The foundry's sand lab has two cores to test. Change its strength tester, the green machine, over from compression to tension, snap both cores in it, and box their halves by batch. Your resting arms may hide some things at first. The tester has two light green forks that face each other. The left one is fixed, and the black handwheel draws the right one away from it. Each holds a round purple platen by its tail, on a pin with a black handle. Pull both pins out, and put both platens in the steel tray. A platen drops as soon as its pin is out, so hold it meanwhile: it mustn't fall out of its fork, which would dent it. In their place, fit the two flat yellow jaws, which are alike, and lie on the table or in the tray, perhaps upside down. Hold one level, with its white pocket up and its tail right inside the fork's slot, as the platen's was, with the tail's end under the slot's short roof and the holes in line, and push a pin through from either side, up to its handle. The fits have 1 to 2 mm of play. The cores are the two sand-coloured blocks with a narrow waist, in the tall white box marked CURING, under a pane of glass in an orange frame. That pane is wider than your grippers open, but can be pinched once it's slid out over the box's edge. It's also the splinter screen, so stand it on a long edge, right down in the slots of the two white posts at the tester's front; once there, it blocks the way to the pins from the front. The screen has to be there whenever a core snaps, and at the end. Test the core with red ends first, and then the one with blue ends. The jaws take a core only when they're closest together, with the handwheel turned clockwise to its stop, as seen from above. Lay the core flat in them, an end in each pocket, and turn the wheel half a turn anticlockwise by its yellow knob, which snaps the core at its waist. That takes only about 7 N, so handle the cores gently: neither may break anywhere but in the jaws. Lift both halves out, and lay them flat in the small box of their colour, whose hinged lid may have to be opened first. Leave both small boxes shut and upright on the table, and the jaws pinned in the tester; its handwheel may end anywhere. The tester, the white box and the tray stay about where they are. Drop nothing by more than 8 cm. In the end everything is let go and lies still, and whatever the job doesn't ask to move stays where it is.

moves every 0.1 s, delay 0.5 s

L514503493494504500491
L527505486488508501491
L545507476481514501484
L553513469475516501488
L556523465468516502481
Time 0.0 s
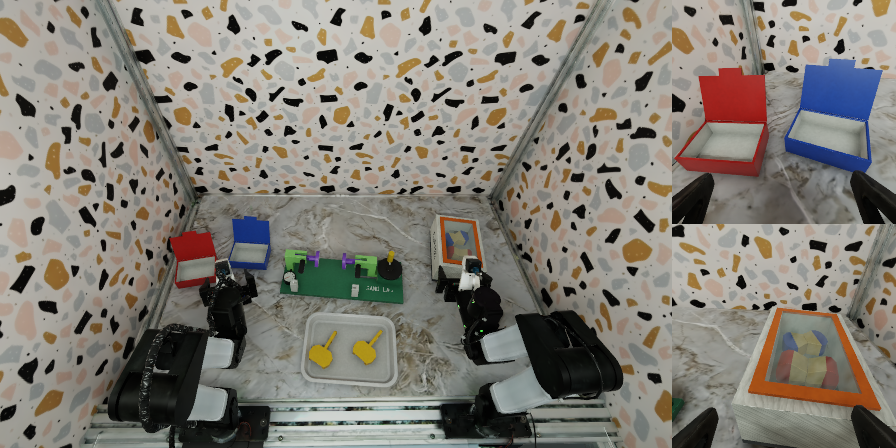C550 R591694373507517598600493494094 L429695368467523592594508532094

L554529462464516504487
L551532458463515506481
L548530455464514507487
L548526455466514506484
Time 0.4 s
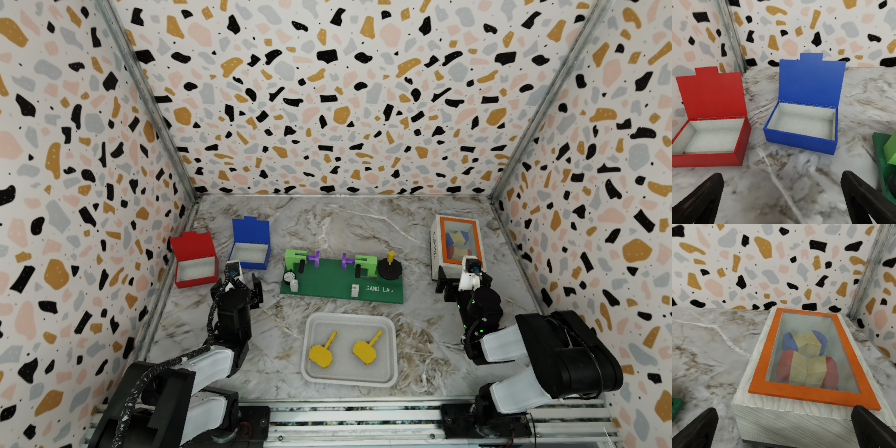C550 R591694373507517598600493494094 L440694364479530593598510519078

L547523456466514506490
L548521457467514505495
L550518456468515504500
L552517456468516504500
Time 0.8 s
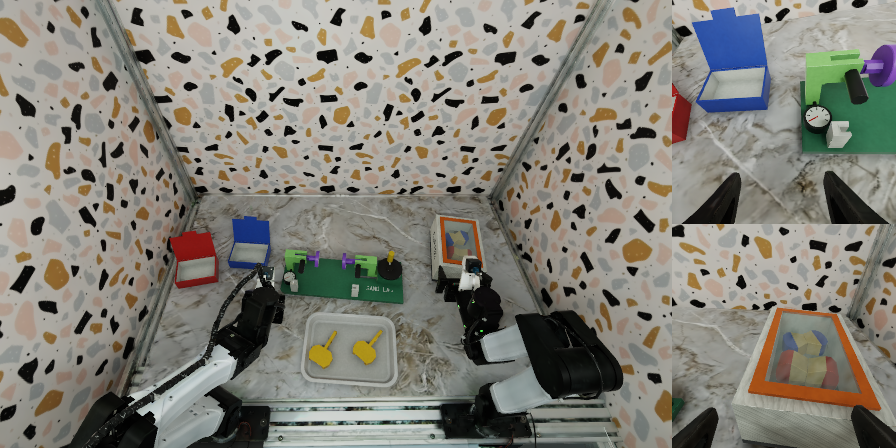C550 R591694373507517598600493494094 L461697354499555583599514492053

L552515455468516503500
L544512461472514503500
L535510465476512503500
L517507475484507503500
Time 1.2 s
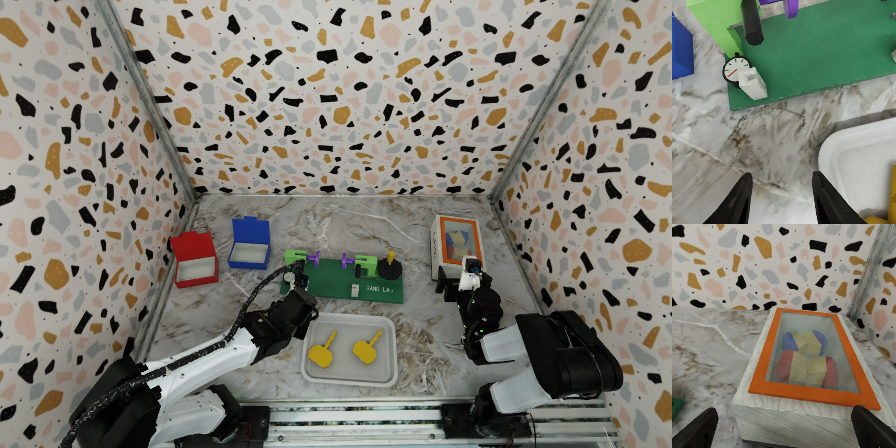C550 R591694373507517598600493494094 L479703343509579561594514468041

L505504482489503502500
L498501488494501502500
L497500492496500502500
L498499495497500502500
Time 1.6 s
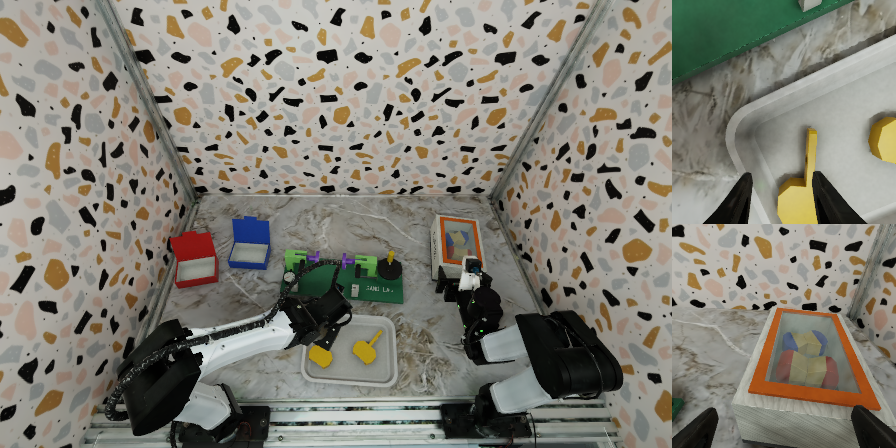C550 R591694373507517598600493494094 L497707333515592535586505449041

L498499495
L499498496
L499500497
hold
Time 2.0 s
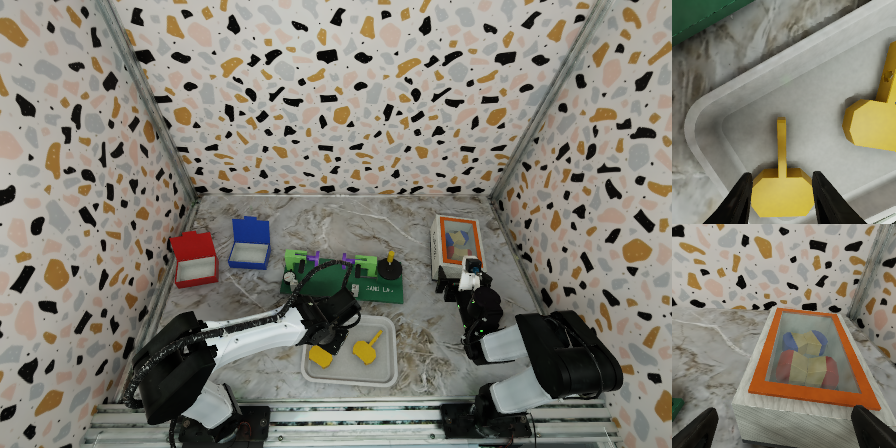C550 R591694373507517598600493494094 L500708329516595525584501445041

hold
hold
hold
hold
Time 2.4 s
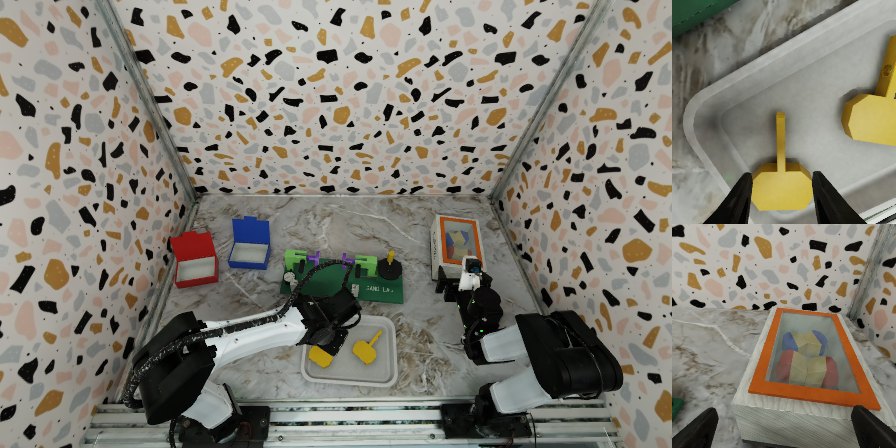C550 R591694373507517598600493494094 L500708327515596523584500445041

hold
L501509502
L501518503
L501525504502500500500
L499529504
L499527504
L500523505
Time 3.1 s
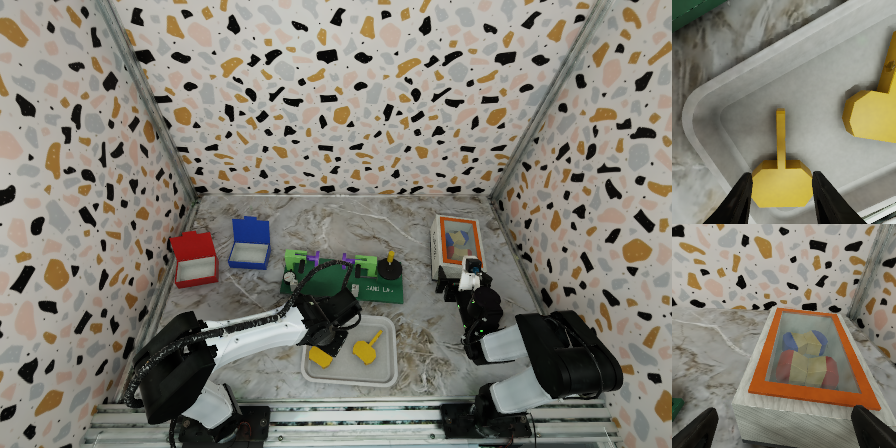C550 R591694373507517598600493494094 L500708327514596523584501446041

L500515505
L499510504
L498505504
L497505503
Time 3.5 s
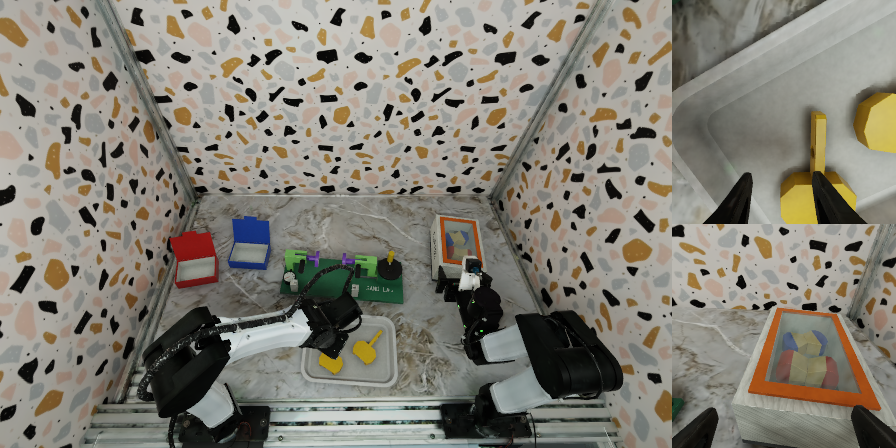C550 R591694373507517598600493494094 L500714327513597522584501445041

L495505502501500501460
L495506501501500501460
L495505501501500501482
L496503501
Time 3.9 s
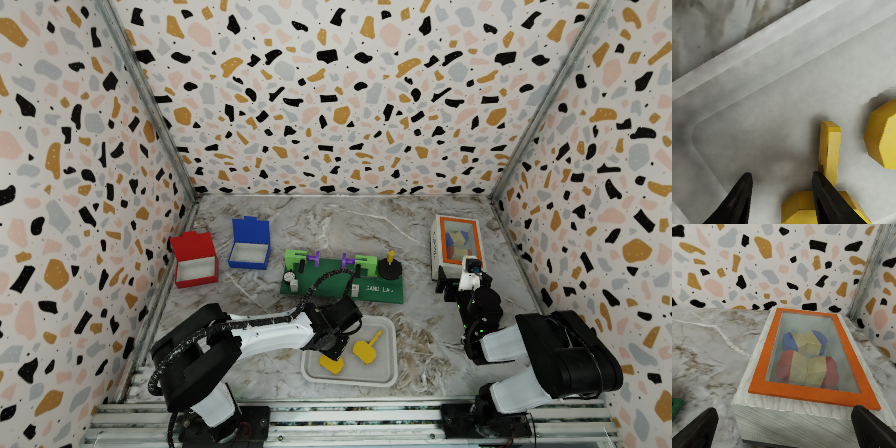C550 R591694373507517598600493494094 L501718328514596523584501446041

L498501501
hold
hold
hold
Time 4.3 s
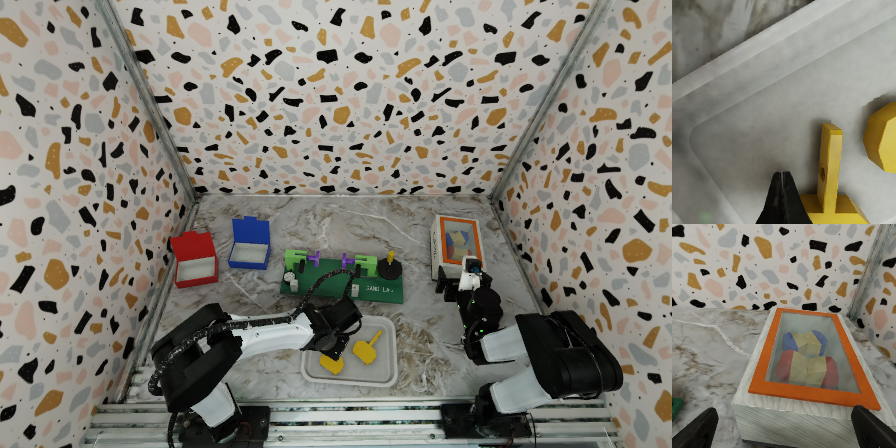C550 R591694373507517598600493494094 L501719328515596523584501445000

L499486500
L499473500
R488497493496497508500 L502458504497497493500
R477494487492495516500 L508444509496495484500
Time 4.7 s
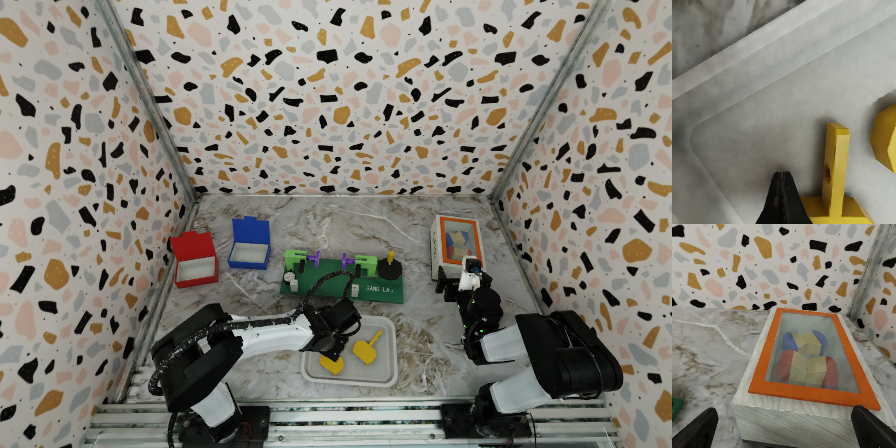C550 R591694373507517598600493494094 L500719328514596524584501445000

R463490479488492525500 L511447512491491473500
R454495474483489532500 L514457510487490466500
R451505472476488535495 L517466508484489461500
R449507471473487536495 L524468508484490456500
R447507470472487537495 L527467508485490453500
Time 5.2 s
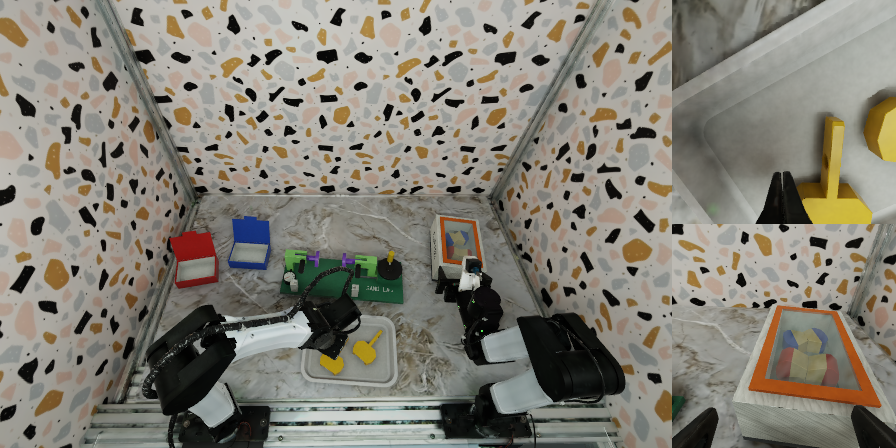C550 R590693372506518598600495495094 L500714329515596524585500447000

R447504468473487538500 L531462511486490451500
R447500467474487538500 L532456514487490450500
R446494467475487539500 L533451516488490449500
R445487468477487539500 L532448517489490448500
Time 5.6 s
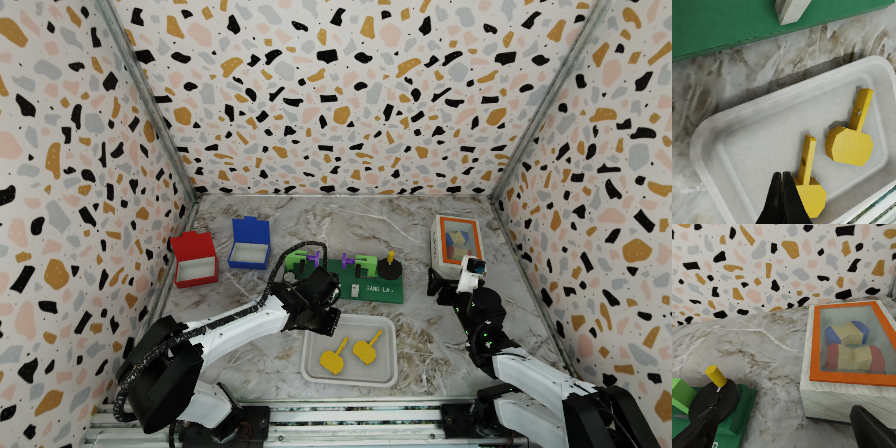C550 R577685365489524596597524505091 L500703336539590519587471461000

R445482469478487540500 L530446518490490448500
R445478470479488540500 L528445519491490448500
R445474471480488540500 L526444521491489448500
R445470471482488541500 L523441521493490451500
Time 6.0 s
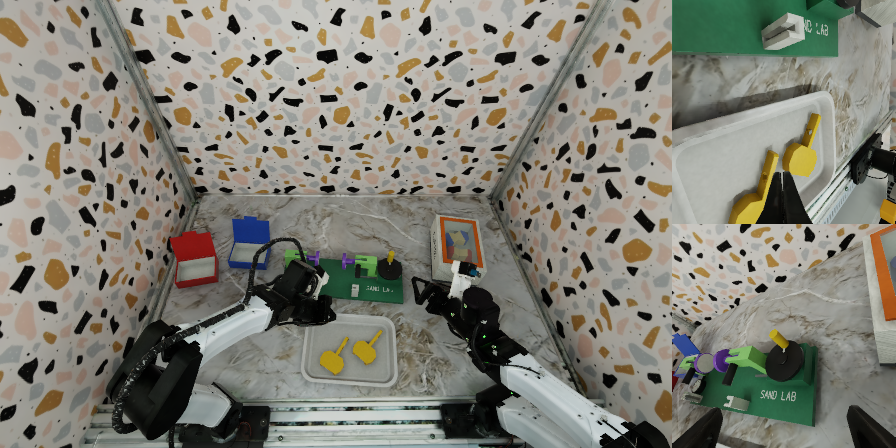C550 R561686356465536586581557509088 L504700340568572515573434484000

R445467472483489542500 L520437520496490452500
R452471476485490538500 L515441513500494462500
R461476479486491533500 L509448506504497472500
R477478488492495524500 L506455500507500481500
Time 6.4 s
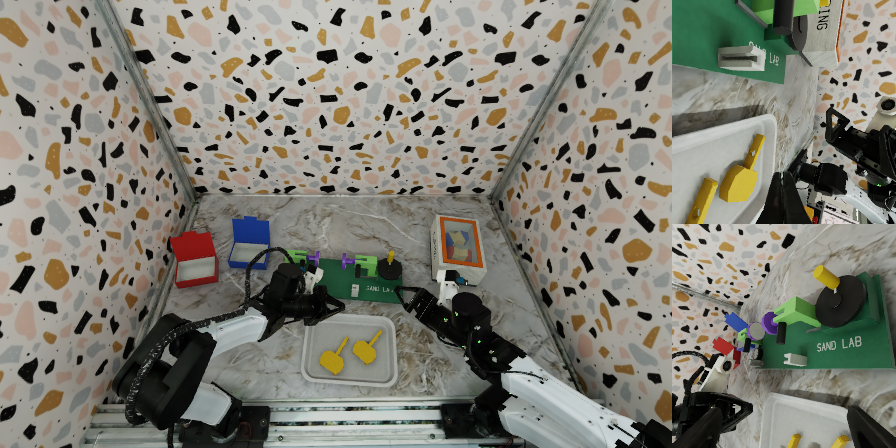C550 R545685346442537572555583502088 L510695345589541520541409507000

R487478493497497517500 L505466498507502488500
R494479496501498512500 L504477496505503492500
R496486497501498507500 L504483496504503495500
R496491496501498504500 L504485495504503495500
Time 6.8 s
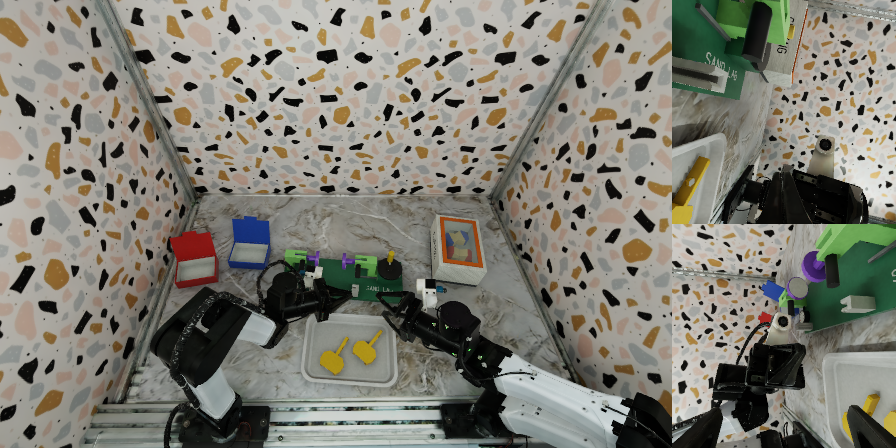C550 R529680338424525560524597490088 L514690351594514530508403522000

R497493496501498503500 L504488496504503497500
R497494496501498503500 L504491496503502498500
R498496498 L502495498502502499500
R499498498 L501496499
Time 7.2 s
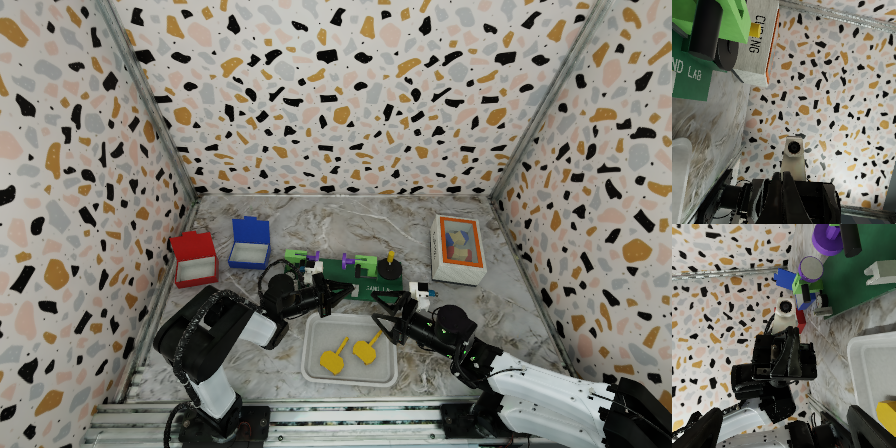C550 R525677337420517557510598484088 L514683352595504532498402519000

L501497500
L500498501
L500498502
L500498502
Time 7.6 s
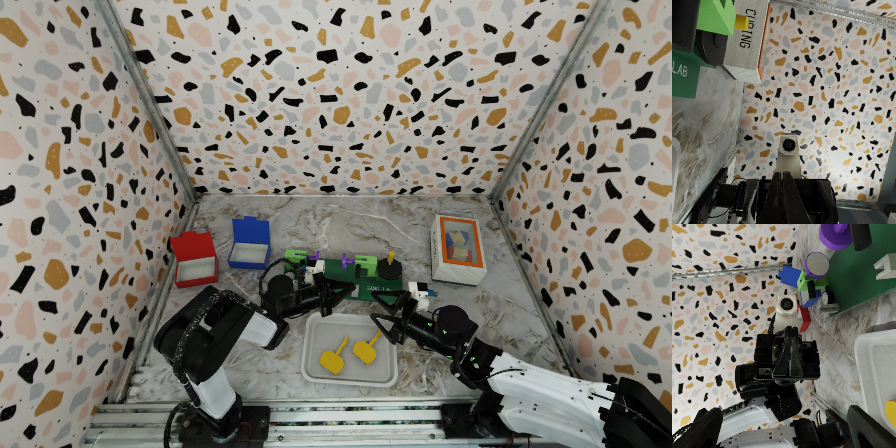C550 R524675337419515557507599485088 L515681351595501531495402517000

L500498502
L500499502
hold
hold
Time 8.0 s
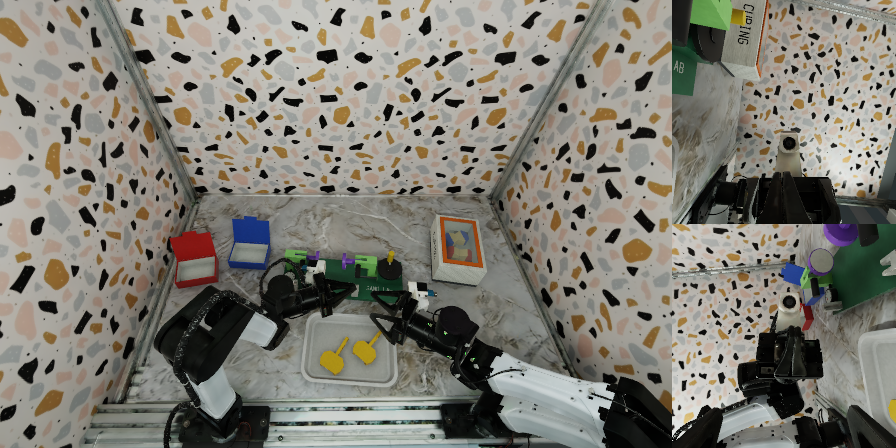C550 R524675336418514556506599485088 L515680351595500530495402517000

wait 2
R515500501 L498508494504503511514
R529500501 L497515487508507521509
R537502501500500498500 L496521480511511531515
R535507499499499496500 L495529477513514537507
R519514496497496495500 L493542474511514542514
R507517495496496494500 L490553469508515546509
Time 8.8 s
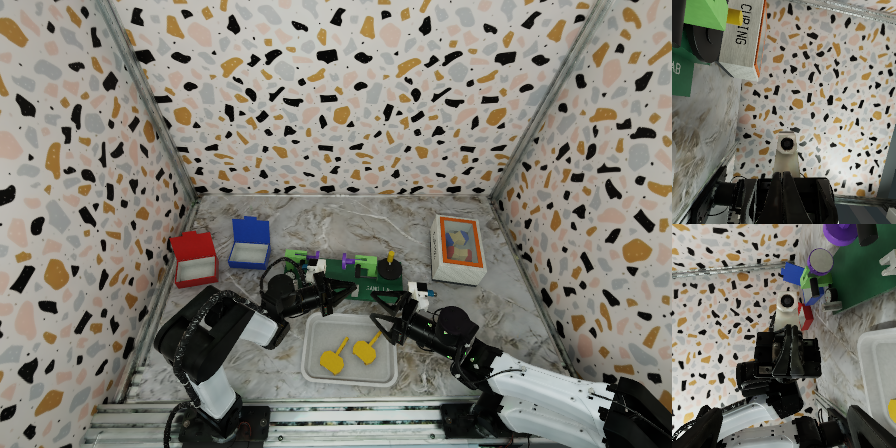C550 R524675336418513556506599485088 L515680351596500529496401516002

R498517495495495495500 L488557465508515548513
R498514496496497496500 L485555465509515549509
R499511498497498496500 L482551466510514548510
R500509500498499496500 L479548468512514548506
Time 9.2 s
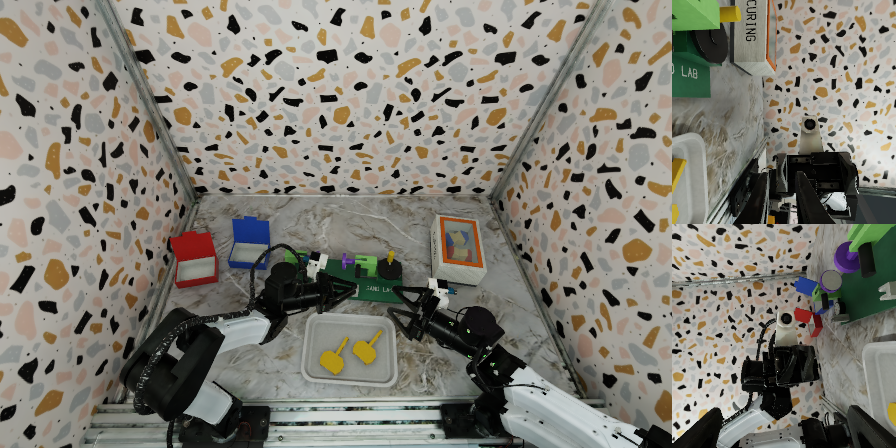C550 R536670337420507560501600490088 L515678348596518523519402498019

R501507500498500497500 L477544470513514548500
R501504501 L475542472513513548500
L473542475513512549500
R501498502 L471544477513511550500
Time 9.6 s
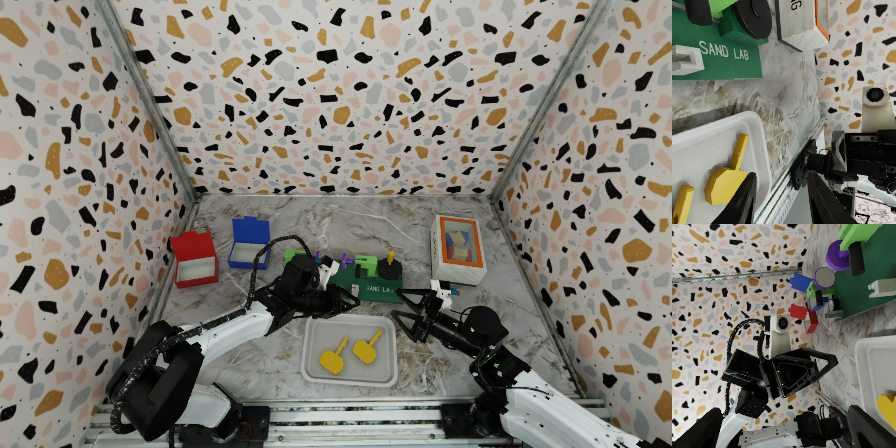C550 R537672336418510557503599488088 L516688340584552515554418481035

R501497502 L470545480513510547500
R500497501 L469543484513509544500
R500497501 L471539493510505532500
R500497501 L475535500506501522500
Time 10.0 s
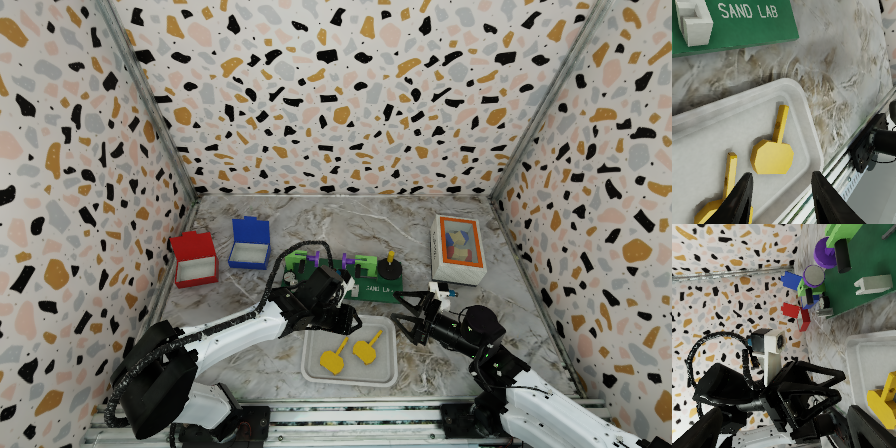C550 R537675336418514556507599486088 L515696331560579514576449459040

R501497502 L479528504504499514500
R500497501 L482528503502499510500
R500497501 L483528501501499509500
R500497501 L484527499500499508500
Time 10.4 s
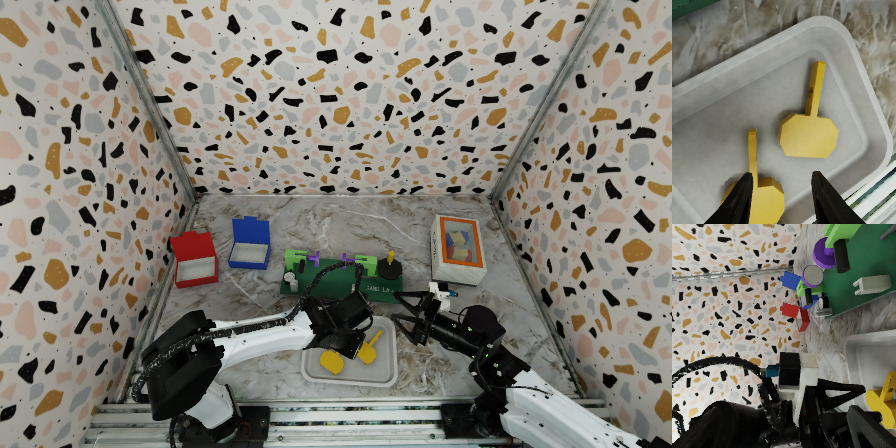C550 R537675336418514556507599486088 L513707323529594519581486443040

R500497501 L484522499500499507500
R500497501 L484517498500499507500
R500497501 L484514498499499507500
R500497501 L484513498499499508500
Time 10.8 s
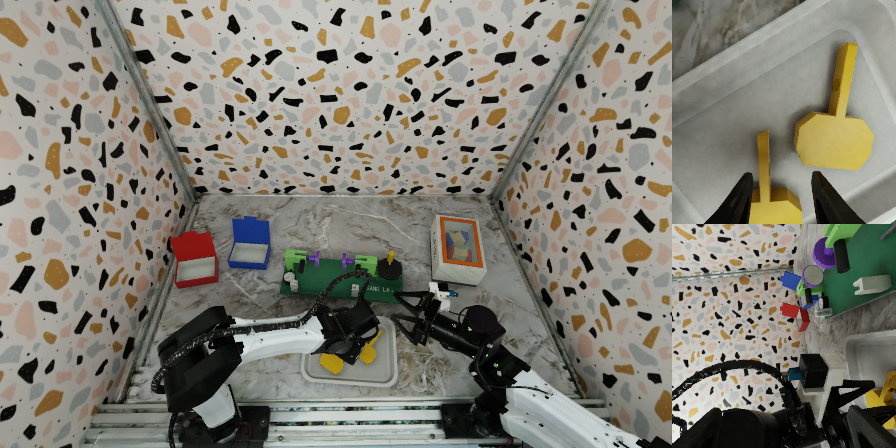C550 R537675336418514556507599486088 L512713324521595523581496442040

R500497500 L483513497499499508500
R500497500 L483513497499499508500
R500498501 L483513497499499508500
L483513497499499508500
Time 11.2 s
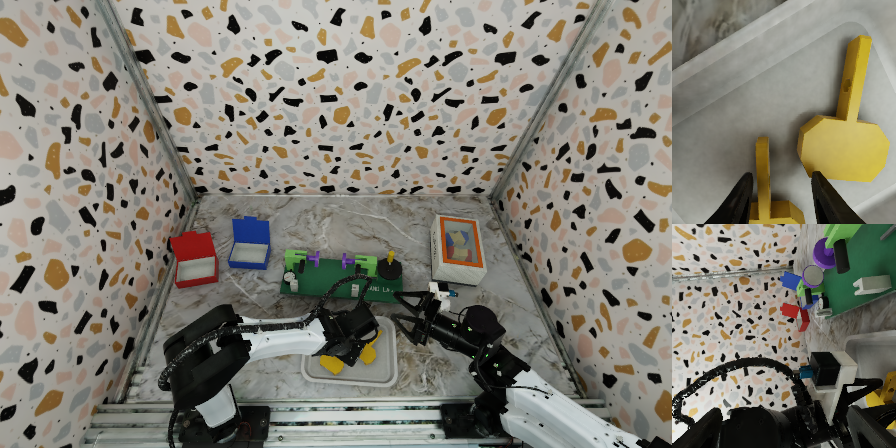C550 R537675336418514556507599486088 L512716324521595524581496442040

L484512497499499507500
L483508497499499508500
L483503497499499508500
L483500497499499508500
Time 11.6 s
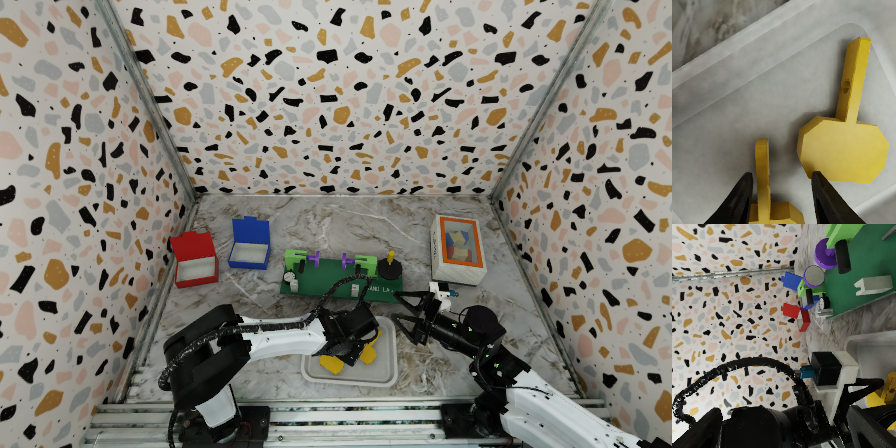C550 R537675336418513556507599486088 L512716325521595524581496442040

L482496497499499508500
L483496497499499507500
L487496498499499506500
L492498499499500503494
L496499500500500501494
L498502500500500500495
L499505500
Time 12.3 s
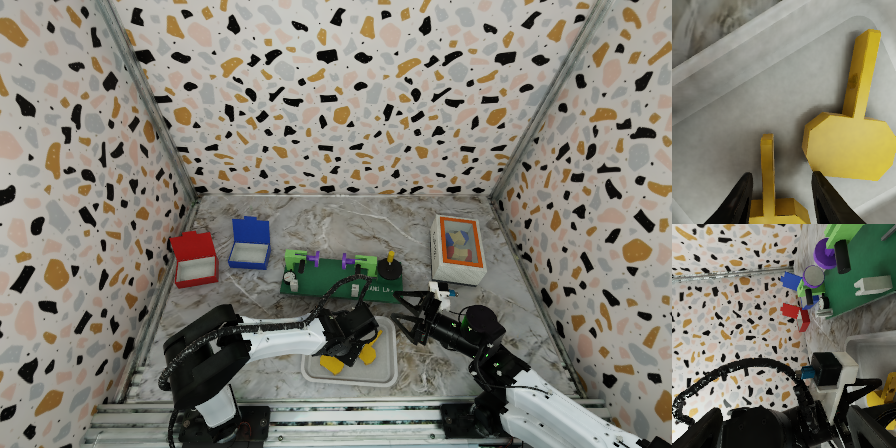C550 R537675336418514556507599486088 L510716324518595524582499442040

L499507500
L500507501
L500505501
L500502501
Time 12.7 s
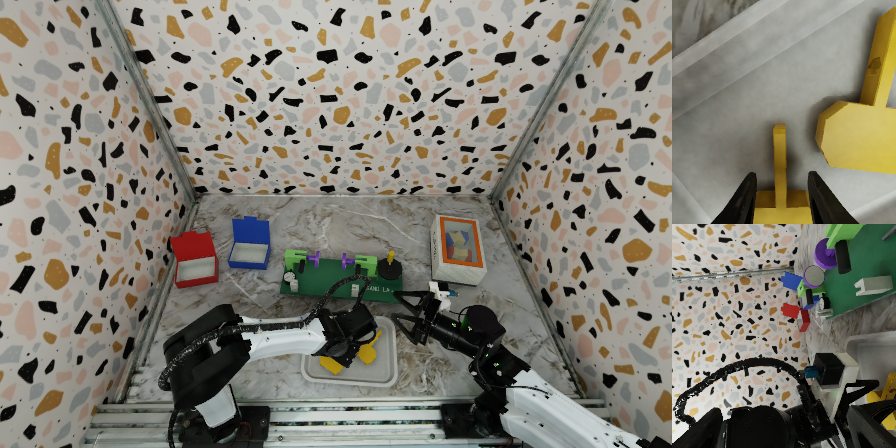C550 R537675336418514556507599486088 L508717324515596523582502442035

hold
hold
hold
L500499500500499500467
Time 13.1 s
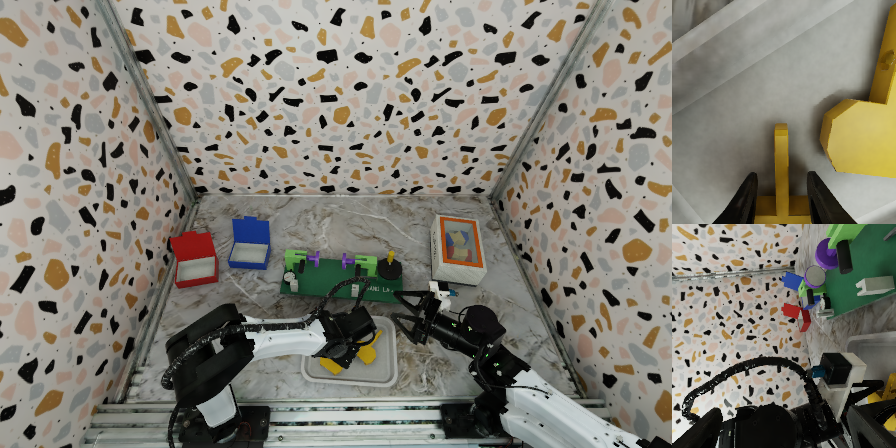C550 R537674336418513556506599486088 L507719324514596523582502442033

L500500500500499500467
L500499500500500500487
L500499500500500500493
L500499500500500500493
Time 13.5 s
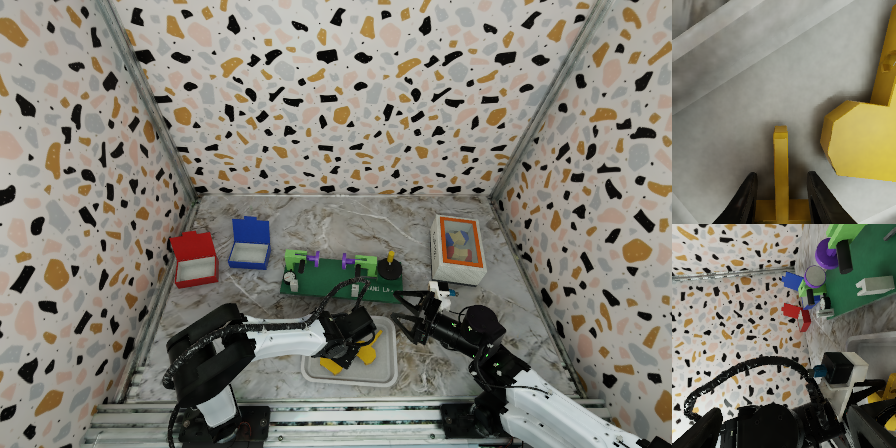C550 R537674336418513556506599486088 L508719324514596523582502442033

L500499500500500500493
hold
hold
L500487500
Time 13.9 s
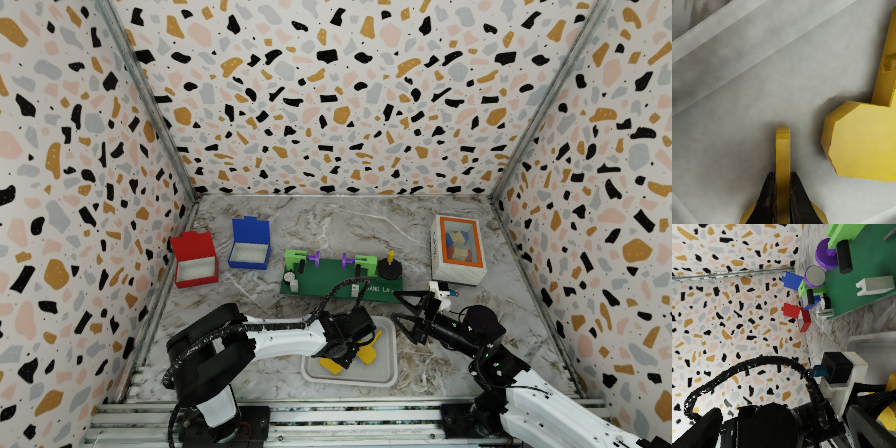C550 R537674336418513556506599486088 L508720324514596523582502442008

L500474499
L497460500499496494493
L498448502499491486493
L495451502497484476493
L493461501494480470493
L494474500490479466493
L500479503489480463493
L513474509489483458493
L521467514490486454493
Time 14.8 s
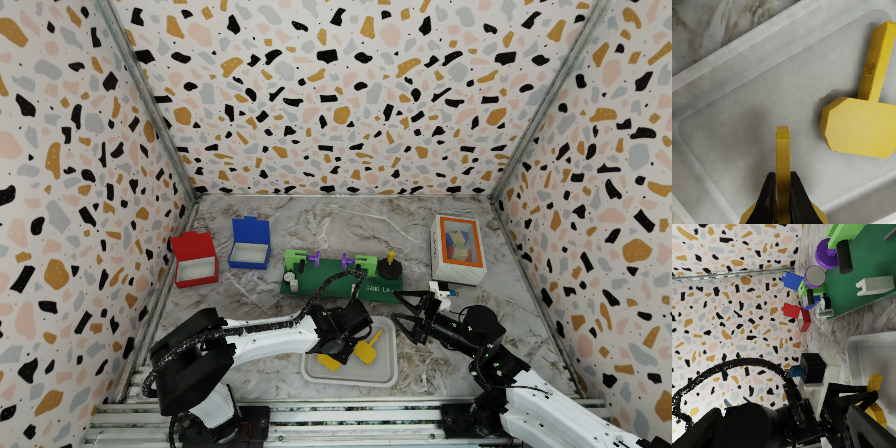C550 R537674336418513556506599486088 L506710325519595524584497446008

L527462518491488452493
L529458518492490451493
L530455518493491450493
L529451519495491449493
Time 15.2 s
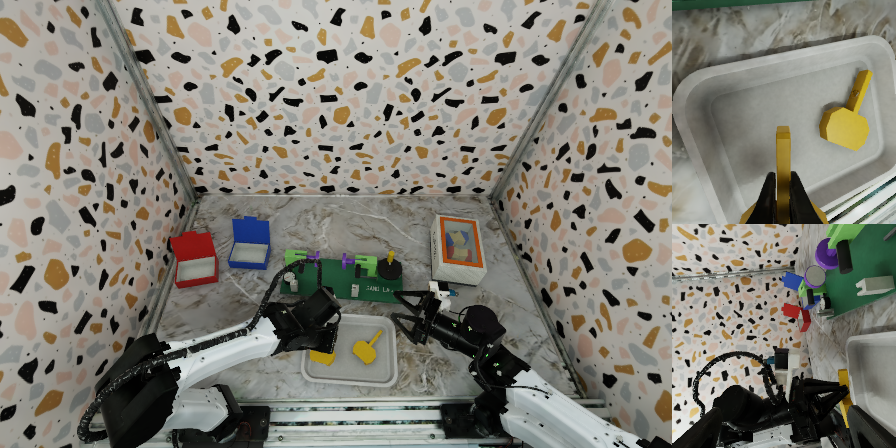C550 R537674336418513556506599486088 L499704326538589524590470470008

L528446521496491448493
L528442524498492447493
R491500499 L532439532499495447493
R483500499 L535436537500499447493
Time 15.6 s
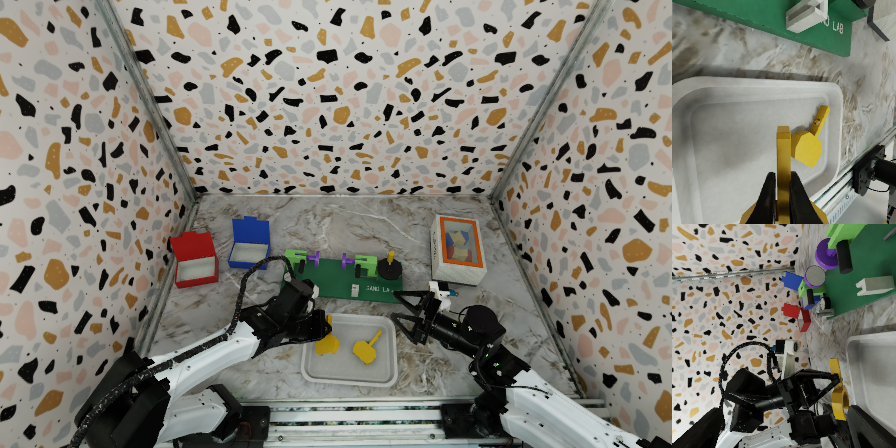C550 R537674336418513556506599486088 L500701332563573524577436495008

R475499499 L535432537504502452493
R473495501 L533430535508505455493
R476491504503502503500 L526432524512506465493
R479489505504503503500 L517435513515506474493
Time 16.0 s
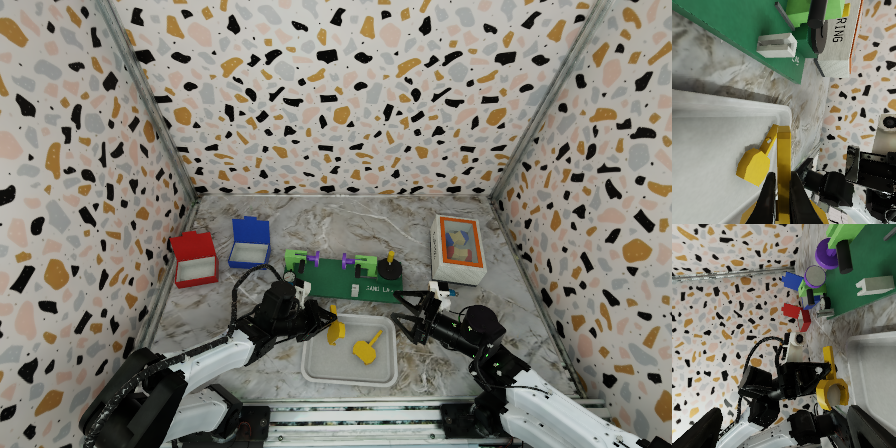C550 R537674336418513556506599486088 L504697338583547531545412515008

R488489505503503503500 L509442501515506482493
R494488503504503504500 L506456498513505488493
R499489503503502504500 L505465498511504491493
R499494501502501502500 L505468498511504492493
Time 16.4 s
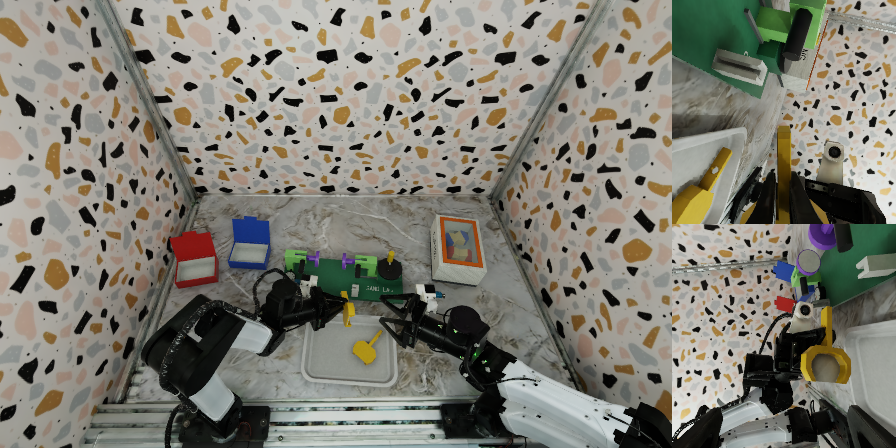C550 R528677334417517553510598483088 L512695349592522533513405529008

R499497500 L504471499510503493493
L503477499508502495493
R499498499 L501485499506501497493
L500492499503500498493
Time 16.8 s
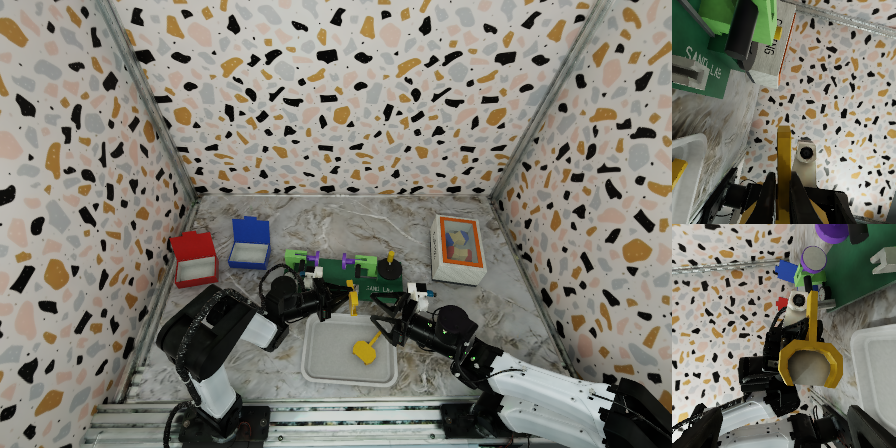C550 R524676336418516555508598484088 L514688351594509533501403525008

hold
hold
L500503500
L500503500
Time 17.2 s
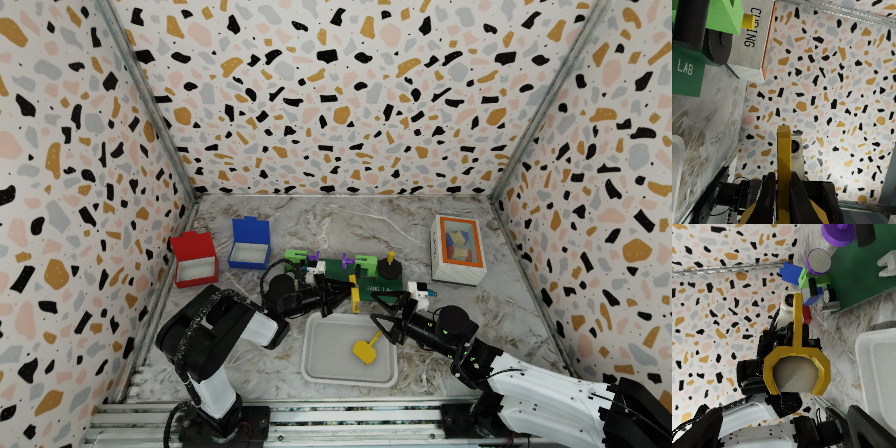C550 R524675336418514556507599485088 L515681351595502530496402518008

L500504500
L499503501
L499503501
L499503501
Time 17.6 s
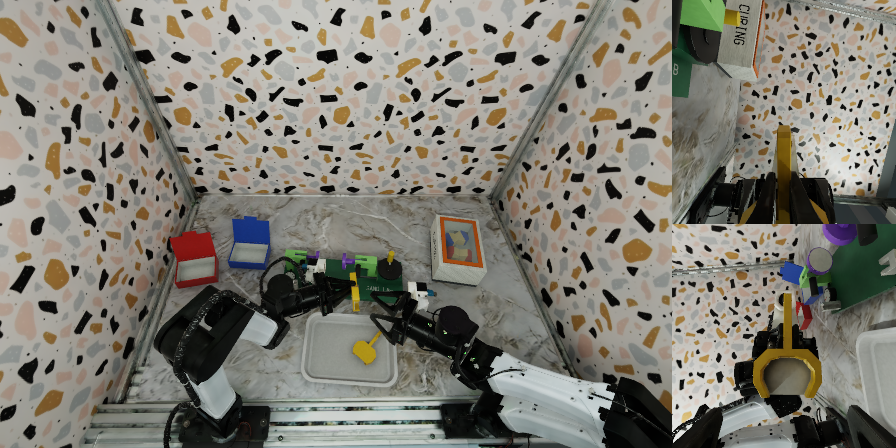C550 R524675336418514556507599486088 L515679351595499530494401516008

L500503500
L500503500
L500503500
L500503500
L500503500
L500503499
L500503500
L500503500
L500503500
R496503505500500500493 L500503499
R491504509500499500493 L500503499
R487505513 L500503500
R486503514501499501500 L499503500
R487499511502499503500 L499503500
R487496509503498503500 L500503499
R489496507503499503500 L500502499
R489497505502499502500
R492498503
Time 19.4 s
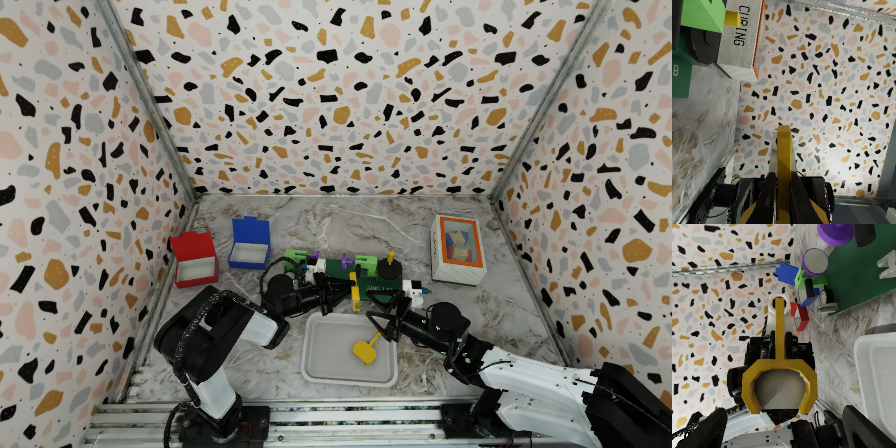C550 R521678339418516555509598484081 L515679351595499530494401516008

R496500501
hold
R500503500
R500503500500499500472
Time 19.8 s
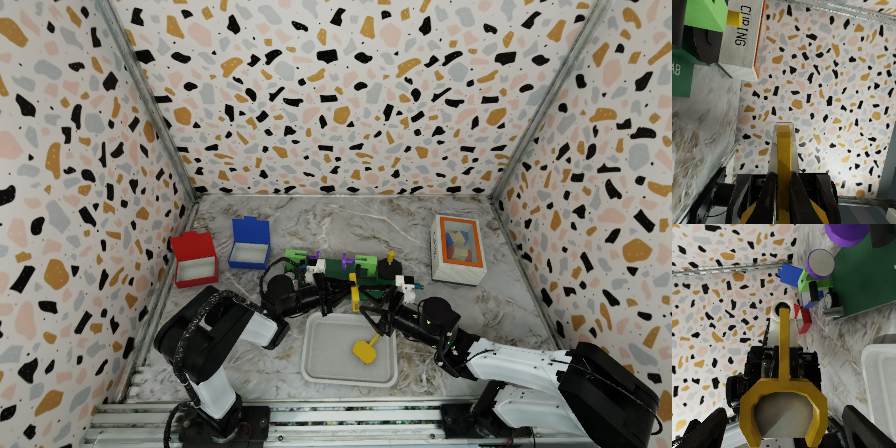C550 R518678342418514555507599485081 L515680351595499530494401516008

R500504500499499499472
R500501500500500500485
R501498500501500501492
R501498500501500501492
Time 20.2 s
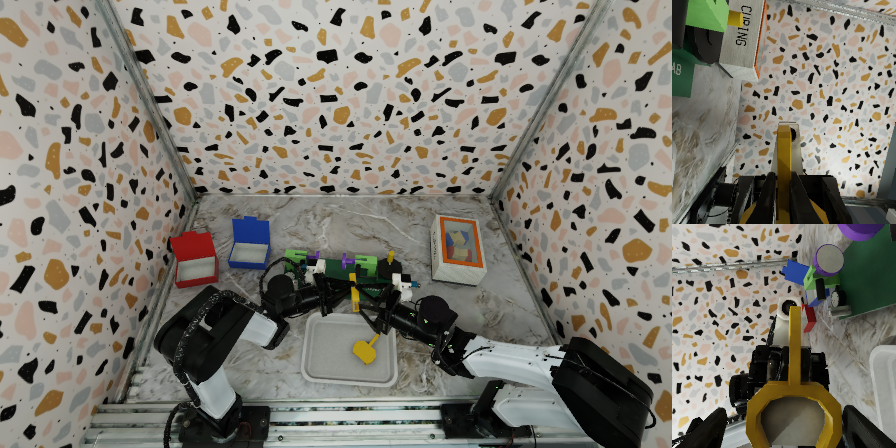C550 R516676342417513555506599487081 L515680351595500530494401516008

R500498500501500501492
hold
hold
hold
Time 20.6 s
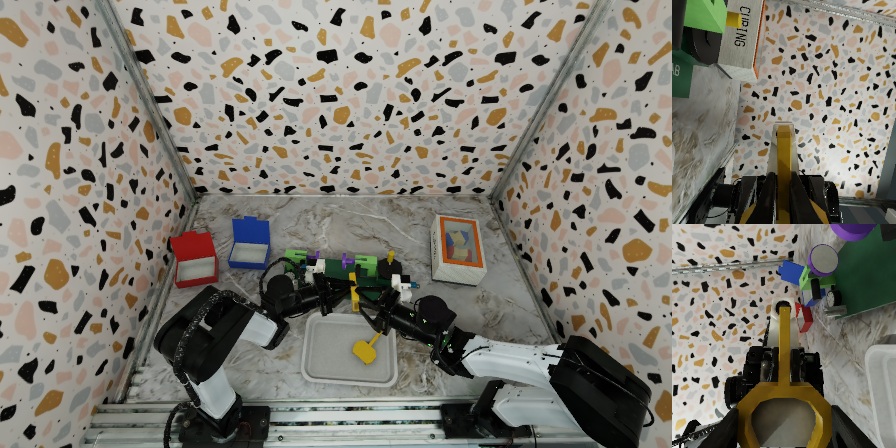C550 R516678342417514555507599485062 L515679351595499531494401516008

hold
hold
hold
hold
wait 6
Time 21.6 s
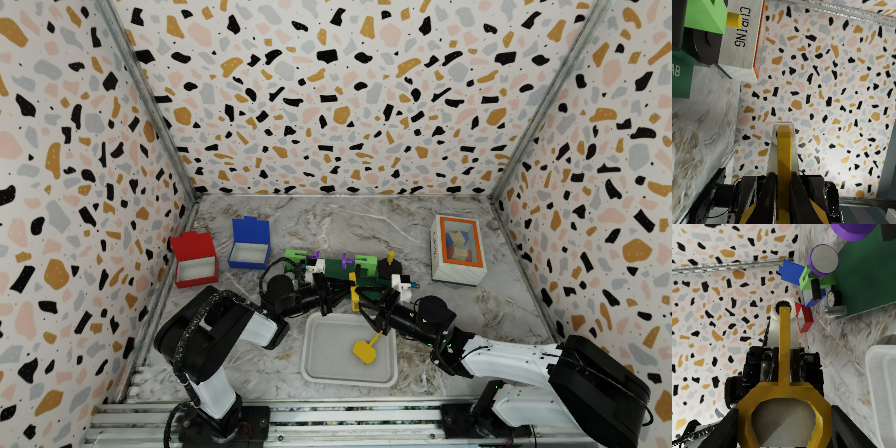C550 R516678343417514555507599486062 L515679351595499531494401516008

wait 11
L500501500500501500523
L500501500500501500523
L501500500500501500518
R501504500 L501497500
R501504500 L501497500
R501504500 L501497500
R500504499 L501497500
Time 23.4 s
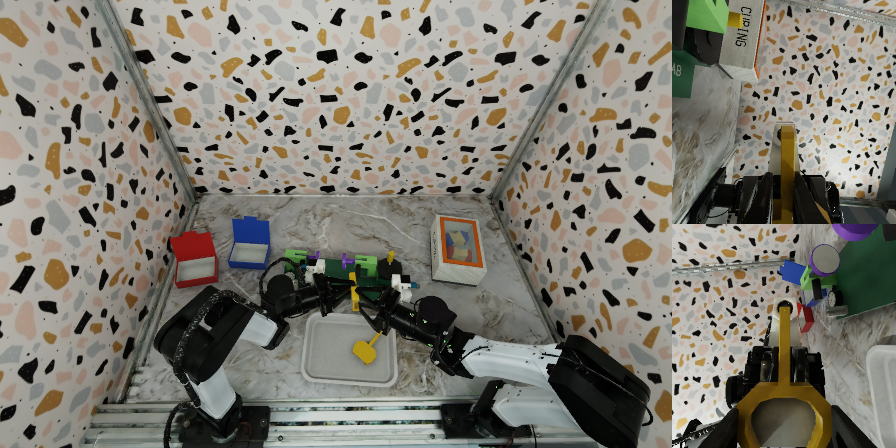C550 R516677343417512555506599487062 L515680351595500531495402517021

R500504499 L501497500
R511508498501500494490 L490497496
R522511496503501491490 L479497492
R531522501508502480490 L463498486500500501522
R536532509513504471490 L452498480499500503522
R537549512514503461490 L449492474501502505540
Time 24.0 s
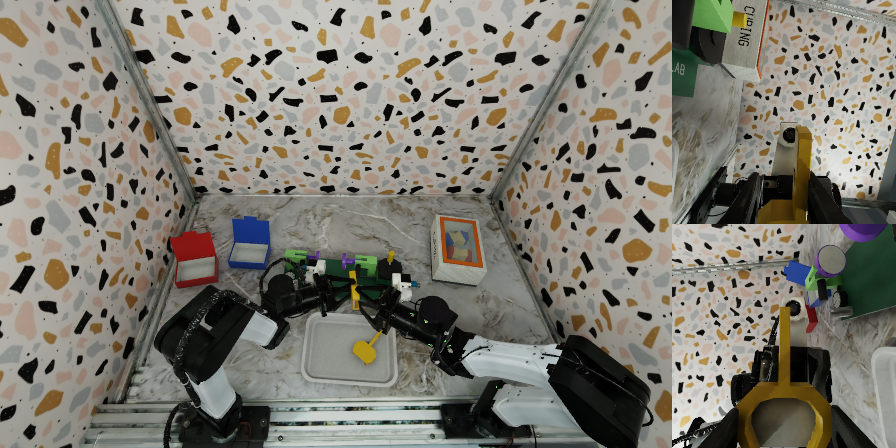C550 R516676343417512555505599487062 L515680351595500530495402517030

R538563509512501455490 L449492471501505506533
R541567504511499452490 L456500470499506507519
R543566500510497451490 L463509471496507507500
R545564495508494451490 L481514475494507506500
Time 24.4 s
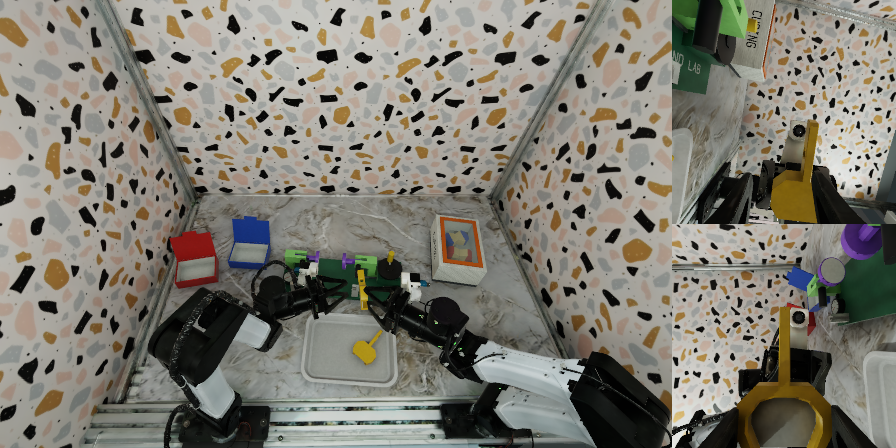C550 R522674343419511558511599496062 L508682350595503531496402520046

R547564492507493451490 L493515480494506503500
R549564487504490450490 L500512485495505502500
R550564482502488450490 L501508489497504501500
R551562477499486450490 L501505492
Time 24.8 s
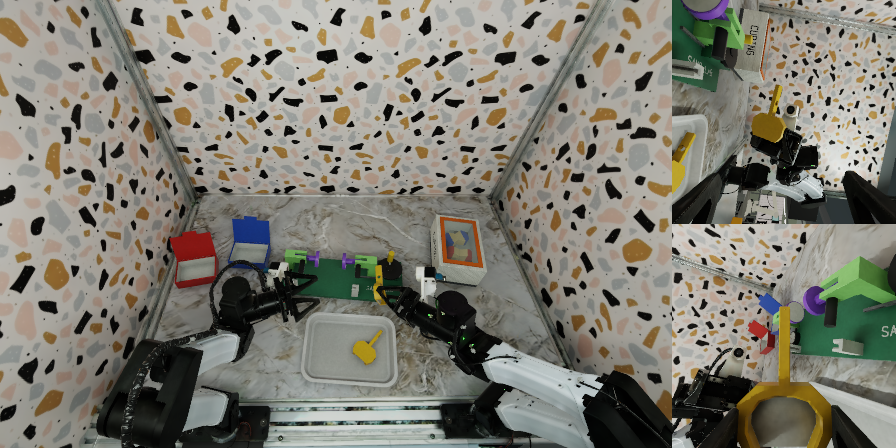C550 R534683347429527565545588512062 L490676346594505533500401515084

R551561472497484451490 L501502493
R552561466494481452490 L500500495
R552560461492479453490 L500500496
R542550460495483463490 L500499498
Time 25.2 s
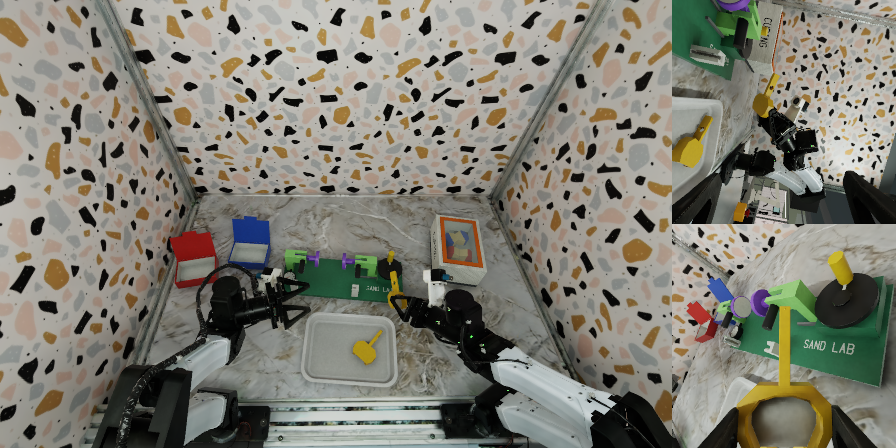C550 R545693348440543568573564524062 L487679342595509529504402519084

R531541460498487473490
R519535467493491483490
R513533476486495487490
R509533482480498490490
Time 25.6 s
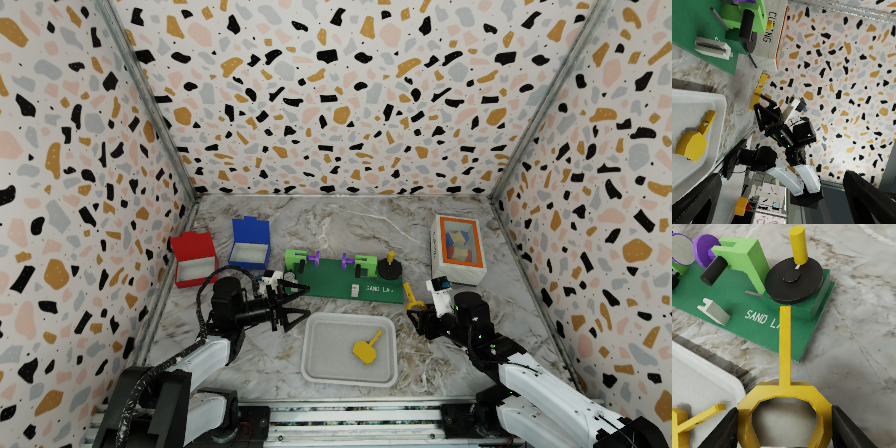C550 R560704344458562566590521538062 L487680341596510527505402521084

R507530484480500492490
R506517489486501495490
R504508493491501496490
R504506493492502497490
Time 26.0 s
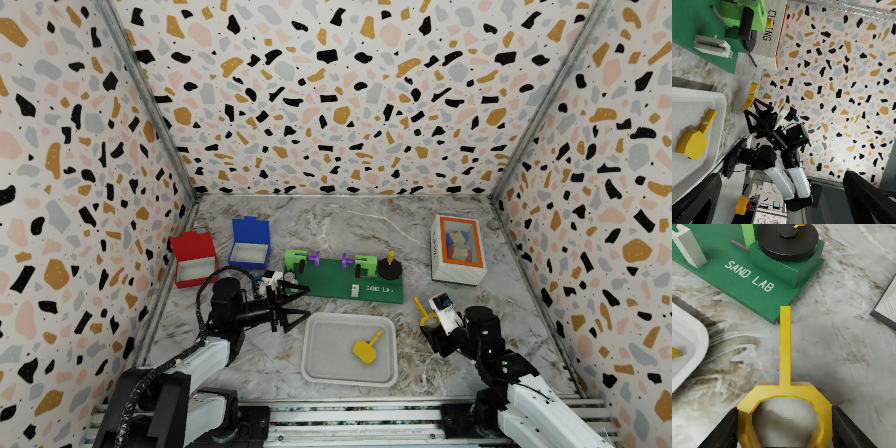C550 R568710338465566566587497549062 L487680340596510526505402521084

R504507492492502497490
R505507492492502498490
R505508491492502498490
R504508492493501498490
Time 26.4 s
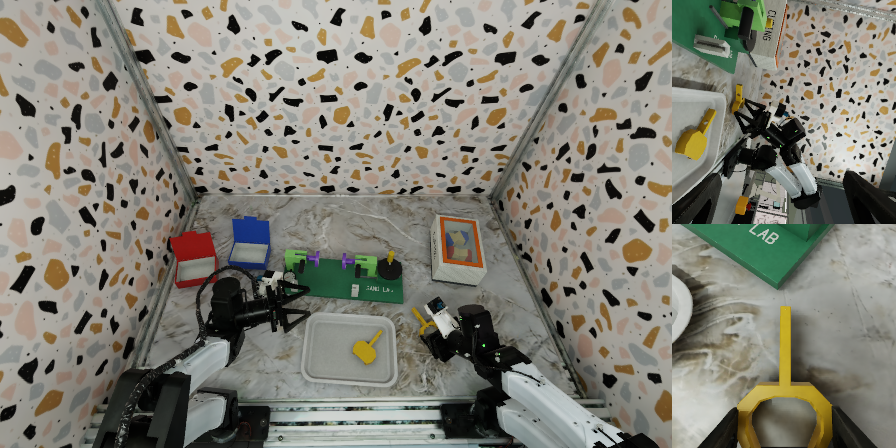C550 R569717335468576557586498551062 L487680340596510526505402521084

R503507492494501498490
R503505494496501499490
R502502497
hold
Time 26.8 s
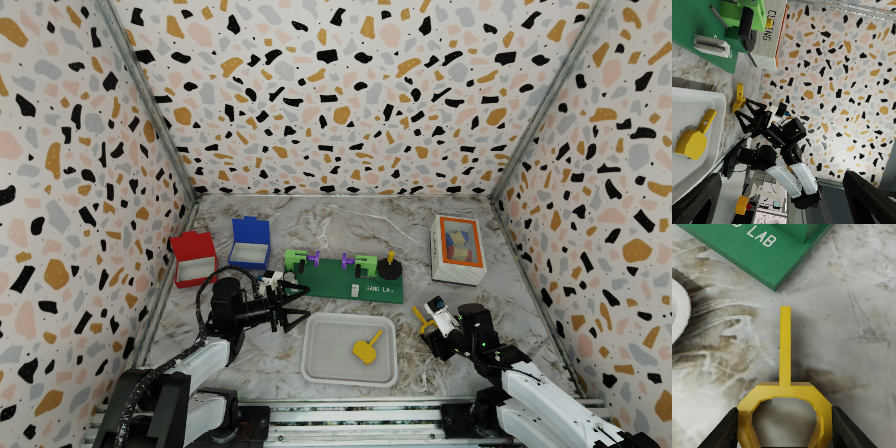C550 R569717336469576556586497551062 L487680340596510526505402521084

hold
hold
hold
R499499501500500500518
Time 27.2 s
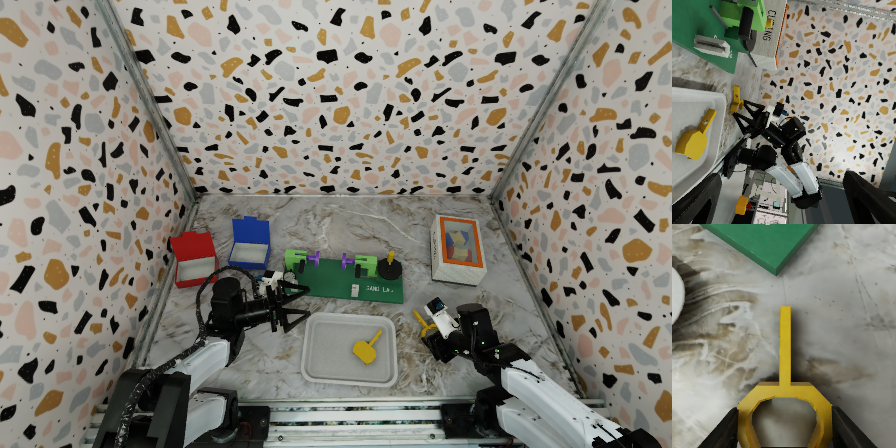C550 R570718334470580552586498551062 L487680340596510526505402521084

R499500501500500500518
R499499501500500500513
hold
R501502499
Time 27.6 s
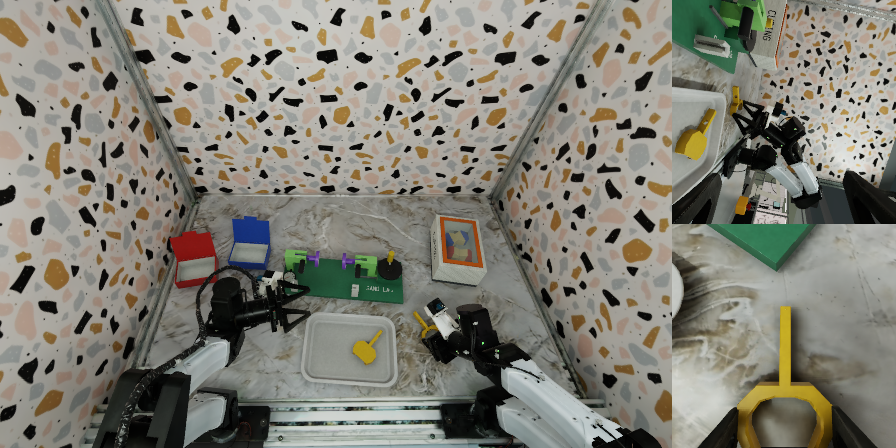C550 R570719333471580552586499551062 L487680340596510526505402521084

R501502499
R501488498
R501474498
R493464496493506502462
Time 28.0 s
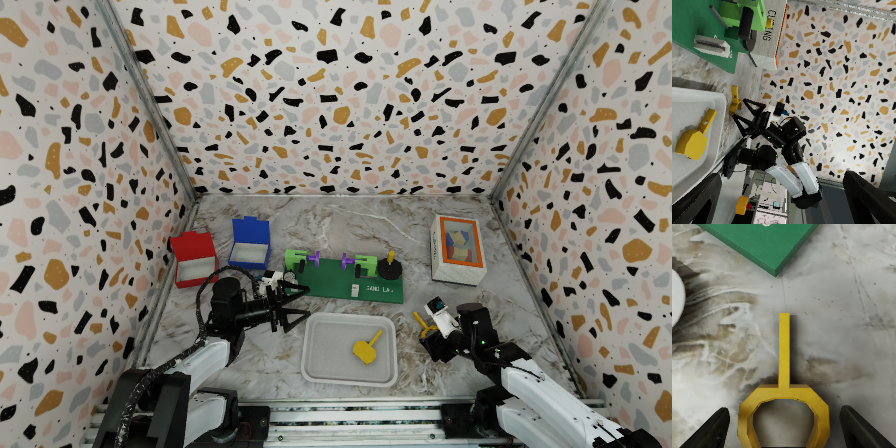C550 R570718334470580552586499550078 L487680340596510526505402521084

R485463493486512503462
R473480486476524504480
R469498481469534504500
R469510481470545501500
R471510485475552497500
R471507489480556495500
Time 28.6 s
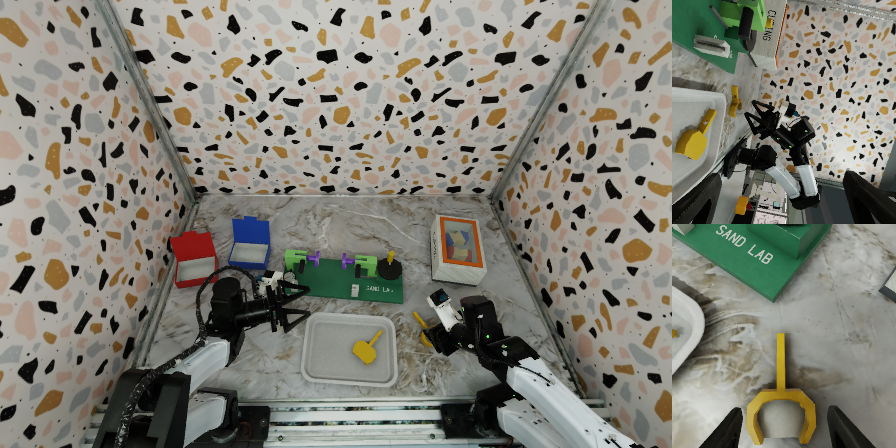C550 R568707336470578555587500549050 L487680340596510526505402521084

R471504491483558494500
R472506492486558493500
R473509489488558490500
R479513487494552488500
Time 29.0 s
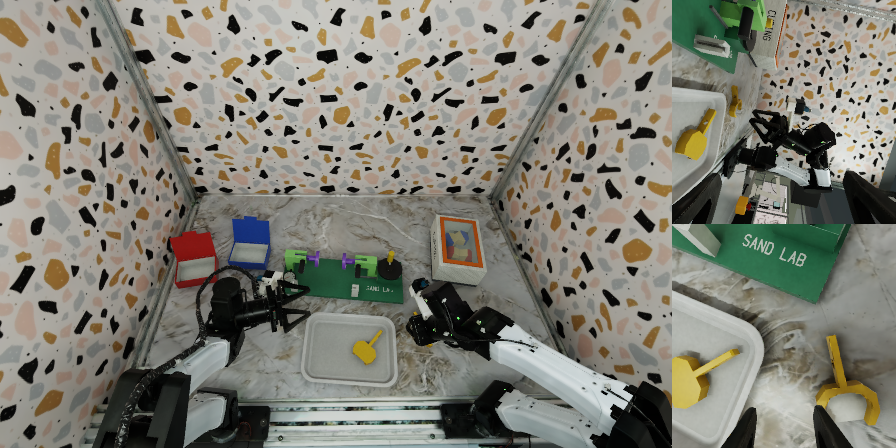C550 R552704333477590538596514526041 L487680340596510526505402521084

R485514487499547486500
R502510488501533487500
R515505491501521489500
R524501494500511490500
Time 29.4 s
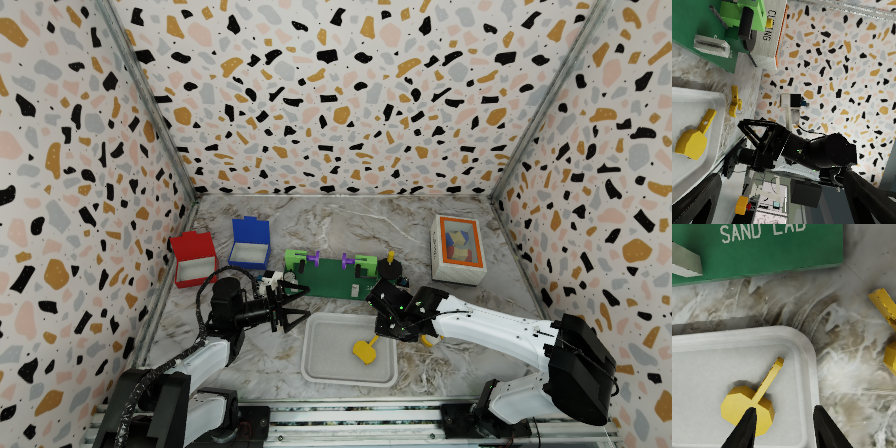C550 R535705333495596527596512475041 L487680340596510526505402521084

R522499495500505491500
R520499495500502491500
R519500496500501492500
R516500496499500493500
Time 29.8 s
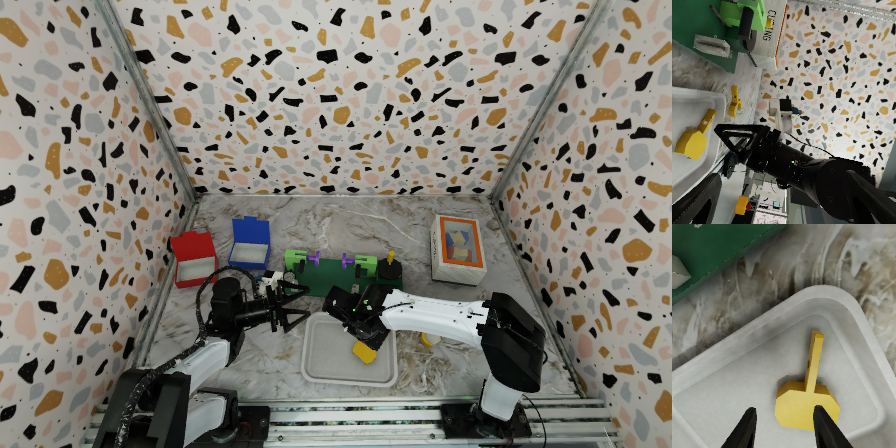C550 R524709331509597523579507439041 L487680340596510526505402521084

R513500496499500494500
R509501496499500496500
R506501497
R503501498
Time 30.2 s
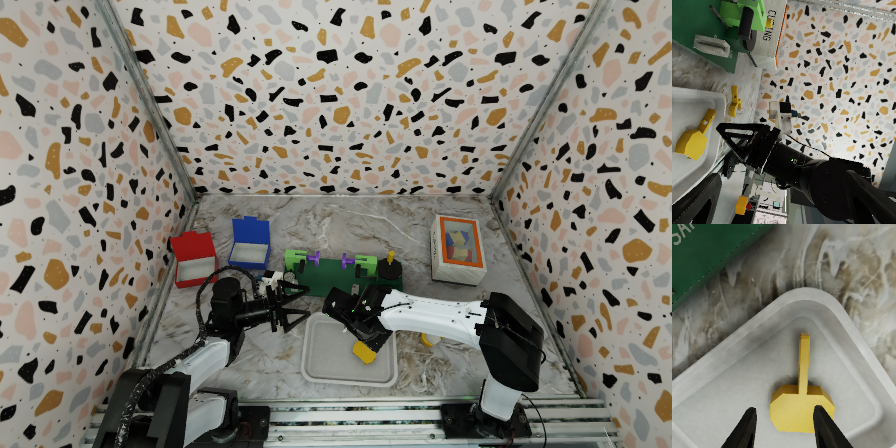C550 R525709331512597522575506434041 L487680340596510526505402521084

R502501498
hold
hold
hold
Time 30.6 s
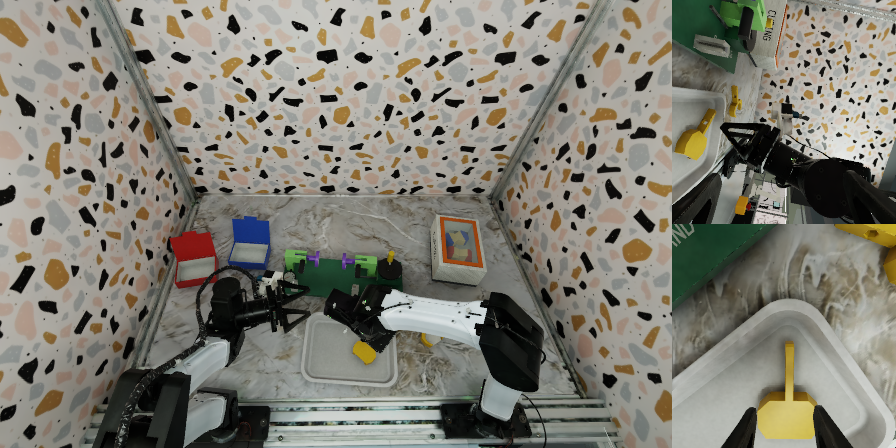C550 R529709330518596522574502433041 L487680340596510526505402521084

hold
hold
hold
hold
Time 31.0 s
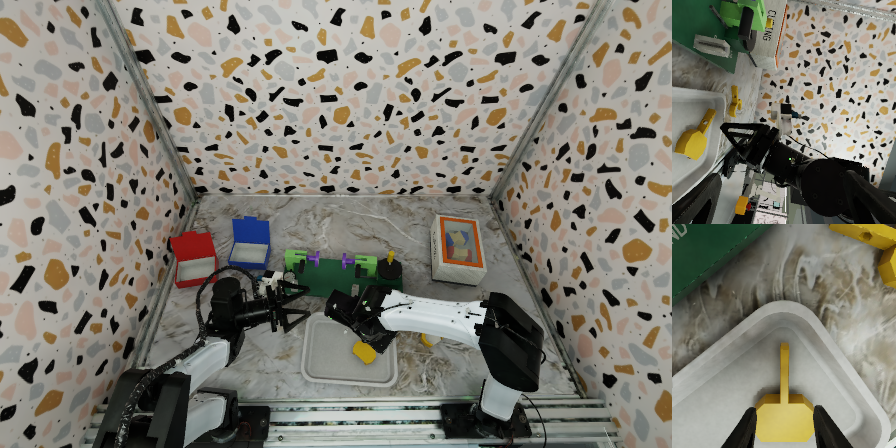C550 R530709330519596522574500433041 L487680340596510526505402521084

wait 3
R500510501
R500520501
R500526502500500500493
R498527504501500500493
R497526506501500500495
R498526506
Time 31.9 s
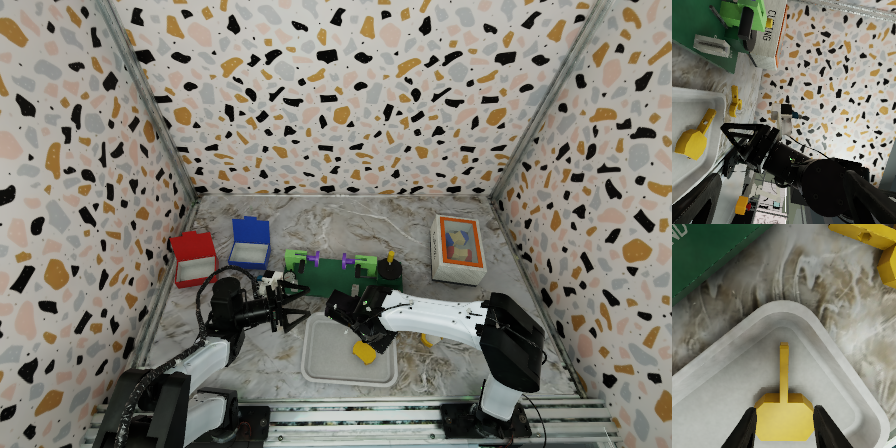C550 R530709330519596522574501433041 L487680340596510526505402521084

R498519506
R499513505
R499509505
R501508504
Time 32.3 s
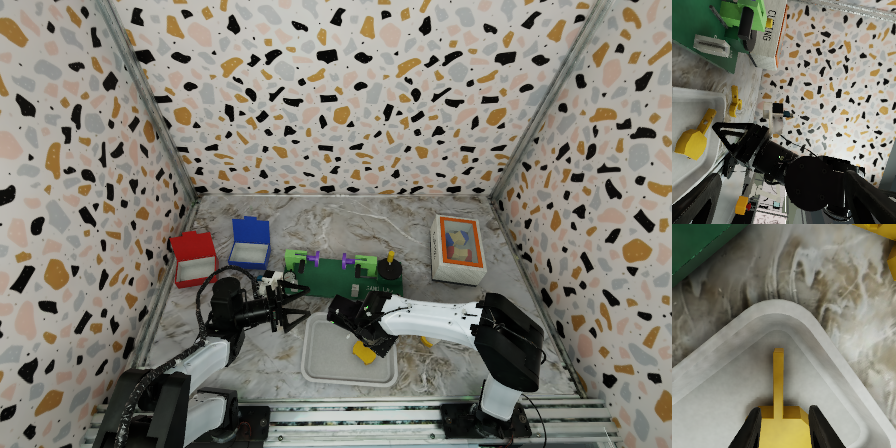C550 R531714329518596522574501433034 L487680340596510526505402521084

R502508504
R502508503
R502507503
R501504502
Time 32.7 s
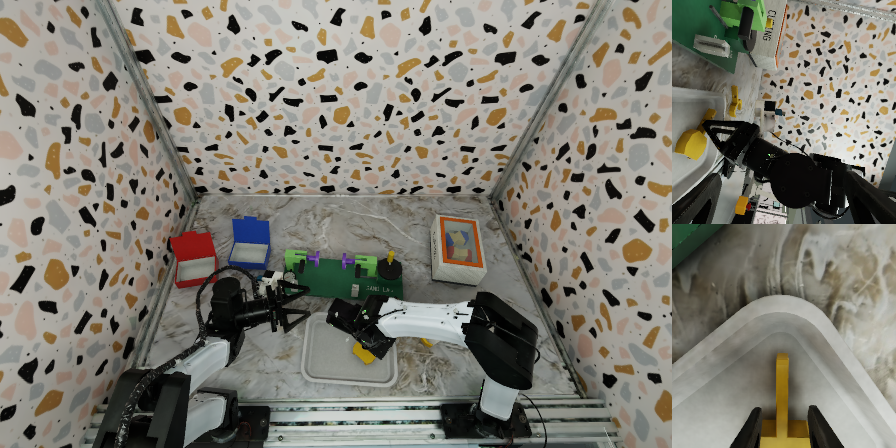C550 R530718330517596522574502433033 L487680340596510526505402521084

R501501502
hold
hold
hold
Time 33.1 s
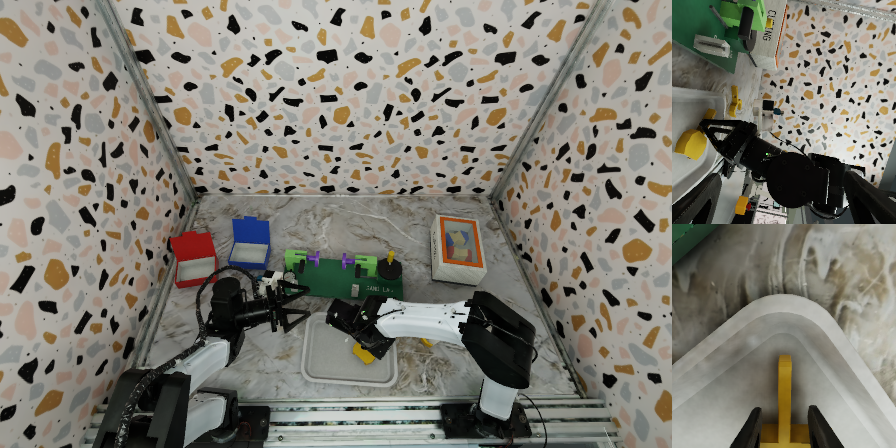C550 R530719330518596523574502433033 L487680340596510526505402521084

hold
hold
R500500500499500500467
R500500500499500500467
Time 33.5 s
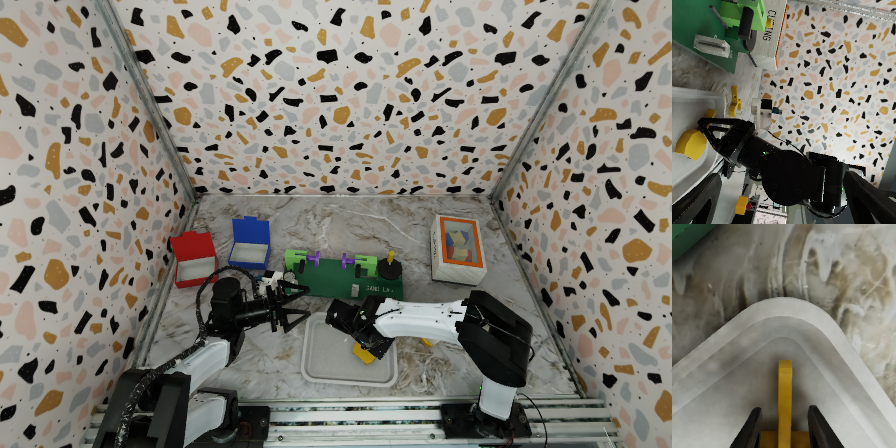C550 R530720331519596523575501433033 L487680340596510526505402521084

R500500499500500500488
R499500499500500500494
R499500499500500500494
R499500499500500500494
hold
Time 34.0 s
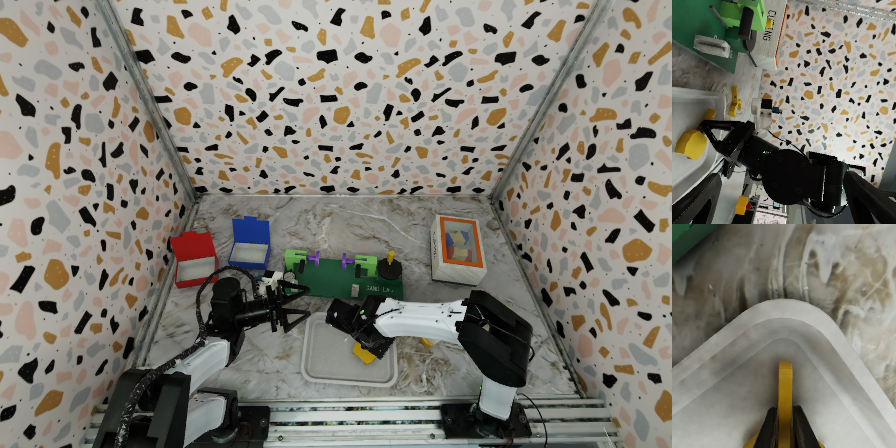C550 R530720331519596523575501434010 L487680340596510526505402521084

hold
R500486500
R500473500
R493458504504500509494
R485446509508499518494
R477446515513497530494
R471454519516495537494
R466467521517494541494
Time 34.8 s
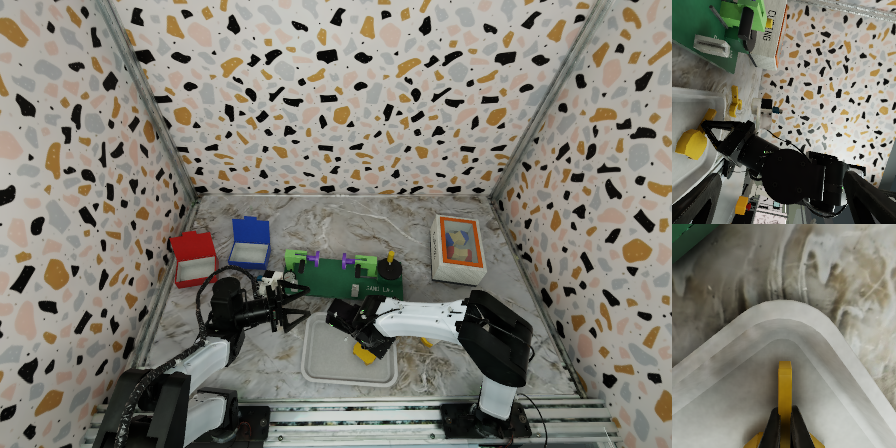C550 R531720330520596522575500434008 L487680340596510526505402521084

R459472523518493544494
R450467527520492548494
R444458529523491552494
R441449531525491555494
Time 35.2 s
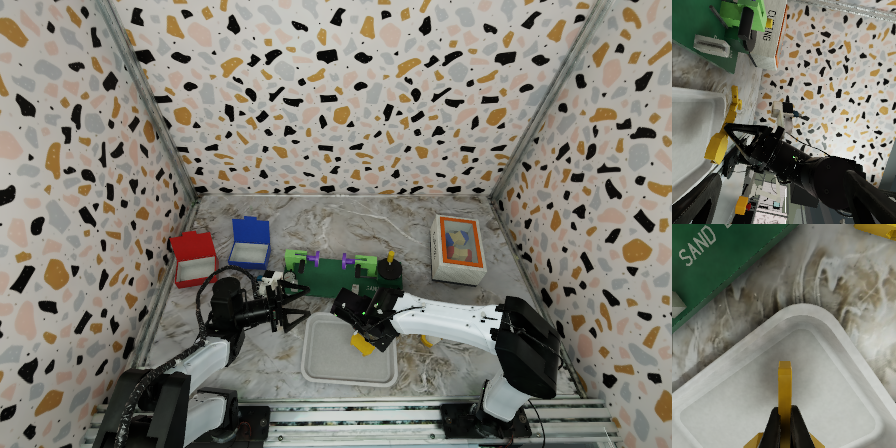C550 R528706333504595531574518435008 L487680340596510526505402521084

R439442531526491556494
R439434531528490558494
R440428531529490559494
R444427528529490557494
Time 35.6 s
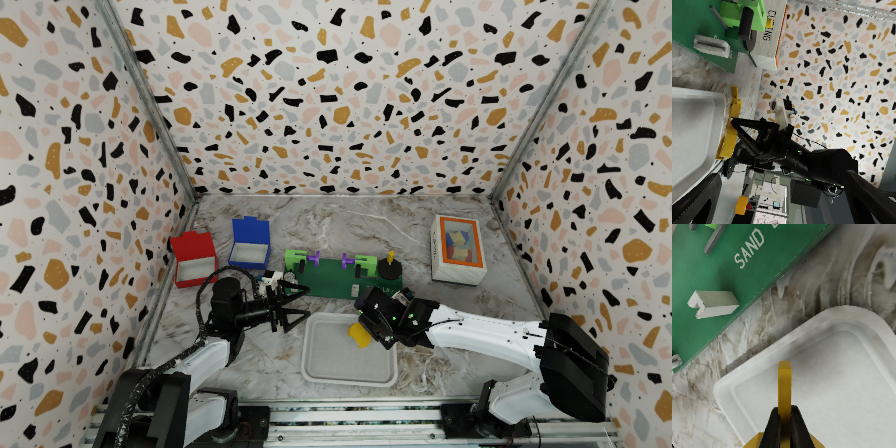C550 R524704338474587543565548441008 L487680340596510526505402521084

R449424525529491557494
R460426518525492548494
R471427510521493539494
R481432504518494531494
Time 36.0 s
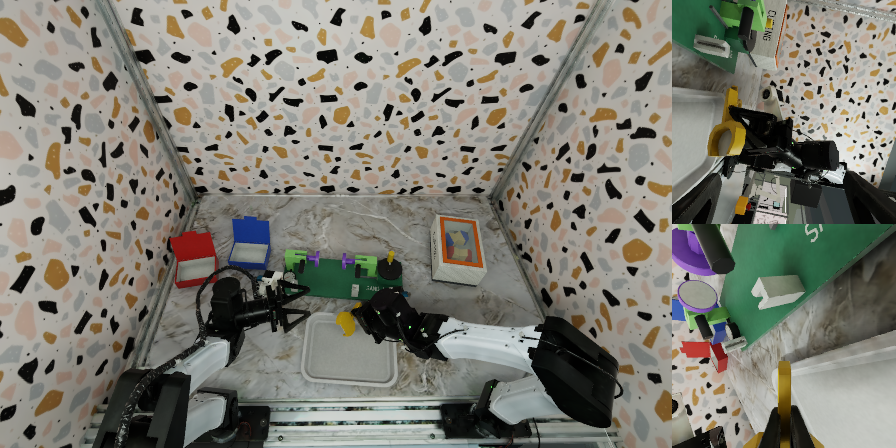C550 R516702344446566553545575452008 L487680340596510526505402521084

R488437499515495524494
R491449498512496519494
R494459497509496515494
R495464497508496513494
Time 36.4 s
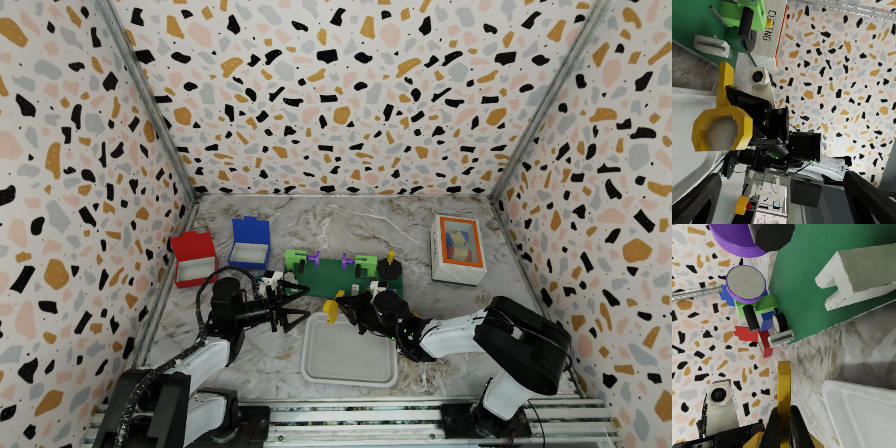C550 R504699352427535559518593467008 L487680340596510526505402521084

R495467497507497511494
R497471498507498509494
R498475499506499508494
R499478500505499506494
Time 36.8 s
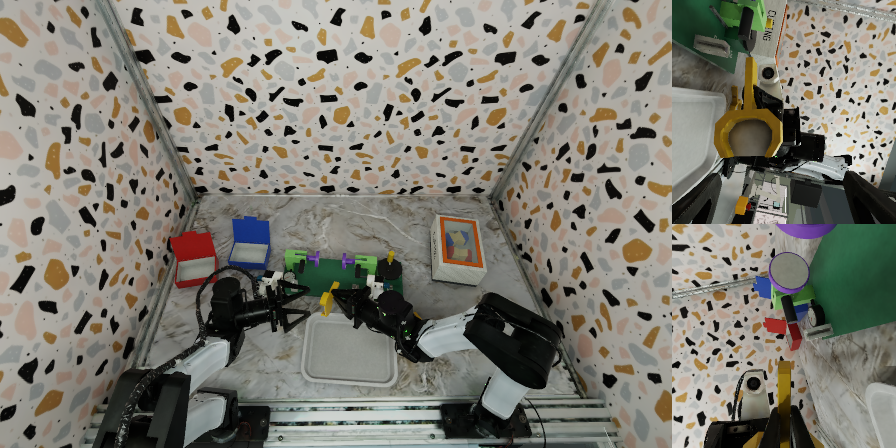C550 R502691353422520560505596474008 L487680340596510526505402521084

R499485500504500504494
R500492501502500502494
R500498501
hold
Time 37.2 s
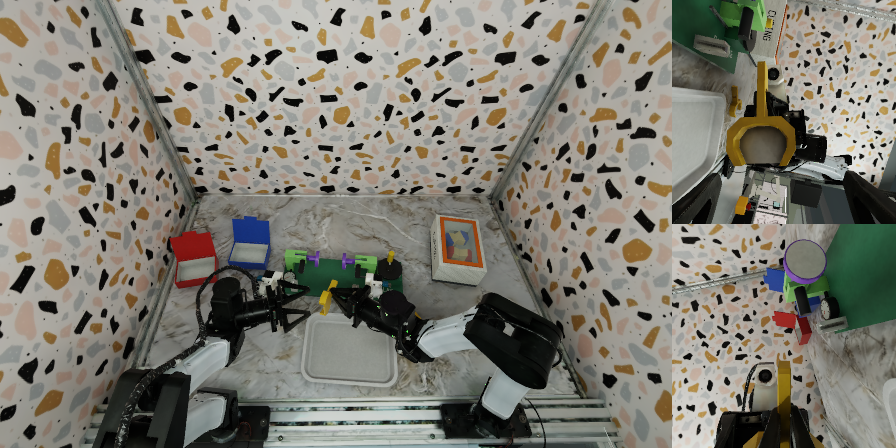C550 R501687353420514558501597477008 L487680340596510526505402521084

hold
hold
R500502501
R500502501
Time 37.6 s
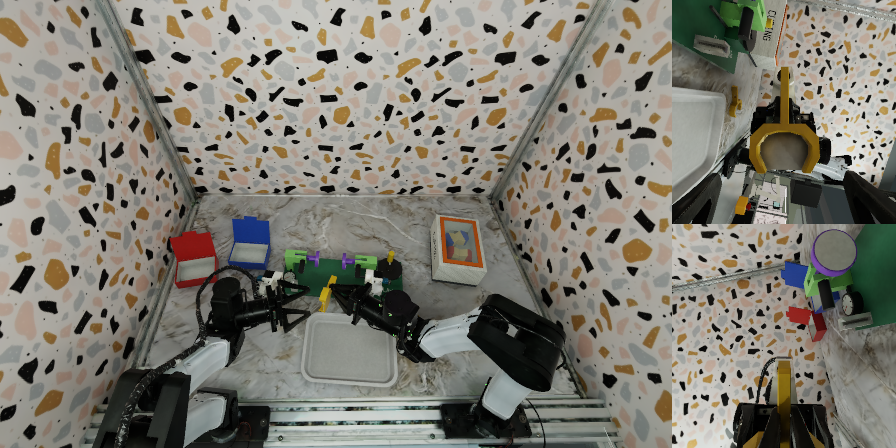C550 R500682352419508558496598481008 L487680340596510526505402521084

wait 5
L506500501
L513499502501500500500
L517500504
L518500506501500500500
L515500508
L514498508
L513499508
L512499507
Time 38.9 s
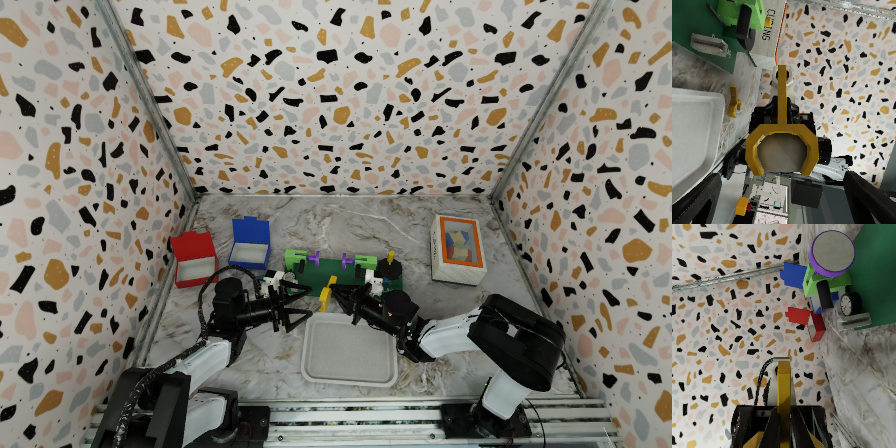C550 R500683352419508558496598481008 L488679340596510526505402520084

L508499506
L504499504
L502499503
L502500502
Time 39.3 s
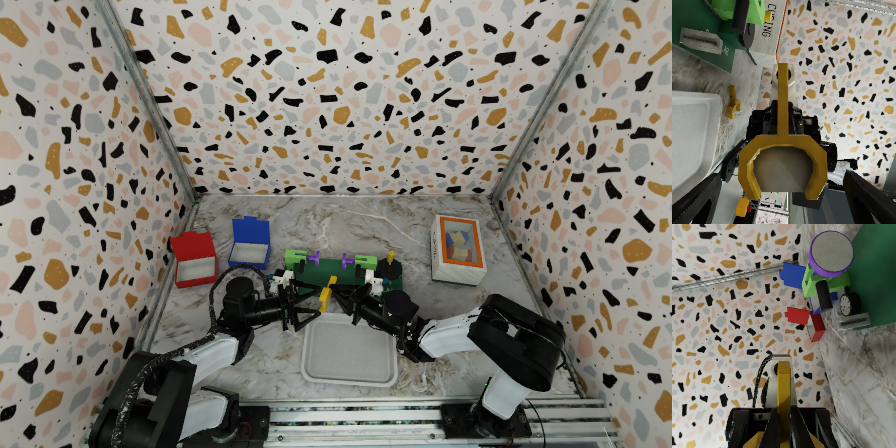C550 R500683352419509558496598480008 L494680341596511525506402520084

L502500501501500500470
L502500501501500500470
L502500501501500500483
L502499500501500500492
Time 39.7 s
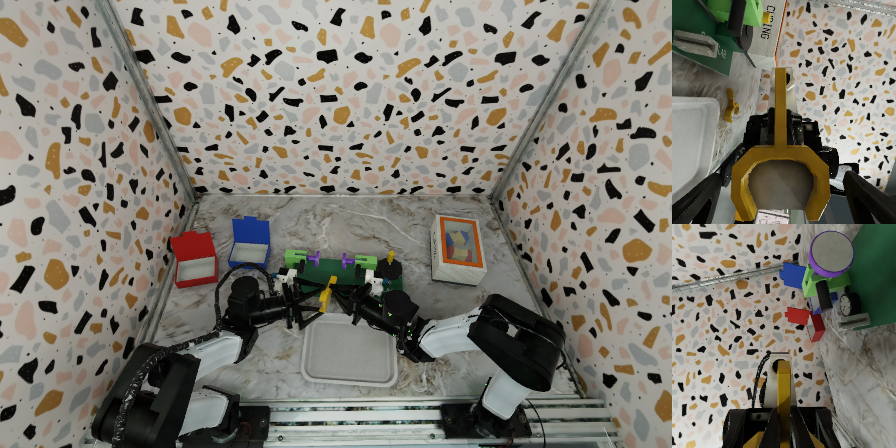C550 R500683352419509558497598481008 L496680342596511526506402520084

L501499500501500500492
L501499500501500500492
hold
hold
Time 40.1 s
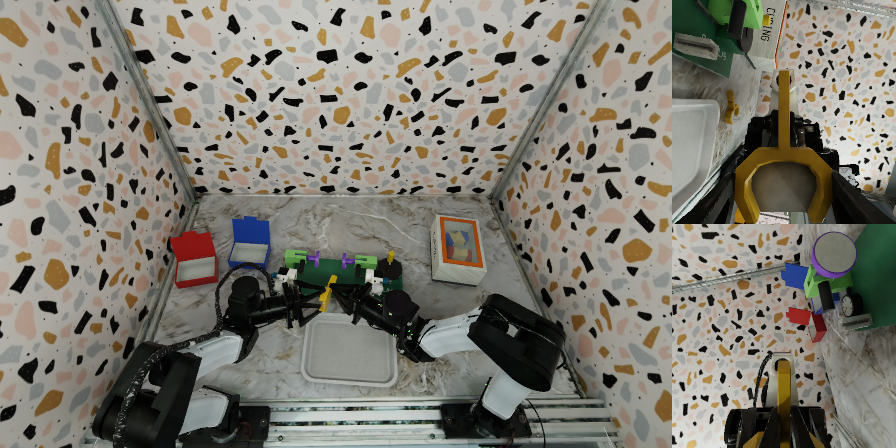C550 R501682353419508558496598481008 L496680342596511527506402520062

hold
hold
R500501500500500500524
R500501500500500500524
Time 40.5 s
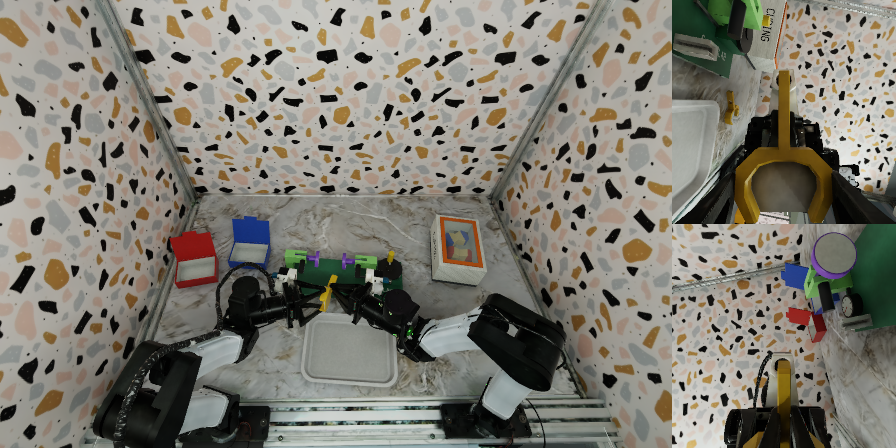C550 R501682353419508558496598481008 L496680343596511527505402520062

R500501500500500500517
R500502499 L498500501
R500502499 L498500501
R500502499 L498500501
R500502499 L498500501
R500502499
R509501493 L488503501503498504490
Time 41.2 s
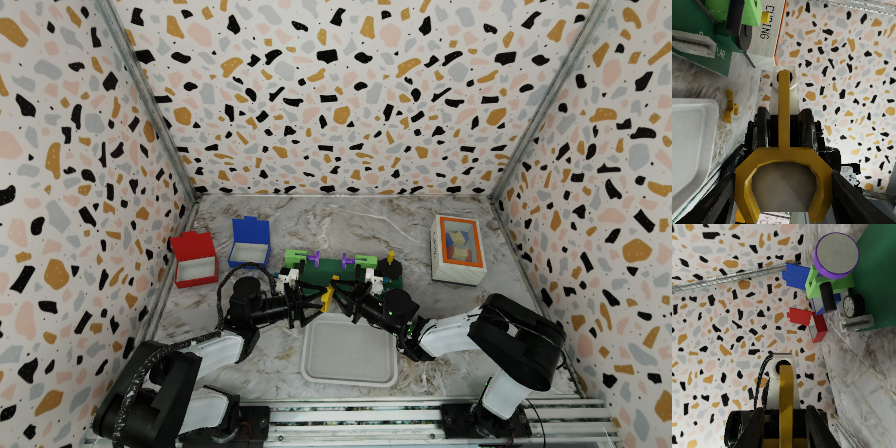C550 R501682353419508558496598481030 L497680342596511526506402519062

R518500487 L477506502506496507490
R519496491506497489538 L472513507513492516490
R515489499513494480538 L474520509518490524490
R505487510520491471520 L476530508520490531490
R497495517522488465500 L472535510521489536490
R492507517523483461500 L468538506520491540490
R493516515522480460500 L465538503519494543490
R494522514521476461500 L463537497517498545490
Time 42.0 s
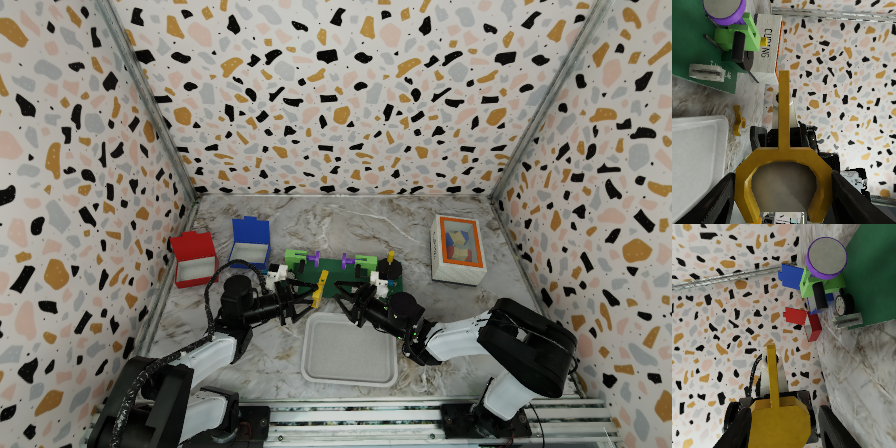C550 R504682351419510558500599483057 L491680345593514535512401508062

R493527513520473462500 L461538492515501547490
R493530512520470463500 L460538486511504548490
R493528510520468464500 L459537481509507548490
R494525509519467465500 L458534475506511548490
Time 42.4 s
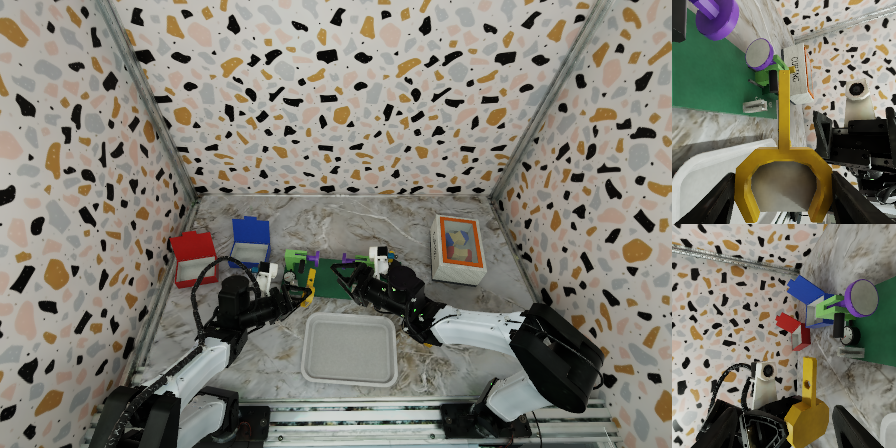C550 R503674358419519555528596508067 L484687347581532549543410487062

R495523509519467466500 L457532471503513547490
R497524508518468466500 L458532467501515546490
R499526507518468466500 L459533465498516545490
R501529508517468466500 L470534471496513534490
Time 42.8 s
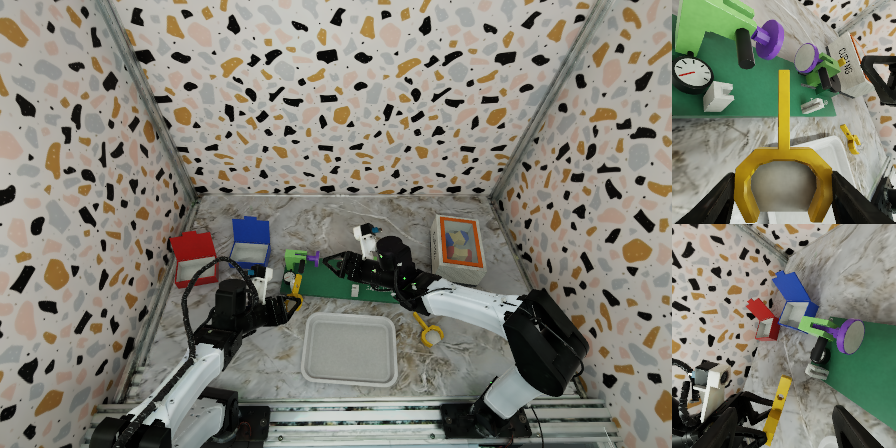C550 R500676367418537545554576537067 L474695346563553557575440472062

R503530509516467466500 L479536478495508522490
R505535511514465469500 L487536484494504512490
R508539512512463471500 L492537486494502507490
R510542510509463474500 L495528492497500504490
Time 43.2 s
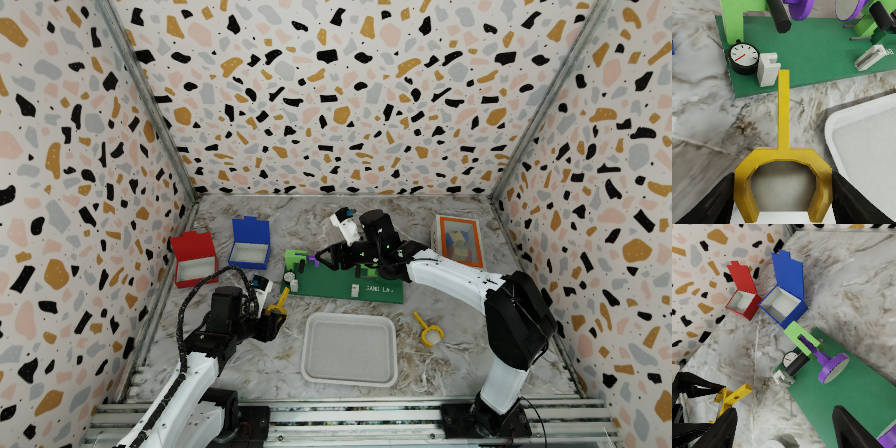C550 R495678375422554533559545567067 L463702341542571557589480458062

R511542506506464477500 L496521496
R513532495500474483500 L497518496
R514523485496483489500 L498515497
R515514480493491493500 L498513496
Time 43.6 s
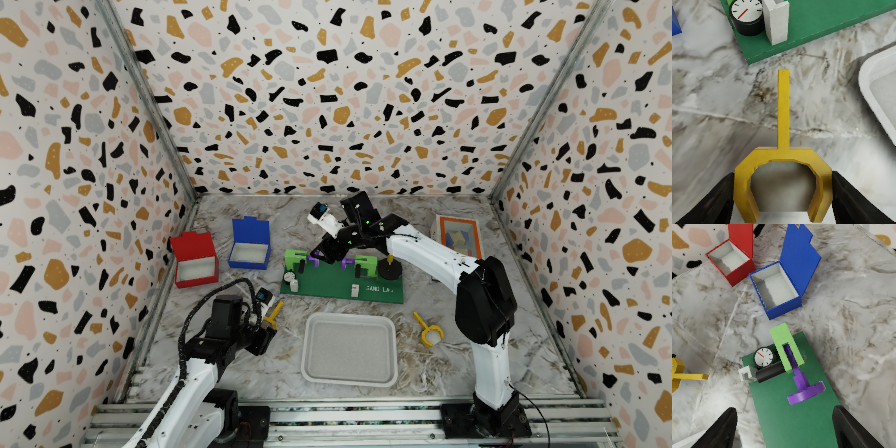C550 R491683383431568524543512590067 L457710336531579553586500450062

R511508484493495496500 L498511495
R509506487493497498500 L498509494
R508505489493498498500 L498509493497499500490
R506503490494499499500 L498510492496499500490
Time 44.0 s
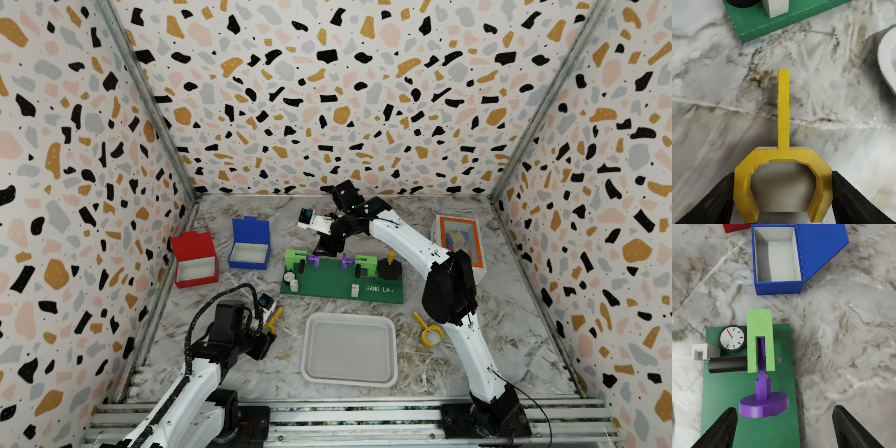C550 R490692390440579514515494599067 L456715336530580552586502449062

R503502493495500500500 L498509492496499500490
R501501495497500500500 L499506495497499500490
R500500497 L499504496
L499502497
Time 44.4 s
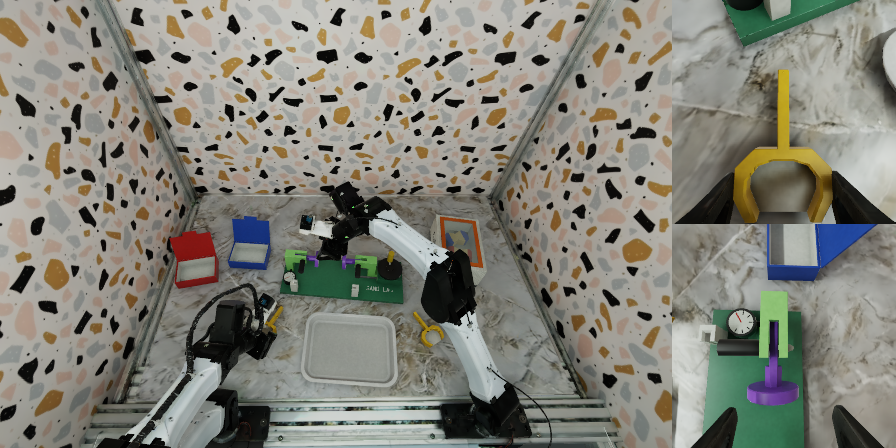C550 R492694387443581510510495599067 L457716336530579553586502449062

L499502498
L500501498
L500501498
L500501498
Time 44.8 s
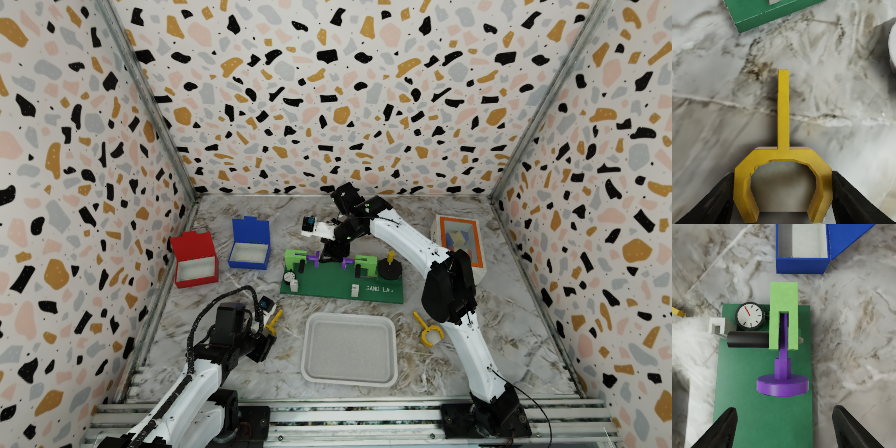C550 R494694385443582506509499600067 L456718335529580552586501449062

hold
hold
hold
hold
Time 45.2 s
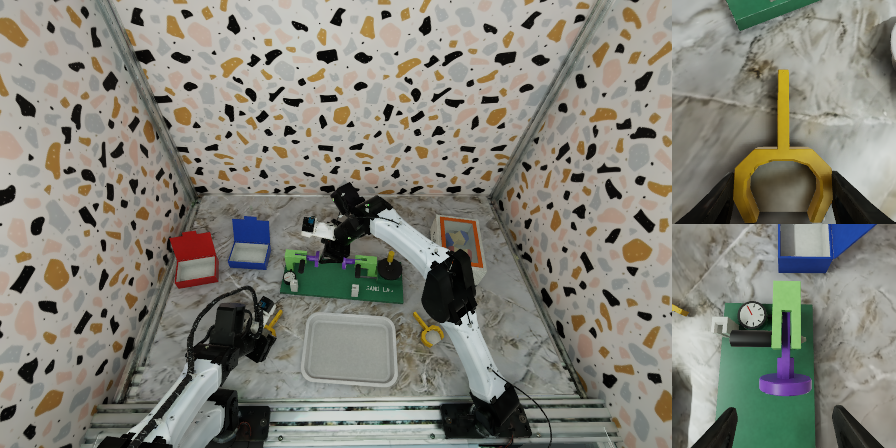C550 R494694385443582505509499600067 L456718335529581552586501450062

hold
L500499501500500500517
L500499501500500500517
L500499501500500500513
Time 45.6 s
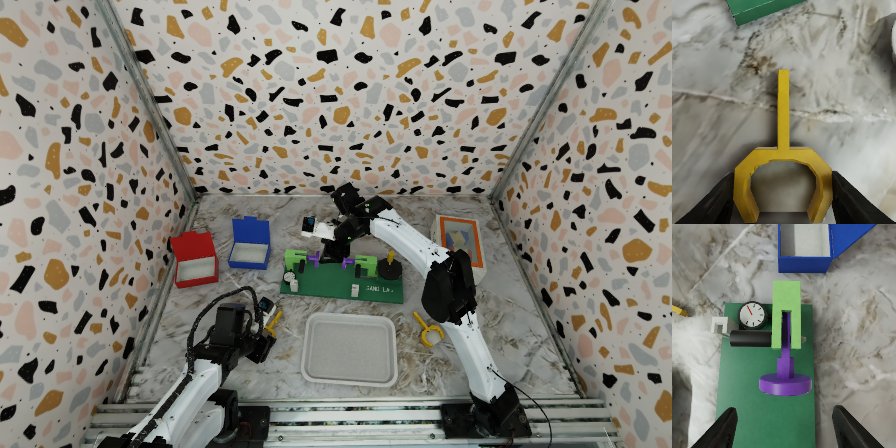C550 R494694385443582505509499600067 L456718334529581551586501450062

hold
hold
hold
L500486501
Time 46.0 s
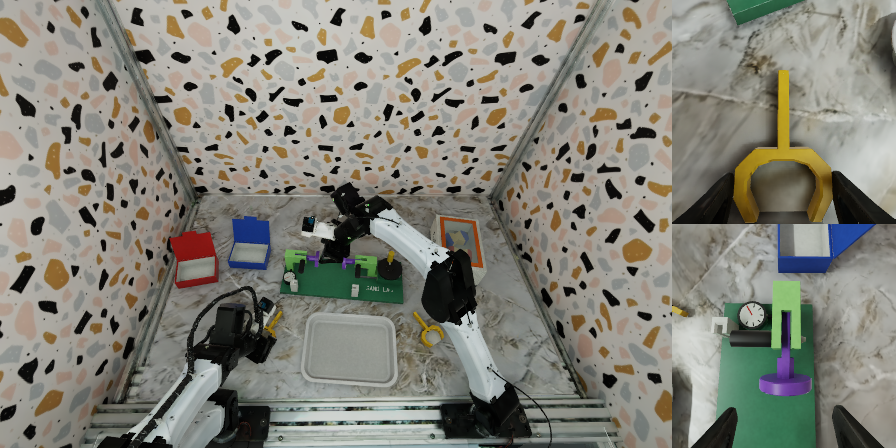C550 R494694385443582505509500600067 L456719334529581551586501450065

L500473501
L501459501506499498500
L502453498510498496500
L503462491516496493466
L505471488521494491466
L510478496524492489482
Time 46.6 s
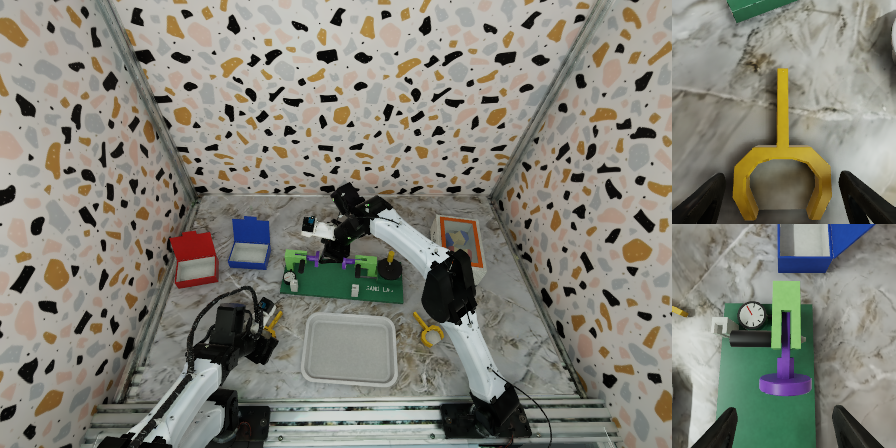C550 R494694385443582505509500600067 L456717334529582550586501450078

L513487504522490488500
L518488527521484486500
L521479547524478484500
L524471563526475483500
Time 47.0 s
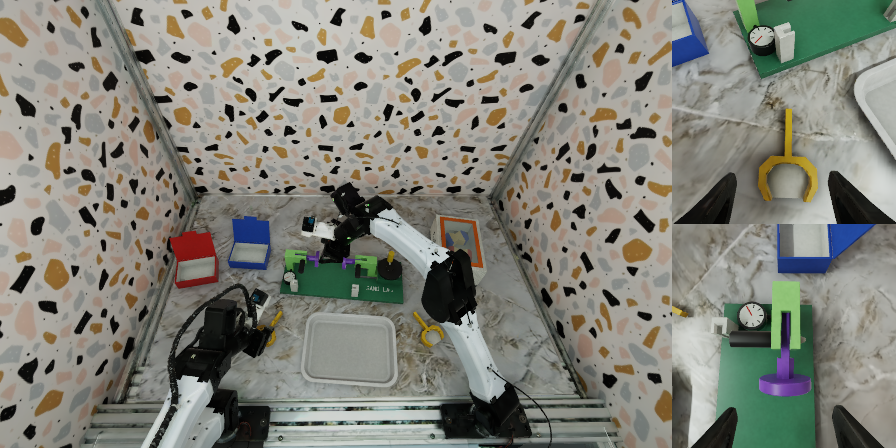C550 R494694385443582506509500600067 L456701336531569566588505453054

L523461572529472482500
L525455579528473484500
L533456583523476486500
L533456577519481488500
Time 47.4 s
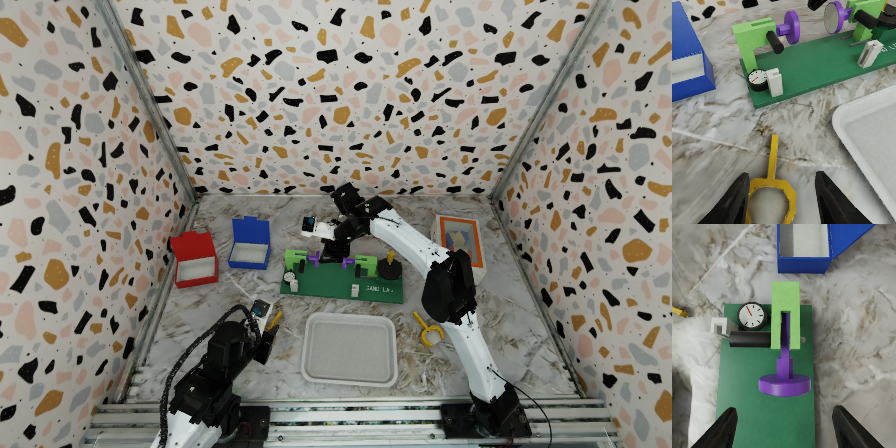C550 R494694385443582506509500600067 L463700336534552579590506457045

L527454564517485488500
L512459536515490490500
L503478516508494494500
L499495506504496497500
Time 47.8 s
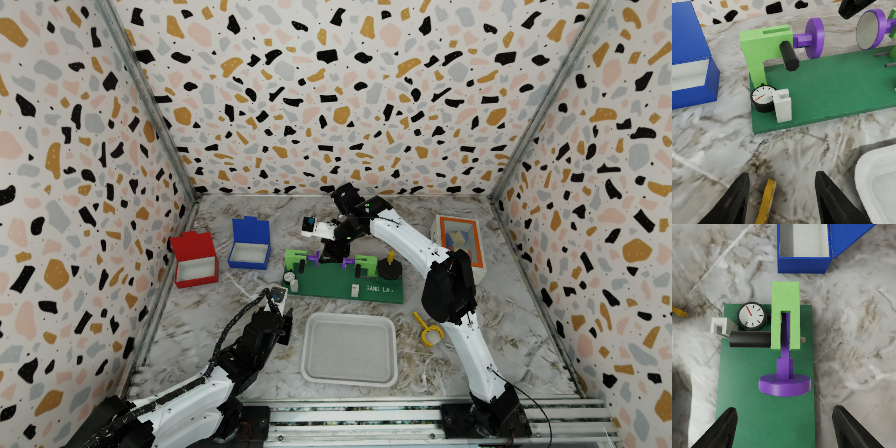C550 R494694385443582506509500600067 L470705350519549585596508474045

L499501506503497498500
L500505508504498499500
L500505508504498498500
L501502508505499498500
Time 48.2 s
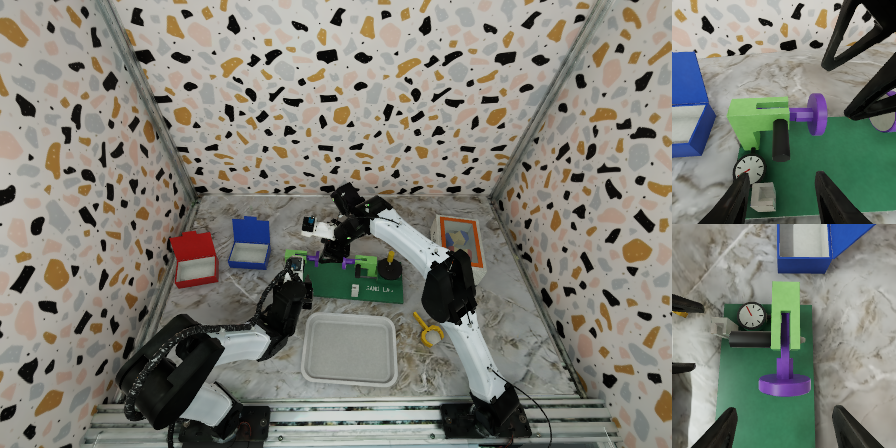C550 R494694385443582506509500600067 L479697368511538592599503487045

L500500508505499498500
L499497507505499498500
L499495505504499498500
L500493503504499498500
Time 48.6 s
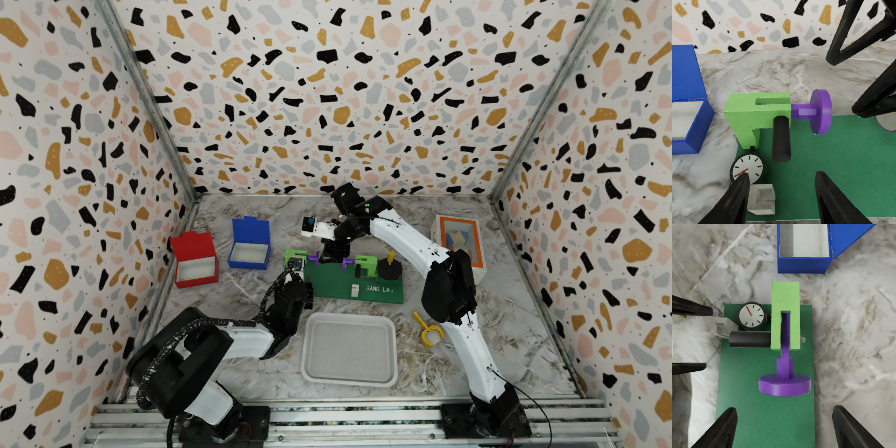C550 R494694385443582506509500600067 L479700369509539592599503489045

L500493502504500498500
L500494502504500499500
L500494502503500499500
L499497501
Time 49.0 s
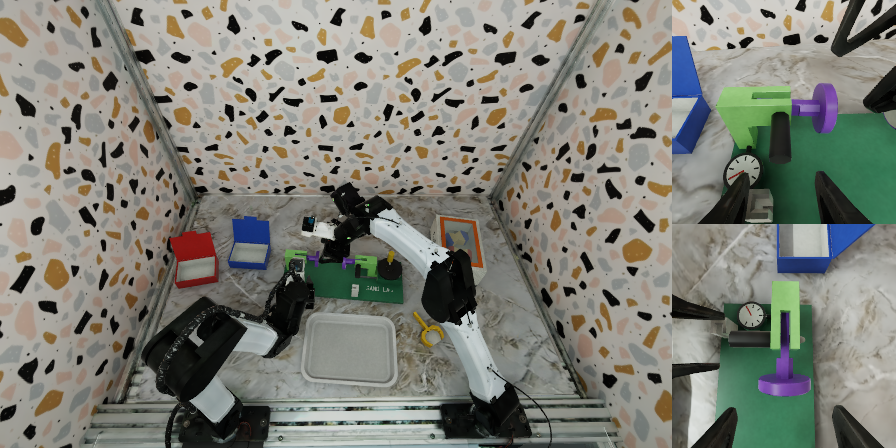C550 R494694385443582506509499600067 L480703371509538592599502489045

hold
hold
L499501499
L499502499
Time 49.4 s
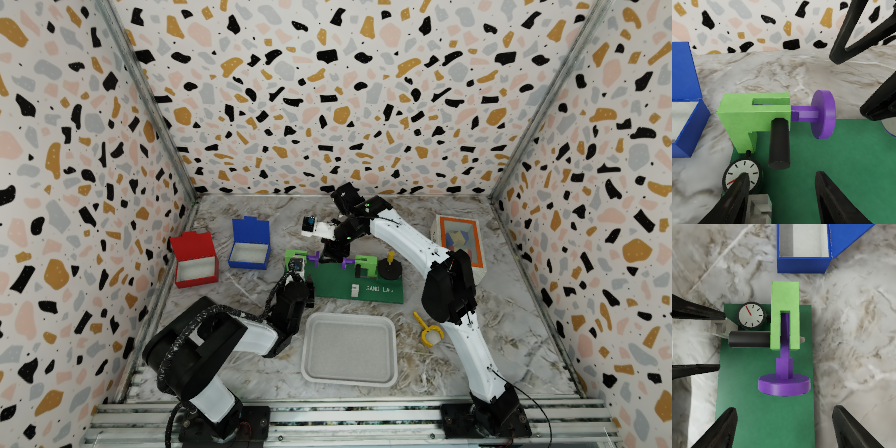C550 R494694385443582506509499600067 L480701371509536593599501490045

L499502499
hold
hold
hold
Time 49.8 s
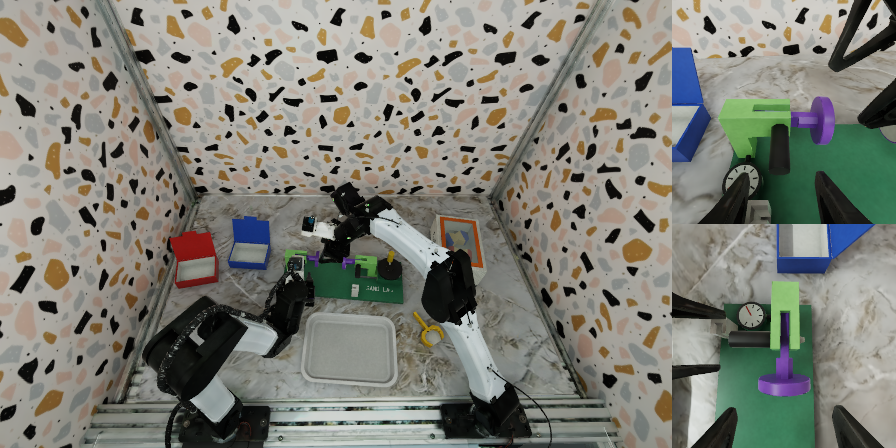C550 R494694385443582506509499600067 L480701372509534593599500490045

hold
R496507500 L500502506
R493514500499500501500 L500503511
R491521500 L501504516501499500500
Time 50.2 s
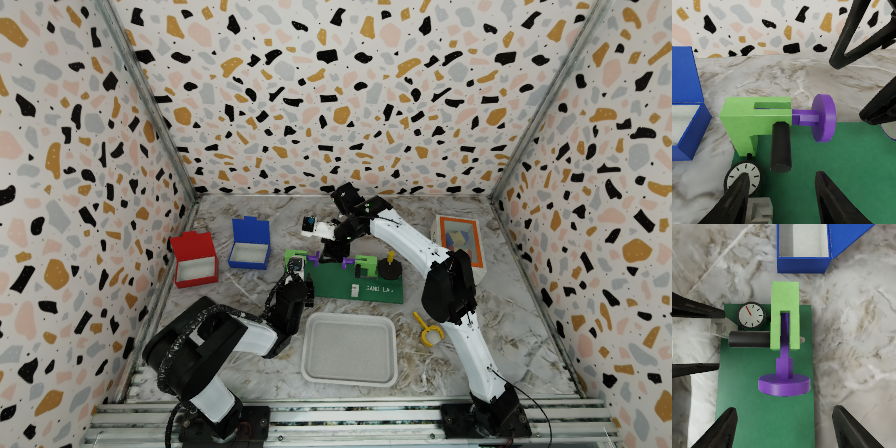C550 R494694385443582506509499600067 L480701372509535593599501490045

R491529499 L505499520
R491535496497500499500 L508493521504501498490
R491538494496499498500 L508490520504501498490
R492537493496499498500 L507490518504501498492
R493535494496500498500 L507492517503501498500
R496529494496500498500 L506493512503501498500
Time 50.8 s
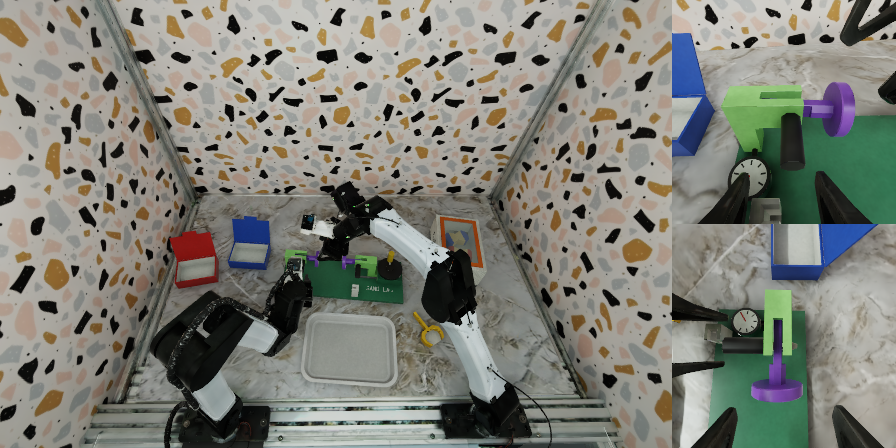C550 R492694387441580509510497599067 L478705373507537592600503491045

R498525494496500498500 L506492509502501498500
R499523494496500497500 L506492506503501498500
R500522493495500497500 L506492506502501498500
R500522493495500497500 L505492506502501498500
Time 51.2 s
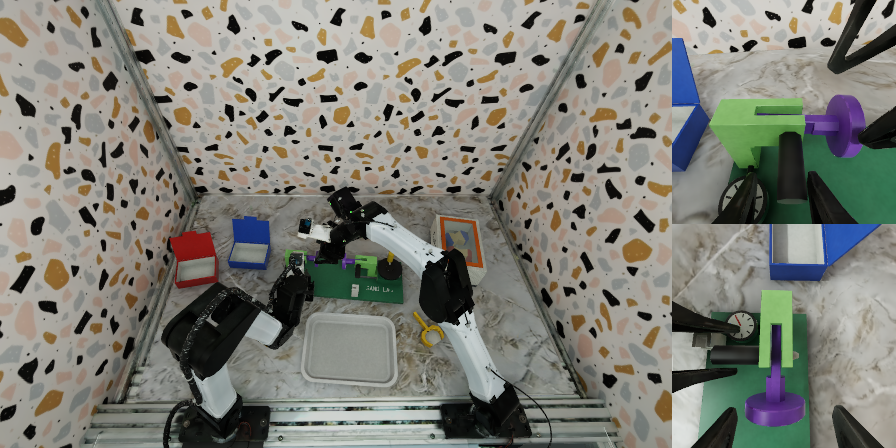C550 R490699387441580509510496599067 L479705378507536593600503491033

R500522493495499497500 L505492506
R500518493496499497500 L504494505
R501513494497499498500 L502496503
R501505495
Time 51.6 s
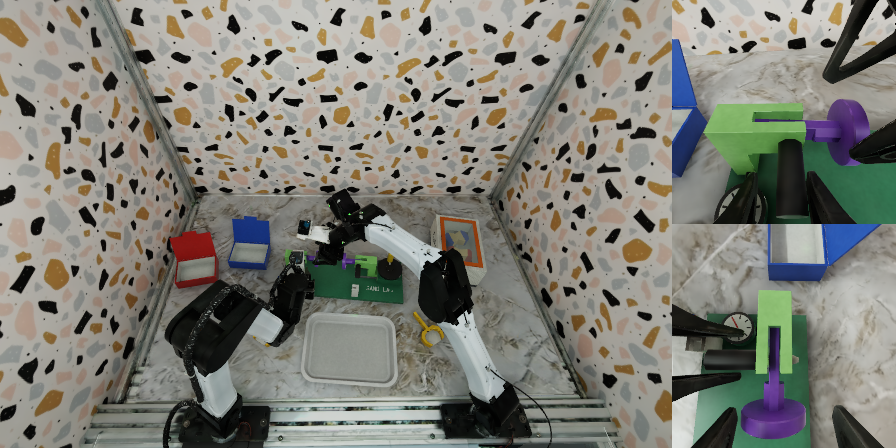C550 R489700388440580509510496599067 L479705379507536593600503491033

R501501497
R501498499
R501498499
R501498499
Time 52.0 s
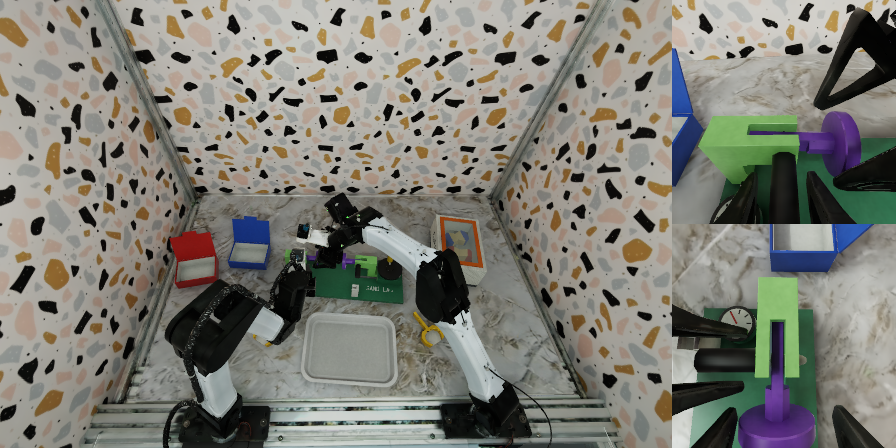C550 R489705387442581507510499600067 L480704381508534594600501490033

R501498499
R500498500
R500498500
R500497500
R500497500
R500497500
R500497500
R500497500
R500497500
R500497500
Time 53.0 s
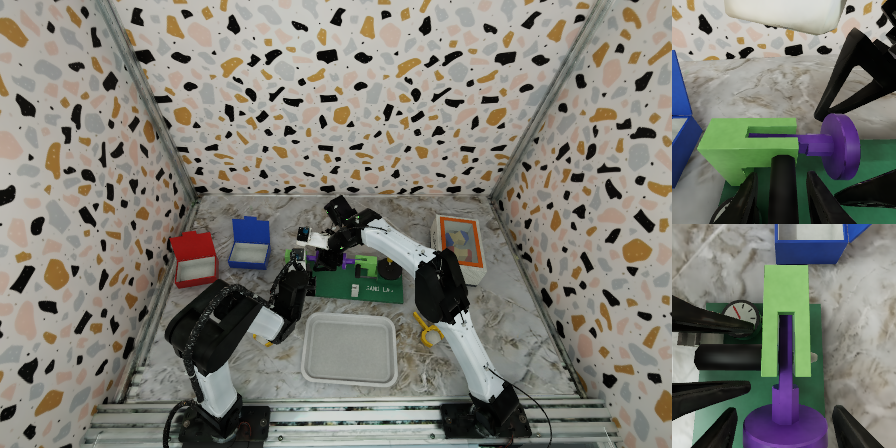C550 R489706386443582505509500600067 L480703381509534594600501490033

R500497500
R500497500
R499497501
R499496501
R499496501
R499496501501500501492 L500499500501500500477
R499495501501500501492 L500499500501500500477
R499495501501500501495 L500499500501500500488
R499496501 L500499500501500500495
R499496501 L500500497501500500495
R499496501 L500500494500500500495
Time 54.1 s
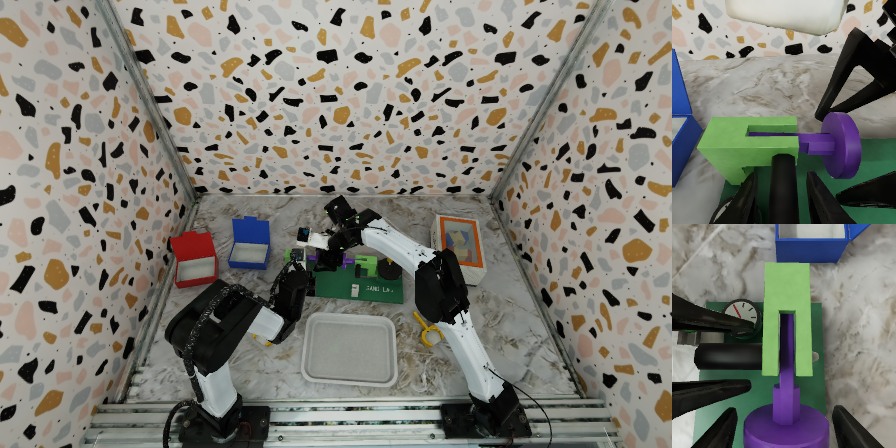C550 R490707386443582505509501600066 L480704381509535593600501490027

R499496501 L500500491500500500504
R499496501 L499500489
R499497501500500501483 L498501487
R499498500500500500483 L499501486
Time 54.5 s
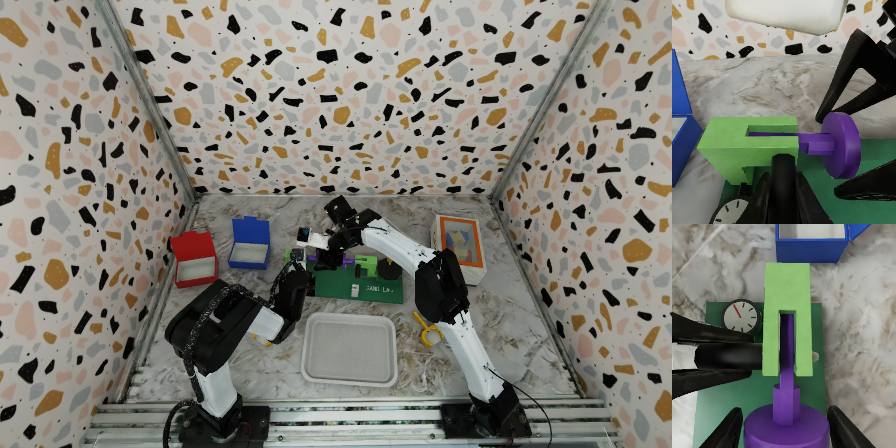C550 R489707386443582505509501600060 L480704381509535593600501490016

R500499500500500499491 L499501486
R500499500500500498494 L499501485
R500499500500500497494 L499501486
R501499500500500496494 L499501486500500499500
R500500500499500497504 L499501489
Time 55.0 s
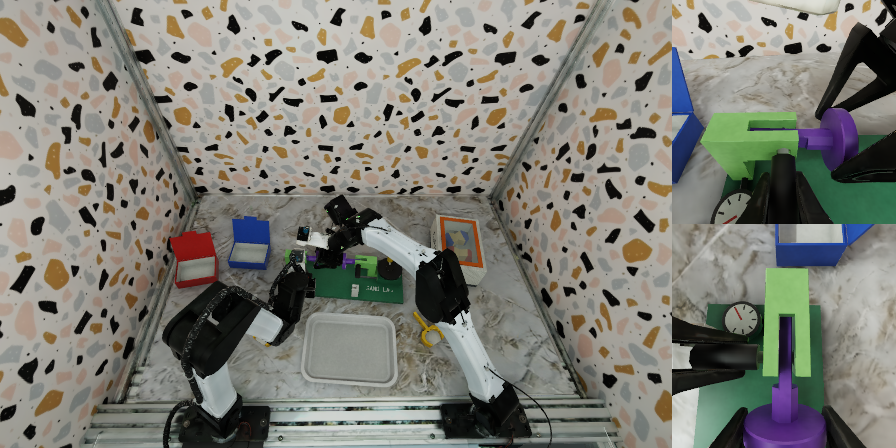C550 R489706386442582505509500600051 L480704379509535593599502490016

L499501491
R499502502 L499501493
R499502502 L499501494
R499502502 L499501494
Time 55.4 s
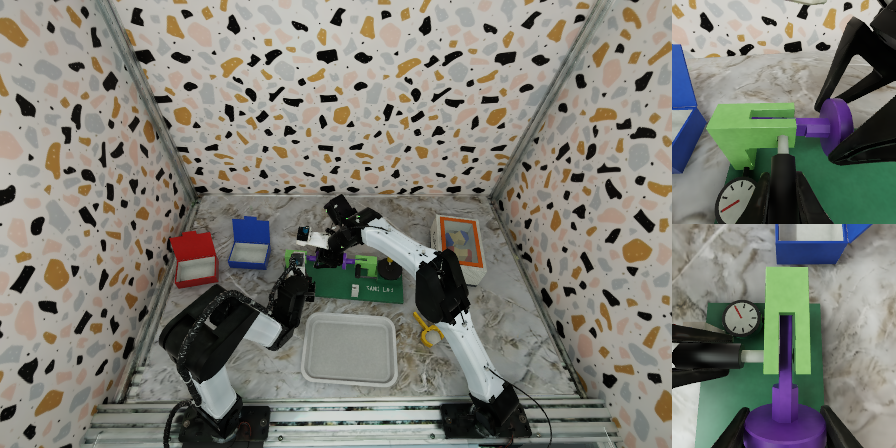C550 R490705385444583505510500600049 L480704376509535593599502490016

R499502502 L499501494
R499502502 L500501495
R498502501 L500501497
R498502501
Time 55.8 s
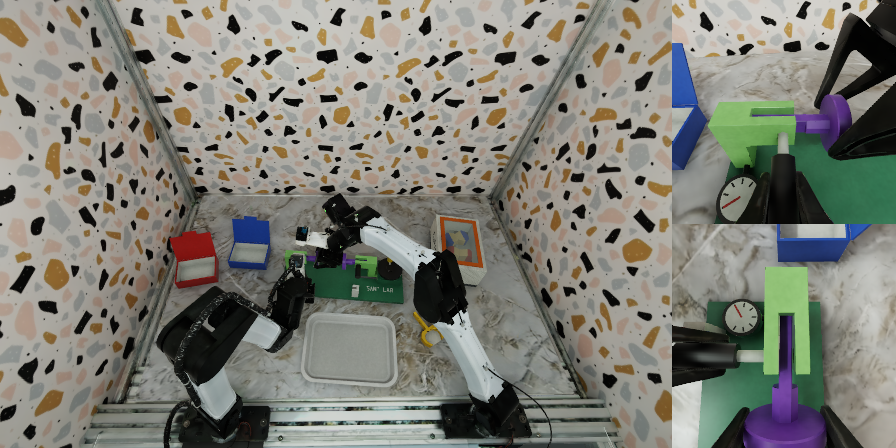C550 R490705385445584505510501600049 L480703376509535593599502490016

R498502501
R499502502
R499502502
R499502501
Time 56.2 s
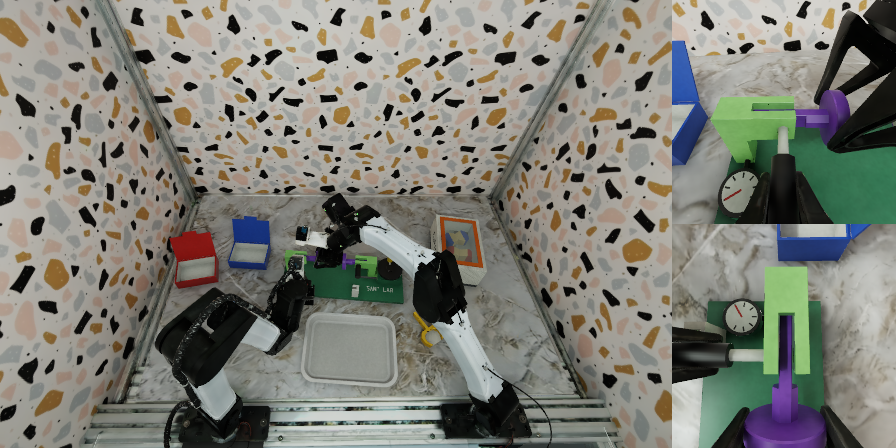C550 R490705385446584504510501600049 L479704374509535593599501490016

R499502501
R499502500
hold
hold
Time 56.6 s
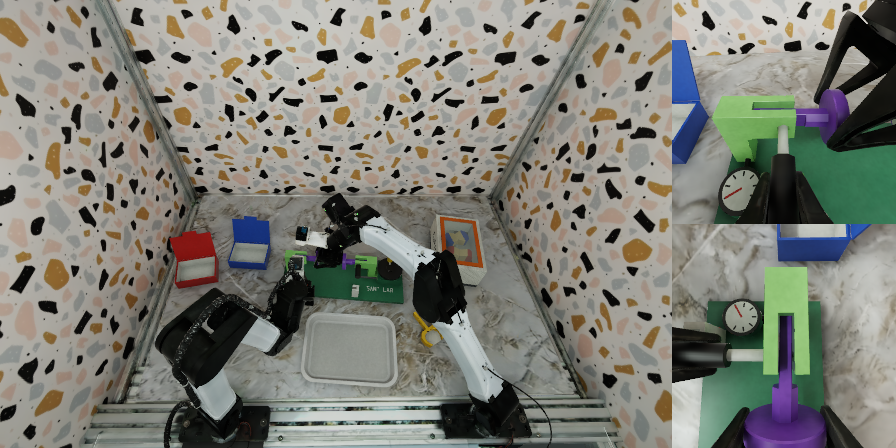C550 R490705385446584504510501600049 L479704374509534593600501490016

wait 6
R501502500500500501500 L500500500
R502502501501499501500 L501500500500499499500
R503502500
R503498500501500501500
R503497500 L500500499
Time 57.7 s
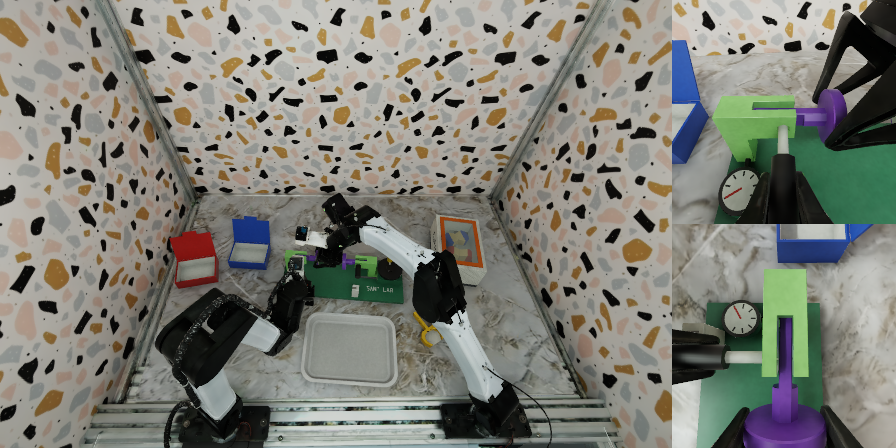C550 R489705385445584504509501600049 L479704374509534593600501490016

R503496500 L500500497
R503496500502501498500 L500500497
R503496501502501498500 L500500498
R503496501502501498500
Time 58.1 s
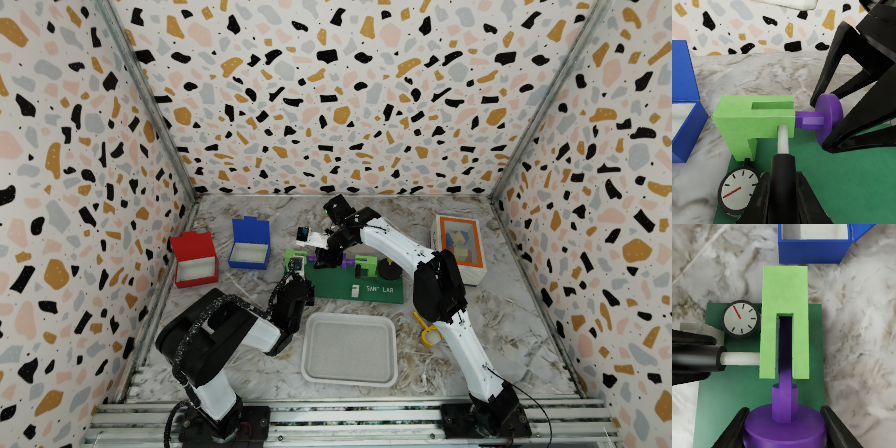C550 R489706385443582503508502600049 L480704374509534594600501491016

R503496500502500498500
R503496500502500498500
R503496500
R503496500
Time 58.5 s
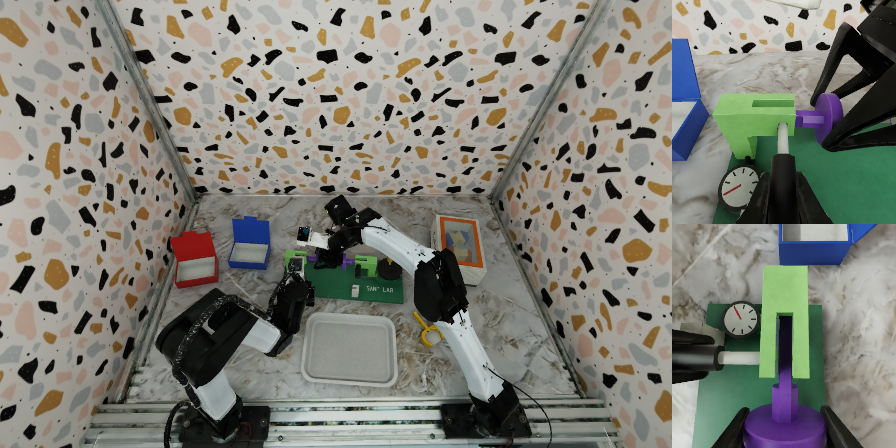C550 R489707385442581503508502600049 L480704373508534594600501491016

R503497500
R503497500
R503497500
R502497499
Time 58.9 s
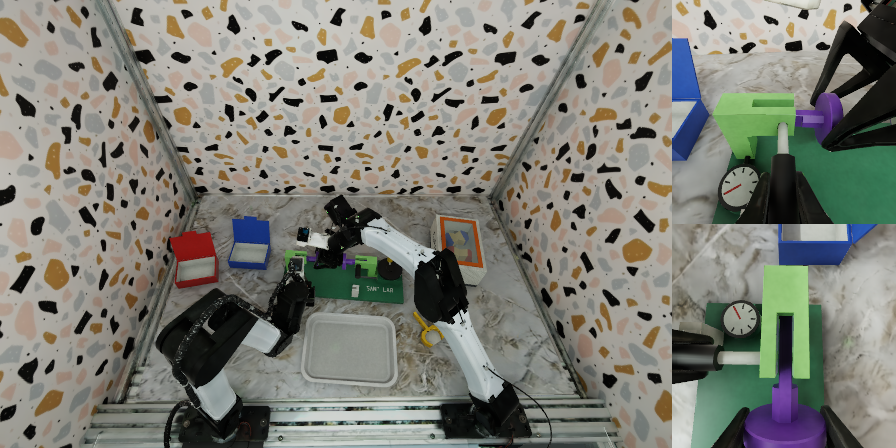C550 R489706385442582504508501600049 L480704373508534594600500491016

R501497499
R500498499
R499498499
R499498498
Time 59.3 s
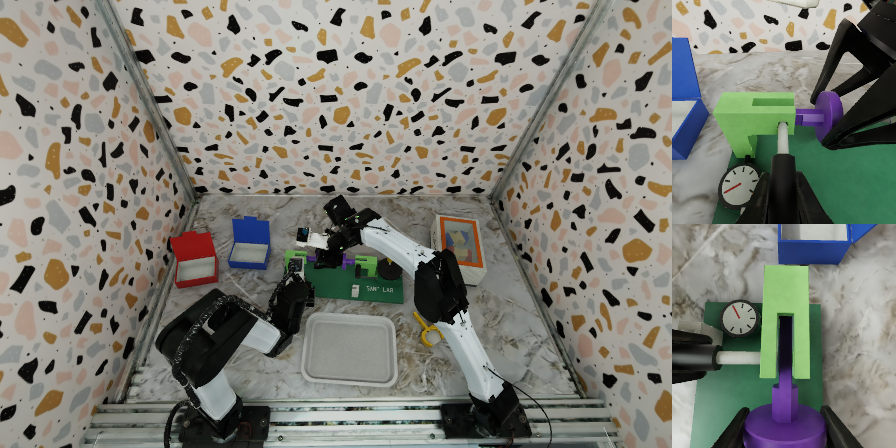C550 R489706385443582505508500600049 L480704373508534594600500491016

R499498499
R499498499
R498498499
R498498499
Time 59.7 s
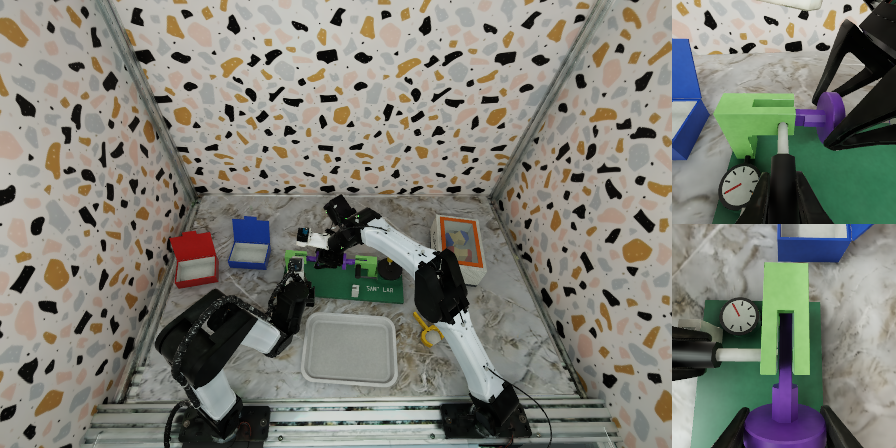C550 R490706385444583505508500600049 L480704373508534594600500491016

R498498499
R498498500
R498498500
R498498500
R498498500
R498498500
R498498500
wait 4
R503501499499501498500
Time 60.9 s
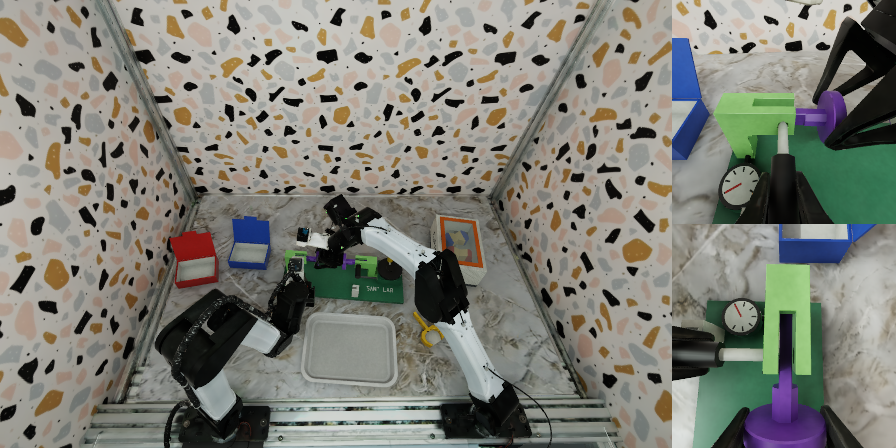C550 R490706385444583504508500600049 L480704373508534594600500491016

R505500499499501496500
R508500499498501495500
R509500500499501495500
R509500500499500496500
R511503499499500496500
R511499498499500496500
R512492498499500496500
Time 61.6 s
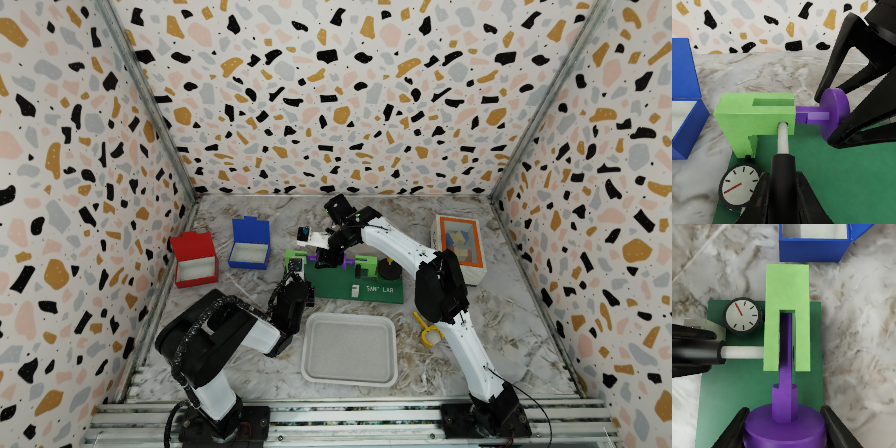C550 R491705385445583504508500600049 L479704373508534594600500491016

R512483499499500497500
R512477499
R515473495500501499500
R518472490
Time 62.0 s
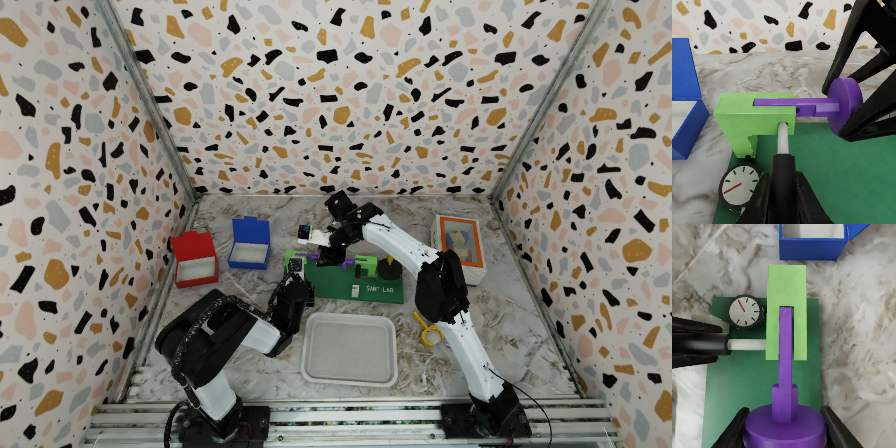C550 R492703385446584504508501600049 L479704373508534594600500491016

R524470472497504497500
R529471456497506495500
R534486443496509492500
R533497443498512491500
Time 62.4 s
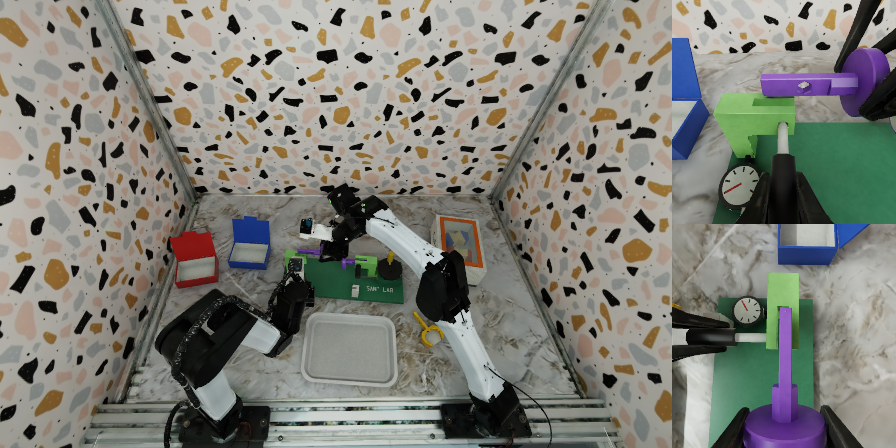C550 R494696385447584505508500600049 L479704373508534594600500491016

R531514445499513490500
R532526448499515489500
R533531452499516489500
R533529453500517489500
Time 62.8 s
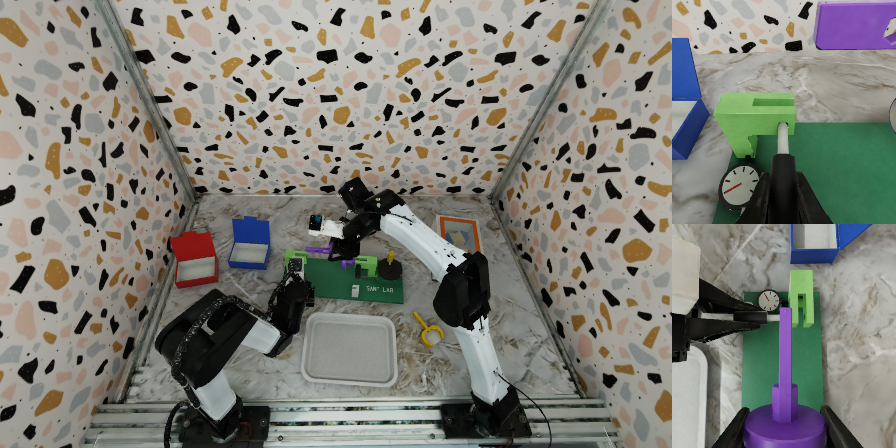C550 R502684376448585504511502599049 L479704373508534594600500491016

R532533456501516490500
R532539457501516490500
R529550463501515490500
R526558469501515491500
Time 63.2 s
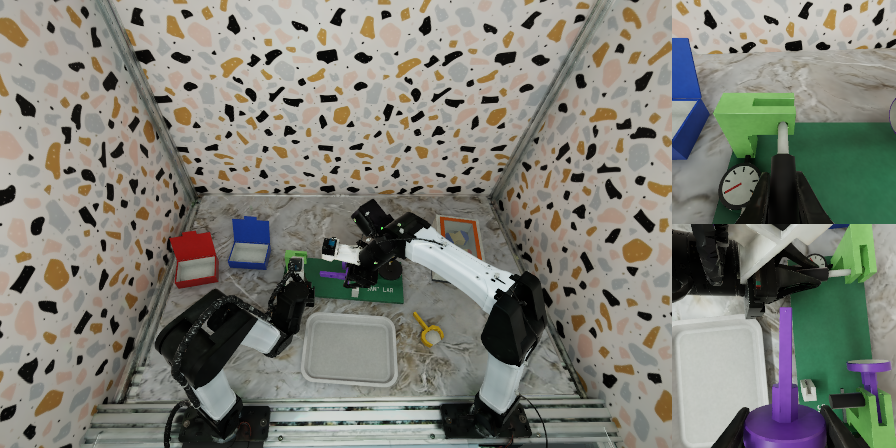C550 R512683354454589505519504598049 L479704373508534594600500491016

R518559484502512493500
R512557496503510495500
R504548507504508497500
R501543509504506497500
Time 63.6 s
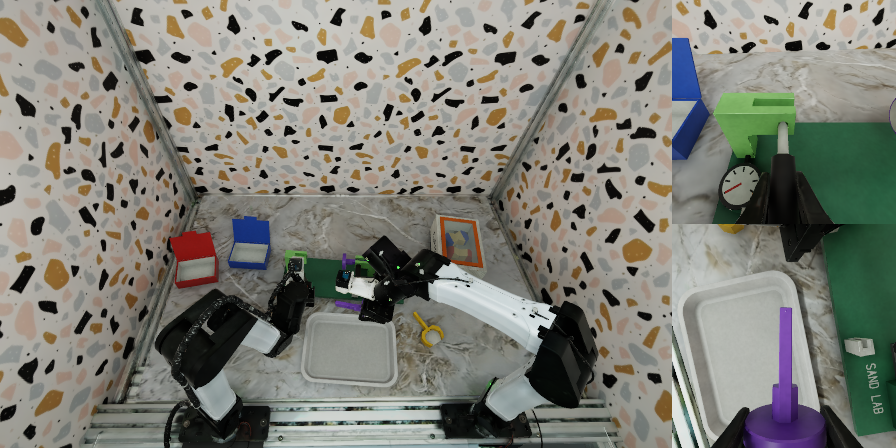C550 R521690335461592508529504596049 L479704373508534594600500491016

R501538508503504496500
R504535505502503495500
R506528503502503495500
R508524502501503495500
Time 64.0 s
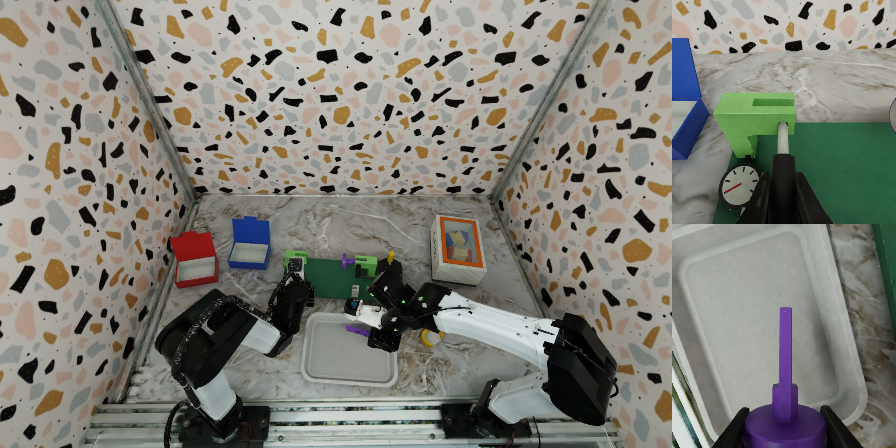C550 R526703326466594508536505593049 L479704373508534594600500491016

R509522501501503494500
R510522500500503493500
R511522499500503493500
R512522498500503492500
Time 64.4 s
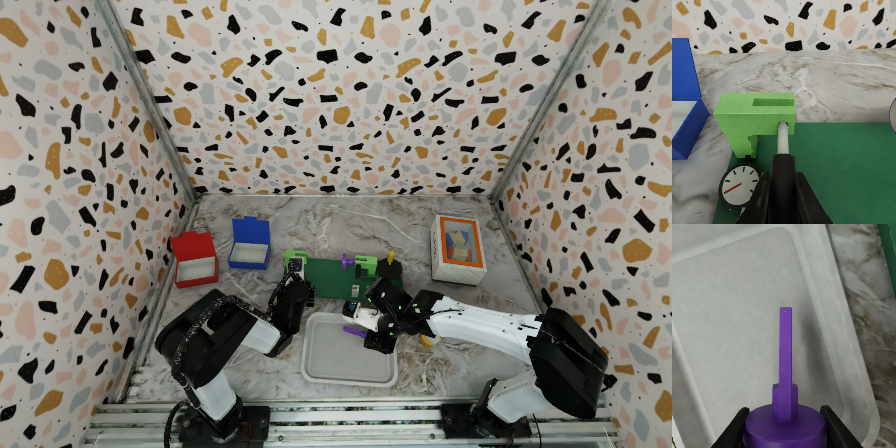C550 R525710328464593511538504592049 L479704373508534594600500491016

R511519498500502493500
R506511500500502496500
R502504502
R500500501
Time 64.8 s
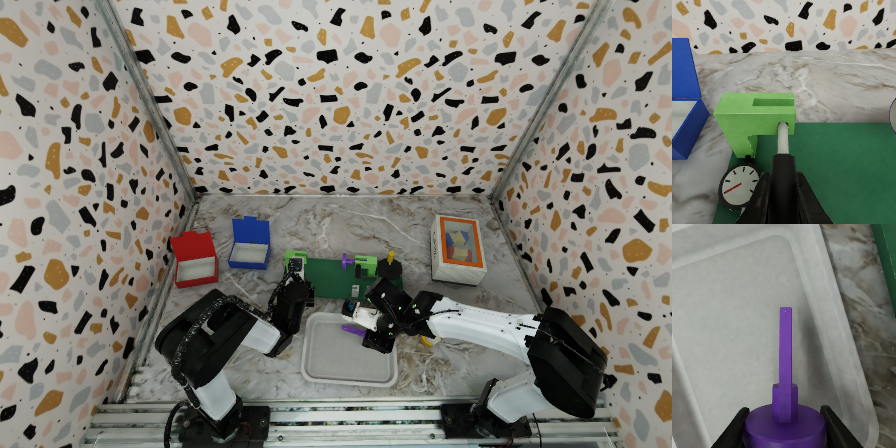C550 R524711329463592513538503592049 L479704373508534594600500491016

hold
hold
hold
hold
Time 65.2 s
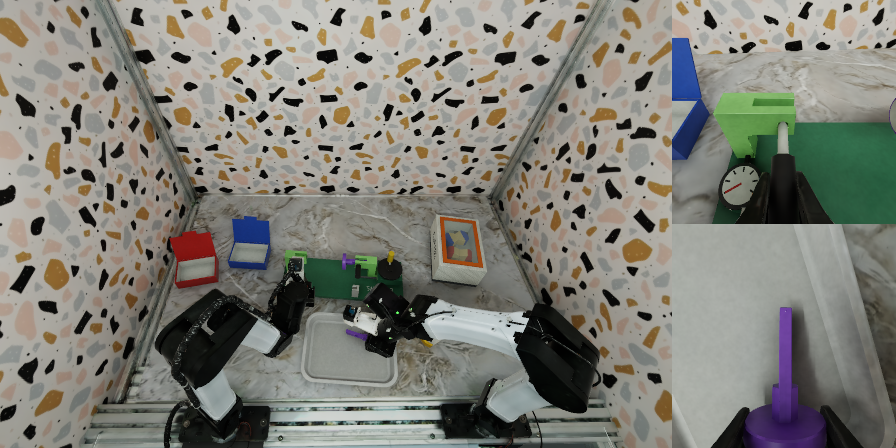C550 R527716328469594513540501592049 L479704373508534594600500491016

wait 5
R501500499500499500517
R501500499500499500517
R501500499500499500512
hold
hold
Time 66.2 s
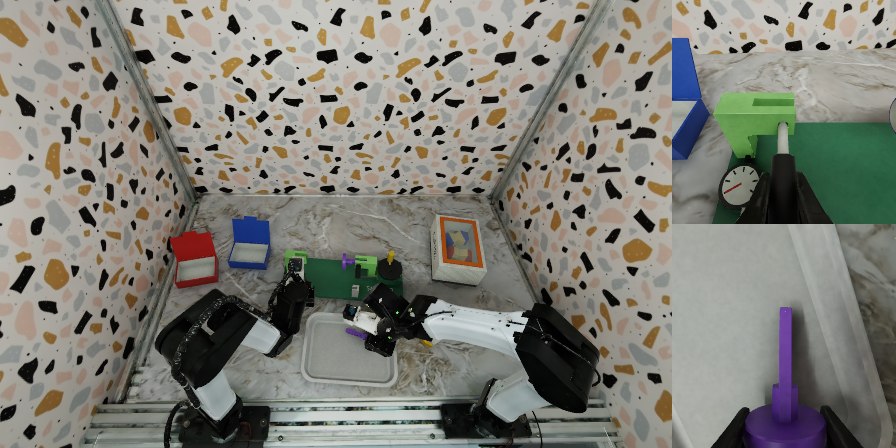C550 R527716329469594513541500591049 L479704373508534594600500491016

hold
R502485499
R503470499
R515457501502505502514
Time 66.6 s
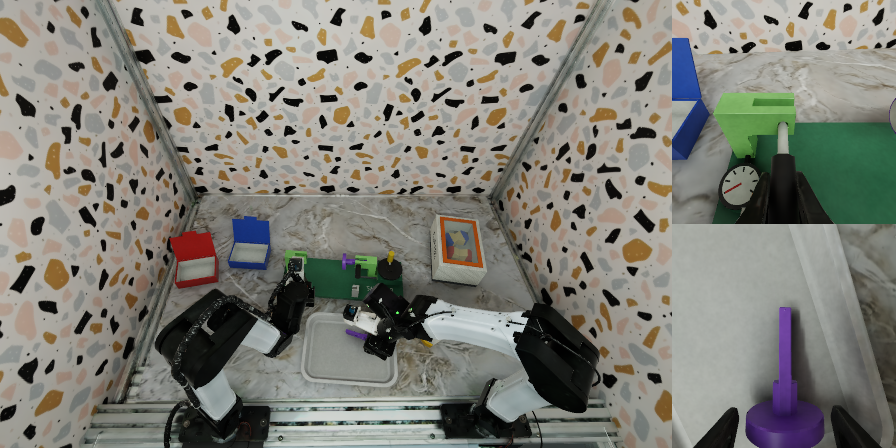C550 R527716328469594513541500591065 L479704373508534594600500491016

R523448505504510505514
R542463507506518507508
R557483508507525508500
R567505506506529507500
R568513507507530508500
R561512513510530510500
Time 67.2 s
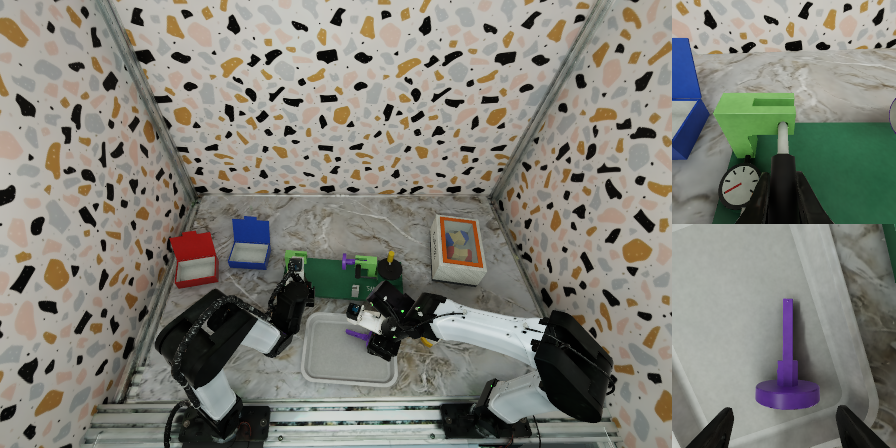C550 R529709327468594514542500591076 L480704373508534594600500491016

R558511516512530511500
R545510515510524510500
R533509513508518508500
R514503511506508506500
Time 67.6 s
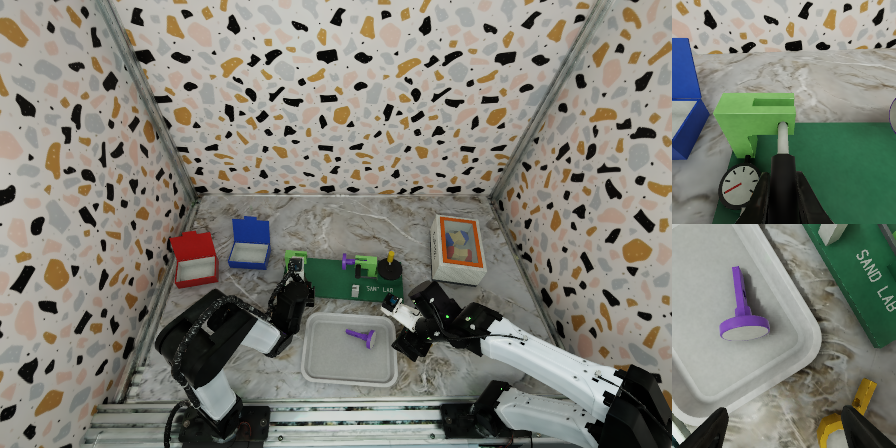C550 R548703328465589529562499579080 L480704373508534594600500491016

R502498509505502504500
R496493509505499503500
R496493508505499502500
R497494507504499502500
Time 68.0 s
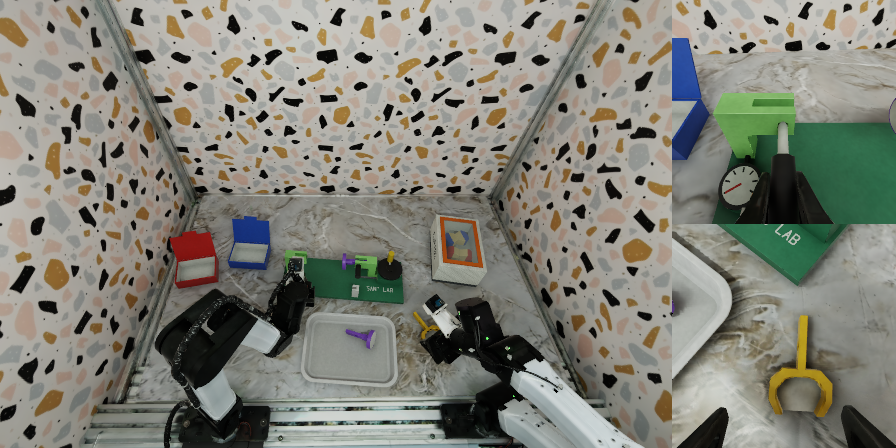C550 R568709330471582549585498553080 L480704373508534594600500491016

R498494507504499501500
R498496506
R499497504
R500498502
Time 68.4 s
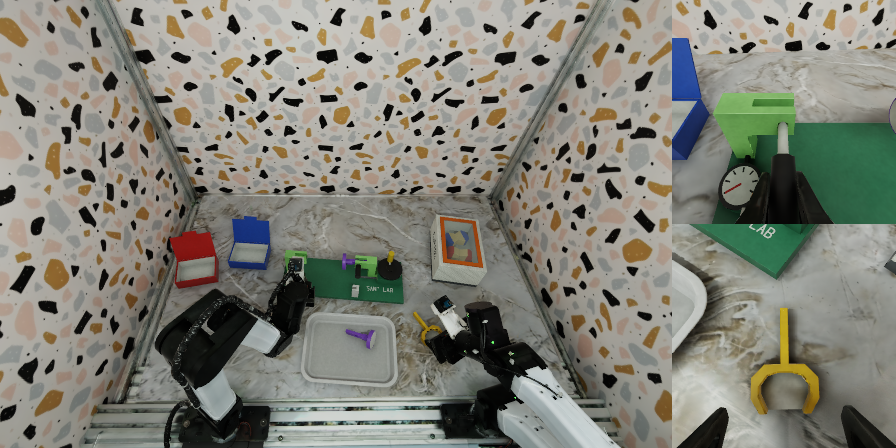C550 R571710330471581552587500549080 L480704373508534594600500491016

hold
hold
hold
R499510501
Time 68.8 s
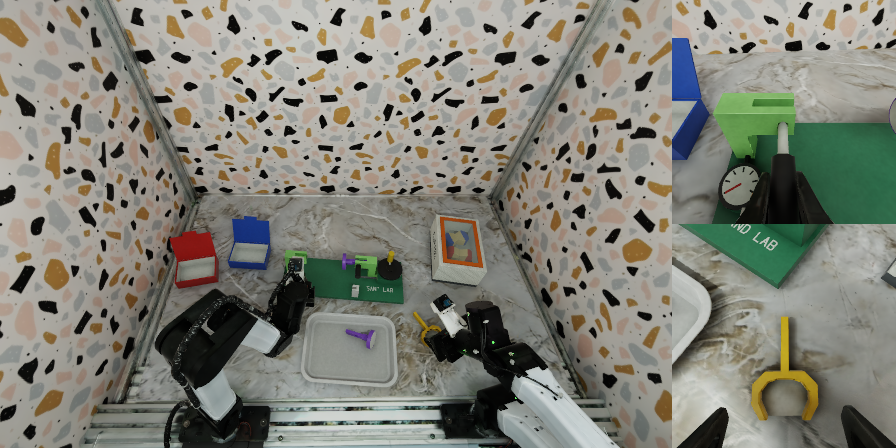C550 R570709331470579553587499550080 L480704373508534594600500491016

R498519502498499500500
R498526503
R498525505
R496518508
R496513509504500501500
R496505509505500501500
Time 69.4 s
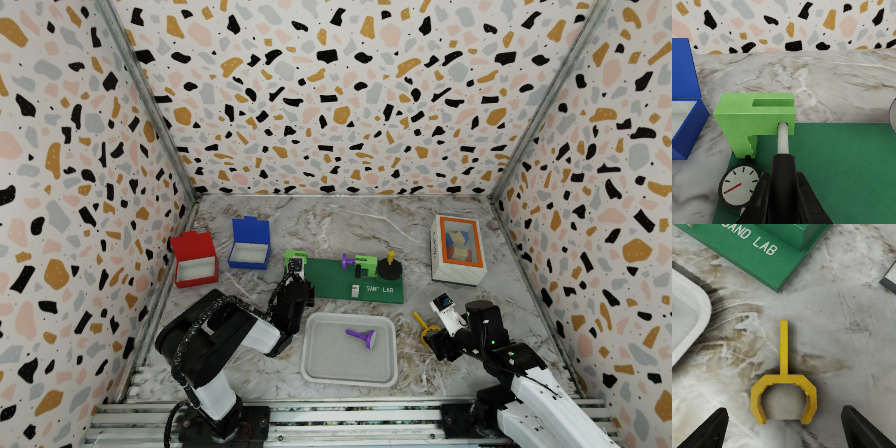C550 R570710332470578554587499550080 L480704373508534594600500491016

R497500507504500501500
R498497505504500501500
R499499502
hold
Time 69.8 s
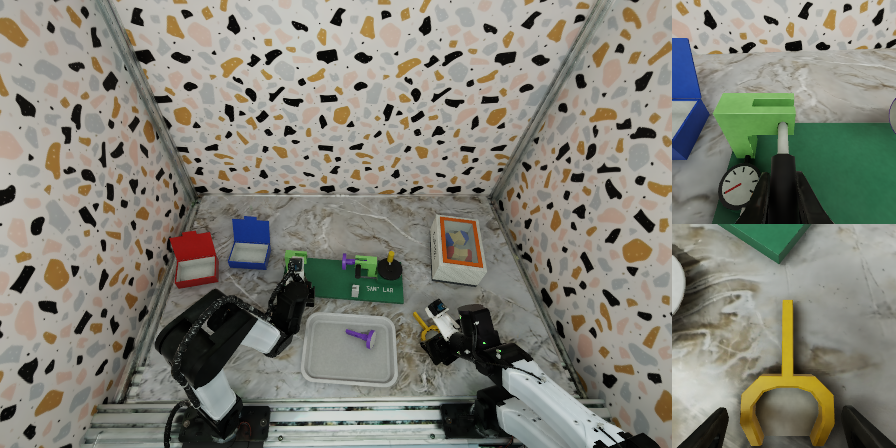C550 R570719332470581550586501551080 L480704373508534594600500491016

hold
hold
hold
hold
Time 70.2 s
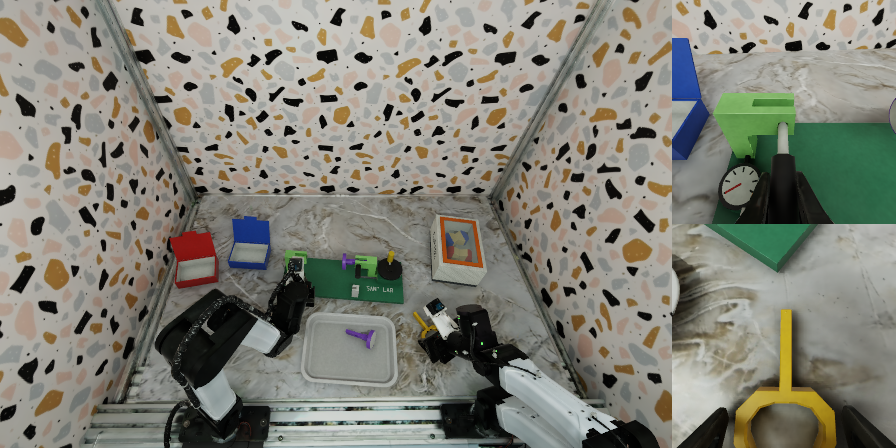C550 R569720334469579552586500551080 L480704373508534594600500491016

hold
hold
R501500501499501500473
R501500501499501500473
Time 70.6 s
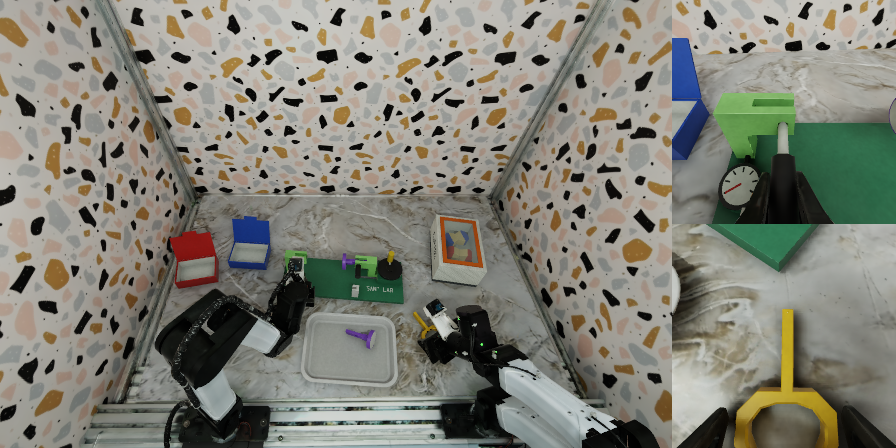C550 R569720334469579552586500551080 L480704373508534594600500491016

R501499501500501500486
R501498501500501500492
R501499501500501500492
R501500501500500499492
R501487501
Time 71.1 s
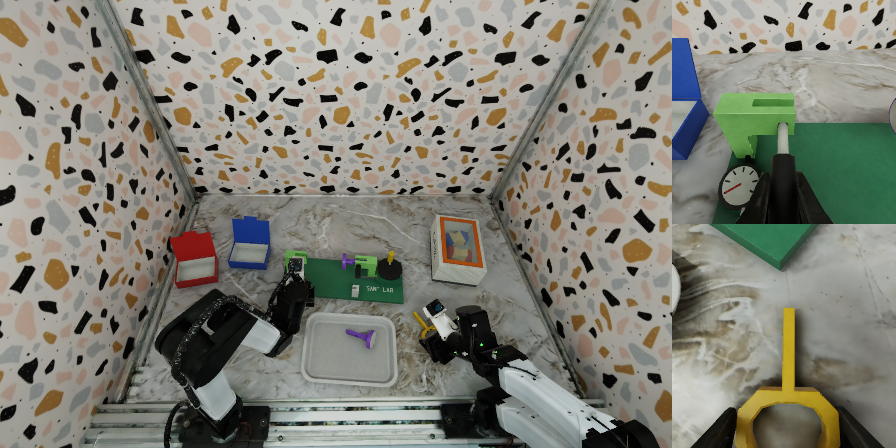C550 R569721334469579552586500551065 L480704373508534594600500491016

R500473502
R493461506500497499490
R485452512501494500490
R470455520500489499490
R460464523498485498490
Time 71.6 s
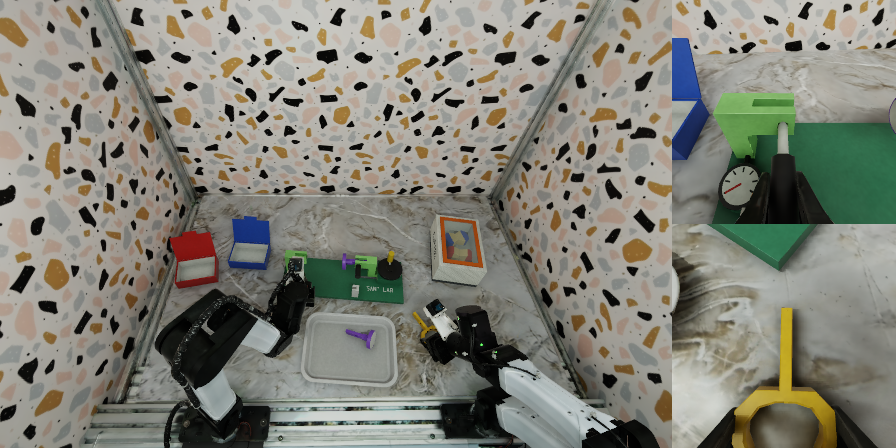C550 R569721334469579552586500551062 L480704373508534594600500491016

R452468527498482497490
R450465532500482498490
R449462534503481498490
R447459534504479499490
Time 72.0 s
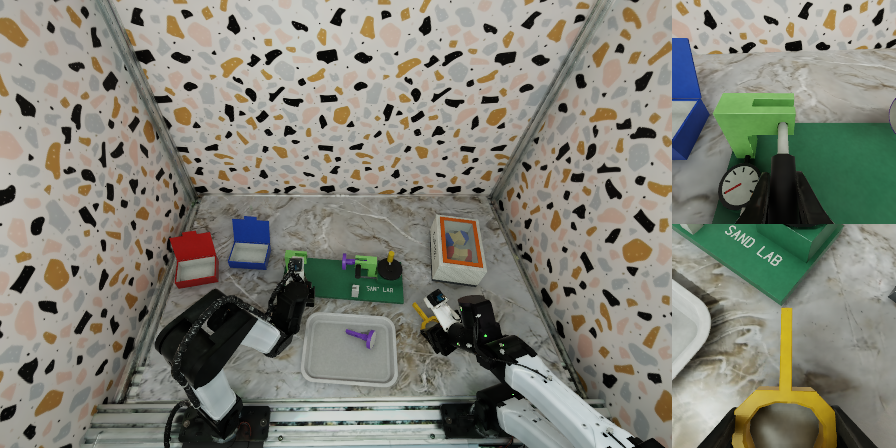C550 R566708337467578554584499553062 L480704373508534594600500491016

R446465532502478499490
R445471530501477499490
R443478529500476499490
R441482528500474499490
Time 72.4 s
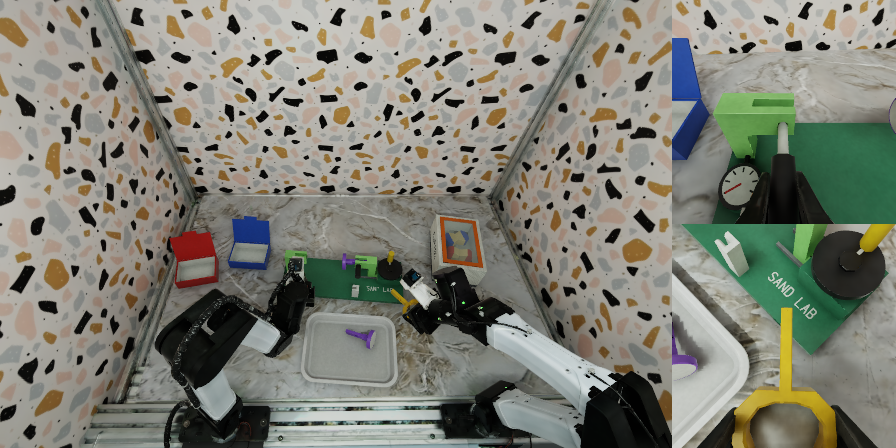C550 R552700346462582543575499567062 L480704373508534594600500491016

R440487528500474500490
R440491527500473500490
R441495526500473500490
R441497525500473500490
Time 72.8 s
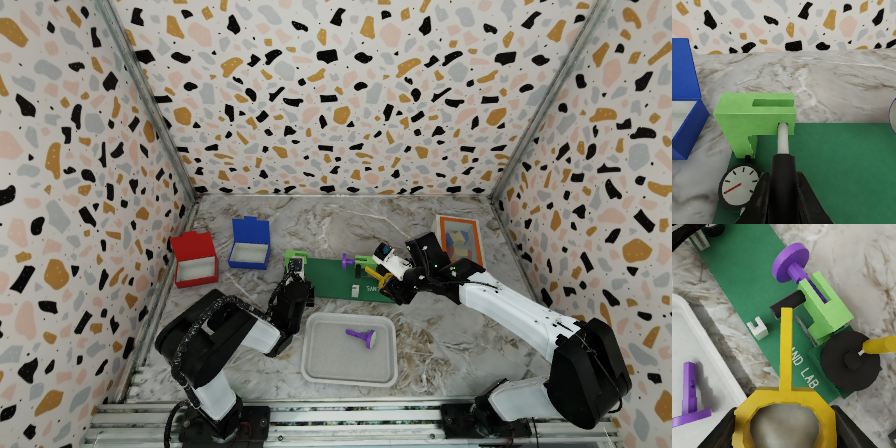C550 R536690359457582538561496579062 L480704373508534594600500491016

R442498523499473500490
R443499521499473500490
R458506510497478500490
R473514498495483499490
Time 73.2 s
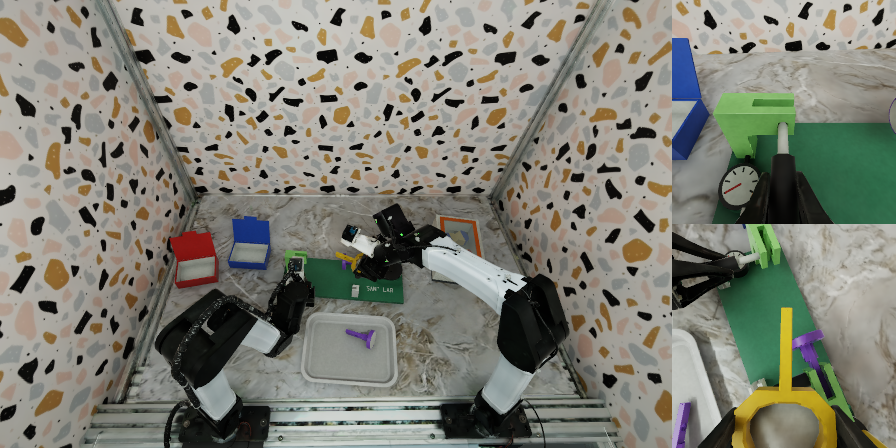C550 R518688372451583528542494590062 L480704373508534594600500491016

R489519486492488497490
R492517487493492498490
R493509488495494500490
R494503490497494501490
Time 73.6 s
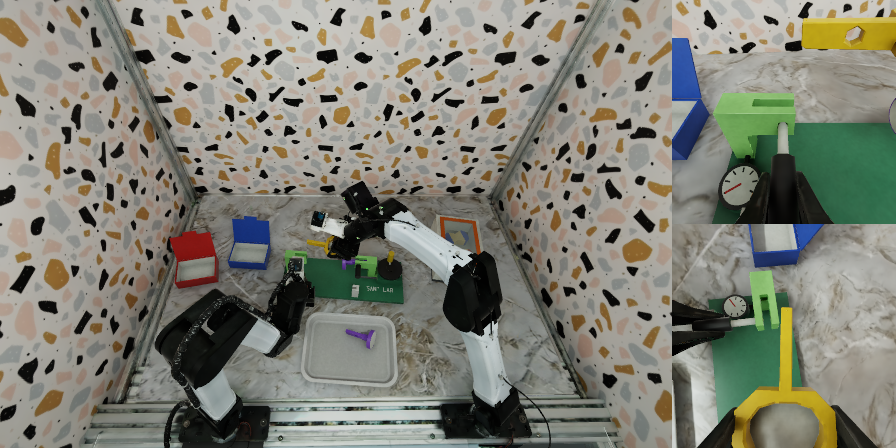C550 R501687385447582520524492597062 L480704373508534594600500491016

R493498491498495502490
R494497492498495502490
R494498493498495502490
R494497493498495502490
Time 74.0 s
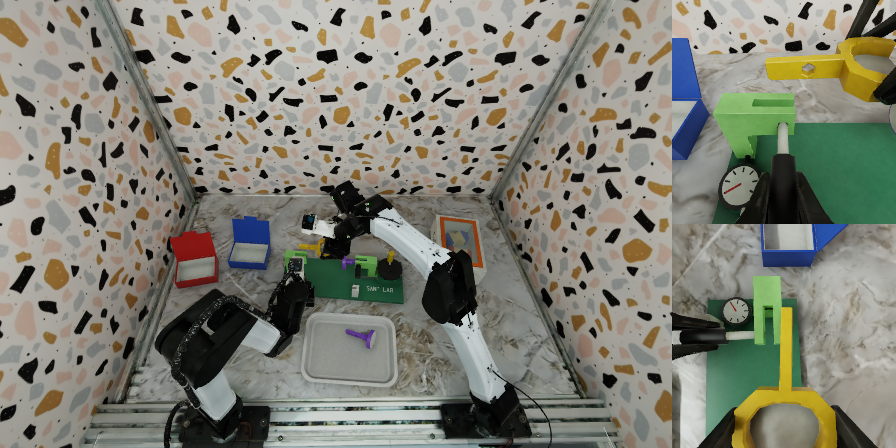C550 R495694387448585512514495599062 L480704373508534594600500491016

R494499494498496502490
R496500494498497501490
R498501496
hold
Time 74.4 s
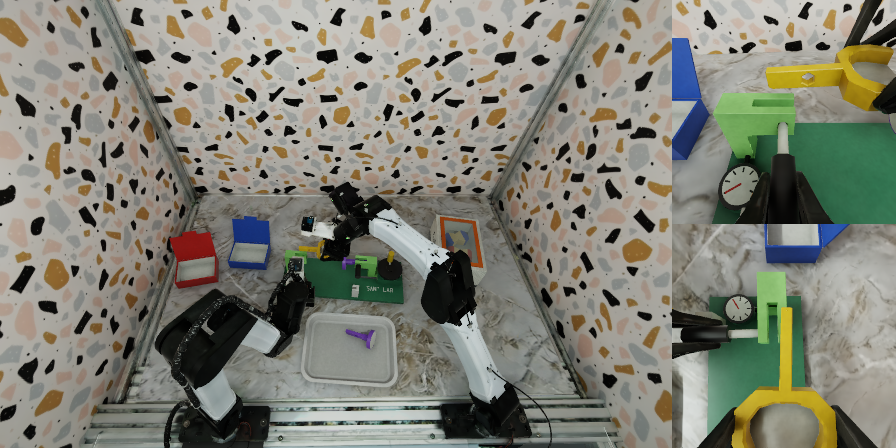C550 R495694386448585511513495599062 L480704373508534594600500491016

hold
hold
hold
hold
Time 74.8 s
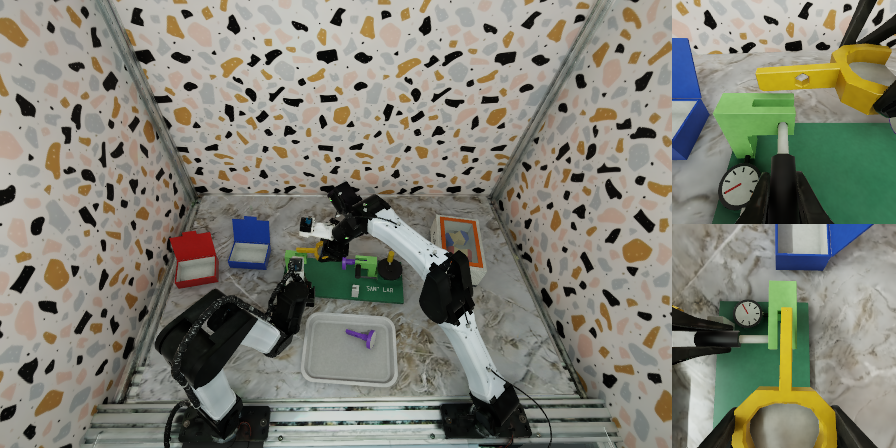C550 R493694385447584507509497600062 L480704373508534594600500491016

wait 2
R501502501
R502504501499501500490
R502506501
R502508501499501499490
R502510501
R502512501498501499490
R502514501
R502515500497501498490
R502512500
R503510500
R503505500
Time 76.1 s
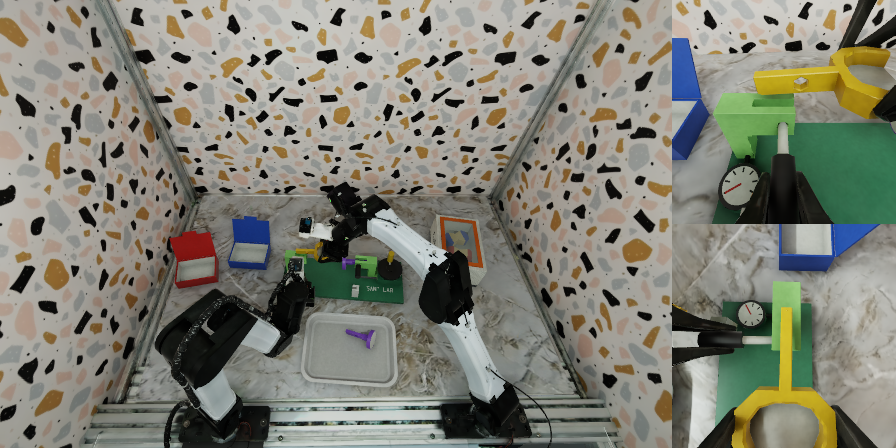C550 R493694384446584507508498600062 L480704373508534594600500491016

R503502500
R503502500
R503502500
R502502500
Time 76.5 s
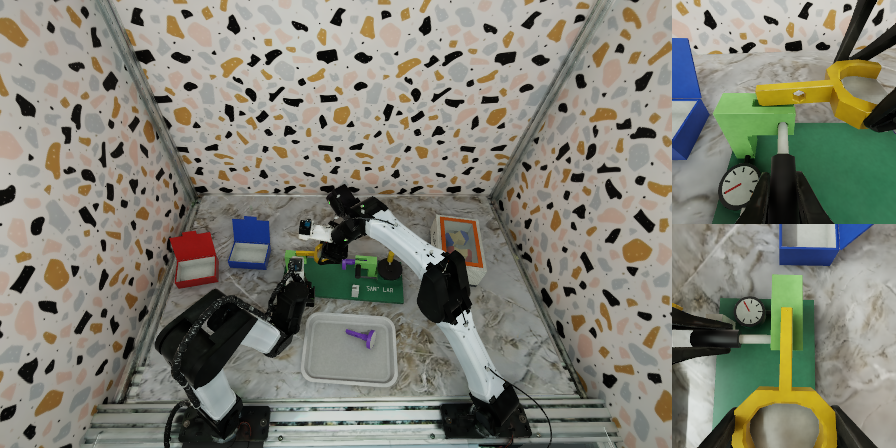C550 R493697385447585505508499600062 L480704373508534594600500491016

R502502499
R502502499
R502502499
R501502499
R501502498
R501502498
R501502499
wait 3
R500503500
R500507500
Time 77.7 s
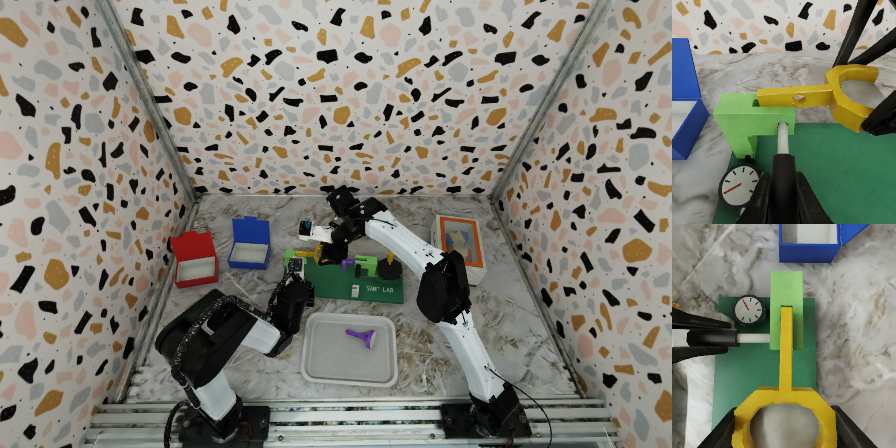C550 R493698385448585505509500600062 L480704373508534594600500491016

R500510501499500499490
R500511502
R498510502499499500490
R498511502
R498509502
R498505502
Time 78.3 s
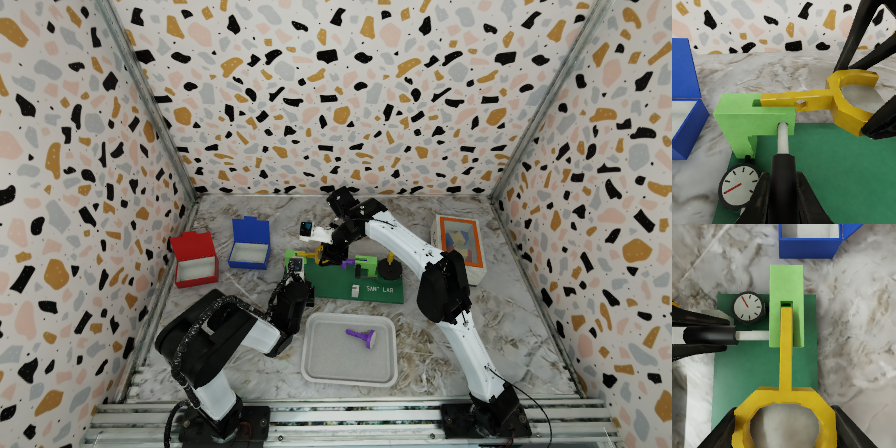C550 R494699384448585504509501600062 L480704373508534594600500491016

R498502502
R497502502
R497502501
R497502501
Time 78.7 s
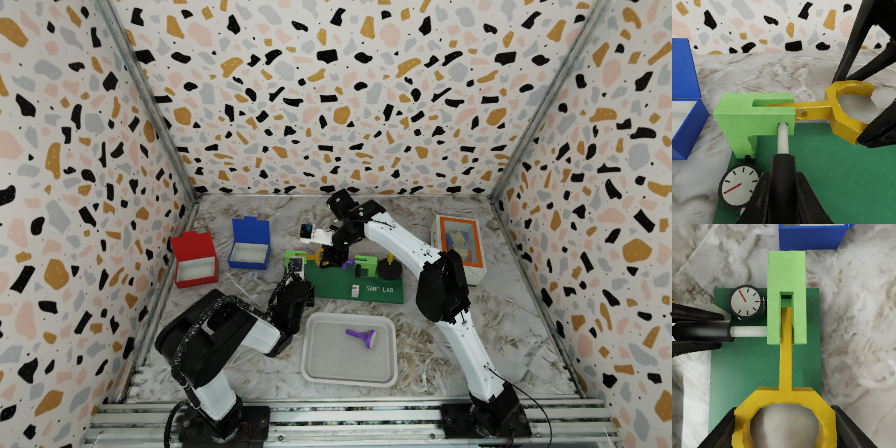C550 R494702384449586503510502600062 L480704373508534594600500491016

R495500501
R492499501501498501490
R490498502502498502490
R488496501503498502490
R491492501503498501490
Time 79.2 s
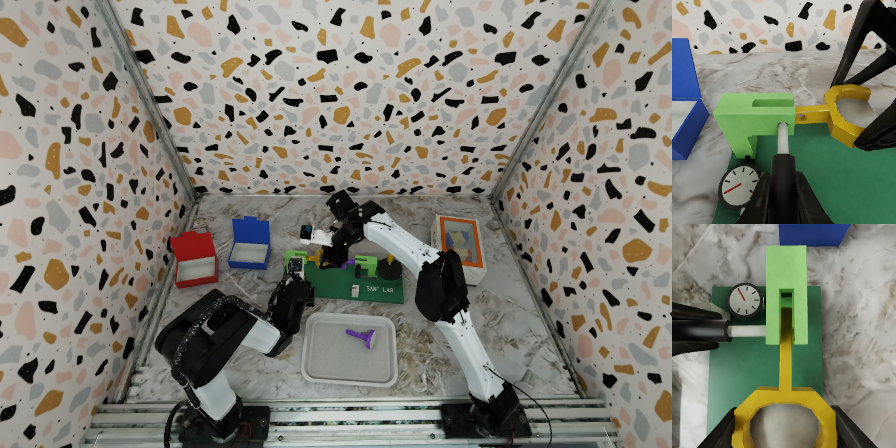C550 R494703384449586503509503600062 L480704373508534594600500491016

R491490501504498502490
R493491501503499501490
R495493500
R496493501
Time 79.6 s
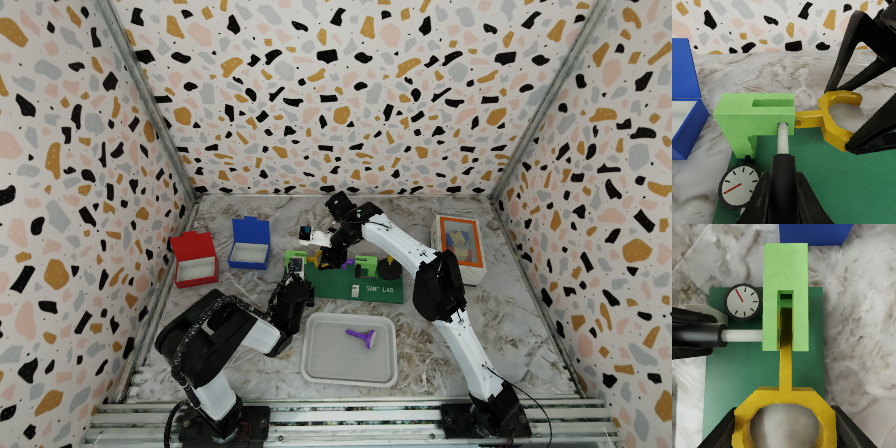C550 R493705385449586501509504600062 L480704373508534594600500491016

R496492501
R496494501
R498496500
hold
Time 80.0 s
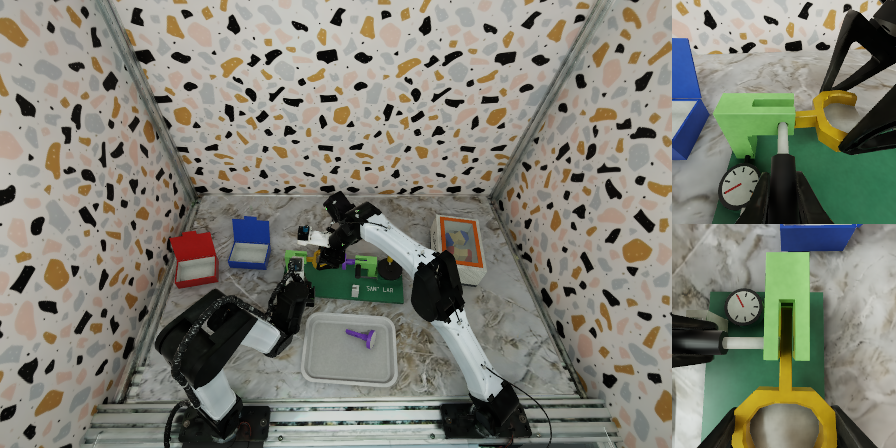C550 R492705385448586502508503600062 L480704373508534594600500491016

hold
hold
hold
hold
R498498503502500503490
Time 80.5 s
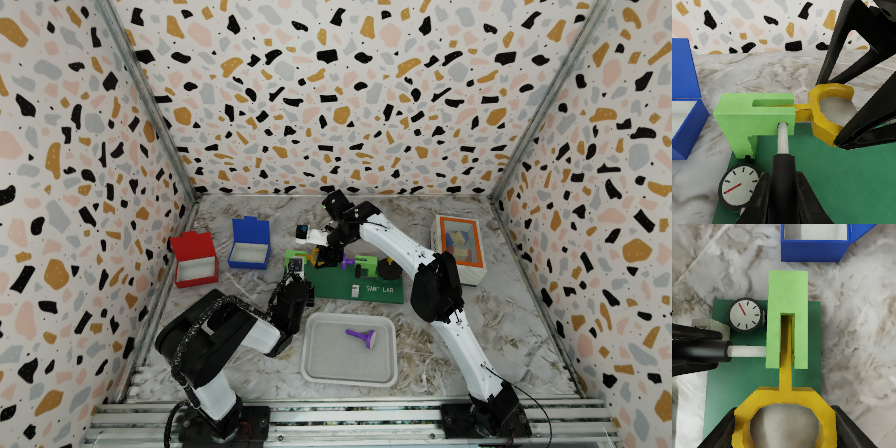C550 R490703385447585503507501600062 L480704373508534594600500491016

R494496506504500507490
R495496506503500508490
R496494505504500509490
R496493505503500509490
R497493505503500509490
R500495502502501507490
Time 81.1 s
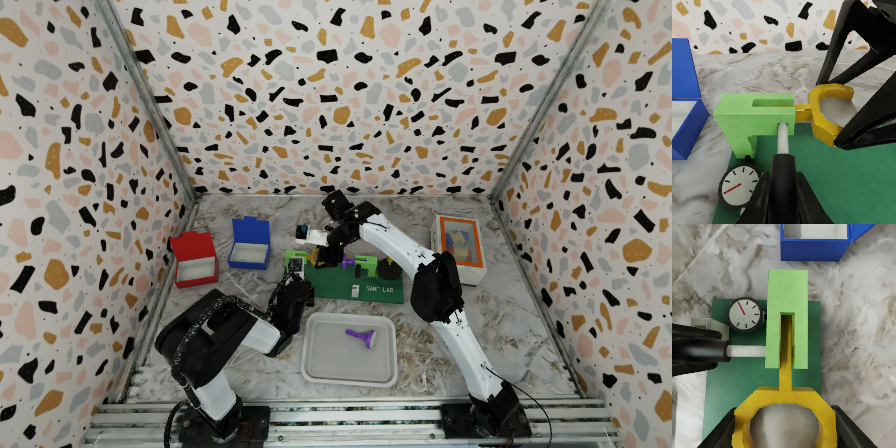C550 R490703385447585503507501600062 L480704373508534594600500491016

R504498500501501505490
R503497500500501503490
R503496500
R503495500
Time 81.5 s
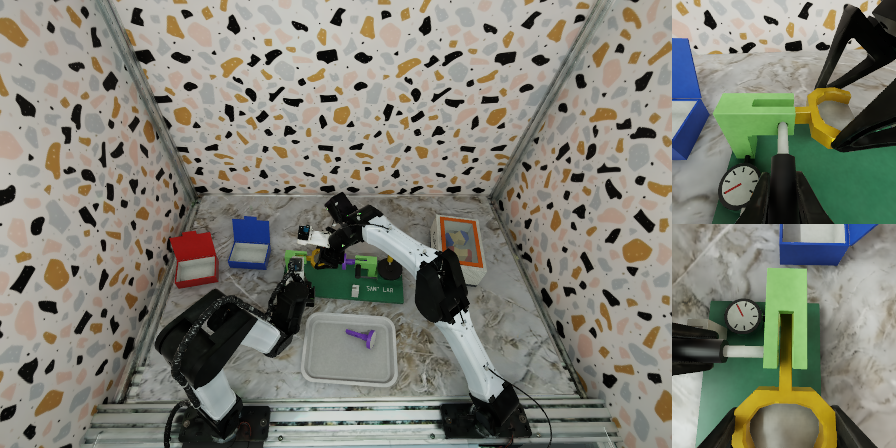C550 R490704385443582504507500600062 L480704373508534594600500491016

R503495500
R503496500
R503496499
R502496499
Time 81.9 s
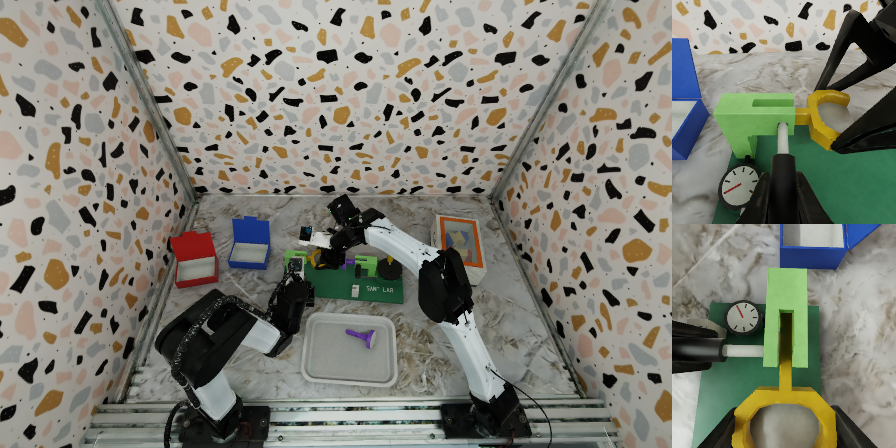C550 R490705385440580504507499600062 L480704373508534594600500491016

R501495498
R500495499
R500493500
R499492500
R499492500
R499493500
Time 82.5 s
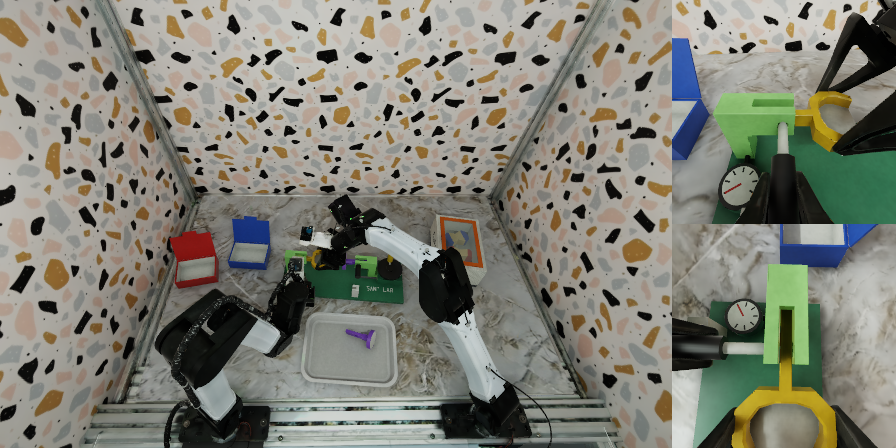C550 R491705385440580504507501600062 L480704373508534594600500491016

R499495500
hold
hold
hold
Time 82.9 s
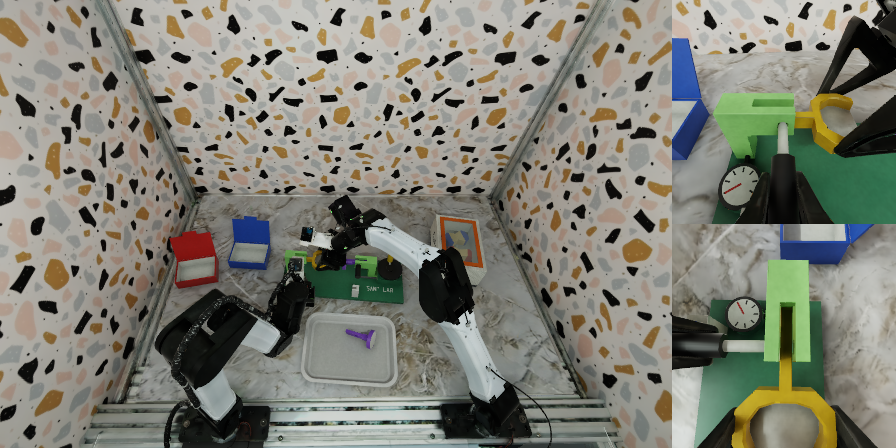C550 R491705385440580504508501600062 L480704373508534594600500491016

L499500502
L499500505
L499500508500500501500
L500500510
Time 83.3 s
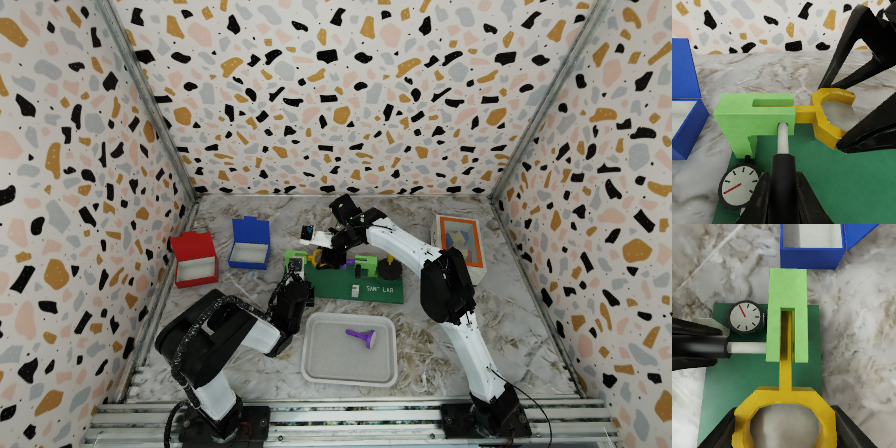C550 R491704385440580504508500600062 L480704373508534594600500491016

L500500511
L501500512
L501500509
L500500509
L500500508
L500500508
L500500508
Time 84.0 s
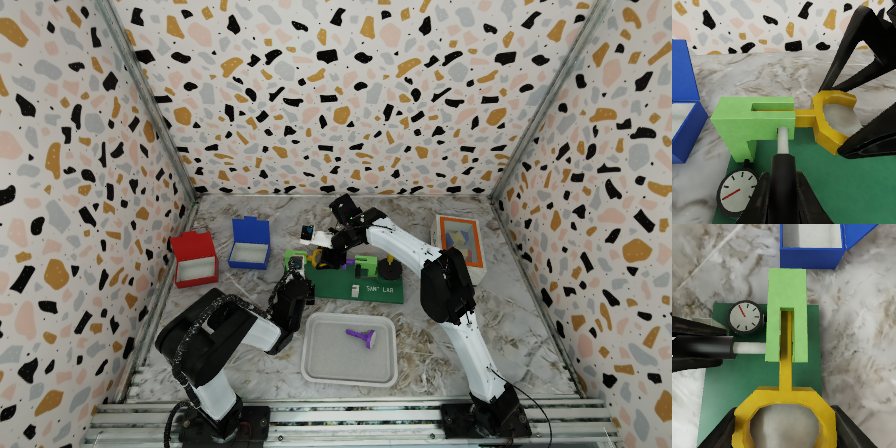C550 R491704385440580504508500600062 L480703374508535593600500491016

L499500508
L499500508
L500500508
R499500499500500502490 L500500506
R499501499501499503490 L500500503
R498501499 L500500501
L501501499500501501500
L501501497
L500501495
L500501495
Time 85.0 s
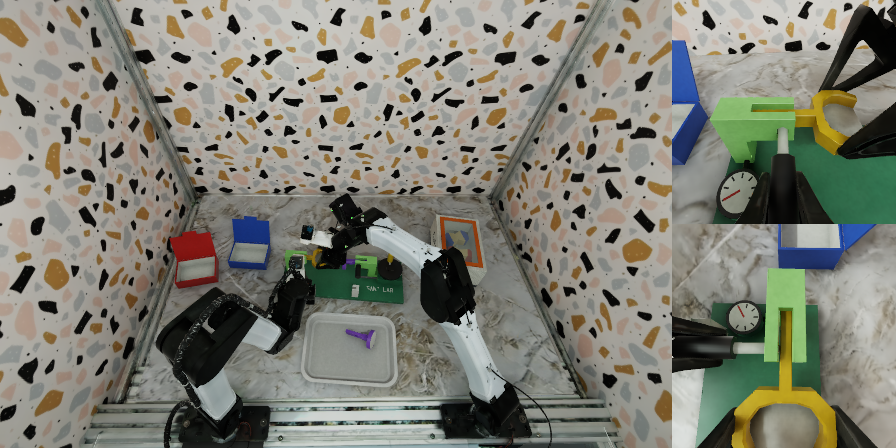C550 R491704385439579505508500600062 L480703375508535593600501491016

L500501495
L500501496
L500501496
L500501497
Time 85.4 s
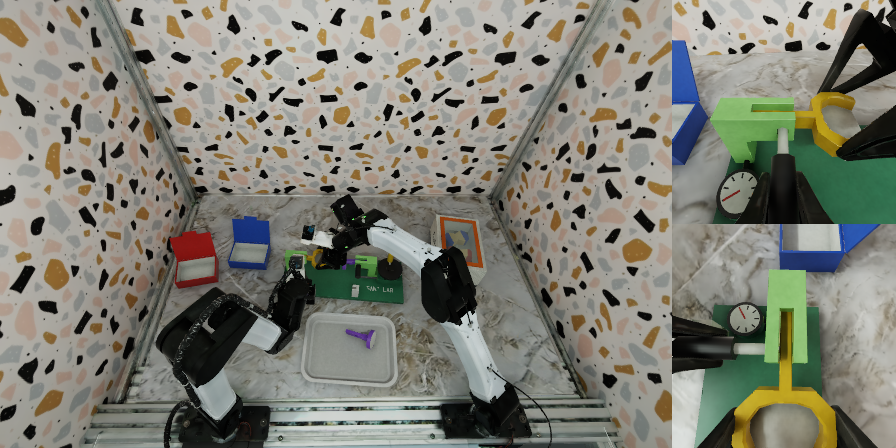C550 R491704385438578504507501600062 L480703375508535593600501491016

L500501498
hold
hold
hold
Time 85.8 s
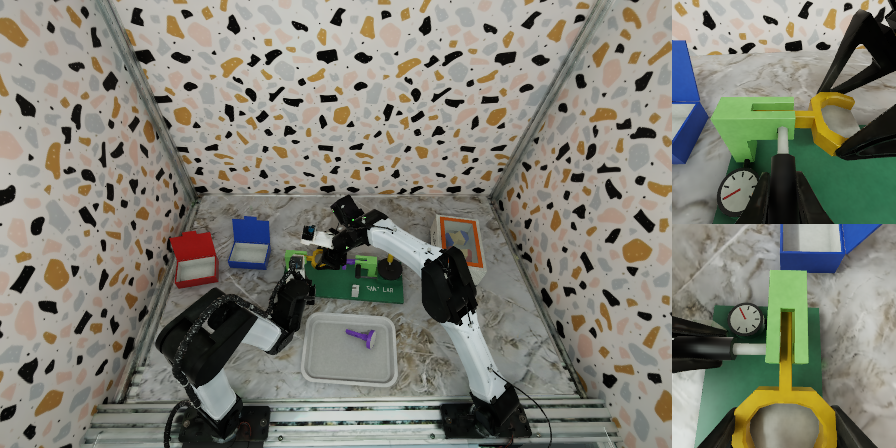C550 R491704385437578504507500600062 L480703374508535593600501491016

L500501503
L499500507
L499500510
L499500513
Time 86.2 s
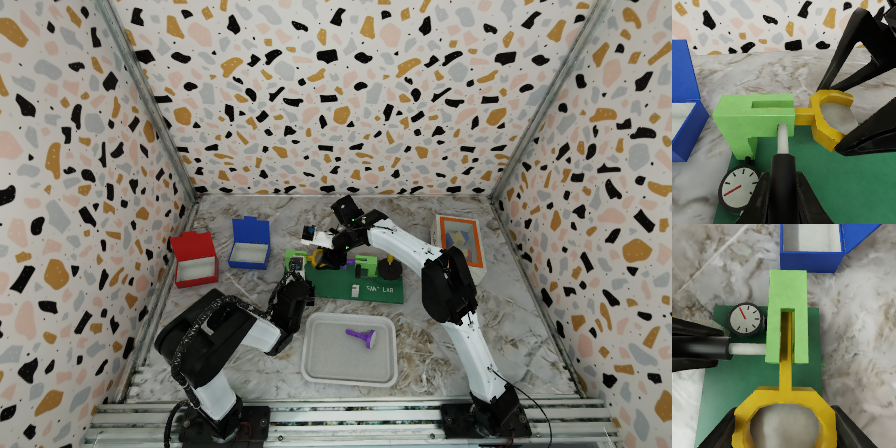C550 R491704385437578504507500600062 L480704374508535593600501491016

L500500512
L500500511
L500500509
L500500509
L500500509
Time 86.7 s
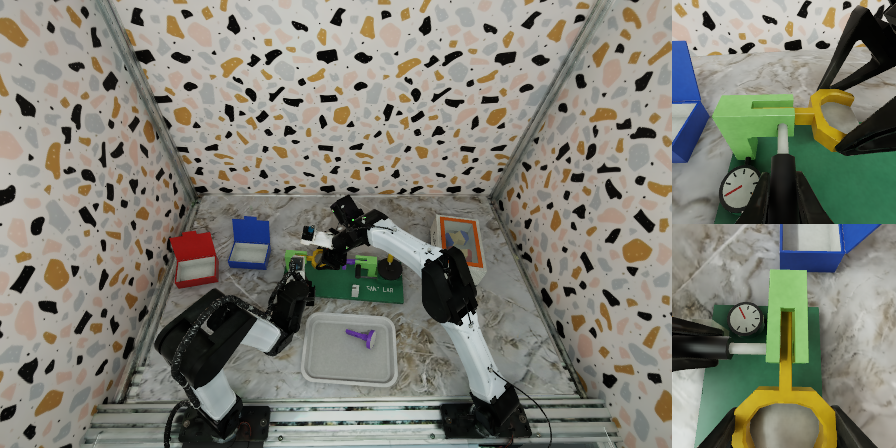C550 R491704385438578505507500600062 L480703374508535593599502490016

L500500509
L500500508
L500500506
L500500504
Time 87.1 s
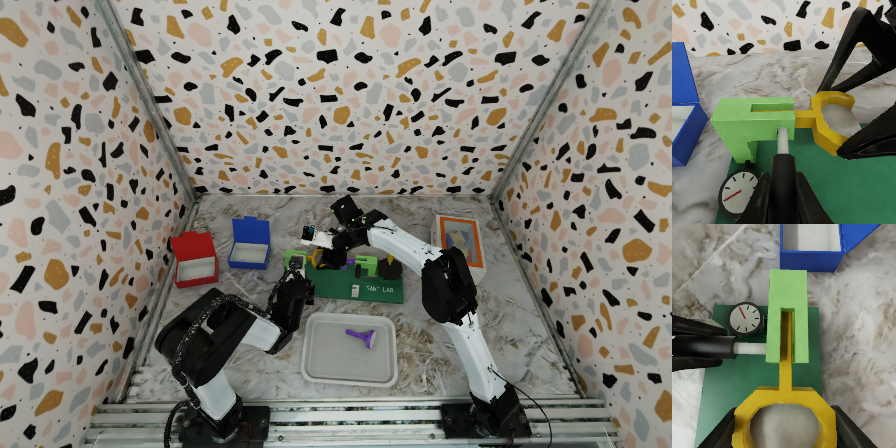C550 R491704385438578505507500600062 L480703374509535593599502490016

R502499498 L500500502
R501499498
R501500498
R501500498
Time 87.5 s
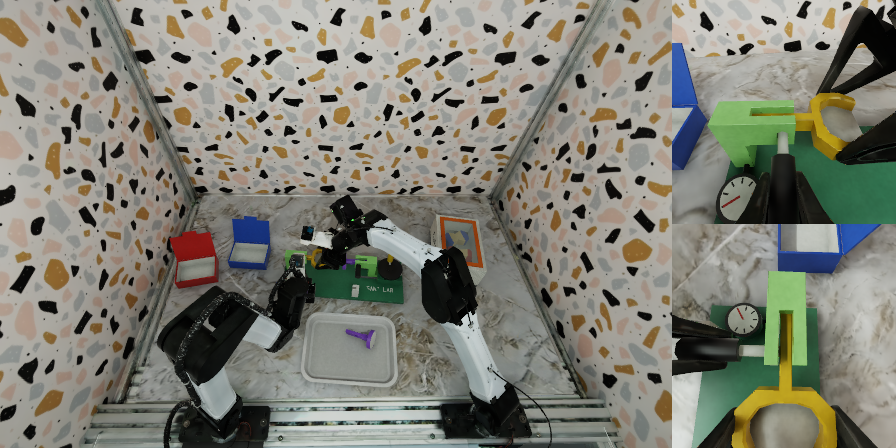C550 R491704386438578506508498600062 L480704376509535593599502490016

R501500498
R501500498
R500499498
R500500498
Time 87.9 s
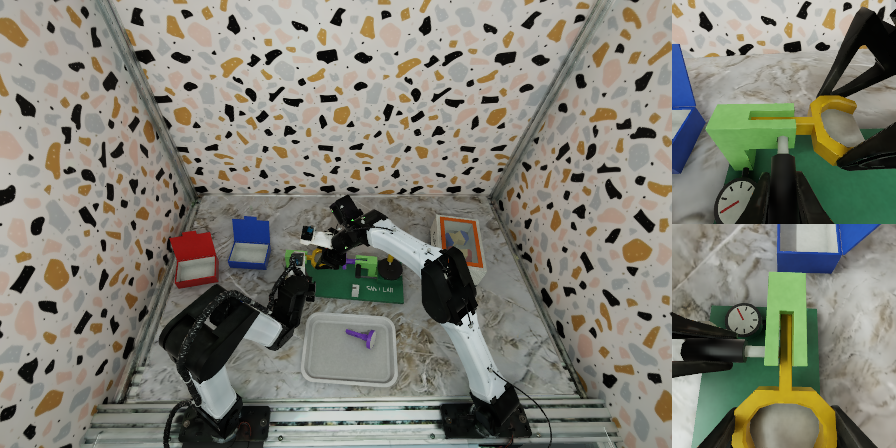C550 R491704386438578506508498600062 L480704377509535593599502490016

R500499498 L500500503
R500500498 L500500506
R500500498 L501500509
R500500498 L501500511
R500500498 L500500511
L500500510
R500500498 L500500507
L500500504
L500500502
L499500502
L499500502
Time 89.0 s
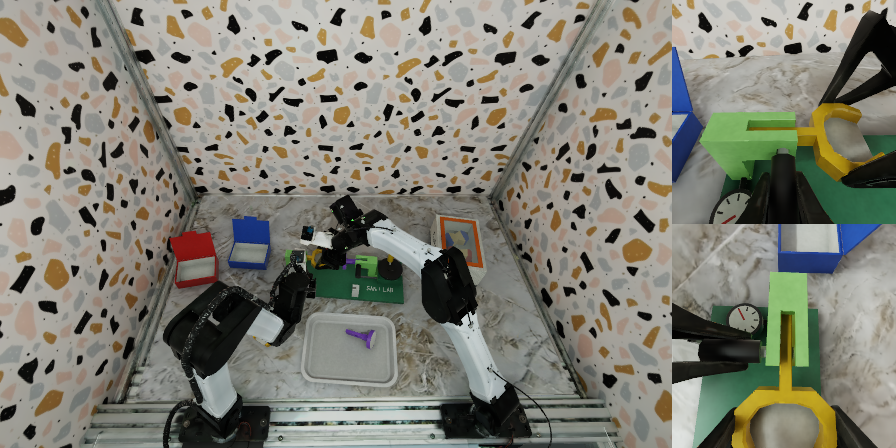C550 R491704385438578506508499600062 L480704380509535593600501490016

L499500502
L499500502
L499500502
R500500498499500500517 L499500502499500500519
R500500498499500500517 L499500502500500500519
R500501500500501499513 L499501501499500500513
R501508507503502498500 L499505497
R502514508502503497500 L499506496
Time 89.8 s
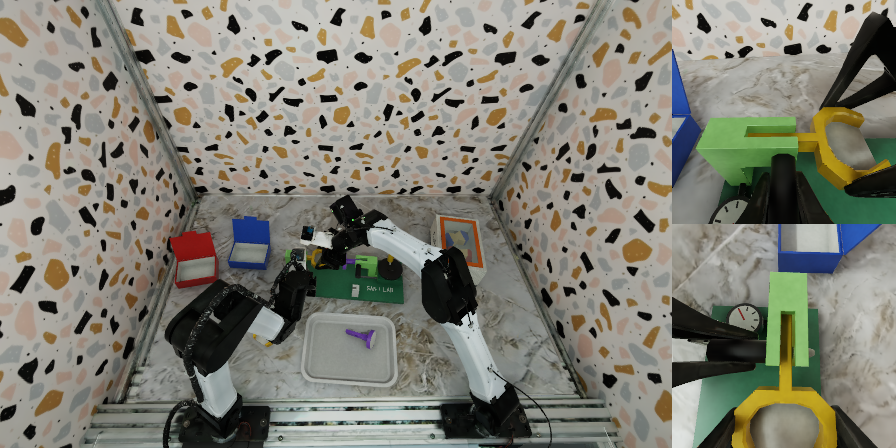C550 R491704385438578506508499600062 L480704381509535593599501490016

R502514509502503496500 L498505497
R505499509503503497500 L498503483
R509485509503502497500 L498501470
R512473506504508497500 L495495461
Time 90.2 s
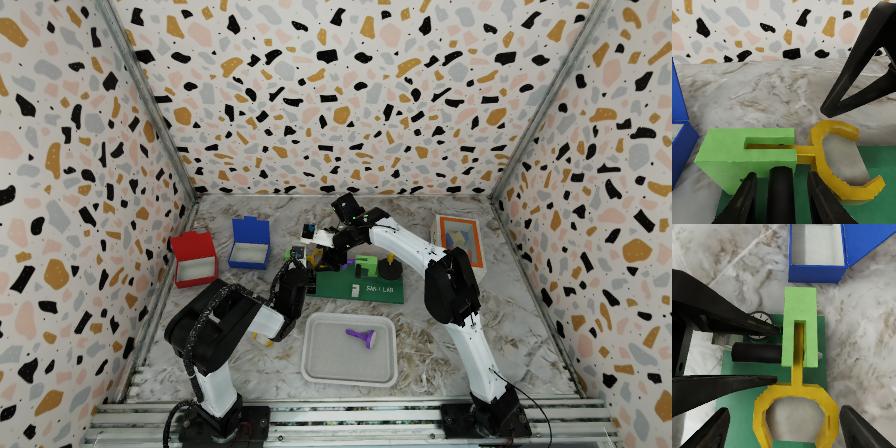C550 R490700383435576502505502600078 L481702382510533594599500490034

R514462502506514496500 L496485462
R514467498509526494466 L493481474503498498500
R513474497511537493466 L490484483502497499500
R507485496514543495482 L488490489500497500521
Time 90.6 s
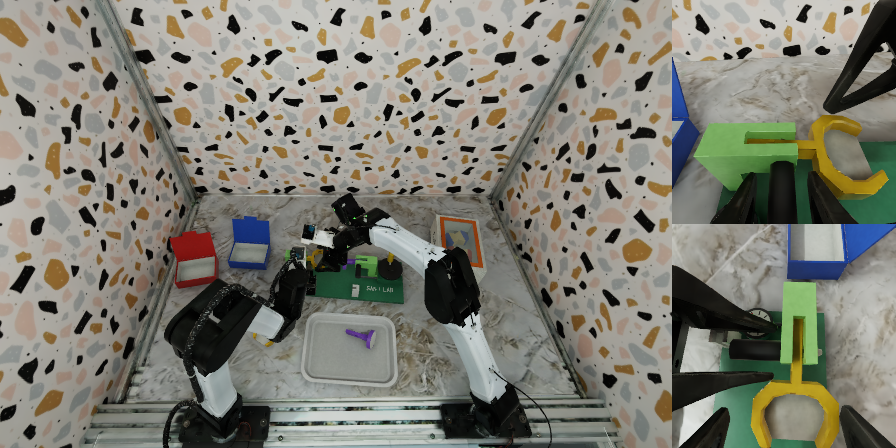C550 R491701383436577503506501600078 L481703382510535593599501489034

R505493500515547496500 L488492491499498500521
R512496505517551501500 L488492492499498500517
R519492509520553506500 L488493492499499500506
R527488507523552512500 L488494493
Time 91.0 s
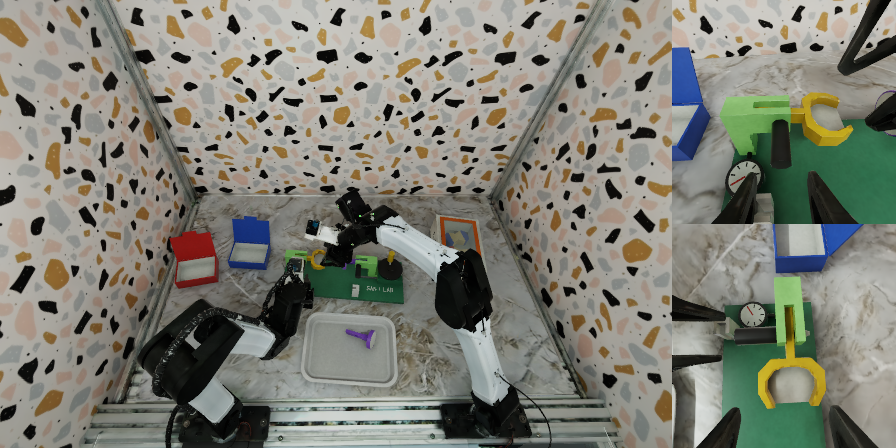C550 R496694382442581514519497598054 L479700370511534593599501488034

R528482506527551518500 L489494493
R530480504529549523500 L491491495498504504500
R530479503531547526500 L493487496497508507500
R531478502532546528500 L506490502496518515508
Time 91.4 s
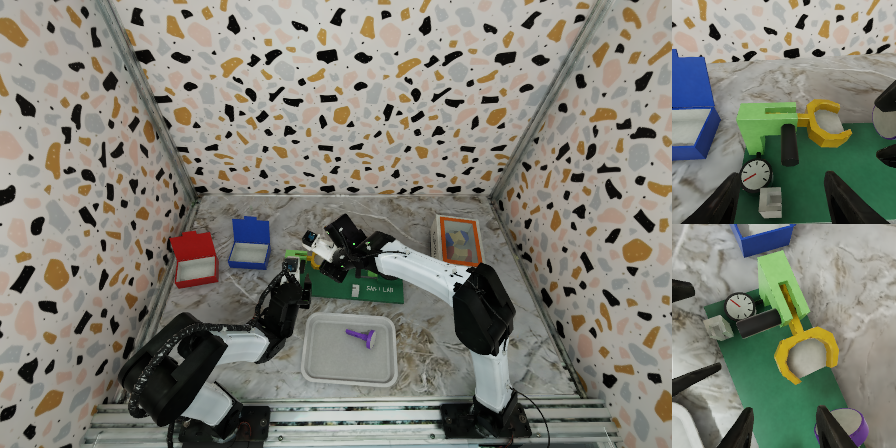C550 R498696374460582540553484584045 L477696368510534594599501489059

R532477500533546530500 L522493509494527522508
R531480502531543529500 L536497515493535526505
R530485503529539527500 L542501515492539529500
R522490509522530521500 L542507512490541528500
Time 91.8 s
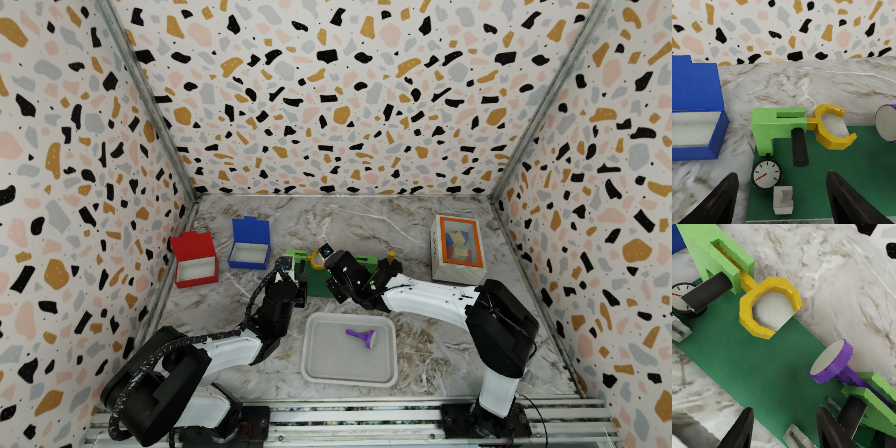C550 R507699368478570568582476551045 L474693368510534593599502488060

R516499511516521514500 L542509509488542527500
R511507511510513508500 L540509508485543524500
R509510510507509504500 L539509506483544522500
R508507508506508502500 L537511501479544519500
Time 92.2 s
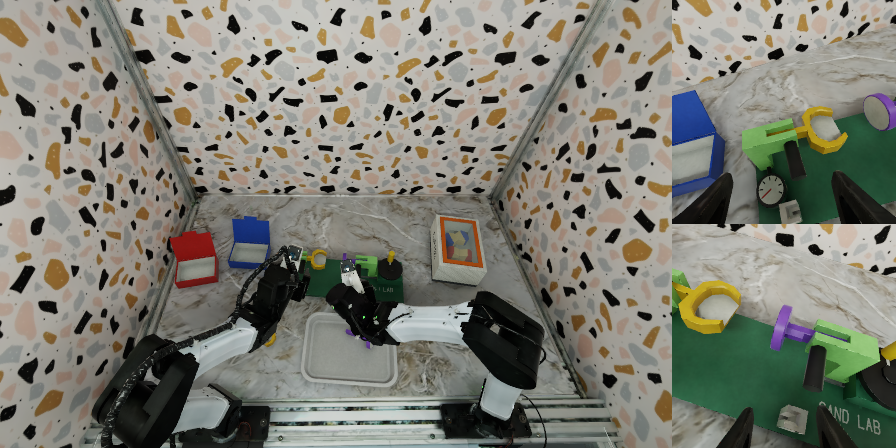C550 R515700365495549587598485514045 L478689372523541588592519467068

R507503507505507502500 L535514496475544516500
R508501505505507501500 L533515492472543514500
R508501505504506501500 L531516488470543514500
R508501504504506500500 L526515482470540513500
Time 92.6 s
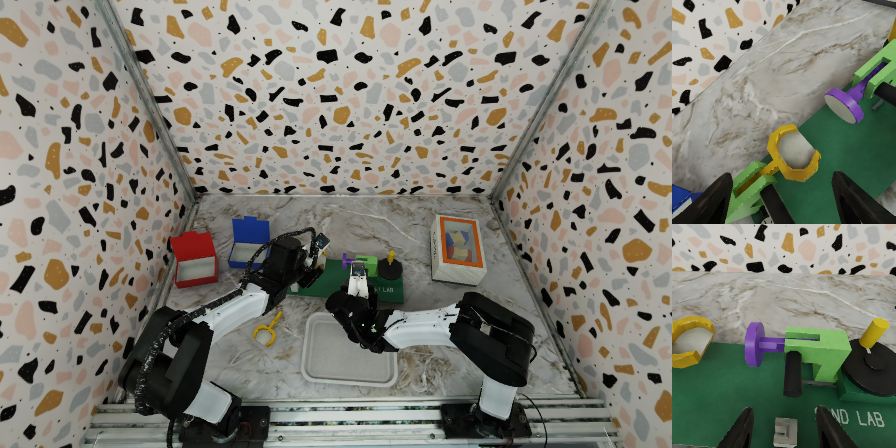C550 R518700366503538592600497497045 L490689380542558570566534433068

R509502504504506500500 L522514477470537512500
R508502503503505499500 L511512469475527508500
R506502502502504499500 L501510464480517505500
R503500501 L496508460484509503500
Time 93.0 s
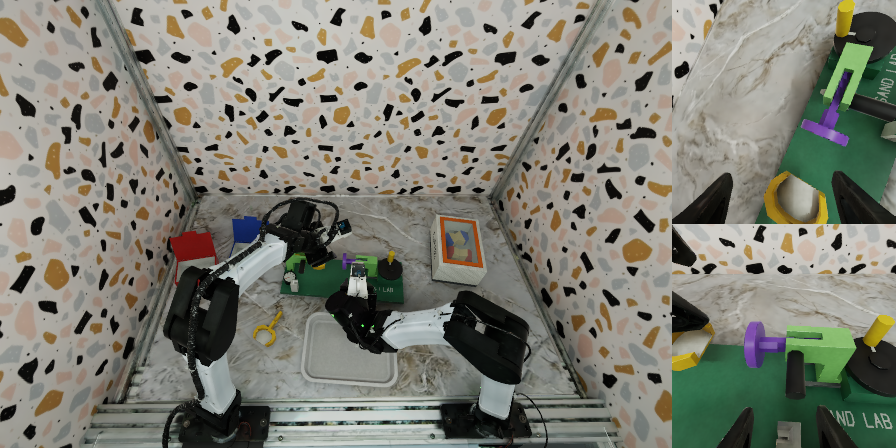C550 R518701367504537593600499497045 L502689388553576539528528408068

L499502471489505501500
L502500480492504500500
L503499483493503499500
L503498487495502499500
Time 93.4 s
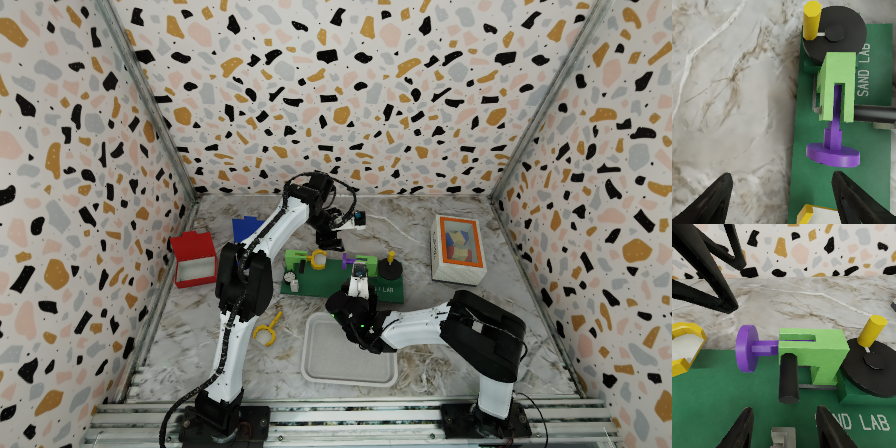C550 R519701368507534594600499493045 L509691392551586509497513401068

L504498492497501499500
L504498496
L502498499
L501498501
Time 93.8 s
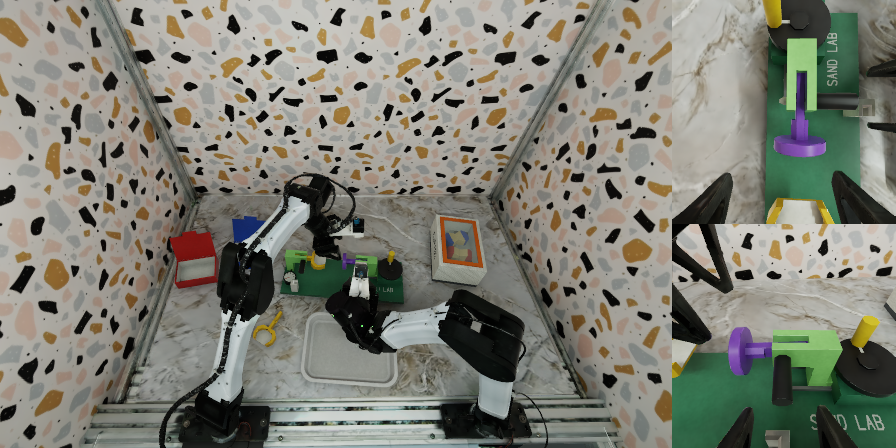C550 R520701368509533594600499491045 L508693387549587500492505400068

L500498503
L500498503
L500499502
hold
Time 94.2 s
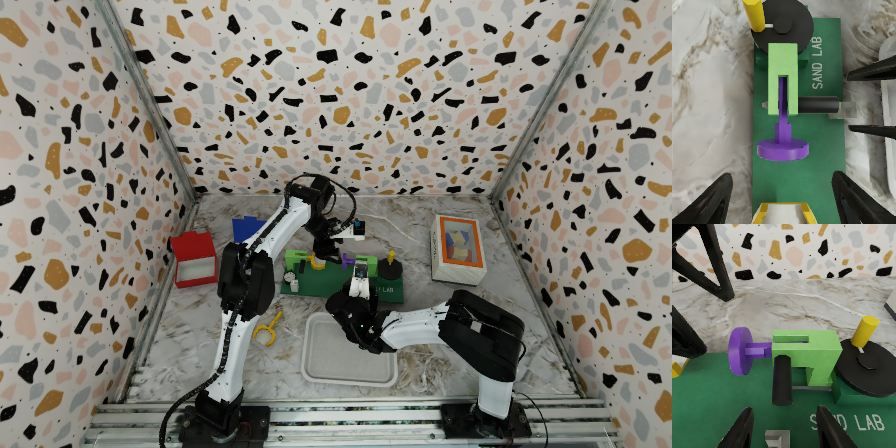C550 R520701368509533594600499491045 L508693384549587495490500401068

hold
hold
hold
hold
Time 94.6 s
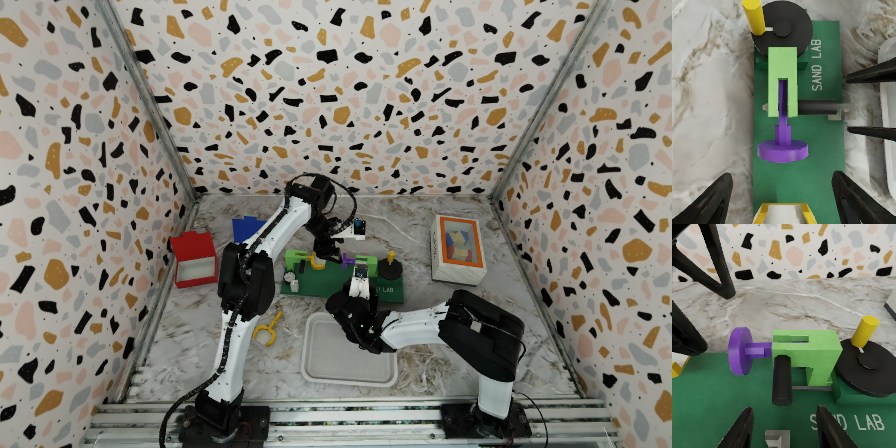C550 R520701368509533594600499491045 L509692384549587495490500401068

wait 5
R500502505 L502509500
R500504511 L505517499501500500500
R500505515 L507522499
R500504518 L509520499
R498501516501499502490 L510512503504500499500
R496499515502498502490 L508511504504499499500
R496497513502498502492 L506509504504499499500
R496497513502498502500 L505508504503500499500
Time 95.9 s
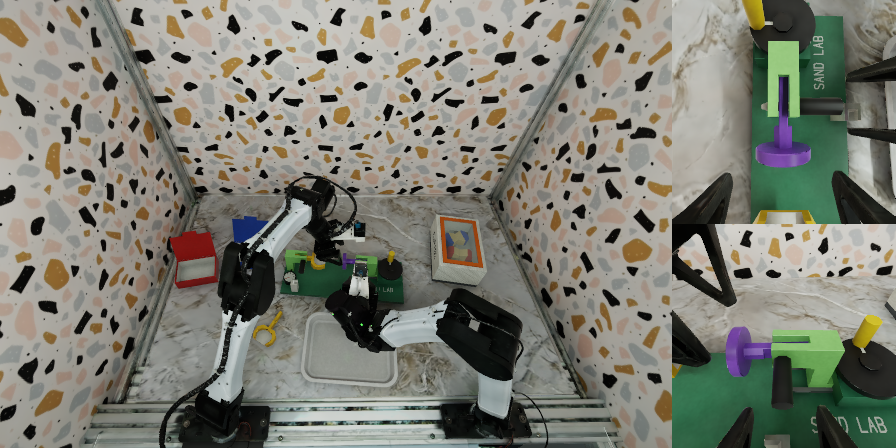C550 R521702370510534594599498490045 L509696383549587494490499401068

R496496509 L504502504503500500500
R496496506 L504499504503500500500
R496496503 L502499502
R496496502
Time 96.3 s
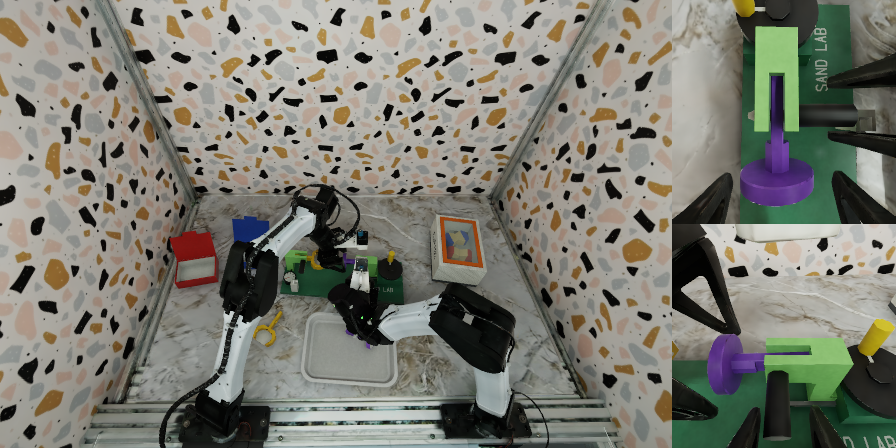C550 R522704374511534593599498489035 L511703382549587494490499401068

R497497502
R497497502
R498497502
R499498501
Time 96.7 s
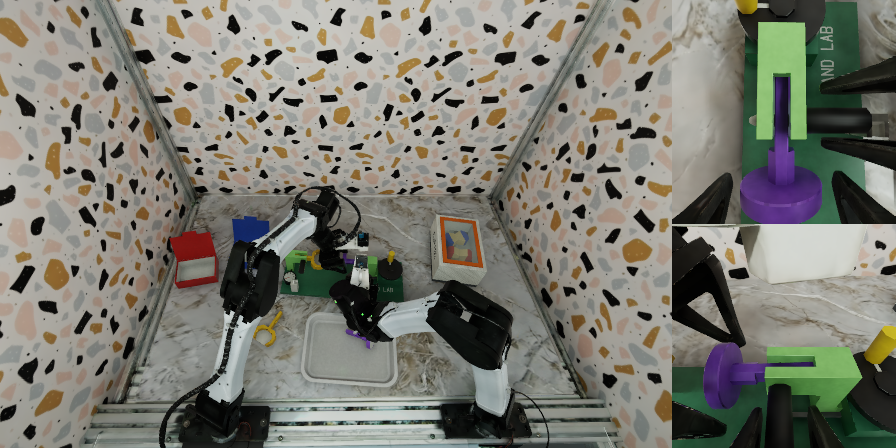C550 R522704377510534593599498490033 L512704383550586496490500400068

hold
hold
hold
hold
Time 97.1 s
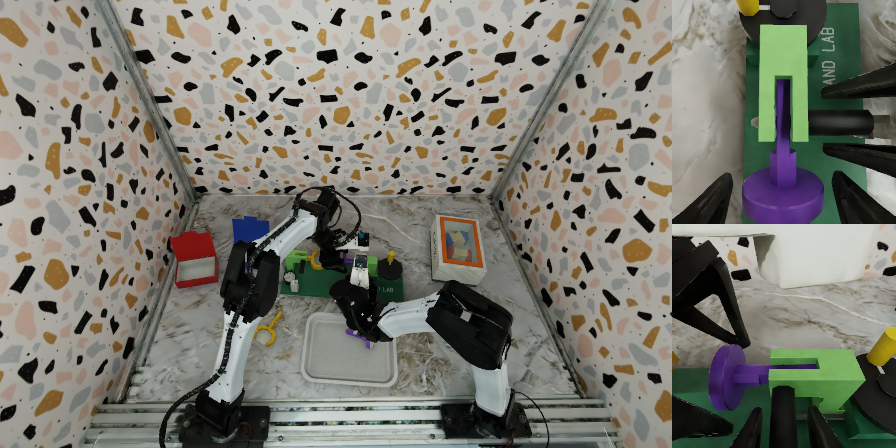C550 R521704377509534594600499491033 L512704383550586496490501400068

R500500500500500500477 L500498500500500500491
R500500500500500500477 L501497499501500500491
R500500500500500500489 L501498499501500500495
R500500499500500500495 L501498499
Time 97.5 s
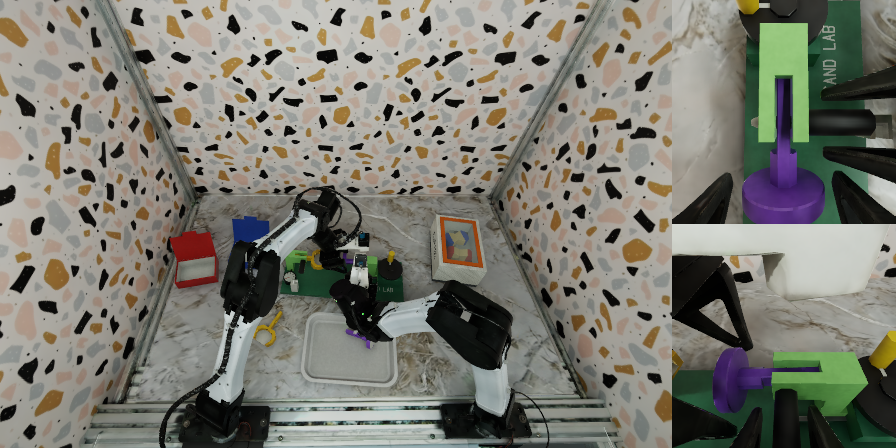C550 R521703377509533594600500491033 L512704383550587496490501400068

R500500496500500500495 L500497500
R500500494500500500495 L500495501
R500500491500500500504 L500495501
R501500490 L500496501
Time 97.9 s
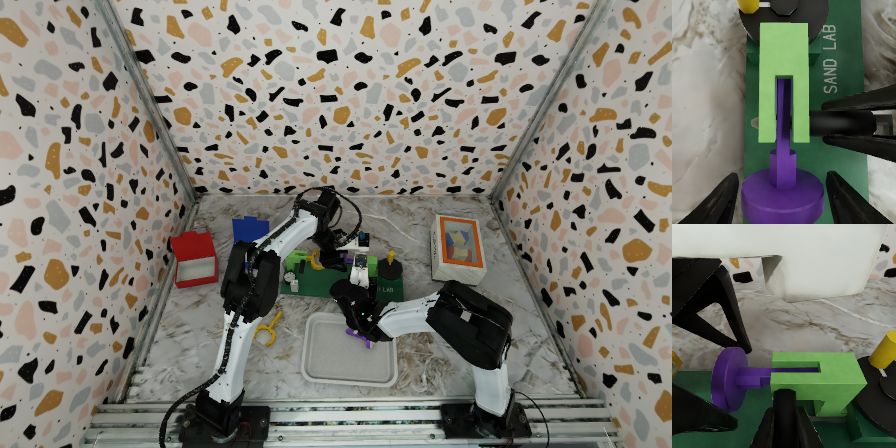C550 R521703377509533594600500491015 L512705383549587496490501400060

R501500487 L500496501501500500484
R501500484 L500496500501500500484
R501500482 L499495501501500501491
R501500481 L500495501501500501494
R501500481 L500495500500500502494
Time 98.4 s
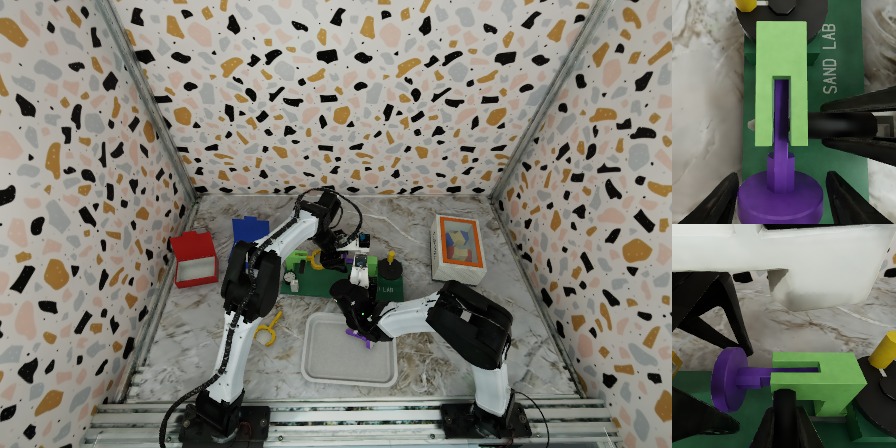C550 R521703377509533594600500491015 L513705383549587496490501400060

R501499481 L499495500500500503494
R501499484 L499495500500500502504
R501499487 L500496500
R501499489 L500497500
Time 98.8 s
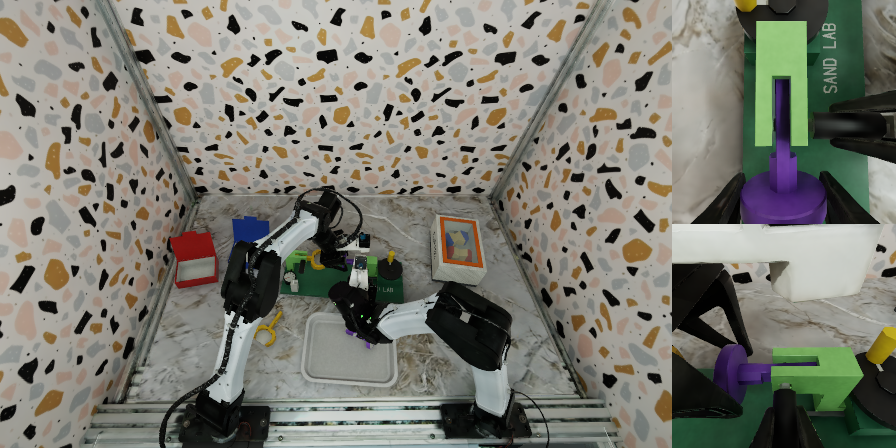C550 R520703376510532594599500490015 L513705383549587497490502401050

R502499489 L500497500
R502499489 L501497500
R502499490 L502498500
R502500491 L503499500
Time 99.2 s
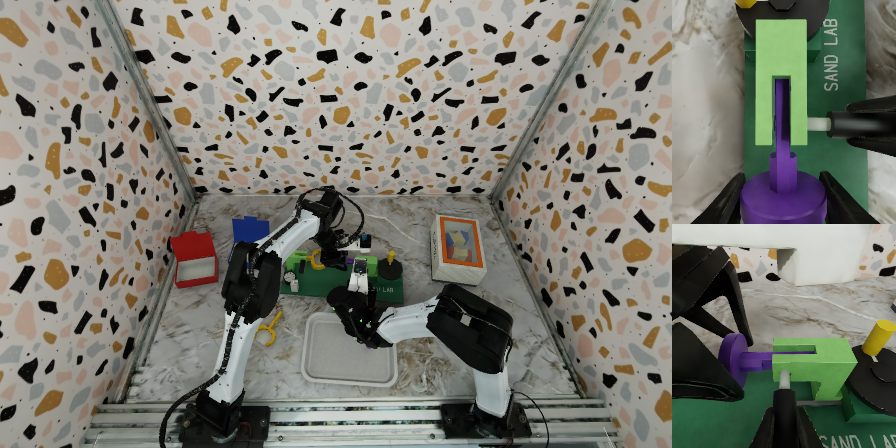C550 R520703373510532594599500490015 L512704383546589498490503401050

R502500495 L503499503
R502500497 L503499505
R502500499 L503500504
R503499502 L503501504
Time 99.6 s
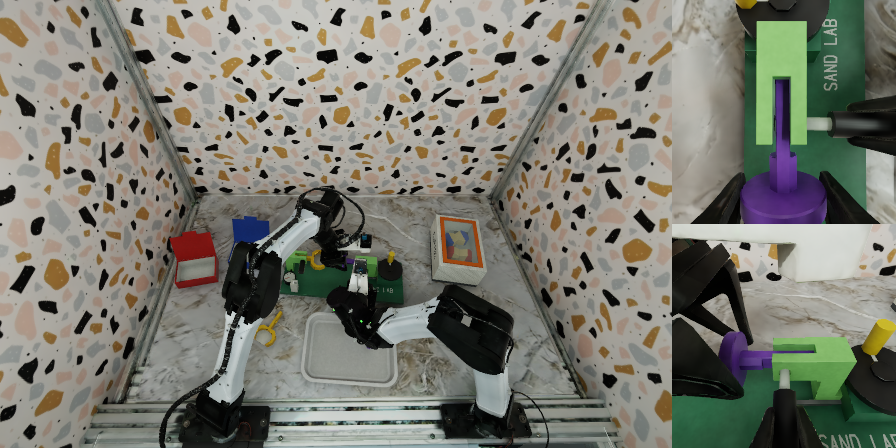C550 R520703372509532594600500490015 L512704382545589497490502401050

R502499503 L503501504
R502499503 L503501504
R502499503 L503501504
R502499503 L503501504
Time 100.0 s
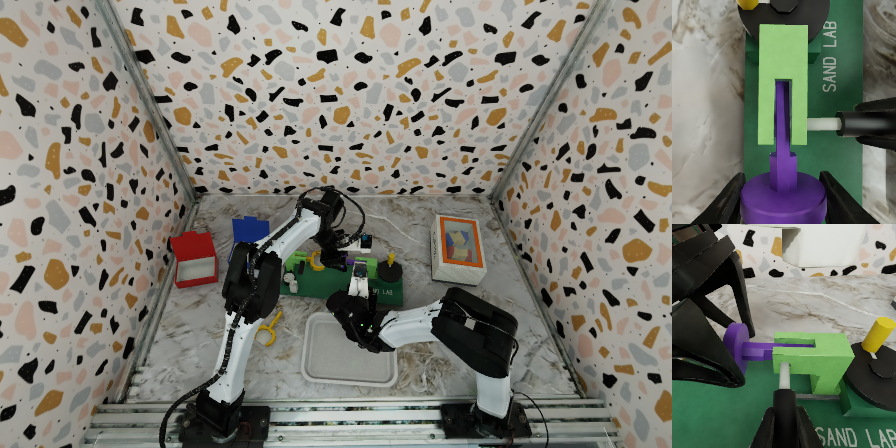C550 R520703370508533594600500492015 L512703382544589496490501401050

R501499502 L503501504
L503501504
L502501504
L502501504
L502501504
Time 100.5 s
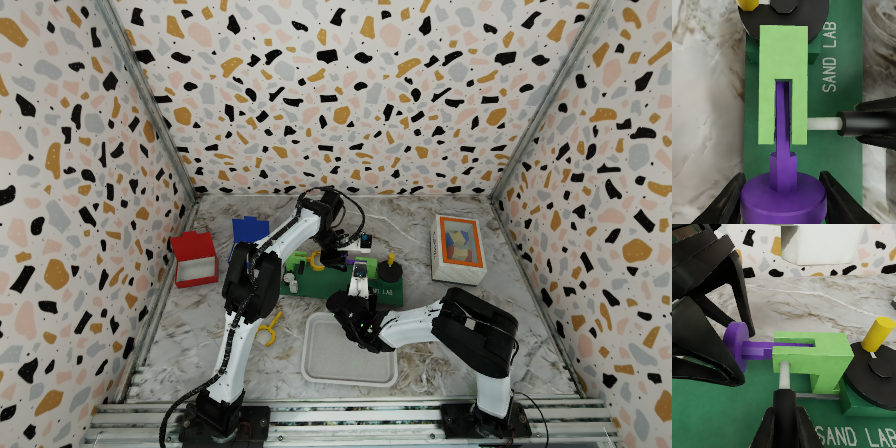C550 R520703370508533594600500492015 L512703382545589496489500401050

L502501503
R500500500500501500500 L501501503
R500500499500503500500 L500502502501500498500
L499503501501500497500
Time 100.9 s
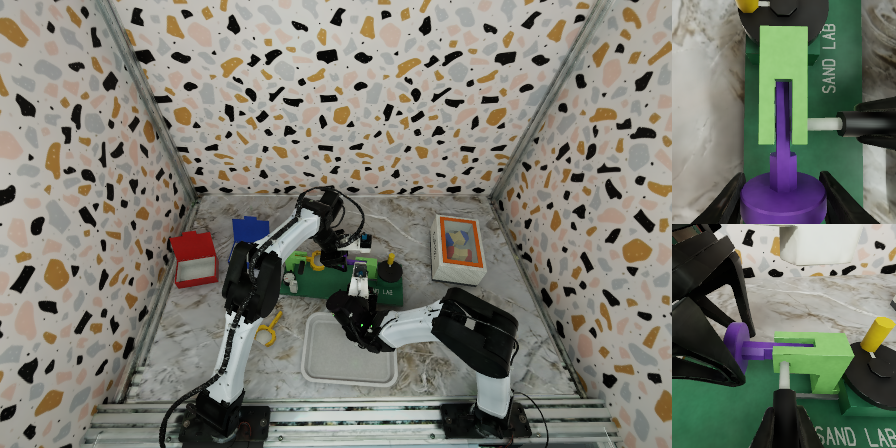C550 R520703370508533594600499491015 L512703382546589495489500401050

L498504500501500496500
R500500498 L497504499501500497500
R500500495 L496502499502500498500
R500500496 L496500500
R500500496 L497499500503500503500
R500499498 L497498500503500504500
L497497500503500504500
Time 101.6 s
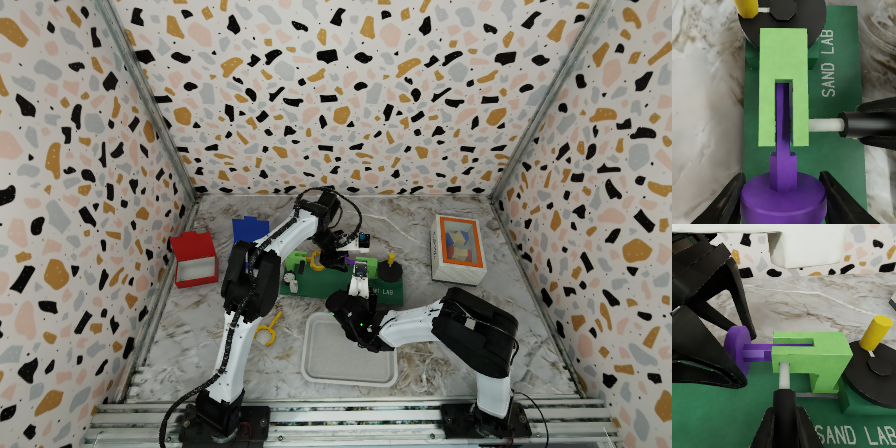C550 R520703370509534594600500490015 L513705382551586494488499401050

L497497500503499504500
L497497500503499504500
L496497501503499504500
L496497501503499504500
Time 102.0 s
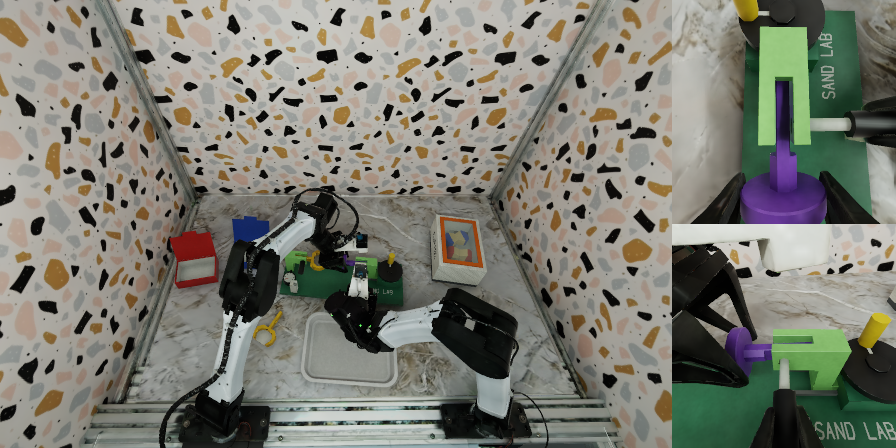C550 R520703369510534594599500489015 L513705382554584493488500401050

L496497501503499504500
L496497501503499504500
L496497501503499504500
L496497501503499504500
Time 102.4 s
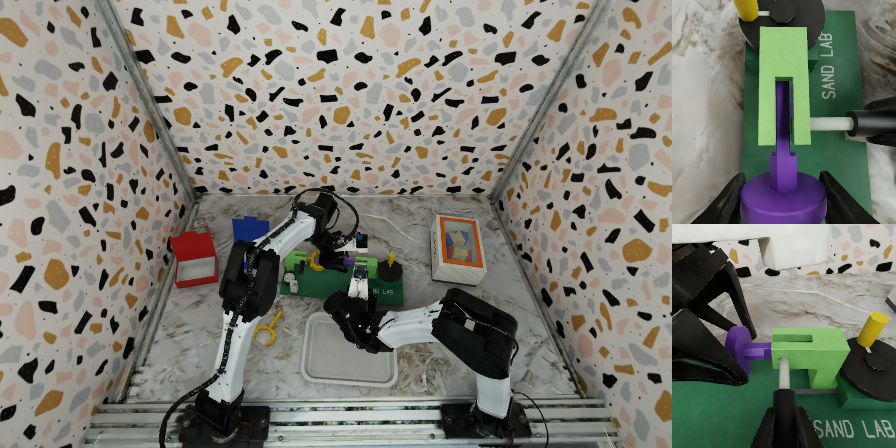C550 R520703369511534594599499489015 L513705382554584493488500401050

L494496500503500509500
L493495499503500514500
L490493500503500516500
L487493500502500516500
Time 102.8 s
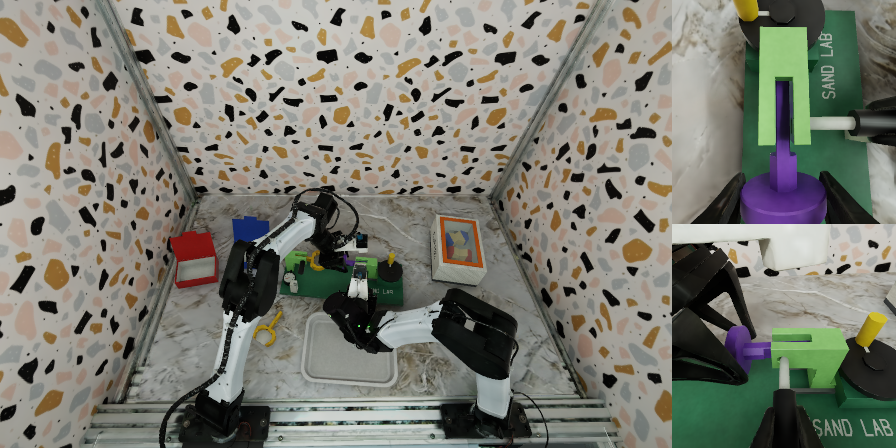C550 R520703369511533594599499489015 L513705382554584493488500401050

L484493500500499513500
L484492499499499511500
L482487499498499508500
L481482499497499506500
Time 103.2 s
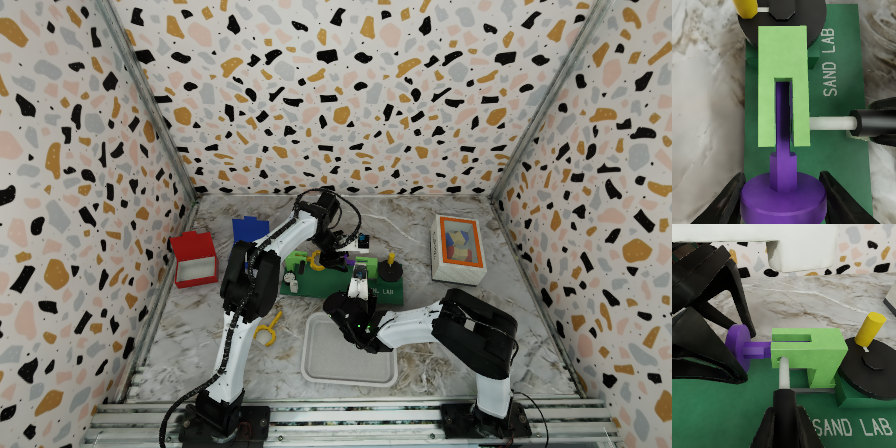C550 R520703369511533594599499488015 L513704382550587496487502401050

L481476499497499503500
L479473499497499501500
L470473491495493497500
L462475483494487494500
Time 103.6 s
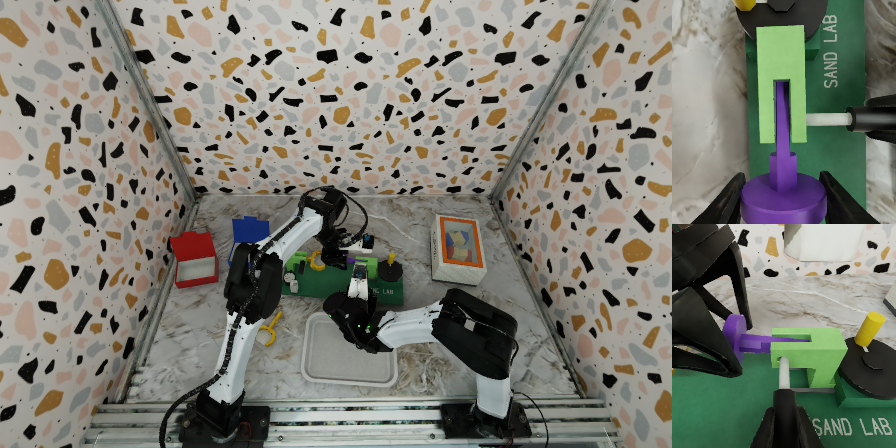C550 R520703369511533594599499488015 L512702382541591499486505401050

L452481470493476495500
L449487458491469496500
L454497448487465496500
L458505447485463496500
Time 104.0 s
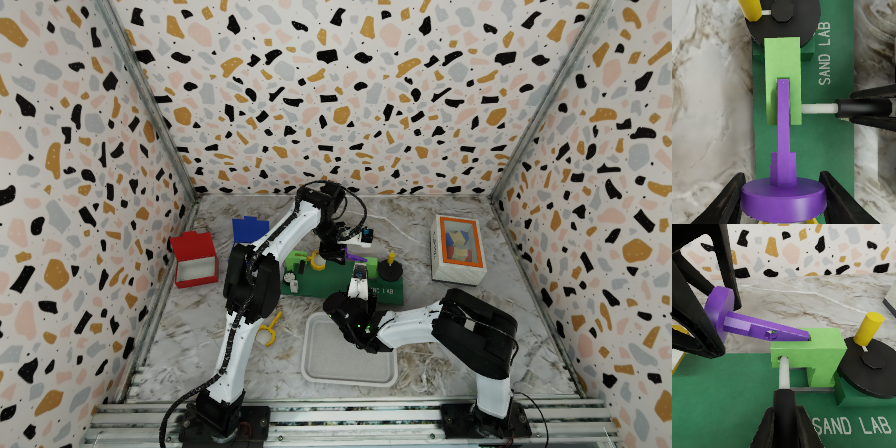C550 R520703369512533594599499488016 L510695383541591499487504401050

L458510450484462497500
L455512451484461497500
L456513450484460498500
L457515447483460499500
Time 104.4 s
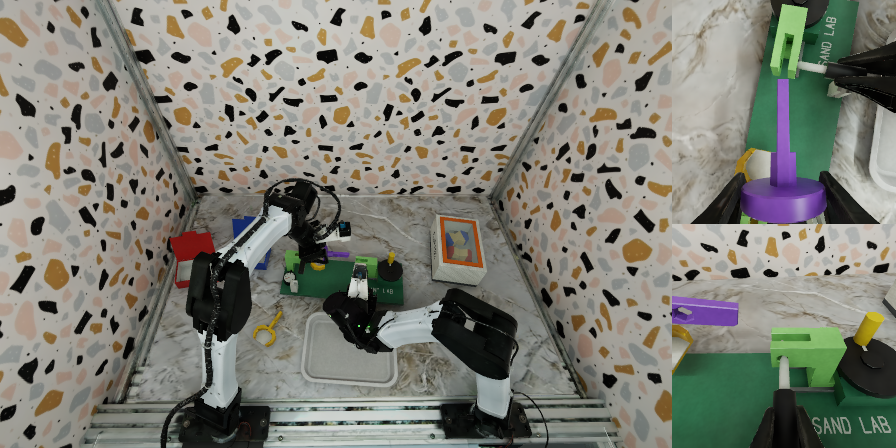C550 R520703369512533594599499488016 L496688377546588510512504401050

L465519442482460499500
L471523439482459499500
L483528434481461500500
L494531432481462500500
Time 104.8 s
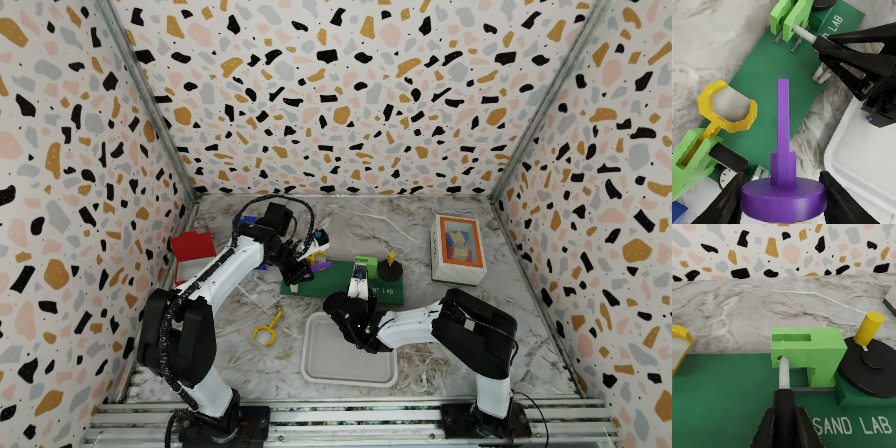C550 R520703369511533594599499488016 L484688364548585521547495412050

L505533434482466501500
L507536438483466502500
L507537443484467504500
L506537447485466505500
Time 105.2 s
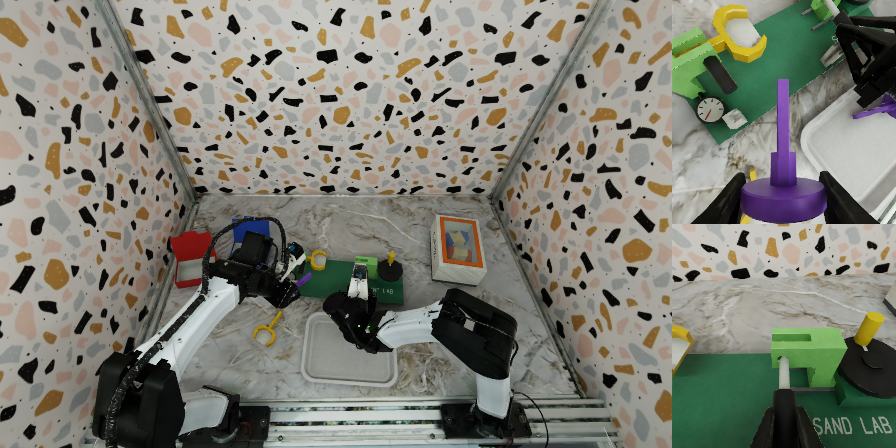C550 R520703369511533594599499488016 L476688351544584531573486434050

L505535460488469507500
L503533472491473508500
L502531488495478510500
L501530495497483511500
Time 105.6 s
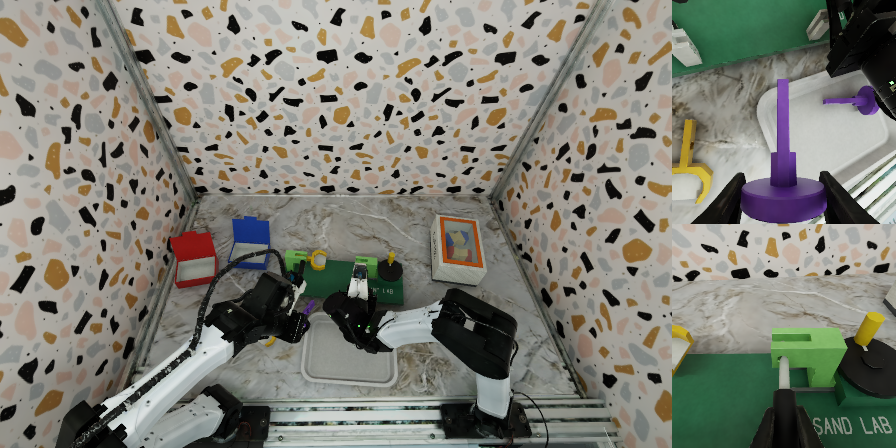C550 R520703369511533594599499488016 L481692332542584534587475457050

L500529499499489512500
L499527500500492512500
L495527501501495512500
L491527501501496512500
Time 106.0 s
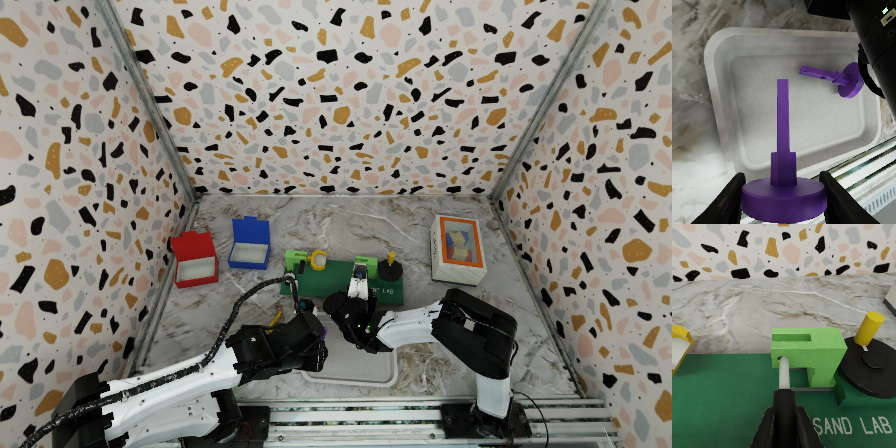C550 R520703369511533594599499488016 L493699315539587531592466480050

L487527502502498512500
L482530500501498513500
L477533498501499514500
L475533497501499515500
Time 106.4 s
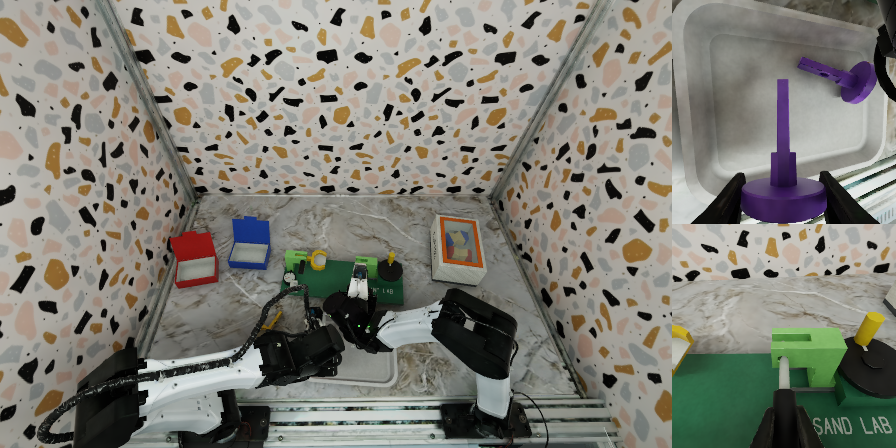C550 R520703369511533594599499488016 L499705314535588532594466490050

L475528497501500515500
L475523498501500515500
L474520498501500515500
L473520497500500516500
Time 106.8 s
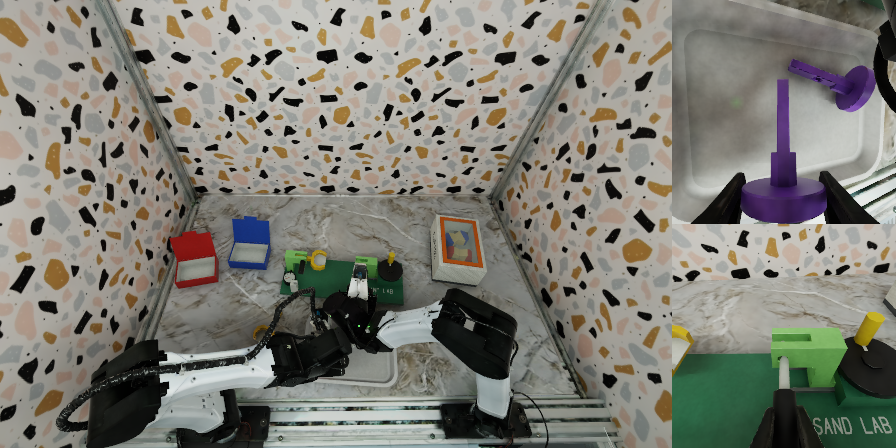C550 R520703369511533594599499488016 L503708315537587533593464492050

L472521497500500516500
L471521497500500517500
L472520496500500516500
L477515496499500513500
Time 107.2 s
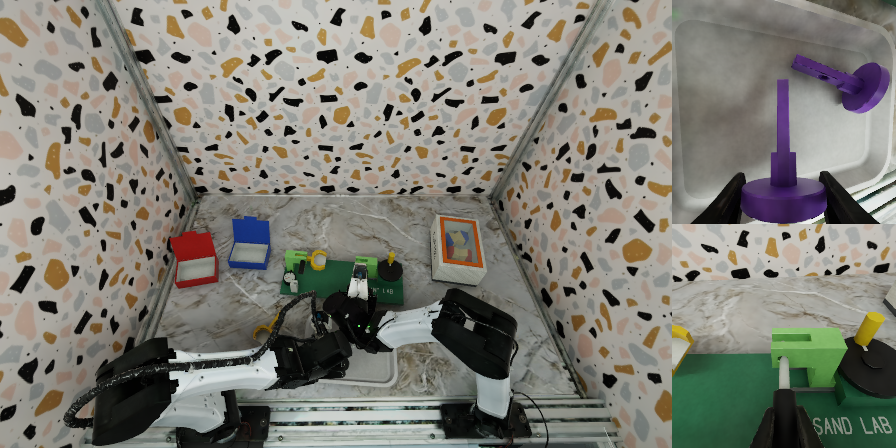C550 R520703369511533594599499488016 L504711315538586534592463492050

L482510495499501510500
L487506496499501507500
L491504497499501505500
L494503497498500503500
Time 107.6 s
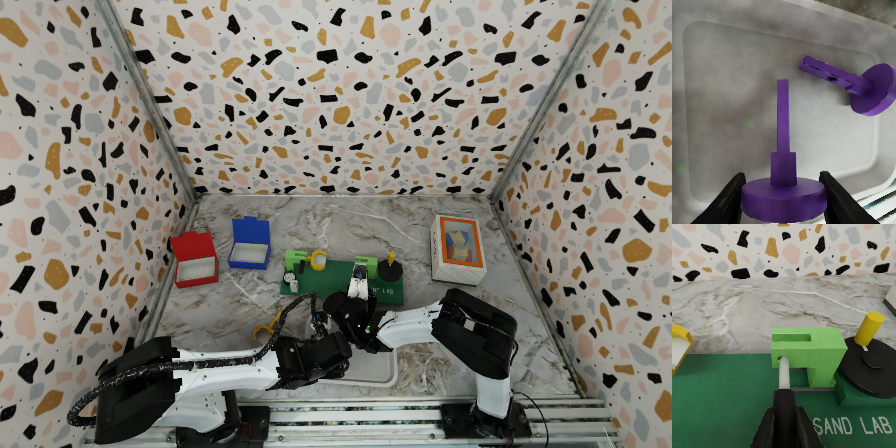C550 R520703369511533594599499488016 L503712315536587534593465492050

L495503497498499502500
L495503497498499502500
L495503497
L496503497
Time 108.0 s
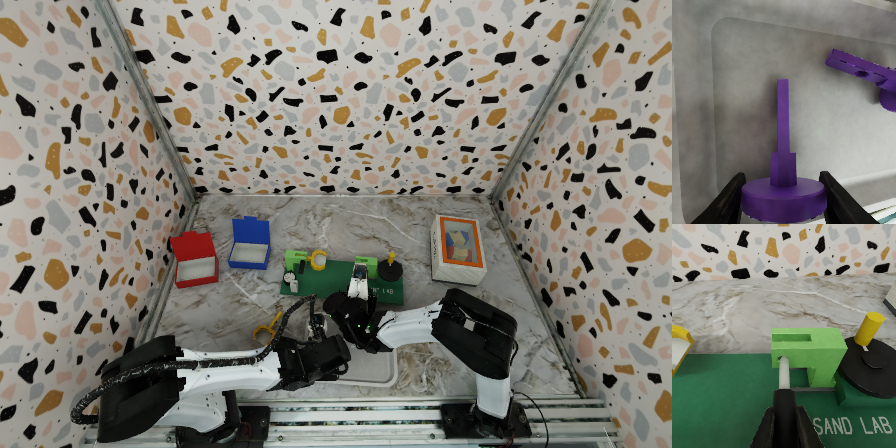C550 R520703369511533594599499488016 L499715315528589535596473491050

L496503497
L496502497
L497502498
L497502498
L498502498
L498502498
L498501498
L498501498
L499501498
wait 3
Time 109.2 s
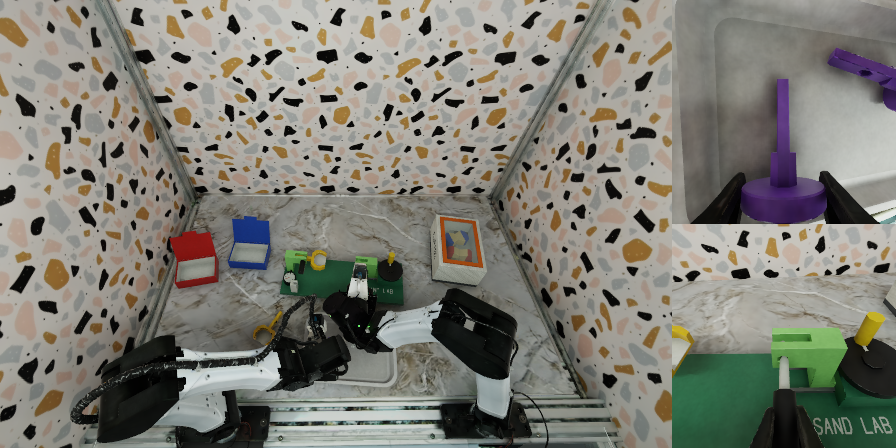C550 R520703369511533594599499488016 L498715315527590535596475492050

hold
hold
L501500500500501499514
L501500500500501499512
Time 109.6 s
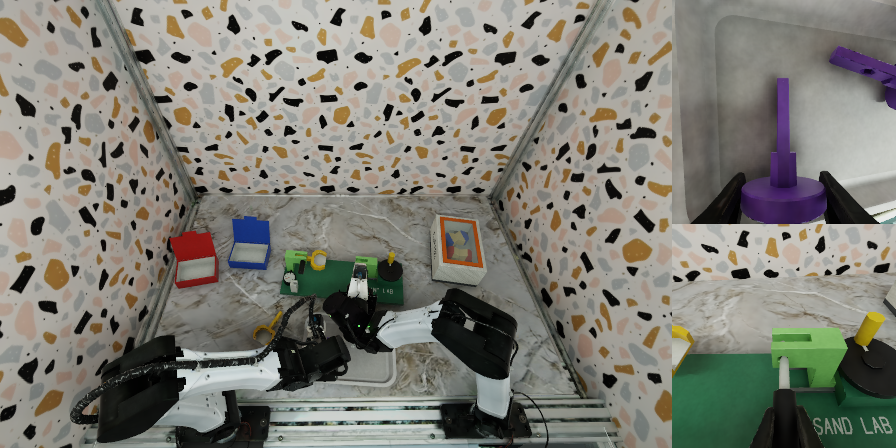C550 R520703369511533594599499488016 L497715315526590535597475492050

L504498503501501498508
L510494506503500496500
L510494506503500496500
L510494506503500496500
L507483503503500496500
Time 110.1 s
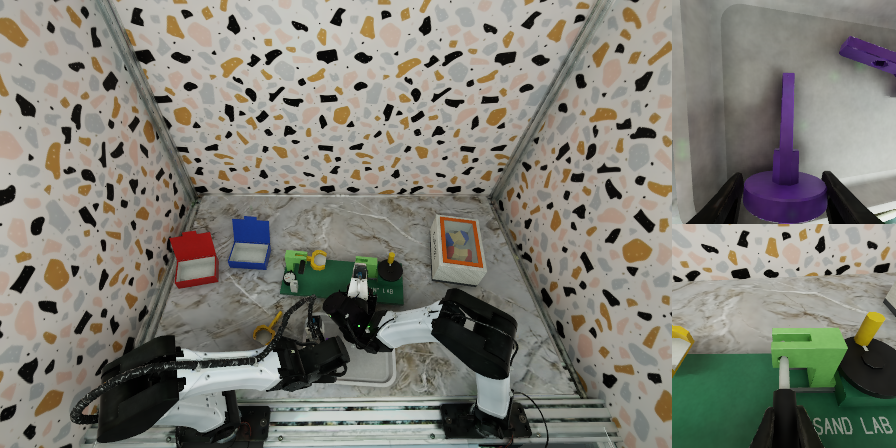C550 R520703369511533594599499488016 L495716313523592533597478493057

L503473500503500496500
L493461501503500496500
L484454503503499497500
L466460511503500501500
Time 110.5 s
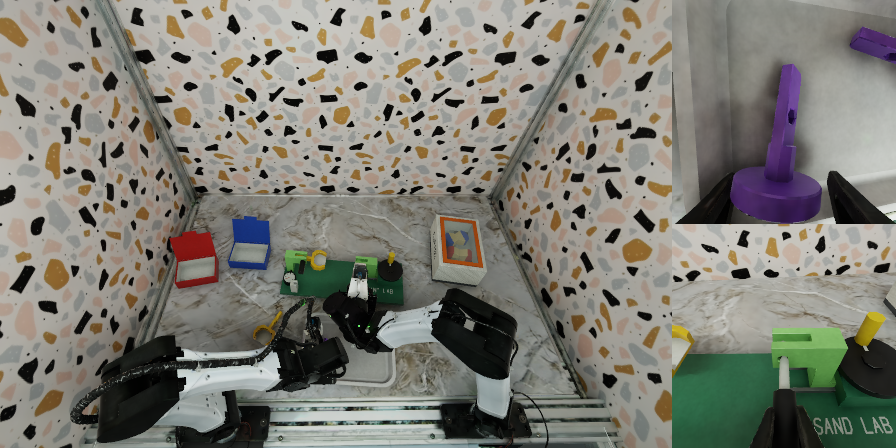C550 R520703369511533594599499488016 L495717313522592532597479493062

L451468518503502504500
L442486524508510509507
L441498523512519512507
L443512522515527516516
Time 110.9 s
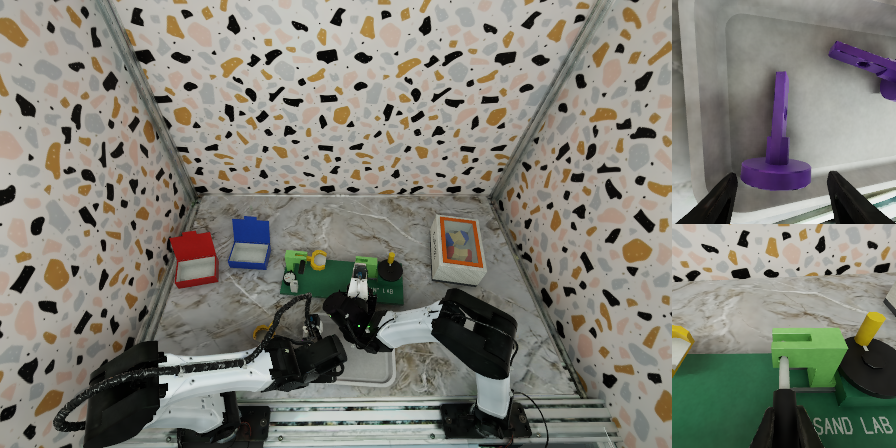C550 R520703369511533594599499488016 L495710313527590533596474492062

L445518522517531518512
L452515524519534517507
L458510528521537514500
L476507524519533510500
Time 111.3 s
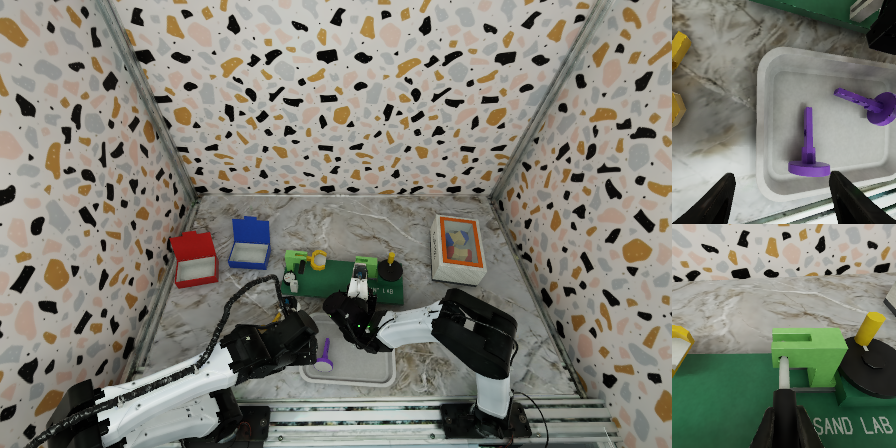C550 R520703369511533594599499488016 L481699321527587540596473493066

L493506519517530507500
L509502513513525504500
L509496511510516502500
L506492511509509500500
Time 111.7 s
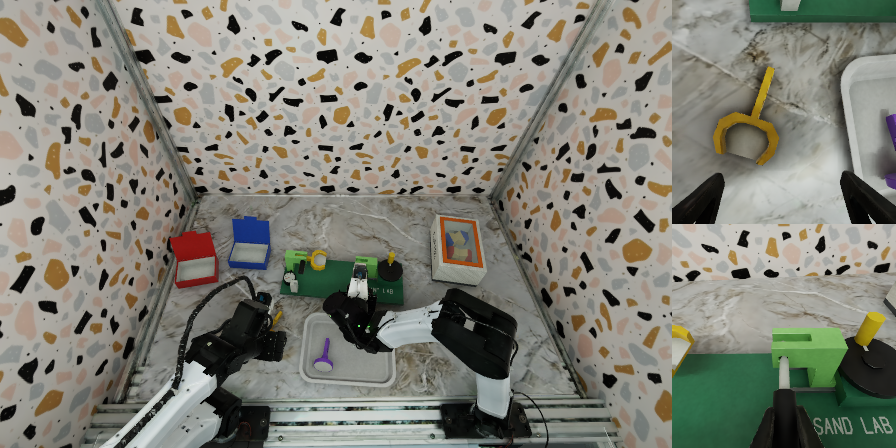C550 R520703369511533594599499488016 L459706328521586547597490476080

L504492510507505499500
L503493508506503499500
L503494507505502499500
L502495505504502499500
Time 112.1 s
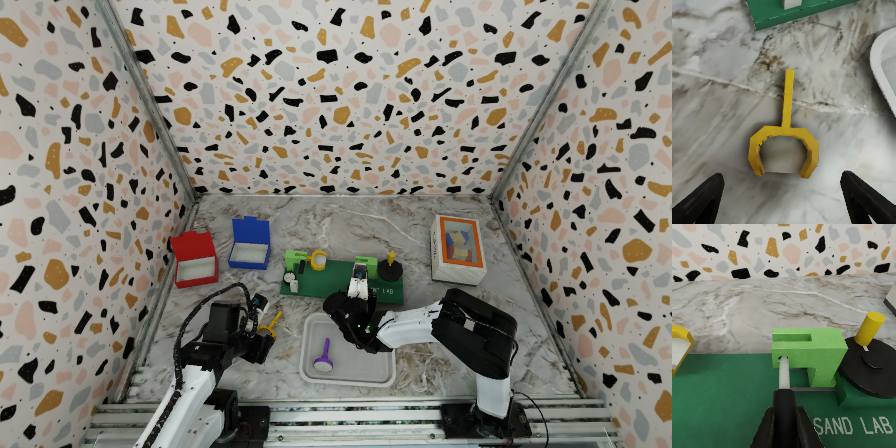C550 R520703369511533594599499488016 L454711331525583549590499456080

L502498503
L501499502
hold
hold
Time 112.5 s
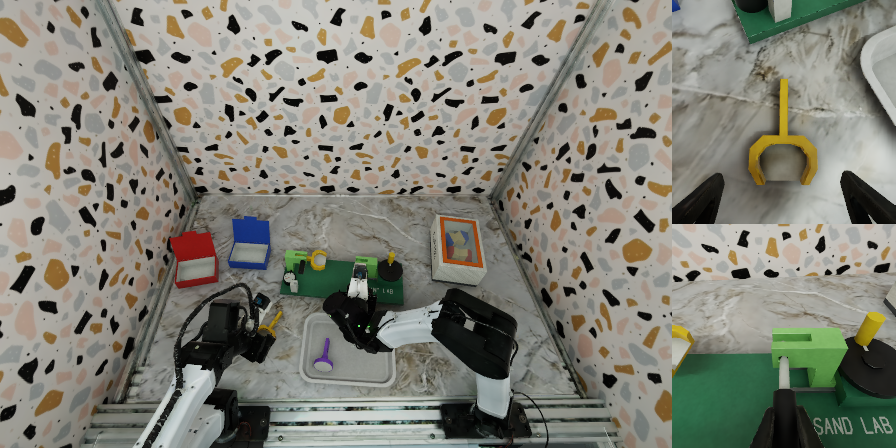C550 R520703369511533594599499488016 L455710333528581551587501450080

hold
hold
L501509500
L502518502
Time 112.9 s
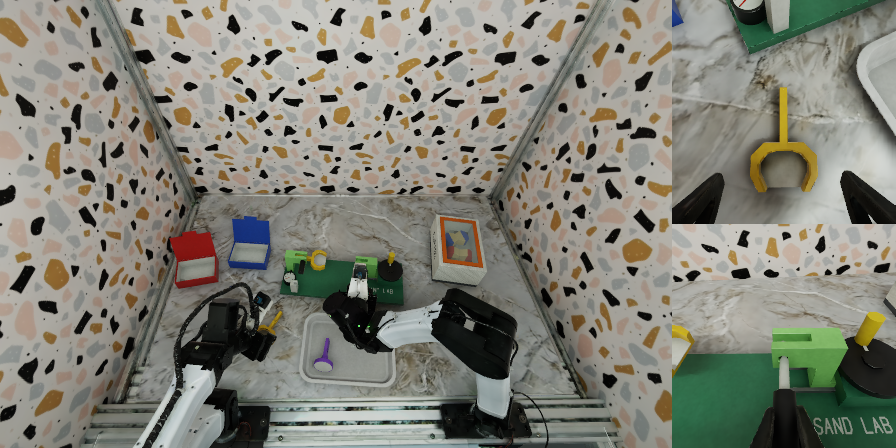C550 R520703369511533594599499488016 L455709334530580553586502449080

L503523503
L503522506
L504515509
L503511511503499500500
L502505510503498500500
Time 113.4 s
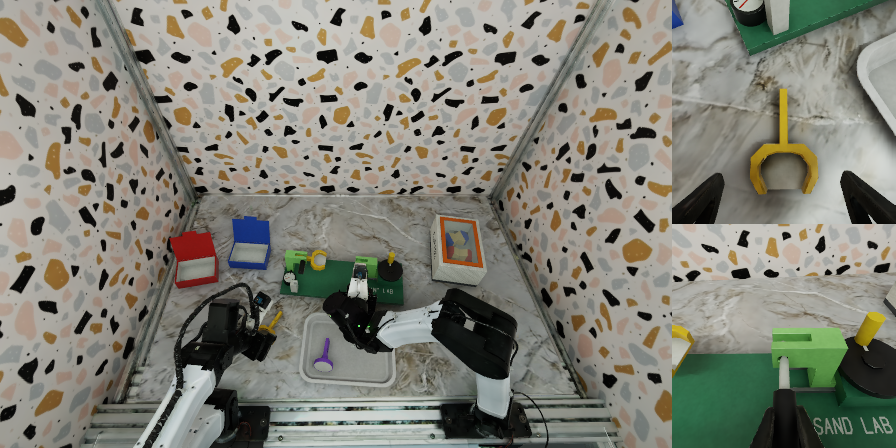C550 R520703369511533594599499488016 L456710334530579553586502449080

L501500508503498500500
L500499505
L499499503
hold
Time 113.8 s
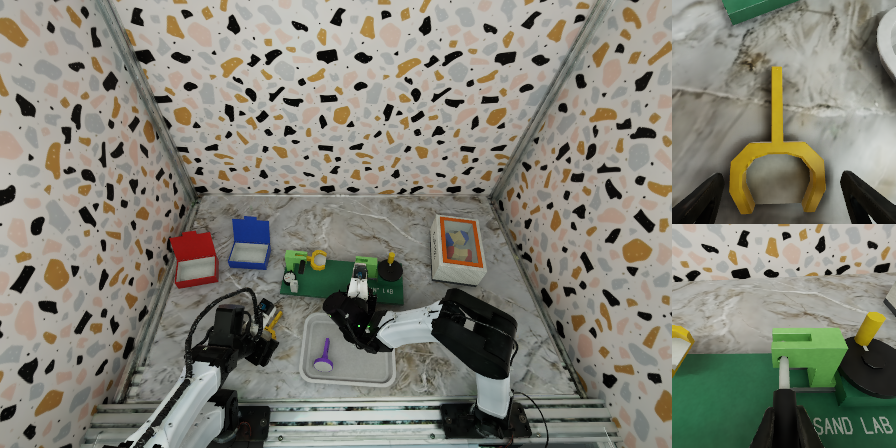C550 R520703369511533594599499488016 L456719333530581550586500448080

hold
hold
hold
hold
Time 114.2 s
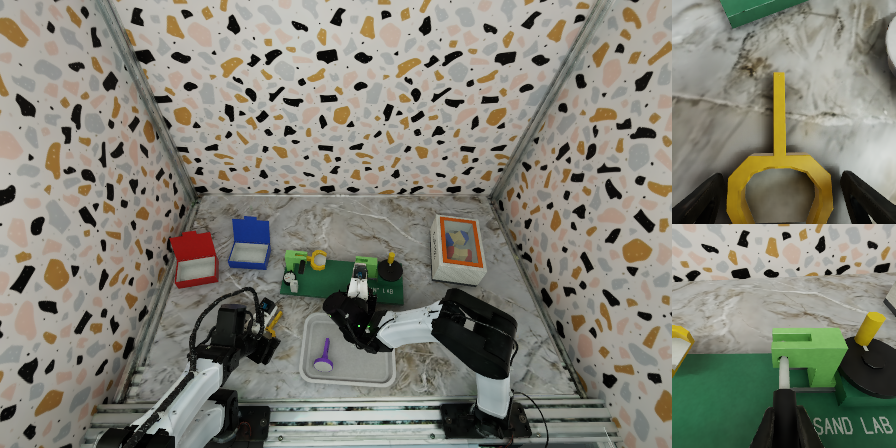C550 R520703369511533594599499488016 L457720335530580551586500448080

hold
hold
L500500500500500500473
L501500500500500500473
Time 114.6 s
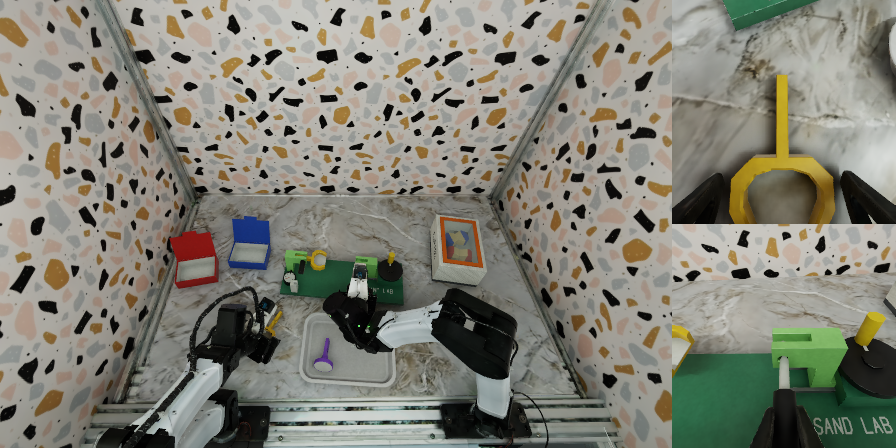C550 R520703369511533594599499488016 L457720335530580552586501449080

L501500500500500500485
L500500500500501500492
L500500500500500500492
L500500500500500500492
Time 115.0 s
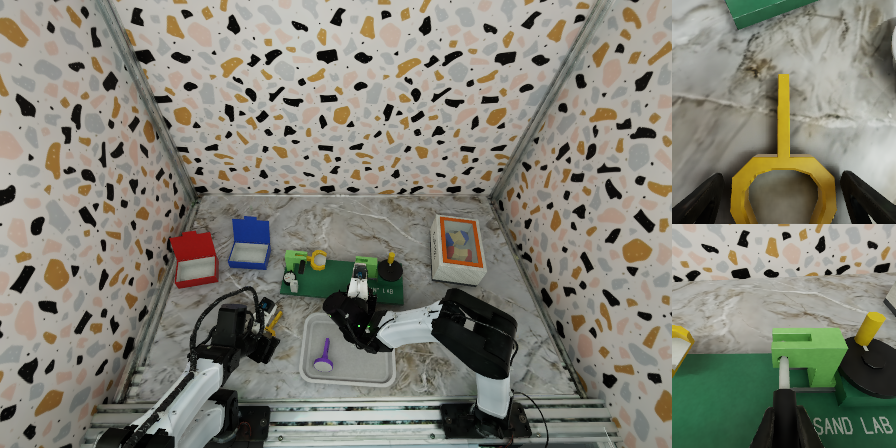C550 R520703369511533594599499488016 L456720335529580552587501450074

L500487499
L500474500500501500490
L507459505500505501490
L513447513500509501490
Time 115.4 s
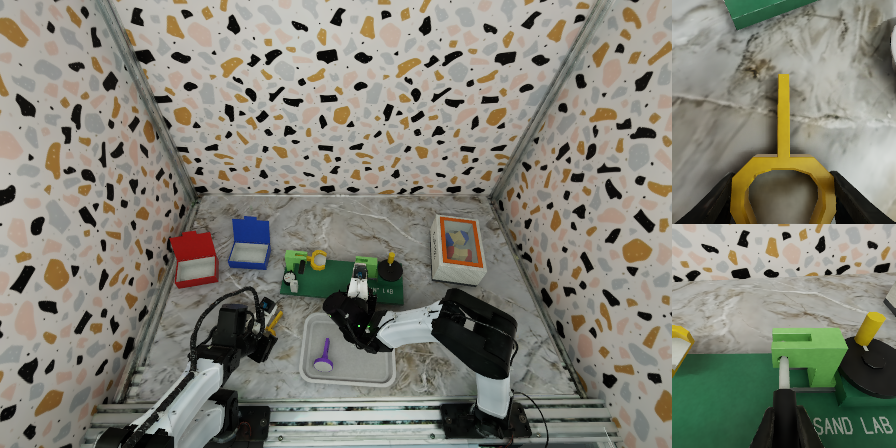C550 R520703369511533594599499488016 L457720335529580552586501450062

L526449522499517504490
L534456527497523506490
L542465532496528507490
L544468535498531507490
L547468537501533506490
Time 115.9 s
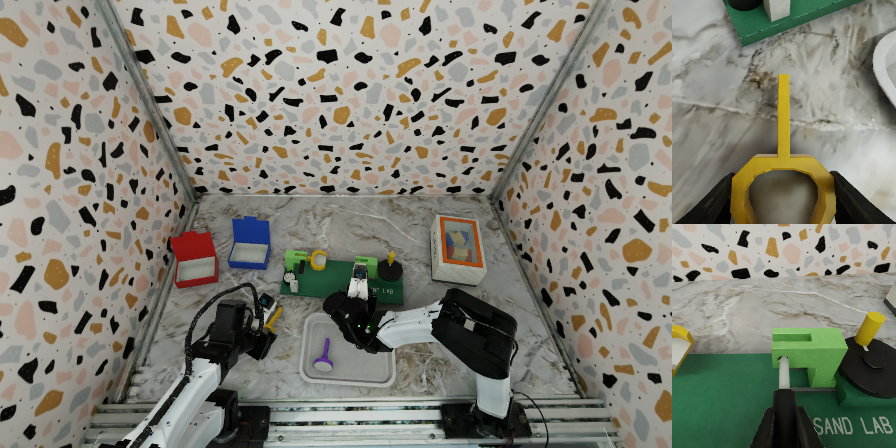C550 R520703369511533594599499488016 L457715336529580552586501450062

L549468538502535505490
L549471537501536505490
L549472535500536505490
L549475533499537505490
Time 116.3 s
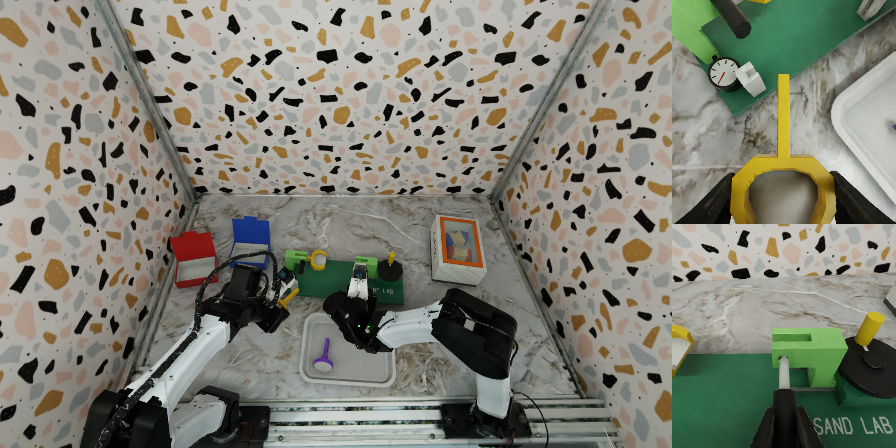C550 R520703369511533594599499488016 L468700347535583542572504431062

L549477530499537505490
L548486528498538505490
L547495525497538505490
L535507511494530504490
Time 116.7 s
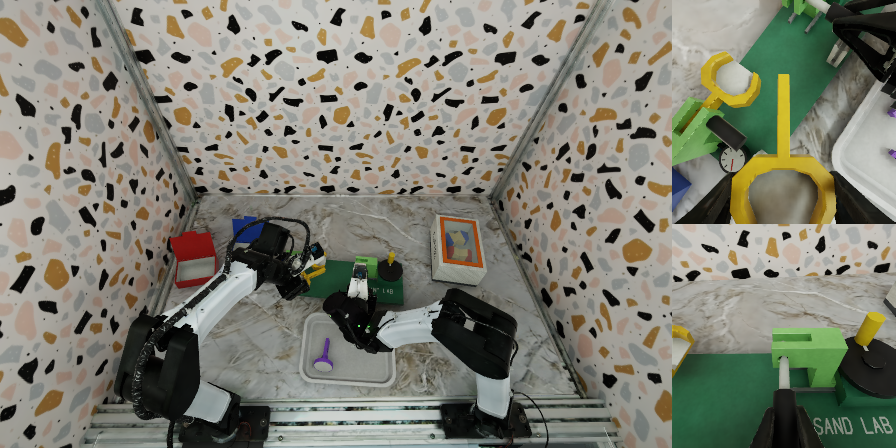C550 R520703369511533594599499488016 L483691363542585531547510412062

L523515497491522503490
L510517484490514503490
L507512484491509501490
L505504487493506499490
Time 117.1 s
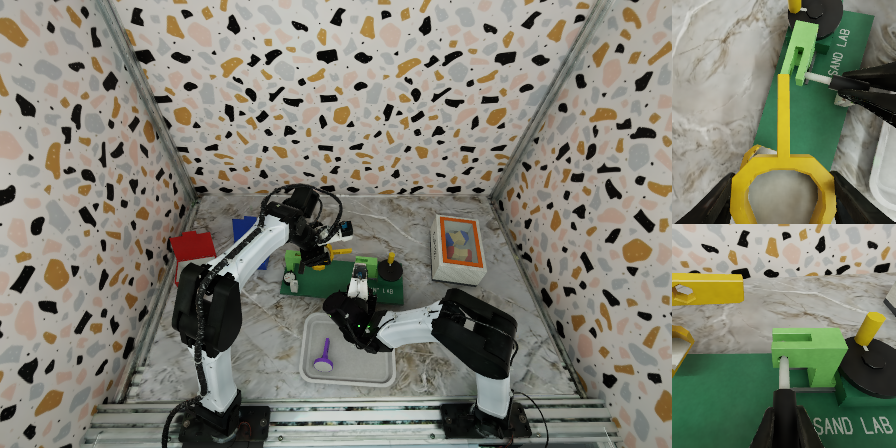C550 R520703369511533594599499488016 L500685380545587519514515402062

L505498490495505498490
L505495491496504498490
L504494491497503498490
L504495491496503498490
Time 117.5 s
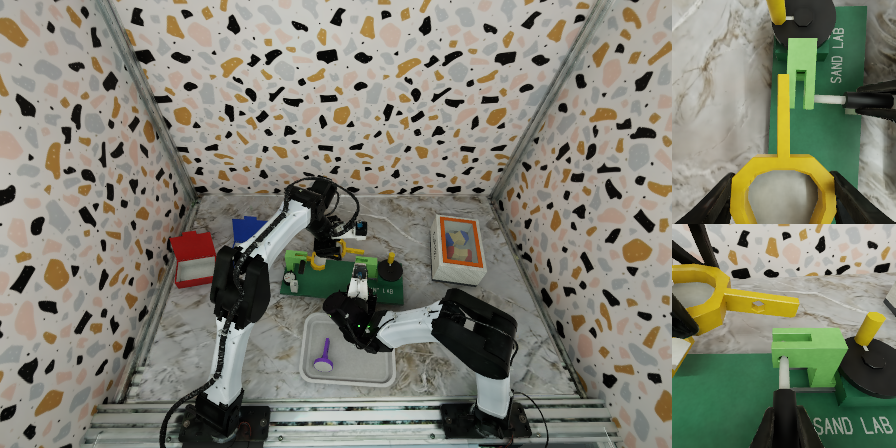C550 R520703369511533594599499488016 L508691385543590507493511401062

L504496491496503498490
L504496492497502498490
L503498494498502499490
L501500496
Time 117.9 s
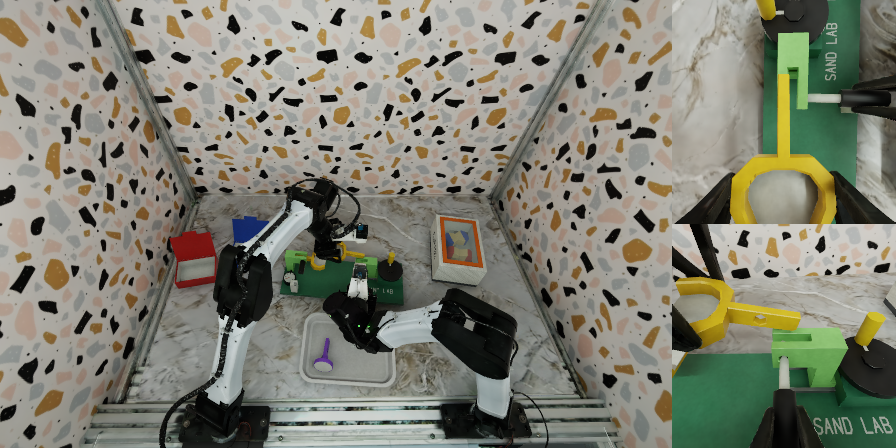C550 R520703369511533594599499488016 L508692384543590504491509401062

hold
hold
hold
hold
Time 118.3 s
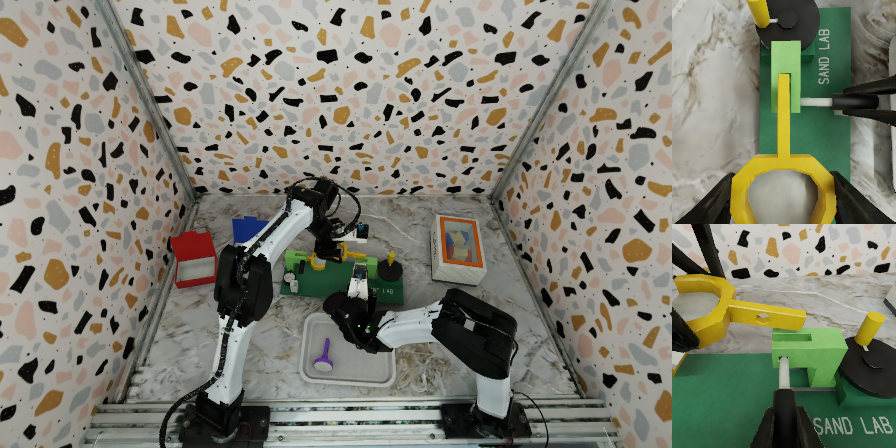C550 R520703369511533594599499488016 L509691383544590502489507401062

hold
hold
hold
R500500498 L500502502
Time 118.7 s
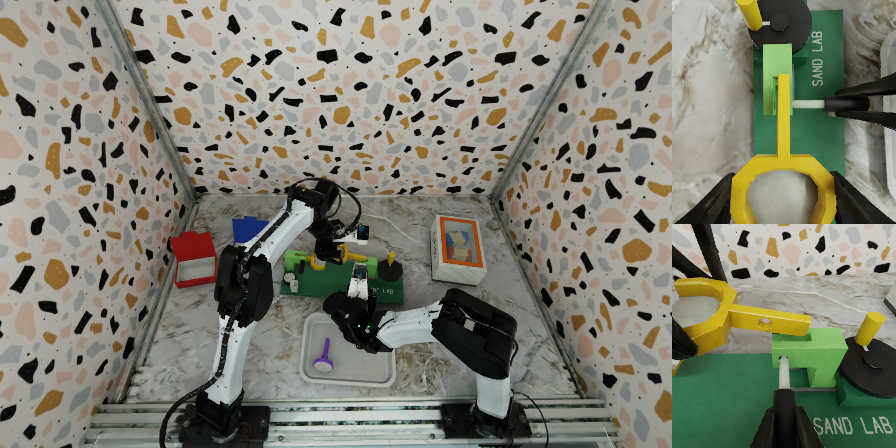C550 R520703369511533594599499488016 L509691381544590500488506401062

R500500496 L500503503500499500490
R499501495 L500505504
R499501495500499499500 L500506505
R499501495 L500504505
R499500496 L500502505
R500500496 L500500505
R500500496 L500499505
R500500497 L500501505500499500490
R501500497 L500502505
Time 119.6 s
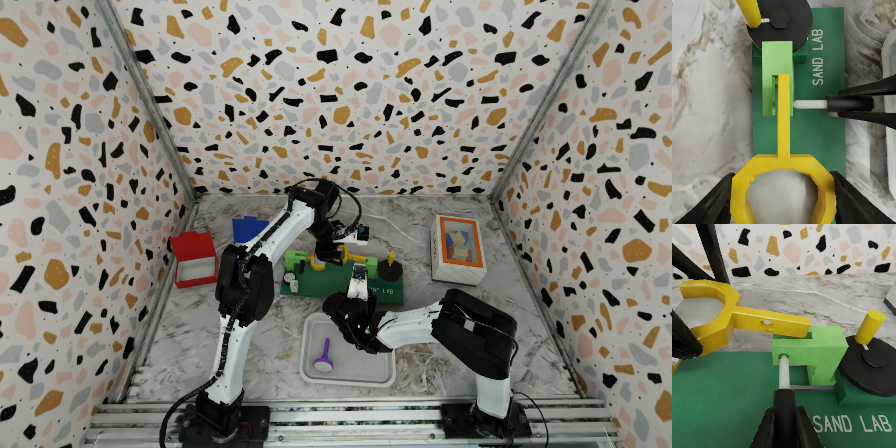C550 R520703368511533594599499489016 L509693382544590499488505401062

R502500498 L499504503
R502500499 L498506500
R503500499 L498506500
R502500499 L498508500498499501490
R502499500 L498508500
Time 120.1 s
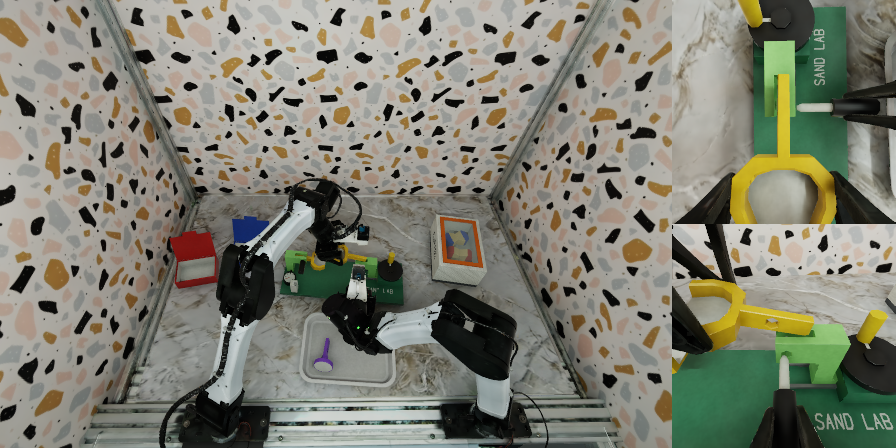C550 R519703368510533594599499489016 L509693382544590499488505401062

R501498500 L498507499
R501498500 L498504499
R501498500 L497502500
R500498500 L497502500
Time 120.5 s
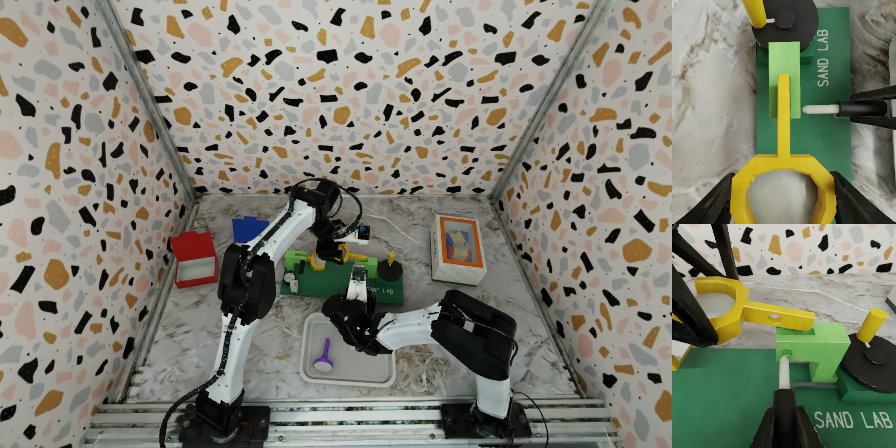C550 R519704367510534594599498490016 L510693383544590500488505401062

R500498501 L498502499
R500498501 L499502499
R499498501 L499502499
R499498501 L498502499
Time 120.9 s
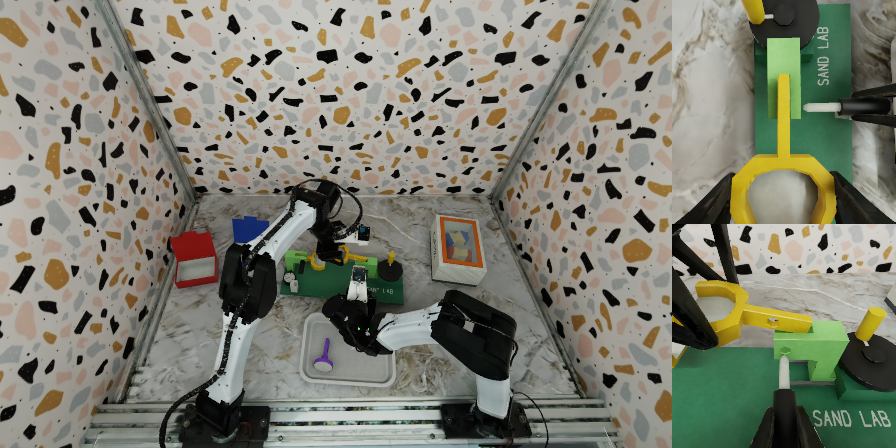C550 R520704367511534594599498490016 L510695383544590499488504401062

R499498501 L499502499
L499502499
L499501499
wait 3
R500499501 L500504500499499500490
R500499502 L499508500498499501490
R500499504 L499511500497499501490
R501499504 L499513501496499502490
R500499505 L499514501495498502490
R500500505 L499513501495498502490
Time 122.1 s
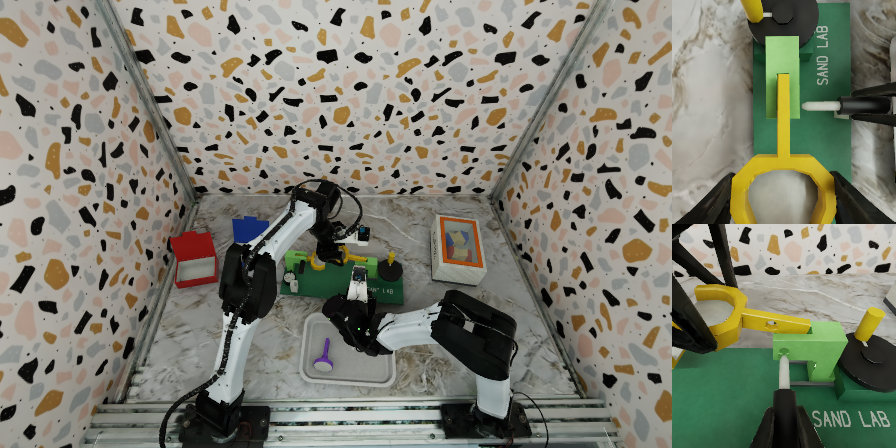C550 R520704367511533594599498489016 L509695383543590498488504401062

R500500506 L499505501497499501490
R500500506
R499501504 L499496501
R498501503 L499495501
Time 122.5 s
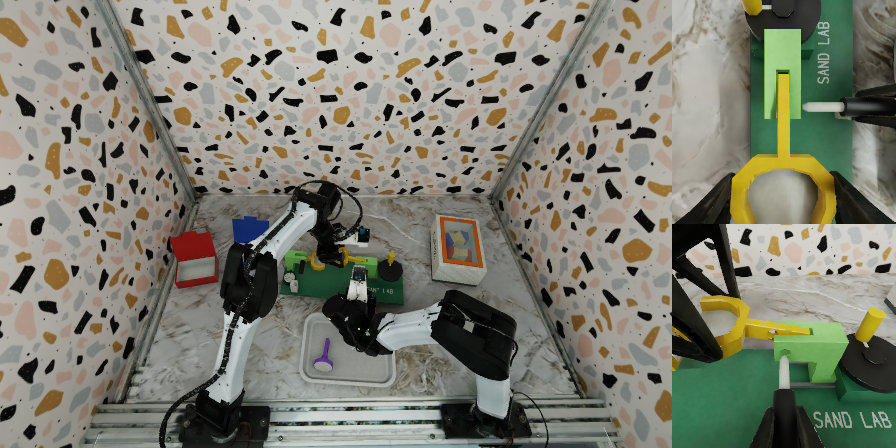C550 R519703367511533594599498489016 L509698383542590496489501401062

R498502503 L499496500
R498502503 L499496500
R498502502 L502498500
R498502502 L506498500501501500490
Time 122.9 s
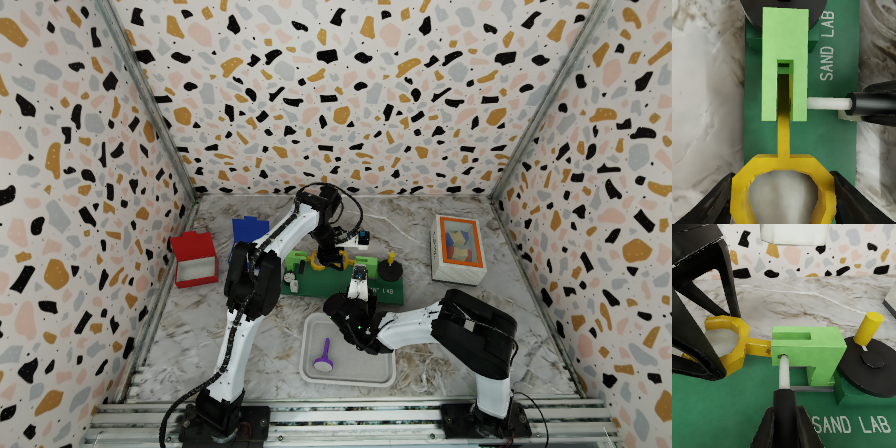C550 R520703368511532594599498489016 L509701383541591494491498400062

R497501501 L509499500
R498501501 L511500500501502499490
R498501500 L509500500
R499502500 L509500500
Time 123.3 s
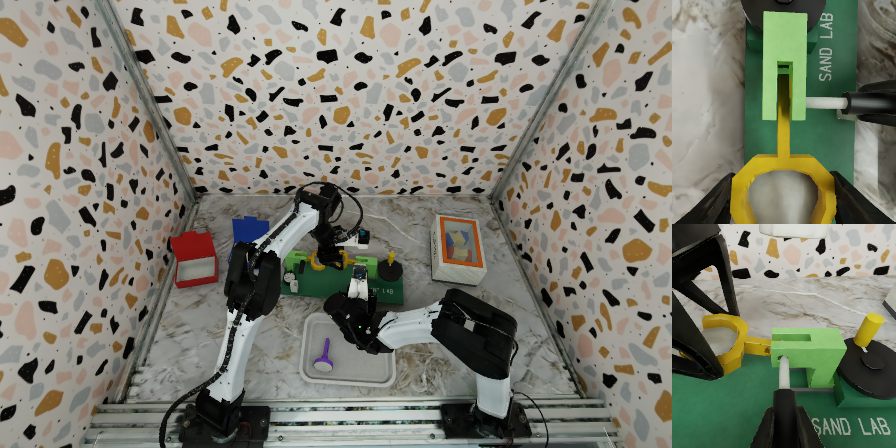C550 R520703369511533594599498489016 L509701383541591494491497400062

L508500501
L508500501
L508499501
L507499501
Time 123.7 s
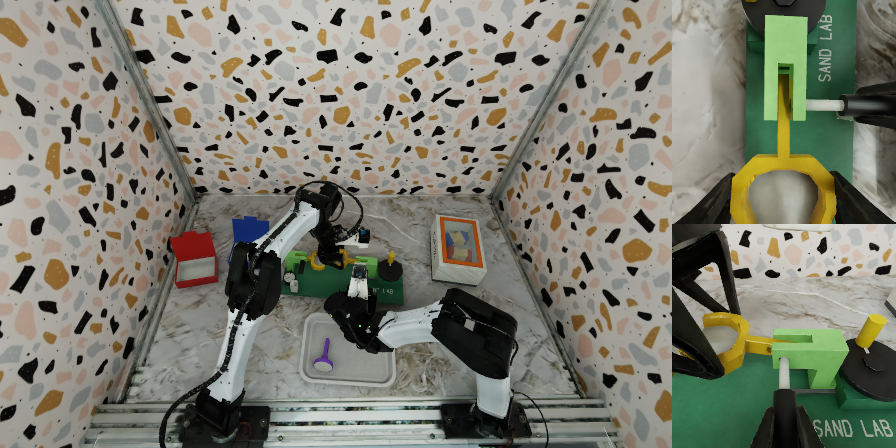C550 R520703369511533594599498489016 L510700383541591493491497401062

L505499501
L503500501
hold
hold
hold
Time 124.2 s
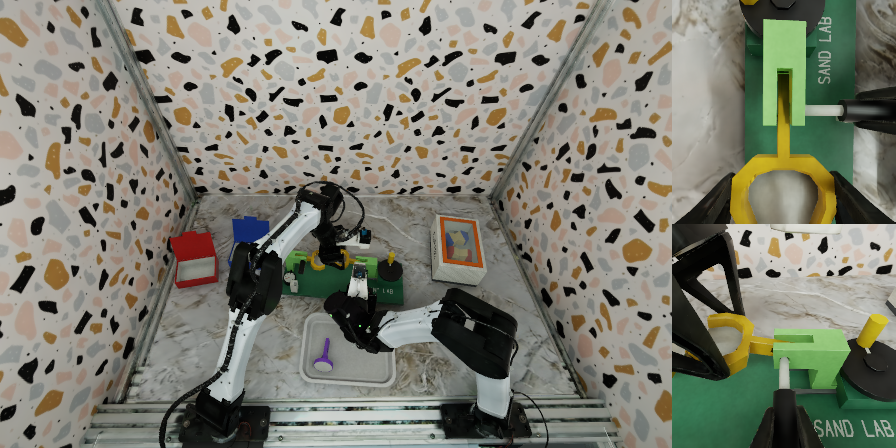C550 R520703369510533594599499490016 L511700383541591493490497401062

L503499502501500497490
L505499504502501493490
L504500504502501492490
L502500504502500492490
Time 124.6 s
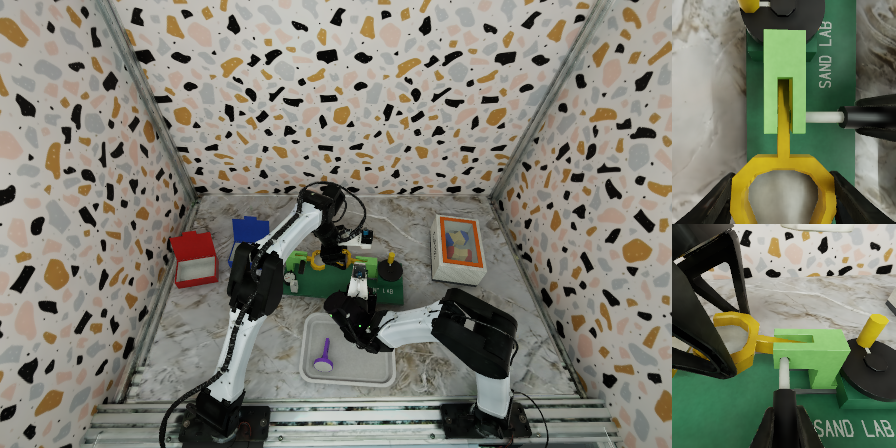C550 R520703369510533594599499490016 L512700383541591494489498401062

L502498504503500492490
L502497504505501493490
L502497504505501494490
L501497505505501494490
L501497504505501494490
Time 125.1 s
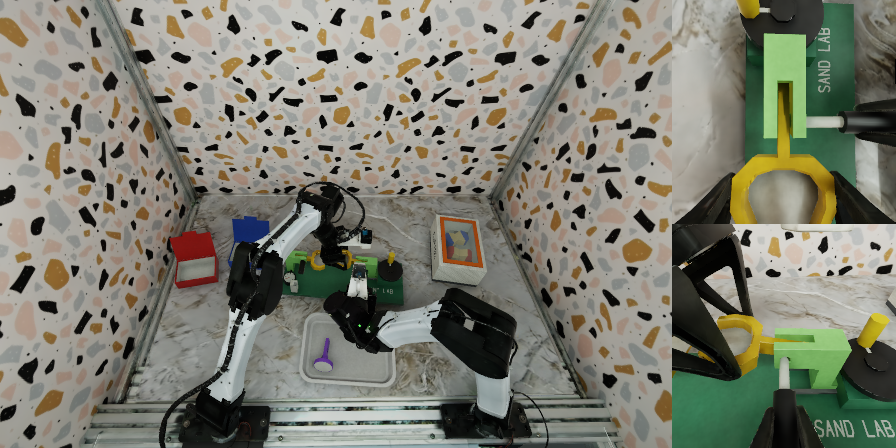C550 R520703369510533594599498490016 L512701383546589492489497401062

L501496504505501493490
L501496504505501493490
L501496504505500493490
L498497503504500495490
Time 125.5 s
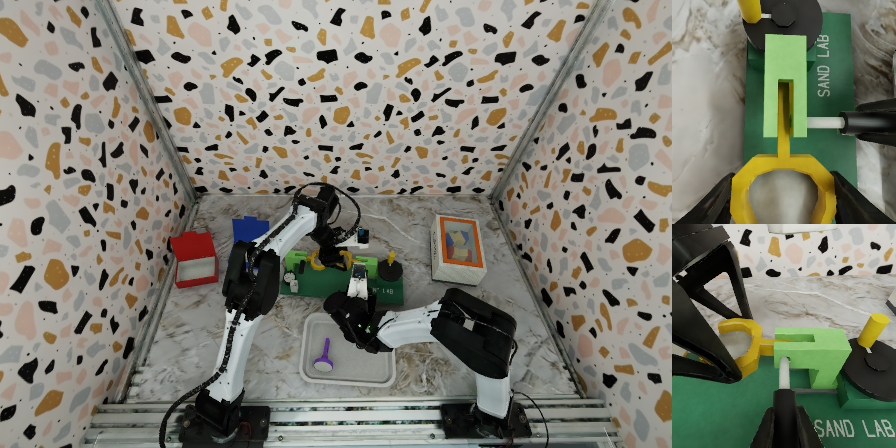C550 R520703369510533594599498490016 L512702383551586492490496401062

L496498501503500497490
L496498501503500499490
L496497501503500500490
L496496501504500500490
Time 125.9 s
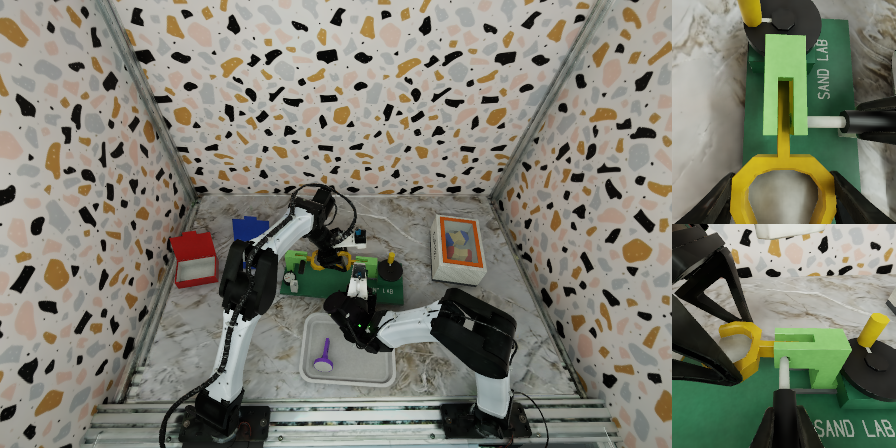C550 R520703369510533594599498490016 L512703383556582491490496401062

L496496501504500501490
L496496501504500501490
L496496501504500501490
L496496501503500501490
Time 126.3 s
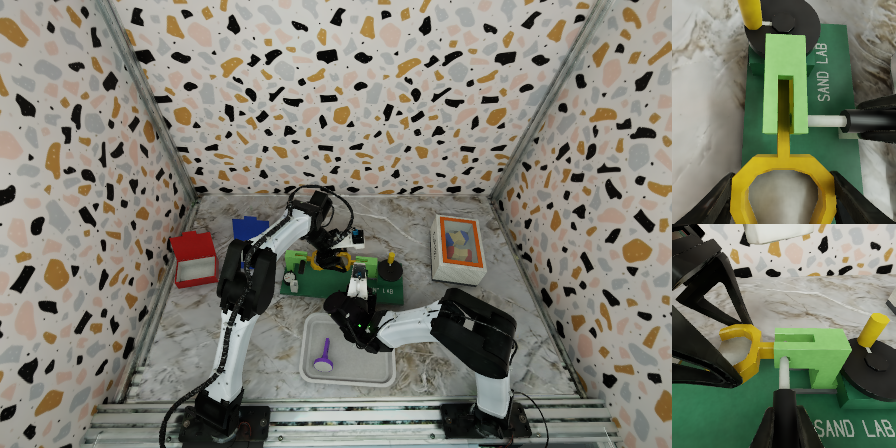C550 R520703369510533594599498490016 L512704382559580491490496401062

L496496501
L496496501
L497496501
L498496500
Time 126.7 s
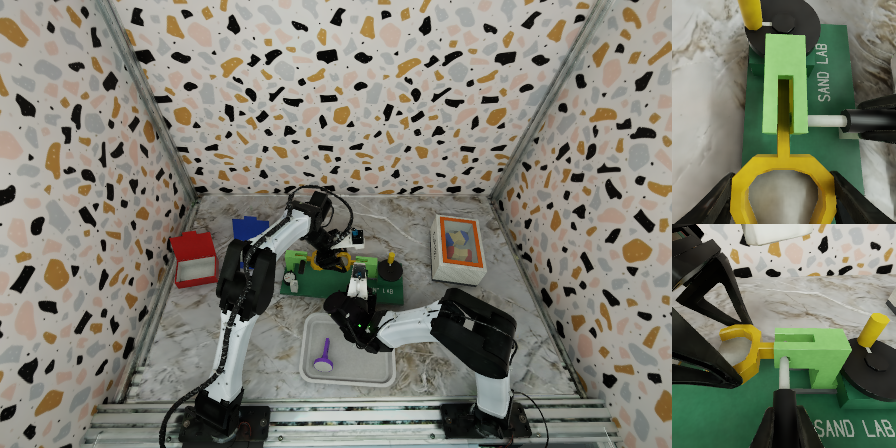C550 R520703369510533594599498490016 L512704382560580492490497401062

L498496500
L499496500
L500497500
L501497500
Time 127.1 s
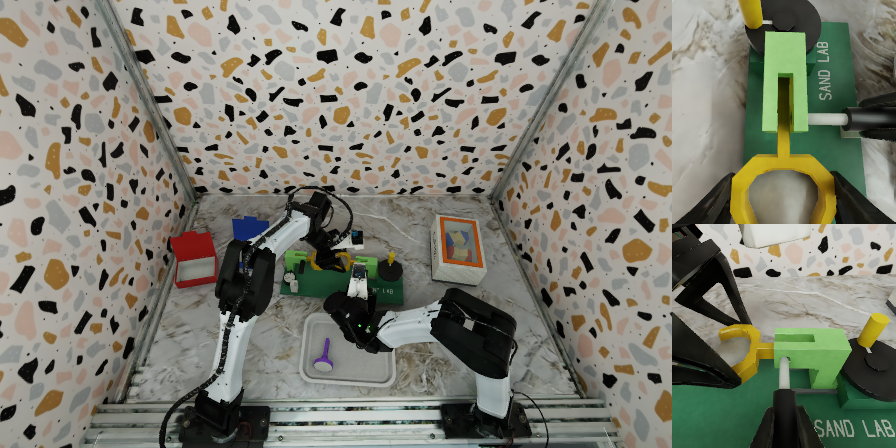C550 R520703369510533594599498490016 L512704383559580493490498401062

L501498500
L501498500
L501498500
L501498500
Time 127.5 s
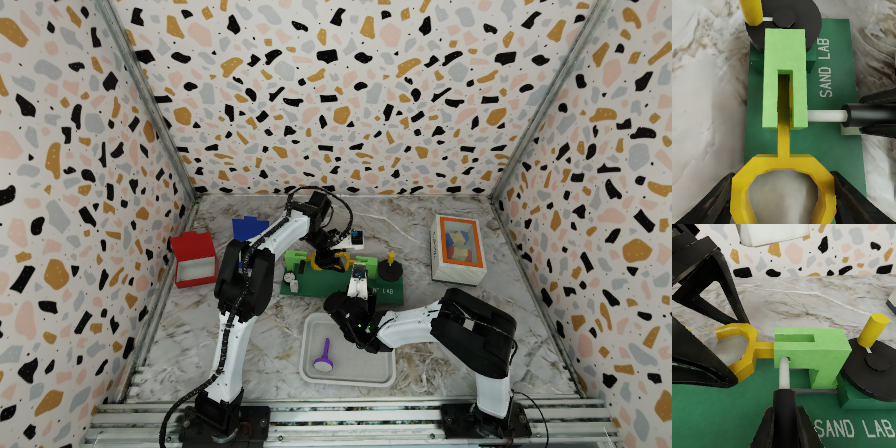C550 R520703369510533594599498490016 L511703383558581493490499401062

L501498500
L501498499
L501498499
L501498499
L501498500
hold
hold
L502498499
L502497499
L502497500
L501498500
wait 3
L502499500
L502499500
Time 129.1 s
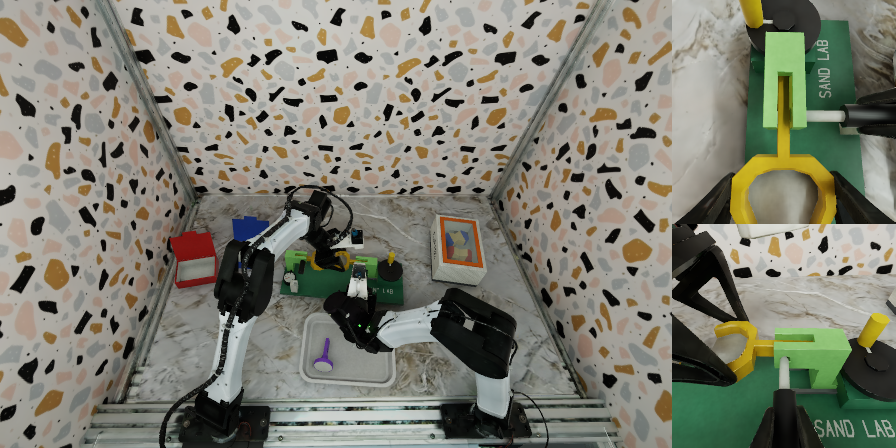C550 R520703369510533594599498490016 L511703383558581493490499401062

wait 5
R500500504 L502500500
R501500507 L502500500
R501499510 L502500500
R501499512 L502500500
R500499509 L502500500
R500499507
R500499506
R500499505
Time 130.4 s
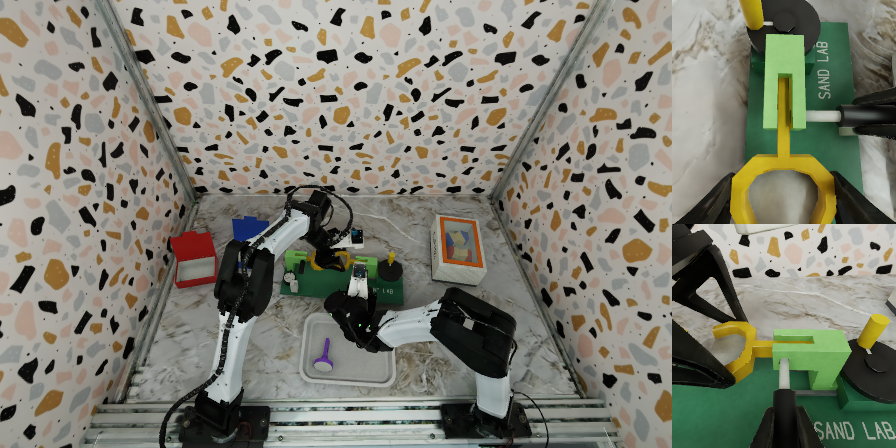C550 R520703370510533594599499489016 L511702383559581493490499400062

R500499505
R500499504
R500500504
R500500503
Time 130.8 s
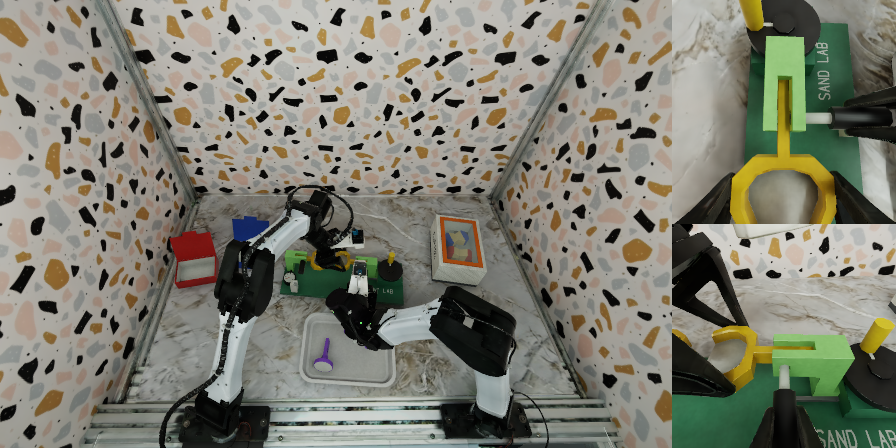C550 R520703371510533594600499490016 L511702383559581493490499400062

R500500502
R500500502
hold
hold
R500500498
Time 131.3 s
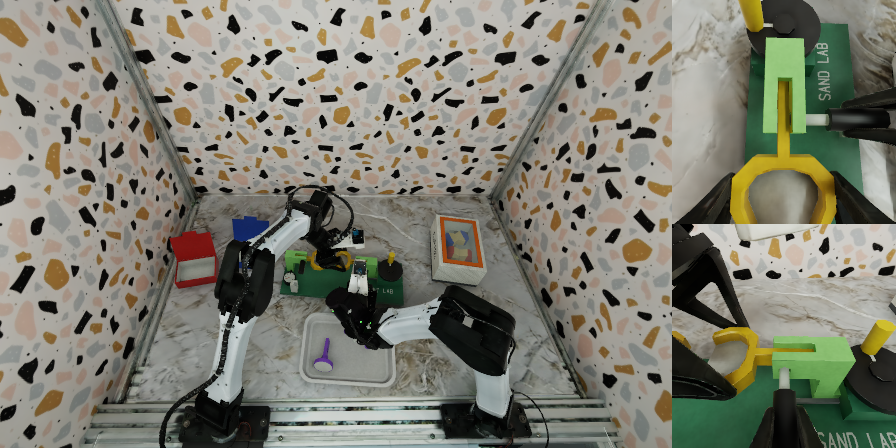C550 R520703372510533594599499490016 L512702383559581493490499400062

R500500498
hold
hold
hold
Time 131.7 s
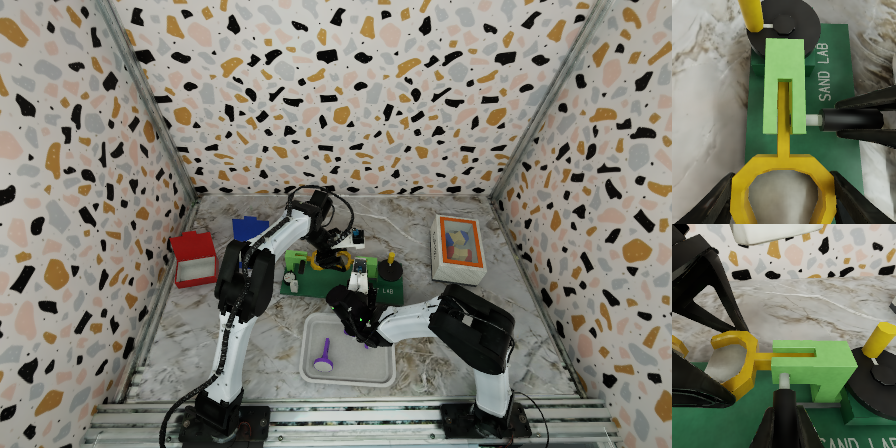C550 R520703373510533594599499489016 L512702383559581494490499401062

hold
R501500503
R501500508
R501500511
R500499513
R500500511
R500500509
R499500507
R499500505
R499500505
R499500504
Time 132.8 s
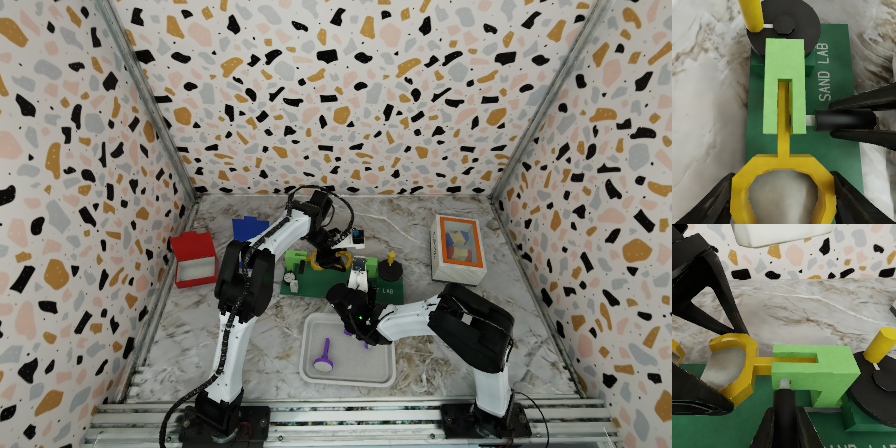C550 R520703374511533594599497490016 L512702383559581494490499401062

R499500502
R499500501
hold
hold
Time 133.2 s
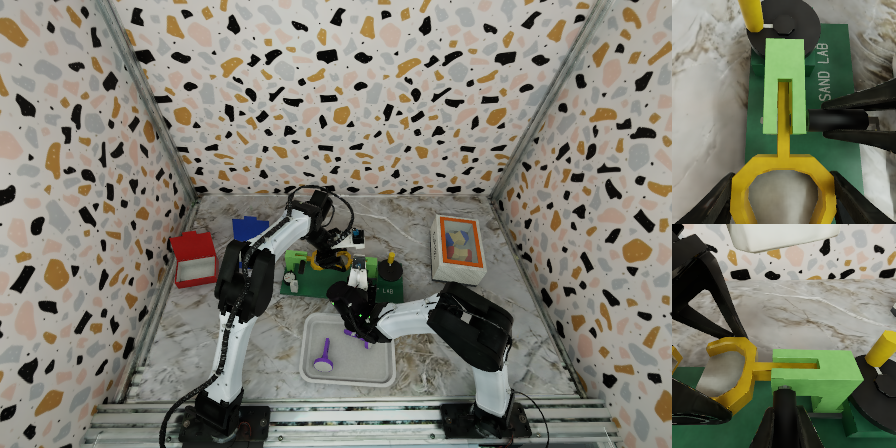C550 R520703376511533594599497490016 L512702383559581494490499401062

R499500500500500500519 L500500500501501500517
R499499500500500500519 L500500500501501500517
R499499500500500500513 L499501500501500500513
R498496499 L497503501
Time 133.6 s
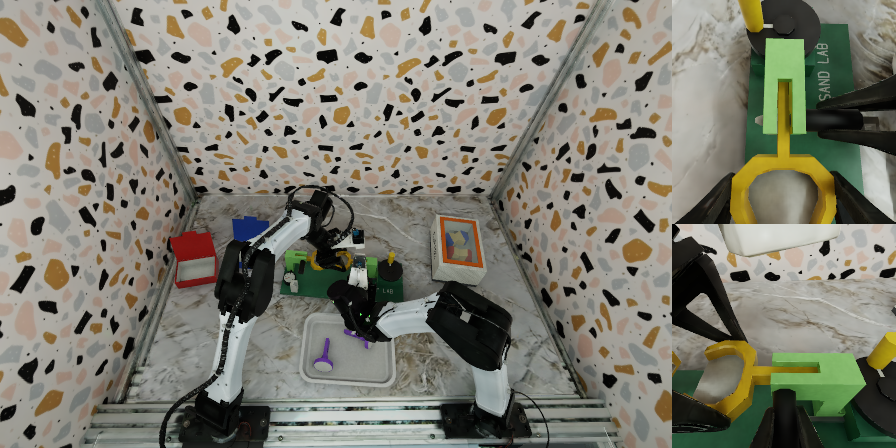C550 R521703376511533594599498489016 L512702383559581494490499401062

R498496499 L496504501
R499496499 L496505499500500503500
R499495486 L492493500499499503500
R498493473 L487481500499499503500
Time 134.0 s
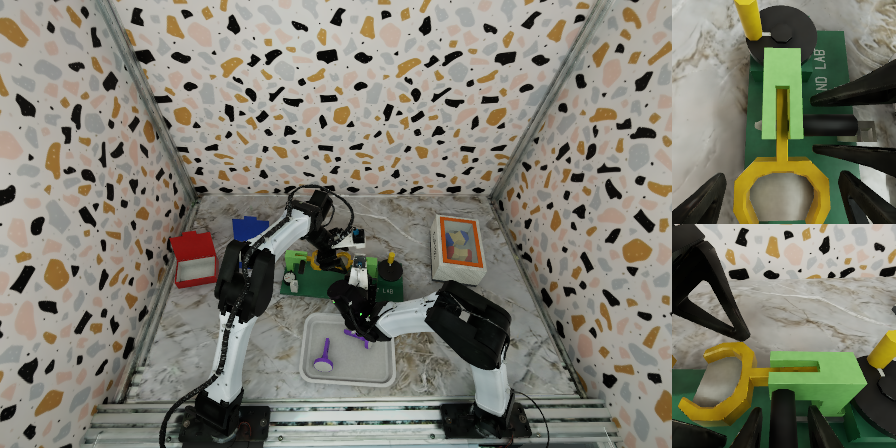C550 R521704377511534593599498489033 L513702382561579493489499401078

R499483463497497500513 L480468500499497503500
R504473458493495500513 L472460500499495503500
R520467474484491498510 L453468493499489505493
R529470490476486495500 L439480486497483506493
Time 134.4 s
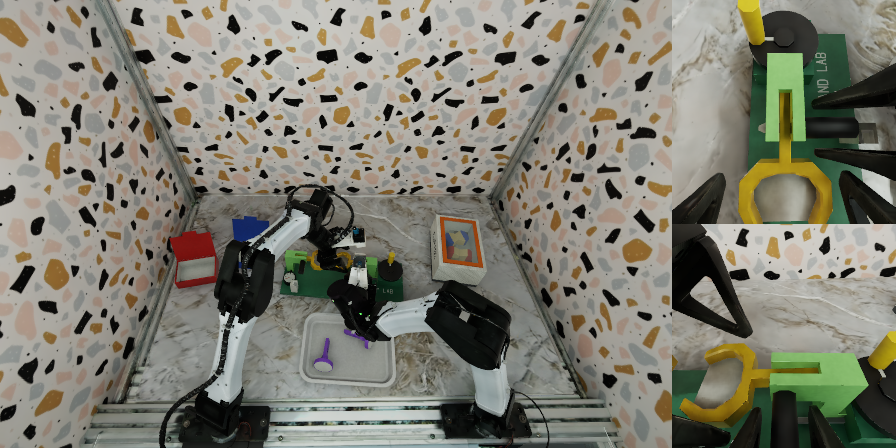C550 R521704377511534593599497489034 L513701383561579493489500401078

R542487507470481492507 L429492481496479507488
R549502518466477489505 L428499484496477507492
R547510521464473490500 L430502489497476507488
R541510518463469491500 L431503490497476507492
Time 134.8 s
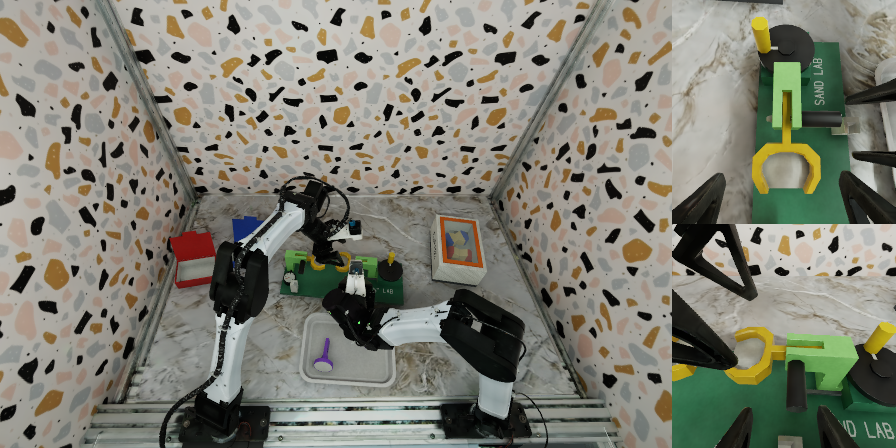C550 R517698368505537593600498496047 L509691384561579496491502400077

R529508516466468494500 L431502490498475506492
R520510516469468496500 L430501489497475506500
R507523509474473496500 L430501487497476506500
R499531501479478497500 L430502487496476506500
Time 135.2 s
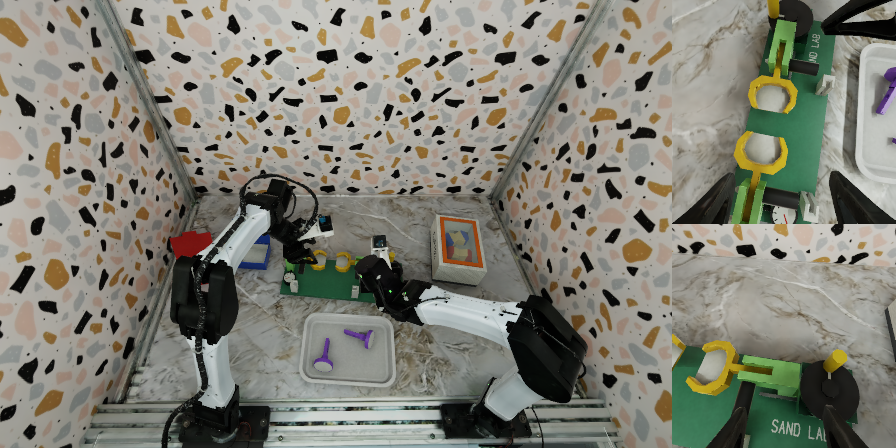C550 R533690374498559580600496506054 L487684377558581507511500401062

R493531492486484499500 L441506486495480506500
R492525493492490500500 L451508486494483505500
R492519496496494501496 L472510489493489503500
R494519499498496501500 L486512491493494502500
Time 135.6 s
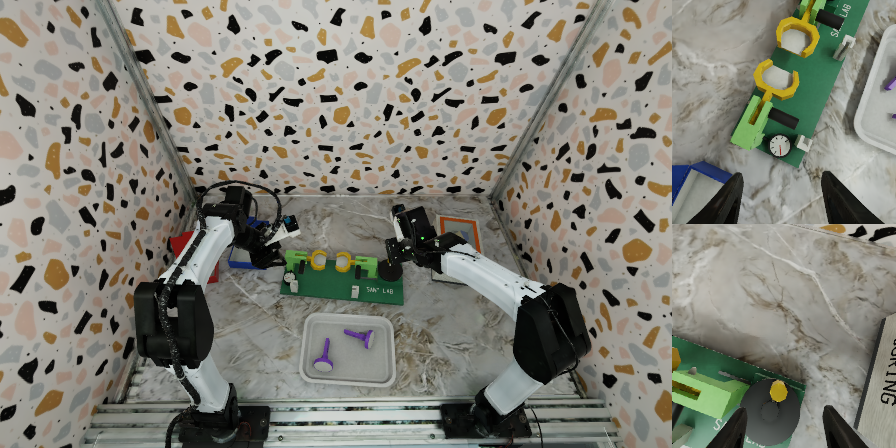C550 R548688387487580559596496526054 L465681374552583521535502406053

R495520500499497501500 L494513493493497502500
R495521500499498501500 L496513494493497501500
R496519498498498501500 L496513494494497501500
R498515497498498501500 L496512495494497501500
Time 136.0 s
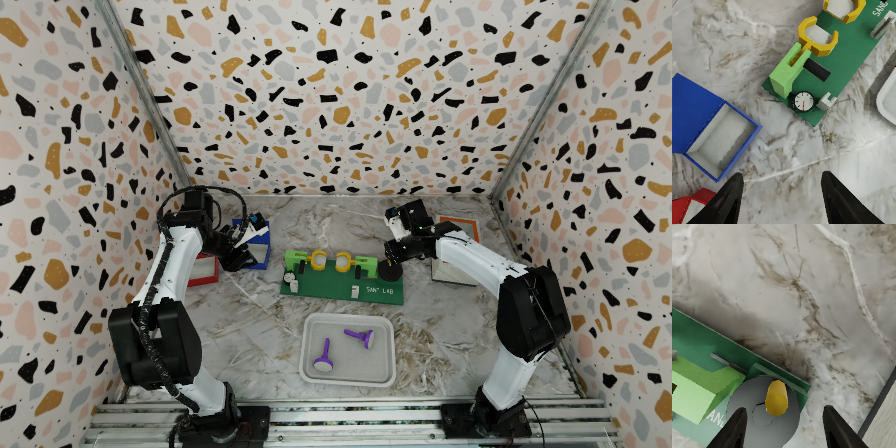C550 R548697387482587545592498540053 L447678372543584533553506416053

R498511496 L496511495494498501500
R498510495 L497507498496498501500
R498510494 L498506499
R499510494498498501500 L498505501
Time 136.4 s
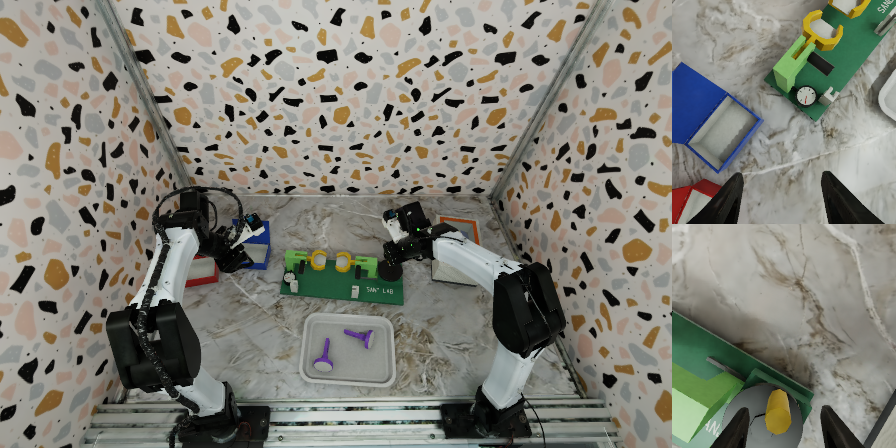C550 R547700388482587545591498541051 L446678371542584533555505417053

R499509495 L499504501
R499505497 L500504501
R499502499 L500502501
hold
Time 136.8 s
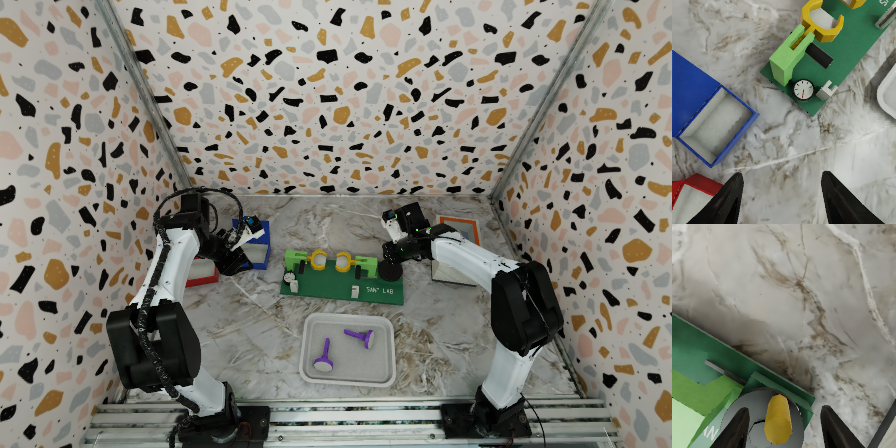C550 R547701389481587545591498541051 L445680370540586531556503417053

hold
hold
hold
R500500500500500500460
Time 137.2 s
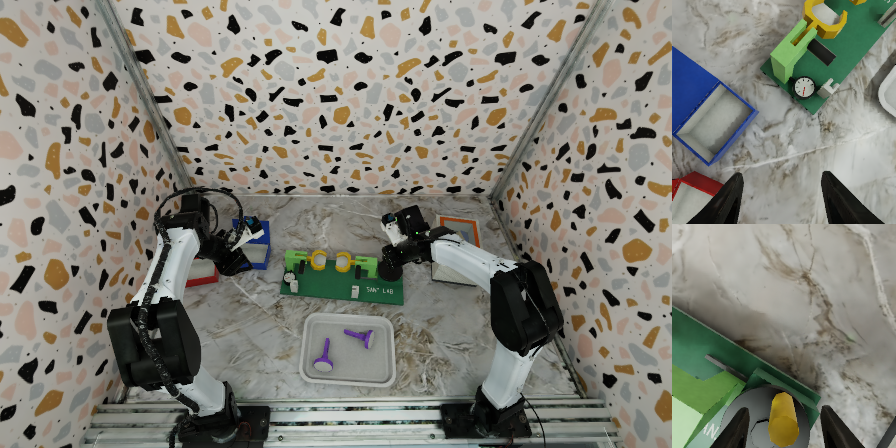C550 R546703388480588544591500542051 L445681370540587530557502418053

R500500500500500500460
R500500500500500500479
R500500500500500500493
R500500500500500500493
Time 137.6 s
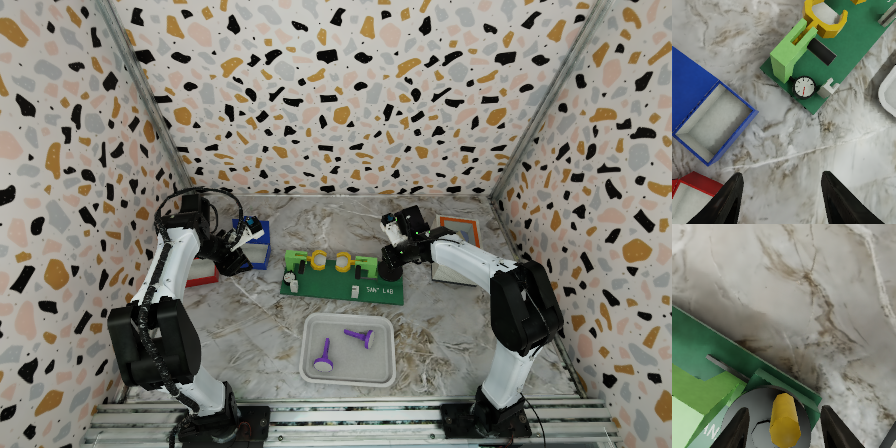C550 R546703387480588544590500543051 L445681370540587529557501418053

R500500500500500500493
hold
hold
R506500498
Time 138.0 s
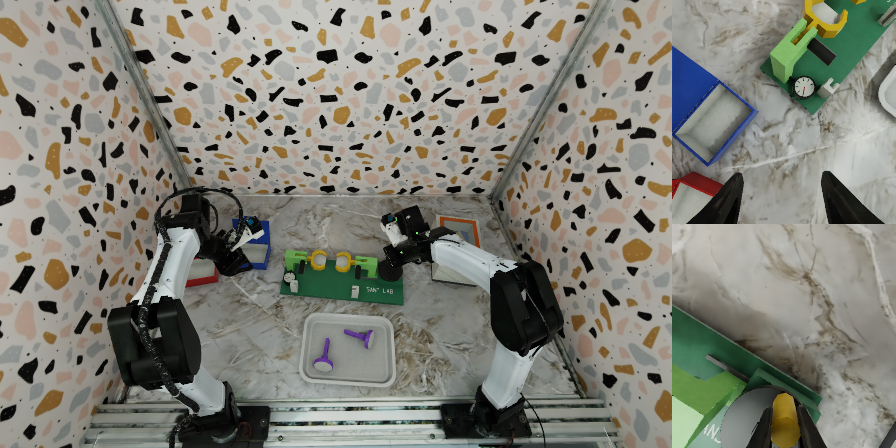C550 R546703387480588544590500543018 L445681370540587529557501418053

R511500496
R515500492
R518500488
R515500484
R511500482
R507500480
R504500478
R500500478
R497500478
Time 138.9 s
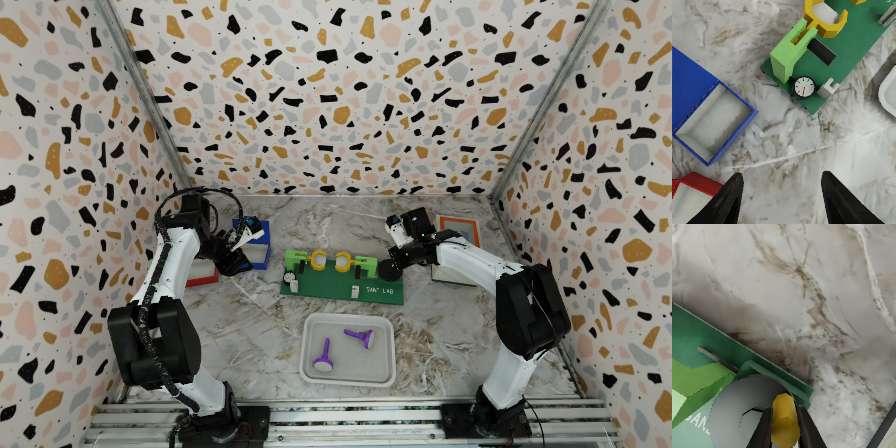C550 R549703386479587544590500543018 L445681370540587529557501418053

R492500479
R489500480
R485501483
R481501485
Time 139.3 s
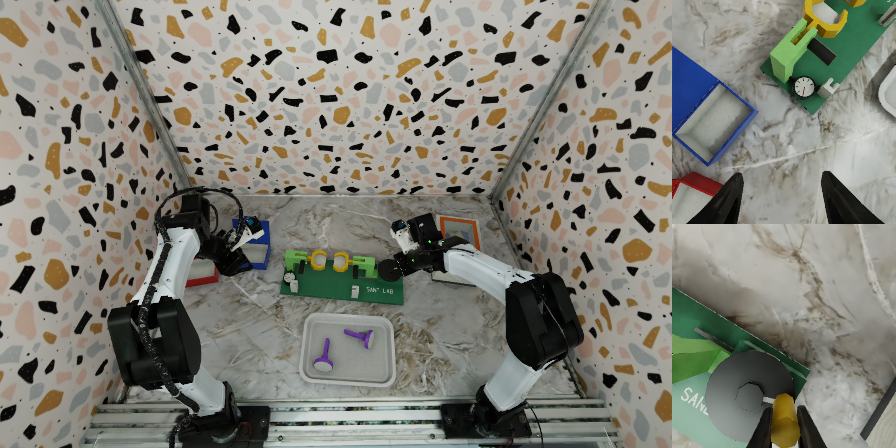C550 R552703381479587545591500542018 L445681370540587529557501418053

R478501488
R476501492
R484501497
R494500500
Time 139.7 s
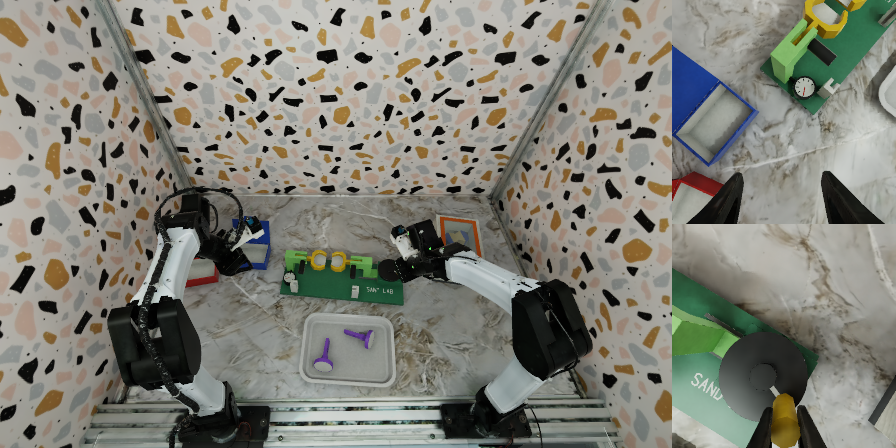C550 R551703376480587545591500542018 L445681370540587529557502418053

hold
hold
hold
hold
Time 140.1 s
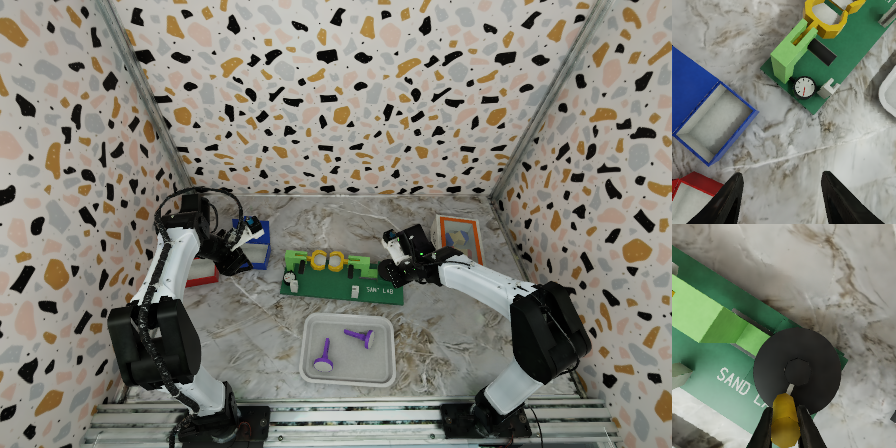C550 R545703373478587544590500544018 L445681370540587530557502418053

hold
hold
hold
hold
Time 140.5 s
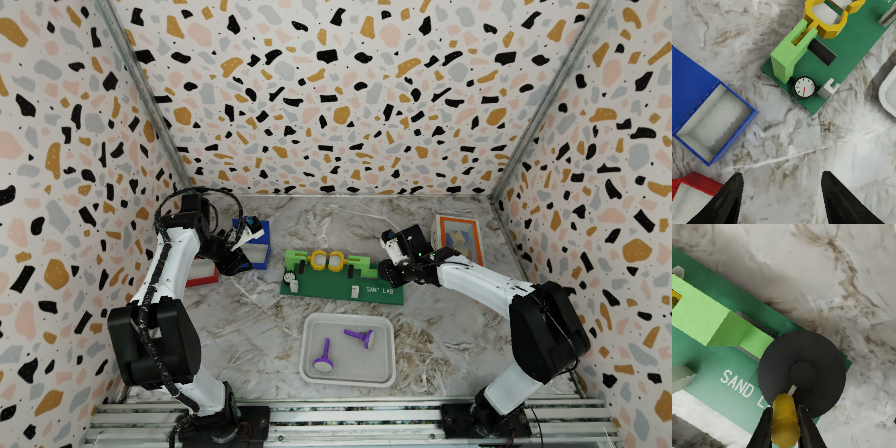C550 R544703373478587544590500544018 L445681370540587530557502418053

hold
hold
hold
R499500500500499500515
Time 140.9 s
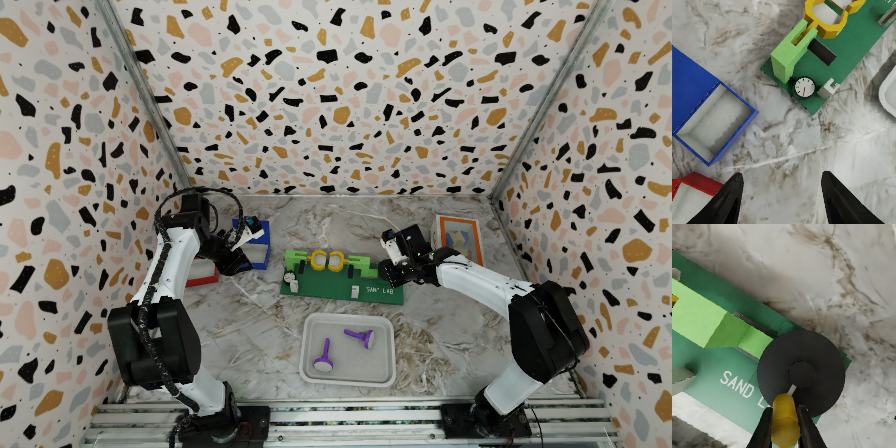C550 R544703373480587544591500542018 L445681370540587530557502418053

R499500500500499500515
R499500500500499500511
R500494502
R500493503
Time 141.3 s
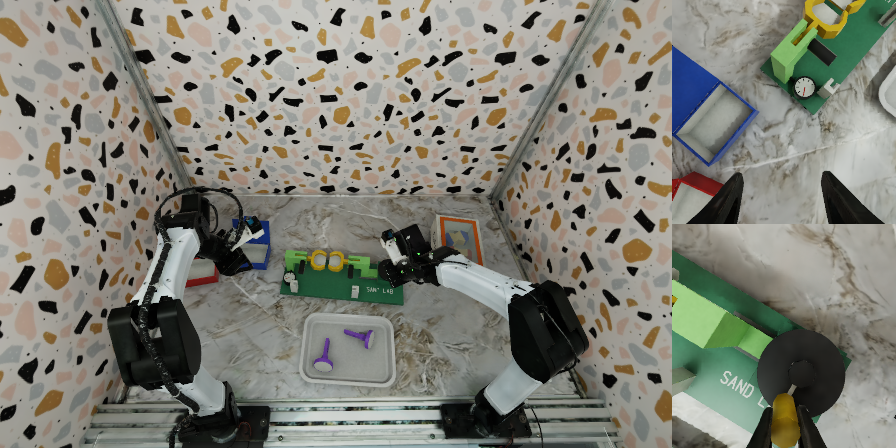C550 R544703373480588544591500542018 L445681370540587530557502418053

R500493503
R501480500502500501512
R503468497503500501512
R513457503505497499463
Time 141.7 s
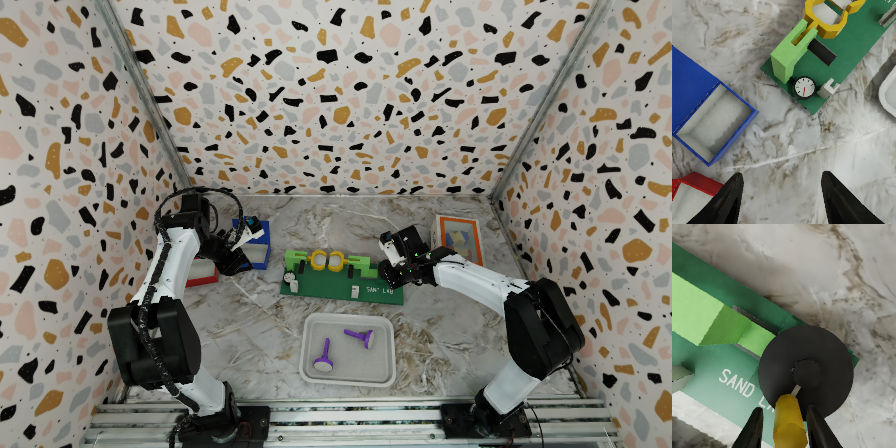C550 R544705372481589542591500542032 L445681370540587530557502418053

R523453509506493496460
R537464523506488490480
R542460540511482487485
R549473546510479483500
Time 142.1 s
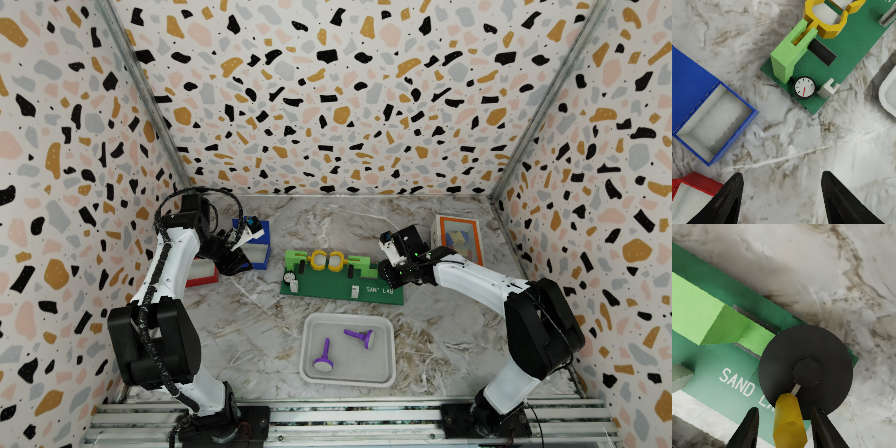C550 R544705372481589542591500542037 L445681370540587530557502418053

R552492541505476479500
R550505539501474476500
R550508539500474476500
R549504540501473476500
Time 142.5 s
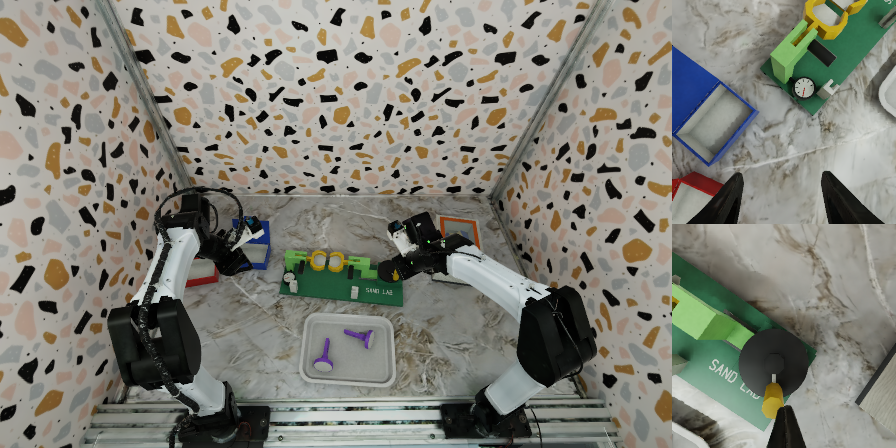C550 R552692377483588545588493547000 L445681370540587530557502418053

R550500542502473477500
R550501542502474477500
R550503542501474477500
R550508541499474476500
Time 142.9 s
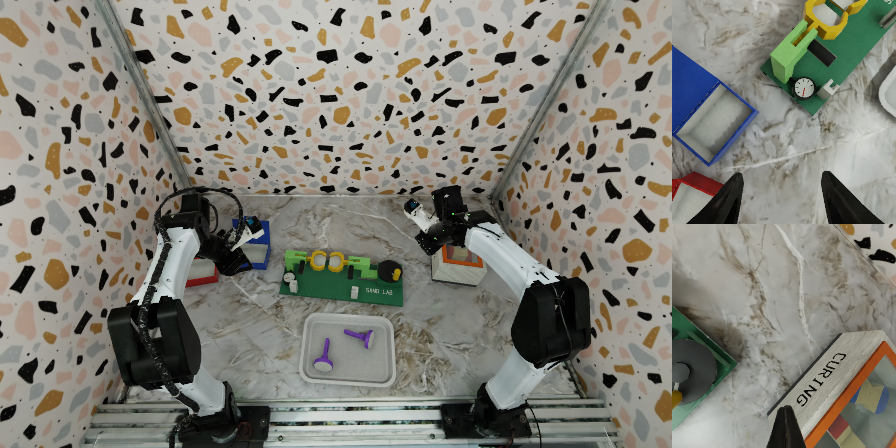C550 R569686392491586550575473560000 L445681370540587530557502418053

R550511541498475476500
R543520532495478479500
R535527523493482482500
R521532509491488488500
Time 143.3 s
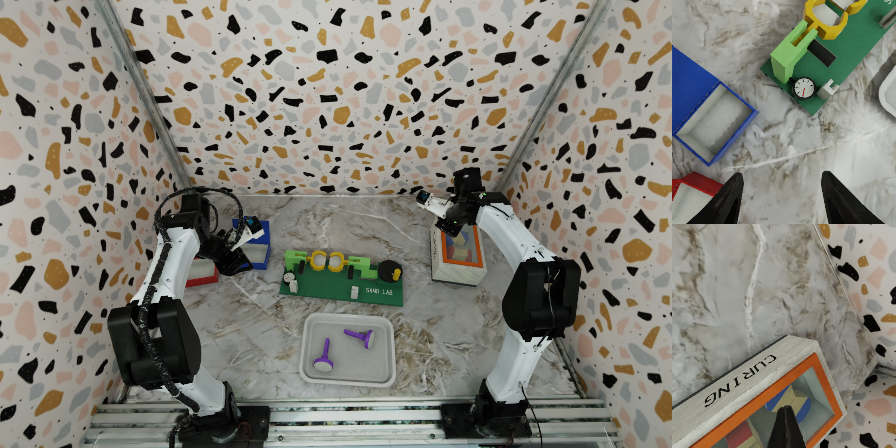C550 R587684407498585552552456573000 L445681370540587530557502418053

R511533501491493493500
R504525496492496496500
R503516497495498497500
R503510498497500498500
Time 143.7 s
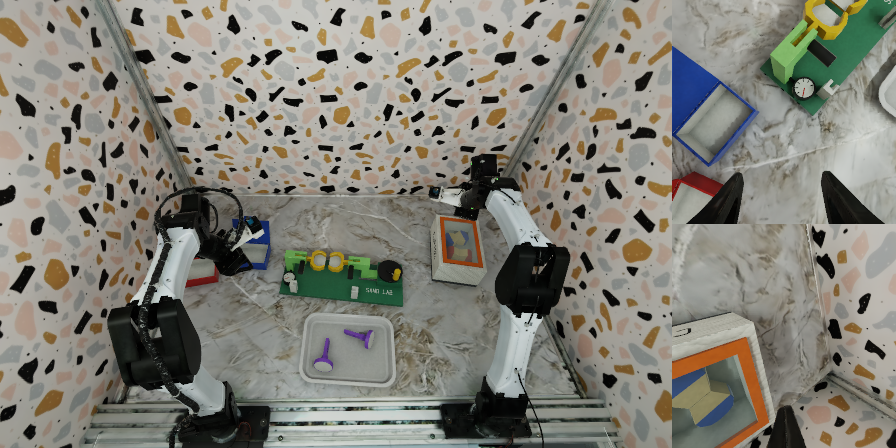C550 R602685422505584554525447581000 L445681370540587530557502418053

R503508498497500498500
R503508498497501499500
R503508498
R503508498
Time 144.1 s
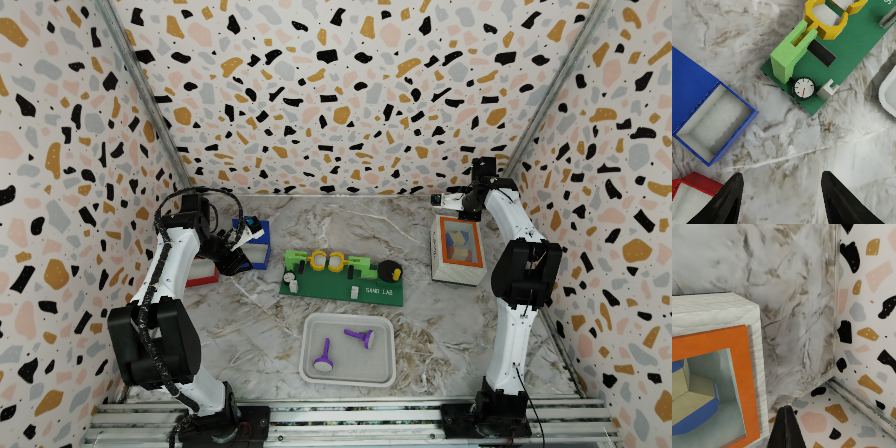C550 R606692423506587549515451586000 L445681370540587530557502418053

R502508498
R502504499
hold
hold
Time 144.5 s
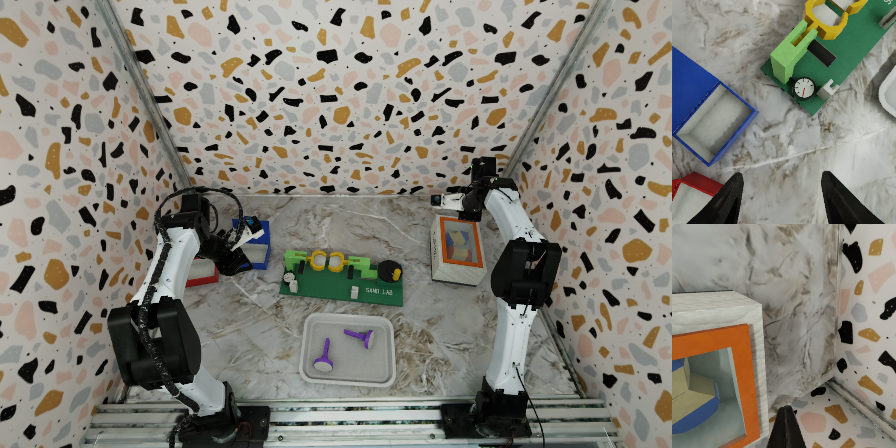C550 R606693423506587548514451586000 L445681370540587530557502418053

hold
hold
hold
R499504500
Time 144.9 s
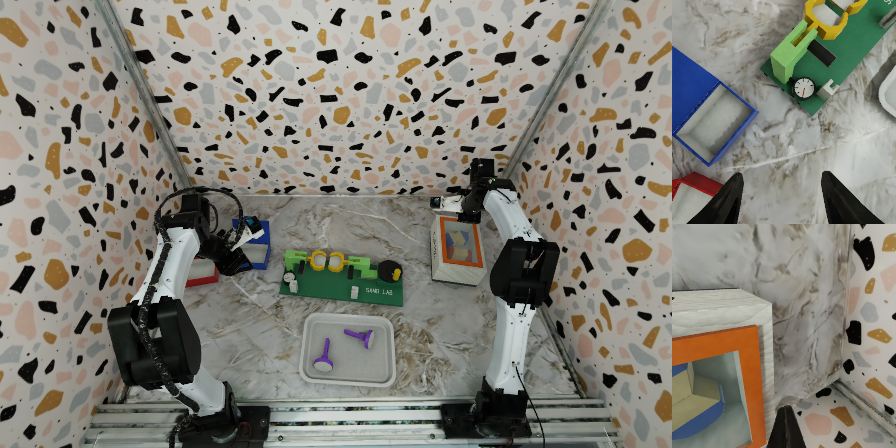C550 R606695423507589546515454587000 L445681370540587530557502418053

R499509500499500500500
R499512500
R500515500497500500500
R500517500
R500518499497500500500
R500511499
R500505500
R500505500
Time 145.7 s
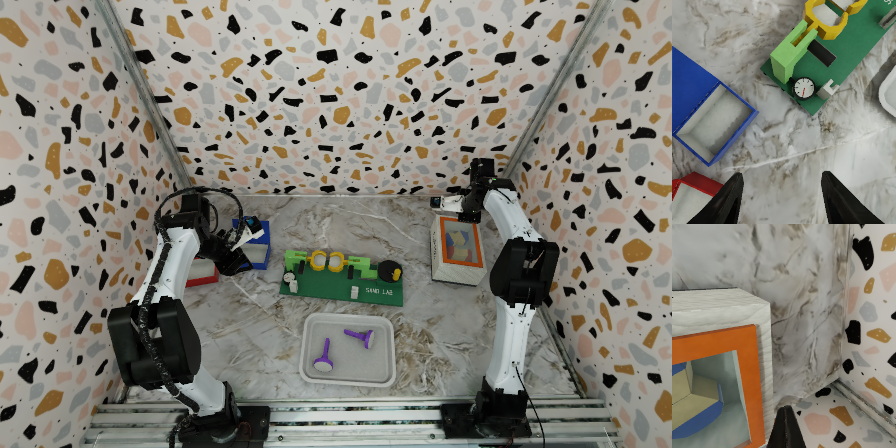C550 R607695423507588546515453587000 L445681370540587530557502418053

R500505499
R500505500
R500505500
R499505494498500500500
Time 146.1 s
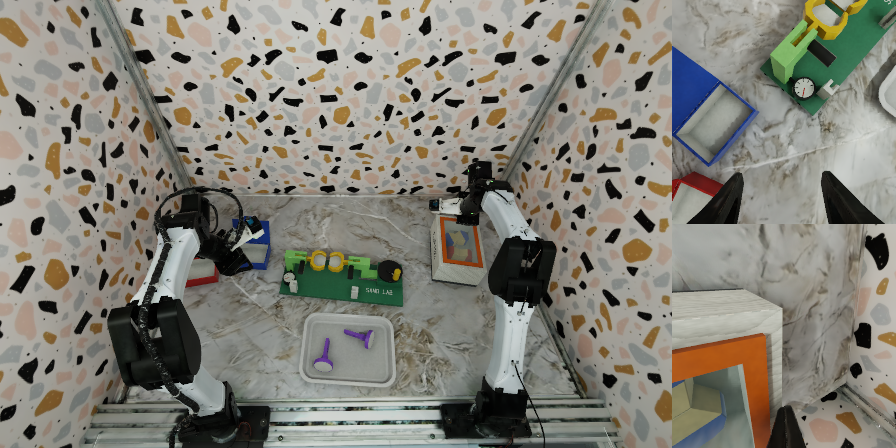C550 R607698423507590544515456588000 L445681370540587530557502418053

R498506488497500500500
R497505483496499500500
R496503478495499500500
R495504473493499501500
R495503469492499501500
R494503467491500501500
R493504465490499501500
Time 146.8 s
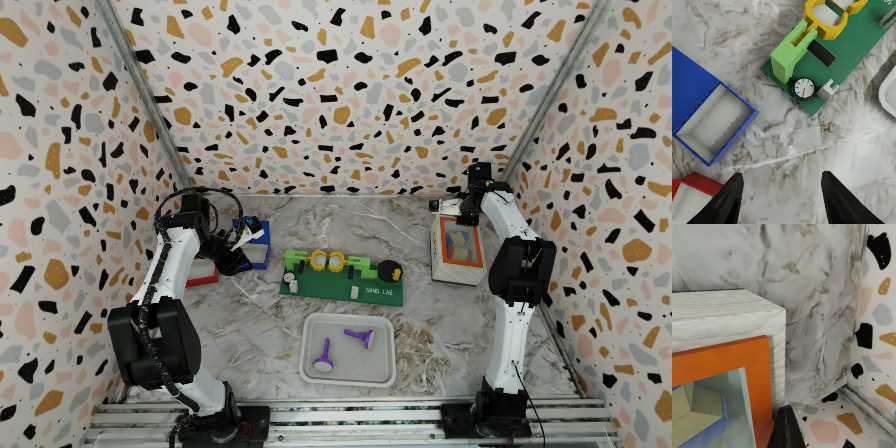C550 R607699423507590544515456588000 L445681370540587530557502418053

R493505464489499501500
R493506463488499501500
R493505468489499501500
R493505472490499501500
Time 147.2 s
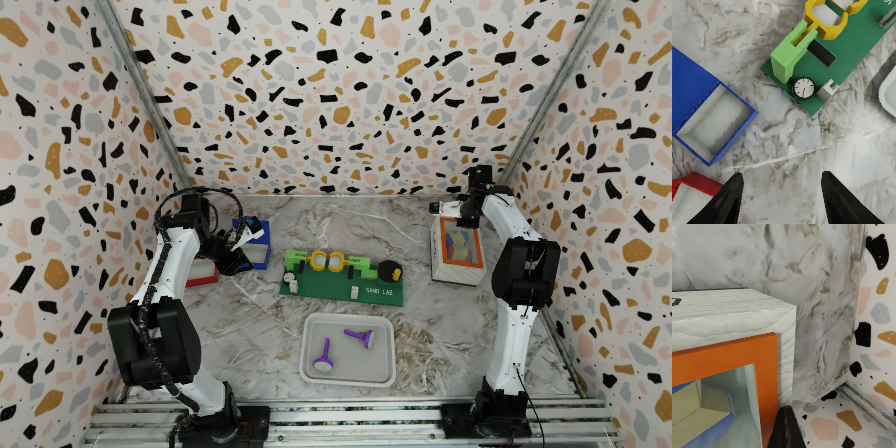C550 R606699421507589546514454587000 L445681370540587530557501418053

R494505475491499501500
R494505476491499501500
R494505476491499501500
R494505477491499501500
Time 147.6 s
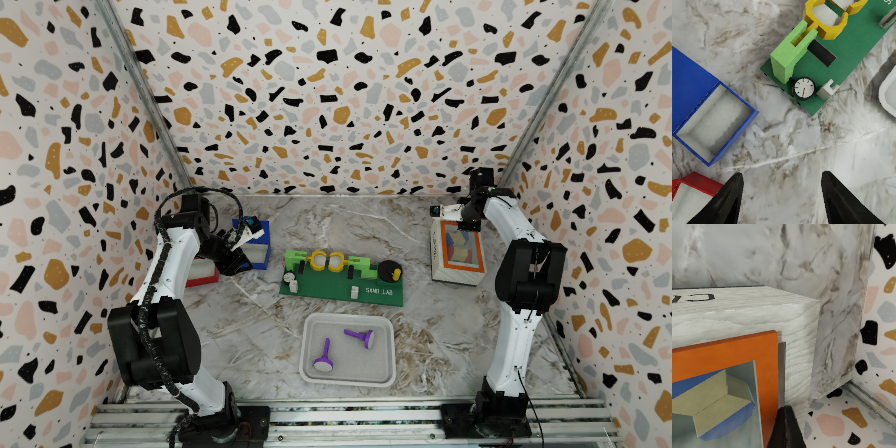C550 R606699417507589545514455588000 L445681370540587530557501418053

R494495479494499501500
R495484485498500501500
R493471477503501500500
R491460470508502499500
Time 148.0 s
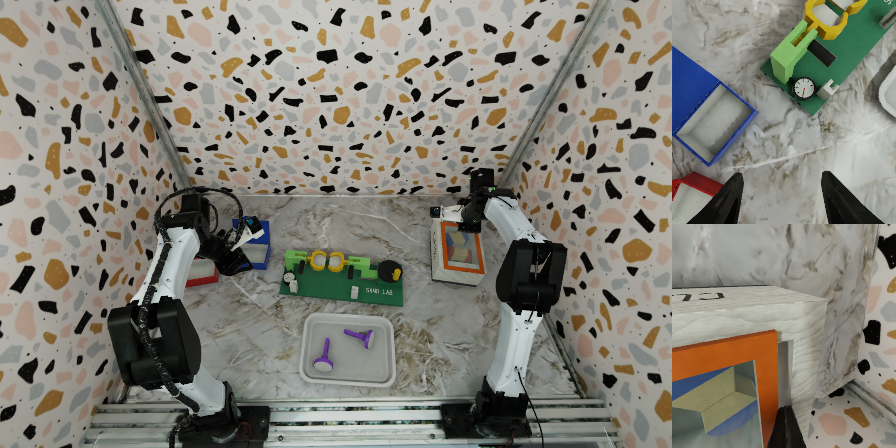C550 R606699416507590544514456589000 L445681370540587530557501418053

R486450464515505497540
R484439469523509496540
R480448471528513494529
R479461472531516494505
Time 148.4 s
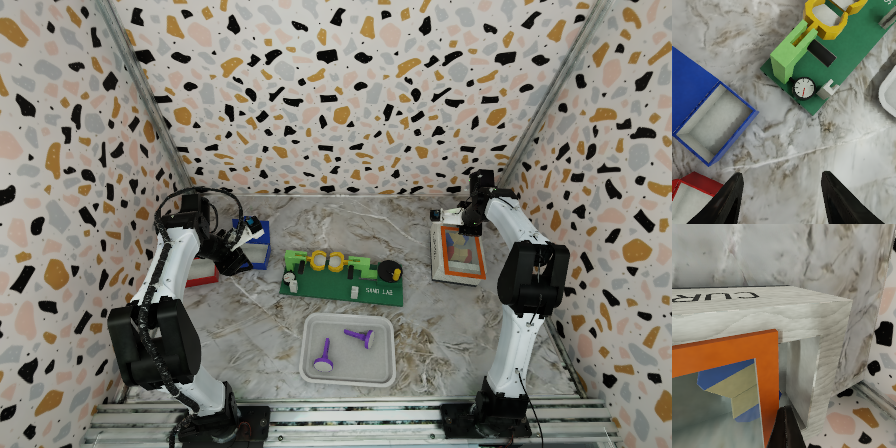C550 R605698410506592538514461591000 L445681370540587530557501418053

R480476471532518494500
R481482472534520494500
R483482474536521494500
R482480475538522495500
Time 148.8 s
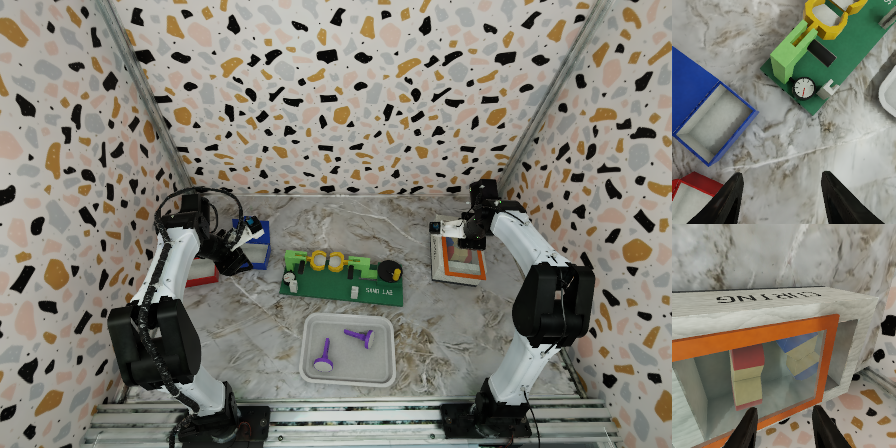C550 R598689391510590541514457589040 L445681370540587530557501418053

R485488478538522497500
R486498479536522498500
R492502487532521500500
R494499494529519502500
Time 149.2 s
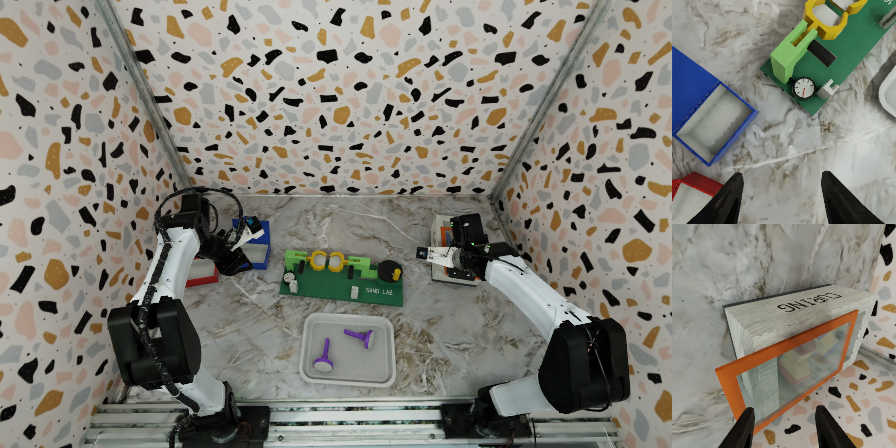C550 R588689372523580555515441579043 L445681370540587530557501418053

R499489505525516505500
R499484511520512506500
R500482513516509506500
R498483513513507506500
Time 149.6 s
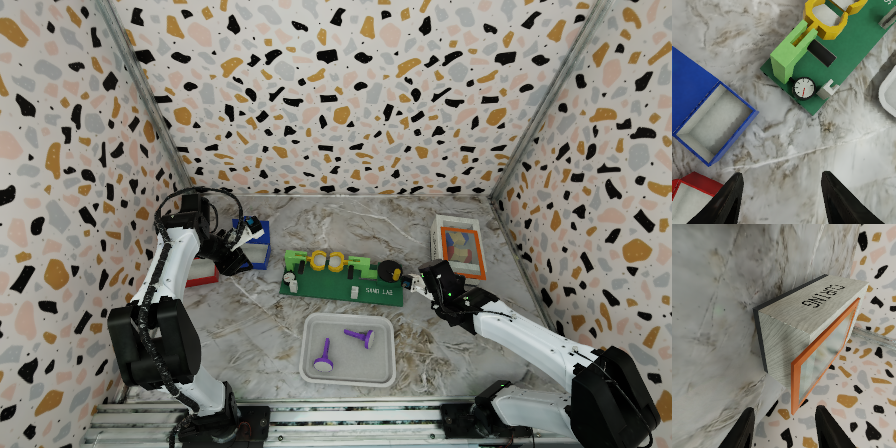C550 R580695358536564568514424564043 L445681370540587530557501418053

R497486512512505505500
R497486512511504505500
R496488511509503504500
R497491508506502503500
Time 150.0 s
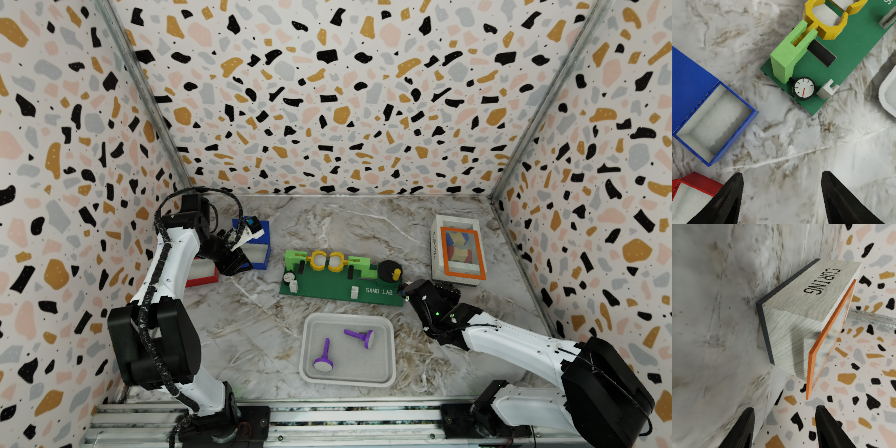C550 R580697355544554572518416552043 L445681370540587530557501418053

R497493506504501502500
R497494504503501502500
R498495504
R498497503
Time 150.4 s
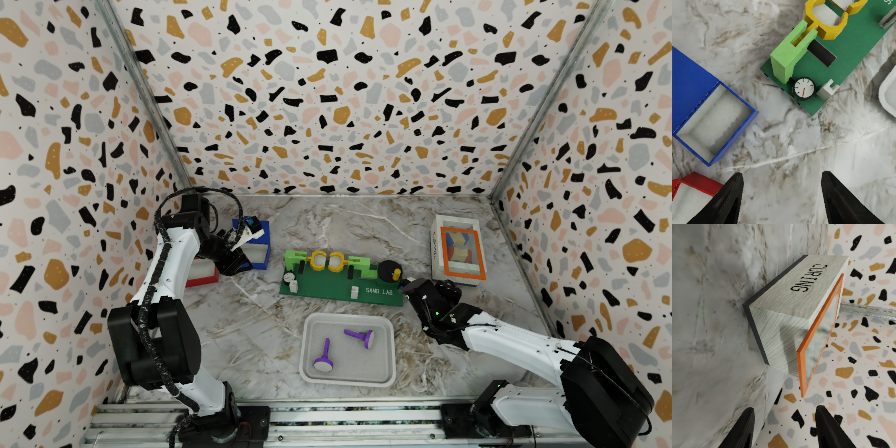C550 R580696356546550574521414545043 L445681370540587530557501418053

R499498501
hold
hold
hold
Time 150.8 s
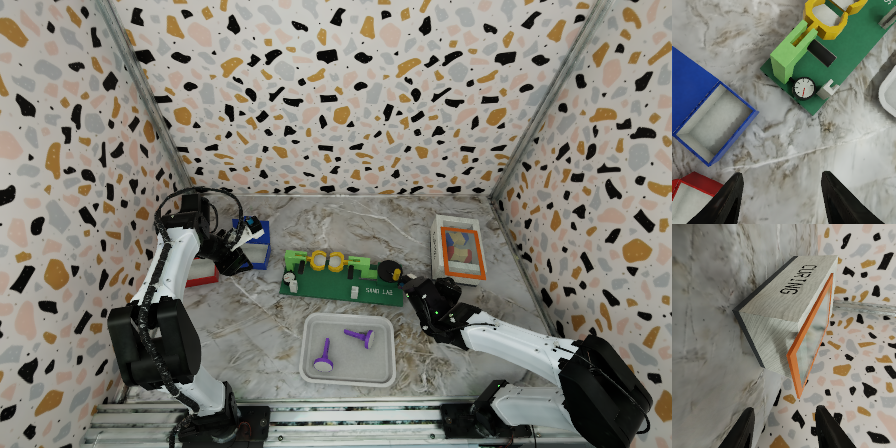C550 R580694357546548575524412541043 L445681370540587530557501418053

R499493510509499499508
R497485521520498498508
R502490522523499495509
R507499516520499492505
R513511508513500490500
R515519503507501489500
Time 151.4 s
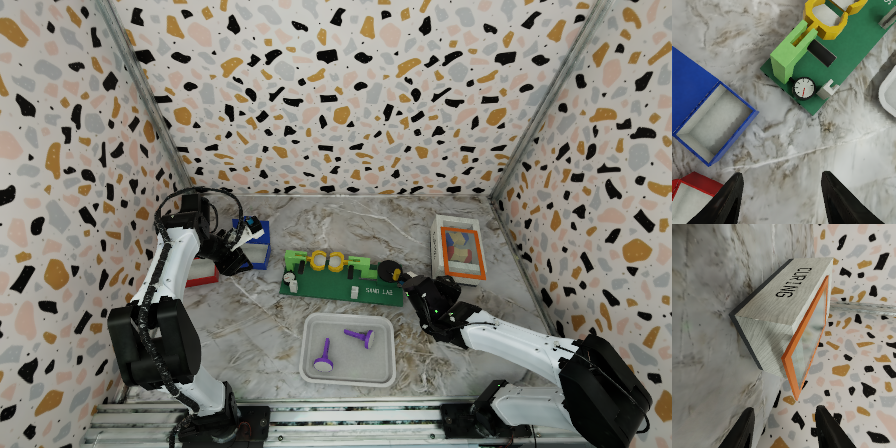C550 R579693358546547576525412540045 L445681370540587530557501418053

R511513500504500492500
R507503500504500496500
R500487503508498501500
R498481505510498502500
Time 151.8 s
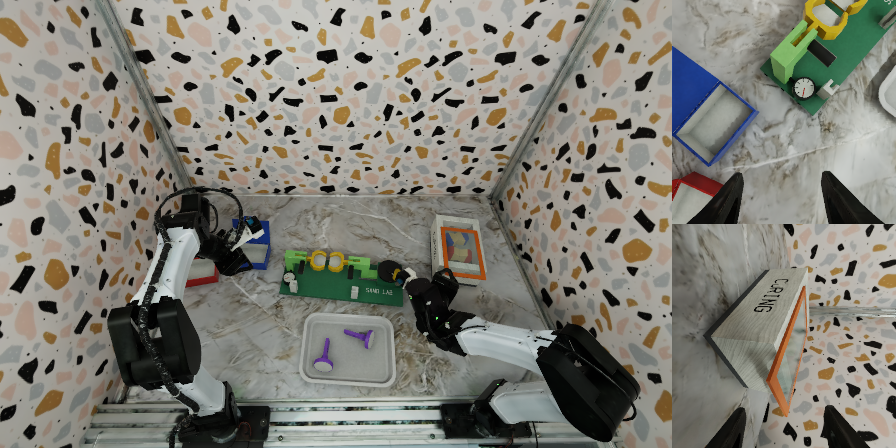C550 R579693363546533582520406526055 L445681370540587530557501418053

R502487507509498500500
R507494508508499498500
R511501509507499495500
R511503509507498494500
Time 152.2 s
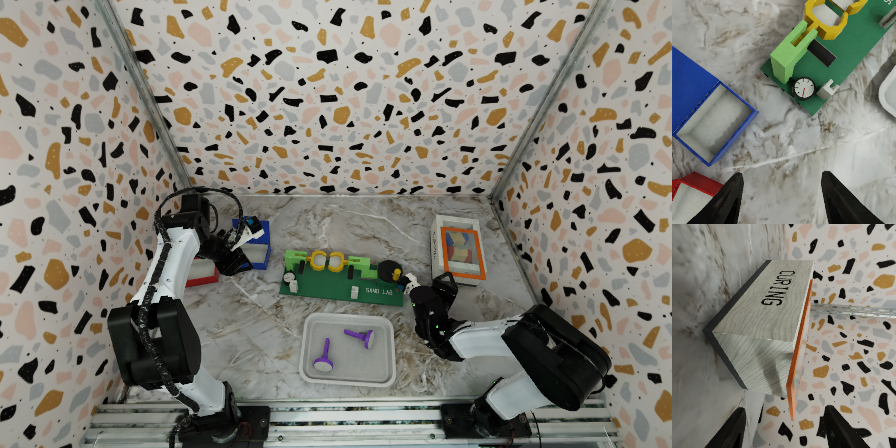C550 R582698365549525583512403522055 L445681370540587530557501418053

R509500511507497495500
R507497512508496496500
R506500510506496496500
R506505509504496496500
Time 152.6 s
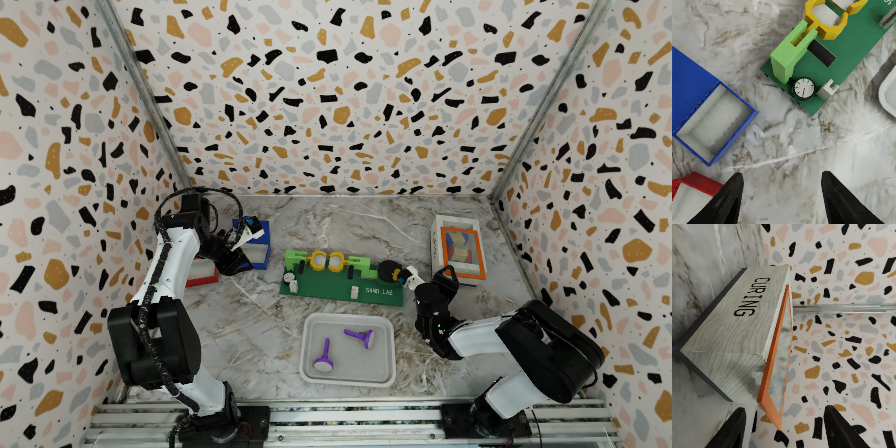C550 R583695368550517585512402513055 L445681370540587530557501418053

R502502506503496497500
R499497504503496499500
R496492503503495500500
R496494503503496500500
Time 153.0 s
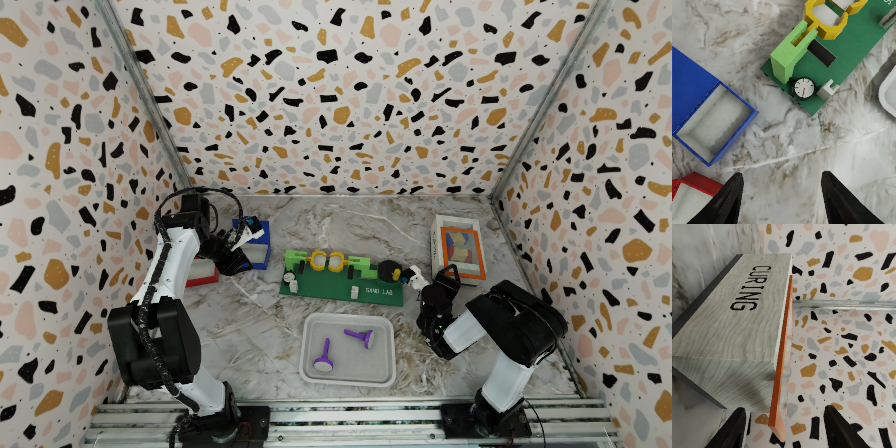C550 R587698371553512584506401510055 L445681370540587530557501418053

R496495502502496500500
R496496502502496500500
R497498501501496500500
R498499501
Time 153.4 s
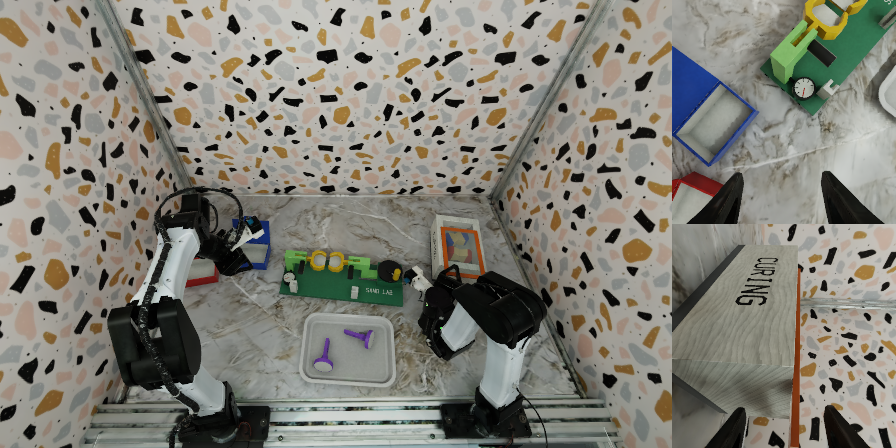C550 R590701372554509584503400509055 L445681370540587530557501418053

R499501499
R501503498
R501503498
R502503498
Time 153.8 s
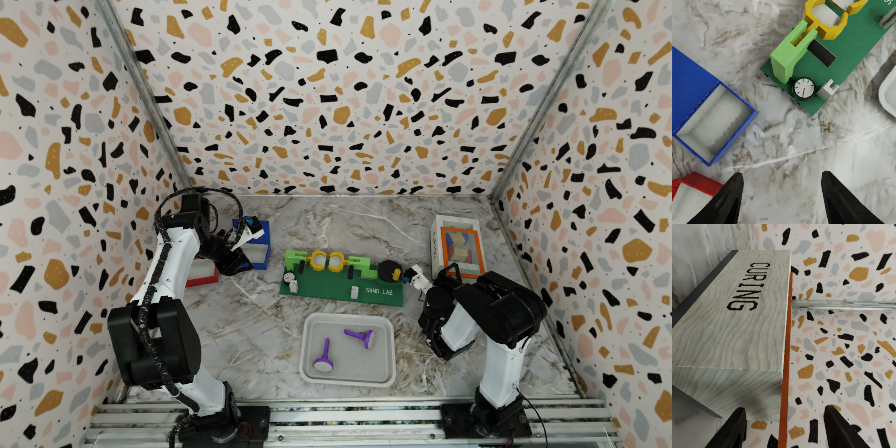C550 R589699373552507585504400507055 L445681370540587530557501418053

R501502498
R501502499
R501502499
hold
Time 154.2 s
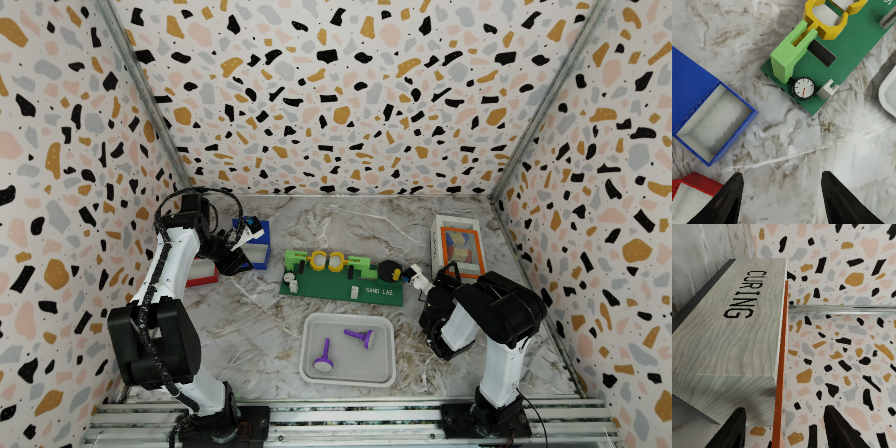C550 R588699373550507586504400506055 L445681370540587530557501418053

hold
hold
hold
R500500500500501500460
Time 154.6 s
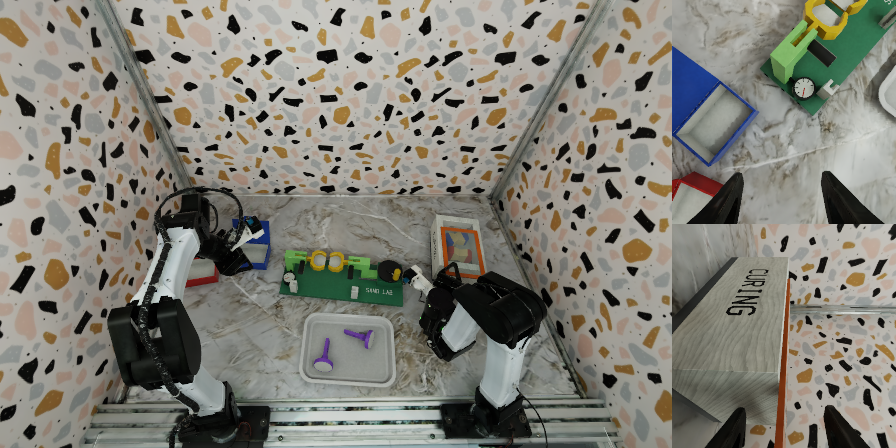C550 R589699373550507586503400506055 L445681370540587530557501418053

R500500500500501500460
R500500500500500500464
R500500500500500500484
hold
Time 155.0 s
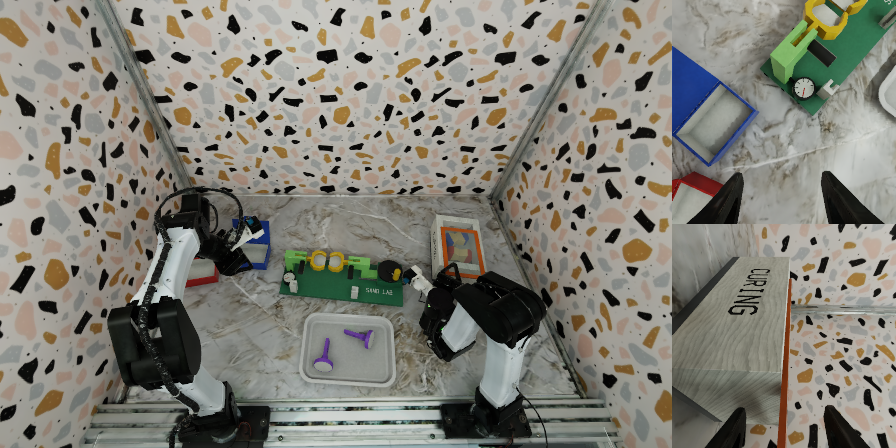C550 R589699373550507586503400507055 L445681370540587530557501418053

R500502500
R500502500
R500502500
R500502500
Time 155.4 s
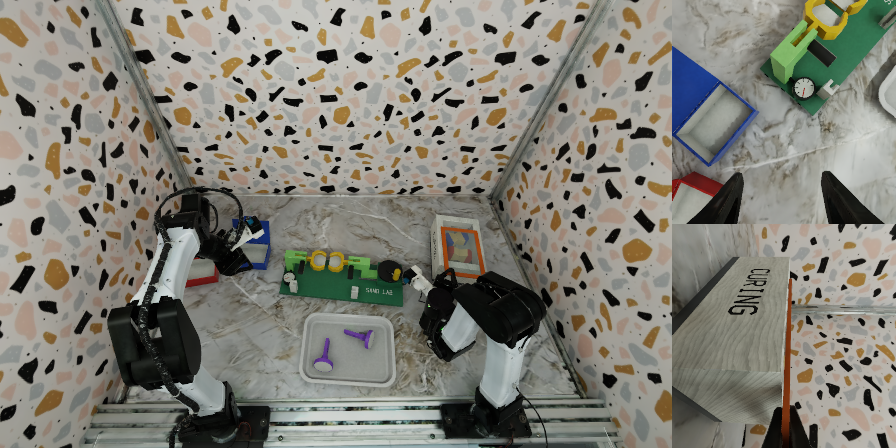C550 R589699373550507586503400506004 L445681370540587530557501418053

R500502500
R500502500
R500502500
R500506500496500498497
R500509499494500497497
R499497499495500498497
R498484500496499498497
R493465500502495502497
R487450501509491507497
R474454498513482512498
R464460496517476515498
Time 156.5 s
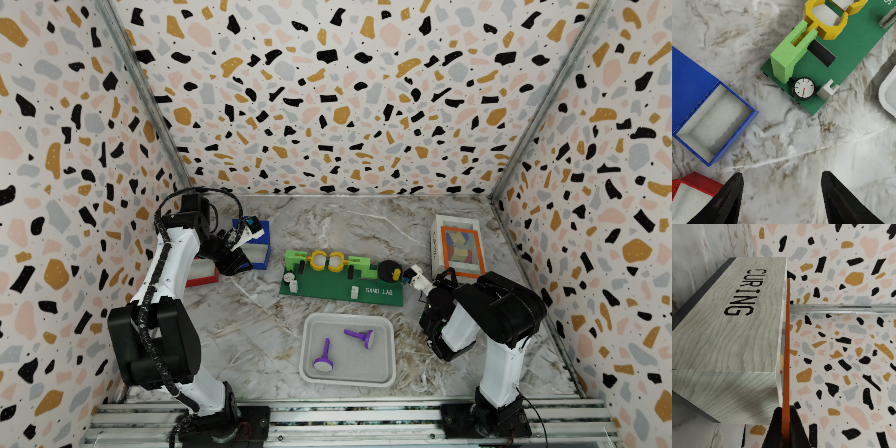C550 R589699373550507586504400506004 L445681370540587530557501418053

R454475493513470518498
R448480493511467520498
R445471492508466525497
R444466492505466528497
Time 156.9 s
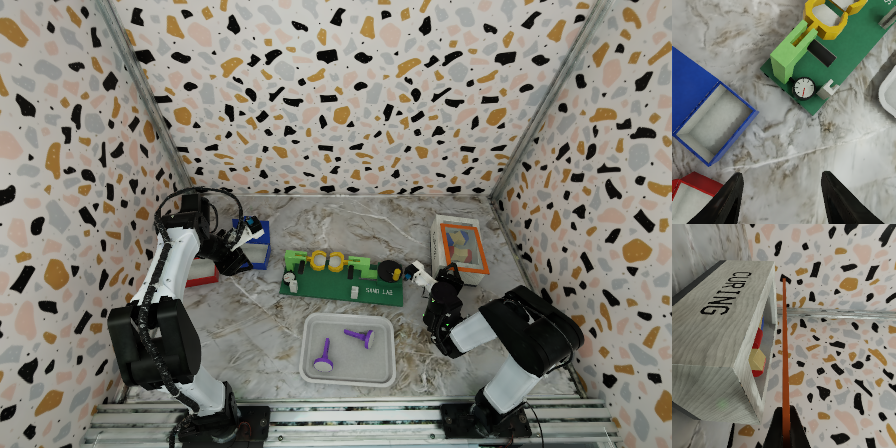C550 R587690373547508588504400507004 L445681370540587530557501418053

R444462490500466529497
R444465489496466528497
R442466489493466527497
R440462491492465527497
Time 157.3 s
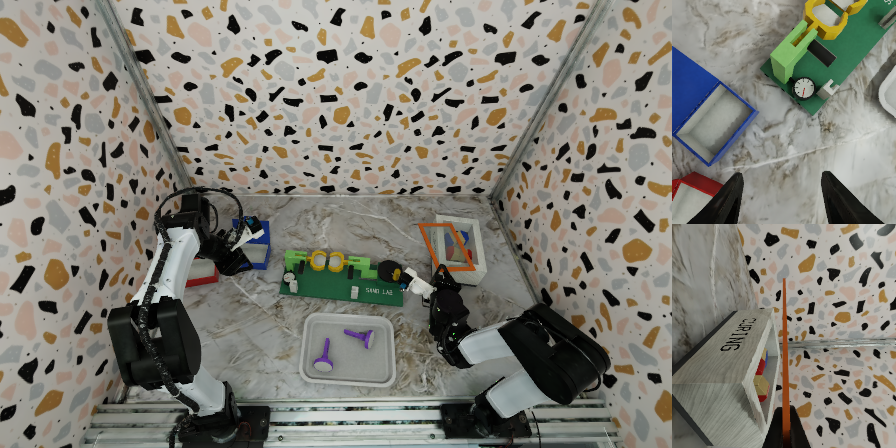C550 R576689370521511597513401508004 L445681370540587530557501418053

R441457491493466527497
R443452490493466528497
R445450490493466528497
R445448489494466528497
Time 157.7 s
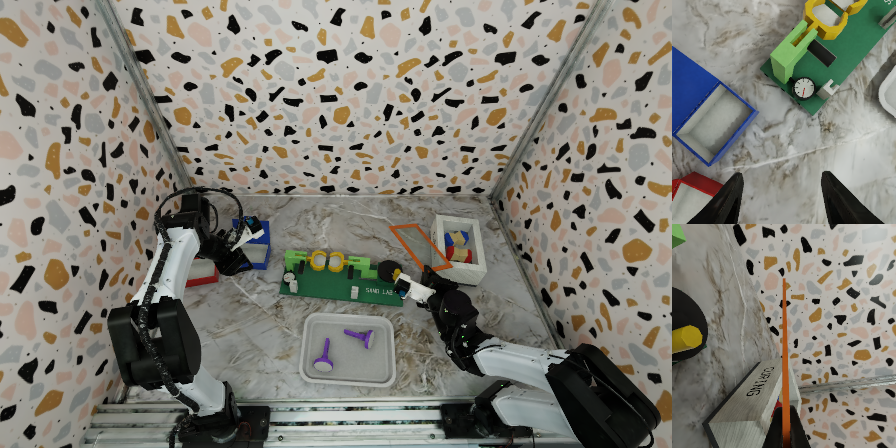C550 R563685366488518598532408521004 L445681370540587530557501418053

R445449489492467527497
R446453488490467525497
R449455487486470522497
R450460484482470520498
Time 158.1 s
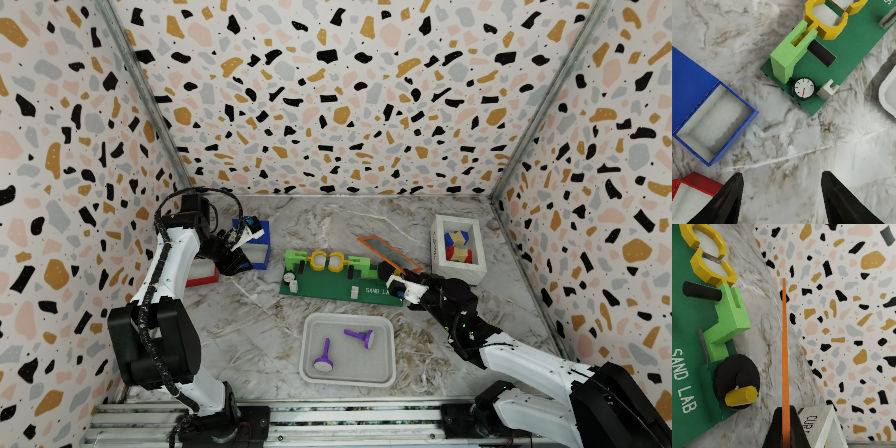C550 R548684363455530584539422548004 L445681370540587530557501418053

R453461483479472516498
R455463483477473513498
R457464488478476511498
R459466492479478510498
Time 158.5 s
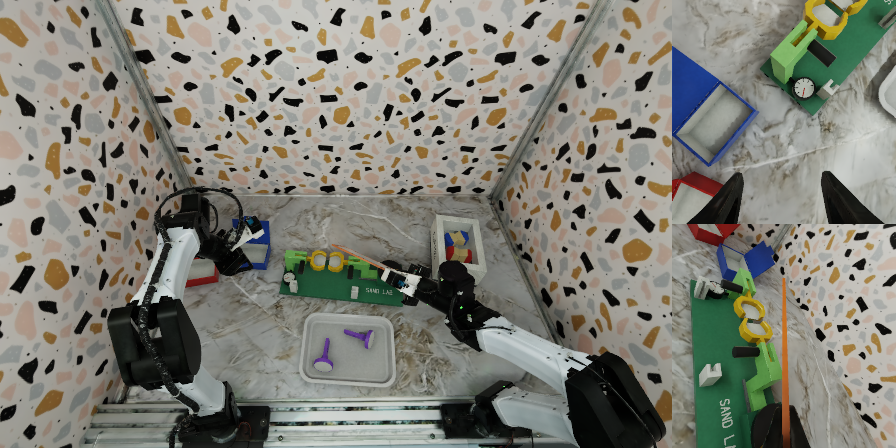C550 R535679361430532564538442571004 L445681370540587530557501418053

R468477497485483508498
R477485501490488506498
R485490503495492506497
R488489506499494506498
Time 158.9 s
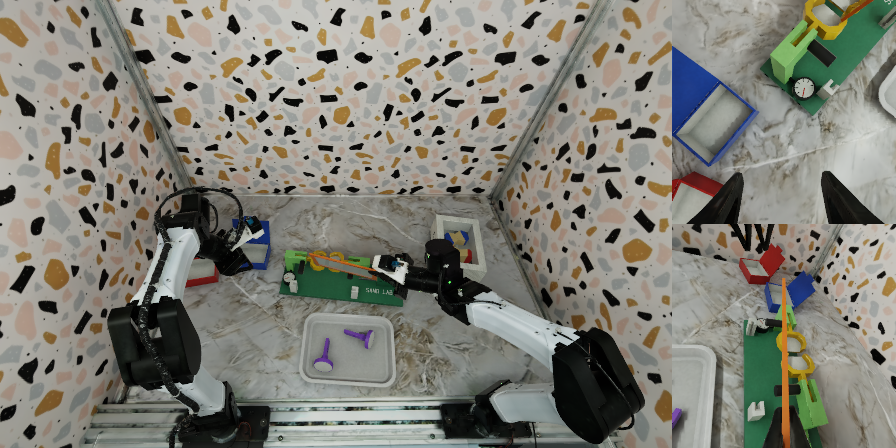C550 R523676358415538537526469591004 L445681370540587530557501418053

R488486507502494506498
R488484508503495507498
R488482508504495507498
R488483507505495507498
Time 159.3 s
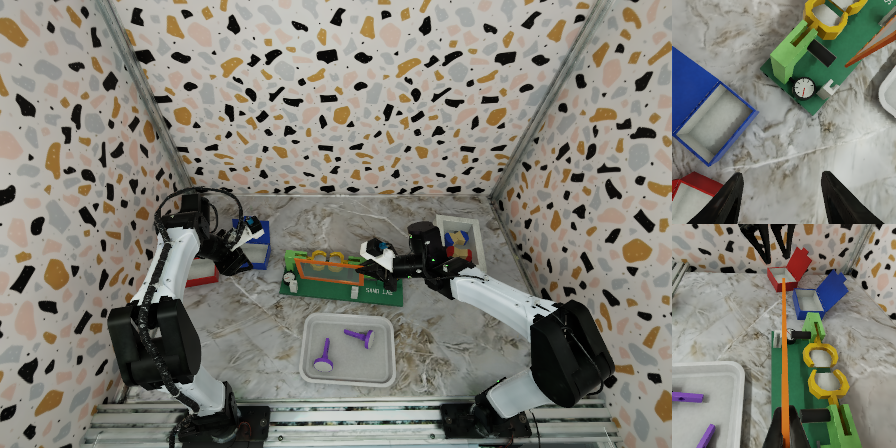C550 R516677359412543519517491598004 L445681370540587530557501418053

R488478507506494508498
R489477505507495508498
R490477505507495508498
R490477504507495508497
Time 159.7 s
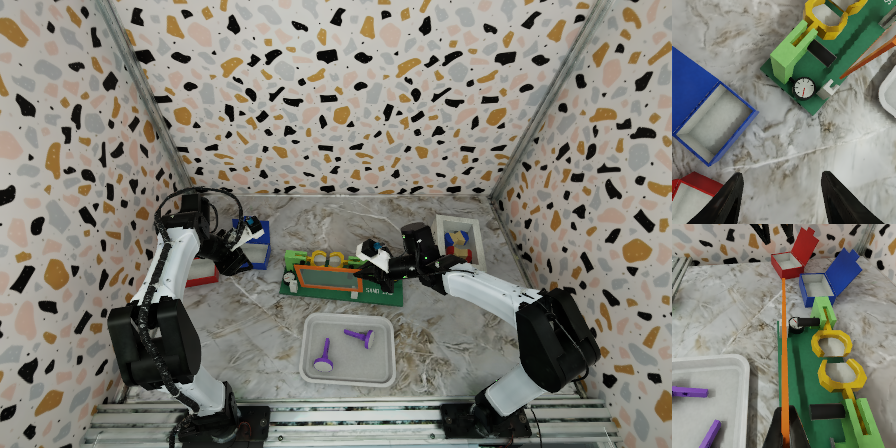C550 R516683360413547515516499599004 L445681370540587530557501418053

R491477504507495508497
R491477504507495508497
R491477504507496507497
R493479504507497506497
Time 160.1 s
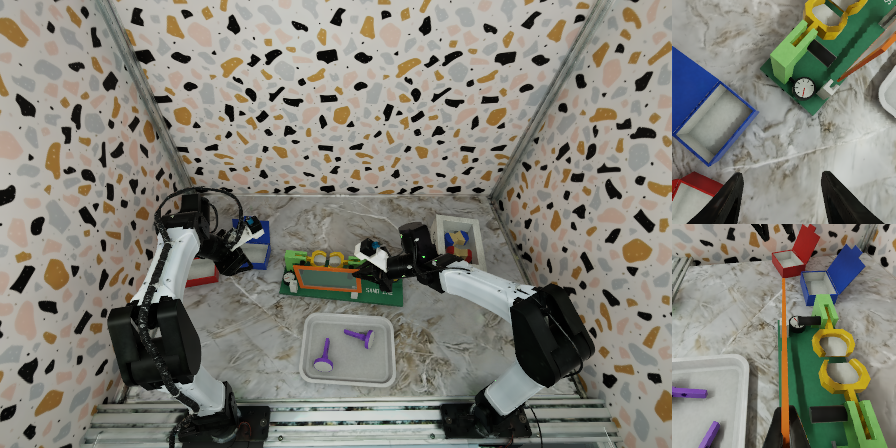C550 R515684361413547513516501599004 L445681370540587530557501418053

R495484503506498505497
R498491502503499503497
R499496500
hold
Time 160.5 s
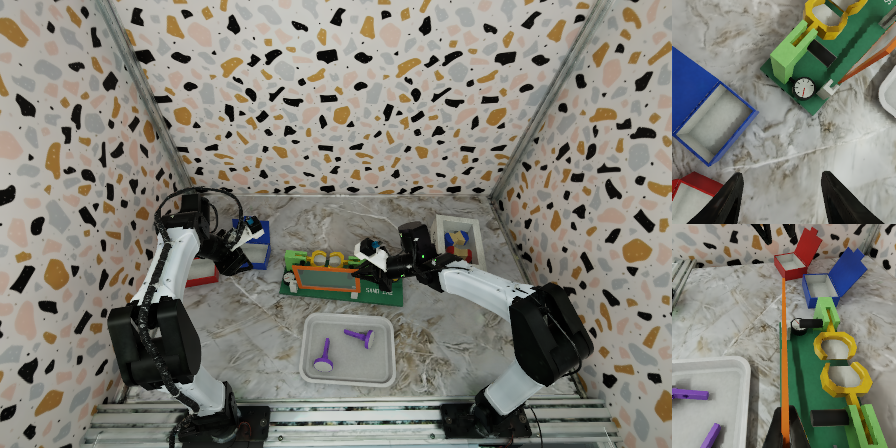C550 R514683361412545512514501599004 L445681370540587530557501418053

hold
hold
hold
R501502501
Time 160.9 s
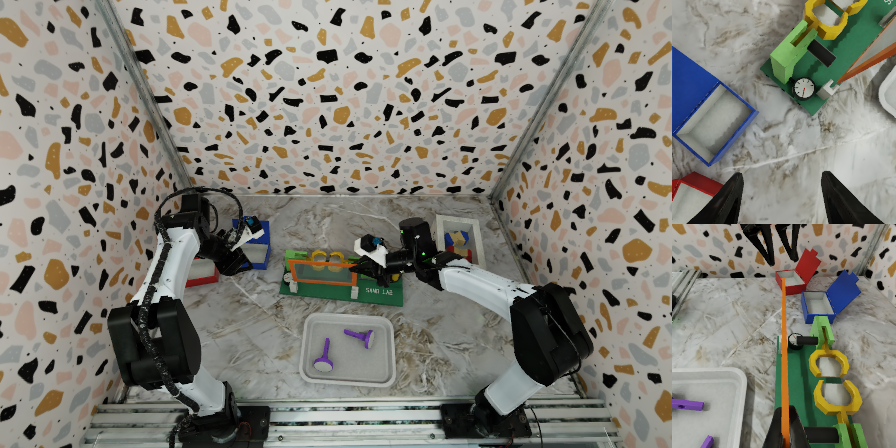C550 R512679362409540512511496599004 L445681370540587530557501418053

R501505502499501498497
R501507503
R500510503498501498497
R500512503497501498497
R501514504497501497497
R501515503497501497497
R501514503497501497497
R501512503497501498497
R501510503498501498497
R501509503
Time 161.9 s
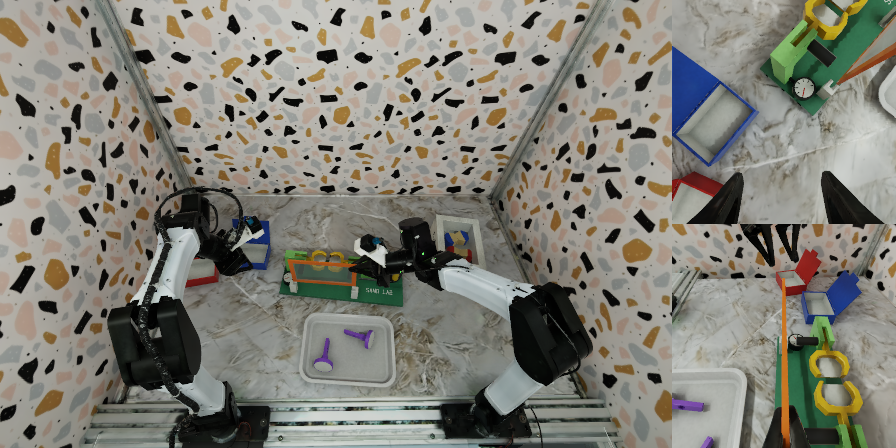C550 R512679362409540512511497599004 L445681370540587530557501418053

R501508502
R501508502
R502508502
R501507502
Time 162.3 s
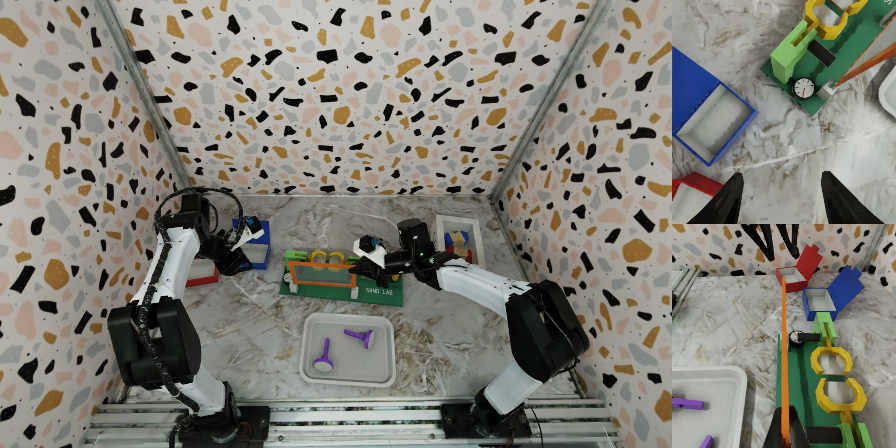C550 R512681362409541511511498599004 L445681370540587530557501418053

R501505502
R501503501
R501503500
R501503500
R501503500
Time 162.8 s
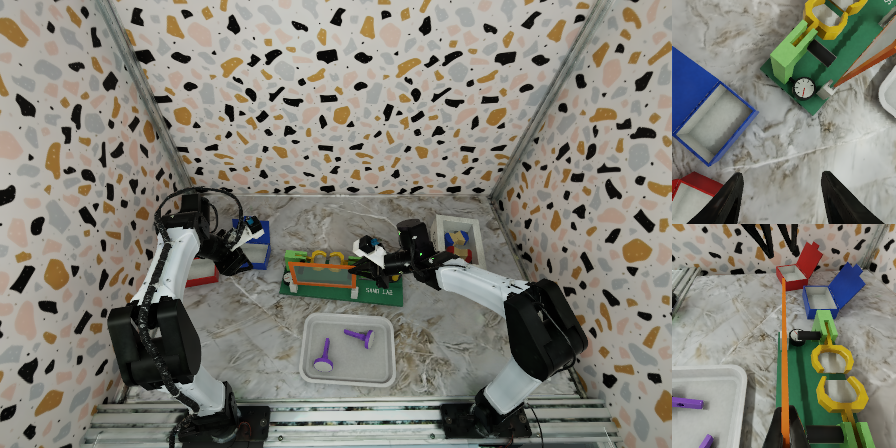C550 R512682362410541511511499599004 L445681370540587530557501418053

R501502500
hold
hold
hold
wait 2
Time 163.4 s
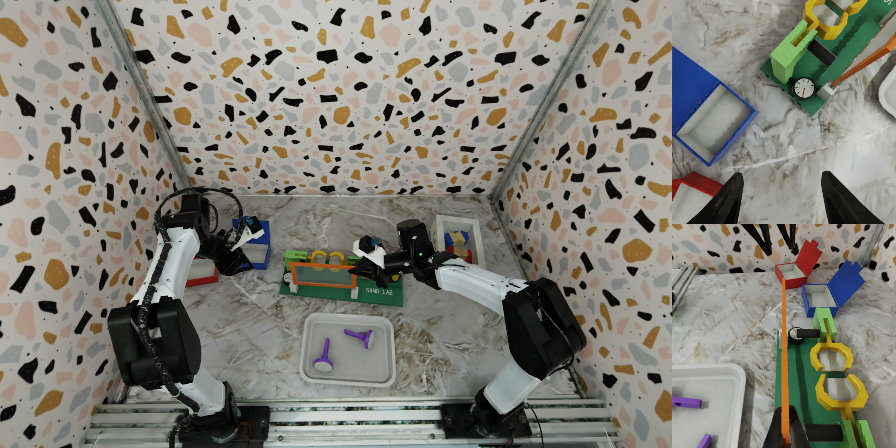C550 R512683363410542511512499599004 L445681370540587530557501418053

hold
hold
R497500500
R494501500500499500497
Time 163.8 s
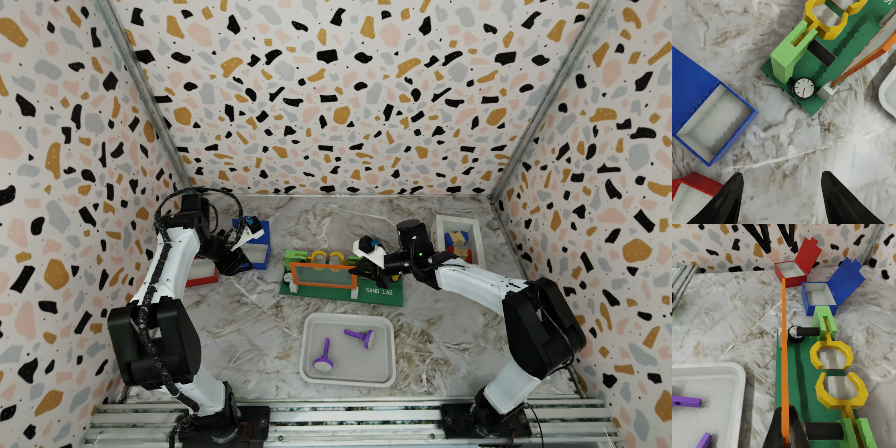C550 R513683363410542511512500599004 L445681370540587530557501418053

R494503501
R494504502499499500497
R494505502
R494505502499499500497
R495507502
R496508502498499499497
R497507501
R498506501
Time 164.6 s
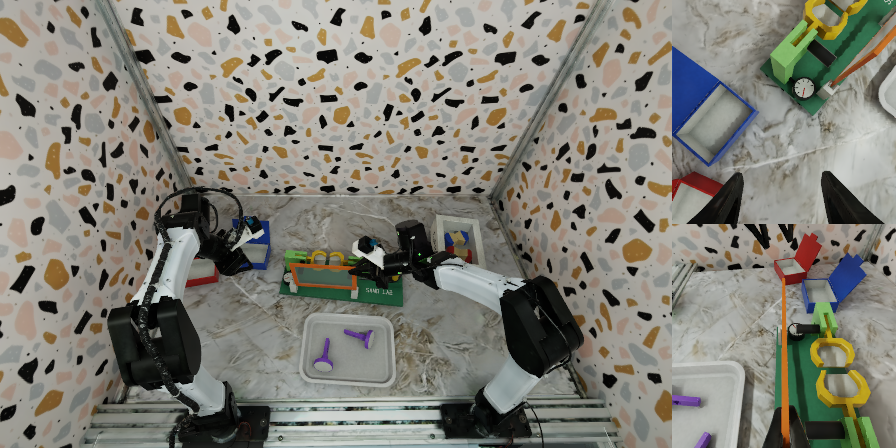C550 R512685363410543511512501599004 L445681370540587530557501418053

R498503500
R498501500
R498501500
R498501500
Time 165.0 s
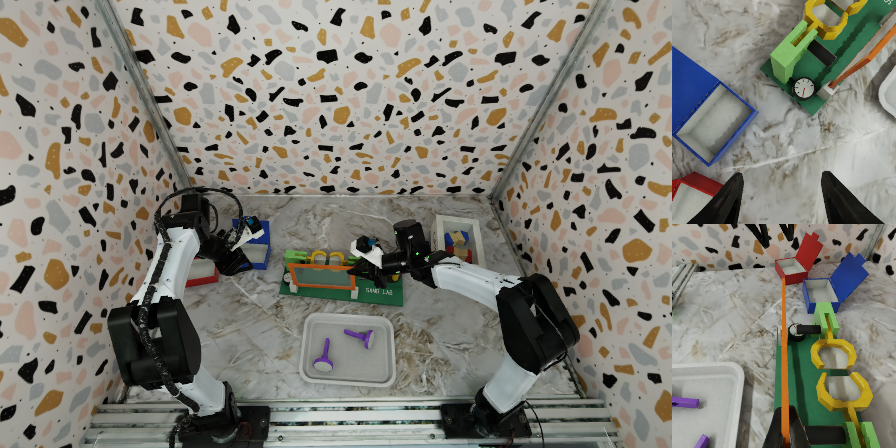C550 R511686364410543510512502599004 L445681370540587530557501418053

hold
hold
hold
hold
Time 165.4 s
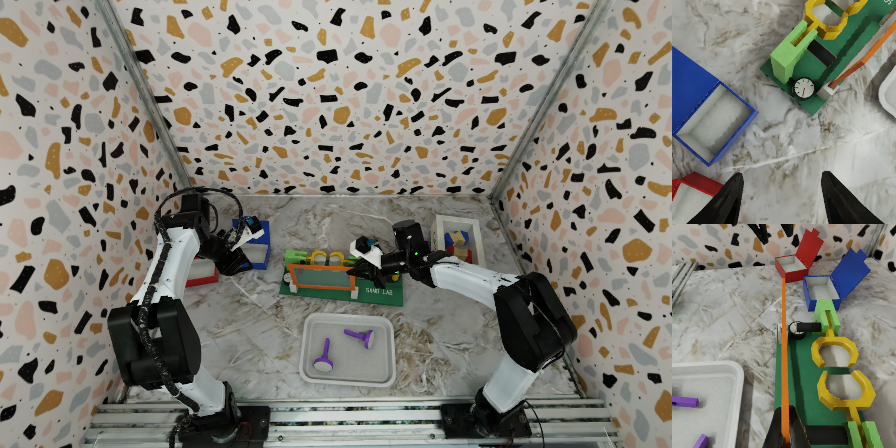C550 R511687364411544510512502599004 L445681370540587530557501418053

hold
hold
hold
R501503499501500501497
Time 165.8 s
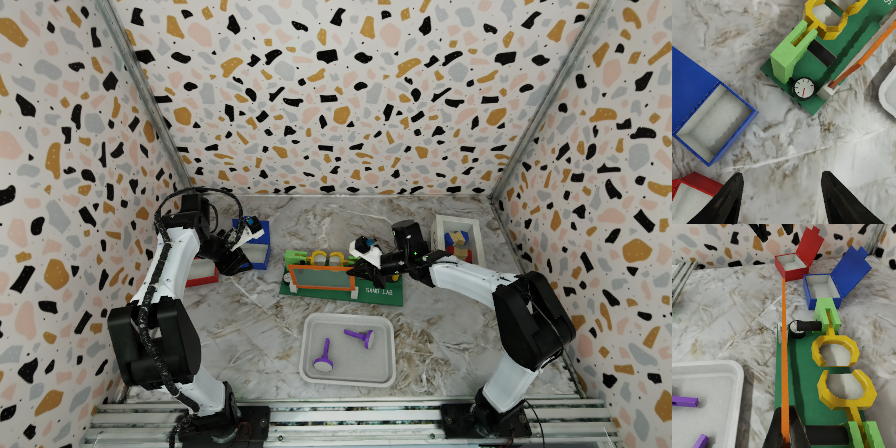C550 R511687364411544509512503599004 L445681370540587530557501418053

R501506499502500502497
R502509498502500503497
R503513498502500504497
R504515498503500505497
R504515498503500505497
R504515498502500505497
R505513498502500505497
R505512498502500505497
R505512498502501505497
R504509498501501504497
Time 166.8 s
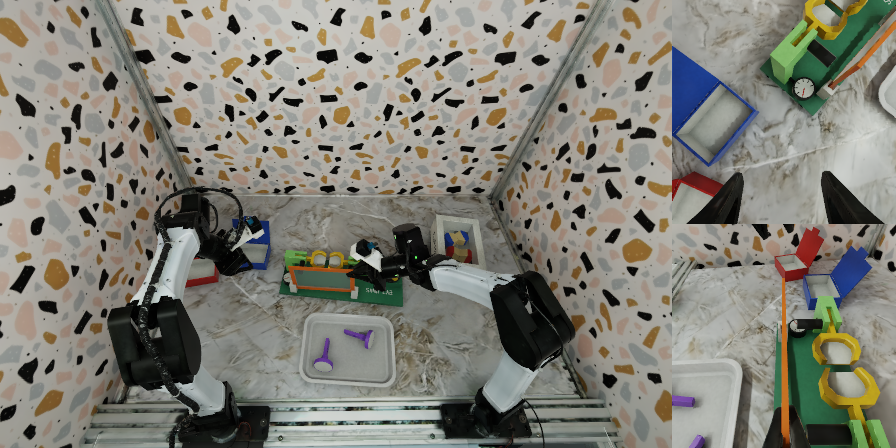C550 R512690363410542510512501599004 L445681370540587530557501418053

R504506499501501504497
R504504499
R503504499
R503503499500500502533
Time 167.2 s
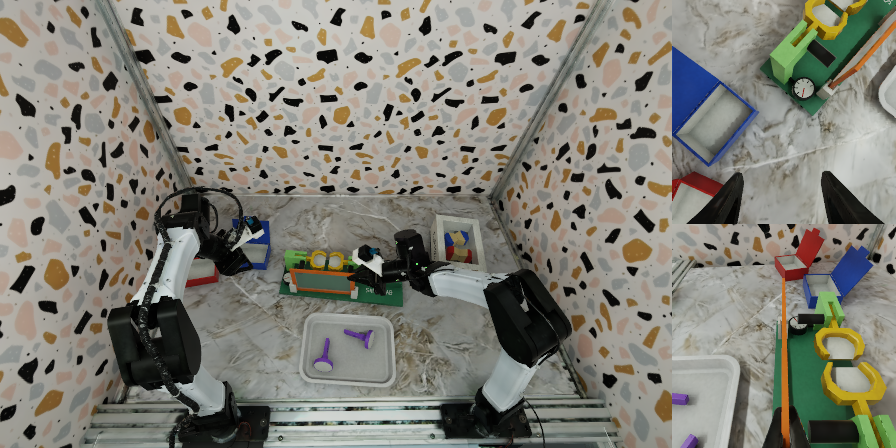C550 R512693363409539511512500599004 L445681370540587530557501418053

R503503499500500501533
R503505498499500501523
R504510495496500499500
R504511494494501498500
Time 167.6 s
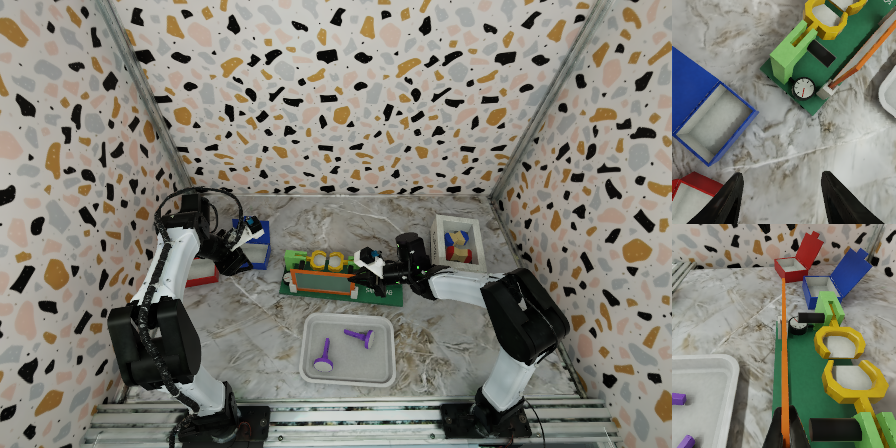C550 R512694363408537511512499599004 L445681370540587530557501418053

R503509496495501498500
R513501497496501498500
R522494496497500498500
R532486495
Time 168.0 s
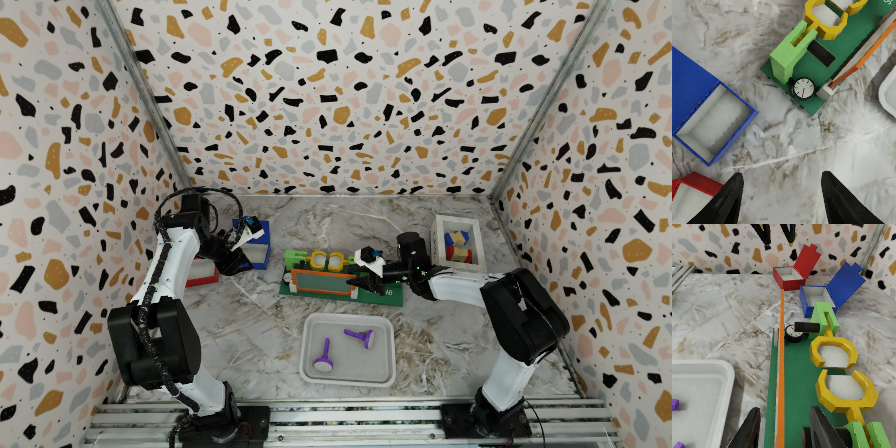C550 R512692364407534513511494599036 L445681370540587530557501418053

R534475492
R533468492498503496520
R531469492493508491520
R526475496488514486511
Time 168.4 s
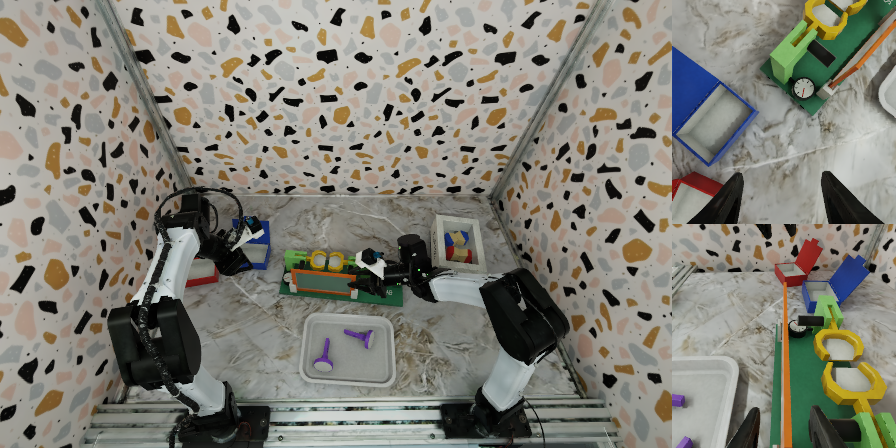C550 R514694363407535512512499599036 L445681370540587530557501418053

R523480504486520482500
R523491508485525480500
R526501509484529478500
R527505509484530478500
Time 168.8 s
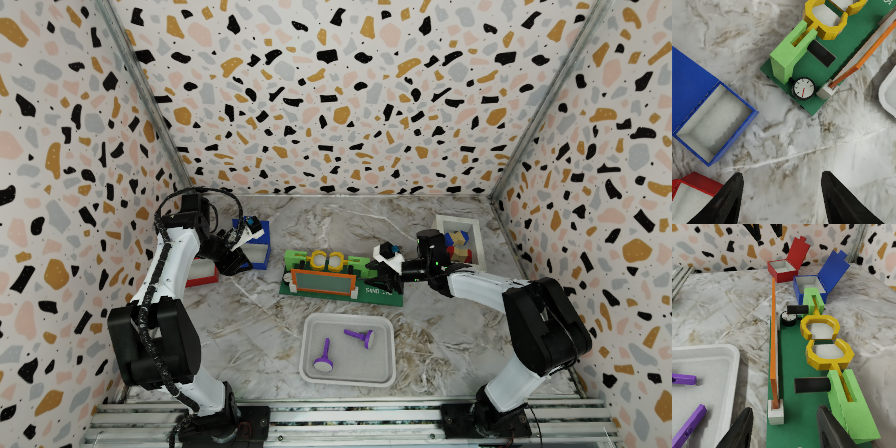C550 R525689363408537515517502598050 L445681370540587530557501418053

R527503510485531477500
R528500512488532478500
R529498512489532477500
R531503511490533477500
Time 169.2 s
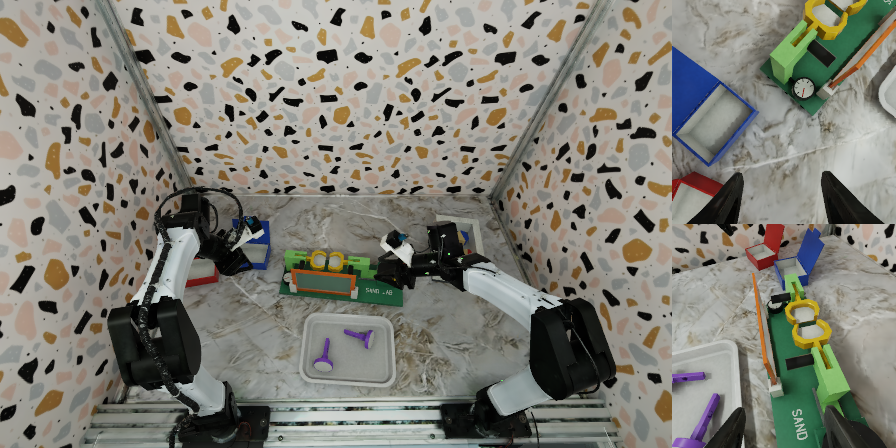C550 R532683364418551525535511593056 L445681370540587530557501418053

R532508512491533477500
R531517511493531478500
R530523510495529479500
R523513508499521484500
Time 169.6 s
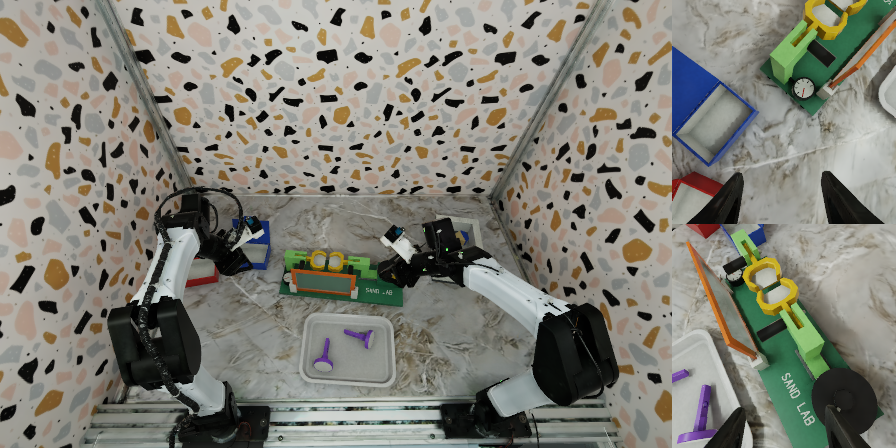C550 R538687366438571534561516578056 L445681370540587530557501418053

R516501507502513490500
R510500507503508494500
R506505507503504495500
R503511508502503496500
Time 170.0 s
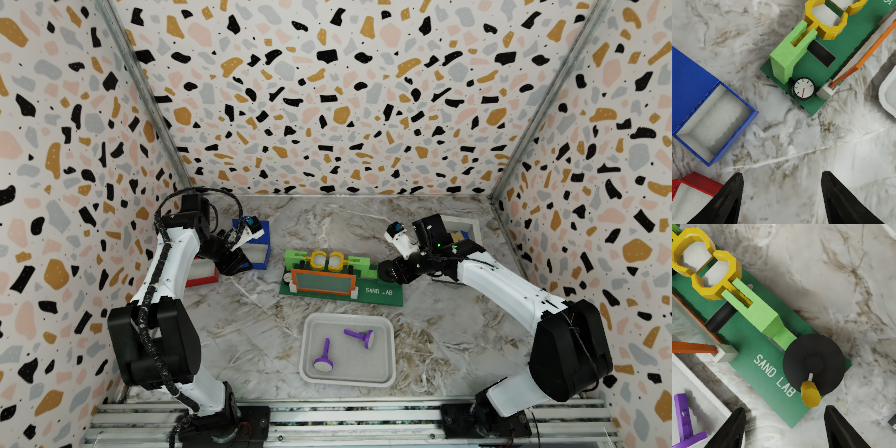C550 R544691369463585539582510556056 L445681370540587530557501418053

R502516507502502496500
R502516506502501496494
R502514507503501497494
R501510508504501497494
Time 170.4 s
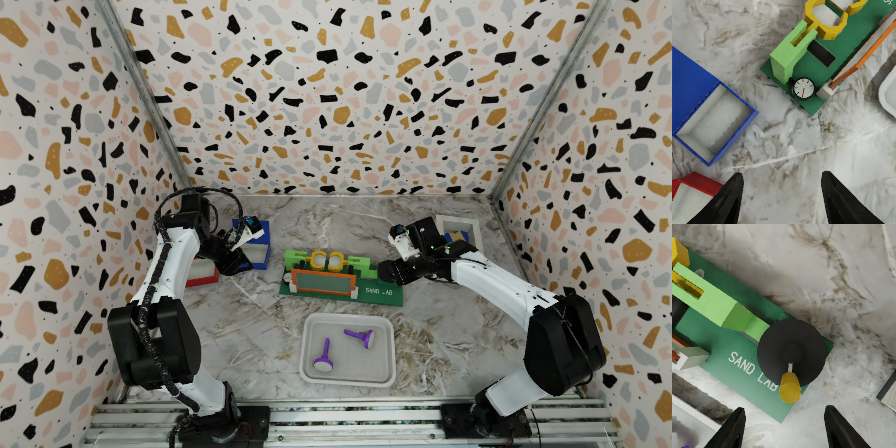C550 R548695370476588541589504545056 L445681370540587530557501418053

R500509508504501497500
R501504506504501497500
R501501505504501497500
R502498504503500497500
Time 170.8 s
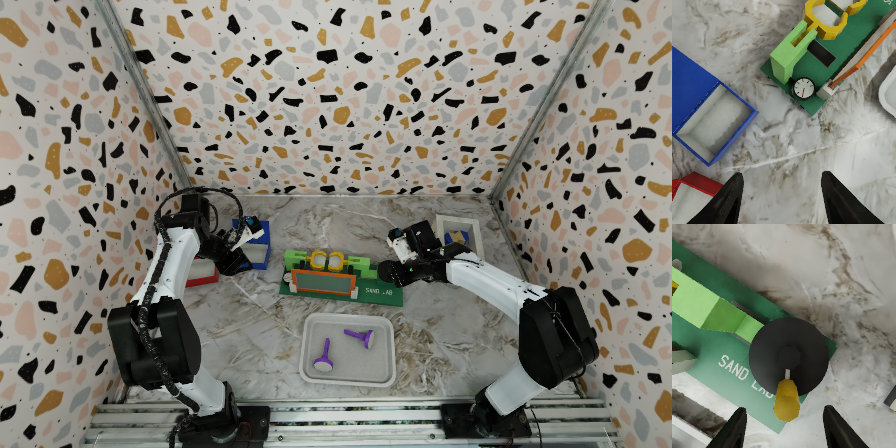C550 R548700371477589540590504543052 L445681370540587530557501418053

R502498503503500497500
R502498502503500497500
R502498502503500497500
R502498502502500497500
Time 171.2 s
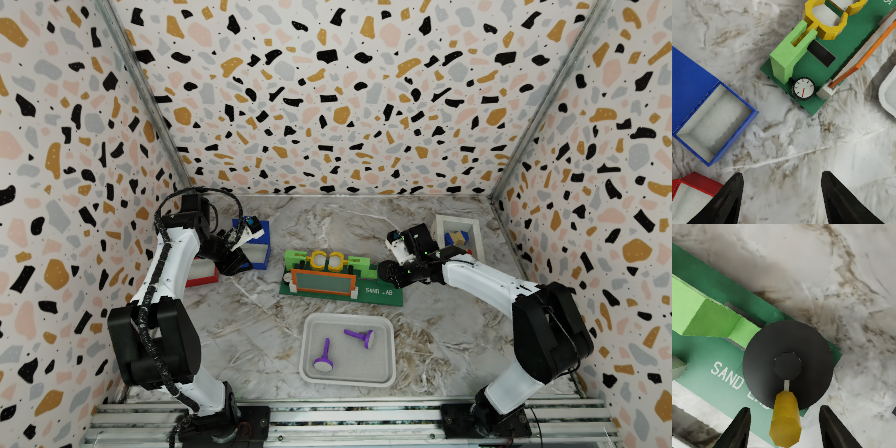C550 R548704372477588541590503543049 L445681370540587530557501418053

R502498501
R501498501
R500498501
R500498500
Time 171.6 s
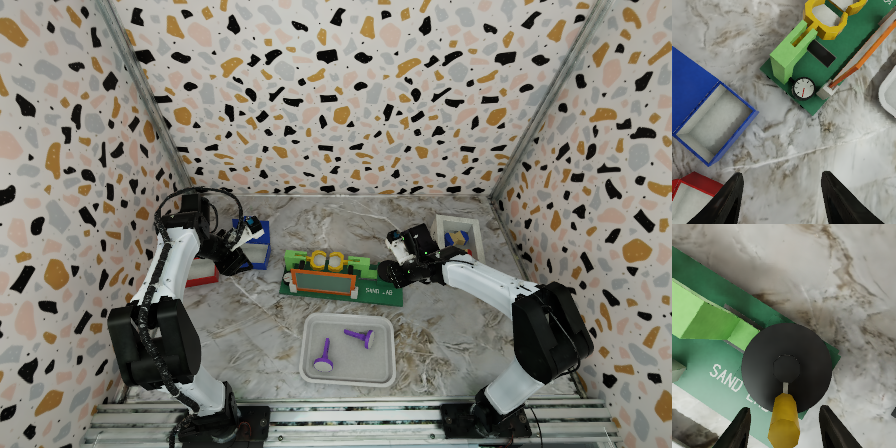C550 R548704373478588542590503543049 L445681370540587530557501418053

R500498500
R500498500
R499498500
hold
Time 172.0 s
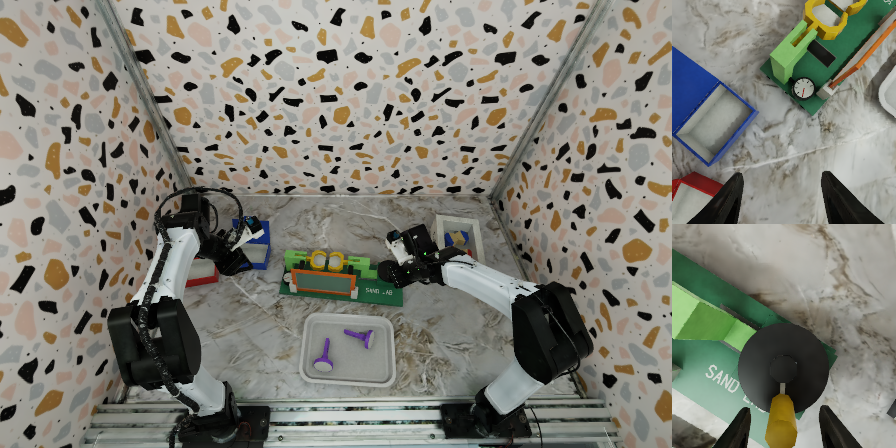C550 R548704373479588543591501542049 L445681370540587530557501418053

R500498500
R500498500
hold
hold
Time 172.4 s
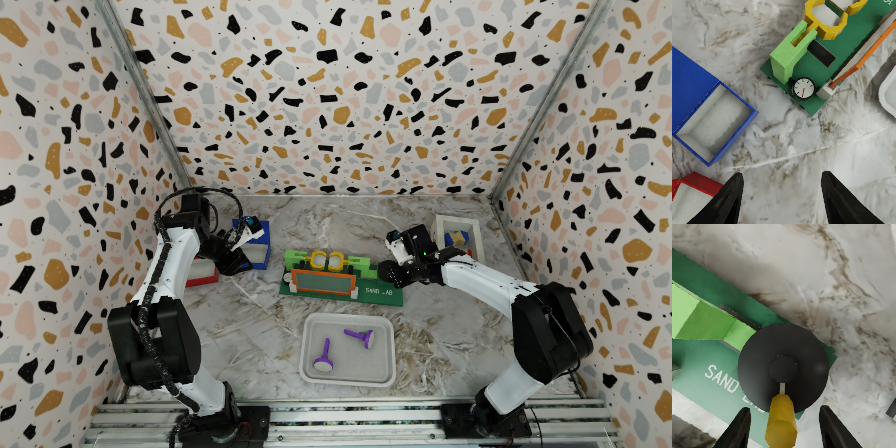C550 R548704373480588543590500543049 L445681370540587530557501418053

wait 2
R500498501
R500498501
R500498501
R500498501
R499498501501500501461
R500498501501500501461
R500498501501500500480
R500498502501500500493
R500498501501500500493
R499498501501500501493
R495498500
R490497498
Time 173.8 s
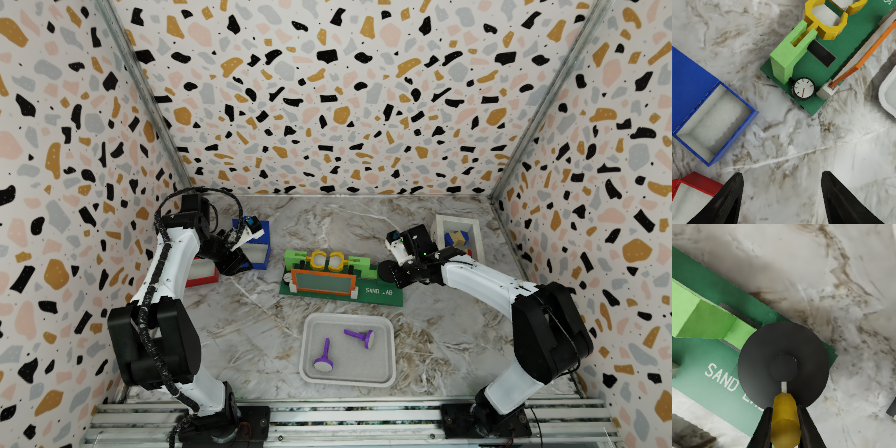C550 R548704372480588542590500543018 L445681370540587530557501418053

R485497498
R483497499
R487497501
R491497503
R493497504
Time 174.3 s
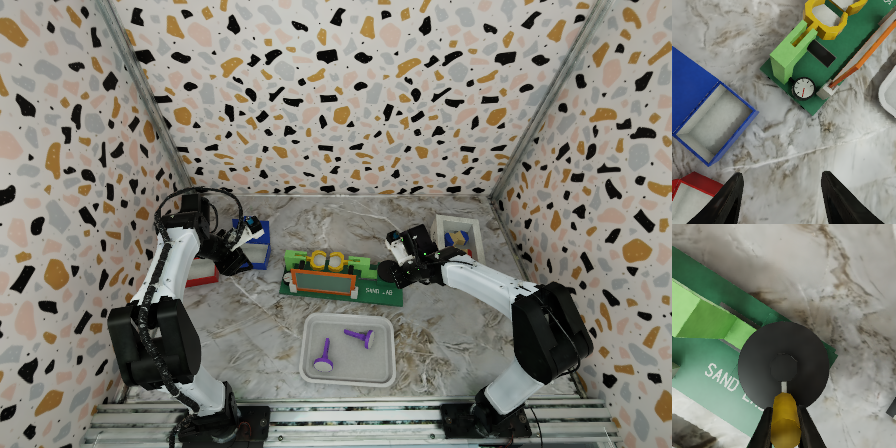C550 R548704372480588542590500543018 L445681370540587529557501418053

R493497504
R493497504
R494497504
R496497504
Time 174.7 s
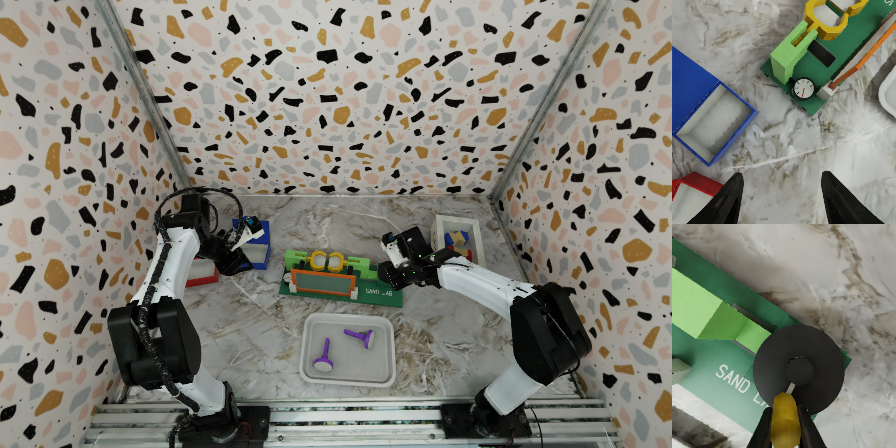C550 R545704371480588542590500544018 L445681370540587529557501418053

R498497504
R498497504
R498497504
R498497504
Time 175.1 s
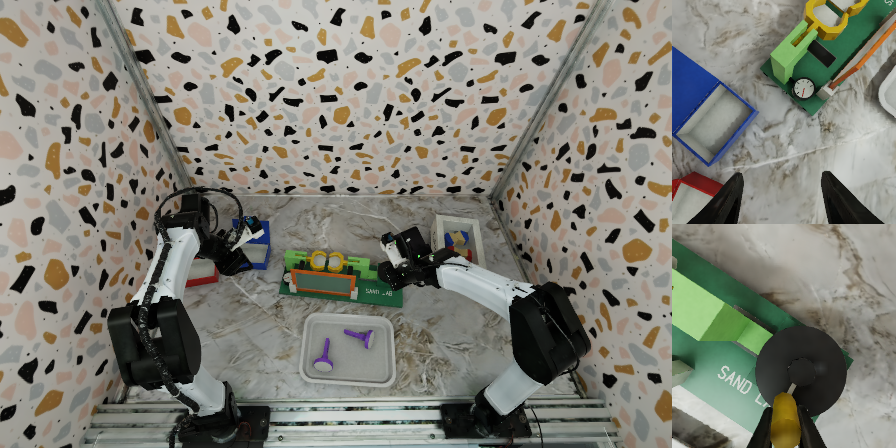C550 R544704371480588542590500543018 L445681370540587529557501418053

R498497504
R499498502501500501537
R500499499500500500537
R502503496499500499523
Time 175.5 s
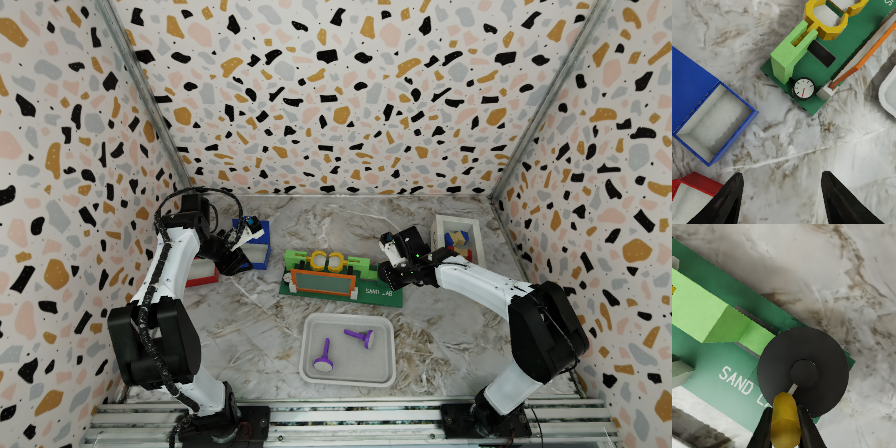C550 R544704371480589542590500543018 L445681370540587529557501418053

R507513487495500497500
R509502485494500497500
R510489485494500497500
R513474487495504497500
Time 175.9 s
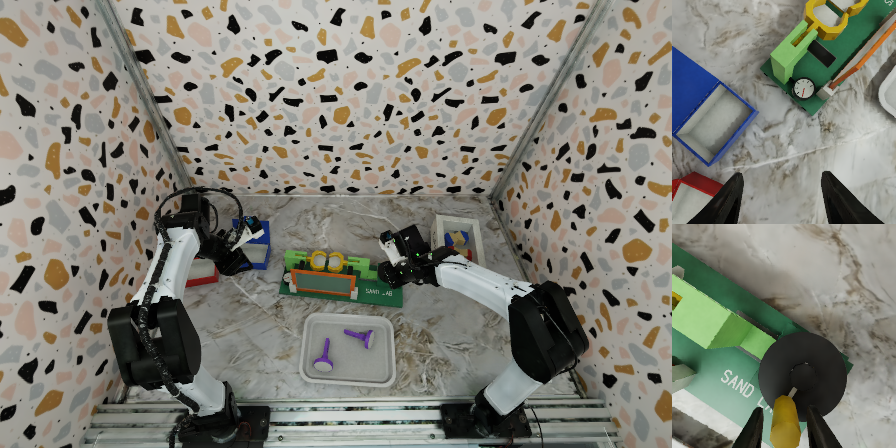C550 R543702373479587544590500543042 L445681370540587529557501418053

R517466486495507498500
R531481488493520498500
R545500490491531499500
R555517492490540499500
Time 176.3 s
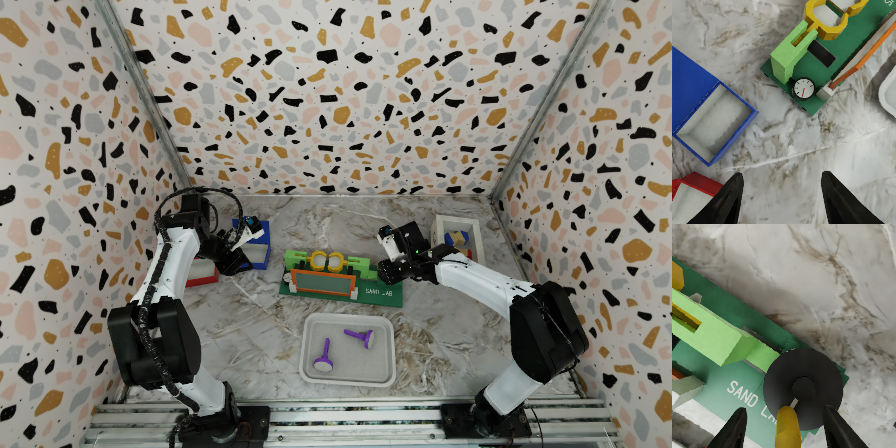C550 R542700374477586546590500544054 L445681370540587529557501418053

R559521495491545500500
R558519496493547500500
R558518496493547501500
R558517497494548501500
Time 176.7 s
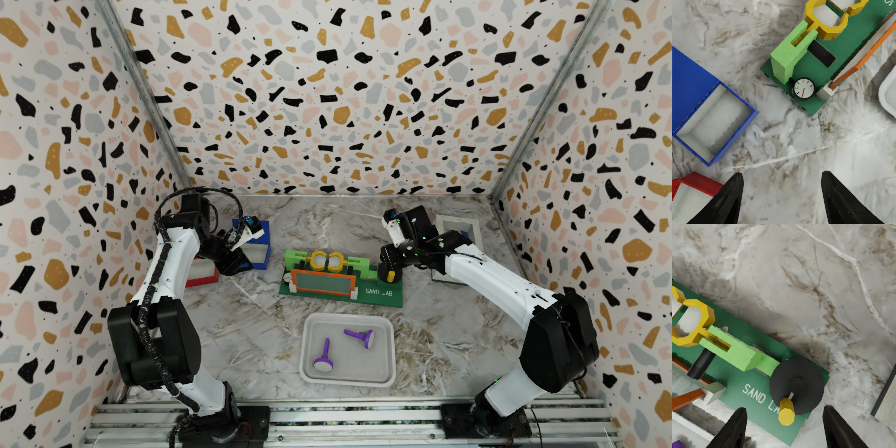C550 R542684377477582552593503536054 L445681370540587529557501418053

R558516499494548501500
R557517500494549501500
R557521497493549501500
R557522495492549501500
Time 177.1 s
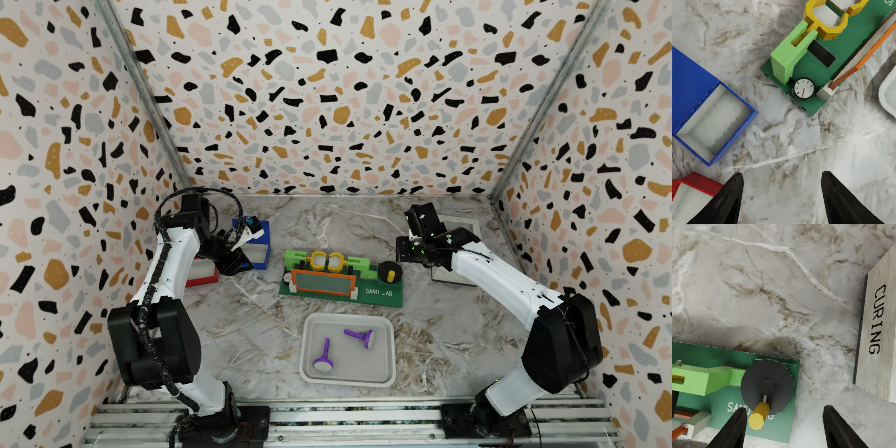C550 R555684380495583556600508496054 L445681370540587529557501418053

R557522493491548500500
R557521492491548500500
R557521489491548500500
R556521486490548500500
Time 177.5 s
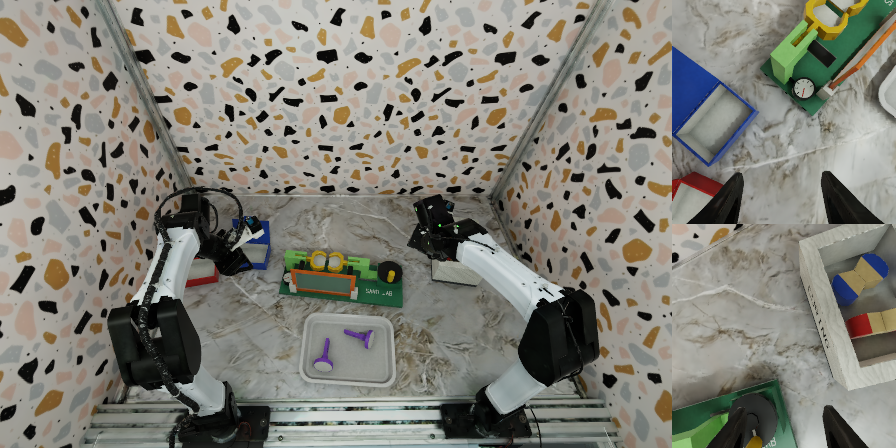C550 R568681385514582556587517453054 L445681370540587529557501418053

R555520485489548500500
R555520484489548500500
R554520481488548501500
R550526477485544500500
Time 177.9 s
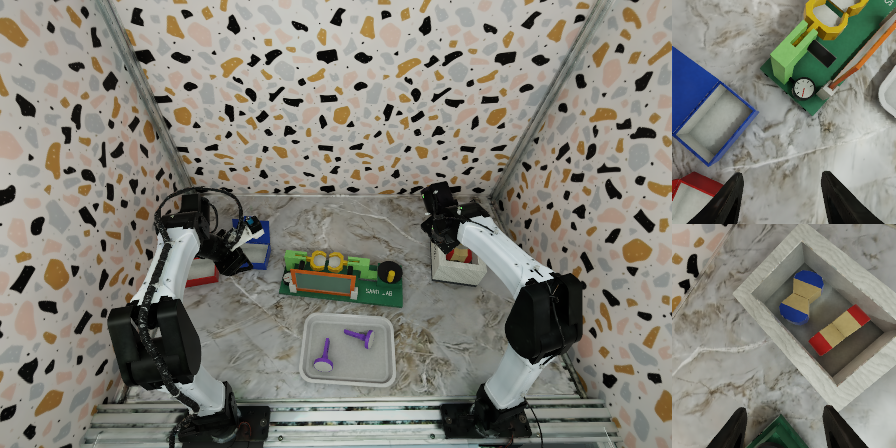C550 R582681391531583547555524420054 L445681370540587529557501418053

R545531475482540499500
R532538469479527497500
R520542465477516496500
R513541463476508496500
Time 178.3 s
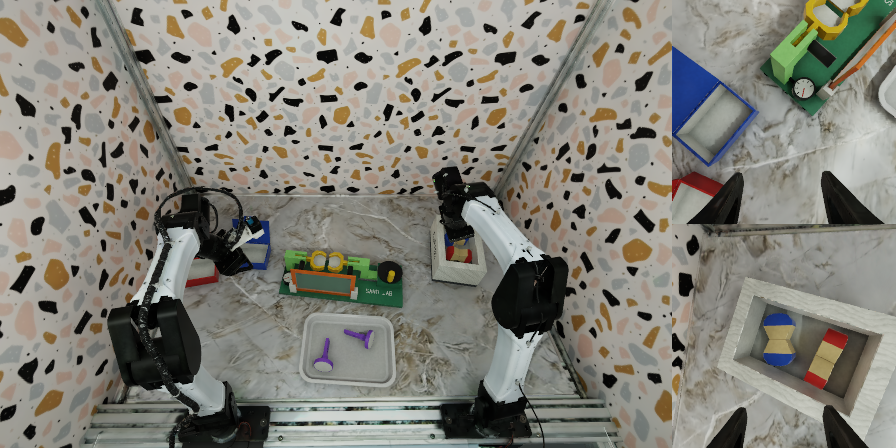C550 R594680396540585534517530406054 L445681370540587529557501418053

R510538467477504495500
R510533470479502495500
R509527471481501495500
R509520471482501496500
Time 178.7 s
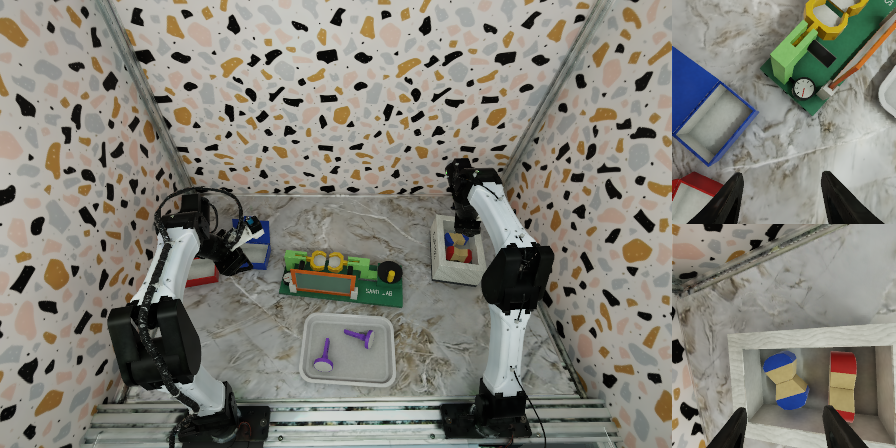C550 R607684400545588516476530408054 L445681370540587529557501418053

R509518471483501496500
R509518472483501496500
R509518472483501496500
R509517474484501496500
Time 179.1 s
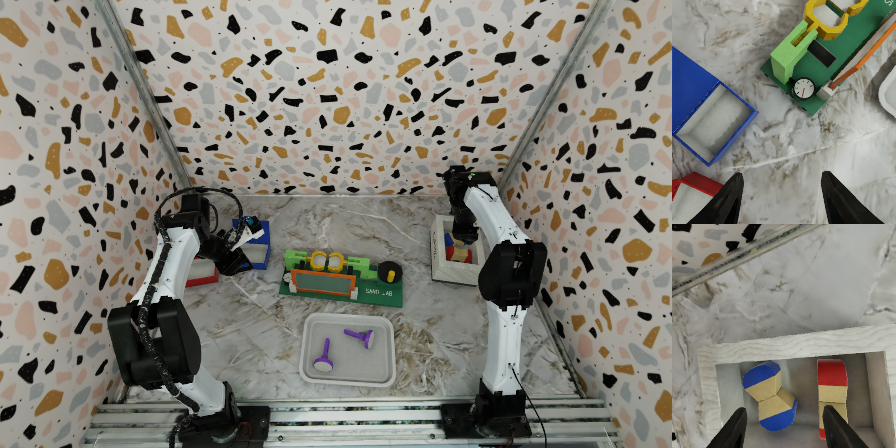C550 R607690398545589509472524407054 L445681370540587529557501418053

R508514478487500496500
R506508484491500497500
R503502491495500499500
R501498496
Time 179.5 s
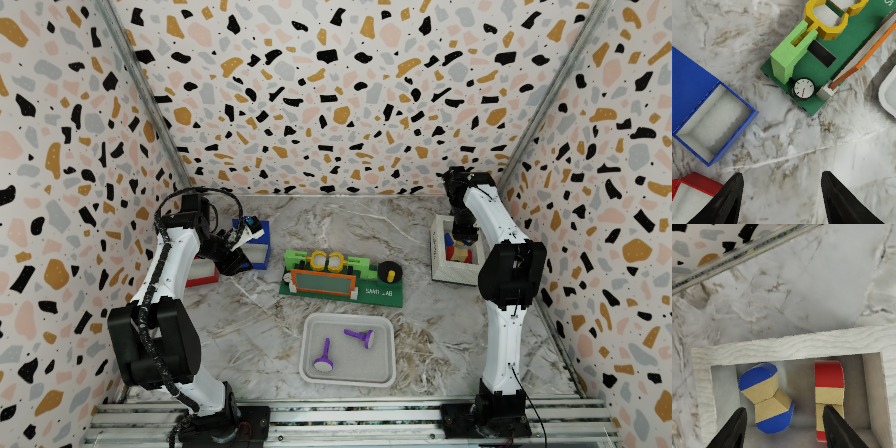C550 R607691397546589507471522407054 L445681370540587529557501418053

hold
hold
R500499502
R500499502
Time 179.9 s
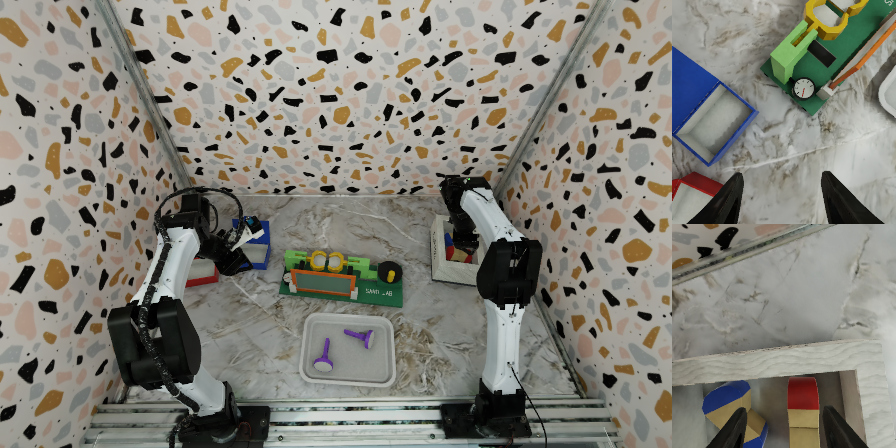C550 R609695392548588496472511405054 L445681370540587529557501418053

R500499502
R500499502
R500499502
R499499502
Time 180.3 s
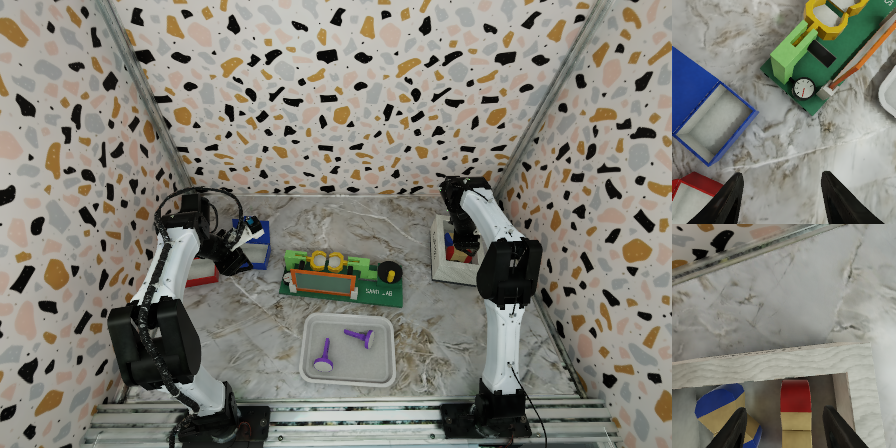C550 R609695390548587495472510405054 L445681370540587529557501418053

R499499502
R499499502
R499499502
R499499502
R499499502
R499499502
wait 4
R497504499500498506494
R494508499500496513494
R494510496500496516500
R495508491500496517500
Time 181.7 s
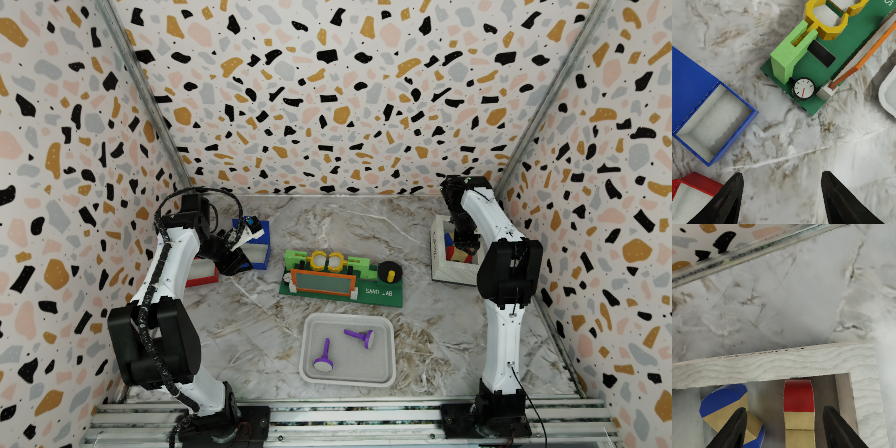C550 R609695391548587495472511405054 L445681370540587529557501418053

R494503492501497514500
R493500495501497512500
R493501498500497508500
R494505496499498505500
R495508496498499504500
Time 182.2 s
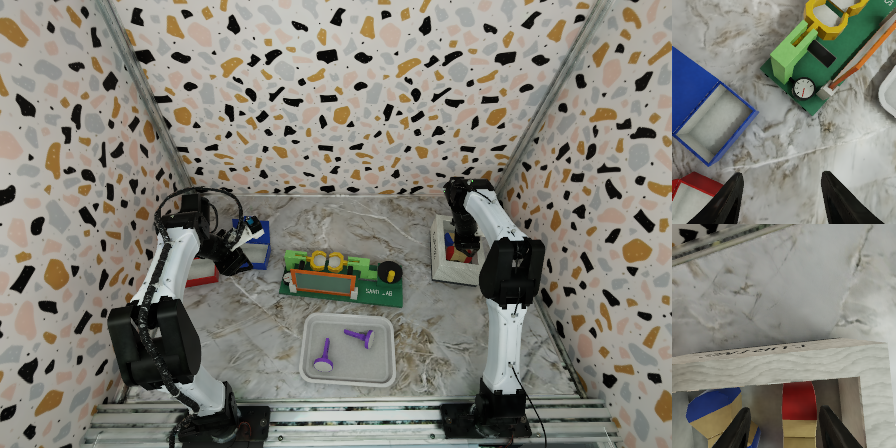C550 R609700391540591494472506404049 L445681370540587529557501418053

R496511495497499503500
R497509495497499502500
R497509495497499502500
R497508494496499502500
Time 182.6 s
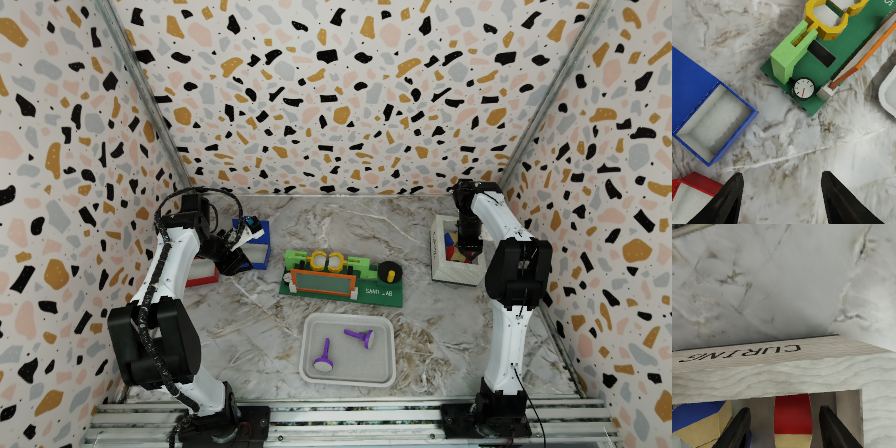C550 R609701390532595495473504404049 L445681370540587529557501418053

R497508494496500502500
R497508494496500502500
R497508494497500502500
R498506494497500502500
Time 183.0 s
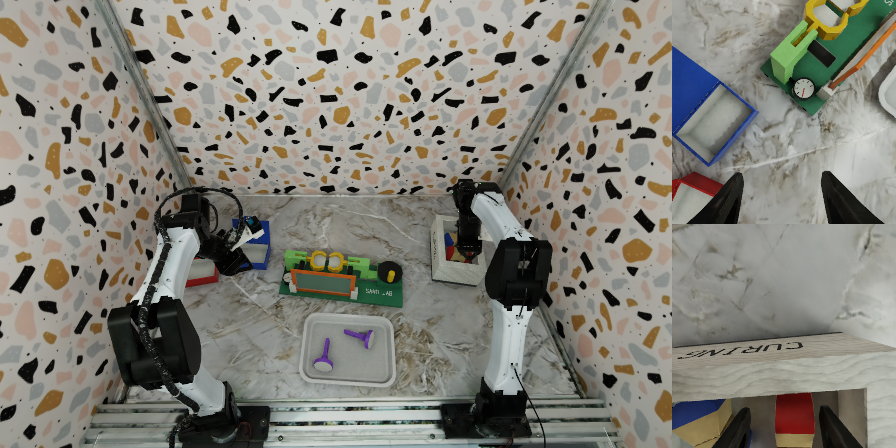C550 R608702390531595495474504404049 L445681370540587529557501418053

R498504494
R499502497
R500501497
R500501497
R500500498
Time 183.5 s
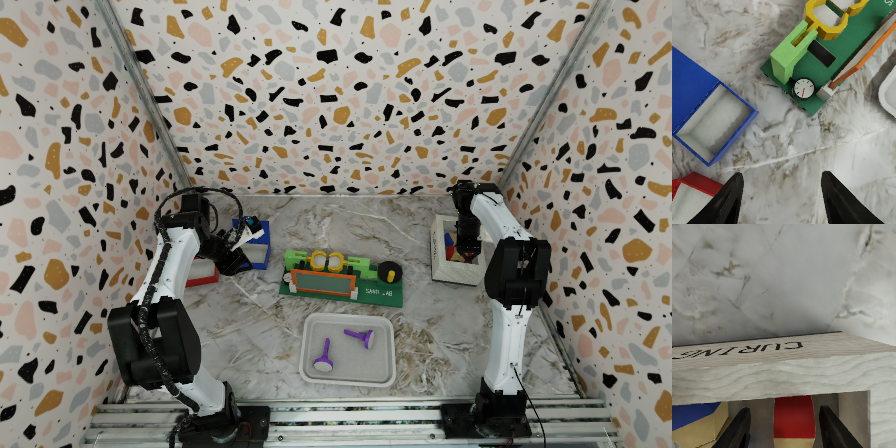C550 R608703390530595494474502404049 L445681370540587529557501418053

hold
hold
hold
hold
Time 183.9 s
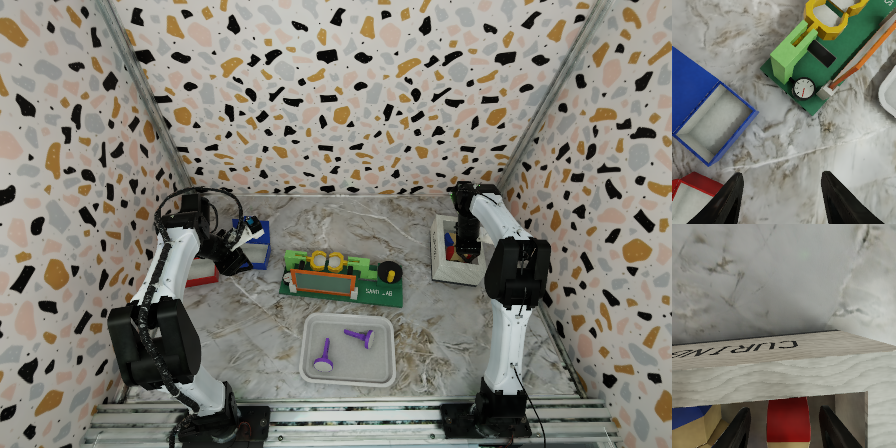C550 R608704389529595493474501403049 L445681370540587529557501418053

R500499501501500499482
R500499501500500499482
R501499501501500499490
hold
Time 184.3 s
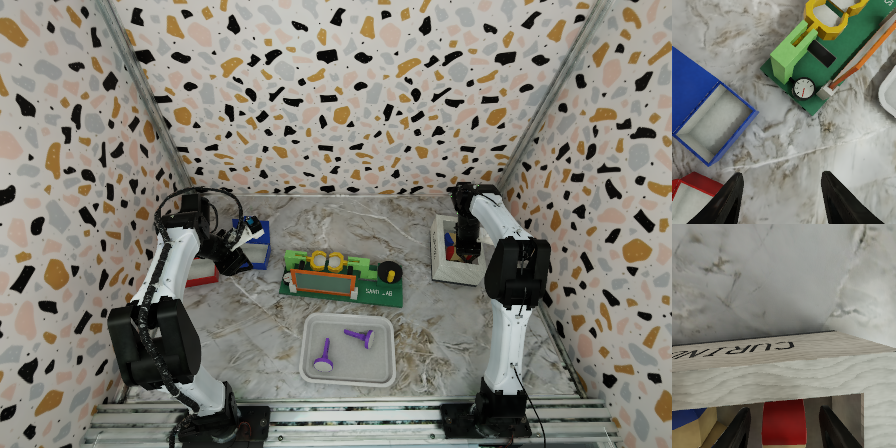C550 R607704389529595492474500403049 L445681370540587529557501418053

hold
hold
R501499501501500500487
R501499501501500500487
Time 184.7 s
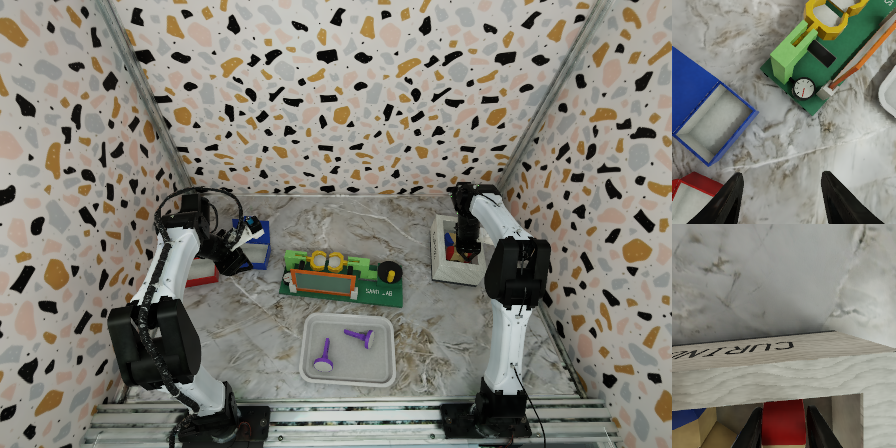C550 R607704389529595492474500403031 L445681370540587529557501418053

R501499501501500500493
R500499501501500500493
R500499501501500500493
hold
hold
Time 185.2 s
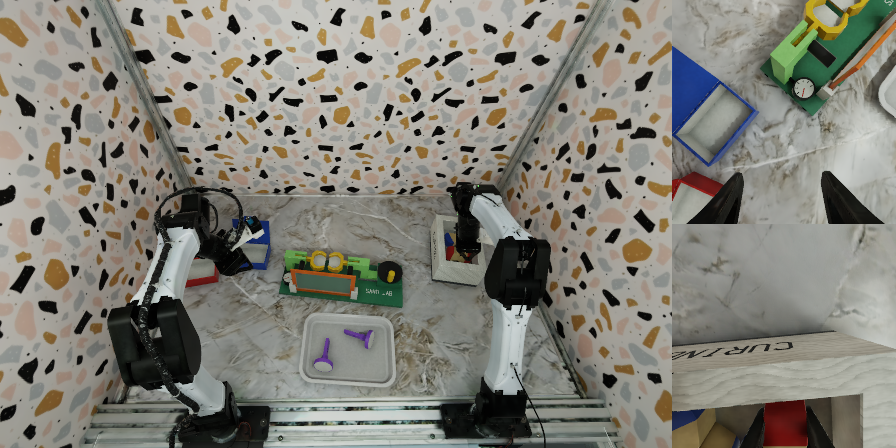C550 R607704388529595492474500403025 L445681370540587529557501418053

R500494501
R500489501503500500490
R500481501505500500490
R500473500507500500504
R500464501510500500500
R500458502511500500490
R499452504513498501490
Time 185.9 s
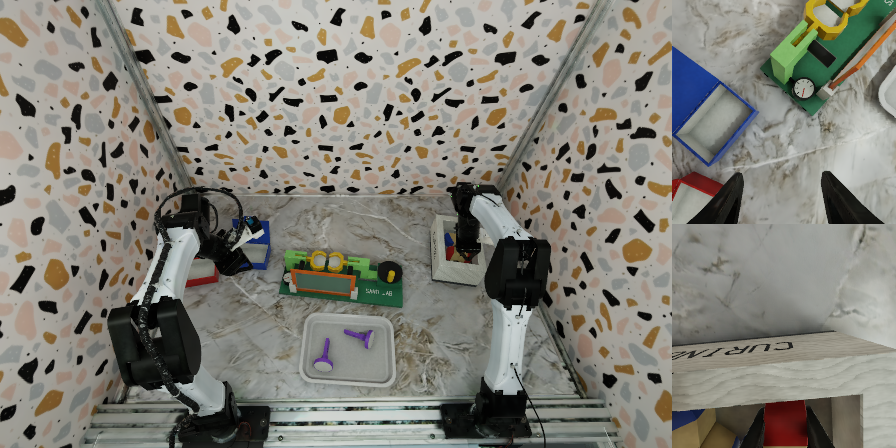C550 R607704388529595492474500403025 L445681370540587529557501418053

R497449505514496502504
R491454499512488505500
R485459493510480508490
R478473484505471512490
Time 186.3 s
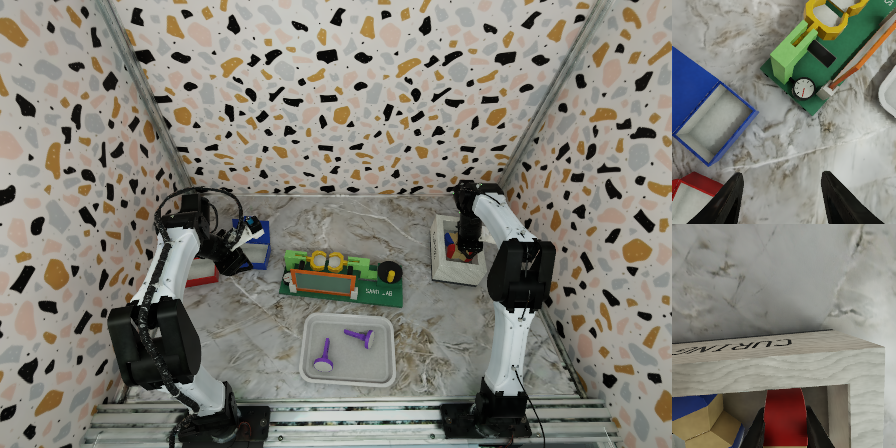C550 R607700388529596496474504404025 L445681370540587529557501418053

R474485481501465514504
R472493481499462515500
R471495482499460516490
R469494483500459517490
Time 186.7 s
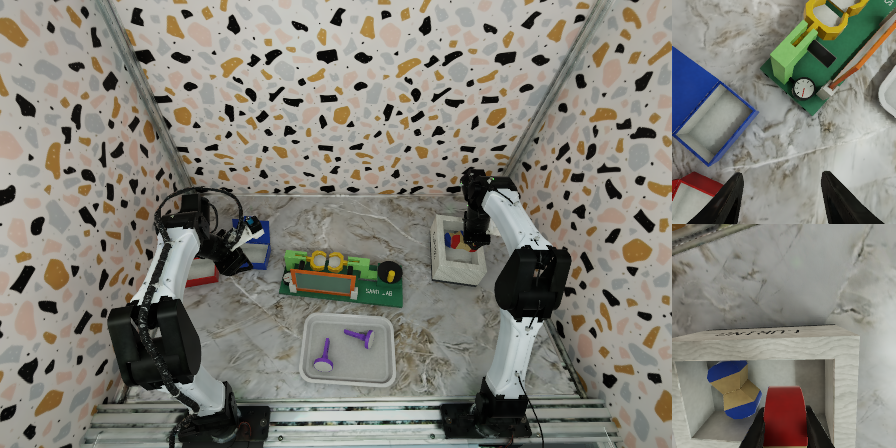C550 R607689389529596506477513404025 L445681370540587529557501418053

R469492482501458517504
R468492482503458517500
R467493481503458518490
R467495480505458518490
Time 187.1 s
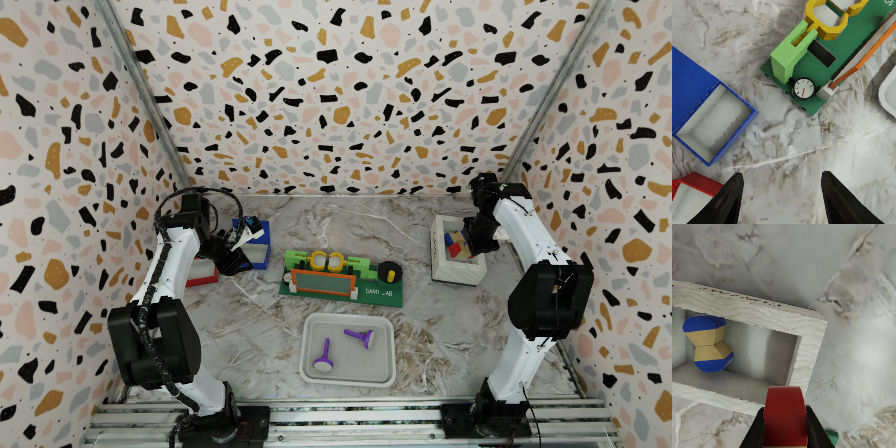C550 R602685380516598511504511401025 L445681370540587529557501418053

R466496480507459519504
R466498478509459520500
R466497480511460521490
R465498481514460522490
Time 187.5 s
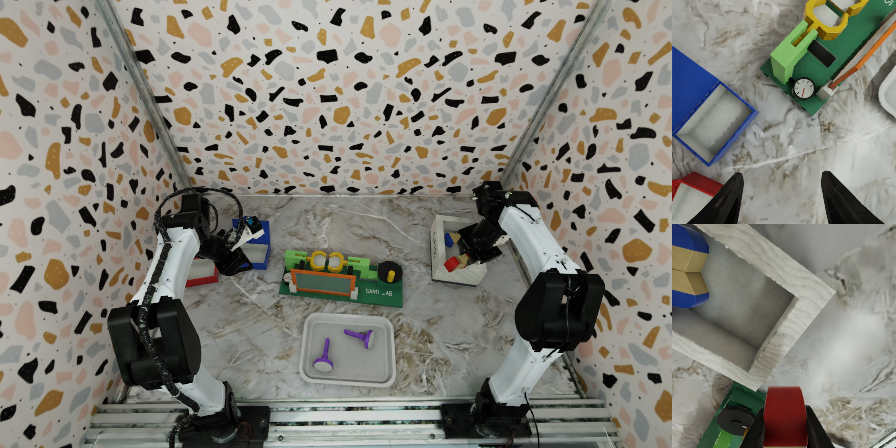C550 R593686372496600509543510410025 L445681370540587529557501418053

R464499482516461522504
R464501482518462524500
R464501482520463525490
R464502482521463526490
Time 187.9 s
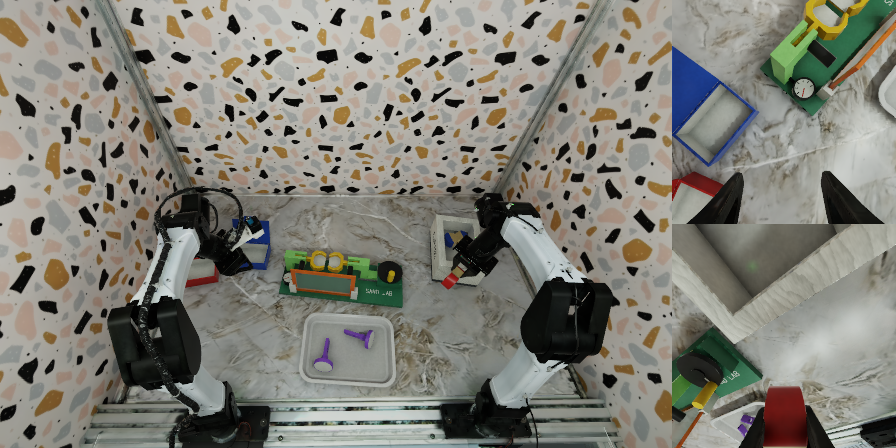C550 R586689363478598504572519433025 L445681370540587529557501418053

R464502482522464527504
R464501483523465527500
R464501484523466528490
R466505486522469526490
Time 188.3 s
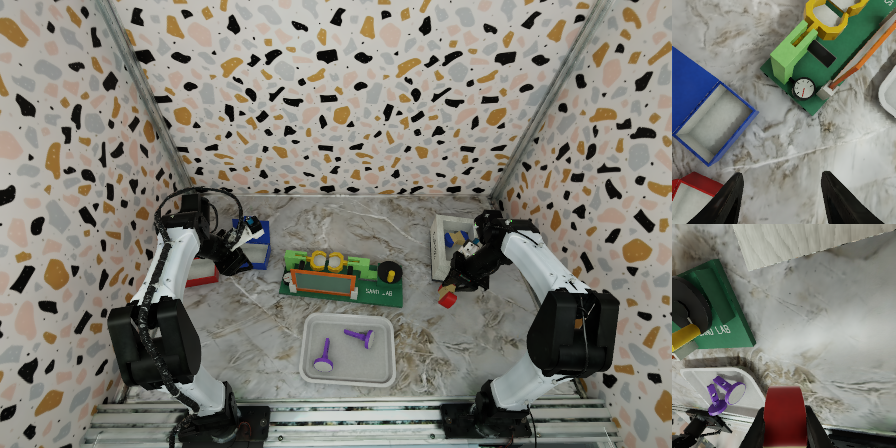C550 R579692356464593502585534460025 L445681370540587529557501418053

R468509487520471525504
R474514492514480521500
R479518497509487517490
R484516502506493513490
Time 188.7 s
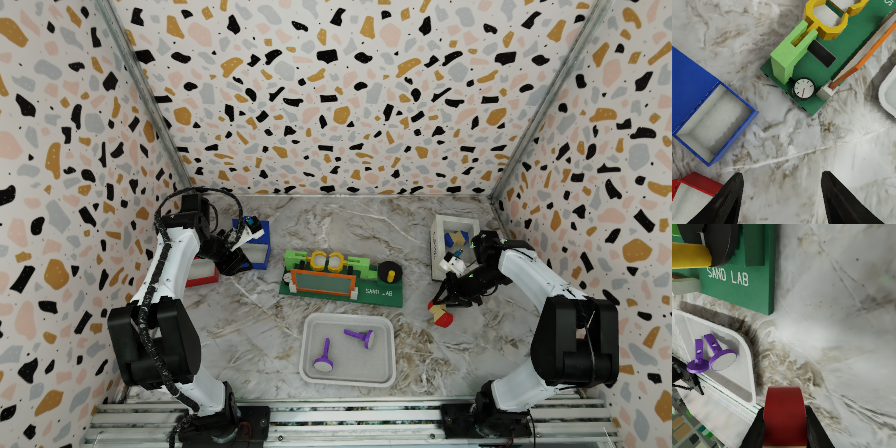C550 R570699345445583497583555500025 L445681370540587529557501418053

R486511505504496511504
R487506506503498510500
R487505504501499510490
R487501501500500509490
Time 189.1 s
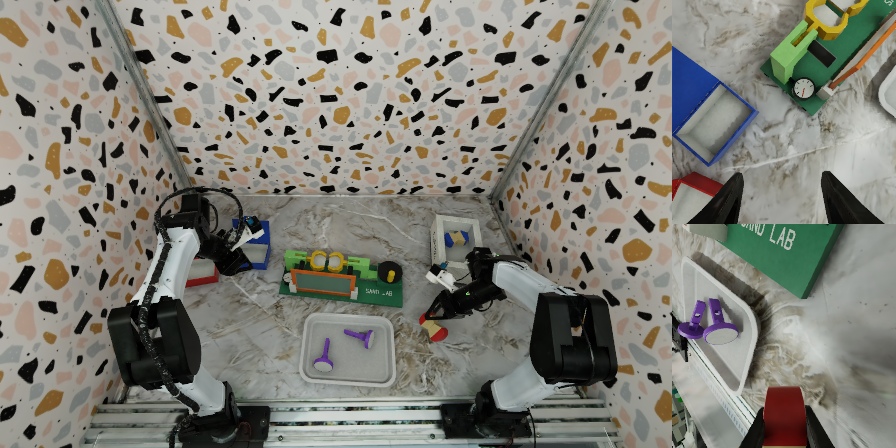C550 R565706339434575492571565528025 L445681370540587529557501418053

R487496501500500509504
R488492502500500509500
R488491502499500509490
R488491502499500509490
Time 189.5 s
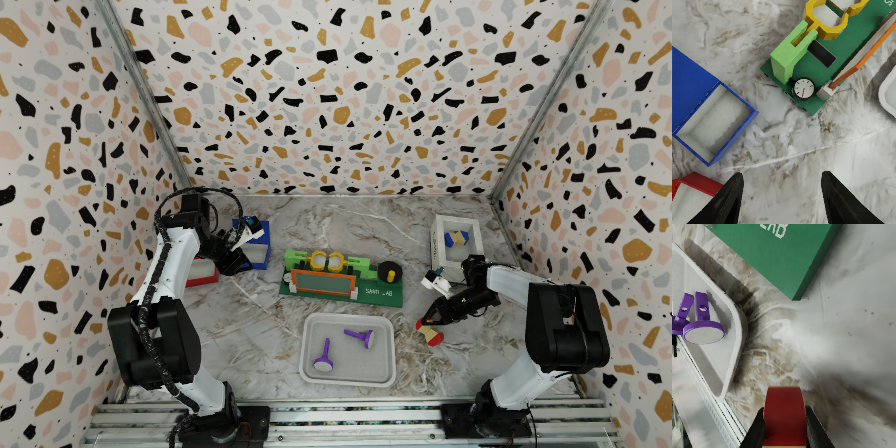C550 R564712339433574491568566533025 L445681370540587529557501418053

R488491501499500509504
R489491501499500508500
R492492502499500507490
R495494502499501505490
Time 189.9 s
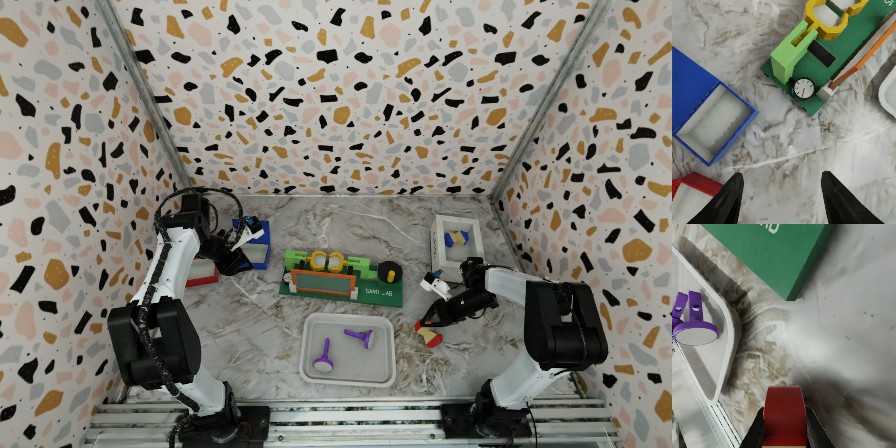C550 R564714339433574492568565534025 L445681370540587529557501418053

R497495502500501503504
R499496502
R500497502500500500490
R501498502
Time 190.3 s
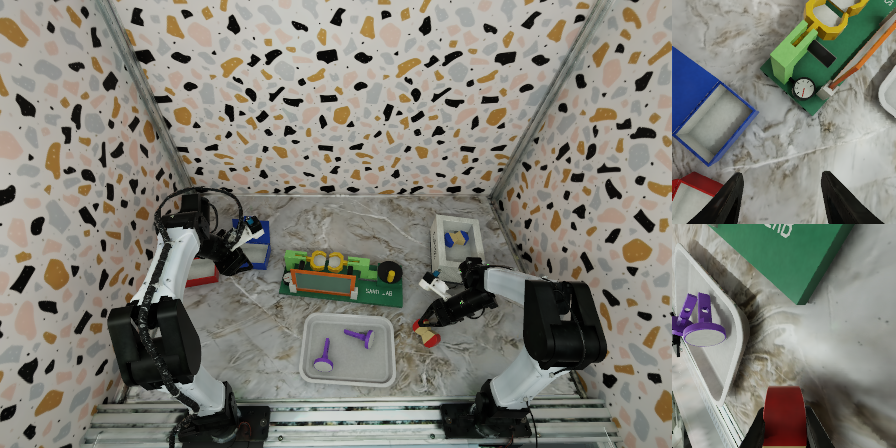C550 R562713339430571491565568534025 L445681370540587529557501418053

R501499502500500499504
hold
R501501499500500499490
hold
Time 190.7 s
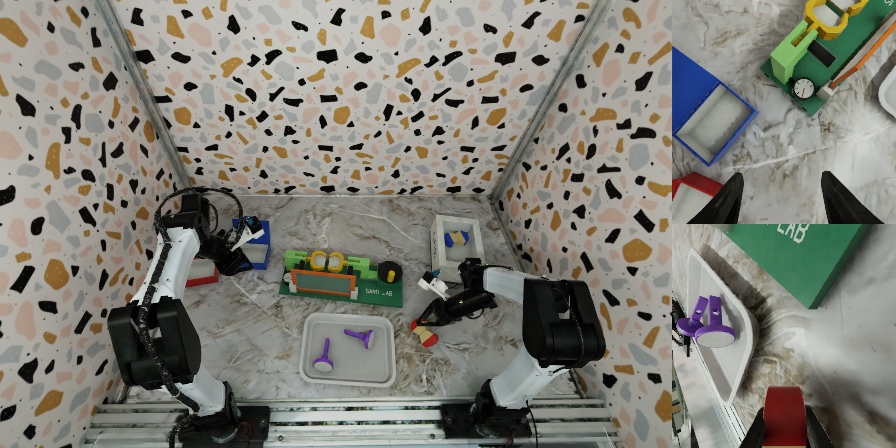C550 R561712339427568491562571533025 L445681370540587529557501418053

R501501499500500500504
hold
R501501499500500499490
hold
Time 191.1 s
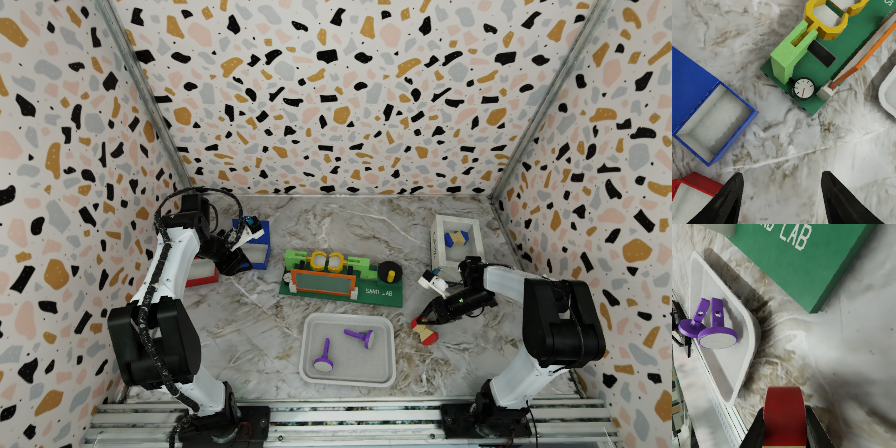C550 R561712339427568491562571533025 L445681370540587529557501418053

R501501499500500500504
hold
R501501499500500500490
hold
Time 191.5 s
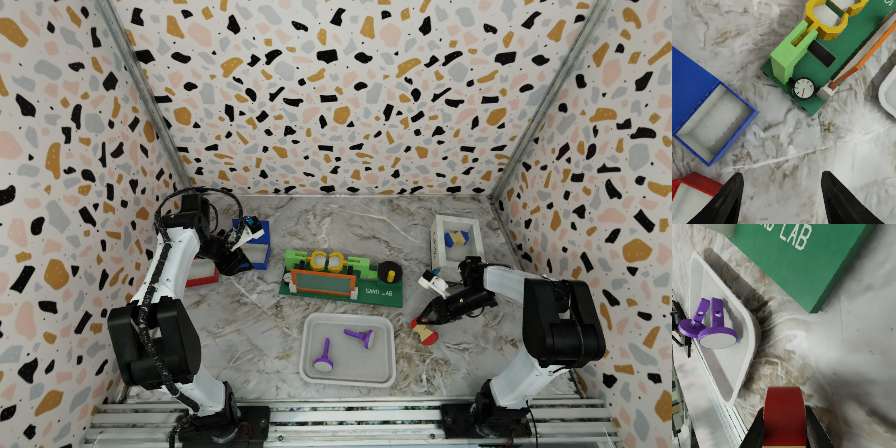C550 R561712339427568491562571533025 L445681370540587529557501418053

R500503499499500500504
R500506499497500500500
R500508500496500500490
R500510500495500500490
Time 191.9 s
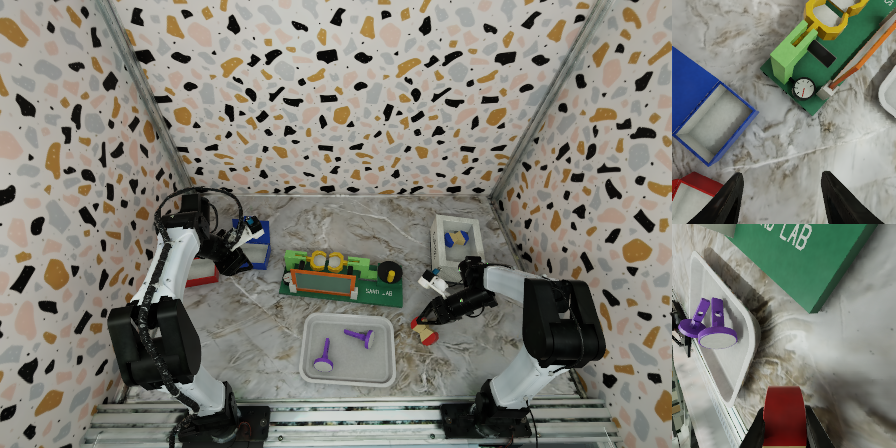C550 R561712339427568491562571533025 L445681370540587529557501418053

R500510501496500500504
R501508503497500500500
R501505505498500500490
R501503506
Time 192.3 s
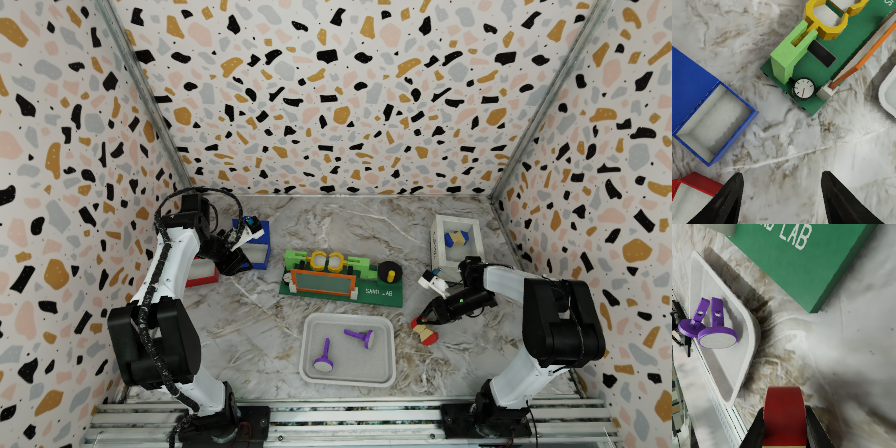C550 R561712339427568490562571533025 L445681370540587529557501418053

R500501506501500499504
R500501504
R501501504500500499514
R501501504
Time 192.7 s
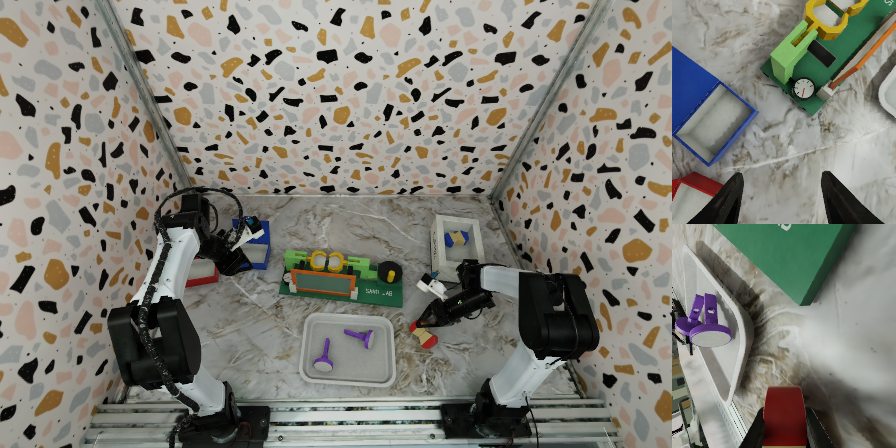C550 R561715338427567487562573529025 L445681370540587529557501418053

R501501504
R500502501500500500491
R500502499499500500491
R501501499500500499495
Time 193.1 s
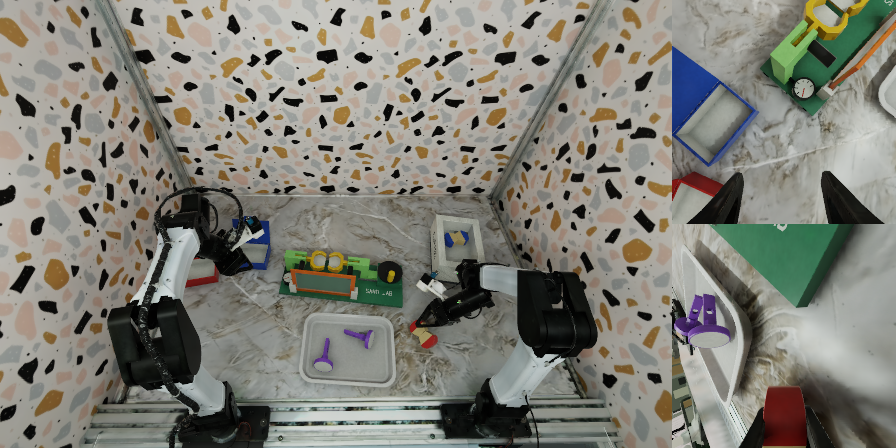C550 R561715339427567486562573529026 L445681370540587529557501418053

hold
hold
hold
R500501499500500500508
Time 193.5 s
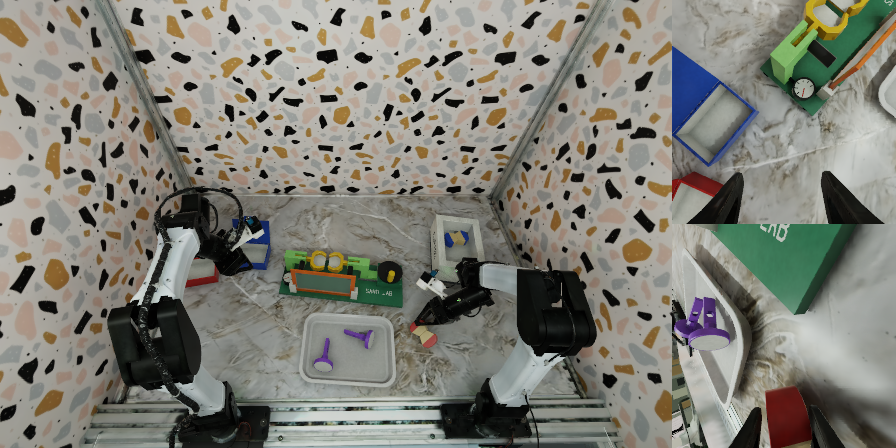C550 R561715340427567487562573529031 L445681370540587529557501418053

R500501499500500500508
R500501499500500500505
hold
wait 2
R501502502501501499512
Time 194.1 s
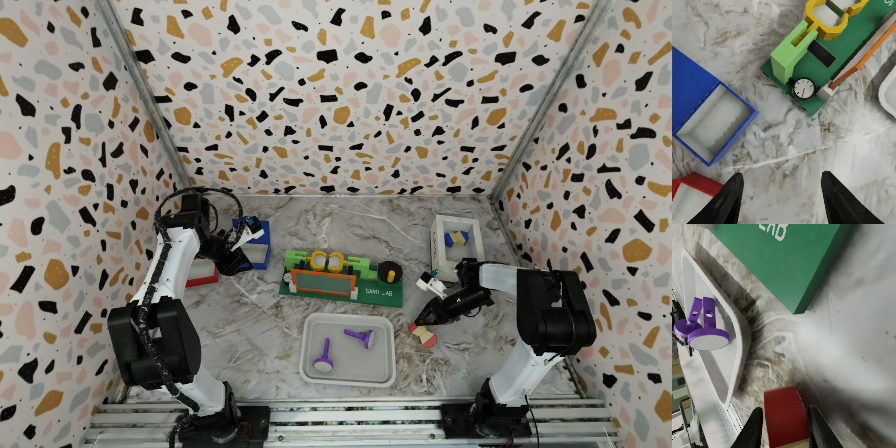C550 R561715340427567487562573529032 L445681370540587529557501418053

R502504506502502498512
R503503505506503495513
R502502504509503493507
R502500502512504492507
R503500503513503490500
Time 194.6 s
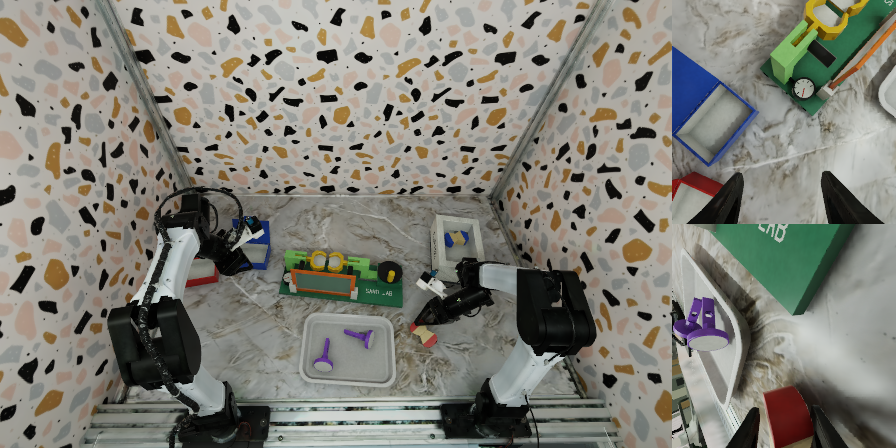C550 R561715340427567487562573529039 L445681370540587529557501418053

R503500505514504490500
R503500506515504490500
R503500506515504490500
R504500508515504490500
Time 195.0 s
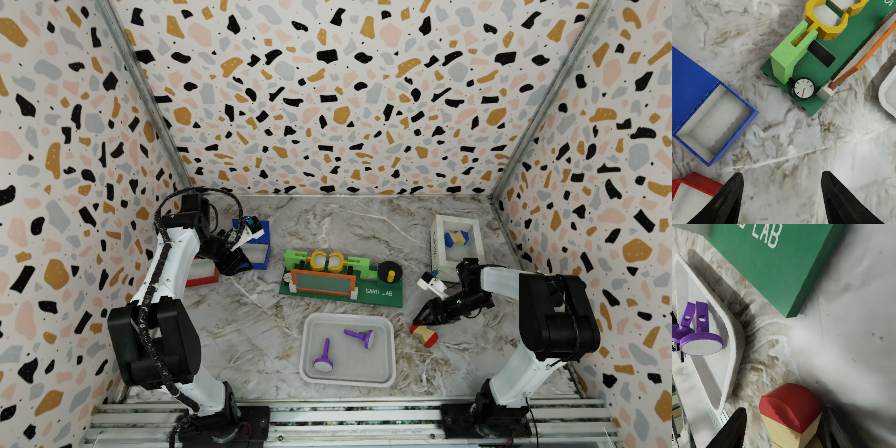C550 R561716340429570492565569531055 L445681370540587529557501418053

R504500509515504489500
R503501510514504489500
R503501510514504488505
R503501511514504488505
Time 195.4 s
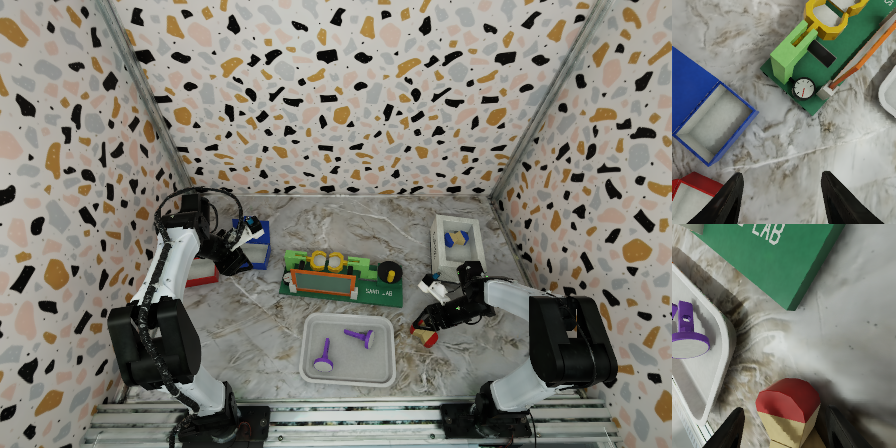C550 R562716339436577503572558537057 L445681370540587529557501418053

R504501511514504488500
R504500512514504488500
R504500513514503489500
R503499513515503489500
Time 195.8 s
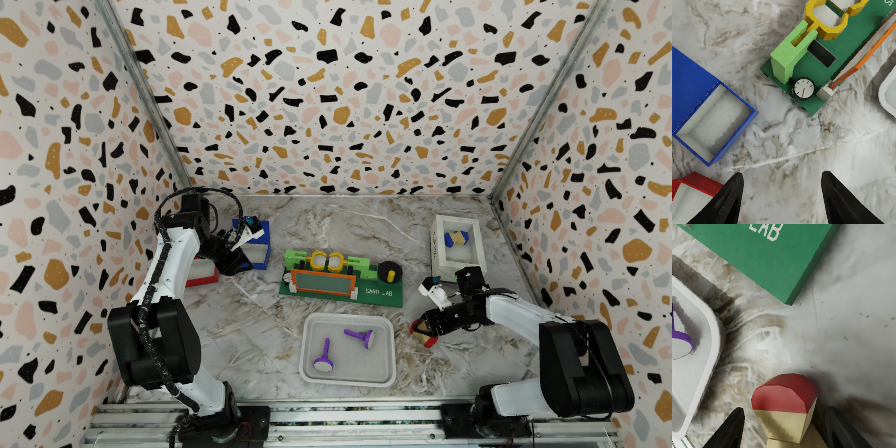C550 R562717338445582513578546541058 L445681370540587529557501418053

R503499513514503490500
R503498513514503491500
R504497515514503491500
R504496514514503492500
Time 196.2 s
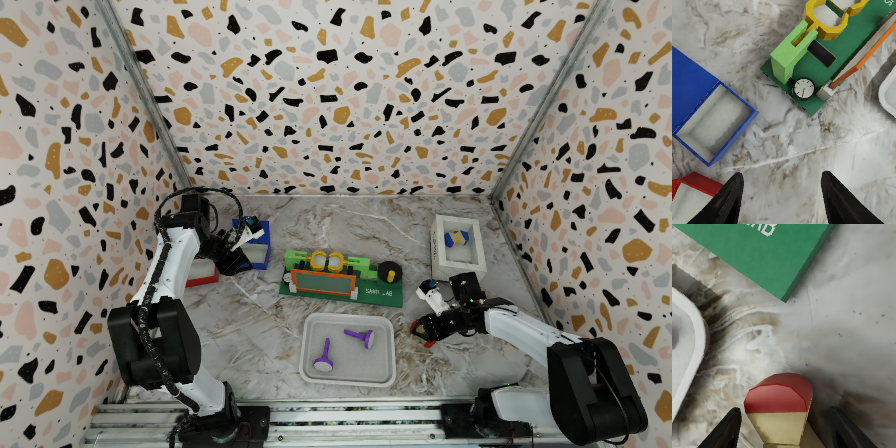C550 R563718337455587521583533544062 L445681370540587529557501418053

R504495515514503492500
R504493515514503492500
R502493514513502493500
R500492512513501495500
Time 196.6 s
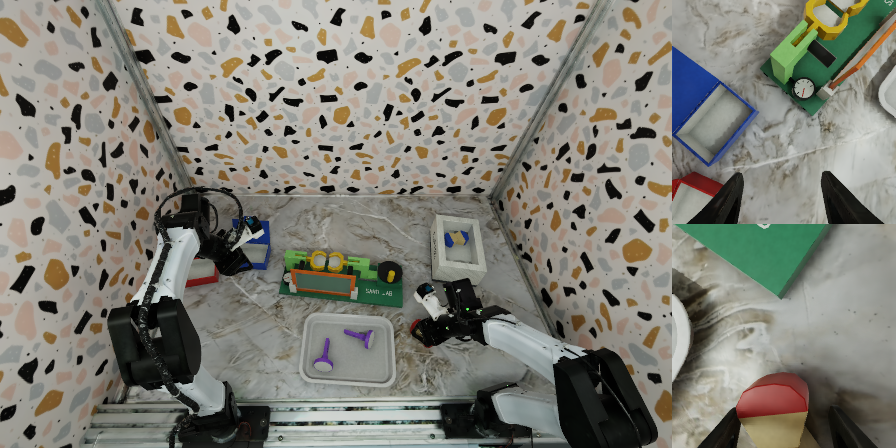C550 R563719337464589529586520547062 L445681370540587529557501418053

R500492511511501497500
R499492511509502499500
R499492513508502500500
R498493512507502501500
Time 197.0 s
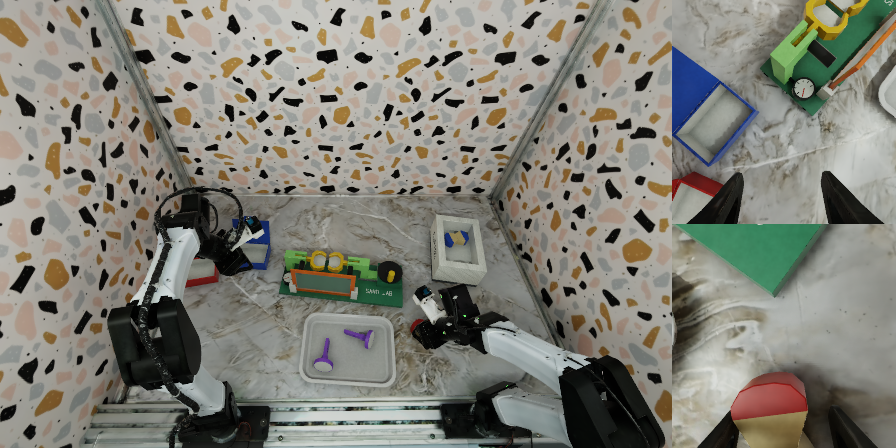C550 R564720337472589535587509548062 L445681370540587529557501418053

R497493512506501501500
R497493511506501501500
R497493510505501501500
R498494508504501501500
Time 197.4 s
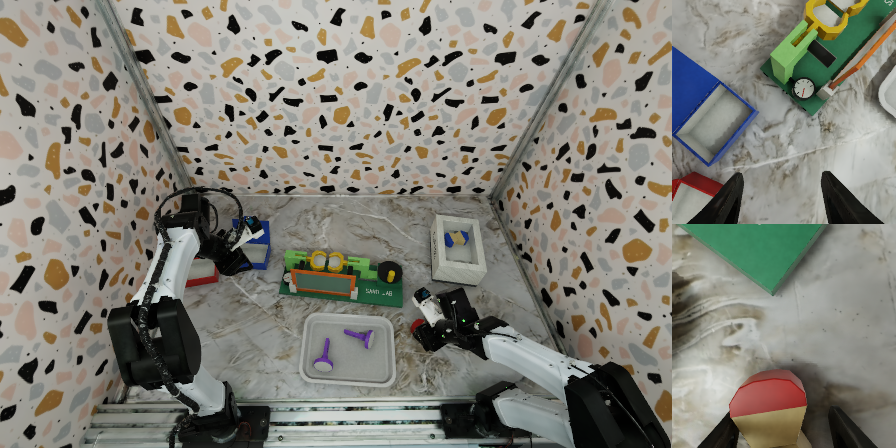C550 R565720337475589539587503549062 L445681370540587529557501418053

R499496505503501501500
R499497503
R499498502
hold
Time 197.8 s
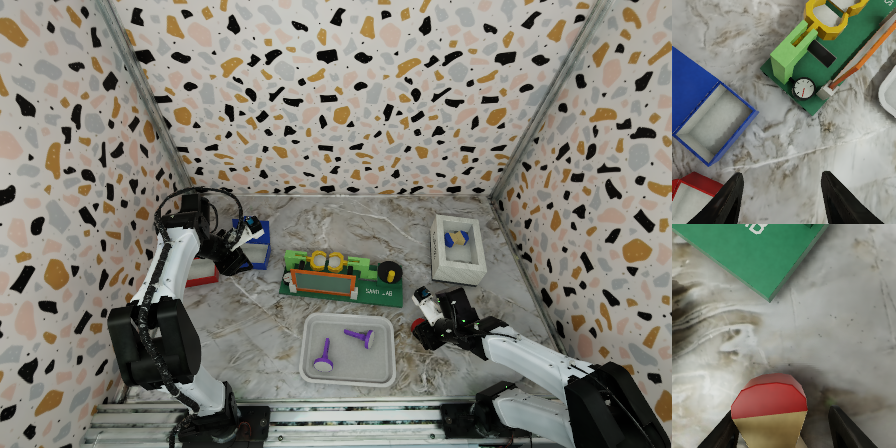C550 R565719339476588541587501549062 L445681370540587529557501418053

hold
hold
R497500499499498500494
R495498498500496500494
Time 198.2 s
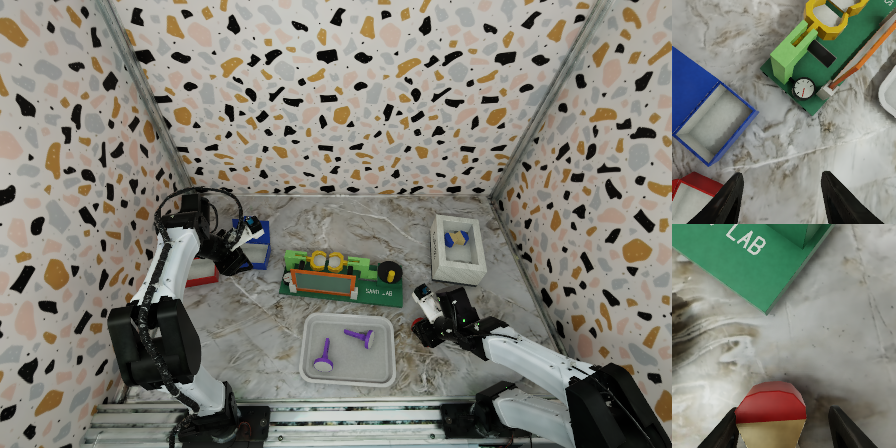C550 R564718340476586545588500548062 L445681370540587529557501418053

R493497498500495500500
R492497499500494500500
R494497499500495500500
R495497500500496500500
R496497501500497500500
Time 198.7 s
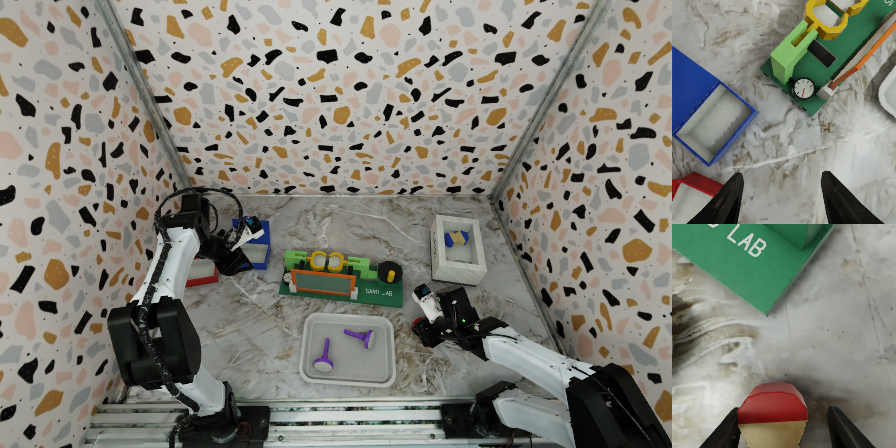C550 R564718340475586545588500548060 L445681370540587529557501418053

R497497501500497500500
R497497501500497501488
R497497501500497500488
R497497501500498501493
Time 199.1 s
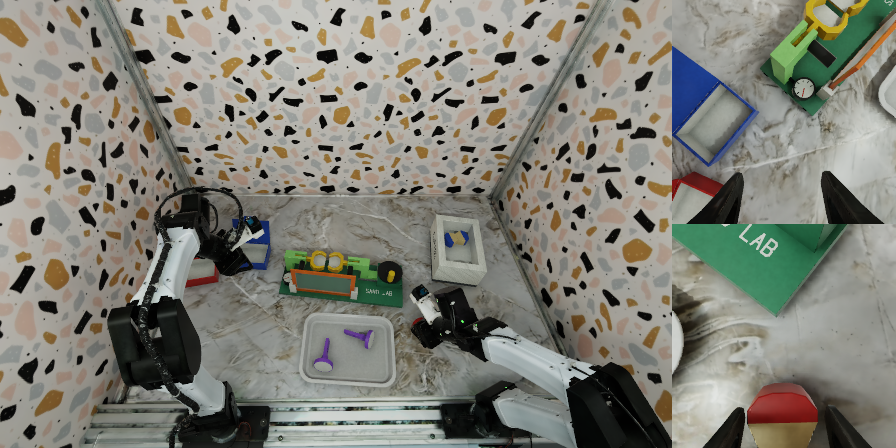C550 R563718340474586544587500550057 L445681370540587529557501418053

R498497501
R499498500
hold
R500500500499500500491
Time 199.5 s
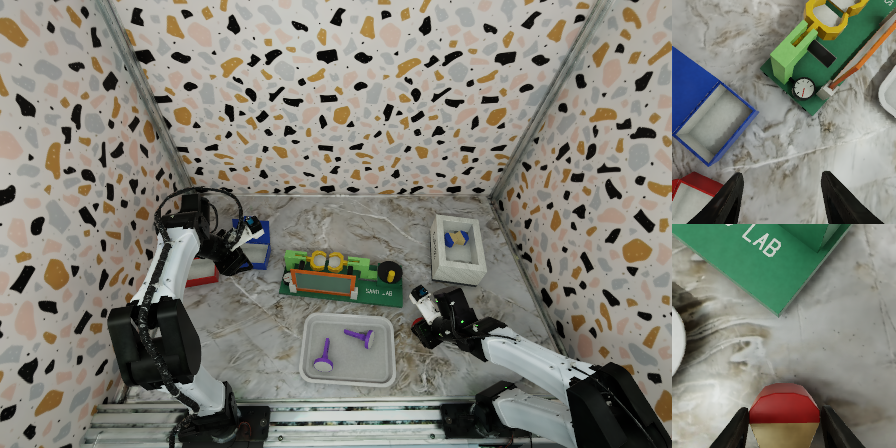C550 R562718340474586544586500551048 L445681370540587529557501418053

R500500500499500500491
R500500500500500500492
R500500500500500500493
R500500500500500500493
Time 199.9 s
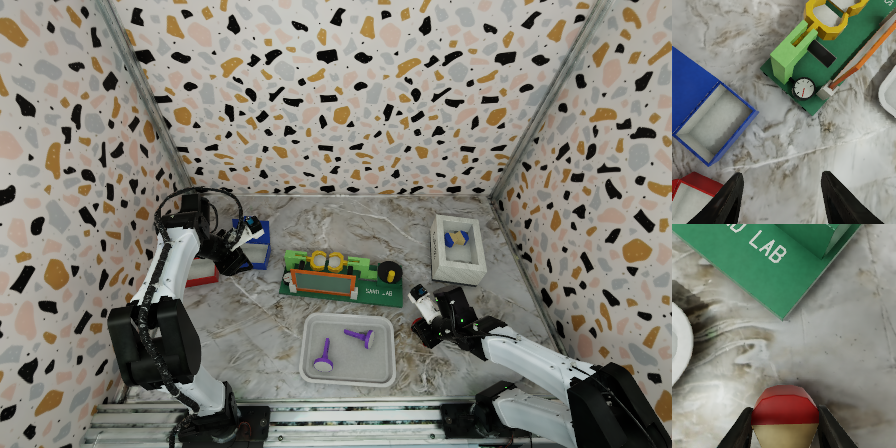C550 R562717340473586544585500553045 L445681370540587529557501418053

hold
hold
R500495500
R500490500
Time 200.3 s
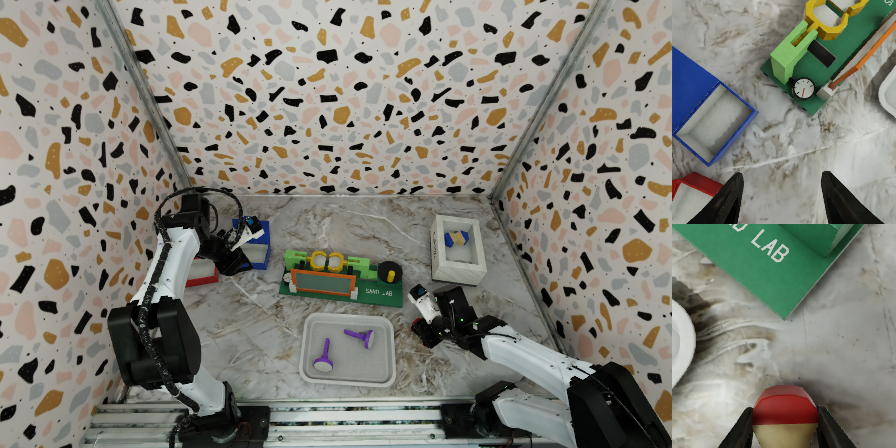C550 R562717340473586543585500553043 L445681370540587529557501418053

R500477500
R500465502
R499455502
R498454500500499500490
R490453500498494498490
R482452502497490498490
R469452507498485497490
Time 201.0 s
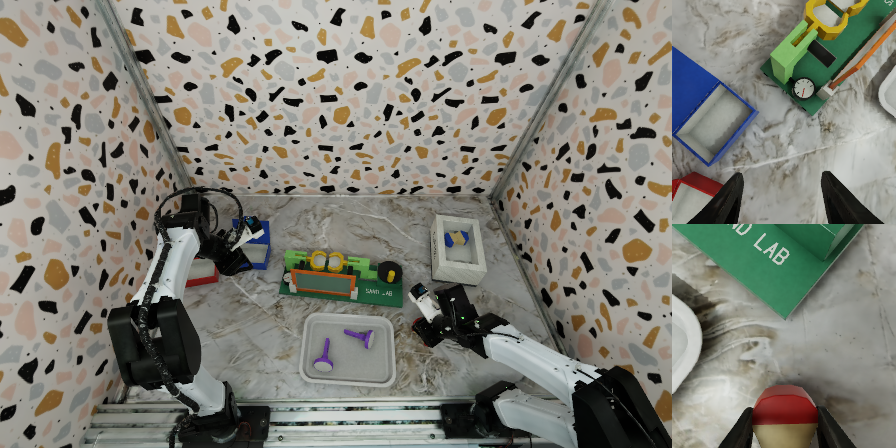C550 R561714340473586543585501553043 L445681370540587529557501418053

R461456510498482497490
R454468516498479497490
R450477521499478498490
R446485526500477499490
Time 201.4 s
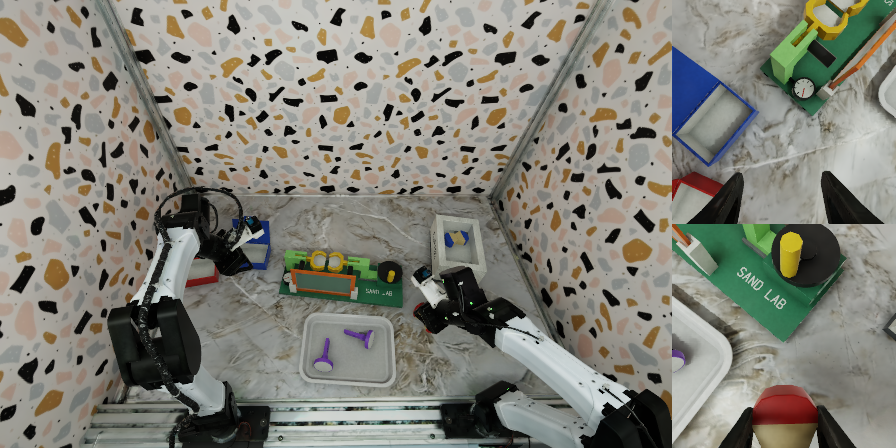C550 R559696343470584545584500555043 L445681370540587529557501418053

R443487528501476499490
R441486530503475500490
R440485530504475501490
R440488529503475501490
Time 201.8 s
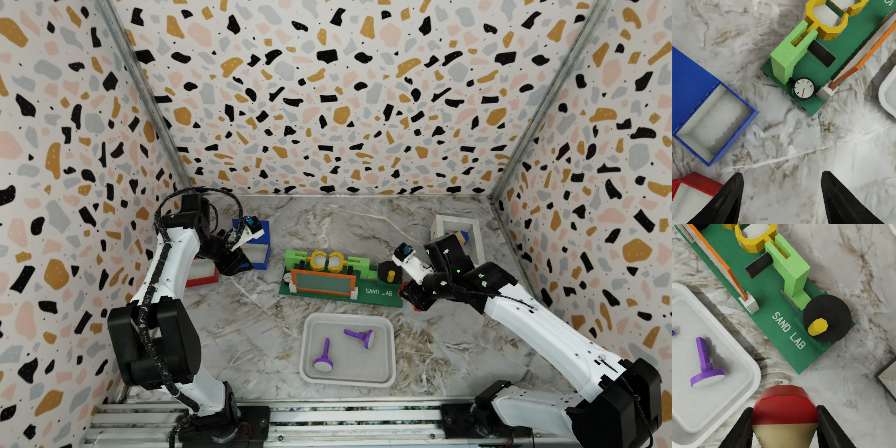C550 R546681350464585539572499569043 L445681370540587529557501418053

R440491528503475501490
R442503527502475501490
R444514525501476501490
R447526523501478500490
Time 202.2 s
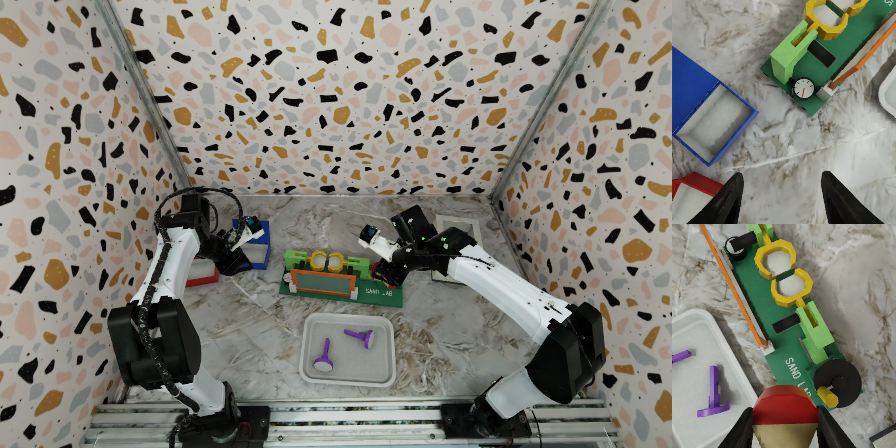C550 R528677362457585530554497584043 L445681370540587529557501418053

R448533522501480500490
R462537512498485499490
R476536504496489498490
R490529496494493497490
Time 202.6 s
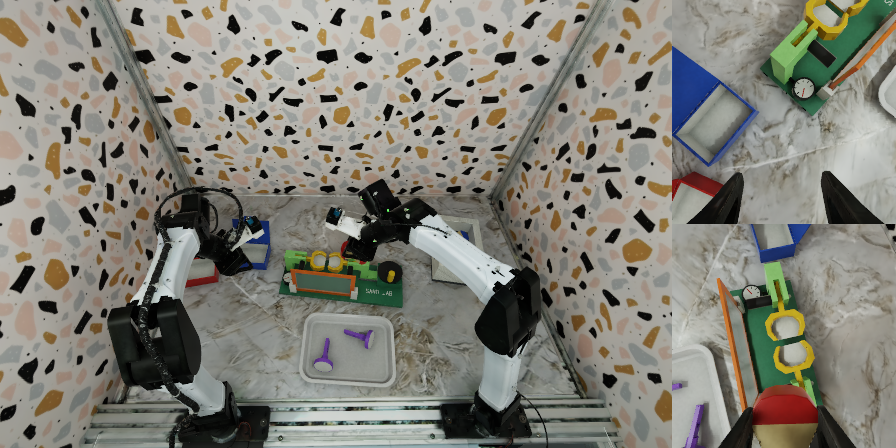C550 R508675375449583524533494594043 L445681370540587529557501418053

R495520495495496498490
R496514494496497499490
R497513494496498499490
R497511494497498499490
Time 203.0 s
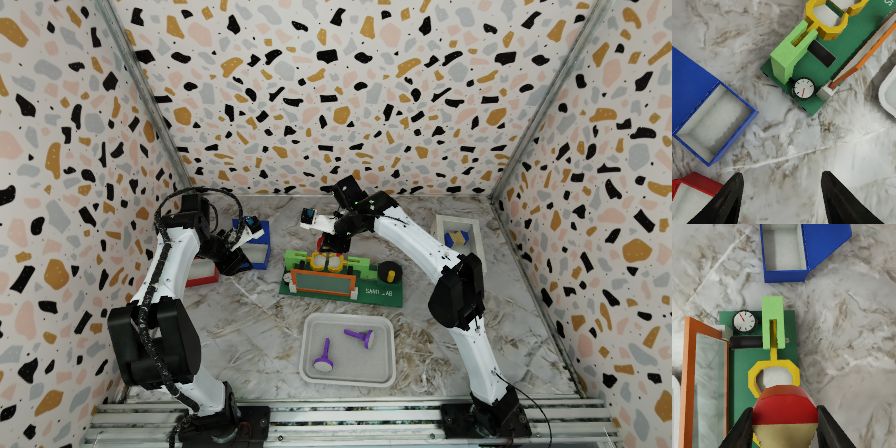C550 R494686385446583515517493598043 L445681370540587529557501418053

R497510495497498499490
R497507495
R497505495
R497504495
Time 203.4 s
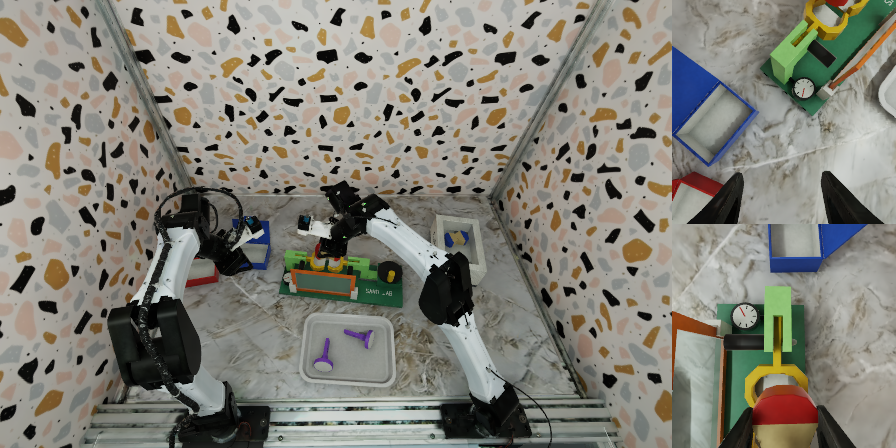C550 R493692385448585511513496599043 L445681370540587529557501418053

R497504495
R497504496
R497503496
R498501498
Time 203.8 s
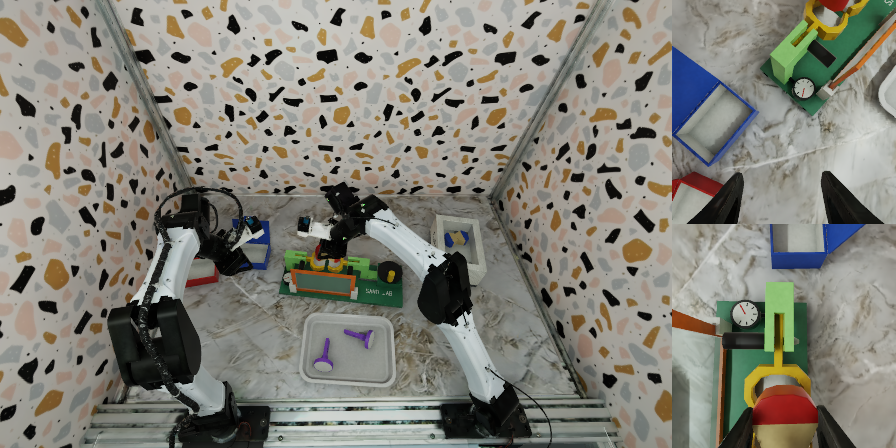C550 R493694385449585510513497599043 L445681370540587529557501418053

hold
hold
hold
hold
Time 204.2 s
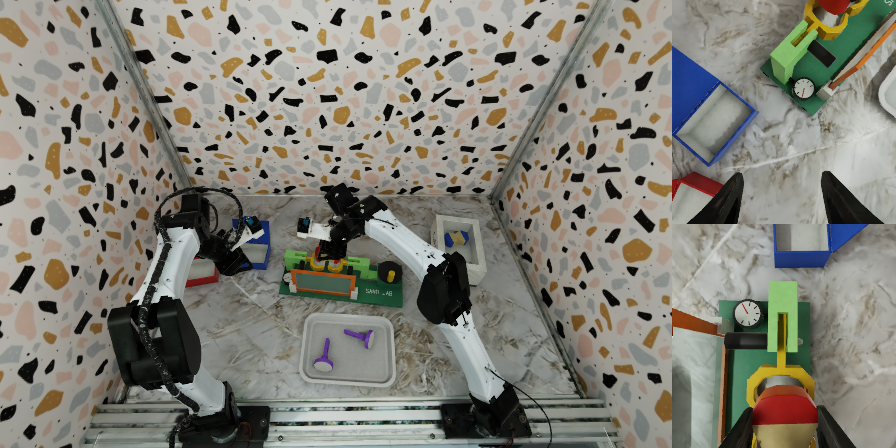C550 R492695384449585508512498599043 L445681370540587529557501418053

hold
R500503500
R500505500
R500507501499501499490
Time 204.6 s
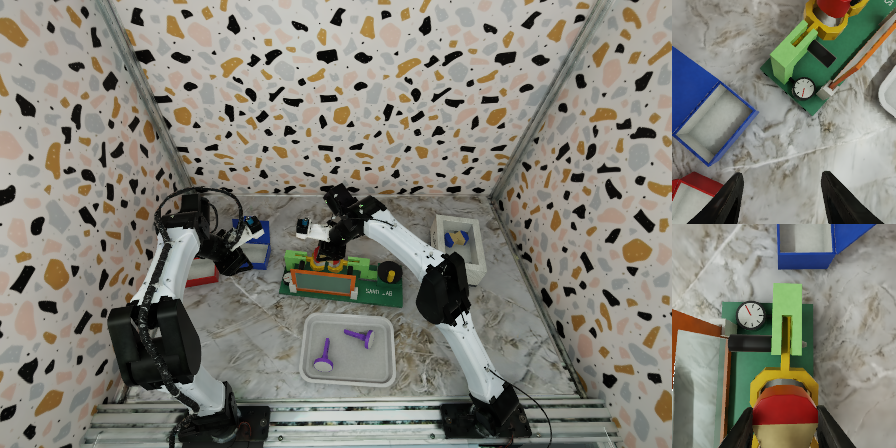C550 R492695384448585507511498599043 L445681370540587529557501418053

R500509501
R500511501
R500511501
R500510501499501499490
R500513500
R501515500498501498490
R501515500498501498490
R501514500
R501510500
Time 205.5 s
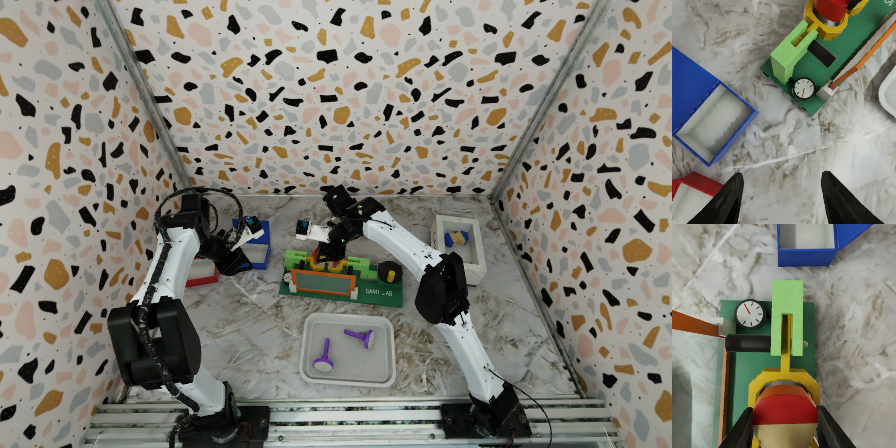C550 R492696384449586507511499599043 L445681370540587529557501418053

R501507500
R501505500
R501505500
R501505500
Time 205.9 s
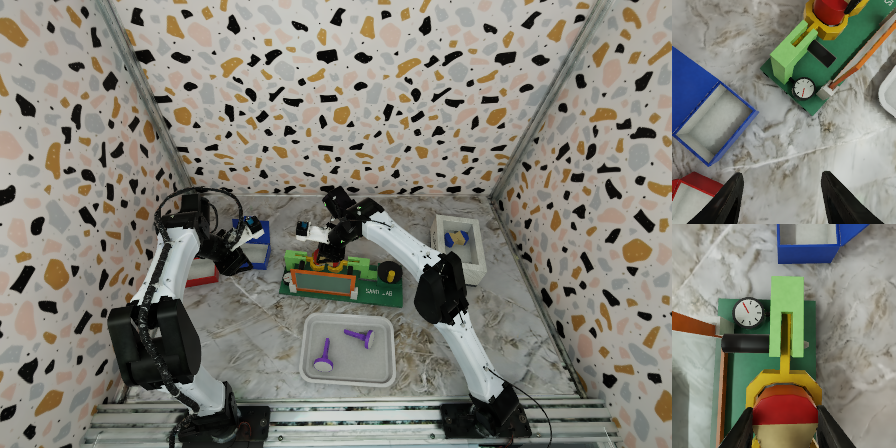C550 R492698384449586506511500599043 L445681370540587529557501418053

R501505500
R501503500
hold
hold
hold
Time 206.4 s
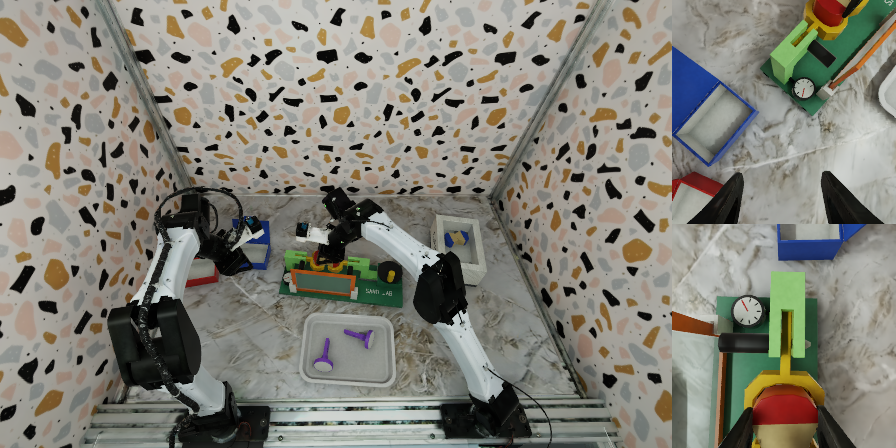C550 R492699384450586506511500599043 L445681370540587529557501418053

R501500500500500500518
R501500500500500500518
R501500500500500500513
hold
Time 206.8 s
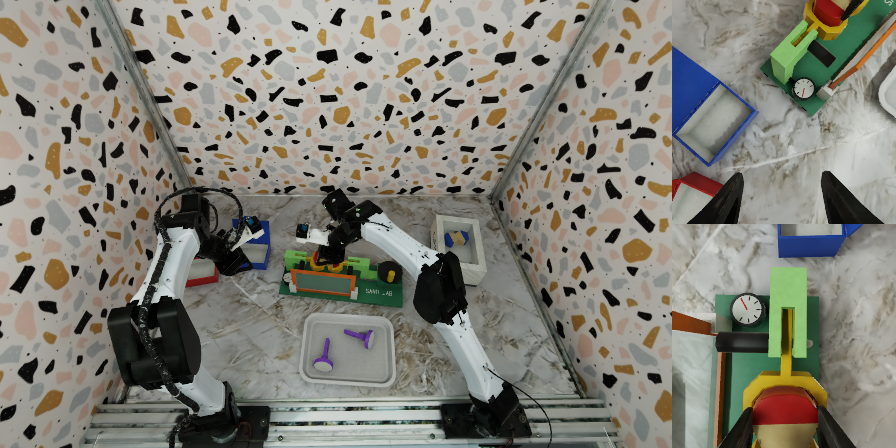C550 R492700384450586505511501599043 L445681370540587529557501418053

hold
hold
R500488499
R500478499
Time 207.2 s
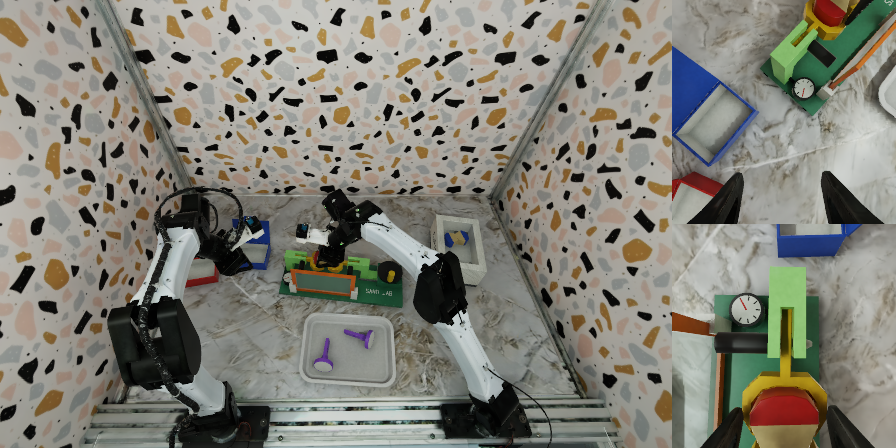C550 R492701384450586505512501599059 L445681370540587529557501418053

R500460500504500503500
R500450500508500506500
R518453493506508505500
R533445490506516505500
R548444491505526503500
R554447497506533502500
R562468500503538500500
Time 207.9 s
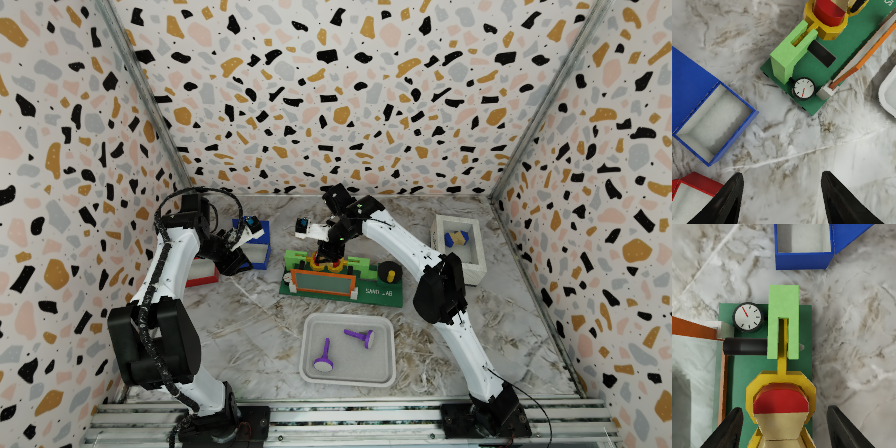C550 R491695385448585507512499599059 L445681370540587529557501418053

R566487499499541499500
R565504498498541499500
R563512498500541500500
R561518499502540500500
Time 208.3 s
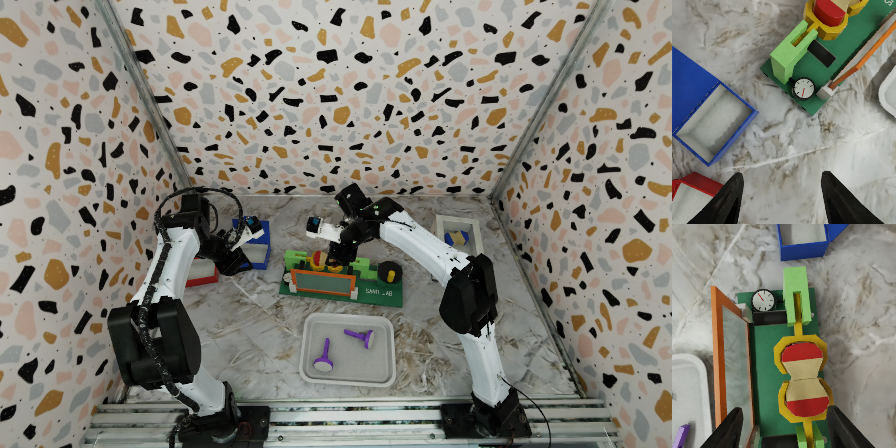C550 R501684377450585514525499597059 L445681370540587529557501418053

R559520500503540501500
R548515505505535502500
R540511507506530502500
R522500512507519502500
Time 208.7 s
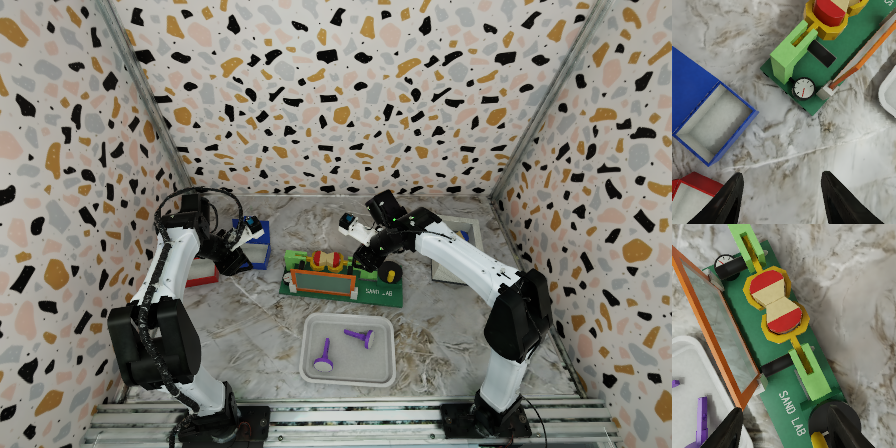C550 R522683371461588527559501581059 L445681370540587529557501418053

R511493513507512502500
R503497515507506502500
R501507514506504501500
R501514513504503500487
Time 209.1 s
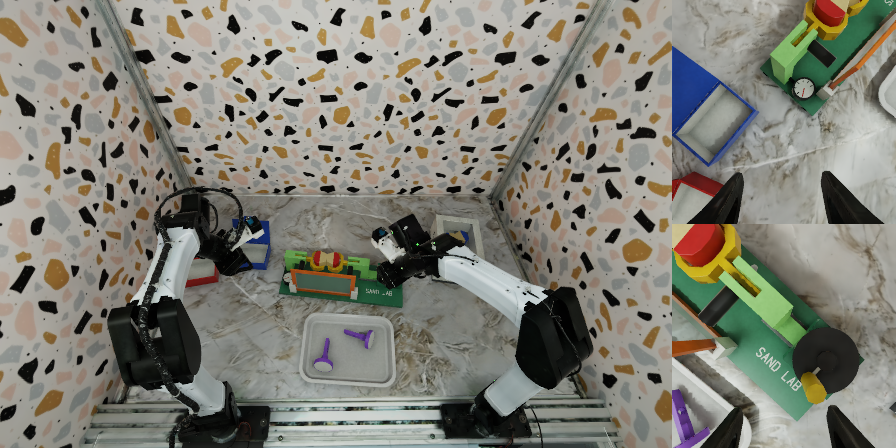C550 R540694366475591534583502555059 L445681370540587529557501418053

R501516514504503500487
R500516515504503500490
R501516513503502499500
R501509512503502499500
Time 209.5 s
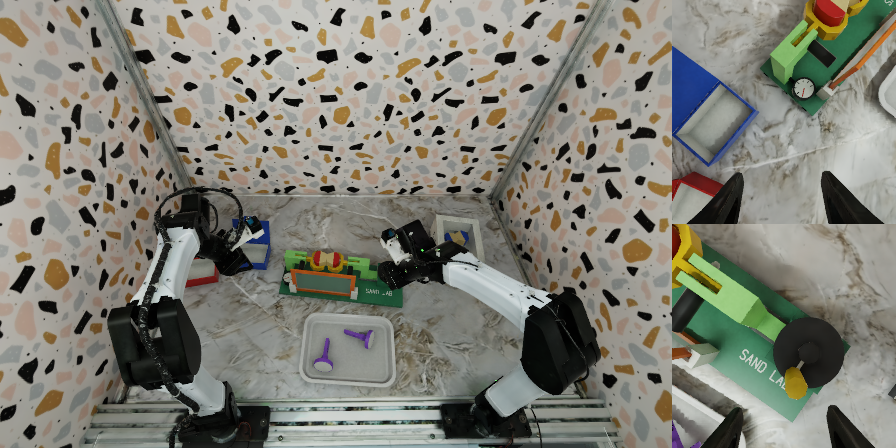C550 R543696367478589539589502546059 L445681370540587529557501418053

R502503511503502500500
R503500509503502500500
R503500508503502499500
R503501507502502499500
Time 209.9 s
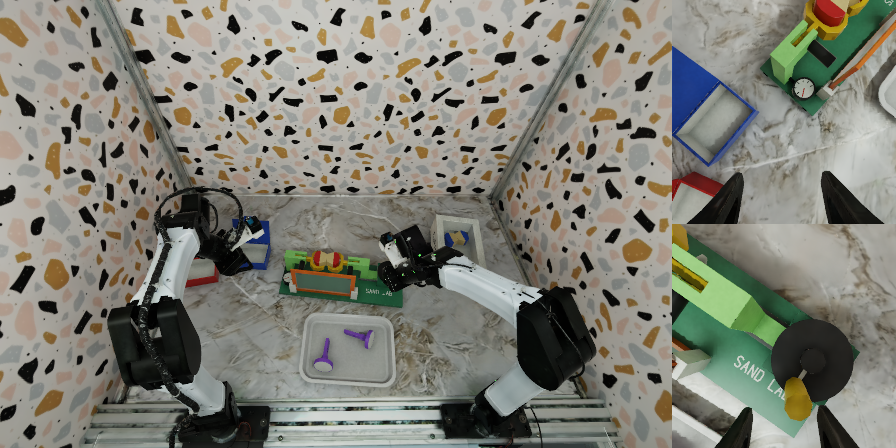C550 R543701368478589540589502545045 L445681370540587529557501418053

R503501507502502499500
R503501506
R503501504
R501500502
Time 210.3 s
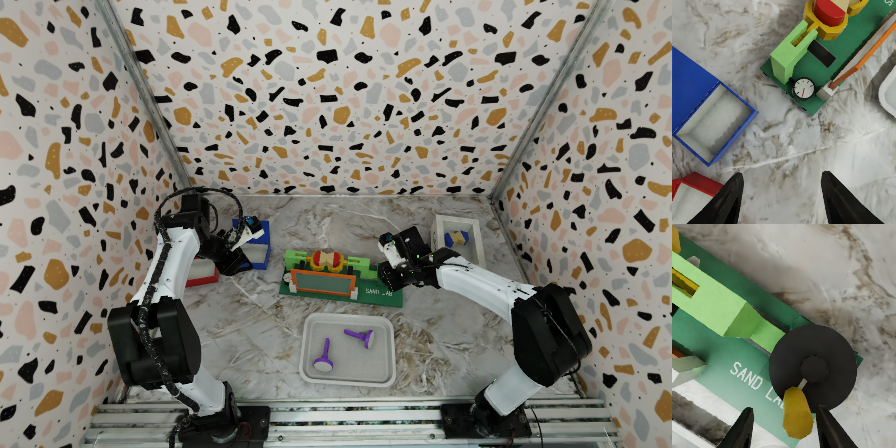C550 R542703369477588541589502545045 L445681370540587529557501418053

hold
hold
hold
R500500501500500500482
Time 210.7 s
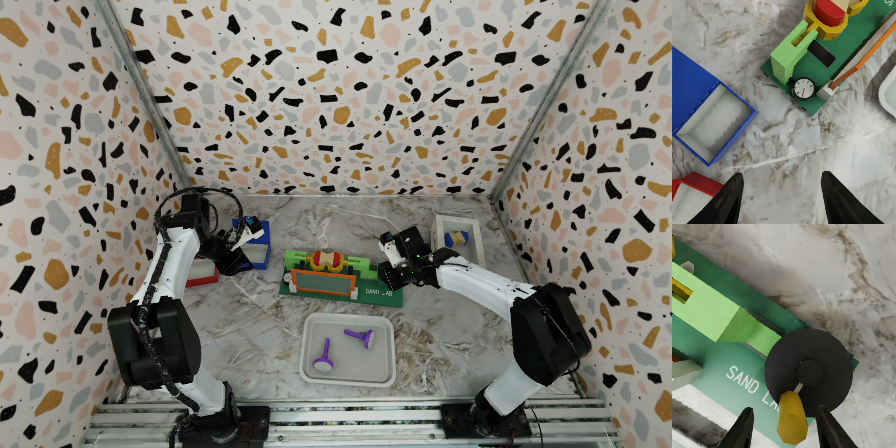C550 R543703371478588542590501544045 L445681370540587529557501418053

R501500502500500499482
R501499502500500499474
R501498502500500500483
R500497501500500500491
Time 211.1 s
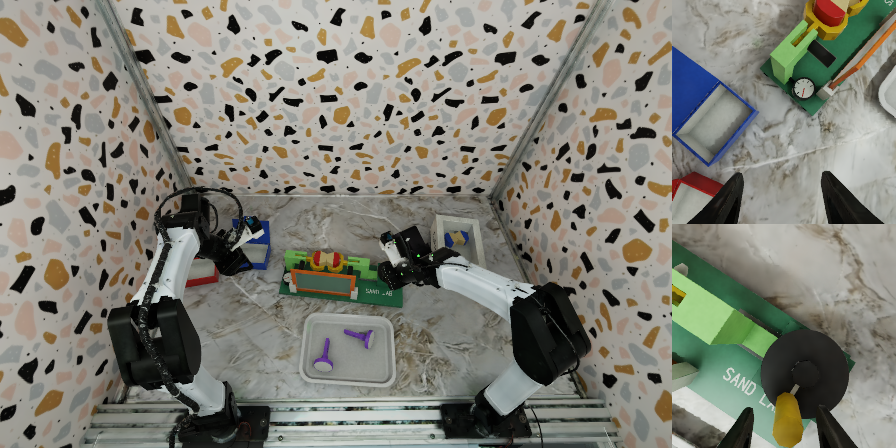C550 R543703371479588543590501543045 L445681370540587529557501418053

R500497501500500500493
R500497501501500500493
R500497501500500500493
R499497501
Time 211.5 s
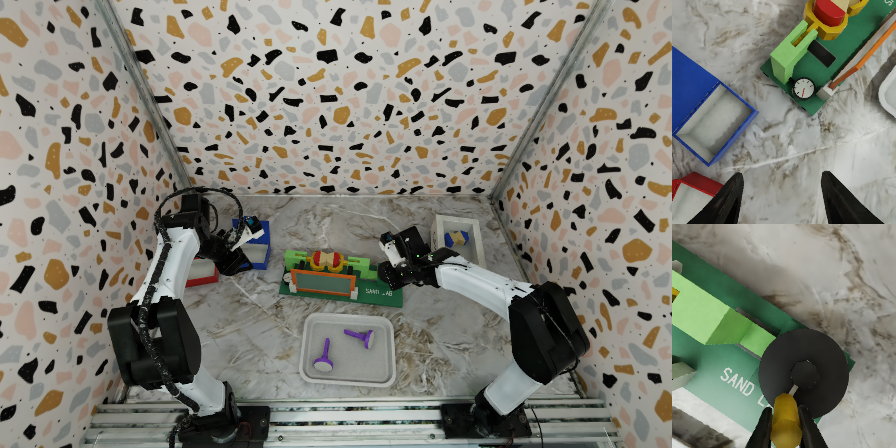C550 R544704371480588543590500543018 L445681370540587529557501418053

R499497501
R505497502
R511497502
R516497505
R520498507
R518498511
R514498513
R508498514502497501490
R506498516
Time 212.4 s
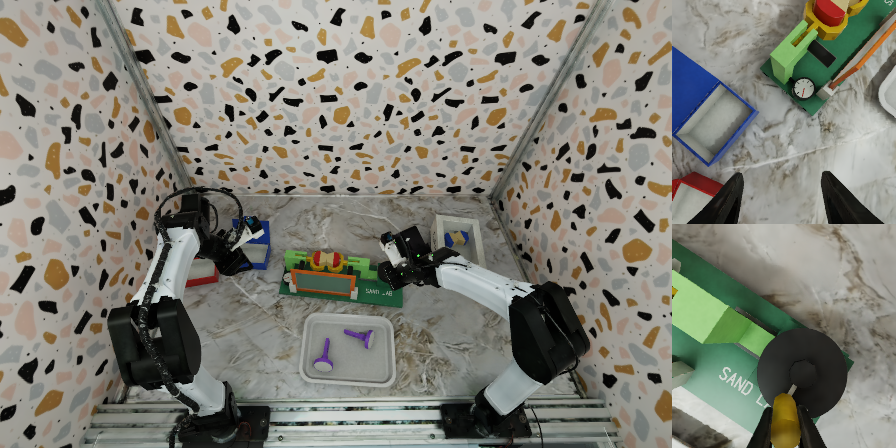C550 R545704371480588542590500544018 L445681370540587529557501418053

R503498518
R500498520
R495497520
R491498520
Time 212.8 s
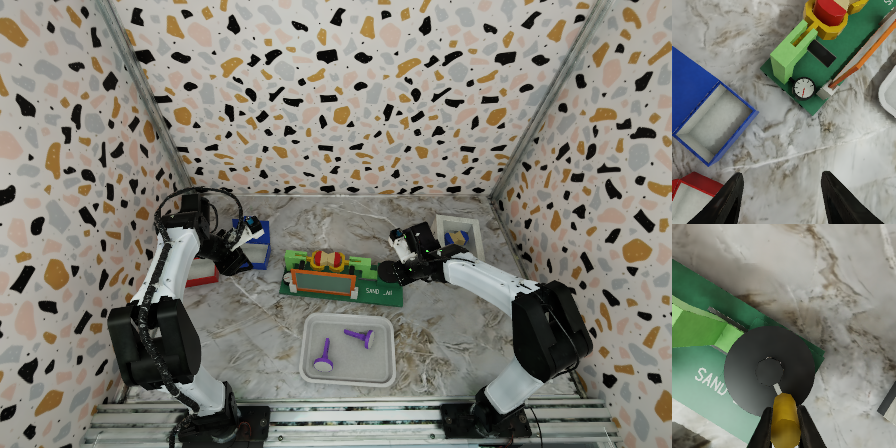C550 R551704374481588542591500541018 L445681370540587529557501418053

R487498517
R484498514
R483498511
R482498509
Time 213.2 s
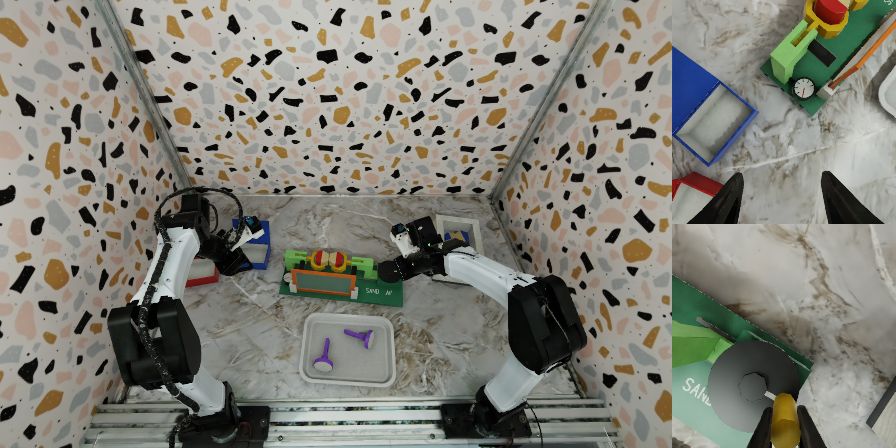C550 R552704379480588542591500542018 L445681370540587529557501418053

R486498506
R489498504
R493498502
R493498502
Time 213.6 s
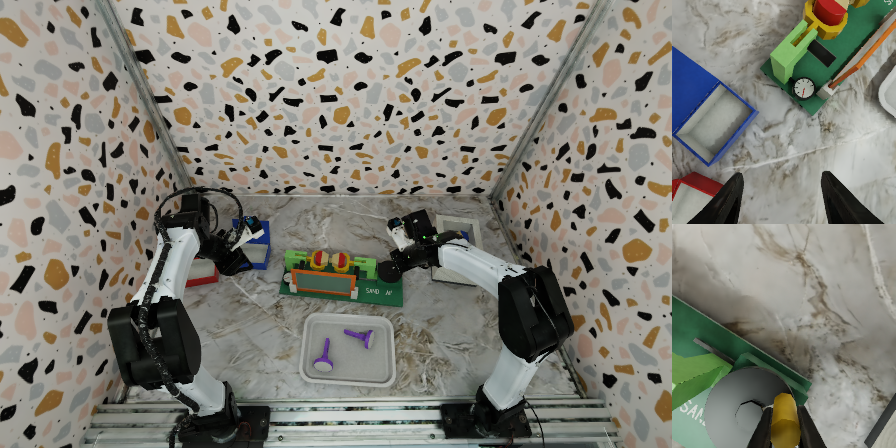C550 R550704384480588542591500542018 L445681370540587529557501418053

R493498502
R493498502
R494498502
R495498502
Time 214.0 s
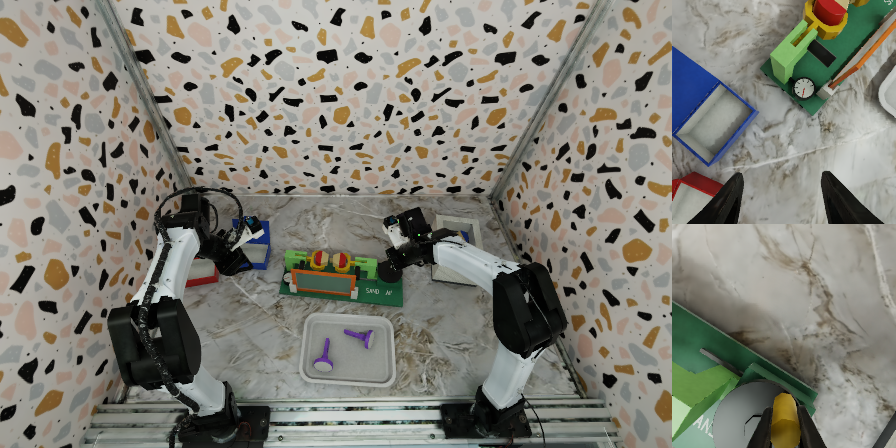C550 R548704386480588542591500542018 L445681370540587529557501418053

R496498501
R496498501
R497498501
R497498501
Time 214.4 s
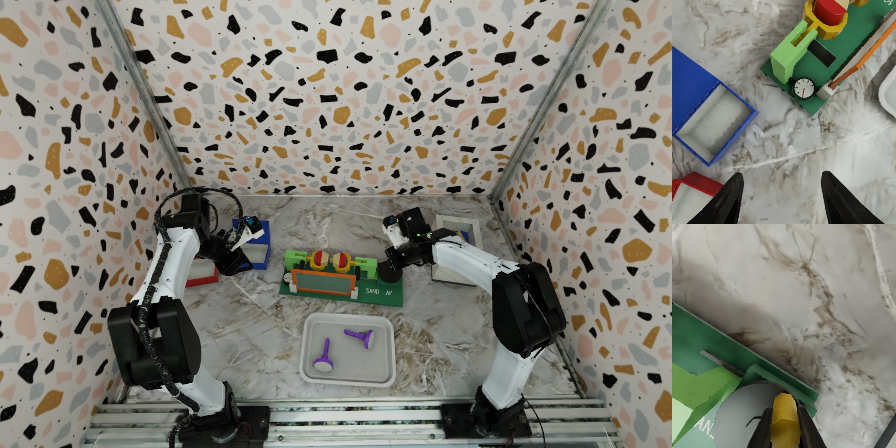C550 R547704386481588542591500542018 L445681370540587529557501418053

R497498501
R498498501
R498498501
R499498501
R499498501
R499498501
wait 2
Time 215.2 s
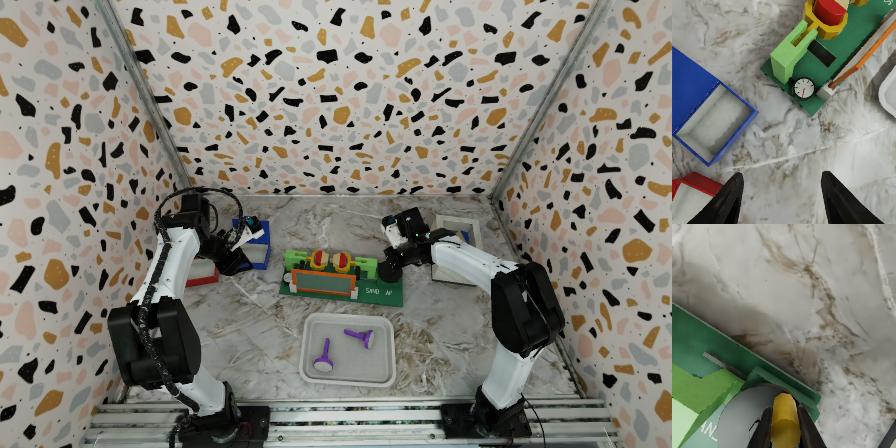C550 R546704386480588543591500542018 L445681370540587529557501418053

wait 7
R500499500500500500526 L514497504500507501500
R500499500500500500526 L528495509500513502500
R501499499500500500518 L547494515499521503500
R506503497 L559497518499526504500
R507504496497502498500 L563502517498529505500
R507504495497502498500 L561506515498529506500
R507504495497502498500 L560508515498529507500
R506504496498502498500 L559509514498529507500
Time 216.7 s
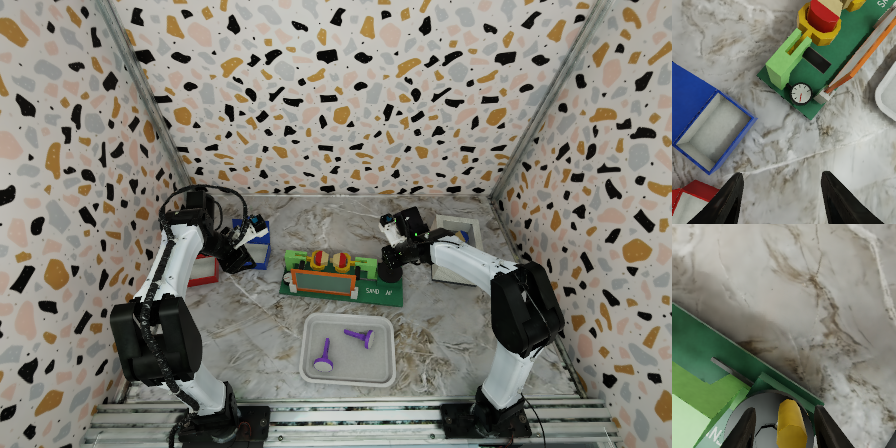C550 R544702387478587545590500544042 L449680372542587527551502414053

R505503497 L555516511497528507500
R504502498 L550523508497527507500
R503502499 L532532500496519506500
R502501499 L516536495497511505500
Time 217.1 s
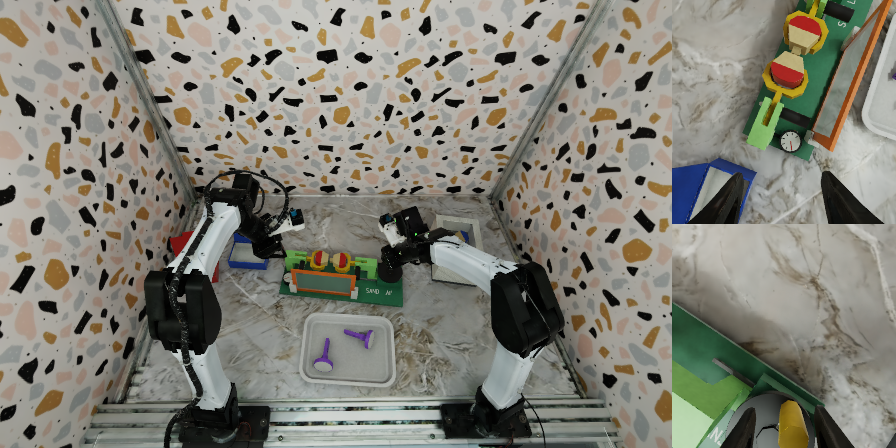C550 R544703387478587544590500544042 L471679379546588514523504403053

R501501499 L502530493497505504500
L499525498499502503500
L499512503502502502500
L500508502
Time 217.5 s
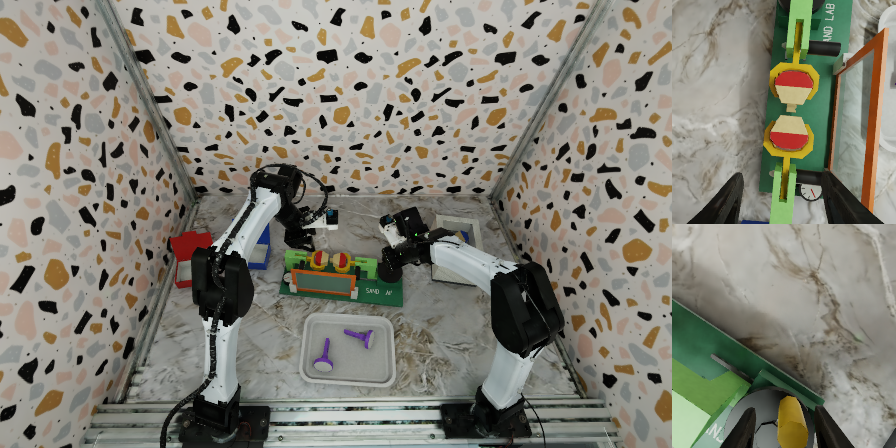C550 R545703386479588543590500544042 L491683386544590502494505400053

L499505501
L499505499
L499505499
L499505498
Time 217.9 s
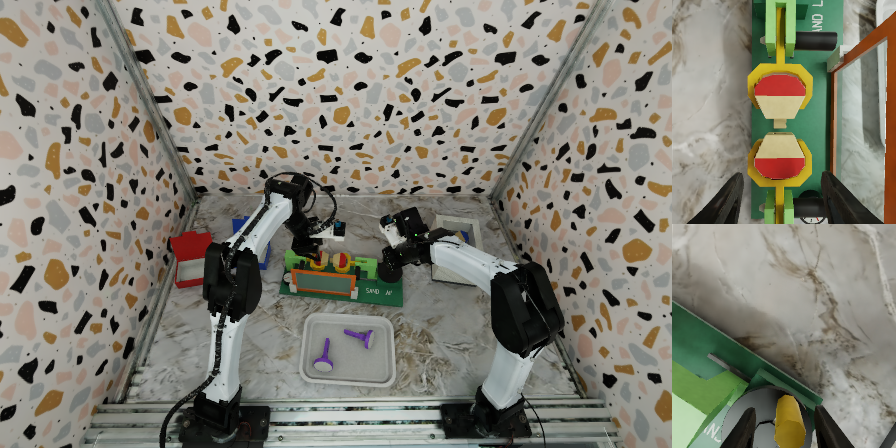C550 R545703386480588543590499543042 L493692384542591496488501401053

L499504498
L500503498
hold
hold
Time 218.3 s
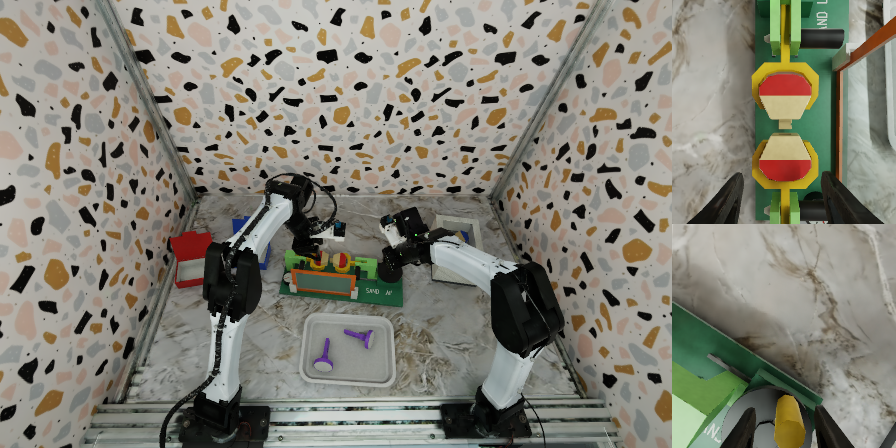C550 R545703386480588543590499543042 L493693385542591497488502401053

hold
hold
hold
hold
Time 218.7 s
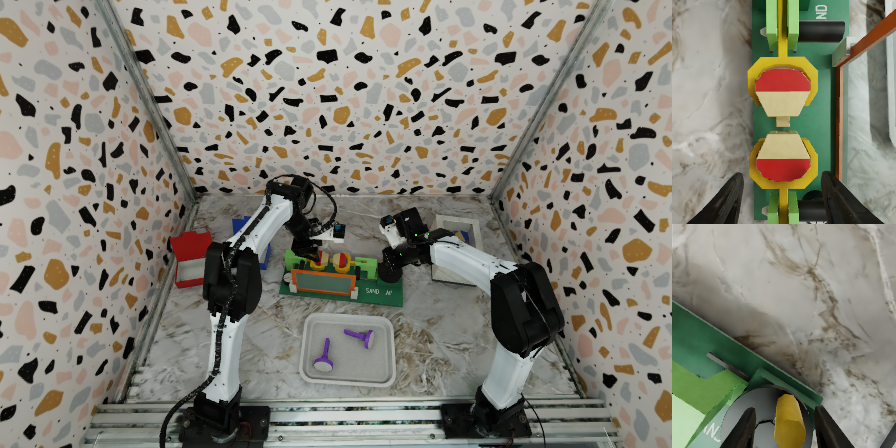C550 R545704386480588543590499543042 L493694384540591496487502401053

hold
L512492499500499497500
L524485497499499494500
L540477496499499490500
L552471496498499486500
L542489496497498488500
L527512496495498492500
L512523498495497495500
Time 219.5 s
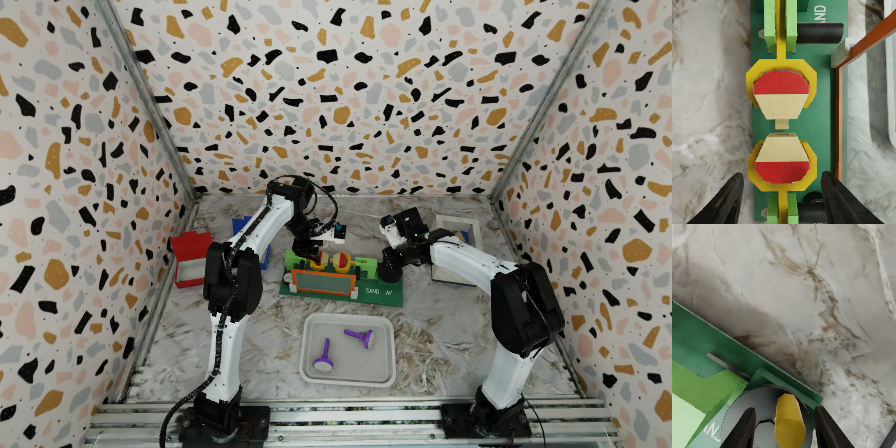C550 R546703386480588543590499543042 L494694384540591496486502401053

L506522502496497496500
L505511505499498496500
L506503506500498496500
L505501504499498496500
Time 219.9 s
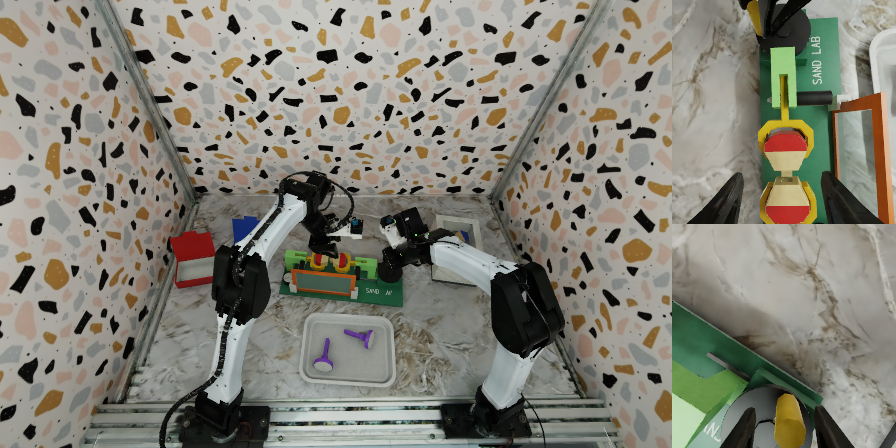C550 R546703386480588543590499543042 L507687382548588497485506401053

L504501502498498497500
L503501501498499497500
L503501501498499497500
L503502501498499497500
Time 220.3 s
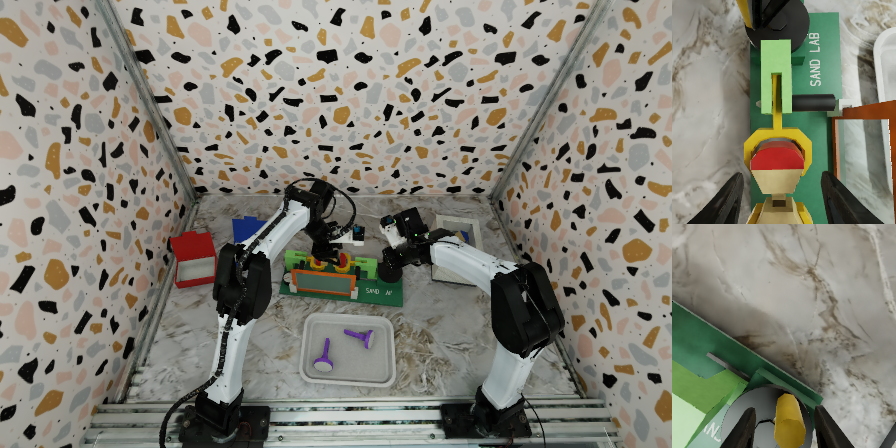C550 R546703386480588543590499543042 L508693381548587496486503401053

L501502501
L500502501
L499502500
hold
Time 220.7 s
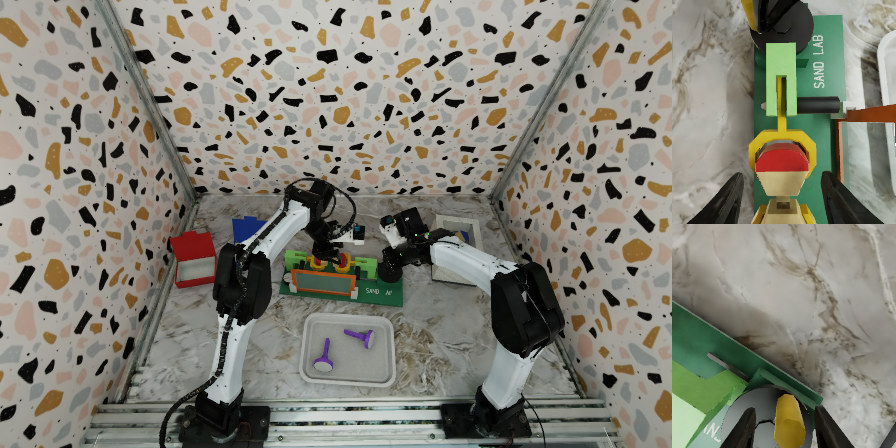C550 R545703386480588543590499543042 L508693382549587496486504401053

hold
hold
hold
hold
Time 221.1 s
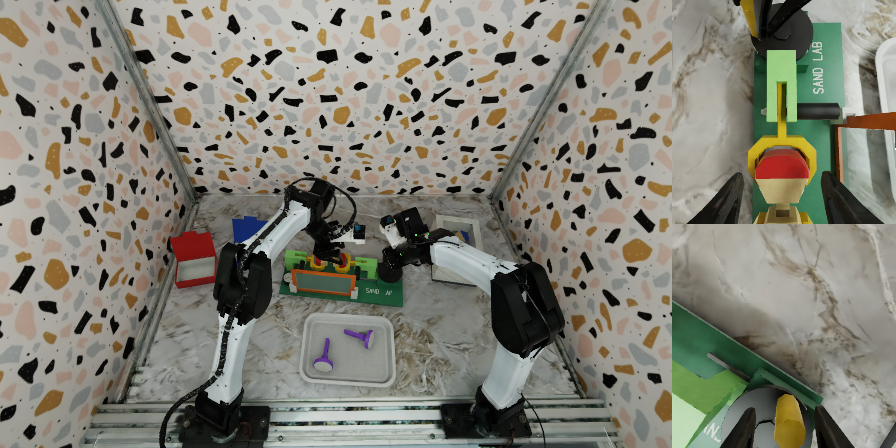C550 R545703386480588543590499543042 L509693382551586495487502401053

L498502501
L497504502500499501500
L497508503
L497511503
L497513503
L497513503
L498508504
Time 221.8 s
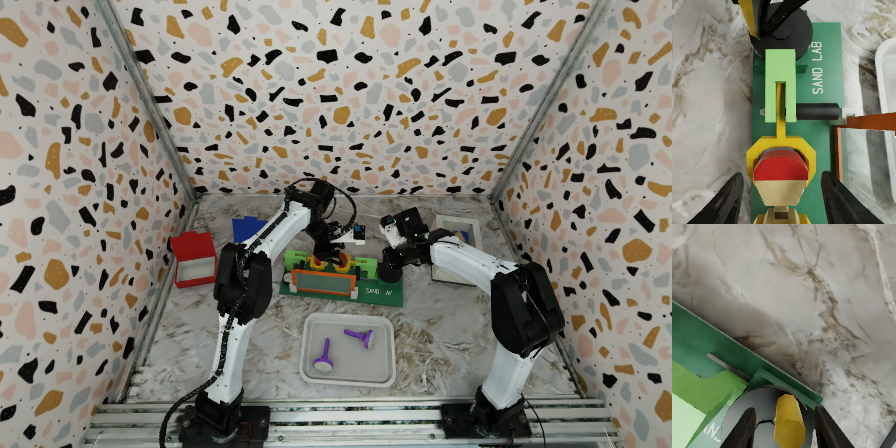C550 R545703386480588543590499543042 L509694382551586495487502401053

L498504505
L498502505
L498501504
L497501503500499500481
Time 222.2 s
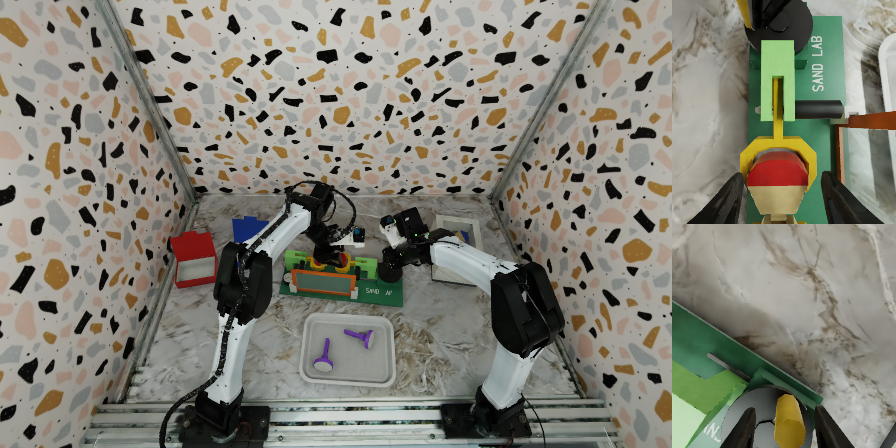C550 R545703386480588543590499543042 L509697381551586494487501401053

L497501503500499500481
L497501502500499500490
L498501502500499501491
L498501502500500501491
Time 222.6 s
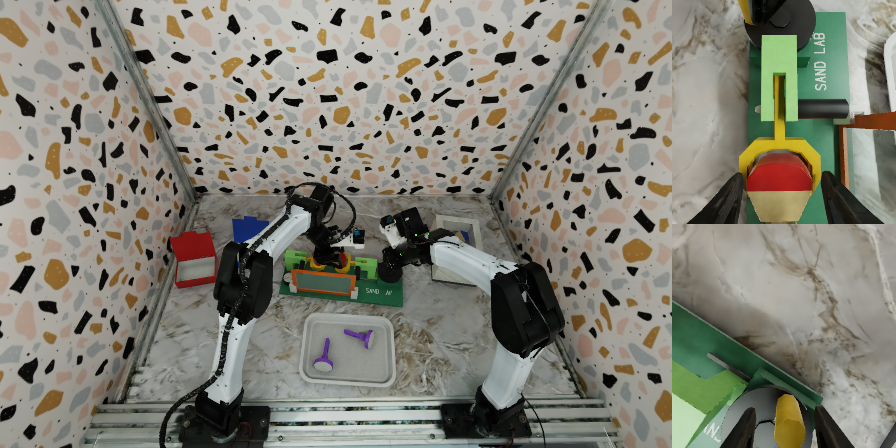C550 R545703386480588543590499543042 L509698382551586495487502401053

L498501502500500501491
L498501501
L498501501
L498494501
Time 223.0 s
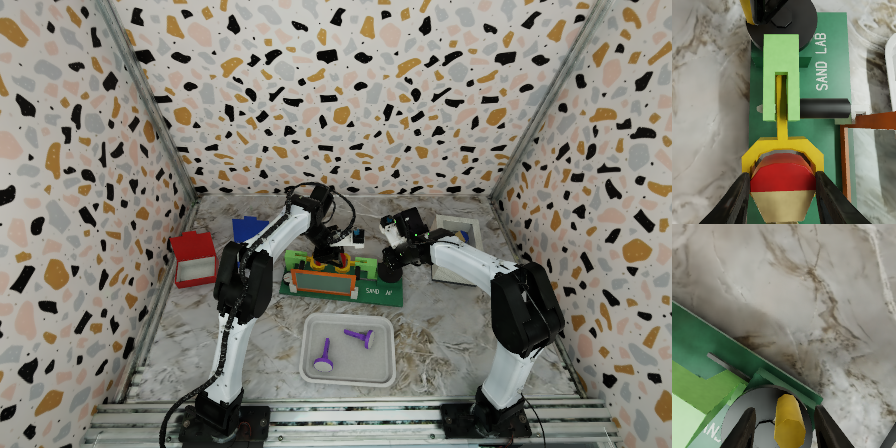C550 R545703386480588543590499543042 L509699382552585495487501401044

L498487501
L498476501
L498466500
L493456498502498501490
L487451498502495501490
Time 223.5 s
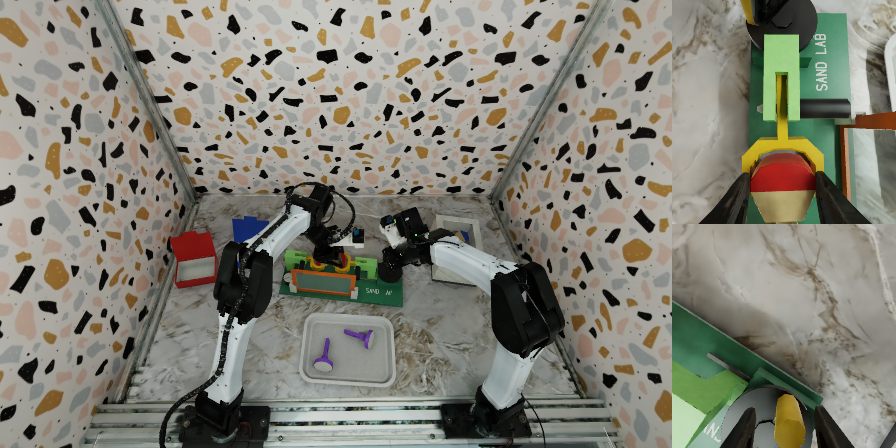C550 R545703386480588543590499543042 L509699382552585495488501401044

L463463497501485502490
L445474494499476502490
L432480491500469503490
L431478499504466502490
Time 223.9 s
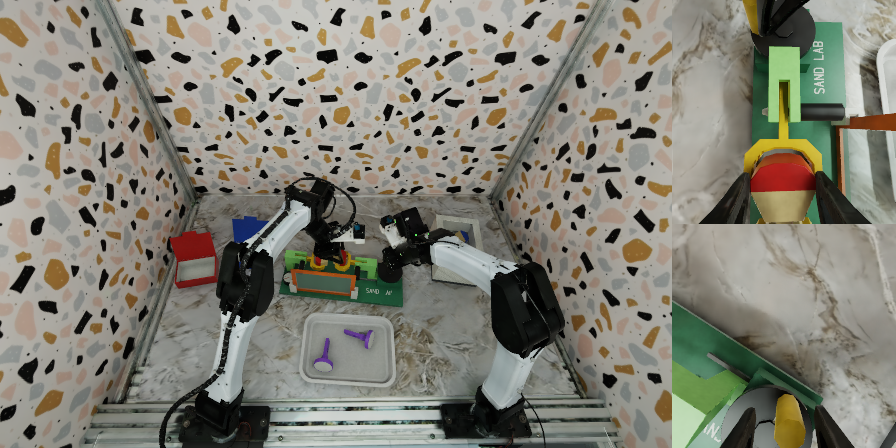C550 R545703386480588543590499543042 L509694383552585493488500401044

L436477504507466502490
L438480506507466502490
L436484506506466502490
L434486505506465502490
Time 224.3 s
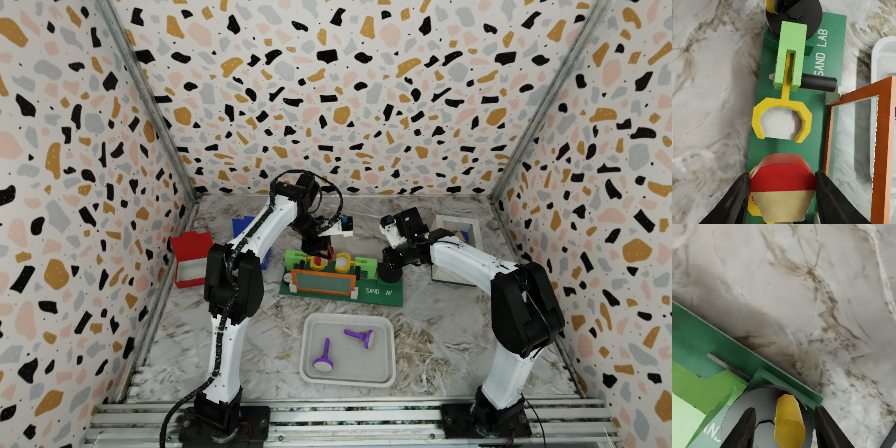C550 R545703386480588543590499543042 L497689382549587497504495400044

L432488505506464502490
L431488504507464503490
L431490504507464503490
L430491504508464503490
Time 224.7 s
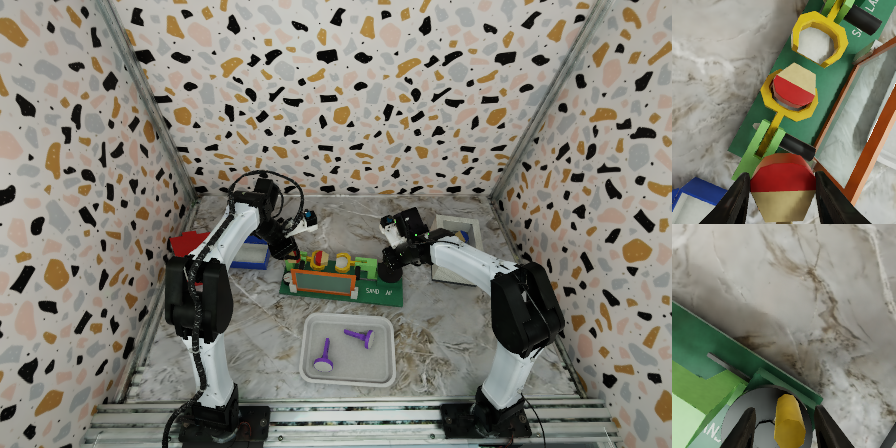C550 R545703386480588543590499543042 L473688382542590513540494408044

L429493505508463503490
L429493505509463503490
L428493506509463503490
L428493506510463503490
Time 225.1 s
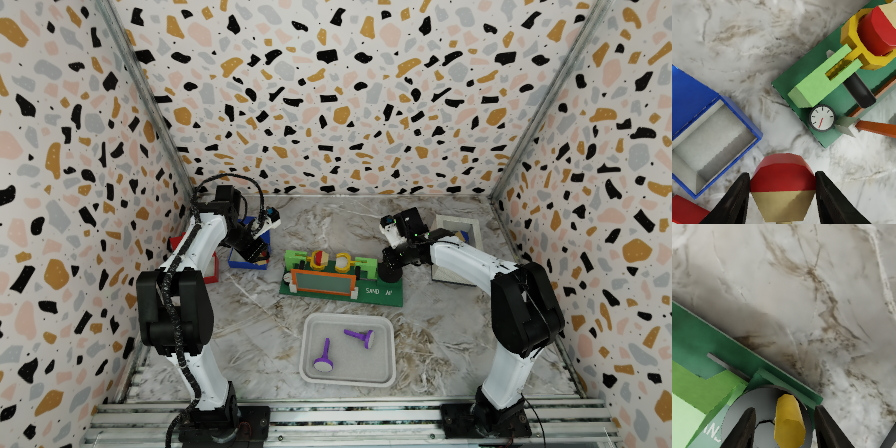C550 R545703386480588543590499543042 L450690382532591526571495430044

L427492507510463504490
L427495507509463504490
L440505507507469504490
L452515508506475503490
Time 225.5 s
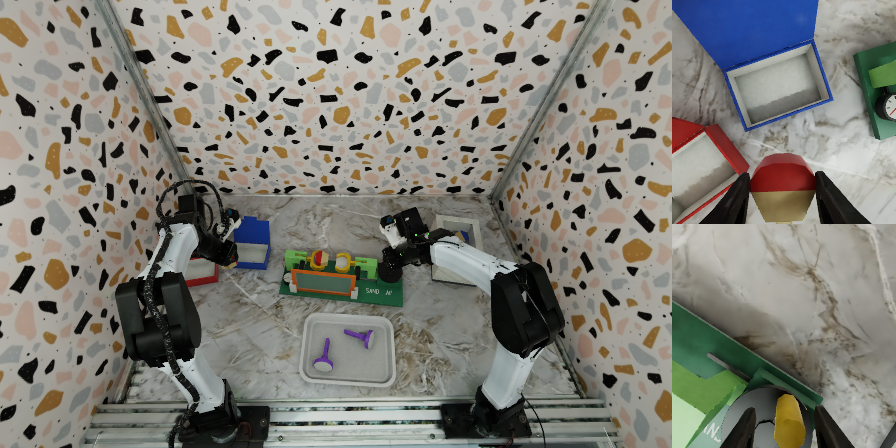C550 R545703386480588543590499543042 L426694382517592535593497463044

L473519509505485503490
L487520508505492503490
L495510509505496503490
L496500509506498504490
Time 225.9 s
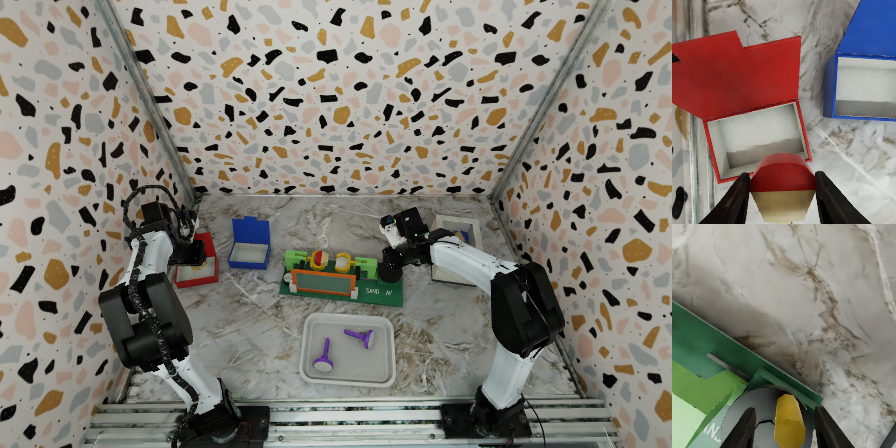C550 R545703386480588543590499543042 L403695382500591542600499501044

L496492510506499504490
L498491508505500504490
L499492506504500504490
L499492506504500504490
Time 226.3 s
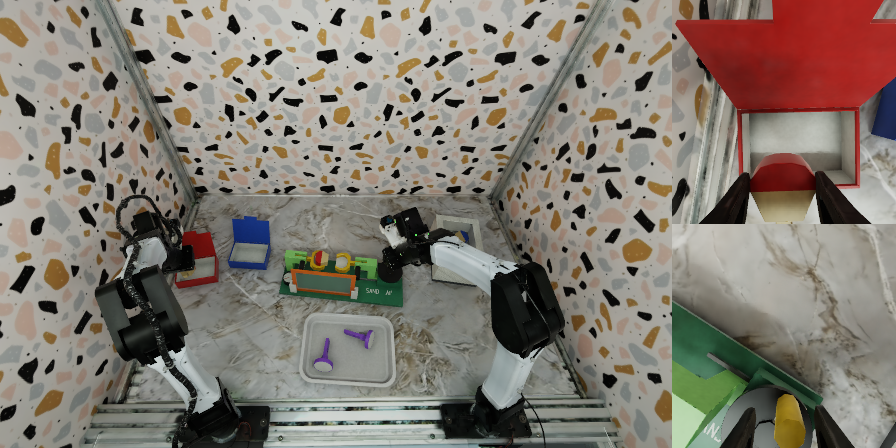C550 R545703386480588543590499543042 L394704382493591541598499518044

L499492505504500503490
L499492503503500502490
L500492503503500502490
L501492502
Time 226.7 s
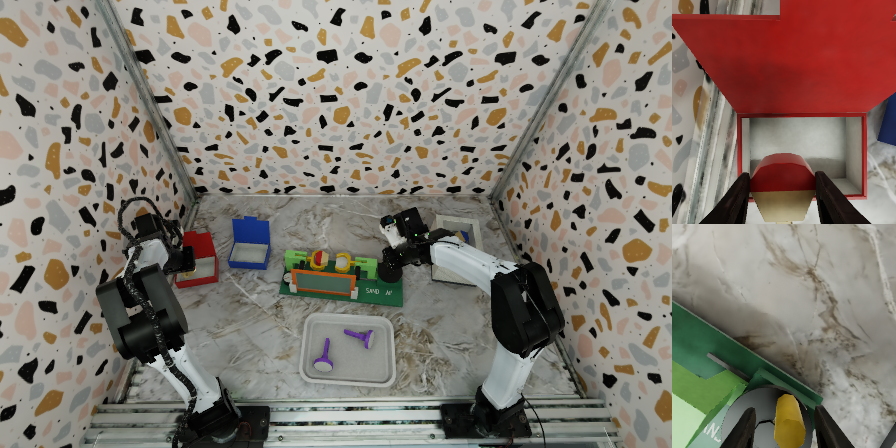C550 R545703386480588543590499543042 L394705383492590542598500519044

L501493501
L502493501
L502496501
L502499501
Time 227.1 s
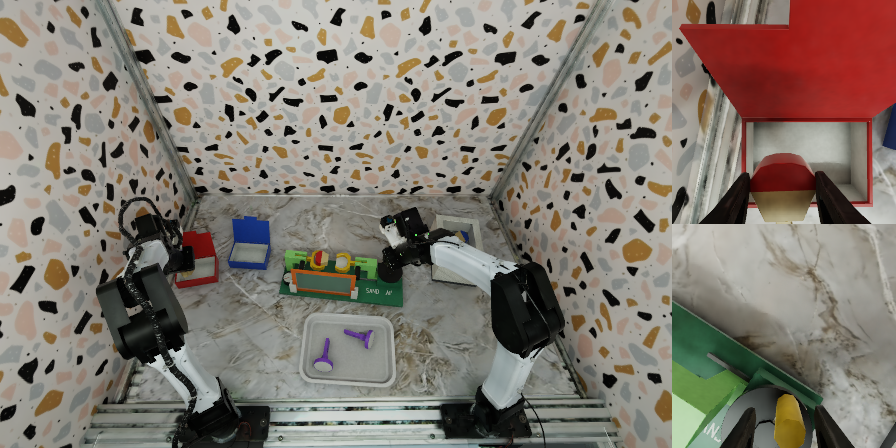C550 R545703386480588543590499543042 L393705383490589544598501520044

L502501500
hold
hold
hold
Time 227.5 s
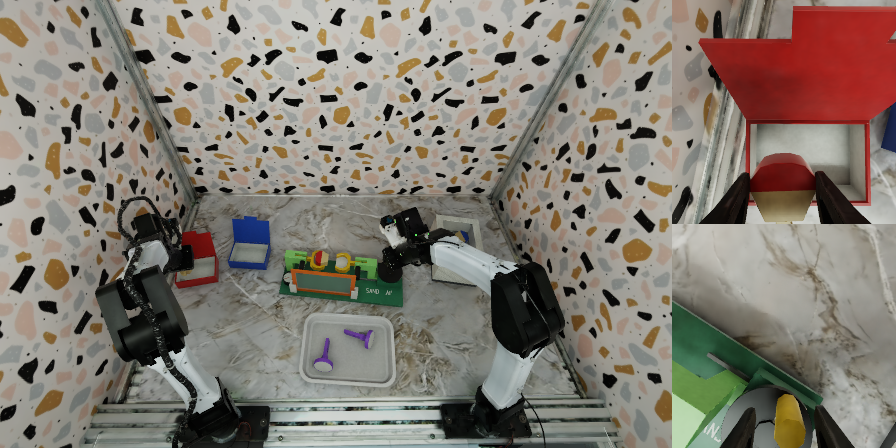C550 R545703386480588543590499543042 L393703384489588546598502520044

L502503503499501497490
L503505506498502495490
L503505506498502496490
L502505506498502496490
L502508503497501496490
L503509502497501496490
L502514502497501497490
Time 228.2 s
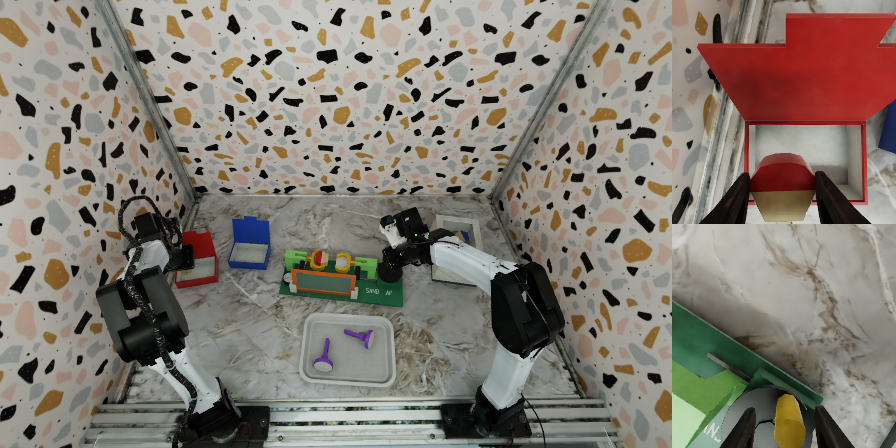C550 R545703386480588543590499543042 L393703384489588546598502520044

L502518503498501497490
L502523502498501497490
L502524502
L501527502
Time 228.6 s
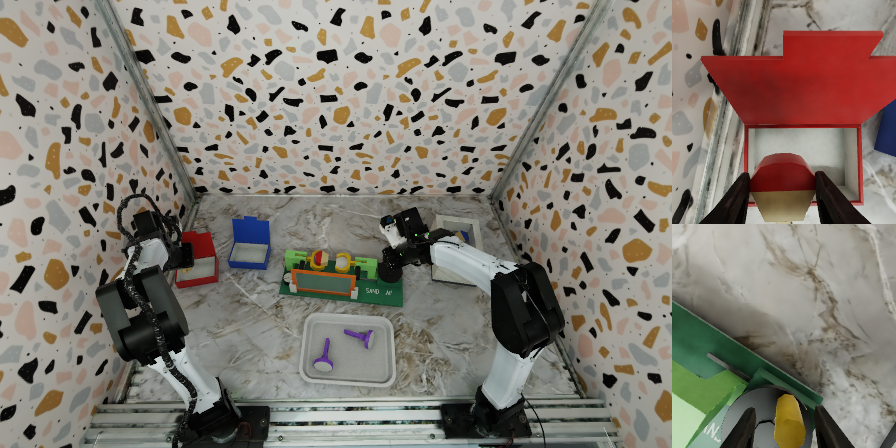C550 R545703386480588543590499543042 L393702385490588546598501519044

L501530501
L501527501
L501524501
L500517501
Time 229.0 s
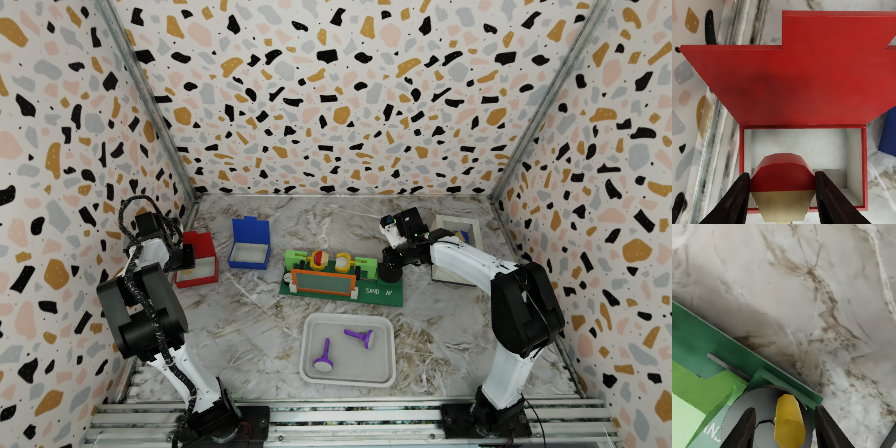C550 R545703386480588543590499543042 L393705385491589545598500519044

L500513502
L501511501
L501511500
L502512499
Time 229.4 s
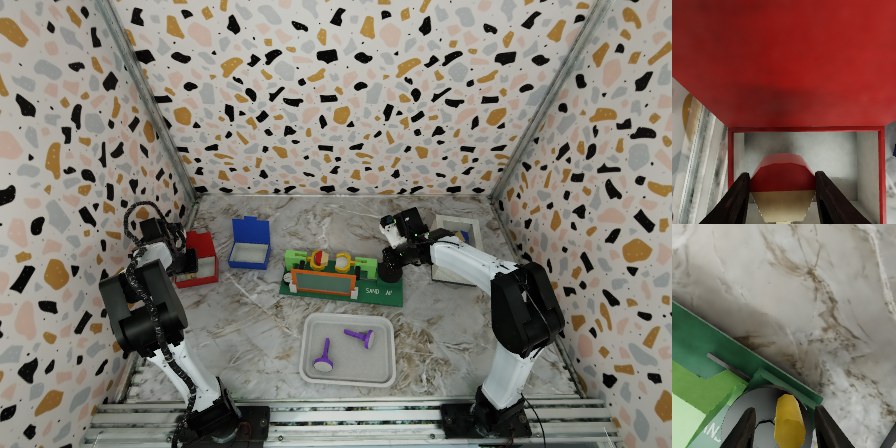C550 R545703386480588543590499543042 L393711385492589544598499519044

L502512499
L502511498
L501506498
hold
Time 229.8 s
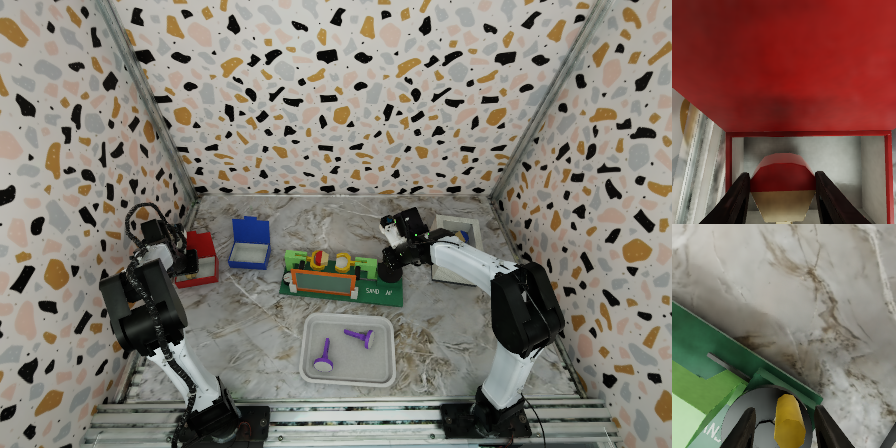C550 R545703386480588543590499543042 L393712386492589545598500519044

hold
hold
L499500499500500500514
L499500499500500500509
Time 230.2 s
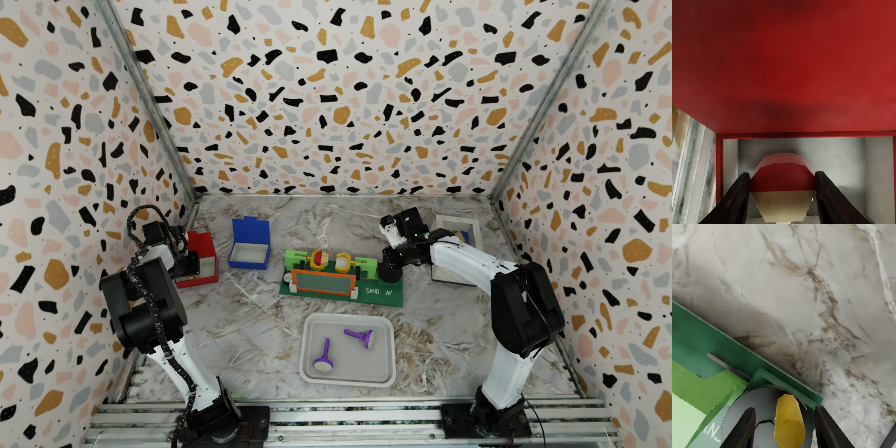C550 R545703386480588543590499543042 L394714385493589544598499518044

L499500500500500500505
hold
hold
hold
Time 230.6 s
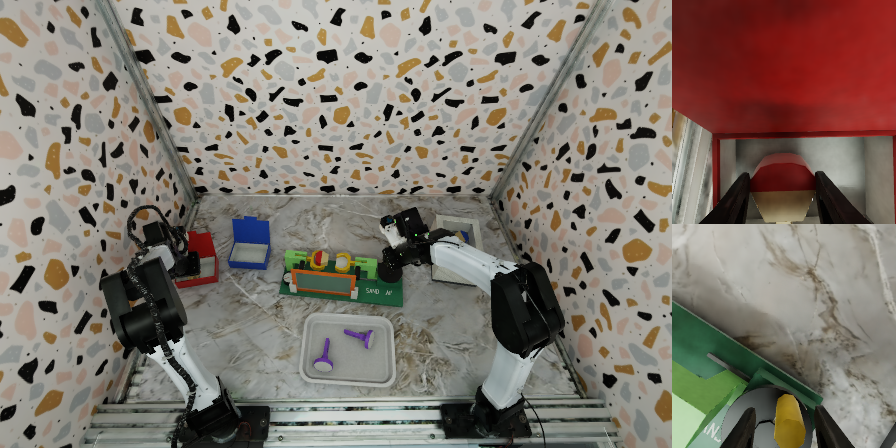C550 R545703386480588543590499543042 L394714385493589544598498518045

hold
L500490500
L501479500
L501464497
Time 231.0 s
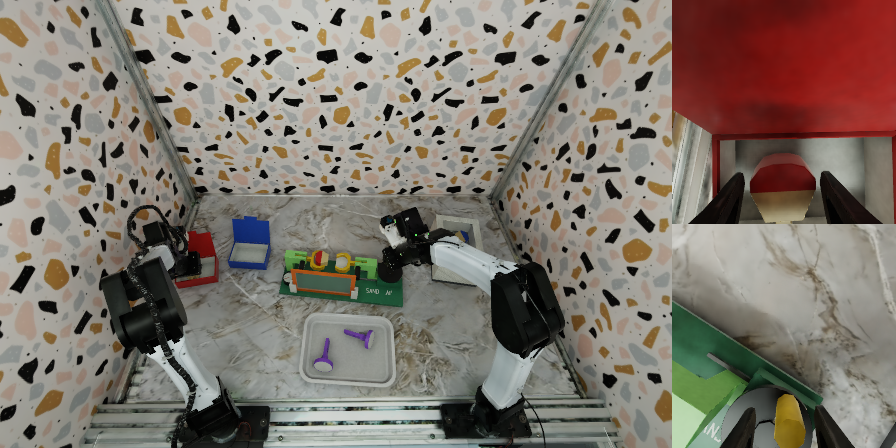C550 R545703386480588543590499543042 L394714386494589545598498518052

L500448496
L513439495501507502500
L526437494501514504500
L545451494499523505500
L562467496497531506500
L569478497495535506500
L568481497496537507500
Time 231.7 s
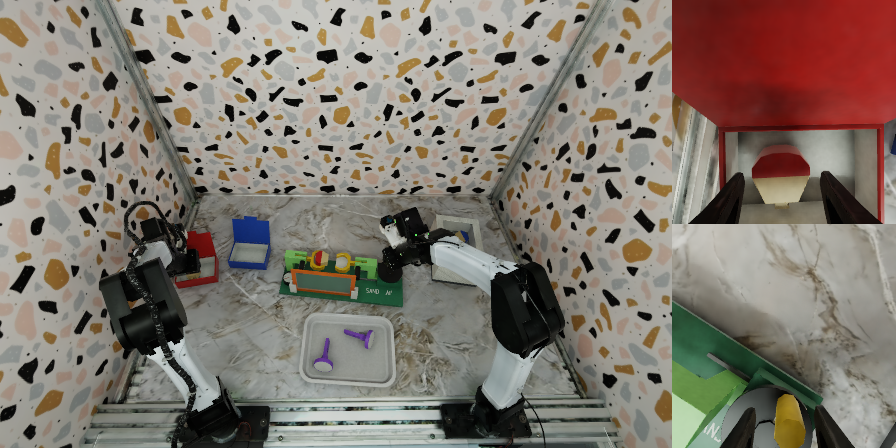C550 R545703386480588543590499543042 L394711385495590542598497518052

L565480496496537508500
L564476497498537508500
L563473499499537508500
L562474498499536508500
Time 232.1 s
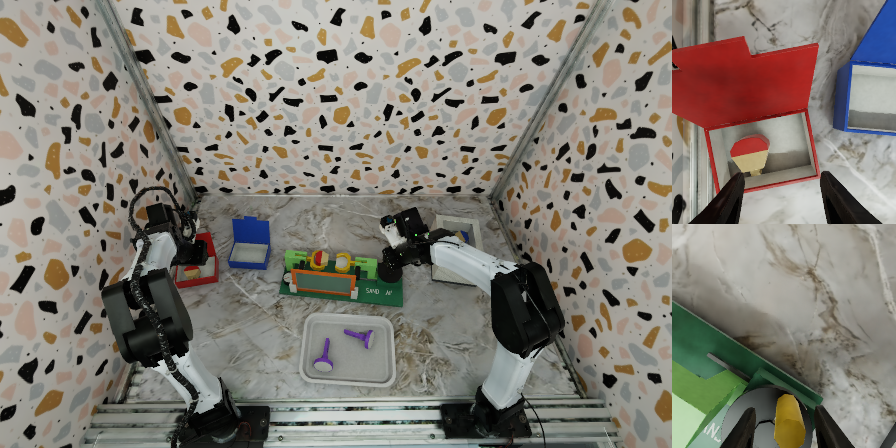C550 R545703386480588543590499543042 L407698385500590543600502496052

L562477497498536508500
L562481496496536508500
L561487495495536508500
L559492494493536509500
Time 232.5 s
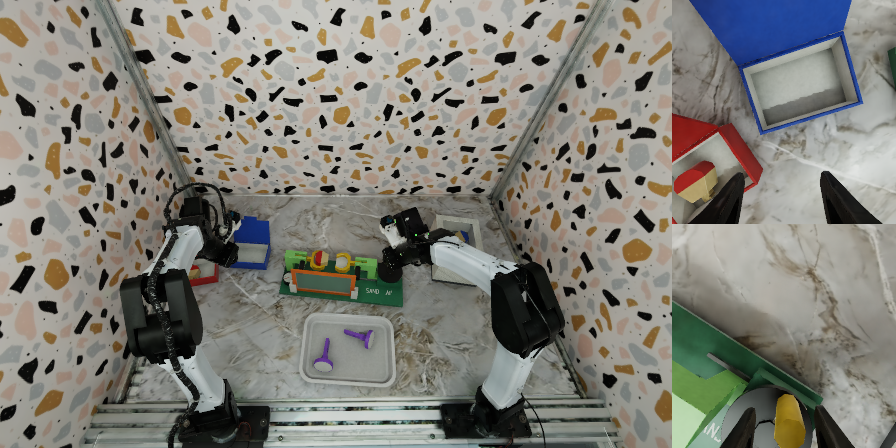C550 R545703386480588543590499543042 L429697384510593535590506458052

L557495492492535510500
L557493492493535510500
L557492491493536510500
L555492490493536511500
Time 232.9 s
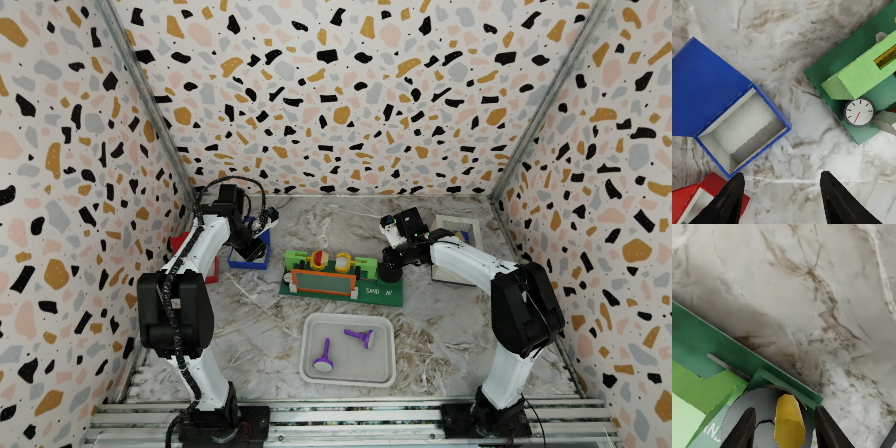C550 R545703386480588543590499543042 L450690386517593531567512427052

L553495489492535511500
L551498487491535512500
L531512484489525511500
L512524481487515510500
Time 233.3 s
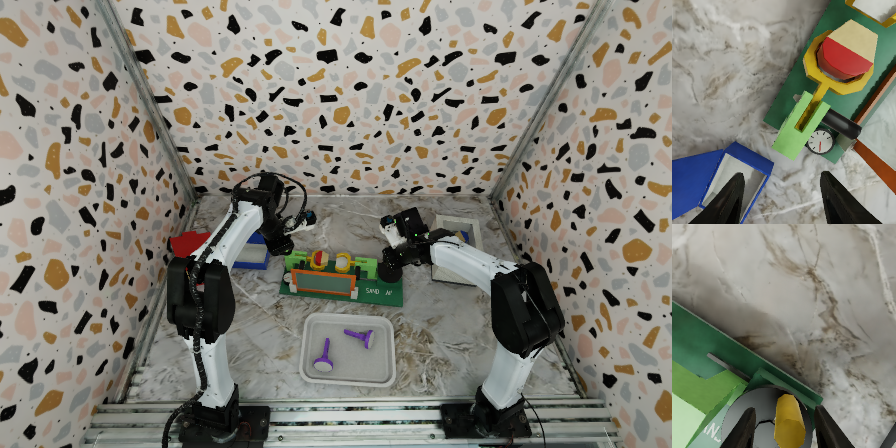C550 R545703386480588543590499543042 L472688387521596521534513407052

L494527479488507509500
L490521486492503507500
L491512490495501505500
L493505494498501503500
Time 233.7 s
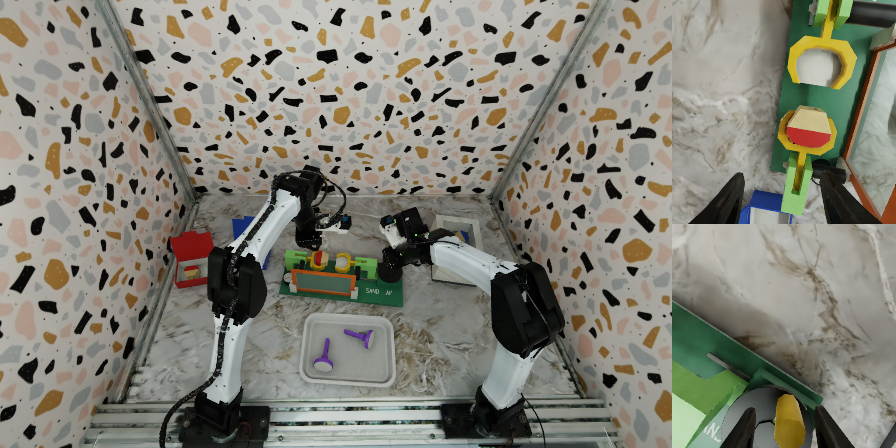C550 R545703386480588543590499543042 L493686389520597512498513401052

L495500496
L495499496
L494496496
L495495496
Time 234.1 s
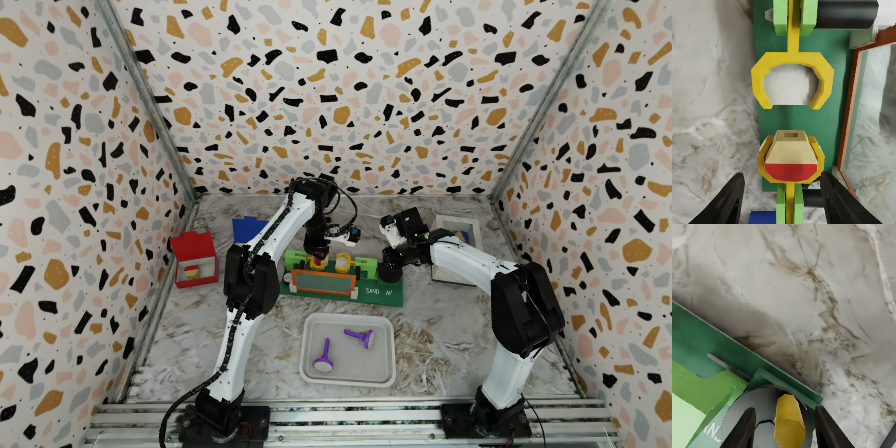C550 R545703386480588543590499543042 L495694385515599501487503401052

L495495495
L495495495
L496495495
L497494496
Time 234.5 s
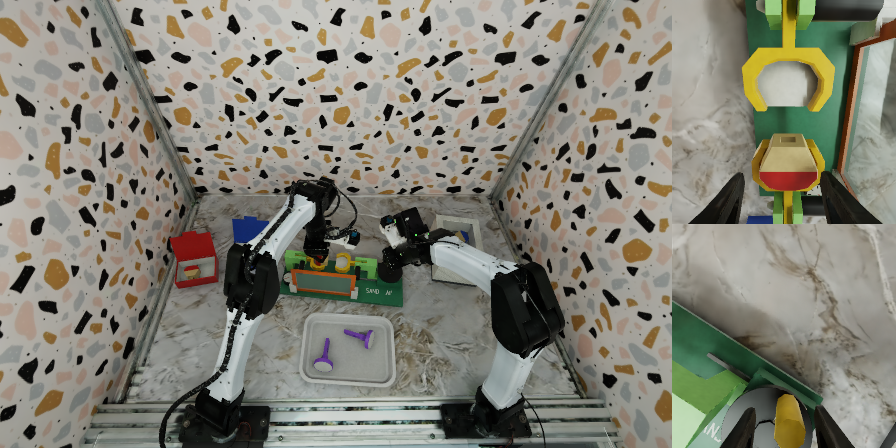C550 R545703386480588543590499543042 L495696385514599501487503401052

L498493498
L499494499
L500495500
L500498501
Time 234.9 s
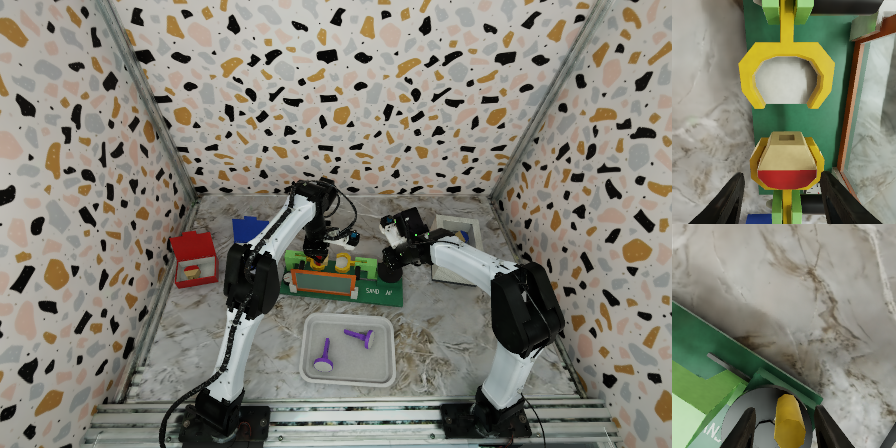C550 R545703386480588543590499543042 L494696385513599500486502401052

hold
hold
hold
L500501502
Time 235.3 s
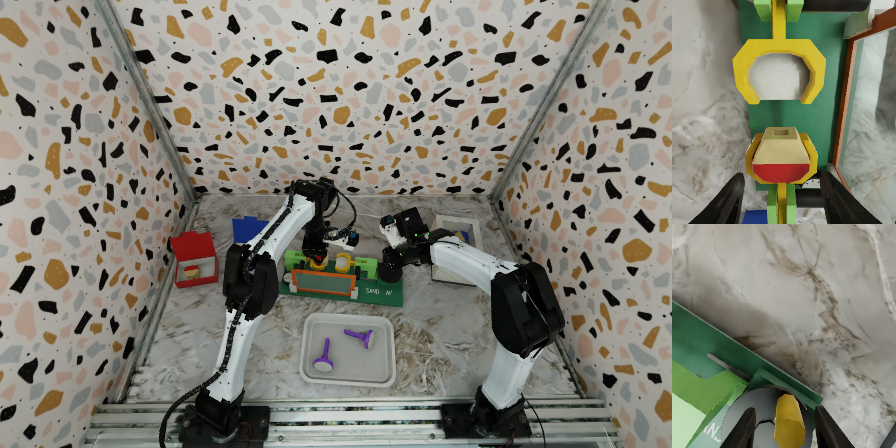C550 R545703386480588543590499543042 L494695384512599500486502401052

L499503502
L498504502
L498505502
L499504502
L501502502
L502505502
L502509502
L502511502
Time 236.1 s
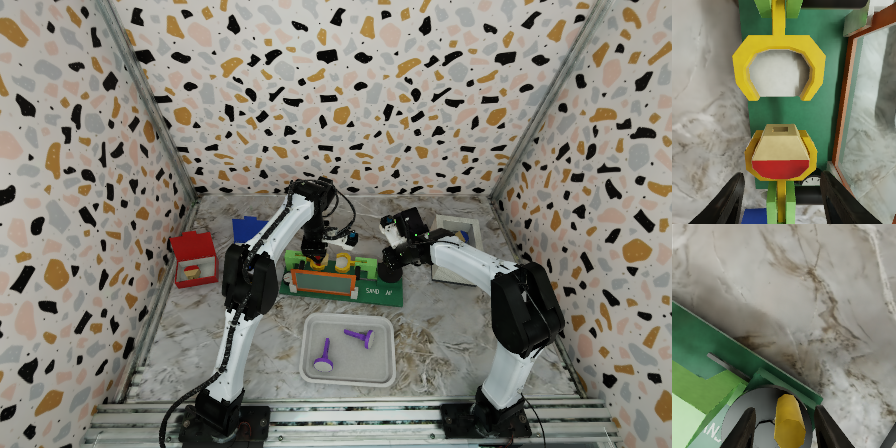C550 R545703386480588543590499543042 L493695384512599499487501401052

L502511503
L502507504
L502502504
L502499504
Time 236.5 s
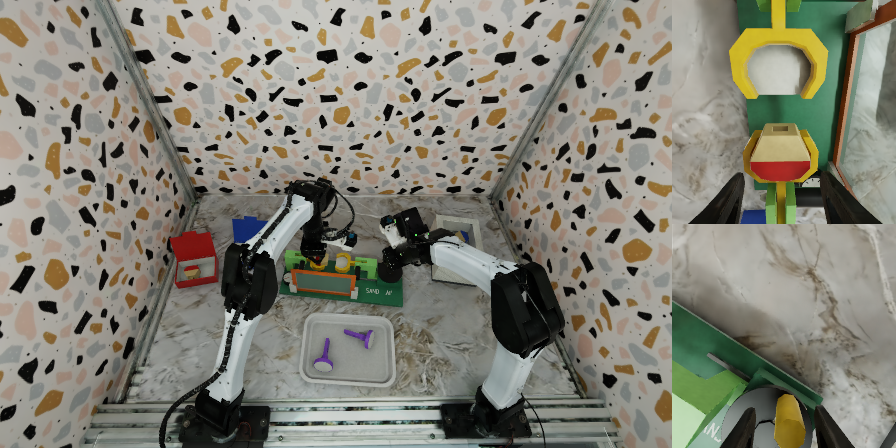C550 R545703386480588543590499543042 L492696384512599499487501401052

L502499503
L502499502501500499483
L502499502501500499483
L501499501501500500490
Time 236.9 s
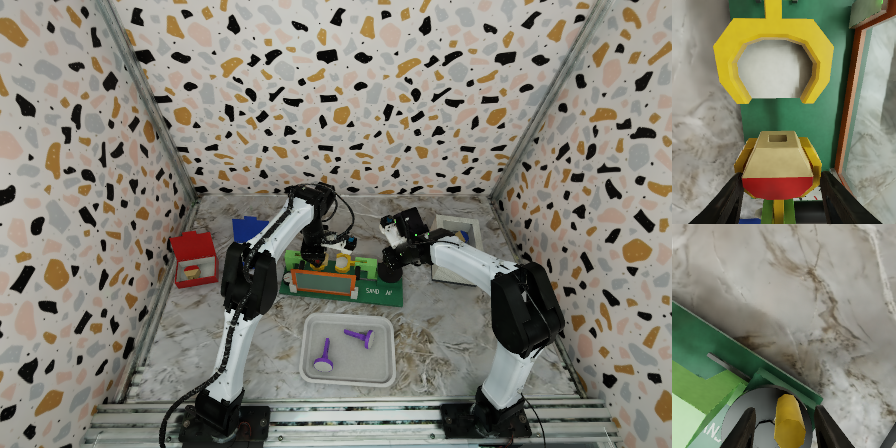C550 R545703386480588543590499543042 L492700383511599498487500401052

L501499501501500500491
L501500501501500500491
hold
hold
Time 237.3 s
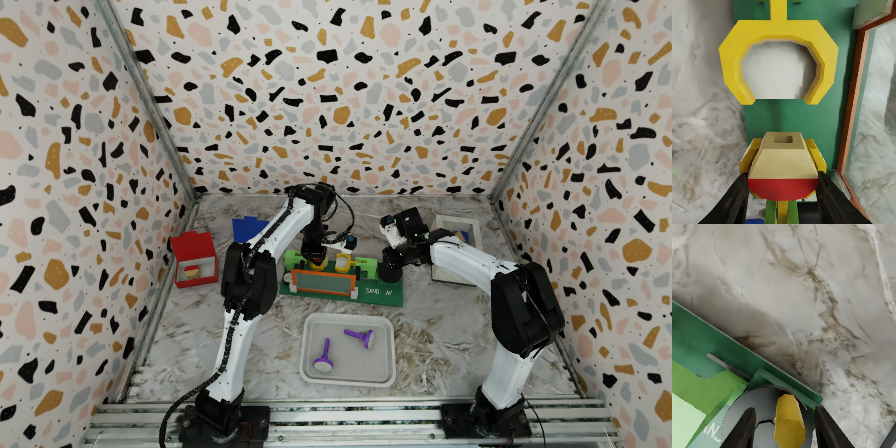C550 R545703386480588543590499543042 L493700384512599499487501401044

L501493500
L501486500
L501477500501500499490
L501469500502500498490
L497464497504500497490
L493459495506499496490
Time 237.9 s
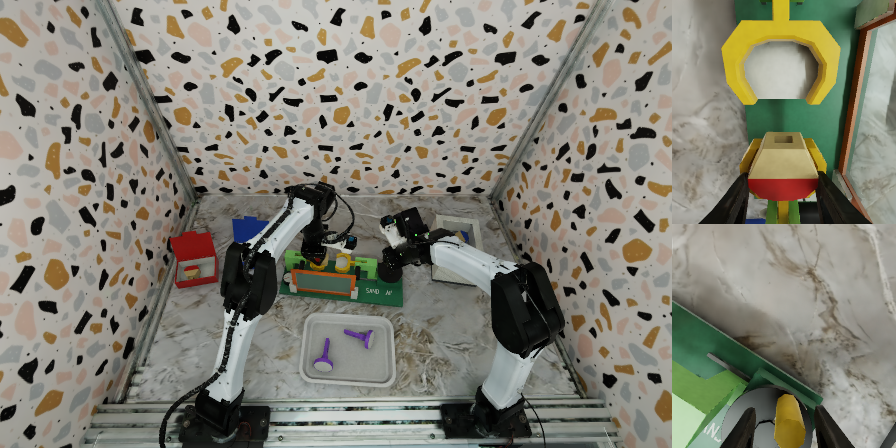C550 R545703386480588543590499543042 L493700384512599500487501401044

L472468494504497497490
L452481495501495498490
L436499496497494500490
L433509500496494500490
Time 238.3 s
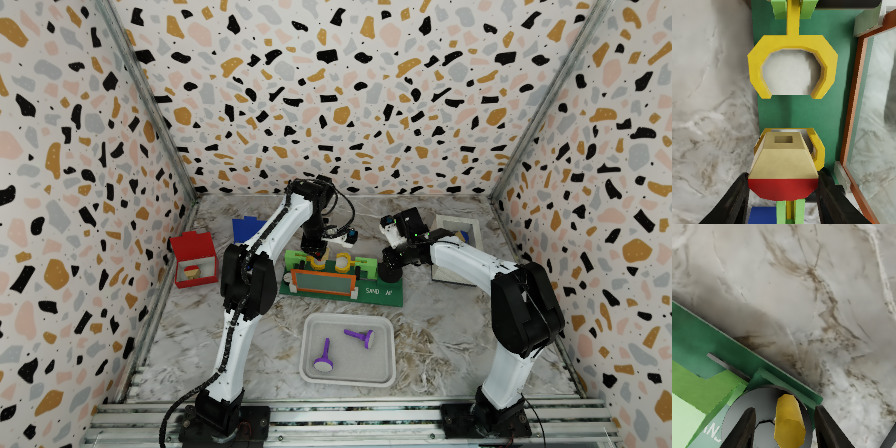C550 R545703386480588543590499543042 L493693386514599504487506401044

L437511501496495500490
L441509500497497499490
L441507500498497499490
L439508499498497499490
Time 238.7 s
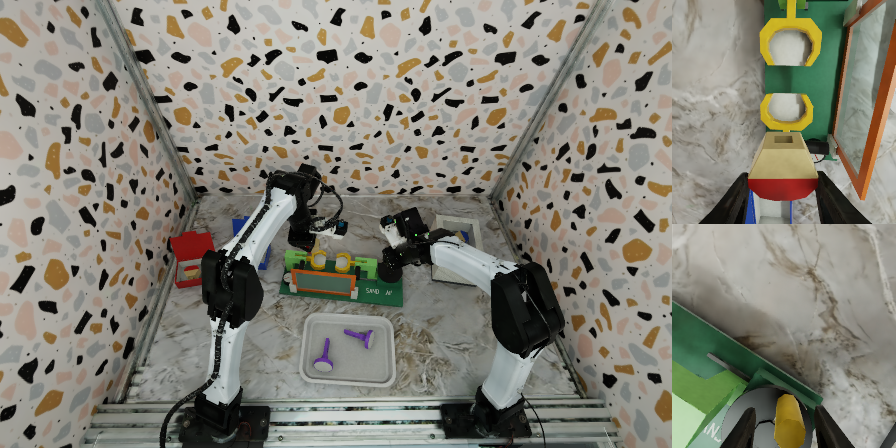C550 R545703386480588543590499543042 L483682384516598510491512401044

L436511498497496499490
L434514498496496499490
L433517498496496499490
L432521498495497499490
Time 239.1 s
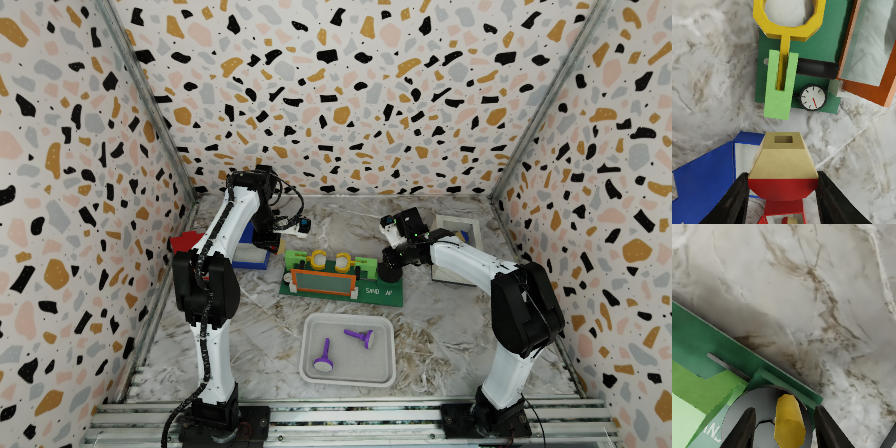C550 R545703386480588543590499543042 L459684385513599508501507400044

L432526499494497498490
L431531500493497498490
L447538499492498498490
L463542497493500498490
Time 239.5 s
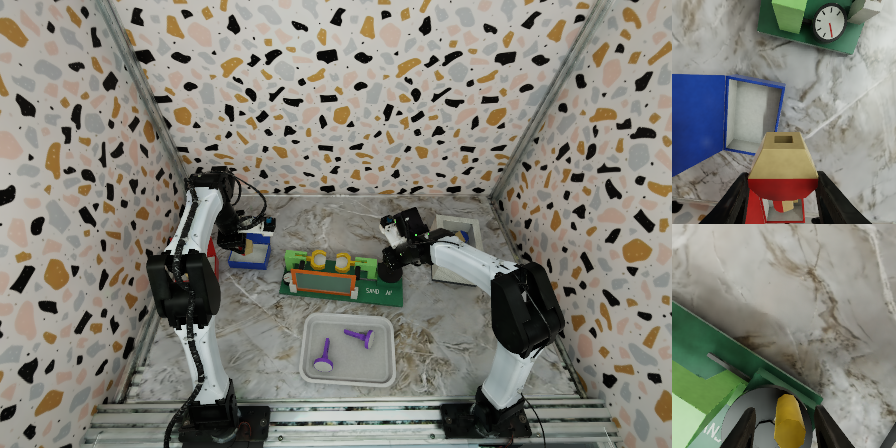C550 R545703386480588543590499543042 L436686385511599508510507401044

L484543498494502498490
L497543501495503498490
L502537501495502497490
L502529501495501497490
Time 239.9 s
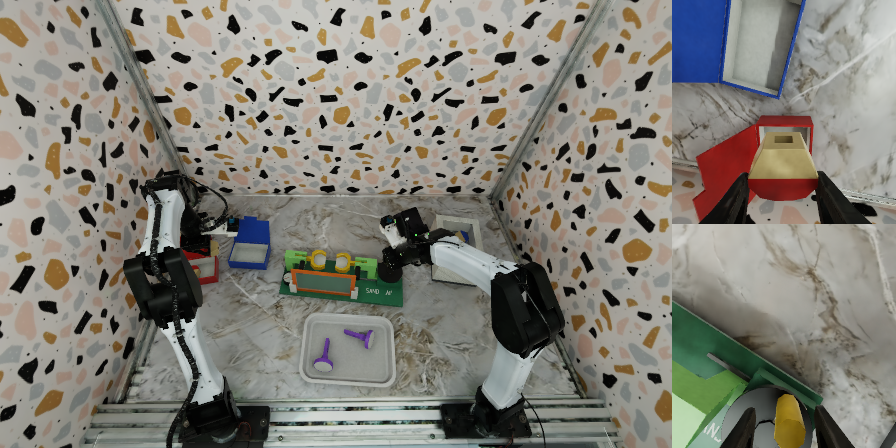C550 R545703386480588543590499543042 L411689386509599509519507402044

L502523501495501498490
L503521499495501497490
L503521498494501497490
L503521497494501497490
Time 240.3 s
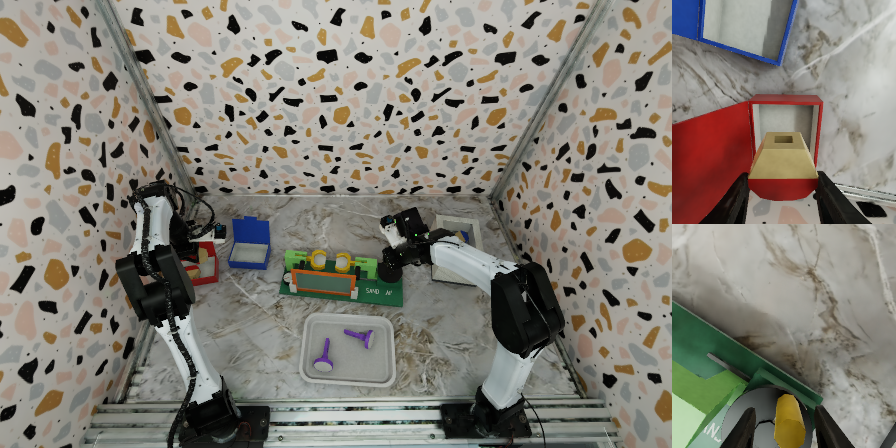C550 R545703386480588543590499543042 L404697385510599507519505402044

L503518497495501497490
L503510498497500498490
L503503498
L502500499
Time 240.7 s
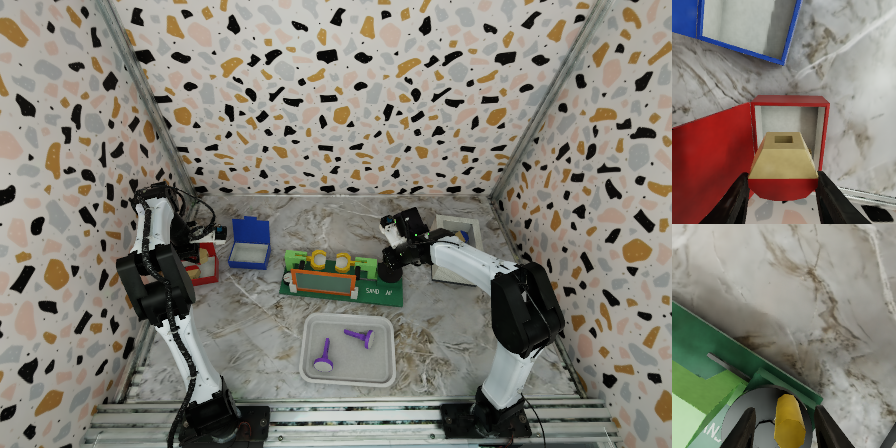C550 R545703386480588543590499543042 L403698386509599508519506402044

L502500499
hold
hold
hold
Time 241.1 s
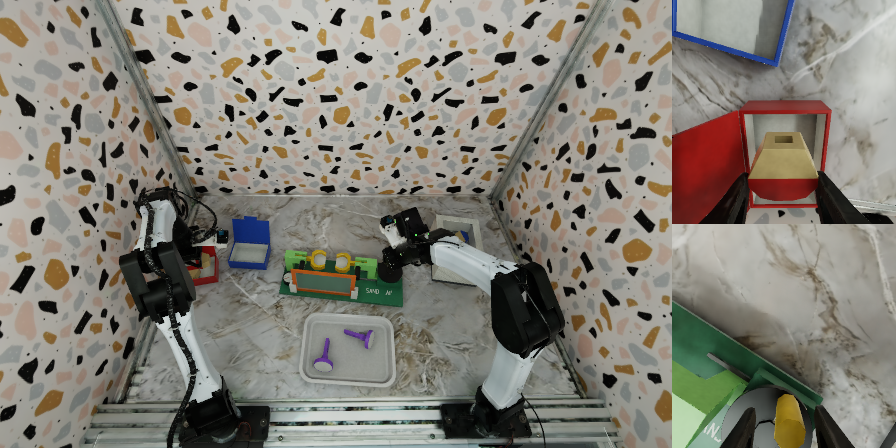C550 R545703386480588543590499543042 L404703385511599504519502402044

L502505501
L503511501
L503516501500501500490
L503517503
L502519505
L501522505
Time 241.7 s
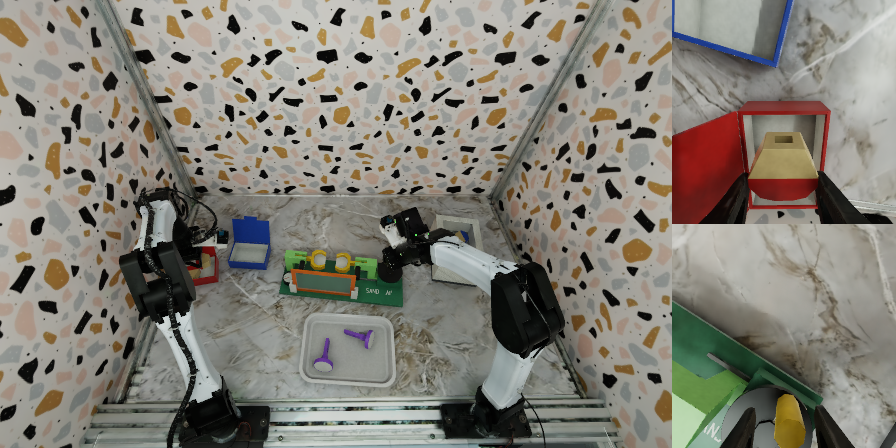C550 R545703386480588543590499543042 L404703385511599503519501402044

L500520506
L500517506
L500512506
L500507505
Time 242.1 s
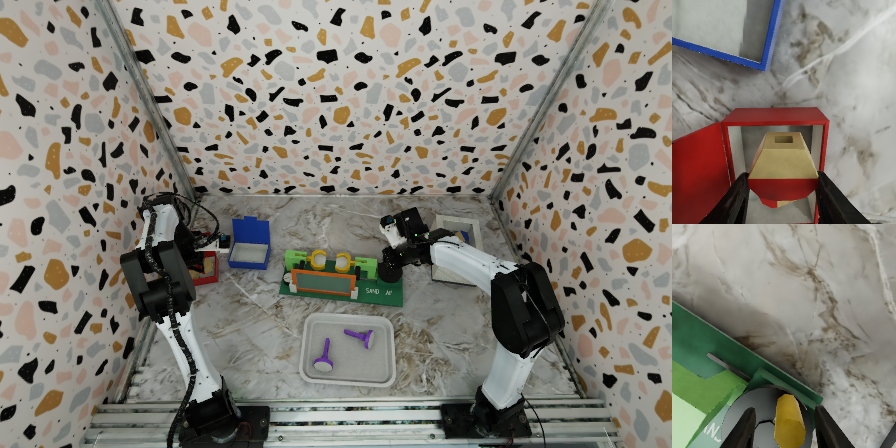C550 R545703386480588543590499543042 L405708384512599502518499402044

L501504504
L501503502
L502503502
L502503501
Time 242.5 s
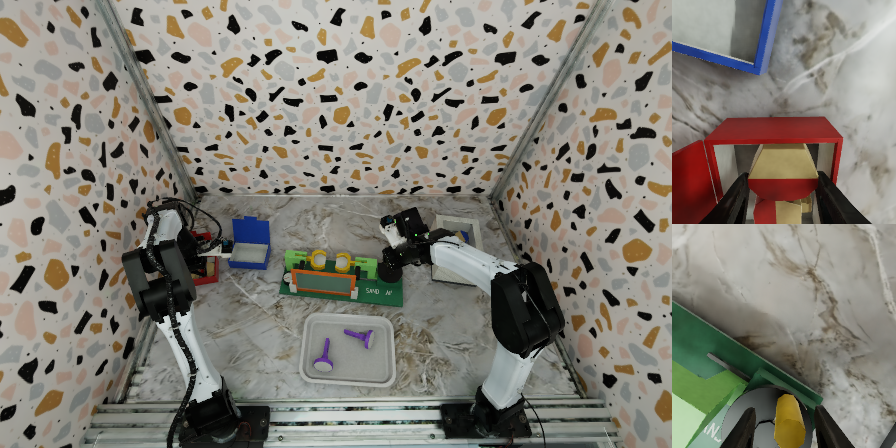C550 R545703386480588543590499543042 L405713384512599502518500402044

L502503501
L501503500
hold
hold
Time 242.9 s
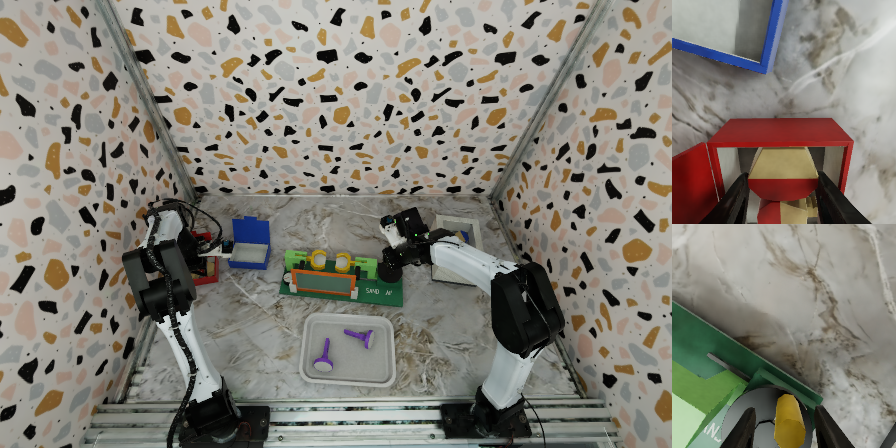C550 R545703386480588543590499543042 L404714385511599503518501402044

hold
hold
R502500501500500500484 L500500500500500500514
R503500501500500501484 L500500500500500500508
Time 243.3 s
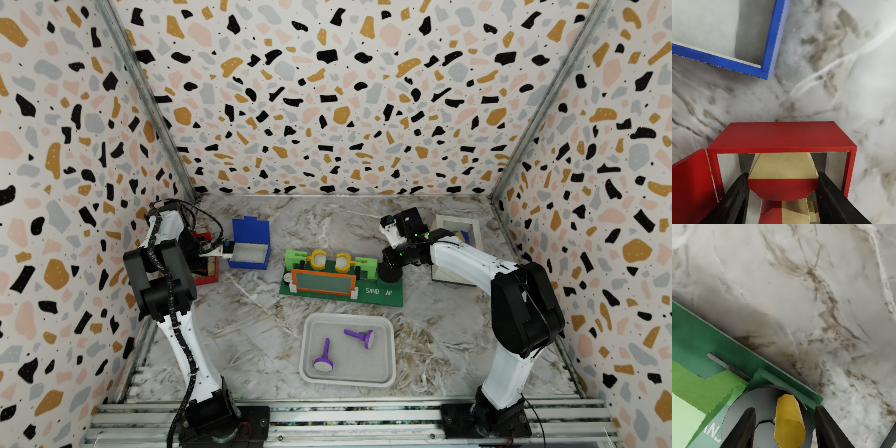C550 R545703386480588543590499543042 L405715385512599503518501402044

R503500501500500501475 L500490500500500500505
R502500501500500501483 L500481500
R501500500500500500491 L500467499
R501500500500500500493 L500455498
R506500498500500500493 L499446497506500502500
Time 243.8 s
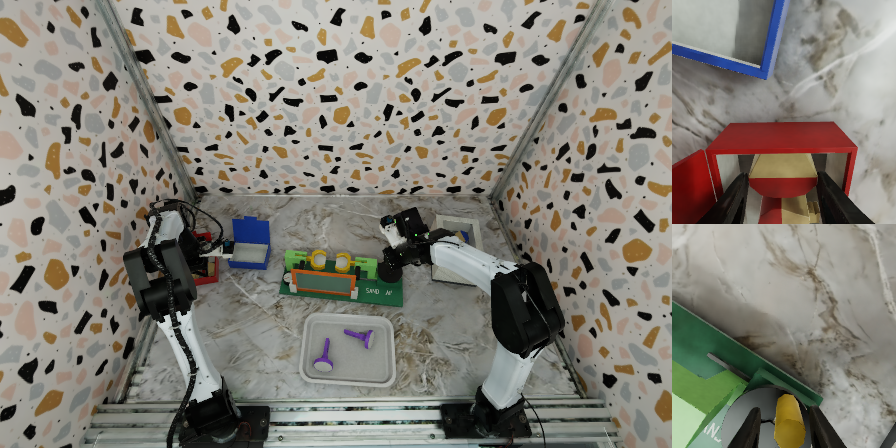C550 R545703386480588543590499543031 L405715385512599503518501402050

R512500496500500500493 L497439497510499504500
R515500492 L493439504519499508460
R515500489 L489442512527499511460
R511500486 L485451519532498513467
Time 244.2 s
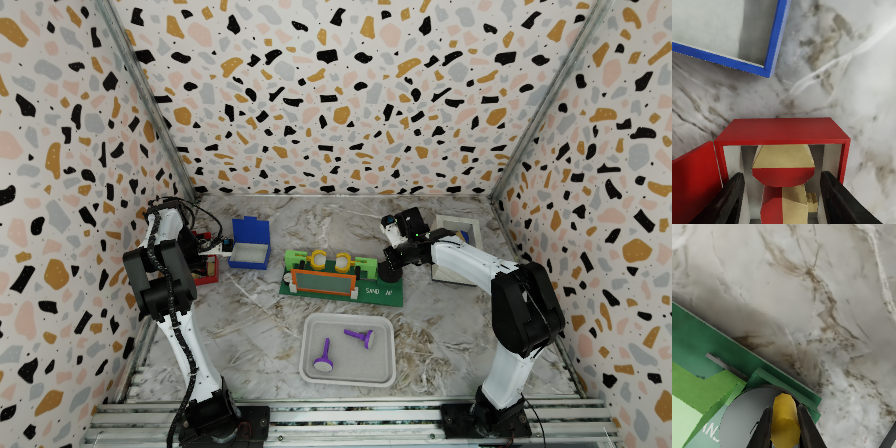C550 R546703386480588543590500543018 L405712385512599503518501402052

R508500484 L481457528536498514488
R504500482 L473458543535497515500
R501500481 L467454553534497515500
R497500482 L465454555528496512500
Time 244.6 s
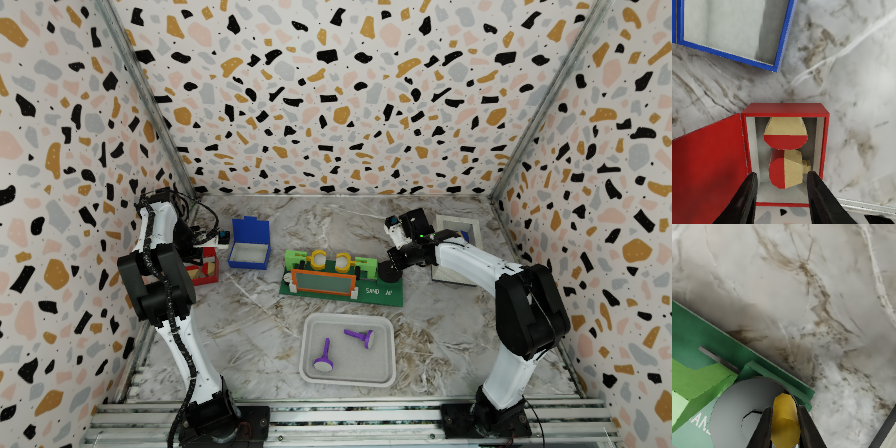C550 R549703385480588543591500542018 L405700385509599510518508402023

R495500483 L466458548521496510500
R491500484 L472465535515496507500
R488500485 L479477522510497505500
R485500487 L485485510506497504500
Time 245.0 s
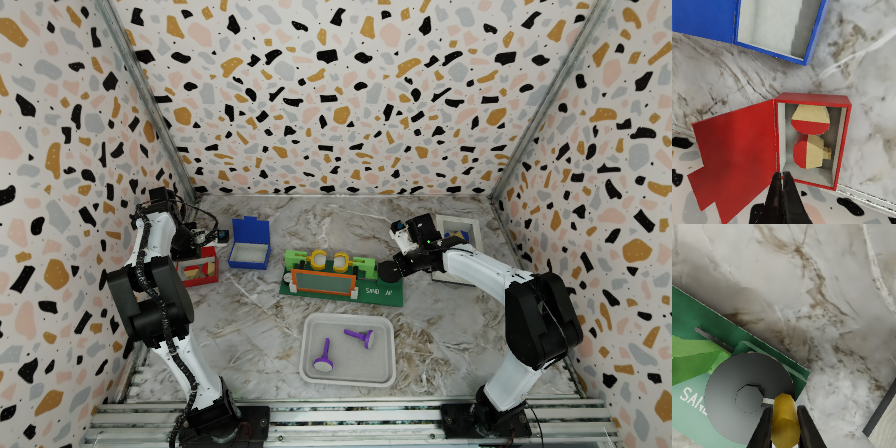C550 R552703380480588543591500542018 L403694389500594534516533407000

R482500489 L487484508506497503500
R479500493 L487483508506497504500
R479500497 L487483508506497504500
R486500500 L488485507506497503500
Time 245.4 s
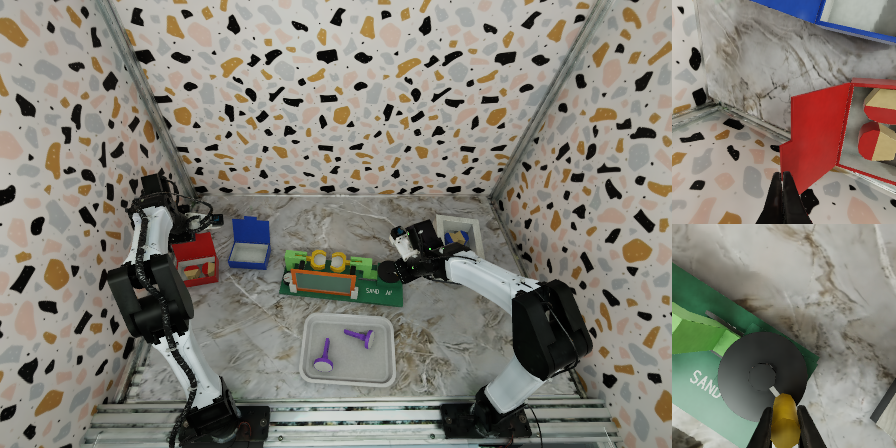C550 R551703375480588543590500543018 L398687401494587549514549414000

R491500502 L491488506505498503500
R492500502 L494493503503498502500
R492500502 L498494502
R492500502 L500495501
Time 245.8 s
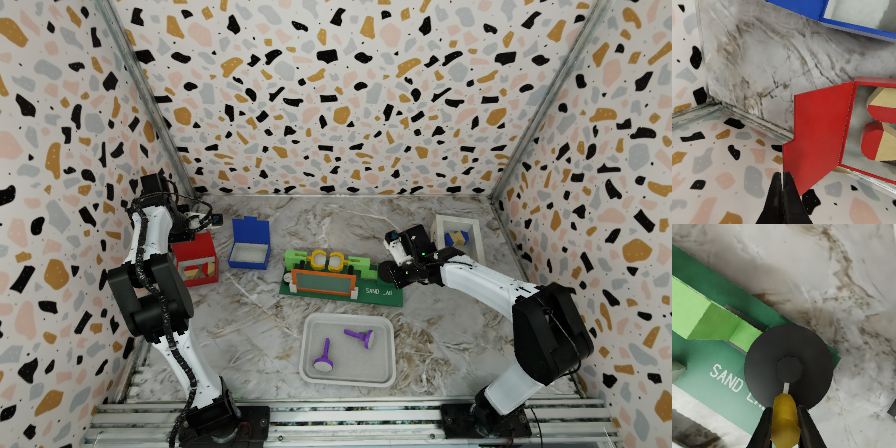C550 R547703372480588543590500544018 L397687401494587549514549414000

R492500502 L501496500
R494500502 L501497500
R497500502 L502497500
R498500502 L502497500
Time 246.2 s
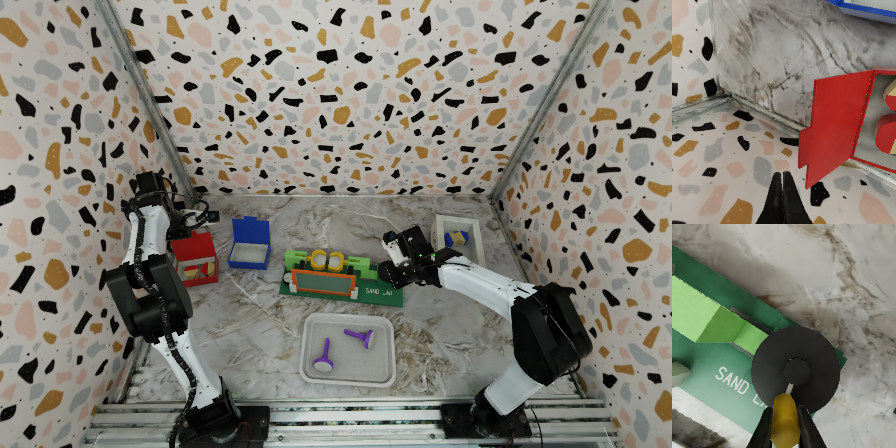C550 R545703372480588543591500542018 L394685403490585552515553417000

R498500502 L501498500
R498500502 L500498499
R498500502 L500498499
R498500502 L501498500
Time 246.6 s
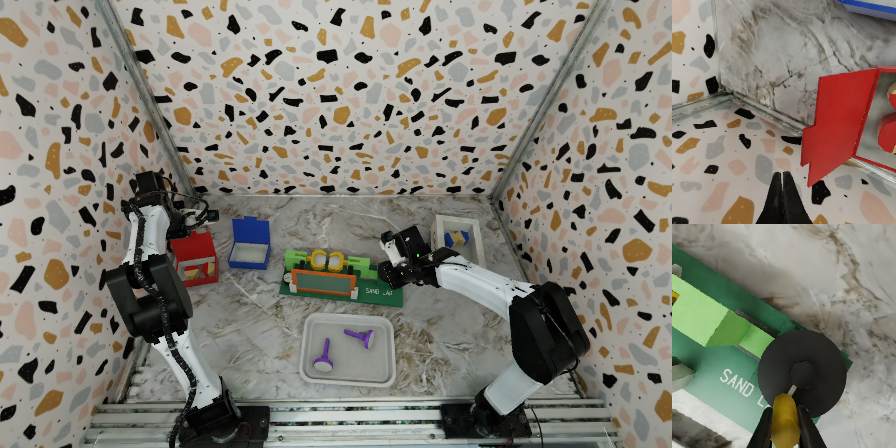C550 R544703372480588543591500543018 L394684403490584553515554417000

R498500502 L501498500
R498500502 L501498499
R498500502 L500498499
R498500502 L500498499
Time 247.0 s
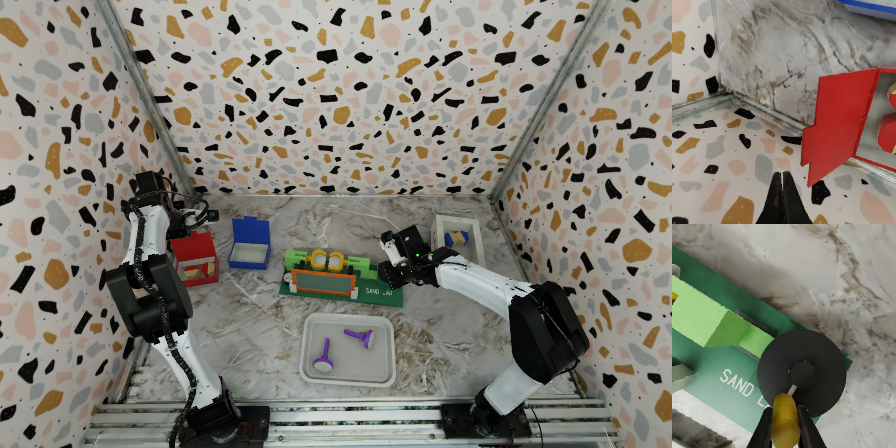C550 R544703372480588543591500542018 L394684403489584553515554417000

R498500502 L500498499
R498500502 L501498500
R498500502 L501498500
R498500502
R498500502
R498500502
R498500502
R498500502
R499500502
R499499501501500500537 L501507504
R500499499500500500537 L501514508
R502499498500500500522 L500520511
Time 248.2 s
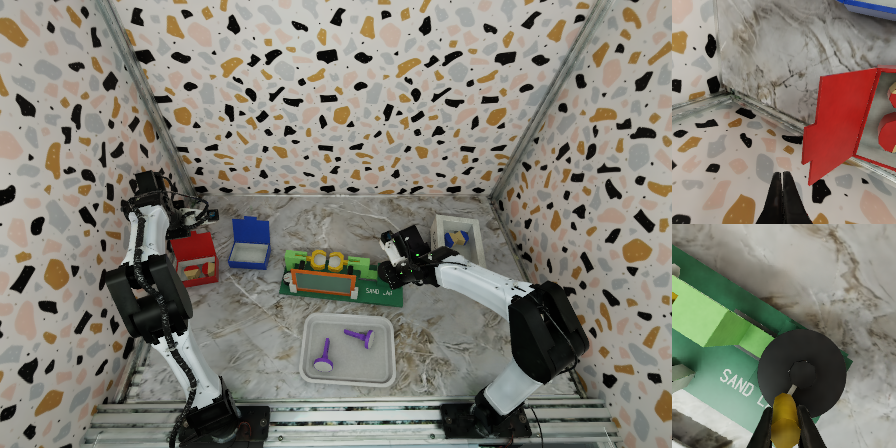C550 R544703372481588543591500542018 L394684403489584553515554417000

R506499498 L499527513
R507485498 L500534513
R507472497 L500541513497500498500
R512459500499505500500 L501544512496500497500
R519452499499509500500 L502544511495500497500
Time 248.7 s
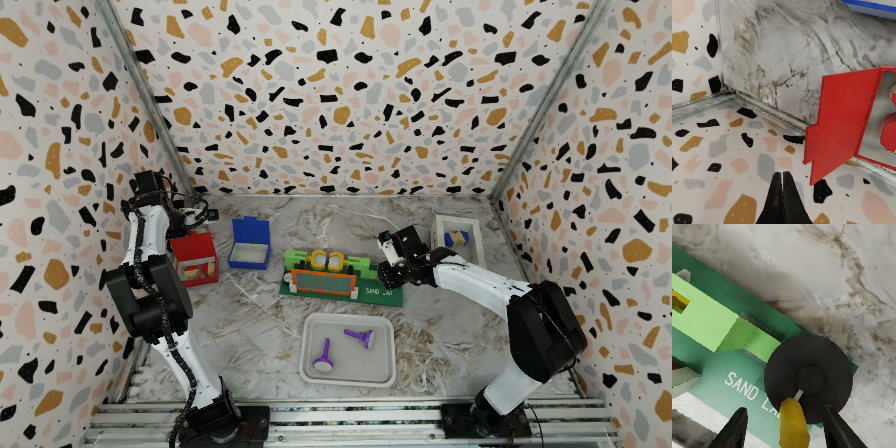C550 R542703372479588544590500543053 L394683404489584554515555418000

R536465504498520500500 L503539507495501497500
R550480509498530500500 L504533505496501498500
R561495514498539500500 L506526497496501498500
R563500516498542500500 L507524490496501498500
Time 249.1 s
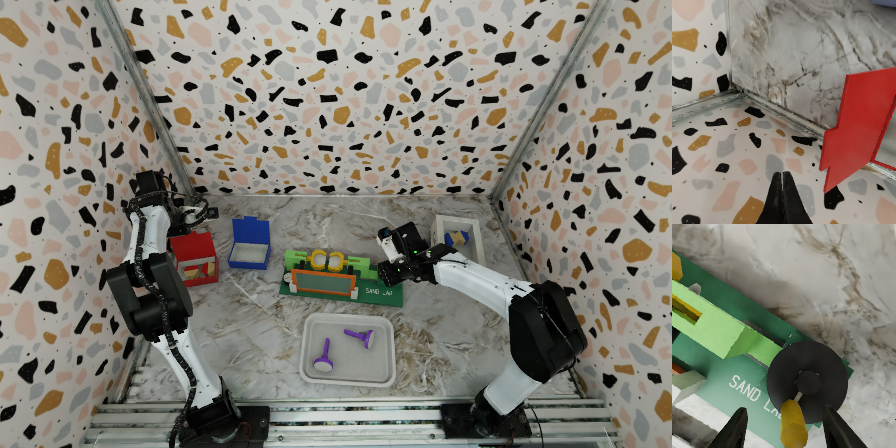C550 R541699374479587545590500543053 L392685407488581557515558420000

R561498519500543501500 L509521482496500498500
R561499521500544501500 L508511480497500498500
R561501521500544501500 L506498479
R562502519500545501500 L506499476
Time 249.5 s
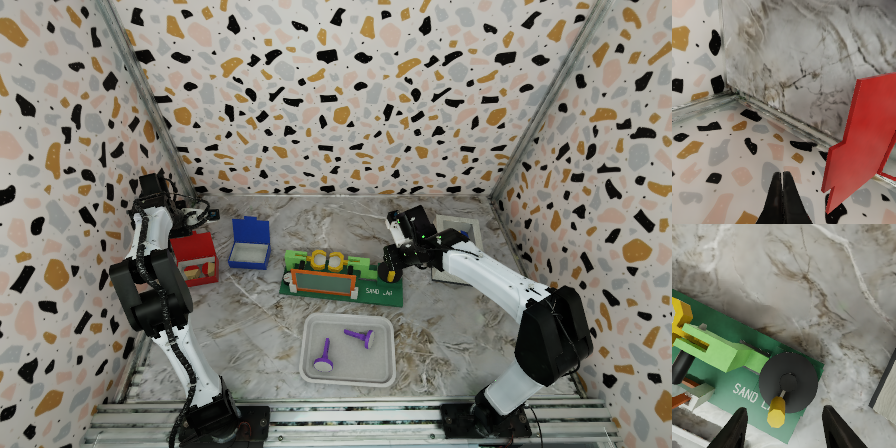C550 R547688378483585549596502529053 L392688409488582556515558420000

R562501518500545501500 L508506472501501499500
R562500517500545501500 L507510471503501500500
R563500516500545501500 L507514469507501501500
R563501513499545500500 L506513472511501502500
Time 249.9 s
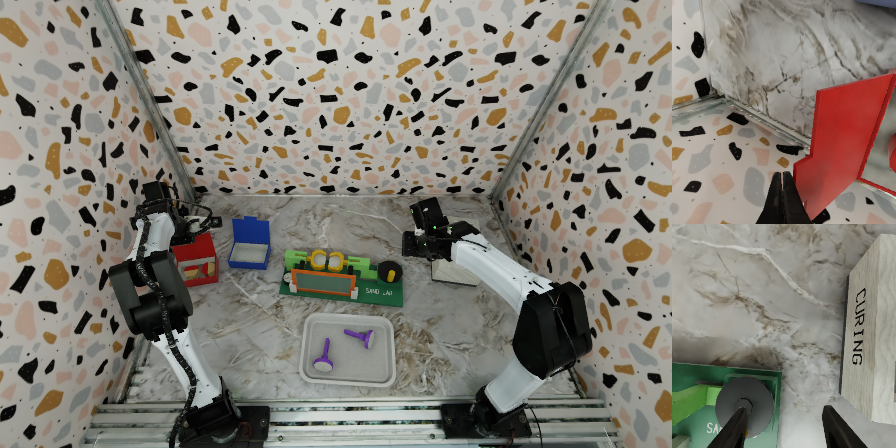C550 R562687387501584554599506490053 L394692404489583554515555418000

R563502511499545500500 L505515474515502503500
R563502509498545500500 L504516478517502504500
R563502506497545500500 L503518481518502504500
R564502504497545500500 L503519484519502505500
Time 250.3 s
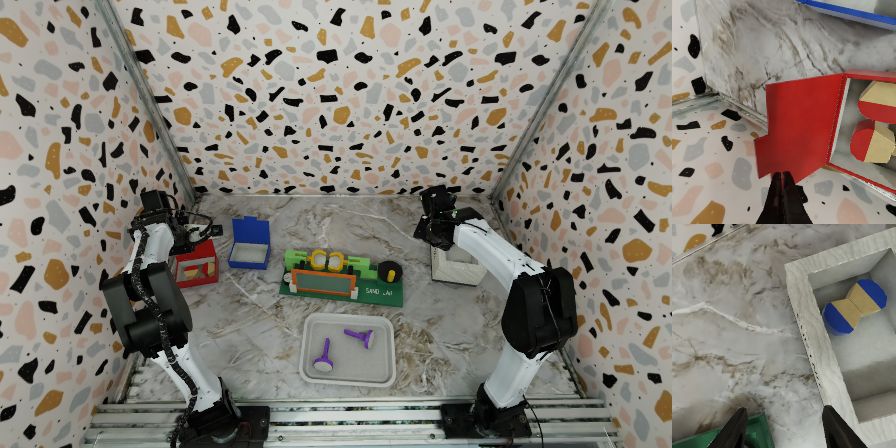C550 R576687397519584552587511451053 L396692394489583555516556419000

R557510498494540499500 L502521488520503505500
R549518491491534498500 L502521491520503505500
R535525481487523496500 L500518498519503505500
R525528475485515496500 L500514503518503505500
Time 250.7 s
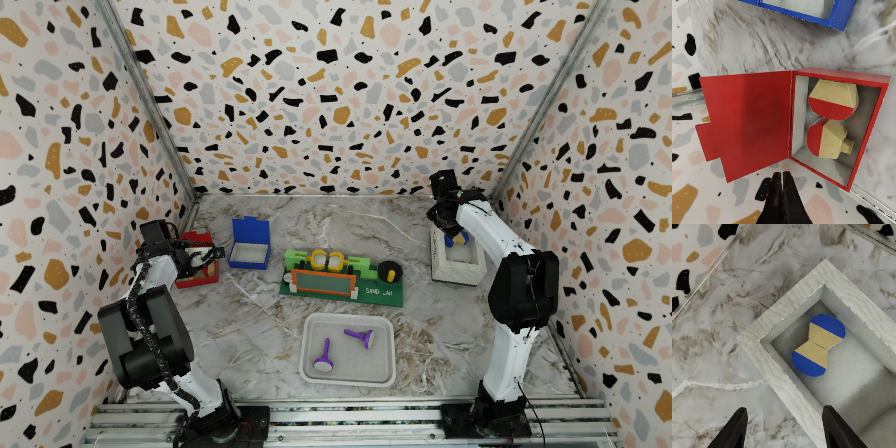C550 R589687406532583545564516425053 L398696383487578561516563424000

R517518473487509495500 L499512506517503505500
R516507478491506495500 L499517504514502504500
R516499482493505495500 L500513503509502502500
R515498483494504495500 L500506503507501501500
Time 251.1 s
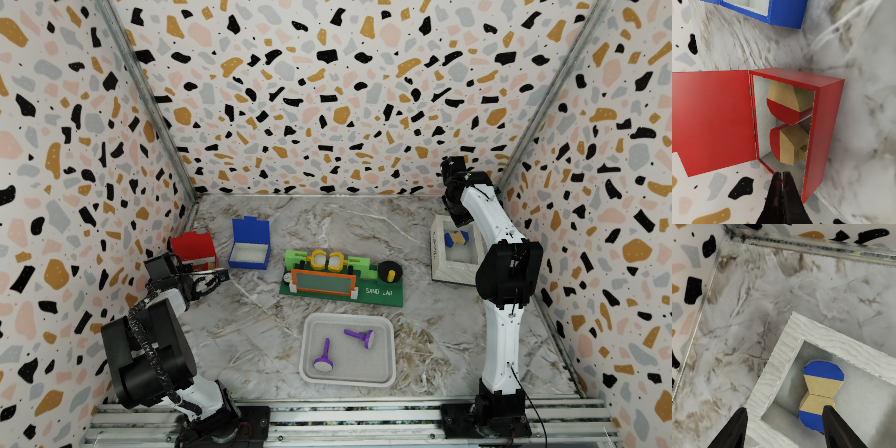C550 R605689415544584532528521406053 L400707374485567572514574434000

R515498483494504495500 L500503503504501500500
R515499483494503495500 L502508499
R514500485494503496500 L505503491
R510500488495502497500 L506494485
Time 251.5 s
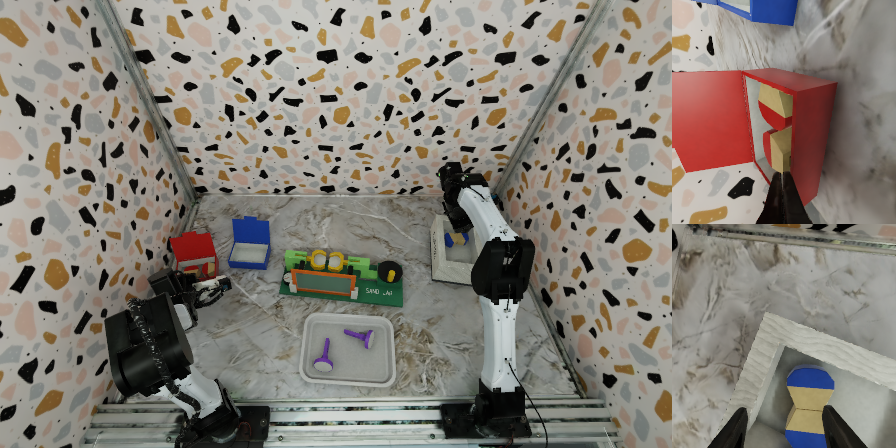C550 R607695413545586523521515403053 L400711374483556581510583445000

R507499491497502498500 L507486480
R504499495 L507479480
R501499498 L507493484497501498500
R499497500 L508510487495502496500
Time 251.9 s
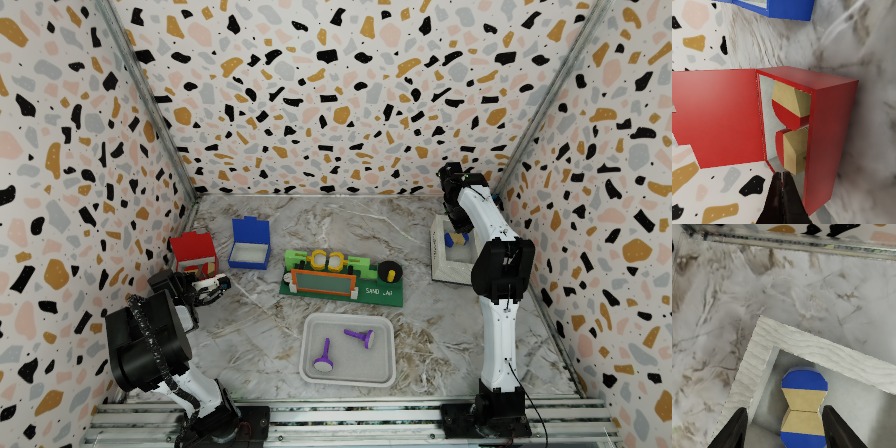C550 R608695412547586521520512403053 L399709375482551584508586450000

R499497501 L507520490493502496500
R499497501 L506519491494501496500
R499497501 L505516493495501497500
R499497501 L505514494496501498500
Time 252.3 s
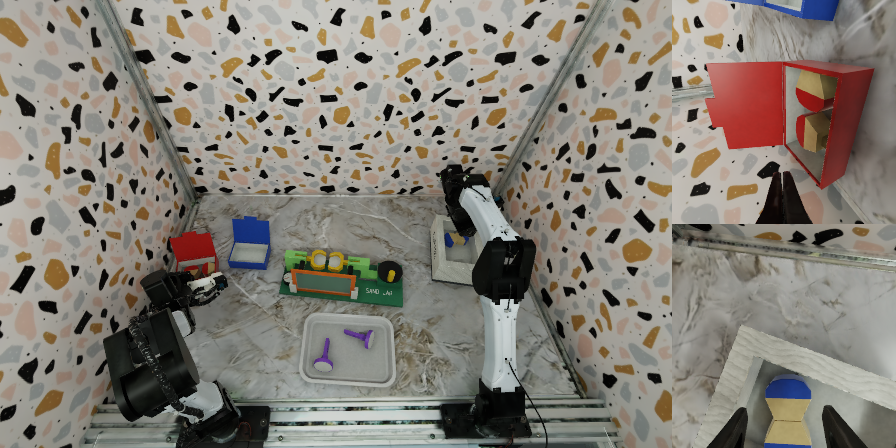C550 R610695409550585516519508402053 L399700372481547586507588454000

R499497500 L504512495496501498500
R499497500 L503509497
R499497500 L501506499
R500497500 L500504500
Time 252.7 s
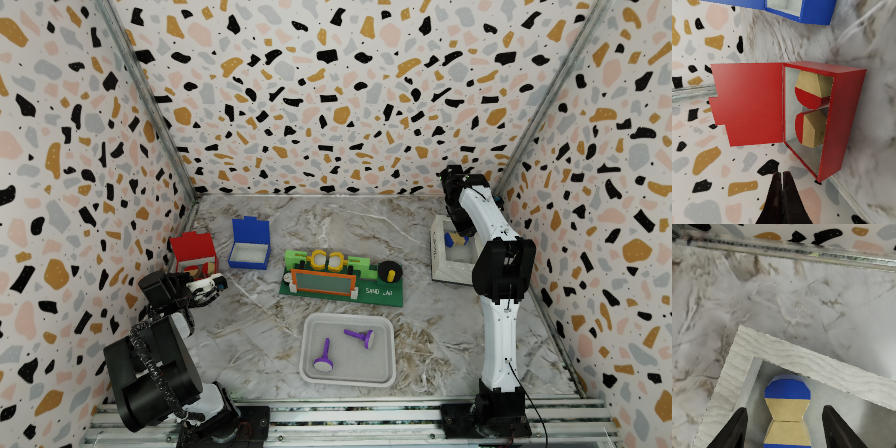C550 R610695409550585516519508402053 L400700371482549586508587452000

R500498500 L500502500
hold
hold
hold
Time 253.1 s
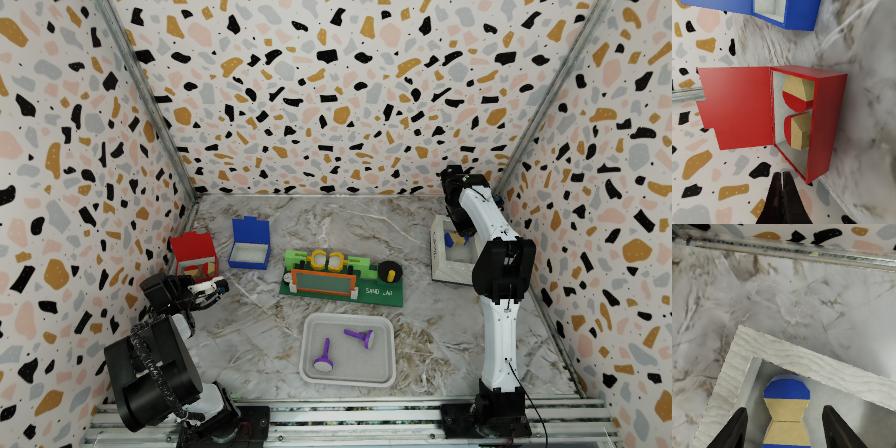C550 R610696409550585516518508402053 L401703369483551584509586450000

hold
R500506500498499500500 L501495501491499497500
R500512500497499500500 L502491503482499493500
R500517500495500500500 L498471518476499493500
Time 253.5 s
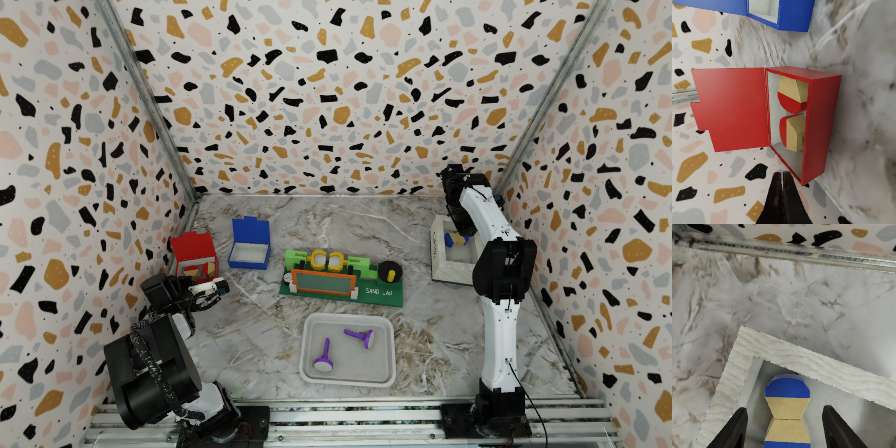C550 R610695409550585517518508402053 L401704369484552584509585449000

R501522500494500500500 L496454529474499495500
R500525501494500500500 L498459534467500493500
R500528502494500500500 L499479530458499490500
R500529503494500500500 L497495534456498490500
R500529503494500500500 L496497538457498492500
R500528503495500500500 L496512536466498494500
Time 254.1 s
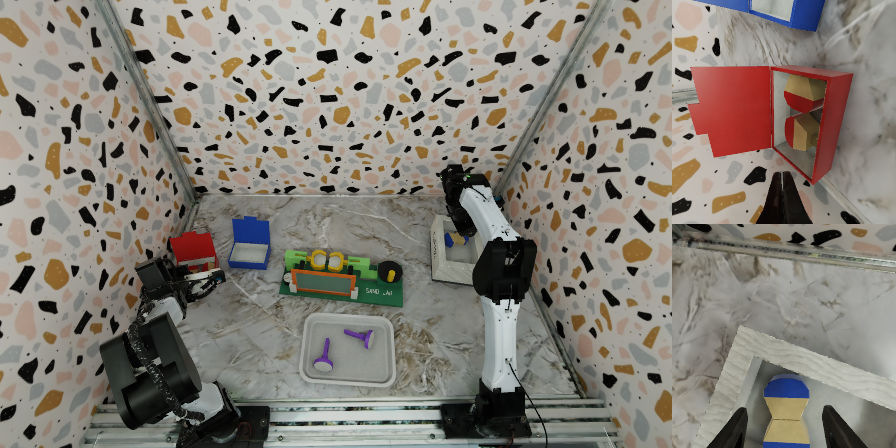C550 R610695409550585516518508402053 L399696375487563577513578438000

R500526503495499501500 L496526531474498496500
R500522503496499501500 L503542505479498496500
R500521502496500501500 L506544492483498497500
R500521502496500501500 L509537487487499498500
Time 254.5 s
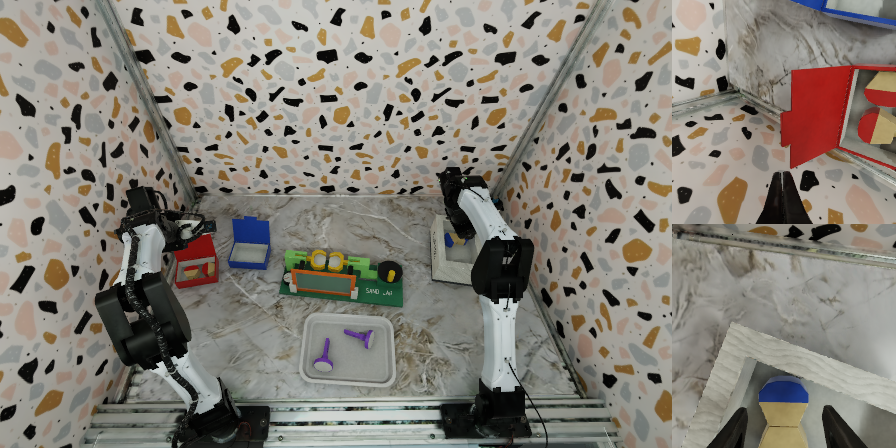C550 R610698408550586514518505402053 L394681397491581558514558420000

R500520502496499500500 L506527496493499500500
R500519503497499501500 L505525501496499501500
R500519503497499501500 L505528503496499501500
R500517502497500501500 L504521503497499501500
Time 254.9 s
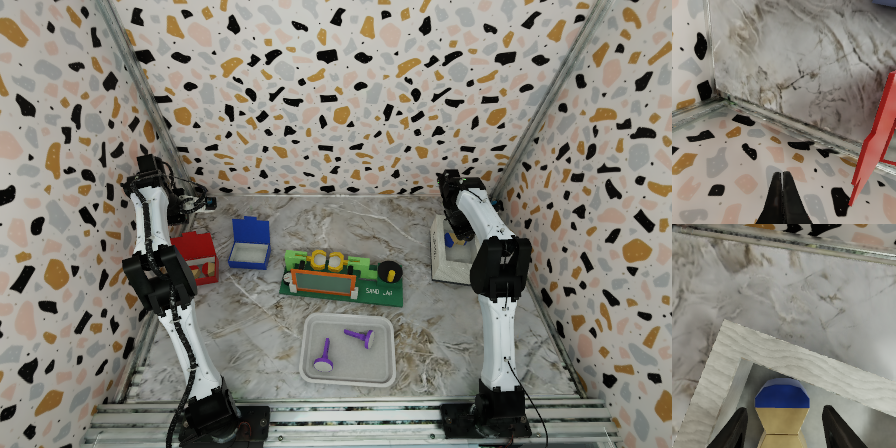C550 R610700408550586512518503402053 L391688412494591541516541410000

R499512502 L503511504
R498503502 L503506503
R498496503 L504505502
R499494502 L504505501
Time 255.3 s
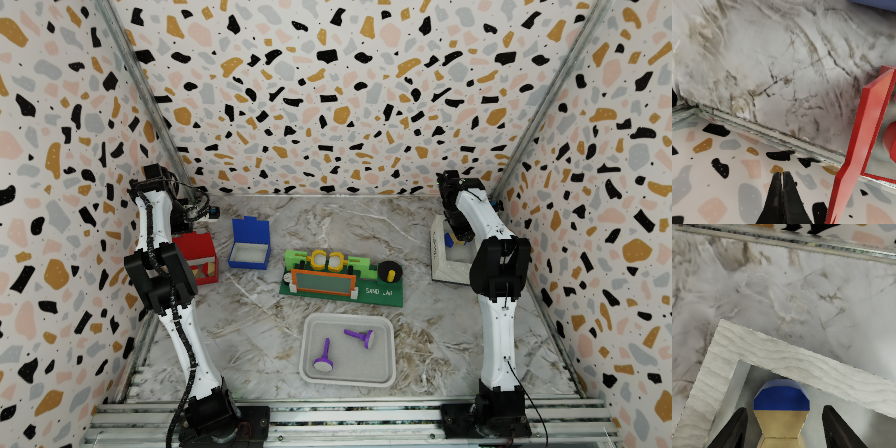C550 R610702408550586511518502402053 L392696410496594534517534407000

R499494502 L504506501
R499496500 L504505501
R499496500 L502504500
R500497499
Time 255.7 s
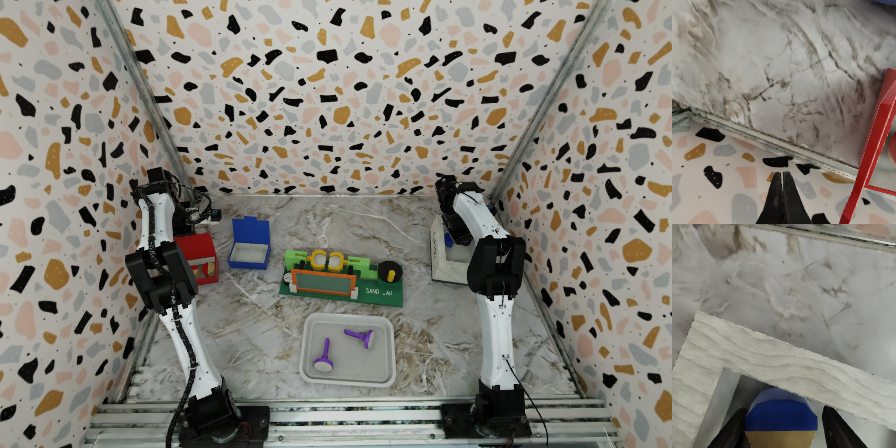C550 R610707408550586508518499402053 L392698410496594533517534407000

R500497499
R500497499
R500497499
R500497499
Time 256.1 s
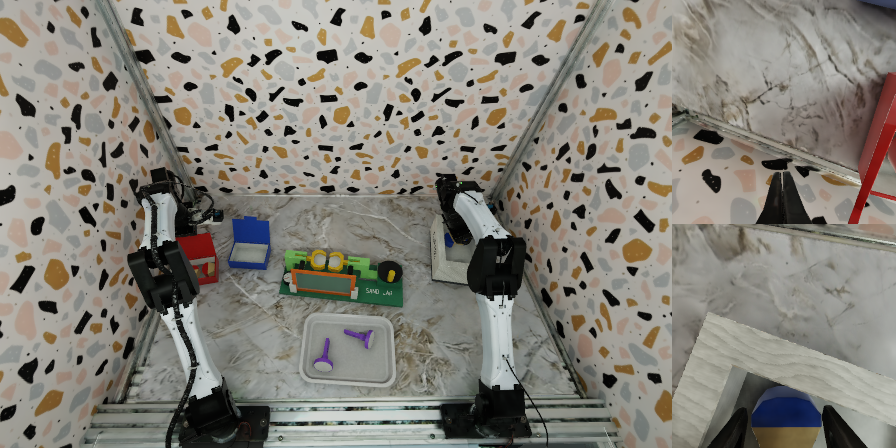C550 R610707409549587510518501402053 L393700411495595532517533407000

R500498499
R500498499
R500498499
R500498499
R500498499
R500498499
R500498499
R500498499
R500498500
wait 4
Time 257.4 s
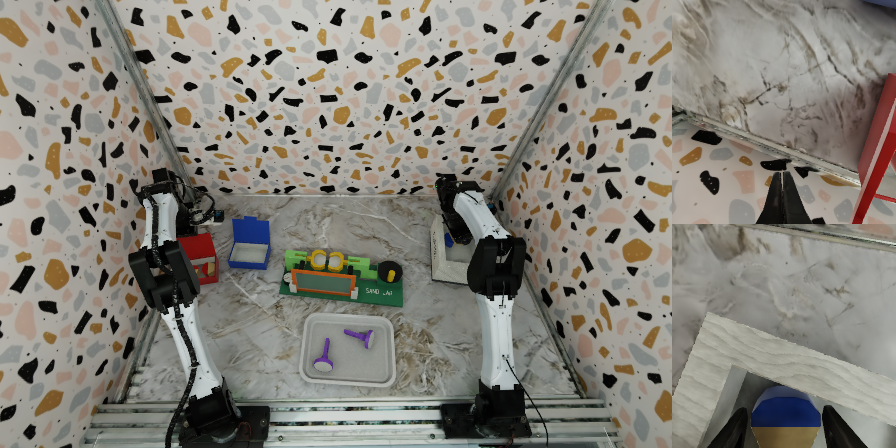C550 R610706409549587510518501402053 L393700411494595532517532407000

R500501500500500500491 L501498495
R500501500500500500491 L501496491
R500501500500500500486 L502495485
R500501500500500500490 L503487483503500501500
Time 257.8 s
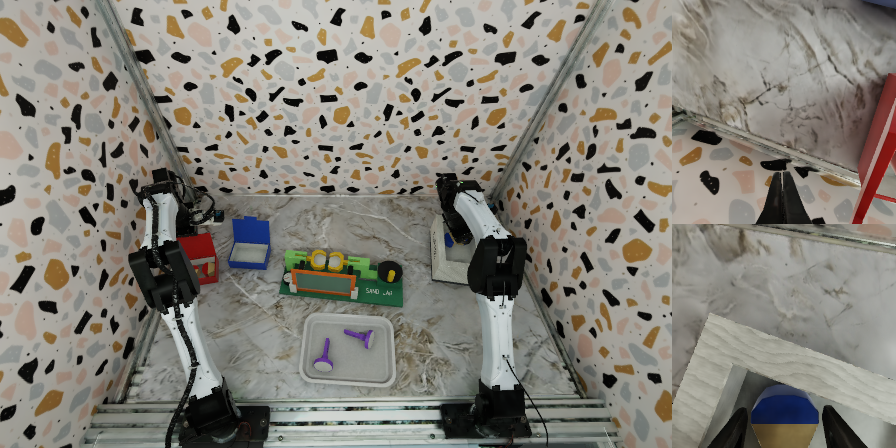C550 R610706409549587510518501402053 L393700411494595532517532407000

R500501500500500500492 L502479483505500502500
R500501500500500500493 L500475485506500503500
R500497500501500500493 L499475486506500503500
R500493500 L499478485506500502500
R500488499502500500490 L500482481505501502500
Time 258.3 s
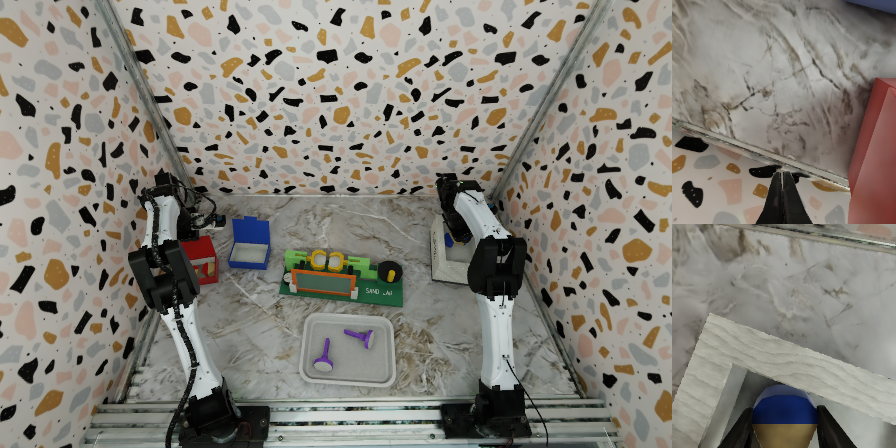C550 R610706409549587510518501402044 L394704407496596528518528406000

R500482499504500500490 L501483479505501502500
R499476497505500500490 L502484478505501502500
R499472497506500500490 L503485478505501502500
R499468498507500500490 L503489478506501502500
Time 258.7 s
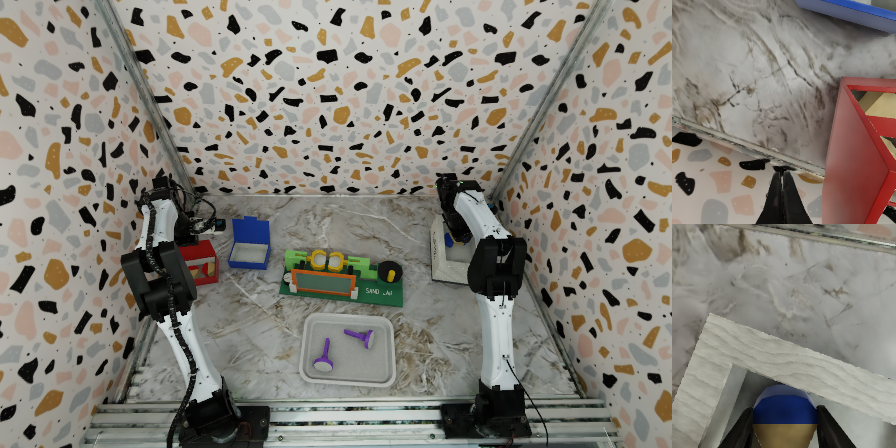C550 R610706409549587510518501402043 L396701401495596528518529406000

R499468498507500500490 L503493477506501502500
R499465498508500500490 L503499478506501502500
R499463498509500500490 L502502481506501502500
R499464498508500500490 L502506484507501502500
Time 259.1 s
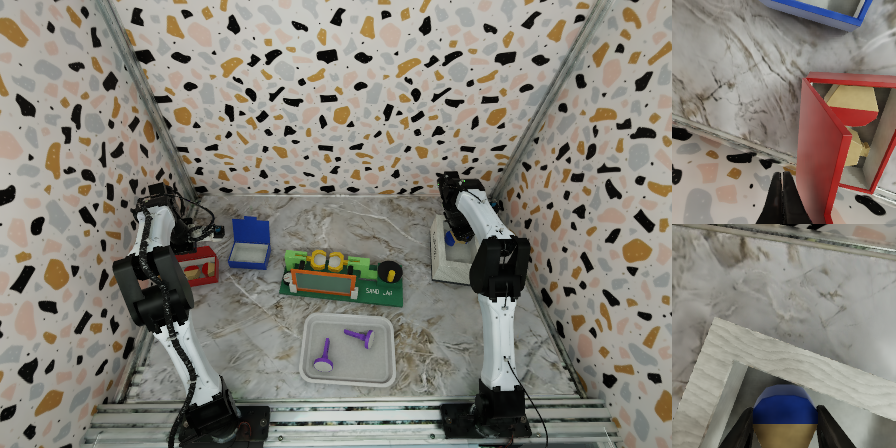C550 R610703408549586511518502402043 L396700394495596528518529406000

R499467499508500500490 L502509486507501502500
R498478503506499500490 L501511490507501501500
R498487507505497500490 L500510494507501501500
R483493504502488500490 L499509498507501502500
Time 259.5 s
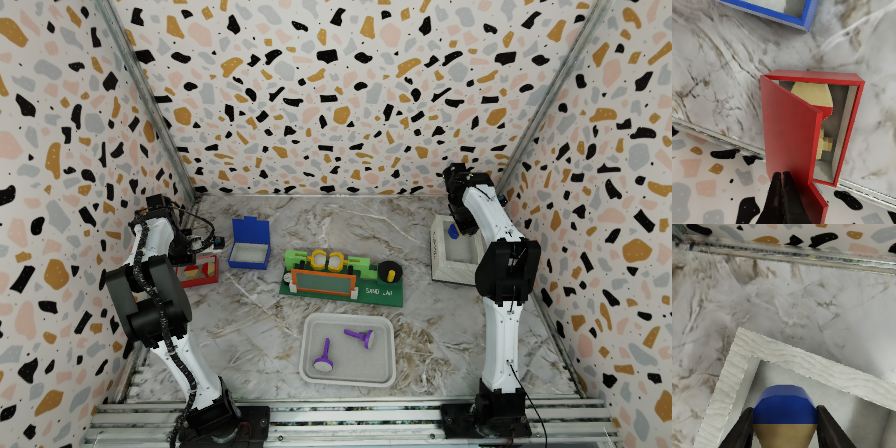C550 R610691407549585518518510402043 L398701384494596529518529406000

R469494501500478500490 L499508499507501502500
R454495497498469500490 L499506501506501502500
R445493500499463501490 L499505501506501502500
R442494502499461501490 L499505500504501501500
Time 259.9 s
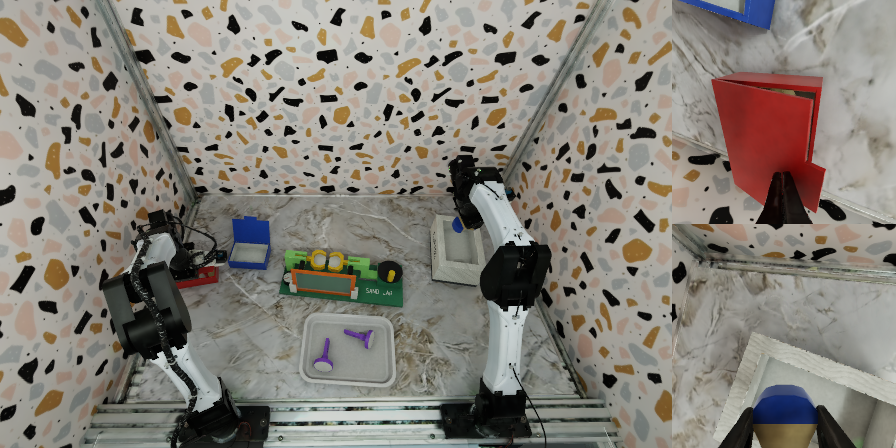C550 R610683406549584523518516403043 L400707377494595529519530406000

R443497502498460501490 L500505499503501500500
R443499501498460501490 L501505497
R443501500497459501490 L502506495500501499500
R442500499497459502490 L502498493
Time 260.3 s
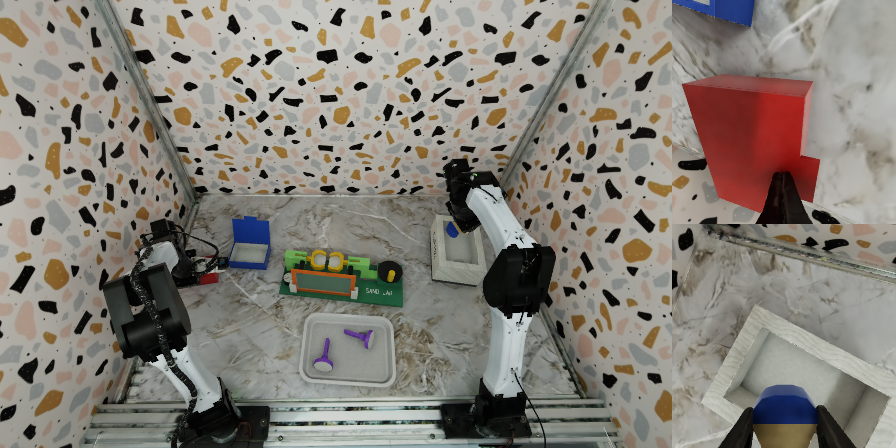C550 R602683403543586528537511408043 L400711376494595532518532407000

R441498500498459502490 L503489491
R441498499499459502490 L503479490
R440498498499458502490 L503470489
R440498497500458502490 L500463494
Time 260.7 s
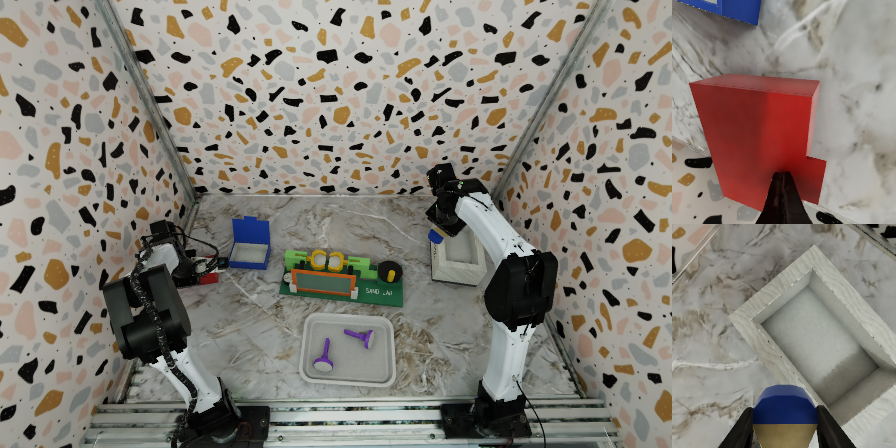C550 R585683400530588537569507428043 L400711377493594534518535408000

R439497497501458502490 L499461498504501501500
R438496497503458503490 L500472498503501501500
R438496497505458503490 L501483497
R438495498507458504490 L501490497
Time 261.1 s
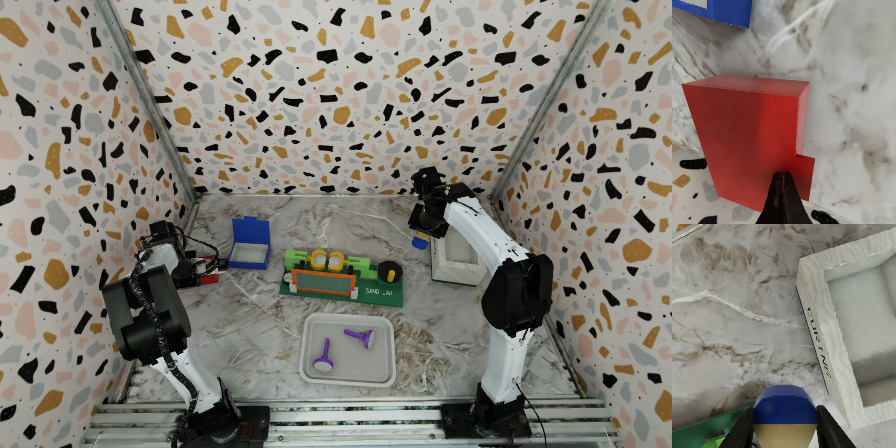C550 R568684398513591540591504460043 L400710375494595532518533407000

R438496498508458504490 L500491499
R438497497509458504490 L500490500503501501500
R437499496509458504490 L499490501503501501500
R437501495509458504490 L499490501503501501500
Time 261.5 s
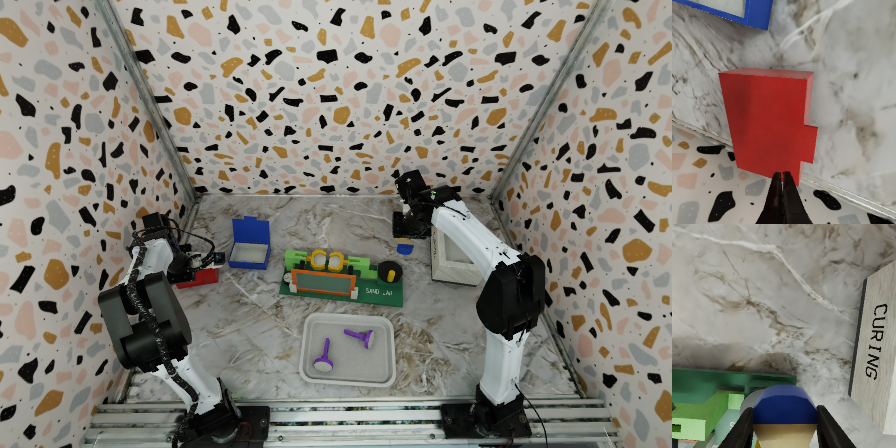C550 R552684394497592538600504499043 L400702374493594533518534408000

R436503495509458505490 L500493500
R436505496509457505490 L500497500
R435504497509457505490
R434502496509457506490
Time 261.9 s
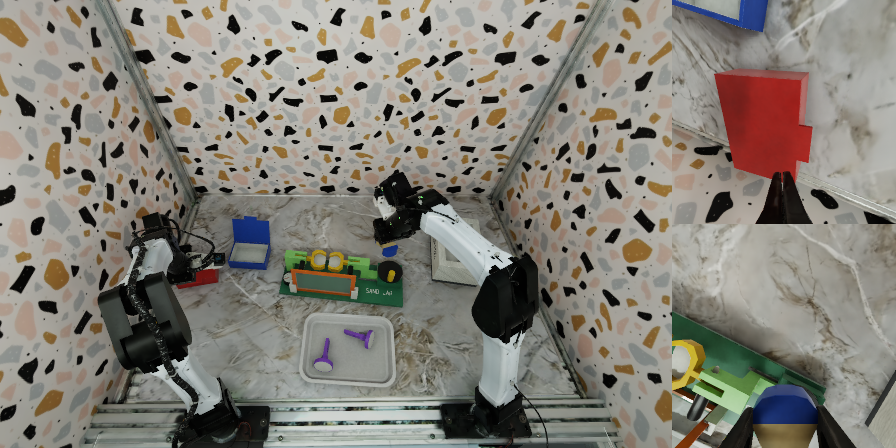C550 R536683391481591538593504537043 L400702374494594533518533407000

R434501494509457506490
R435501492508458506490
R437503491507459505490
R449515493503468504490
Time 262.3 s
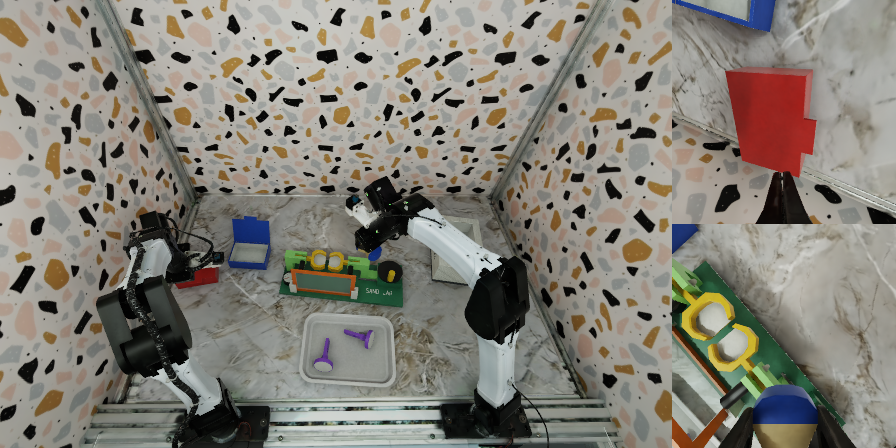C550 R521684387467589532571502570043 L400699374493593535517536408000

R462527493499476502490
R478533493495485500490
R485531496495491500490
R487523497495494501490
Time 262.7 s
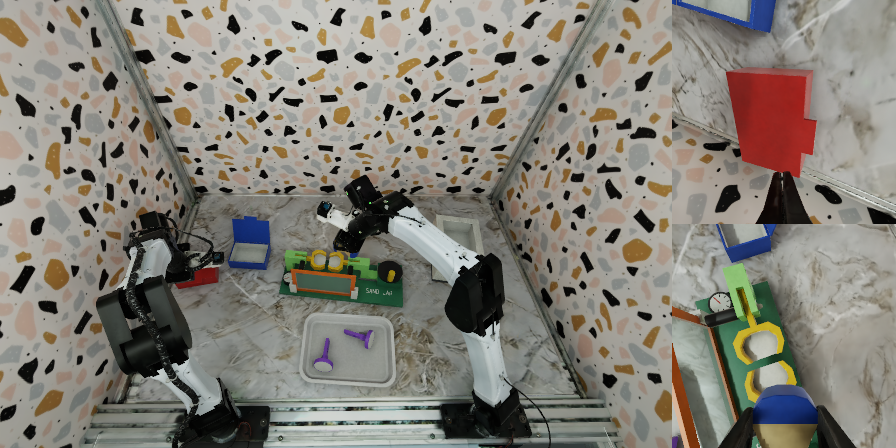C550 R504683386453585524539495592043 L400699374493593535517536408000

R487517498496495502490
R487513498497496503490
R487511498497497503490
R488509498498497504490
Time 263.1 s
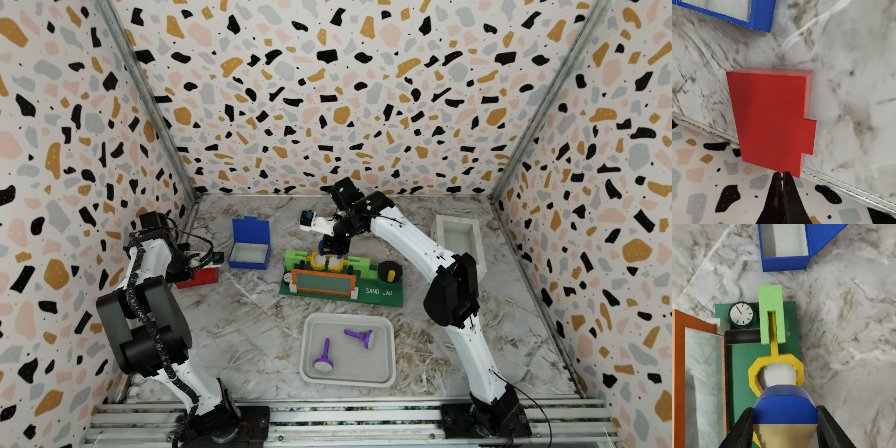C550 R495689385451586514518494598043 L400699374493593535517536408000

R488509498498497504490
R488509498498497504490
R488509498498497504490
R489509498498497503490
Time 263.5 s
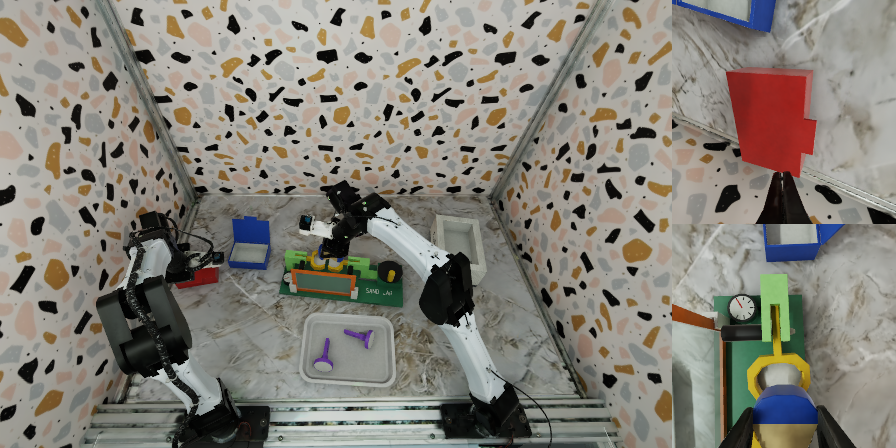C550 R495692385452587512517496599043 L400699374493593535517536408000

R491510498498498502490
R495507499
R497500500
R499496501
R501497501
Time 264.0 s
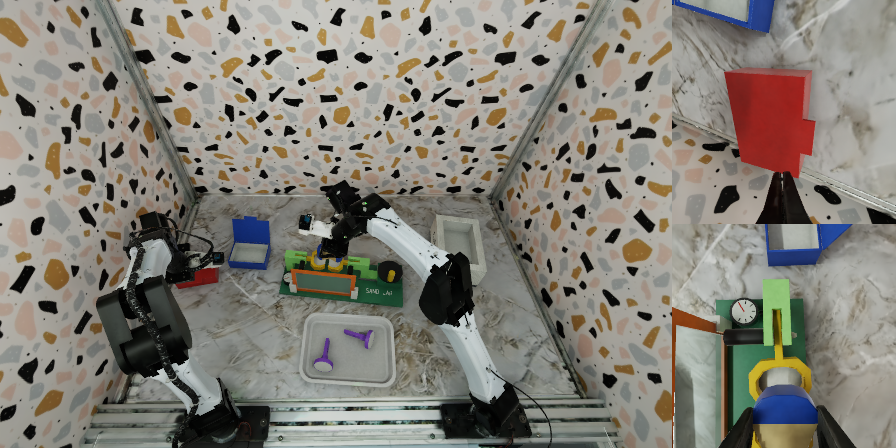C550 R494692385450586511516497599043 L400700374494593535517536408000

R501497501
R501497501
R501497501
R501497501
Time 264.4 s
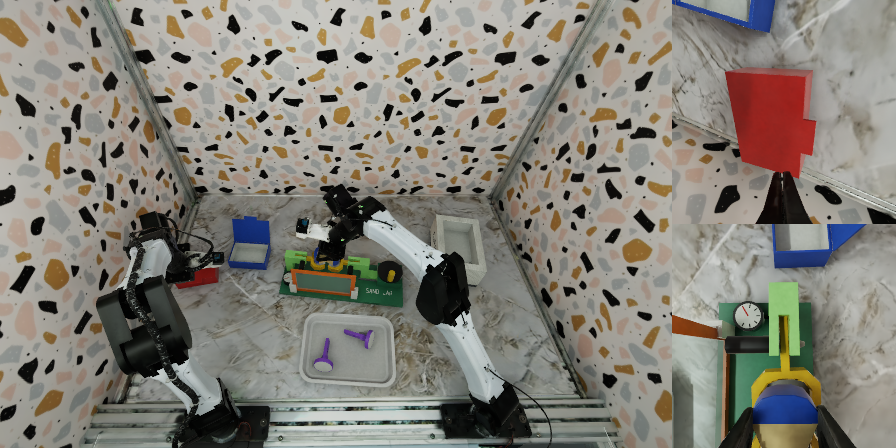C550 R492695384449586508514499599043 L400700374493593535517536408000

R501497501
R501497501
R501497501
R501497500
R501497500
R501498500
R501498500
R501498500
R501498500
R501499501
R501501501
R502502502
R502503502499500499490
R501503501
R501503501
R501508500
R501510500
R500510499
R500510500
R500509500
R501507500
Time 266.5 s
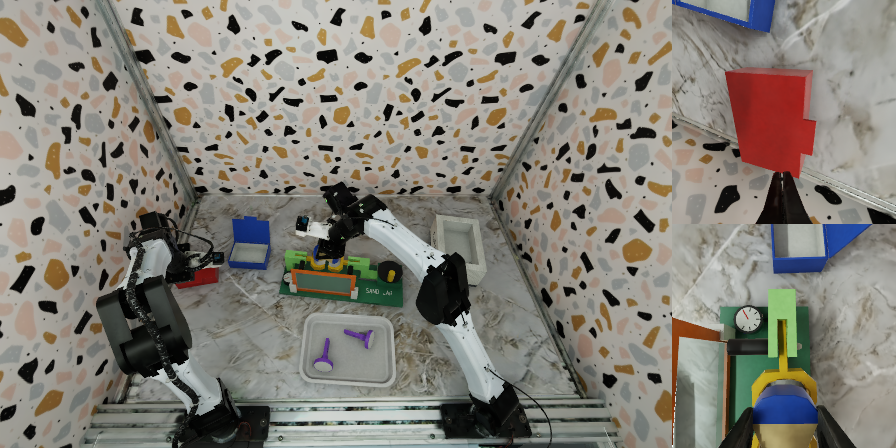C550 R492693384448585509514498599043 L400700374493593535517536408000

R500503500
hold
hold
R500502501
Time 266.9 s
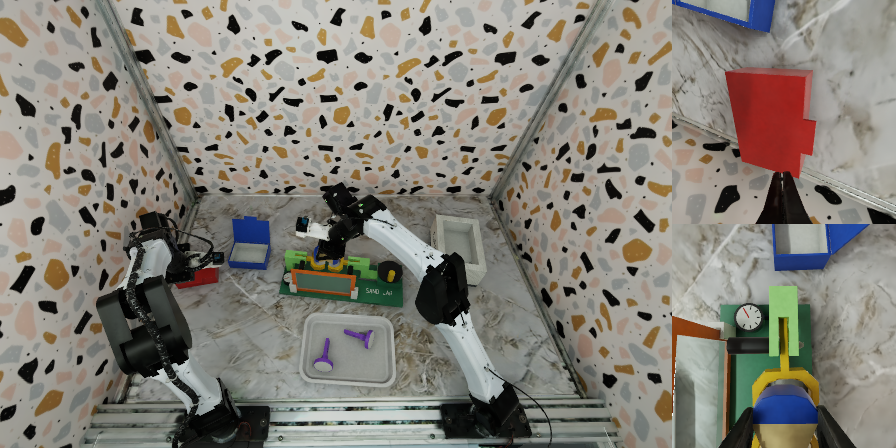C550 R492694384449586508514499599043 L400700374493593535517536408000

R501503501
R501505501
R501506501
R501507501499501499490
R501507501
R501506501
R501505501
R501503501
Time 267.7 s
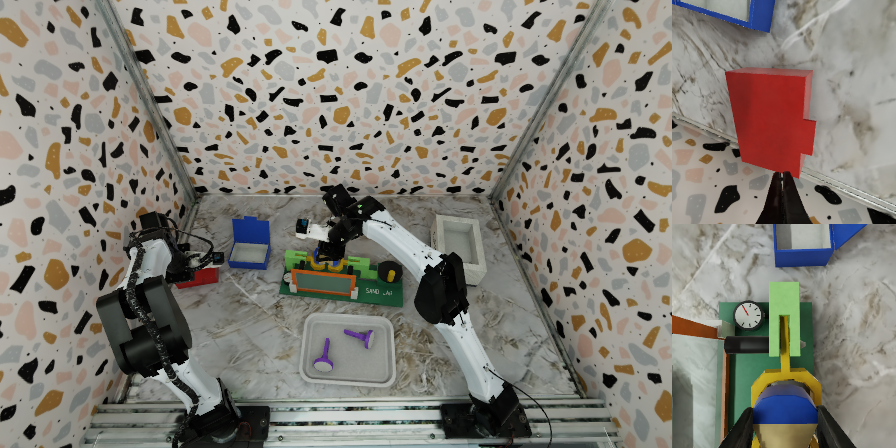C550 R492696384449586507513499599043 L400700374493593535517536408000

R501503501
R501503501
R501503501
R500503501
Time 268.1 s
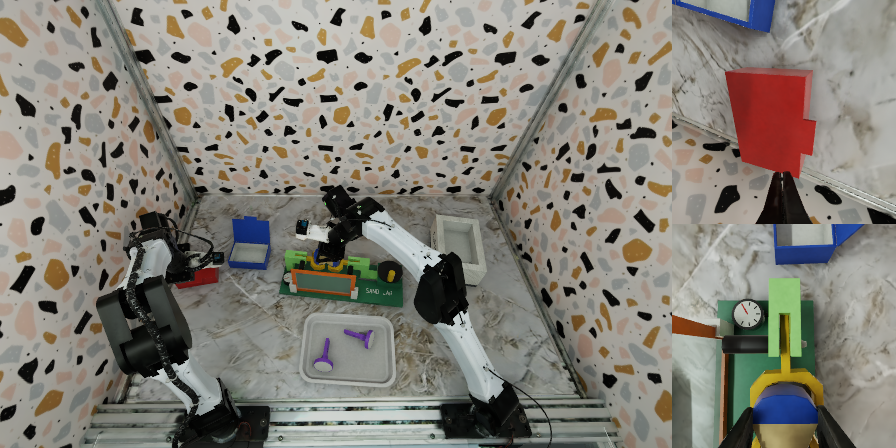C550 R492697384450586507513500599043 L400700374493593535517536408000

R500503501
R501503501
R501502501
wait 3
R501502501
R502503501
R502505501
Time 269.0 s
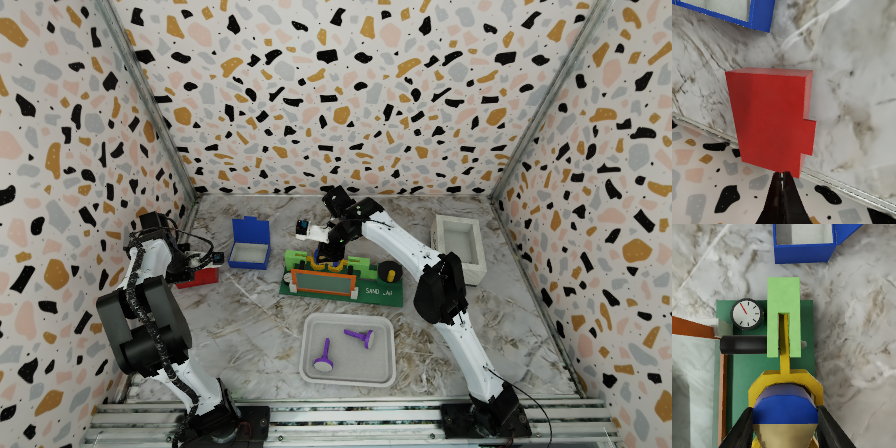C550 R492697384450586507514500599043 L400700374493593535517536408000

R501506501499500499490
R500504501
R499503501
hold
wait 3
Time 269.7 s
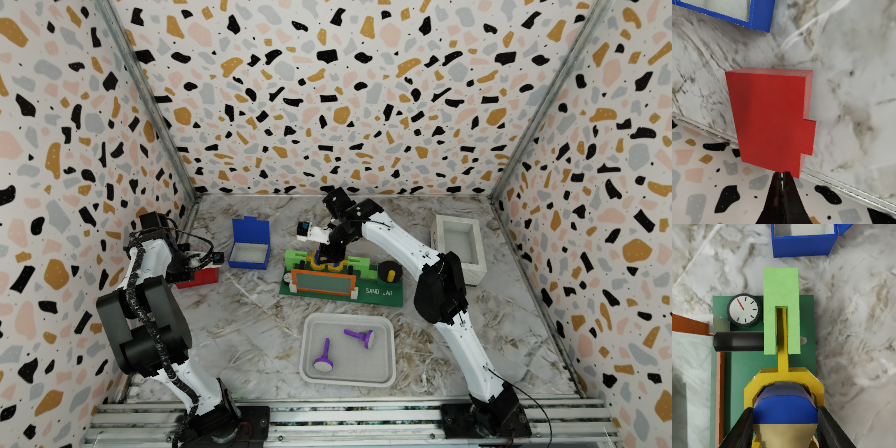C550 R492700385451587506514501599043 L400700374493593535517536408000

R499499501500500500518
R499499501500500500518
R499499501500500500513
R499497500
R500496500
R500497499
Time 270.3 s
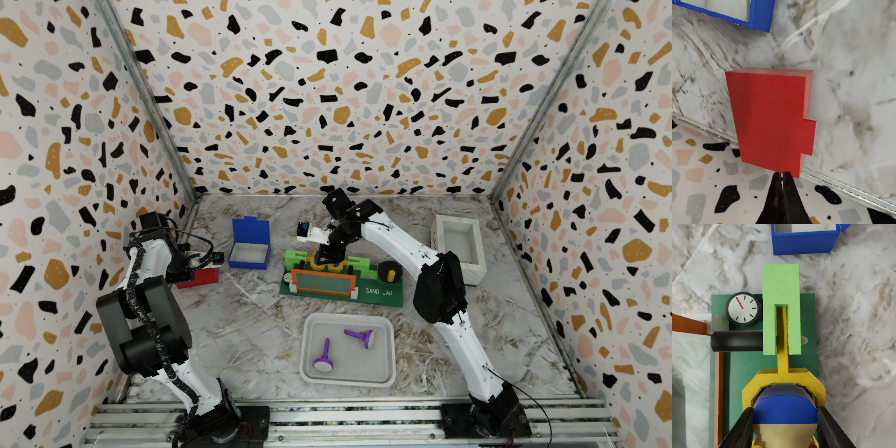C550 R492700385451587506514501599045 L400700374493593535517536408000

R501488498
R502479497
R502464497504500503500
R504457495506500505500
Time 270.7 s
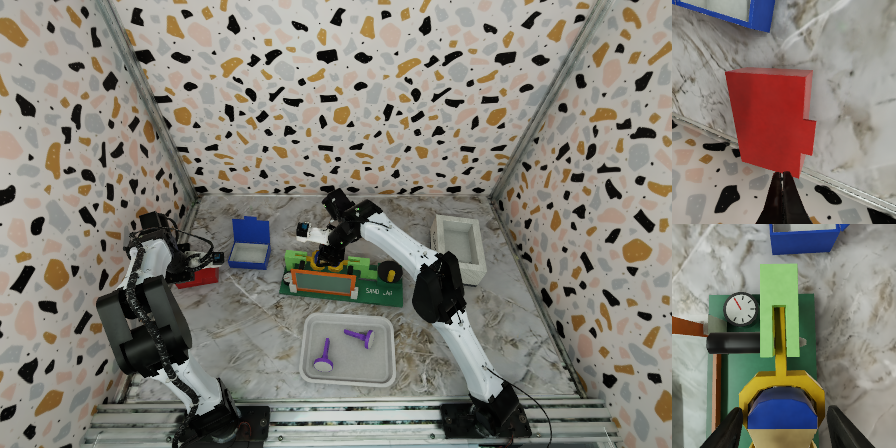C550 R492701385451587506514501599060 L400700374493593535517536408000

R520455490505508504500
R532444489507516505500
R548443488506526504500
R555449492505533503500
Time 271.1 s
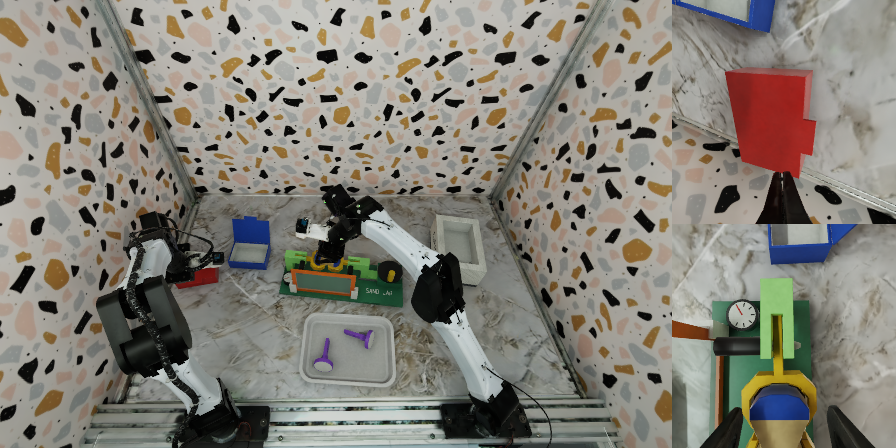C550 R491696386449586508514499599060 L400700374493593535517536408000

R560468493502537502500
R562487492500539500500
R563507490498539499500
R561515490499539500500
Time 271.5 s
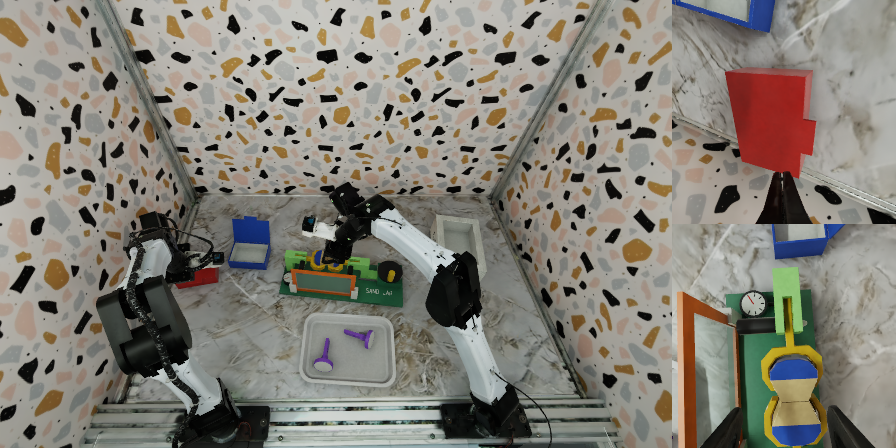C550 R499689381451587511522500598060 L400700374493593535517536408000

R559521491501538501500
R557524493503537502500
R547519497505532502500
R537513500506527503500
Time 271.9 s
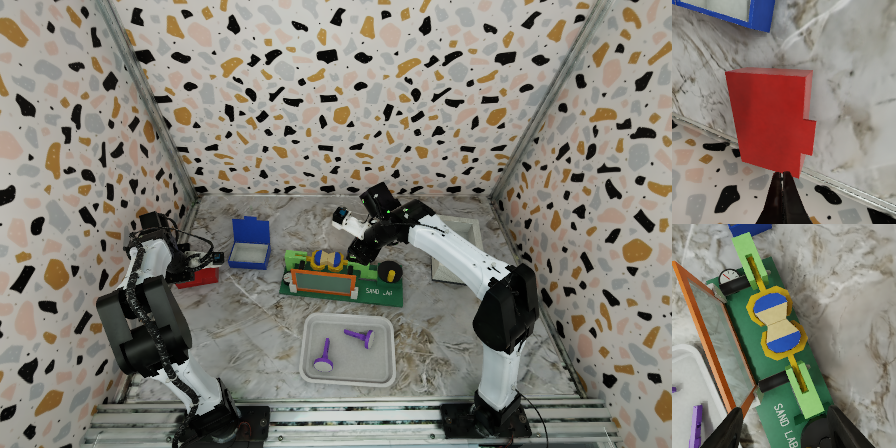C550 R518681375459587526554500584060 L400700374493593535517536408000

R520502505507517503500
R509496506507510503500
R502501508506505502500
R500511507505503502500
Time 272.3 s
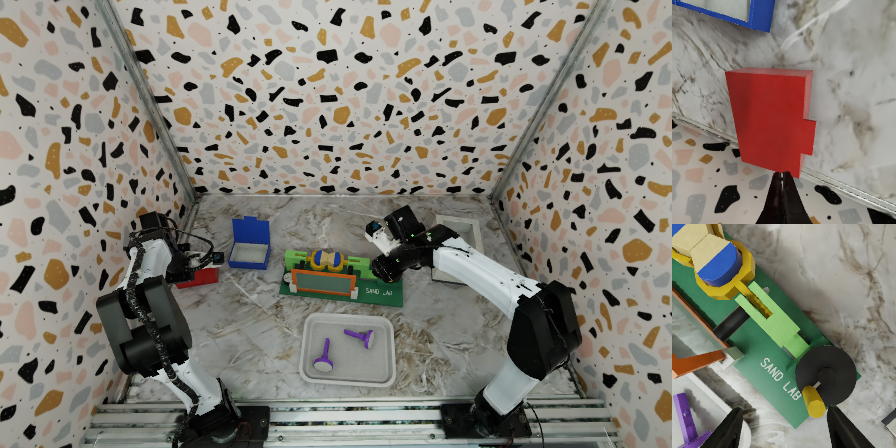C550 R538691369474591533580501559060 L400700374493593535517536408000

R500518505504502501487
R500522505503502501487
R499521506502501500490
R499520506
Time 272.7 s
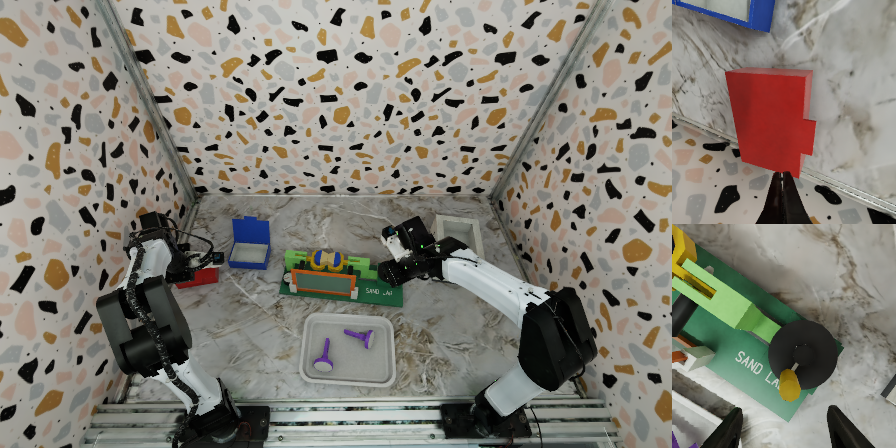C550 R544695369479590539589501545060 L400700374493593535517536408000

R500513505
R501508503
R502505501
R502504500
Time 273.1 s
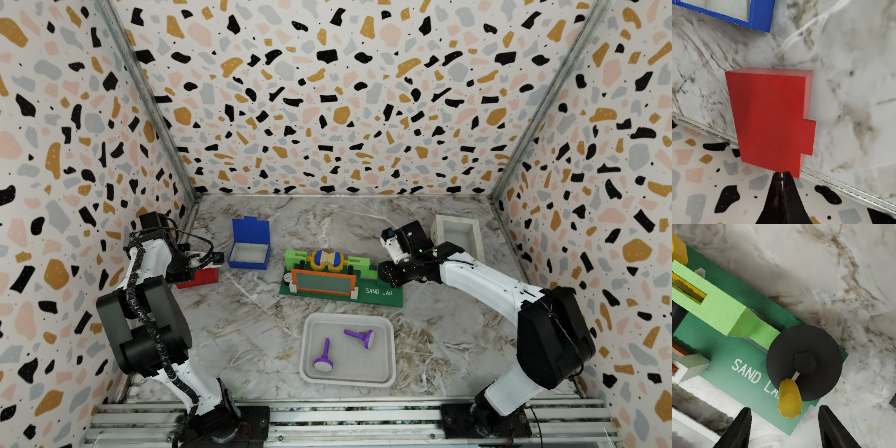C550 R544699370479589541590501544047 L400700374493593535517536408000

R503505500
R503505499
R503504499
R502501500
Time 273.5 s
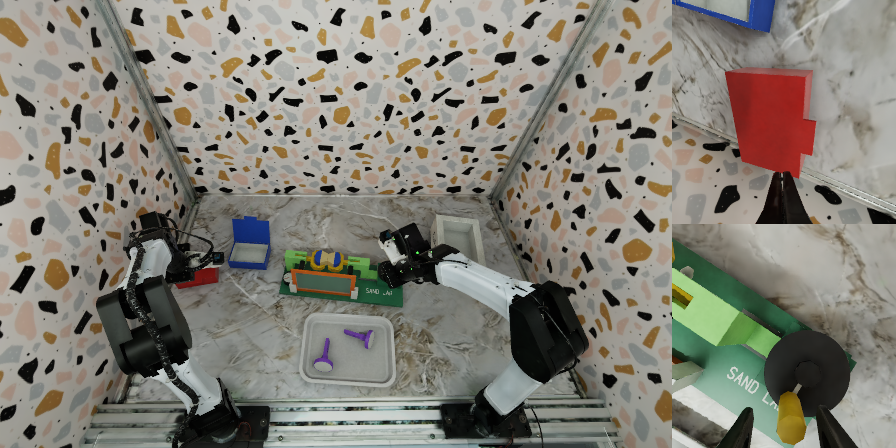C550 R543702371479589541590501544045 L400700374493593535517536408000

hold
R500498501
hold
hold
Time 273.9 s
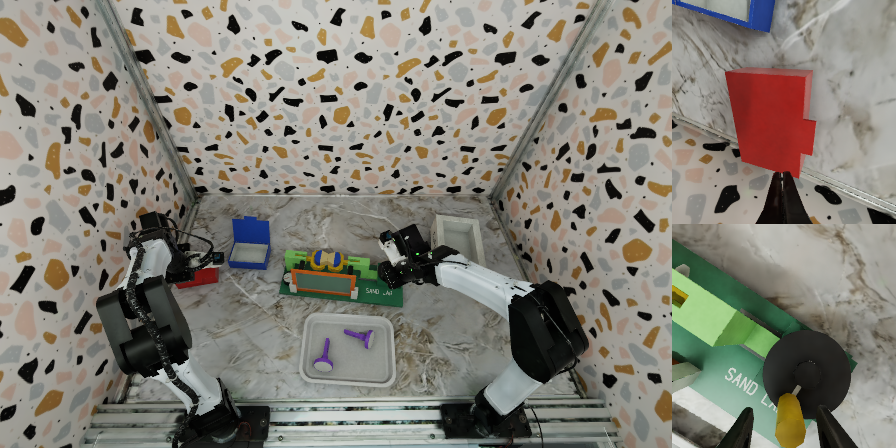C550 R543703371479588542590501544045 L400700374493593535517536408000

hold
hold
hold
hold
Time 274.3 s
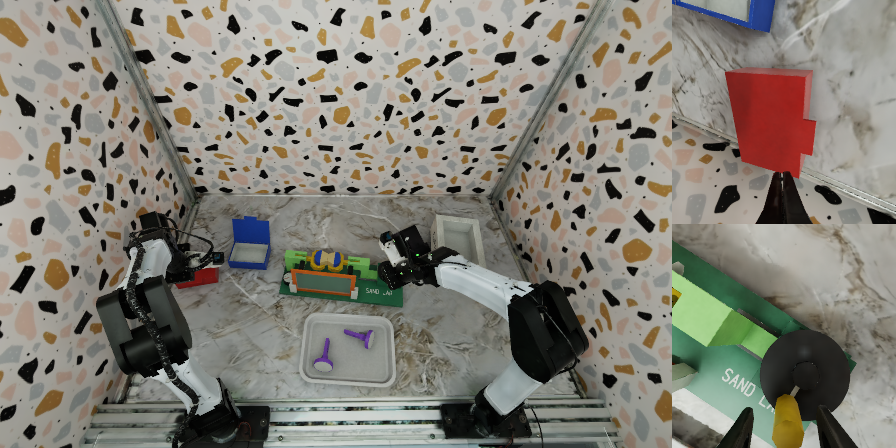C550 R543704372479588542590500543045 L400700374493593535517536408000

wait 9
R501500500500500500481
R501500500500501500481
R501501500500501500474
R501500501500501500483
R501500501501501500491
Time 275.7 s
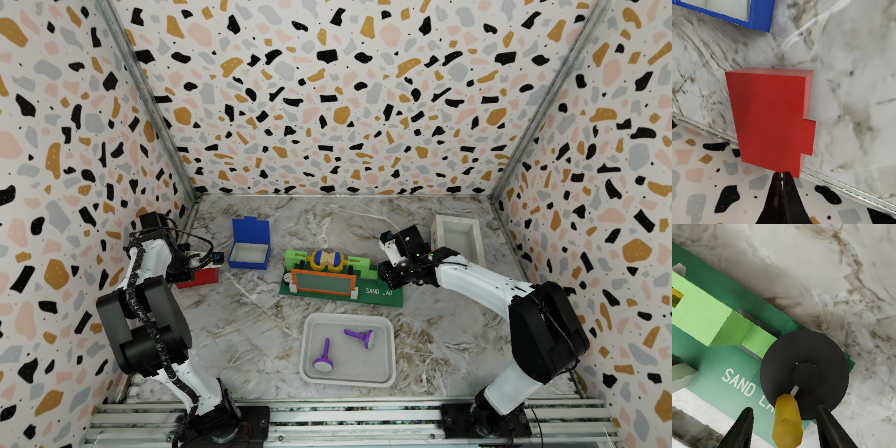C550 R544703372479588543590500543045 L400700374493593535517536408000

R500500500500500501493
R500500500500500501493
R499500501500500501493
hold
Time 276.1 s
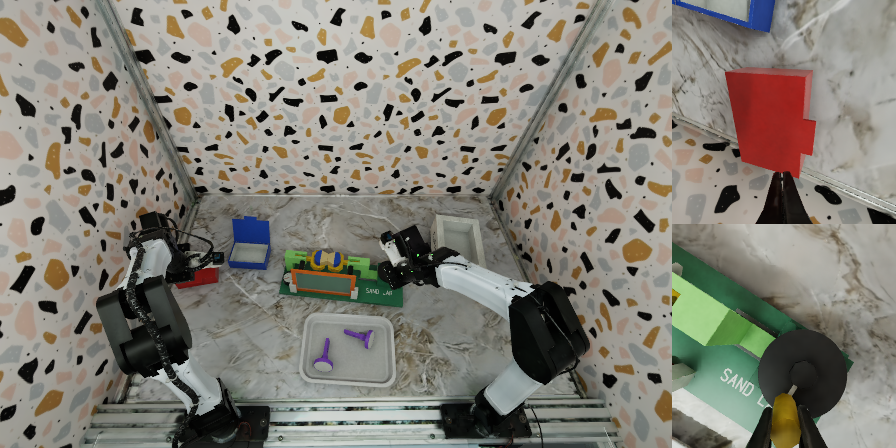C550 R544703372480588543590500543018 L400700374493593535517536408000

hold
R504501501
R510501502
R514502505
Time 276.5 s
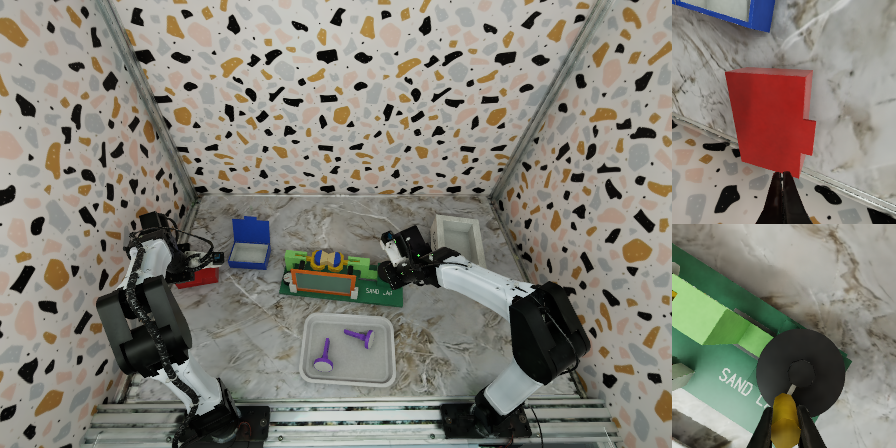C550 R544703372480588543590500543018 L400700374493593535517536408000

R514502507
R511502510
R509502512500497500490
R507502515
R506502518
R503502520
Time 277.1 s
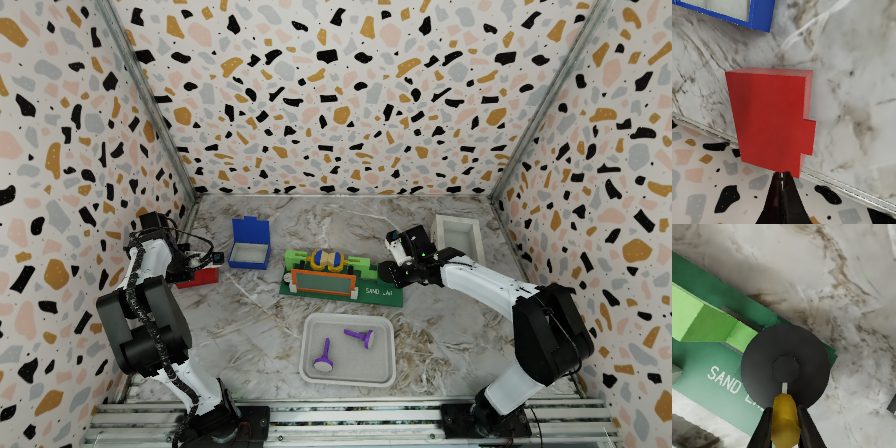C550 R548703373481588544591500541018 L400700374493593535517536408000

R500502522
R495502522
R491502523
R486501521
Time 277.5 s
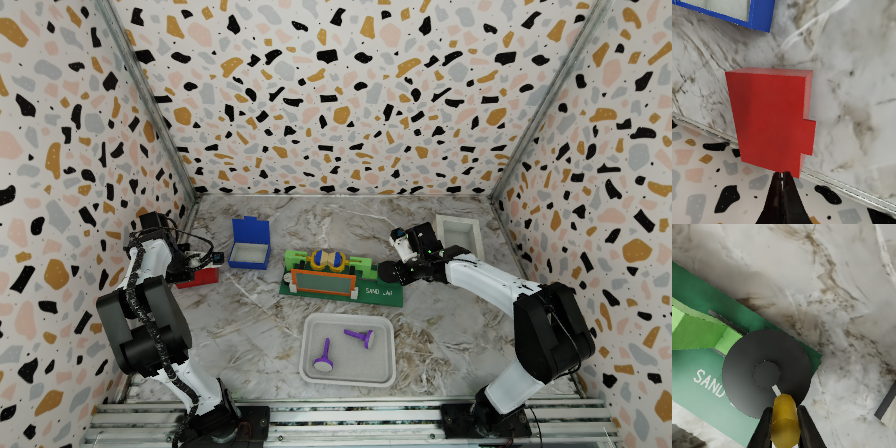C550 R551703375479587544591500542018 L400700374493593535517536408000

R483501520
R478501517
R474501515501496501490
R475501509501495501490
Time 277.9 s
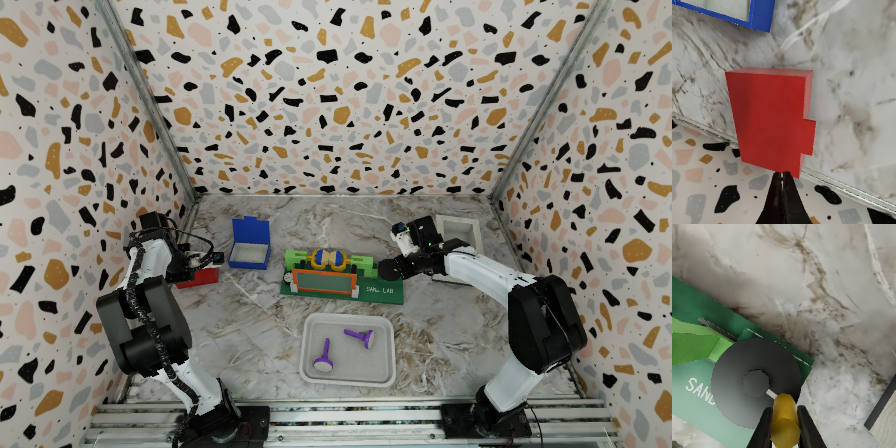C550 R552703380480588543591500541018 L400700374493593535517536408000

R476502505501494501490
R478502502501493501490
R478502502501493501490
R478502502501493501490
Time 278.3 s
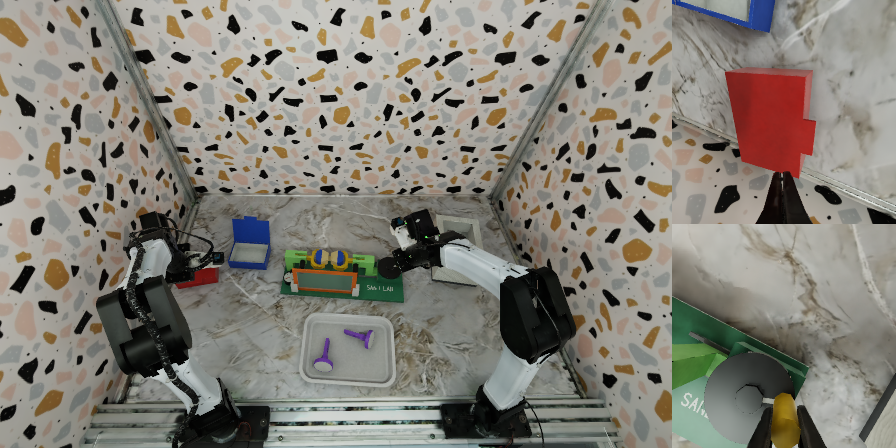C550 R552703385483588543593500538018 L400700374493593535517536408000

R478502502501493501490
R479501501501493501490
R481502499500493501490
R481502498500493501490
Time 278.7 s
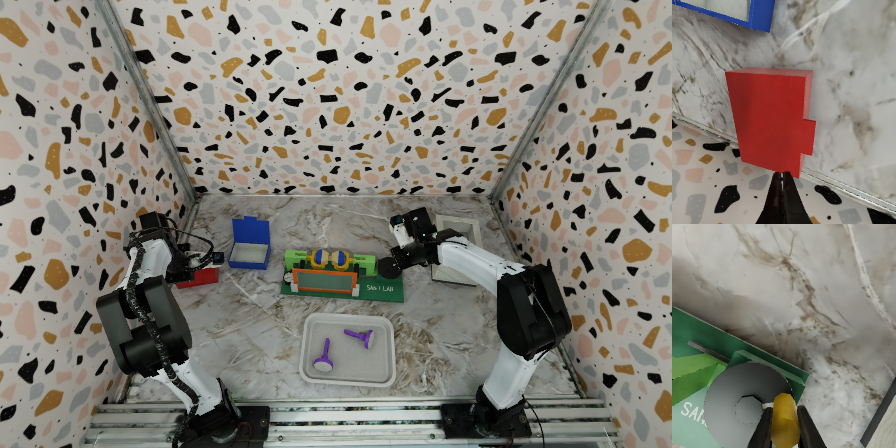C550 R552703386483588544593500536018 L400700374493593535517536408000

R481502498500493501490
R482502498500493501490
R482502498500493501490
R485501500500493501490
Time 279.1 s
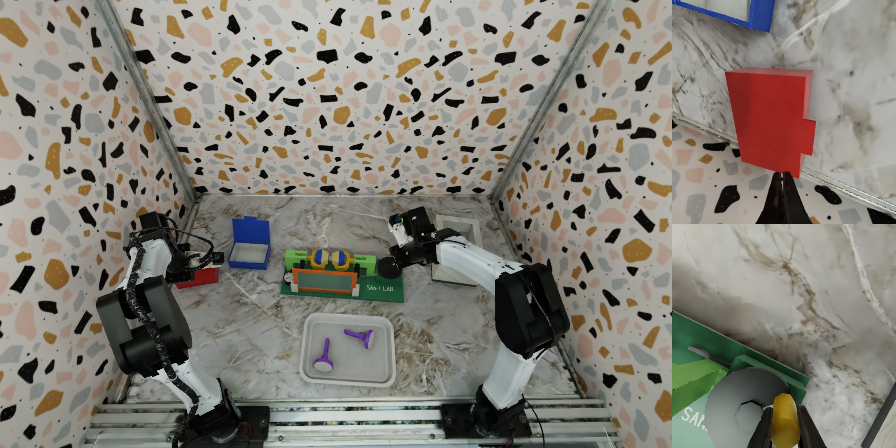C550 R551703387483588544593499536018 L400700374493593535517536408000

R488501503500493501490
R488501505500493501490
R487500506500493501490
R484500506500494501490
R482500505500495501490
R484500504500496501490
R487500502500496501490
R490500501500497501490
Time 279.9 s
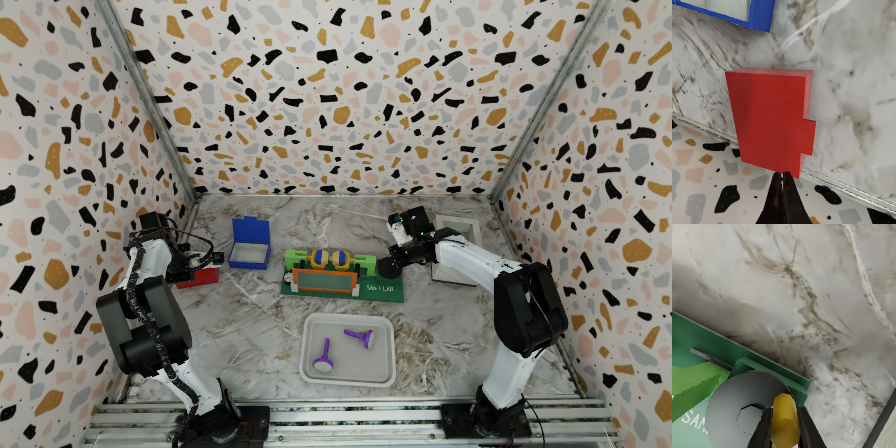C550 R550703388483588544593499538018 L400700374493593535517536408000

R491501500500497501490
R491500500500497501490
R491500500500497501490
R492500500
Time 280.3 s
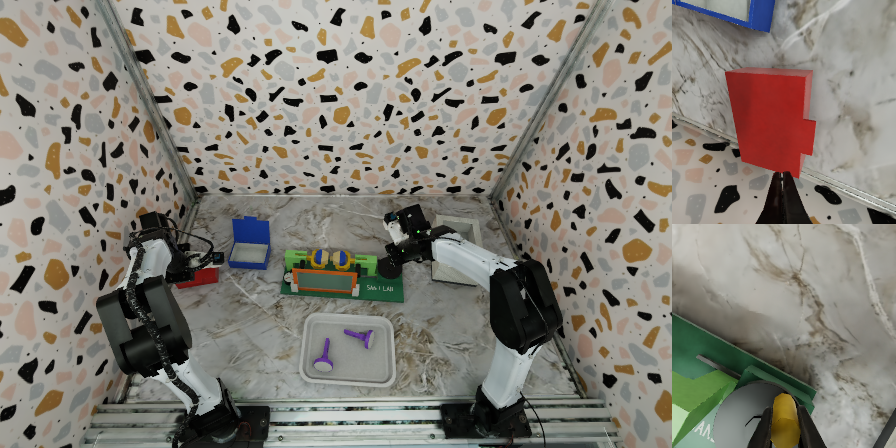C550 R548703389482588544592499539018 L400700374493593535517536408000

R494500500
R498501499
hold
hold
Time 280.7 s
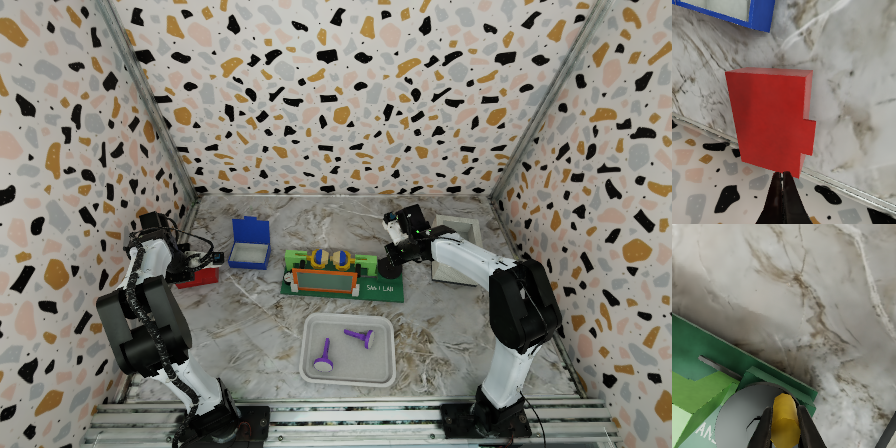C550 R547703389481588545592499540018 L400700374493593535517536408000

R501500500 L514492502499501498540
R504500501499500500490 L528484503498503496540
R506500502 L546474505496505493538
R508500503500502500490 L561464508496507491513
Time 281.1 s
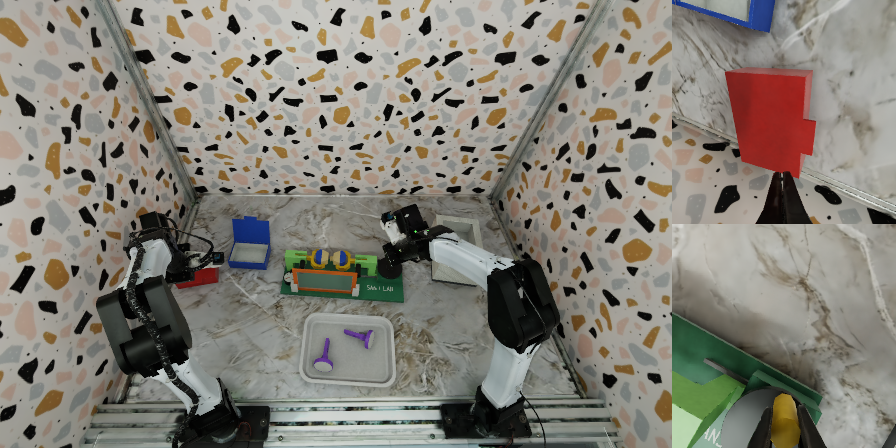C550 R546703390481587545591500541018 L400700374493593535517536408000

R507500503500502500534 L569463507495507489507
R507500503500503500534 L572468502494506487500
R508500504500503499523 L574476499492506486500
R510500505501504498500 L575483498491506486500
R511489505501505498500 L577488499490506486500
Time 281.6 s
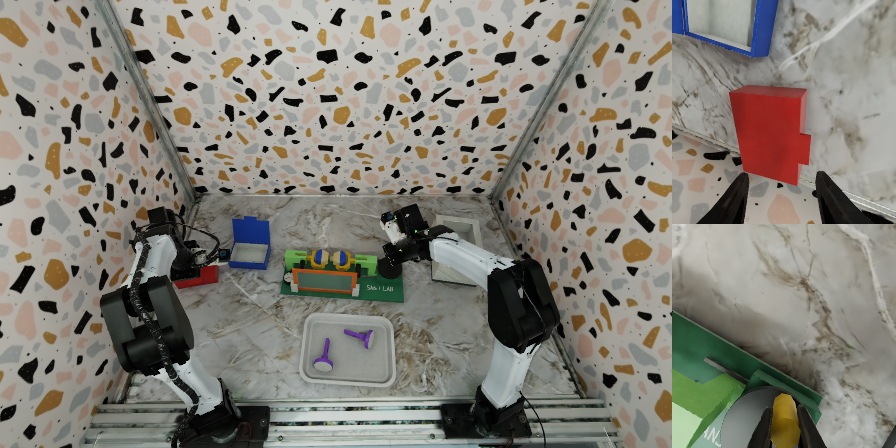C550 R546703390480587544591500542018 L408696375497595533515533407049

R512479504501505498500 L577492500489506486500
R512468504501505498500 L576493500489505486500
R514462501501505498500 L576491500490505486500
R524460489500505498506 L575490500490505486500
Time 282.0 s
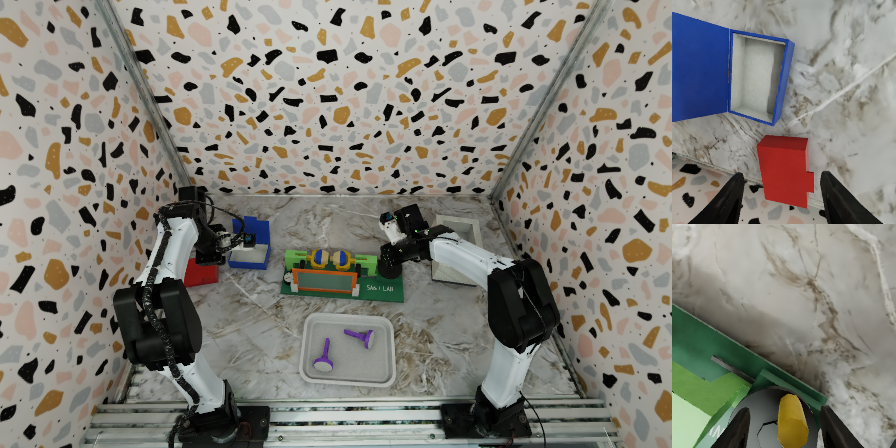C550 R545703389477587543590502544050 L429686379509595530509529405052

R534460476500505498506 L576490500490506486500
R545462463500505498521 L576492500490506486500
R553469456500505497518 L576495499489506486500
R556481450498504497516 L576501498489507486500
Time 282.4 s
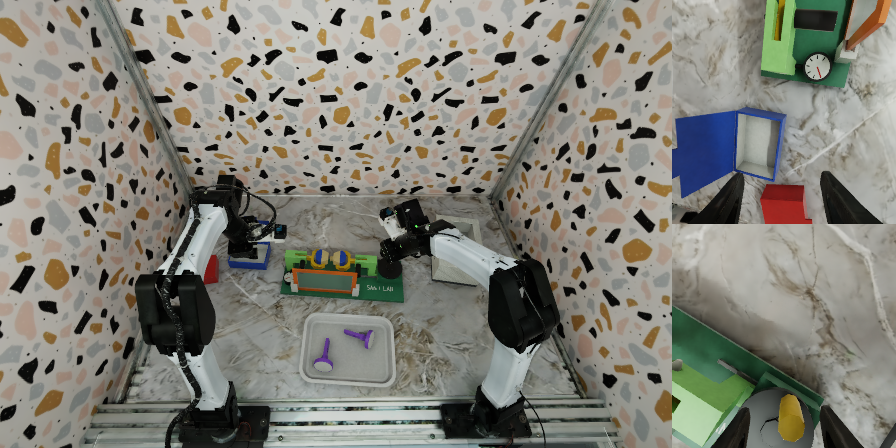C550 R544698391477587544590502544050 L452683381522595522504521402052

R554488449497503496508 L576506498489507486500
R545493456496502497500 L573514497489507486500
R537495463497502497500 L571518498490507487500
R524501475497502497500 L553524497492505490500
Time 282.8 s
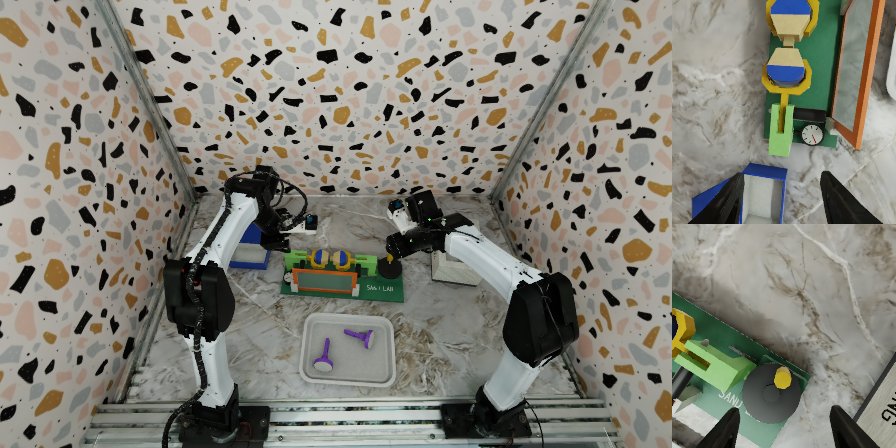C550 R550686385477586546590501544068 L475680383534593514499515401052

R516506483496502497500 L537527498495503492500
R512508489496503498500 L521523498498501494500
R512508492497504498500 L513521499499501496500
R512507493497504498500 L511511500501501496500
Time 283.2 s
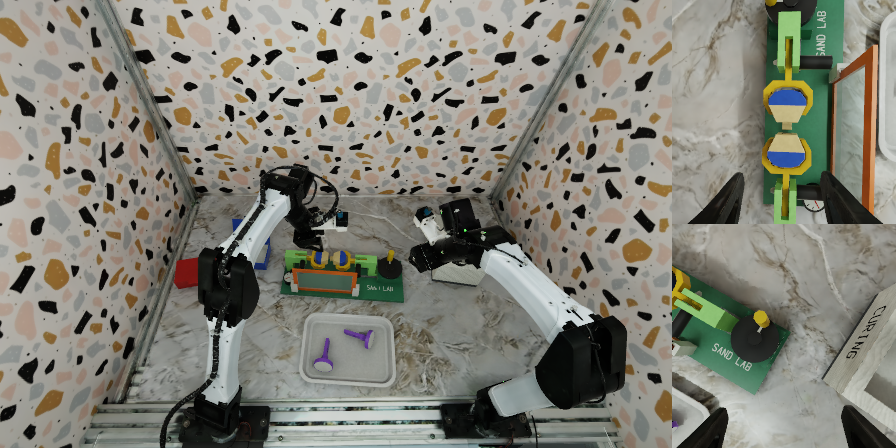C550 R562679373478586547591500542080 L495682385544590505494508401052

R511507493498504498500 L511501500502502496500
R510505494498503498500 L510498499501502496500
R508502496499503499500 L509496497500502497500
R506499499 L509496496500502497500
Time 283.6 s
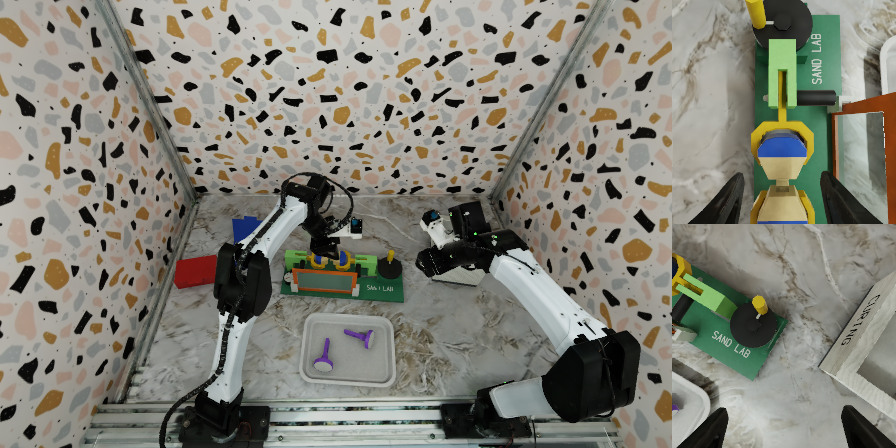C550 R565678368478586546590500543080 L506692384548587497492501400052

R504499500 L508496496500502497500
R502500500 L508497496500502497500
L505497497
L503498497
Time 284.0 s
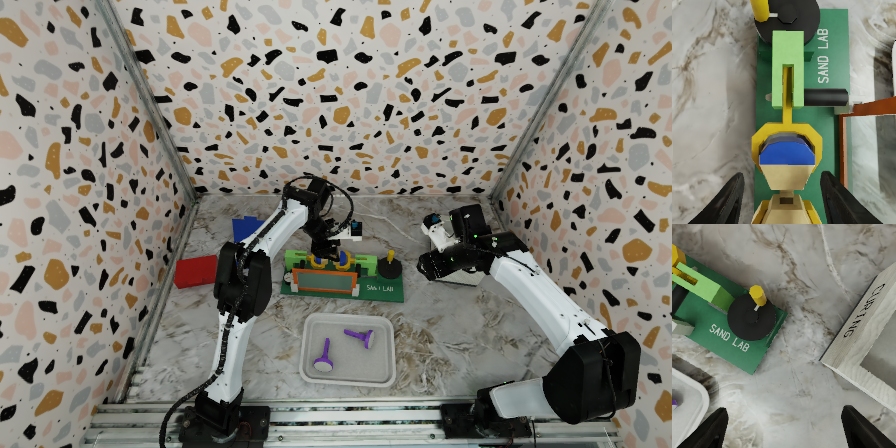C550 R567680367479587544591501542080 L507695385549587498492502400052

L501499498
L500499499
L499498500
L499497500
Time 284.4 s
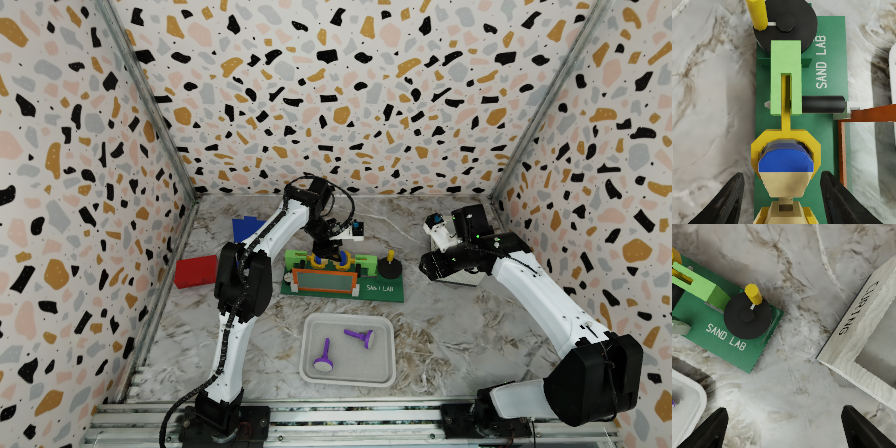C550 R568679366480587544591500541080 L508694384551586497491502400052

L499498500
L499498500
L499498500
L499497501
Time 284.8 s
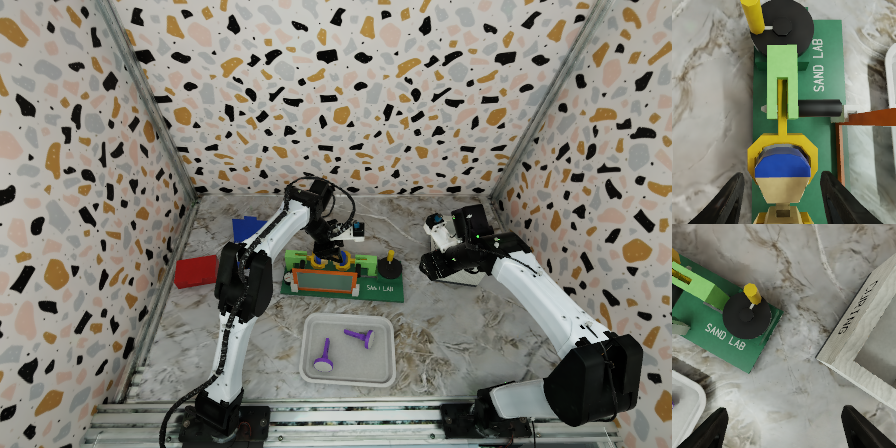C550 R568679366480587544591500541080 L509694384552586497491501400052

L500497501
L500497501
L500497500
L500497501
L500497501
L500497501
L500497501
L500498501
L500500501
L501503501
L501507501
L501511501
L500514500
L500516499
L500512500
L500509500
L500506501
L500506500
L500506499499500501482
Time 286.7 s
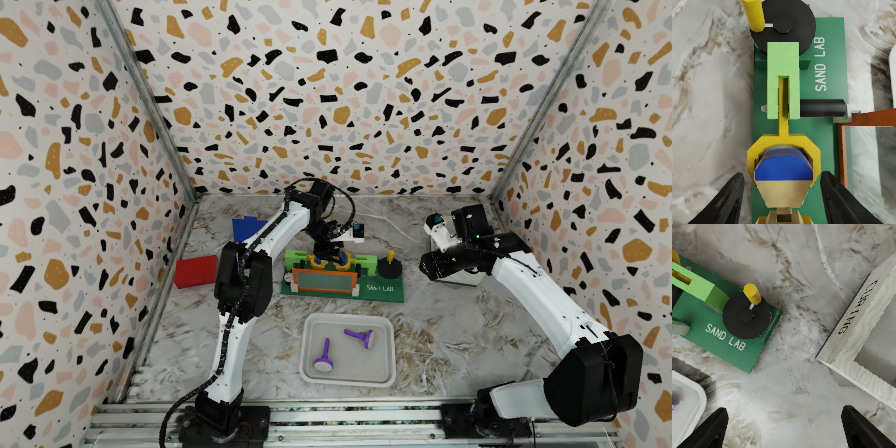C550 R568679366480587544591500541080 L509696384552586497491502400052

L500506499499500501482
L499506499499500501490
L499507501
L498507502
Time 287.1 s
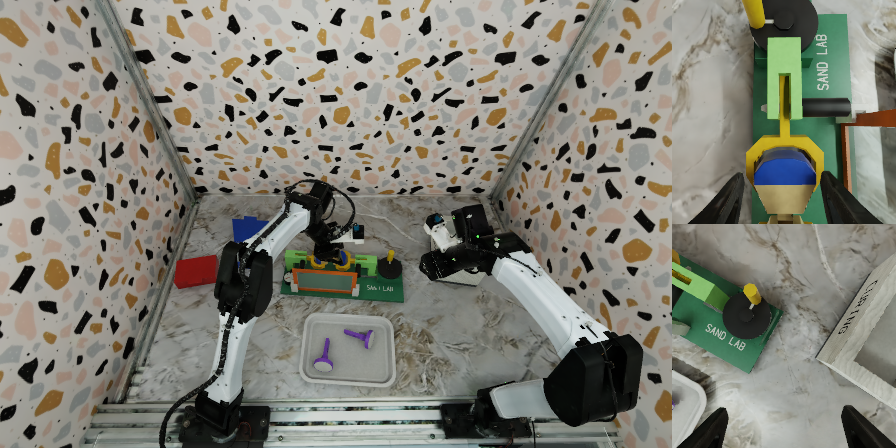C550 R568679366480587544591500541080 L509697384552585497491502400052

L498506502
L498506502
L498506502
L498506502
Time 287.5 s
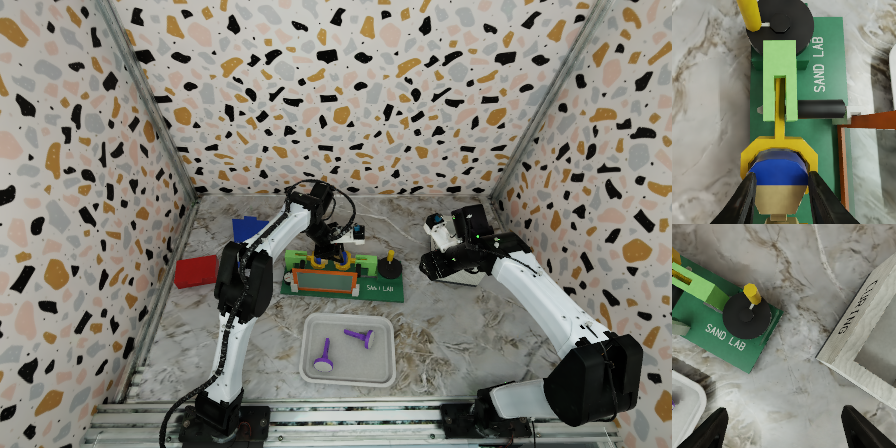C550 R568679366480587544591500541080 L509697383552585496490502400035

L498499502
L498492502
L498481502
L498470502
L493460501499496501500
L485461497496493502500
L464476497492482504500
L446486501491472504500
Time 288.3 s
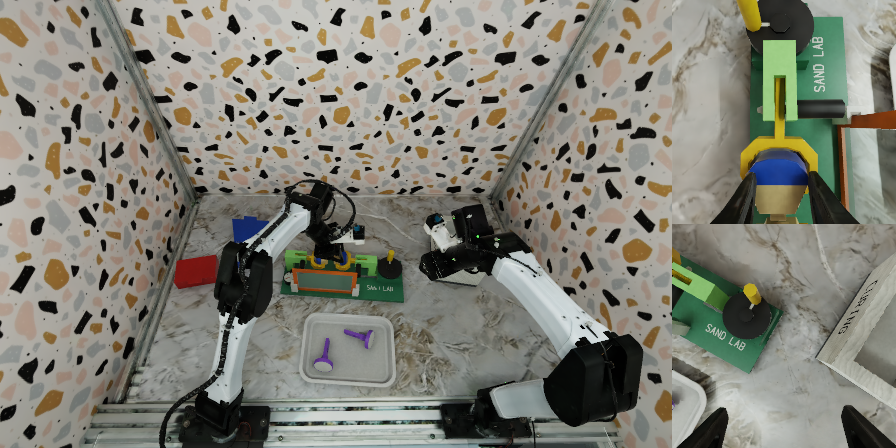C550 R568679366480587544591500541080 L509697383552585497490502400035

L432492505492464504500
L429488511496460504500
L435486516500460503500
L438488517501460503500
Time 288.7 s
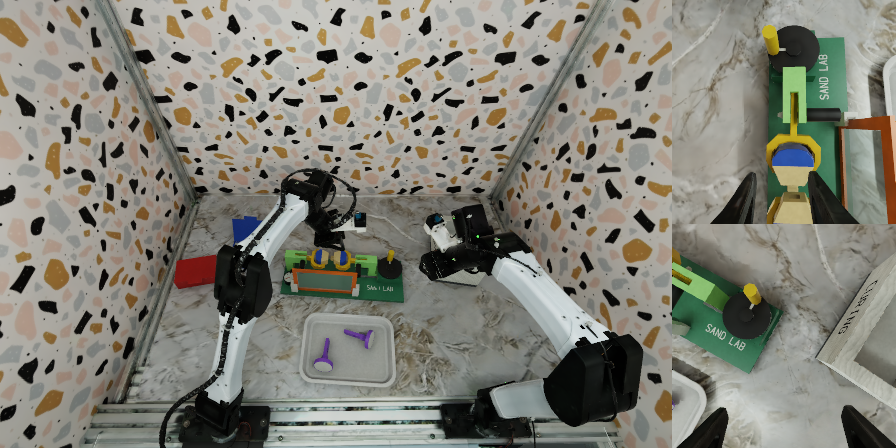C550 R568679366480587544591500541080 L509685386553585502493507400035

L438494517501460502500
L436498518501459501500
L436501518501459500500
L437503519503459500500
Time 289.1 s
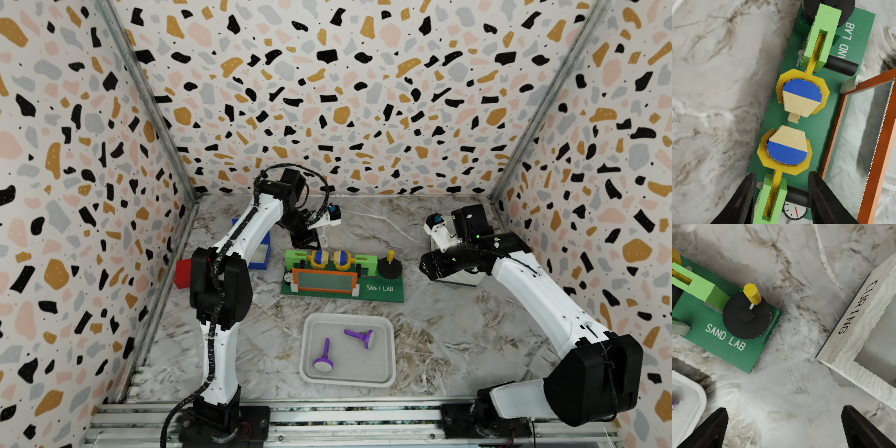C550 R568679366480587544591500541080 L489685387545588511526498404035

L437505519504459500500
L437506518505459499500
L436506520506459499500
L435506520506458499500
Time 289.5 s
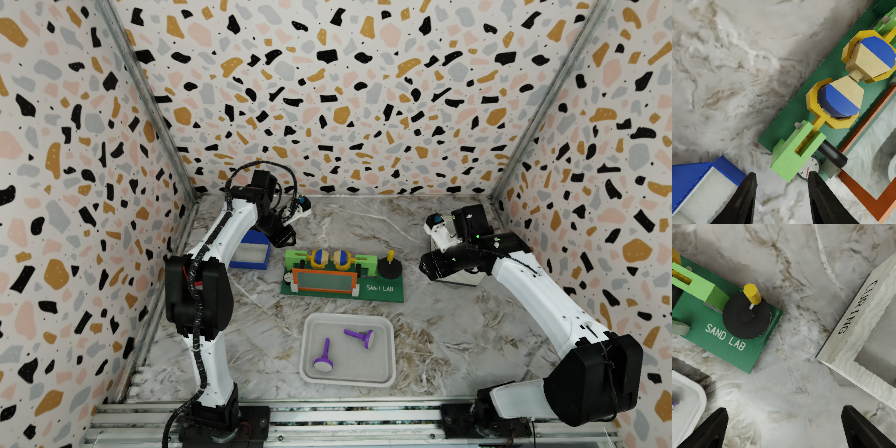C550 R568679366480587544591500541080 L470686391535590526562499421035

L445510519507464500500
L455517517506470500500
L473521513505481500500
L485522511504488500500
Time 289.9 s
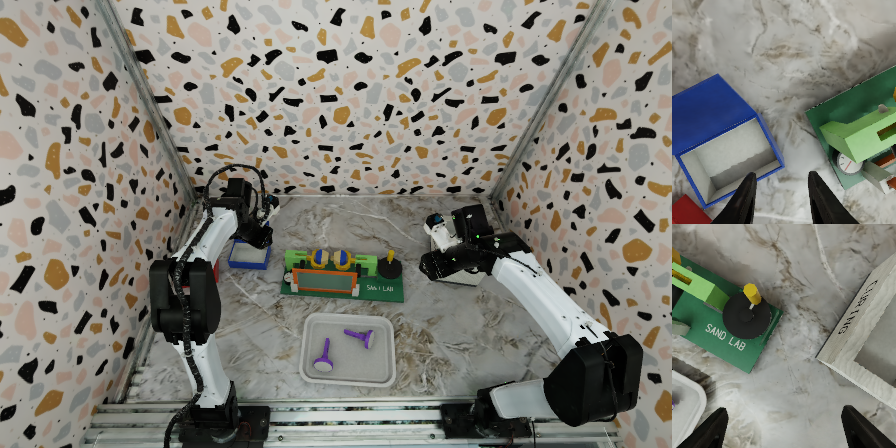C550 R568679366480587544591500541080 L451692395521591536587499452035

L491516510503493500500
L493511508502496500500
L494506507501497501500
L494505505
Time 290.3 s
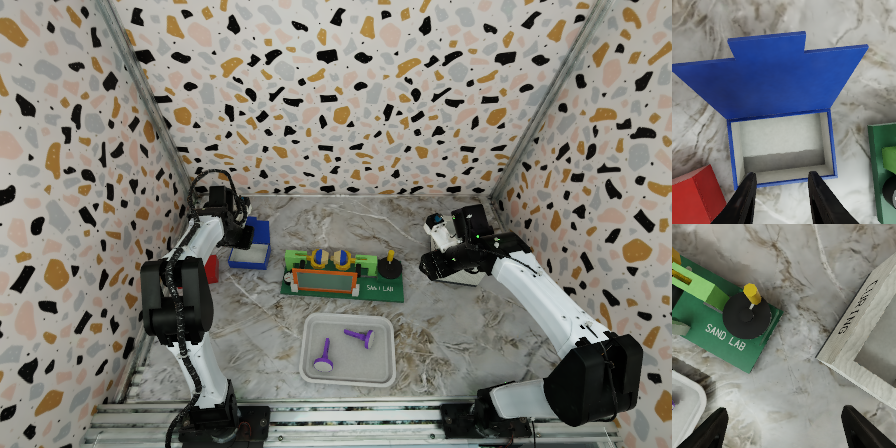C550 R568679366480587544591500541080 L435698398507590544599500483035

L495506504
L495507503
L496506502
L497502502
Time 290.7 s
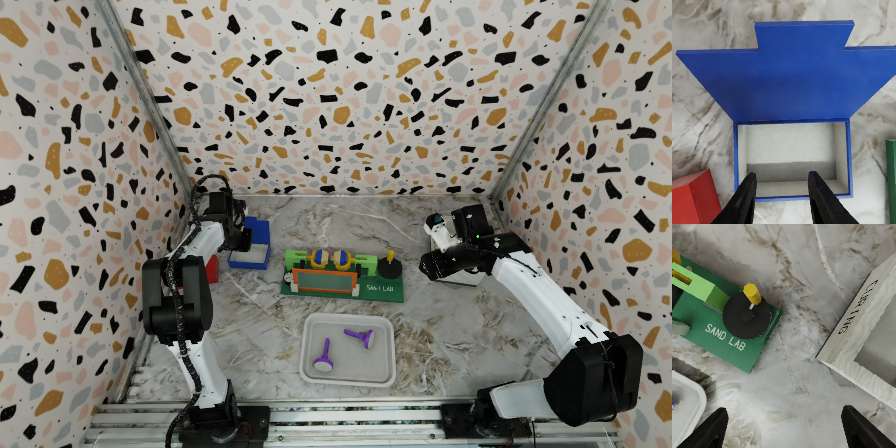C550 R568679366480587544591500541080 L434701400505588547599500489035

L497499502
L498497502
L499497502
L500497502
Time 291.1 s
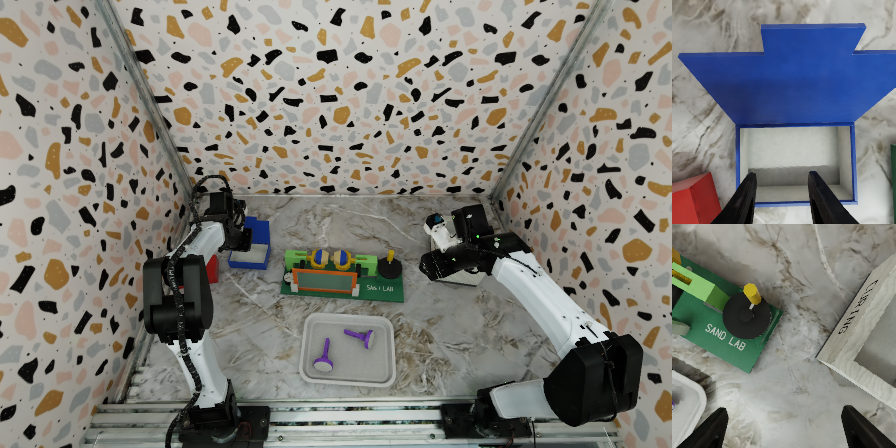C550 R568679366480587544591500541080 L433703400504588547599501490035

L500497502
L500497502
L500498502
hold
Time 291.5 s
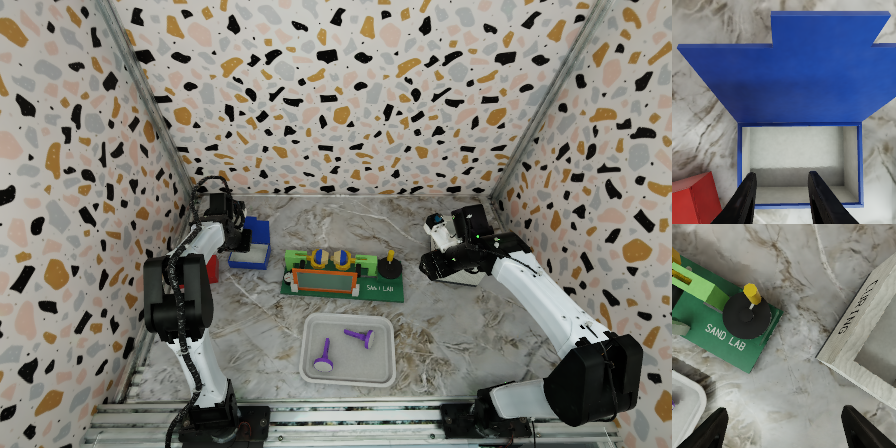C550 R568679366480587544591500541080 L433704400503589546600501491035

hold
hold
hold
hold
L514492497499508500518
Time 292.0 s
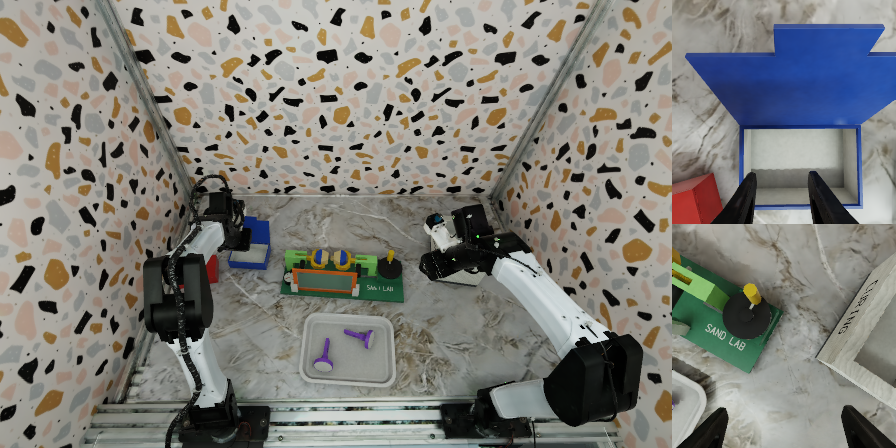C550 R568679366480587544591500541080 L432703401503588547600501491035

L528483495498517501518
L547474491498527501510
L562470487497536501500
L571472481497541500500
L571473477497542500500
L569477474497543499500
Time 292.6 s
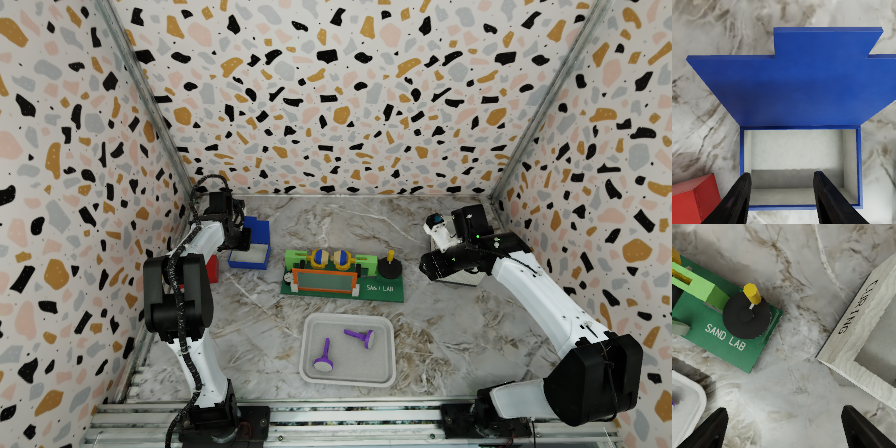C550 R568679366480587544591500541080 L433702401503588547599502490047

L569479473498543499500
L570481473498543498500
L570486473497544498500
L569491472496544499500
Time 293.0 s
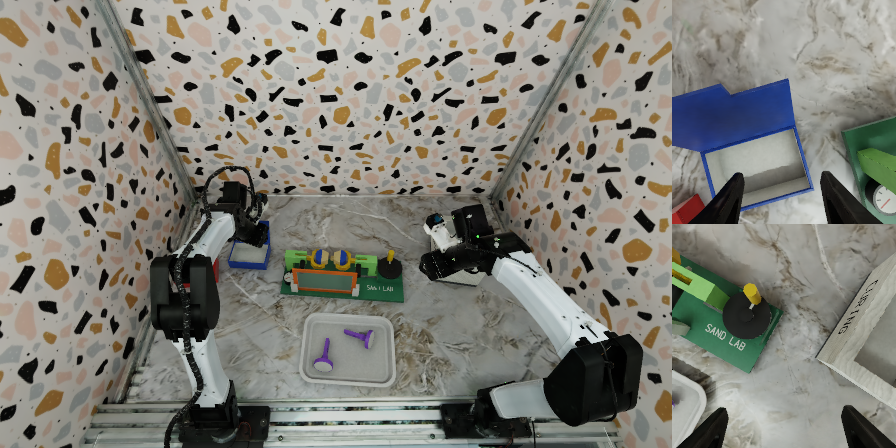C550 R568679366480587544591500541080 L448695401516589543592503460052

L568493470495544499500
L567496468495543498500
L567497467495543497500
L565505466496543496500
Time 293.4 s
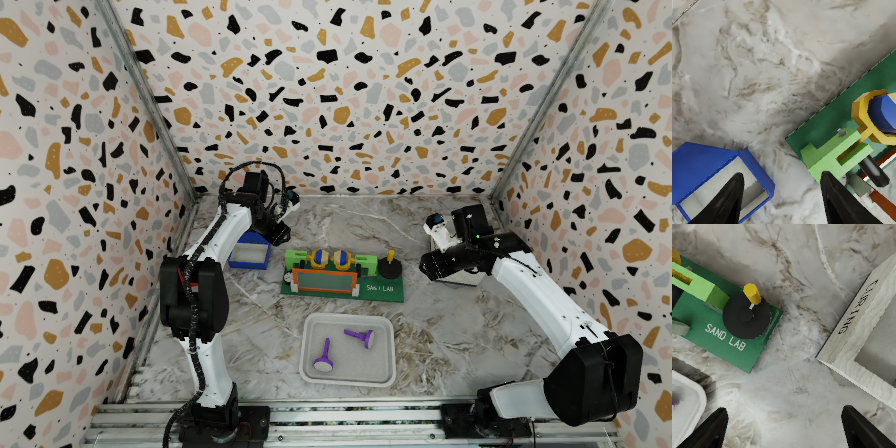C550 R568679366480587544591500541080 L468686397532588535569505427052

L565510465496542496500
L548522468495532496500
L533529473495522497500
L516528478494512498500
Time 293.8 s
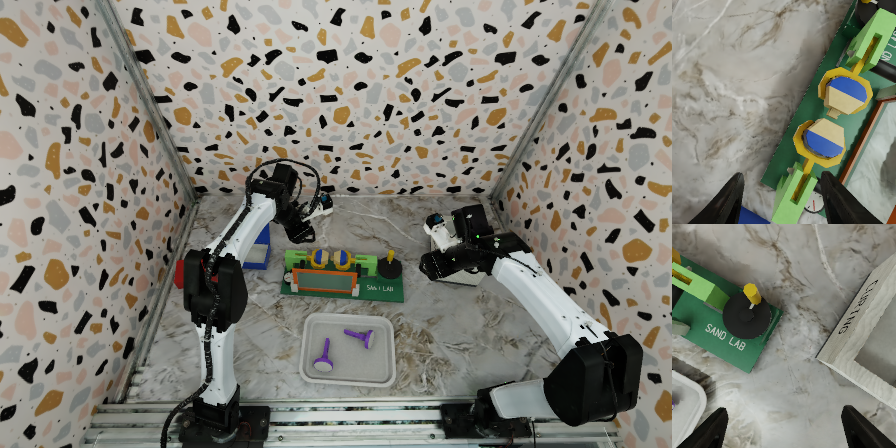C550 R568679366480587544591500541080 L489683394543588521534506406052

L509526484496507498500
L507517489497505497500
L506510490497504497500
L506501491498503496500
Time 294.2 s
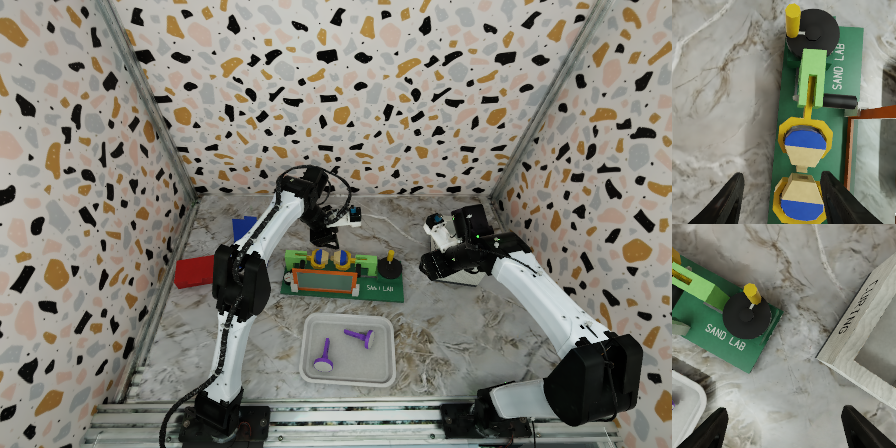C550 R568679366480587544591500541080 L505685390549587506501507400052

L506500490497503497500
L505501489496503497500
L505500488496503497500
L504501489496503498500
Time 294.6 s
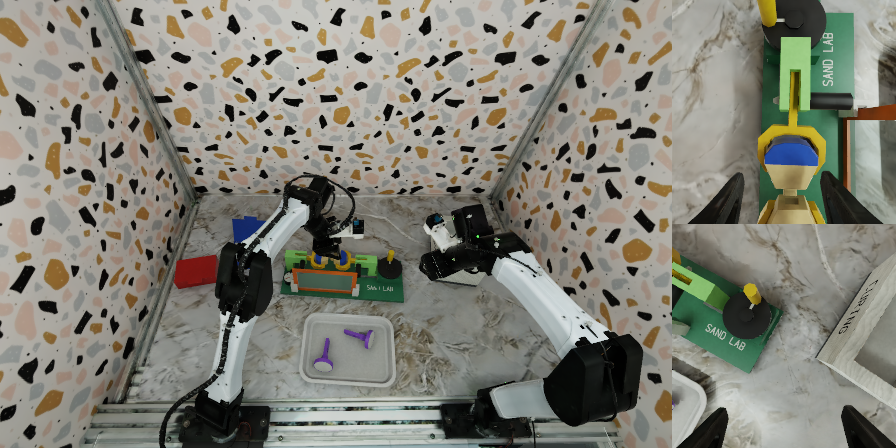C550 R568679366480587544591500541080 L508693386549587500494504400052

L502501491497502499500
L502499493
L501499494
L501499496
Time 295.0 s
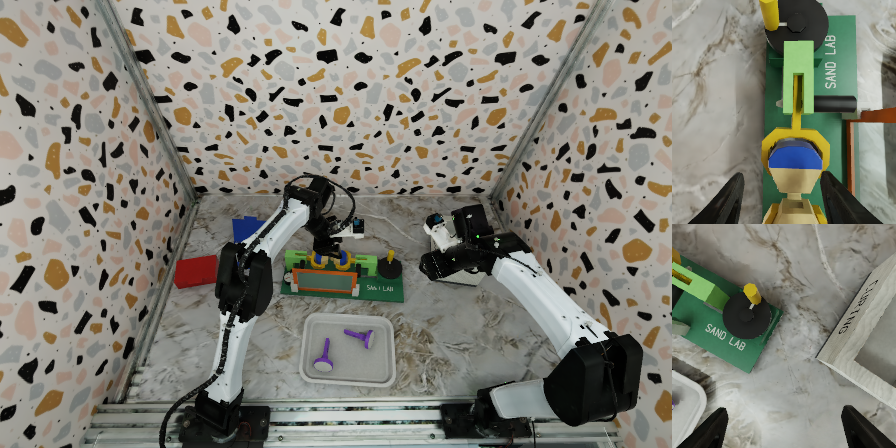C550 R568679366480587544591500541080 L508693387550586501493505400052

L500498497
L500498499
L500497500
L500497501
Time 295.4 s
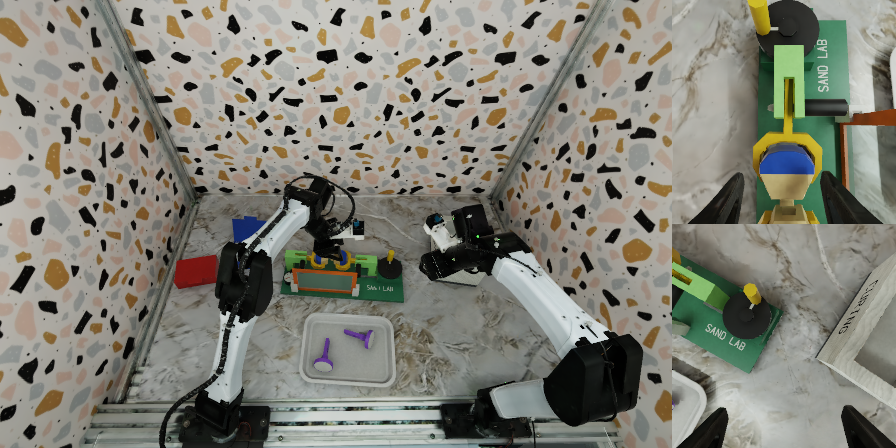C550 R568679366480587544591500541080 L509694385552586498491502400052

L500497501
L500497501
L500497501
L500497501
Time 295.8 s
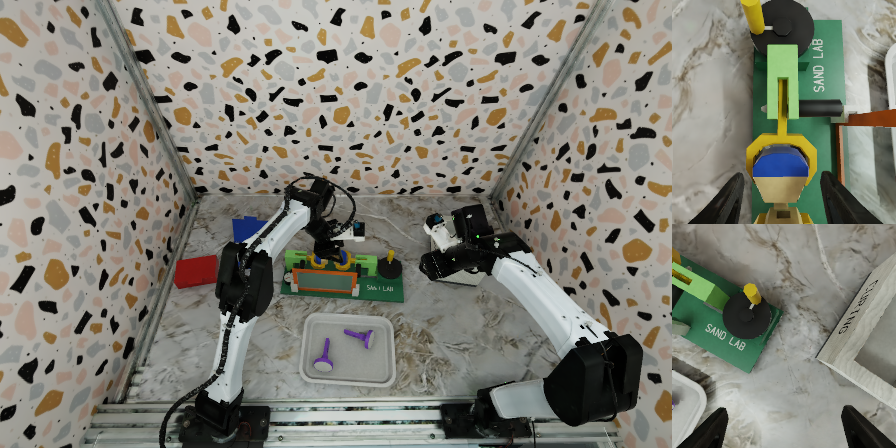C550 R568679366480587544591500541080 L509694384551586496491501400052

L500497501
L500497501
L500497501
L500497501
L500497501
L500497501
L500498501
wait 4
L500503502
L501506502500501500500
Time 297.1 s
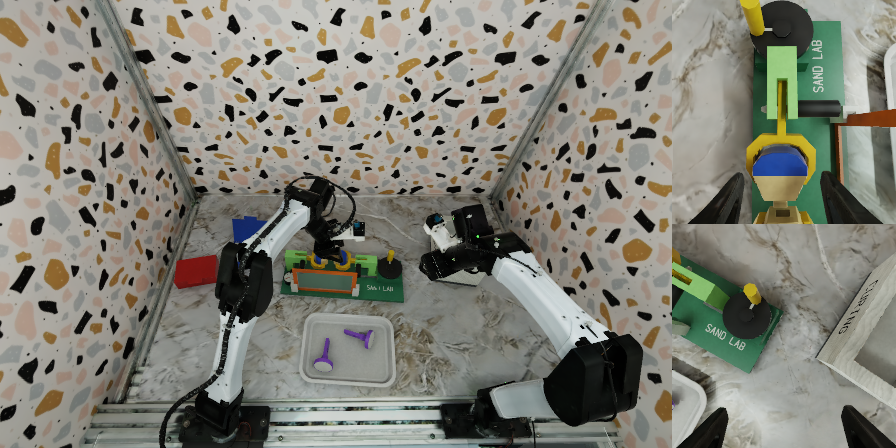C550 R568679366480587544591500541080 L509694384551586496491501400052

L501510503
L501514503
L501517502
L501521501
L500518501
L501513502
L501511501
L500511500
L500512500
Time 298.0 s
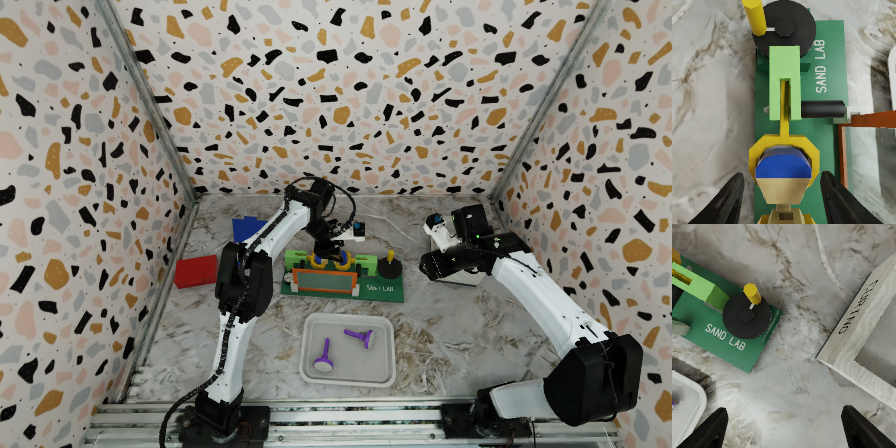C550 R568679366480587544591500541080 L509695384552586497491502400052

L500511500
L500510500
L500510500
L500510499
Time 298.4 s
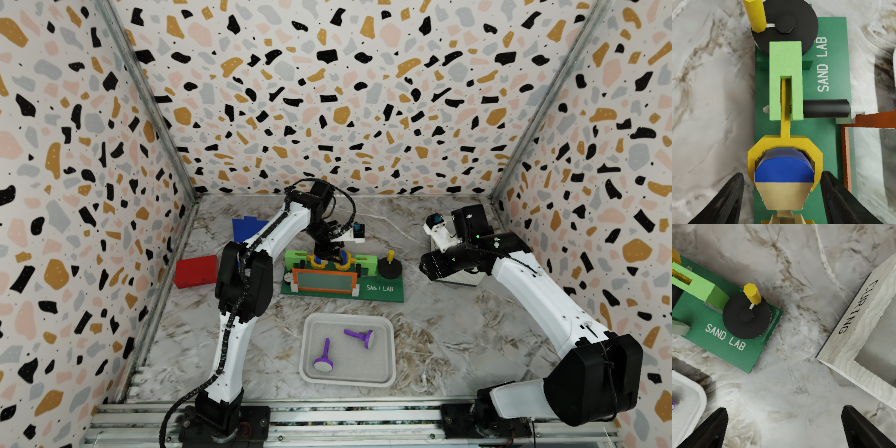C550 R568679366480587544591500541080 L509696385552585498491503400052

L500509499
L500508499
L500506500
L500504500
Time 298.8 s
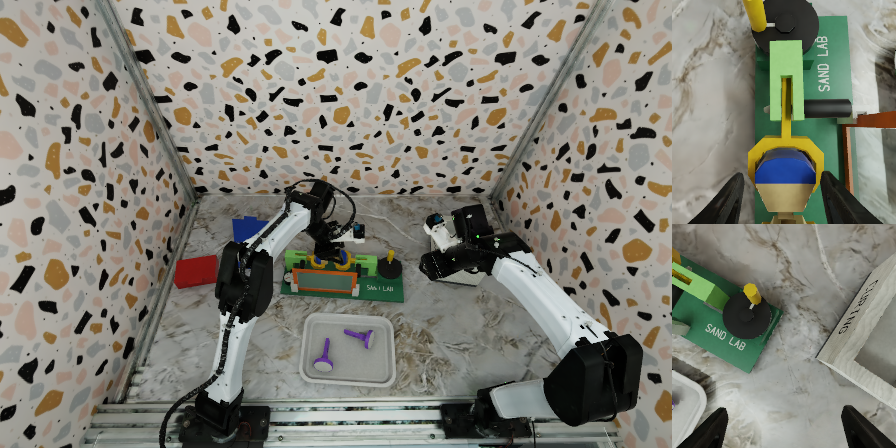C550 R568679366480587544591500541080 L510697385552585498490503401052

hold
hold
L500498500
L500497500
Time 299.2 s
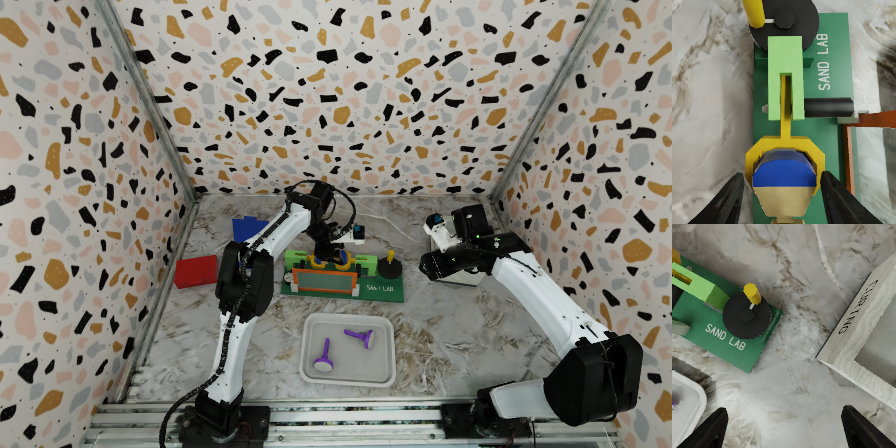C550 R568679366480587544591500541080 L509698385552586497490503401052

L500497500
L500498500
L500498500
L500498500
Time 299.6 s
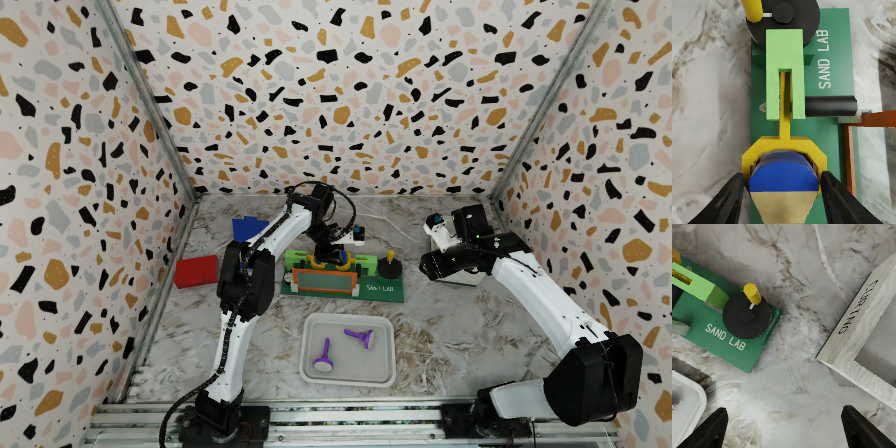C550 R568679366480587544591500541080 L509699384551586496490501401052

L500498500
L500498500
L500498500
L500498500
L500498500500500500482
L500498500500500500482
L500498500500500500490
L500498500501500500491
L500498500501500500491
L500498500501500500491
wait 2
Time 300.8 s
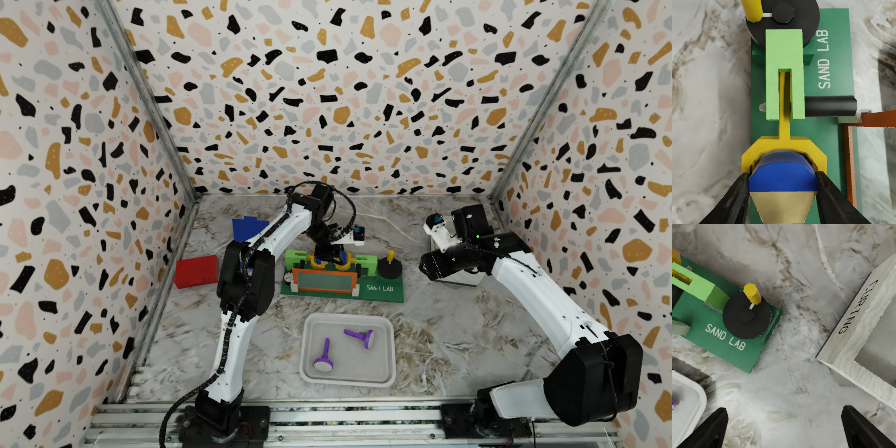C550 R568679366480587544591500541080 L509699384551586496490501401044

L500494500
L500491500
L500486501
L501481501
L501479501
L500481500500500500490
L499488498
L499495497
L499500497
L499501498
hold
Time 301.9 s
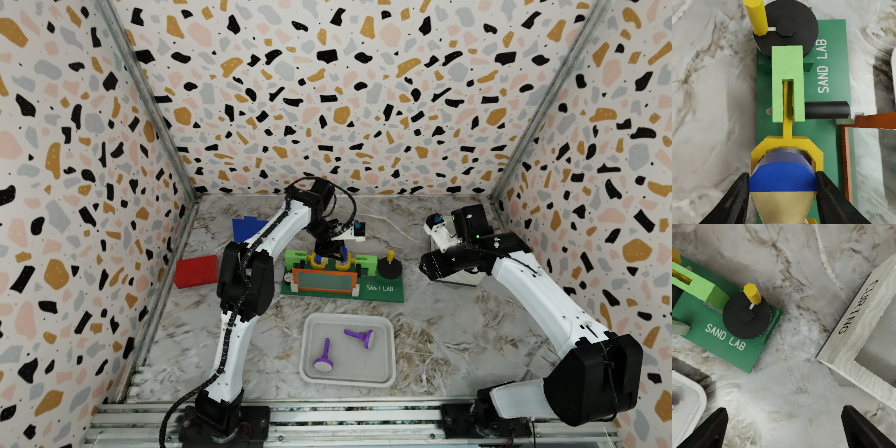C550 R568679366480587544591500541080 L510694385552585497490503401044

hold
hold
hold
hold
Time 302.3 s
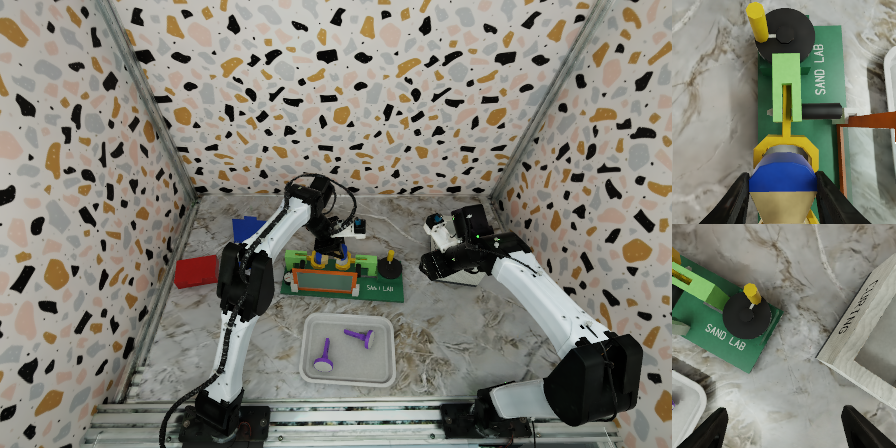C550 R568679366480587544591500541080 L510692385552585497490503401044

hold
hold
hold
hold
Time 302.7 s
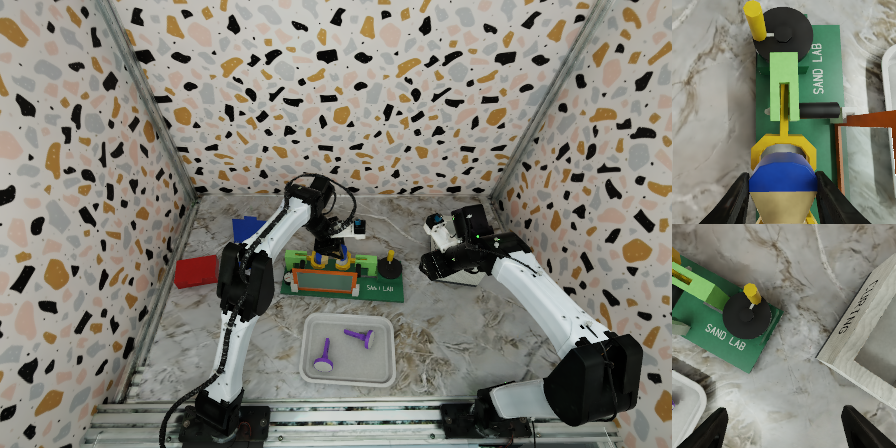C550 R568679366480587544591500541080 L509692384551586496490502401044

L500489500
L499476500
L483473503499491501490
L465479503497481502490
L447492503494472504490
L434489510497464505490
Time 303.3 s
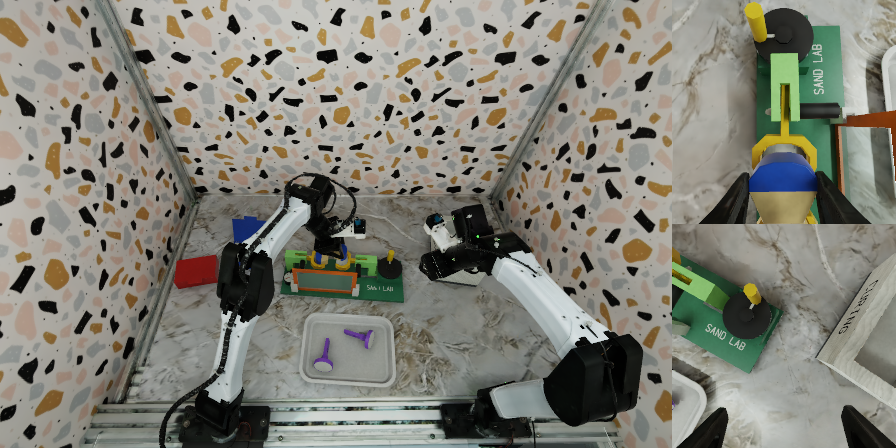C550 R568679366480587544591500541080 L510691385552586496490502401044

L432483519502461504490
L435484521504460504490
L437489521504460504490
L436495520503460504490
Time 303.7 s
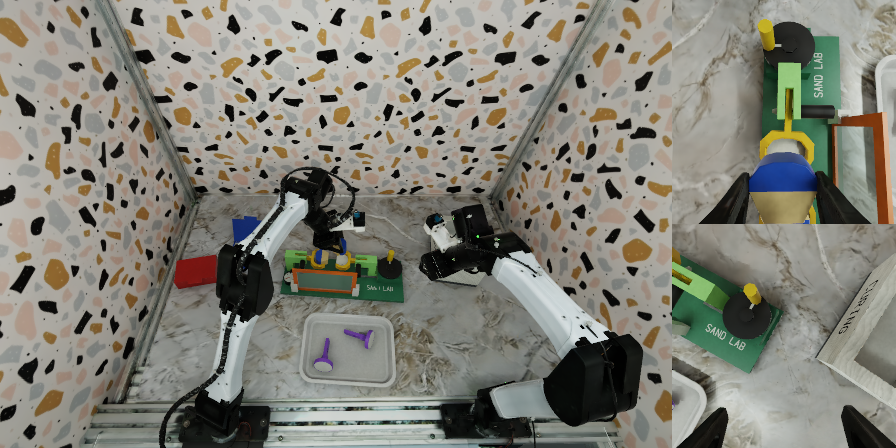C550 R568679366480587544591500541080 L507686385551586498497500400044

L435499520504460503490
L434500520505459503490
L434502520506459503490
L435502521507459502490
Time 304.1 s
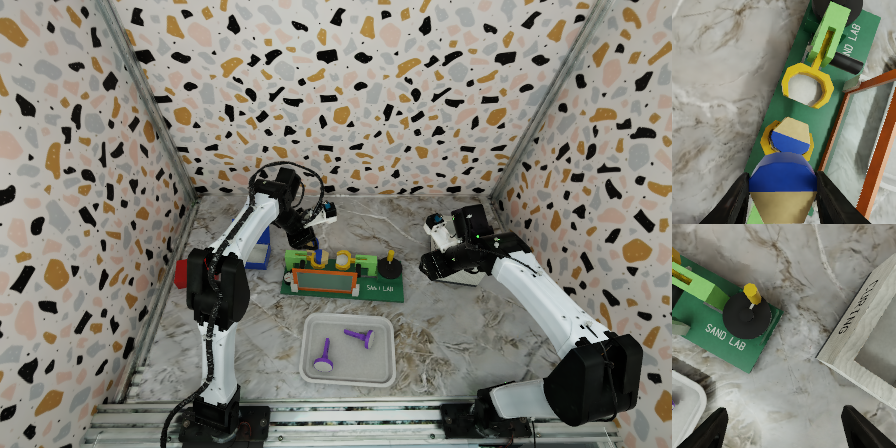C550 R568679366480587544591500541080 L487684387545588512532496405044

L435505522508459502490
L434507521508458501490
L433507521509458502490
L433505521510458502490
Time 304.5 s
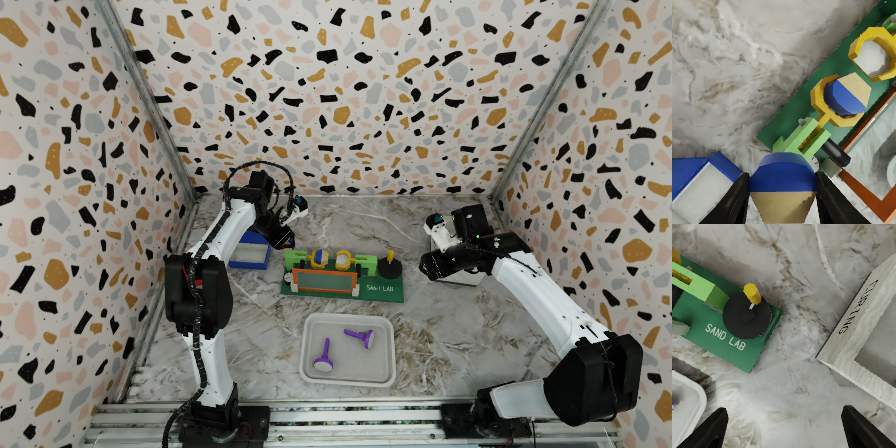C550 R568679366480587544591500541080 L468687391535591524565496424043

L443508519510465502490
L453514517510471502490
L469517513508481503490
L480519511507487503490
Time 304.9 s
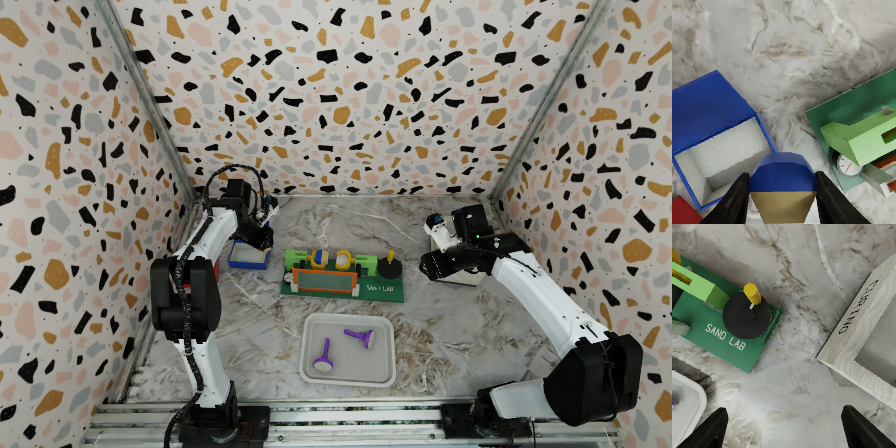C550 R568679366480587544591500541080 L451694395522591535588497453043

L486512511506492503490
L488509509505494503490
L489506507504495503490
L489505505503495503490
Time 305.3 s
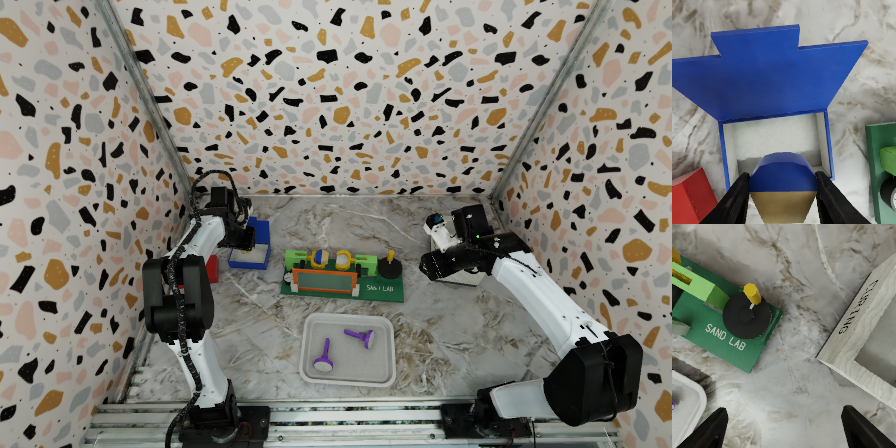C550 R568679366480587544591500541080 L437700398509590542598498482043

L490506503502495503490
L490505503502495503490
L491505502502496502490
L493503502501497501490
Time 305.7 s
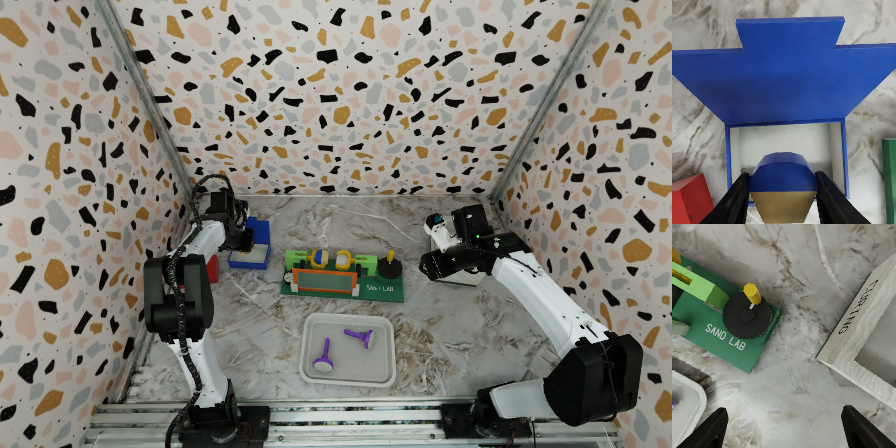C550 R568679366480587544591500541080 L435702400507589545599499487043

L495501502
L497500501
hold
hold
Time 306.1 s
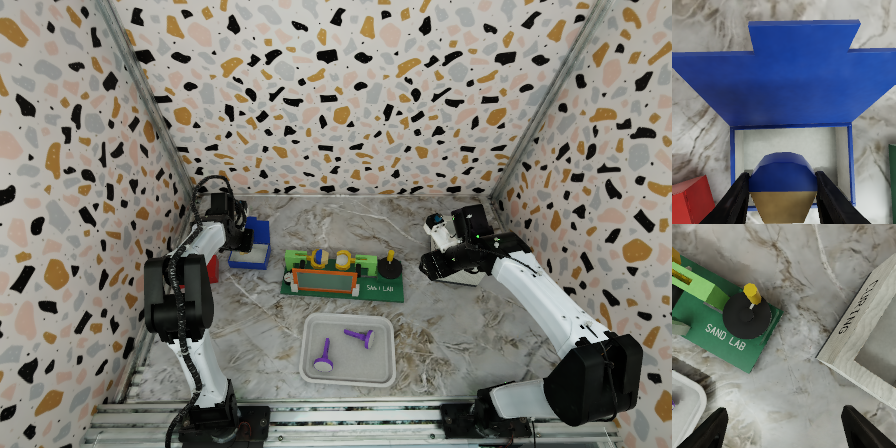C550 R568679366480587544591500541080 L434703400505588547599500489043

hold
hold
L501504500
L501510500
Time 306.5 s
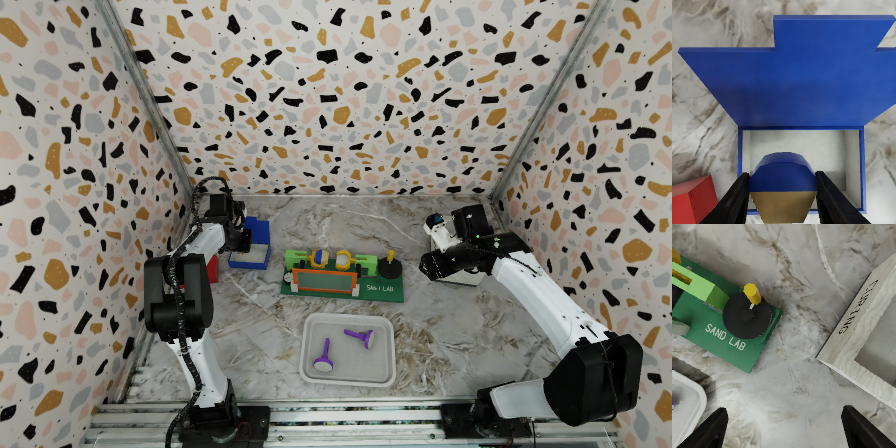C550 R568679366480587544591500541080 L432704401503588548600501492043

L501516500
L501522500498500499490
L501523500
L500522501
L501518500
L501515501
L501509501
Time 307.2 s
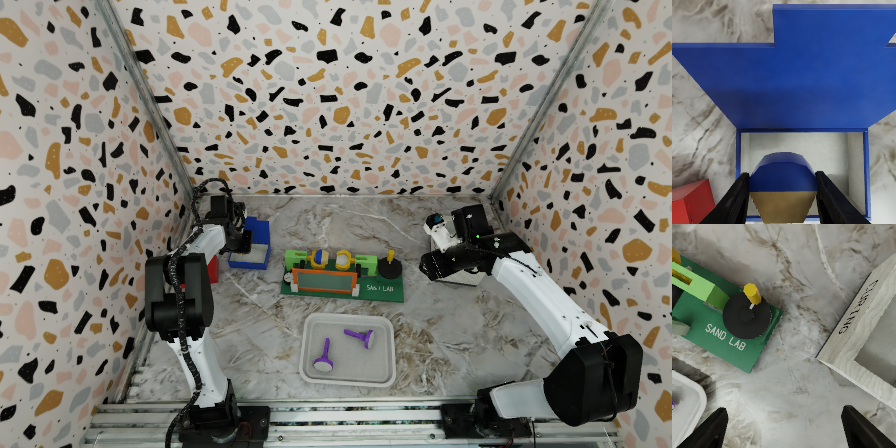C550 R568679366480587544591500541080 L432707401503588548600501492043

L501505501
L501502500
L501502500
L501503499
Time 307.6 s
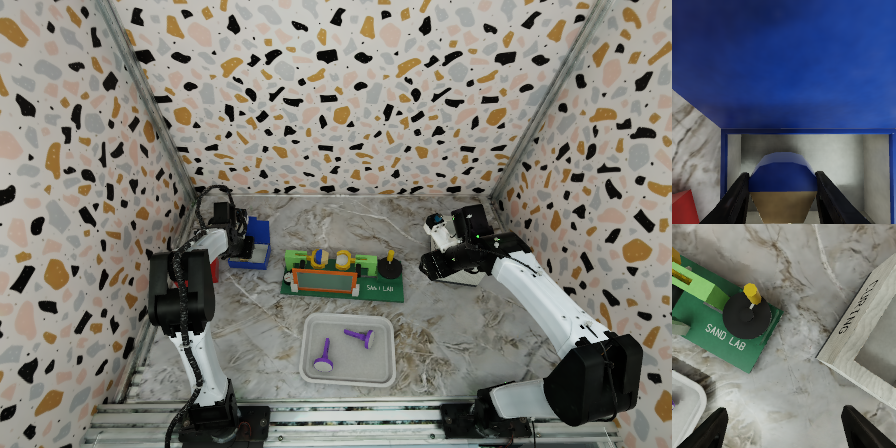C550 R568679366480587544591500541080 L432713401503589546600501492043

L502503498
L501503498
L501502498
hold
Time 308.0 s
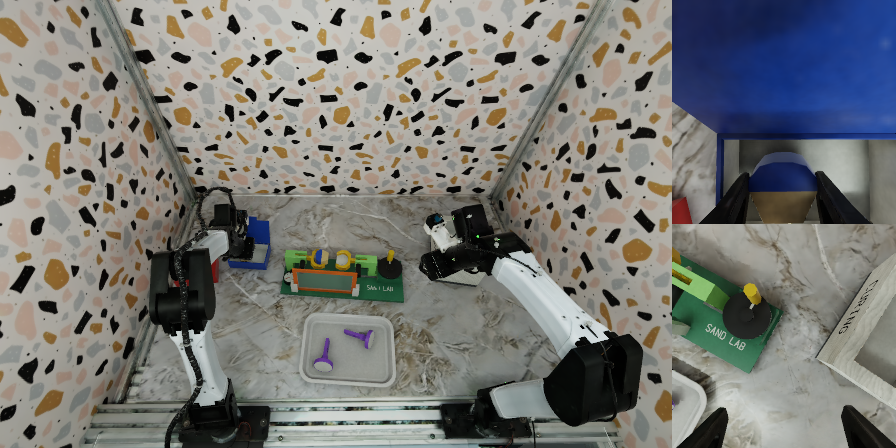C550 R568679366480587544591500541080 L432714401503588547600501492043

hold
L501500500500500500514
L501500500500500500509
L501500500500500500505
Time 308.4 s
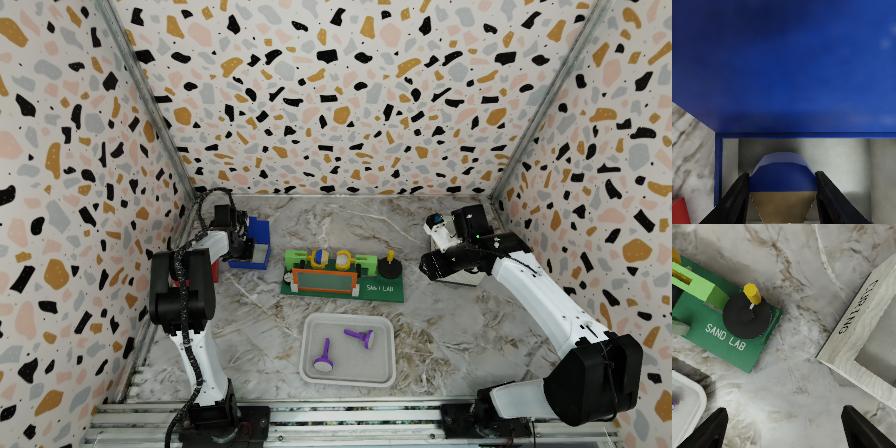C550 R568679366480587544591500541080 L432715401503588547600501492043

hold
hold
hold
hold
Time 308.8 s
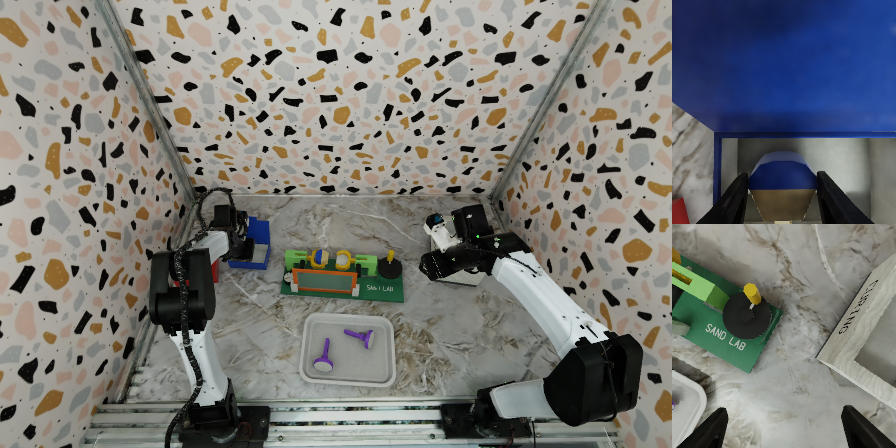C550 R568679366480587544591500541080 L432715401503588547600501492050

L501490500
L500479500
L499462497
L499445496
L510435493502508501500
L522431489501517502500
L536444487499527504500
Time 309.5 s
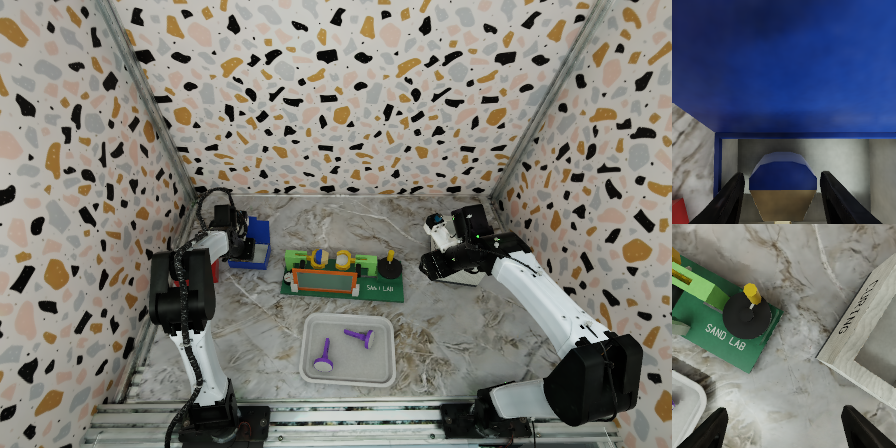C550 R568679366480587544591500541080 L432715401503589546600501492052

L547459485497535505500
L555471482495540505500
L555474480495542505500
L553473482496542505500
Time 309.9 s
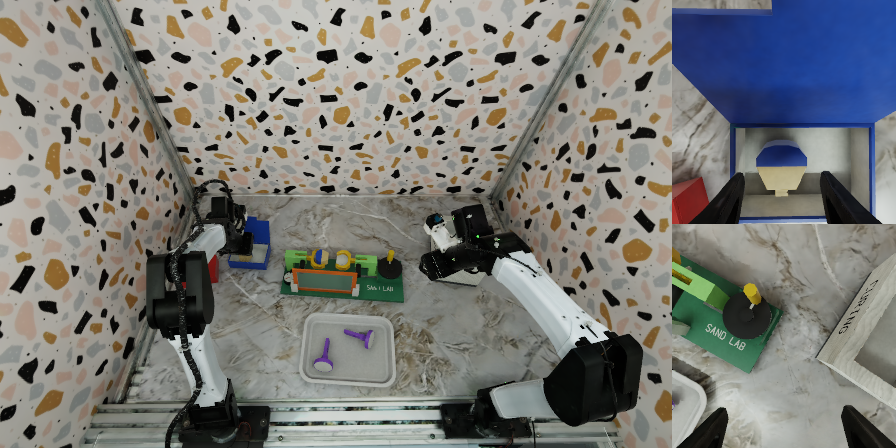C550 R568679366480587544591500541080 L433705400504589545600500490052

L552478482496542504500
L553485481495543504500
L553491479494543503500
L553493478494543503500
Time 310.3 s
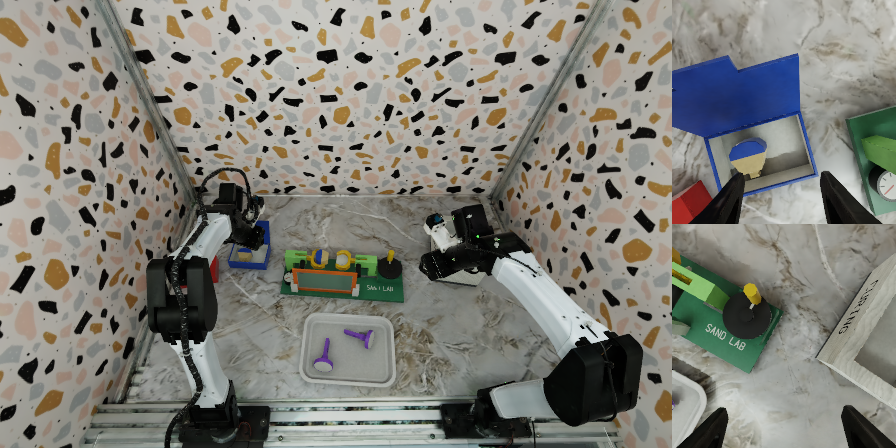C550 R568679366480587544591500541080 L445695398514590540592503461052

L552492477495543502500
L552492477496543501500
L551493476496543500500
L551495475496543500500
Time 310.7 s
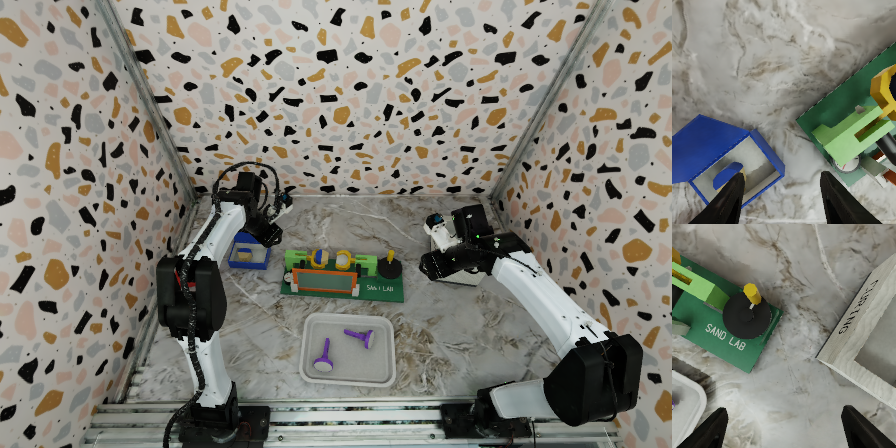C550 R568679366480587544591500541080 L461688395525591532569506428052

L551496474495543500500
L538508476495533499500
L525520478495523499500
L510524480495513500500
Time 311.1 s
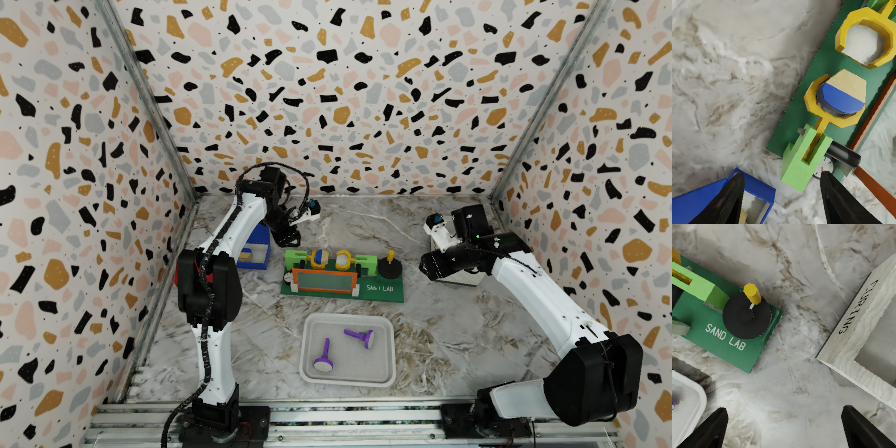C550 R568679366480587544591500541080 L477687392533593518535506406052

L505521487496507499500
L504509494499504498500
L505500496500503498500
L505495495500503498500
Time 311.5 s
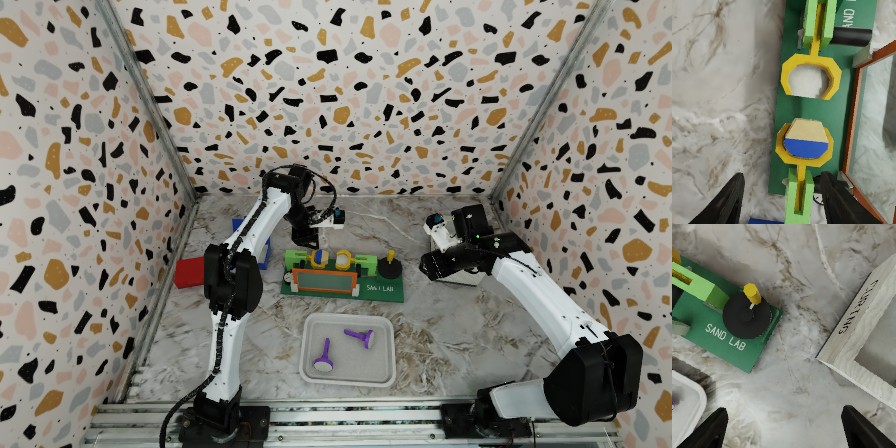C550 R568679366480587544591500541080 L492688389537593505499506400052

L504494494499503498500
L504495493499503498500
L504495492499503498500
L503495493499503499500
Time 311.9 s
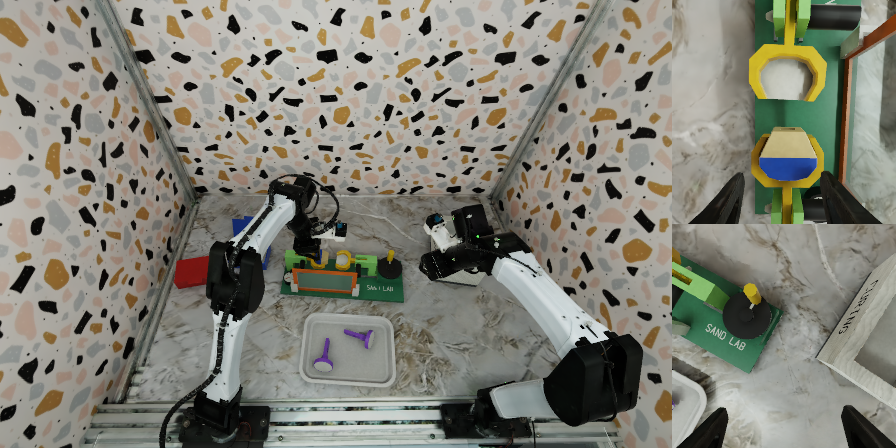C550 R568679366480587544591500541080 L492695387536593499493502400052

L502495493
L501495494
L501495496
L500495498
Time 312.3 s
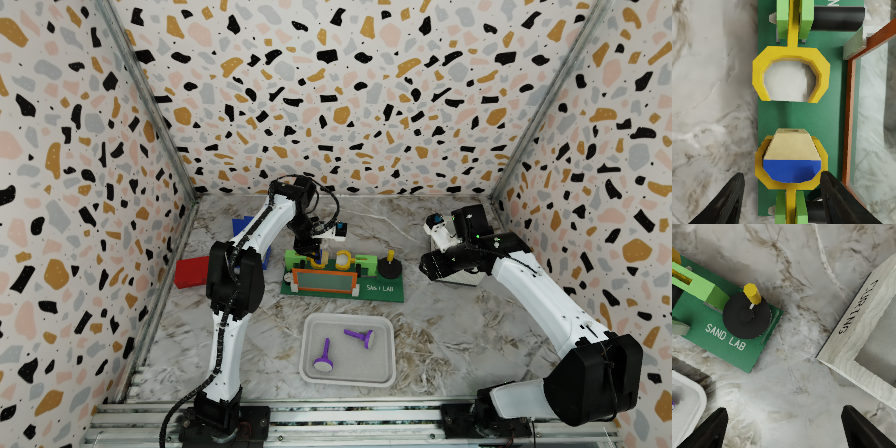C550 R568679366480587544591500541080 L493695387536593500492503400052

L500495499
L500495500
L500495501
L500495501
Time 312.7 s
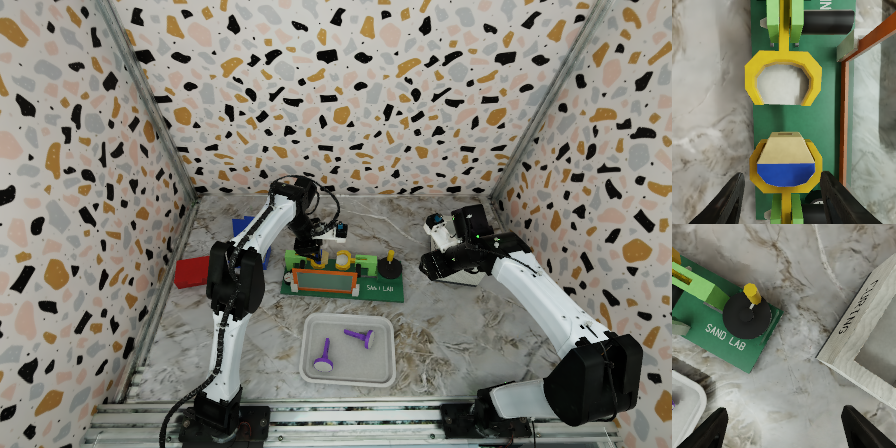C550 R568679366480587544591500541080 L493695386537593498490502400052

L500496501
L500496501
L500498501
hold
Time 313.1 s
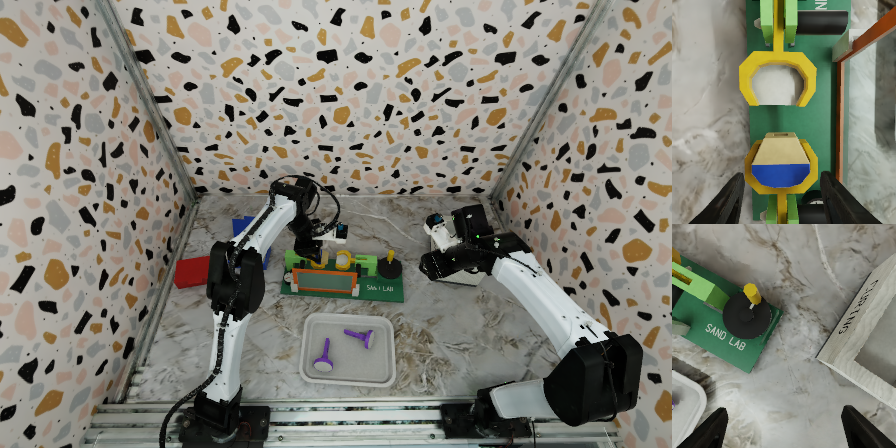C550 R568679366480587544591500541080 L493695385537593497490501401052

hold
hold
L501504501
L501506502500499500500
L501510502
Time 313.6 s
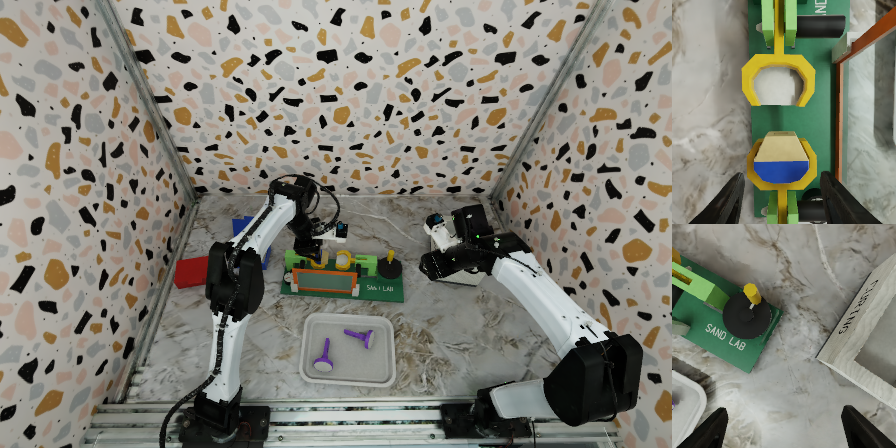C550 R568679366480587544591500541080 L493694385537593498490502401052

L501515501
L500517501
L500516502
L500510503
L500507502
L500505502
L500504502
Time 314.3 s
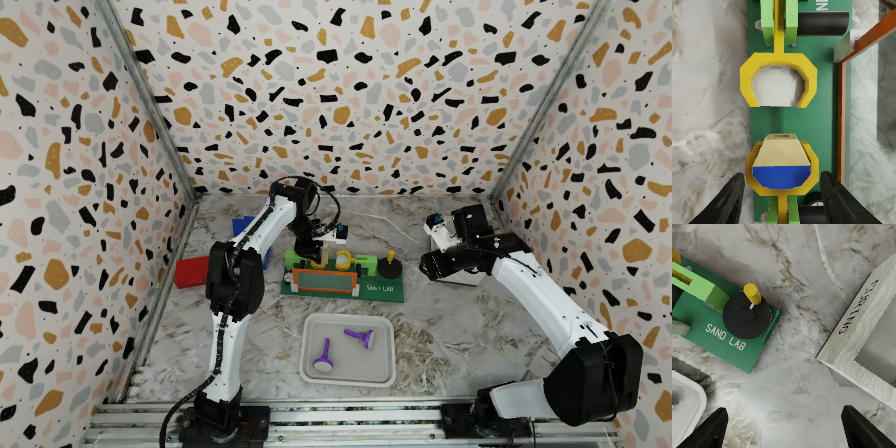C550 R568679366480587544591500541080 L493696385537593498490501401052

L500504501
L500504500
L499503500
hold
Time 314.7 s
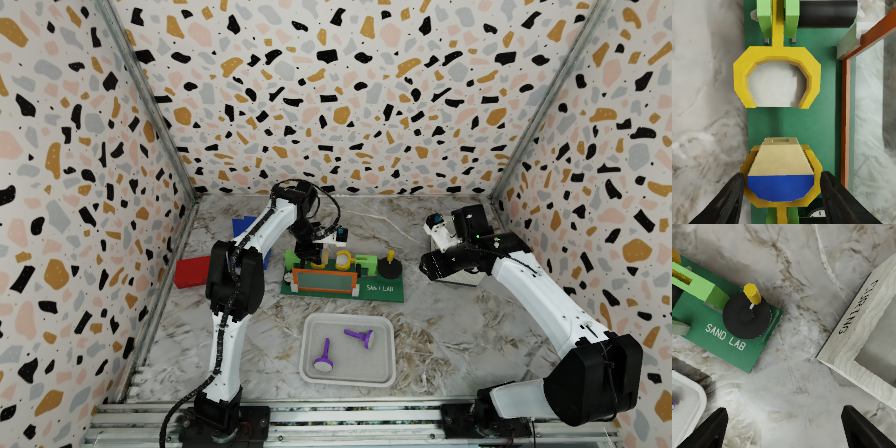C550 R568679366480587544591500541080 L493699385537593498490502401052

hold
hold
hold
hold
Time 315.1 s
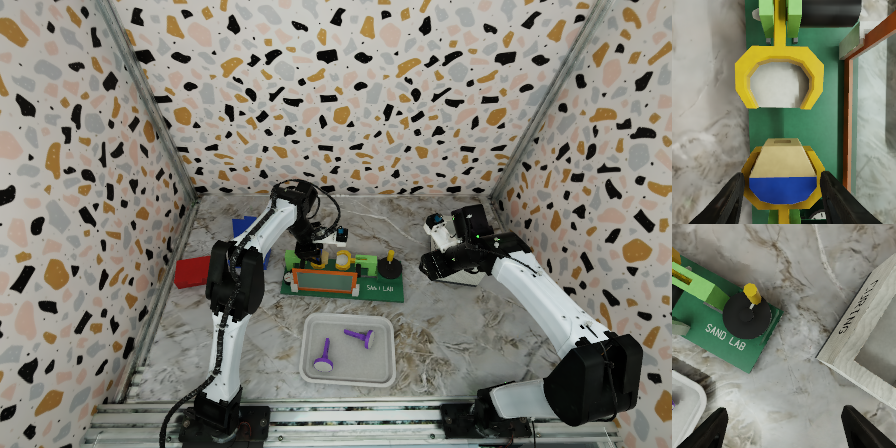C550 R568679366480587544591500541080 L493699385537593498490502401052

L500500500500500500483
L500500500500500500483
L500500500500500500490
L500500500500500500491
L500500500500500500491
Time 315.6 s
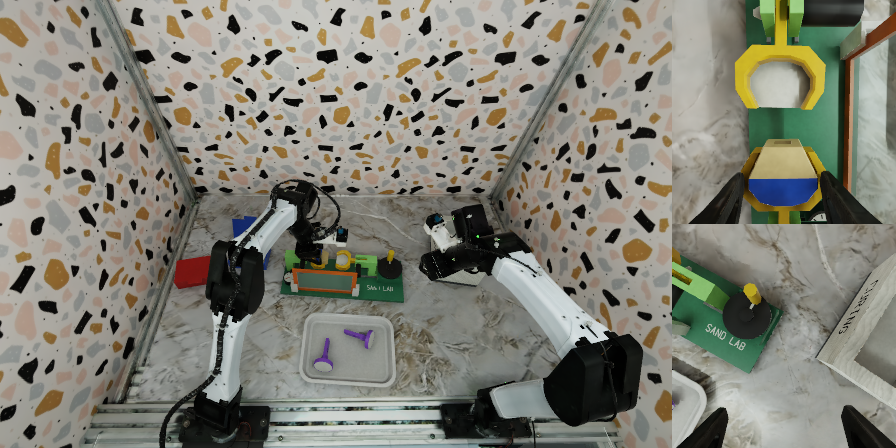C550 R568679366480587544591500541080 L494699385537593498490502400052

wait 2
L500496500
L500492500
L500487500
L500482500
L500479500
L500478500
L500485499
L499491498
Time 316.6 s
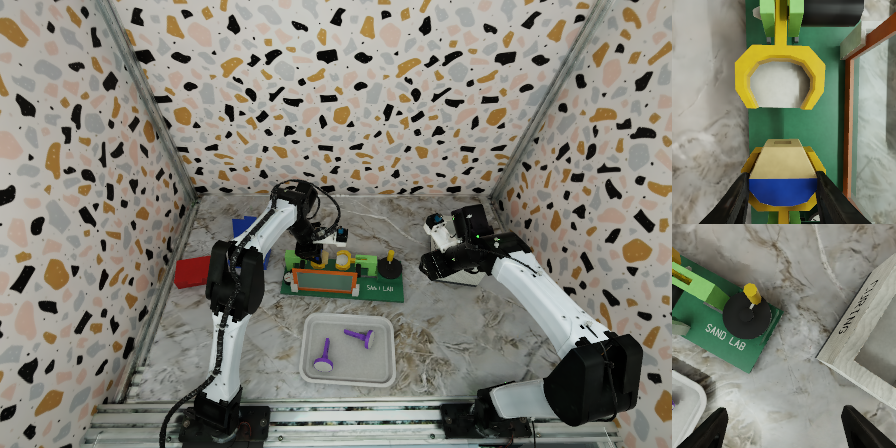C550 R568679366480587544591500541080 L493699385537593498490502400044

L499498497
L499499498
hold
hold
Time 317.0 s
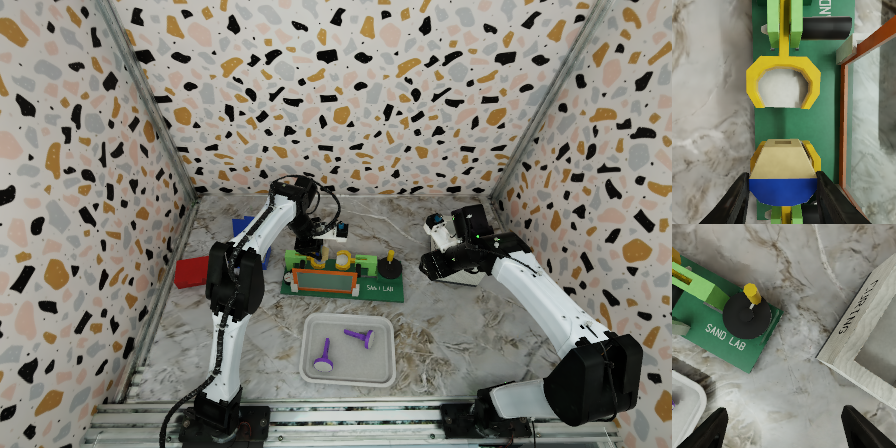C550 R568679366480587544591500541080 L494694386538593500490503401044

hold
hold
hold
hold
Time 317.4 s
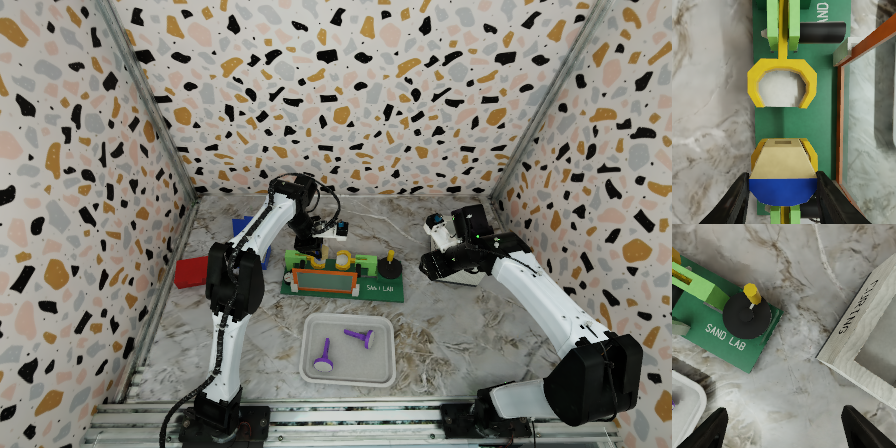C550 R568679366480587544591500541080 L493693385538593499490503400044

L500502500
L500502501
L501503501
L501503501
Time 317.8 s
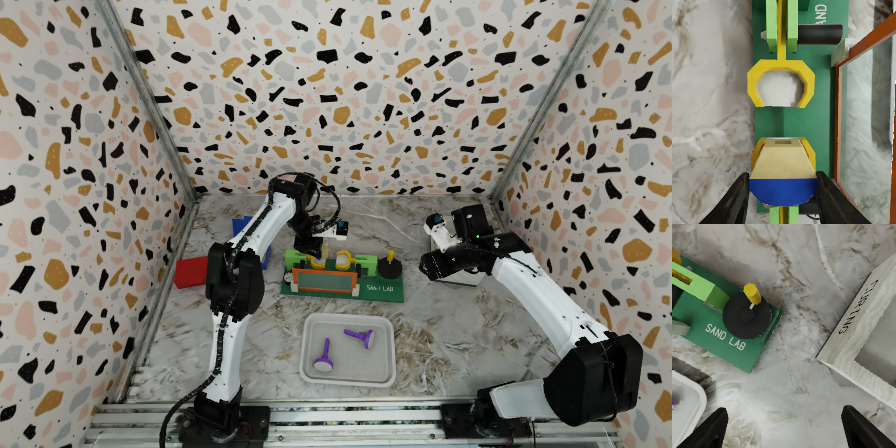C550 R568679366480587544591500541080 L493692385538593499490503400044

L500504500
L500504500
L500504500
L500504500
L500504500
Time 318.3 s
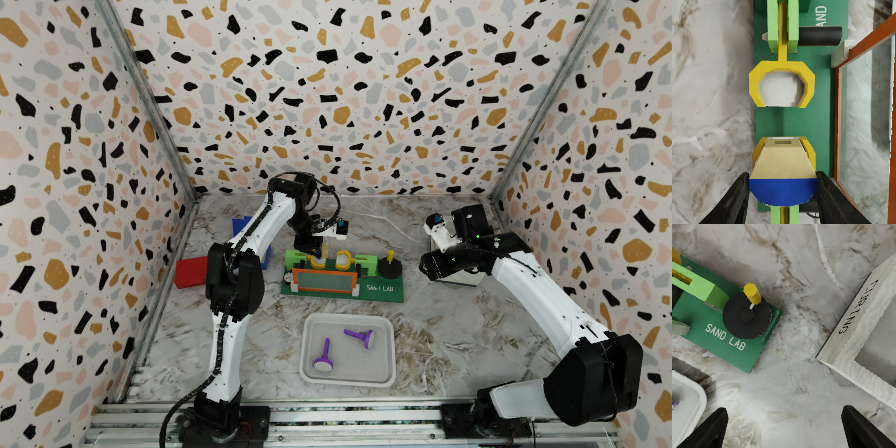C550 R568679366480587544591500541080 L493691385538593499491503400044

L500504500
L500503500
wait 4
L500487500
L499473500
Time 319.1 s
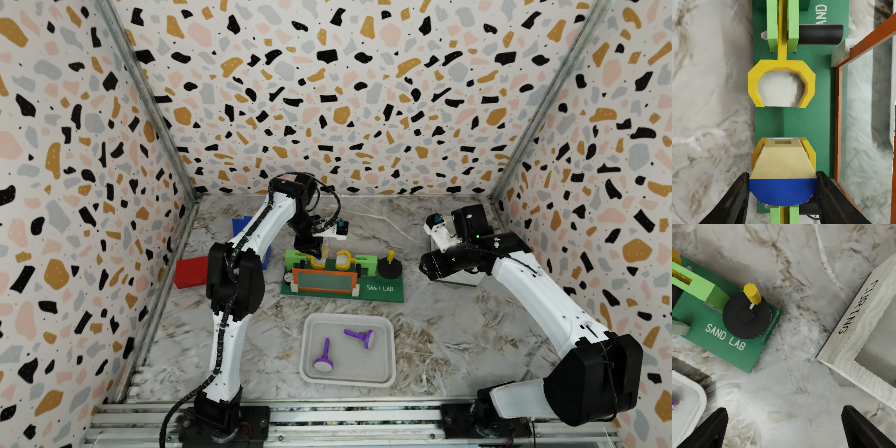C550 R568679366480587544591500541080 L493692385537593499490502400044

L479469504501501499490
L458472505
L436486505499500499490
L423494510
L422505510500501498490
L428511510501504497490
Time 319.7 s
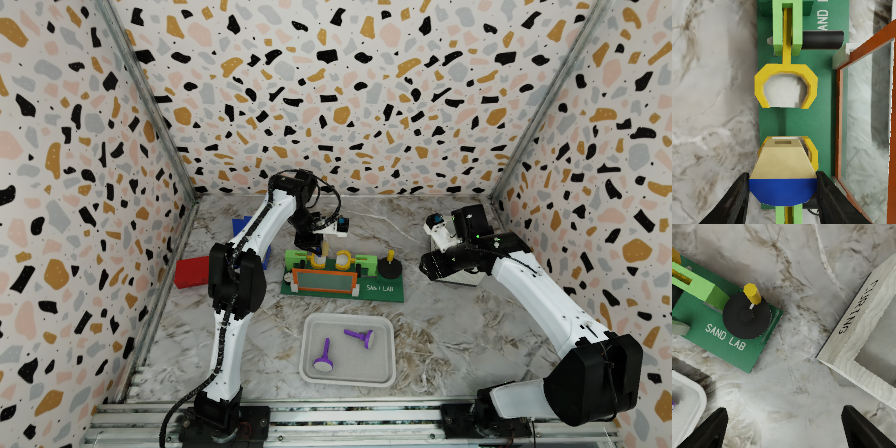C550 R568679366480587544591500541080 L494688387538593500490504401044

L432522510502505496490
L433531511502506496490
L446536509503505496490
L459539508503505497490
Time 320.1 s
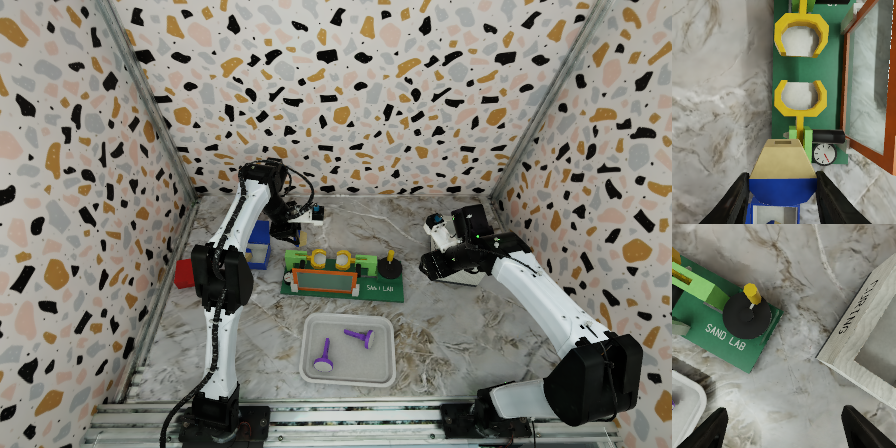C550 R568679366480587544591500541080 L474683392538592503495505400044

L481535504503505497490
L496530505503505497490
L503519503503504497490
L503509503503503498490
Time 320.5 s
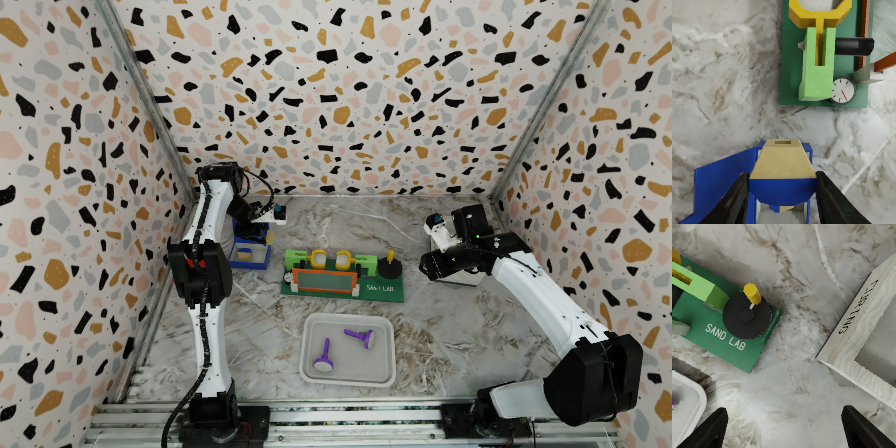C550 R568679366480587544591500541080 L450690397540591504496506400044

L502503501502502498490
L502500500
L503500498
L503499497
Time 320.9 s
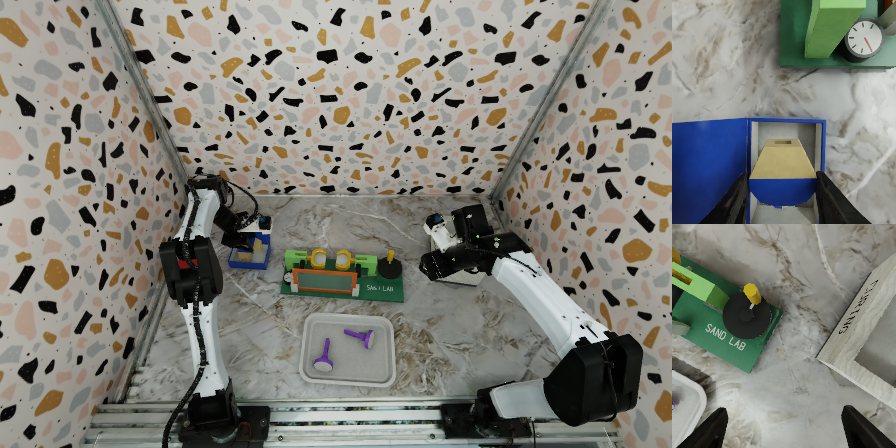C550 R568679366480587544591500541080 L442701398541591504494507400044

L502500497
L502500497
L501499498
hold
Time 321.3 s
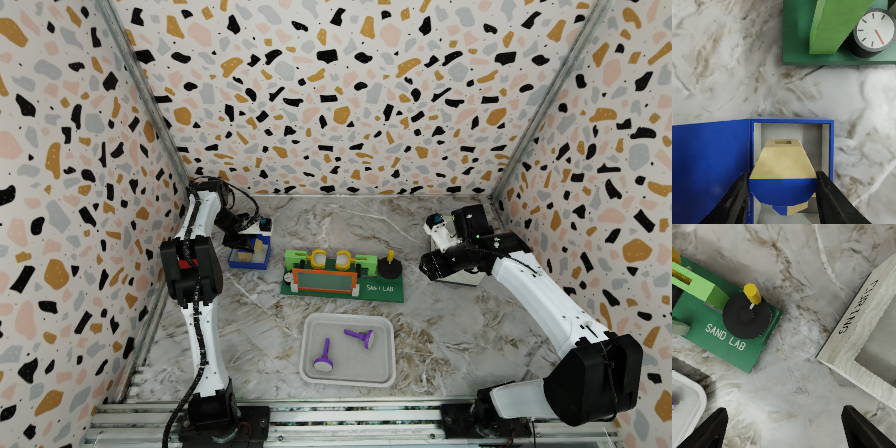C550 R568679366480587544591500541080 L442703399541591505493509401044

L500498500
L499498501
L499498501
L499498501
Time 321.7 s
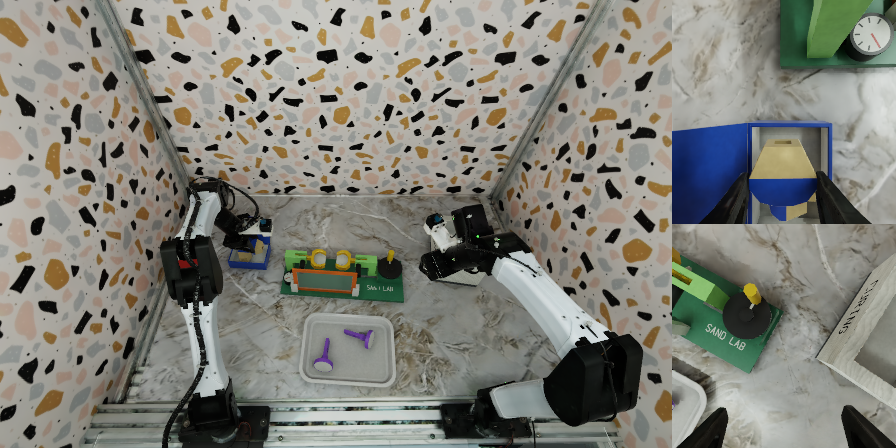C550 R568679366480587544591500541080 L442704398543590504492509401044

L499498501
L499498501
L500498501
L500498501
hold
L499498501
L499498501
hold
L500498501
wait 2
L500504501500500502490
L501510500500501503490
L501517500500501504490
L502523498499501504490
L502527497498501504490
L501527498499501504490
L500525499499501503490
L499524498499501503490
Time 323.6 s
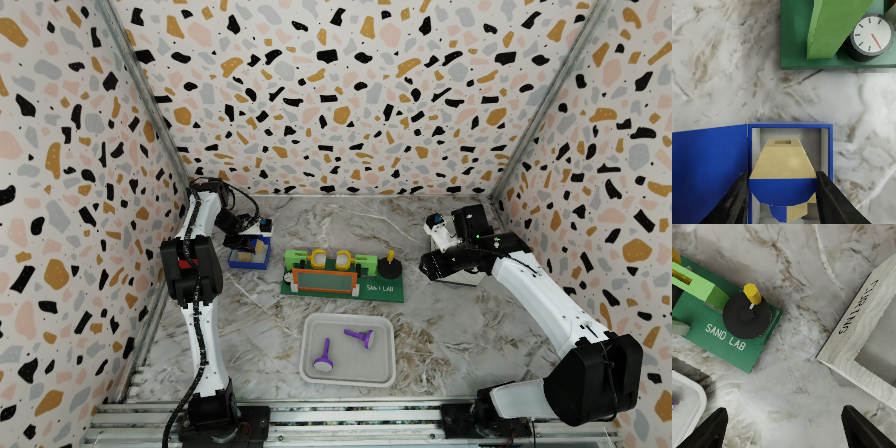C550 R568679366480587544591500541080 L442704399543590505492509401044

L500518498499501503490
L500516496498501503490
L500513496497500503490
L500512495497500503490
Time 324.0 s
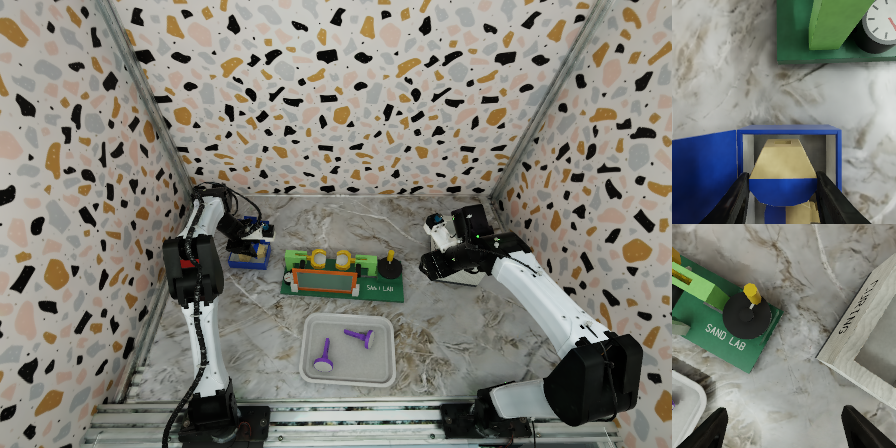C550 R568679366480587544591500541080 L443710398542590504491509401044

L500512494497501502490
L501512494496501502490
L501510495497501502490
L501508496497500501490
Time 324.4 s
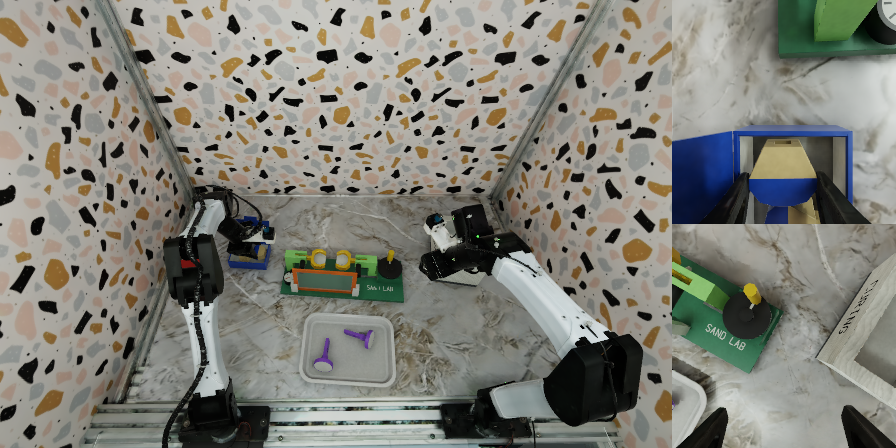C550 R568679366480587544591500541080 L443712399542591506491510401044

L500507497
L500506498
L500504499
L499502500
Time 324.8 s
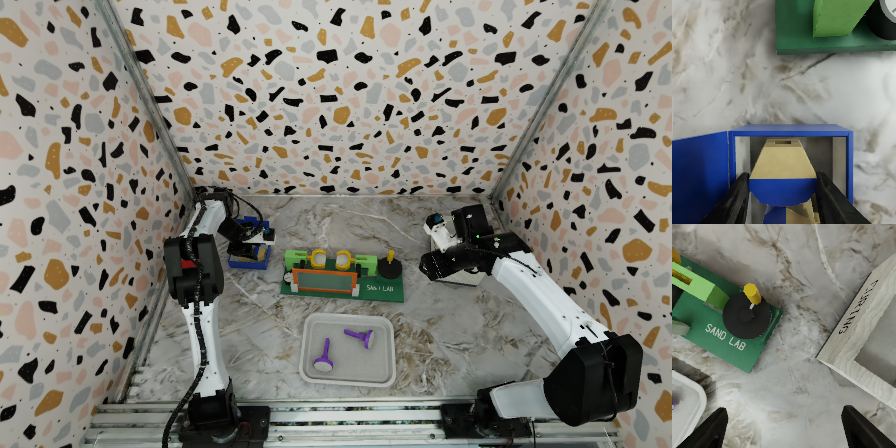C550 R568679366480587544591500541080 L443713399541591505490510401044

hold
hold
L500501500500500500514
L500500500500500500509
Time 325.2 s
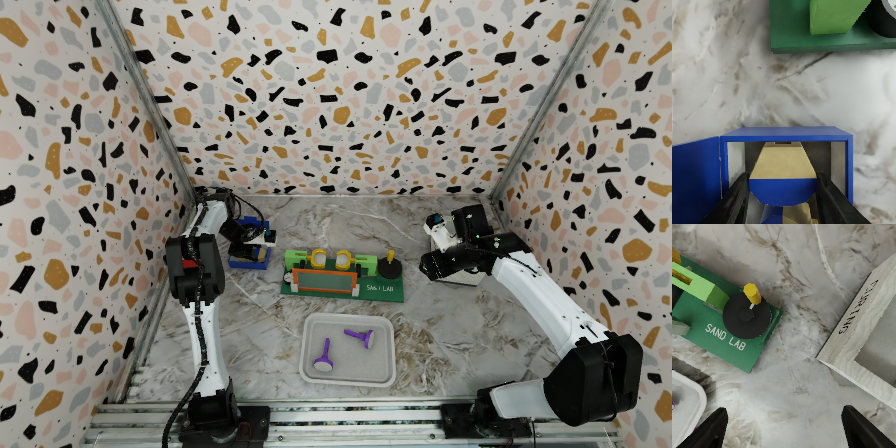C550 R568679366480587544591500541080 L443715398540592503490508401044

L500500500500500500505
hold
L499498501
L499498501
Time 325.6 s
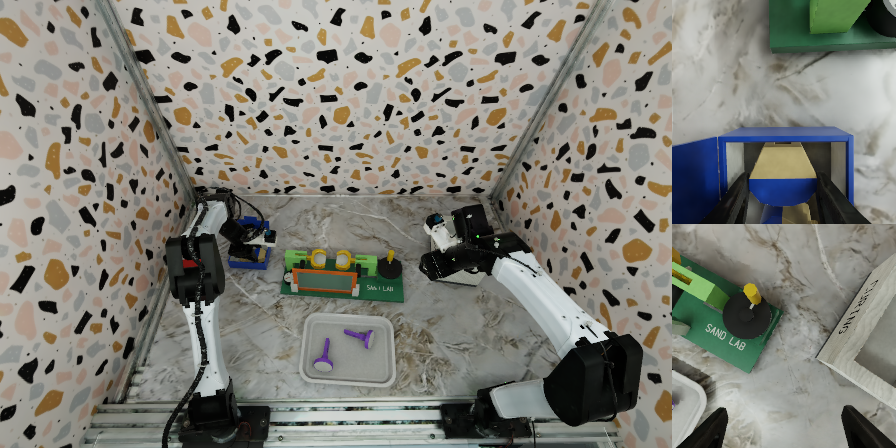C550 R568679366480587544591500541080 L443715398540592503490508401045

L500498501
L500487501
L500477501
L500461498
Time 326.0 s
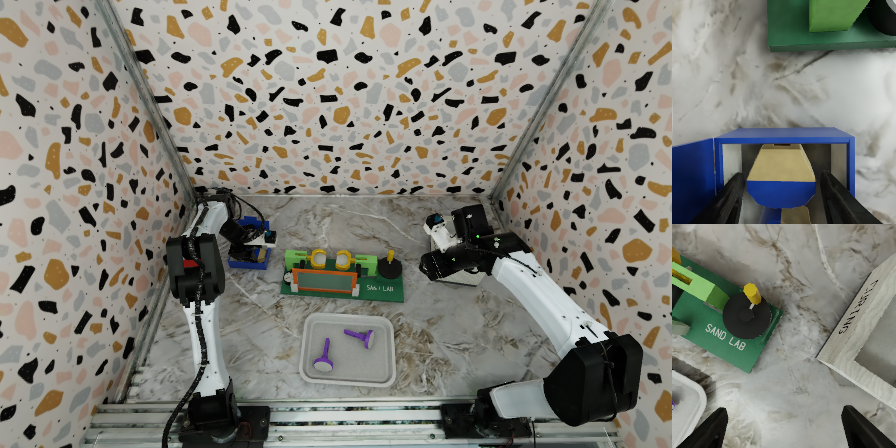C550 R568679366480587544591500541080 L443716398540592503490507401052

L500451494
L498442497503499503488
L497434502507498506488
L494431518515496511460
L494430530521494516460
L493443541526492520478
L490455547529491522500
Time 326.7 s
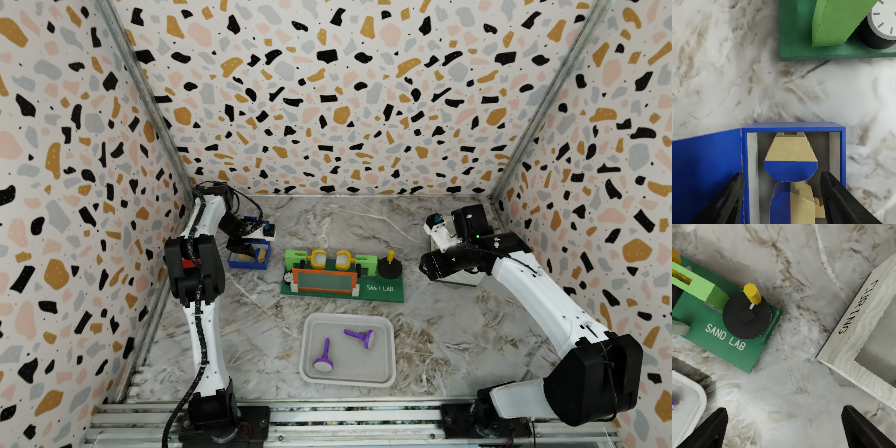C550 R568679366480587544591500541080 L443707399540592504490509401049

L488469549529491521500
L485476550529491519500
L486477539524492514500
L489472528519494509500
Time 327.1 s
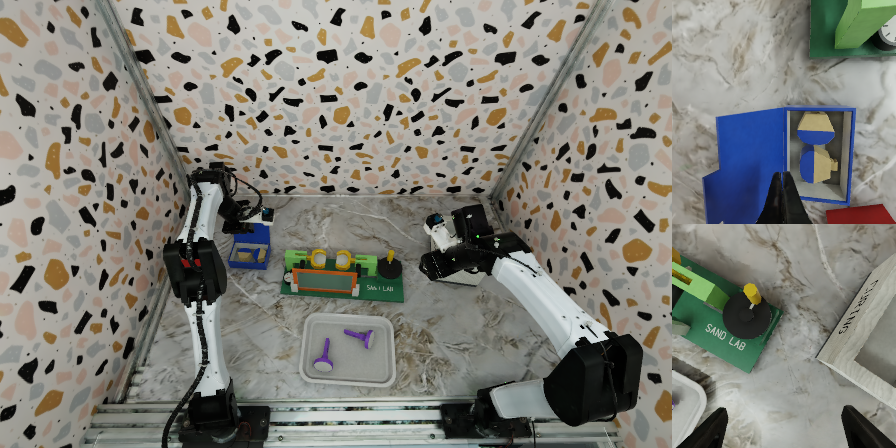C550 R568679366480587544591500541080 L441693406530594517491520402000

L492468518515496505500
L494467513513497503500
L496469510511498502500
L497470508510498502500
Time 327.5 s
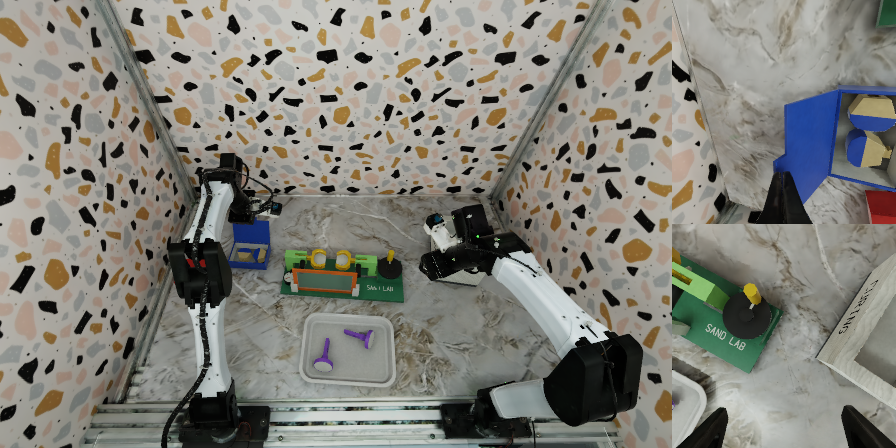C550 R568679366480587544591500541080 L440691417512593535491537407000

L498473506509499501500
L499481504506499501500
L500492502
L500503501
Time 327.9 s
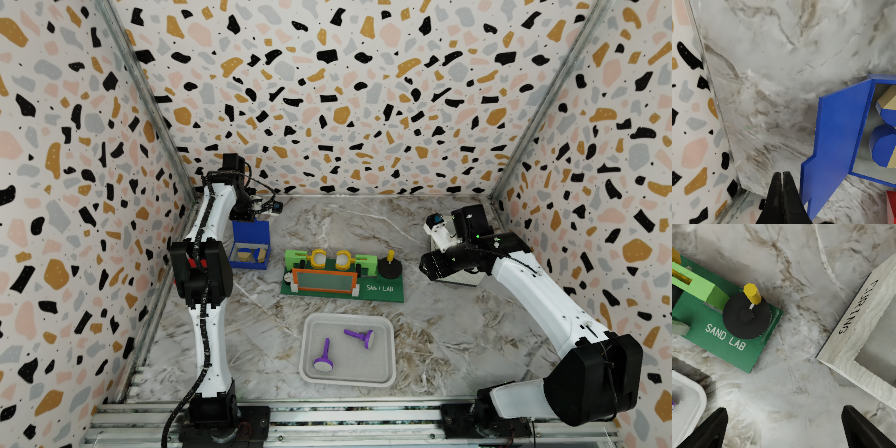C550 R568679366480587544591500541080 L439691421506591542491542410000

L501506500
L501506500
L501506500
L501506500
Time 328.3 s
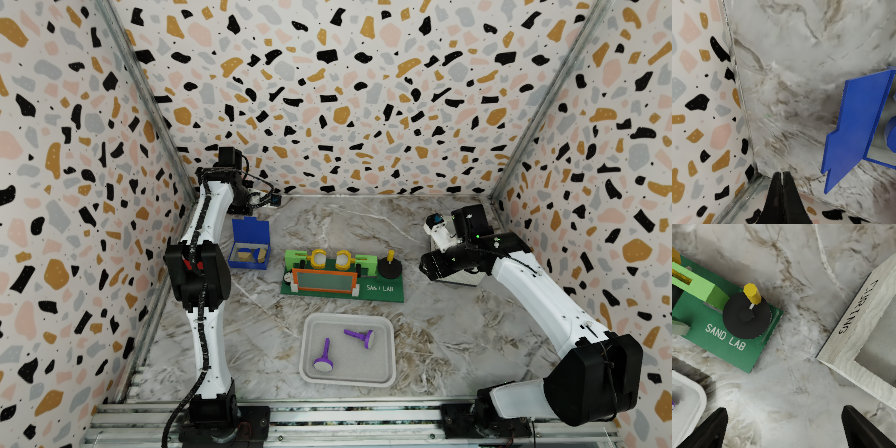C550 R568679366480587544591500541080 L438683423504587550492550414000

L501506500
L501506500
L501505500
L501505500
L500505500
L500505500
L500505500
L500505500
L500503500
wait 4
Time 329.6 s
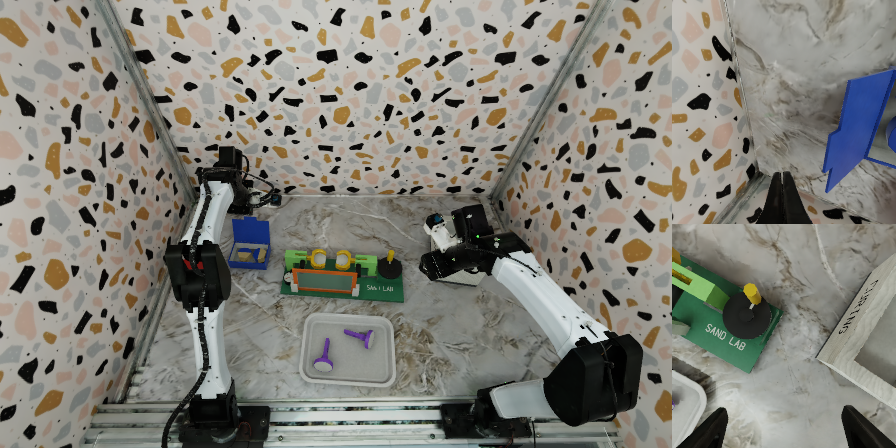C550 R568679366480587544591500541080 L438683423504587550492550414000

L500509501498500500500
L500519503496500500500
L501527506494500500500
L501531508494500500500
L501527508496500500500
L501522507
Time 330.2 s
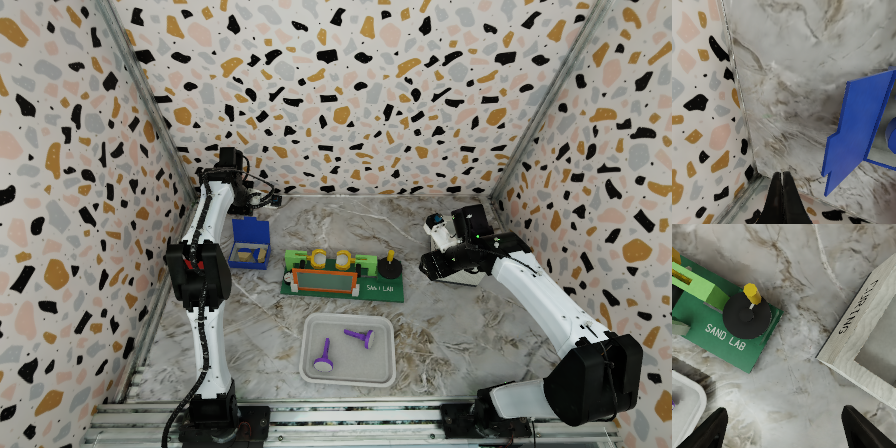C550 R568679366480587544591500541080 L438684423504587549492550413000

L501516508499500501500
L501514510
L501508509
L500502506
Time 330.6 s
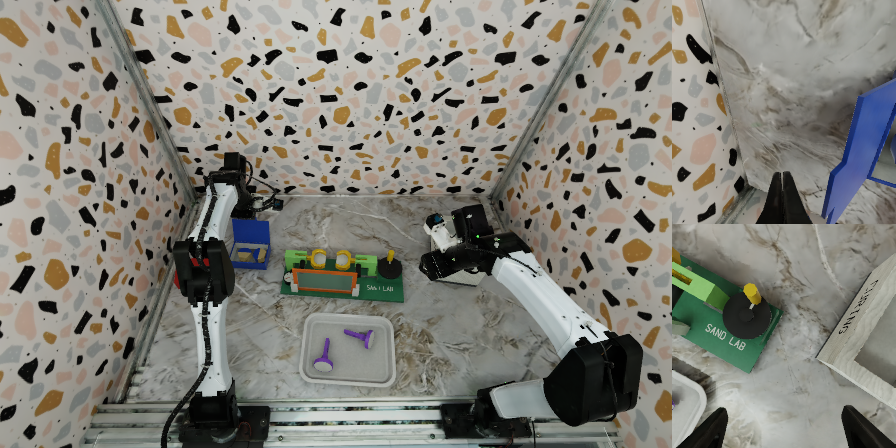C550 R568679366480587544591500541080 L438694425504590544492544411000

L499499504
L499498504
L498497498
L498496492500500500500
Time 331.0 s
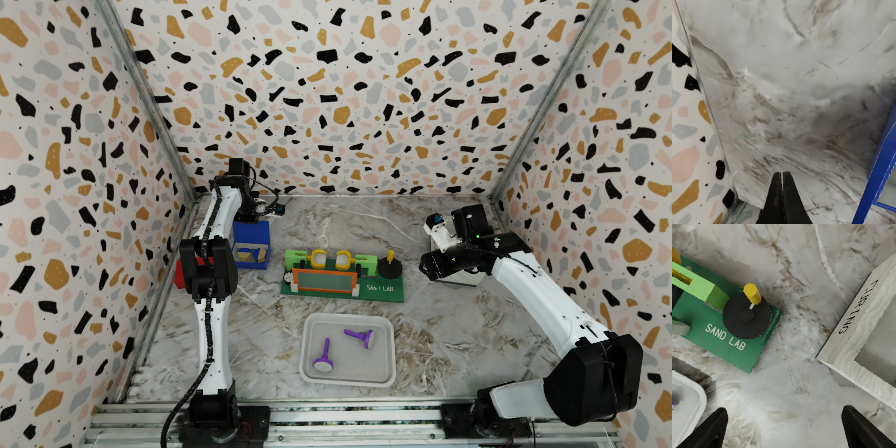C550 R568679366480587544591500541080 L439701426504591541491541409000

L497494485499500500500
L496489478497500500500
L496483474497500500500
L495479474498500501500
L494476473498500501500
L493474474
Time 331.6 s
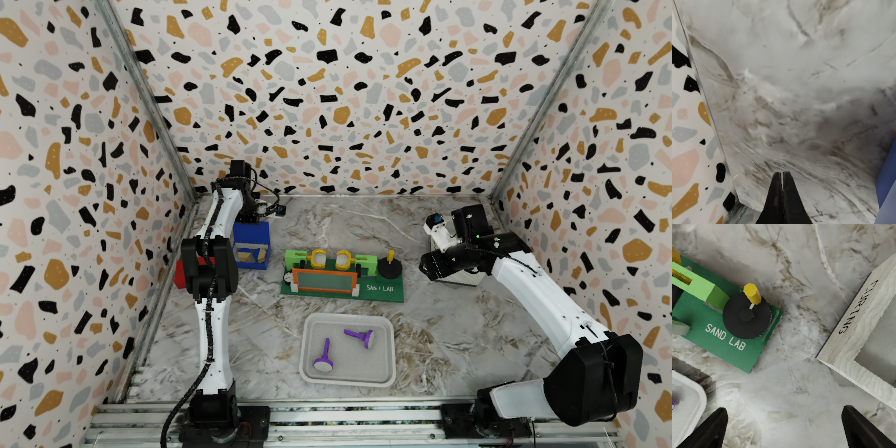C550 R568679366480587544591500541080 L439703427504591542491542410000

L493474473499500501500
L494475471
L494478469499500501500
L493481467
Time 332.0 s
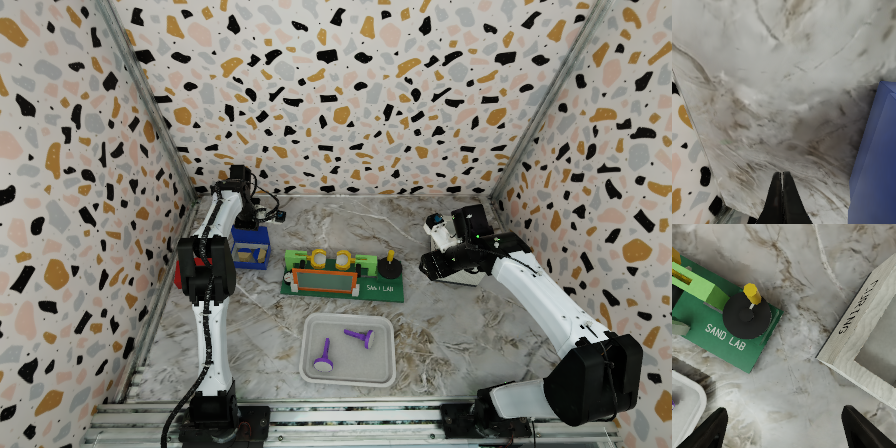C550 R568679366480587544591500541080 L439704421504593537491537408000

L492484468
L492486469
L491491472503500501500
L491494474505500501500
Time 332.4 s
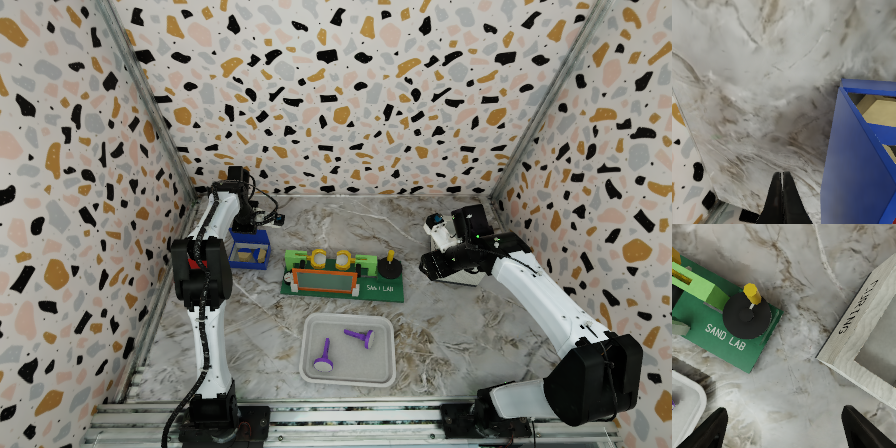C550 R568679366480587544591500541080 L439701414504594534491534407000

L491500477505500501500
L491504478506500501500
L492507484506500501500
L492508488506501501500
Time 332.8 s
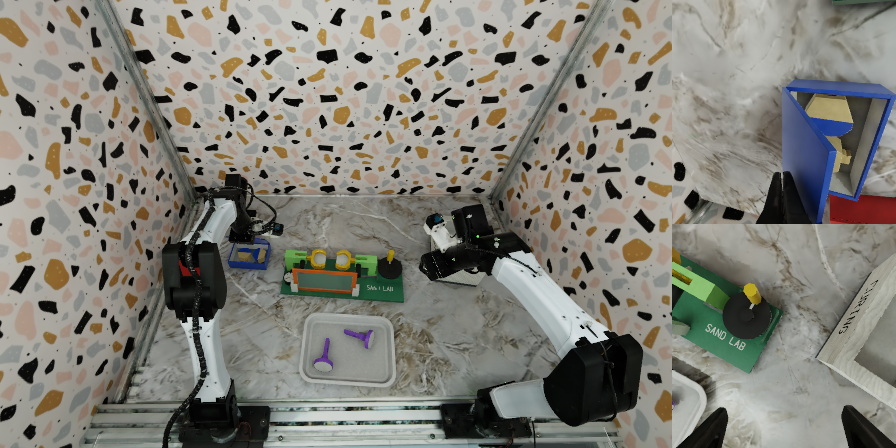C550 R568679366480587544591500541080 L439701404504595530491531405000

L493506494507501501500
L493504496507501500500
L494502497506500500500
L494505496504500500500
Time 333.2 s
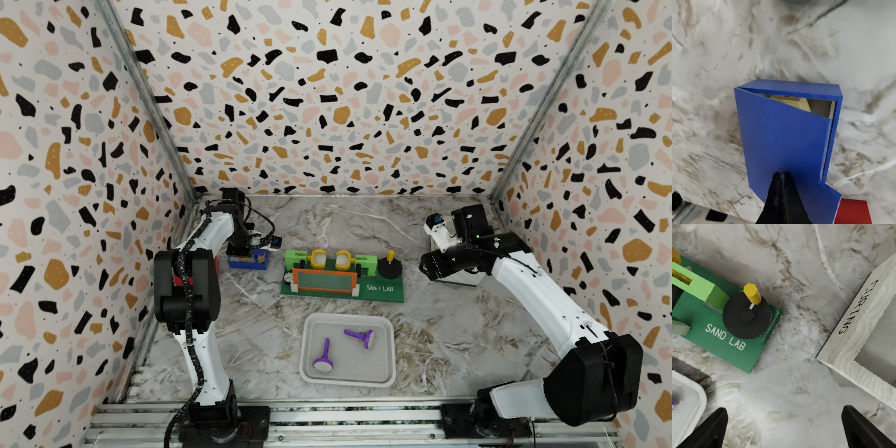C550 R568679366480587544591500541080 L438706395504595530492530405000

L494505495
L494505494
L495505492
L495506490498500500500
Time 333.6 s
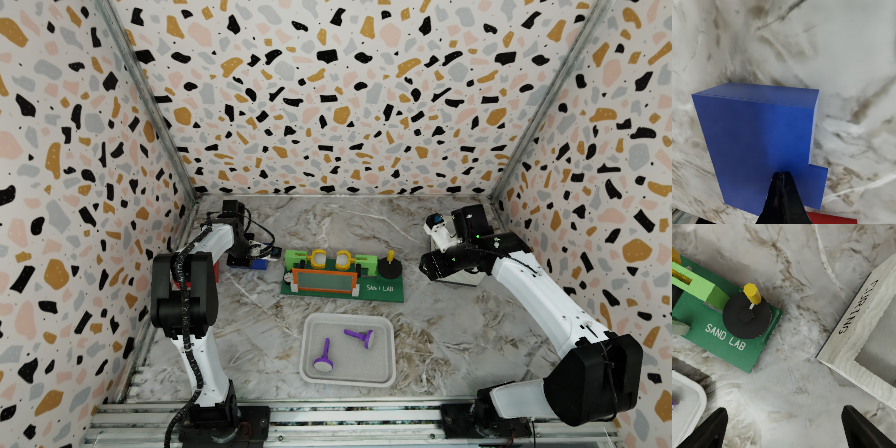C550 R568679366480587544591500541080 L437711392503595532491533406000

L495498487
L495489486
L495480485
L494470484
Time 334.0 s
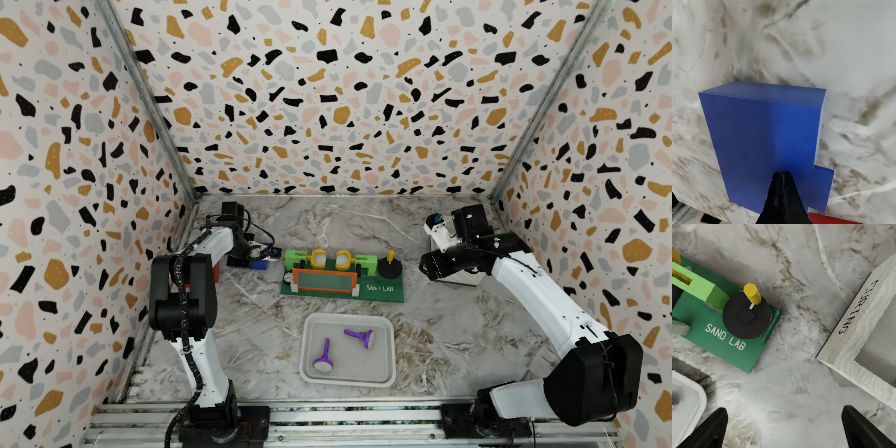C550 R568679366480587544591500541080 L437711393503593536491536407000

L494463487500500500500
L494458493503500500500
L494466494503501500500
L495477494
L495485494
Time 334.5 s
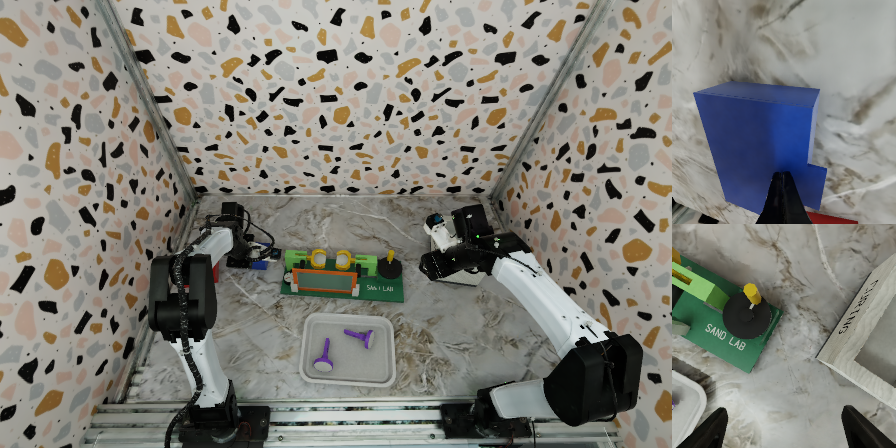C550 R568679366480587544591500541080 L437711391503594534491534406000

L496487494
L496486496
L496486497
L497487498
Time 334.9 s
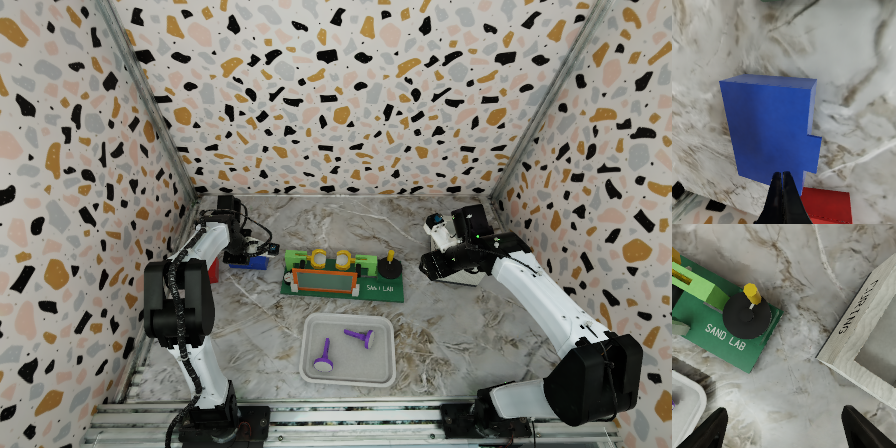C550 R568679366480587544591500541080 L437703390503594535492535407000

L499489499
L501494500
hold
hold
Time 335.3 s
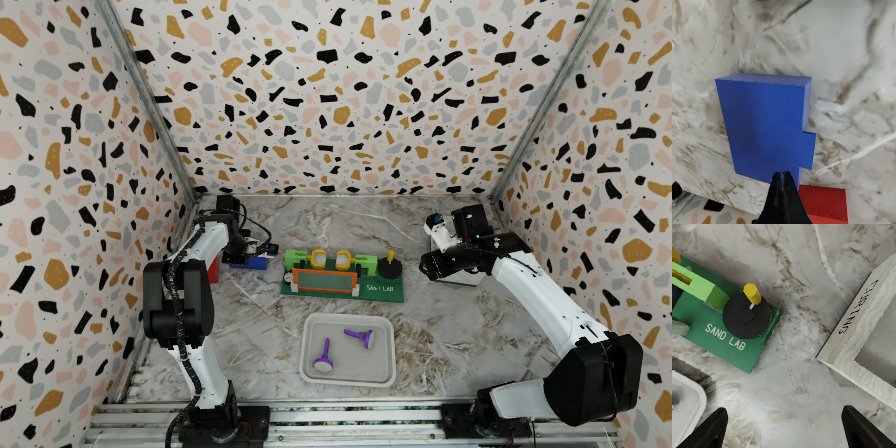C550 R568679366480587544591500541080 L436703389503594533491533406000

hold
hold
L503495487500500500528
L507489473500500500528
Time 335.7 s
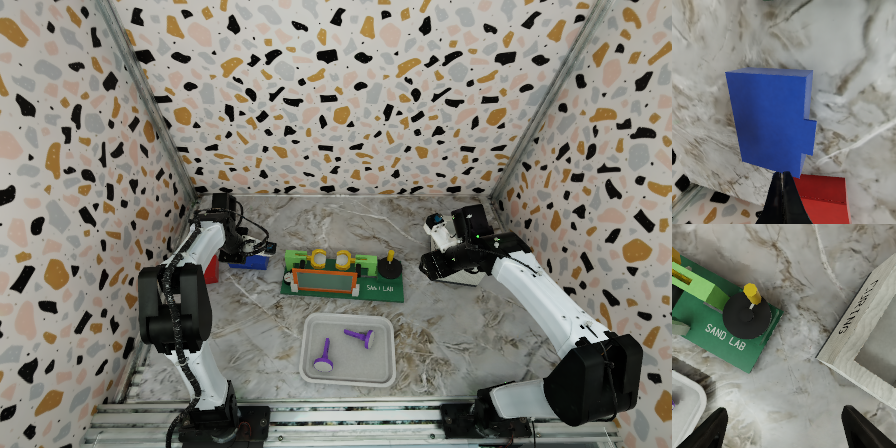C550 R568679366480587544591500541080 L436699389503593535491536407000

L511482454500500500540
L515479440498500500540
L518480435497500500540
L520483433496500500523
L516491441494499500509
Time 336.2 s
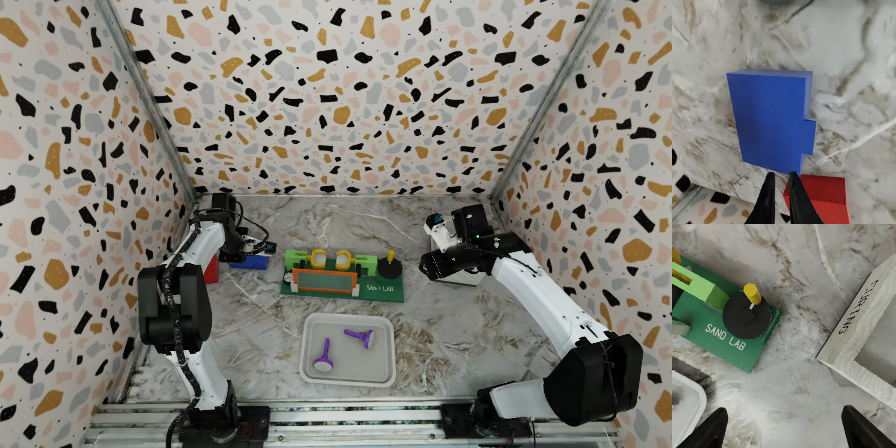C550 R568679366480587544591500541080 L436698388504593536491536407018

L511497449493498500500
L505506468493497501500
L502513480492497502500
L500515489493498502500
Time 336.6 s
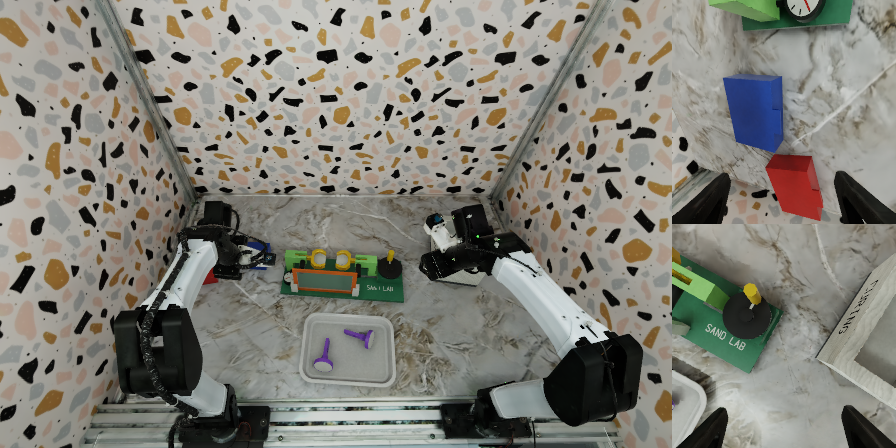C550 R568679366480587544591500541080 L439687371505591540490540409075

L499515493494498502500
L499514495495498502500
L499514495495498502500
L500512496496499501500
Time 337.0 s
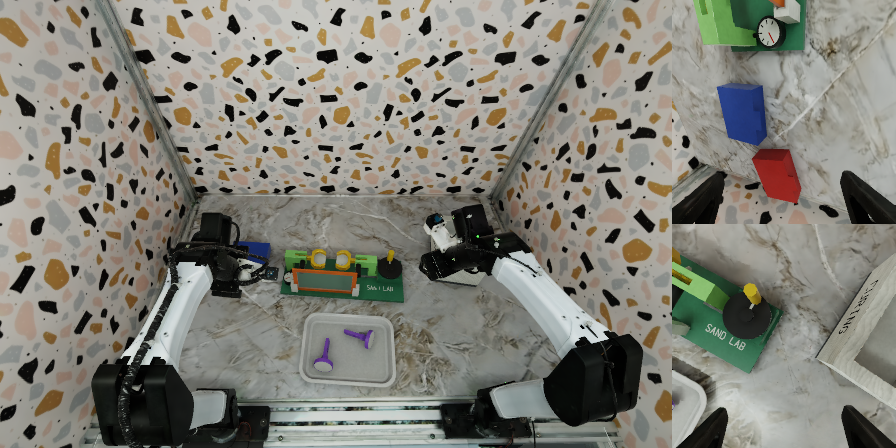C550 R568679366480587544591500541080 L443681359506591540490541409080

L500509498497499501500
L500506499
L500503500
hold
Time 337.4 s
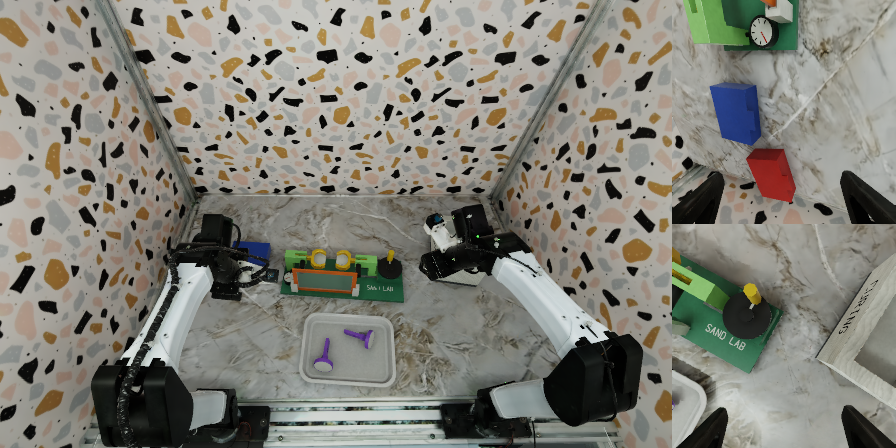C550 R568679366480587544591500541080 L443682357505592538490539408080

hold
hold
hold
hold
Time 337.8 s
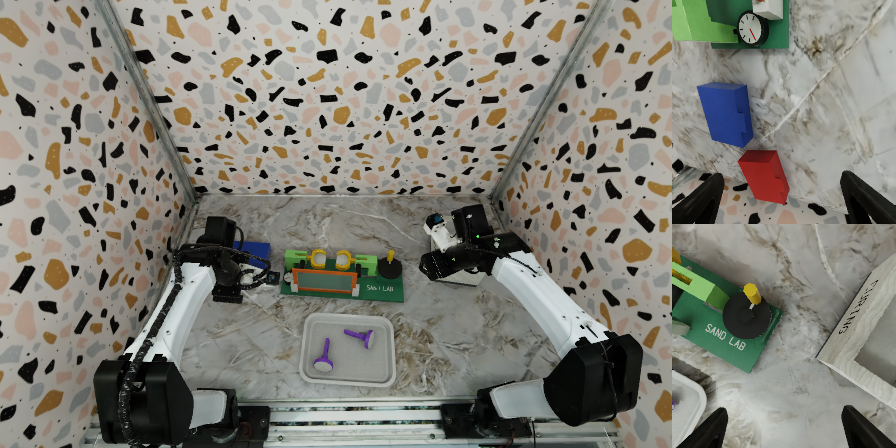C550 R568679366480587544591500541080 L443684356503594535491535407080

hold
hold
hold
hold
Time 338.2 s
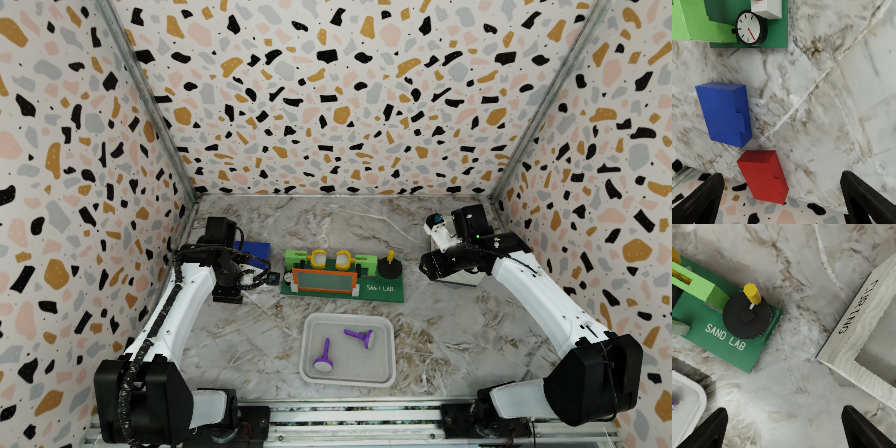C550 R568679366480587544591500541080 L443685356503594535491535407080

hold
hold
hold
hold
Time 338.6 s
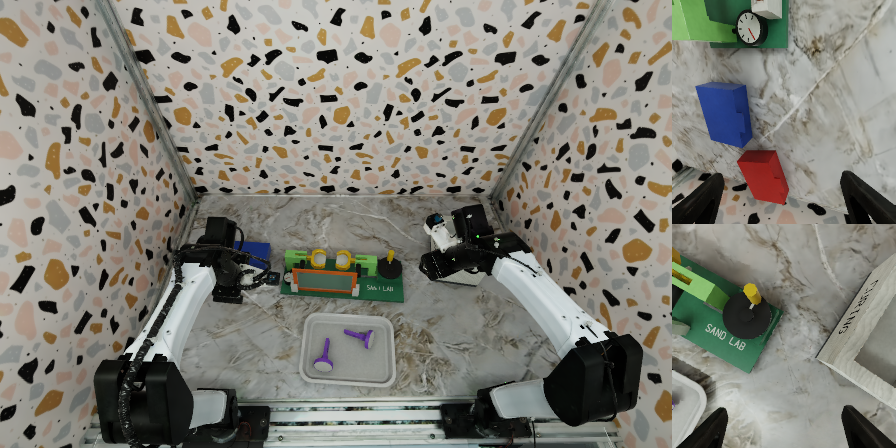C550 R568679366480587544591500541080 L443685356503594535491535407080

done
